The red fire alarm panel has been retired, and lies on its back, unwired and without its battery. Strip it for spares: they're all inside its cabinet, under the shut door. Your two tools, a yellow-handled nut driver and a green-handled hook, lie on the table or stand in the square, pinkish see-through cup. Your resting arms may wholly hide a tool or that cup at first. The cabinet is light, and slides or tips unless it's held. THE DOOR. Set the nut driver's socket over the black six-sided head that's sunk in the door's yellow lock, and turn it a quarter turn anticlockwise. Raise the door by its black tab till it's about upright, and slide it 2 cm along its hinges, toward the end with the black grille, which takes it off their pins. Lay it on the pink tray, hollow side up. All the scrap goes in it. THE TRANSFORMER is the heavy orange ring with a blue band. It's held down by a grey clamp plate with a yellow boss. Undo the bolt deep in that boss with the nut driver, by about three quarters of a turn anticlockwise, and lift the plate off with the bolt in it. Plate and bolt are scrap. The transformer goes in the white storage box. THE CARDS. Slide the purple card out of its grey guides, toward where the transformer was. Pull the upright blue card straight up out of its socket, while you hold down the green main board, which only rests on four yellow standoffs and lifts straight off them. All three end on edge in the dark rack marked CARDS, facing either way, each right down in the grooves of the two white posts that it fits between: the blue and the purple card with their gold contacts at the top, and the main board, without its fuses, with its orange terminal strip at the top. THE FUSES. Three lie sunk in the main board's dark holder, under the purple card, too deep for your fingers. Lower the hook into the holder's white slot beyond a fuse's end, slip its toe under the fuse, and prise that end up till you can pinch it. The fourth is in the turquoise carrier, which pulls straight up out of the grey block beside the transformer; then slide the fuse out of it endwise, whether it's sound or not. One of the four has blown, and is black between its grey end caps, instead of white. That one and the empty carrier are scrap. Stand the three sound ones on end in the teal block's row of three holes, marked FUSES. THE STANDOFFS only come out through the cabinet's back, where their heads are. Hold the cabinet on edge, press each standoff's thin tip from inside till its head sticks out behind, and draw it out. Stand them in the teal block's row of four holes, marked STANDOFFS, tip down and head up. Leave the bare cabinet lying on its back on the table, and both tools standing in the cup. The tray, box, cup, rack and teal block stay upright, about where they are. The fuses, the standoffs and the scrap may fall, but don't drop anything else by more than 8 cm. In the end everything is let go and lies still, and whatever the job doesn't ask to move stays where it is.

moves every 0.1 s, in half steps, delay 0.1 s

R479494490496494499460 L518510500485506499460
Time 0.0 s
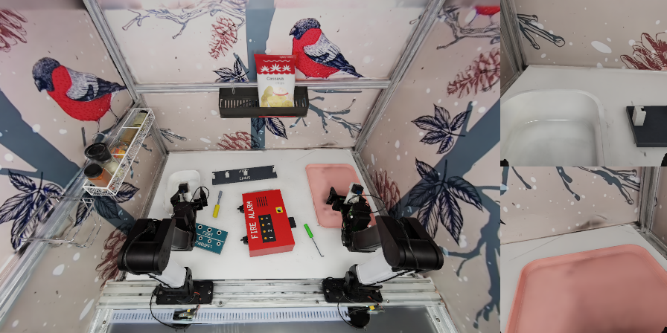C550 R595687372514516598598510484089 L427685374483514598599502517089

R457490481493486497460 L539520499471512498460
R415476460479470490472 L559530499439520495464
R378474444466456485492 L576534501412524492484
R357482430447444473500 L578554492385524492492
R354504429430438463500 L578590472363522493500
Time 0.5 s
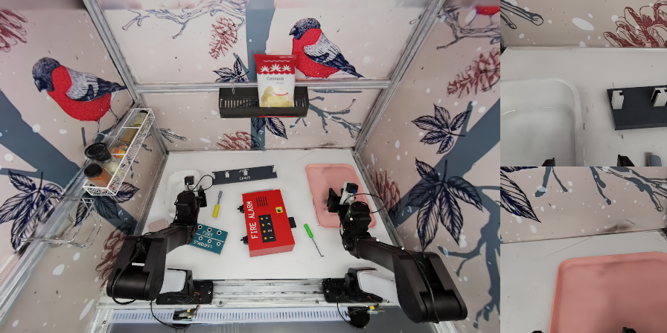C550 R580677367498517598600507501043 L434683377491535593600503508035

R357530422417432449500 L582618448347520496500
R358544410412428440500 L588620435342520500500
R362538398420424436500 L577602425365516502500
R367528395428422437500 L561580418392512502500
R380516396443426441500 L532554417427506503500
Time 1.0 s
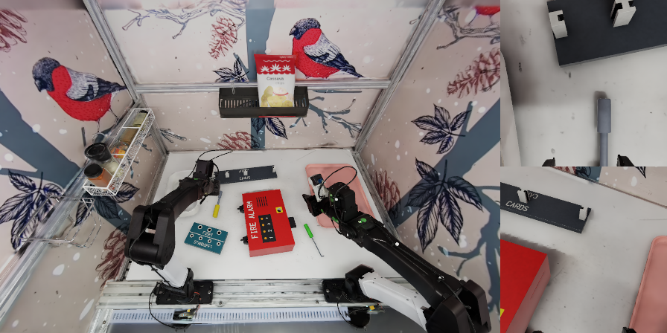C550 R547670355466556575588490547042 L450695380502587549600502493035

R389504400455428449500 L509528432455502502500
R422500419469446462500 L500508457476500501500
R449498440479462472500 L503498479489500498500
R483502461488478482500 L506494490
R497500476493488489500 L505492497
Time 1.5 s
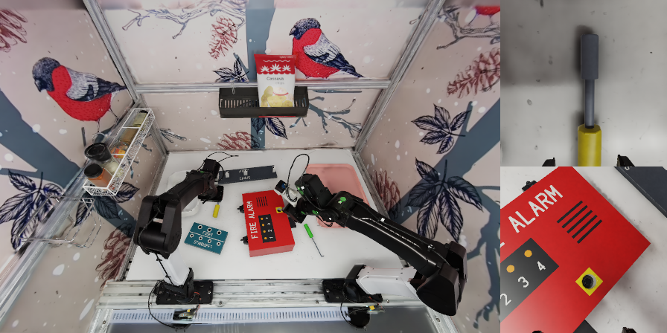C550 R527670342460580545560486579042 L452701371501596527600502491035

R501498487497494495500 L506492499
R498492492 L504492501
R495490495 L502496500
R495488497
R495488497
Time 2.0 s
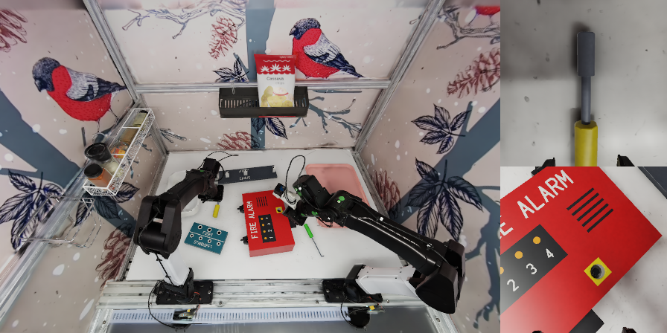C550 R527670340461582542557486581042 L452700370502597525600501491035

R496494499
hold
hold
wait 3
R500498498495510503500 L502516508
R497498497488518509500 L505534513
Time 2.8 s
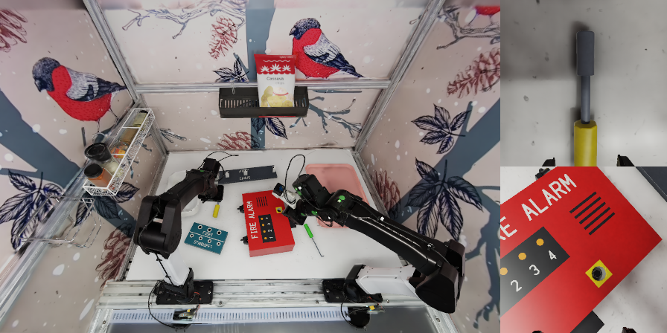C550 R527669340461582541556486581042 L452700370502597525600501491035

R496498493473542516500 L506558519
R498498492460564524500 L507582521499502502500
R498500490451582530500 L504584516
R502502489448592531500 L503572514
R503506487446598531500 L501556514
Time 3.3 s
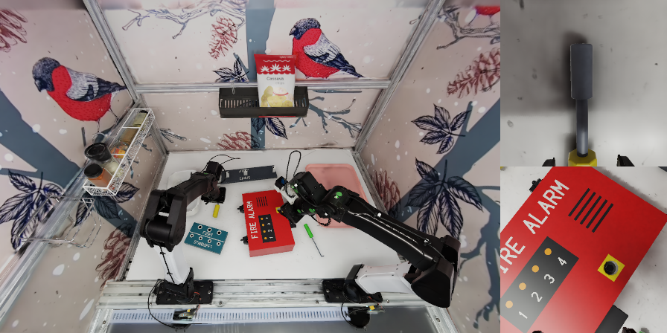C550 R525668339462585538577506563042 L454709373502597525600501490035

R505506487443602530500 L501552512
R505506487445604527500 L497552507
R505506487446606525500 L493554504
R505506485450604522500 L492542502
R507506484453600519500 L492532500
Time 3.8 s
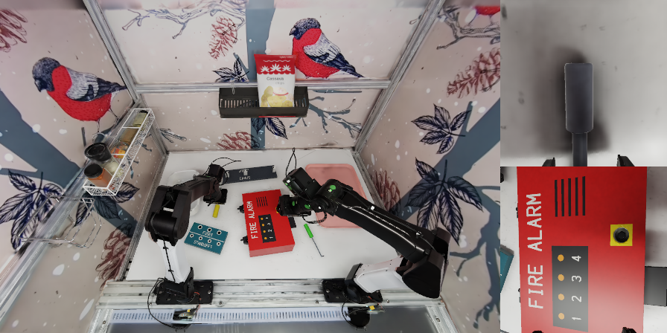C550 R523667337467590530594535499042 L454715376502596527600500490035

R509506486462580515500 L493526496
R510506490471564509500 L492524494
R510506491481540504500 L490524492
R509506494488526501500 L492522492
R509506496494514499500 L494516493
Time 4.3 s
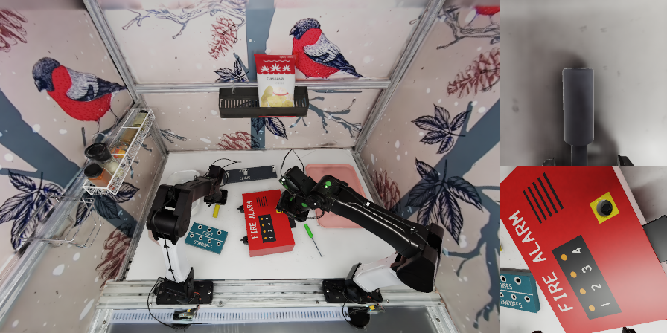C550 R522667336470592526584539463042 L454717376502596527600500490035

R510506498495510497500 L497508497
R508506498497506497500 L497508497
R508506498497506497500 L497508497
R508504500 L497508497
R506504501 L497508497
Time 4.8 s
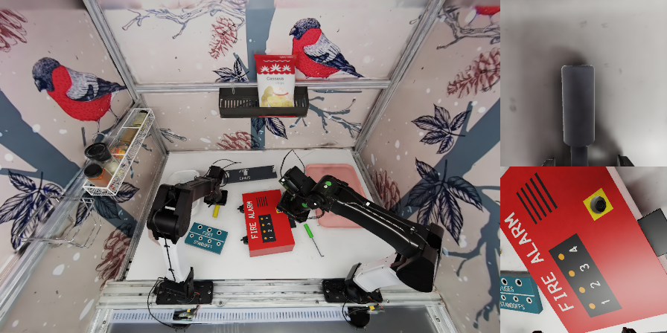C550 R523667335471592525583538458042 L454717376502596526599501490035

R504502501 L497508497
R503502503 L499508496
R503502503 L499508496
L497508497
L497508497
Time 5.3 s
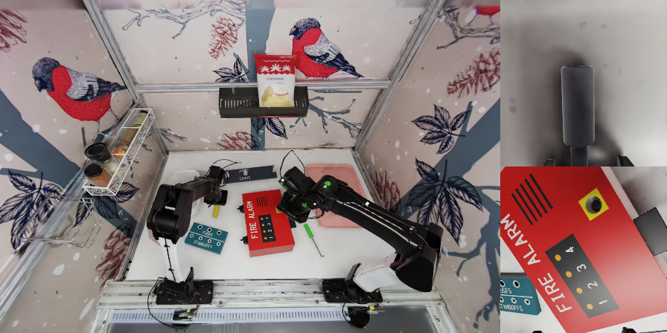C550 R523668335472593525582537457042 L454717376502596527599501489035

L497508497
L499492494
L499474494
L497462495
L497450495
L499436496
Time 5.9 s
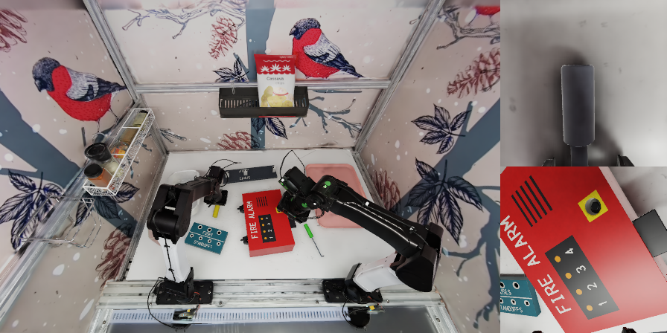C550 R523668335472593525582537457042 L454717375502597525599501489035

L500424498
L500404490506506499500
L499388480508512498500
L499396478508512498500
L500410482506510499500
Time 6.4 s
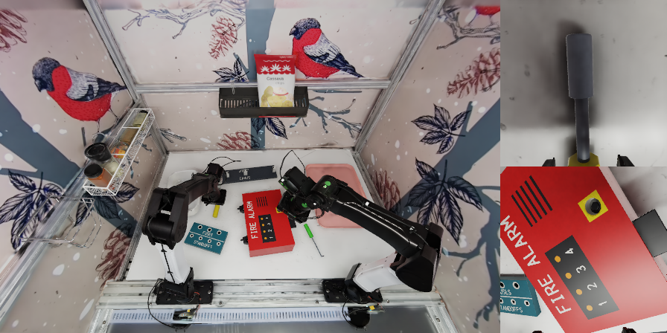C550 R523668335472593525582537457042 L453707371502597523599502486035

L502436489503508497500
L503454495503504497500
L502458501505502497500
L503458505507502496500
L503458505507502496500
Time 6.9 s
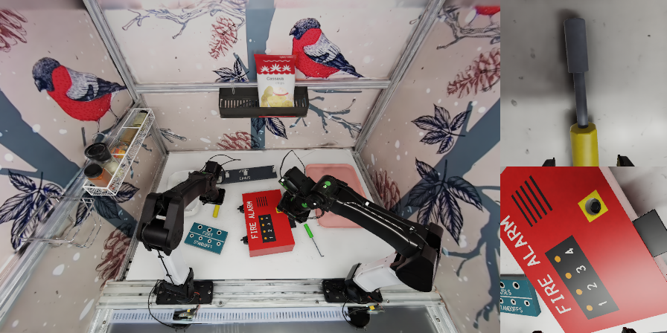C550 R523668335472593525582537457042 L453705369502598522599502483035

L504458507507500496500
L502460508507500496500
L502472508506500499500
L500490502
hold
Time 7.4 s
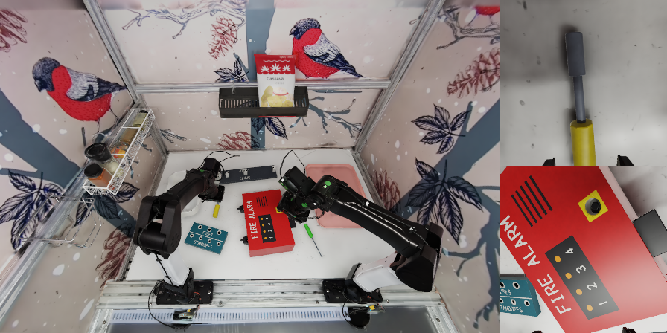C550 R523668335472593525582537457042 L453699370504597525599501483035

L500506498
L500504500
L500504500
L500504500
L500504500
L500504502
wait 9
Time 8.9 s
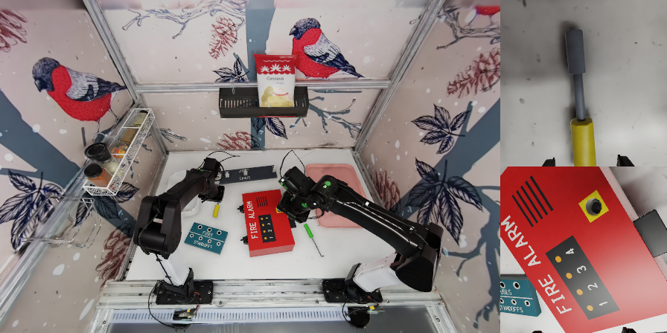C550 R523668335472593525582537457042 L453699370503597524599501483035

hold
hold
L499518506502496500500
L499536513502494500500
L500558518500490498500
L498570517498486499500
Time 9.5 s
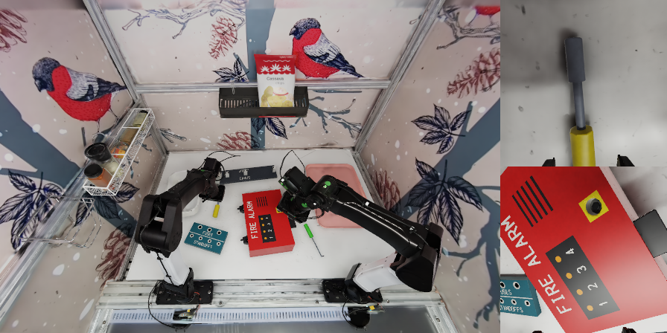C550 R523668335472593525582537457042 L454701372504597526599501483035

L496564509498486499500
L495554505500488500500
L495544505502490500500
L495532503500492500500
L492534500498494500500
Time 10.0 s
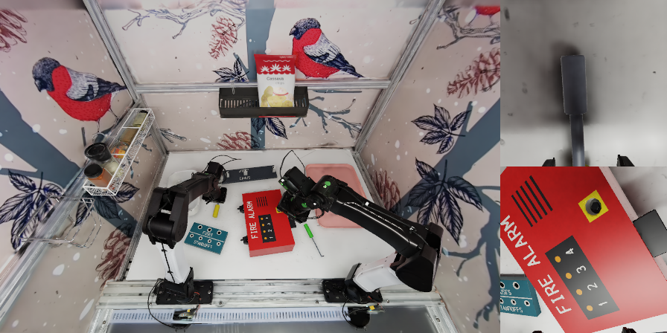C550 R523668335472593525582537457042 L455711375504597526599500486035

L491532496499494502500
L491532496499494502500
L492532492499494502500
L492532492497494503500
L491532490497494503500
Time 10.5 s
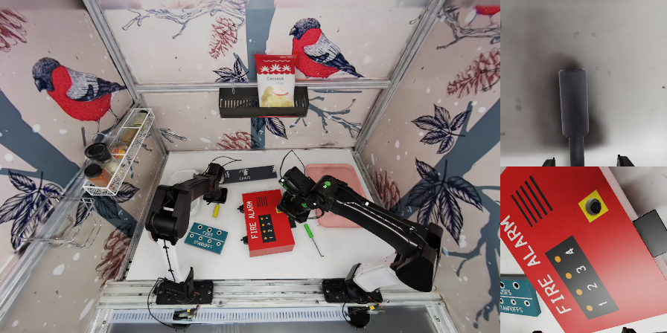C550 R523668335472593525582537457042 L455714377504596526599500487035

L490534492497494503500
L490528490497494503500
L489524488497494503500
L491520486497494503500
L490518484497494503500
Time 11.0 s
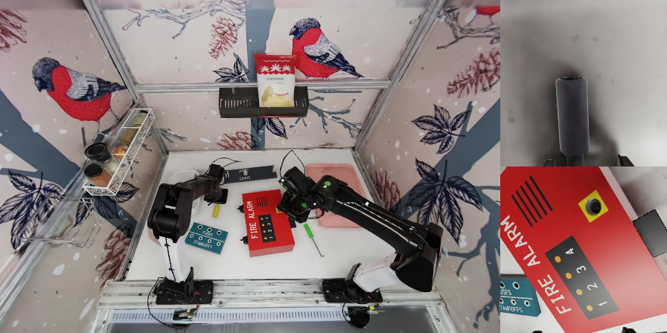C550 R523668335472593525582537457042 L455717378504596527599500487035

L490518484497494503500
L490516484497494503500
L491512488496496501500
L491512488
L491512488
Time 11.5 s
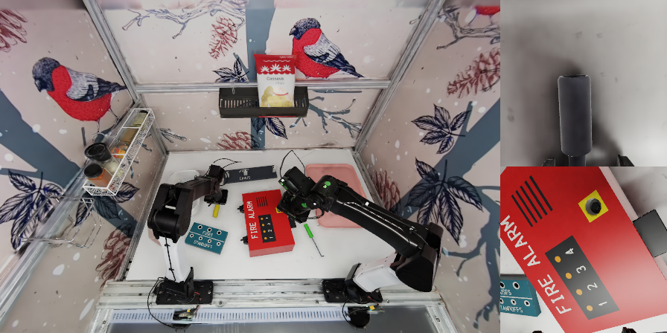C550 R523668335472593525582537457042 L455717377503596527599500488035

L491504488
L493496487
L493498487
L491498488
L491498488
L493498487
L493498487
L491498488
L493498487
L493498489
L496498491497498503466
L499498494499500502466
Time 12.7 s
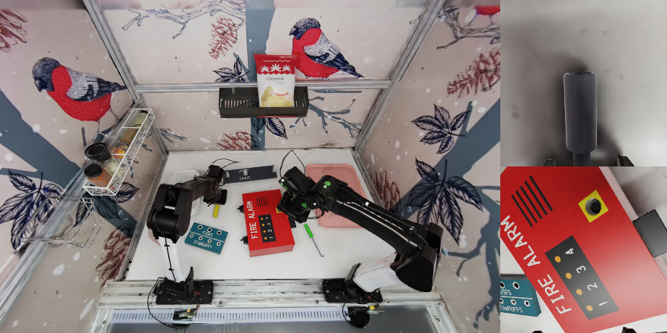C550 R523668335472593525582537457042 L454717377503596526599500489025

L503496495500500500486
L506498499500502500493
L504498499500502500493
L504498501500502500493
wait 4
R485502514506504509500 L500476502
R470504530513510520500 L500454500
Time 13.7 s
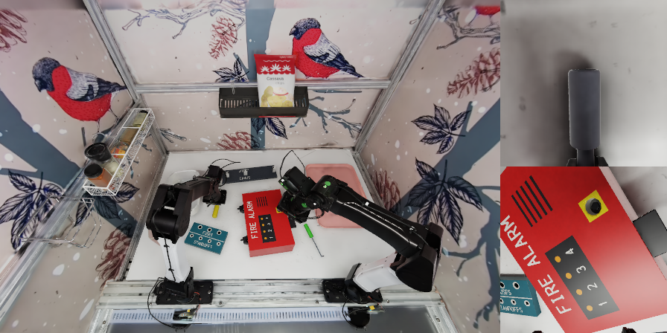C550 R523668335472593526582537457042 L453717376502597526599501490008

R449506553525524548500 L500438502
R432500571535536572500 L503426512
R418486582542542595500 L510422524510494483493
R405466594546542610500 L514428525514488470493
R396448602548538618500 L534420521518472445493
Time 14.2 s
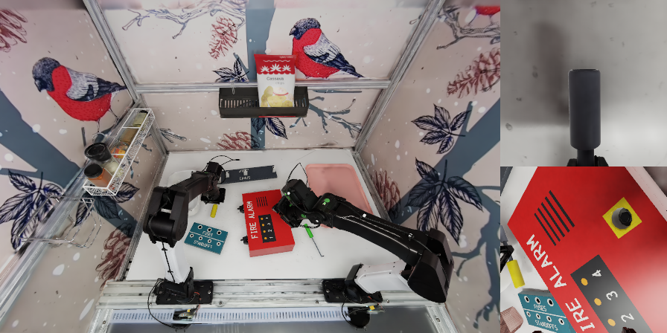C550 R517677341455579542562562452042 L453710373502598520600500491008

R392434603547532623500 L552408521523456423493
R401424595541524606500 L576402517530444407493
R414428581534516587500 L595404521535436402493
R441430557527508564500 L599410530534430398493
R465426535522504544500 L600408541535426395493
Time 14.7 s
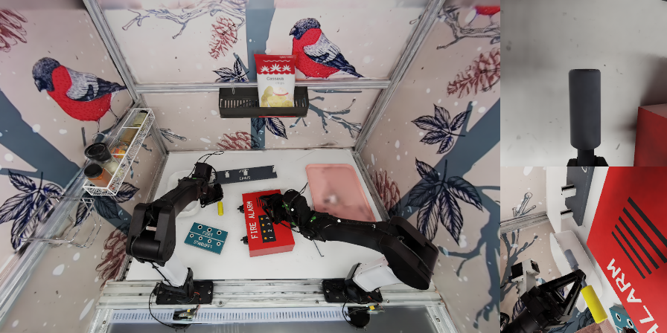C550 R503679355434541563516589458042 L459699370531588535590461521008

R482436519517502529500 L599402547537424393493
R488460511510500518500 L596394550538424391493
R494478508505500511500 L590382553541426392493
R493484506504500507500 L582372555543426394493
R495490505 L564372555543436412493
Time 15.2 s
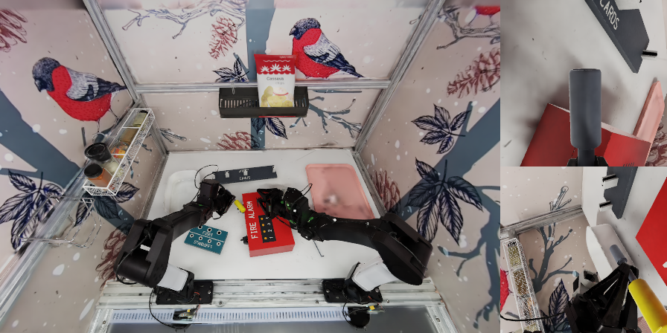C550 R500672358430527566502593464042 L476695368548563561541422548008

R497496503 L547376551541446427493
L521394548535462449493
L507420537527476465493
L500444529522486479493
L503458520517492486493
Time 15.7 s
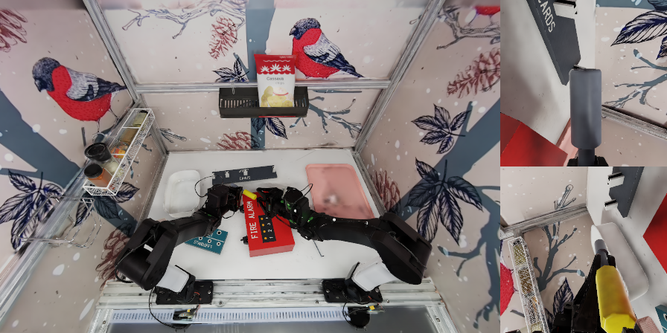C550 R500671358429525566501594465042 L483684373545541580504410543008

L504462518518496488493
L506466515516498490493
L507468513514498491493
L507474511513500493493
L506478507511500495493
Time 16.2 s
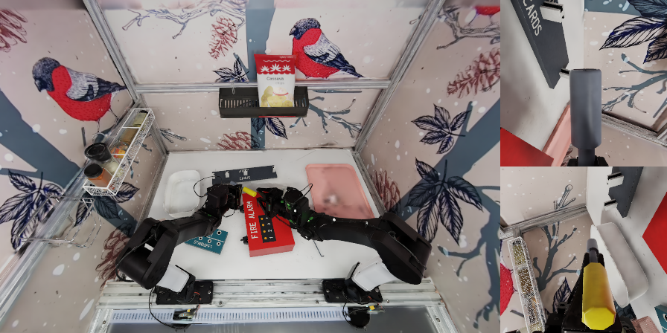C550 R500671358429525566501594465042 L483681374544536582500408540008

L505484503507500496493
L502490501
hold
hold
hold
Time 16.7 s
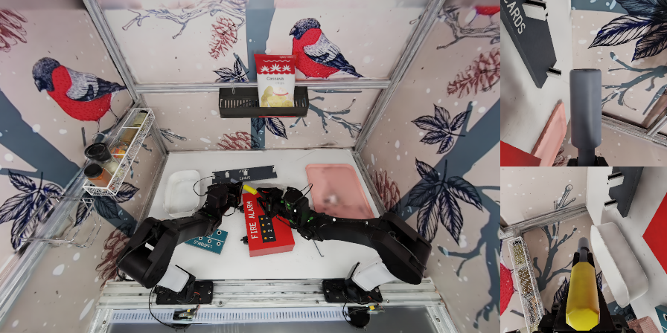C550 R500671358429525566500594465042 L484679375544531584498407536008

hold
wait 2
R486508511500498500500
R473512525
R463514535500496500500
R464508533500494502500
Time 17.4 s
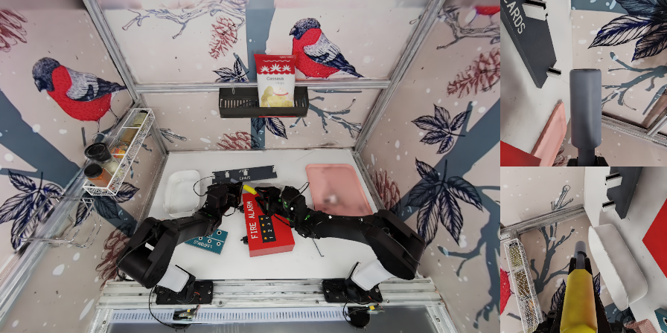C550 R497673361430527566502593464042 L484679375544531584498407536008

R469496528503494505500
R472492523505494505500
R477492516505494505500
R480494513505496503500
R484494512505496503500
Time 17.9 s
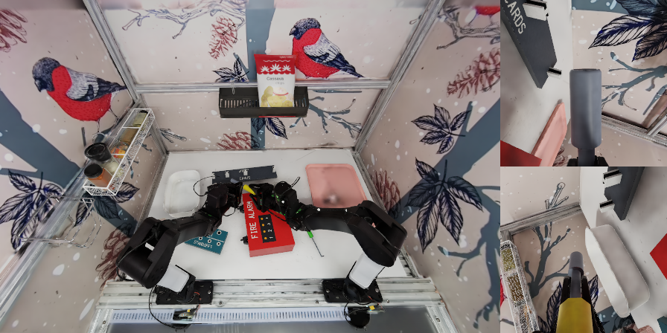C550 R492675366428528563503593462042 L484679375544532584498407536008

R484494512505496503500
R484494512505498503500
R485494514505498503500
R488494509507498503500
R491492506507498503500
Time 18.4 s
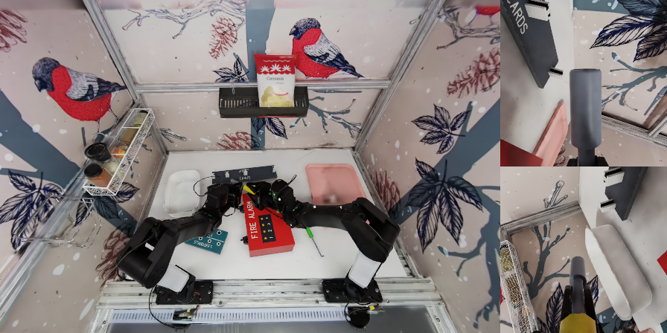C550 R489676369427528563503592462042 L484679375544532584498407537008

R497492503505498503500
R496490501505498503500
R496490501505498503500
R496490501507500503500
R496492501
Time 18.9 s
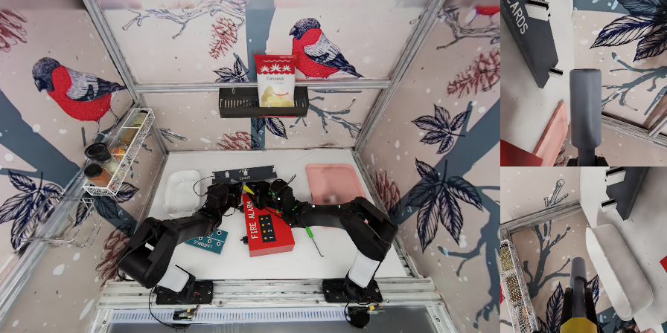C550 R489676369427527562502593463042 L484679375544532584498407537008

R498494500
hold
R500502500500500500460
R500502500500500498460
R502500500500500500479
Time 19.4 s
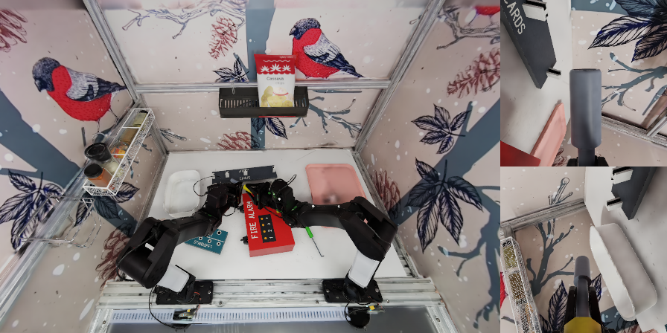C550 R489675369426525563502593464021 L484678375544531584497407536008

R502500500500500500479
R502500500500500500479
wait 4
L500502498500502502527
L500502500500502502527
L500500500500500502520
hold
hold
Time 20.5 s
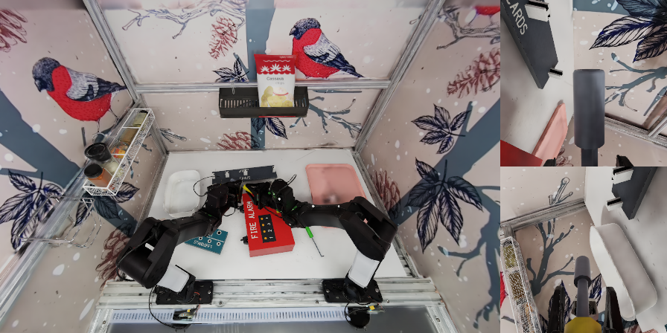C550 R489675369426525563502594465022 L483679375544532584498407537034

hold
R519494492492498494490 L489490480
R537488483486496485490 L478482458
R567478470464494461490 L470480443
R589466457447492438490 L468488442
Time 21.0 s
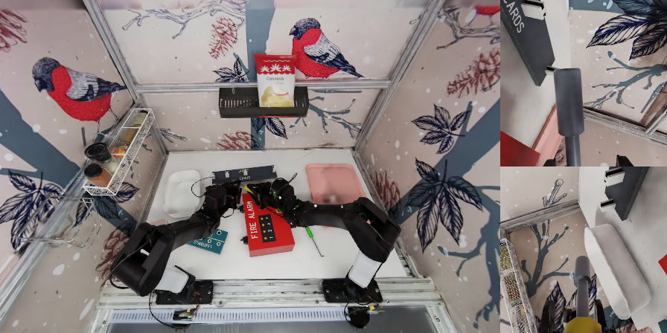C550 R491675368427531561506592461022 L482675372544530585497406535034

R593468450433488421490 L468502452496504517500
R598490436421486407490 L466512459493506532500
R616530414405486391490 L457504467496514564500
R637552399394486377490 L452494470498522591500
R649558390396486370490 L448480481500532609500
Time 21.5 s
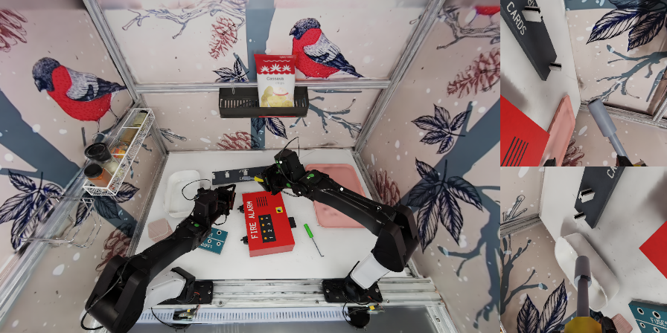C550 R501660368441565548534574442022 L476669363543534584514406531034

R665550380400484367490 L448478481500538617500
R658542384418486384490 L446494478493546623500
R646540393434488402490 L445508474488552624500
R622534404450490425490 L442508472485560622500
R593528423464494449490 L444508470480566619500
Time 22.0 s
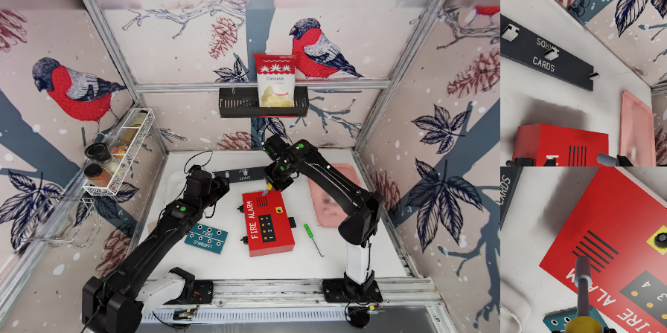C550 R514665361479596517563526427022 L468657362533554577574434514034

R562522447474498467490 L440504464477570612500
R541522466483500479490 L439498459475572604500
R533526474488500482490 L443500460476560583500
R530532477488500484490 L450504460476548563500
R526520480491502486490 L466516467479530542500
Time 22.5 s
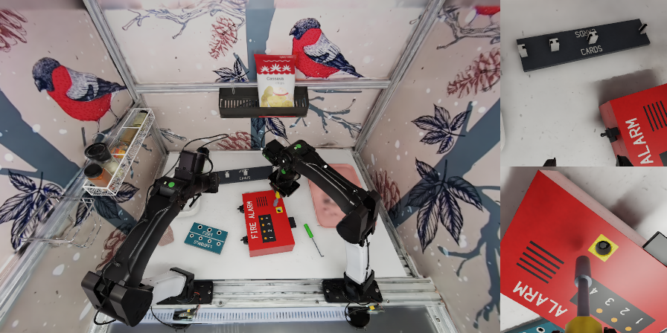C550 R521669355492599507568510427022 L459649359520575563598488482034

R523508482493502489490 L479522478483516524500
R523500482493502489490 L487522489487508513500
R524500480493502489490 L491516496492502508500
R526500480493502489490 L494512501493500504500
R526502480493502489490 L493508504
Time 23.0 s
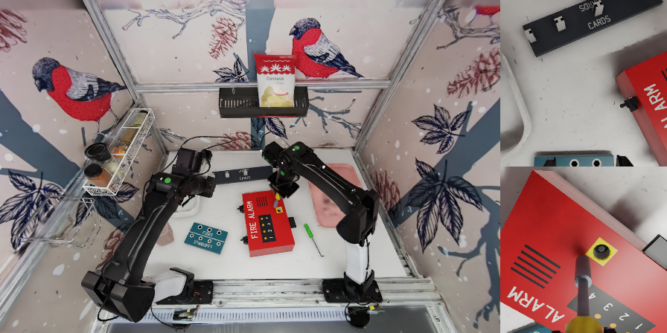C550 R521671355492600506568510427022 L456651355517581556596500472034

R524500480493502489490 L495506505
R521498483494502493490 L497502505
R515494486495502495490
R508494490
R505494495
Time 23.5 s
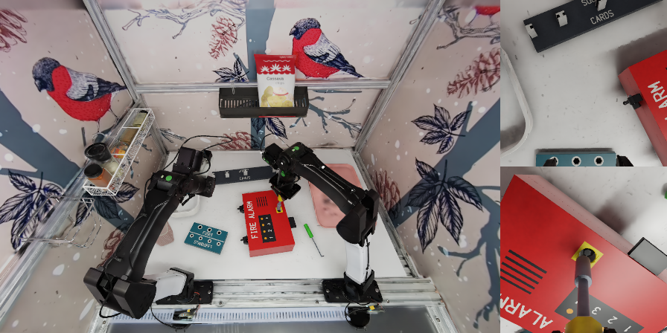C550 R523672353497600503568505427022 L455652355516582554596500472034

R502494500
R499494502
R499496502
R497498503
R497498503
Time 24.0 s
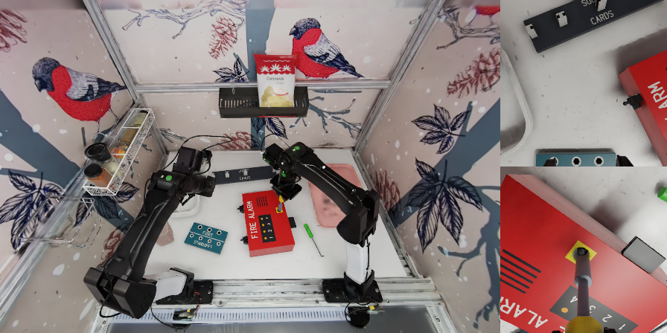C550 R524671352497600503568504427022 L455652355516582554596500472034

R497498503
R497498503
R497498503
R497498503
R497498503
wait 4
R502508508498500499490
R503512512497500495490
R503516512496500493490
R503528505494500491490
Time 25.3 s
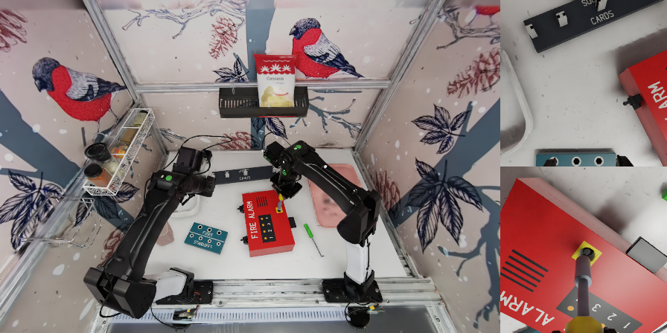C550 R524669354496600505567507426022 L455652355516582554596500472034

R504542499490500490490
R506544499490500490490
R506550499490500490490
R506552499491500490490
R504548499492498492490
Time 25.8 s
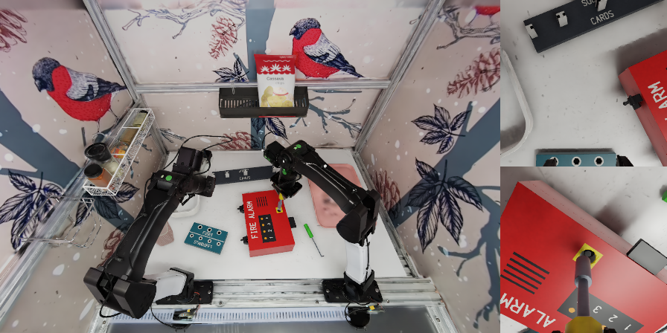C550 R524670354497600504567505426022 L455652355516582554596500472034

R502538500494498493490
R500530502495498495490
R502528500494498493490
R504528499494498493490
R504528499494500493490
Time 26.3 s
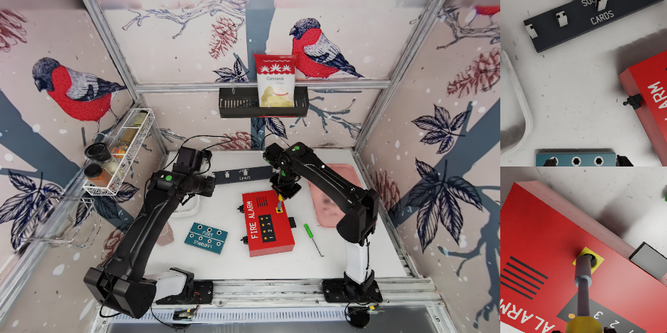C550 R524672354497600504567505426022 L455652355516582554596500472034

R504526499494500493490
R502522500495500495490
R502516500
R502516500
R502510500
R502502500
R498498499
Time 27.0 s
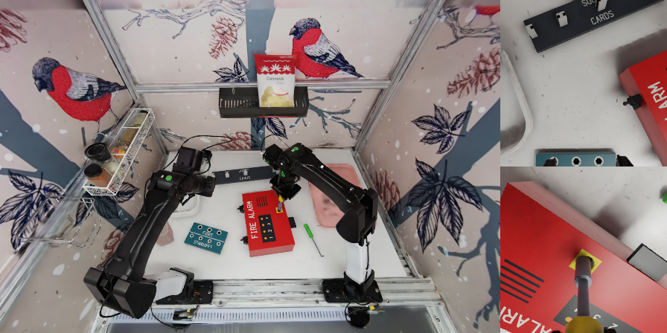C550 R524674354498600503567504426022 L455652355516582554596500472034

R493494496
R495494495
R497494497
R499494496
R499494496
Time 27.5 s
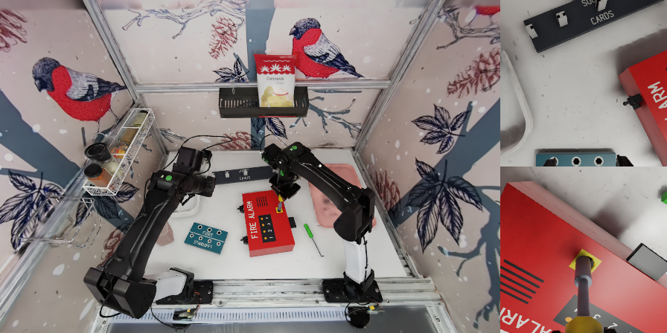C550 R524674354499600502567502426022 L455652355516582554596500472034

R499494496
R499494496
R499494496
R499494496
R499494496
R499496496
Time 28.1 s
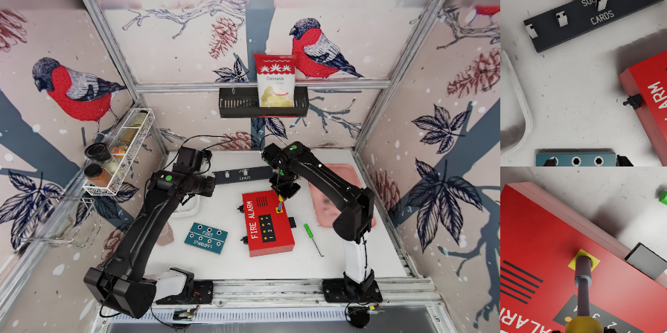C550 R524673354500600501566501425022 L455652355516582554596500472034

R498498499
hold
hold
hold
hold
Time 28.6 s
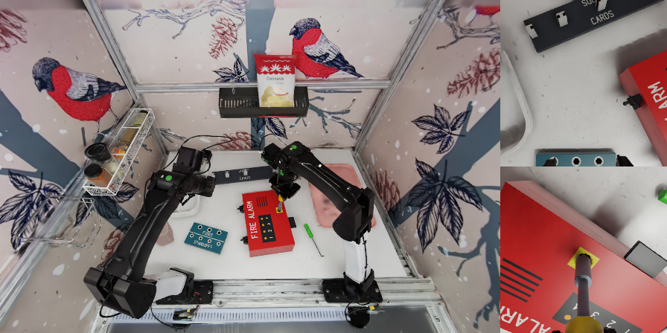C550 R524673354500600501567501425022 L455652355516582554596500472034

hold
R498502500
R498504500500498500490
R496510501498498499490
R497516503
R497520503497498497490
R497518503
R497514503
R497512503
R499510502
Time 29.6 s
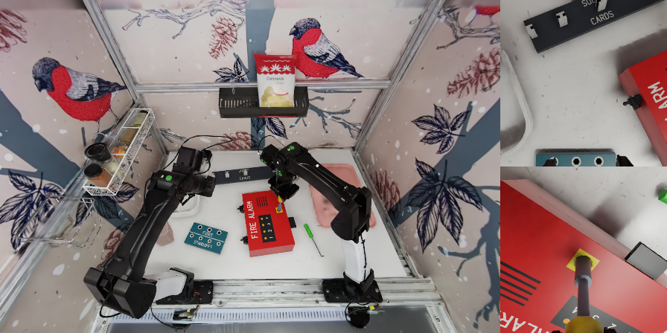C550 R523675354501600500567499426022 L455652355516582554596500472034

R499510502
R499510502
R499510502
R500510502
R500508502
R500506502
hold
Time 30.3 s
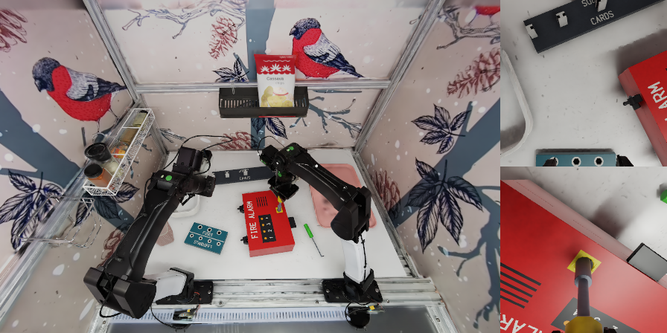C550 R523676354501600500567499426022 L455652355516582554596500472034

hold
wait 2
R500500500498460499490
R500502500498420499490
R500504500498388500490
R500504502498370500490
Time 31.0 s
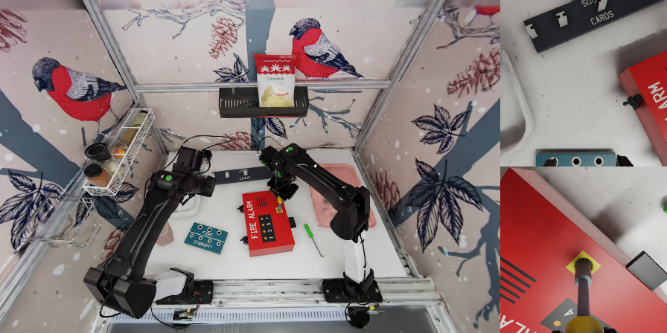C550 R523676354502600499581498441022 L455652355516582554596500472034

R502504501498362500490
R504504499498358500490
R504504499498356500490
R504504499498356499490
R504504499498374499490
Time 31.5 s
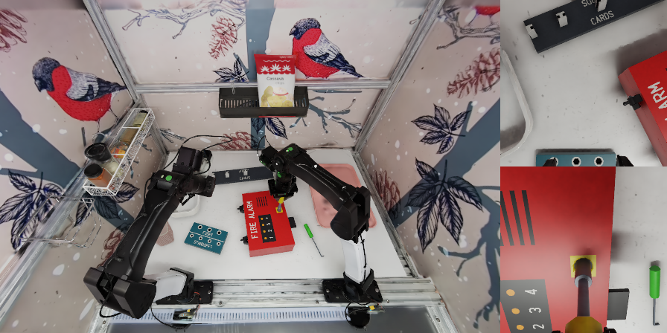C550 R523676353501600498596499527021 L455651355516582554596500472034

R504502499498394499490
R504502499498408499490
R504502499498416499490
R504502501498420499490
R504502501498422499490
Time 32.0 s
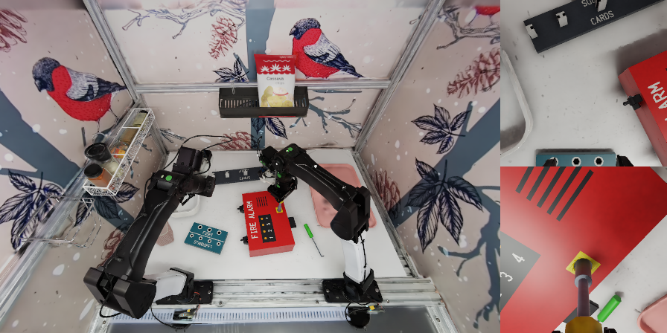C550 R524676353502600498569500573022 L455651355516582554596500472034

R504502501498422499490
R504502501498424499490
R504502501498424499490
R504500501498424499490
R504500501498424499490
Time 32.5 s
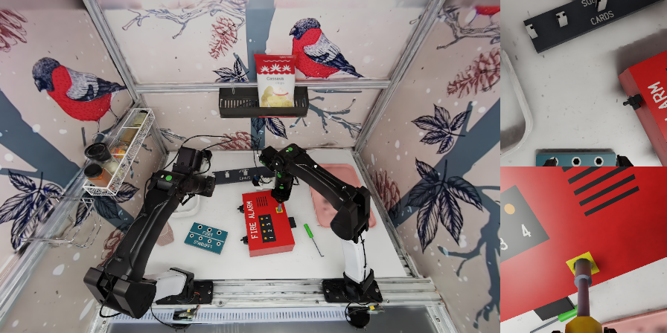C550 R524676353502600498525501597022 L455651355516582554596500472034

R504502501498424500490
R503504503500424500490
R505506503500424500490
R504506501498424500490
R502502501498424500490
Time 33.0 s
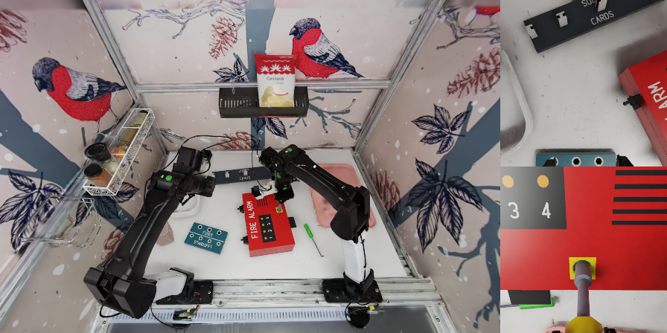C550 R524678354503600498483502599022 L455651355516582554596500472034

R504500501500426500490
R500500500500500500490
R500500500500500500490
hold
hold
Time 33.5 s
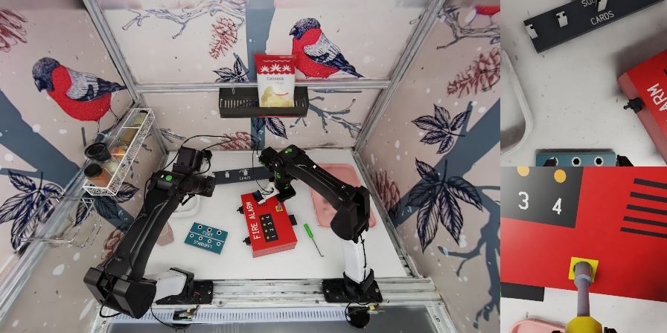C550 R524678355503600500465501594022 L455651355516582554596500472034

hold
R500500498498500500521
R501500498498500500521
R500500498498500500518
R499500496
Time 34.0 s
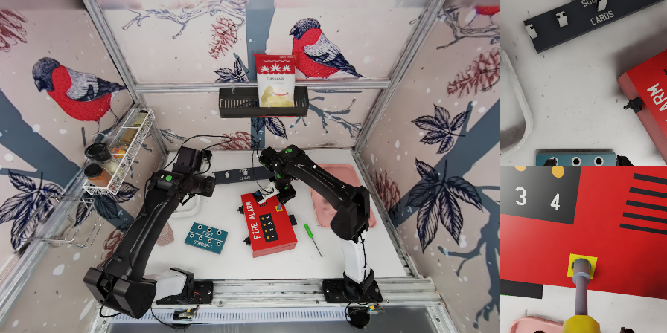C550 R525678356504600501465501594041 L455651355516582554596500472034

R497500495
R497498495
R497484497501500504500
R497468497504500507500
R497438497511500512500
R497408497516500517500
R499404496518500516500
R501406494516500517500
R512424491513504520525 L520502497500508502511
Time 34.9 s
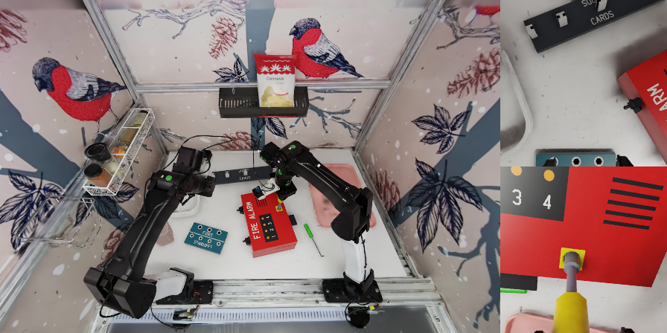C550 R524671357500600506465494593041 L455651355516582554596500472034

R519438494511508522525 L540504497499516502511
R542462494502512536513 L583512497497536505506
R560480501497516550500 L622516496493554506500
R571512496488514564500 L645514497492566508500
R559532490487506577500 L653508496492574510500
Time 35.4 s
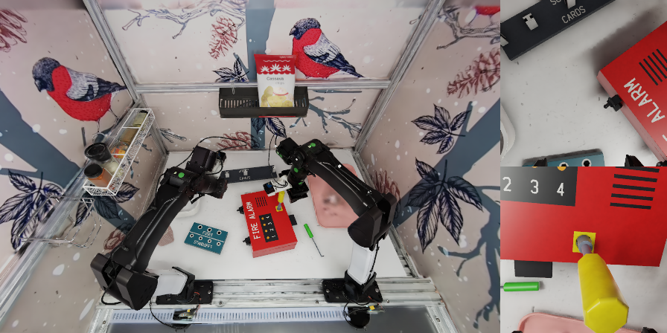C550 R533668354486599503474493596065 L468654355523585548590501456044

R541556474486500583500 L654504489492574510500
R527568465487496585500 L651504479490576510500
R519566465491498578500 L650506474488572511500
R518556469495502569500 L647510470486570511500
R509530484504504552500 L628524468486560511500
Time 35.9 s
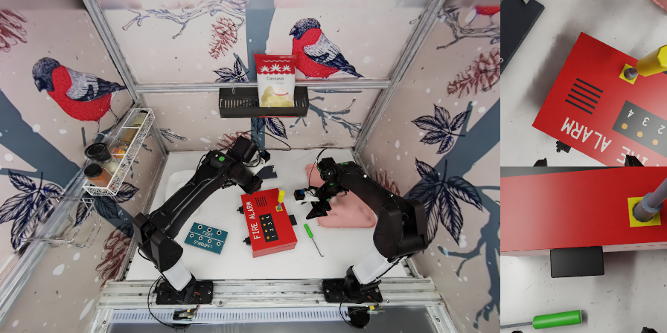C550 R549688345449585486486507599065 L501654358537587532562503421044

R504510493509504541500 L610536469486550511500
R495490505513502528500 L567544470488534511500
R489482507513500520500 L542542476492524508500
R489478507509498514500 L513530478493514506500
R490482502507500511500 L506518482495510503500
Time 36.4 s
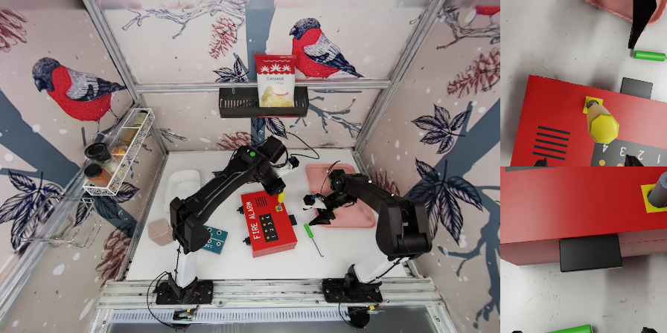C550 R552694343435575488487505599065 L519659357539590520542502409044

R492482500506500509500 L511530485495508503500
R494484499504500507500 L516542488495508503500
R496486499503500505500 L522558491493508504500
R498488499 L527564494494508501500
R498490499 L530564495494506501500
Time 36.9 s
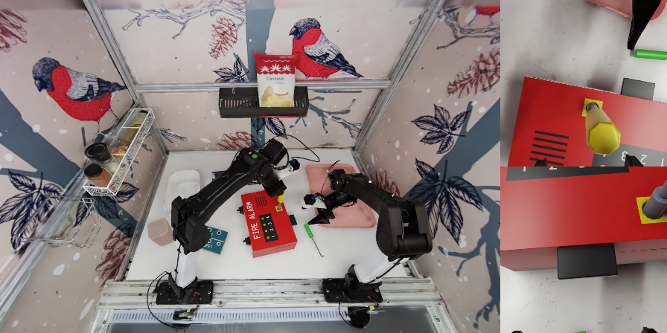C550 R551692343432573489486503599065 L520663357539590519540502409044

R500494498 L528560496494506501500
L523544493494506501500
L514534491495504503500
L509524488495504503500
L507520484495504503500
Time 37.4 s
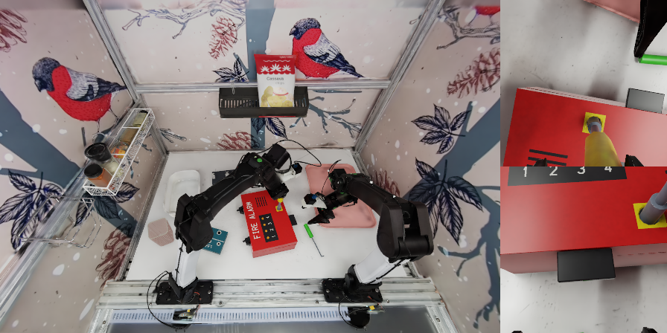C550 R550691343432572490486501599065 L524669358540590519539502408044

L505522485495504503500
L505522485495504503500
L503520487495504503500
L502512491
L501506494
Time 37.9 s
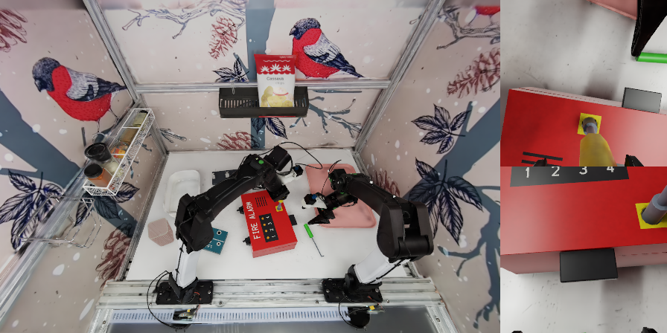C550 R550691343432572489486502599065 L524671357539590517538501408044

L499504496
L499504496
hold
hold
hold
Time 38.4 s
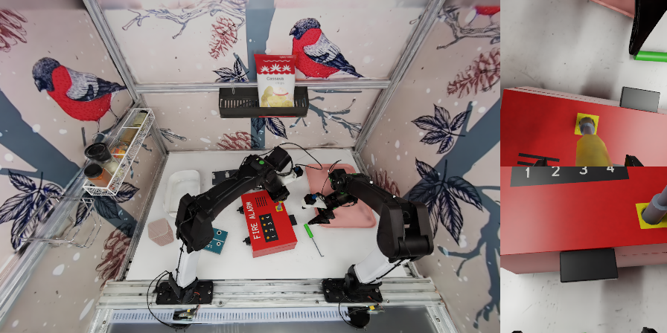C550 R550691343432572489486502599065 L524672356539591516538500407044

hold
L504498493
L507500488
L508500490
L503498495
L499494502
L497494505
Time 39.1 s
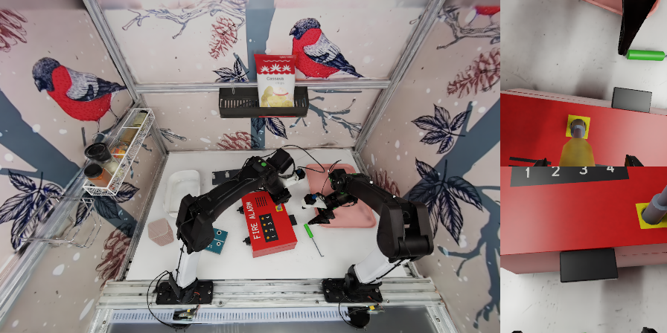C550 R550691343432572489486502599065 L526672354539591515536500407044

L497496505
L497494505
L497496505
L497494505
L497494505502498500460
L497494505502498500460
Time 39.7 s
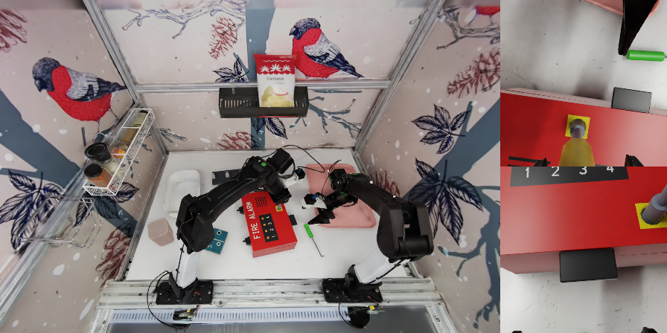C550 R550691343432572489486502599065 L526672354539591515537499407034

L499496504502498500477
L500496502502500500479
L500496502502500500479
L499496502502500500479
L499484502
L500470500
L500450500
L500432500
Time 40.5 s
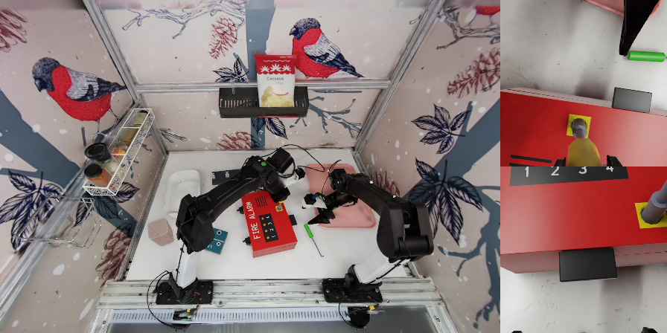C550 R551691343432572489486502599065 L526670354539591516537500407022

R484500504500496502500 L498444500
R471500509501490504500 L495468495495500505490
R465504510501488504500 L481486496492498508490
R463512507499486504500 L474488502492496508490
R473514500499492504500 L443486521494488508490
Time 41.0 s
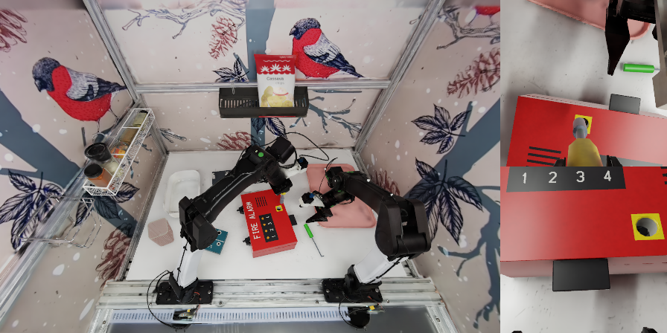C550 R548691344432572487482501598065 L526658355542589518538502407022

R484510502 L415484542495480505490
R490504502 L377498563495468505490
R492504500 L357502572497462503490
R481514498 L346502572500460500490
R472524496 L354492579505460497490
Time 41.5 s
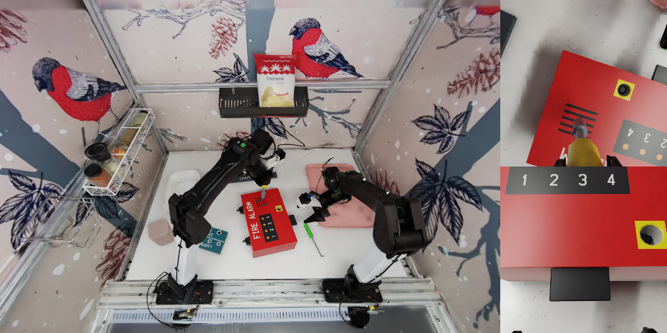C550 R546692345433572486480500598065 L505660367533592520555499417022

R461536491 L361490581509460494490
R458546487495500503500 L363492583509460496490
R459546491495502503500 L363494583507462496490
R464542494497504505500 L363490583507462496490
R475528498497504505500 L367488582505464497490
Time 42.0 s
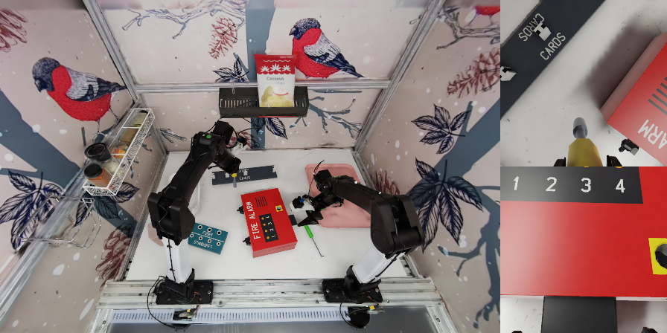C550 R540697343433573485478500598065 L474662383525592531578499438022

R485518499497504505500 L374490585506466499490
R490510500497502505500 L407498567502476500490
R493510496495502503500 L436508542498484499490
R492508494495502503500 L471508515494494499490
R494508491495500503500 L495504503
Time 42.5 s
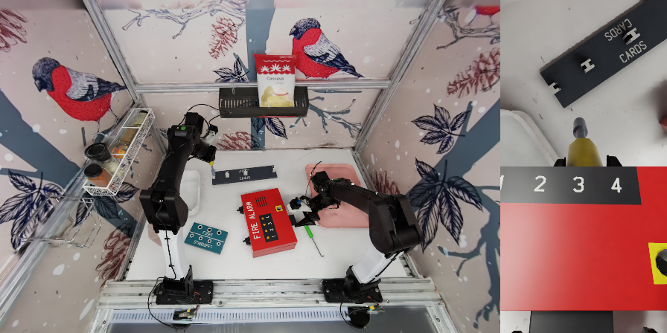C550 R538699344432573487479499598065 L450660398518590540590501457022

R494508491495500503500 L504502499
R496508493 L503504497
R499504496 L504504499
L504504501
L504502501
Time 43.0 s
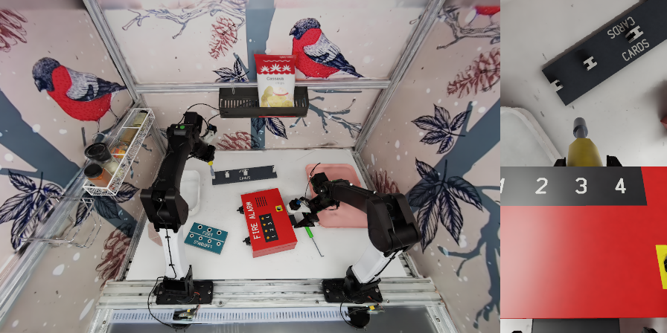C550 R537700343431571485480501598065 L450660398518591538591501457022

L504502499
L504500499
hold
hold
hold
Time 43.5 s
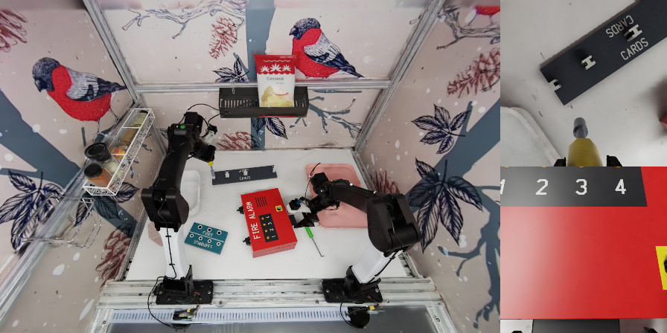C550 R537700343431571485480501598065 L450661398518591537590500457022

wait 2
R499500496
R498500492
R499500494500502500495
R498496499502502500495
R497492503504500501494
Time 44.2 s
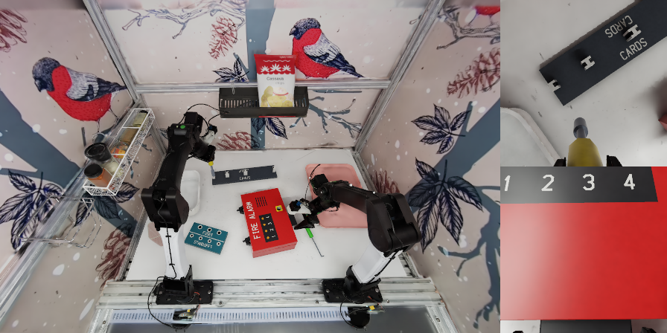C550 R537702342431571484480503598062 L450661398518591537590499457022

R497490505504500501494
R497490503504500501494
R497490503504500501494
R497490503504500501494
R499492502504500501494
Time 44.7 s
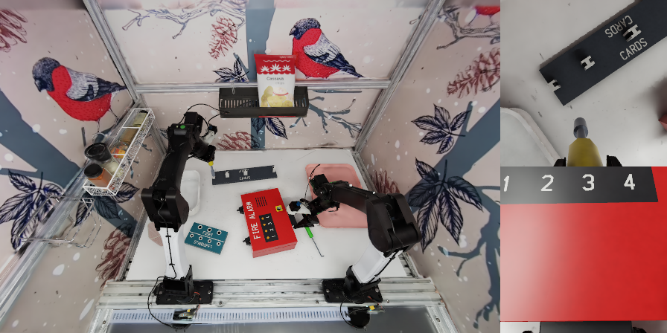C550 R537701342431571484480502598052 L450661398518591537590499457022

R500494502502500500494
R500498502502500500494
R500500502500500500494
R500500500500500500495
R500500500500500500495
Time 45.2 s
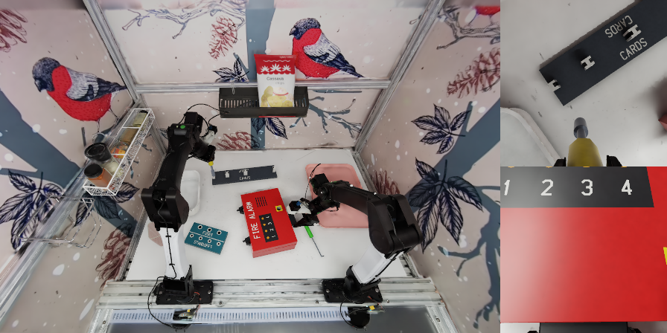C550 R537701342431571485480501598048 L450661398518591537590499457022

R498478500500500502507
R496458499
R487428497499500506500
R479400497498500509500
R468386495497500513500
R459382493497500515500
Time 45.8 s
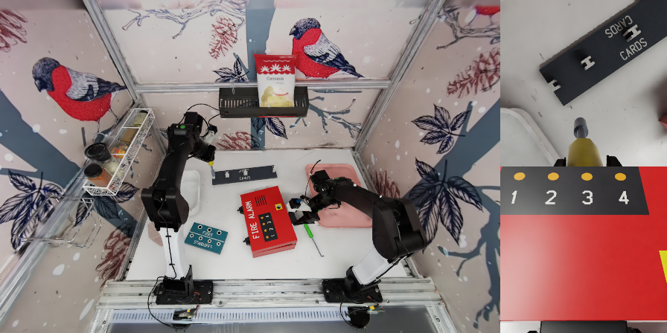C550 R536693341431571485480501598048 L450661398518591537590500457022

R450384489496500517500
R443386486494500520500
R433388487495500522500
R426392482495500522500
R416396482495500524500
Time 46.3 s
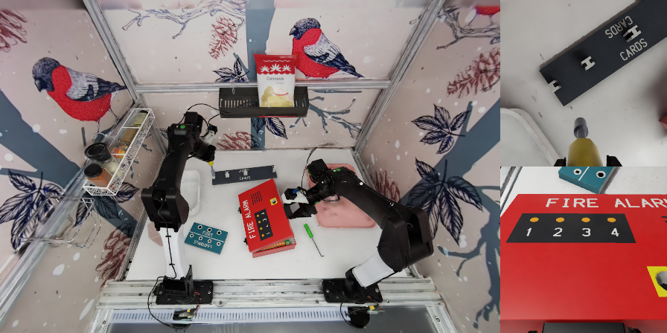C550 R528676340429569485480501598048 L450661398518591538590500457022

R410400482493500524500
R403408481493500524500
R399416482495498524500
R397428483495498524500
R399436482495498522500
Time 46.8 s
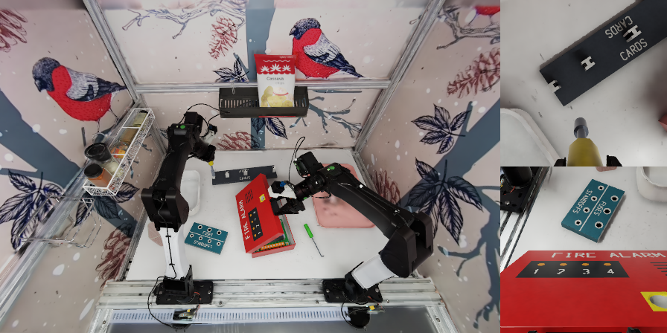C550 R512661336424563484480501598048 L450661398518591538590500457022

R422454489496500517500
R418462490495498515500
R414466491495498515500
R421470494495498515500
R425478495497498513500
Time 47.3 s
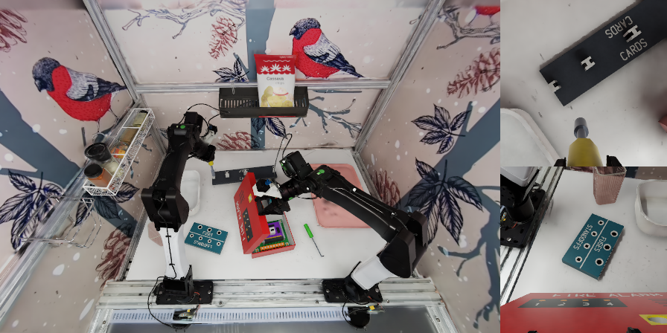C550 R498655333420558484481500598048 L450661398518591538590500457022

R431484495497498513500
R431486495496498511500
R438488498498498511500
R449492500498498509500
R455494500497500507500
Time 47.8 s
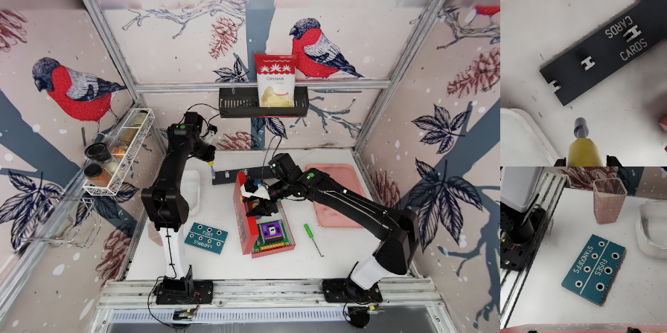C550 R489653331418554483480500598048 L450661398518591538590500457022

R459496501497500507500
R459496501499500506500
R459496501497498507500
R459498501499498506500
R464498502499498506500
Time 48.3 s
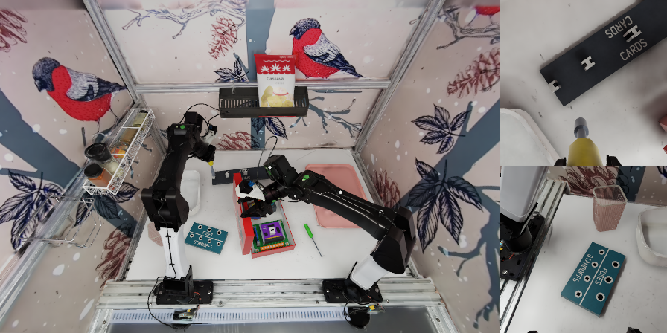C550 R485652330417553483481500598048 L450661398518591538590500457022

R470498503
R474498504
R476498503
R478498503
R482498504
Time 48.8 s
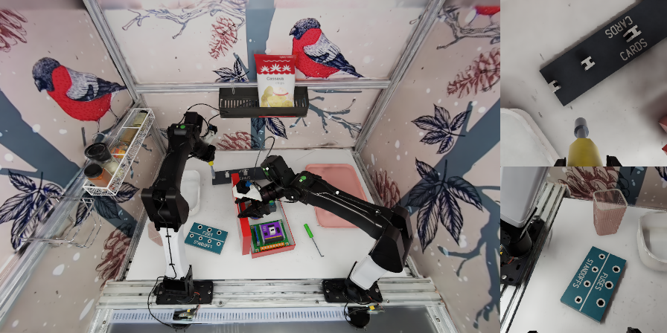C550 R482652330416552483480501598048 L450661398518591538590500457022

R489498505
R495498505
R497498505
R499498504
R499498504
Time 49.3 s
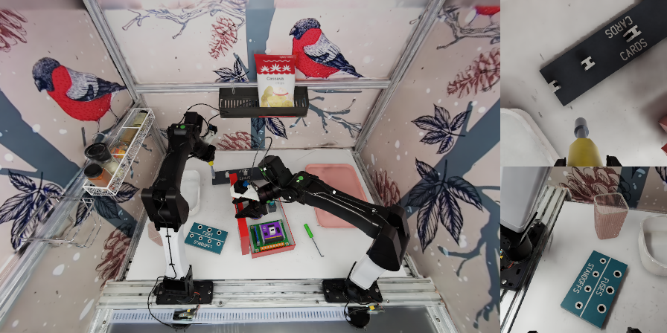C550 R480652330416551482480501598048 L450661398518591538590500457022

R501498504
R501498504
R501498504
R501498504
R501498504
R501498504
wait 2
R500498508504502501490
R501496514506502501490
R499494523511504504490
R496490528515504505490
R494488534518506506490
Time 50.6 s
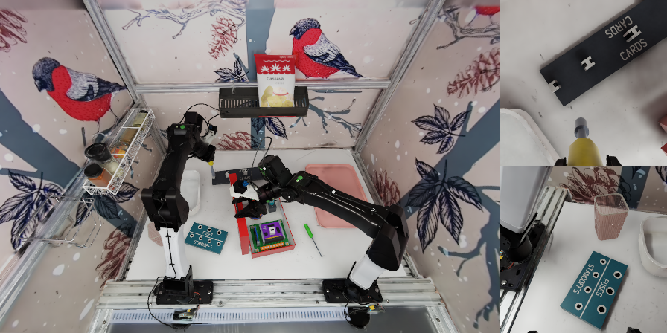C550 R480652330416550482480501598048 L450661398518591538590500457022

R494484538522506507490
R493484541520506506490
R493484543522506505490
R492484545520506506490
R493484543518506506490
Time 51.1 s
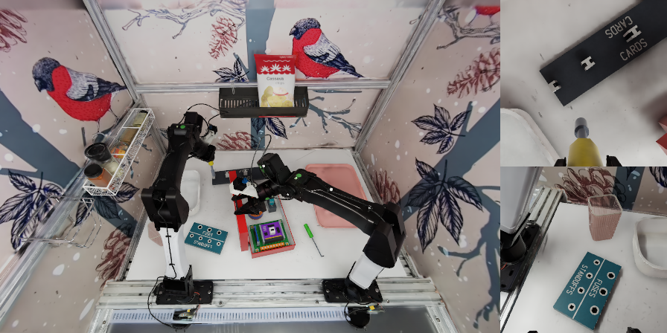C550 R479652333415550483480500598048 L450661398518591538590500457022

R494484538515506505490
R498484527509504502490
R498482519504502501490
R501488514498500499490
R504494507491500496490
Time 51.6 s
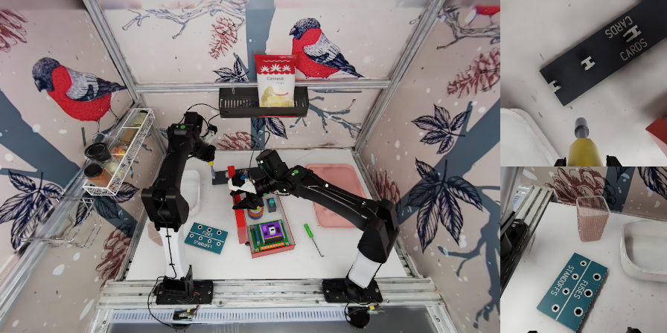C550 R478653338415550485481495598048 L450661398518591538590500457022

R507496503489498496490
R507494496489498498490
R507490494494500499490
R507486494
R505484495
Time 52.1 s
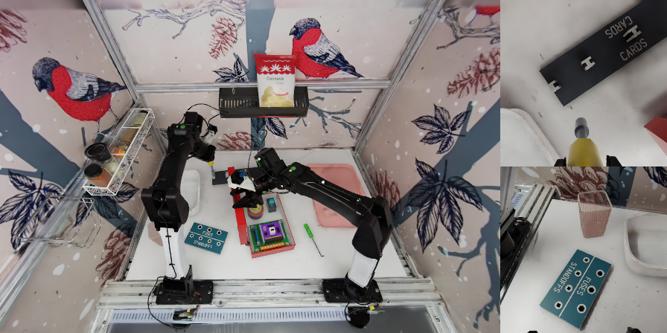C550 R478654340416551482480501598048 L450661398518591538590500457022

R505484497
R505484497
R503484497
R503486497
R504486499
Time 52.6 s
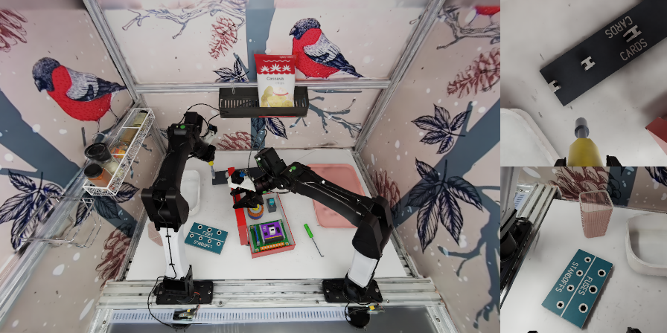C550 R478654339416551482480502598048 L450661398518591538590500457022

R504488499
R504488499
R503490497
R501490498
R502494500
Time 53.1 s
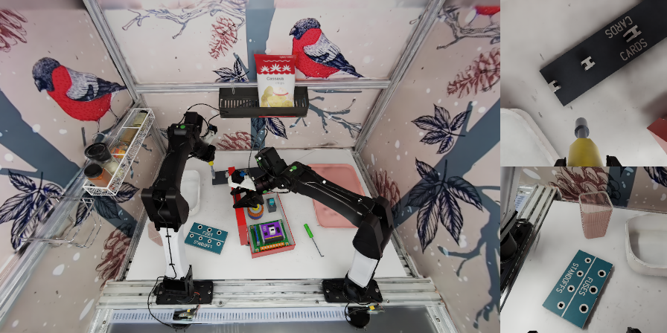C550 R478653339416551482480502598048 L450661398518591538590500457022

hold
hold
R498504500
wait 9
R500488502
R500472502
R500448502
R500434500
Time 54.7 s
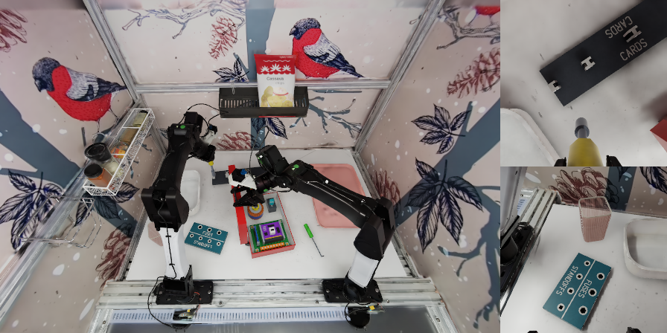C550 R478648339415550483480500598048 L450661398518591538590500457022

R502436500
R501450498492500492490
R502478500489500488490
R501500498487500487490
R507516503494498483490
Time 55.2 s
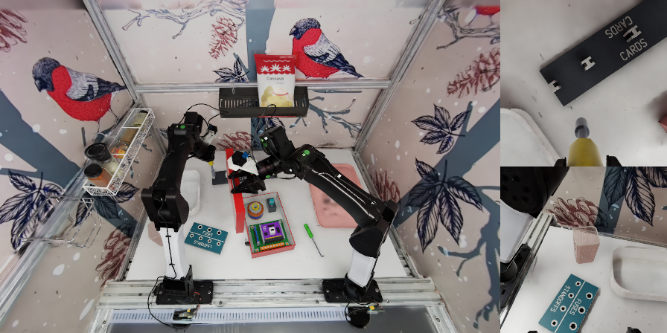C550 R478629339413546485480495598048 L450661398518591538590500457022

R510520506502498481490
R541530527518504473490
R571544543531510464490
R606566560534516453490
R626574567534520445490
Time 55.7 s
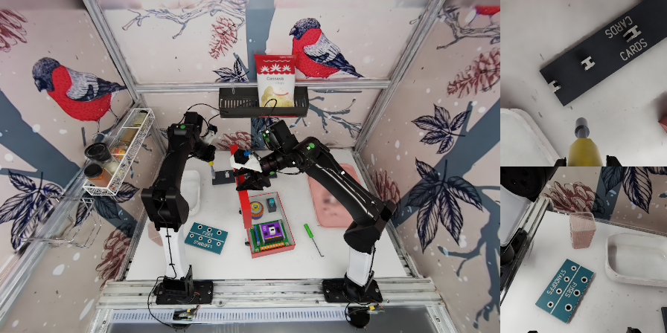C550 R484630342418556490481490598048 L450661398518591538590500457022

R639574560534518441490
R643576551529516438490
R643586543522514433490
R641594541516512428490
R640600538510510426490
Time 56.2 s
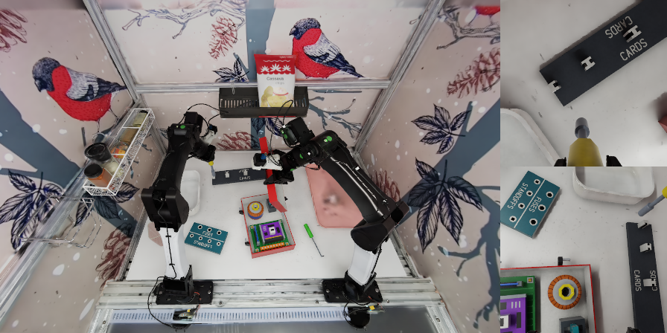C550 R508640355439578512489476597048 L450661398518591538590500457022

R642598535505508423490
R643600533500508422490
R645602532496508421490
R647612532489508418490
R649614533483508418490
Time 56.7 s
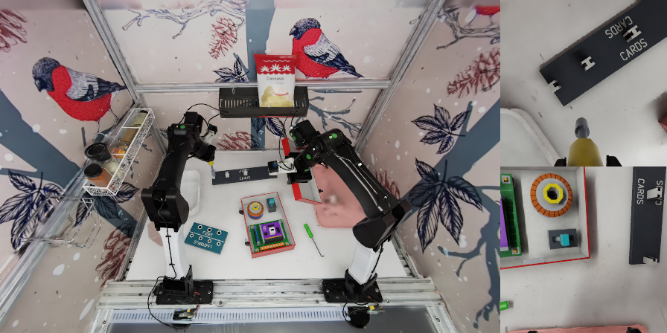C550 R531652364473594522488474596048 L450661398518591538590500457022

R653616532479508417490
R659612529477510417490
R666610527473514418490
R670604526471516420490
R664606524473522426490
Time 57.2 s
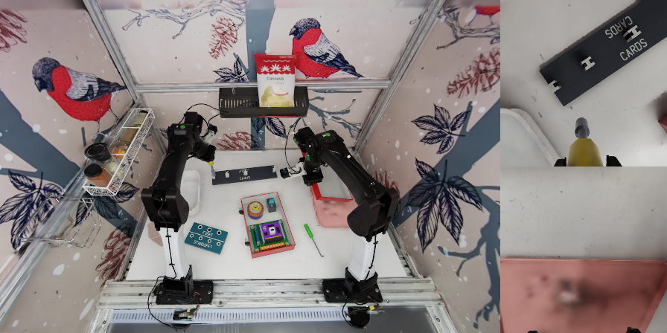C550 R555669373511598515490486599048 L450661398518591538590500457022

R658608519472526433490
R621592507478518448490
R586576499483512461490
R555566487487506470490
R535566484488502476490
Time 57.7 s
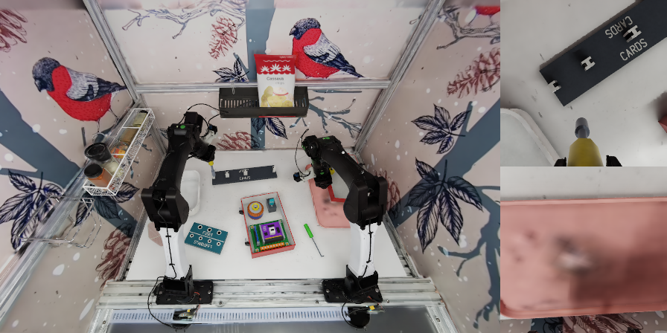C550 R576685379534594504502495600048 L450661398518591538590500457022

R529592483487500478490
R529610483487500478490
R529610483487500478490
R527604485489500480490
R527590485489500480490
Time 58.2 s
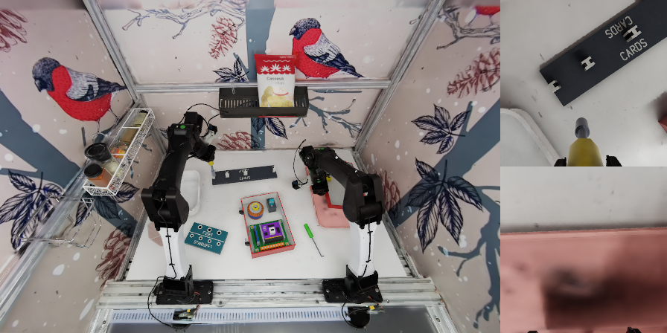C550 R576700379536593503503496600048 L450661398518591538590500457022

R529580483489500480490
R530570481489500480490
R531566474487500478490
R529552473485500481490
R524546472484500483490
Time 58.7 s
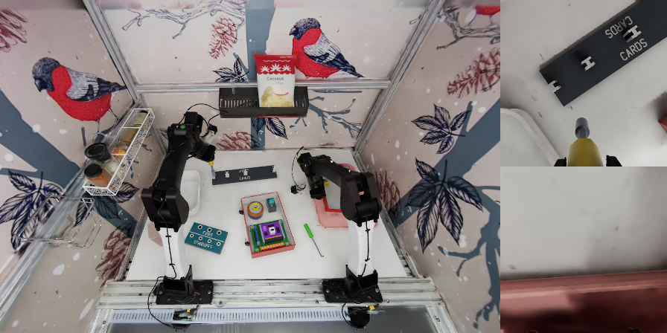C550 R577710381539592505502494600048 L450661398518591538590500457022

R522540470485500487490
R518538471483500488490
R518538469483500490490
R516536470483500490490
R516532470486500491490
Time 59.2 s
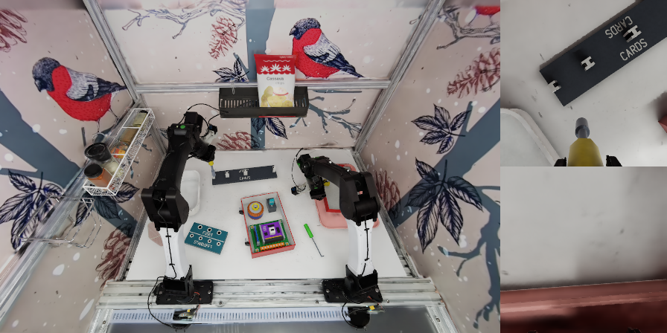C550 R578712381541591504502494600048 L450661398518591538590500457022

R511522475488500494490
R504510483491502498490
R500502492
R499500494
R497496497
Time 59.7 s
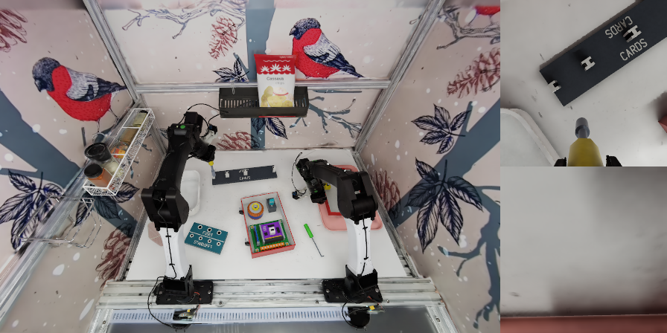C550 R580715378545589500501499600048 L450661398518591538590500457022

R496496499
R496494501
R498496500
hold
hold
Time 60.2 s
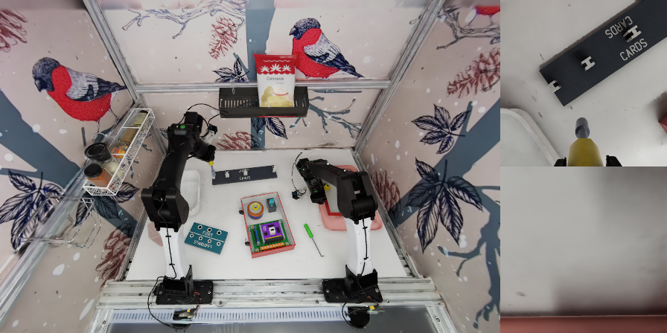C550 R580715377544590499502500600048 L450661398518591538590500457022

hold
R500498500500498500519 L518502488500502500490
R500498500500498500519 L533502476500506500490
R500498500501498498514 L570506449500508500490
L594494425504510499490
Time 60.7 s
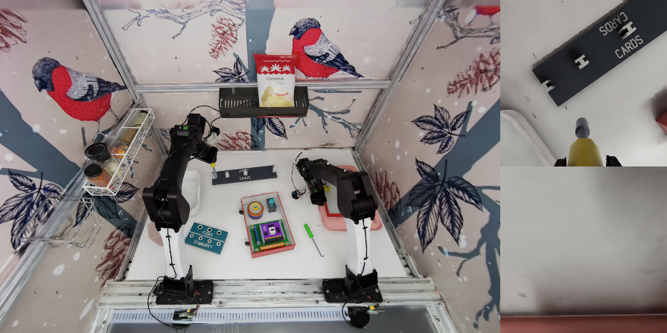C550 R580715377544590499503500600065 L454664396519592535589499454022

R496486501 L609478411510508498490
R487476499 L612466415513506495490
R475452500 L607464420513502495490
R465430498 L603472423511502495490
R469432497 L601480421507504496490
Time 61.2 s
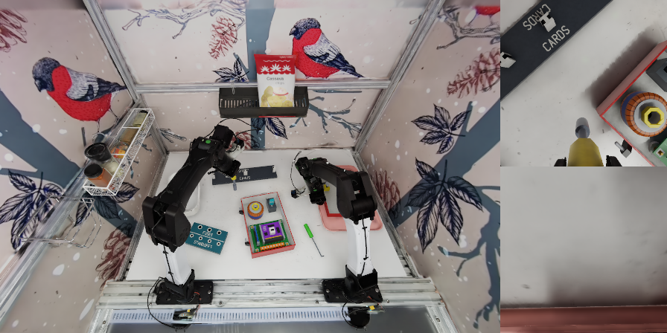C550 R578712378543590499503500600065 L479663377525591533582498443022

R479442490 L599484420505504497490
R485448481496498501470 L577494435505502497490
R482446477499498504470 L558506448505500497490
R458444452504498518484 L526516471505496497490
R439440430509498531500 L508518490505494497490
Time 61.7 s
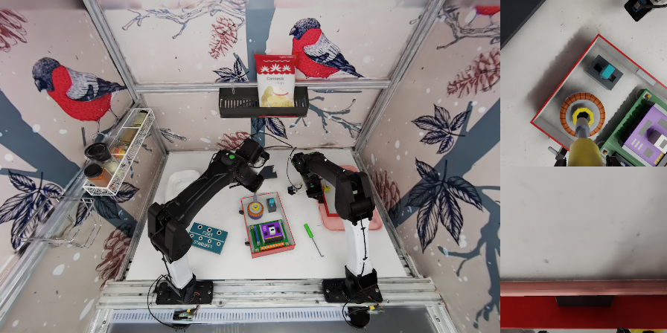C550 R573706377541591498503501600036 L499664362529591530576498435022

R420446395510498545500 L497506503507494496490
R409462381513498555500 L493492506507494496490
R403476375510498561500 L492484508509494496490
R397484376509496566500 L489482507508494498490
R394480381507494568500 L488492503508494498490
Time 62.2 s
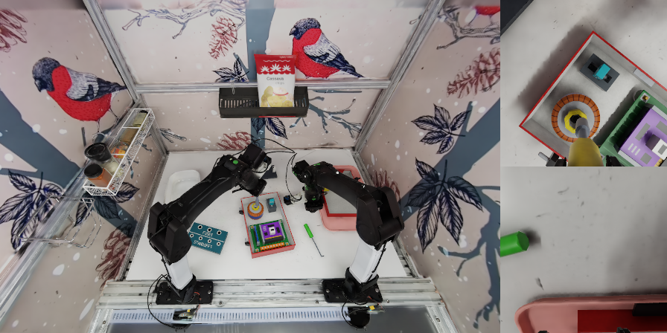C550 R560698353516599500502499600036 L501667361529591531577497436022

R392474379504490569500 L486500503506494499490
R391468382499484566500 L490508502504496499490
R390468378494480563500 L493512504
R400482394492476553500 L495508503
R411496408492476545500 L495502503
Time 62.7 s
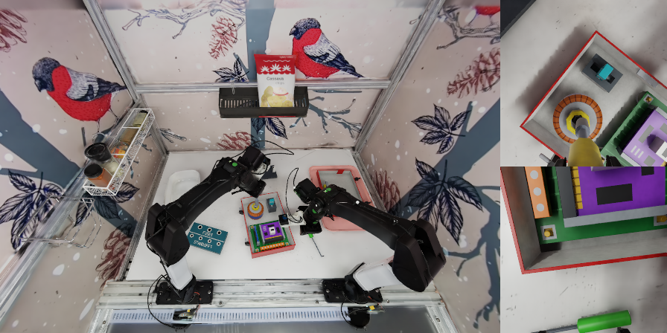C550 R542694327479598498492500600036 L500669361529590532577498437022

R434510443495482530500 L495494503
R448520469499486521500 L495492503
R465512492504492516500 L492494502
R475508500505494511500 L492494502
R484504502504496507500 L494494501
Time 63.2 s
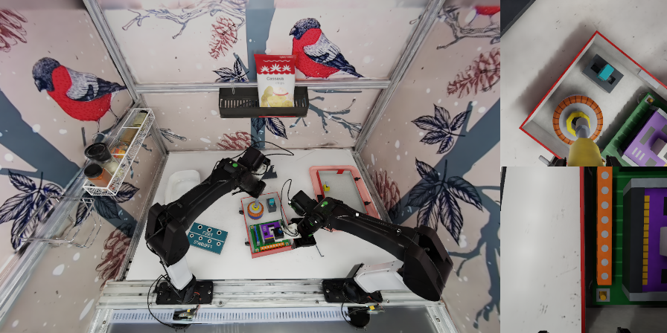C550 R532696317467594491482503598036 L500670361529590533577498437022

R488504501503496505500 L496496501
R485514497503498505500
R481526496503498505500
R481534496
R480534501
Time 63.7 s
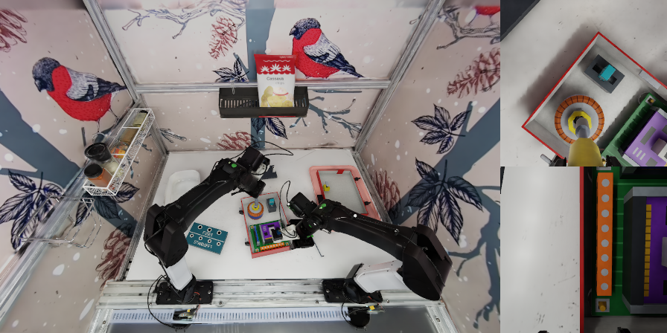C550 R531698317466594491481502598036 L500669361529590534578499437022

R482522504
R487510505503500505500
R491502504503498505500
R494502501
R496502499
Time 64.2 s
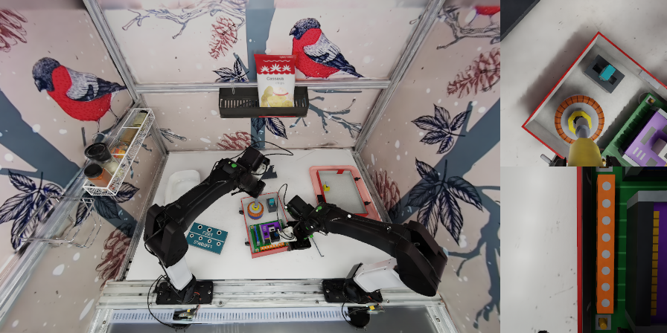C550 R529702317465593491481502598036 L500669361529590534578499437022

R496502501
hold
hold
hold
hold
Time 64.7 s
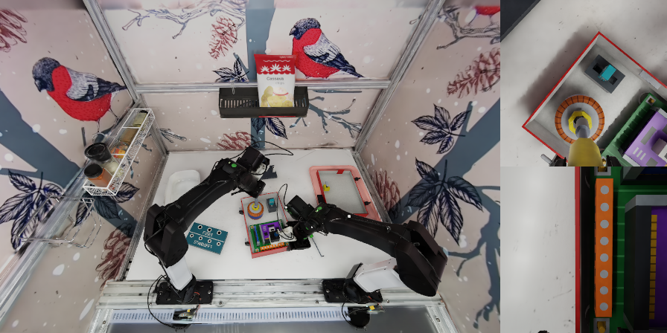C550 R529702317464593492481501598036 L500669361529590534578499437022

hold
hold
R497506497 L497504503
R493512496 L495506503498498500490
R488518494500502500500 L493508504
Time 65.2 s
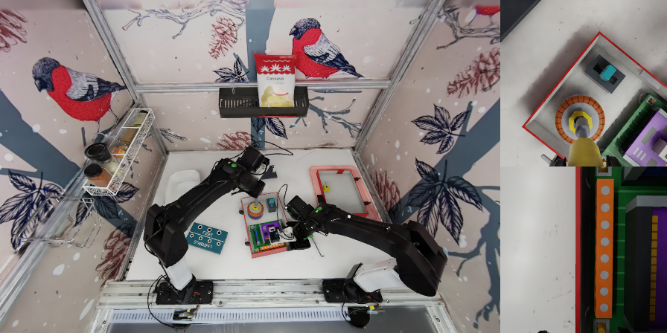C550 R528702317464593492480501598036 L499669361529590534578499437022

R485522495 L495508503
R484522500 L498508500
R484520502 L500506500
R489512505502506500500
R493506504502506500500
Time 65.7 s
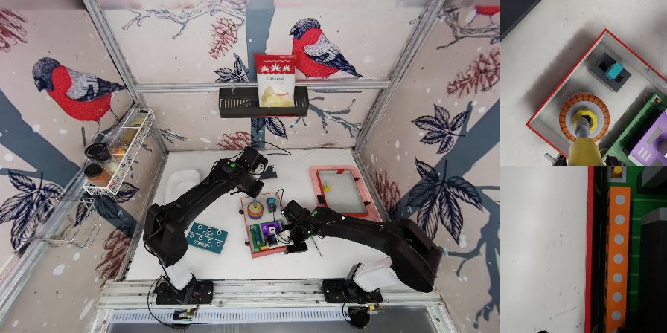C550 R526706315464593491479502598036 L498670362528590534579499438022

R497502505502506500500
R499502506
R501502504 L504504499498500500490
R501502504 L504506499
R501502504 L504512501497500503490
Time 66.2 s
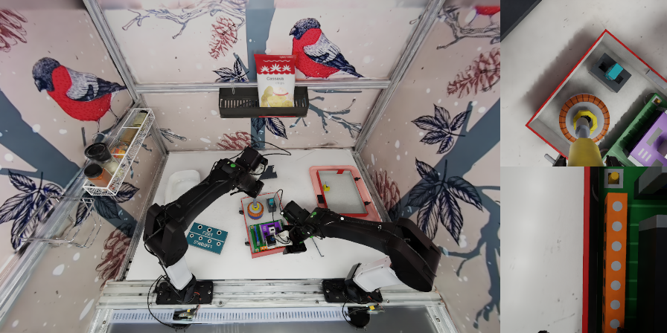C550 R525706315463592491480501598036 L498670362528590534579499438022

R503502503 L505516503
L507522504495500505490
L507528504493500506490
L508532506493500506490
L508534508491500506490
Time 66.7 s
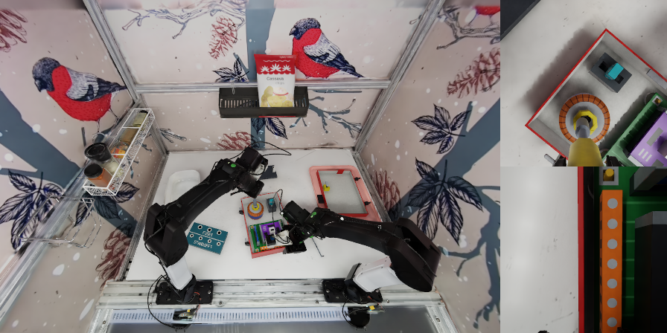C550 R525707316463593493481501598036 L498671362527590533579499438022

L510534508491500506490
L510534508491500506490
L510534506491500506490
L507534504491500506490
L507534503491500506490
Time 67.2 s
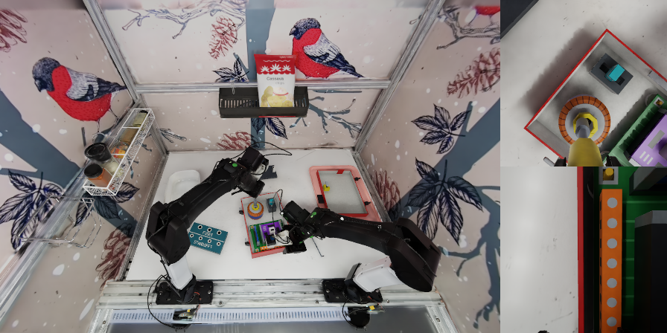C550 R525707316464593493482501598036 L499672363527590533579499438022

L507534503491500506490
L507534503491500506490
L505534503491500506490
L504534501491500506490
L504534499491500506490
L502534500491500506490
R500500500500500500464 L501524498493500506490
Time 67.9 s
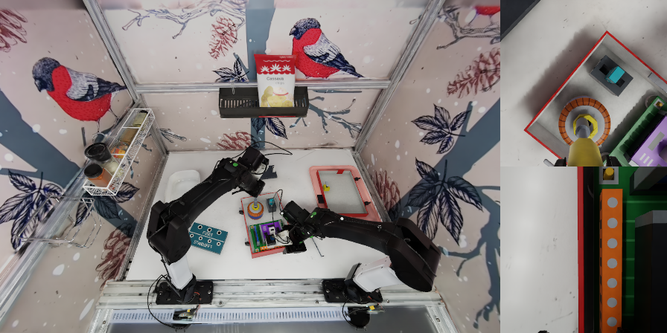C550 R525707316464593493482501598036 L499672363527590533579499438022

R500500500500500500464 L499516496495500503490
R500500500500500500485 L499516496
L499510494497500503490
L498506492
L496500491498500500490
L496498491
L499496486500502500490
L502494481
L500494484
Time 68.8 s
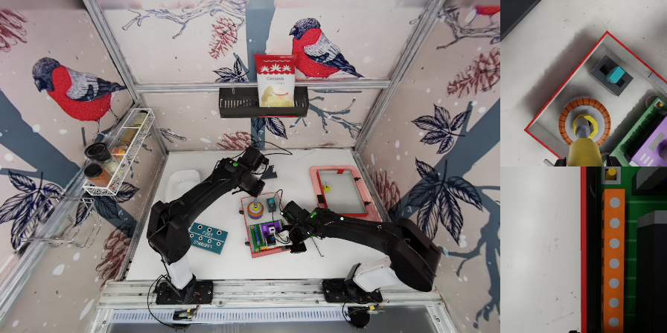C550 R525707316464593492481501598003 L499672363527590533579499439022

L499494486
L499494486
L499494486
L499494486
L499494486
L499494488
L498494490
L497496495
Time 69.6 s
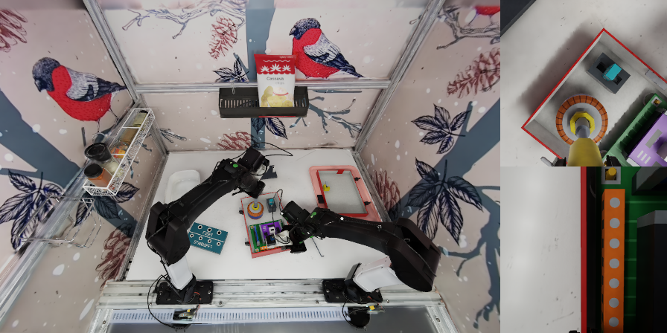C550 R525707316464593492481501598003 L499672362527590533579499438022

L496496499
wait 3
L497500505
L496500509
L496500509
L499500506
L501502506
L501506506
L502510508498500500490
L502514508
L504520509497500503490
L505526511495500503490
L505528511495500505490
L507532513493500506490
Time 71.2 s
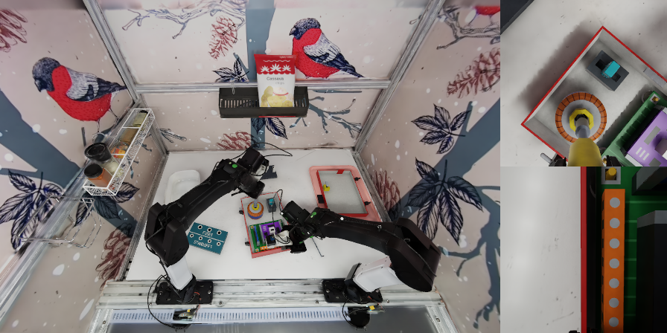C550 R525707316464593492481501598003 L499671361527591532579499438022

L507536513493500506490
L507534515493500506490
L507526513495500503490
L505520513
L505516511
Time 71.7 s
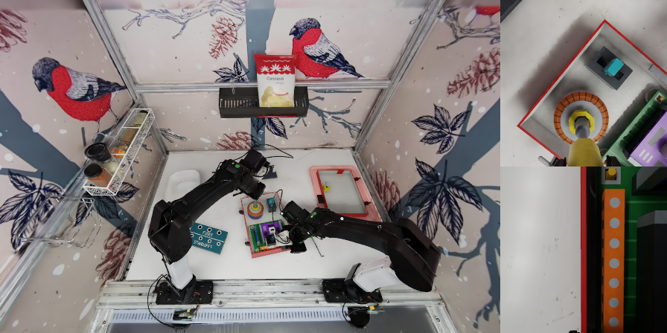C550 R525707316464593492481501598003 L499675362525592530579499438022

L505514511
L505514511
L505514511
L504512509
L504504507
L503498503
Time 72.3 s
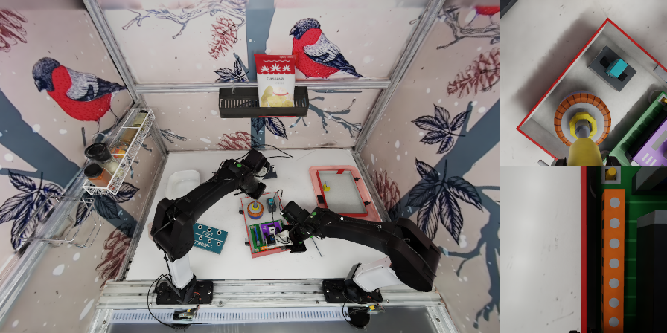C550 R525707316464593492481501598003 L499677363524593529579499439022

hold
hold
hold
L502498501502500500533
L502500501502500500533
L500500502502500500527
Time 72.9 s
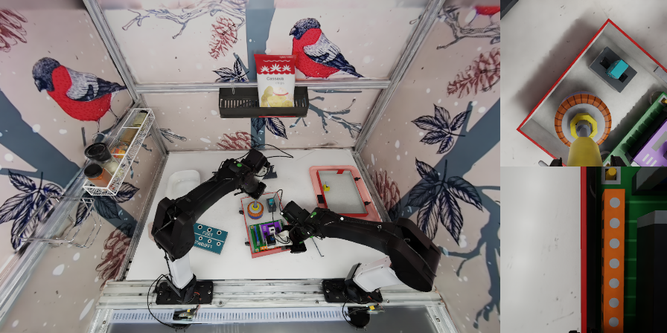C550 R525707316464593492481501598003 L500677363524593529579499439040

hold
hold
hold
hold
L499502496497506505500
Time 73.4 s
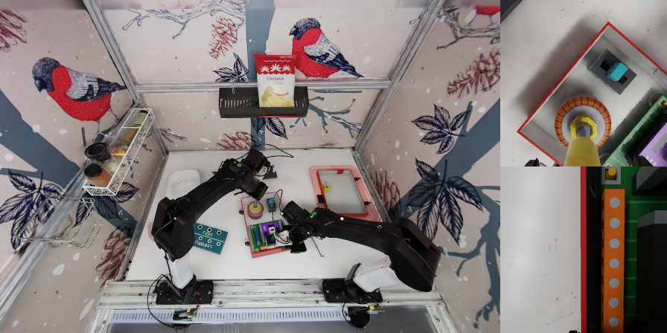C550 R525707316464593492481501598003 L500676363525592530579499439053

L499502494494512508500
L496504491489522515500
L493508487483532522500
L487512480478538528500
L484516473474542531500
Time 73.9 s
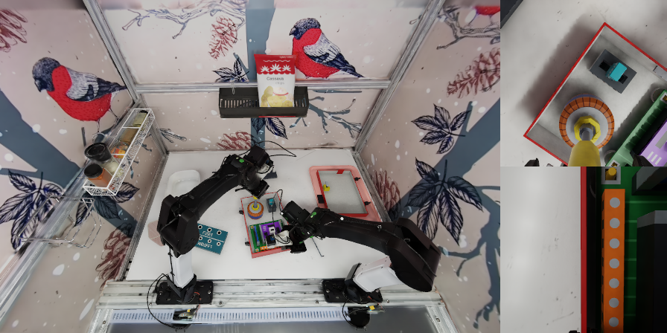C550 R525707316464593492481501598003 L501675365522594526573502432053

L479518464471546533500
L480518459469548536500
L480518459473558533500
L478518458477566532500
L475520461482588529500
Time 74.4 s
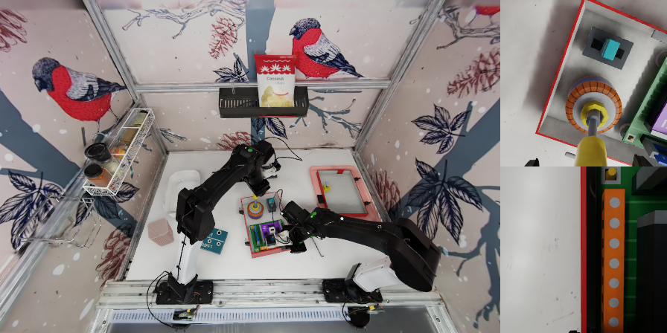C550 R525707316464593492481501598003 L501676365511599512551504414053

L478518466489606525500
L481518472493620522500
L484518477494626520500
L487520480496626517500
L490520482496624517500
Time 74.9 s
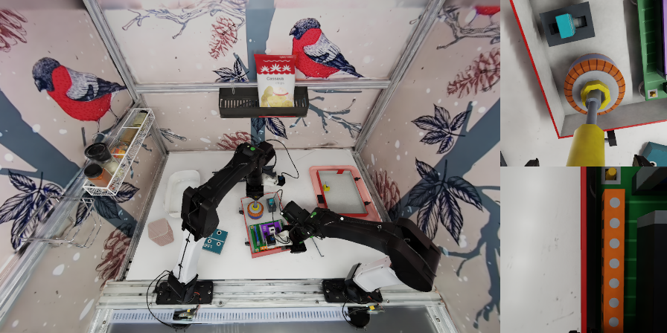C550 R525707316464593492481501598003 L499678363506600505491506401053

L491516479495600515500
L491516479493580514500
L493514479493552512500
L493512479492532510500
L494510481492518508500
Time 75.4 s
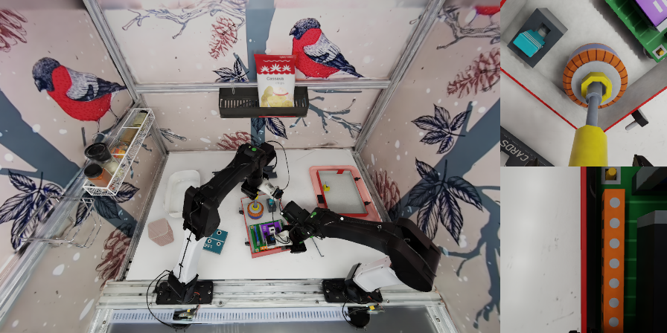C550 R525707316464593492481501598003 L499680363503600505444506417053

L493510479492510508500
L493510479492506508500
L493510479490504509500
L494510481491504506500
L493508487493502506500
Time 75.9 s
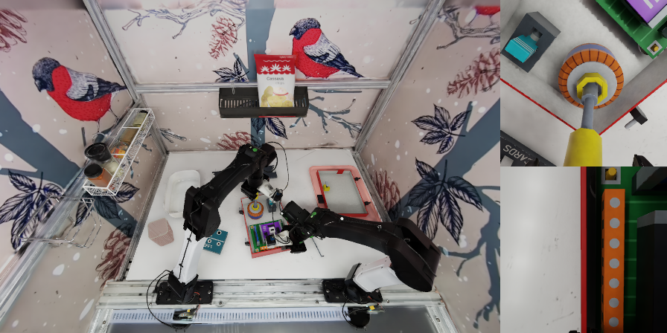C550 R525707316464593492481501598003 L498680362502600503440504420053

L496502493
L497500495
hold
hold
hold
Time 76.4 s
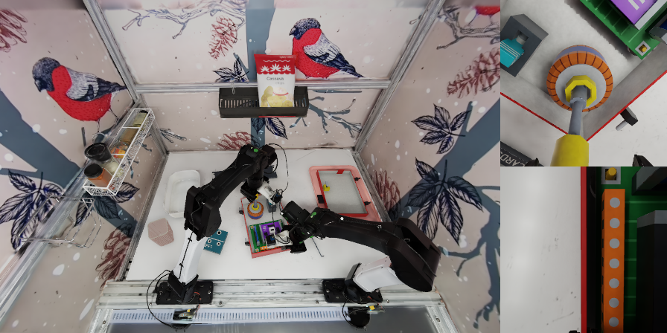C550 R525707316464593492481501598003 L498681361500600501439500421053

hold
L500500502500500500460
L500500502500500500460
L500500502500500500465
L500500502500500498478
L500500502500500498479
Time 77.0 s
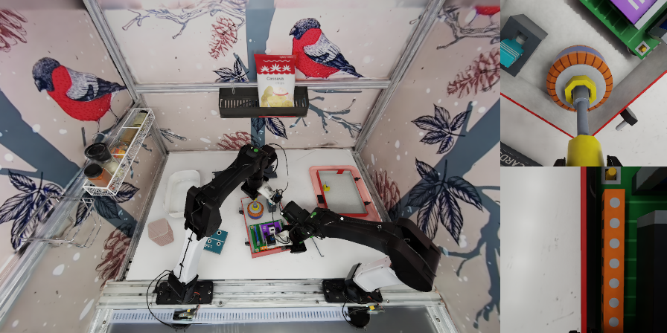C550 R525707316464593492481501598003 L498681361500600501439500421022

L500500502500500498479
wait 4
L502500500500458498490
L504504499500418498490
L504506499500382498490
L502508501500364498490
L500508502500354498490
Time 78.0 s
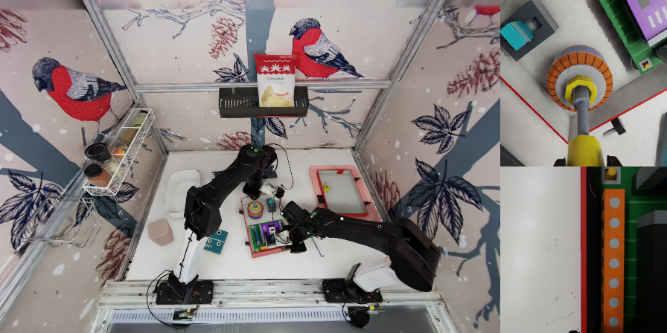C550 R525707316464593492481501598003 L498681360500600500468500405022

L500508502500348498490
L500508502500346498490
L499508502500346498490
L499512502498346499490
L499512502500346498490
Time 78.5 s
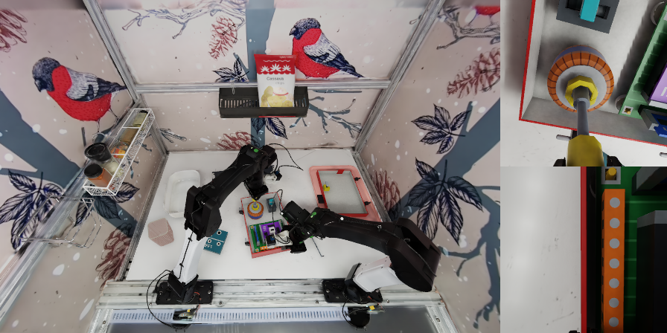C550 R525707316464593492481501598003 L498681360500600500552500415022

L499512502500344500490
L499512502498344500490
L497512503498344500490
L497512503498344500490
L495514503498344500490
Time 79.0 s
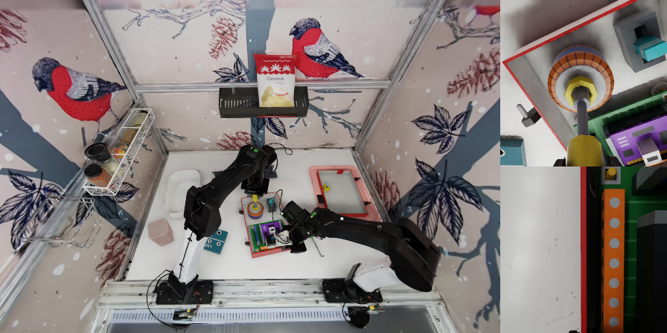C550 R525707316464593492481501598003 L499681360501600499599499487022

L494514501498344500490
L494514501496344501490
L494512501498344500490
L494512501498344500490
L496512501498344500490
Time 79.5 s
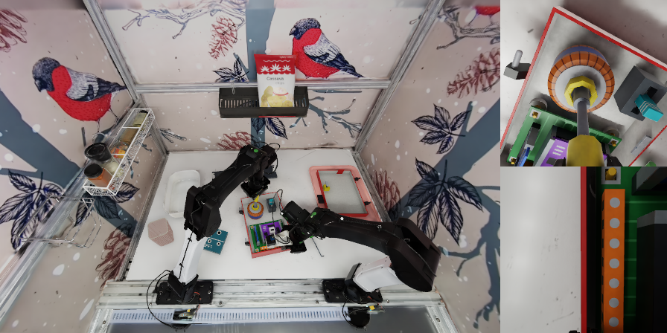C550 R525707316464593492481501598003 L499681360502600499565499576022

L494512501499386502490
L494512501499426502490
L494510501499460502490
L494510501499476504490
L500500500500500500490
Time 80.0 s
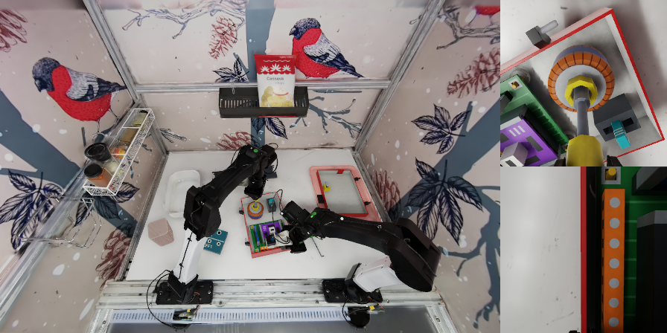C550 R525707316464593492481501598003 L499681361502600500527500596022

L500500500500500500490
hold
hold
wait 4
L498500500500498500515
L498500500500498500515
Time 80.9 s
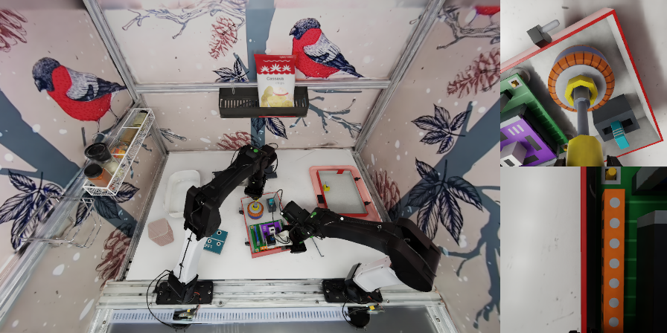C550 R525707316464593492481501598003 L499681360502600500526500597023

L500500500500500500513
hold
hold
hold
L498500500502520501500
L498500500502538501500
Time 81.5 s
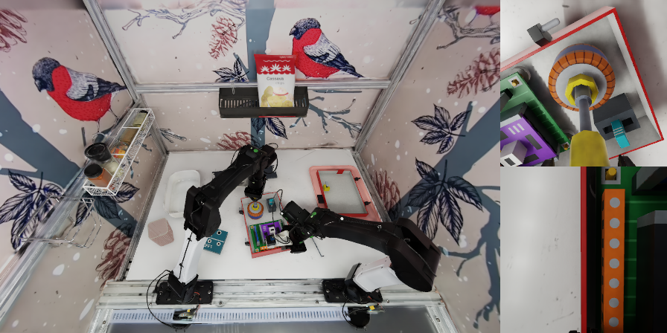C550 R525707316464593492481501598003 L499681360502600500527500596036

L498500500502582501500
L498500500505618503500
L498500500505646503500
L498500500505660503500
L498500500507668503500
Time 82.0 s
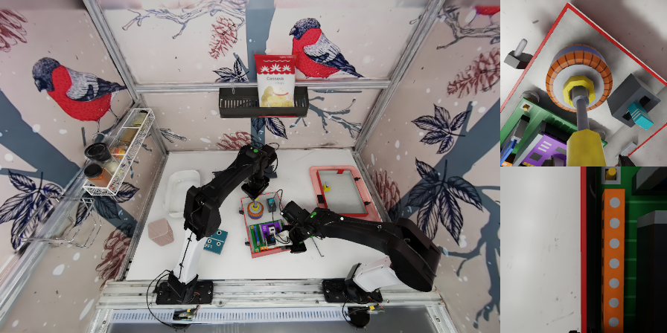C550 R525707316464593492481501598003 L499681360502600500573498568036

L500500500507672503500
L500500500507674503500
L500500500507674503500
L500500500507674503500
L500500500507674503500
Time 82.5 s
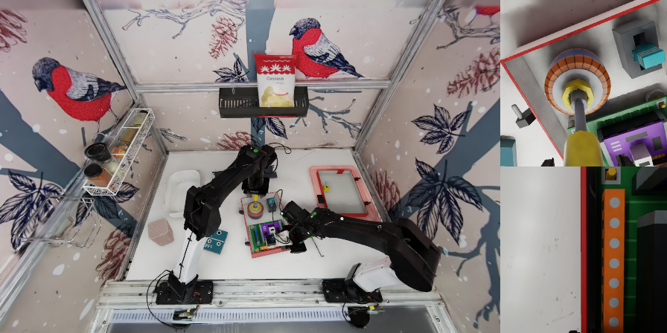C550 R525707316464593492481501598003 L499681360502600500597498475036

L498500500507674503500
L500500500507676503500
L500500498507670504500
L498500499507666504500
L498500500505634503500
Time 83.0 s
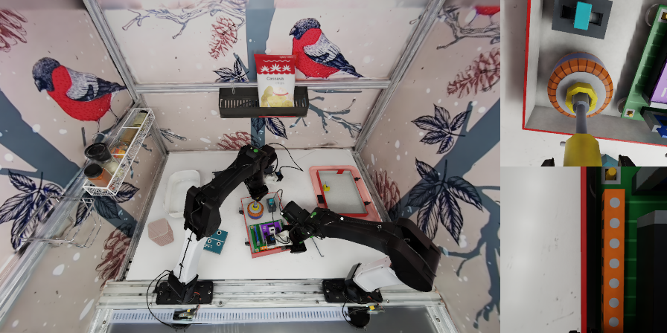C550 R525707316464593492481501598003 L499681360502600501529500404036

L496500501505604503500
L498500500502566501500
L498500499502540501500
L498500499500522502464
L498500499500512502464
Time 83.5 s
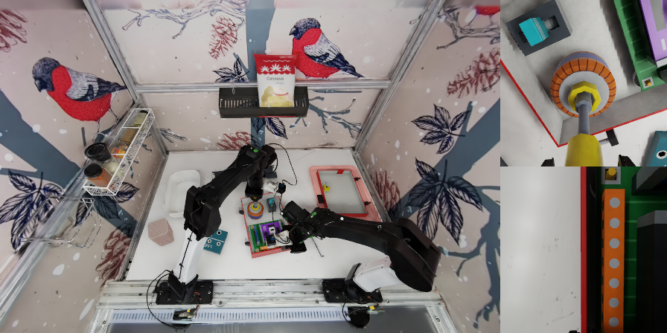C550 R525707316464593492481501598003 L499681361502600501479501402029

L498500500500508502478
L498500500500504502478
L498500500500502502478
hold
hold
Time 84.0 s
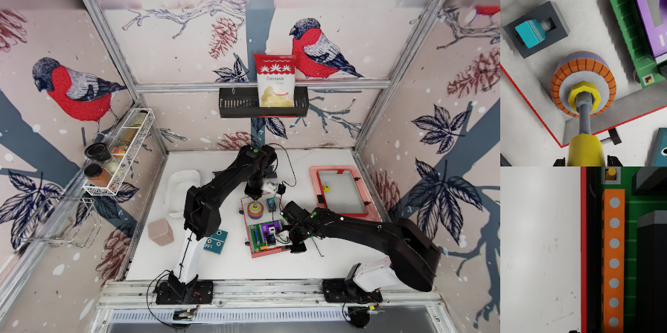C550 R525707316464593492481501598003 L499681361502600501475501403023

hold
hold
L498500499498460500490
L498502499498418499490
L498504499496384499490
L498506499495366497490
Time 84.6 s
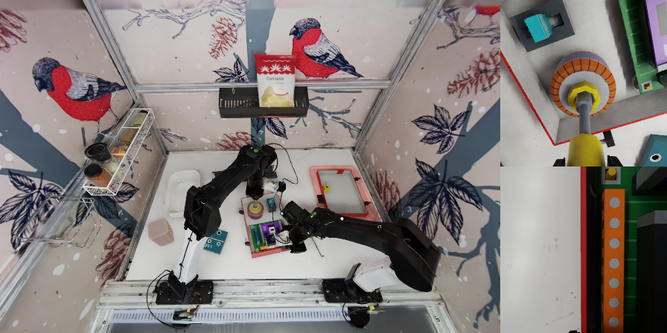C550 R525707316464593492481501598003 L499681361502600501493501400023

L500506498495356497490
L500506498495352497490
L499506496493348497490
L499506496493348497490
L501506496493348496490
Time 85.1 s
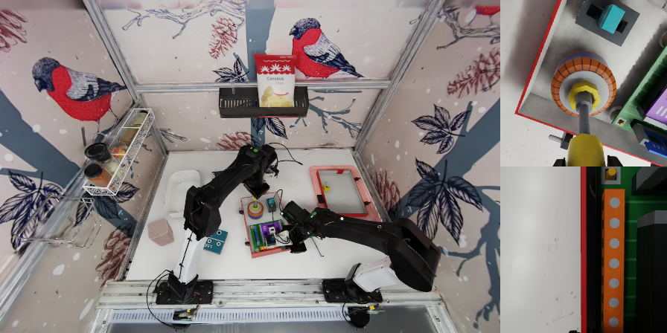C550 R525707316464593492481501598003 L498681361501600502568501427023

L501506496493346496490
L503506495493346496490
L503506495493346496490
L505506495492346494490
L505508497494346493490
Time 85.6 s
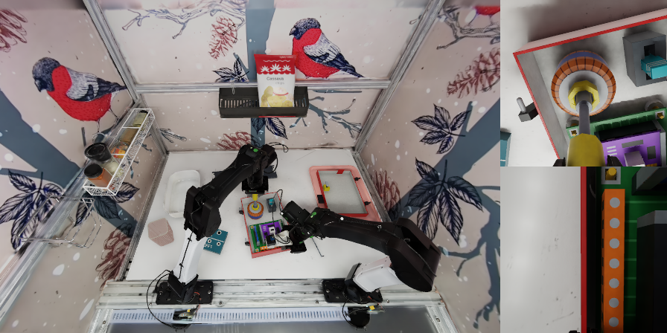C550 R525707316464593492481501598003 L498681361500600502600500506023

L505508497494346493490
L508508498494346493490
L508508498494346493490
L508506500494346493490
L508508500496388493490
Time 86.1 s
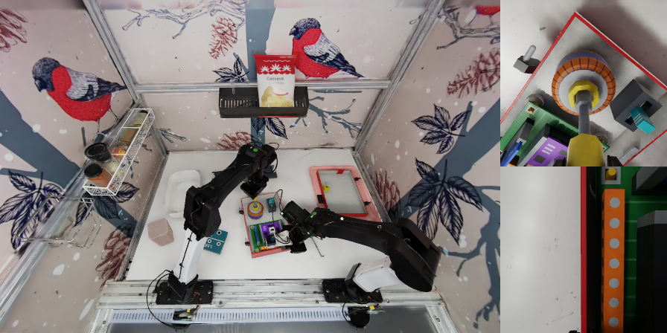C550 R525707316464593492481501598003 L498680360500600501558500581023

L509508502497428495490
L511510502499460494490
L511510502499478494490
L500500500500500500490
L500500500500500500490
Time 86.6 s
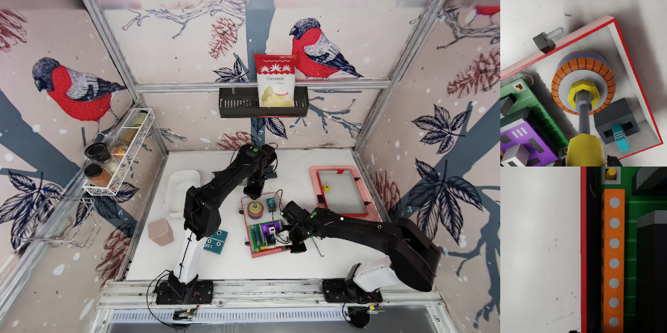C550 R525707316464593492481501598003 L498680360500600500526500597023

hold
hold
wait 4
R500500500500500500526 L499484496503498495490
R500500500500500500526 L496468493507498494490
R500500498500498500518 L494454491508500492490
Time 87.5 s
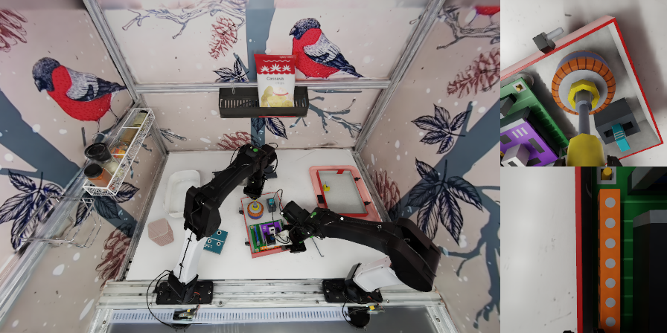C550 R525707317463593494483500598018 L498680360500600500526500597023

R504502489498494499500 L491440488512500489490
R505502487495494497500 L482420484513506485490
R505502487495494497500 L475406479510514481490
R514484491495496497500 L443396460510540481490
R521464493 L413394442510562481490
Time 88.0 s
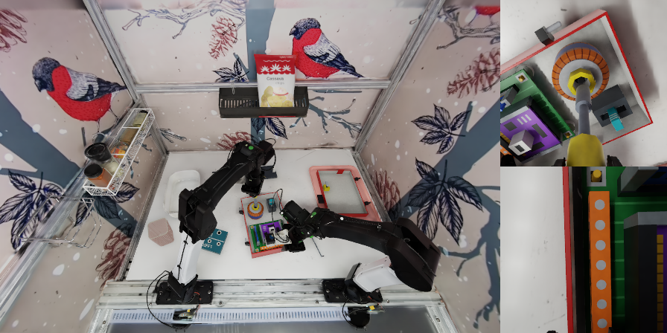C550 R525707317463593495483499599027 L497672359506600504530494595023

R522450499 L377404428515586486490
R515434505 L357414422522604489490
R508436508501502504523 L349442424526616498490
R506442507499508502523 L347462433532622505490
R490452527495522497512 L347484441532622515490
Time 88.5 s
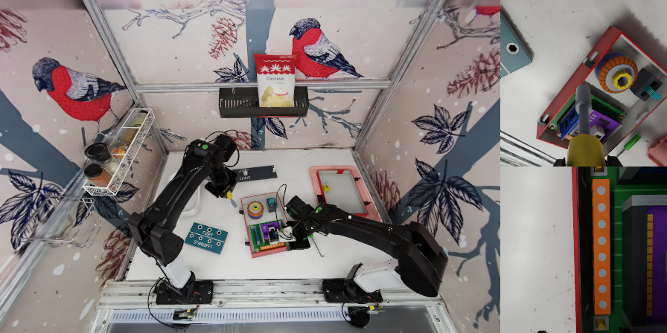C550 R528700317465594493483501599043 L470657347515599508569484570023

R472456549494534491500 L346492447532620521490
R444466587495552487500 L345496452527616527490
R429480609494566481500 L344500454524612533490
R421484621493576479500 L344504454515608538490
R420478623495580479500 L341506452507604541490
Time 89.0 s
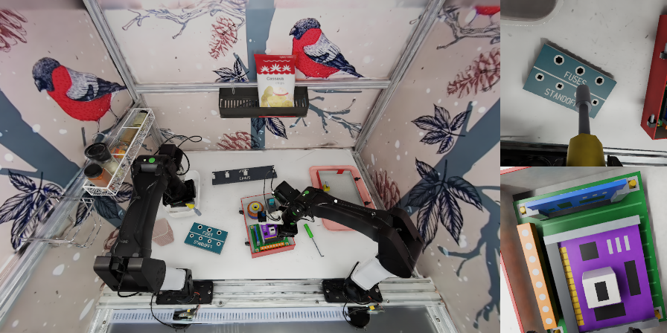C550 R517694334472596499513505599049 L433656337508599513599490513023

R421470621498580482500 L348508453495600542490
R428468615498580482500 L356512453485596542490
R449482592498568484500 L397518462485574532490
R465496570498556484500 L433522475487550522490
R492516535494538485500 L468530487493532514490
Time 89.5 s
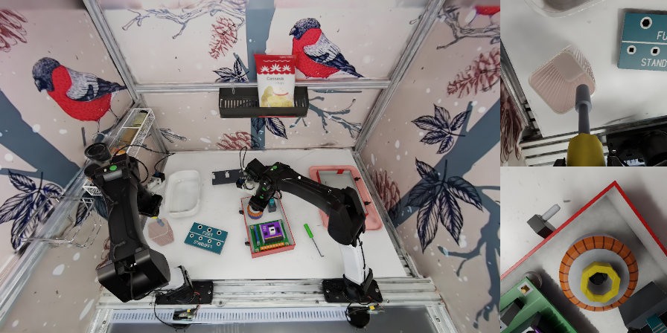C550 R500690357479597510550502586049 L407658329494600507596507474023

R500524516495524489500 L485532495498520509490
R507518503498512492500 L490524500503512505490
R504506501501508496500 L491508504508506506490
L493498506510504506490
L495496503508502506490
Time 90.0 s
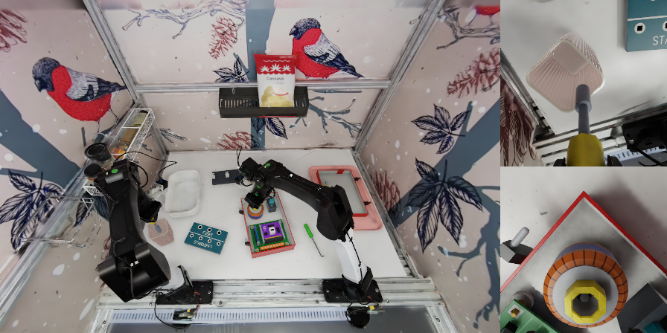C550 R499693360484598509560502580049 L405663328493600502593507463023

R500514502 L496496501508502506490
R500526502 L498496500507502504490
R500542500 L500496500507502504490
R497550503 L500494500505500503490
R493546506
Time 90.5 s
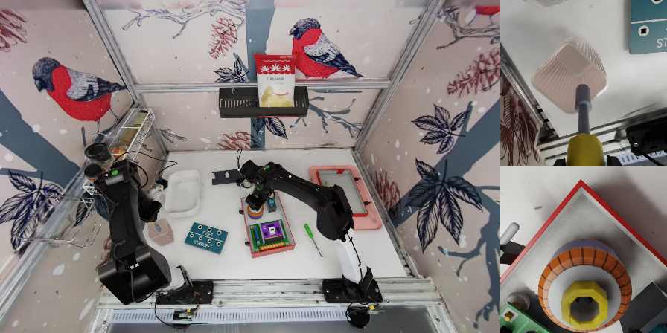C550 R500697359486599508561502579049 L405663328492600505592510462023

R488536511
R488524511
R490514510
R492510508
R495510505
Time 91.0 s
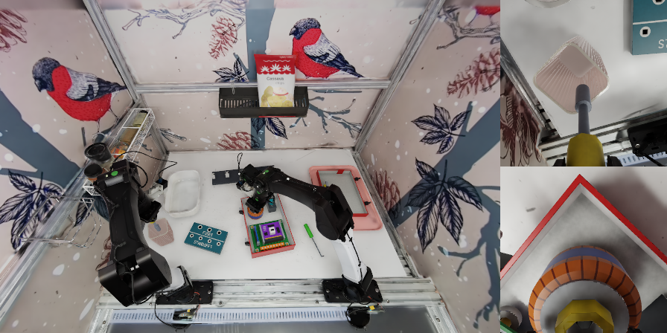C550 R499702359485598509561502579049 L405663328491599505592510462023

R497510503
R497510503
R499508502
R498506500
hold
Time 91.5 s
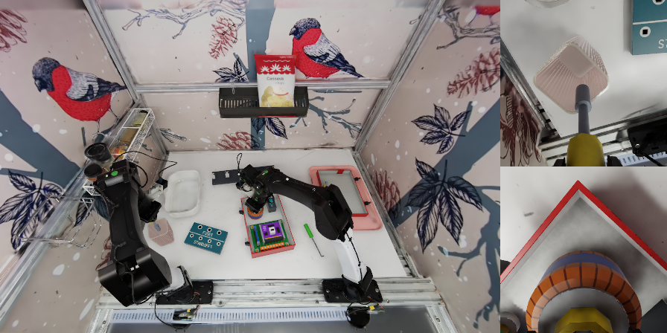C550 R499703360485598510561501579049 L405663328491599505592510462023

hold
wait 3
R499500502 L498516500
R497502503498498499500 L497532503
R497502503498498499460 L495554505502502500490
R497498503500498500460 L492562508
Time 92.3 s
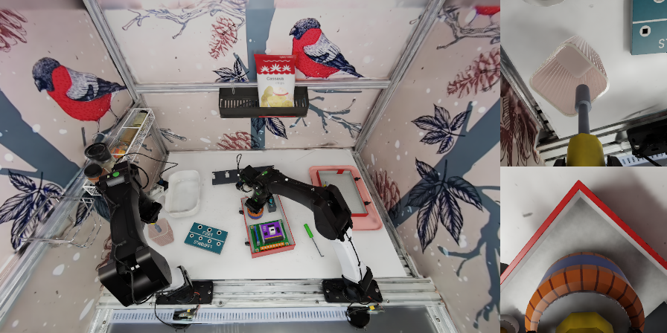C550 R499704360486598510561501579040 L405666328492600504592509462023

R498496500500498500469 L489564513509502502490
R498496500498498500469 L486560518511502504490
R498496500498498500469 L486558520511502504490
L487558522511504504490
L488546521511504504490
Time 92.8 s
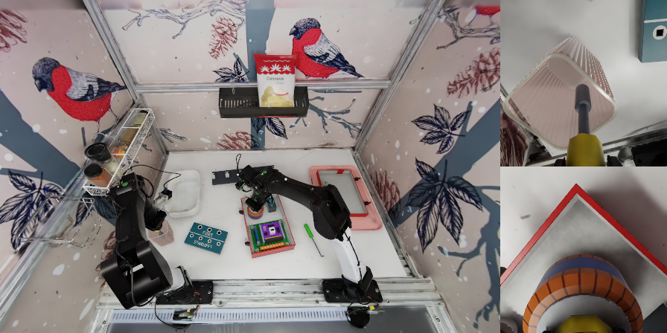C550 R499704360487599510562500579032 L404680328493600502592508463023

L492538518511504502490
R500484500 L493530516511502502490
R500468500 L495530513508502500490
R500452500 L498530511506502501490
R500440500 L498528511506504501490
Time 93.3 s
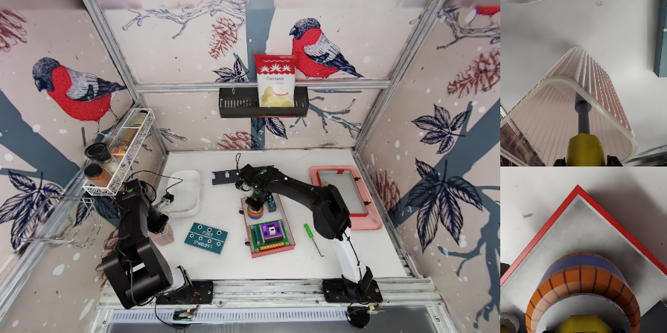C550 R498702360487599510561501579032 L403688329491600504592510463023

R502442500 L500520508506504499490
R502446500 L499510506506504499490
R503468497 L499504506
R507484494 L503504505
R507496494 L505504503503502497514
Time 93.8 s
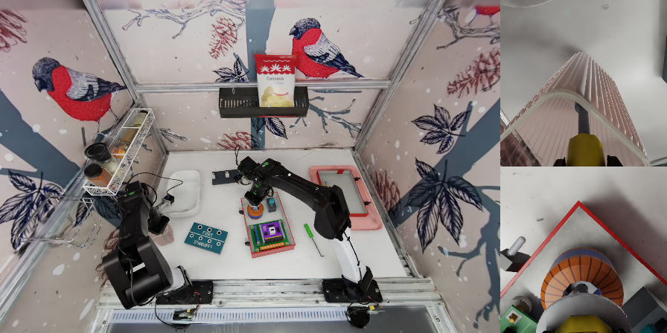C550 R498693361486598510561501579032 L402691330490599506592511463023

R503496497 L507504503501502498514
R502496500 L504502501501502498513
R500496500 L504500501
R500496500
R500496500
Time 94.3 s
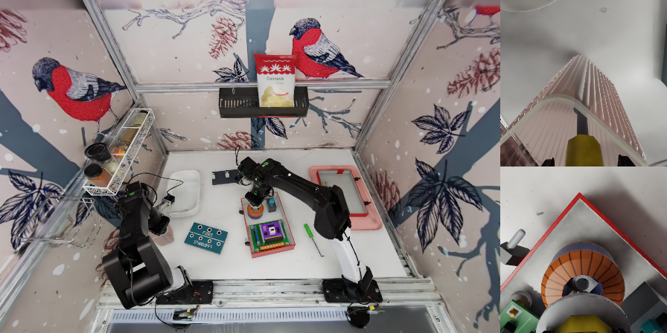C550 R498693360487599509561501579032 L402691330491599506592511462036

R500496500 L504484499
L506468499
R500496500 L506454499
R500496500 L502446500
L504448499
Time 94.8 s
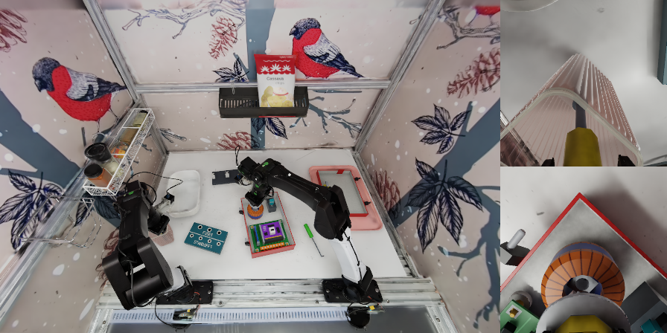C550 R498693360487599509561501579032 L403689330491599507592511462036

L505456495
L507464494
L505466495
L505468497
L504466499
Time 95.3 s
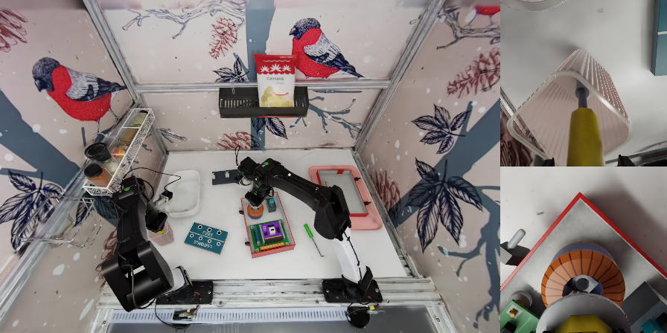C550 R499693360487599509561501579032 L403683330491599507592511462036

R499496502 L504466499
R499494502 L504472499
R499494502 L504478499
R499494502 L504484499
R499494502 L502484501
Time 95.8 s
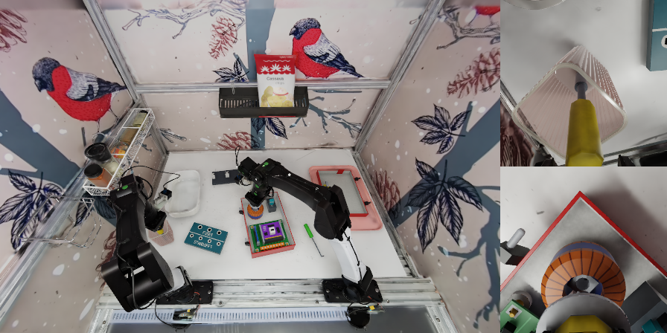C550 R499693360487599509561501579032 L403680329492599507592510462036

R499494502 L501484504
R499494502 L501484504
R499494502 L501486504
R499496502 L500492500
R499496502
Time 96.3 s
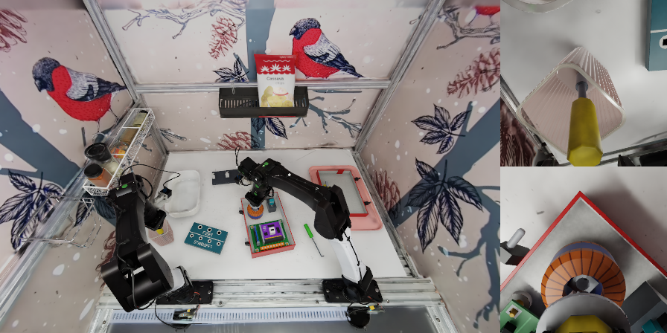C550 R499693360487599509561501579032 L403679330491599507592511461036

R499496502
R498496500
R498496500
R499496502
R499496502
R500496500
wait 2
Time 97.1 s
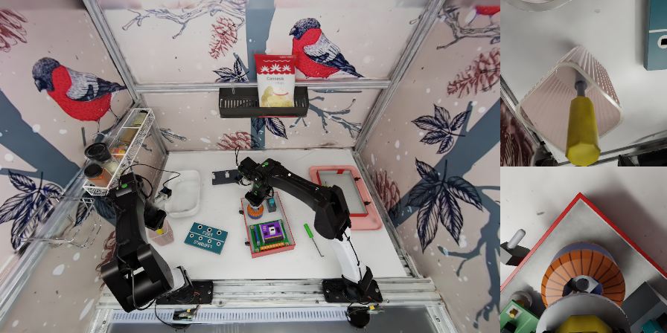C550 R498693360487599509561501579032 L404678329491599507592511462036

hold
hold
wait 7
R502494500 L500488500
R502486500 L500476500
R502480500 L500468500
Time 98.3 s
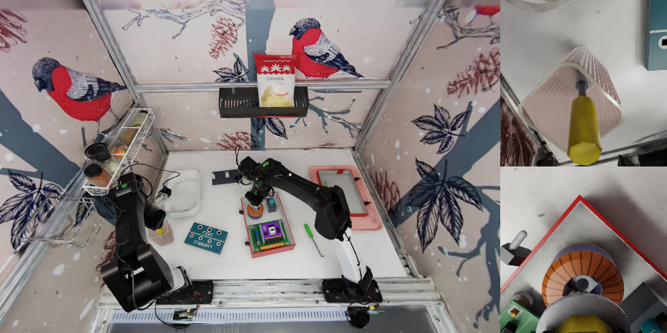C550 R498692361486599510561501579032 L403677330491599508592512462036

R500474500 L503472495
R515474503500510498490 L510476491495502497540
R530478503501520494490 L517478492495502495540
R577480505500536490490 L546486504499508494533
R615478508500548490490 L575496515503516495513
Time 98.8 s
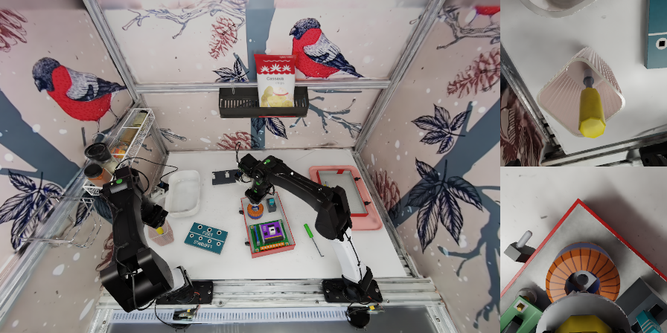C550 R499688361485598511563501577032 L404670331490599511591514462078

R653484514502556489490 L613516527506526492507
R664490524504558491490 L635532533510532491500
R660502527504556493490 L644552537509530488500
R653510524503552493490 L644558547511526485500
R651518523501550494490 L642558555514520482500
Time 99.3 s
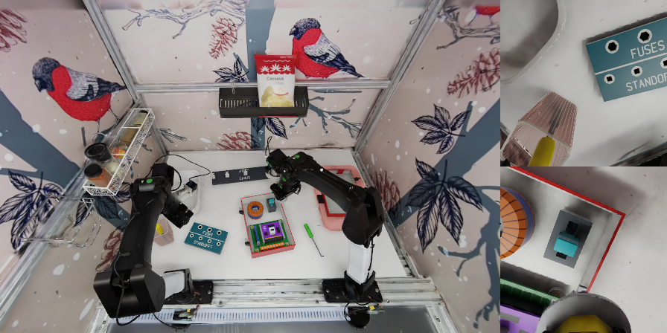C550 R529684362494599513585498552032 L427672336495598517580514441087

R651520523501548494490 L645558559514516480500
R652522520501546496490 L647562560511510477500
R652522518501544496490 L650564562511506475500
R652524516500540498490 L652560561508502473500
R650526517500538498490 L654556561508498472500
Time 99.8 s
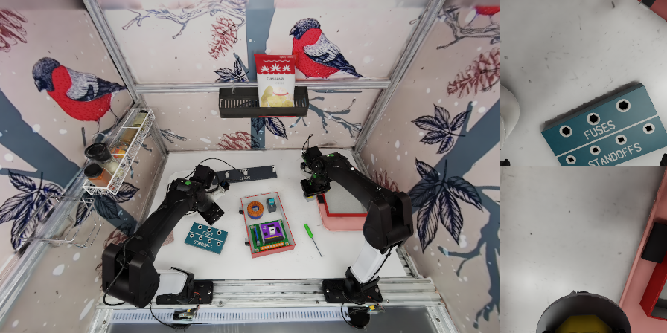C550 R561687365500599514598498520032 L456682345507597525571513430087

R647532515498532500490 L656550561505496470500
R644534512499528502490 L658542564507494470500
R634540510499520504490 L656530564508494472500
R624546511499512506490 L655524565508496472500
R582550510497504507490 L620518550505498478500
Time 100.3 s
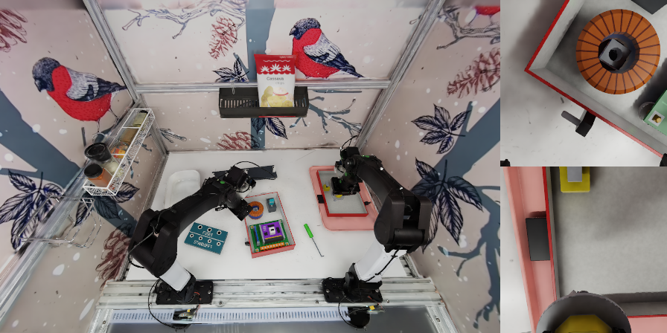C550 R592691368502599515600498494032 L484691355519595526571505429087

R549556507495500505490 L589516537502498483500
R515552505493496504490 L550512521502498489500
R498542500493494504490 L529510512500498492500
R498544500492496502490 L518512506
R498554499492498502490 L515514505
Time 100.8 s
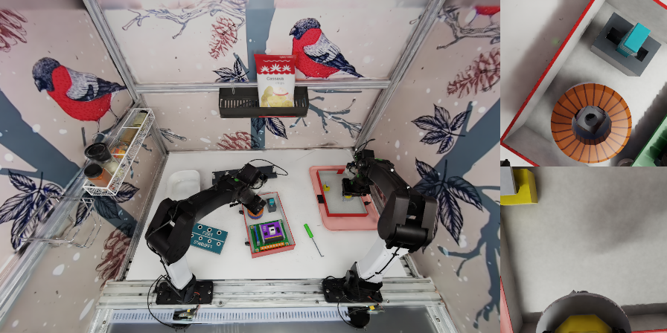C550 R602695369501598517600500491032 L496692360525592529572502431087

R497570497490498502490 L515514503
R499582496490498502490 L515514503
R500578498490498502490 L513514501
R500568502492498502490 L510510500
R501550504 L506504499
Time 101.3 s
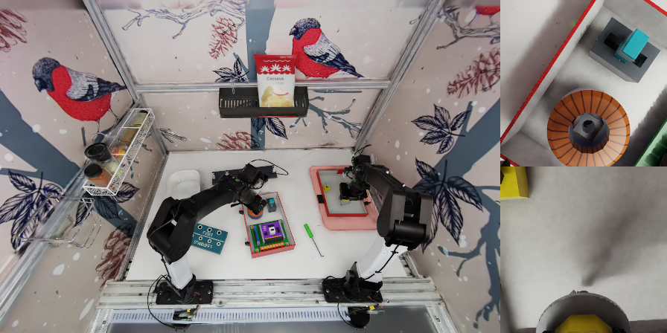C550 R602703369501599516600501491032 L497694361527592529572501431087

R500538502
R499532496494498501518
R497532495492498502518
R496532491490498502516
R498530490490498502500
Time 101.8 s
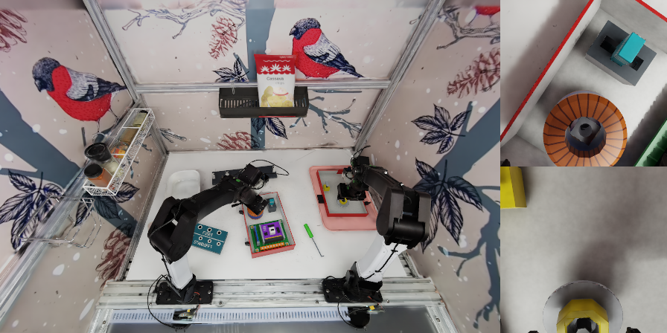C550 R602704370501598517600500491047 L498694361527592529572500430087

R498528490490500502500
R498520492494500501500
R499486494
R500456498
R500436498
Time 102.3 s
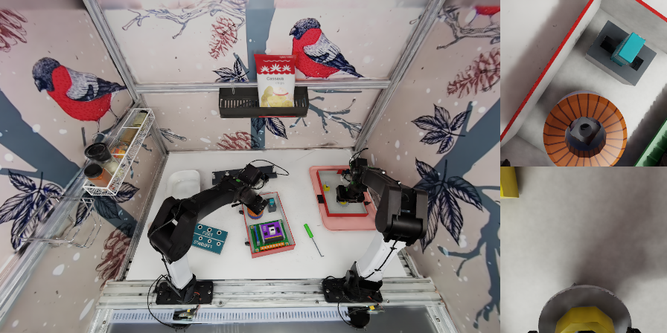C550 R601708368500599512600501492048 L498694361527592529572500430087

R501420504
R501430504
R500446498
R501460496
R501466498
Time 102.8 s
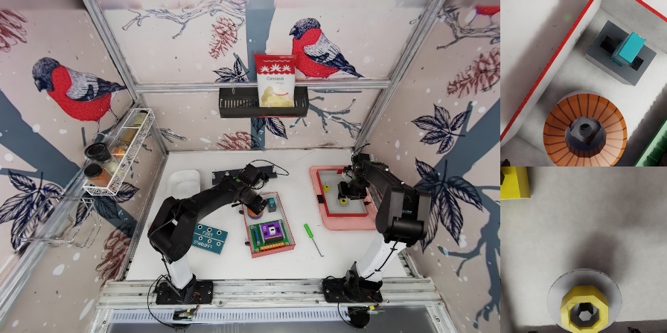C550 R602702369500599512600501492048 L498694361527592529572500430087

R502466501
R501466504
R501470506506500499500
R501478506
R500492502
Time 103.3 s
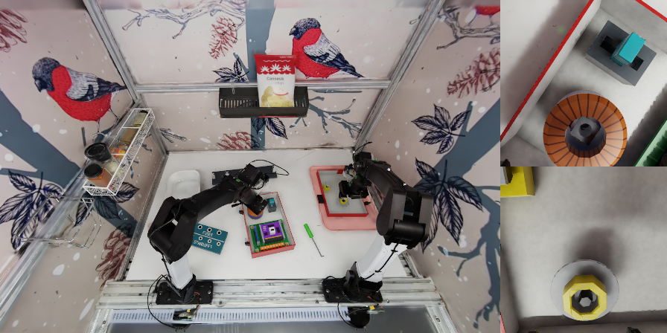C550 R602698369500599513600501492048 L498694361527592529572500430087

hold
R500504498
hold
hold
R481500498500496500488 L500514500
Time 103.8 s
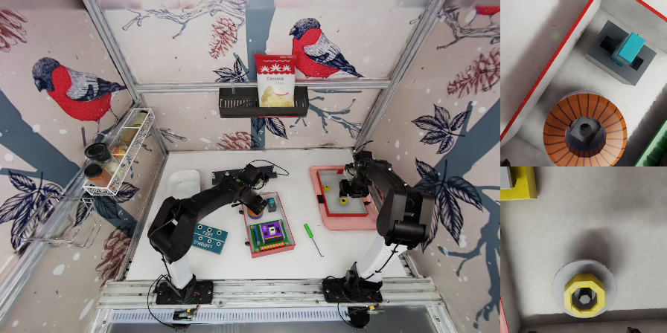C550 R602697369500599514600501492048 L498694361527592528572500430087

R461498499500492500488 L502528500499502502500
R434494497502490500493 L504538499
R414490493501488498500 L504544501
R409490488501490498500 L505544503
R438498490 L506530507
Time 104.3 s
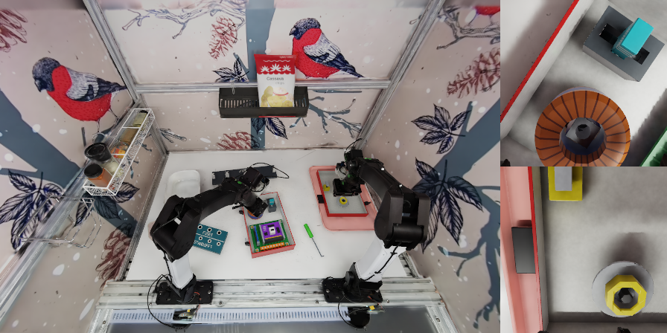C550 R591695370498599516600501500037 L498699360526593526571500430087

R443500486500500498500 L506526509505502497500
R439502485500502498500 L506528509505502497500
R425498485500500498500 L506536507
R432498489 L506532507
R436498490501500498500 L506530507
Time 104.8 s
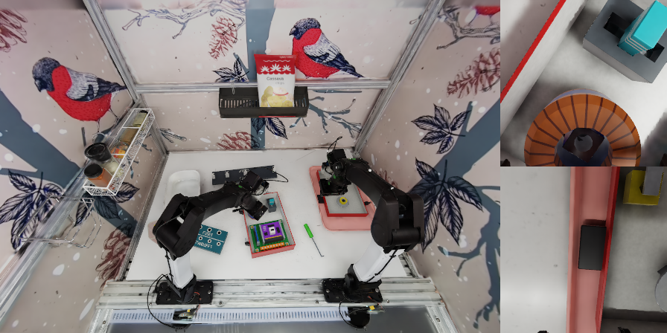C550 R575693369497598517600502507037 L498704360526593526571500430087

R437494492501498498500 L506526509
R431492495503496497500 L506526507
R438490498504496499500 L503520505
R453488503504498499500 L503512505
R477492505 L503506505
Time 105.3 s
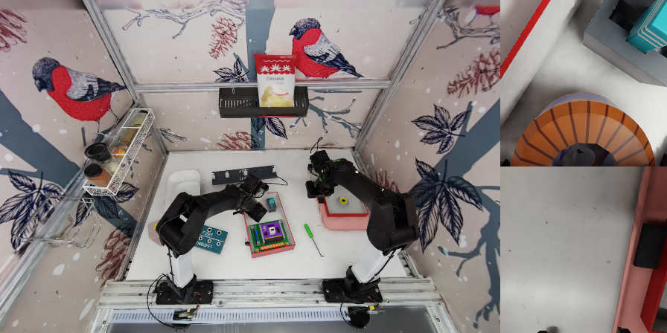C550 R562692367495598518599502513037 L498709360526593527571500430087

R491496506 L503504505
R499500504 L503506503
R501502504 L503506503
R501502506 L500506502
R499502506 L500506502
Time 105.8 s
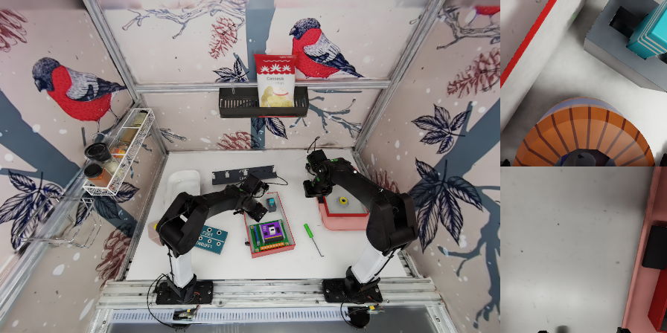C550 R560691367495598518599502513037 L499709360527592528571500430087

R499502506 L500502500500500500460
R499504502 L500500500500500500460
R498506500 L500500500500500500460
R500508500 L500500500500500500460
R500508500 L500500500500500500460
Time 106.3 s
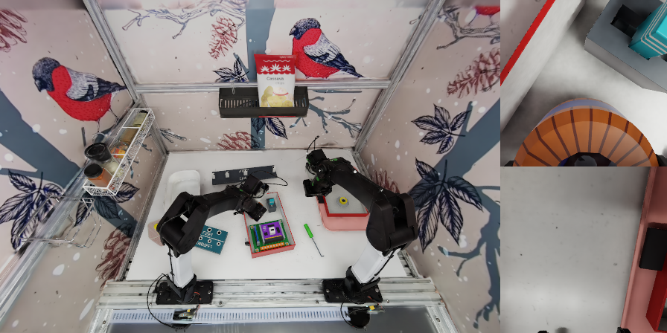C550 R560691368496598519599501511037 L499709360527592528571500430076

R500506500 L500482500
R500504500 L500464500
L500450500
L500436500
L503428503
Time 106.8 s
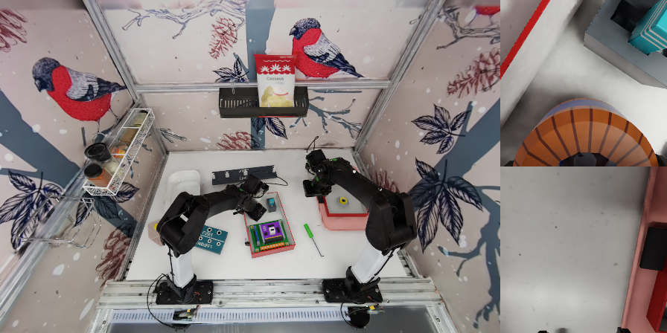C550 R560691368497598519599501511037 L498709360526593526571500430076

L506422507505500497490
L509424510509500494490
L511420514510500491490
L512418516512500491490
L514412515514500489490
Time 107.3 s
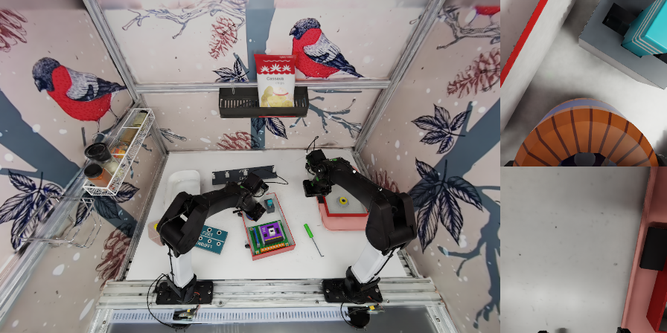C550 R560691368497598519599501511037 L497708358522595522571500430076

L514410517514500489490
L514406517514500489490
L517410519516500488490
L516416517516500488490
L517420519515500486490
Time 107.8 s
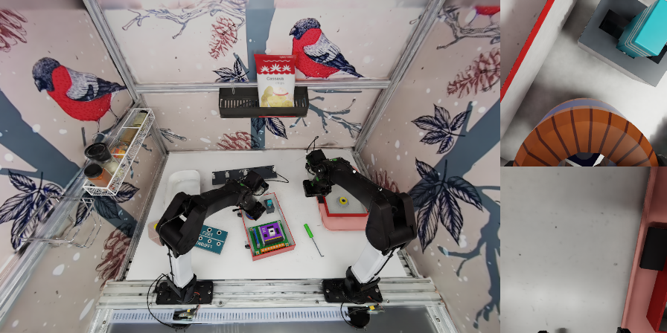C550 R560691368497598519599501511037 L496705358521595521571499430076

L517422519516500488490
L517422519516500488490
L517424519516500488490
L517430519516500488490
L514448517514500489490
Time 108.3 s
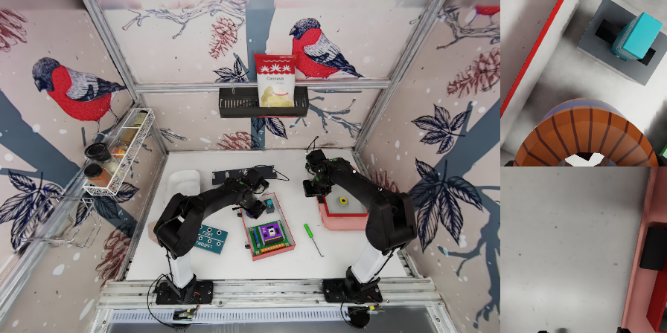C550 R560691368497598519599501511037 L497700358523595523571500430076

L509474512509500494490
L503498505
L501506506
L501506506
L501506506
L501506504
L501506504
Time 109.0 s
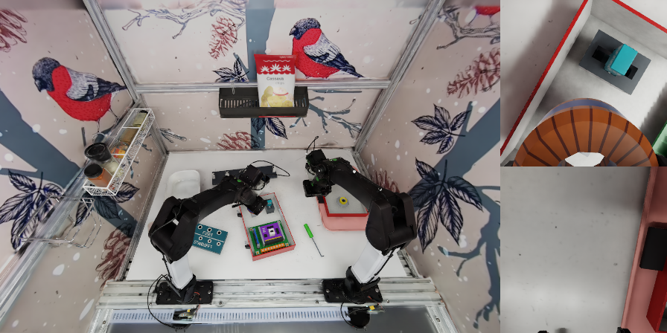C550 R560691368497598519599501511037 L498694360527592527571500430076

L501508504
L500508502
L498508500
L498508499
L498510499
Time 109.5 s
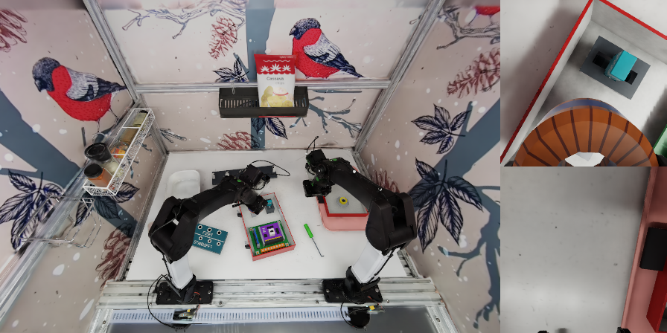C550 R560691368497598519599501511037 L499694361527592528571501430076

L498510499
L498508499
L498508499
L498506499
L498504499
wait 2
L498490499
L500480498
L499472496
L500462498
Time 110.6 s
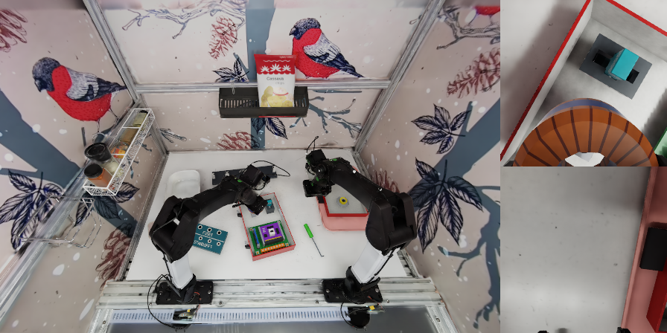C550 R560691368497598519599501511037 L499695360527592527571500430076

R475504500500496500500 L493458504495492495490
R452506499500492500500 L486456509490486490490
R399506497498488500500 L449458518480468484490
R360502499500488500500 L413462524473452480490
R336488501500492500500 L384466529473442480490
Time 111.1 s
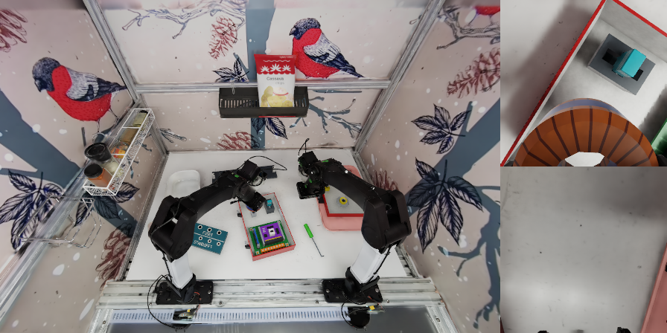C550 R550693367495598517598501518037 L494692363527593525576495435076

R337482495498498499500 L376462524477440479490
R365488494497502497500 L380458515483444479490
R393498490497506495500 L385454510487448480490
R444516488496508493500 L384460504492450483490
R477526491496508493500 L381468501493452487490
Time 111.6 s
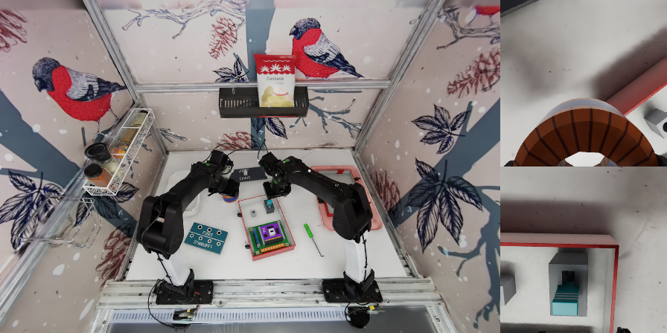C550 R516693367492598517596504526037 L467689373524594526594484471076

R503520495496506493500 L381472499494456491490
R508510500499506494500 L381472499497460495490
R508504500501504496500 L383470500500464498490
R509502502501504496500 L382468503505466503490
R509512502 L379468507509470510490
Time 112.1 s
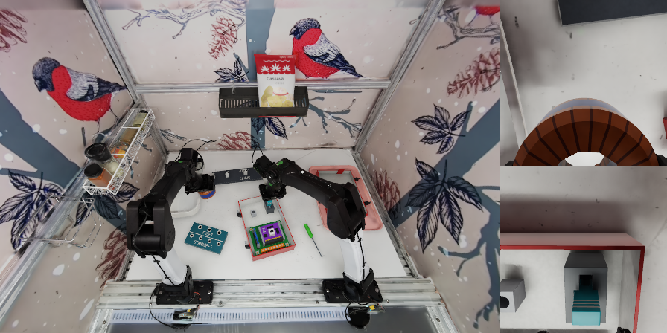C550 R514695366493599515597503524037 L440689376516594530598483501076

R509522502 L376466512510474516490
R508538500 L375472521512482526490
R508548500 L377476528514488534490
R505546503 L408488527513494528490
R501540506 L436498525509496521490
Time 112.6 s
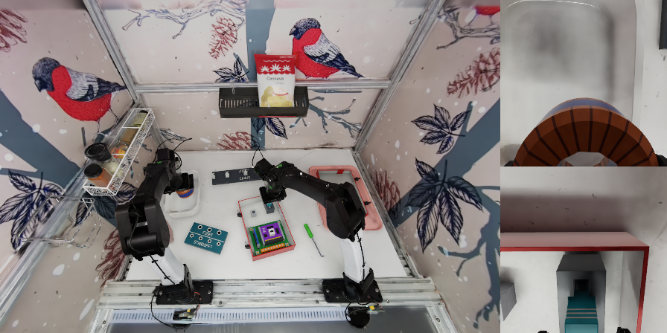C550 R515700365494599515597502524037 L416688378499594535598494517076

R502526508 L467514518507500511490
R501514506 L485528514503500505490
R503508505 L494552508
R505508503 L499574502
R506508501 L499582502
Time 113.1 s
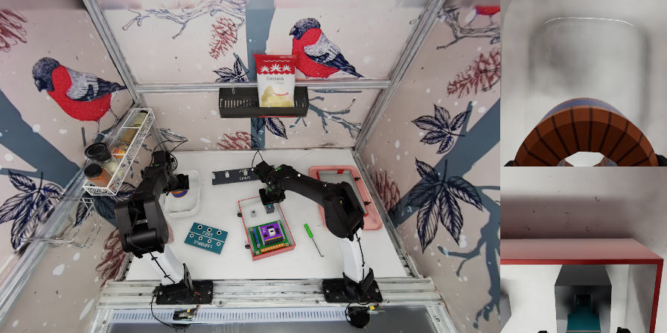C550 R514703366494599516597502524037 L410693380494593537598499518076

R506508501 L499576506
R506506501 L497550513507500503490
R504506501 L495530515509500502490
R504504499 L495516515509500502490
L496516511507500503490
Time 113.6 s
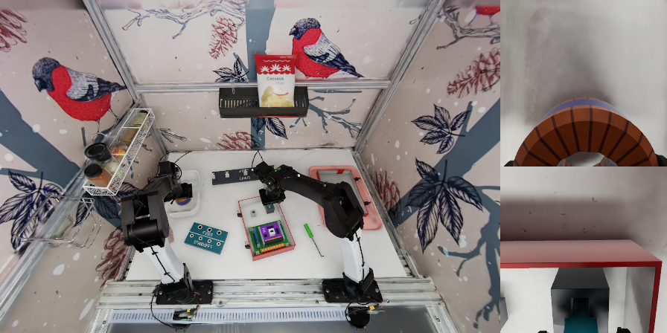C550 R515704366495599516597501523037 L410707379494593536598499518076

L499512506
L498510500
L498506500500500500514
L498504499500500500513
L500504498500500500512
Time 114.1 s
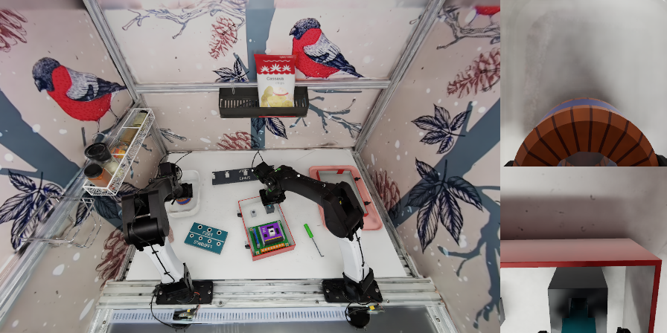C550 R515705366495599516597501523037 L410708381493592539598500518082

L504508489
L505510485494500499500
L504510483493500497500
L502494483493500497500
L502476483493500497500
L505442485494500499500
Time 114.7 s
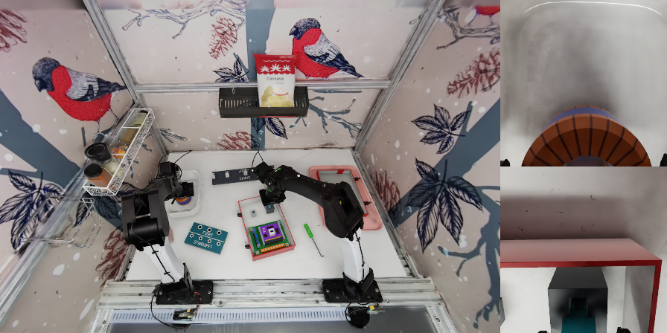C550 R515705366495599516597501523037 L410708381493592539598500518087

L503406493
L500396502
L500410500
L502452489
L503480485494500499500
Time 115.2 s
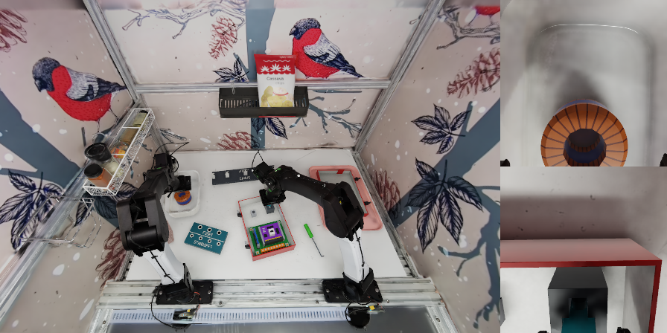C550 R515705366495599516597501523037 L409695382493591540598500518087

L503490487
L501486496
L500484498
L498484500
L499482502
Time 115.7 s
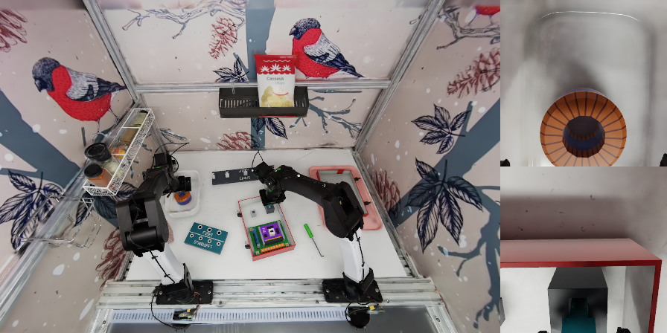C550 R515705366495599516597501523037 L410695380494593537598500518087

L499484504
L499488502
L498494500
hold
hold
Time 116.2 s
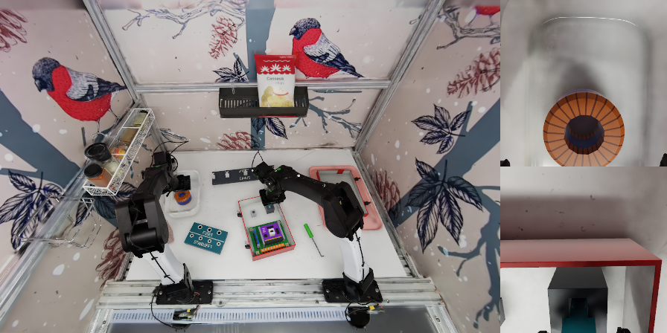C550 R515705366495599516597501523037 L410693380493592538598500518087

hold
R496498501
R494498501
R494498501500500500463
R496498501500500500463
R497498503500500500482
R497498503500500500482
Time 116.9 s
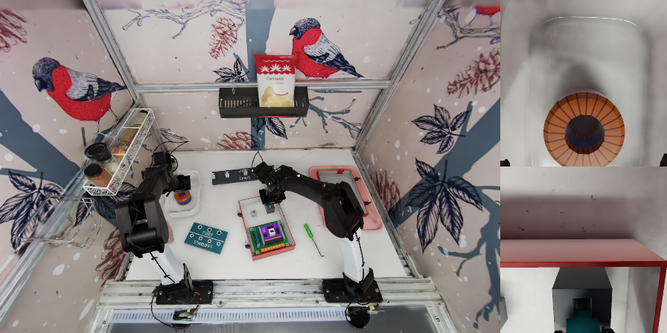C550 R515704366495599516597501523019 L410693380493592538598500518087

R497498503500500500482
R496488501
R496478501
R496468501
R498460500
R498470500
R498480500
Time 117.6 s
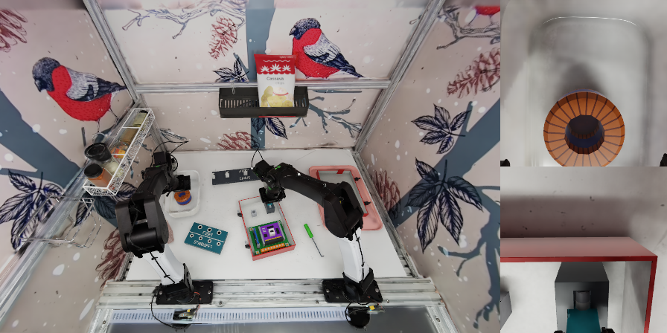C550 R515702366496599515597501523019 L410693380493592538598500518087

R498484500
R498486500
R498486500
R498486500
R498488500
R498488500
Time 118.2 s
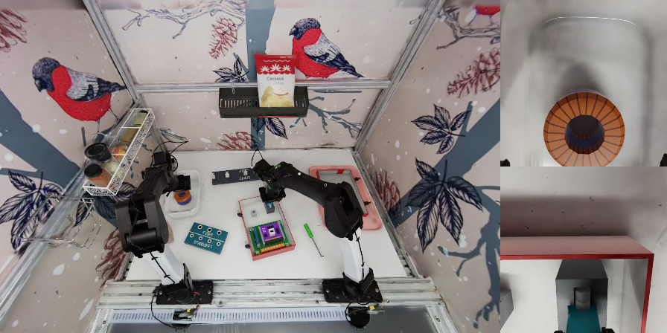C550 R515701366496599515597501523019 L410693380493592538598500518087

R498490500
R498490500
R498492500
R498492500
R498492500
R498492500
R498492500
R498494500
R498496500
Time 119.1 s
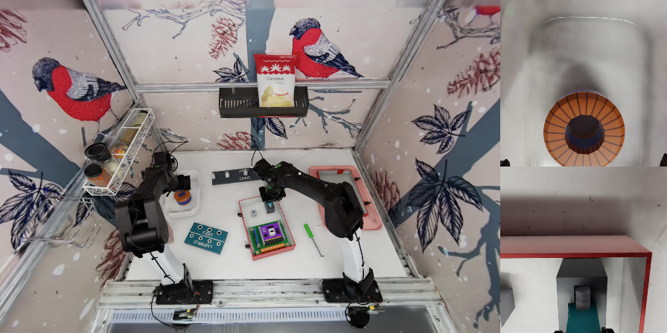C550 R515700366496599515597501523019 L410693380493592538598500518087

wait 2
R498504500
R498504500
R498504500
R498504500
R498504500
R498504500
R500482498 L519496494499502494460
R500460498 L538490487495506489460
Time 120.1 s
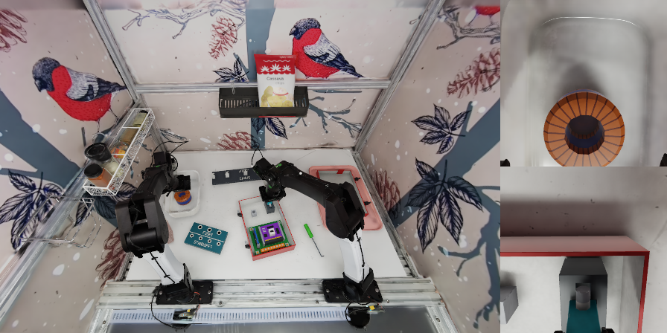C550 R515699367495599516597501523019 L410693380493592538598500518078

R501444498 L577478468485506469460
R506442492 L615466449475506446480
R507456486508496492490 L637452436464498424489
R506468482522492487490 L648452423451490411500
R476464477554478485490 L654456413439482403500
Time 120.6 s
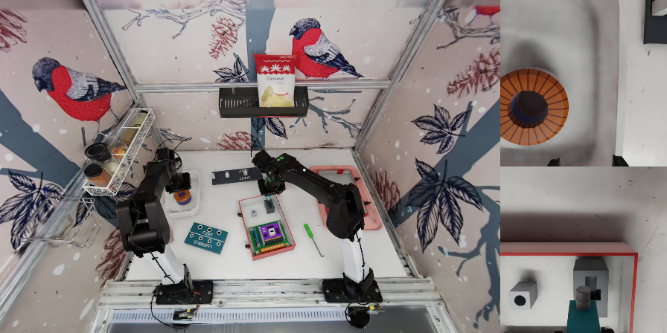C550 R512688368493598521597502524019 L423687377514594531597481515029

R448454479581466487490 L659466406428480400500
R411444488602456497490 L658478404424484409500
R386436506614450505490 L653474407424488419500
R366440516620450511490 L623472427441492440500
R356440517621450515490 L592472444455496455500
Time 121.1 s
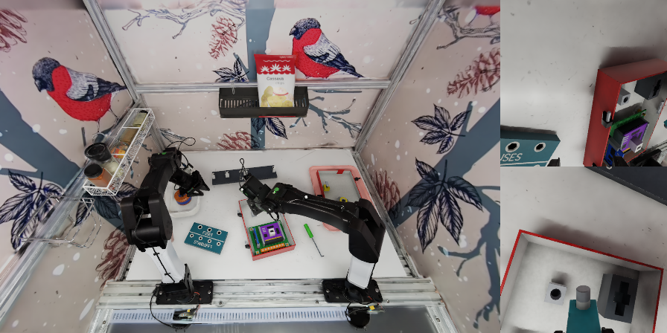C550 R499683357484579559585481548019 L448680366556583506577446533029

R350456510608446514490 L555482463467494471500
R346468501597442512490 L533490474473496482500
R373488501573452506490 L520496481478496487500
R407508497551460499490 L517498484481496488500
R451500501531476501490 L517502484481496488500
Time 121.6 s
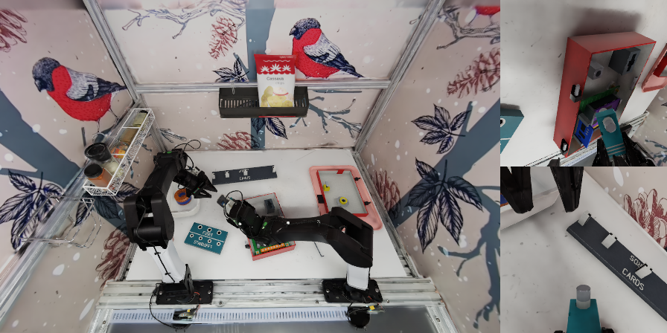C550 R473683354455541579565455561019 L455676362565576499571441538029

R477490505519488504490 L515502484481496490500
R489498505511494504490 L513502487484498491500
R497512505506496501490 L508502490488500494500
R499518502 L505498495
R500520502
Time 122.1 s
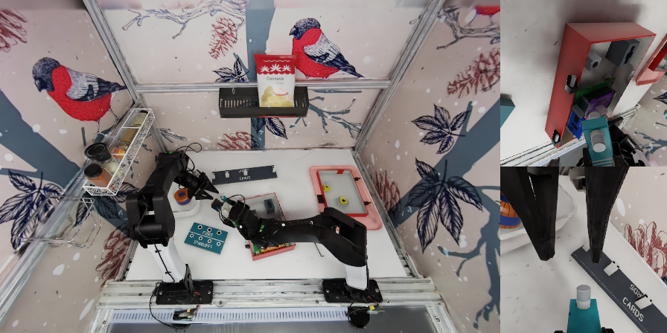C550 R468680354448533579561449561019 L457677360568573494567441544029

R501522504
R503520503
R503510503
hold
hold
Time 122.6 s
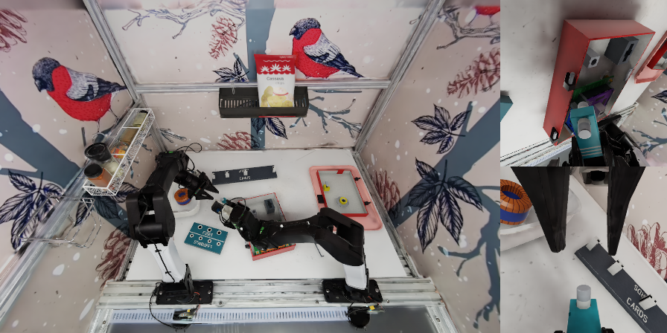C550 R468682354448532579560448561019 L457676360569572493567441545029

hold
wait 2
L508508498
L516514496
L521520495
L521522491
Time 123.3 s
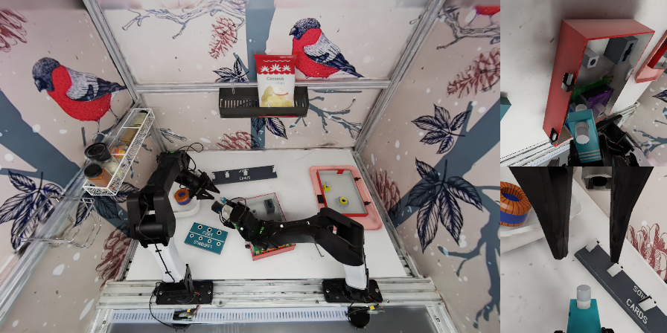C550 R468682354447532579560449561019 L459677360568573493568441544029

L513516493
L506506499
hold
L503500497
L507502494
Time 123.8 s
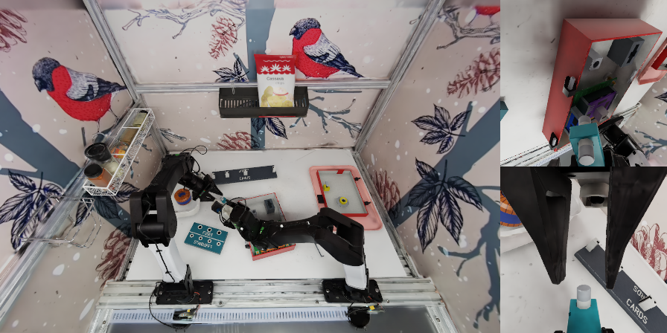C550 R468682354447532579560449561019 L461680359568573492568442545029

L511506493
L511508493
L507502496
L507500496
L507500496
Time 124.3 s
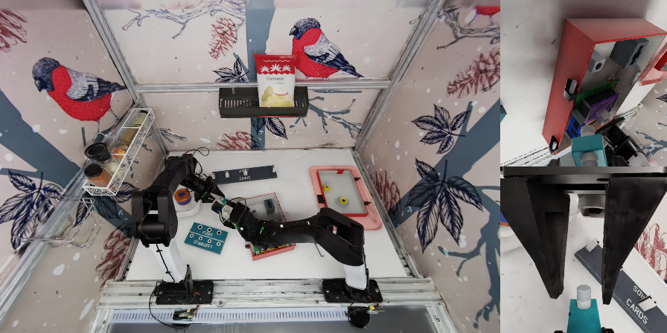C550 R468682354447532579560449561019 L462682359568573491568442545029

L507500494
L505496495
L501492498
L499490496
L501490496
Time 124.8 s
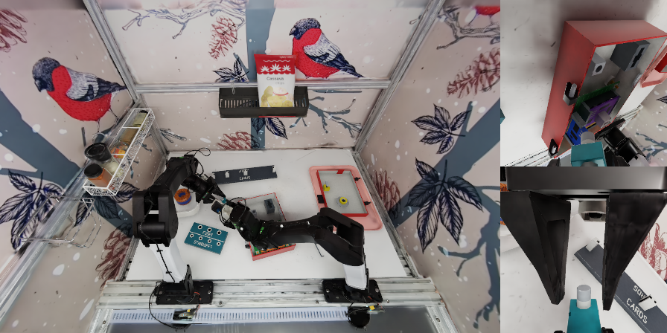C550 R468682354447532579560448561019 L463684359568573491568442545029

L501490496
L501492496
L500494498
hold
hold
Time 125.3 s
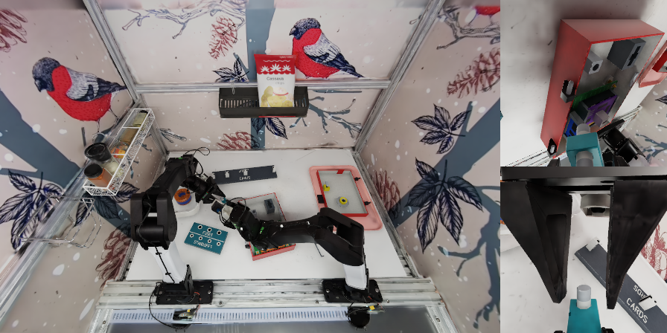C550 R468682354447532579560448561019 L463682359568573493568441544029

hold
hold
L500502500498500500471
L500502500498500500471
L500500500498500500490
L500500500498500500493
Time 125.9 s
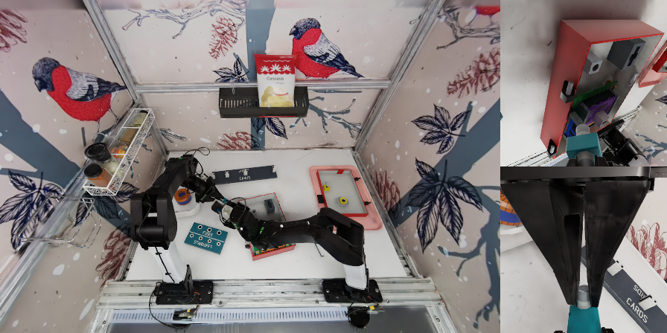C550 R468682354448532579560448561019 L463682359568573493568441544009

L500500500498500500493
L500500500498500500492
L494496499
L486490501
L480484503
L480480501
L478478501
L480480501
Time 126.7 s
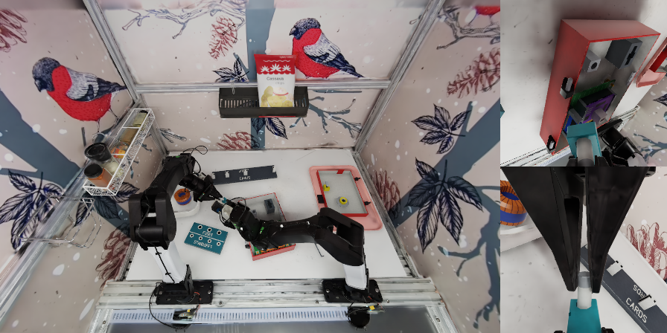C550 R468682354448532579560448561019 L461680359568573494567441545009

L475478500
L473478500
L480486501
L487496499
L495506497
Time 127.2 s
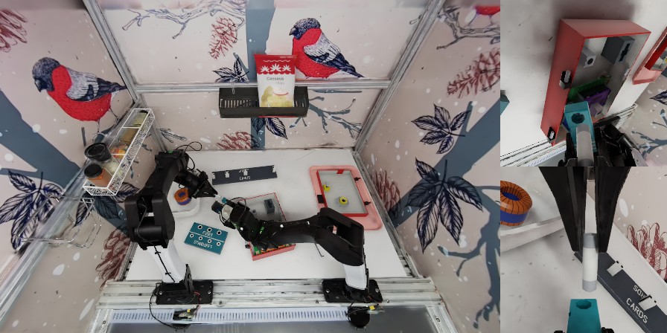C550 R468682354447532579560449561019 L457674359568573494567441545009

L496508499
L494508501
L495508503
L495506503
L497502503
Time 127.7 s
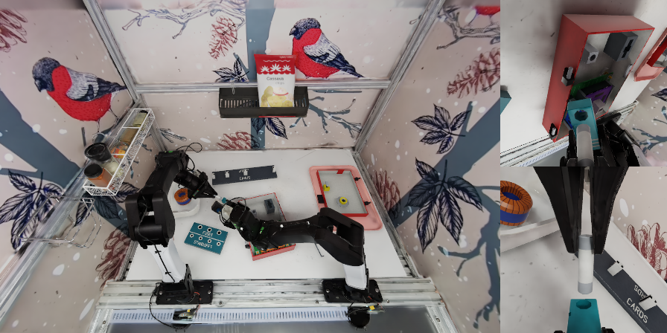C550 R468682354447532579560449561019 L457675359569572492567441545009

hold
hold
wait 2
R522498507498502500490 L490510494510508506493
R545498516496504501490 L481520488519516510493
R593500528487508499490 L470532478537540520493
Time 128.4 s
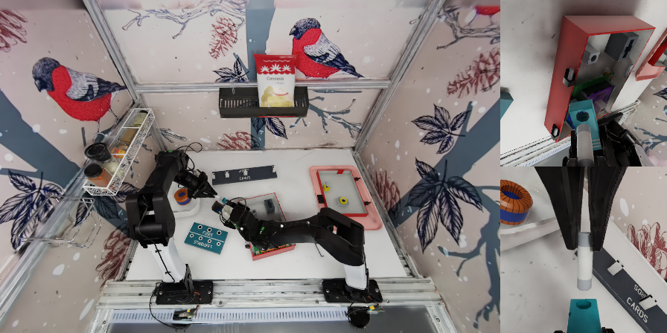C550 R469683354448533579560449561019 L457676359568573492569441542008

R625494537482512500490 L464540469553562527493
R646492538475514498490 L462534470567582532493
R648496536470514497490 L461530474571592533493
R646508530463514490490 L460530476569600533493
R649524523456514486490 L460532476566604536493
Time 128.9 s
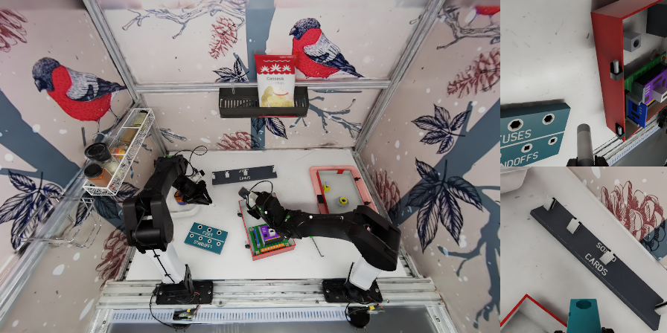C550 R496679363457542580567455559019 L450683354554584491584446496008

R652534518447516484490 L460530476560610536493
R653542512442518481490 L458528479558612536493
R652542510436520482490 L454528480552614537493
R648532511435522486490 L454528478548614538493
R648524509437526492490 L452528478542616538493
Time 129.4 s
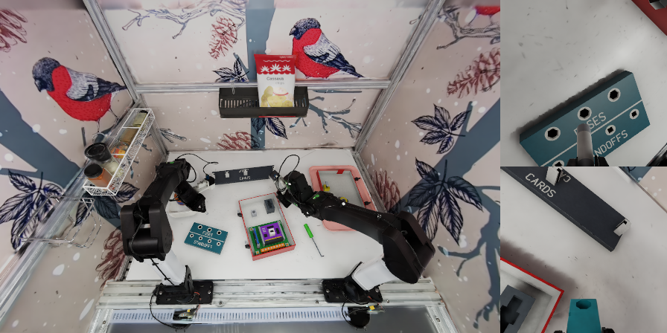C550 R529681372475567570574467558019 L443689348531595491567472431008

R649524505436530496490 L450530479538618539493
R646536501436530498490 L450536481531614538493
R642548502434530501490 L455540482527610537493
R642558500435530505490 L469540491521582528493
R639556499438530506490 L481536498517556519493
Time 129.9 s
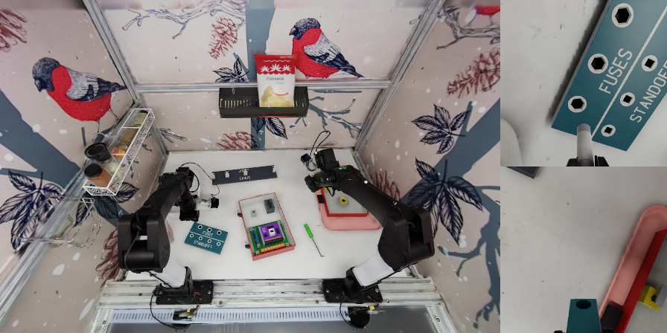C550 R563682379492587550589484543019 L435696342507600494511493401008

R638554501443526509490 L492522508513532511493
R634554502447524510490 L496510509512518507493
R623562500452516507490 L500502508510510506493
R610570497454510504490 L501502504507506504493
R570568490466502504490 L506512499507506503493
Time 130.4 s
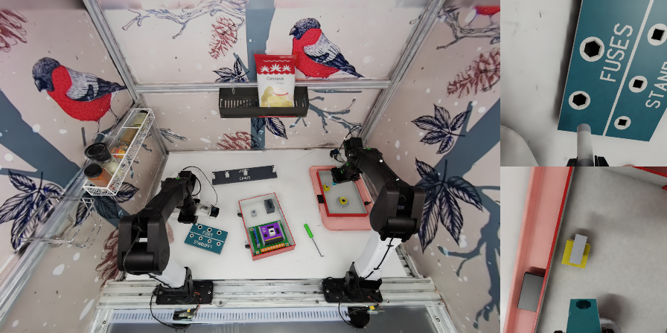C550 R595690385498597525598496521019 L433699342500600497493497400008

R538562487477498505490 L510522498506506501493
R506542480483494506490 L512528499504506501493
R494528485487494505490 L513528503506506501493
R491540486487494505490 L510520506506504501493
R491550486487494505490 L507516503
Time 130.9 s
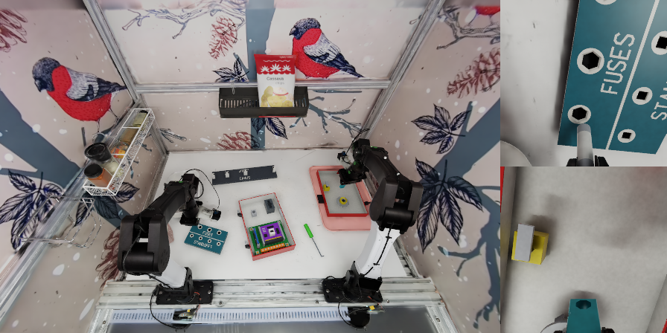C550 R603695386498598518598498519019 L435703342500600498489498401008

R491570486487494505490 L503510503
R491584488489494505490 L502508501
R491582490489496505490 L501508498
R493570496491496504490 L501508496
R494548499495496503490 L501506496
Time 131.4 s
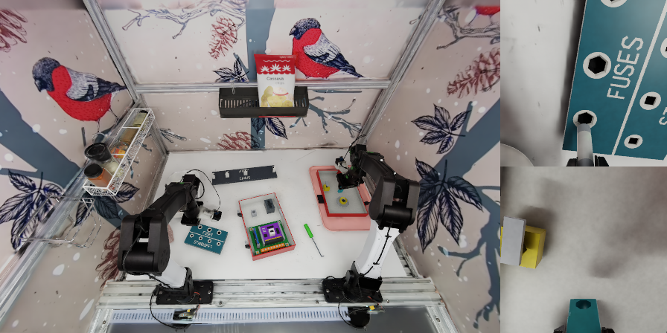C550 R603703384498599515598499519019 L435704342500600500489500401008

R493536497495496503490
R494532491493496504518
R493530489491496504518
R493530487491496504516
R493530487489496505500
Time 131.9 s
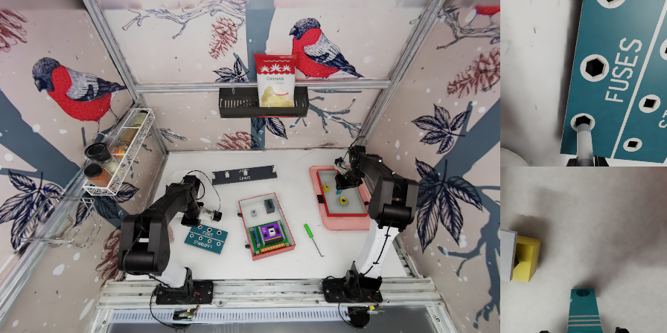C550 R603705385498599517598498519035 L435704342499600500488500401008

R493528487491496504500
R493520489493496504500
R496484491
R499452496
R500434498
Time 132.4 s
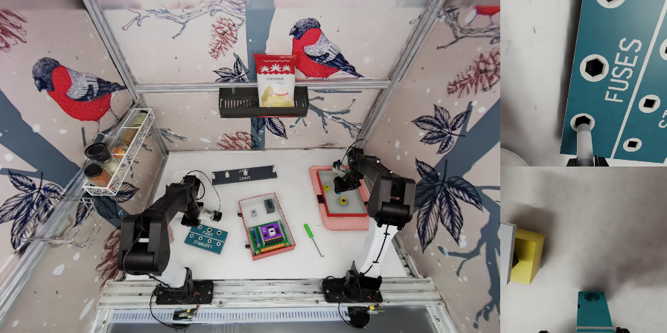C550 R602708384496599512598501521036 L435704342499600500488500401008

R501418504
R500434502
R500450498
R499462496
R500462502
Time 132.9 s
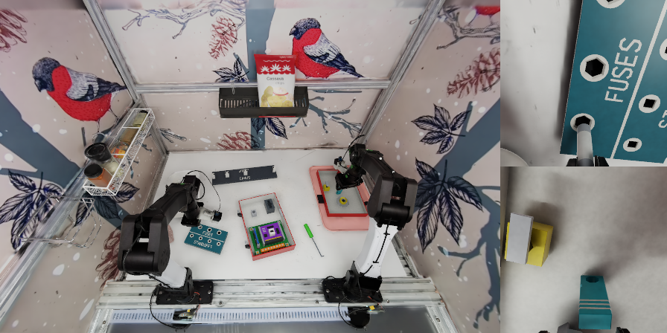C550 R602703383495599509598503521036 L435704342499600500488500401008

R503462505508502498500
R504462507508502498500
R504464507508502498500
R502470508508500498500
R501482504
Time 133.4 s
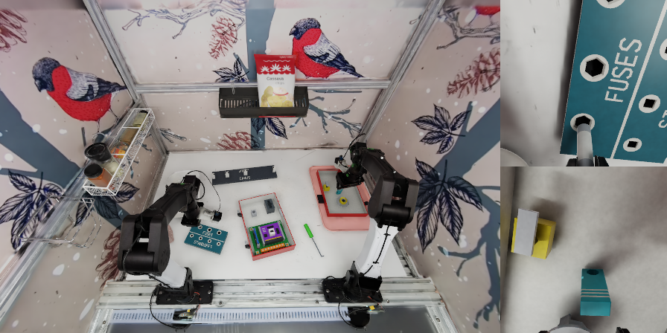C550 R602699383495599511598502521036 L435704342499600500488500401008

hold
R500504500
R500506500
R502506500
R502506500
R500506500
R500506500
R500506502
R500504502
R500504500
R500504500
R502504500
R500504500
R500504502
R500504500
R502504500
R500504500 L502500500
R500504500 L504500501
R500504500
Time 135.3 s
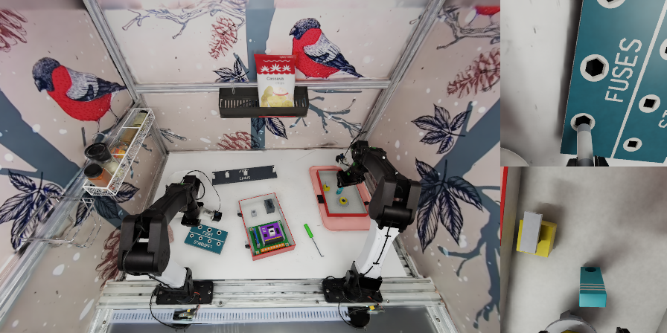C550 R602697384496599513598501521036 L435704342499600500488500401008

R500504500
hold
R500504500
R502504500
R502504500
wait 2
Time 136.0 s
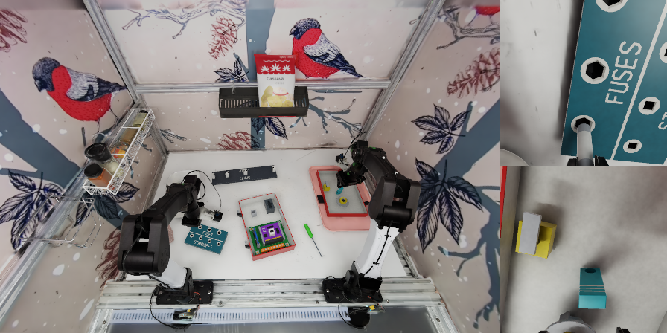C550 R602698384496599513598501521036 L436704342499600500488500401008

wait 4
L500502502498500500493
L500504502
L501510504494500501493
L499516504492500500493
L499518506490500500493
L499516506492500500493
L500518508492500500493
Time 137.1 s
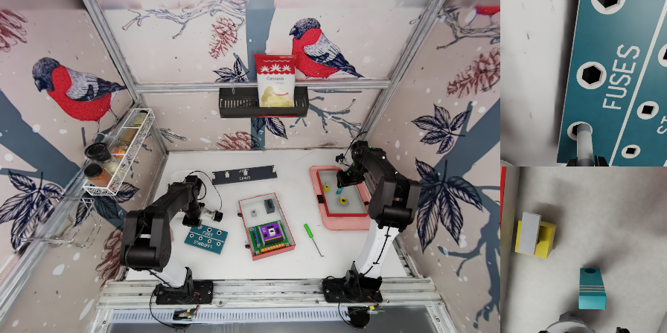C550 R602698384496599513598501521036 L436706342499600496488496401008

L499520506
L499518506
L499518506
L499518506
L499518506
L499518506
L499518506
L499518506
L499518506
L499512506
L499504506
L499496506
L499488506
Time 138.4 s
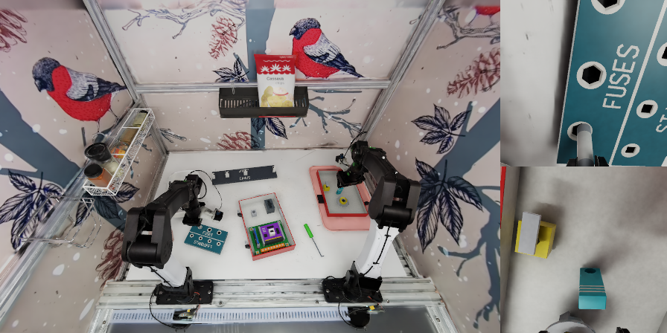C550 R602698384496599513598501521036 L436706342499600493488493401008

L499490504
L499494502
hold
hold
hold
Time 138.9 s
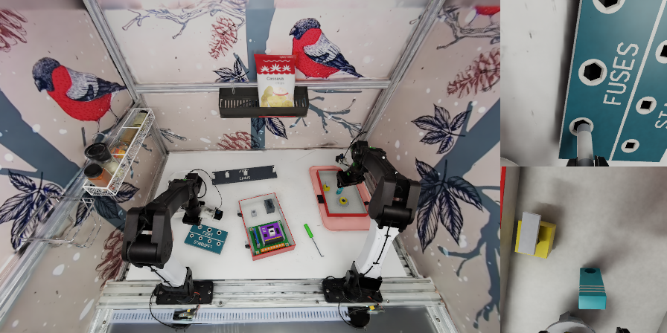C550 R602698384496599513598501521036 L436705342499600493488493401008

L499498504
hold
hold
hold
hold
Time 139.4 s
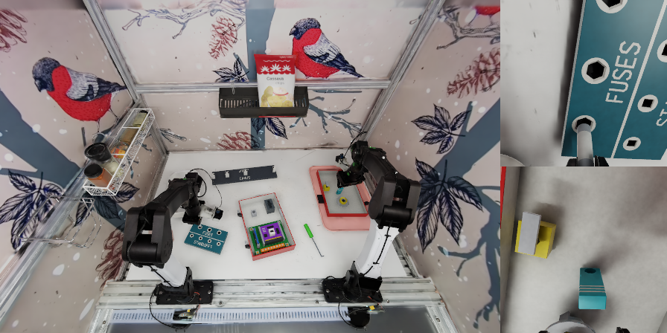C550 R602698384496599513598501521036 L436704343499600493488493401008

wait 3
L496502499508500500493
L491502498516500498493
L491502498516500498493
L494498499514500499493
L497496507512502499493
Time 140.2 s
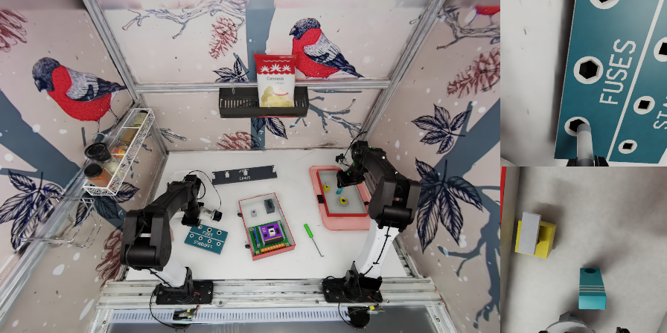C550 R602698384496599513598501521036 L435705342499600495489495401008

L499500504508502500493
L498500500506502501493
L500500500506500501493
hold
hold
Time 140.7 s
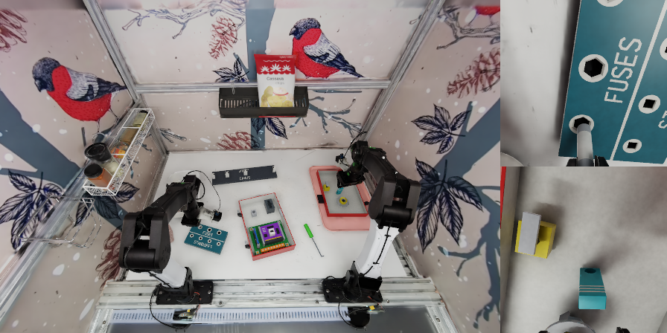C550 R602698384496599513598501521036 L435705342499600498488498401008

hold
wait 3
L500500498
L501500498500502500493
hold
hold
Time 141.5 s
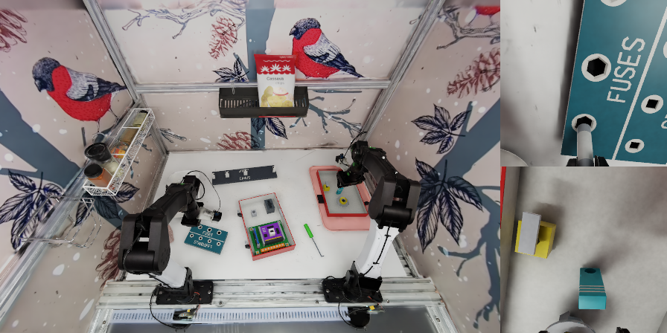C550 R602698384496599513598501521036 L435705342499600500488500401008

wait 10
L500502500498500500493
L500506500
L500512502494500499493
L500516502492500500493
L500520502490500500493
L501522504488500501493
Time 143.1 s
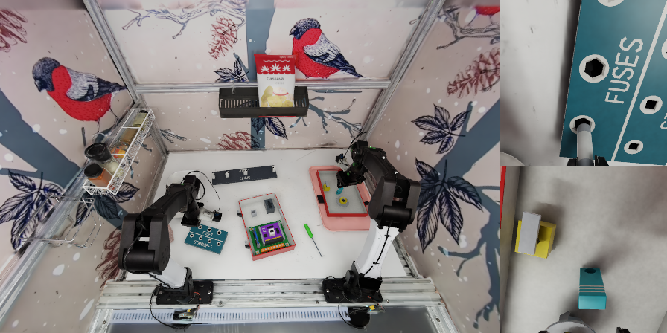C550 R602698384496599513598501521036 L435706342499600499488499401008

L501522506488500501493
L501518504490498500493
L500510502492498500493
L500504502
hold
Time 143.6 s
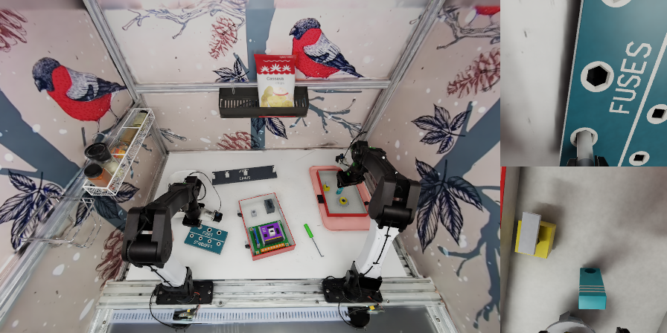C550 R602698384496599513598501521036 L435708342499600495488495401008

hold
hold
hold
hold
hold
hold
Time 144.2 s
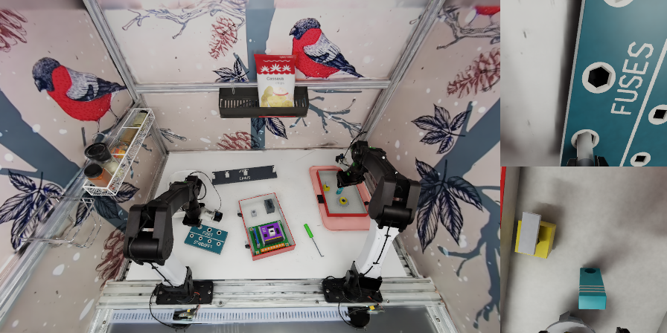C550 R602698384496599513598501521036 L435709343499600493488493401008

hold
hold
L500500500500500500514
L500500500500500500511
L500500500500500500509
hold
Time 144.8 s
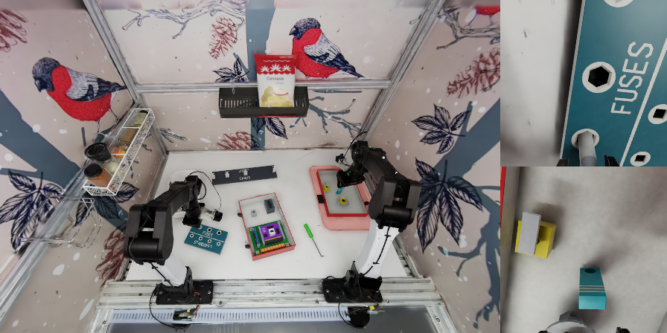C550 R602698384496599513598501521036 L435709343499600493488493401019

hold
hold
R483500481499502494486 L500482500
R469500464498504490486 L500466500
R443496421501508479492 L500454498
R421476399512512471500 L499450496
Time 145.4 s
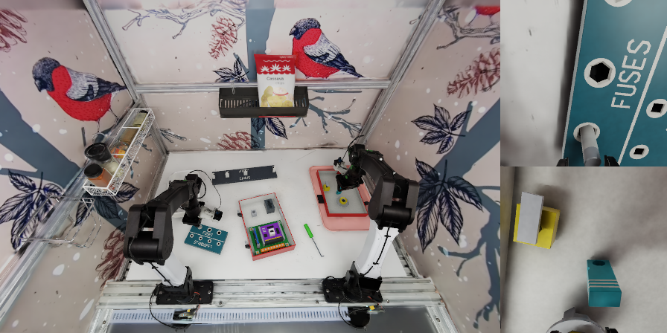C550 R600702379498600508598500521023 L435707343499600492488492401019

R414460386524514464500 L512454489496488501481
R420458393536516461500 L524456488494476501481
R427470398545514465500 L574460493489464505495
R430478393550510468500 L618464495485454507500
R430480393557500479500 L648472503482442510500
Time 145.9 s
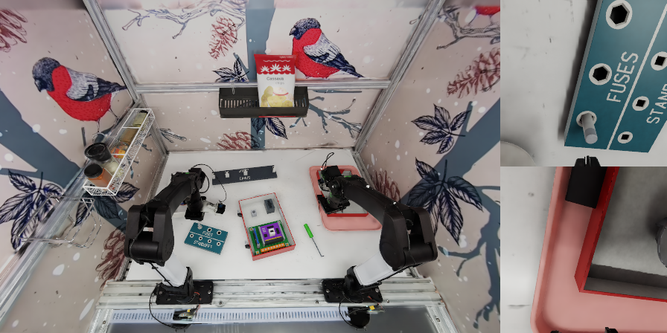C550 R579700350518597517595478524023 L441698345498600490497490401000

R427476396563490488500 L655480503480430513500
R421476399567478505500 L651480504482412519500
R416476402568466517500 L651478504485402522500
R405476409563460533500 L651476486487396524500
R394474416557456544500 L649478468489394523500
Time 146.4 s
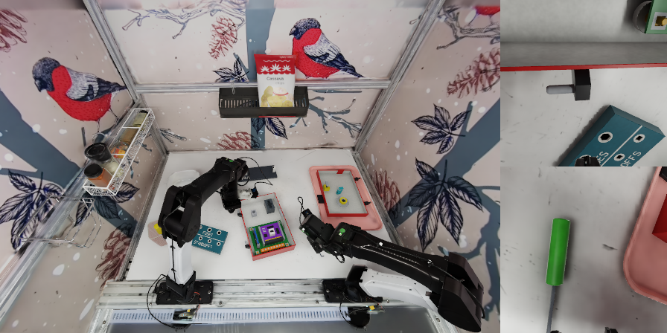C550 R559699324509585553584465542023 L475694351495598483535486408000

R380470435548474555500 L639482435489406523500
R366466453540492565500 L634486414490420521500
R345460488529520571500 L617498401493444516500
R333458514521538573500 L606508398496462511500
R320444546515548573500 L571516424497478507500
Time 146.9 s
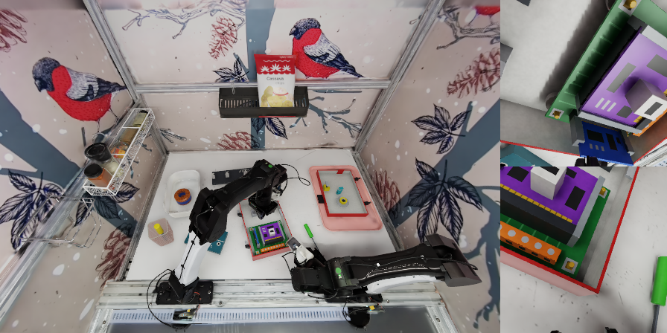C550 R533700310479568570581472552023 L508691336493597479573490432000

R310432566513552573500 L546522452499488504500
R329436587506546562500 L523518484500492502500
R353454593502540545500 L511514502502494500500
R404472571503526530500 L508512506
R435488548503516520500 L505510505
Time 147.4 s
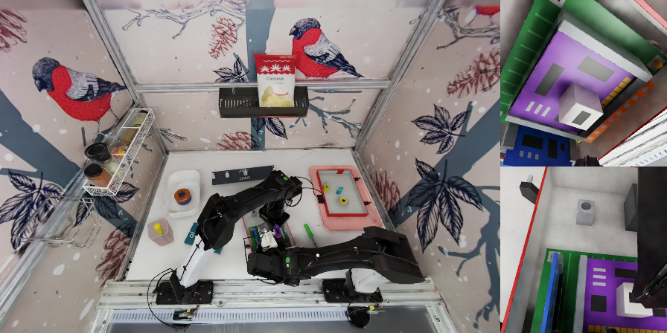C550 R504695323480562576595494529023 L513693329492597477575491435000

R470492521502508516500 L505518505
R480488511503506514500 L505528505
R481480506503504514500 L503534503
R483480506503504514500 L500538500
R483496506503504512500 L500530500
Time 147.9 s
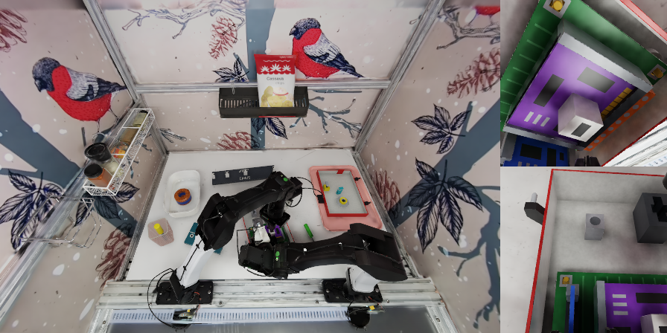C550 R500697326482561577596496526023 L514695330493597478576491435000

R483514506503504512500 L500522500
R485528506502504510500 L500516500
R491538504502504508500 L498514500
R497528503502502508500 L496514499
R500516502501502506500 L496514499
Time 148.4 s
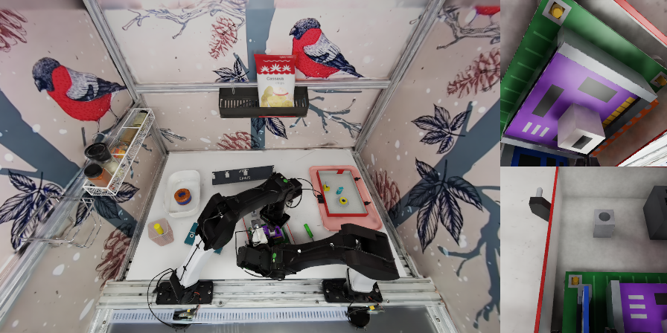C550 R498701326481561577597499525023 L514697330494597479576491435000

R499502502503502505500 L498512499
R499498502503502505500 L500506500
hold
R503500503
R505502503
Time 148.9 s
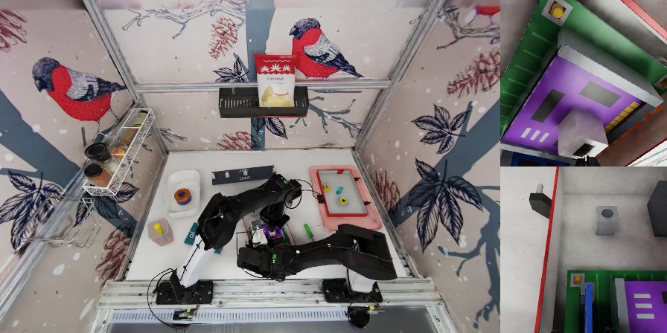C550 R497702327479560577597501525023 L514698330493597478576491435000

R505500503
R504500501
hold
hold
hold
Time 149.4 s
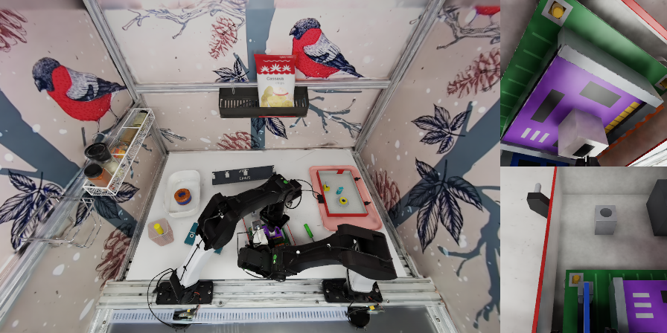C550 R498702327479559578597501525023 L514698330493597478576491435000

hold
hold
hold
R499500496 L500508500
R500500492 L500516502
R501500494 L499534504501500504500
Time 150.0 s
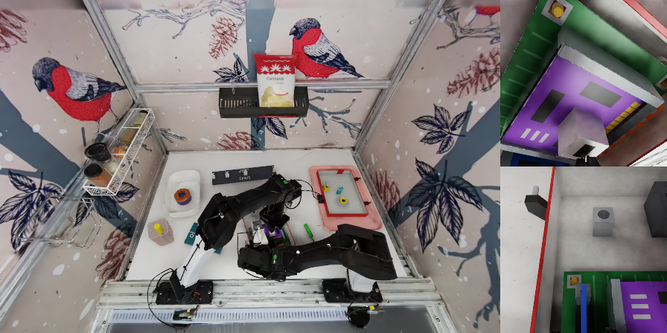C550 R498702327480559578597501524023 L514699330493597478576491435000

R501500496 L499546506501502506500
R501502496 L500552508501502506500
R501502494 L498564509502502508500
R501502496 L496562507502502508500
R501502496 L497562507502502508500
R501502496 L496562507500500508500
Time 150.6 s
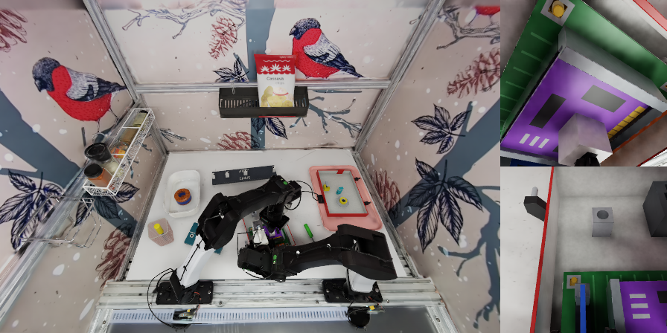C550 R498702327480559579597502523023 L514700330492597478576491435000

R501500498500500498477 L496562507500500508500
R500500498500500498477 L496562507500500508500
R500500500498500500493 L497562507500502508500
L496562507500502510500
L496562507500502510500
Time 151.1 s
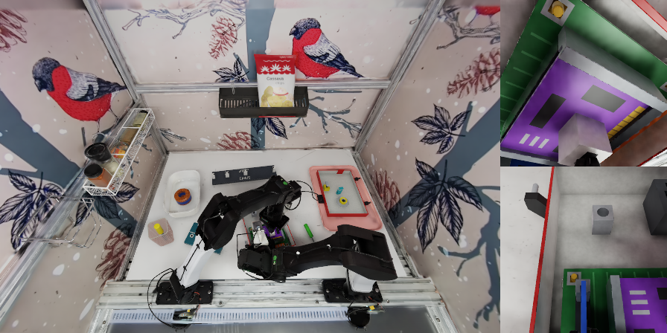C550 R498702326480559578597501524002 L514700330493597478576491435000

L496562507500500510500
R498496500 L496562507500500510500
R499494502500500500499 L496562507500500510500
R499490502500502502499 L496562507500500508500
R497486503 L496562509500500510500
R495480505503502503499 L496562507500500510500
R495476505503502505499 L496562507500500510500
R493474506503502505499 L496562507500500510500
R494468508506502507499 L496562507500500510500
R492464508506504509499 L496562507500500510500
R490460509506504509499 L494562510500500510500
R490458510507504511499 L494562510500500510500
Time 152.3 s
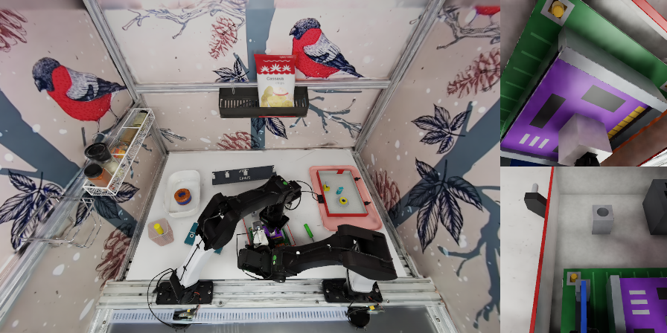C550 R498702326480559578597501524002 L514700330493597478576491435000

R490456510509504510499 L496562509500500510500
R490458510509504510499 L496562507500502510500
R490458510509504510499 L496562507500502510500
R490458510509504510499 L496562509500500510500
R490458510509504510499 L494562510500500510500
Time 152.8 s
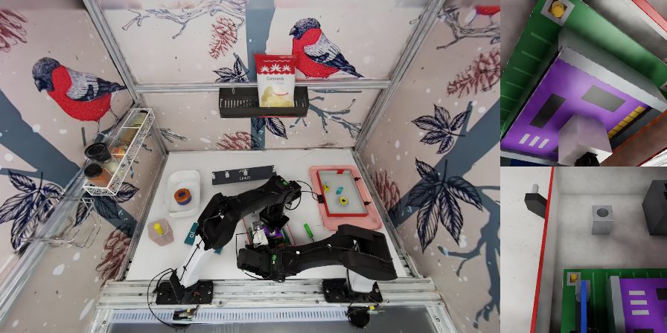C550 R498702326481559578597500524002 L514700330493597478576491435000

R490458510509504512499 L494562510500500510500
R490460510509504512499 L496562507500502510500
R490460510507504513499 L496562507500502510500
R490466509507504511499 L496562507500502510500
R489482507506502507499 L496562507500500508500
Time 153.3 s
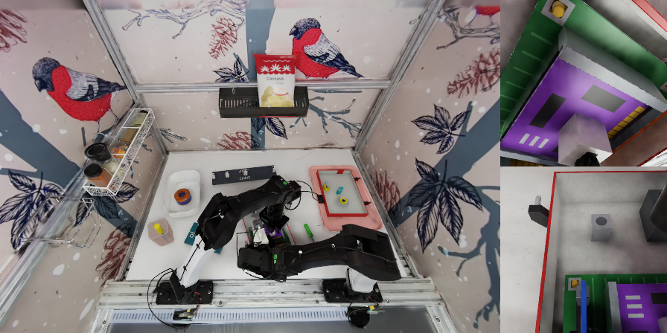C550 R498698326480558579597502523002 L514700330493597478576491435000

R489494505503502505499 L496562507500500508500
R489498505501500506499 L496562507500500510500
R489498505501500506499 L496562507500502510500
R488498503501500506499 L496562507500502510500
R488498503501500506499 L496562509500500510500
R488498503501500506499 L496562509500500510500
R490498502501500506499 L496562509500500508500
R490498502501500506499 L496562507500500508500
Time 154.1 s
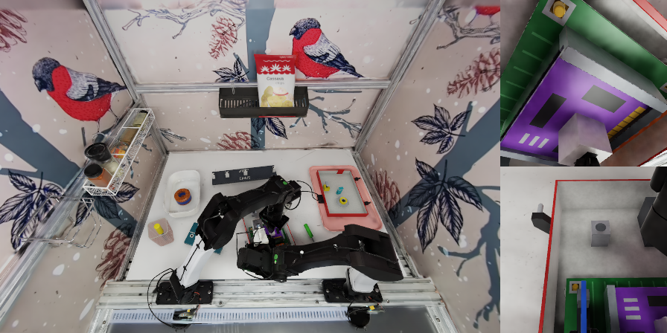C550 R498697327480557580597501523002 L514700330493597478576491435000

R490500502499500506499 L496562507500502510500
R490500502 L496562507500502510500
R492500502 L496562507500502508500
R494498499499500502499 L496562507500500508500
R497498497496498499499 L496562507500502510500
R501496494493498497499 L496562507500502510500
R501490494493496496499 L496562507500502508500
R503486493491496496499 L496562507500500508500
R503480493491496498499 L496546509499500506500
R503472493491496498499 L496528509
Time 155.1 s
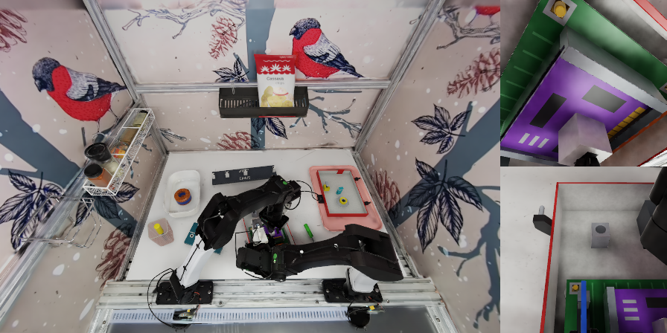C550 R498696327481557580597500523002 L514700330493597478576491435000

R503476493492496500499 L497502507499500502500
R504486491492496500499 L501478504500500500500
R506500488491496498499 L503466505
R521524483489494486499 L503456505
R528540481487494478499 L497450515492498492526
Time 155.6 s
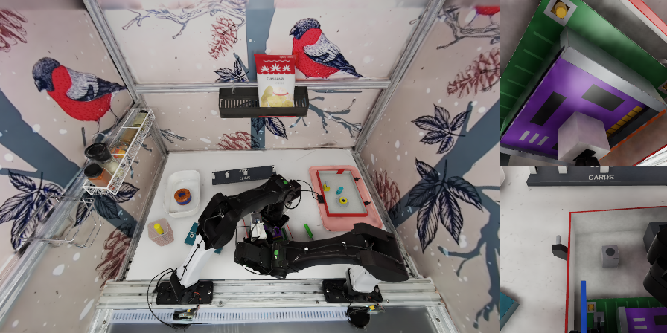C550 R494687328477552582597509521002 L514698330493597478576491436000

R528540479487492478499 L491450523482498484526
R528540479487492478499 L467444555482480459518
R527538482487494480499 L451436581485466436500
R525526486490496482499 L441424581503456417500
R522508491493496485499 L455402580529452401500
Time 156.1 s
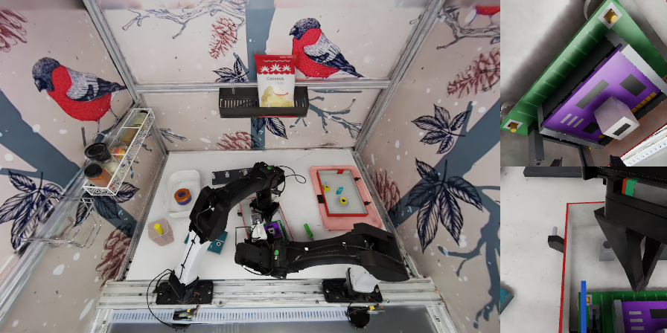C550 R496690327478556580597505523002 L505694339511594467583473451026

R515492494496498491499 L471390562551454394500
R510482498 L486390557566456393500
R505474505496500507499 L483394559574456395500
R501466512492502520499 L476392567579456400500
R496456528490510545499 L467384577585454406500
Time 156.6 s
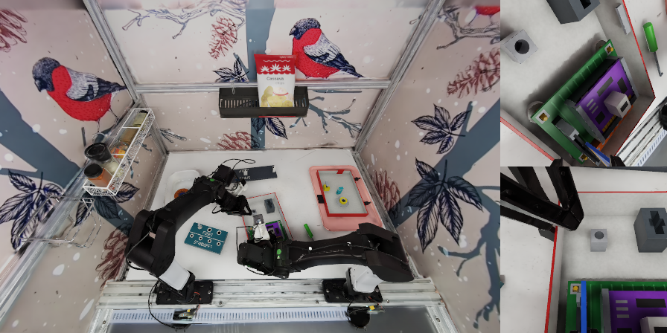C550 R498688326478560577597505524002 L488685344567574506572436473026

R493456543489516566499 L459372581587454414500
R491466549488520581499 L468374573577464433500
R483470549490522591499 L476376565566472448500
R472468549491522596499 L492388547552486466500
R468462548495522602499 L503406530542496478500
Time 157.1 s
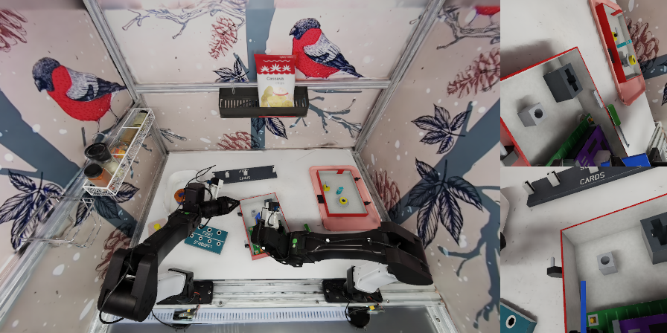C550 R501683335467554578590542509002 L479679353579543543557423471026

R467456551498520605499 L506424517532500487500
R469450550498520609499 L504438509526502490500
R470448550501518611499 L503446505523502493500
R470454550501516611499 L503448503523502493500
R475462553500516609499 L503456503519502496500
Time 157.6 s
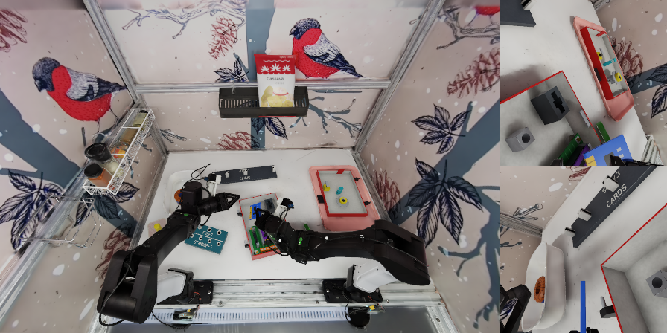C550 R499679345455532583552585495002 L480673355581534548553423466026

R480458554501514611499 L501472504514502497500
R485452559502516608499 L501488504508500498500
R492450561502516606499 L499494504
R494454553501514586499
R492454545504512569499
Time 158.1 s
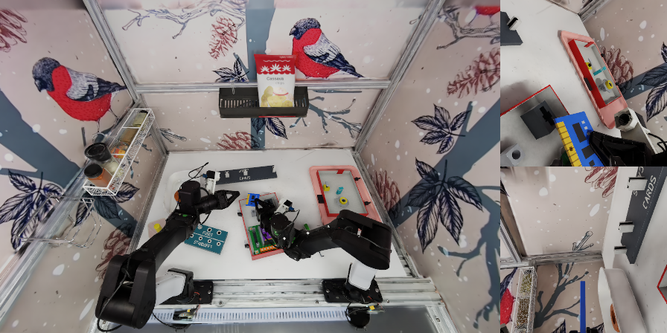C550 R498678357455509589497599489002 L480668356582528550551425459026

R490454527504508546499 L500506500
R491466514505504530499 L500504500
R496484507504502516499 L500506500
R496492507504502509499 L500506500
R495494505503502505499 L500506500
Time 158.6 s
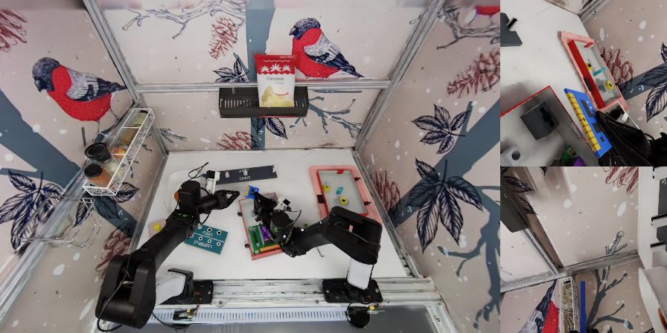C550 R498673361458499591474596489002 L480668356582528550551425459026

R495496505
R495498505
R497500503
hold
hold
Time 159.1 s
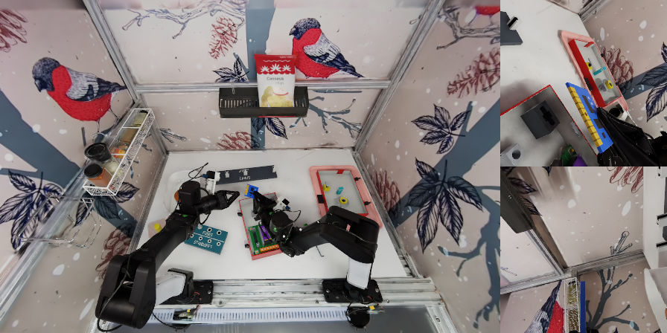C550 R497672361459497591472595491002 L480668356582528550551424459026

hold
hold
hold
L504502501491498496500
L509502502481496490500
L516502509460490478500
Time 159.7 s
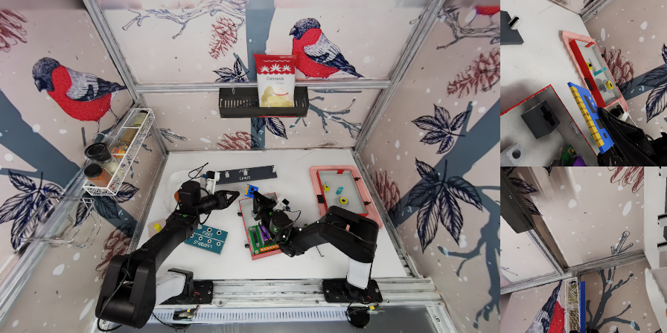C550 R497672361459496591471595491002 L480669356582529550551423461026

L524502513445484467500
L529496518438482461500
L530486522437478459500
L523476521451482464500
L519470520465484471500
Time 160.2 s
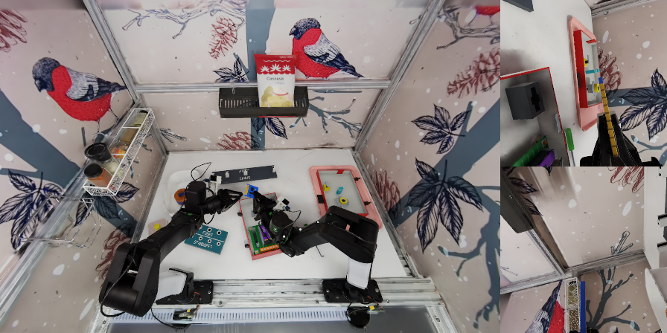C550 R497672361459496591471595491002 L484673357582532548538408497026

L510470518481490482500
L509472514491494490500
L514474517499498494500
L523478519
L530484524
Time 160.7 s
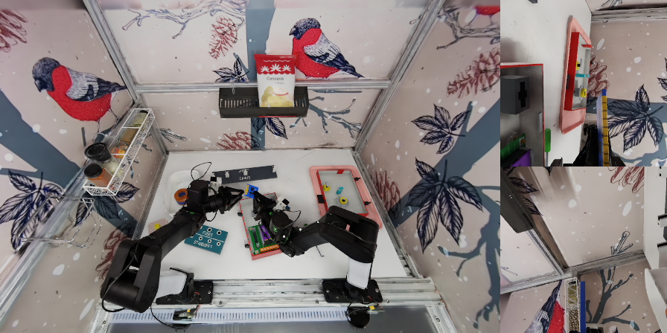C550 R497672361459496591472595491002 L486673359582532548529405512026

L534486525505500497500
R495500497 L534486523505500497500
R493498496 L535486519505502497500
R488496491500492502499 L527482512505504497500
R486496491500490502499 L524482507503506497500
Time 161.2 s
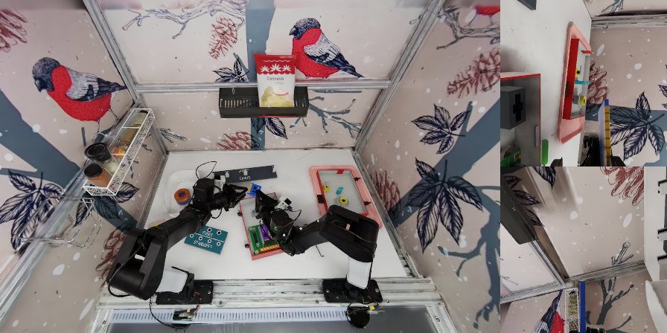C550 R500673363464497593472596492002 L489674363580531551529405512026

R485496489500490502499 L522480499503508497500
R486496491500490502499 L522480497503508497500
R488496491500492502499 L522480497503508497500
R488496493500492502499 L521480495503510497500
R490496492500494502499 L521482493503510497500
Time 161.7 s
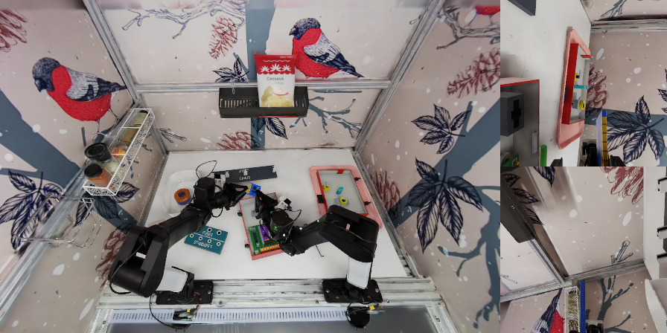C550 R499673363462497592472596492002 L489673364580531552529405512026

R495496495 L515486494501508498500
R517498510500510502499 L497496503
R526498516500514502499 L489502507
R524498517500514502499 L489504507500496502474
R522498513500512500499 L493504506500496502474
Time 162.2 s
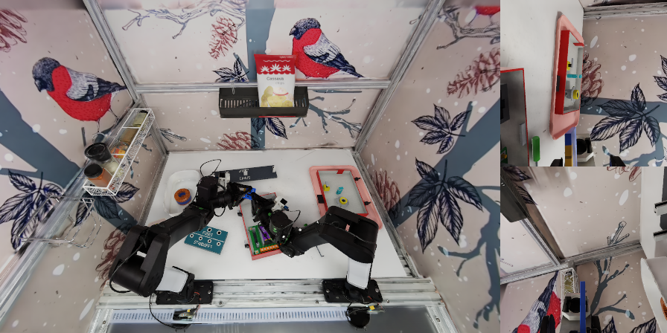C550 R495672360454496589472596490002 L493671362583529547528404509018

R517502510500510498499 L493502506500498502490
R514508509497508497499 L495498503
R514506509497508497499 L495498503
R514506509497508497499 L495498503
R514508509497508497499 L495498503
R514506507498508499499 L495498503
R514506507498508499499 L497498503
R514506507497508497499 L497500503
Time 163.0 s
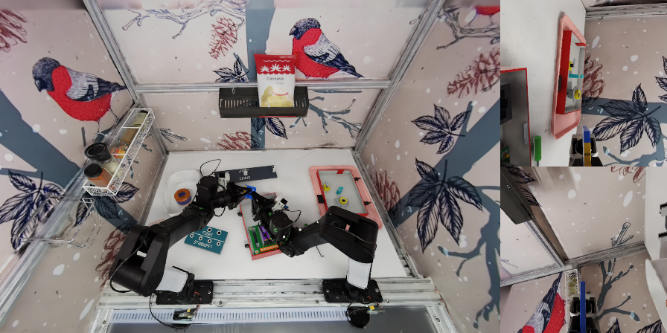C550 R495671360455495589471595491002 L493672362583530547528405510002

R514506507497508497499 L497498503
R514506507499508496499 L497498503
R514508507500508498499 L497500503
R514508507500508498499 L497500503
R514508507500508498518 L497500503
R514508507500508498518 L497500503
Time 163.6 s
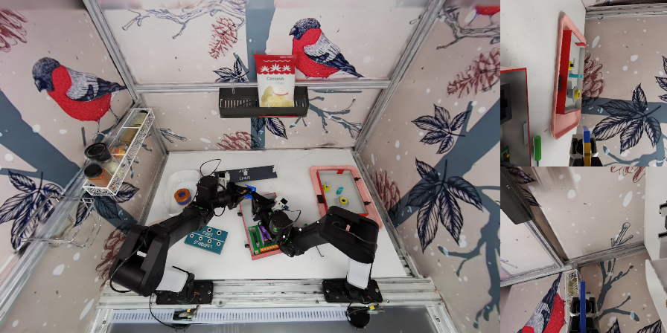C550 R495671360456496590471595491004 L493672362583530547528405510002

R512506506500506498513
R485504489500492498500 L507500494
R473504482500484498500 L509500494
R471502480500484498500 L507500494
R479502464500484500500 L505500495
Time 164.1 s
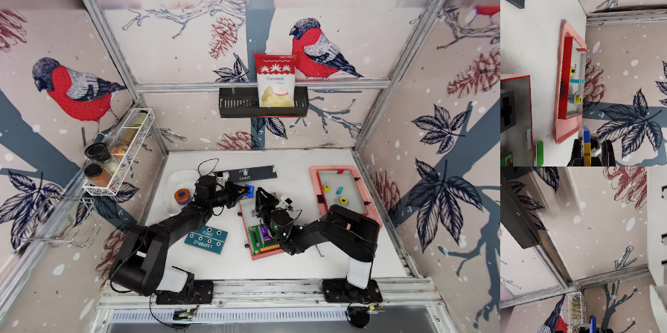C550 R501672364465497594471595493018 L491672364582530549529405510002

R493502452500488500500 L505500495
R507500449502492500500 L492496492
R514482454503496505500 L476492487500498498499
R516470463505494495521 L467490481
R518472471504492483521 L464492476
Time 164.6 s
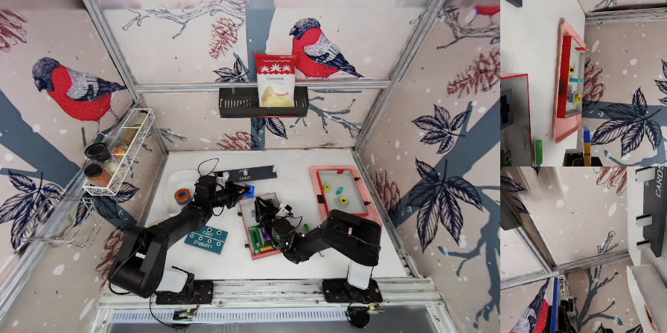C550 R499677355457501591477597488023 L491670363582529549528405509002

R521486475499484449511 L462504476502502510499
R520510471491476418500 L460514478506504519499
R518534469484466395500 L454526498519510539499
R516558470478460380500 L449534520531516552499
R514576472471452373500 L451536546540526565499
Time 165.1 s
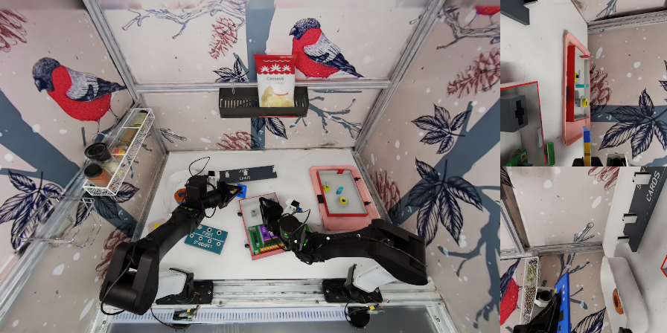C550 R503671349450517585511599486039 L482668362578532553538407501002

R519580467464448373500 L455540562545536572499
R527578459457440376500 L460550567544546574499
R536574453452438382500 L463556562544552574499
R541572447441434388500 L464554560543560572499
R548580442434430392500 L464550558542564568499
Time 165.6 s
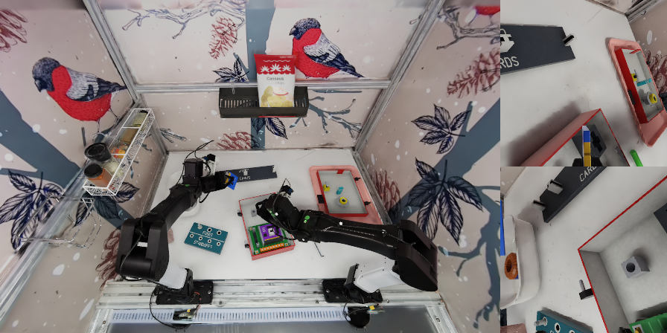C550 R502679345458570558579560486039 L473673380570552550571440463002

R558576431422428401500 L462548558540570565499
R564566424414428411500 L460548557537574561499
R567558417407432425500 L459548555535578555499
R568554412403438434500 L456550549533582552499
R562550420421454452500 L454552548529584547499
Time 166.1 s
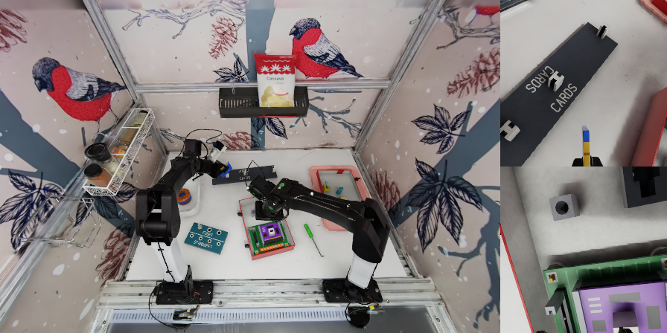C550 R507690339486598511599514506039 L466677397565564541565481426002

R554542430439468469500 L451554546526586541499
R541518447463482482500 L453564537522584532499
R526500469477492491500 L454576525516580527499
R519498483486498493500 L469582497502558516499
R516500490490500494500 L484580473489536505499
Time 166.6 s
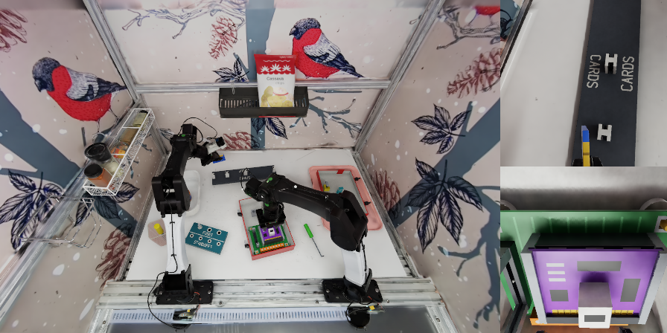C550 R512696331501599483598502521039 L456683417562572530524519405002

R513510493490502494500 L496560456479520499499
R513520493492502494500 L500536465483510496499
R511536495492502494500 L502528475484506493499
R509546494495502495500 L503528479486502493499
R507548496495502497500 L502538481484500493499
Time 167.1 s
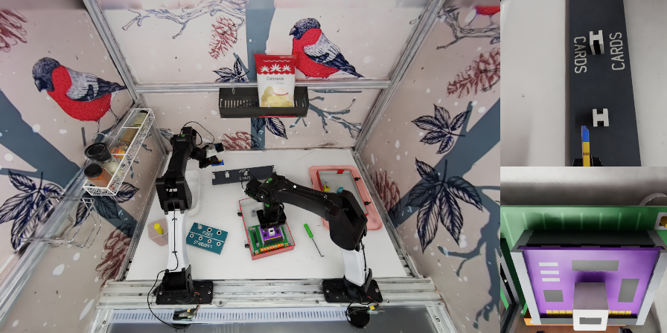C550 R513698330503598481598501522039 L454688415562575522512519403002

R504544499 L502548483482500492499
R500530502 L503544487484500493499
R500520502 L502546491486500493499
R502512501 L502540491486500493499
R504510499 L502532491488500493499
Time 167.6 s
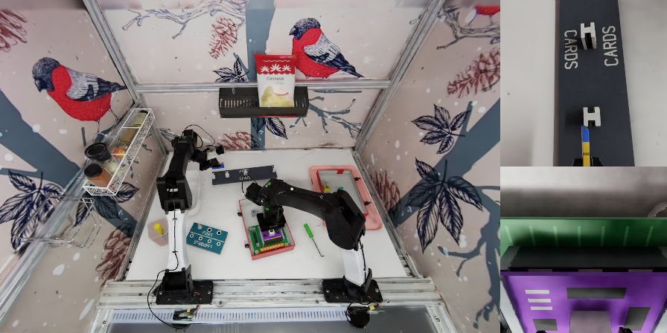C550 R513703330503598481598502522039 L454693414563576518512514402002

R506510499495502497500 L502524491490500492499
R506510499495502497500 L503516493492500494499
R506508499 L503512493492500494499
R505504497 L502512491492500494499
R503500497 L503512493492500494499
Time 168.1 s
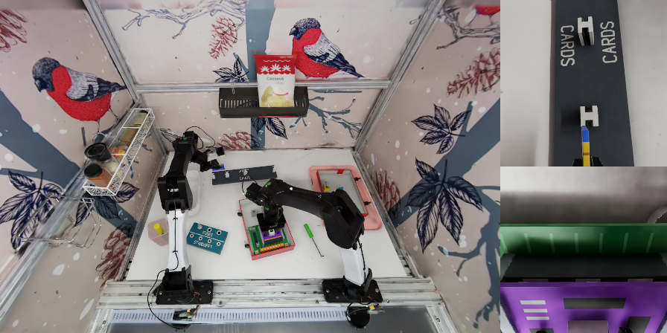C550 R514705331503598480598501521039 L454695414563576517512513401002

R503500497 L503508493495500495499
R503500497 L501504496
R503500497
hold
hold
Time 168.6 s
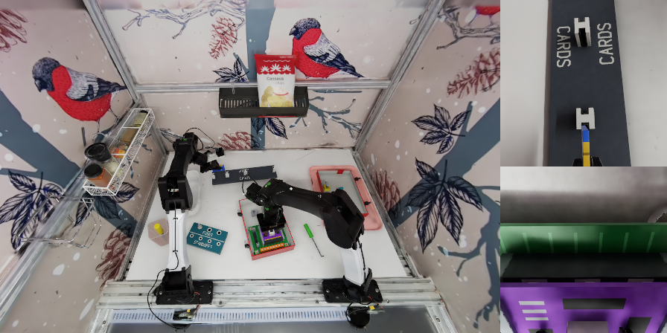C550 R514705330503598479598501521039 L454696413565575516512510401002

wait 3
L502500501
L506502501499500504499
L506504501498498509499
L506506501497496513499
L502510500497496513499
L504510499497496515499
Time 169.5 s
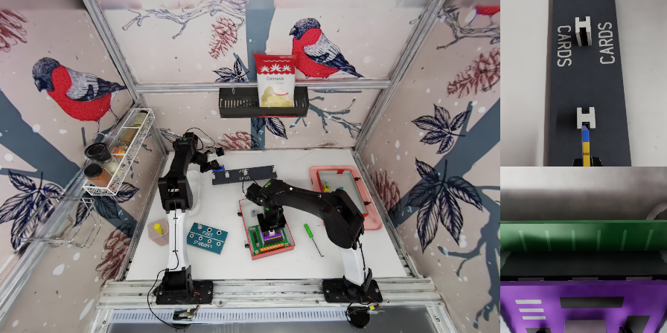C550 R514705330504598479598501521039 L454696413564575516512510401002

L504506499497496513499
L502504500498496511499
L500504500498496509499
L498502500498496509499
L500500500499498506499
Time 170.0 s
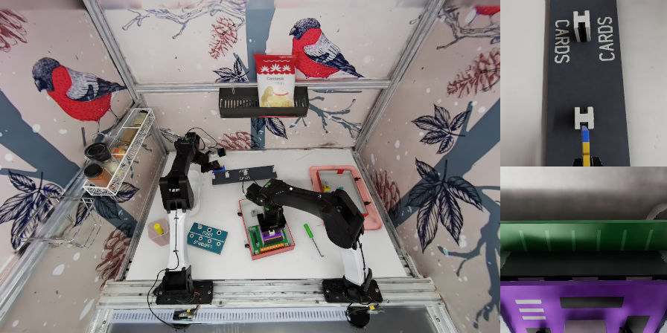C550 R514705330504598479598501521039 L455697413561578515513509401002

hold
L500496502
L500494500
L500494500
L500494500
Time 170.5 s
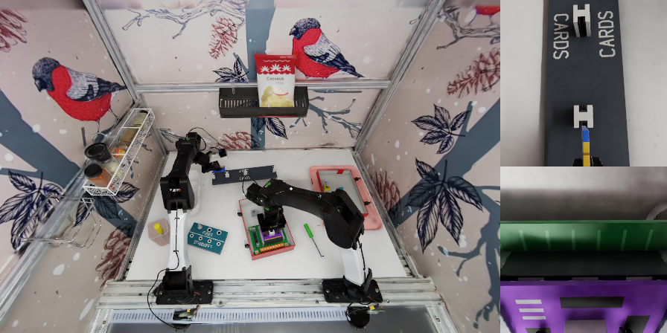C550 R514705330504598479598501521039 L455698413559580515513509401002

L500494500
L500494500
L500494500
L500494500
L500494500
L500494500
L500496500
L500496500
L500494500
L500494500
L500494500
L500494502
L500494502
L500494502
L500494502
L500494502
L500494502
L500496502
L500496502
L500496502
L500496500
hold
L502496500
R500500502 L502498500
L504502499
L504502501
R498500500500500500461 L504502501
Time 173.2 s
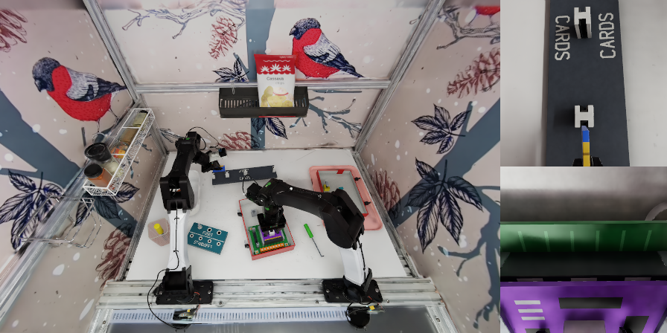C550 R514705330504598479598501521039 L455697413559580515513509401002

R498500500500500500461 L504502501
R498500500500500500479 L504508499
R498500500500500500479 L504508499
R498500500500500500479 L504508499
R497500505502500500490 L504508499
R494500510504500501490 L503510497
R492500518507500503490 L503510497
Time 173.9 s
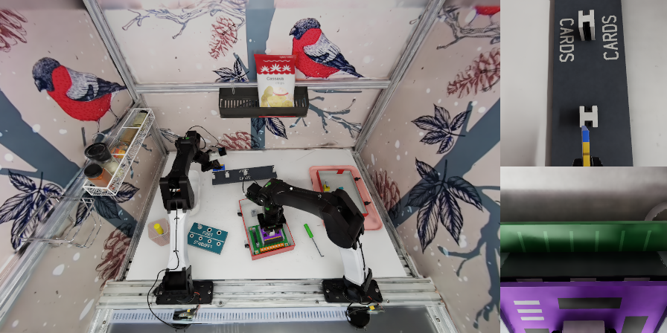C550 R514705330504598479598501521021 L455696414559579517513511401002

R489498525507500503490 L503510497
R487498532507500503490 L503510497
R484498539507500503490 L501510498
R485500540507502503490 L500510498
R488500529 L500510498
R489500523 L500510498
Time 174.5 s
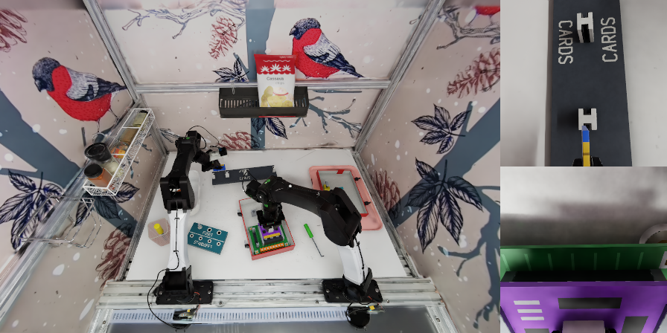C550 R513705334503598480598501520021 L455696414559579516513511401002

R489500523 L500510498
R488500527 L500510498
R489500525 L500510498
R492500518 L500508498
R493500512 L500506500
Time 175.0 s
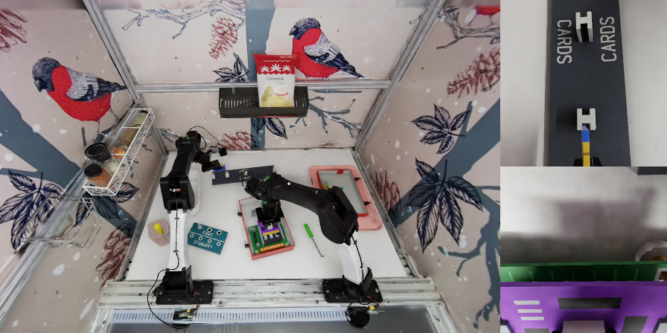C550 R512705337503598481598501520021 L455696413559579516513510401002

R494500508 L500504500
R494500508 L500504500
R494500508 L499504502
R494500508 L498504500
R494500508
R495500505
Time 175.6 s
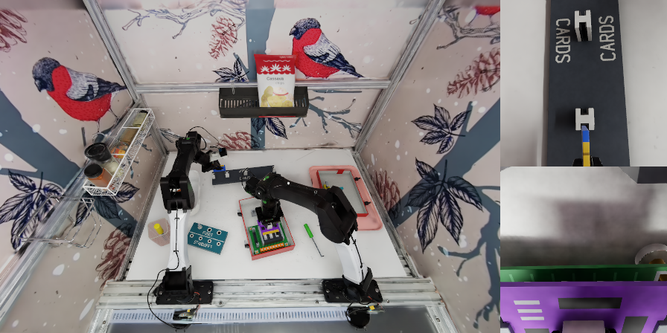C550 R512705338503598481598501520021 L455697413559579515513510401002

R495500505
R495500505
R495500505
R495500505
R495500505
R495500505
R497500503
R497500503
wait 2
L500502502
L500506502
L500512502
L500518500498500500499
L500518500
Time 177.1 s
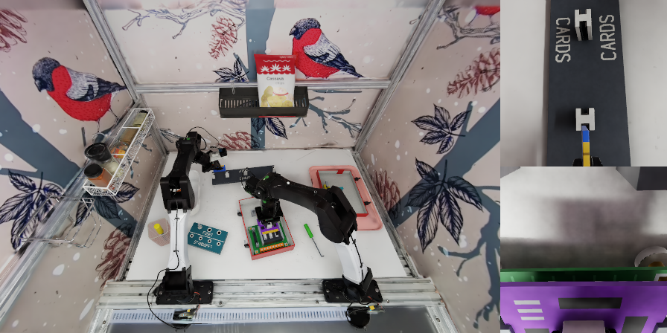C550 R512704338503598481598501520021 L455698413559579515513509401002

L500520500496500499499
L500524500
L500520502
L500514502498500500499
L500514502
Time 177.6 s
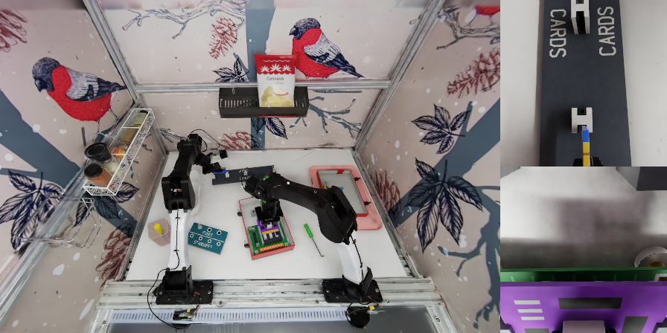C550 R512704338503598481598501520021 L455701413559580513513507401002

L499512502
L499514504498500500499
L499522502
L500522502
L500526500
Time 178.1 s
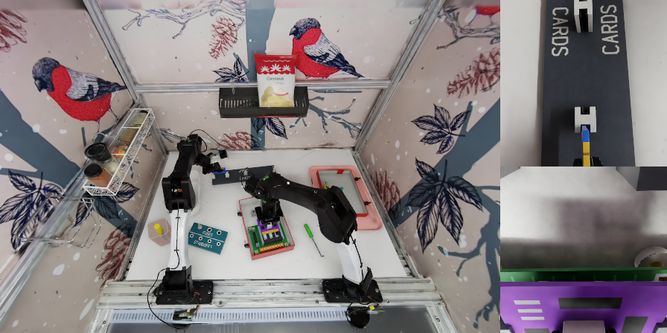C550 R512704338503598481598501520021 L455702414560579514513507401002

L500532500494500501499
L500532500
L500530500
L500530500
L500530500497502505499
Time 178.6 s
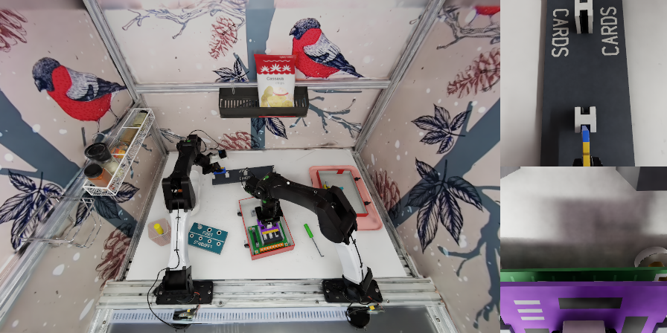C550 R512704338503598481598501520022 L455702414561578513514506401002

L500530500497502505499
L500530500497502505499
L500530500497500505499
L500530500497502507499
L502530500497502507499
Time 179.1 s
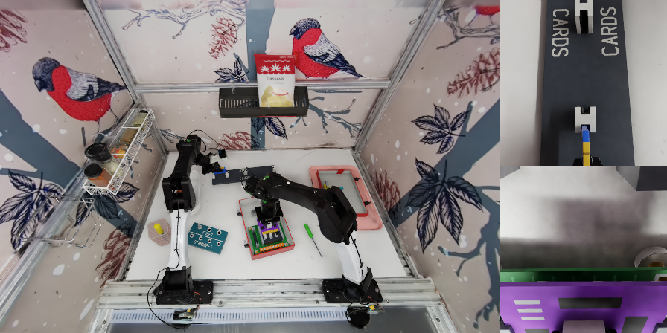C550 R512704338503598481598501520022 L455702414561578513514505401002

R498500509 L500530500497502507514
R496500519 L500530500497502507508
R495500530 L500528500497502507505
R495500534 L500508500
R495500534 L497484505505500503500
R497500531 L496476507508500500500
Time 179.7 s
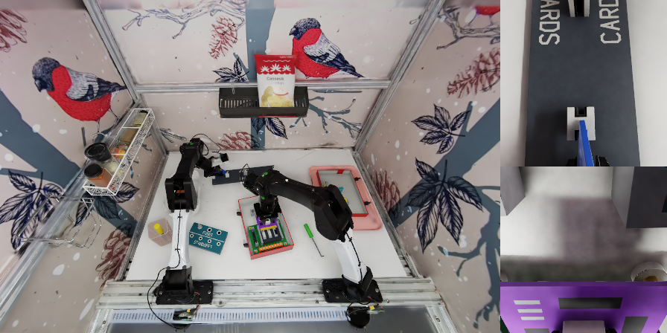C550 R510704343502598482598501519022 L456709414559580510513502401009

R500502527495496497490 L496476507508500500500
R503502522491496496490 L497476505506500499500
R506502515488496494490 L498476500
R513502505486494493490 L498476500
R524500488485494489490 L499476502
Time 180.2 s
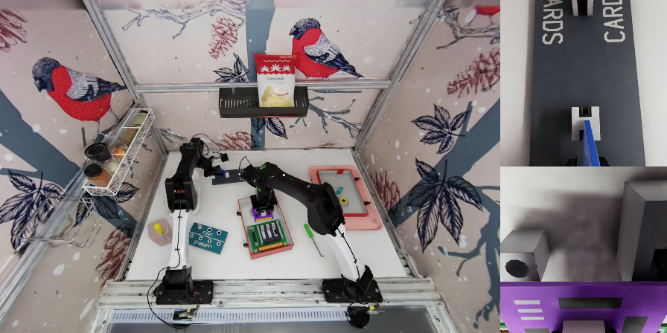C550 R506705353499599485598504519022 L456709414559580511512504401009

R528498477485496489490 L499476502
R527498473487496489490 L497466503506498499513
R523498474488496491490 L497460503508498498513
R521498477488496491490 L496460501508498498507
R521498477488496491490 L498474500506498499500
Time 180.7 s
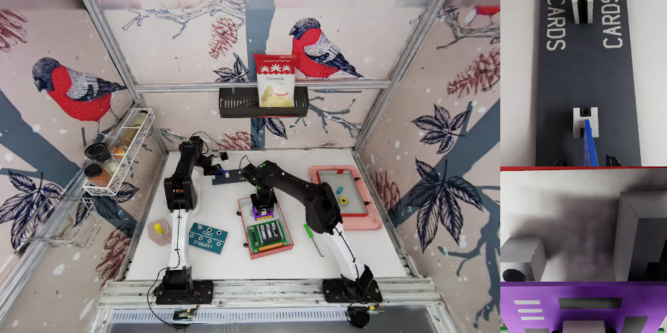C550 R507705354500599484598503520022 L455705414559580512512506401022

R520500479490498492490 L498486500
R515500484492498494490 L498494500501498498500
R510502490495500495490 L500494500
R506502492 L500488500503500497500
R503502497 L498488500
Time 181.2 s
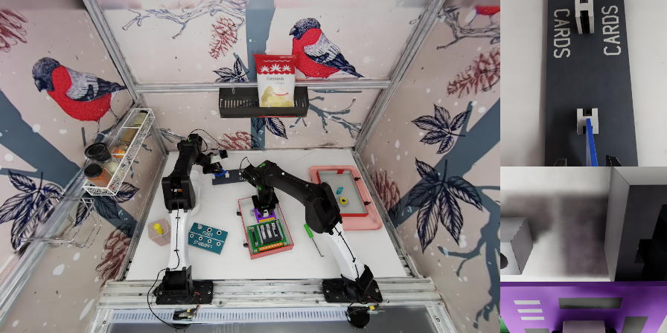C550 R509704351504598480598501521022 L455701414559579515512509401022

L498490500
L500496500
hold
hold
hold
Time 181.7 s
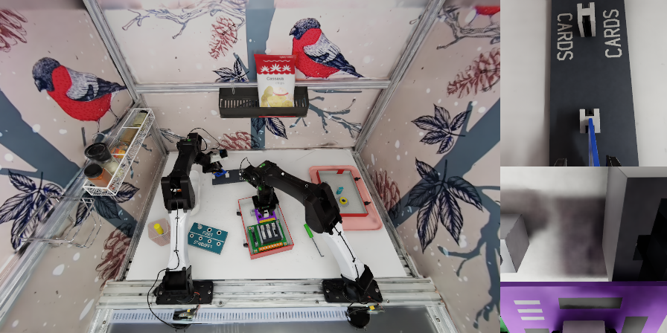C550 R509704351504598479598500521022 L455700414559579516512511401022

hold
hold
hold
hold
hold
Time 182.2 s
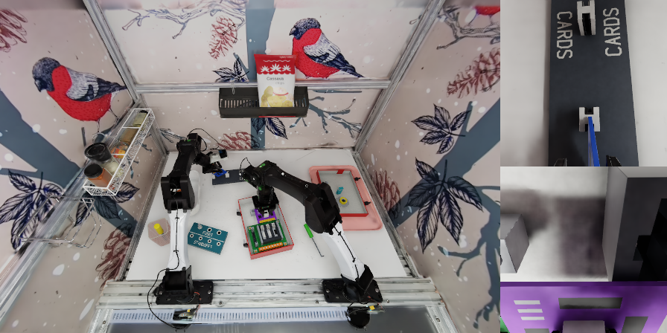C550 R509705351504598479598500521022 L455700414559579516513511401022

hold
hold
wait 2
L500502500499500496507
L498502500498500492507
L498504499499500486500
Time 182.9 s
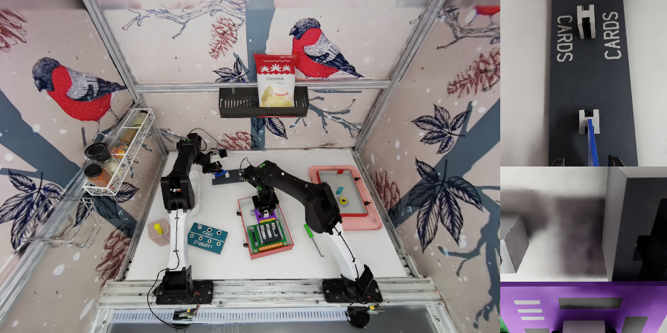C550 R509705351504598479598500521022 L456700414560578516513511401026

L496508499499502480500
L496512499500504473500
L498508500502504471500
L500514500501506469500
L503522497499506467500
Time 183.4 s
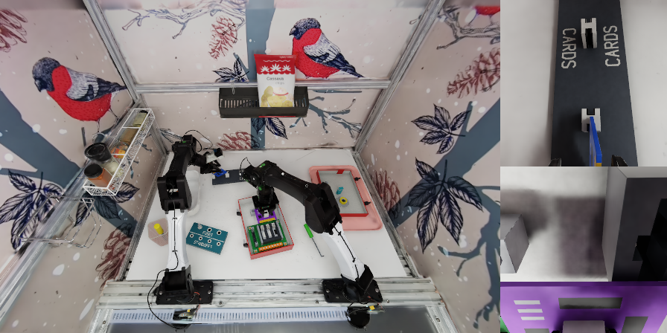C550 R509705351504598479598500521022 L454698414570569517514510402028

L506528499498508466500
L505538497494508466500
L505548495492508467500
L503548495491506469500
L504540493492504475500
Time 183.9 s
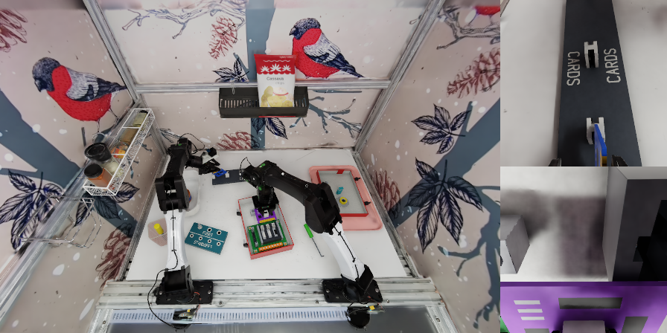C550 R509705351504598479598500521022 L453697415582554517513511401028

L505532495494504481500
L505532495493504487500
L505538495492504492500
L504542493490502494500
L502544491488500494500
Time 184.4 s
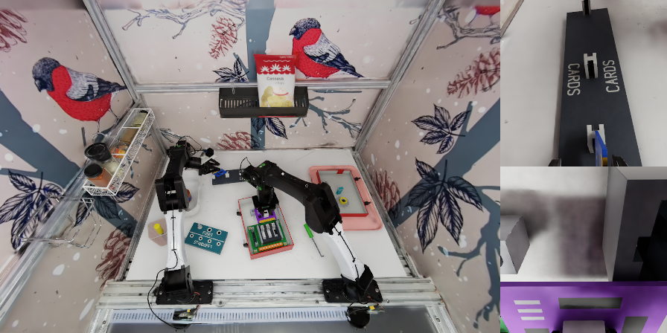C550 R509705351504598479598500521022 L453697415587547516513511401028

L503540493489500496500
L501530498493500497500
L500518500
hold
L499488502
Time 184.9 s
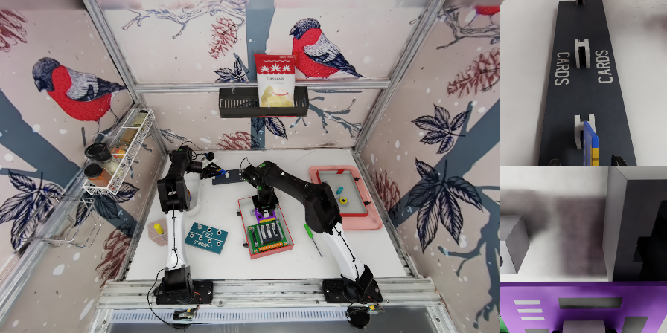C550 R509705351504598479598500521022 L454704414588546513512505401028

L499488502
L499488502
L499488502
L500488502
L500488502
L500488502
L500490502
L500490502
L500490502
L500490502
L500490502
L500490502
L500490502
L500490500
L500492500
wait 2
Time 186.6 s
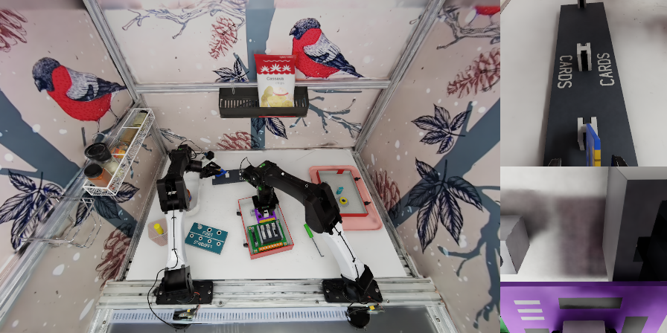C550 R509705351504598479598500521022 L454702414588546514513507401028

L500508500
L500508498
L500508498
L500508498
L500508498
L501510496496500501500
L501510494494500499500
L502512489492500500500
L503514487492500500500
L501514487492500500500
L502510489494500499500
L501500496
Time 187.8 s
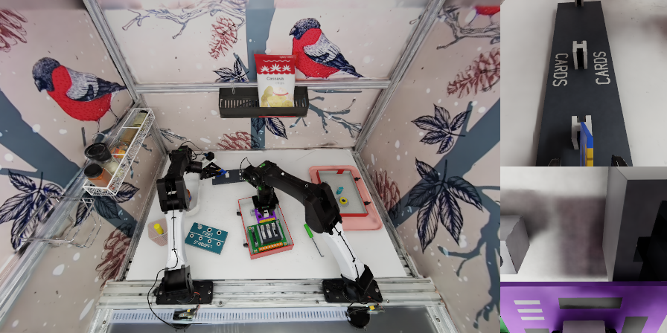C550 R509705351504598479598500521022 L454703413588546513513504401028

L501500496
L501498496
L500496498
L500494500500500500472
L500494500500500500472
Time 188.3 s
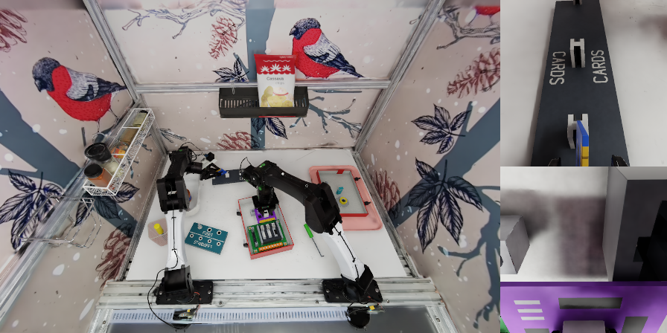C550 R509705351504598479598500521022 L454704413588546512513503401019

L500494500500500500490
L501496498
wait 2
L500496500
L500494500
L500494500
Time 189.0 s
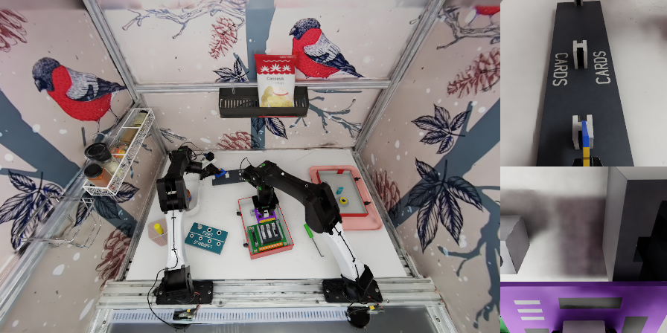C550 R509705351504598479598500521022 L454703413588545513513503401002

L500496500
hold
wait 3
L500494500502500501499
L500486500
L502484500503500505499
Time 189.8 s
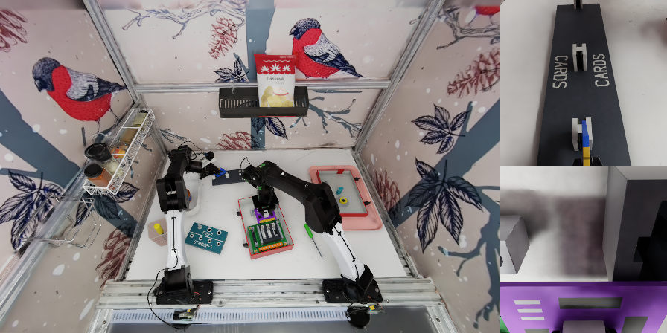C550 R509705351504598479598500521022 L454701413588545513513503401002

L506486499504500509499
L504494501503500520499
L502504501500498529499
L503512503500496535499
L505512503499494539499
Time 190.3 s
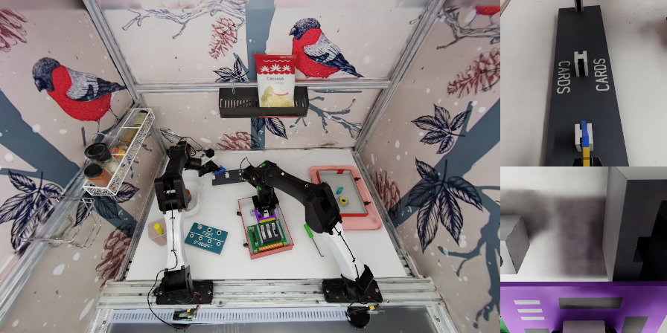C550 R509705351504598479598500521022 L454697412585551514512507401002

L501512504497494542499
L498514509499492541499
L494518510498492544499
L492516508498490544499
L492510510500490543499
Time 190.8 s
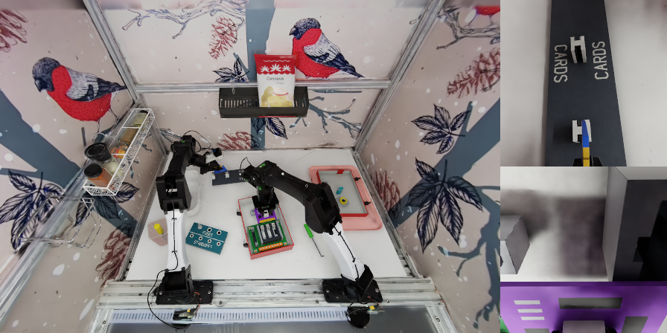C550 R509705351504598479598500521022 L456696412572568514511509401002

L492504508500490543499
L490502510501492539499
L490504509500492537499
L487512507500492527499
L489524505497492521499
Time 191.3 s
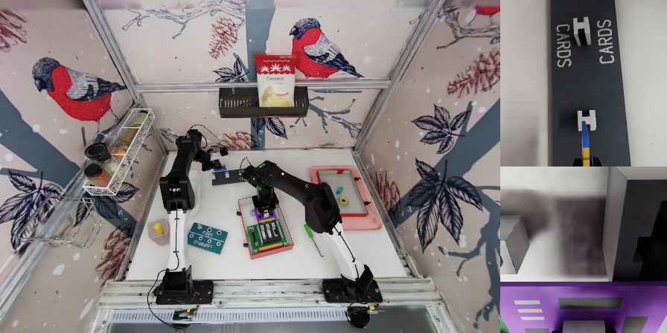C550 R509705351504598479598500521022 L456694412555582516510513401002

L489526505495492515499
L491526506496494511499
L495524505498494509499
L497522507497496507499
L497522507497496507499
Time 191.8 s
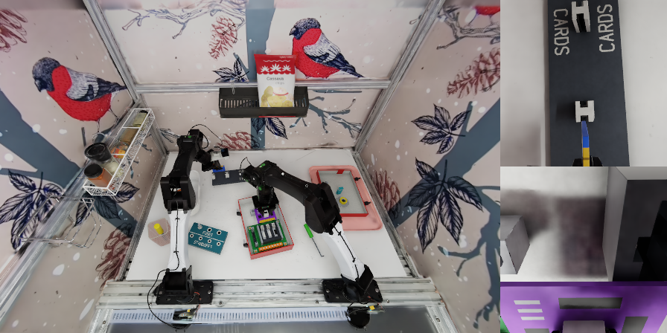C550 R509705351504598479598500521022 L455695412551585516511512401002

L498518509499496504499
L500520508499496504499
L500522508499496504499
L499520506
L499520506
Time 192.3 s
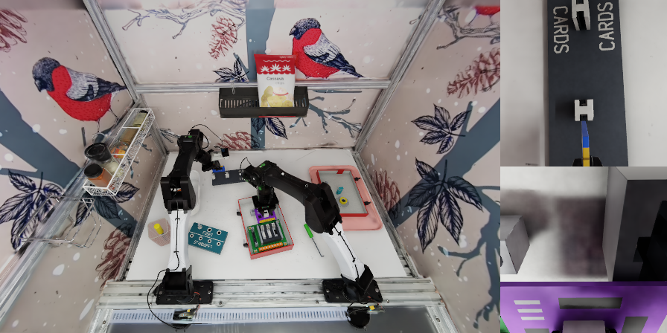C550 R509705351504598479598500521022 L455695412550585516512512401002

L499518504
L499518502
L498518500
L500518498
L500516498
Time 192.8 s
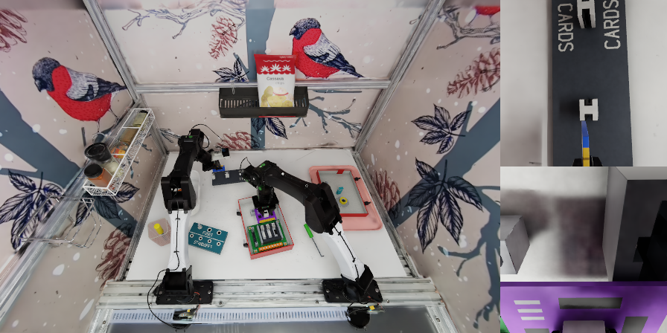C550 R509705351504598479598500521022 L455696413549586517513512402002

L500510498
L500506500
L500504500
hold
hold
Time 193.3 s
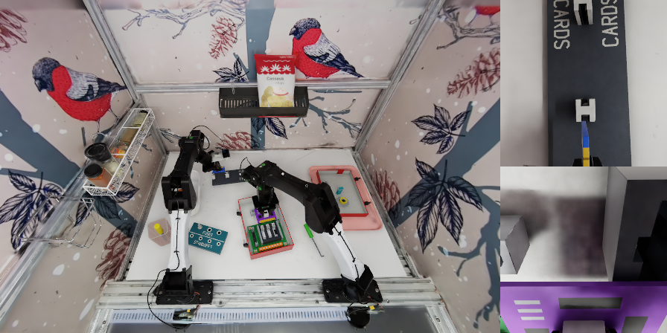C550 R509705351504598479598500521022 L455698412549586516513511401002

hold
L500496500
L500496500
L500496500
L500496500
L500496500
L500496500
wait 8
L502496500
L502496500
L504496499
L506496499502502500499
L506496499
L506496499
L506494501
L506492501
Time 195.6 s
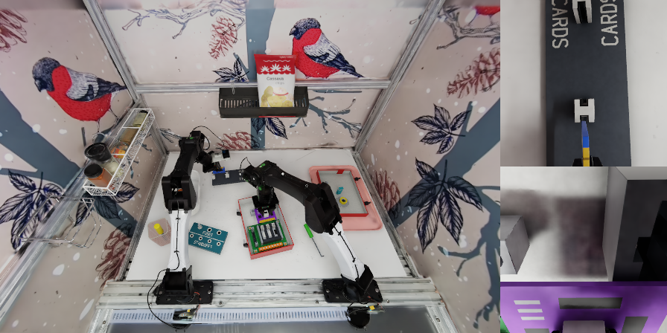C550 R509705351504598479598500521022 L455698412549586516513510401002

L506492501
L504492499
L502492500
L500494500
L500492500
L500492500
L500492500
L500492500
L500492500
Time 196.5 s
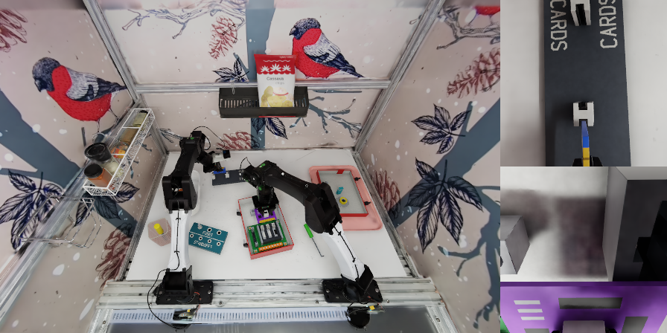C550 R509705351504598479598500521022 L455699412549586515512511401002

L500494500
hold
hold
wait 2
L500506500
L500510502498500500499
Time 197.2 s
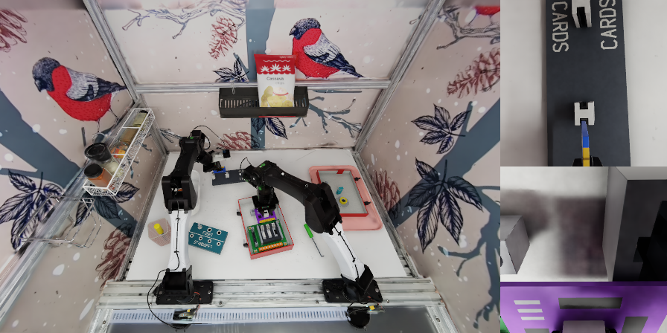C550 R509705351504598479598500521022 L455698412549586516512511401002

L499514502
L499516504496500501499
L499522504
L499526504
L500542500490500500499
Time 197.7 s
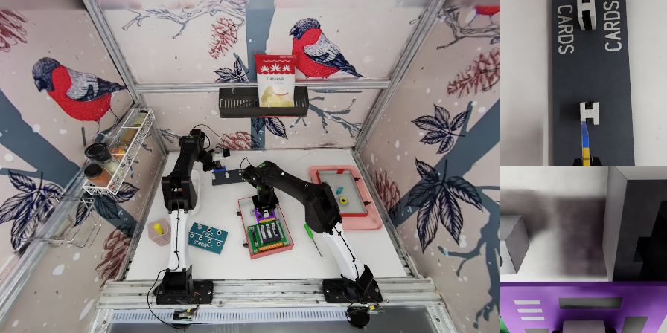C550 R509705351504598479598500521022 L455696413549585518512513402002

L500548498485500499499
L496550499485498499499
L493554496484498500499
L493558489482498500499
L494558493484498500499
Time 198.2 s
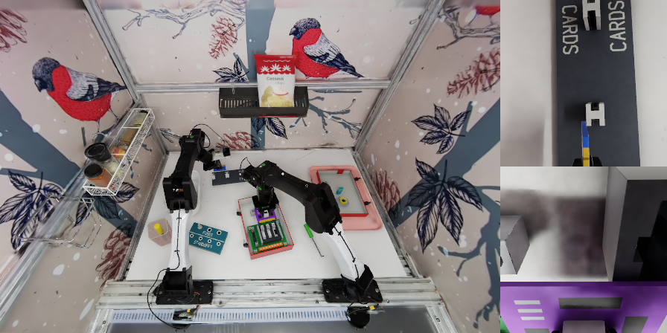C550 R509705351504598479598500521022 L455697414549585518512513402002

L496558493484498500499
L494558493485498499499
L495558495485498499499
L495560495485498499499
L497562495485498499499
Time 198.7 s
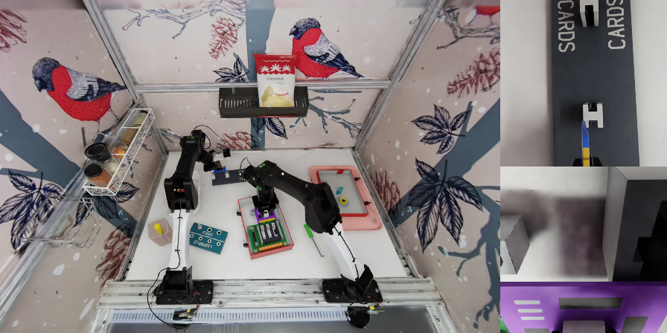C550 R509705351504598479598500521022 L455699414549586516512511401002

L497560495485498499499
L497554495487498499499
L497550495487498499499
L497550495487498499499
L496552493487498499499
L497550495487498499499
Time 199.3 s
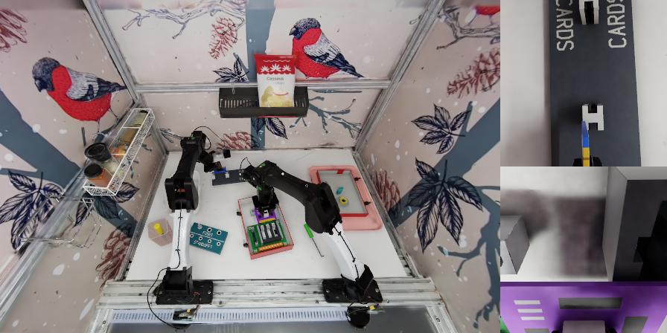C550 R509705351504598479598500521022 L456700414550586515512510401002

L496550493488498501499
L496548493488498503499
L492548492489498505499
L490548490487498507499
L490546490487498507499
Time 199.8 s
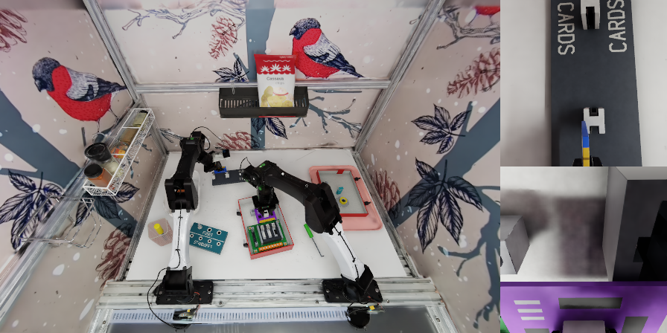C550 R509705351504598479598500521022 L456701415552584515513509401002

L490546492490498509499
L490546492490498510499
L490546490490498510499
L491546490491500512499
L491546490491500512499
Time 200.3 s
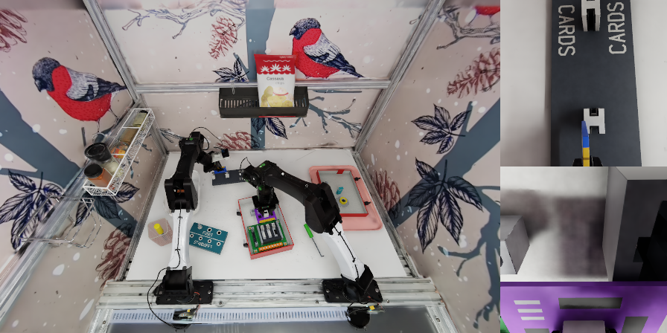C550 R509705351504598479598500521022 L456701415555582514514508401002

L491546490491500512499
L491546490489500513499
L493540489491500514499
L491532490493500514499
L491524490493498514499
L491516488495498513499
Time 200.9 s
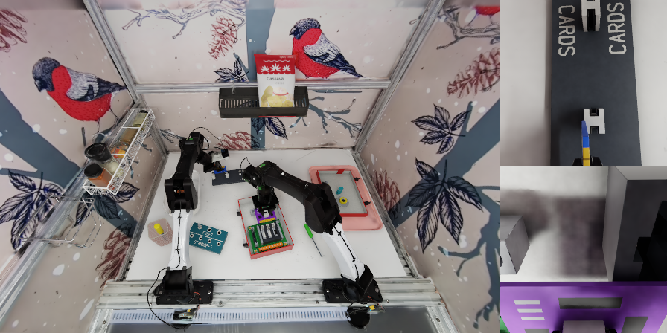C550 R509705351504598479598500521022 L456701415555582514514508401002

L491508488497498513499
L491500488499498513499
L491492488499498513499
L491484488499498513499
L491484488499498513499
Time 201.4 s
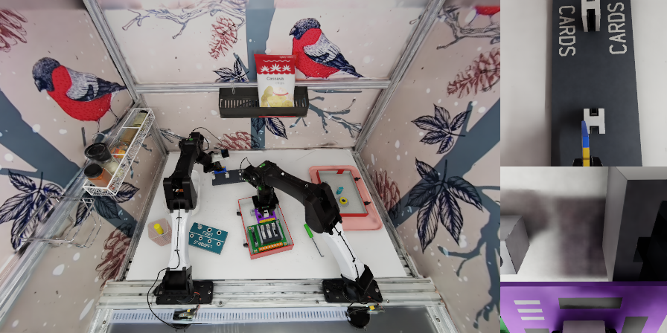C550 R509705351504598479598500521022 L456701415555582515514509401002

L491484486499498513499
L491484486499498513499
L491484486499498513499
L491484488499498513499
L491484488497498513499
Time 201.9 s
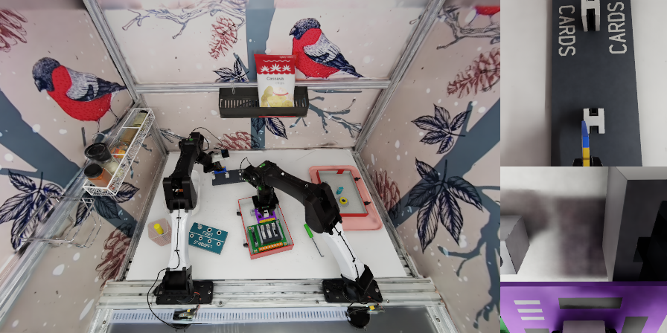C550 R509705351504598479598500521022 L456701414554583516514510401002

L491484490498498511499
L492484492497498507499
L492486494
L493486497
L496486501
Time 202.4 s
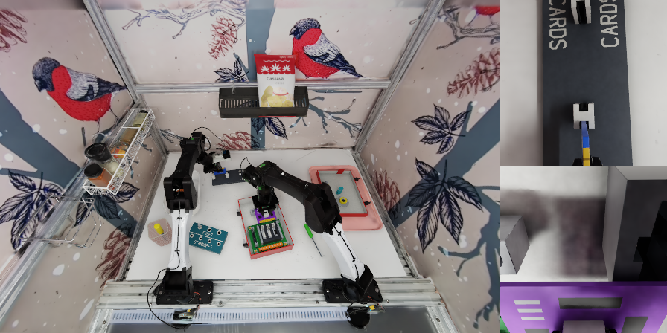C550 R509705351504598479598500521022 L455701413549586513513508401002

L503484503
L505484503505500495499
L505486503503500495499
L505486503503502495499
L506488507505502495499
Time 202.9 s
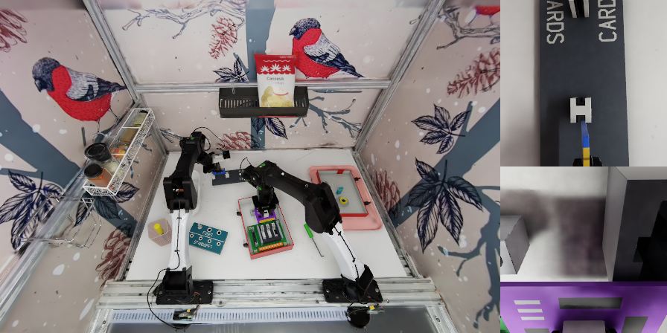C550 R509705351504598479598500521022 L455700412548587513513507401002

L504492509507502496499
L505498511505502497499
L504498509505502497499
L505496511505502497499
L504500507
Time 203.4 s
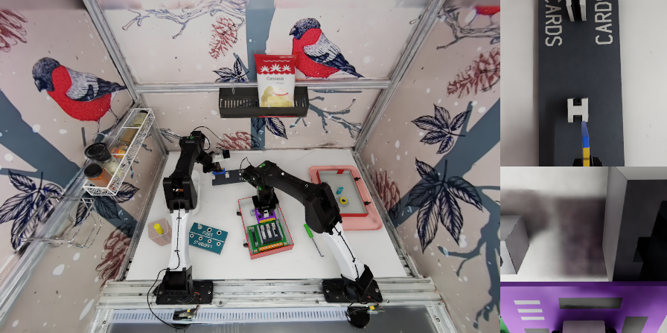C550 R509705351504598479598500521022 L455699411548587513513507401002

L501502506
L501504504
L500506502
L500506500
L500506500
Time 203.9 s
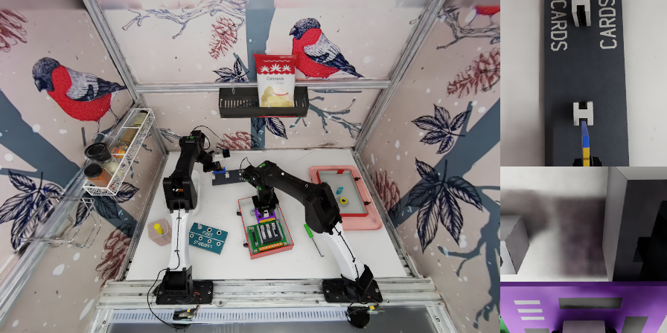C550 R509705351504598479598500521022 L455698412549586514513509401002

L500506500
L500506500
L500506500
L500506498
L500508498
L500508498
L500508498
L500508498
L500508498
L500510498
L500514498
L498520499496500499499
L498524499
L498524499
L500520500496498499499
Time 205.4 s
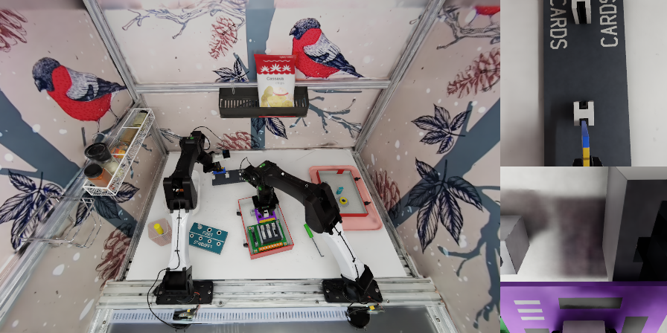C550 R509705351504598479598500521022 L455700413549586514513508401002

L500518500
L500520500
L500522500496500499499
L502524500
L500524500
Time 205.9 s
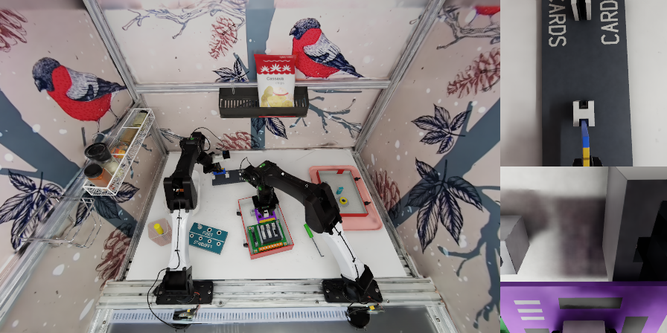C550 R509705351504598479598500521022 L455702413549586513513507401002

L500516500496500501499
L500508500
L500504500
hold
hold
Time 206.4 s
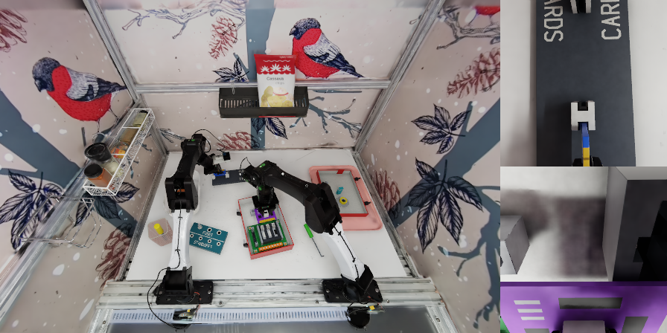C550 R509705351504598479598500521022 L455704413549586511513506401002

hold
hold
hold
hold
L500506502
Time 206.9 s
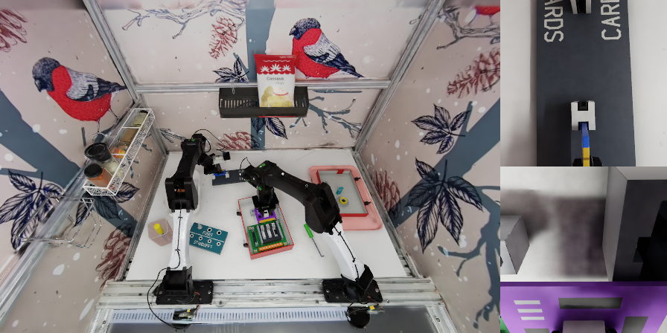C550 R509705351504598479598500521022 L455704413549586511513506401002

L500512502
L500518500498500500499
L500524500
L500524500
L500528500496500499499
L500528500
L500522500
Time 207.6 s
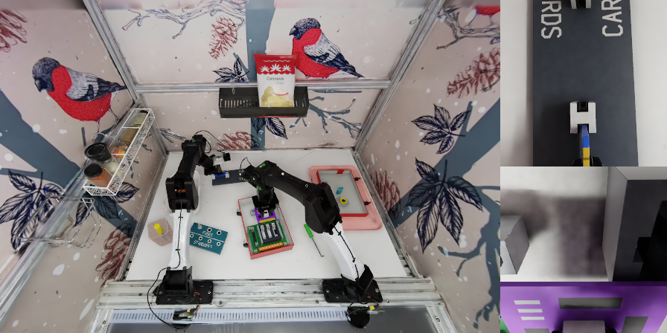C550 R509705351504598479598500521022 L455707413549586510513504401002

L500514498
L500512498
L500512498
L500512498
L500512498
L500510498
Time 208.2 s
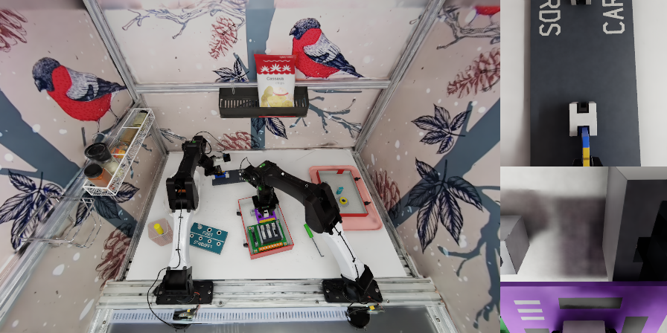C550 R509705351504598479598500521022 L455708413550586510513504401002

L500510498
L500500500500500500499
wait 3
L502500500500500500523
L502500500500500500523
L501500498500500500516
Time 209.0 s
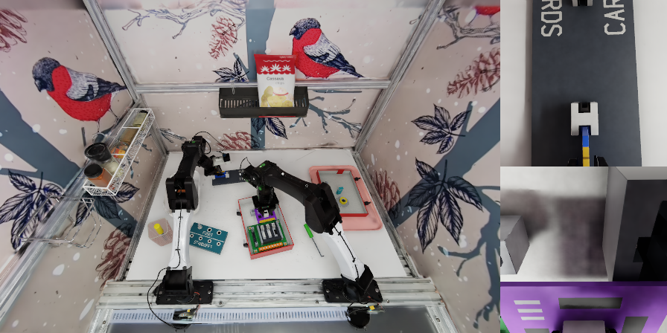C550 R509705351504598479598500521022 L455708413551586510513504401016

hold
L500494498
L500486502
R500488500 L500462502508500498500
R500476500500500502490 L501440504512500499500
R500456500 L501422504516500498500
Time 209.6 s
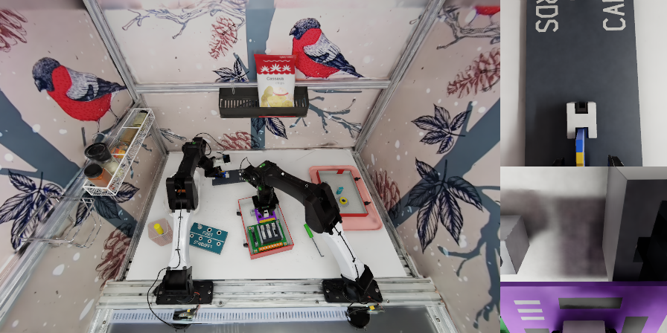C550 R509704351504598479598500521022 L455710413551586509513503401024

R500440500503500503490 L501402506520500497500
R500438500 L506400499522500497500
R503444495 L513410493522502497500
R504444491501506506490 L526422461526504496500
R504446489500512510490 L536424442536506494500
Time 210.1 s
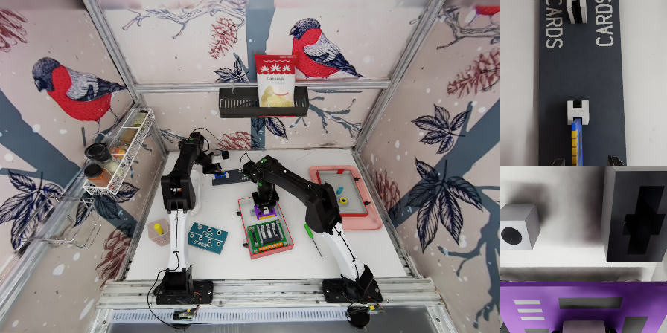C550 R509698352503598480598501521022 L455699411551585515513510401024

R505442476498526525490 L554430412547510491500
R506432466497540540490 L568422411563512490500
R503426467497548550490 L576426411575514485500
R487424478501550557490 L575434415576516482500
R473436490501540551490 L573438417578516480500
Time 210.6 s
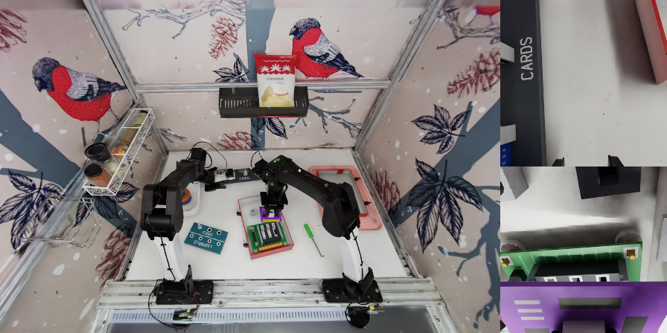C550 R514690344487596475599514502022 L464694383554580527506528404024

R470450493501528541490 L573438415577518478500
R469464501502516528490 L575434409576522474500
R476474503504510519490 L576426404573524471500
R481476506505506513490 L576422402571528469500
R487476505505504511490 L574420395567532468500
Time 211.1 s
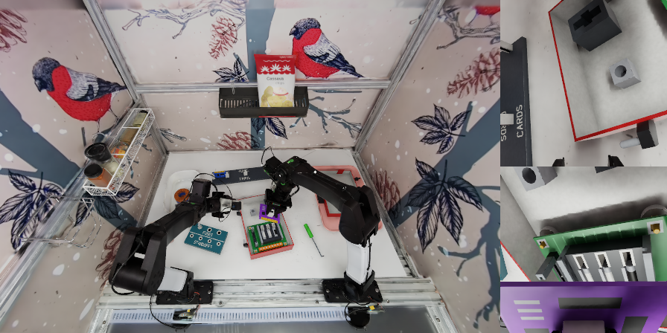C550 R512686343469592477595528486022 L477691357567560544497561421024

R489476505507502511490 L568422396556534469500
R491476504507502511490 L564426397547534471500
R493478504506500509490 L550438423533526476500
R496484501503500505490 L536452442522520481500
R498494500 L518468473513508487500
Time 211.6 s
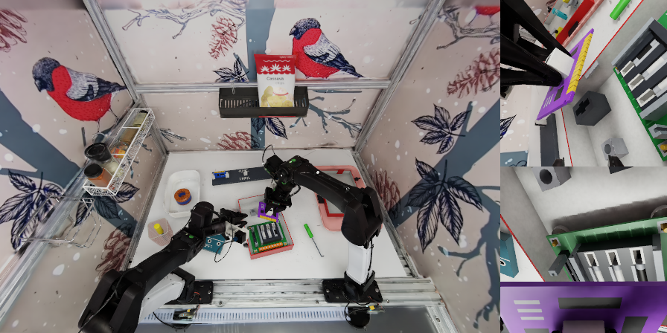C550 R511683343465591479593533486022 L489682336584537540491582443024

L510480490506504490500
L505484497504500493500
L504486499504500493500
L504486499503500493500
L504486499503500493500
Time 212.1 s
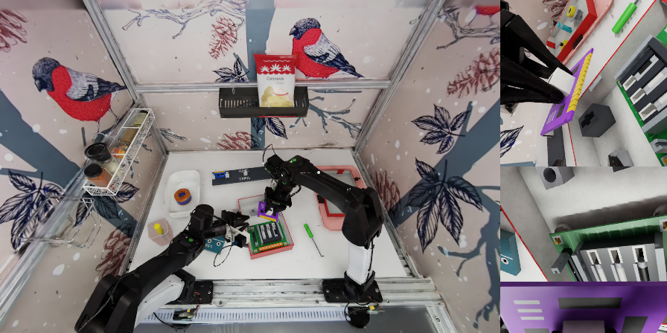C550 R511683343464591479593533486022 L491680334586534539492584446024

L502488500503500495500
L501492498
L501496498
hold
hold
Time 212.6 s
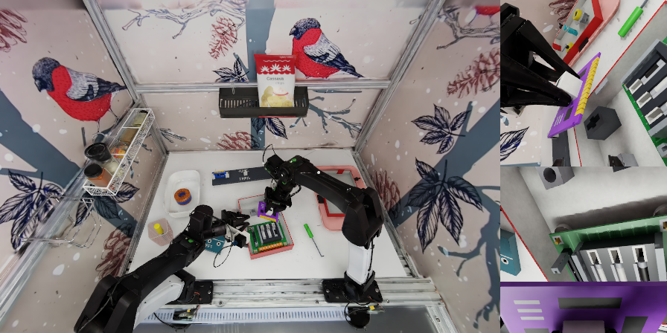C550 R511683343464591479593533486022 L491678333587531539494585447024

hold
hold
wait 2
R500504500
L503502503509502504493
L505502505518506508493
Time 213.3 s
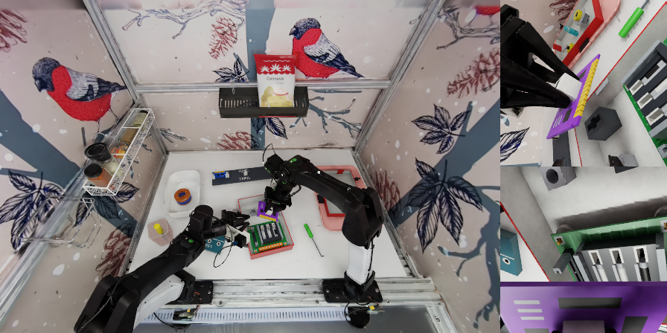C550 R511682343464591480593534486022 L491678333587531539494585447021

R500504500 L512504509541514519500
L518504514562520527500
L523502519575524530500
L522492524583524530500
L518486527573518524500
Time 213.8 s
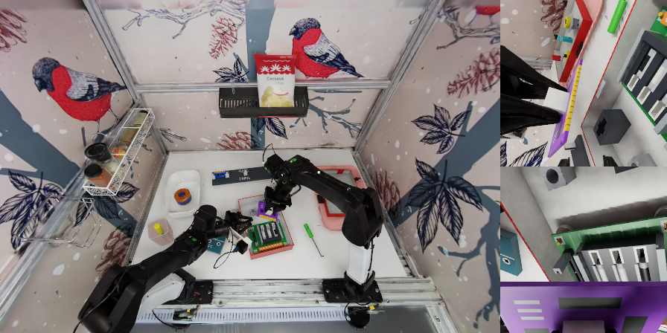C550 R511682343464591479593534486022 L494681333588532536478593470018

L514478525562512519500
L510476524543506511500
L507476523528502506500
L514480524519498504500
L520484526513496501500
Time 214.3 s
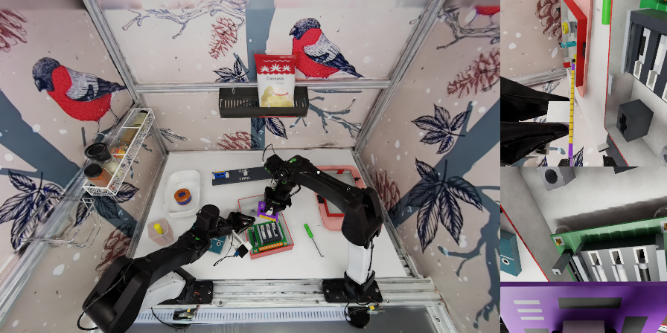C550 R511683343464591479593533486022 L496682334588531536468595496018

L530490530511496502500
L531490536510496500500
L531488536510494500500
L528484534512494497500
L519480528512494497500
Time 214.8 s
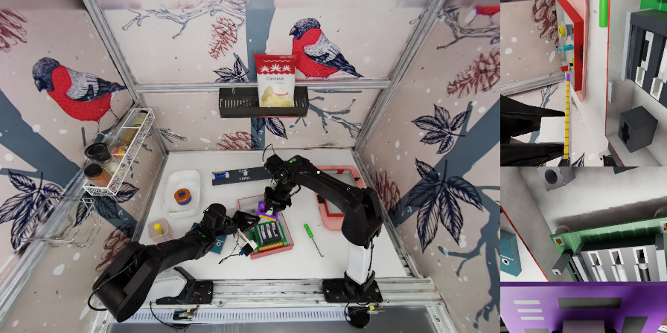C550 R511683343464591479593533486022 L501684336588533535466594498018

L511478528509492496500
L504476528509492496500
L504476526507492496500
L504478526506492499500
L504480526506492499500
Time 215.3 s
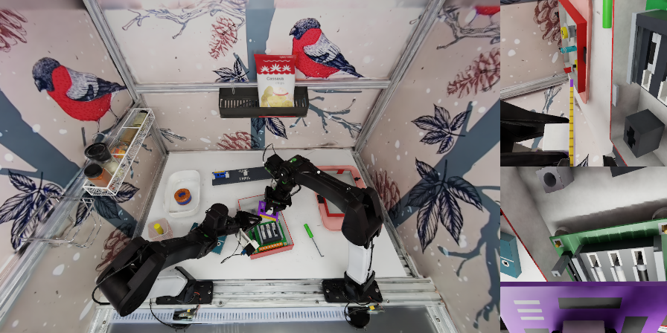C550 R511683344464591480593533485022 L502684336588532535467594500018

L503484522506494499500
L500496510
L499506502
hold
L500502498498500500483
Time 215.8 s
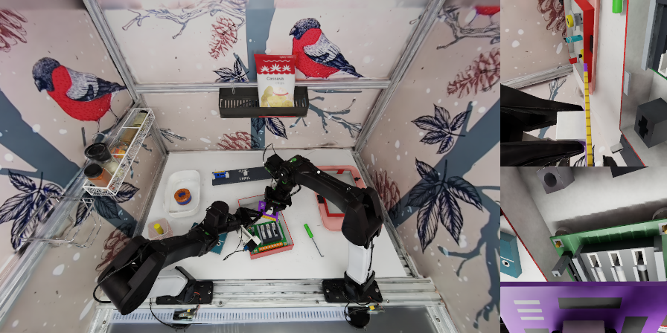C550 R511683344464591480593533485022 L503681339587530539467594501018

L500502498498500500483
L500500498500500500495
hold
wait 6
R500502498500500500517
R500500498500500500517
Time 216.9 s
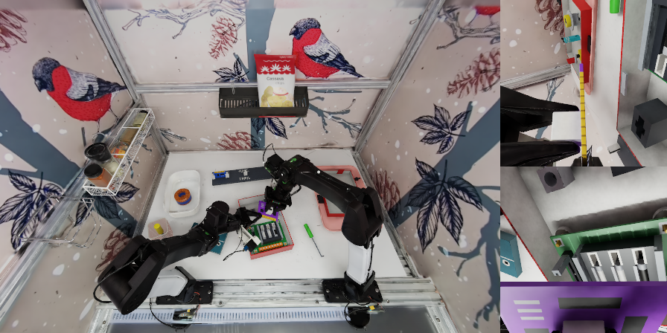C550 R511683344464591480593533485022 L503682339587530539467594500002

R500500498500500500515
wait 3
R509486502
R513470505
R517456510 L487498495
R520448514 L473496492
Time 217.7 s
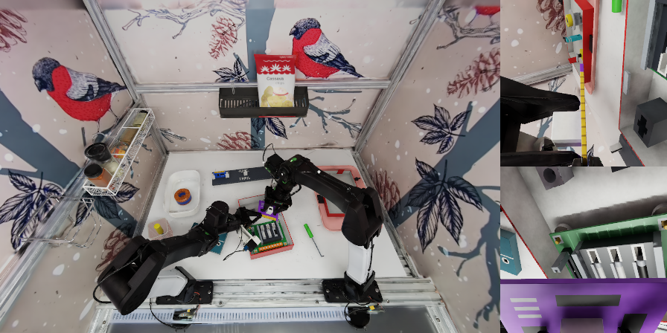C550 R511681343464591479593533486037 L503681339587530539467595501003

R525454511504498499500 L466496485
R534464506505498497500 L464506479495502503498
R555484491515494493500 L463516482485500507498
R587500484525494486500 L456522488476496510498
R630526468544488478500 L443526521459484509498
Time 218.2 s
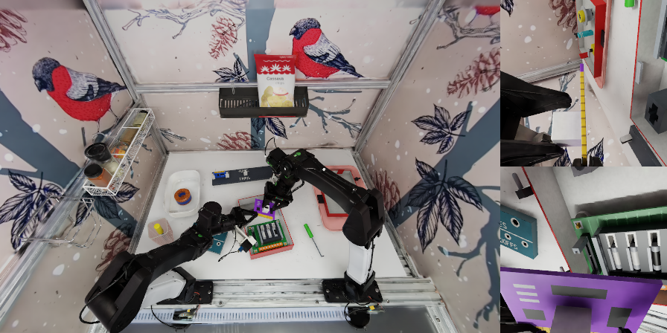C550 R509674342458588479591541490038 L499675337589526539471596504003

R667550459556486467500 L428528564443470511498
R704578449562486449495 L418536624423454512498
R729606433558486431495 L406538671412438512498
R669580451565474452500 L442534649403460498498
R633558469572468467500 L459536626399474488498
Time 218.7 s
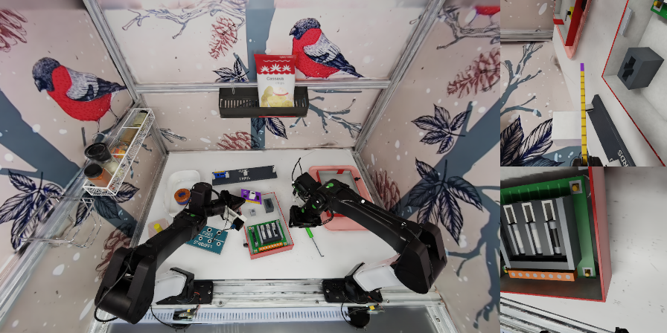C550 R538686326472596500596528511035 L486675356579540545472591468003

R617542481570474474500 L463532617395478481498
R611534485563480477500 L462526611394480475498
R585522497547490481500 L465520605392482469498
R563514504533498484500 L464518601391482466498
R536504514520502489500 L460520595391482464498
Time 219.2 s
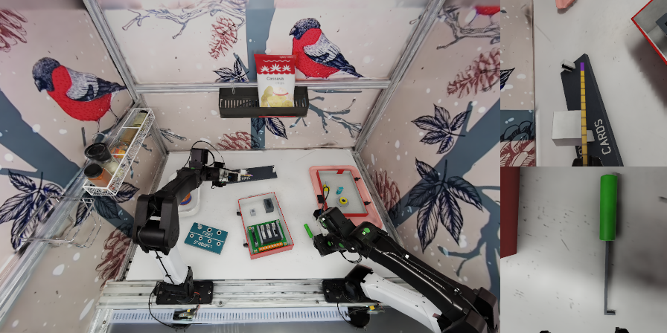C550 R559696316482594529595508531034 L476676390576553537491565424003

R524504515512502491500 L461520591391482462498
R516500515509502494500 L466532567399484464498
R511498514509502496500 L473544545408486466498
R509498512507504496500 L488558503426494474498
R509498512508504498500 L500560482444498480498
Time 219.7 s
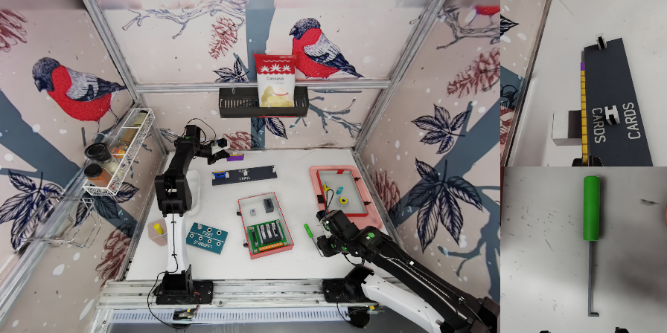C550 R562696316485594532595504532034 L467677417581553526512528405003

R507498511506504499500 L506548464457502483498
R502498510506502499500 L507528470470502486498
R498496509 L509520475476502487498
R497498505 L510520479478502487498
L508528480478502487498
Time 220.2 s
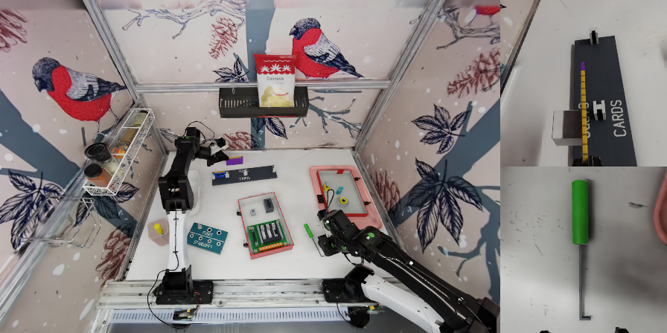C550 R564697317488593534595501530034 L466682416582554520514515402003

L508538482478504487498
L507548484479504490498
L505554487477502491498
L506542488482502494498
L506524488486502493498
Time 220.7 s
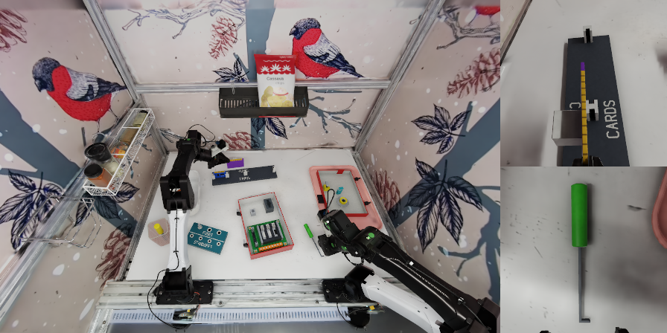C550 R564697318488593535595501530034 L467686416583553517514509401003

L506516488488502493498
L504514489490502492498
L504514489490502492498
L506516488488502493498
L504516489488502494498
L502514491491502496498
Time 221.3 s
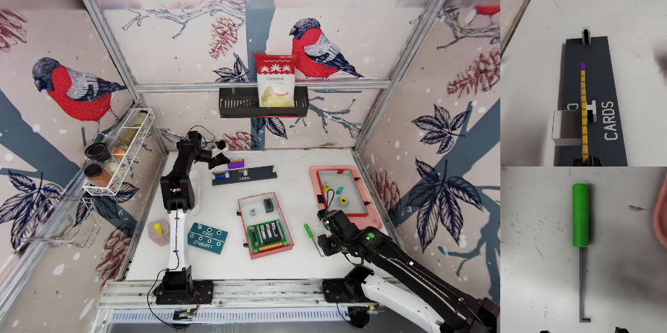C550 R563697318488593535595501531034 L467687415585551515514507401003

L501504496
L500492500
L499488502
L499492502
hold
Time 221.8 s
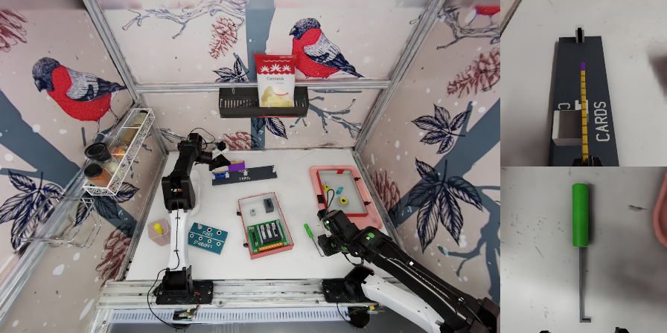C550 R563697318488593535595501530034 L468689414585550513513503401003

hold
hold
R497518507 L496500501
R495538513 L496502501
R491562523 L494506501
R484564530 L496508501
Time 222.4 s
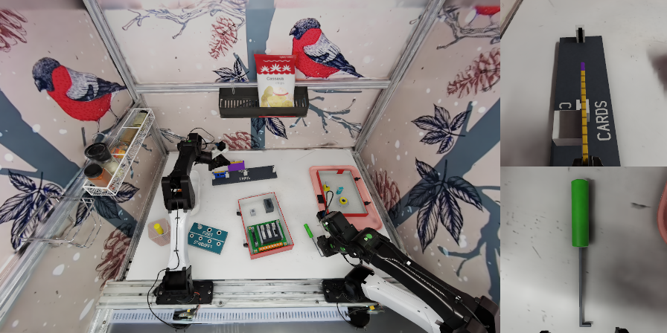C550 R563700318488593534595501530034 L467689414585550513513504401003

R481554535505498505500 L496510501
R480538537508498506500 L496510501498498500498
R480528537510498508500 L498512500
R482516531510498508500 L498514499
R485514526508498506500 L500512498
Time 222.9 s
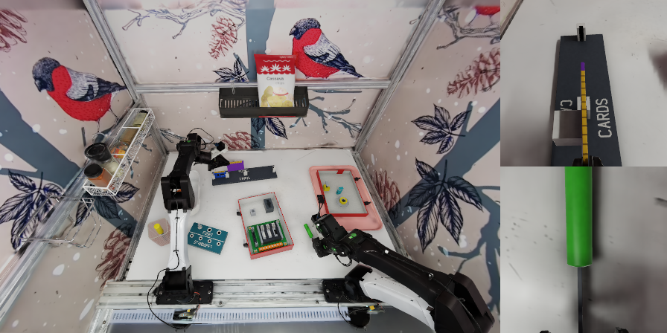C550 R562712321490594532595500530034 L466689414585550513513504401003

R489514523505498505500 L500506500
R492516520
R493514516
R493512514
R493512514
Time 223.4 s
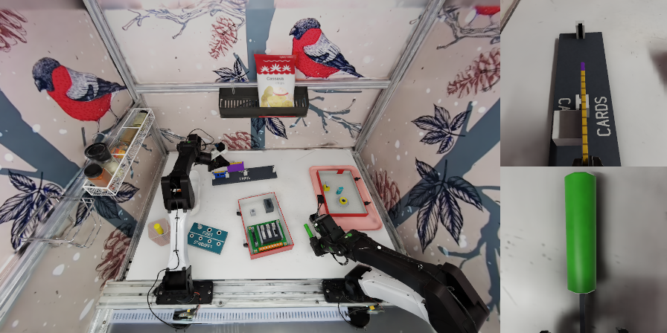C550 R561716323488593534596501530034 L466690414585550513513503401003

R495516513
R496514511
R496508509
R497506505
R500506502
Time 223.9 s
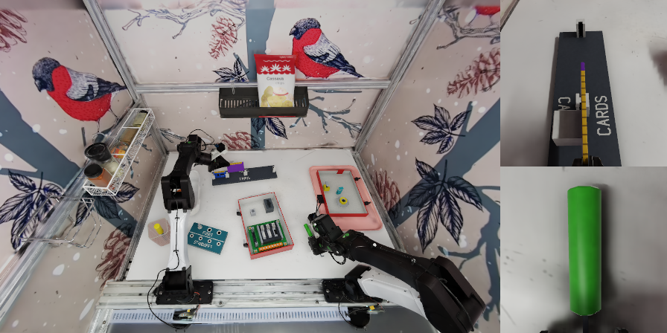C550 R560718325487593536595502530034 L466691414585550513514502401003

R502506500
R501506498
R501506498
R503506497
R503506497
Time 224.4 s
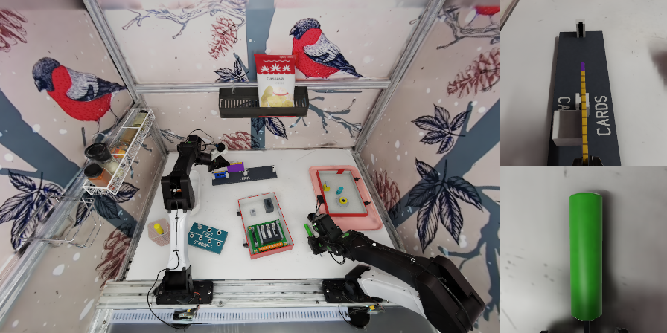C550 R560718326487592536595502530034 L466691414585550513514502401003

R503506495
R503506493
R504506493
R504504493
R504506493
R504506493
R504506493
R504506493
R504506493 L500502500
R504506493 L500506500498500500498
R504506493 L499510502
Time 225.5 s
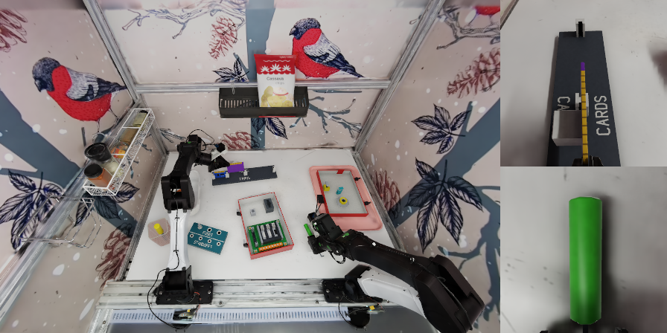C550 R560718326487592536595502531034 L466691414585550513514502401003

R504506493 L499514504
R504506493 L499514504
R504506493 L499520504498500500498
R504506493 L499526504
R504506493 L499526506496500501498
R504506493 L499534506
R504506493 L499538506494500499498
R504506493 L499544504494500499498
R504506493 L499550504492500500498
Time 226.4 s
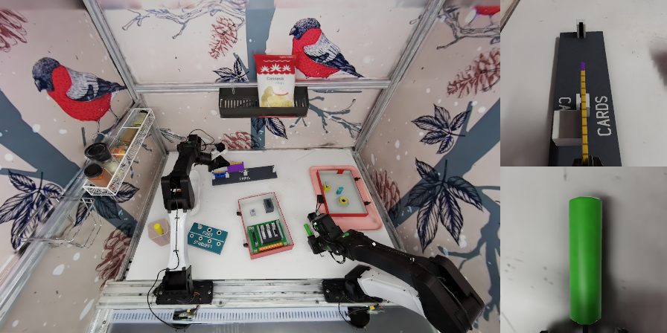C550 R560718326487592536595502531034 L466691414585550513514503401003

R504506493 L499556506490500500498
R504506493 L499558506490500500498
R504506493 L499560504490500500498
R504504493 L499560502490500500498
R504506493 L499558502490500500498
R504506493 L498558500488500501498
R504506493 L498558500488500501498
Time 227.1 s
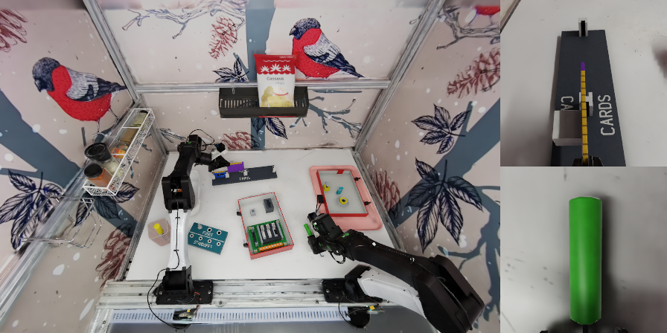C550 R560718326487592536595502531034 L466692415586550514514503401003

R504506493 L498558500490500500498
R504506493 L498558500490500500498
R504506493 L498560500490500500498
R504506493 L500558500488500501498
R504504493 L500558498488500503498
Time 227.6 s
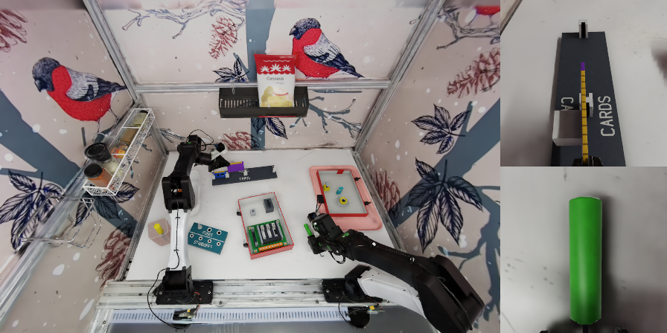C550 R560718326487592536595502531034 L466692415587548513514502401003

R504506493 L496556499491500506498
R504504493 L498556499492500510498
R504506493 L498556499493500512498
R504506493 L497550497492500510498
R504506493 L497542495494500510498
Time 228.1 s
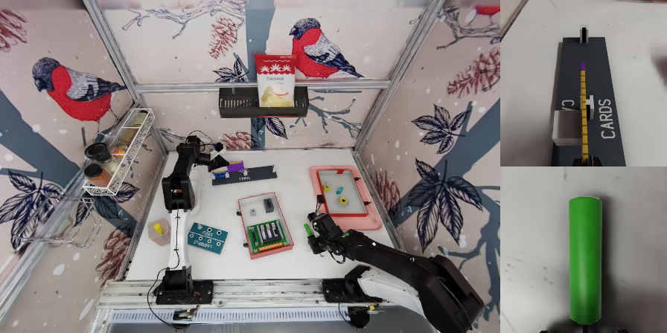C550 R560718326487592536595502531034 L466692416588545513514501401003

R504506493 L496532493496498509498
R504506493 L496522491497498507498
R504506493 L496514491499498506498
R504506493 L496508493500500508498
R504504493 L496510493498498509498
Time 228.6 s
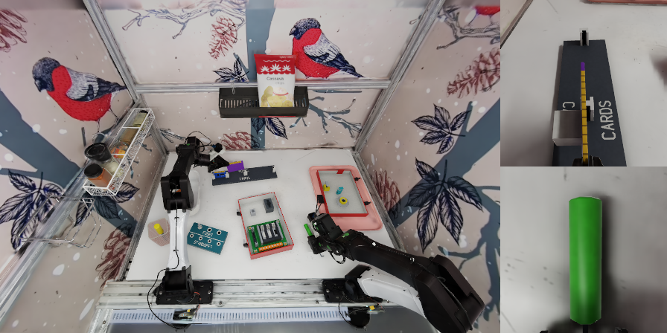C550 R560718326487592536595502531034 L465692415589543514514503401003

R504504493 L496510493498498509498
R504506493 L496510493496498509498
R504506493 L497510495496498511498
R504506493 L497510495496498509498
R504506493 L497510495496498509498
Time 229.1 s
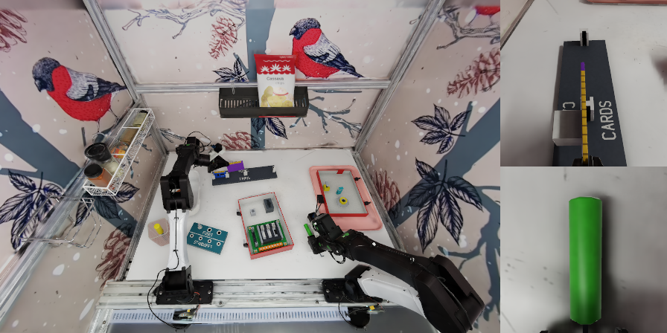C550 R560718326487592536595502531034 L465692415589543514514503401003

R504506493 L499508494496498509498
R504506493 L499508494496498509498
R504506493 L497508495496498507498
R504506493 L497508495495500505498
R504506493 L495508495
R504506493 L495506495
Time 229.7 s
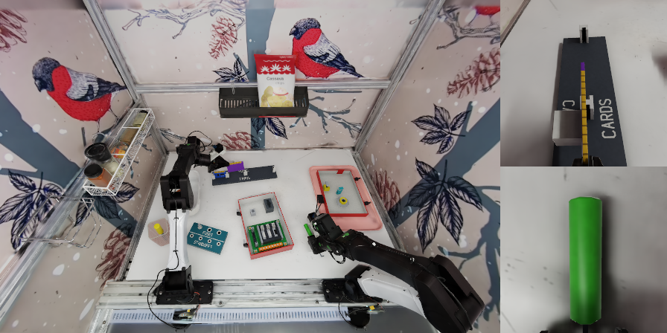C550 R560718326487592536595502531034 L466692415588546514514504401003

R504506493 L497506497
R504506493 L498506500
R504506493
R504506493 L500496502501500494498
R504506493 L500496502501500494498
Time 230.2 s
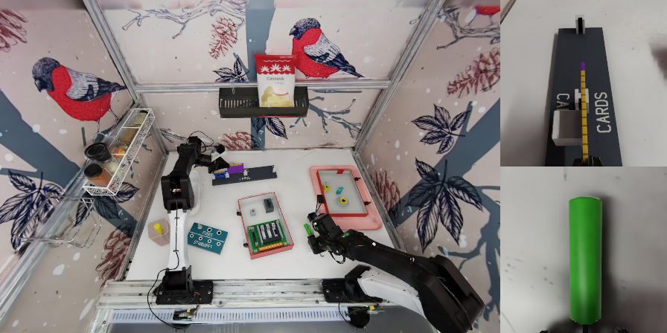C550 R560718326487592536595502531034 L466693414586550513514502401003

R504506493 L500494502503500493498
R504506493 L500494502503500493498
R504504493 L500494502503500493498
R504506493 L500492502501500494498
R504506493 L500490502
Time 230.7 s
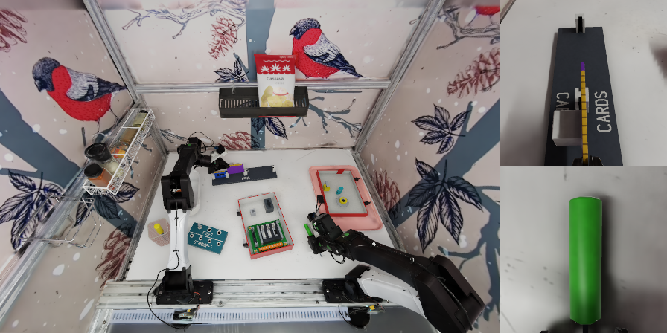C550 R560718326487592536595502531034 L466694414586549513514502401003

R504506493 L502490501
R504506493 L502490501
R504504493 L502490501
R504504493 L502490501
R504506493 L502492501
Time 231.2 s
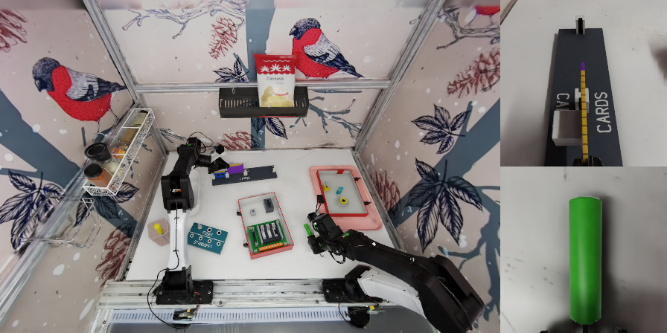C550 R560718326487592536595502531034 L466694414587548513514501401003

R504506493 L502492501
R504506493 L502494501
R504506493 L502494501
R504506493 L502494501
R504506493 L502498501
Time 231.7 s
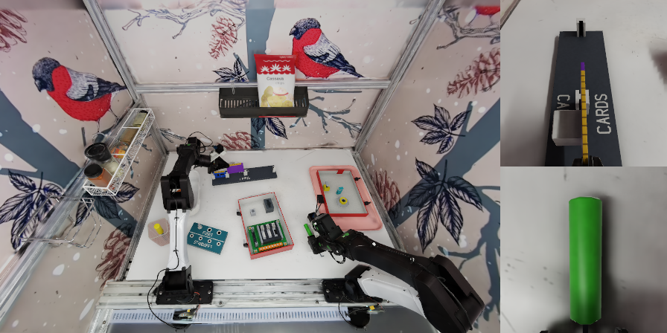C550 R560718326487592536595502531034 L465693414587547513515501401003

R504506493
R504506493
R504506493
R504506493 L506506501
R504506493 L508510500501502504498
R504506493 L508512500
R504506493 L506518501497502505498
R504506493 L505522503499500506498
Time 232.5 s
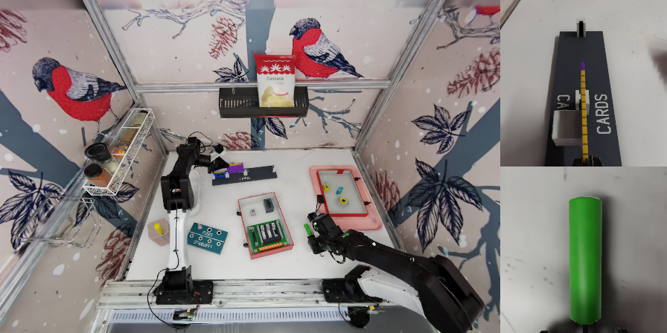C550 R560718326487592536595502531034 L465694414587547513515500401003

R504506493 L504520501499500506498
R504506493 L504522499500500508498
R504506493 L504524499500500508498
R504506493 L504526499500500508498
R504504493 L504530499500500508498
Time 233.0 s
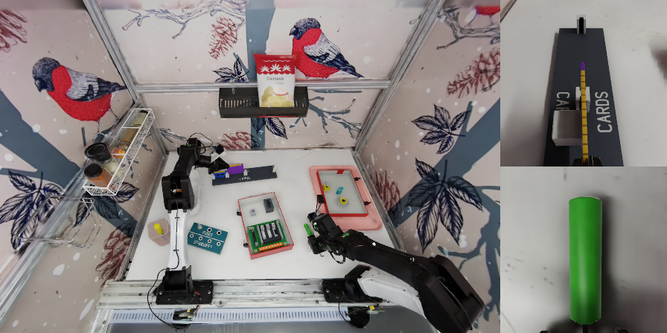C550 R560718326487592536595502531034 L466695415587547512515499401003

R504506493 L504532499500500508498
R504506493 L504528499500500508498
R504506493 L504522499500500508498
R504506493 L504520499500500508498
R504506493 L504518499500500508498
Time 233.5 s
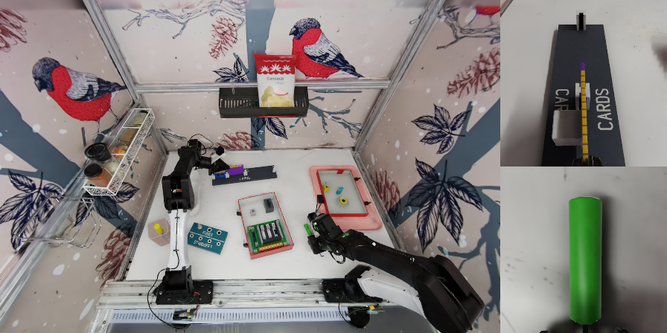C550 R560718326487592536595502531034 L466697415587547512514499401003

R504506493 L504518499500500508498
R504504493 L504518499500500508498
R504506493 L502516500500500508498
R504506493 L500508500
R504504493
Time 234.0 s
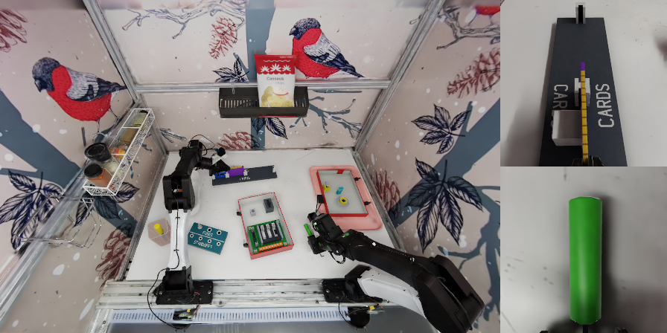C550 R560718326487592536595502531034 L466699414586549512514500401003

R504506493
R504502493
R504498493
R504498493497500497466 L500502498500500502522
R504498493497500497466 L500502500500500502522
R503498493498500499486 L500500500500500500516
R505498495 L500490502
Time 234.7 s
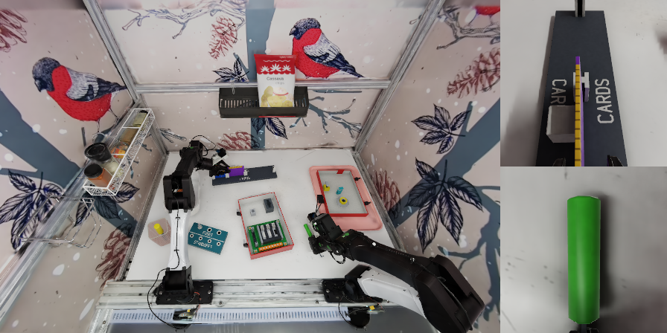C550 R560718326486592536595502531002 L466701414585552512514499401023

R505498495 L500488502
R503498493 L500490500
R503476493 L500466500
R504454493 L500444500505500495500
R503438497 L500426500507500494500
R496426509 L500414500507500494500
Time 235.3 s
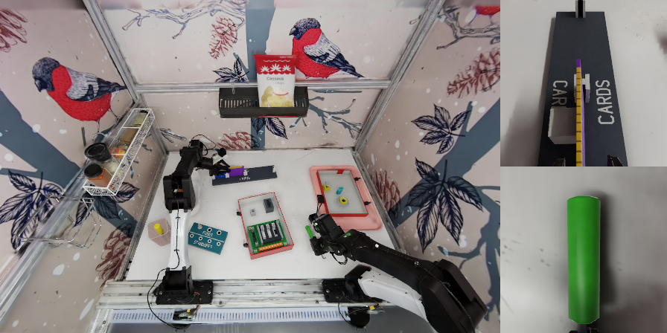C550 R561714324488593534595501531002 L466699415585552512514500401023

R489428515508496500499 L504406493496494499511
R487432515512490497499 L511404487486488501511
R467426543530476489499 L534410461456472504506
R444416570547462483499 L558412439432460509500
R419408605566456476499 L579416422416448511500
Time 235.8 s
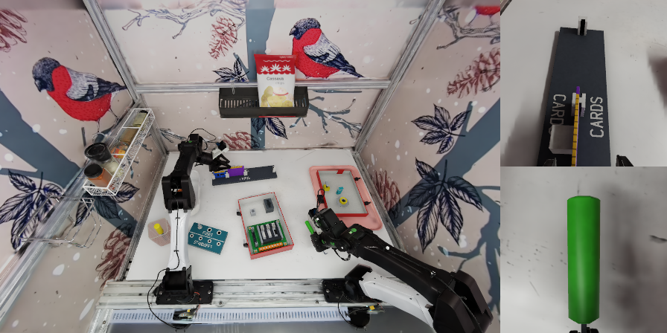C550 R558705325488592537592497538002 L468689412583554512522488403034

R405402633582458473499 L584424421408440511500
R395392651595466474499 L579442424402430512500
R389378659601476477499 L569456433400424513500
R390364657597488484499 L563462436401420515500
R393352652590498491499 L565458436403418514500
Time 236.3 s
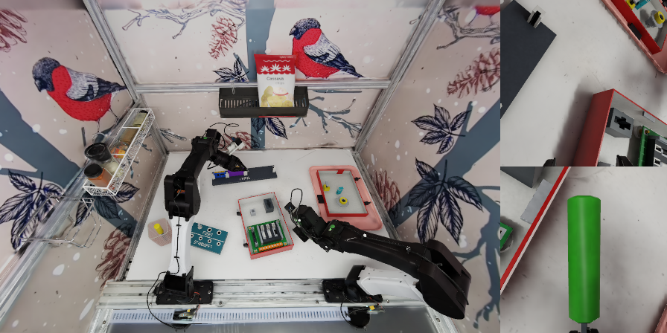C550 R543698343491575565573460556002 L487678395576565502552441438034

R416362624572504500499 L568452431403418514500
R438380594557508505499 L570446422401418515500
R462408558539508509499 L574442413405424516500
R476430536527506510499 L579438408409432517500
R483446522521506510499 L563440426433450513500
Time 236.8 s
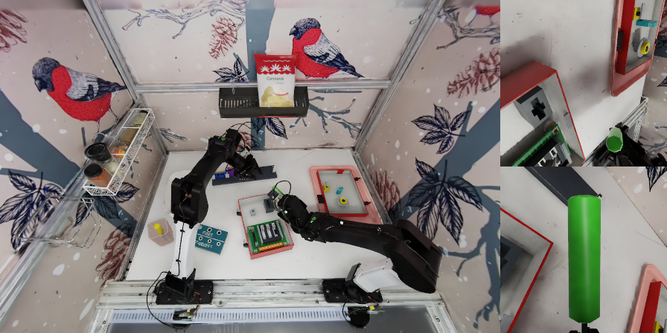C550 R532685360494554584567440543002 L505672380570571492572430507034

R482450521517504510499 L543444445455464508500
R482450519517504512499 L512464471473476506500
R480452519515504513499 L495474489484482504500
R483458516513504511499 L489474498496488501500
R488472511510502508499 L492474502502494500500
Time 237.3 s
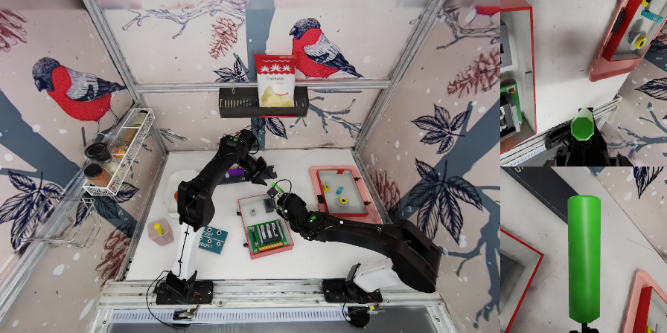C550 R530681362494550587569439539002 L514668370568572484572440536034

R495490505505502505499 L492474502504496499500
L492474502506496499500
R500506498 L492474502506498499500
R501506498 L492478502506498499500
R501506498 L497486503
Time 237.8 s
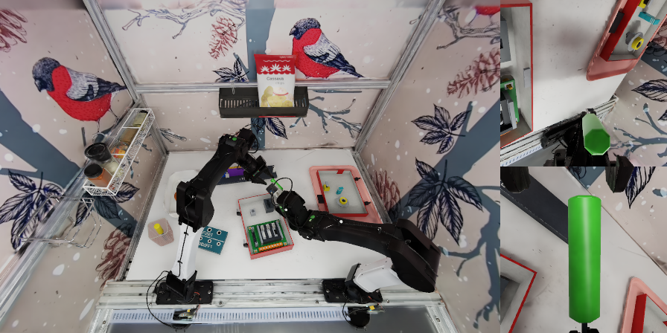C550 R529678363494546589571440536002 L513666370568571485571440537034

R501506498 L499496502
R501504498
R501504498 L500506500
R501504498 L500506500
R501504498 L500506500
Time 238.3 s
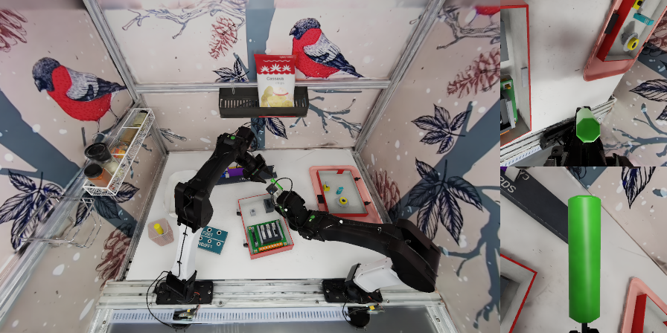C550 R529678363494546589571440536002 L513664371569571487570439537034

R501504498 L500506500
R501504498 L502506500
R501504498 L500506500
R501504498 L500506500
R501504498 L500504500
R501504498 L500504500
R501504498 L500504500
R501504498 L500504500
R501504498 L500504500
R501504498 L500504500
L500504500
L500504500
L502504500
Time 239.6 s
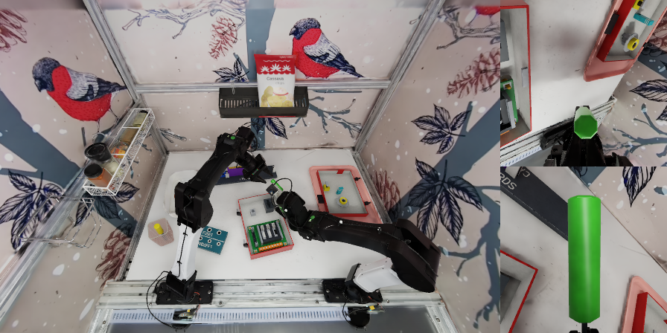C550 R529679363494546588571440536002 L513664371569571487570439537034

L500504500
L512514497
L524524497
L532530497500500502500
L534522498
L536516498506502499500
L529516502
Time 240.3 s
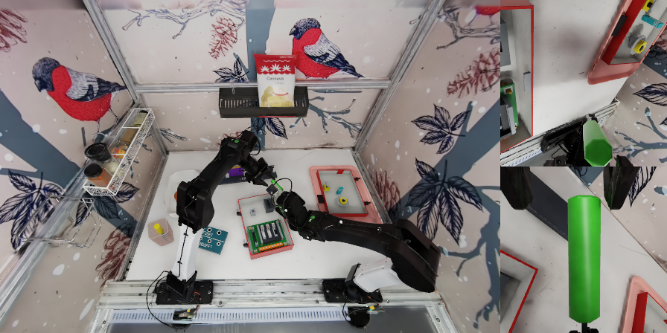C550 R529679363494546588571440536002 L515669370568572485571441538034

L519508504
L517506504
L519508502
L522510499
L524512497
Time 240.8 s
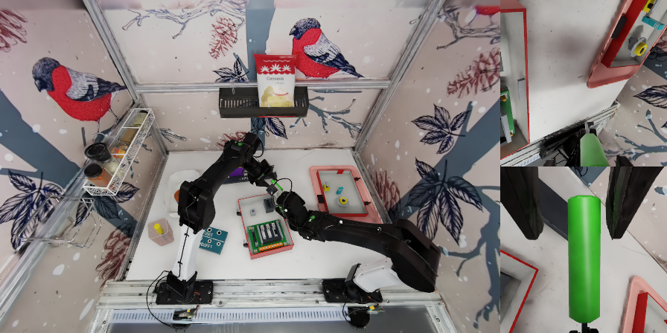C550 R529679363494546588571440537002 L518672370568572486571441538034

L520510499
L515506501
L511502502
L509502502
L508502500
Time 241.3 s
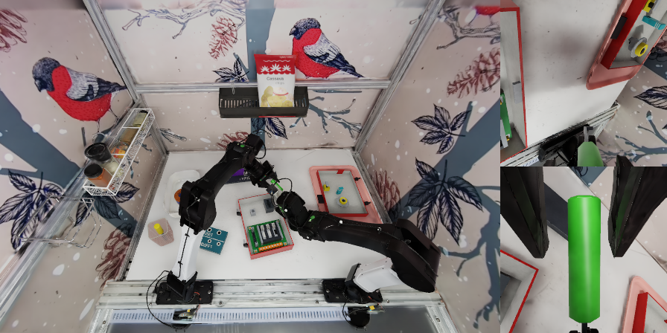C550 R529679363494546588571440537002 L520673370568572486571440537034

L508502500
L508500500
L506502499
hold
L500502502500500502467
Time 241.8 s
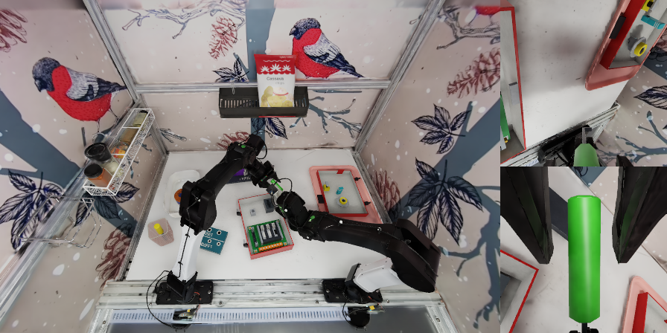C550 R529679363494546588571440537002 L521673369568572487571440536034

L500502500500500502467
L500502500500500502486
L500502500500500502486
L500502500500500502486
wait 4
R500498502500500500523
R500498502500500500523
R500498502500500500516
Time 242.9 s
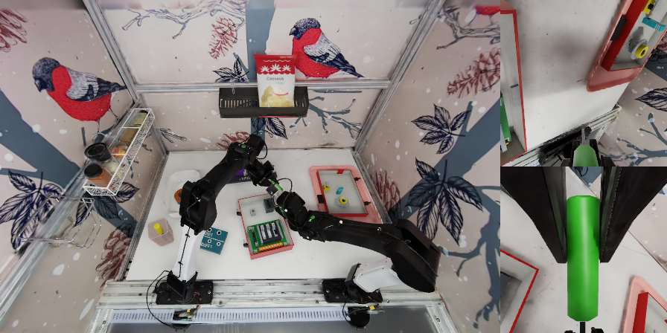C550 R529679363494547588571440537015 L521673369567573487572441536015

hold
L500496502
L500496502
R502488481
R503478460
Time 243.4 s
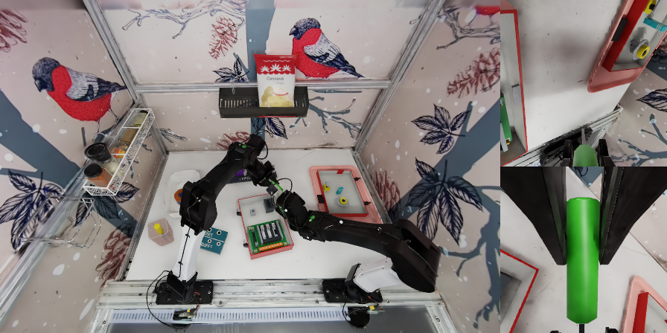C550 R529679363494547588571440537023 L521673369567574488572441536015

R504474448 L498496484507508496490
R510478446 L499492467516518496490
R517496451494502493500 L494488446539538499490
R518506453493496489500 L494468431563558498490
R515524433488480484500 L495448433585572497490
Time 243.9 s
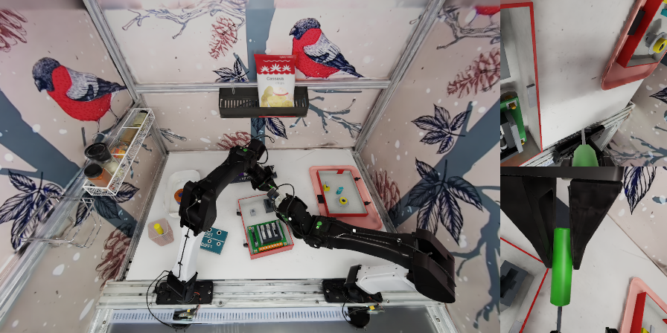C550 R528672353488545588571442539023 L520678364564575484576442528015

R512542411483466479500 L494444446596578496490
R506566386475448473500 L488458458600580499490
R499582373470436468500 L484474465599578504490
R499584373472434466500 L482480465598580508490
R500582375473434465500 L484476467599580510490
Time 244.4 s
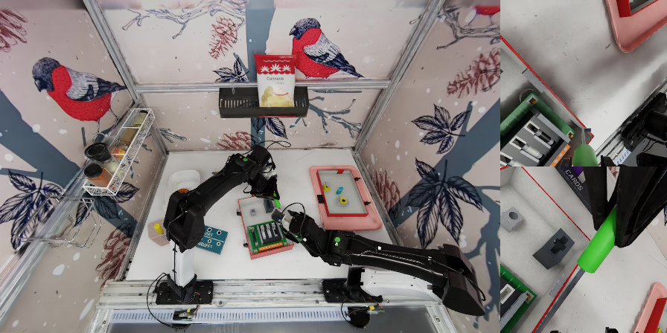C550 R528679332467556576549441565023 L518673350557582493572447456015

R502566403479448472500 L486472464599582510490
R504552429484462477500 L485470462599584512490
R507538459490480484500 L486476464593576511490
R507530478495488487500 L489480470587570511490
R507524488495494489500 L492488483565550508490
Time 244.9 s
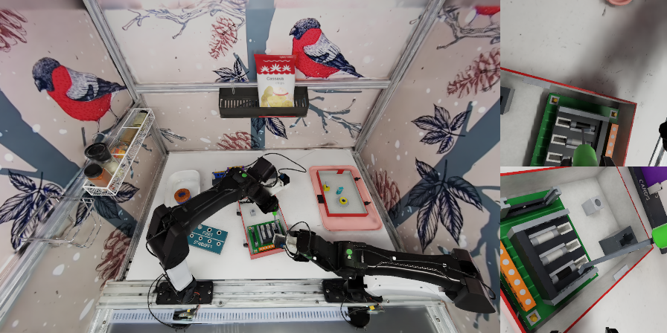C550 R528685320456565562528444578023 L516672340551586506543481412015

R506520492498496490500 L500492498550534503490
R505518495498498492500 L500492508534518498490
R505516495498498492500 L498488511524510497490
R505514497498498492500 L500480508519506496490
R503512497499498494500 L501474506517504494490
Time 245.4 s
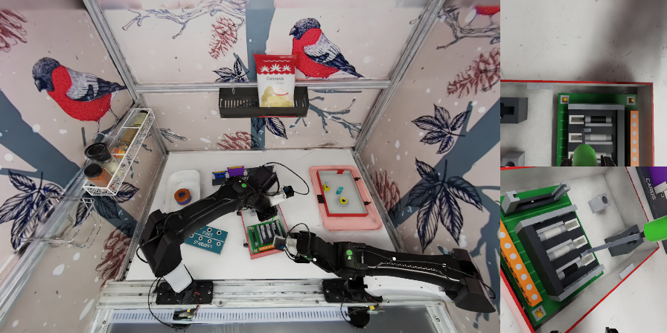C550 R528686319457566561525444579023 L516674338548587513526500403015

R501508498 L502486508513502495490
R502506500 L506496509510502498490
L506510509504502501490
L506520509501500504490
L506520507
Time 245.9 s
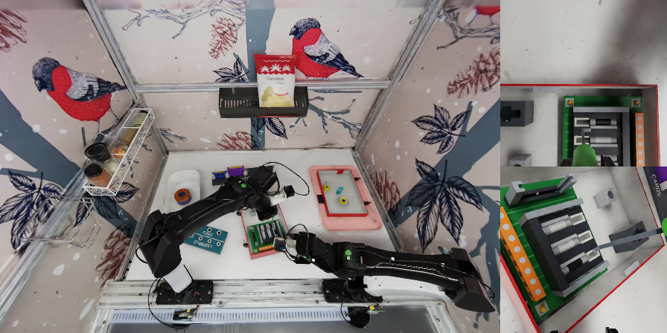C550 R529687318458568560523443579023 L516674339549586514525502403015

L506516507
L506508507
L506504507
L505504505
L505504505
L505504505
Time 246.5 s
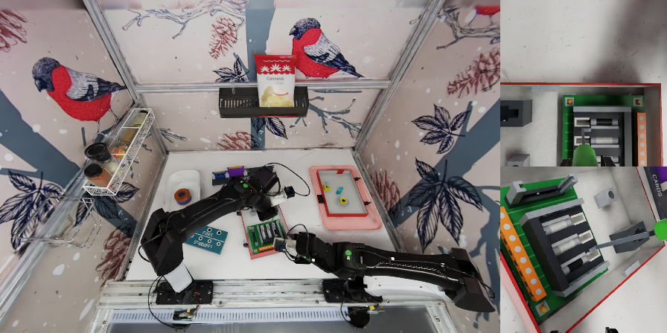C550 R529688318458568560523443579023 L516676339548587514525502403015

L503504503
L502504501
hold
hold
hold
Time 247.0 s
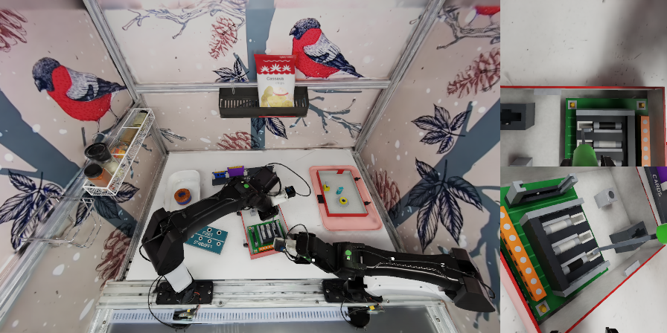C550 R529688318458568560523444579023 L517676340548587515525503403015

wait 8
L499504502
L497506505498500499490
L497506507497498497490
L500506508497498495490
L503500505497500495490
L503498505497500495490
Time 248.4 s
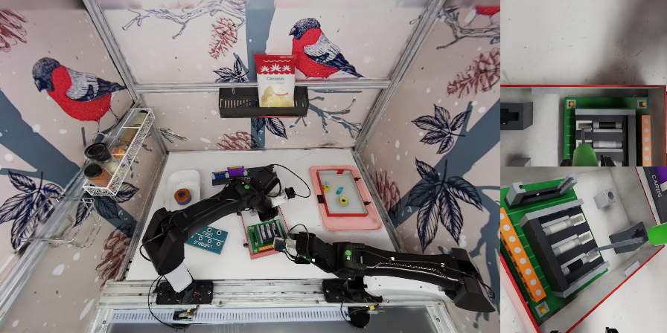C550 R529687318457567560523443579023 L517678340547587515525503403015

L503496503497500495490
L502494501499500494490
L500496502
L500496502
L500496500
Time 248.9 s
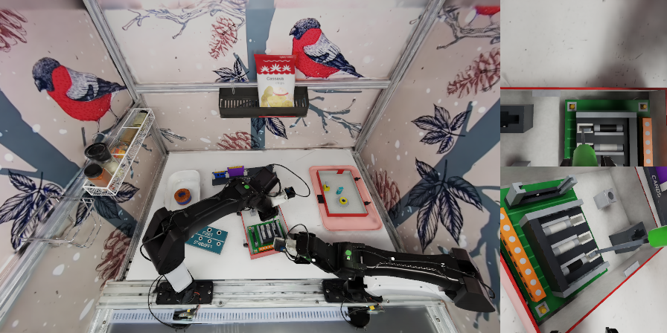C550 R529687318457567560523443579023 L517678340548586514525502403015

L500494500
L500494500
L500494500
L500494500
L500496500
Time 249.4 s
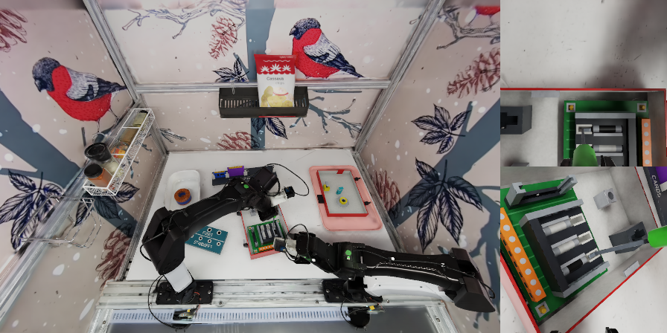C550 R529687318457567560523443579023 L517678340549586514525501403015

L500496500
L500496500
L500496500
L500496500
L500496500
L500496500
L500496500
L500496500
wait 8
L500502502498500500490
L500506502
L503512503497500503490
L505518503495500503490
L505522505495500505490
L507526504493500506490
L509532502494500508490
L511534502494500508490
L511528502493500506490
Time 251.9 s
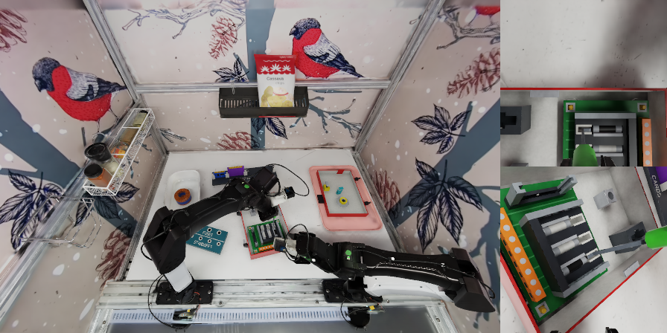C550 R529687318457567560523443579023 L518679341549586513525500403015

L507522504495500505490
L506520501495500505490
L507518496495502505490
L508518492495502505490
L509518486495504505490
L510518483495504505490
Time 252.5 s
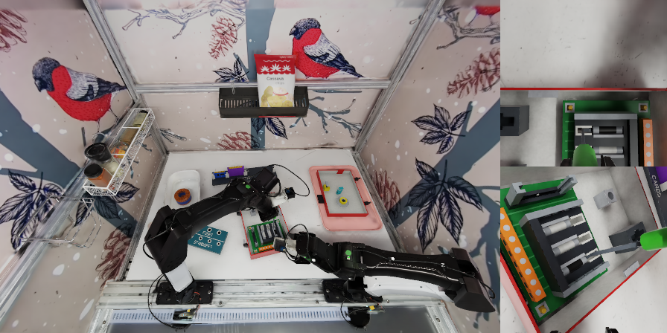C550 R529687318457567560523443579023 L518680340548587512525500403015

L509518484495504505490
L507518486495504505490
L505518487495504505490
L506518488495502505490
L506518488495502505490
L506518488495502503490
L506518488495502503490
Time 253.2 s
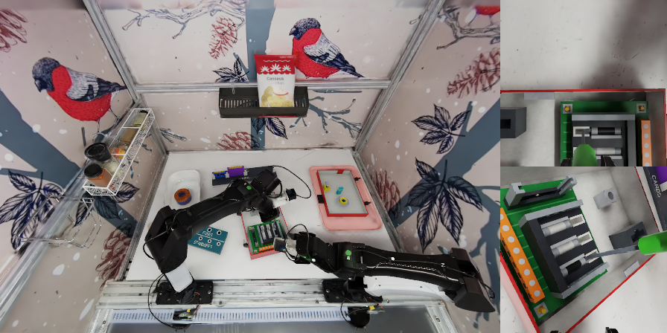C550 R529687318457567560523443579023 L519680339548587512524501403015

L504518489495502503490
L504516491495502503490
L502516491495502503490
L501512494495502503490
L497506497
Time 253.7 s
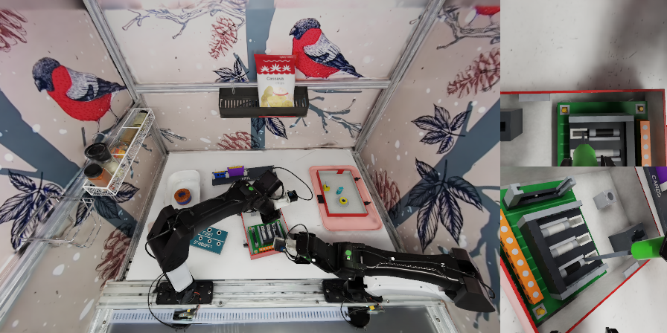C550 R529687318457567560523443579023 L520682338547588510522500403015

L500500500
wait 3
L498496499500500500490
L498492499
L497488497501500498490
L495484495
L494478493503500495490
L494474491503502495490
L493470489505502495490
L493466487506502492490
L492464483506502492490
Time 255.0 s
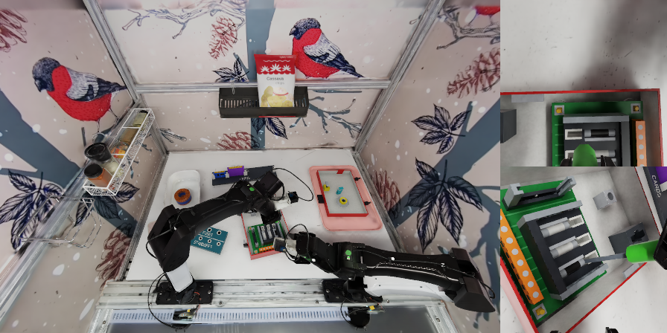C550 R529687318457567560523443579023 L520682337547588509522499402015

L494464481506504492490
L497468480506504492490
L497470480505504495490
L496470484505504495490
L495472489505502495490
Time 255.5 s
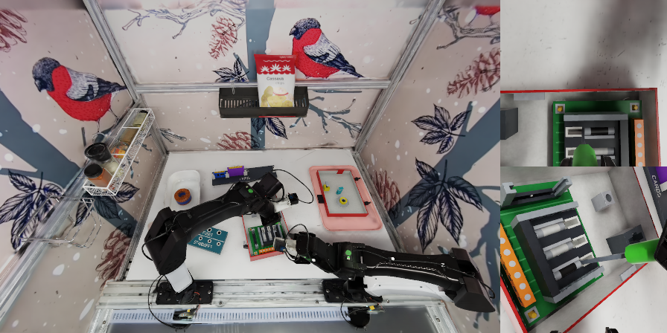C550 R529687318457567560523443579023 L520681335548587509520499402015

L494472493504502493490
L494472493504502493490
L494472493504502493490
L494472493505502495490
L494474508505498495490
L493482522505494495490
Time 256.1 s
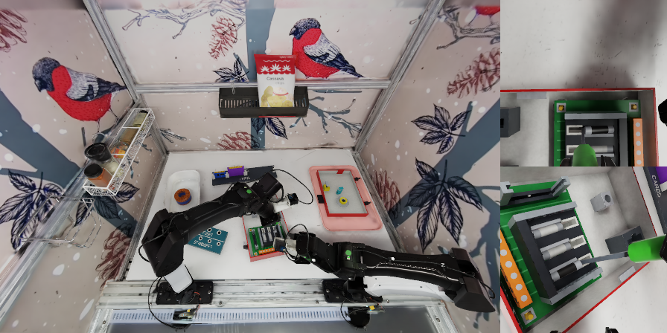C550 R529687318457567560523443579023 L519678334549586510520500402015

L493494532503492497490
L493498541504490499490
L494498538504492499490
L497498531504494499490
L493496524
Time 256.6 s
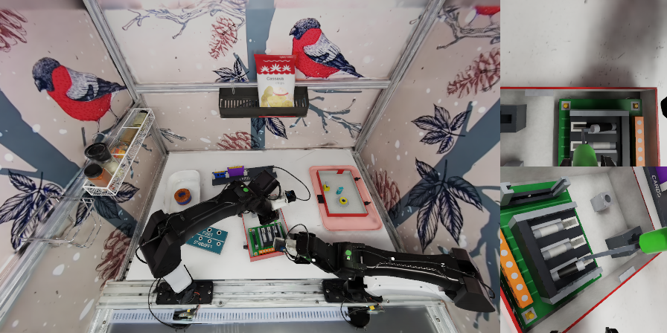C550 R529687318457567560523443579023 L518677336550586511522499402015

L484496520
L484496520506498499490
L479496517506498501490
L478500513506500501490
L478502511506500501490
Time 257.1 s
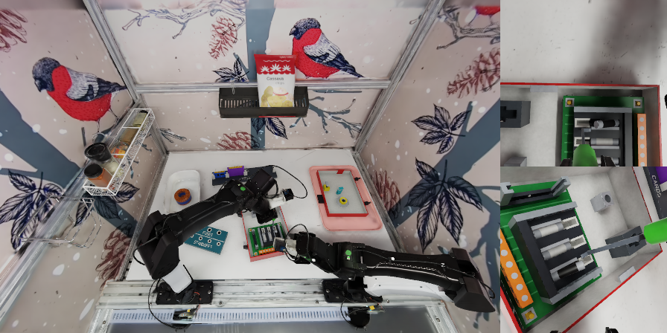C550 R529687318457567560523443579023 L516676337551585511523499403015

L476504512506500501490
L480502513506500501490
L485504516
L490508519
L492508518
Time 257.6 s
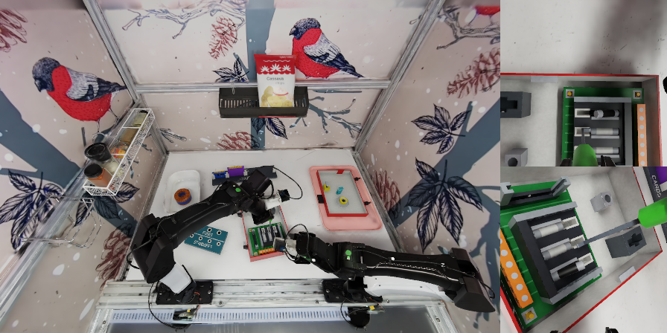C550 R529687318457567560523443579023 L513676336551585511523499403015

L496506517
L498502519
L498502519
L498502519
L498502519
L500500516
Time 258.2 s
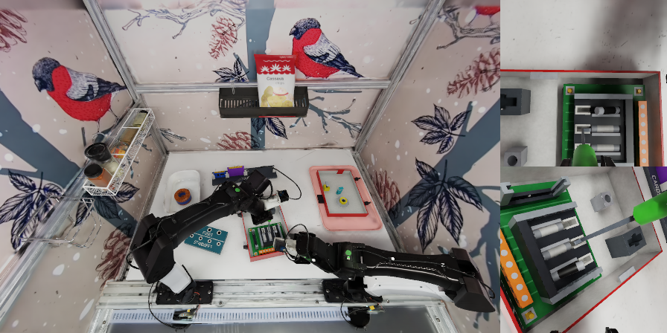C550 R529687318457567560523443579023 L512677336551585511522499403015

L501500512
L500502510
L499502506
L497504505
L497504503
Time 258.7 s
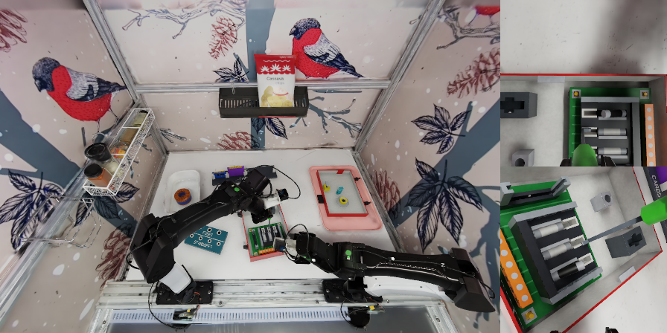C550 R529687318457567560523443579023 L512676338552584513522501402015

L499504502
L498504500
hold
hold
hold
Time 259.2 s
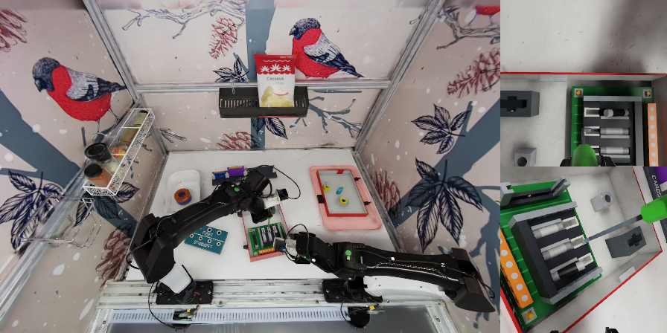C550 R529687318457567560523443579023 L512677338551585514523502403015

L503504493497504503490
L503504487497506503490
L503504487497506503490
L503504485495508503490
L504504483495508503490
L505504485495508503490
L505502487494506501490
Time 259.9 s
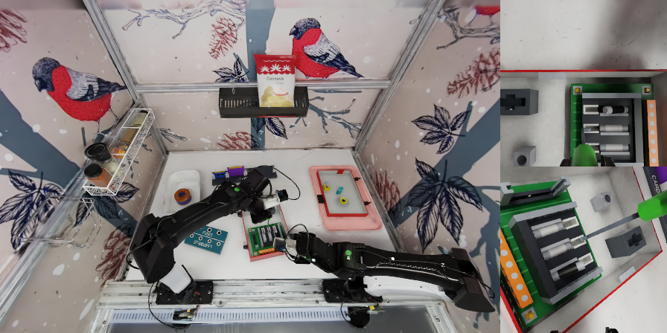C550 R529687318457567560523443579023 L511677338551585513521502402015

L507502488494506501490
L507502488496506501490
L508500490496506501490
L508500490496504499490
L508500490496504499490
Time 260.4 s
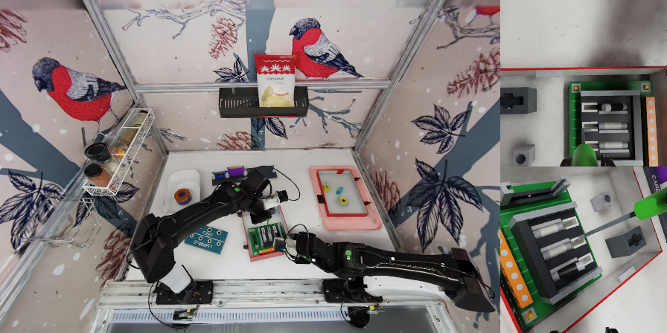C550 R529687318457567560523443579023 L511678337550586512520502402015

L508496492
L505496495
L504496499
hold
L500496502
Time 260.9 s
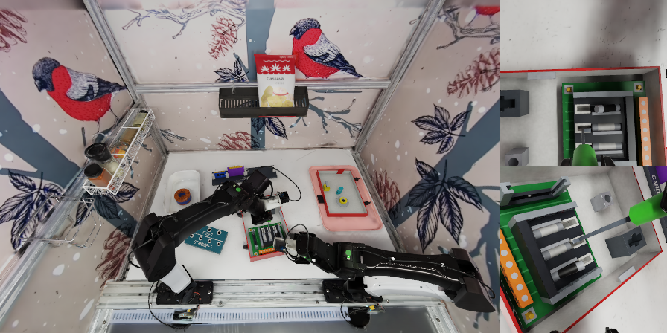C550 R529687318457567560523443579023 L512678336550586509518500402015

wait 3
L499498502502494500490
L499498502501490498490
L499498502501490498490
L499498502501492498490
L497498503504494499490
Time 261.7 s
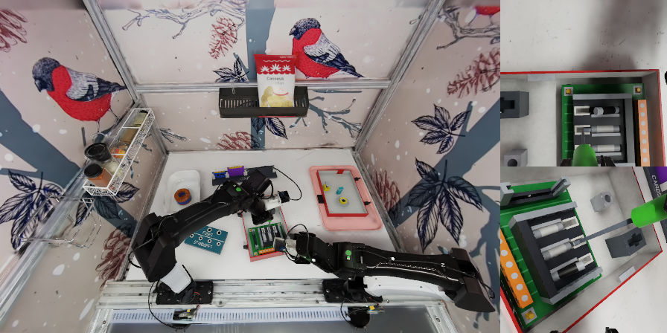C550 R529687318457567560523443579023 L512677336551586510520499402015

L497498503504494499490
L497500503504494499490
L496500501
L494498501
L497496503
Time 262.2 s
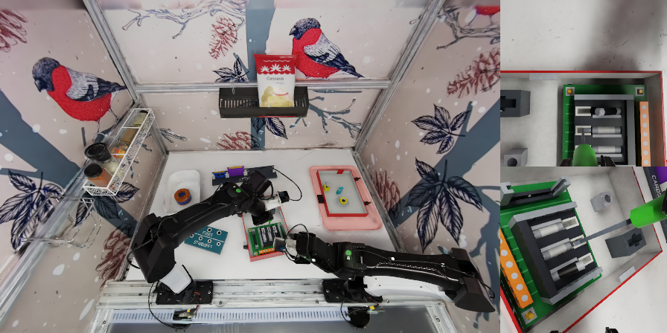C550 R529687318457567560523443579023 L512678336551585511522500402015

hold
hold
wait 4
L500504498
L500506498499502502490
L500510500
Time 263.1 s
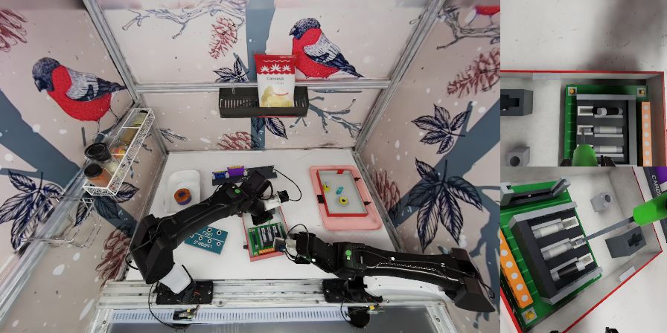C550 R529687318457567560523443579023 L512677336551585513522501403015

L502512501497502503490
L504518501495502505490
L504522501493502506490
L505524503493502506490
L507528503494502508490
L507528503494502508490
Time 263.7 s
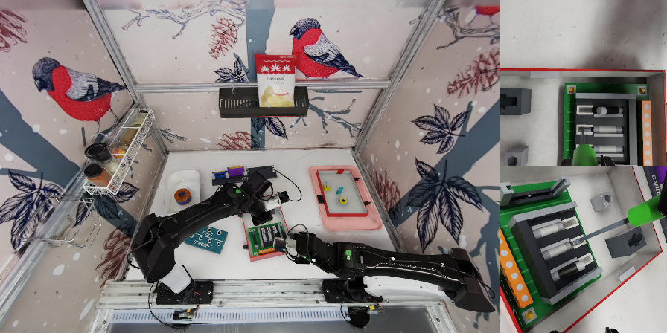C550 R529687318457567560523443579023 L512679336550586512522500403015

L507522503493502506490
L506518501495502505490
L507514496495504503490
L508512490497504503490
L509512486497506503490
L508512482497506503490
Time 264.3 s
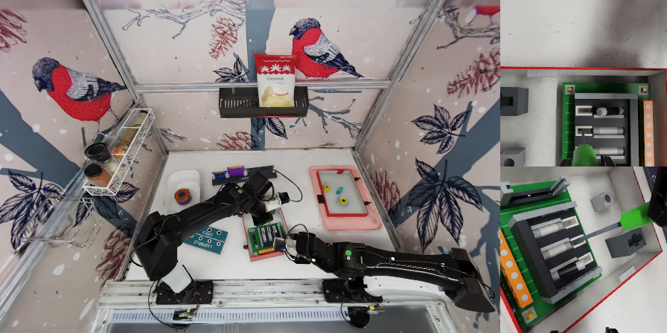C550 R529687318457567560523443579023 L513681336549587511522500402015

L505512487495506503490
L503512487495504503490
L503512487495504503490
L503512487495504503490
L504512489495504503490
L504512489495504503490
L504512489495504503490
L502512489495504503490
L502510491495504503490
L500508492494502501490
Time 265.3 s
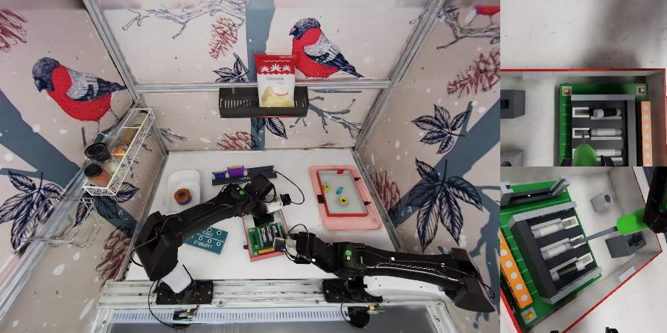C550 R529687318457567560523443579023 L513681335548587510520500402015

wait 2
L499500504
hold
L499494502
L498490500501500498490
L496484501503500497490
L492480502503500495490
L492474500505500495490
L491468498506500492490
L492464494508500492490
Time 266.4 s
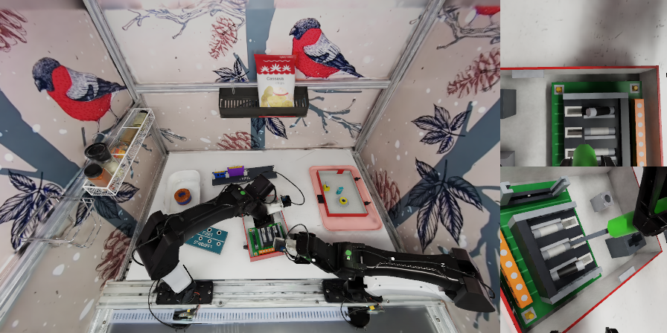C550 R529687318457567560523443579023 L513682334548588507520498402015

L493460489508502492490
L493462485508502492490
L493466485508502492490
L494470483508504492490
L497474480507504494490
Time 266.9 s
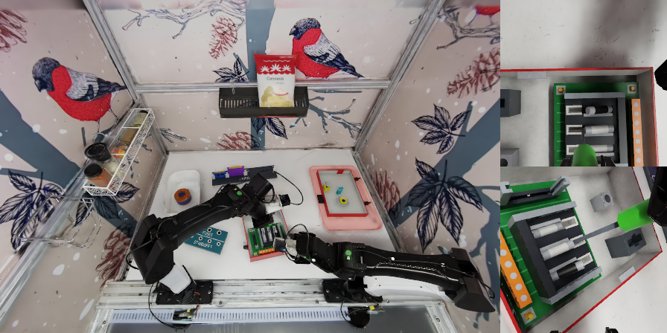C550 R529687318457567560523443579023 L512678333551586510519500402015

L498482482505504495490
L499486486503504497490
L499488486
L499488486
L495490497503500497490
L494490508503496497490
L494492518501494498490
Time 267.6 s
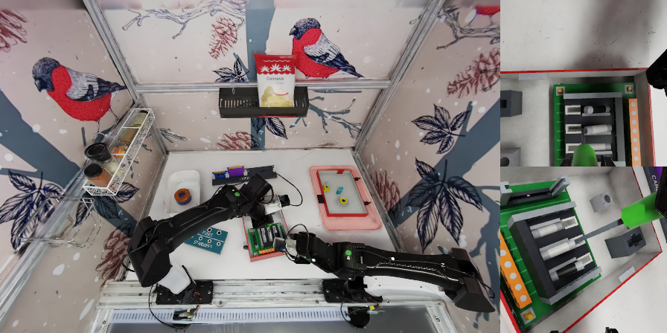C550 R529687318457567560523443579023 L512677332551585510519501402015

L491492525501494498490
L495492522501494498490
L498492519503496497490
L491492514504496499490
L483492514504494499490
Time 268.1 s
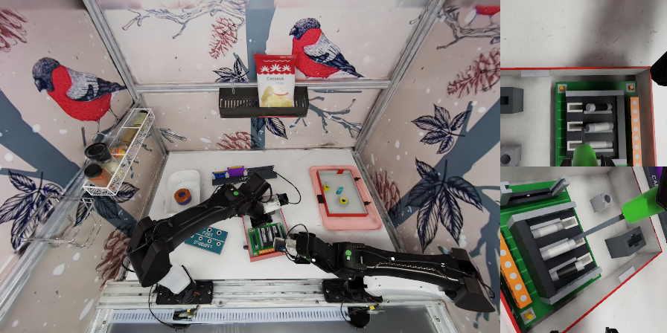C550 R529687318457567560523443579023 L511677333551585510520499402015

L481492515504494499490
L476492512506494499490
L475490508506496499490
L475488506506496499490
L476486510508496498490
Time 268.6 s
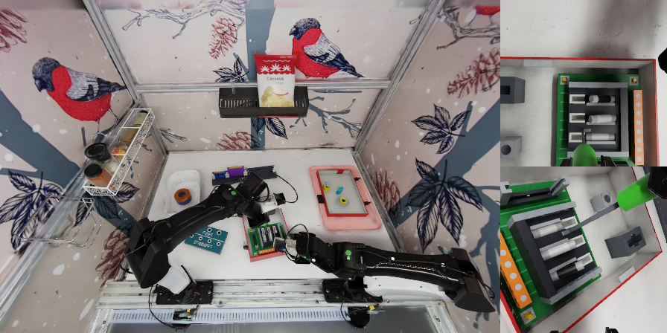C550 R529687318457567560523443579023 L508678333550586510522499403015

L481488508508496498490
L486496509506498501490
L492500510504498501490
L493498512
L493498512
L494498512
L494498512
L494498512
L494498512
L496498509
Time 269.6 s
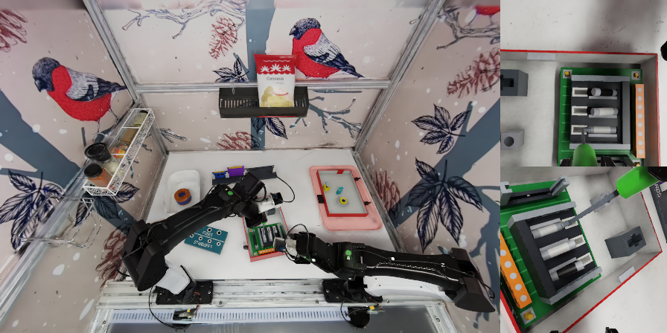C550 R529687318457567560523443579023 L506677334550586511523499403015

L498498509
L497498507
L499498506
L499498506
L499498504
hold
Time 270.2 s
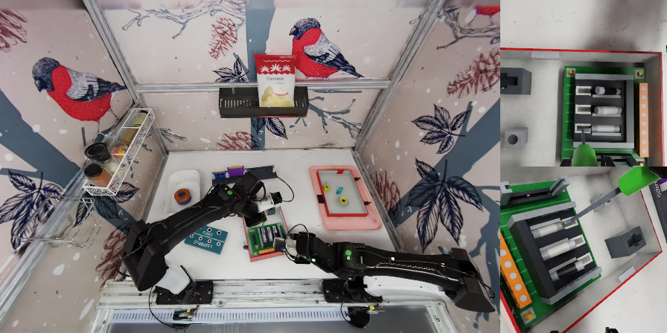C550 R529687318457567560523443579023 L506677334550586512524500403015

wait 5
L503498497
L505500495500502500490
L505502495
L503502497
L504506499498500500490
L504512501497500503490
L506518501495502503490
L508524500493502506490
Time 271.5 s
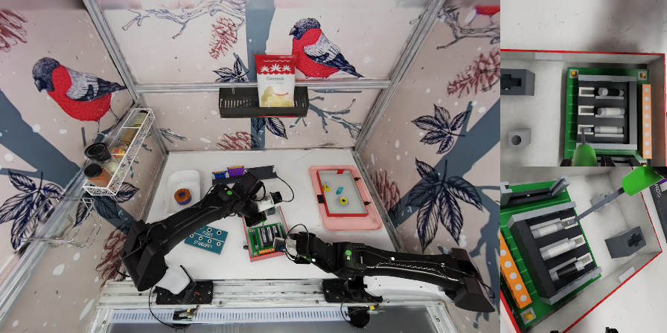C550 R529687318457567560523443579023 L506677335550586513524501403015

L508524500493502506490
L510528500491502506490
L511528502491502506490
L510524500493502506490
L510518498493502506490
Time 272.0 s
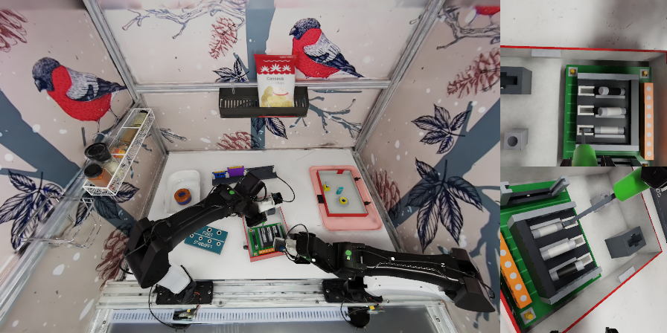C550 R529687318457567560523443579023 L506680335548587511524500403015

L508512498495502503490
L509510494
L510510490495504503490
L509510486495504503490
L510510481495506503490
L508512482495506503490
L507510486495504503490
L506512488495502503490
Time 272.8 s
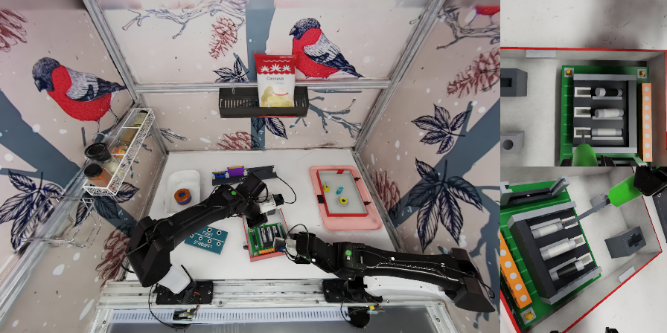C550 R529687318457567560523443579023 L507681334548587511523499403015

L506510488495502503490
L506510488495502503490
L506510488495502503490
L504510489495502503490
L504510491495502503490
L502508491
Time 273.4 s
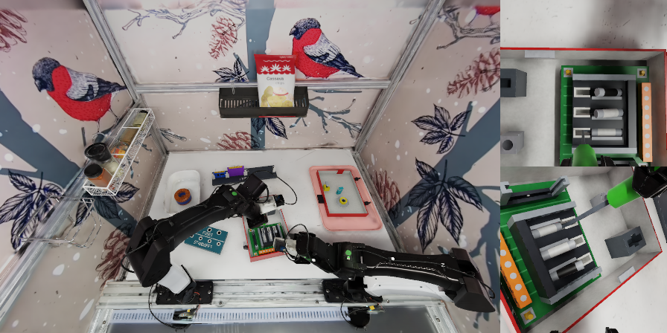C550 R529687318457567560523443579023 L508681334547588510522500402015

L501506494
hold
hold
L500494498500500498490
L497492497
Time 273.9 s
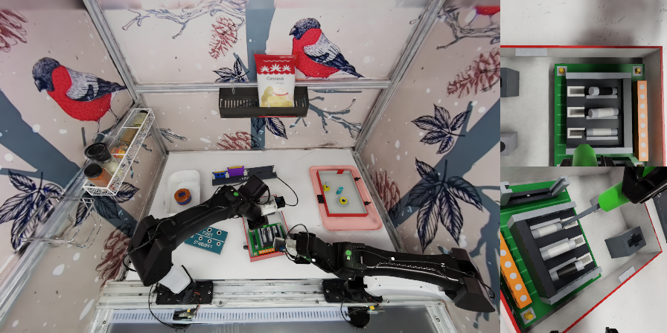C550 R529687318457567560523443579023 L508682333546588509521498402015

L495486497503500495490
L495480495505500495490
L492476494505500495490
L492470494506500492490
L491468490508500492490
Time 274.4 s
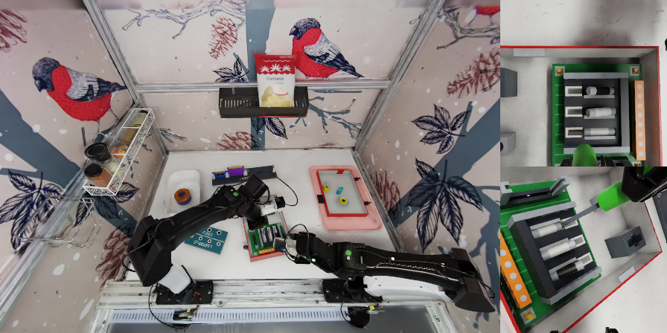C550 R529687318457567560523443579023 L508681332547588508521498402015

L493468487508502492490
L494472483508502492490
L496474481506504492490
L497480478506504492490
L499486478505506495490
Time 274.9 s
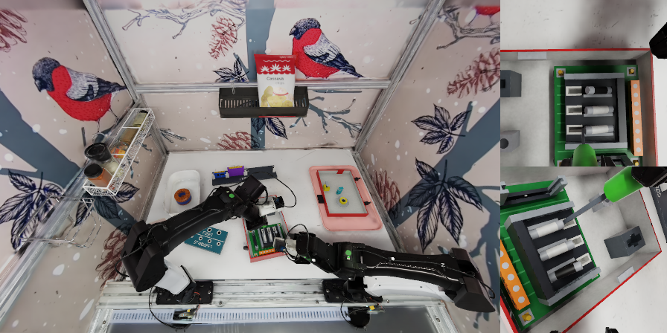C550 R529687318457567560523443579023 L507678331549586510520500402015

L499490480503504495490
L500492484
L497494488
L497494488
L497494488
L498494490
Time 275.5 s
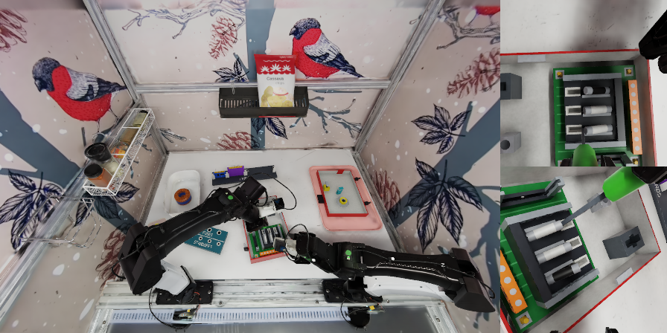C550 R529687318457567560523443579023 L507677329550586511519501402015

L496494499
L496496509500498500490
L495498515500496500490
L494496518
L495496522500494500490
L496496526500494500490
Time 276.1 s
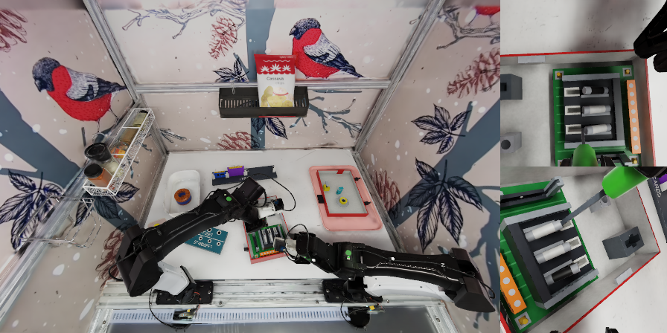C550 R529687318457567560523443579023 L507677329551585511518501402015

L495494530502492500490
L498494529502492500490
L500494527502494500490
L503494524
L503494524
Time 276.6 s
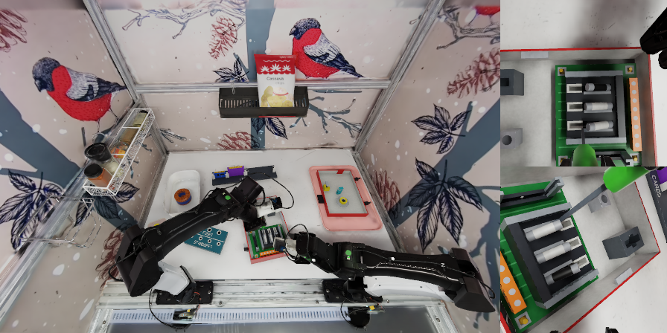C550 R529687318457567560523443579023 L506677330551585511520500402015

L503494524
L503492524
L503494520
L503496512
L501498506
L501500504
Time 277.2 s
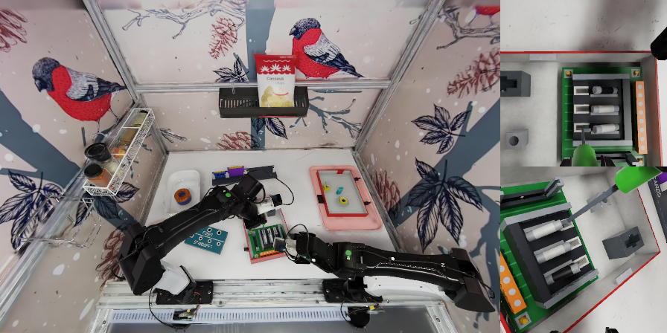C550 R529687318457567560523443579023 L506676332551585512522500402015

L501498504
L499500504
L501500504
hold
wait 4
L500478502
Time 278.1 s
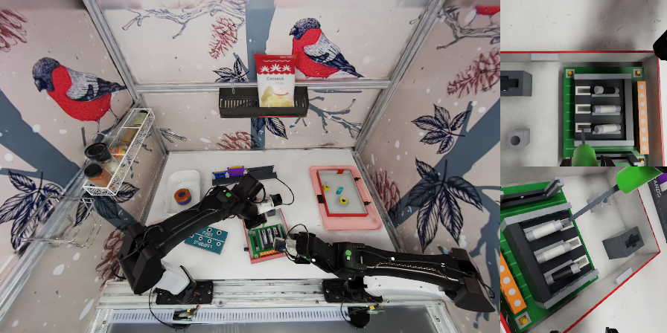C550 R529687318457567560523443579023 L506676332551585512522501402015

L500456500
L500444498
L494446493
L474462485498498509490
L459474481499494513490
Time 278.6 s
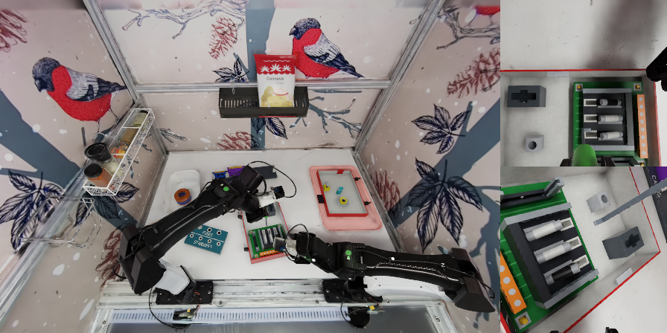C550 R529687318457567560523443579023 L508666334554583516522504403015

R492504510487510499500 L410472476502486516490
R486508520477520499500 L367456473506478517490
R474510529452538499500 L328446476507470515490
R466512528432552499500 L313456473506466517490
R466514522418564500500 L309480474499460521490
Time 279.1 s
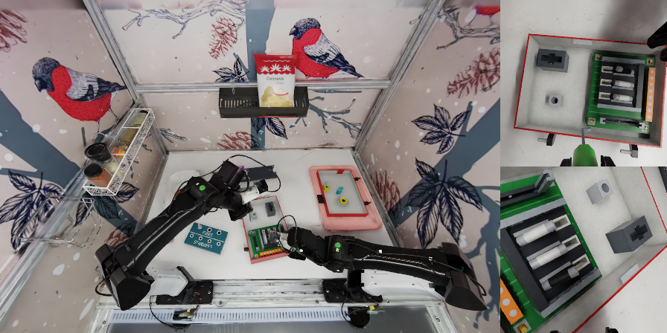C550 R526689323467576556531453583023 L489655334547584528536510407015

R474518512410572500500 L314500475491458523490
R487526499406576495500 L317508481486452520490
R495530489404580491500 L320506484486448518490
R498528482405584487500 L326500485486448511490
R499526480406588483500 L335492489489448505490
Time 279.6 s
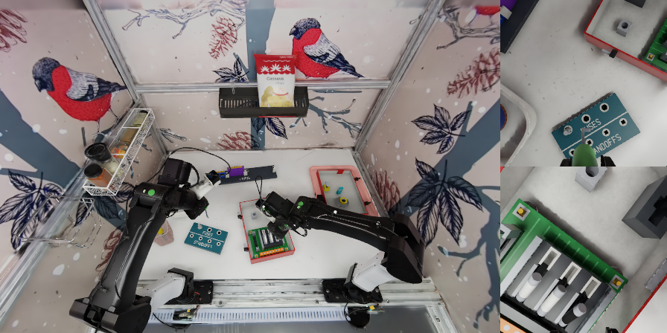C550 R517690332484596523570494572023 L450651337524588542570514430015

R497522480411586479500 L343490487491450498490
R497520480414584475500 L354494489494454491490
R500514475429568477500 L364498488497460486490
R503510470442552479500 L375498490500466484490
R512502462459532483500 L414496493503480485490
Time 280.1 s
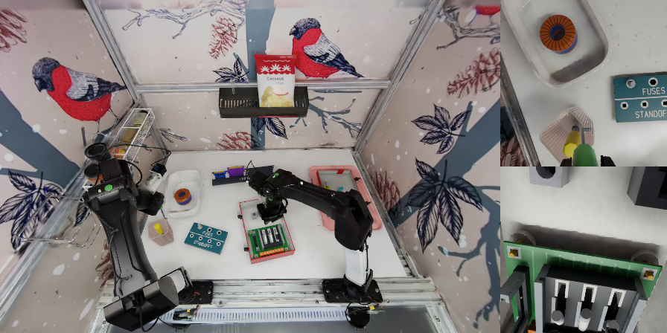C550 R511694337492599486595512528023 L412649336502589546594513470015

R515498466470518486500 L448496496505490487490
R518498469479508488500 L491498498506504488490
R515500474484504491500 L512496499506508490490
R513504478486502491500 L520496499504508493490
R512504481486502493500 L522498499503508493490
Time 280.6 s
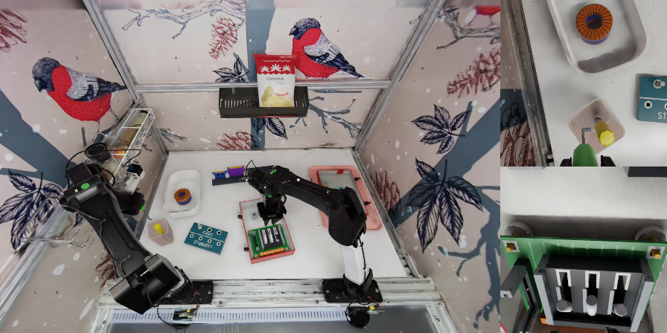C550 R511694335493597476598511517023 L399648336500588547598510481015

R510504483488502493500 L520498497503508493490
R507502488493500496500 L520498497503506493490
R504500493 L518498498501506494490
L514500497
L509500496
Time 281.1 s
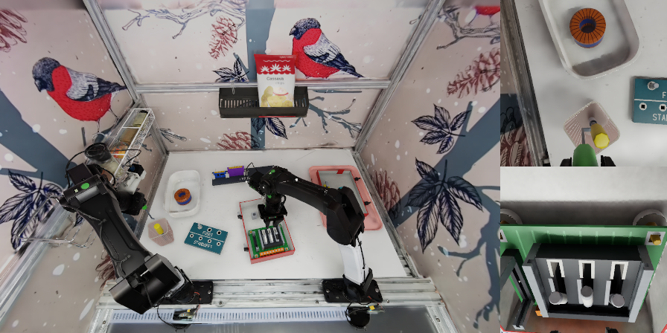C550 R513694333496596471598509516024 L401648336503588548597508479015

L505498497
hold
hold
hold
hold
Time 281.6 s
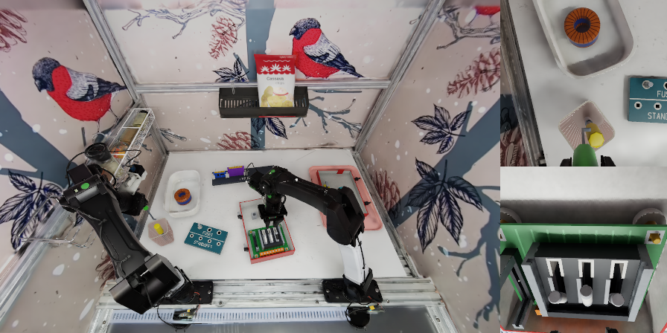C550 R513694332496596471598509516024 L402648336505588548597506478015

R499510494497498497492 L498516500
R499522488494498493492 L498532500
R500532484491496490495 L496554501
R502540481491496488500 L493568504
R500530482492496492500 L483570508502496500490
R501518485495496495500 L478566509503492497490
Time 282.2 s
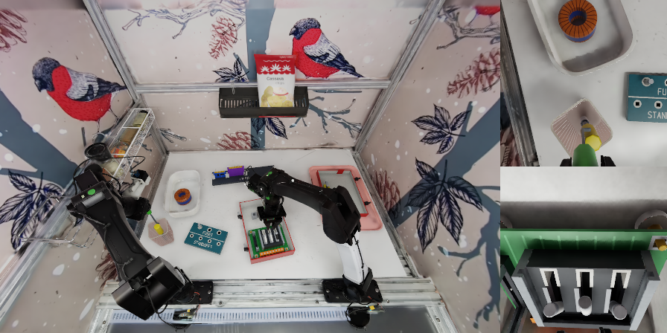C550 R513698332499595468598506516016 L403656335506588547597505478015

R503516487495498495500 L476560510505490497490
R505522487494498493500 L476556510505488497490
R504528483492498492500 L478556509505488495490
R506532480491496490500 L477556507504486493490
R505534478491496490500 L477556505504484493490
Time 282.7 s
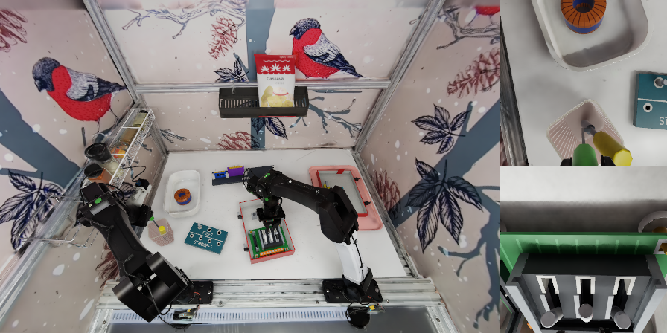C550 R513700331501594467598505517016 L400667335507588547598502482015

R506532480491496490500 L479558505502484491490
R506524482494498491500 L479558507502484491490
R507518486494498493500 L479558507502486491490
R507514486497498495500 L483546506502488491490
R507512486497498495500 L485546506500490492490
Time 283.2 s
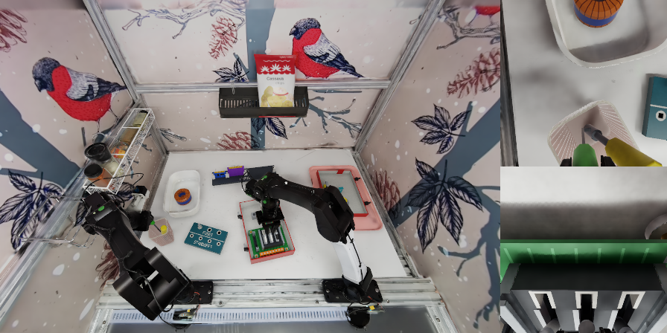C550 R513703330504593464598502518016 L397676334506587548599498490015

R507512488497498495500 L487542505500490492490
R506512488497498495500 L491540504500492492490
R504510491 L492540502498492492490
R503508493 L492536502498492492490
R503506497 L494538499498492492490
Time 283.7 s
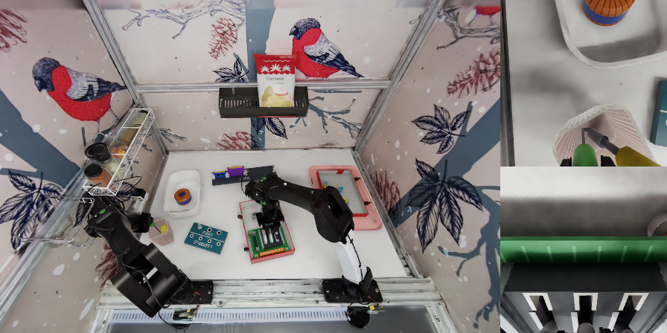C550 R513704328506593463598501519016 L395680335506587550600497493015

L496534499498492492490
L498534499498492492490
L496534499498492490490
L496536499498492490490
R500500500500500500484 L498532499498494492490
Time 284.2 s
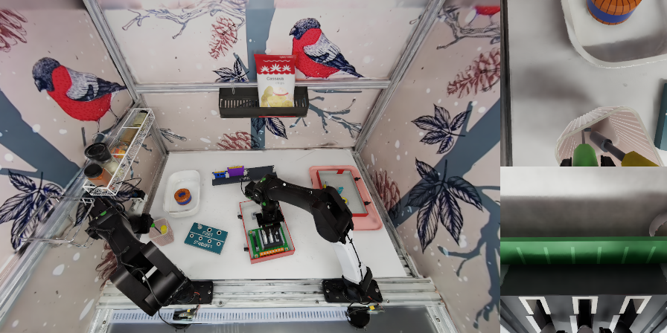C550 R513704328507593463598501519016 L394683335506586550600496496015

R500498500500500500484 L500528498498496492490
R500498500500500500492 L501522498498496492490
R500498500500500500492 L501522498497496495490
R500500500500500500492 L501522498497496495490
L501522498497496495490
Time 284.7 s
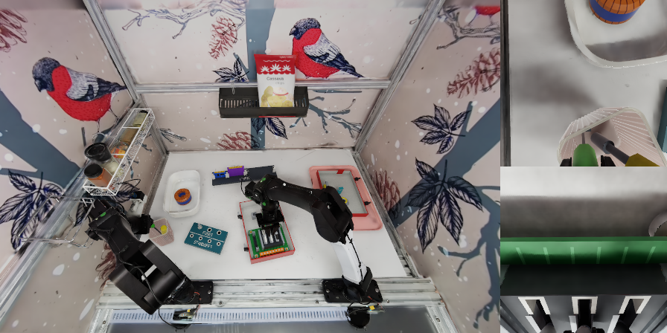C550 R513704328507593463598500519009 L394684335506586550600495497015

L501520498497496495490
L502512500
L500504500
hold
hold
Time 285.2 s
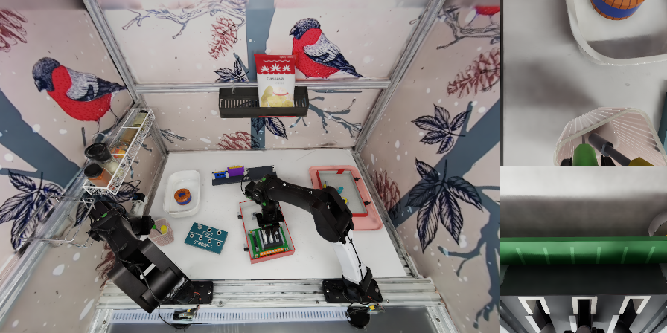C550 R513704328507593463598500519009 L394686335507587549600492499015

hold
L502500500500502500514
L502500500500502500511
L502500500500502500509
L502500500
L502502500
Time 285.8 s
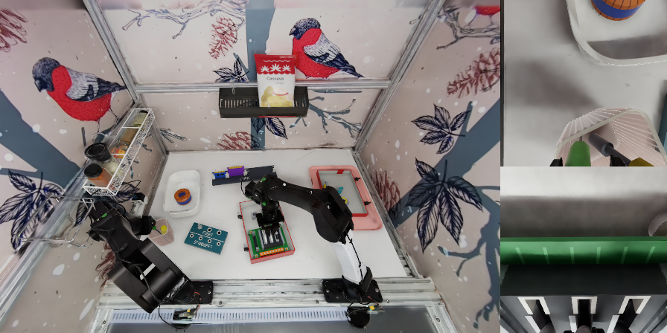C550 R513704328507593463598500519009 L394686335507587550600492499026

L501502498
R499488506503502503492 L501500498
R501476512506504507492 L500500500
R500462516508504508492 L506486501500504502500
R498446519511504512492 L511470502499508504500
R496428517509504512492 L517446502500512508500
R495412515509504512492 L519422504501516512500
R483410514518496514492 L517420504502514516500
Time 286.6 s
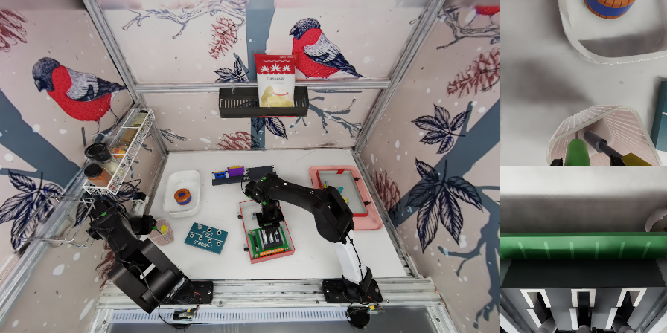C550 R513702329506593463598501518009 L395684335509587549600492496026

R473420508524486515492 L516432498501512514500
R429430514539470526492 L520454489501518512500
R383436519552452537492 L524464486503526512500
R342442528564440553492 L557474479513552520500
R321450541569434566492 L593478475525574527500
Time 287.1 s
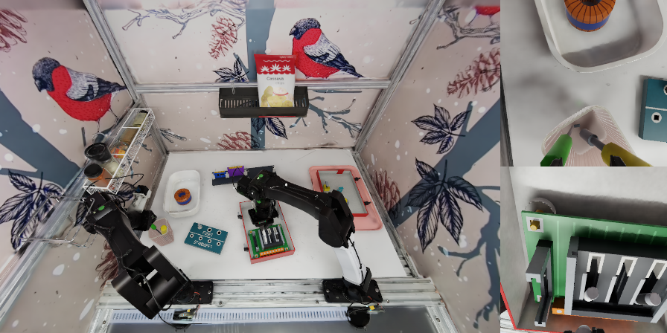C550 R502693329500598479594507533009 L399675335510586550599498483026

R318460554574432573492 L621496466533592536500
R314460565580432582492 L637516460536600541500
R314468567585430585492 L632534457539602544500
R311462568591430590492 L625544455540602548500
R311462568591432590492 L615554455539594546500
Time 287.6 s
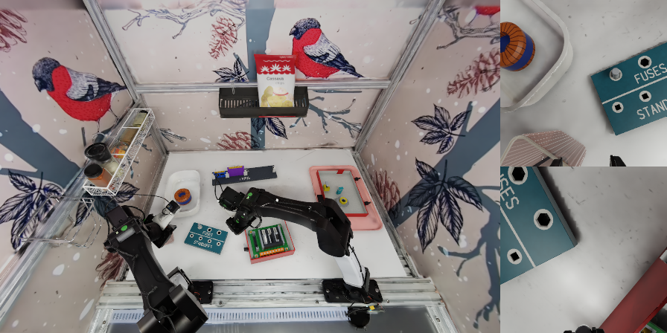C550 R476699332469595506566517573008 L422679327522579557573526437026

R316460565589436590492 L609560456537586543500
R348460552568452575492 L581548467528564531500
R383472535549466554492 L553532480519544520500
R421468520531480538492 L521510495510520510500
R443454511521486530492 L506502501508510506500
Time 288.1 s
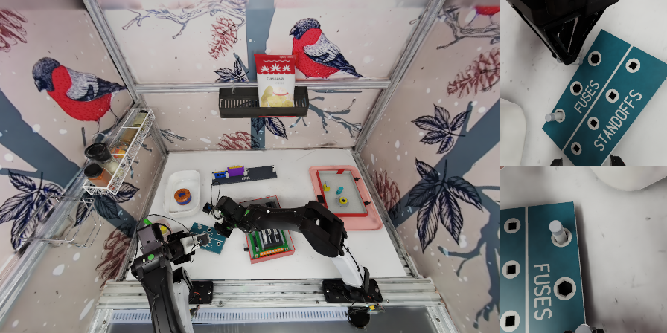C550 R455705340438575521537505593008 L440690319534574558530550419026

R457450510516490525492 L501496504505504505500
R465454508513494522492 L499496502505502503500
R468468503511494520492 L499496502
R467482499510494518492
R470494495510494516492
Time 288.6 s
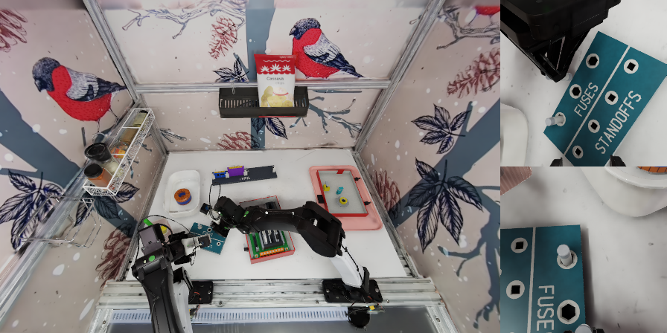C550 R451704340432570523534502594008 L440690319534574558526552419026

R473506492507494513492
R478502495507494513492
R480492501507496513492
R482484504507496513492
R482484504505498511492
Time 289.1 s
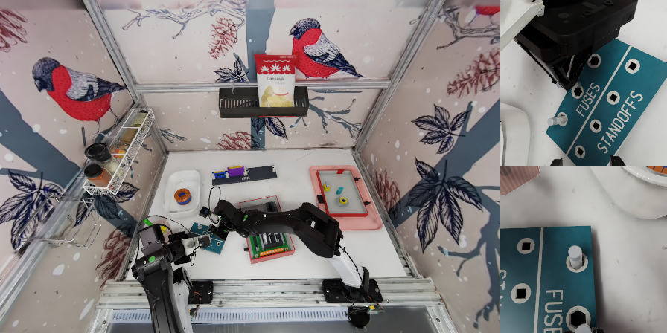C550 R450706339431569522532502595008 L440689319534573559526553419026

R482484504505498511492
R482484504505498511492
R486484503504498509492
R490488502504498507492
R494492501
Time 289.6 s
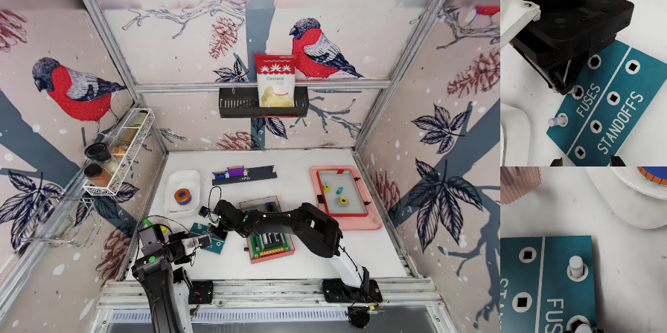C550 R448705339428566523531501595008 L441689319534573559526553419026

R498496500
hold
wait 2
R501502498
R501504496
R501504496
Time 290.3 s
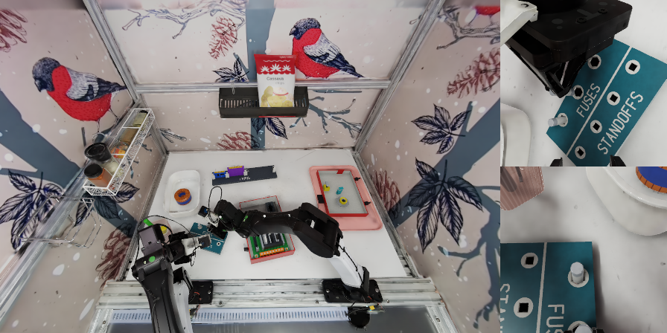C550 R448705339427565523531501595008 L441689319534573559526553419026

R499502494
hold
hold
hold
hold
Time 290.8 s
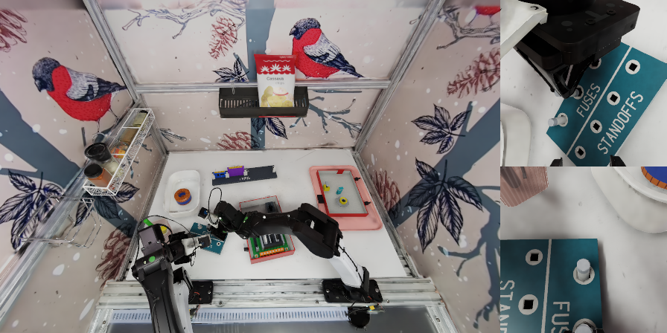C550 R448705338427565522530501595008 L441689319534573559526553419026

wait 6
R500502502
R500506502
R500512502498500499492
R500518502497500497492
R500520502
R500522502
R499520504499502496492
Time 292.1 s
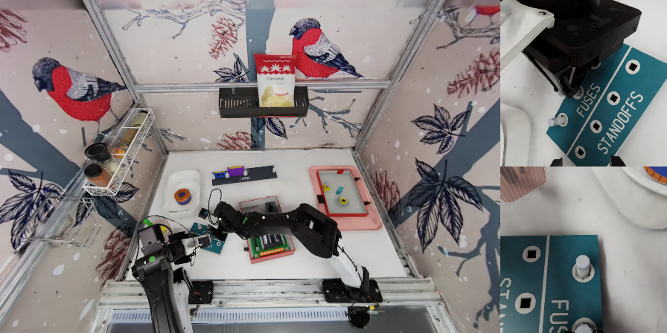C550 R448708338428566522530501595008 L441689319534573559526553419026

R499516504
R499510502
R499504502
hold
hold
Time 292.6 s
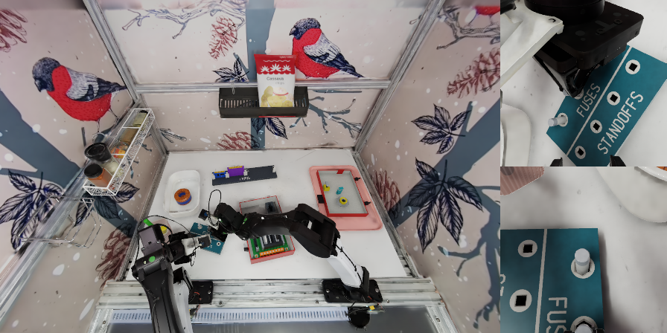C550 R448709338429566522530501595008 L441689319534573559526553419026

hold
hold
hold
hold
hold
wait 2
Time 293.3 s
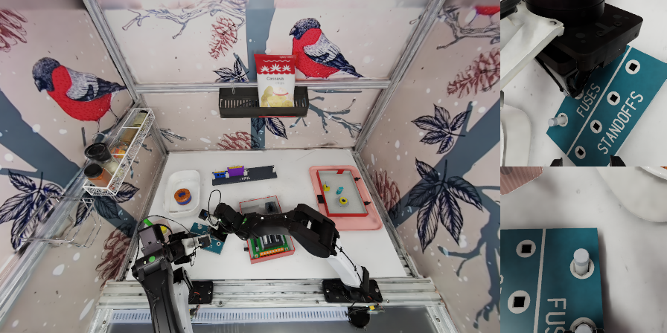C550 R448710338429566522531501595008 L441689319534573559526553419026

hold
hold
R500500500500500500514
R500500500500500500510
R500500500500500500508
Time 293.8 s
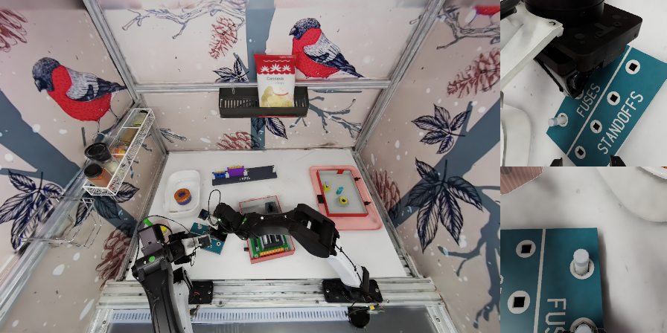C550 R448710338429567522531501595014 L441689319534573559526553419026

hold
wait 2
R500482500
R500464500
R500450500
R500438500
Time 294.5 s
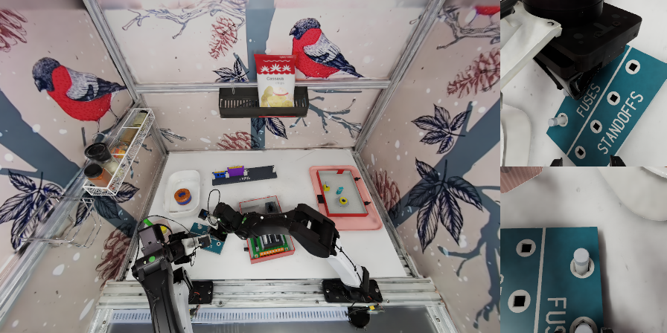C550 R448709338430568522531501595019 L441689319534573559526553419026

R508430500496506499500
R516422498491514496500
R553412498476532483500
R588412498460548470500
R621426493447560457500
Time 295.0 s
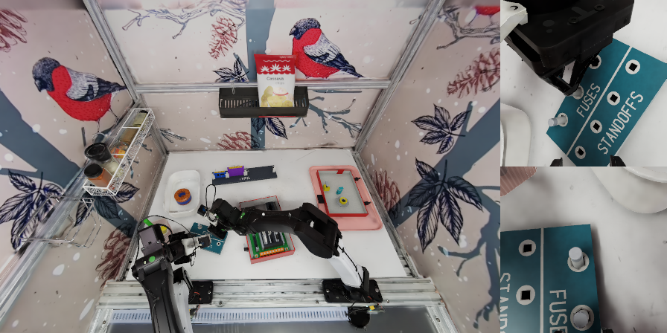C550 R451704338437575521539507592019 L441689319534573559526553419026

R645444487438566446500
R668470480432570436500
R685488476428574428500
R698500467426574427500
R704518457421574426500
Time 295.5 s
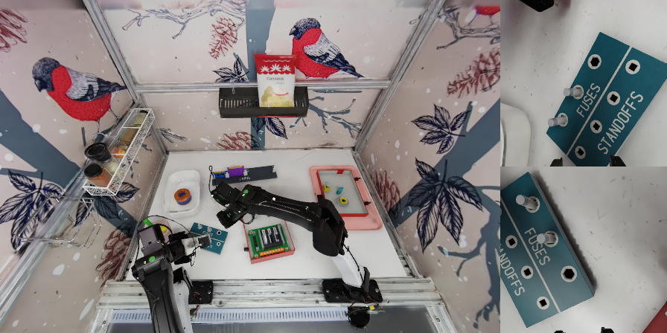C550 R470690338465593511574520565019 L441689319534573559526553419026

R702534449419568434500
R693530445423562444500
R650520449440546463500
R612504452453534476500
R565482460473518490500
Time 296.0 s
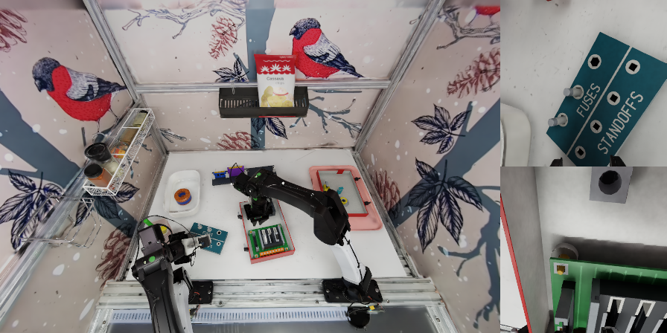C550 R501697336495598479597509523019 L441689319534573559526553419026

R533468466485508497500
R522466472492502500500
R523472476493502497500
R523476476493502497500
R524476478493500497500
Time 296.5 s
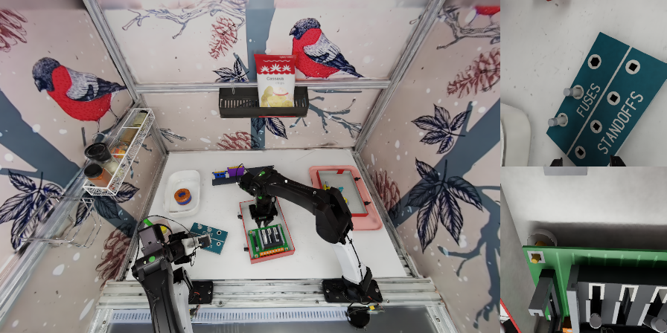C550 R504696334496596473598509516019 L441689319534573559526553419026

R520478481495500497500
R514486489
R509498494
R505504497
R502504500
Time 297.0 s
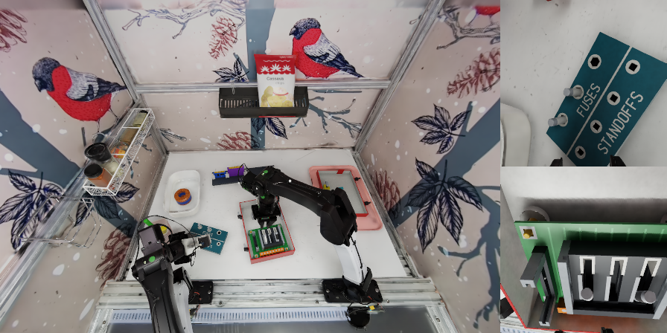C550 R507693331496596471598509516019 L441689319534573559526553419026

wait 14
R499512494497498497500
R497524488495498495500
R498534484492496492500
R499544480489496488500
R500540482491496490500
R501530485492496492500
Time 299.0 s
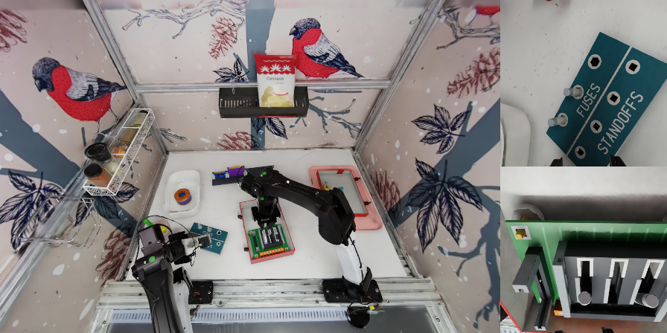C550 R507696330499595469598507517019 L441689319534573559526553419026

R501524487494498493500
R501526487494498493500
R501534485492496492500
R502540483491496490500
R502540481489496488500
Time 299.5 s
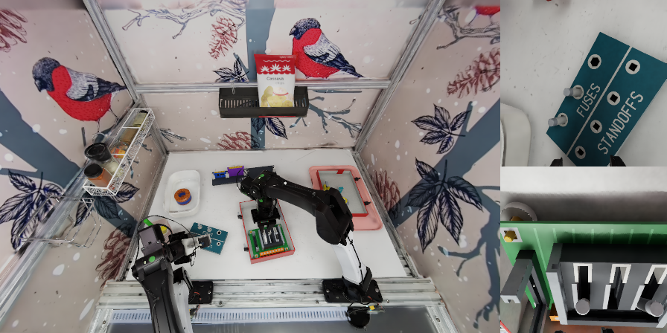C550 R507698329501594467598505517019 L441689319534573559526553419026

R502538481491496490500
R501528485492496492500
R501520487494498493500
R502518489495498495500
R502516489495498495500
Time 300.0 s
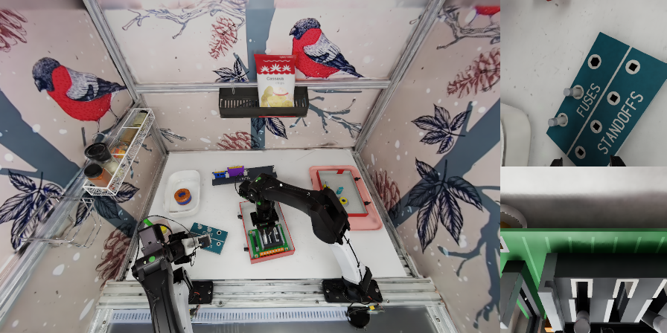C550 R507701328505593465598502518019 L441689319534573559526553419026

R502516489495498495500
R502516489495498495500
R502514491495498495500
R503510493
R501502496498500499481
R501498498500500500481
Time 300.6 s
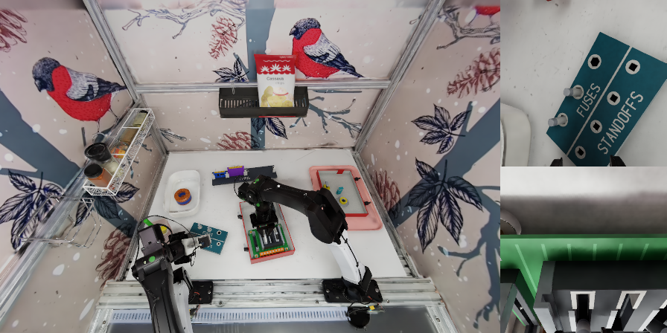C550 R507704327507593463598500519009 L441689319534573559526553419026

R501496498500500500492
R501496498500500500492
R501496498500500500492
R501486504503502503492
R502476508505502505492
R501462512506504509492
R499446515509504510492
R499430515509504510492
R499416513509502510492
R499426513509502510492
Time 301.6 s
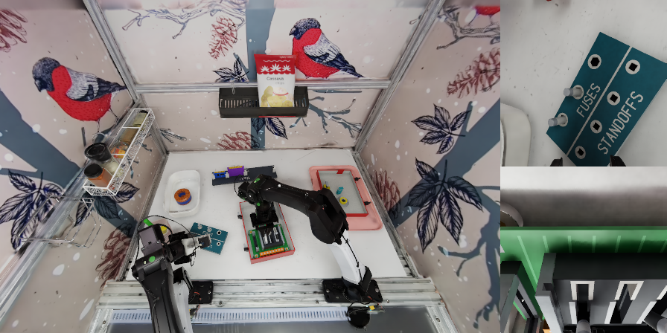C550 R507701327506593463598501519009 L441689319534573559526553419026

R500444510506502509492
R502462508505502505492
R500470510505502505492
R497470513506502507492
R497472515506504509492
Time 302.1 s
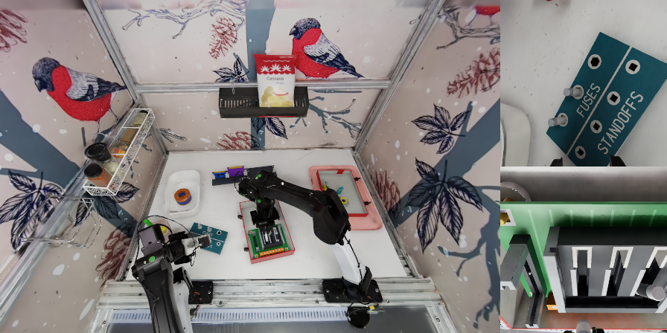C550 R508696327505593464598502519009 L441689319534573559526553419026

R494474512506502507492
R498480509505502505492
R497488507
hold
hold
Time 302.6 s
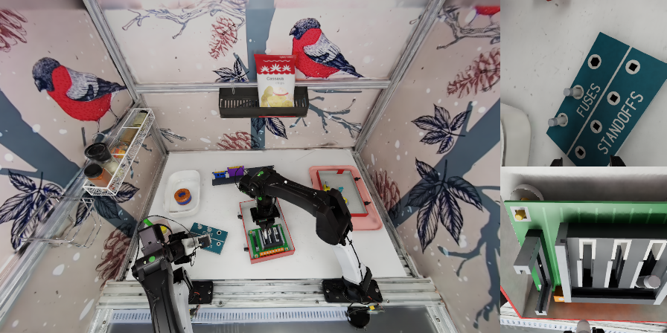C550 R507693328502594466598505518009 L441689319534573559526553419026

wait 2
R482498502508492506492
R462496503513486511492
R420486510530468530492
R383478517543450545492
R363474521554434557492
R359470530562428564492
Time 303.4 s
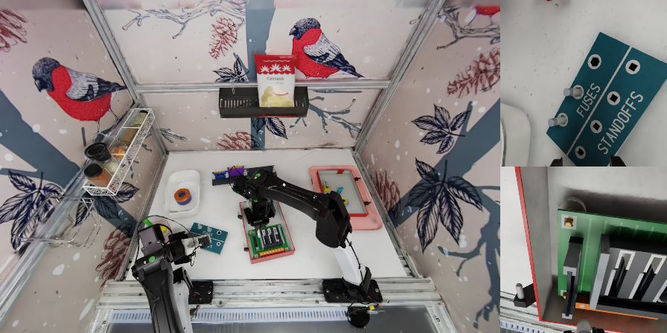C550 R498691328494597476594513533009 L441689319534573559526553419026

R366474541566426565492
R371484546572426561492
R369506547575426559492
R363518546581424557492
R366534541575430550492
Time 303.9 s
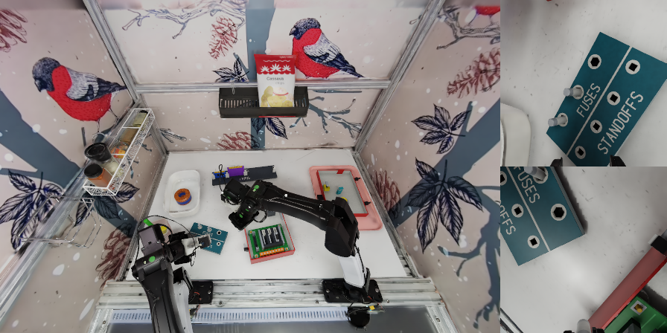C550 R479689332467594502563521575009 L441689319534573559526553419026

R367540539572436545492
R390532530554456537492
R414540518536472524492
R443542511520484514492
R463536507512490509492
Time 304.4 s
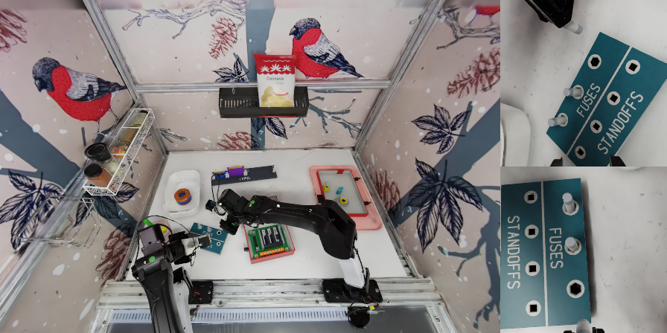C550 R464695336447583515535505594009 L441689319534573559526553419026

R474530504508494506492
R478528501507494504492
R479538497505494505492
R478550493505494503492
R479556488503494503492
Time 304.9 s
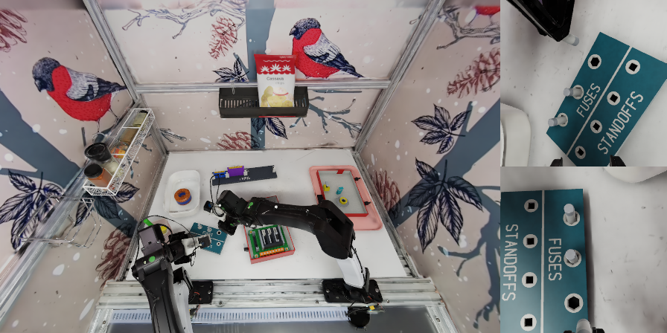C550 R462697337445582517532503595009 L441689319534573559526553419026

R476554487503494503492
R477538491503496505492
R478524495505496505492
R481516498505498505492
R483516498
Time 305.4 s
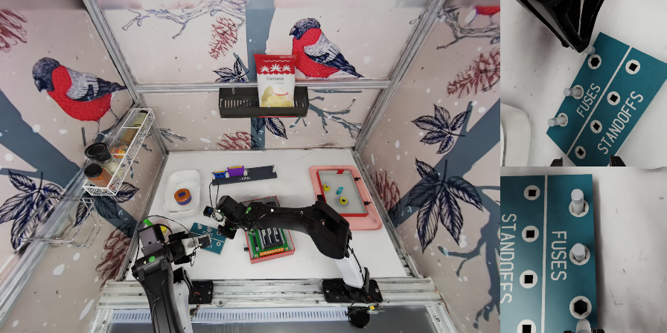C550 R461702335445582516531503595009 L441689319534573559526553419026

R485516497
R487518497
R489518498
R494514499
R496504501
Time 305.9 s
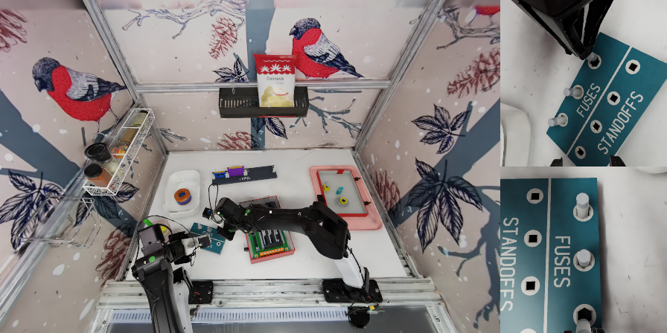C550 R459704335444581516530502595009 L441689319534573559526553419026

hold
R498496500
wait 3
R498500500
R497502503
R497502503
R497502503
R497500503
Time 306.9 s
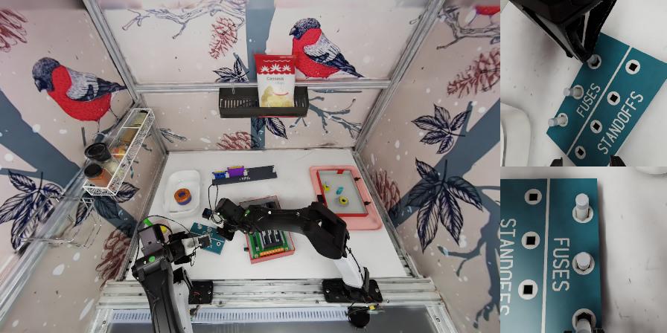C550 R459705335443581517530501595009 L441689319534573559526553419026

R497500503
R497498503
R497496503
R497494503
R497492503
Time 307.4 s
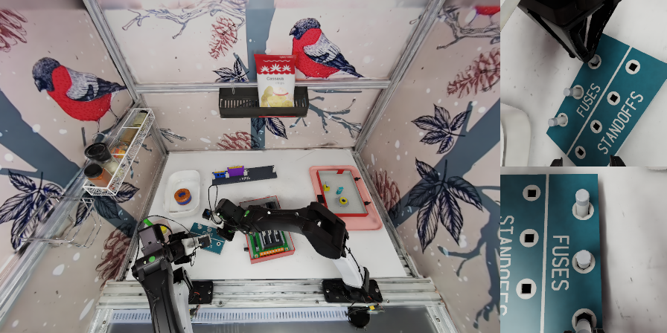C550 R459706335444581517530501595009 L441689319534573559526553419026

R497494503
hold
hold
R504504499
R504504499
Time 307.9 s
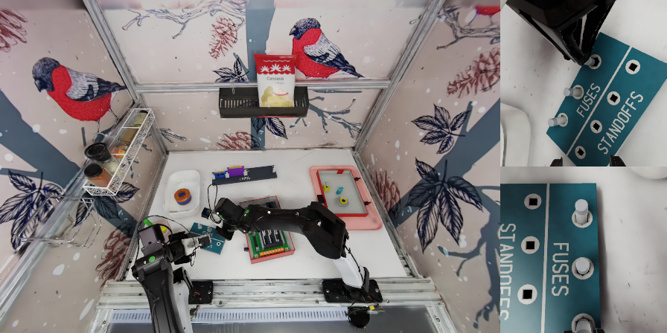C550 R458705335443580517530501595009 L441689319534573559526553419026

R504504499
R504504499
R504504499
R504504499
R504504499
R504504499
R504504499
R504504499
R504504499
R502504500
R502504500
R502502500
R502504500
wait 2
R502506500
R502508500
R502514500497500497492
R498516500
R498514500
R498514500
R498518500497500497492
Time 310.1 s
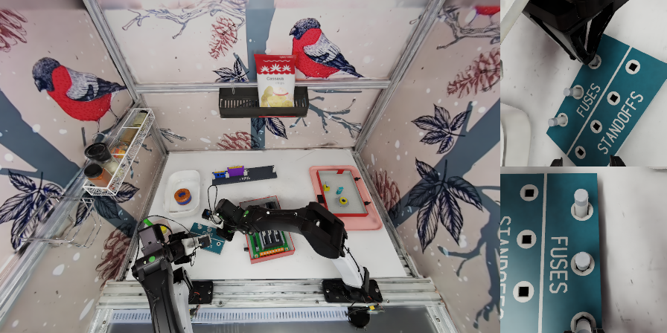C550 R458707335444581517530501595009 L441689319534573559526553419026

R498516500
R498510500
hold
hold
hold
R498500500500500498514
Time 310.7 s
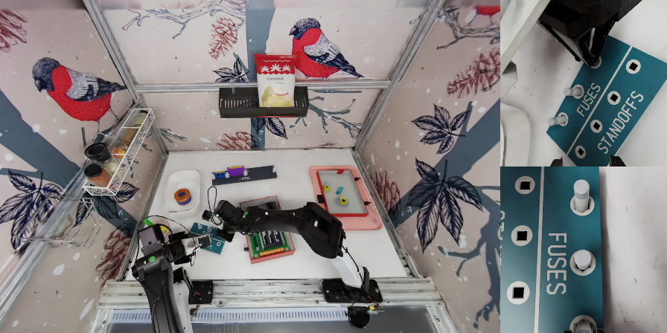C550 R458709335445582516530501595009 L441689319534573559526553419026

R498502500500500498510
R498502500500500500508
R497492503
R493484504
R491482504
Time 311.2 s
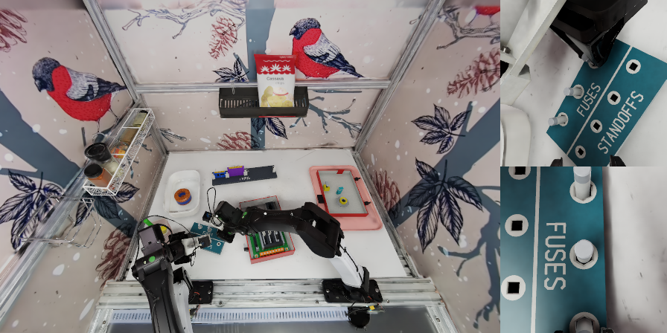C550 R459712335447584515530502595019 L441689319534573559526553419026

R493466504
R493448504
R495436503
R498430500
R512424499498510500500
R524420499493520497500
R571416498481544490500
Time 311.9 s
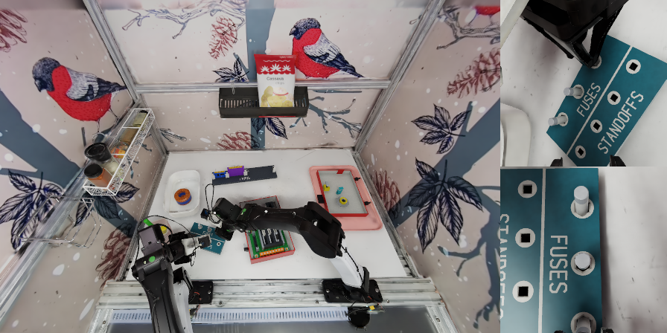C550 R459706335448584515531503595019 L441689319534573559526553419026

R616418494469566482500
R662436489458584471500
R693460482450596462500
R715496479444602453500
R723518471441602448500
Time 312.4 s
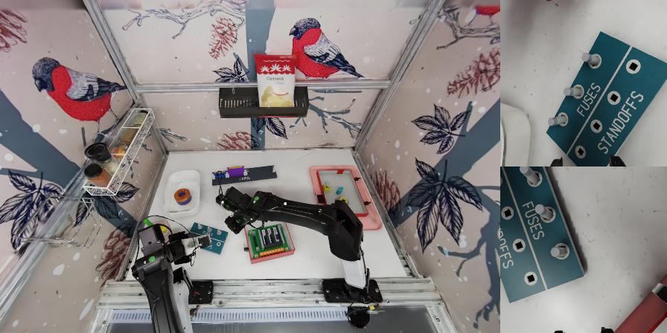C550 R478691334462591516566515574019 L441689319534573559526553419026

R716522467444590453500
R707514465450580460500
R664504464461558474500
R619496466472540484500
R567494468482522492500
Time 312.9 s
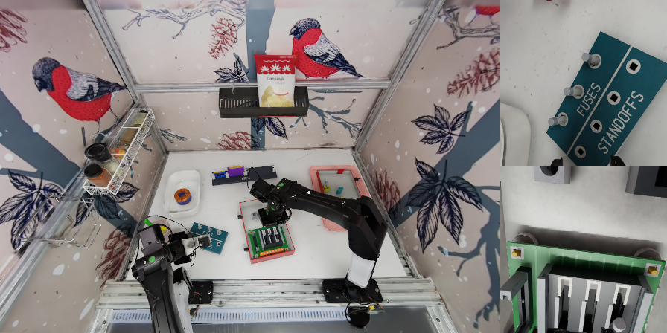C550 R513694334489599500596511526019 L441689319534573559526553419026

R536498469488510494500
R523498474491504496500
R521498477493504496500
R522496479495502495500
R520496481495502495500
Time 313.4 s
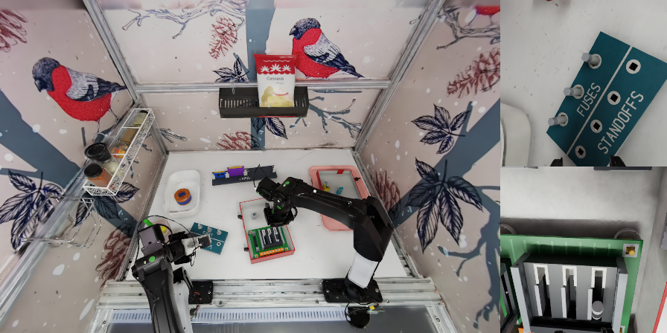C550 R517694333490599496597511520019 L441689319534573559526553419026

R519496483497502495500
R512498489
R507500494
R503502497
hold
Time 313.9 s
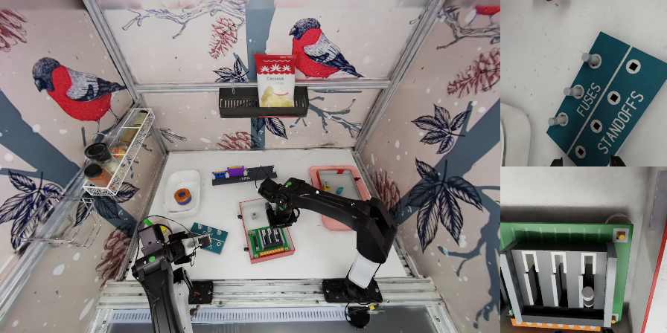C550 R519693331492599495598509518019 L441689319534573559526553419026

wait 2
R500512498498500499500
R500524498495500495500
R499534496492498492500
R497542495490498490500
R497540495491498490500
R497528497494498493500
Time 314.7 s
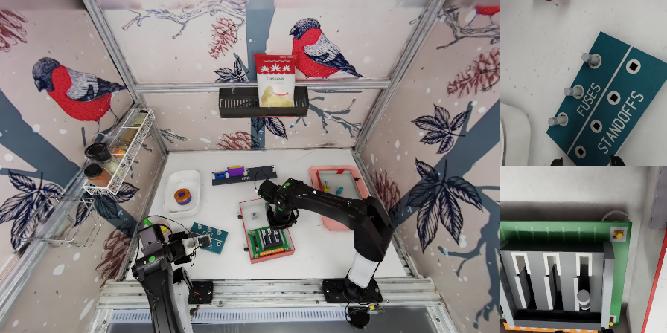C550 R520696330494600492598507518019 L441689319534573559526553419026

R497524497495498495500
R498526499494498493500
R497534497492498492500
R499540496491498490500
R499538496491498490500
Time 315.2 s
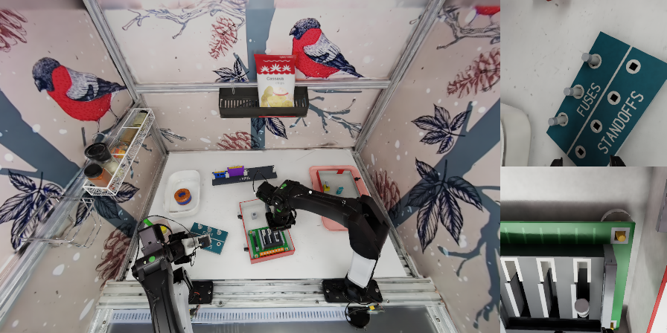C550 R520699329497599490598505518019 L441689319534573559526553419026

R497536497492498492500
R497528497494498493500
R496522499495498495500
R496516499
R496516499
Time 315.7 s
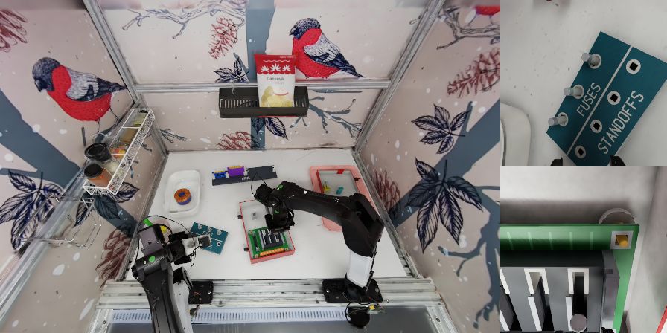C550 R520702329500599487598502518019 L441689319534573559526553419026

R496516501
R496516501
R496512501
R494504501
R493498504502500501481
R495496505502500501481
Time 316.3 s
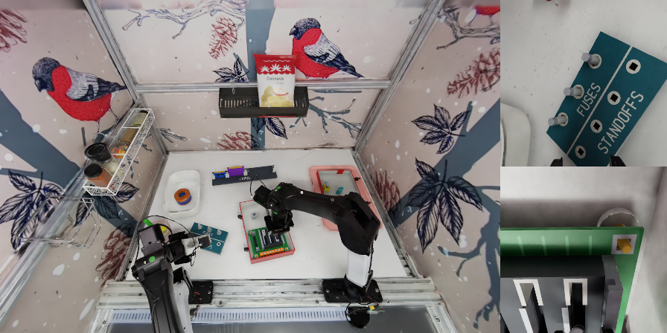C550 R520704328502599485598501519014 L441689319534573559526553419026

R497496505502500501492
R497496505502500501492
R499498504502500500492
R498486509505502503492
R499476513508502506492
R499464515508502508492
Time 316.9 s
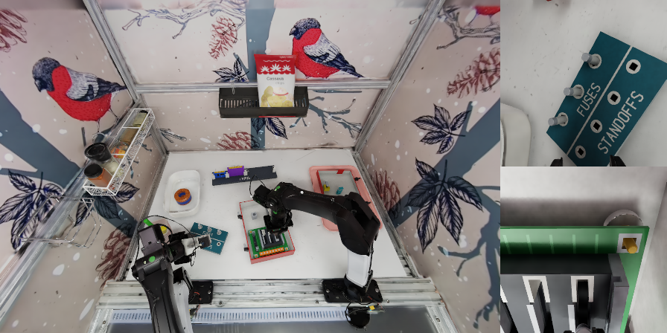C550 R520704329502599485598501519009 L441689319534573559526553419026

R500450516511504512492
R499436515511504512492
R498426511509502510492
R503442505504502507492
R510466498
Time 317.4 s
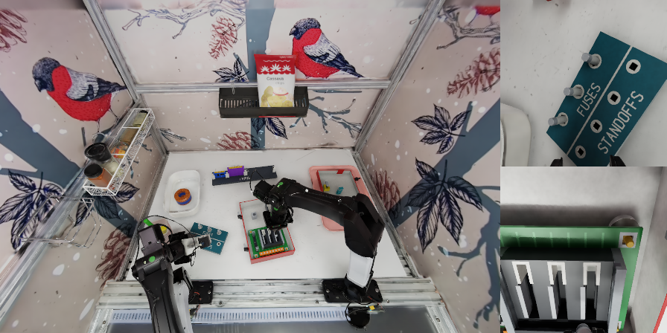C550 R518696331497599490598505519009 L441689319534573559526553419026

R517482492
R515486493
R511486495
R510486498
R510488498
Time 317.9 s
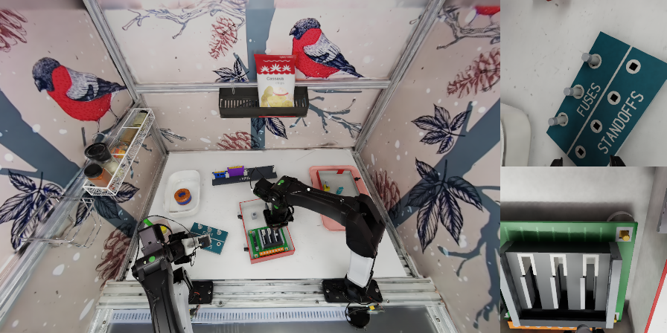C550 R518694331497599490598505519008 L441689319534573559526553419026

R507492496
R505498497
R503504495
R503508495
R503508497
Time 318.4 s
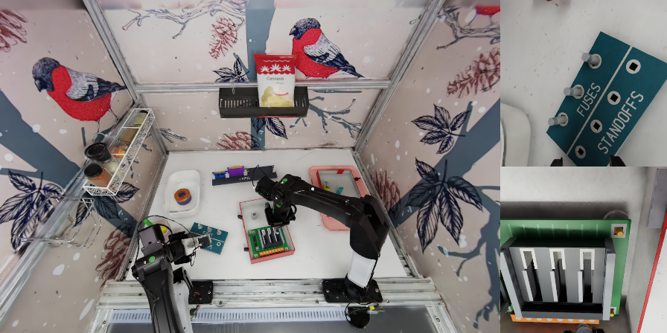C550 R519692331496599491598506518008 L441689319534573559526553419026

R501506498
hold
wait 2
R517500512500504498492 L515500501497514503500
R537498526498510499492 L531500499493526506500
R580494553494520499492 L561500496487554515500
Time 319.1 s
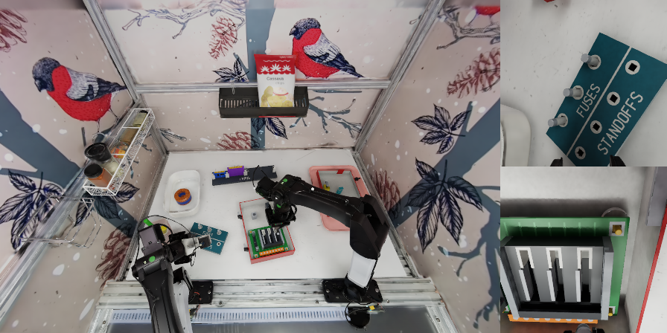C550 R520693331496599490598506517009 L442690319536574557523552418026

R615490570491528498492 L575496497481572525500
R635490580492530500492 L583492503482580539500
R639490579492528500492 L578492511487578550500
R634494576492524502492 L579494513498572562500
R631496577494522501492 L578494517510566570500
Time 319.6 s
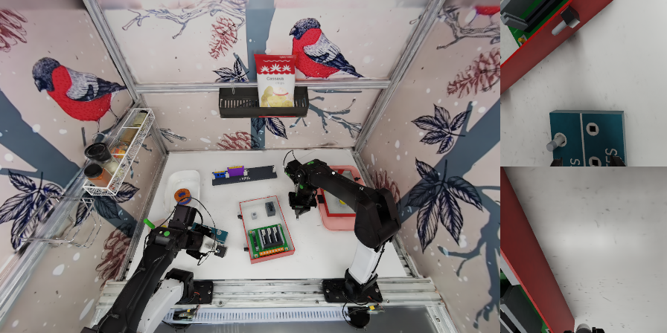C550 R545693347494599486600505492009 L461690315545587518461538416026

R628504585494522501492 L580494518525560574500
R627514586494522499492 L581496522536556578500
R629520587495522497492 L587492523552550576500
R629520587497522495492 L594490526565546575500
R622522585498524492492 L598488527572538563500
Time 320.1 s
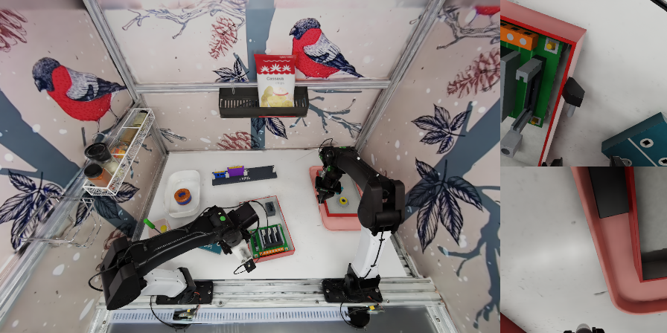C550 R573694365490598486595506470008 L485690314510598516412517456026

R617526580500524490492 L603484530574532555500
R582534553498516492492 L575482532560518537500
R550536531496510493492 L552480531547510524500
R524528513495504495492 L513480528530500516500
R505516513 L495482522521498512500
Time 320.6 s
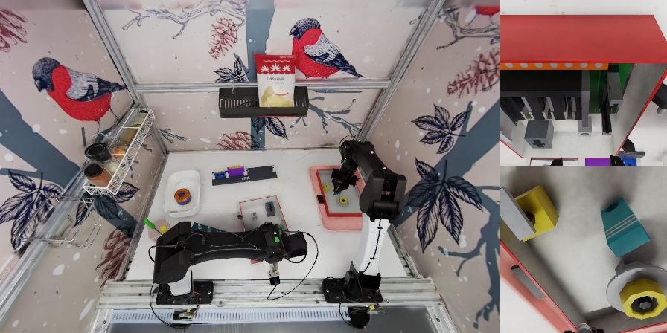C550 R592699377491599487589503455008 L506689315494589546402503481026

R503522512 L490488517514496509500
R503532512 L488494511510496510500
R502550510 L492494510510496508500
R502568508 L492496508508498508500
R501570506 L495498505508498506500
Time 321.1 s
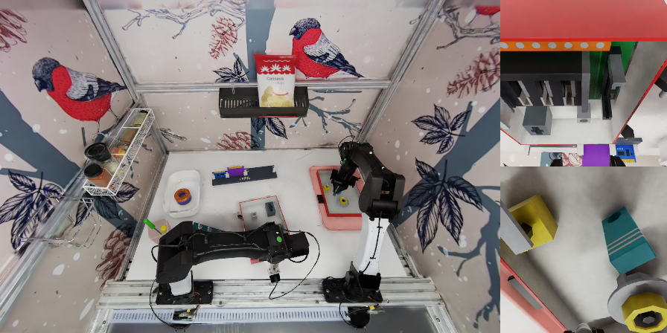C550 R593702378491599487589503455008 L505688317491586550402502480026

R502564510 L497498503
R503544512
R503530512
R503522512501498498517
R501522506500498498517
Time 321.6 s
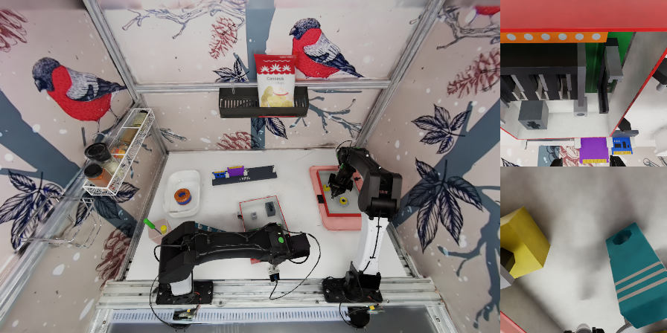C550 R593708378491599488589503455009 L505687318488584553402500479026

R501520504498498499514
R502520501
R502518501
R502512501
R501480504
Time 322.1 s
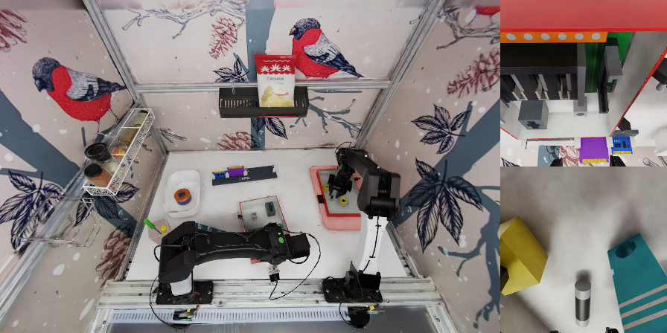C550 R593711378491599487590502456024 L505687318488584553402500479026

R500452502
R500434502
R500424500
R484432502508504506500
R466438504515510513500
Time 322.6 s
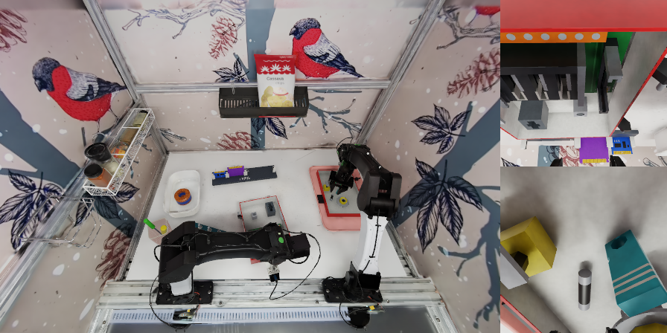C550 R593705380492599488590502456024 L505688318488584553402500479026

R429436522545510527500
R397424542574510538500
R376416559601502548500
R371410581619496553500
R376416586625488553500
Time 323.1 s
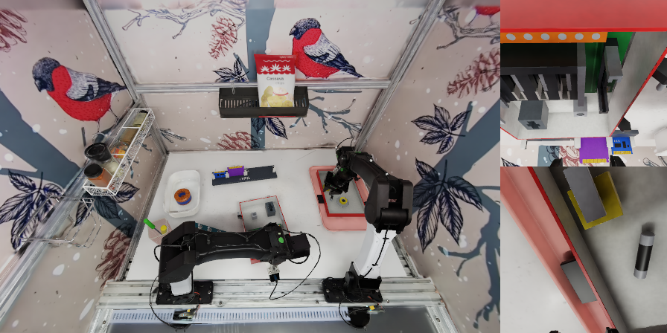C550 R580700378477596513587526457024 L505688318488584553402500479026

R380416585629480552500
R384412576633472549500
R386400567638466546500
R391392560642462539500
R390386548645458534500
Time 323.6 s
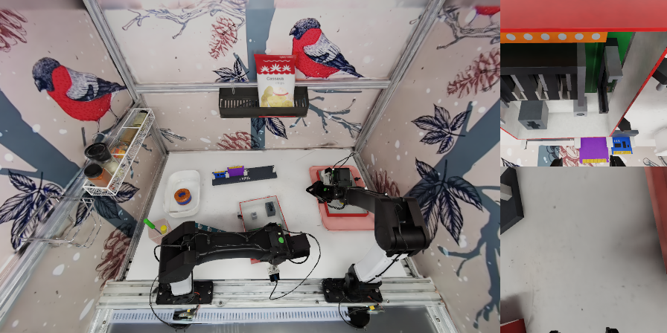C550 R561702381452568556578562491024 L505688318488584553402500479026

R404392539631462527500
R418406527616466521500
R440412514592474516500
R460406511571482512500
R478402513556488510500
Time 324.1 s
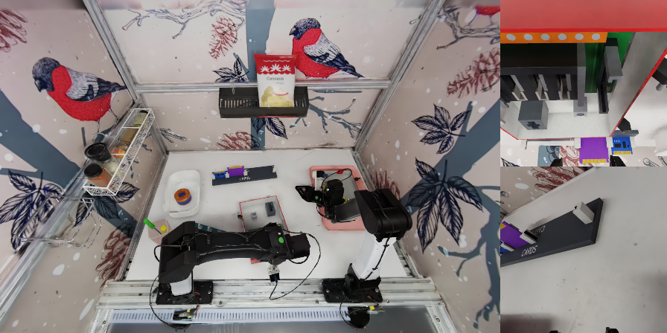C550 R549700385437532571569564533024 L505688318488584553402500479026

R487414513541492507500
R489438507528494506500
R491452504520494506500
R492458502517496504500
R492464502513496505500
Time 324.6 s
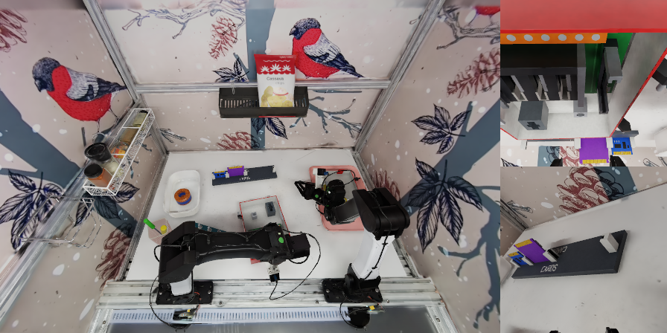C550 R547693387434520573567560544024 L505688318488584553402500479026

R494472501511498504500
R496480501507498503500
R498488500
R500492500
R500494502
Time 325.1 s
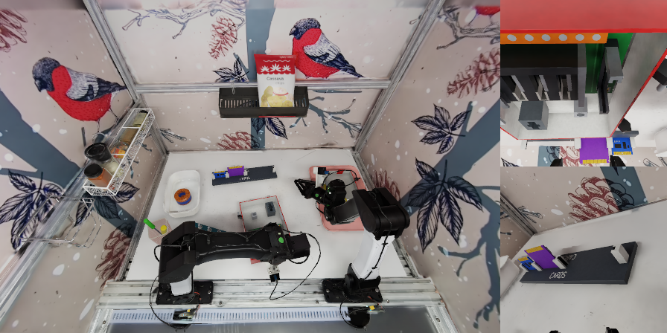C550 R546689387433515573565558548024 L505688318489584553402500479026

R500496502
R500496502
R500496502
hold
hold
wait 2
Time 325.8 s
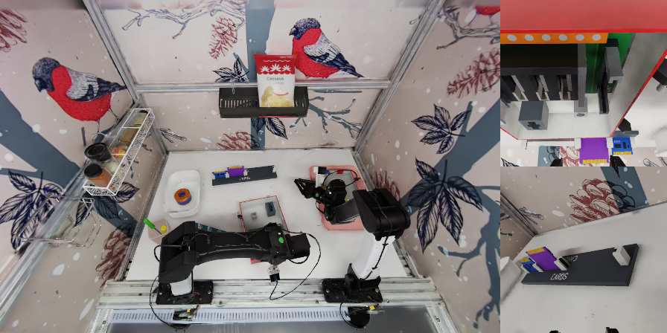C550 R546689387433514573565558549024 L505688318489584553402500479026

hold
L498514509500502498494
L496530519501502496495
L491552531501504496500
L486568538501506496500
L491560539503506493500
L499548533502506491500
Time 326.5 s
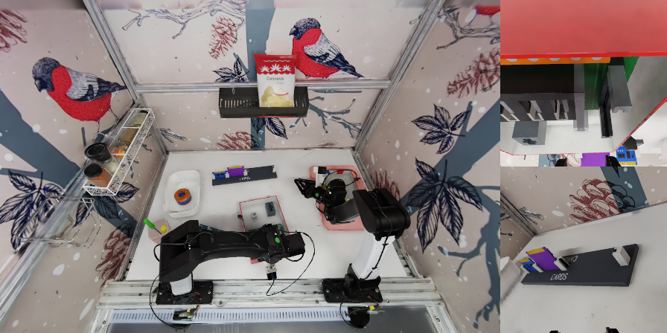C550 R546689387433514573565558549024 L503696321490584553402500480021

L506536525503502493500
L503532522500500498500
L498534519
L490536517497496507500
L488526509497498507500
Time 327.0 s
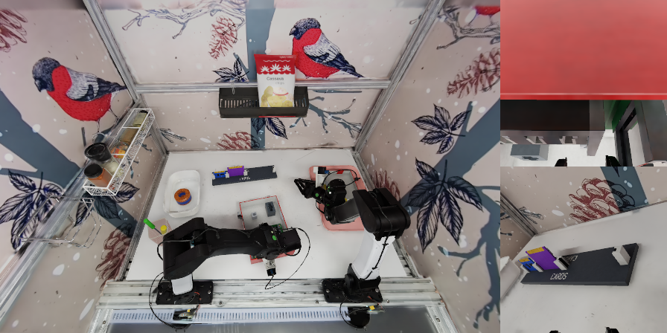C550 R546689387433515573565558549024 L504702325492584553402503481021

L487518505497498507500
L488510503
L488508503
L488506503
L488506503
L488506503
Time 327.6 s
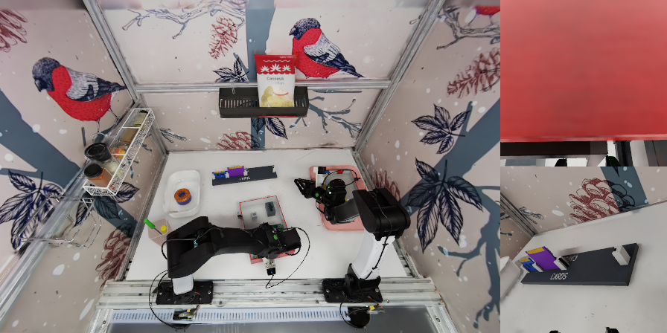C550 R546689387433515573565558549024 L504704326491585553402502480021

L490506502
L492506500500500502479
L493506497500500502479
L498504499500500500494
L500502498500500500495
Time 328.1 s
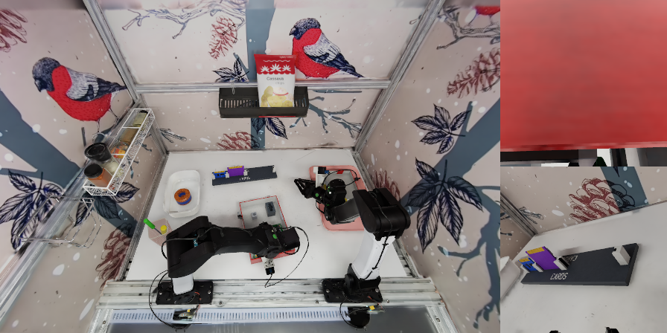C550 R546689387433515573565558549024 L503705327490584552402500480007

L500502498500500500494
L500502498500500500494
L500496498501500498494
L500490498501500494494
L498478499501500494494
L498468500503500493494
L500448498501500498494
L500426498500500500494
L500414500
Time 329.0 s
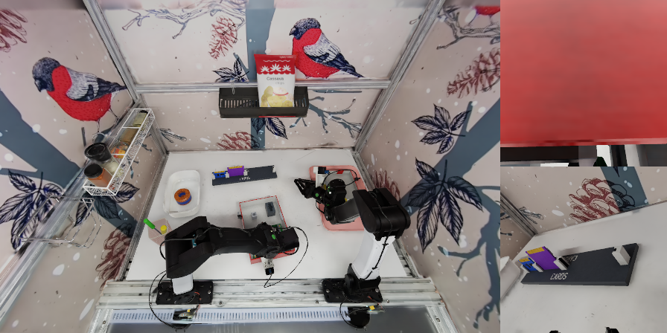C550 R546689387433515573565558549024 L502704326489585552402500480007

L505408505
L503422505505500495494
L505438505505500495494
L508450506504500493494
L510452508506500490494
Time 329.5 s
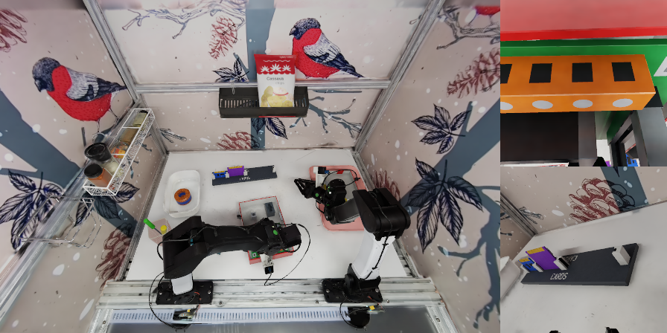C550 R546689387433515573565558549024 L501698325486585550402496480007

L514454509506500488494
L516454509507500488494
L516458509507500488494
L510470506506500492494
L501486506
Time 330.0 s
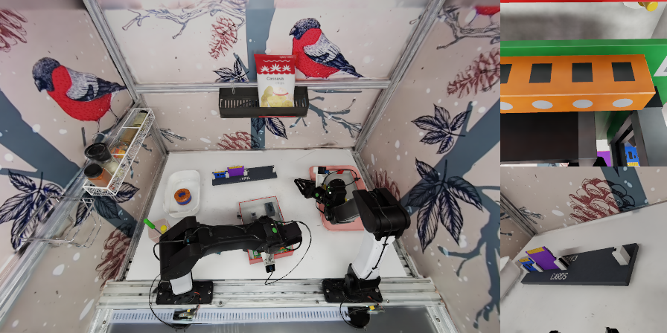C550 R546689387433515573565558549024 L503693326490585551402501480007

L497498505
L497500505
hold
hold
hold
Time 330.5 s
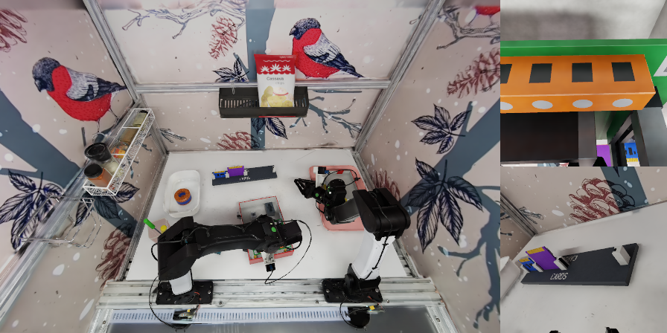C550 R546689387433515573565558549024 L503692326490585552402500480007

hold
hold
hold
L502482500
L502460500
L502442500
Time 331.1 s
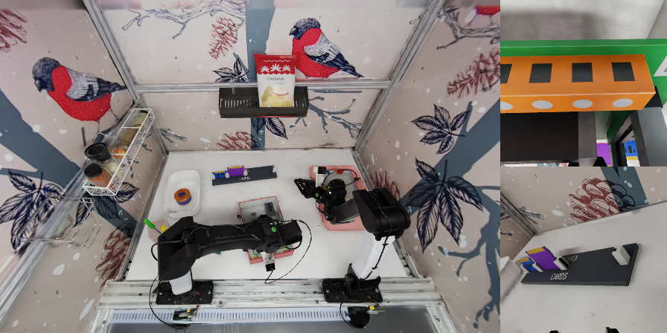C550 R546689387433515573565558549024 L503691327490585552402500480007

L500436498
L492446502501490496494
L489452505502482489494
L491460525506462474494
L497464542511446460494
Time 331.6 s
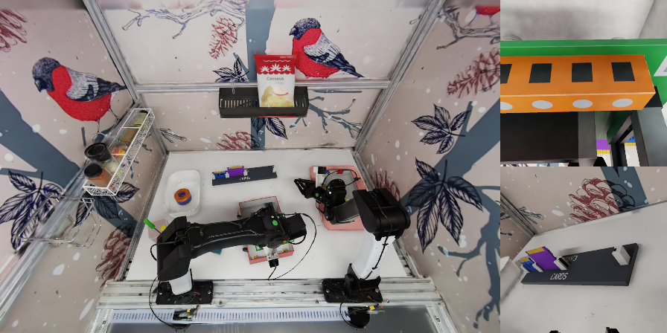C550 R546689387433515573565558549024 L504682327491584553403504477007

L502472561515432449494
L508478570518426445494
L516486576519424440494
L523492581520424436494
L530502584522424435494
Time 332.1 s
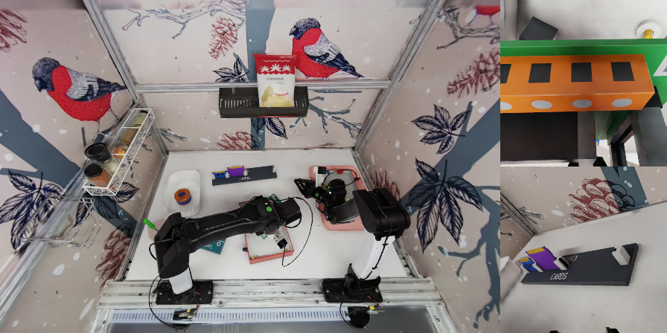C550 R546689387433515573565558549024 L502677338490582556424530443007

L532508585522424435494
L535510588522424433494
L536506592523424431494
L534502595527424428494
L535498597528426428494
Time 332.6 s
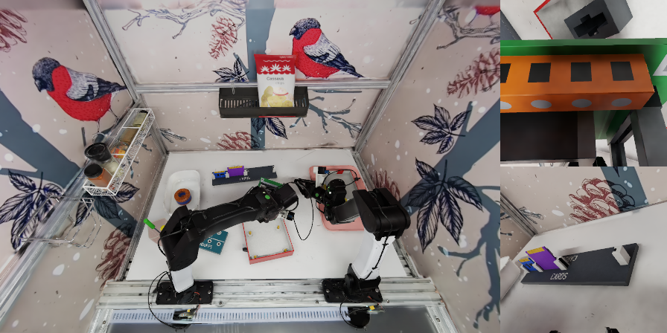C550 R546689387433515573565558549024 L503680353490579561469556423007

L535498597528426426494
L536496601530428425494
L536492603531428423494
L534490605531428423494
L534488605533430421494
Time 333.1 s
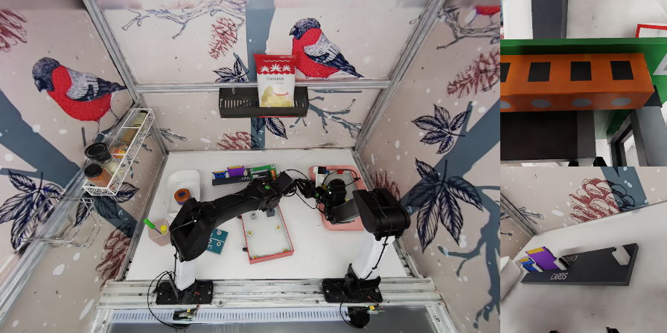C550 R546689387433514573565558549024 L506681370490573567531566432007

L533486607533430421494
L529486608535432420494
L530484610535434420494
L528482611534434418494
L528482613536436418494
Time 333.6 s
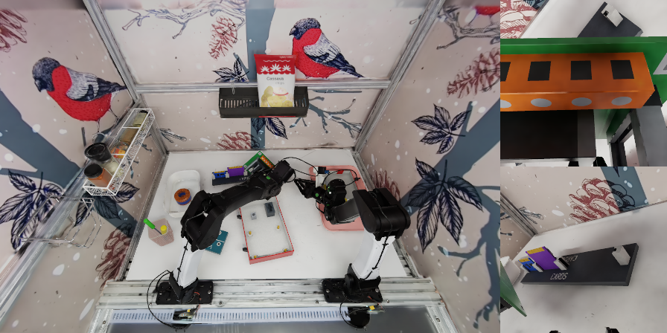C550 R546689387433514573565558549024 L509681386490567573574554460007

L527482615536436418494
L525486615536438418494
L523496610535444422494
L519506602534448426494
L516518576527462447494
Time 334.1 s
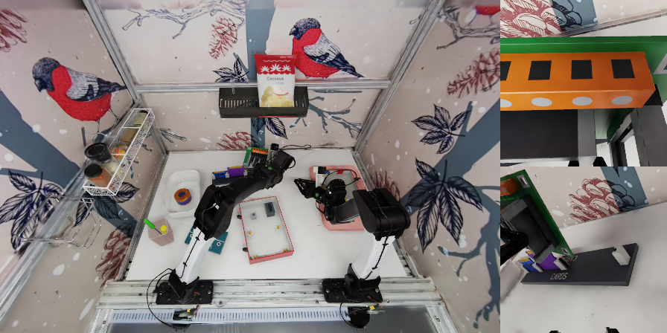C550 R546689387433515573565558549024 L513681405489559580598519499007

L515524556521476464494
L512514536516486480494
L513500528515492486494
L512488524514494489494
L509486522514496489494
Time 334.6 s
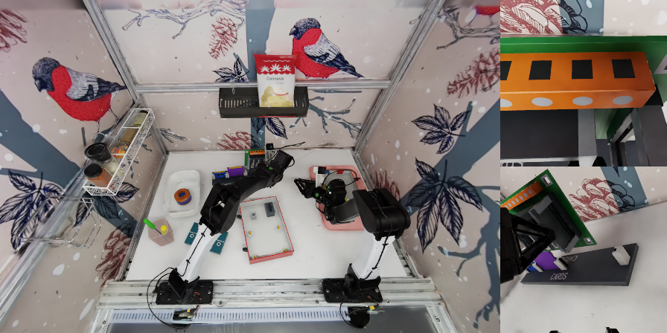C550 R546689387433514573565558549024 L513687411488557581599505511007

L509500521512496491494
L508516519512496491494
L506530517509496494494
L503546514507496496494
L500548510
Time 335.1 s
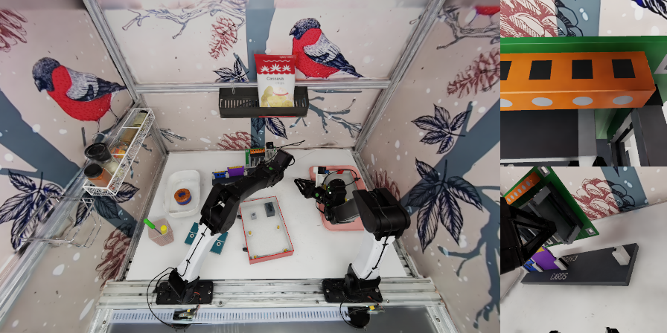C550 R546689387433514573565558549024 L515686413489553584599500513007

L497540507
L499526506
L500516508
L500514508
L499516506
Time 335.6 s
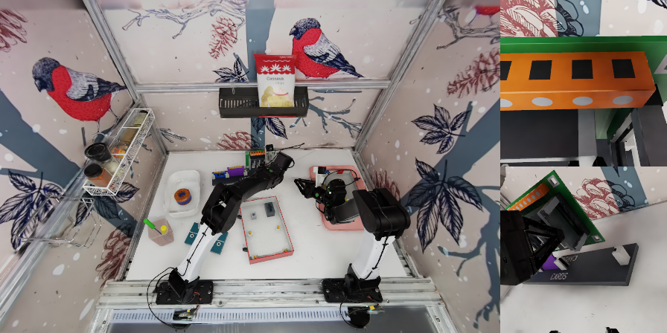C550 R546689387433514573565558549024 L515689413489553584599500513007

L499518504
L497518503
L499510502
hold
L500496500
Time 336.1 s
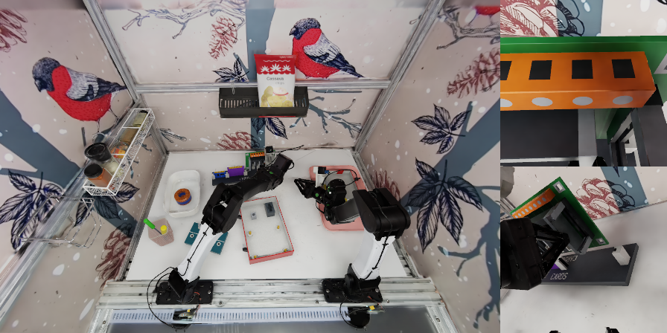C550 R546689387433514573565558549024 L515692413488552584599500514007

L500494500
L500494500
L500496500
L500496500
L500496500
L500496500
L500496500
L500496500
L500496500
L500496500
L500496500
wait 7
L502500500
L502504500
L505508497
L509512496
L509514496500502500494
L507518496
L506520499
L506520499
L506520499
L505520497
L507522496
L503520497
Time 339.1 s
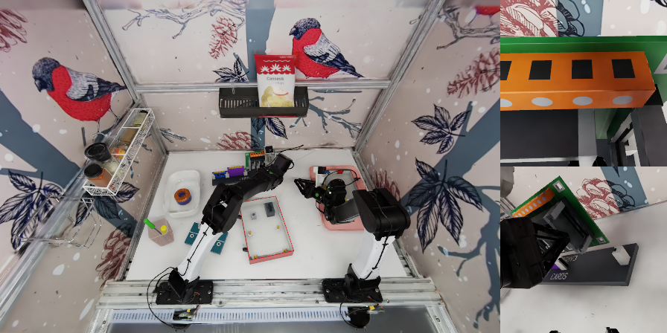C550 R546689387433514573565558549024 L515692414488552585599499514007

L502518500
L502514500
L502510500
L501506498
hold
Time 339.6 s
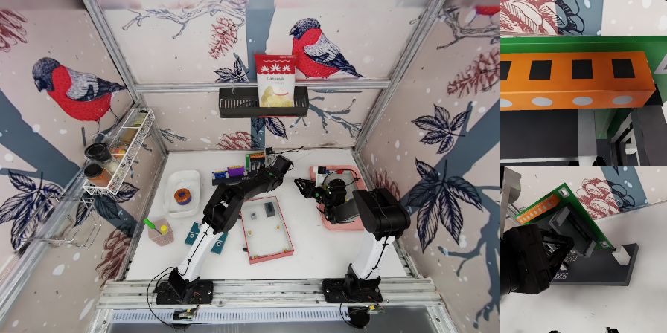C550 R546689387433514573565558549024 L515694414488552585599500514007

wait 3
L504498499
L506500499
L506502499
L506506499
L504508501
L502510501
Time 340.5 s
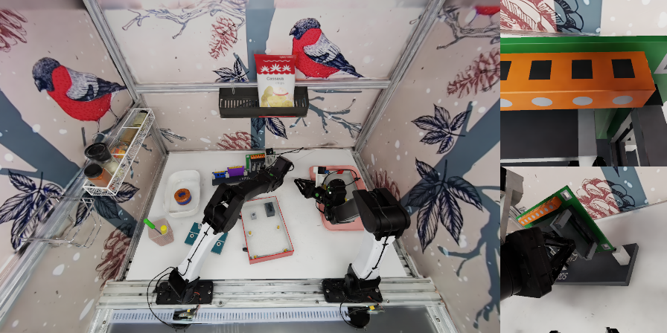C550 R546689387433514573565558549024 L515695413488552584599500514007

L500510502
L500510502
L500508502
L500506500
L500504500
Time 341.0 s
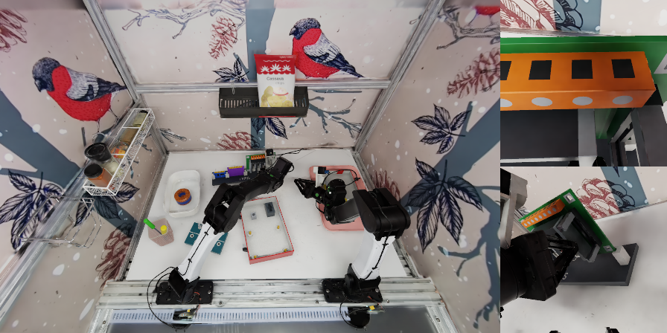C550 R546689387433514573565558549024 L515696414488552585599500514007

hold
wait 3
L500508500
L500514500
L500518500
L500520500
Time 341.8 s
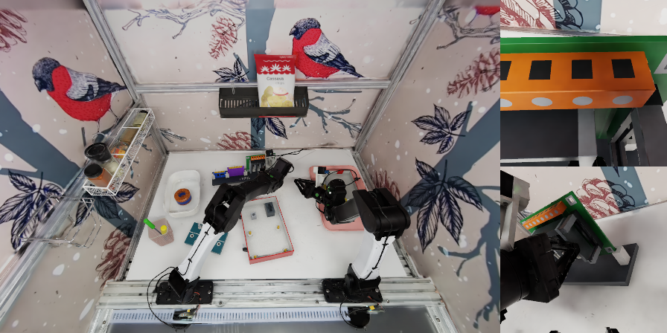C550 R546689387433514573565558549024 L515698414488552585599500514007

L500516500
L500514502
L500514502
L500512502
L500512500
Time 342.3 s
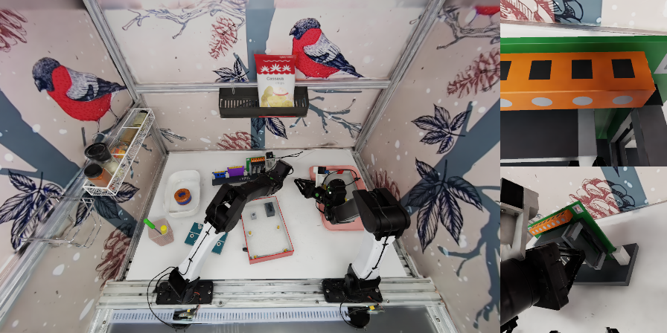C550 R546689387433514573565558549024 L515701414488552585599500514007

L500512500
L500510500
L500510500
L500508500
L500508500
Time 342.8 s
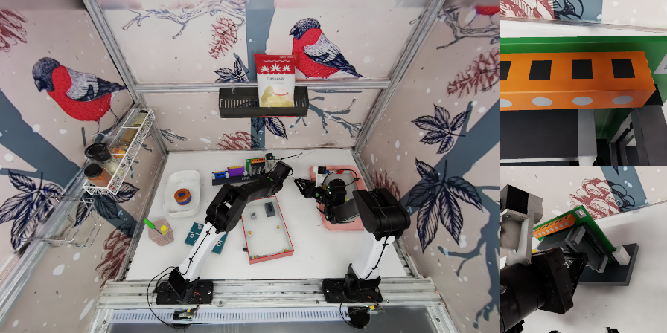C550 R546689387433514573565558549024 L515703414488552585599500514007

L500506500
L500506500
L500506500
L500506500
L500506500
L500506500
L500506500
L500506500
L500506500
L500506500
L500506500
L500506500
L500506500
L500500500
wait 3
R495502479499498494508 L500500500500500500515
R490504455499496488508 L500500500500500500515
R476510403496486464500 L500500500500500500513
R467514366493476444500
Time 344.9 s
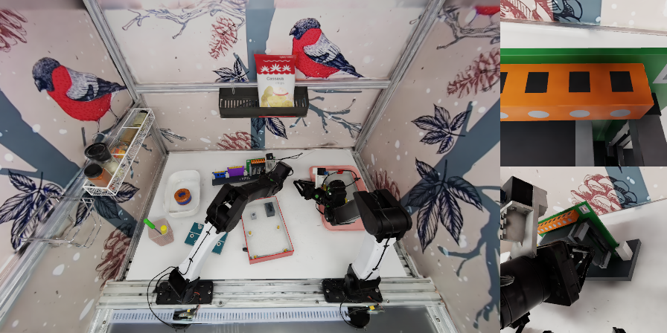C550 R545689383432517571566556550031 L516703414488551585599499514020

R464520344494462421500 L499496486
R468540335489452408500 L502490473
R479568330483440399500 L502478454
R486586325476432395500 L506458439
R493576325479420398500 L509434442
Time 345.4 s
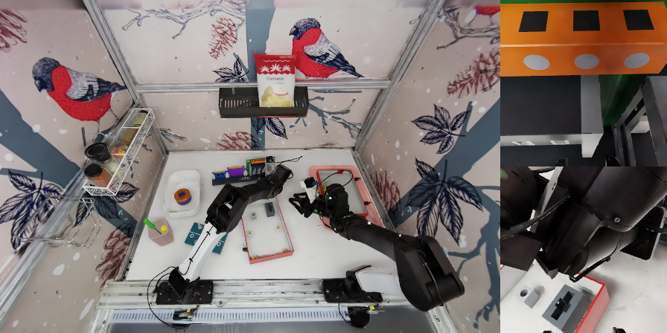C550 R535683357428543555567521571031 L515708410487553584599502514021

R498560322482410404500 L509410457507498494500
R506554322484402413500 L496400466504502491540
R511548323486398421500 L480408466496506491540
R509548336489400435500 L446398463474518484540
R507552353489404443500 L426380466456530471528
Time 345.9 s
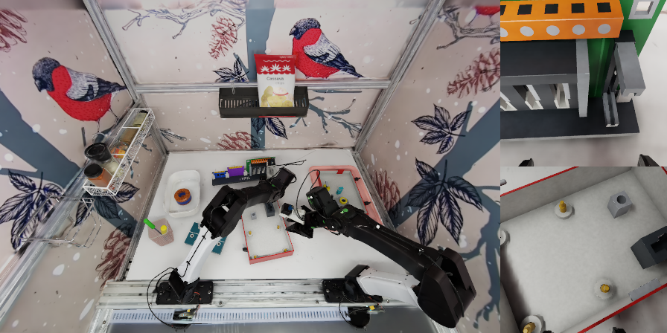C550 R529688328440579514520497598031 L516700401491555583599500510065

R511556395491432459500 L399358470440538454519
R509552430492456473500 L380350470429542440505
R514532464494478485500 L390366449427544435500
R515524476493490489500 L414378428430546430500
R512530481492496492500 L453408412446542445500
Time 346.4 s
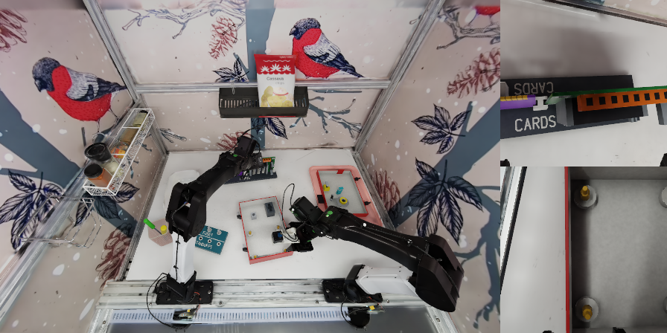C550 R527694313454589494482497598031 L487673404525577558594466505088

R505540478492498492500 L486424411461536458500
R503546477492498492500 L513442423477528472500
R499546480492500494500 L521448442490522482500
R503532487492502494500 L515448460499516488500
R506522488493504496500 L510444471504512491500
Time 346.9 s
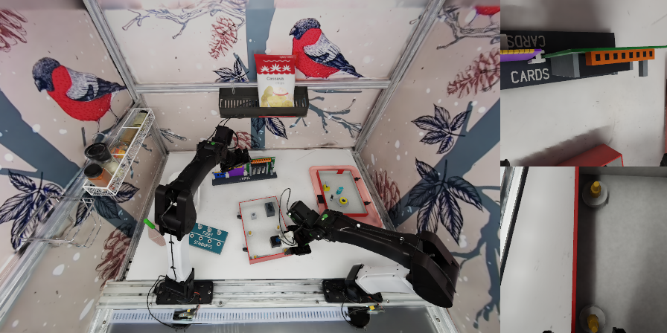C550 R525699312456589493479497598031 L485671396543581540588452504088

R510516490493504496500 L507444476506510492500
R511514487490504494500 L505442478508508492500
R515516484490502494500 L504446483509506494500
R515516484490502492500 L504462491507504496500
R515514484490502494500 L503486497
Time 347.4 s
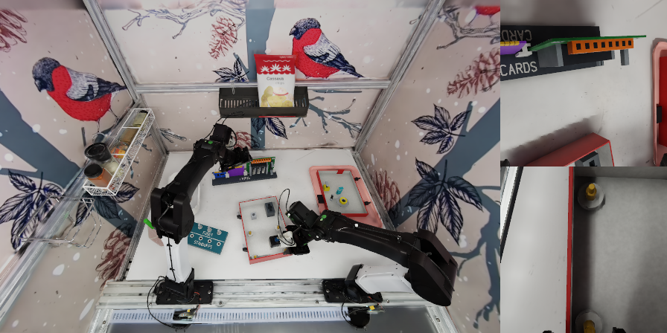C550 R525700312455589493480497598031 L485664393547579540586449499088

R511510487492502494500 L500508500
R510506490493502496500 L498518500
R504502493 L499516502
R503502495 L500516502
L500514502
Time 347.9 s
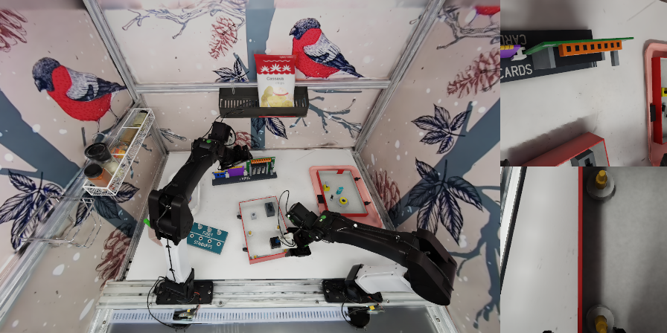C550 R526701311458590491481501598031 L486662393548578541586449497088

L500514502
L499514502
L499514502
L499514502
L500514502
L500512502
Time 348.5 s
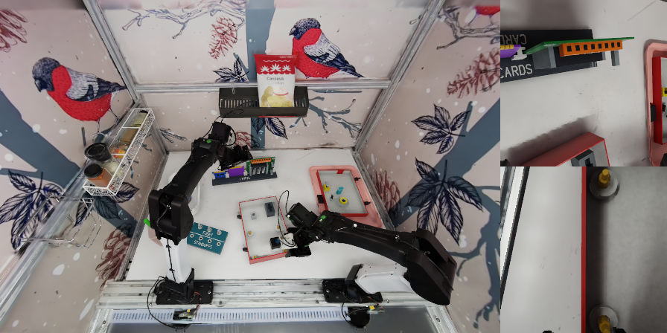C550 R527702310458590490481502598031 L486662393548578540586449498088

L500508500
L498504500
hold
hold
hold
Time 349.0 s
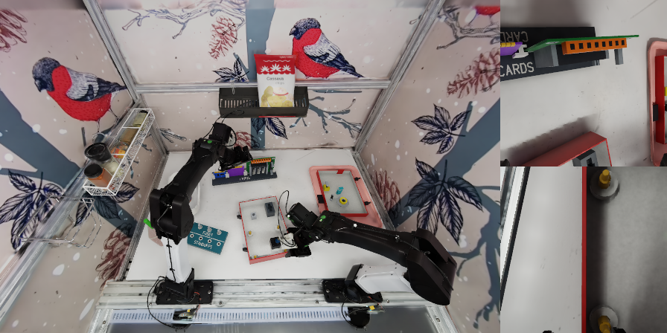C550 R527702310458590490481502598031 L486664393548579539586449498088

R492508500
R485516499500502502500
R479524499
R475528500
R474526502
R477524505505502503500
R481514506507502503500
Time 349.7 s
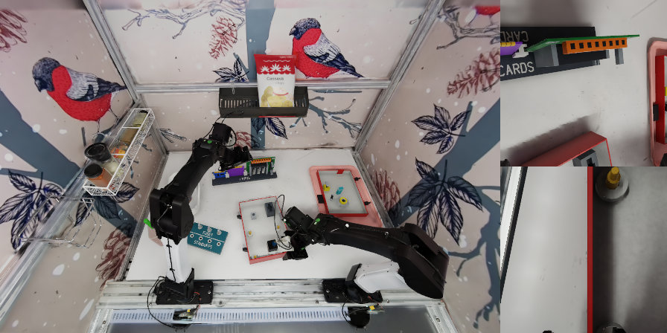C550 R524707309458590488481504598031 L486664393548579539586449498088

R486506509507502503500
R490500510507502503500
R494502510506502501500
R497502507
R497502507
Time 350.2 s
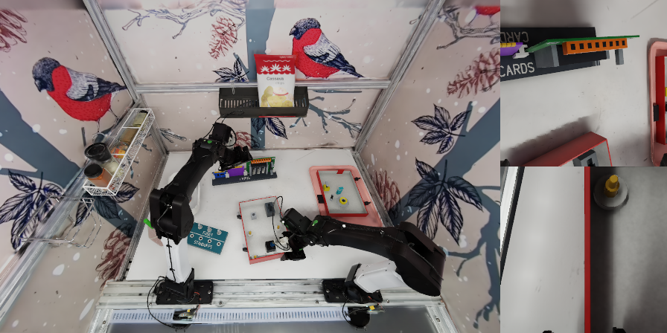C550 R522708309457590489481503598031 L486664393547579540586449498088

R499502504
R499502504
R500502502502502500468
R500500500500500500468
R500500500500500500488
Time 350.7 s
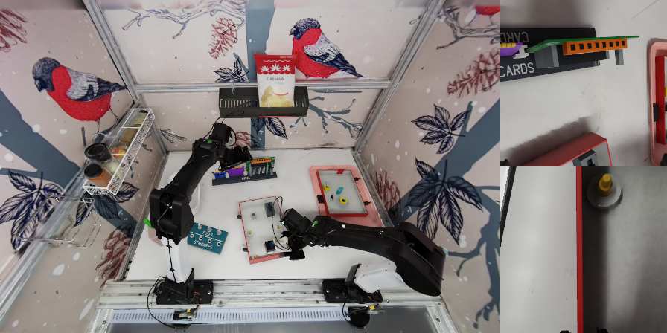C550 R522708310457590491482501598007 L486664393547579540586449498088

hold
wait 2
R492494508496516501498
R481488515494530499498
R459486526494552499498
R441486536492570500498
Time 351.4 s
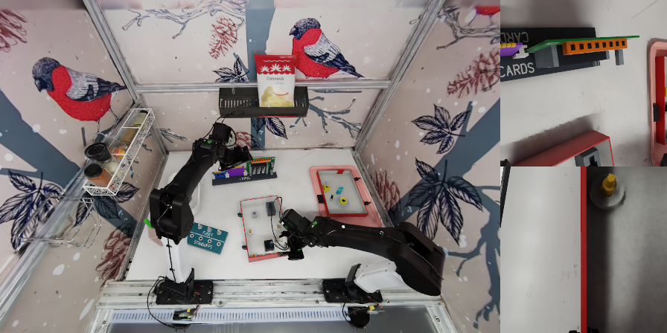C550 R520708311457590494489501599003 L486664393547579540586449498088

R429486547494582501498
R429488555494588501498
R430490561494588501498
R432490563495586503498
R434490562497582503498
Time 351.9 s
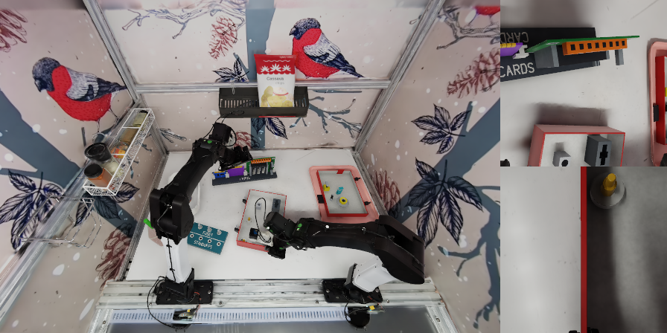C550 R507707317458590510527502596003 L486664393547579540586449498088

R436490562497580503498
R436488562497578505498
R440488561497576505498
R445488562497576505498
R442486561497574505498
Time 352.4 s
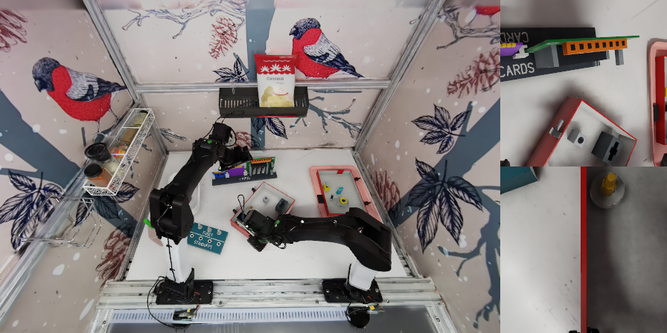C550 R494708328467590526564501577003 L486664393547579540586449498088

R445486562497572505498
R448486561497572505498
R453488564497572507498
R458490567497574505498
R463490570499576504498
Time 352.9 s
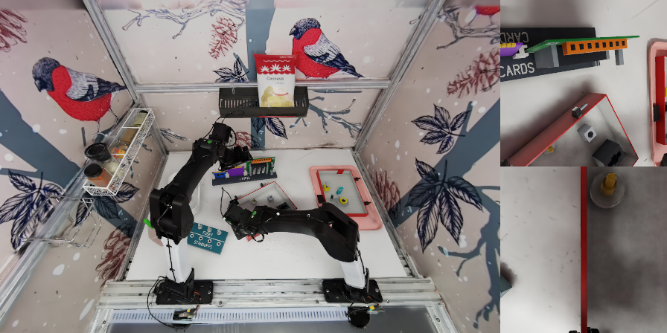C550 R482708340479590537589502546003 L486664393547579540586449498088

R468490573499578504498
R479490562499570504498
R490490554499562504498
R502490534499544504498
R506492519501530504498
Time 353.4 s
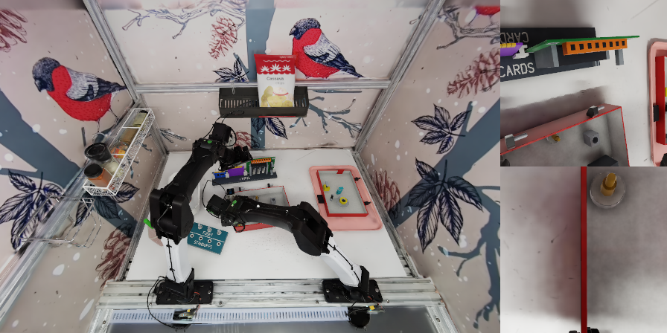C550 R474707351493590542599502512003 L486664393547579540586449498088

R508494508500520502498
R504494507500514502498
R502492508501512504498
R502494508500510502498
R499494506500506502498
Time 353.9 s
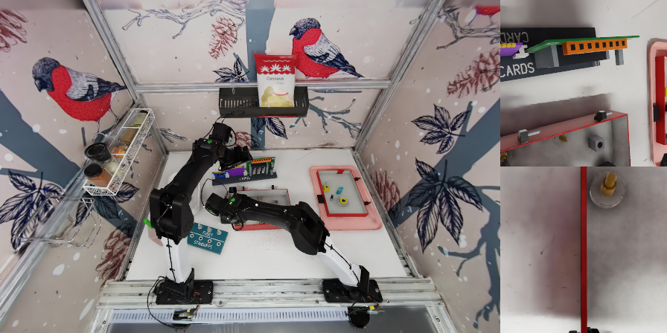C550 R475707352497590542600502503003 L486664393547579540586449498088

R499496506
R501498504
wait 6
R505482503500500508498
R509464502502500516498
R518434500501500531498
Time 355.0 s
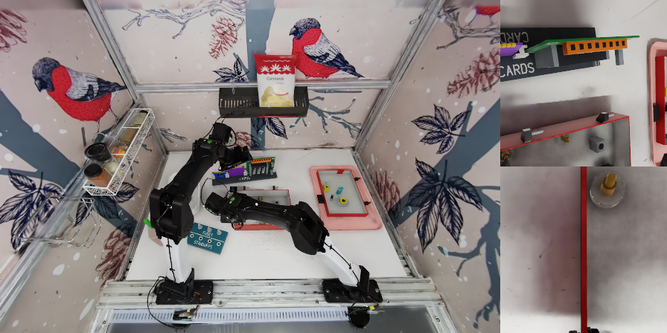C550 R475707353497590542600503501003 L486664393547579540586449498088

R519396502501498547498
R515368503502498561498
R511360504503496567498
R518370500505494565498
R524380497504492563498
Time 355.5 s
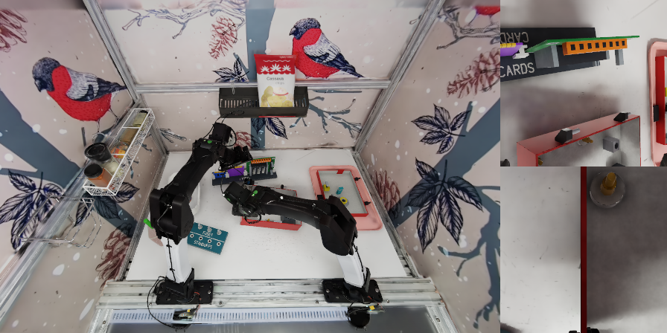C550 R484692354478588542597526497003 L486664393547579540586449498088

R532390495503492559498 L497500476491508496500
R537394493503492559498 L489500451482516494500
R529416493503490549498 L477498399459534475500
R519434492505490540498 L462490355441548456500
R500458492504490528498 L461482341440544444500
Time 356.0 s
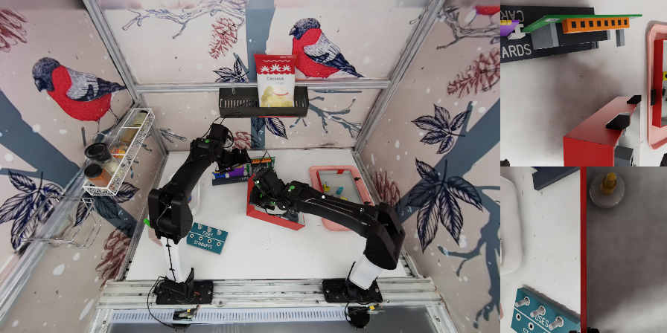C550 R495675354452577543584554496003 L483665387554580528583445498088

R488472491504490519498 L475472337447538438500
R484478491505490513498 L508474367466532450500
R482480492505490513498 L535470404481528461500
R482480492505490513498 L548478442494520475500
R482480492505490513498 L551490462498514482500
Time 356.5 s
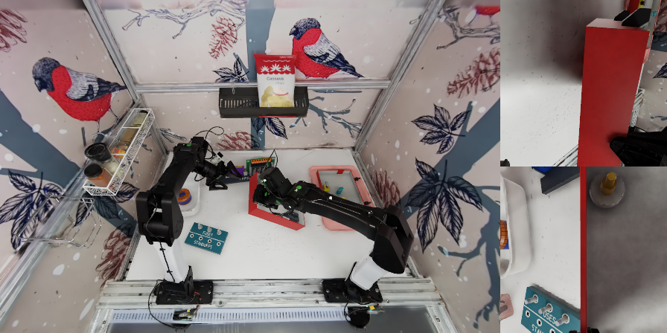C550 R497673354450574544582558496003 L477667368574567498567426505088

R482480492505490513498 L549498472501510485500
R480480494503492512498 L545496483501504487500
R481482496503492512498 L531488491502502489500
R481484498502494510498 L521478493502500489500
R485486499504496507498 L513472493502500491500
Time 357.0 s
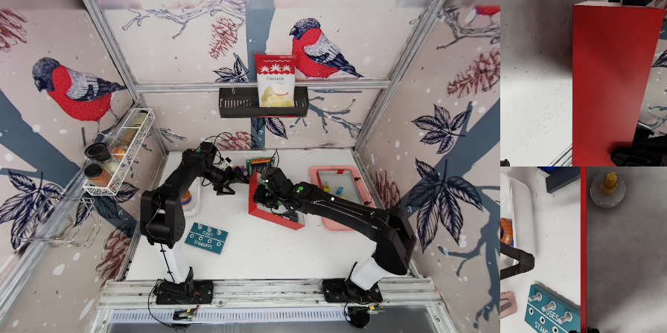C550 R496672354447573543580560498003 L484671365576565494565424503088

R489488498 L509474488500502492500
R494492499 L509476486500502492500
R496494501 L509476484498502492500
R496494501 L509480486498502492500
R496494501 L507486488499502494500
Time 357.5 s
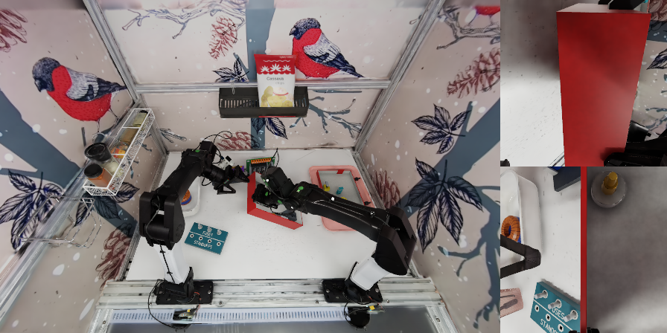C550 R495671354444571543579562499003 L485668365577563496564423502088

R498494500 L504496491
R499494502 L501502494
R501496506 L499504496
R503496505
R503496505
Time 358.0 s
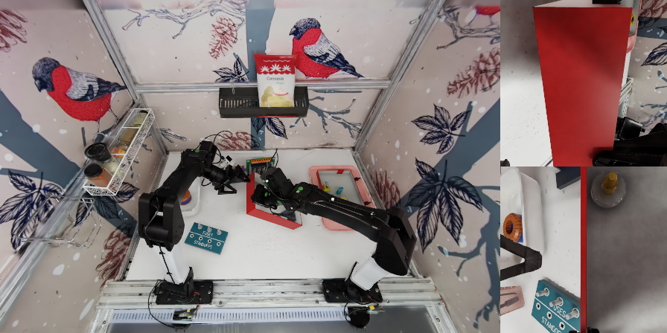C550 R495671353444571542579562500003 L485667363579562495562421502088

R503496505
R503498505
R503498505
R503500505
R503500503
R503500503
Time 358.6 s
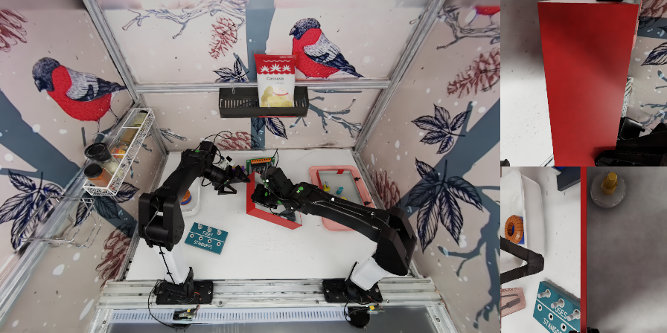C550 R495671353444571543578562500003 L485667363579562494562421502088

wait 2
L509506502500502502500
L519512502
L531520501502504501500
L534524506502504501500
L525522511
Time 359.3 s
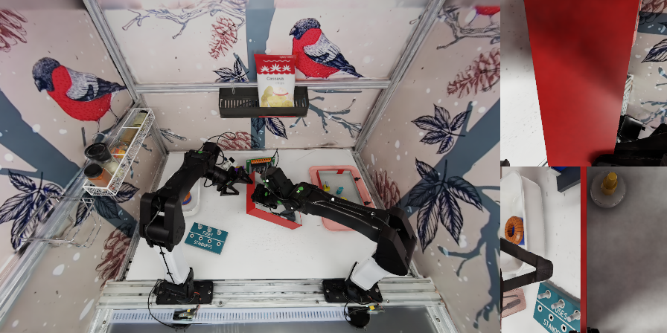C550 R495670354444571543578562499003 L489668362578562492562421501088

L520522516
L516526517
L516528515
L514526515
L514526515
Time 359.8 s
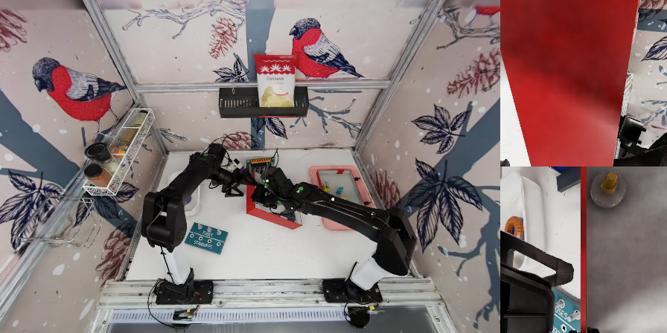C550 R495670354444571543578562499003 L493670361579561492561421500088

L514528515
L514530515
L509526514
L504522518
L502520516
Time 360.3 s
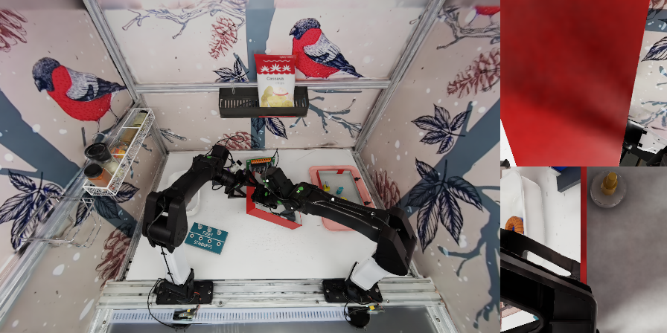C550 R495670354444571543578562499003 L495671361579561491561421500088

L500520516
L499520515
L499520515
L501518512
L500518508
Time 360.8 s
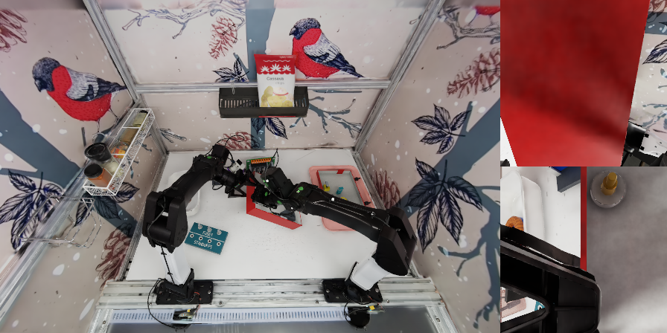C550 R495670354444571543578562499003 L495672362579561493562421499088

L501514506
L500506502500502500460
L500500500500502500460
L500498500502502500460
L501496498501502498460
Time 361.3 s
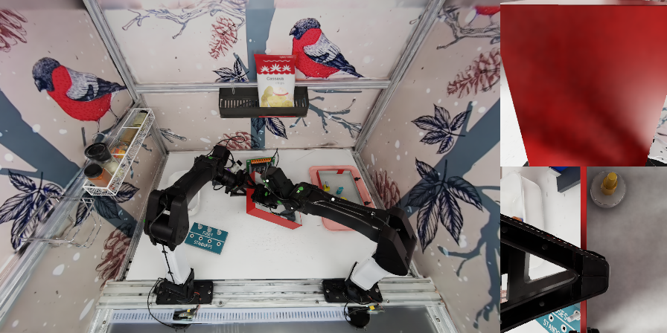C550 R495670354444571543578562499003 L495674363578563493563422500055

L502496500501502498460
L502496500501502498460
L501496498
L502496500
L502496500
L501496498
L502496500
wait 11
R500500500500500500526
R500500500500500500526
R502504500498500499518
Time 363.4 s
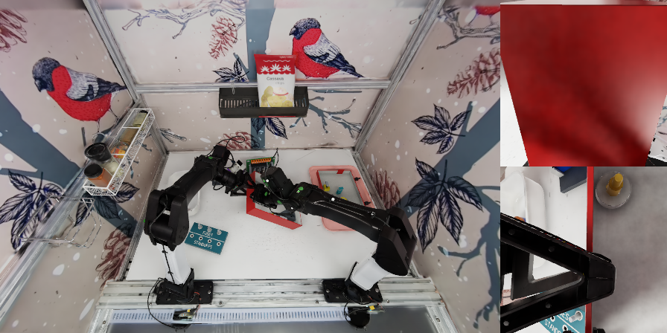C550 R493668355441567545576565503027 L495674363578562493562422497055

R510518491492502494500
R512520491490502492500
R510520491490502492500
R523506482490502494500
R529488475493502496500
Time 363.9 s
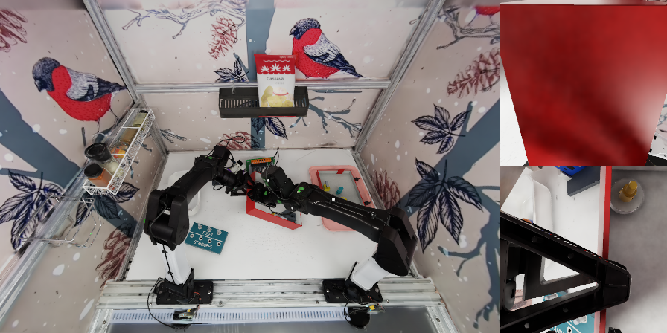C550 R494669354442568544577564502027 L495674363578562493562422497055

R534472472495502497500
R536464471
R533480476487494497479
R528496481478488493479
R527512485458470495490
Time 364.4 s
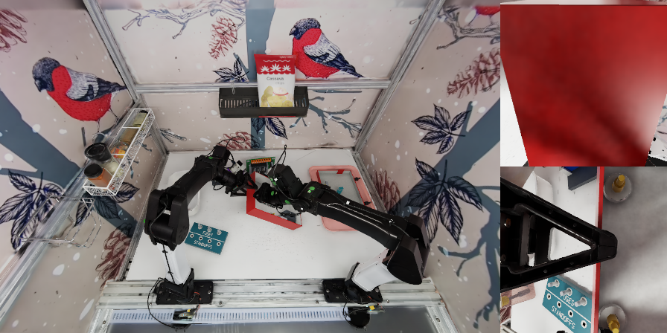C550 R499662349441569542577564502010 L495675363578562492563422499055

R529520485445454500500
R528534479435446511500
R528546461429444521500 L500496500
R510542446441452520500
R496528448457462520500
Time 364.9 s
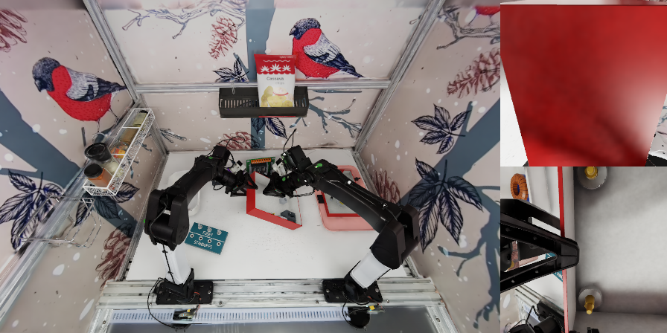C550 R507664353432573509573568497003 L495675363578562492563422500055

R486512458475474514500
R485504471484482510500
R479518480487490505500
R467532483490492502500
R460542485490494500500
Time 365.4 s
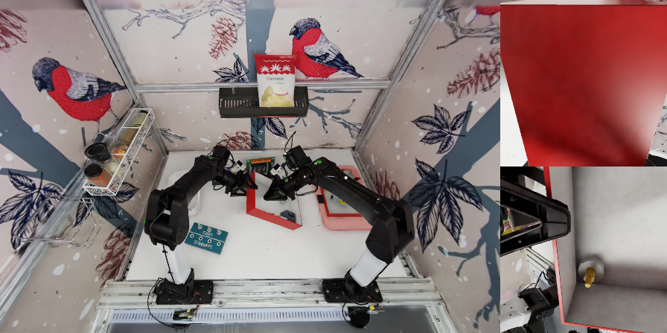C550 R506665348427568493568573498003 L495675363578562492563422500055

R458552485490496500500
R471548490489498498500
R483540496489500496500
R489530498491500498500
R493528497491500498500
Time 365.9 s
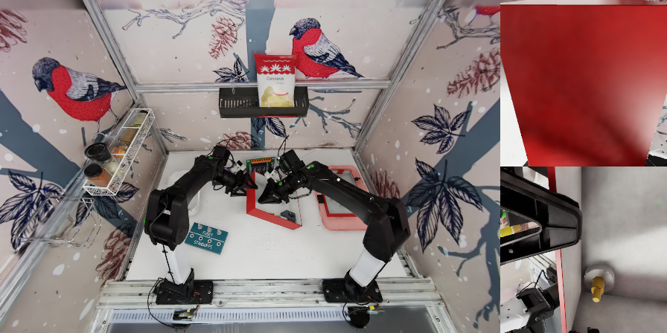C550 R501668346426567491567574499003 L495675363578562492563422500055

R493528496491500496500
R494528493489500496500
R496526493491500496500
R498518492493500497500
R499506496
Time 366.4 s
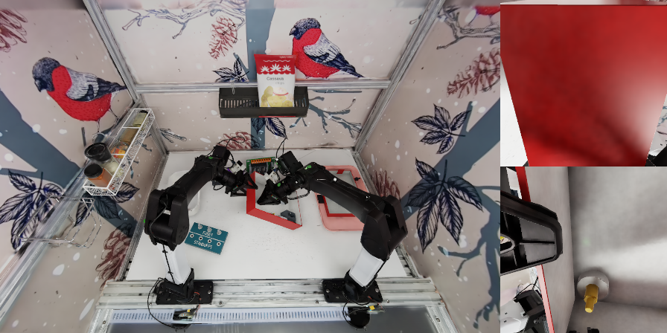C550 R501671346427567489568573496003 L495675363578562492563422500055

hold
hold
hold
R496504499498498500500
R493510497
R491514496498496499500
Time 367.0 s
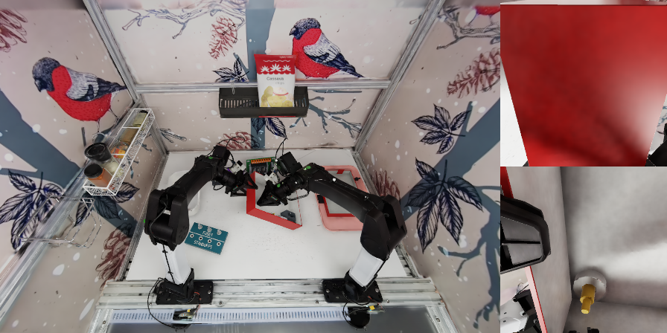C550 R500672346427567488568573496003 L495675363578562492563422500055

R489514496497496497500
R493510497
R496502501
R499492502
R500490502
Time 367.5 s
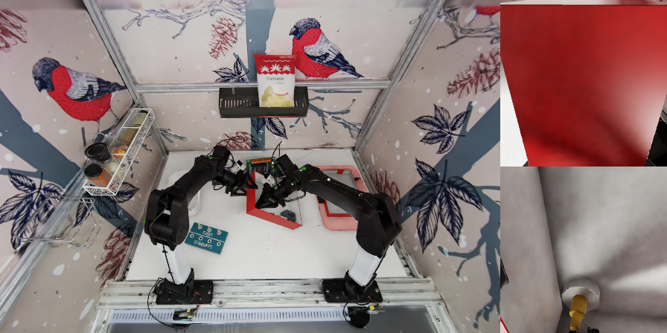C550 R499675345428568485569572495003 L495675363578562493563422499055

R497492503
R495496503
R490500502500498500500
R489504505
R487506505500498498500
R485506506500496498500
R484504504
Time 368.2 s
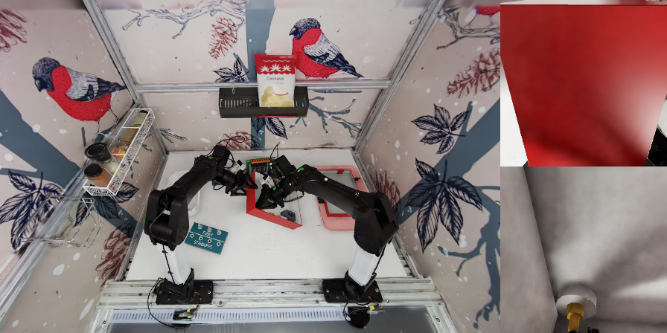C550 R498677345429569484570571494003 L495674363578563493563422499055

R488502503
R494500501
R497498503
R497496505
R497496505
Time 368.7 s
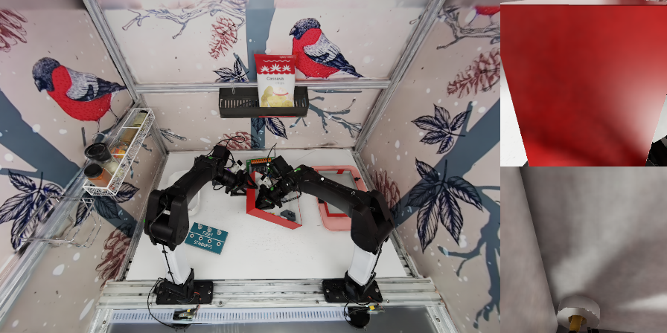C550 R496678345430569482570571495003 L495674363578563493563422499055

R497496505
R497496505
R497496505
R499496504
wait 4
R515486503502502501500
R528472504505506503500
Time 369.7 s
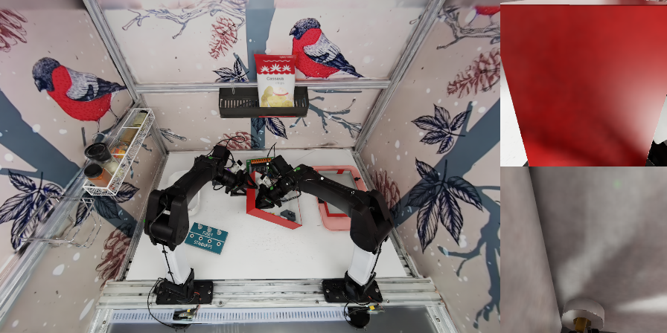C550 R496677345429569483570571495003 L495674363578563493563422499055

R542464503507508504500
R553456498510508506500
R569484494508506498500
R576520493506502490500
R563538490501500487500
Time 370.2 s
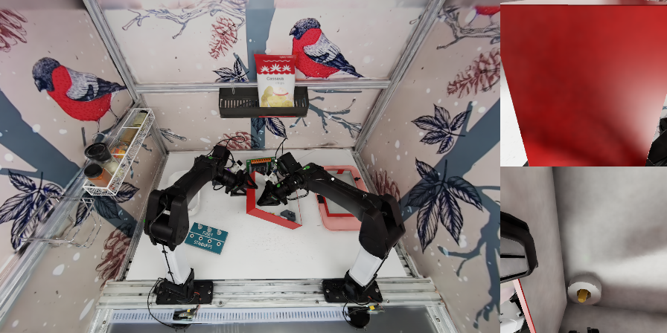C550 R502673347427568488568573497003 L495674363578563493563422499055

R563550488499500486500
R559542488501498487500
R557540489503498487500
R554532492504500489500
R547524489504500489500
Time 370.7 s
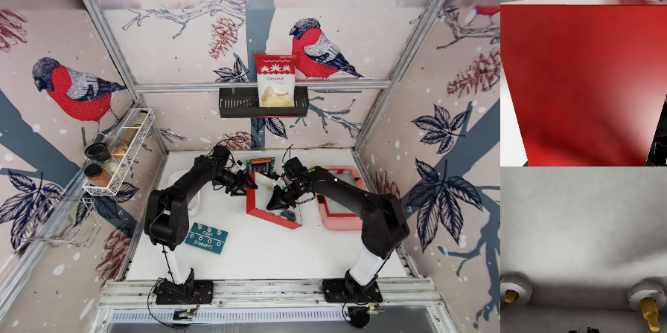C550 R511682347433573488574568497003 L495674363578563493563422499055

R539516489502500491500
R535512490503500493500
R532510488
R534512486
R532510488501500494500
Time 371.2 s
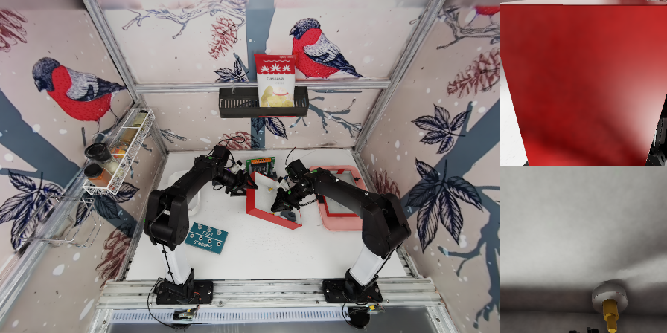C550 R515686347436576488576565499003 L495674363578563493563422499055

R530508489
R526506490
R524504488
R522502487
R520502487
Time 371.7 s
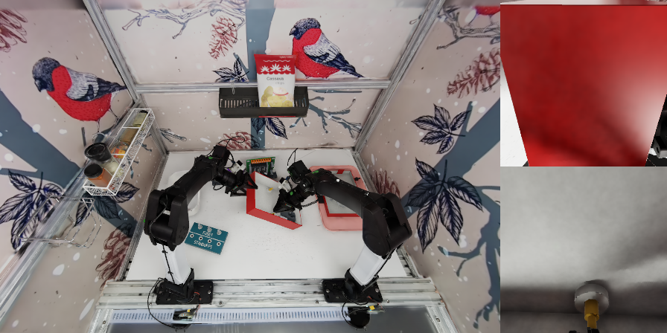C550 R518688347437577488577564500003 L495674363578563493563422499055

R517502486
R517500486
R517500486
R514498491
R509498494
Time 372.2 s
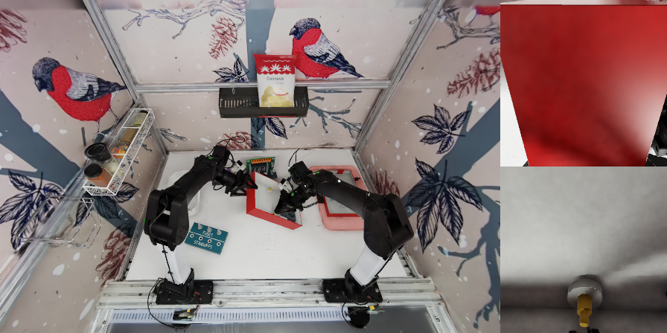C550 R519688346437577488578563500003 L495674363578563493563422499055

R503500497
R501502498
hold
hold
hold
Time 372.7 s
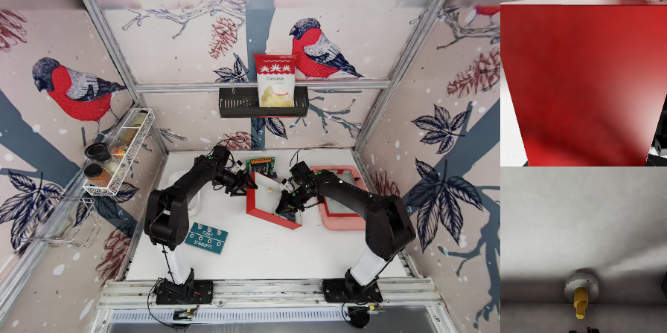C550 R520688345438577488578563499003 L495674363578563493563422499055

R495504497
R493506496498498499500
R491508496
R489508498498498499500
R490508500
R490508500
R490508500
R490508500
R486512501498496499500
R484516502495496497500
R484516504495496497500
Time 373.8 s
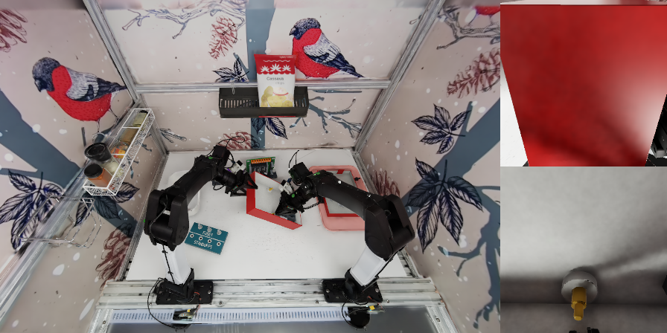C550 R519690344439578486579562499003 L495674363578563493563422499055

R483512508
R487506507
R487510507498498499500
R485512507
R488510509
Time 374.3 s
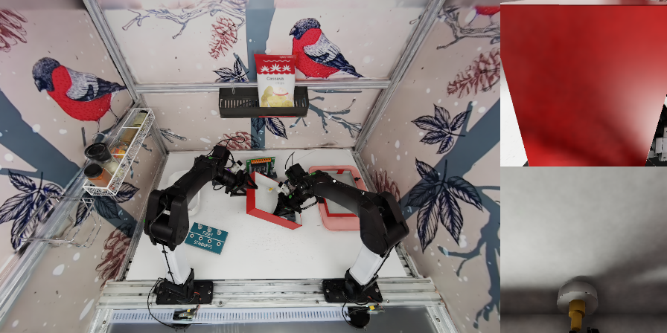C550 R518692344440578484579561499003 L495674363578563493563422499055

R491506506
R494504508
R494504508
R494504508
R494504508
R496504507
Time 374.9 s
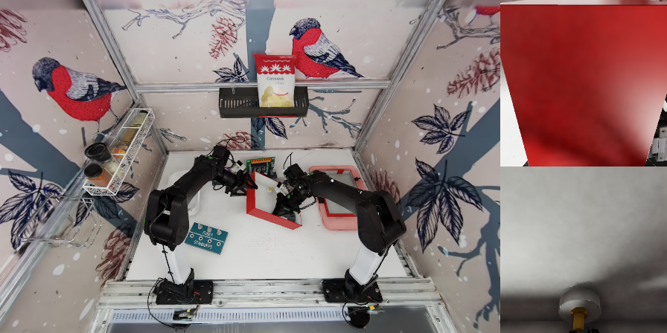C550 R517692344440578483579561500003 L495674363578563493563422499055

R497502505
R499500504
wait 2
R511488504502502501500
R524474505505504503500
R533462509509508504500
R540450511512508506500
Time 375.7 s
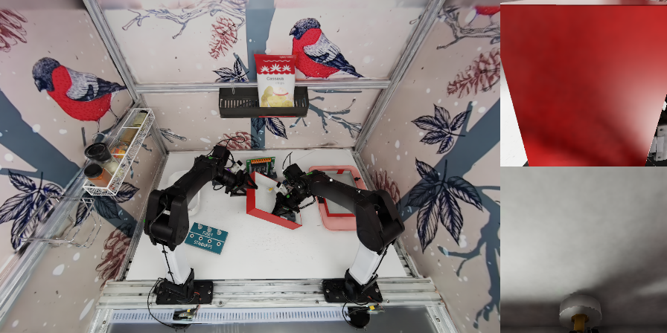C550 R517692345440578483580561499003 L495674363578563493563422499055

R538450532515510505500
R530458549515508503500
R520468569515506503500
R515472583517506502500
R516486580515506501500
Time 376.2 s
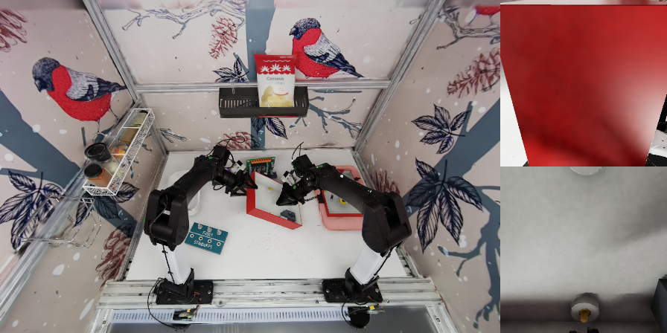C550 R521685356437578496578563499003 L495674363578562493563422499055

R518492568510506500500
R513490558510504500500
R512488551510504500500
R511490540508502500500
R512492532506502501500
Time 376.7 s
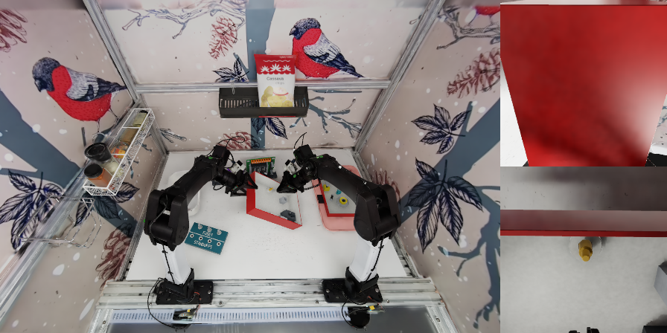C550 R523683369437578504578563499003 L495674363578562493563422499055

R510492526
R509494522504500501500
R508494519504500501500
R508494517
R508494519504500501500
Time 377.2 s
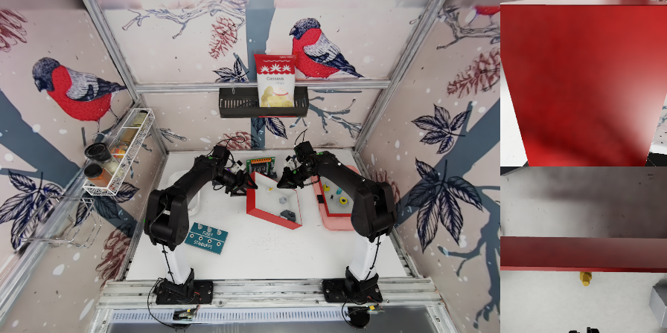C550 R523683374437578507578563500003 L495674363578562493563422499055

R508492519504500501500
R511494512
R510496508
R507496503
R507496503
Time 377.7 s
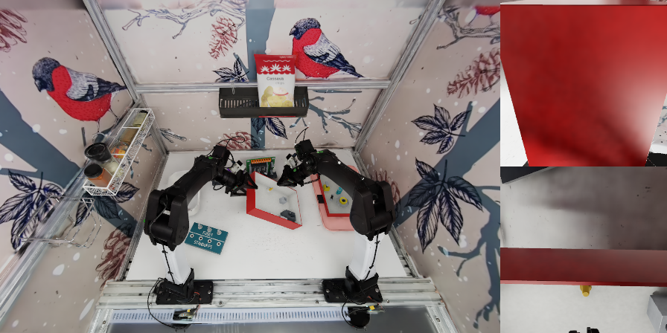C550 R524682377437577509578563500003 L495674363578562493563422499055

R507496503
R507496503
R506498501
R504498499
hold
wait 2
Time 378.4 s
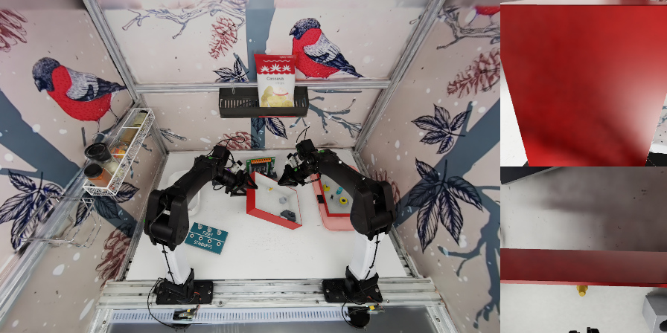C550 R525682377437577509578563501003 L495674363578562493563422499055

hold
R487512497
R477524497498502500500
R469536497
R469548497
R474546494
R481536498
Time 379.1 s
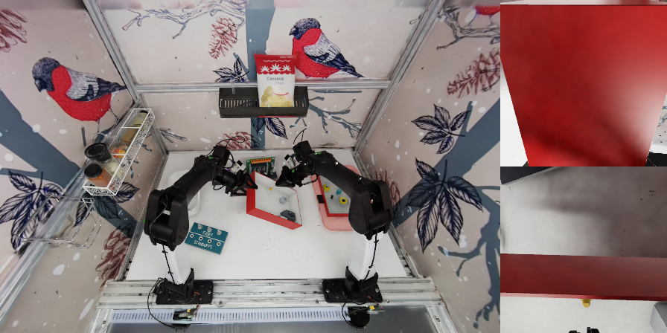C550 R522685377437577509577563501003 L495674363578562493563422499055

R486528501497502497500
R488522501
R491520498
R492512500
R494506499
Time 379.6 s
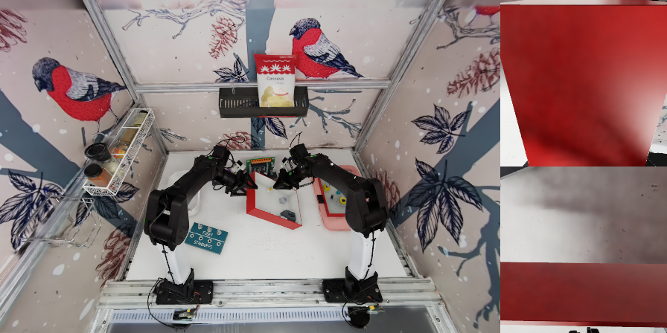C550 R520689377437578507578563500003 L495674363578562493563422499055

R490508500
R488512501
R485516499498500499500
R486522501
R488520501
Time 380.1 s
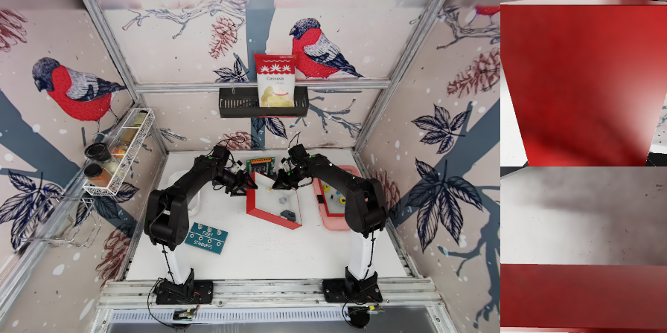C550 R519690377438578506578562499003 L495674363578562493563422499055

R486514503498500499500
R484510504
R486508503
R490508500
R494504501
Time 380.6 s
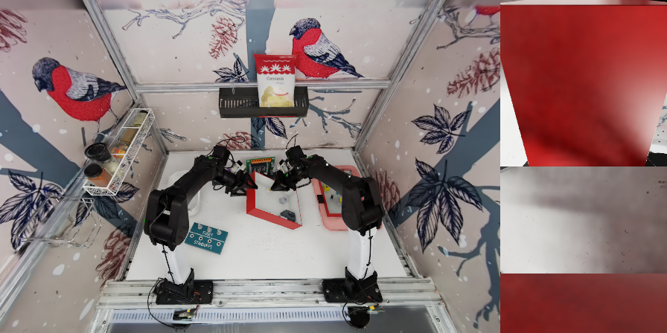C550 R517692377438578505578562499003 L495674363578562493563422499055

R494504501
R494504501
R494504501
R494504501
R496504501
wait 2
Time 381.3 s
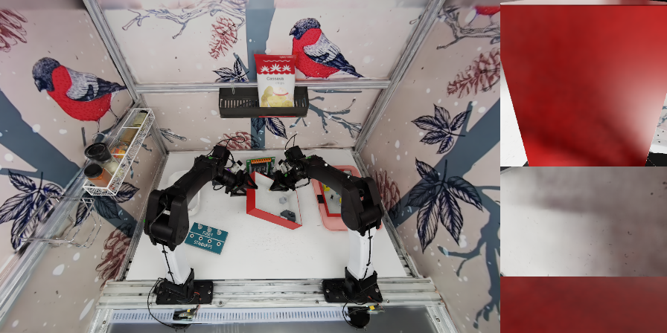C550 R516692377438578505578562499003 L495674363578562493563422499055

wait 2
R515488501502500500500
R529474502504504501500
R533456501505504503500
R532440497507504504500
R503412493507502511500
R467388489506498515500
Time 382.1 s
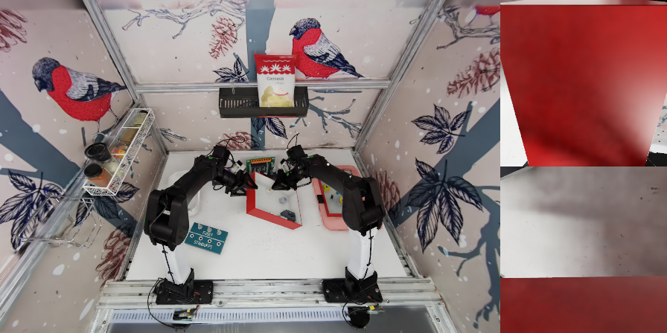C550 R519691378438578507578562497003 L495674363578562493563422499055

R439370492505496521500
R419358488504494526500
R432384481499496523500
R452416480494498518500
R481458482490500509500
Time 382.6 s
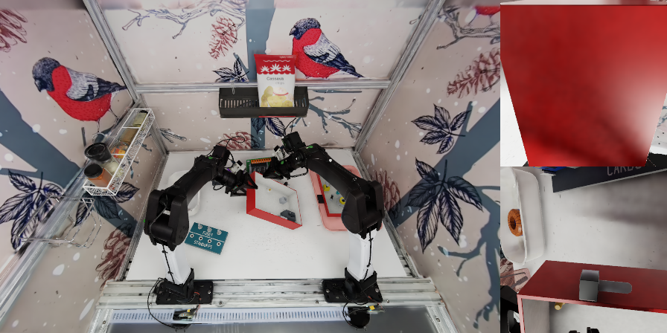C550 R507670379430570511571570503003 L495674363578562493563422499055

R495478487491500504500
R500490490492500502500
R500494490493498504500
R500492490495498503500
R500490492
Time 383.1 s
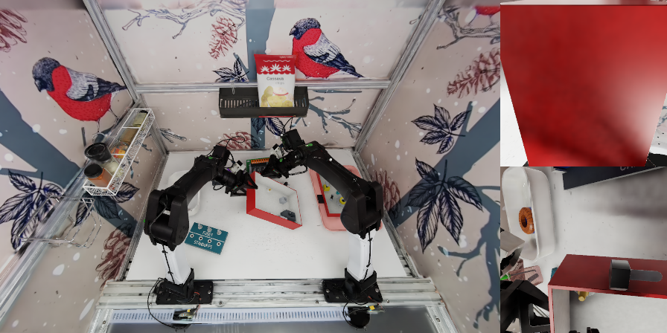C550 R505667378429569510570572501003 L495674363578562493563422499055

R501490494
R500490498
R502494500
R502496500
hold
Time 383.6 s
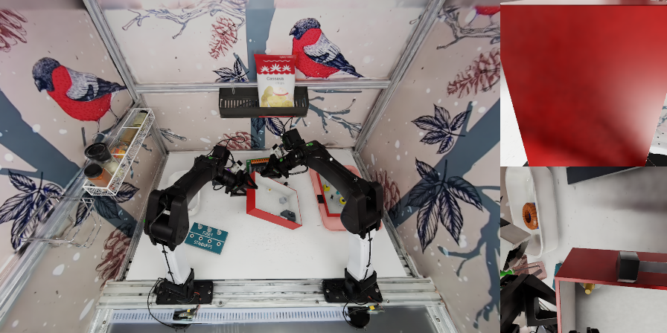C550 R505666377427568508569573500003 L495674363578562493563422499055

hold
R492512502
R482526500
R471538500
R465548500
R471542500
R479536505
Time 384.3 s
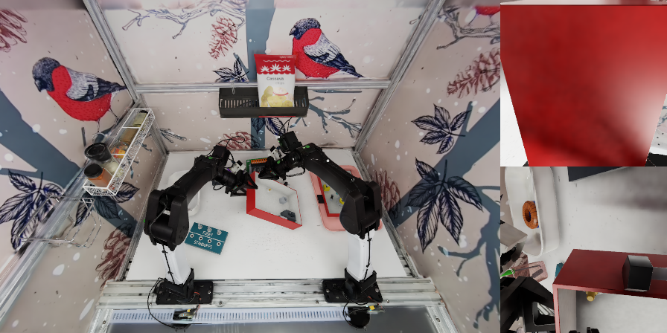C550 R502669376427568507568573500003 L495674363578562493563422499055

R485532507501500496500
R490526509
R491526506
R493516506
R493506506
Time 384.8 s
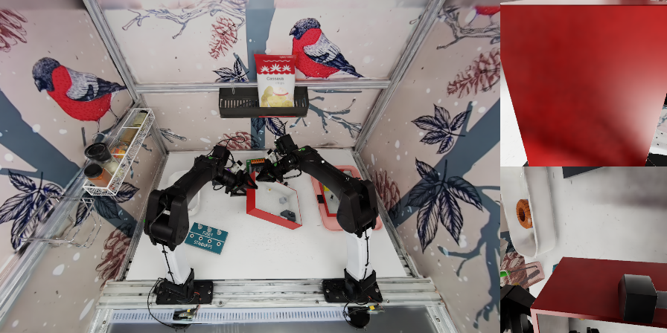C550 R500673377427568505568573499003 L495674363578562493563422499055

R491508506
R489512505
R485516506
R485520507501498498500
R485524507
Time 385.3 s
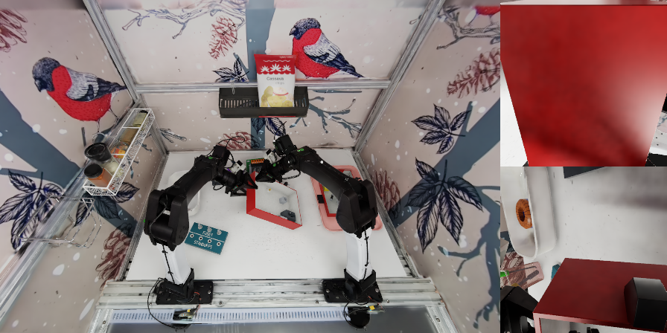C550 R499673376427569505569573500003 L495674363578562493563422499055

R485524507
R486518503500498498500
R486512503
R489510505
R491508504
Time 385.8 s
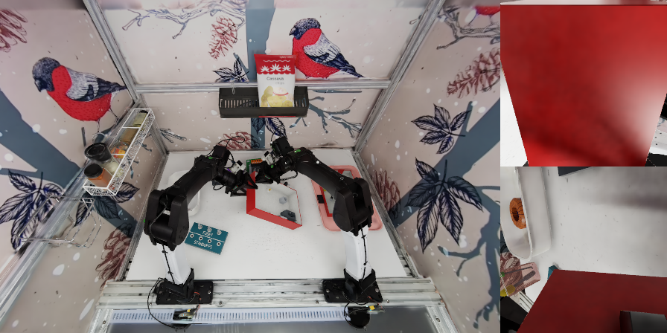C550 R497676377428569504569572499003 L495674363578562493563422499055

R493504504
R493504504
R493504504
R493504504
R495504503
R497502503
hold
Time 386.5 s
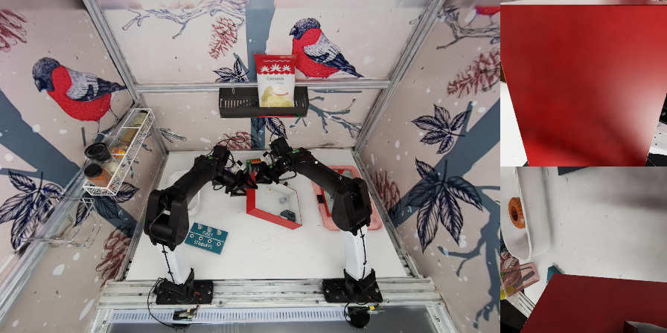C550 R496677377428569503569572500003 L495674363578562493563422499055

hold
hold
R515486503
R531472503502504501500
R551452500504504501500
R568434493504504501500
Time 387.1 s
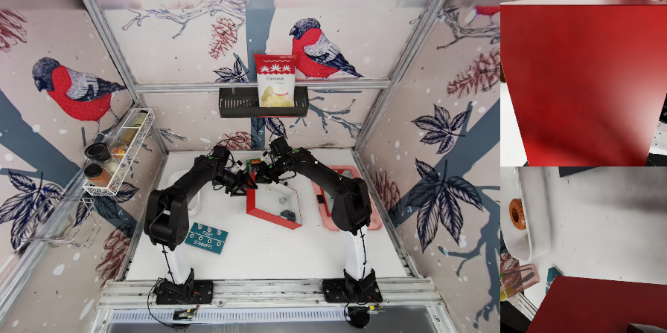C550 R497677378428570504570572500003 L495674363578562493563422499055

R571422488505504503500
R563416481507502504500
R543426465507502504529
R530438454507504504529
R513448407512514497516
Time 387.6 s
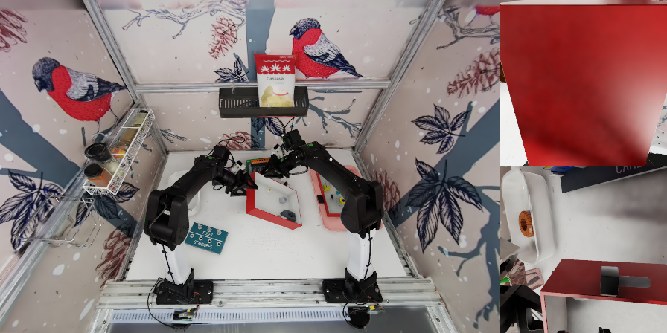C550 R507667379428569511569572499023 L495674363578562493563422499055

R502452374520526489500
R480464359533536484500
R467470376544544486500
R472488433540542489500
R481504478531538491500
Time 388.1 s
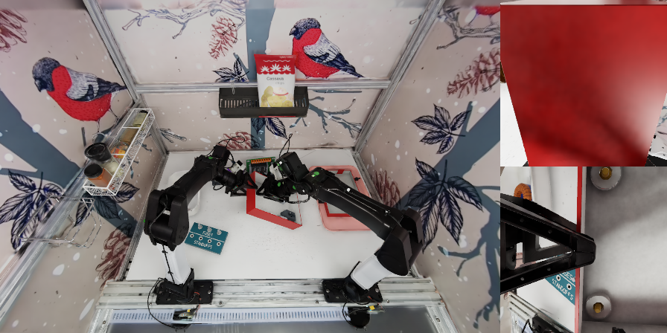C550 R501663349436573525575566503031 L495674363578562493563422499055

R498502517521532495500
R514500525514526497500
R517500521508518500500
R515502511504510499500
R513502505504506499500
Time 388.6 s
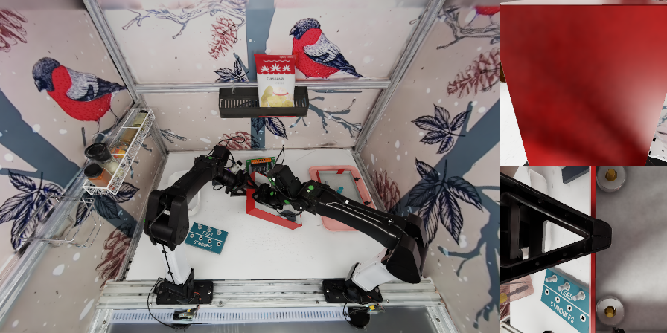C550 R498663349443571541577563499031 L495674363578562493563422499055

R513504501
R510502500
R508494500
R504486501
R502486500
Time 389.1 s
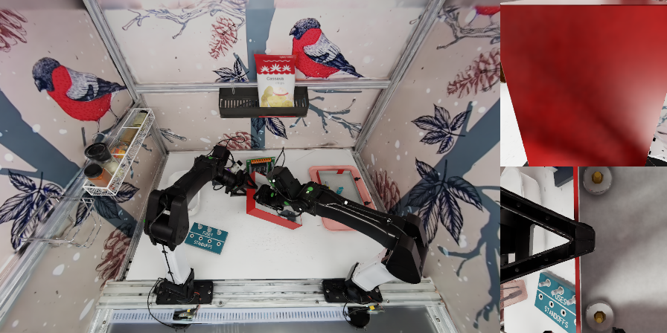C550 R500665349445572542579562498031 L495674363578562493563422499055

R502492500
hold
hold
R500504500
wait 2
R495510505
R490518510
R485524514
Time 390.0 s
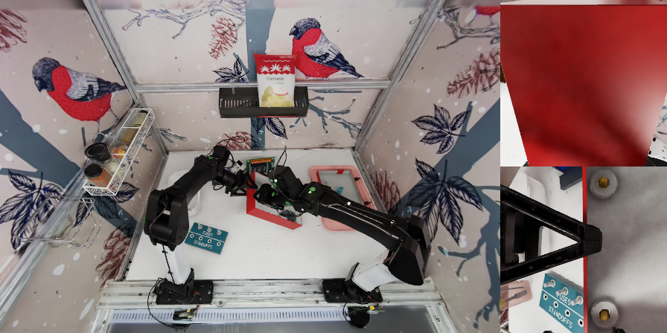C550 R500663349444570543577563499031 L495674363578562493563422499055

R481530515
R481536515
R483534514
R484530512
R484528512500500498500
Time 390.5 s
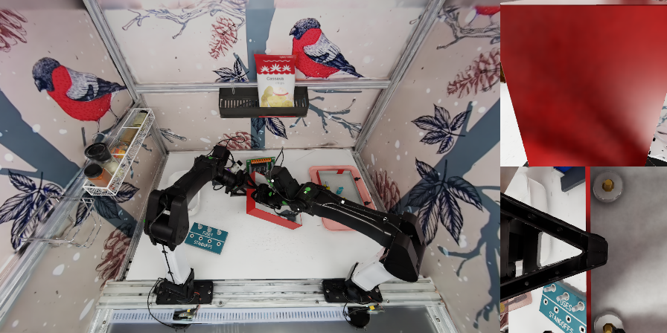C550 R497666351443570544577564499031 L495674363578562493563422499055

R484530512
R488528511
R492524508
R493520506
R495518505
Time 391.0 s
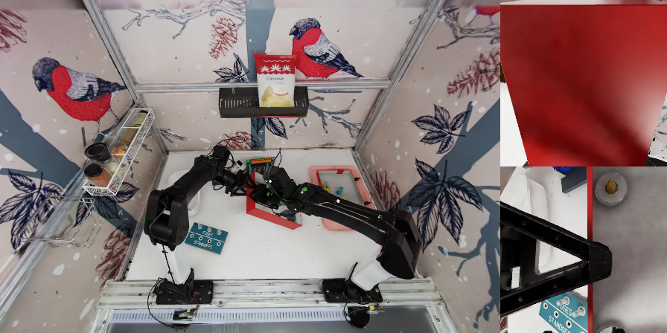C550 R496667352443569544577564499031 L495674363578562493563422499055

R495520505
R495520505
R497518503
R499510502
hold
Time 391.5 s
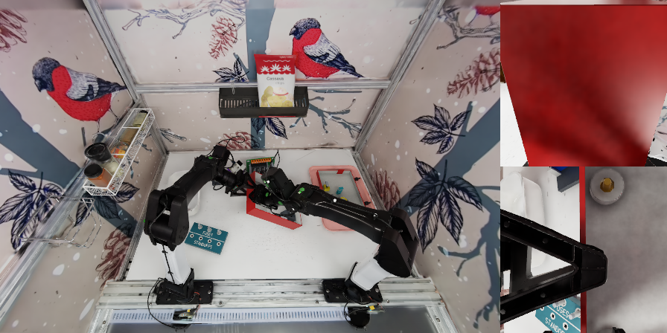C550 R495670353444570543578563498031 L495674363578562493563422499055

R500498500502500500469
R500500500500500500469
R500500500500500500487
hold
hold
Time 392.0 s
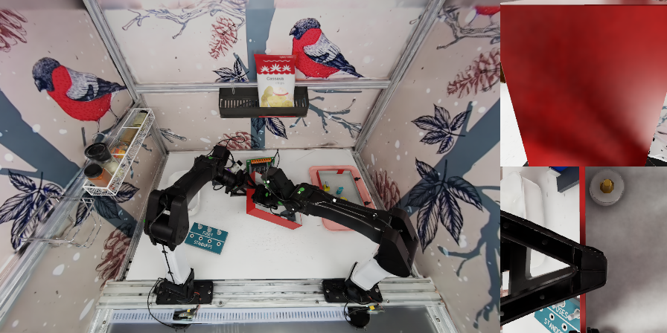C550 R495670353444570544578563499003 L495674363578562493563422499055

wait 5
L500500500500500500534
L500500500500500500534
L498502500500500502529
L492512502500496508500
L490518502498496511500
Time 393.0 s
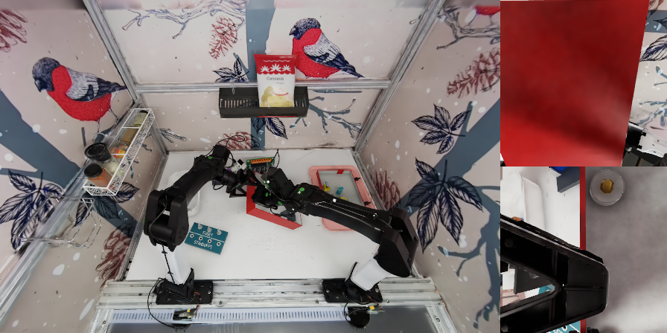C550 R495670353444570544578563499003 L497672363581558492558419498088

L491518504498496511500
L490518502498496511500
L472502504498496511500
L454486506498496509500
L446470504
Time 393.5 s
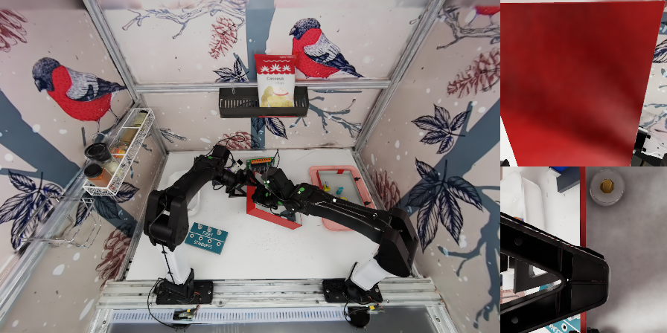C550 R495670353444570544578563499003 L495672363579561493561421498088

L441466503
L461482492
L480496486494504501500
R516486500500500508498 L493506485494504501500
R533474503500502518498 L497506488494504501500
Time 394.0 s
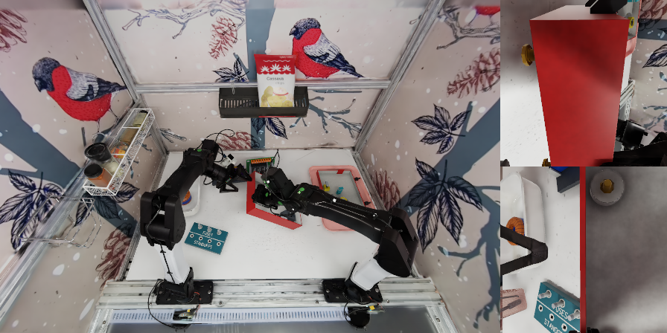C550 R495670353444570544578563499003 L487667365578562495562422499088

R561454498501500533498 L519500483507510496460
R585440497500500545498 L537496475521516493460
R595440493501496549498 L562492465552526484460
R596446488501492549498 L579486459576532474479
R594456482501490549498 L581480469599534465489
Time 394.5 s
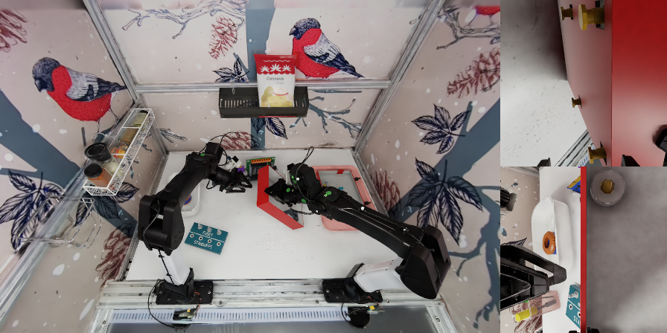C550 R510660355430554548559581496003 L492667359579561495560421485035

R596464480503488549498 L581470485611534456500
R596472482503488549498 L581466496618532450500
R599478483503488549498 L582460498619532448500
R599488483503488549498 L583452493622532443500
R598494481503488551498 L584440489623532439500
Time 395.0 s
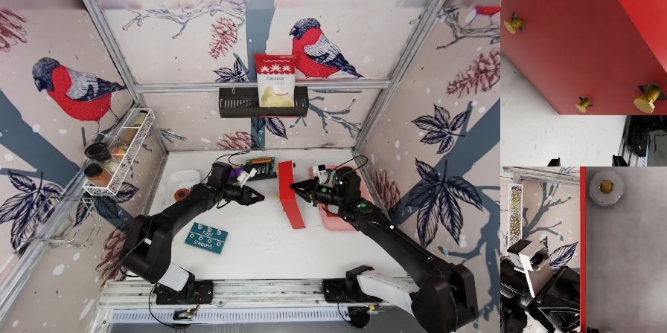C550 R535652354416523548525597498003 L507669351592538509532440427029

R576500481503488540498 L583434479623532437500
R553502482501488533498 L589438469621534435500
R524502486502488518498 L578454466598530445500
R506502488500490508498 L563460463578526455500
R495500489500492502498 L534462472554516467500
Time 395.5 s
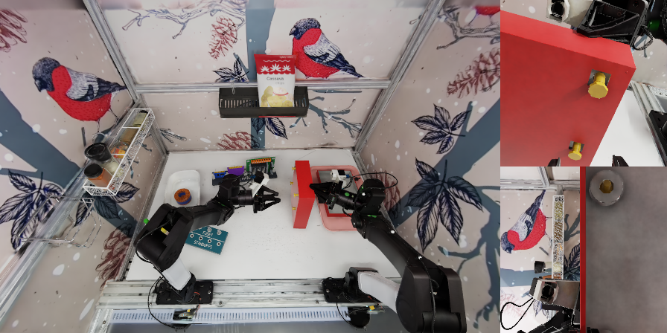C550 R548652354413505548505600499003 L522664348600508505506480402029

R495500487500494500498 L512468481536508477500
R495500487500494500498 L502482491522504487500
R495500487500494500498 L501500494511502493500
R495500487500494500498 L501510496505502497500
R495500489500494500498 L501514496
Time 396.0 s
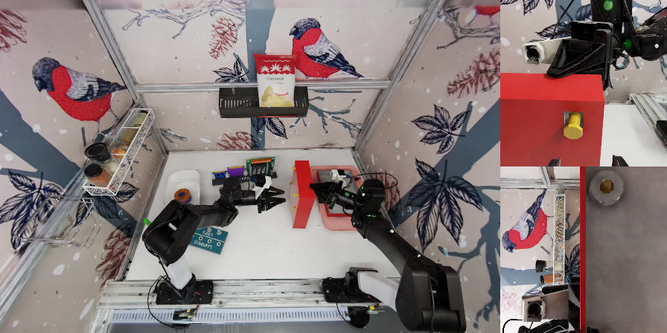C550 R548652354412504548504600499003 L524657346600495500500499400029

R496500491 L501516498
R496500493 L501516496
R497500497 L501510496
L501506498
hold
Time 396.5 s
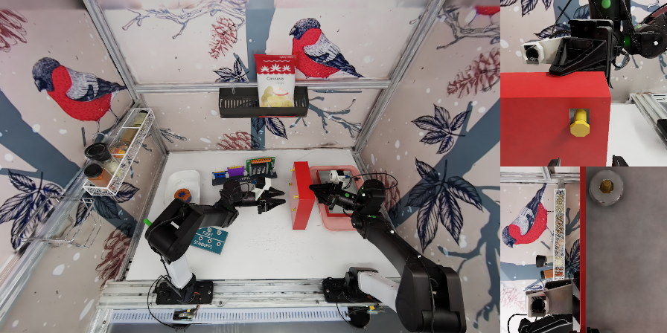C550 R547652352411504546504600500003 L525659345600495500500500400029

hold
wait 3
L506502501
L511502502
L517502502
L519500504
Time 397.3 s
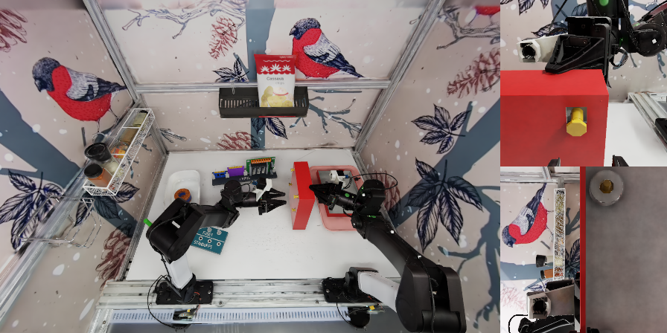C550 R547652352411504546504600500003 L526660344600495499498499400029

L518496508
L519490512
L520486516504496499500
L518484516
L520486516
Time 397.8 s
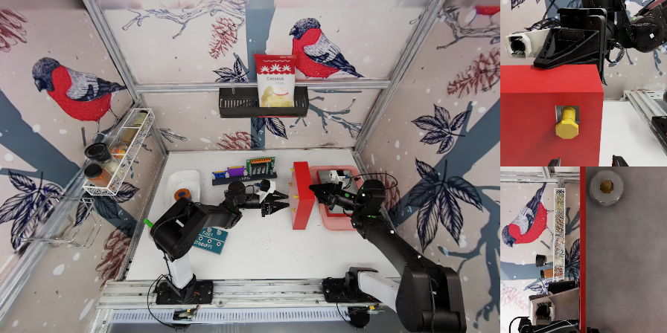C550 R547652352411504545504600500003 L529662343600496496496499400029

L521490518
L521492518
L521492518
L520490516
L520490516
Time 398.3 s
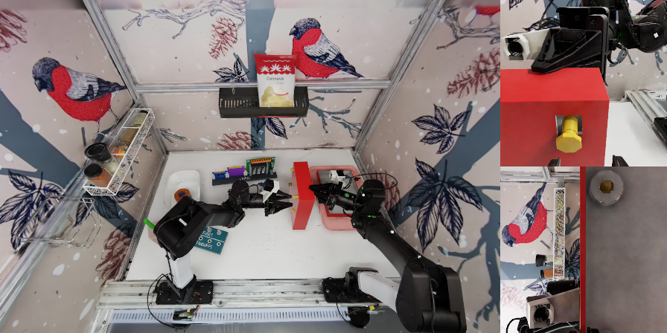C550 R547652352411504545504600500003 L532662343600496496496499400029

L520490516
L521490518
L518488516
L518486514
L515486513
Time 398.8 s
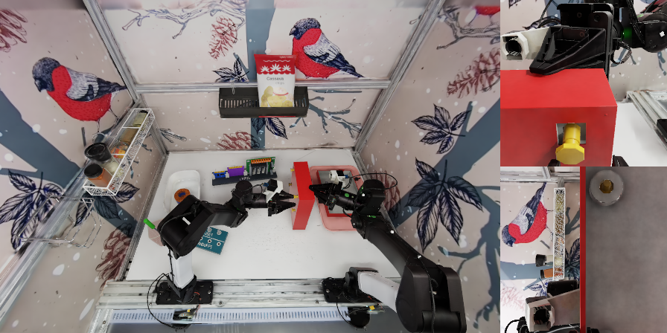C550 R547652352411504545504600500003 L534663344600497496496499400029

L513486513
L513486513
L515486513
L515484513
L515486513
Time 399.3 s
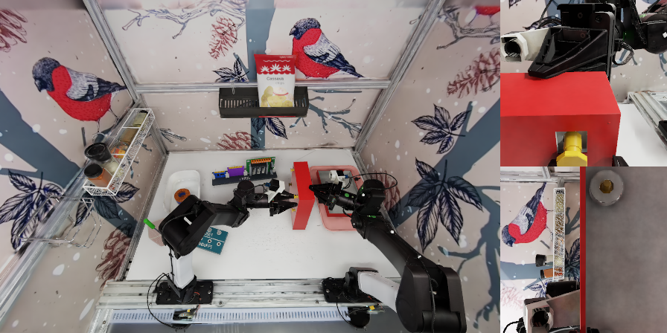C550 R547652352411504545504600500003 L536662344600497497497499400029

L513486513
L500500500500500500500
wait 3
L499498504
L498494509500496500500
L497490513
L497488515
L495484515
L497482515500496498500
L497480515
L499478513
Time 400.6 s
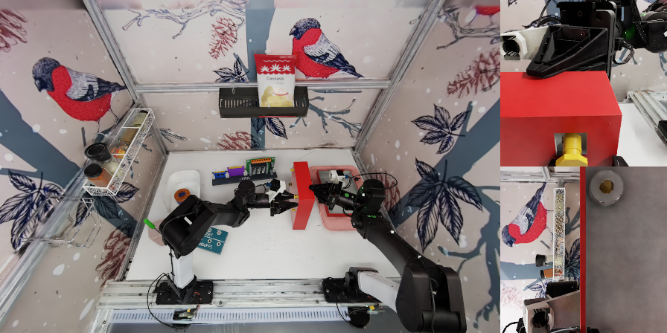C550 R547652352411504545504600499003 L536663344600497497497499400029

L499478513
L499478513
L499478513
L499478513
L499480513
L498482509
L499488504
L499492502
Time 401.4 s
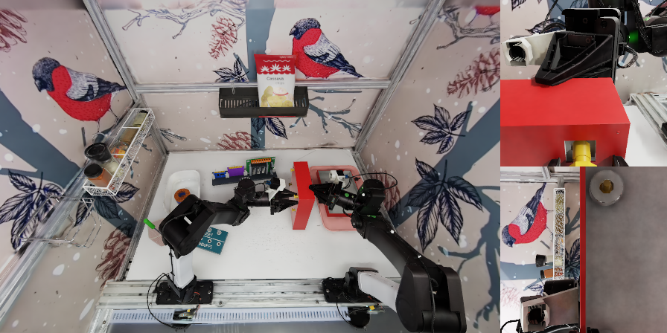C550 R547652352411504545504600499003 L536661345600496497497500400029

L498492500
L498492500
L500492500
L500492500
L500494500
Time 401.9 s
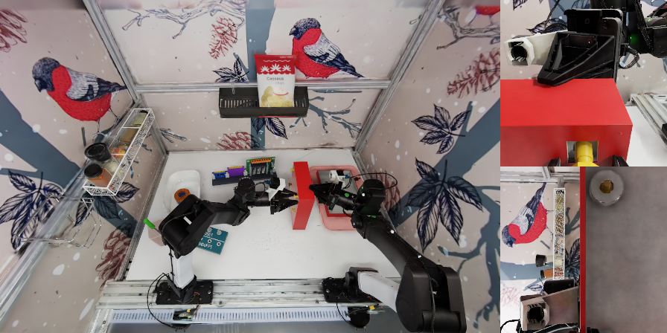C550 R547652352411504545504600499003 L536661345600496498498499400029

L500496498
hold
hold
hold
hold
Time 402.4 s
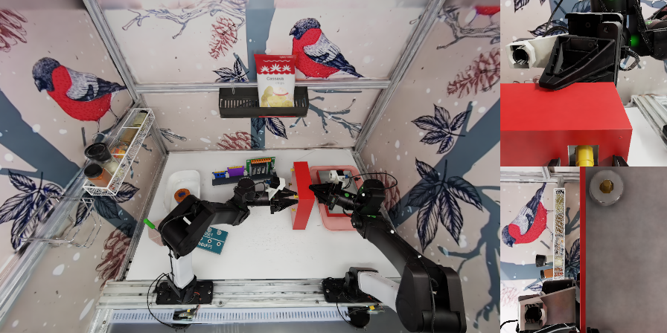C550 R547652352411504545504600499003 L536660346600496498498499400029

hold
L500500498502500500472
L500500500502500500471
L500500500502500500487
L500500500502500500487
L500500500502500500487
L490502500
L482502500
L471502500
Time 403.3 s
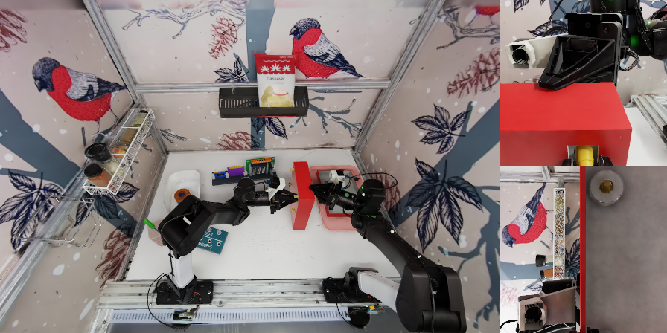C550 R547652352411504545504600499003 L536660346600496498498499400014

L463504498
L454504498
L452506497
L454506496
L459508491
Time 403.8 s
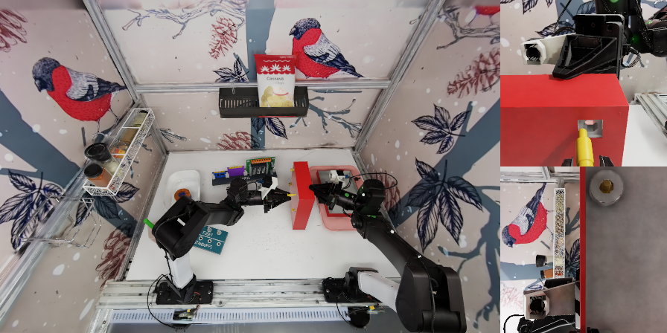C550 R547652352411504545504600499003 L529660347600495501501500400014

L450514487499496506490
L439520485501486512490
L402538484505466530490
L374560486511448547490
L352588489512438571490
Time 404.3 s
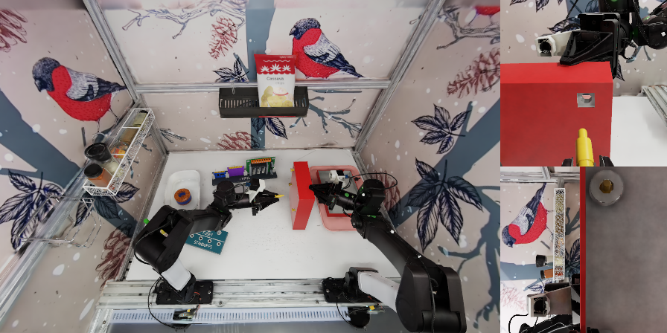C550 R547652352411504545504600499003 L516659345599500511511505401014

L346614492511438592490
L344640491504448614490
L338668484491458629490
L332674475479474642490
L324654467476490645490
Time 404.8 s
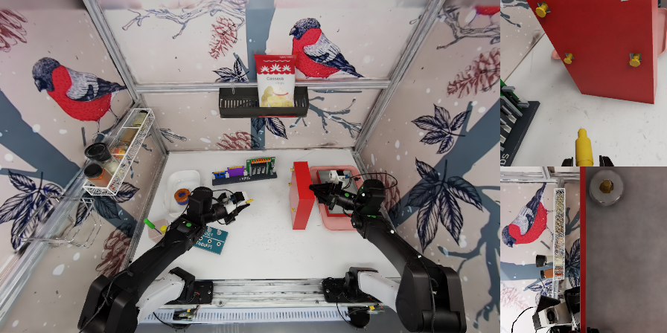C550 R547652352411504545504600499003 L485669344573546550537535414014

L319634453467508643490
L316626442458520639490
L312622434442532630490
L311612427432538622490
L319602429427538601490
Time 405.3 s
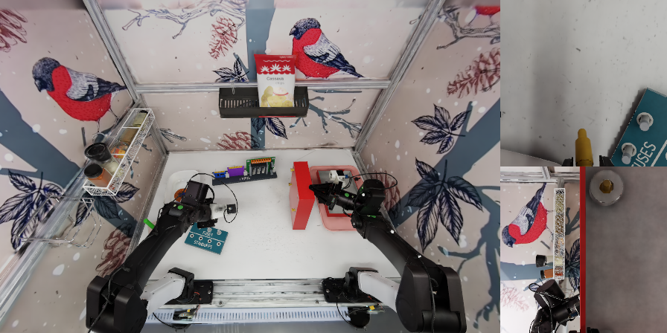C550 R547652352411504545504600499003 L456685342523589539507538408014

L332592430427536583490
L375576440445524554490
L417562453462512529490
L460540462476508514490
L484534465479506507490
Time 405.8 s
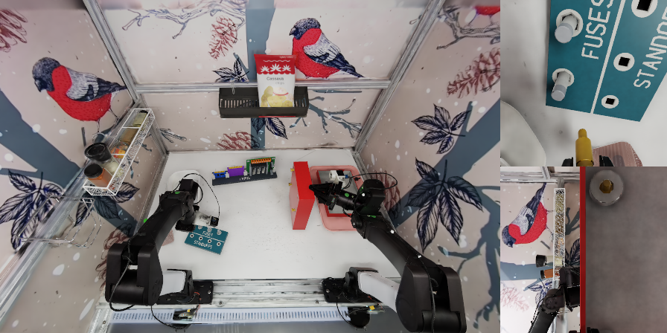C550 R547652352411504545504600499003 L429698336485598511487509401014

L495526470482504502490
L497524470482502500490
L495536468482500500490
L490546465480498501490
L487550468482496500490
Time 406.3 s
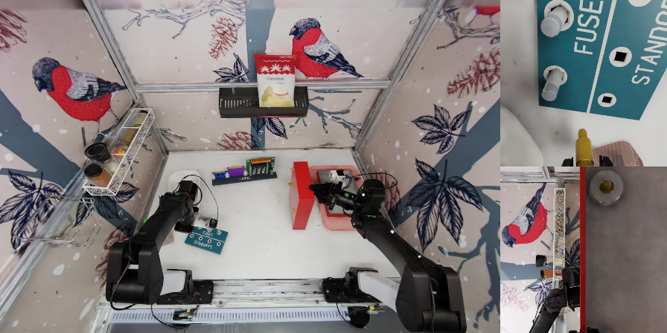C550 R547652352411504545504600499003 L429700336485598510486508401014

L487544478487494499490
L492532483492496500490
L498522484492500500490
L500516484492500500490
L500514482489500498490
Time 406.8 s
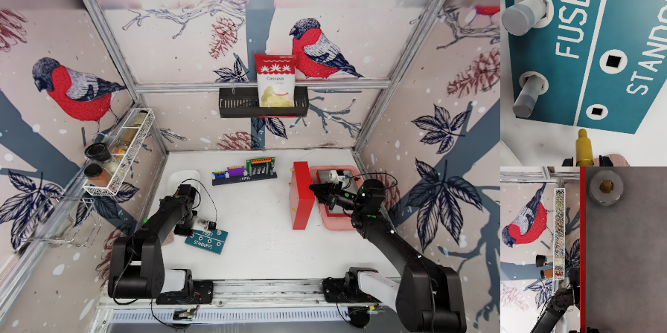C550 R547652352411504545504600499003 L427704335484598508489506401014

L501514479487500499490
L501514479487500499490
L501512479489500498490
L500508482492500500490
L501504485494500499490
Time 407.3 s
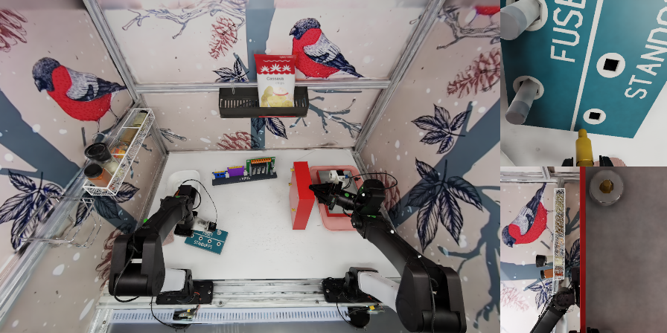C550 R547652352411504545504600499003 L427706333484599505489503401014

L500502492
L501500496
hold
hold
hold
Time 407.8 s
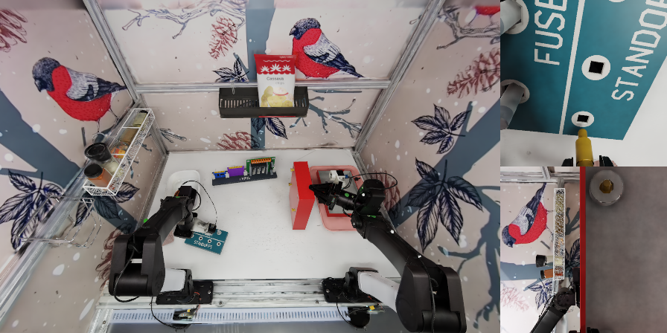C550 R547652352411504545504600499003 L426706332484599503489501401014

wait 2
L502502501
L504504501500502500490
L506506501
L506508501
L502506501
L503504505
L504502507
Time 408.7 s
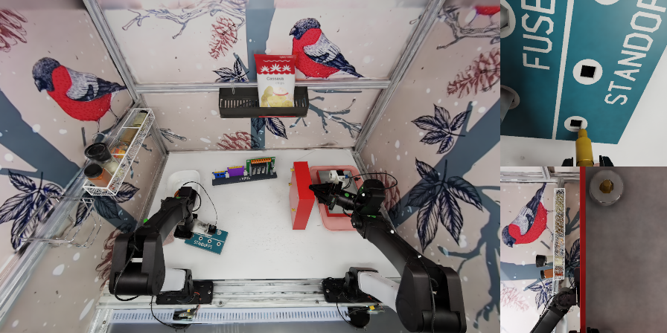C550 R547652352411504545504600499003 L426707331484599501489499401014

L504500507
L504500507
L504500507
L501500506
hold
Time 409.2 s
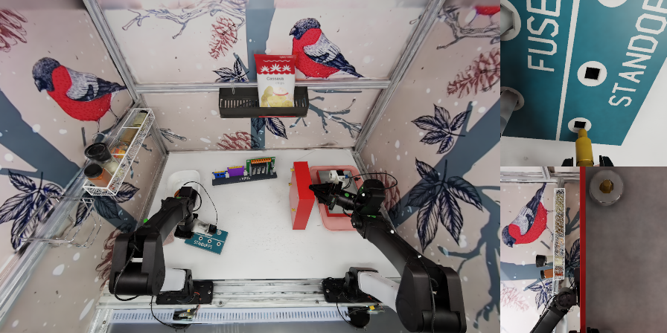C550 R547652352411504545504600499003 L427707332484599502488500401014

hold
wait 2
L500504500498500499490
L500508500494500499490
L500514500490500500490
L500516502490500500490
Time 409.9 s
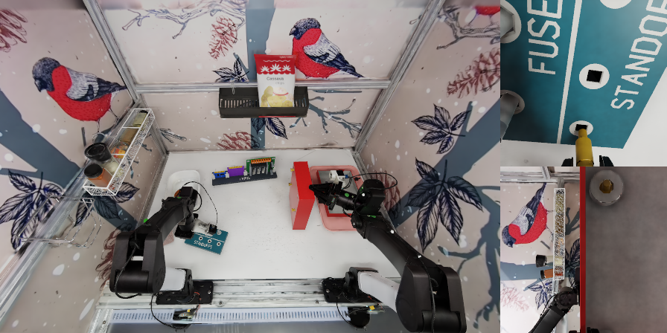C550 R547652352411504545504600499003 L427708332484599501488499401014

L499512502490500500490
L499502504
hold
hold
hold
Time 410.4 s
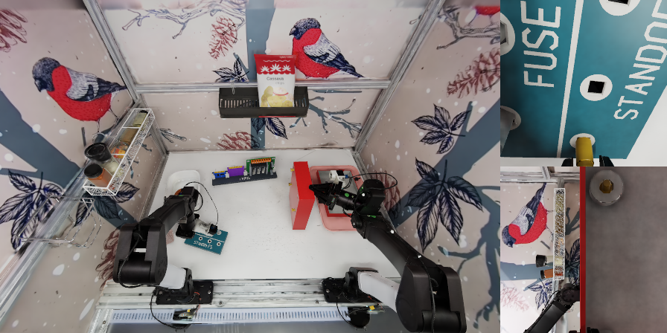C550 R547652352411504545504600499003 L427710332484599497488495401014

hold
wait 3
L499500502500500500514
L499500502500500500511
L499500502500500500509
L499496504
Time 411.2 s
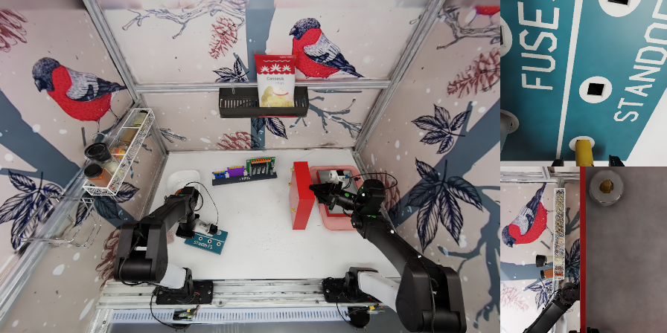C550 R547652352411504545504600499003 L427710332484599495488494401025

L499494504
L501494504
L501478504
L501460504
L499448502
L499444494
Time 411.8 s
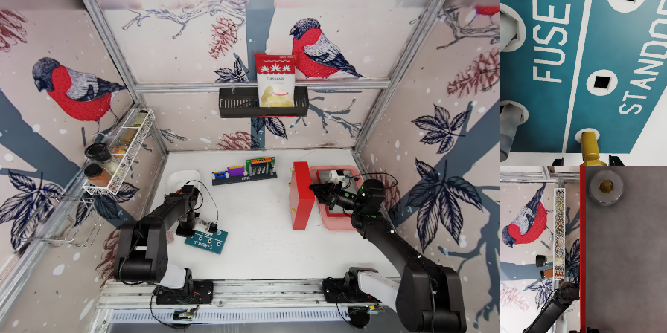C550 R547652352411504545504600499003 L427708333484599497488495401025

L507446488507492494500
L515448486512486489500
L558448495530476470500
L600448506547470454500
L645458516556468430500
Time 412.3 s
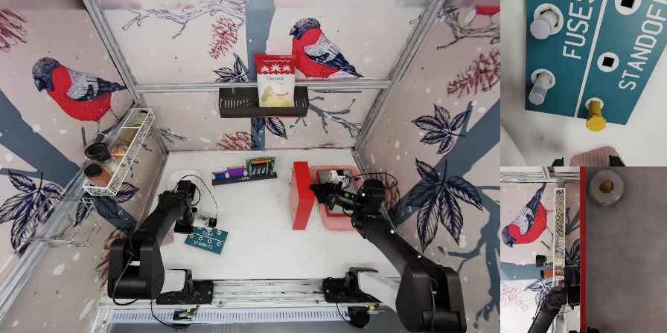C550 R547652352411504545504600499003 L431698335490599508494508400025

L672474518555468411500
L683484528545470393500
L690480540540474380500
L692468548532484372500
L697452551527494367500
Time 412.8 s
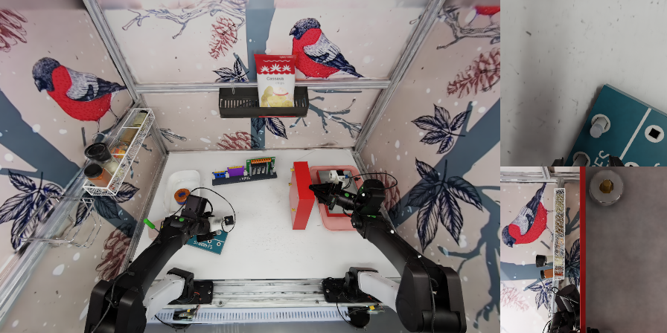C550 R547652352411504545504600499003 L460698334535586537520531407025

L699432555518510364500
L703416554513522361500
L712404548507540363500
L726396536503556362500
L736390526499570373500
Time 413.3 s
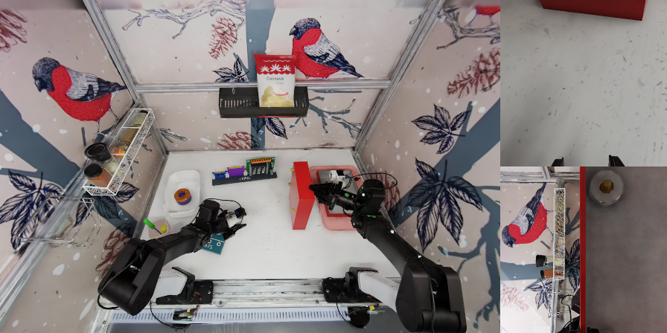C550 R547652352411504545504600499003 L491699342579549536535512407025

L744384518499582379500
L719378513505578396500
L680386499509570416500
L612406480511552440500
L542422470512530462500
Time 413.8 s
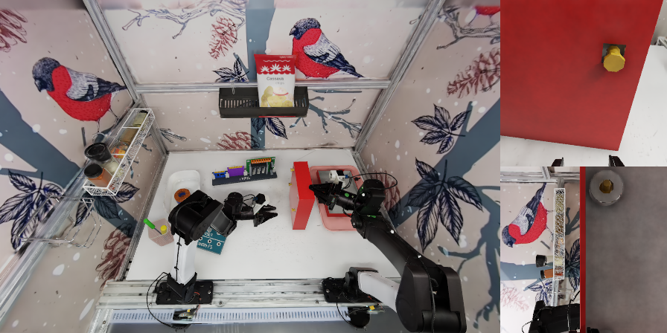C550 R547652352411504545504600499003 L523693349599512508508495400025

L502438475511514477500
L497460486509508486500
L498472492508504490500
L497478495506502492500
L497482497507500494500
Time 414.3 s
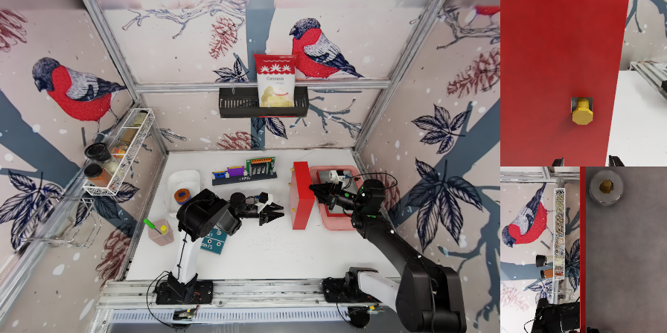C550 R547652352411504545504600499003 L527686346600501498498497400025

L498488499505500495500
L498492499
L498496500
hold
L498504500
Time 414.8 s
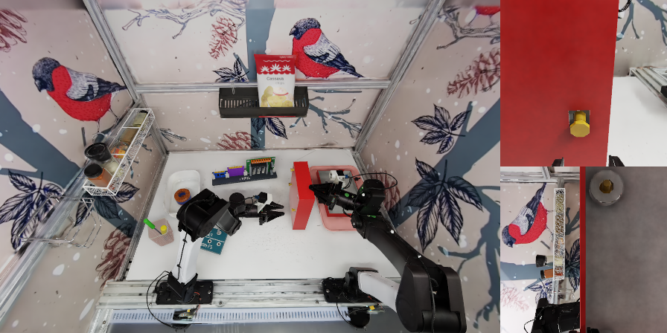C550 R547652352411504545504600499003 L527684345600498497497500400025

L498504500
L498504500
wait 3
L513504501499500502506
L527504502499500502506
L540506503
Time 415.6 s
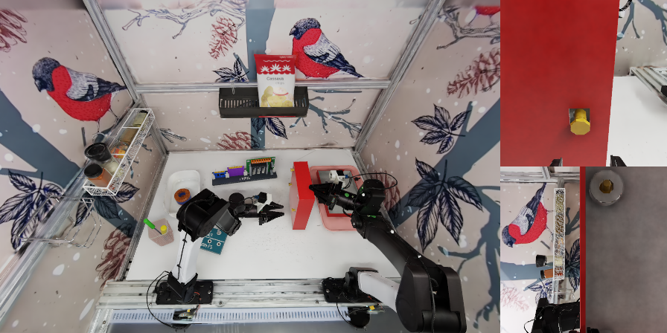C550 R547652352411504545504600499003 L526684345600498498498499400028

L546506506
L543510507
L535516510
L531518511
L527514510
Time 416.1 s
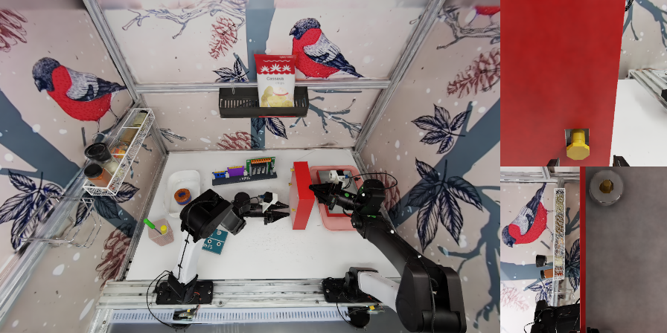C550 R547652352411504545504600499003 L532684345600498496496499400030

L527514508
L528514508
L525514509
L524514507
L522514507
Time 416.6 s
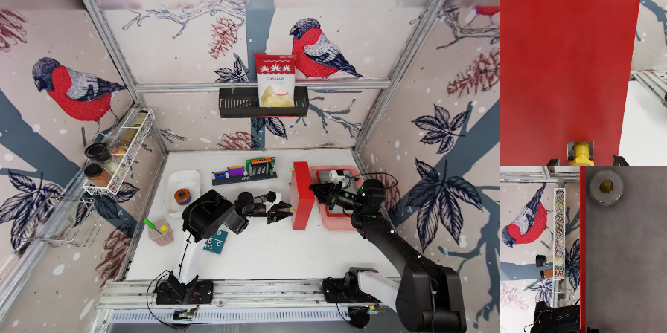C550 R547652352411504545504600499003 L535684345600498497497499400030

L522514507
L520512508
L518512506
L516514507
L513514505
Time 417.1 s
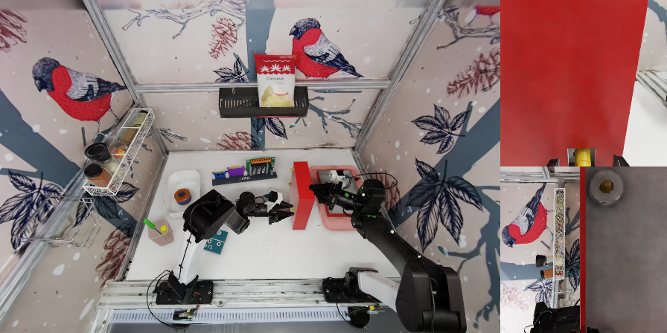C550 R547652352411504545504600499003 L536684345600498497497499400030

L513512505
L513512505
L512512506
L507508504
L503504503
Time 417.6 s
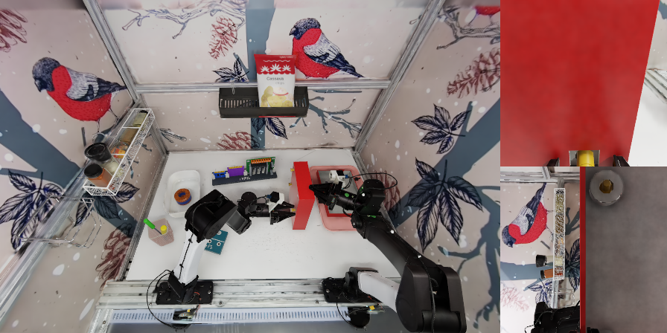C550 R547652352411504545504600499003 L538685346600499497497499400030

hold
hold
L500502502500500500470
L500502502500500500470
L500500502500500500487
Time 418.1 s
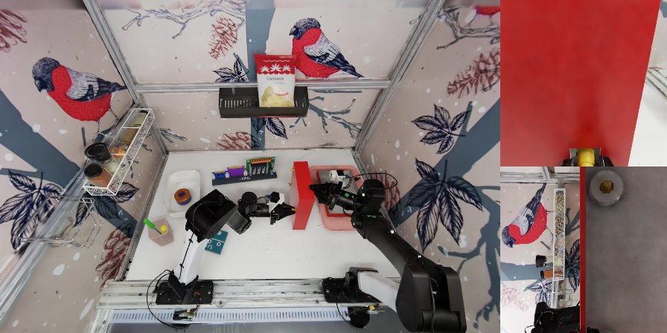C550 R547652353411504546504600499003 L538685346600499497497499400014

L500500500500500500487
L500500500500500500487
L490500502
L479500505
L468502505
L461502501
L449502500
L442502499
L442498497
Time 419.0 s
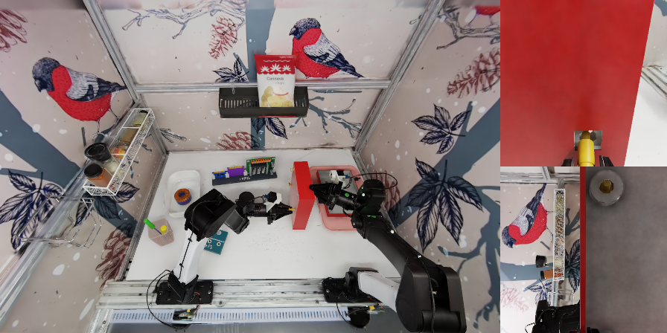C550 R547652353411504546504600499003 L534686347600499497497499400014

L445494494
L443484486504496501490
L438478481507490503490
L402478475515472521490
L374482478519454537490
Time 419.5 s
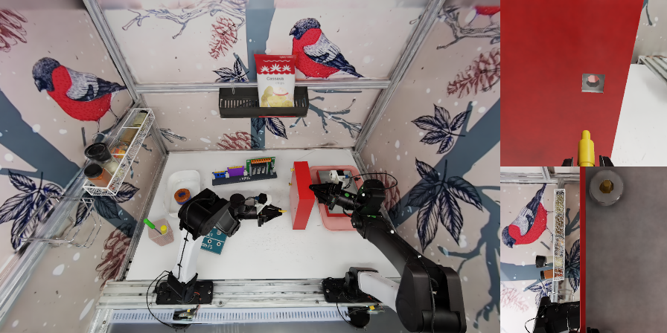C550 R547652353411504546504600499003 L524691347600505504504495400014

L351494475523448563490
L347514478523450581490
L346544474513462602490
L342580463500472617490
L335604450485486631490
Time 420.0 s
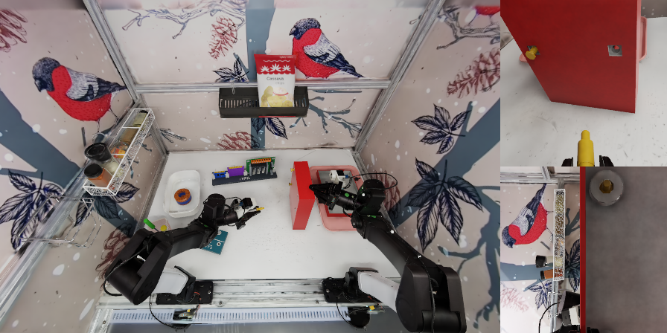C550 R547652353411504546504600499003 L499681344587533537532521408014

L325590444480498636490
L317568436478514634490
L315556426471526632490
L312556414459536624490
L313554410449540616490
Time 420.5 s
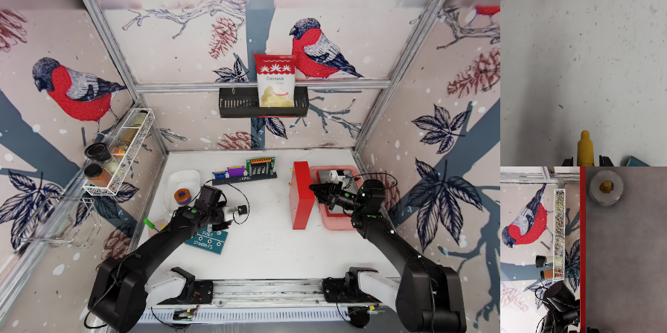C550 R547652353411504546504600499003 L471690341539585535511534407014

L323554416444536597490
L337548425445532580490
L380540442460518550490
L421534459475506526490
L460518470490502509490
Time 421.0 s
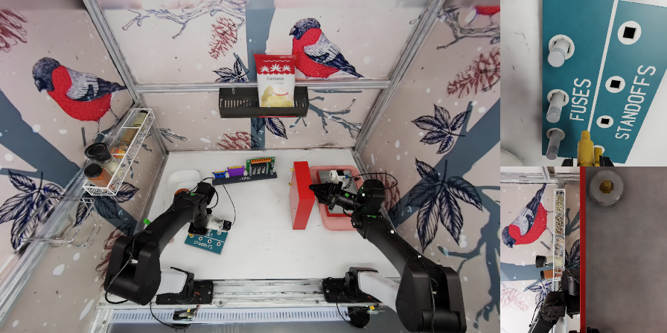C550 R547652353411504546504600499003 L443699333491599506485505401014

L481516472490500502490
L492510475494500499490
L497508478495500497490
L493518477495496497490
L489528478495494497490
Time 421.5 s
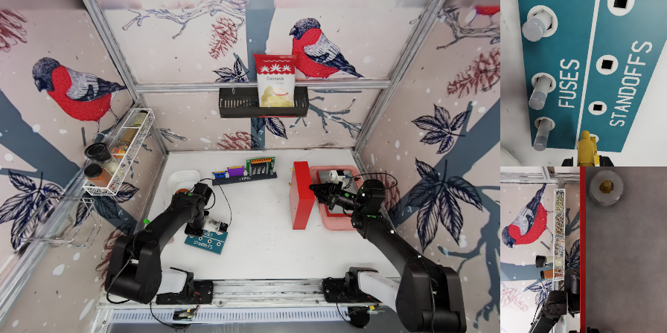C550 R547652353411504546504600499003 L439701331488599504483502401014

L488534482495492497490
L490532492499492496490
L495524495499494496490
L499516494499496496490
L503508493
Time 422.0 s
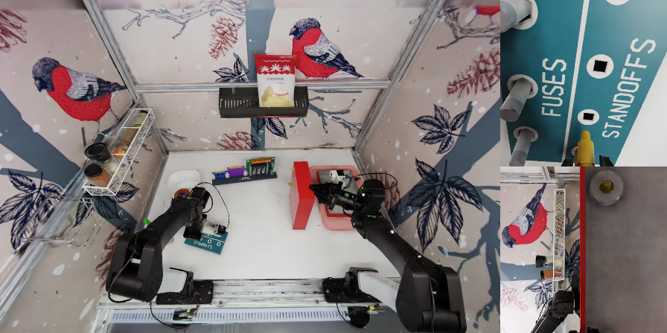C550 R547652353411504546504600499003 L437705330487599503487501401014

L502506489
L501506487495498497490
L501506485495496497490
L501506487
L502504489
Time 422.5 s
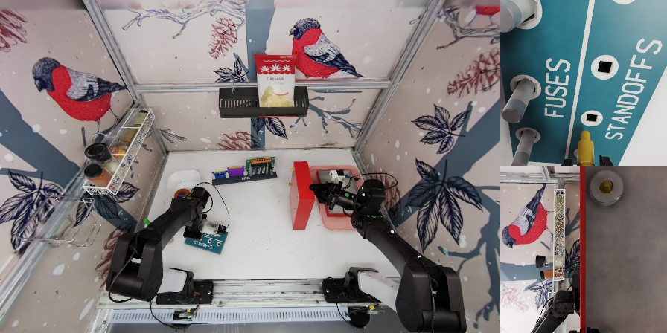C550 R547652353411504546504600499003 L437706330487599503487501401014

L503502493
L503500495
L503500495
L501500496
hold
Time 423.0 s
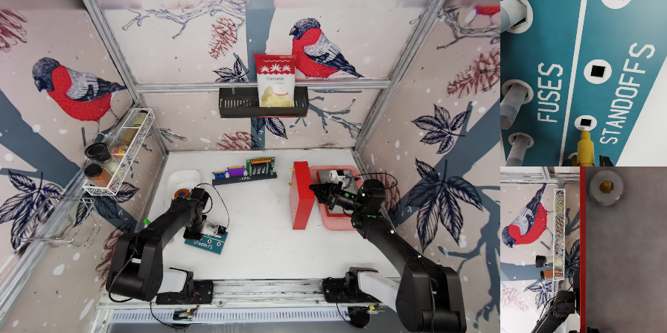C550 R547652353411504546504600499003 L437706330489599502488500401014

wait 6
L500500502
L500502502
L502504501
L505506503502502500490
L505504505
L504502507
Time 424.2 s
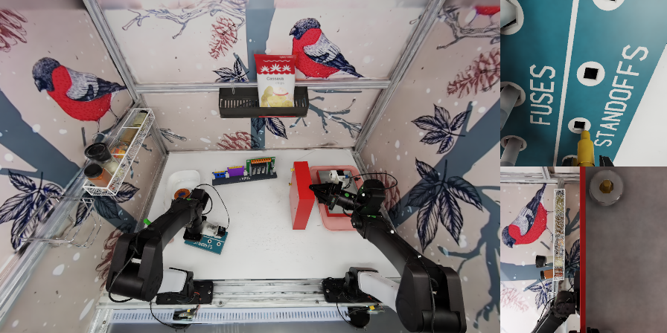C550 R547652353411504546504600499003 L437707328489599500489499401014

L502500510
L502500510
L504500509
L504500507
L501500506
L501500504
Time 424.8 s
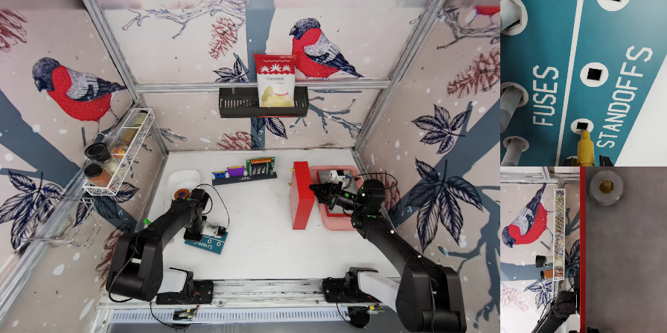C550 R547652353411504546504600499003 L437707329489599501488500401014

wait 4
L500502500498502500490
L500504500496502501490
L500510500492500502490
L500516502490500502490
L500518502486500503490
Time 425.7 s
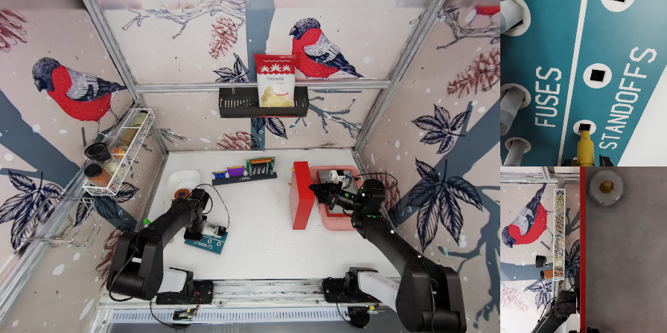C550 R547652353411504546504600499003 L437708329488599499488498401014

L501518506488500503490
L501518506490500502490
L500516502492502502490
L500516500
L500516500
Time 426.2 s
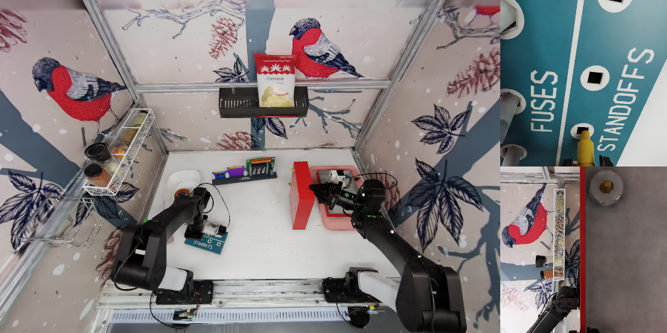C550 R547652353411504546504600499003 L437708329488599495489494401014

L500516502
L500516502
L500516502
L500516502
L502512501
L503506503
L503502503
L503498505
L503498505
L503498505
L503498505
L503498505
L501496504
L500496502
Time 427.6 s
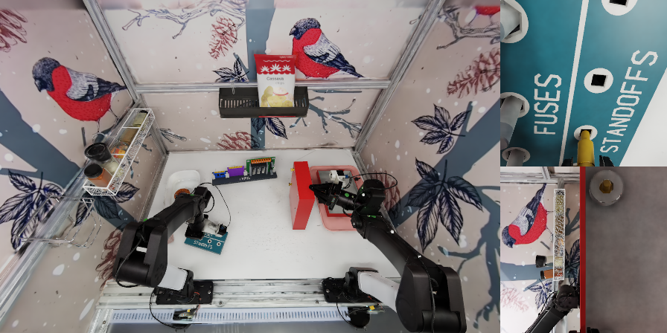C550 R547652353411504546504600499003 L438708330487599494488493401014

hold
hold
hold
hold
hold
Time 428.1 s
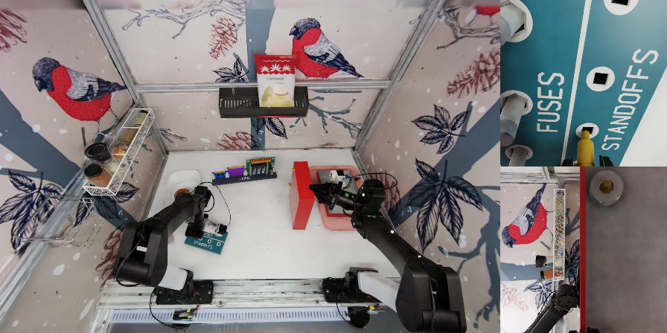C550 R547652353411504546504600499003 L438708330487599494488493401014

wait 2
L500502500
hold
L498506500498498500490
L496508501496498501490
L497512503494498501490
L497512505492498502490
L499508502
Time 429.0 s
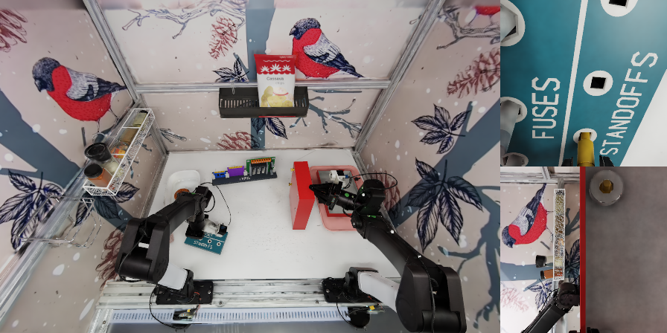C550 R547652353411504546504600499003 L438709330487599491488489401014

L499504502
hold
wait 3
L498500500502498500514
L499500502502498500511
L499500502502498500509
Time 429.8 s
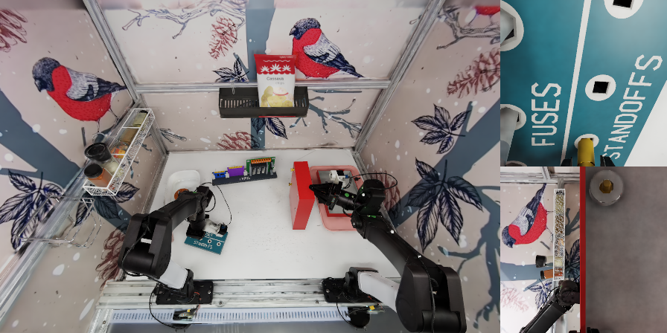C550 R547652353411504546504600499003 L438710330486598489488487402020

L500500502
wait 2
L500482500
L500464500
L500452500
L499446496
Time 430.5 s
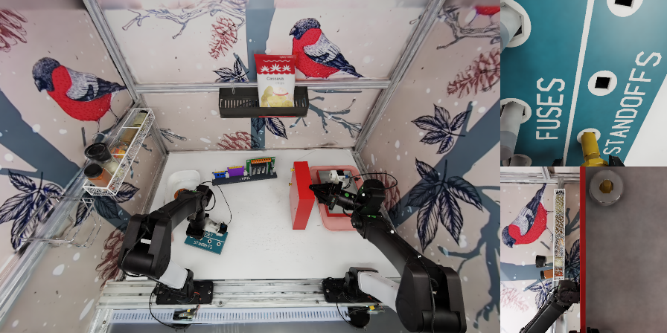C550 R547652353411504546504600499003 L438708331486599490488488401025

L504448493504492493507
L511450493509482488507
L551450515527468467500
L591450537542458449500
L631458562550454425500
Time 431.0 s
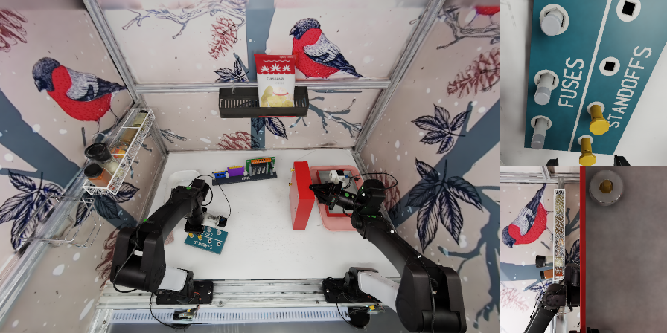C550 R547652353411504546504600499003 L442697334498600502499502400031

L658470581555452407500
L670484588545458393500
L677480599542462381500
L684464612538476372500
L689450615537488366500
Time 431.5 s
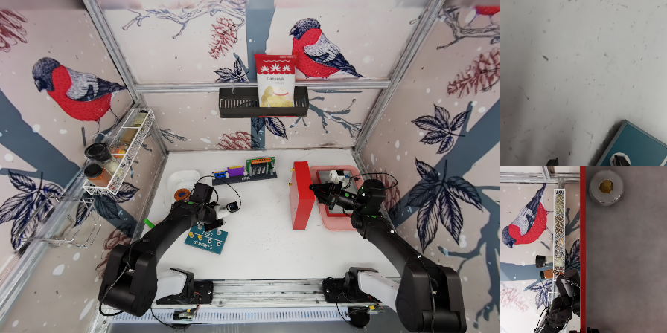C550 R547652353411504546504600499003 L466698344541586530530518406031

L691436616531508366500
L697424615530524362500
L708412610524544365500
L717404606523564367500
L723392603522576380500
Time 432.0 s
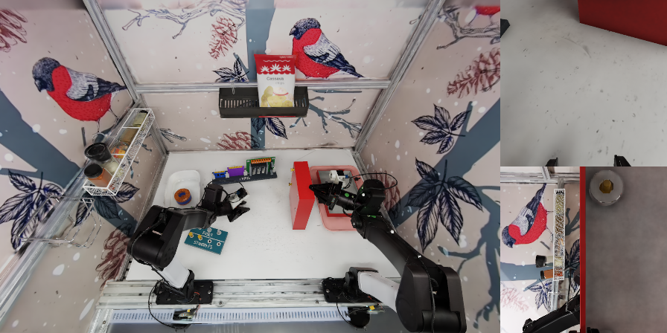C550 R547652353411504546504600499003 L492700361580549536540502409031

L724382598524586392500
L683392564524578417500
L628414520520564444500
L554432477514540472500
L517448476513520485500
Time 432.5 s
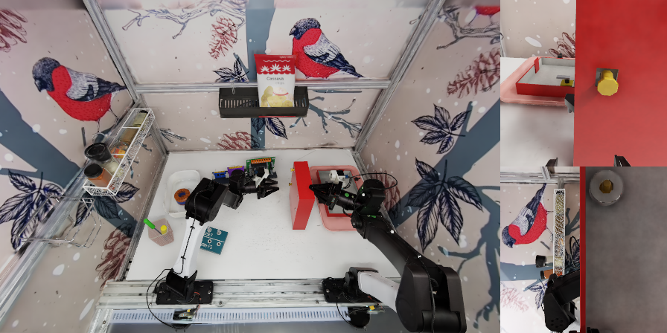C550 R547652353411504546504600499003 L526690381600502505505495400031

L502476483508510492500
L502488489507504494500
L500490492507502494500
L501490496507500494500
L501494496505500495500
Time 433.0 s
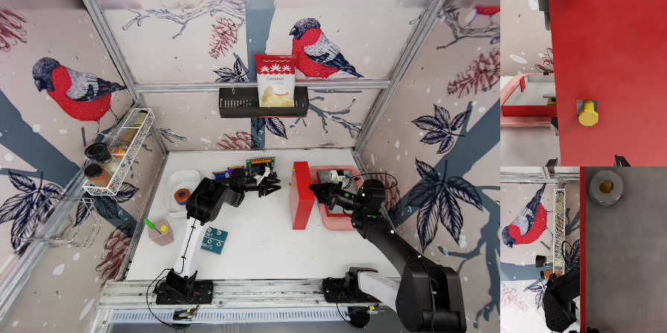C550 R547652353411504546504600499003 L527686379600497498498498400031

hold
L501504498
L501508498
L502512500
L502510500
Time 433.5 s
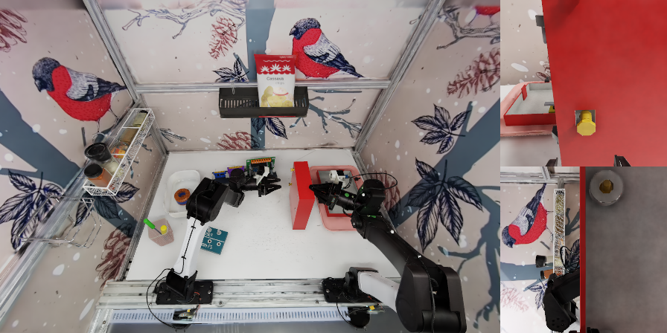C550 R547652353411504546504600499003 L527684379600495498498501400031

L501508498
L501504498
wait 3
L512502499
L526504498
L538504497
L544502502498500500500
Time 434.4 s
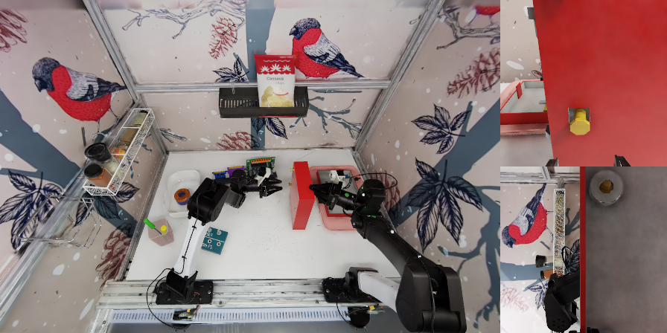C550 R547652353411504546504600499003 L529685377600496496496499400031

L535498510
L528492516
L522492517502494500500
L519492518504494499500
L520494516504494499500
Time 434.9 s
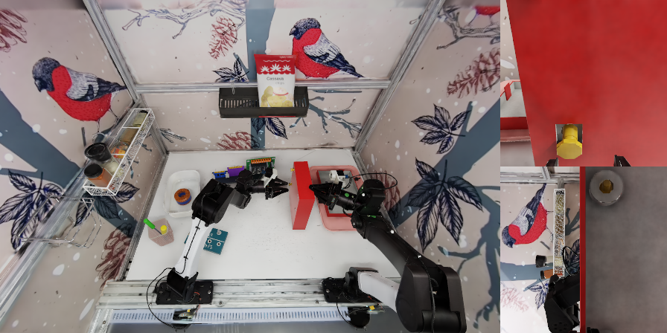C550 R547652353411504546504600499003 L535686376600496495494497400031

L520494516504494499500
L516494515504494499500
L517492512506496499500
L515492513506496499500
L513490513506496499500
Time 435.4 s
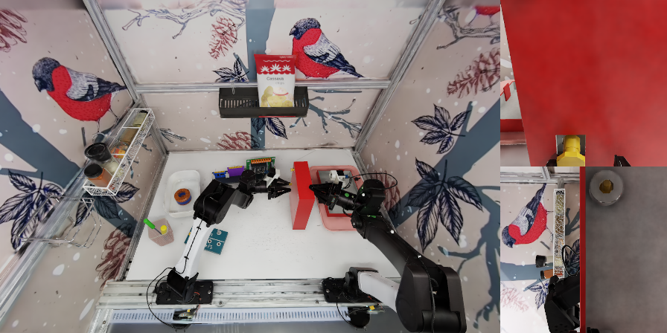C550 R547652353411504546504600499003 L538686376600497495495496400031

L513490513506496499500
L509492512506496499500
L507492515505496497500
L505492513505496497500
L505492513505496497500
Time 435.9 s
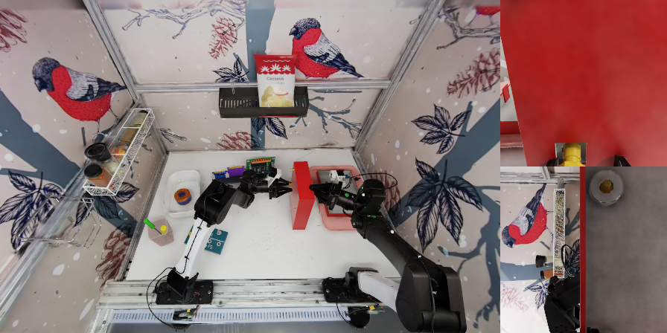C550 R547652353411504546504600499003 L539686376600497495495496400031

L505490513506496499500
L505488513505496497500
L505488511505496497500
L502488510505496497500
L501490506
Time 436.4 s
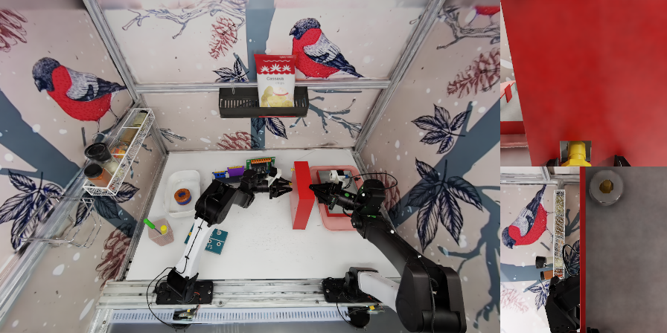C550 R547652353411504546504600499003 L539687377600497496496497400031

L501492504
L501492504
L501492504
L501492504
L500494502
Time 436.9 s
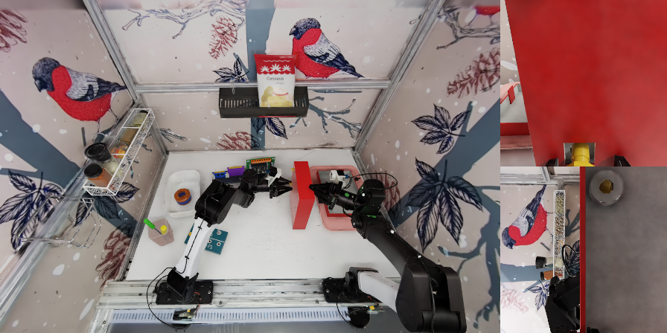C550 R547652353411504546504600499003 L539686377600496496496498400031

L502494500
L502496500
L500496500
L502496500
L502496500
L500496500
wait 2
L501498498500500500469
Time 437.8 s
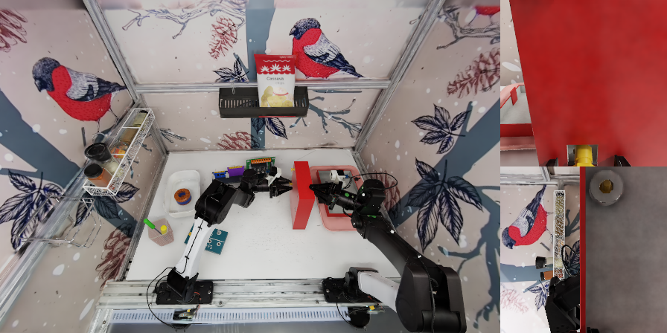C550 R547652353411504546504600499003 L539686378600496497497498400031

L501498498500500500469
L499500496499502502487
L499502496499502502487
L499500496499502502487
L489502498
L478502501
L467504501
L457504502
L448506498
L438504500
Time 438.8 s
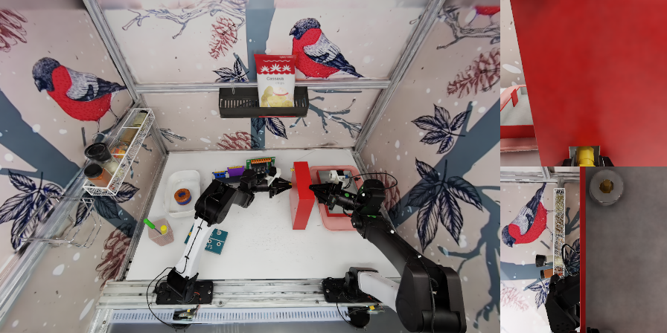C550 R547652352411504545504600499003 L538686378600495497497500400014

R503500503 L435504503
R503500503 L437504502495500503490
R503500505 L432500497495490505490
R505500505 L425496488496484507490
R505500505 L399494462497466521490
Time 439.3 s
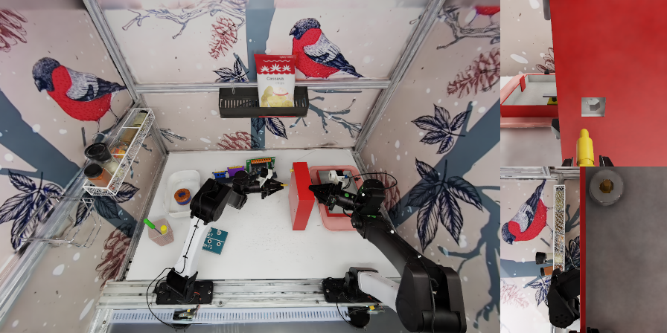C550 R547652352410504544504600499003 L527690377600498501501496400014

R503500505 L377496448502448534490
R503500505 L361506430503442557490
R503500505 L358518428504444573490
R503500505 L359540422501456594490
R503500505 L356568408491466611490
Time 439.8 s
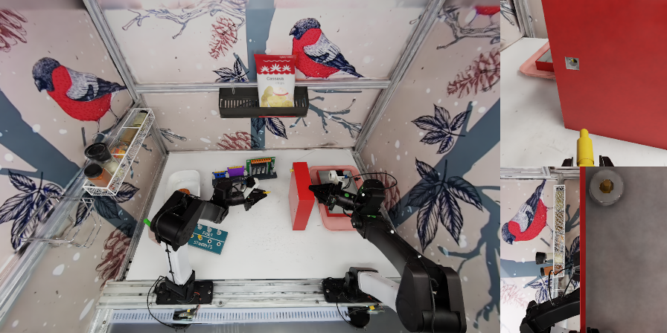C550 R547652352410504544504600499003 L507683365593521531531505405014

R503500505 L349594395479484624490
R503500503 L340614377467496635490
L335612364460516639490
L331586354458530639490
L324568350455544634490
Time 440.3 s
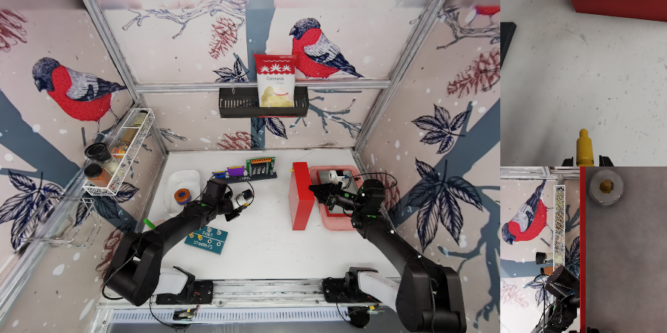C550 R547652352410504544504600499003 L484688352557573539530526408014

L320562344451552626490
L327564353447552609490
L336562366445548593490
L372554400457528561490
L407554427467510536490
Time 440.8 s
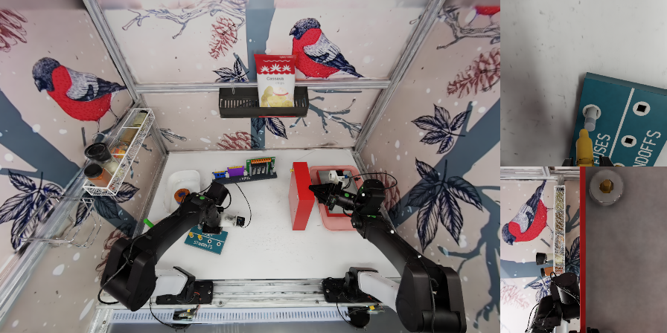C550 R547652352410504544504600499003 L458696333503599514488515402014

L439544442473500518490
L464530453479498509490
L479518464482498504490
L483516463482498504490
L479528464482494502490
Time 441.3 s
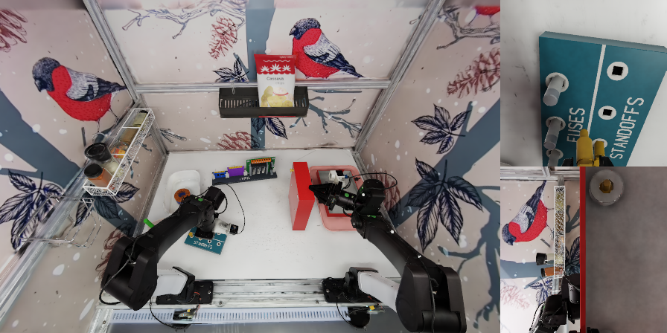C550 R547652352410504544504600499003 L451699330493599509483508402014

L478538466482492502490
L477544470484490502490
L483542481487490499490
L490530484491492498490
L494520485493496497490
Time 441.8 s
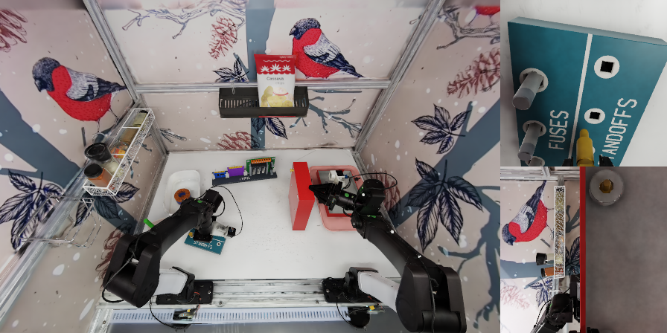C550 R547652352410504544504600499003 L447704328491599505487504401014

L498514482493498497490
L497512480491498498490
L497512478489498498490
L497510478489498498490
L497510480491498498490
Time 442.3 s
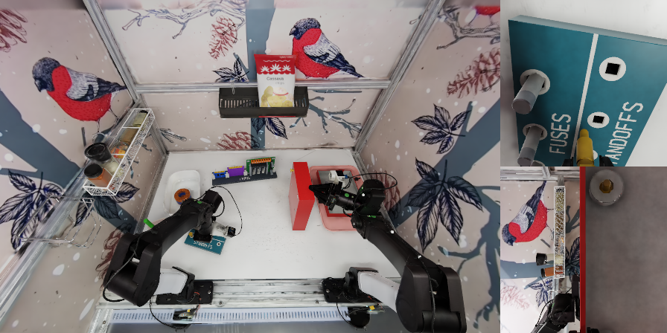C550 R547652352411504545504600499003 L447706328491599505487504401014

L498506484491498498490
L499504488493498497490
L500502492
L501500494
L501500496
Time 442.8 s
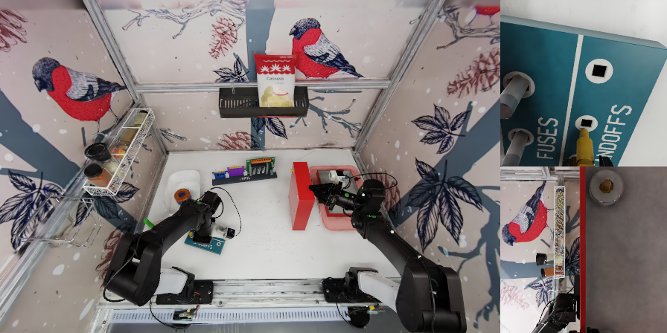C550 R547652352411504545504600499003 L447706326492600502488502401014

hold
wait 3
L500502502
L500506502497500503490
L499506504
L499506506497500503490
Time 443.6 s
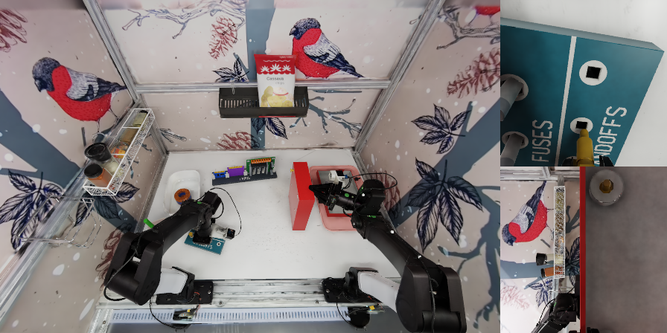C550 R547652352411504545504600499003 L447707326491600500488499401014

L500500508
L502500508
L502500508
L502500508
L500500508
L500500508
L500500508
L502500508
L502500508
L502500508
L504498507
L506498507
L506498507
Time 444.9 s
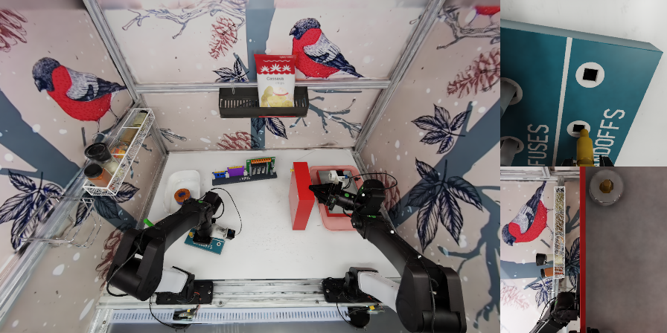C550 R547652352411504545504600499003 L447708325491600498489497401014

L506496507
L506496507
L506496507
L506496507
L506496507
L505496505
L503496505
L501496506
L501496506
L501496506
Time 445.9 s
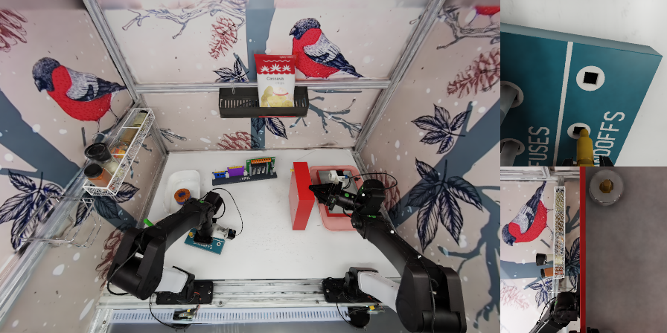C550 R547652352411504545504600499003 L447708325490600498489497401014

L501498504
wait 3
L499498504
L497498505
L497498505
L497498505500498500490
L499500504
hold
hold
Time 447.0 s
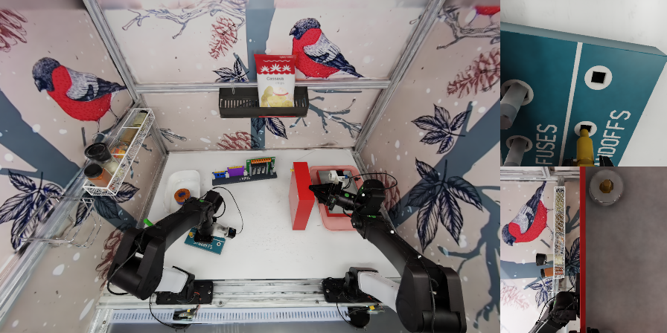C550 R547652352411504545504600499003 L448707327491600499489498401014

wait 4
L498502500
L498504500496500501490
L500508500
L500512500492500502490
L500512502490500502490
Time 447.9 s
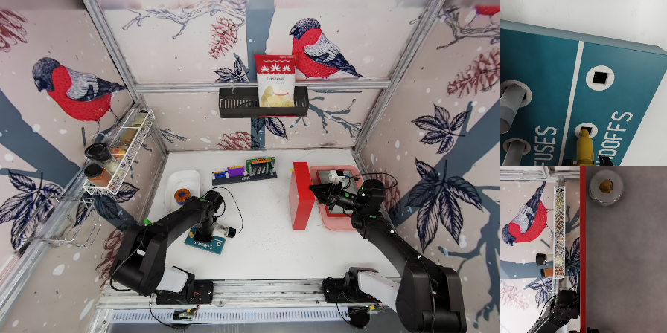C550 R547652352411504545504600499003 L447708327490599497490496401014

L500508502494502501490
L502504501
hold
hold
L500498500500502500514
L502498501500502500511
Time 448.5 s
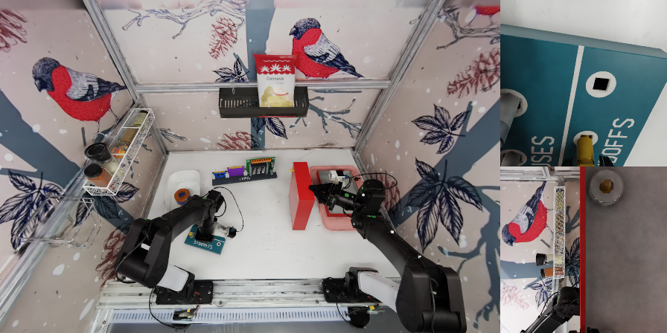C550 R547652352411504545504600499003 L447709327489599493490492401015

L502498501500502500509
L500500500
hold
hold
L499484496
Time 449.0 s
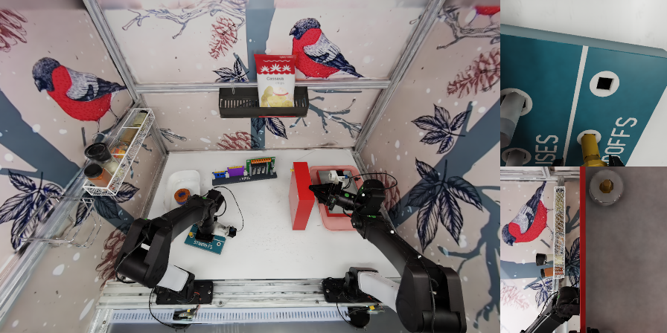C550 R547652352411504545504600499003 L448709327489599494490493401025

L499466496
L499452496
L496446493
L502444491504490493507
L506444492509482486507
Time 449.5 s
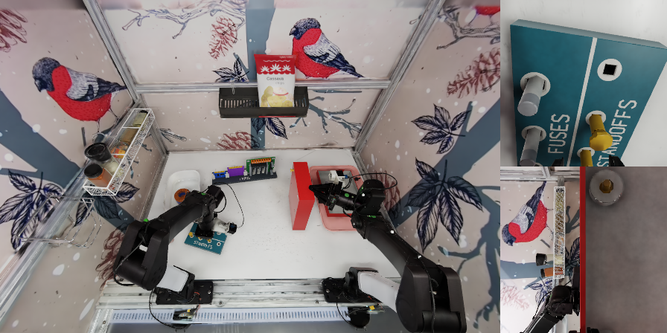C550 R547652352411504545504600499003 L448703329490599496489495401026

L544434514522466462500
L579424539531452439500
L616424566536446416500
L641426585539446401500
L655428596536452387500
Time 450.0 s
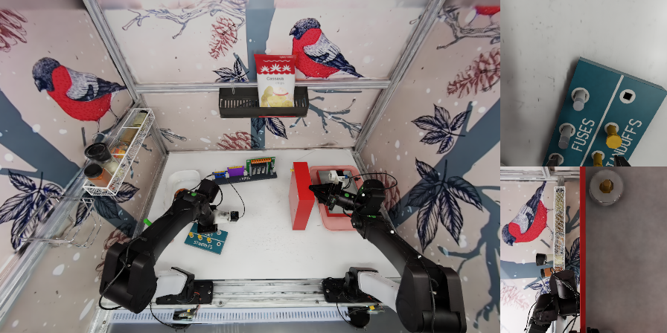C550 R547652352411504545504600499003 L458692334516598513510512401031

L663428600531462378500
L665424600526478371500
L670410605527490367500
L672396606523512369500
L672384604522528372500
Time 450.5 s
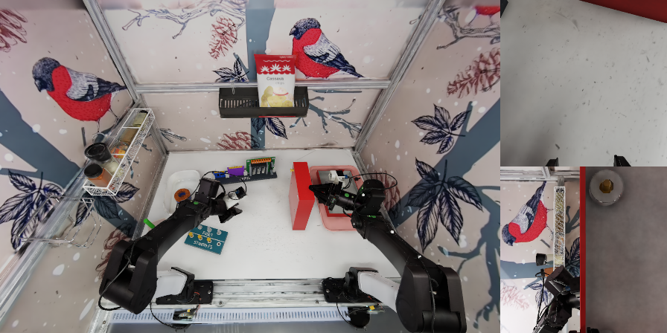C550 R547652352411504545504600499003 L484686352566566535541508409031

L673368600522548380500
L673354593523562388500
L672338588527570403500
L663332575531574419500
L620358538528560442500
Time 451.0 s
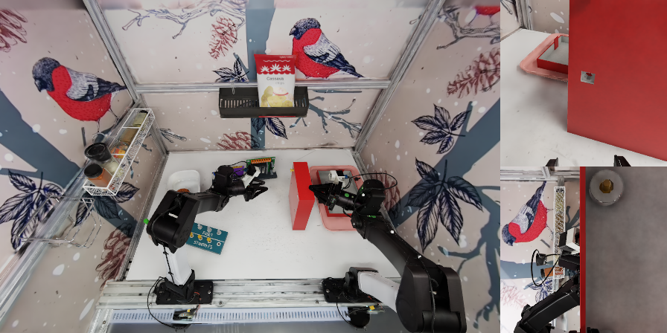C550 R547652352411504545504600499003 L514676375596517520522491403031

L570394502519544465500
L529436483510528481500
L511466485506516490500
L505492487501508496500
L504500491
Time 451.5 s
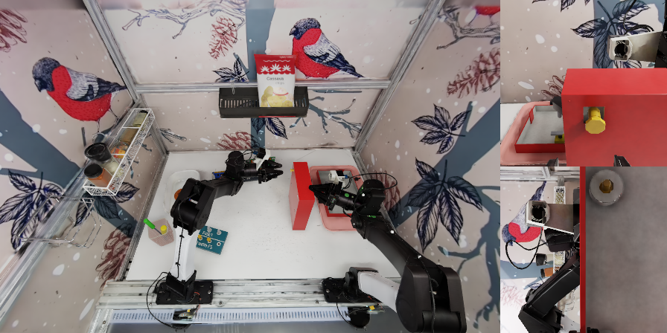C550 R547652352411504545504600499003 L526660379600497499499499400031

L504500493
L503500495
L503502495
L503502497
hold
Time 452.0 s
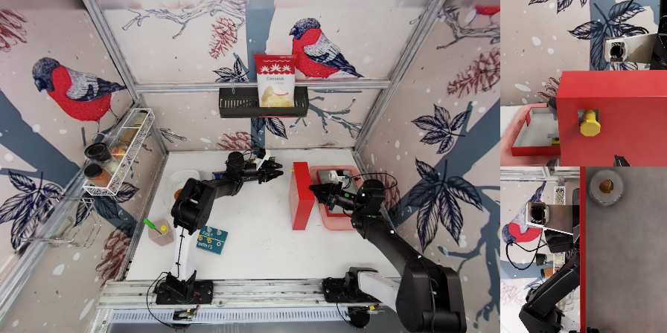C550 R547652352411504545504600499003 L527659379600496498498499400031

hold
hold
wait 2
L512504497
L524506497
L536508494500498500500
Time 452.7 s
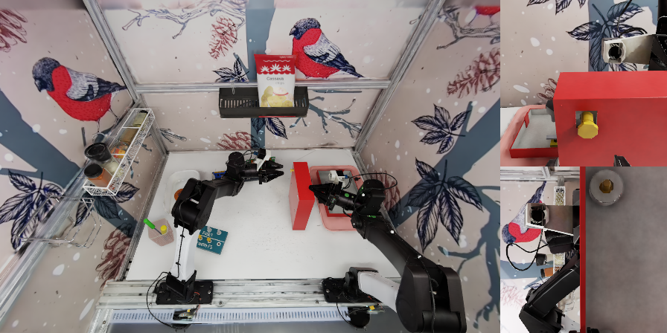C550 R547652352411504545504600499003 L527659378600496497497499400031

L538506497
L530498505502492500500
L524492513504492499500
L520490516504492499500
L516492517502492500500
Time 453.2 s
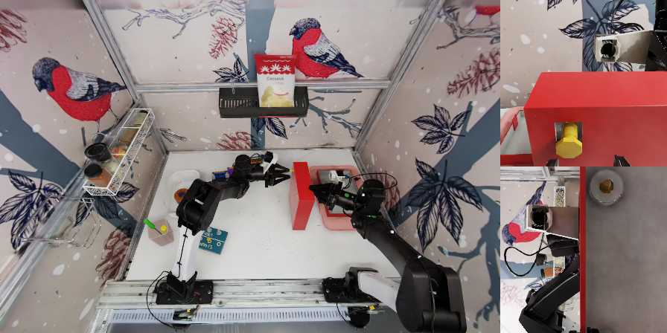C550 R547652352411504545504600499003 L534661375600496495495498400031

L517496512502492500500
L517496512502494501500
L517496512502494501500
L515494513502494500500
L513496511502494500500
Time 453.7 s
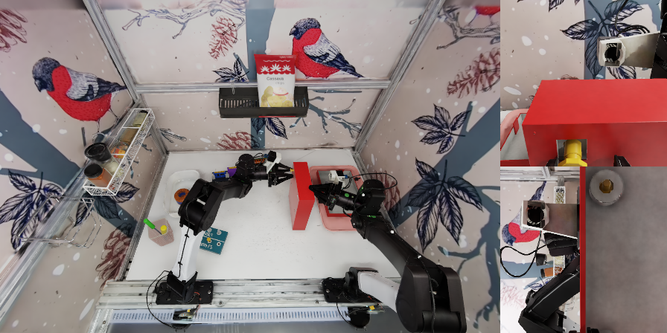C550 R547652352411504545504600499003 L537661375600496496496498400031

L511496512502494500500
L507496513
L507494511
L506494509
L506494509
L506496509
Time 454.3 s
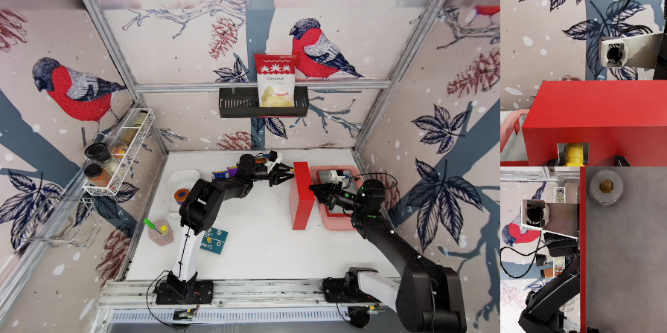C550 R547652352411504545504600499003 L537661376600496497497498400031

L506496509
L504496507
R499500496 L503498503
R499500496
R497500497
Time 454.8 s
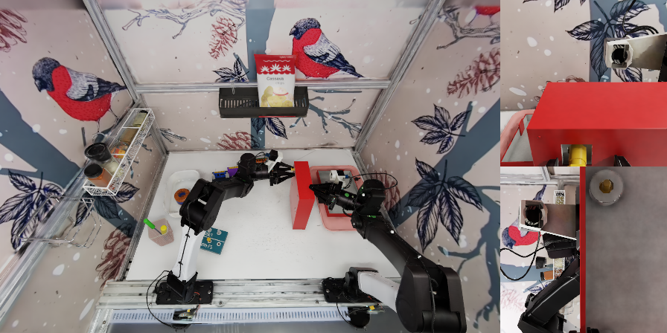C550 R547652353412504546504600499003 L538660377600496499498499400031

R497500497
R499500496
hold
R497500497
R497500497
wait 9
L500500498500500500469
L500500500500500500469
L500500498500502500487
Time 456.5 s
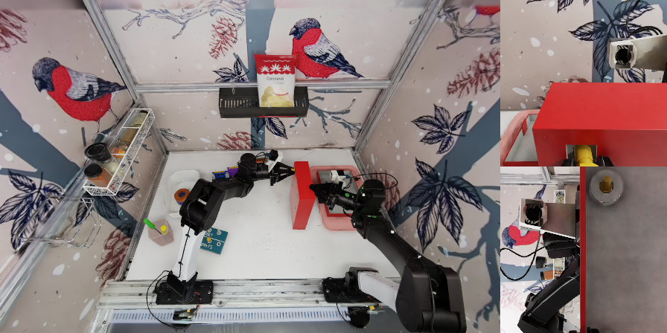C550 R548652353411504546504600499003 L538660378600496500500499400014

L499500496500502500487
L499500496500502500487
L489500498
L478500501
L467502501
L457502502
L451504499
L441504501
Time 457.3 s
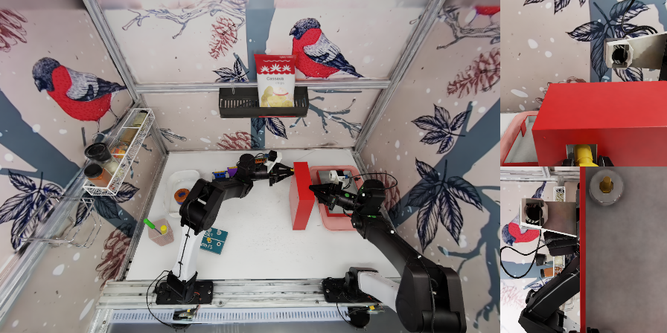C550 R547652352411504545504600499003 L537660377600495498498501400014

R503500505 L437504504495498503490
R503500505 L437502504493498504490
R503500505 L434500499491488506490
R503500505 L428490490494480508490
R503500505 L404498465493462522490
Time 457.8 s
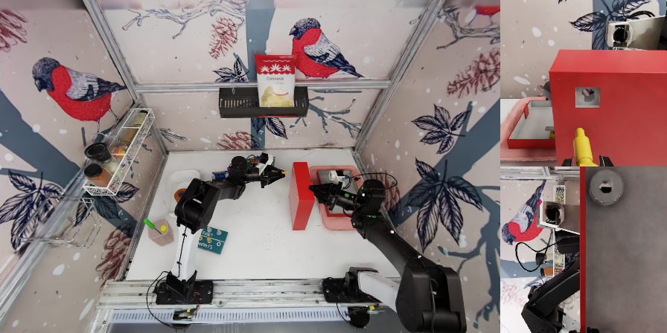C550 R547652352410504544504600499003 L528666377600498500500496400014

R503500505 L382506449495446534490
R503500503 L370530434496440554490
R503500503 L369550432496440571490
R503500503 L368578428492450590490
R503500503 L360606419483460606490
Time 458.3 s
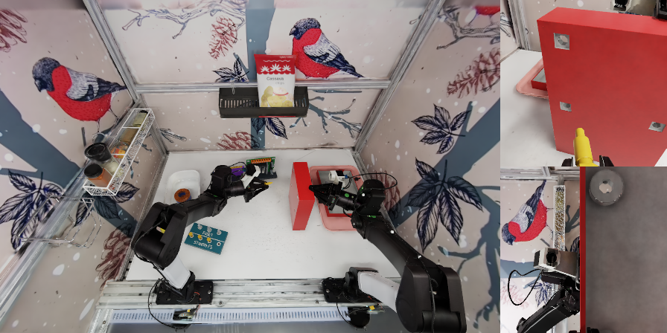C550 R547652352410504544504600499003 L508666363593522528529497405014

L350624409476476620490
L344632394470490630490
L341616389468508630490
L335596382468522628490
L330586377467536623490
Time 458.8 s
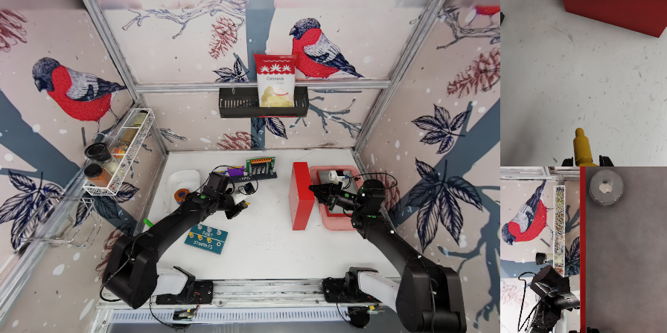C550 R547652352410504544504600499003 L485682348554578531536512407014

L327580374464546619490
L343580380463552605490
L360578391463552591490
L401566416473538562490
L429558434480526539490
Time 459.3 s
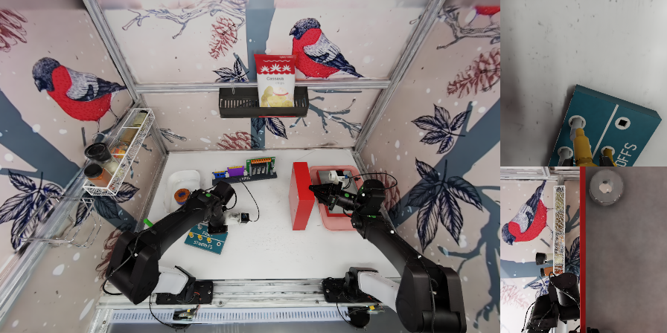C550 R547652352410504544504600499003 L463696331503600508502508400014

L456534459488512521490
L472518476493506512490
L480508484496502507490
L482506484495500505490
L485516481495502505490
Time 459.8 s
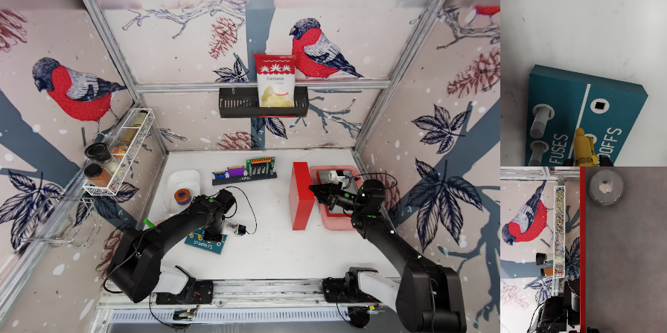C550 R547652352411504544504600499003 L458701326493600504493504400014

L489526478493504506490
L493532479495506505490
L500534484497506503490
L497526488
L494514491
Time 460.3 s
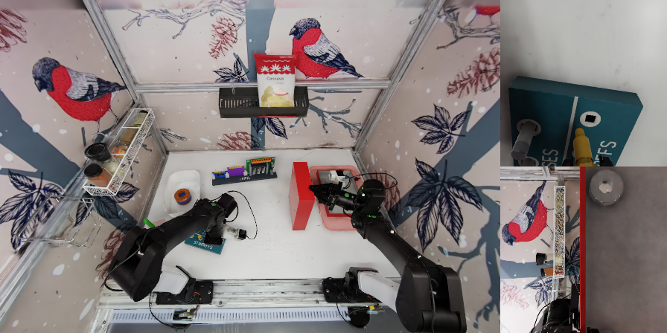C550 R547652352411504545504600499003 L458705324491600503489502401014

L492506494
L491504490
L489504488
L489504488
L490504490
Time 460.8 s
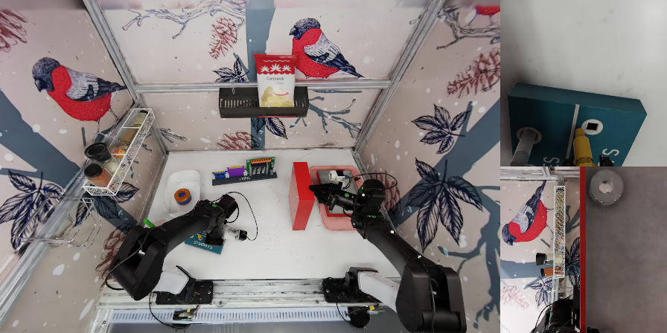C550 R547652352411504545504600499003 L458706324492600503489502401014

L492502492
L492500494
L495498495
L495498497
hold
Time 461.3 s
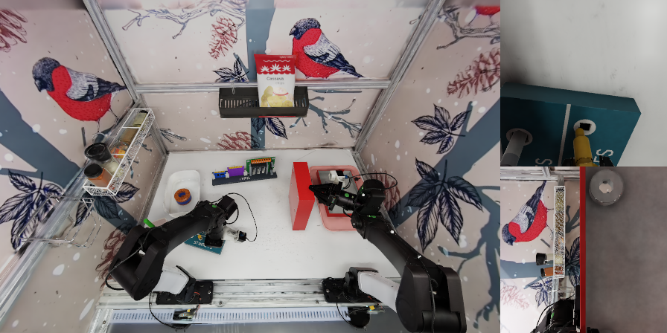C550 R547652352411504545504600499003 L458707323491600502489501401014

hold
hold
hold
L498498500498500500490
L496498501494500501490
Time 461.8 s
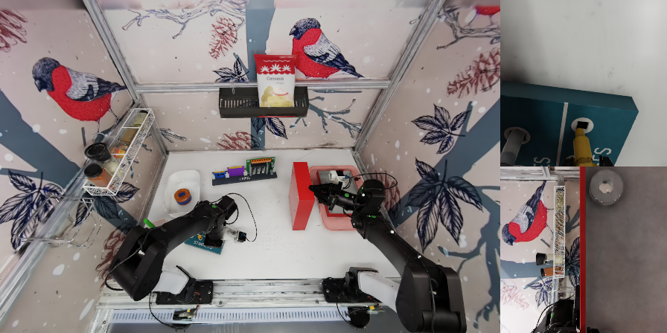C550 R547652352411504545504600499003 L457706323490600502488501401014

L497500503488498503490
L497500505482498502490
L504500507484500500490
L508500506485500497490
L509498502491502496490
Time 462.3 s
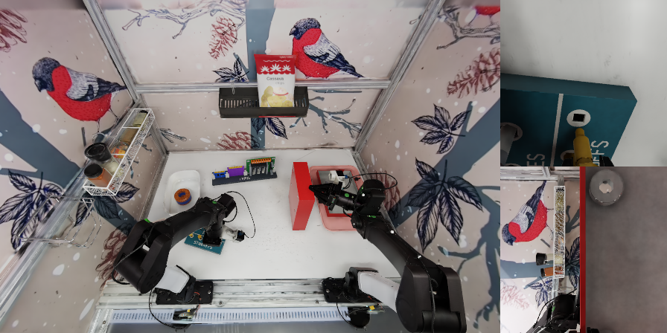C550 R547652352411504545504600499003 L455707323487599495489494401014

L511498502493500496490
L511498504495500497490
L511498504
L509498504
L506500501
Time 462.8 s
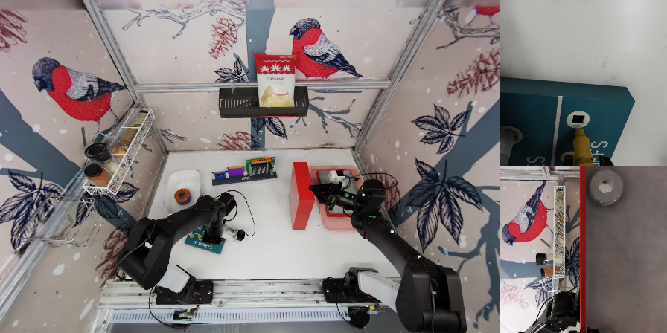C550 R547652352411504545504600499003 L456707323488599492489491401014

hold
hold
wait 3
L502500501
L504502501498502500490
L504502501
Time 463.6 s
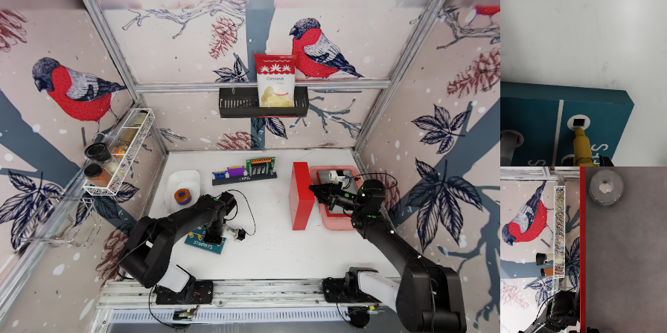C550 R547652352411504545504600499003 L456707323489599491489490401014

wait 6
L502502500
L502504500
L502504500499502502490
L502508500
L502510500497502503490
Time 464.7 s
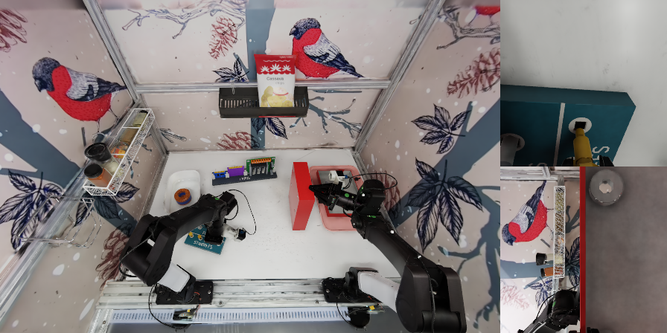C550 R547652352411504545504600499003 L457707323488599490489488401014

L502512501495502503490
L503514503493502506490
L500512502495500505490
L500506502
hold
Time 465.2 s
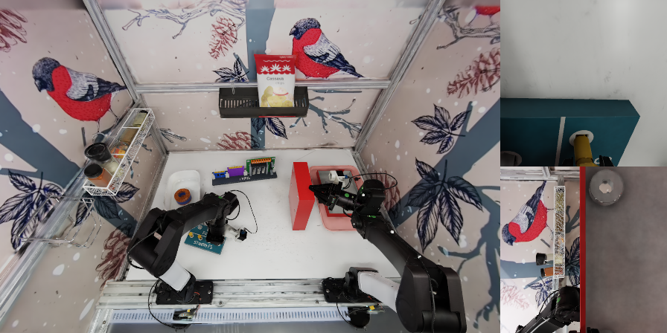C550 R547652352411504545504600499003 L457710323486598485489484402014

hold
hold
L500500500500500502514
L500500500500500502511
L500500500500500502509
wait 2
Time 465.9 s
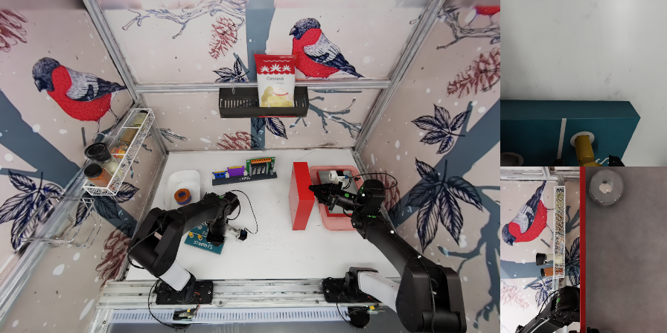C550 R547652352411504545504600499003 L458709323486598486488484402025

hold
R475498500500500492498 L496484501
R452498499500498482498 L496466501
R418498500500498465498 L498454500
R396502501500498455498 L497448497
R387512501500498447498 L491454496505500485516
R390520505499502443498 L485460497507498470516
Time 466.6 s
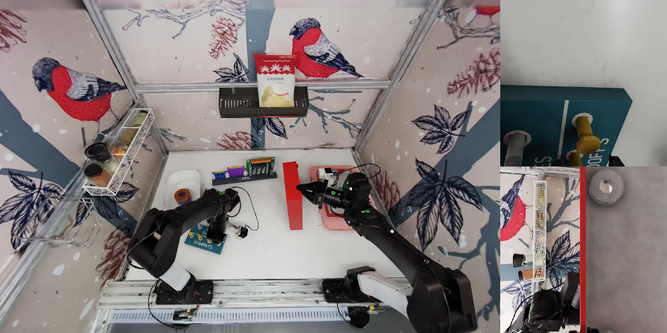C550 R533652352412519544520598499003 L458704324485598485488484402028

R396532510501504440498 L461456509524486445509
R398540511501504440498 L440454516537476428500
R402552512501504440498 L434448536559466425500
R406560511501504440498 L446442562576464431500
R410572510501506440498 L471438589588464437500
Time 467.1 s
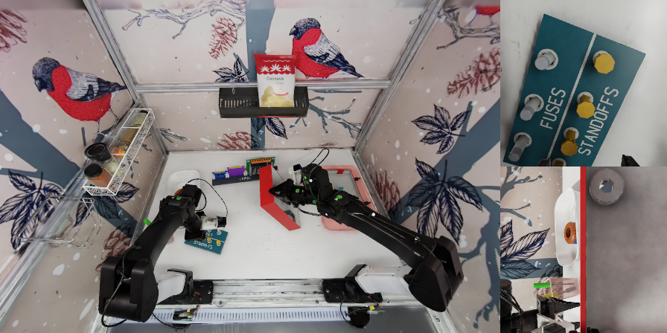C550 R509658351424549543554584499003 L444695327517598508513506401040

R414580510501504440498 L487434606593462442500
R420590510501504440498 L506426622592458436500
R426598509500504438498 L514416630590454428500
R434606509500502438498 L510408633579448414500
R440614508500502436498 L499398630569444406500
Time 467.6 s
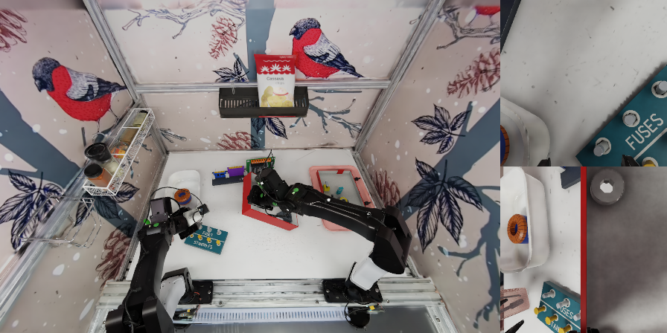C550 R489672352447573544581559499003 L440688342536572559553537423040

R450620507500502436498 L482386619550442404500
R459626507500502436498 L471382607535442404500
R475616508499502443498 L474394582523454423500
R487604505497502451498 L481412558515466441500
R499582506497502462498 L488430536515480466500
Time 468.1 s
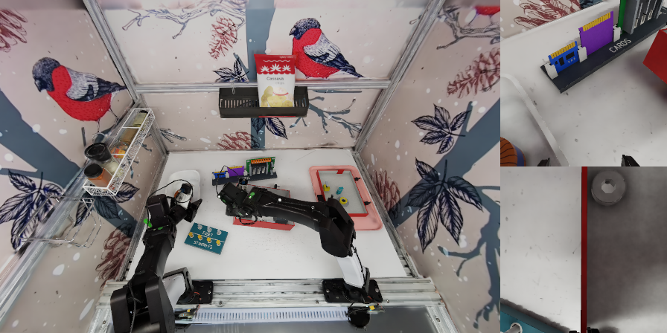C550 R476692352476587543597526500003 L437680360537543582590507456040

R501562504497504470498 L489438525516488482500
R494548501499502478498 L490450519519494494500
R488544501497502480498 L491456514518496500500
R485544495498502482498 L491458514519498502500
R485542495498502484498 L493458514519498504500
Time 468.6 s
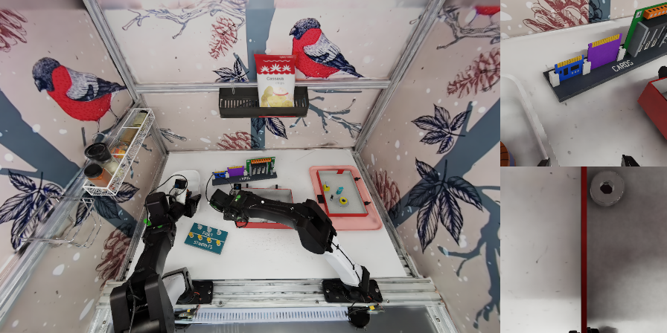C550 R477704354495590544600506499003 L436676362536540584593495463040

R488526494498502490498 L493460514519500504500
R491514496 L494466510517500504500
R493508496498502499528 L496474507513500503500
R495508495498502499528 L500484502507500503500
R495510495498502499520 L502492500
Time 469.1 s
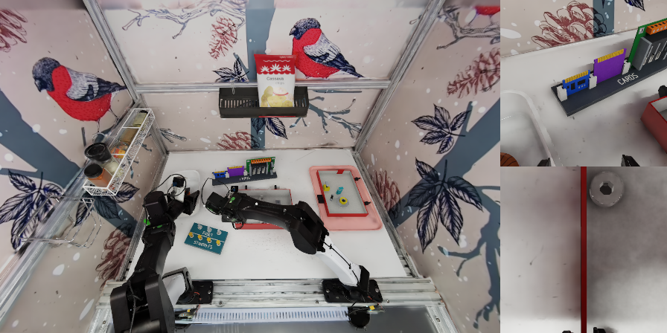C550 R476707354499590544600501499019 L435672364535534587593499463040

R494512493
R496514491
R498512490 L502504500
R500492484 L502504500
R499468480 L500504500
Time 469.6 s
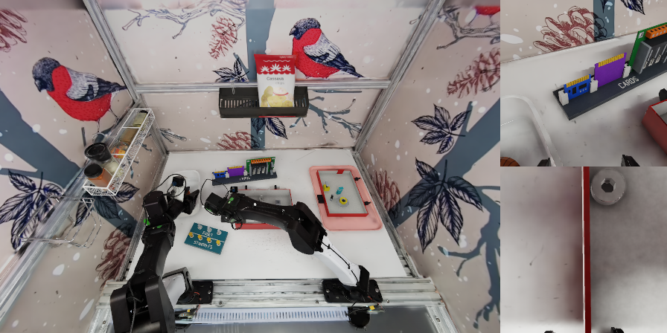C550 R476708353501590543600500498029 L435671364535533588593500463040

R500442473 L500504498
R503418469 L500504498
R523398474 L500504498
R543380484 L500504498
R559362490502502508500 L500504498
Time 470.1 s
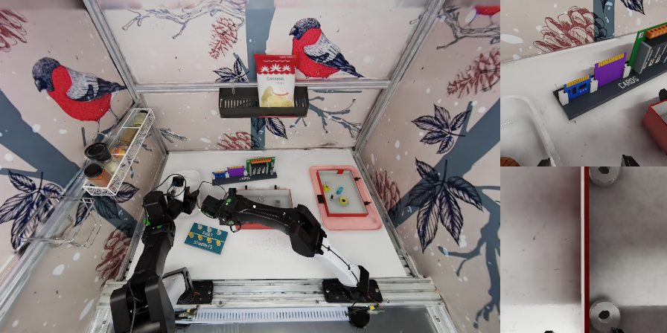C550 R476702348503591542600497499029 L435671364535533588593500463040

R568358493502502508500 L500504500
R564390491
R556424493
R542460496
R530480497
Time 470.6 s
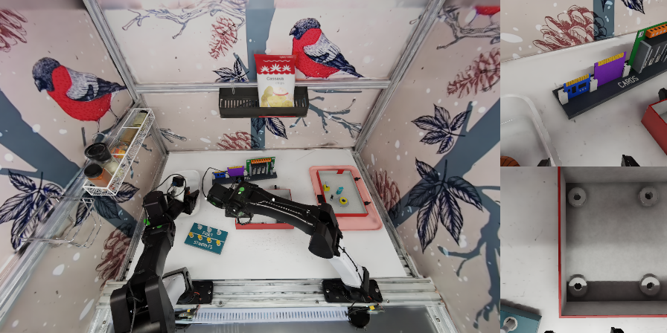C550 R483682346499590543600502498029 L435671364535533588593500463040

R520482499
R516480500
R515480501
R515480503
R513480501
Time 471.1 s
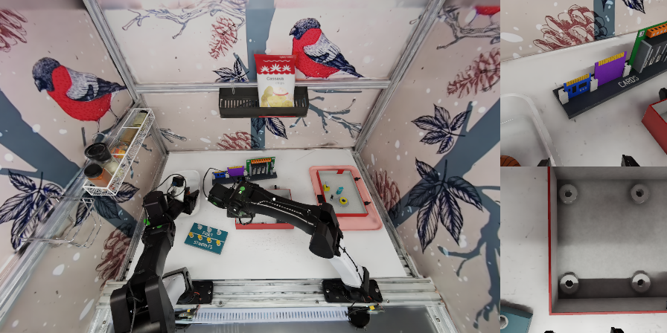C550 R485682346502591542600499498029 L435671364535533588593500463040

R506482501
R500488500
hold
R498504499
R498504499
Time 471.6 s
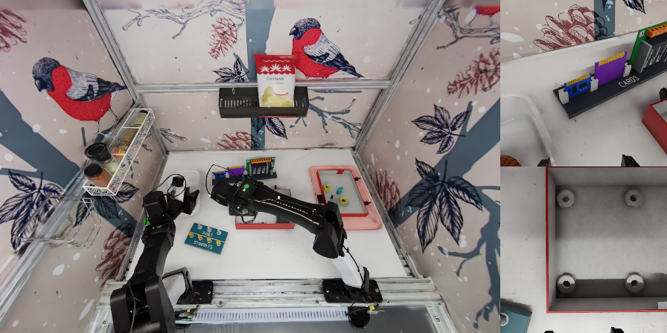C550 R487679346500590543600501498029 L435671364534533588593500464040

R498504499
R498504500
hold
hold
hold
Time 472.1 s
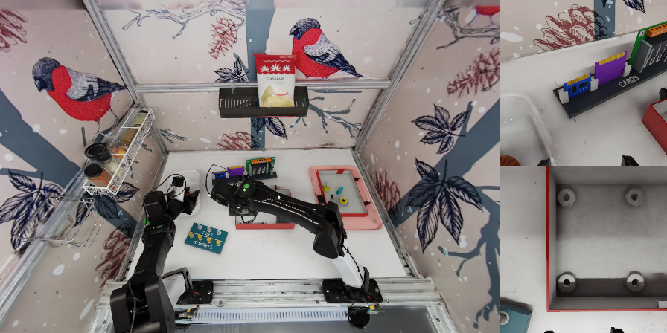C550 R487679346500591543600501498029 L435671364535533588593499464040

hold
hold
hold
hold
hold
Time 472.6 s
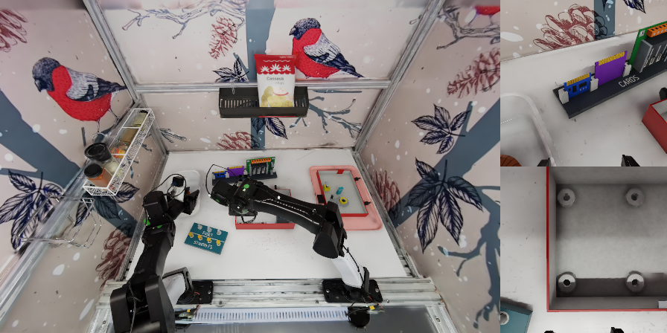C550 R487679346500591543600501498029 L435671364535533588593499464040

hold
hold
hold
hold
hold
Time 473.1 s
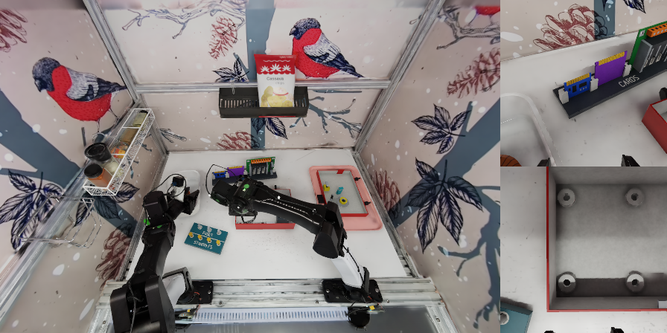C550 R487679346500591543600501498029 L435671364535533588593499464040

done
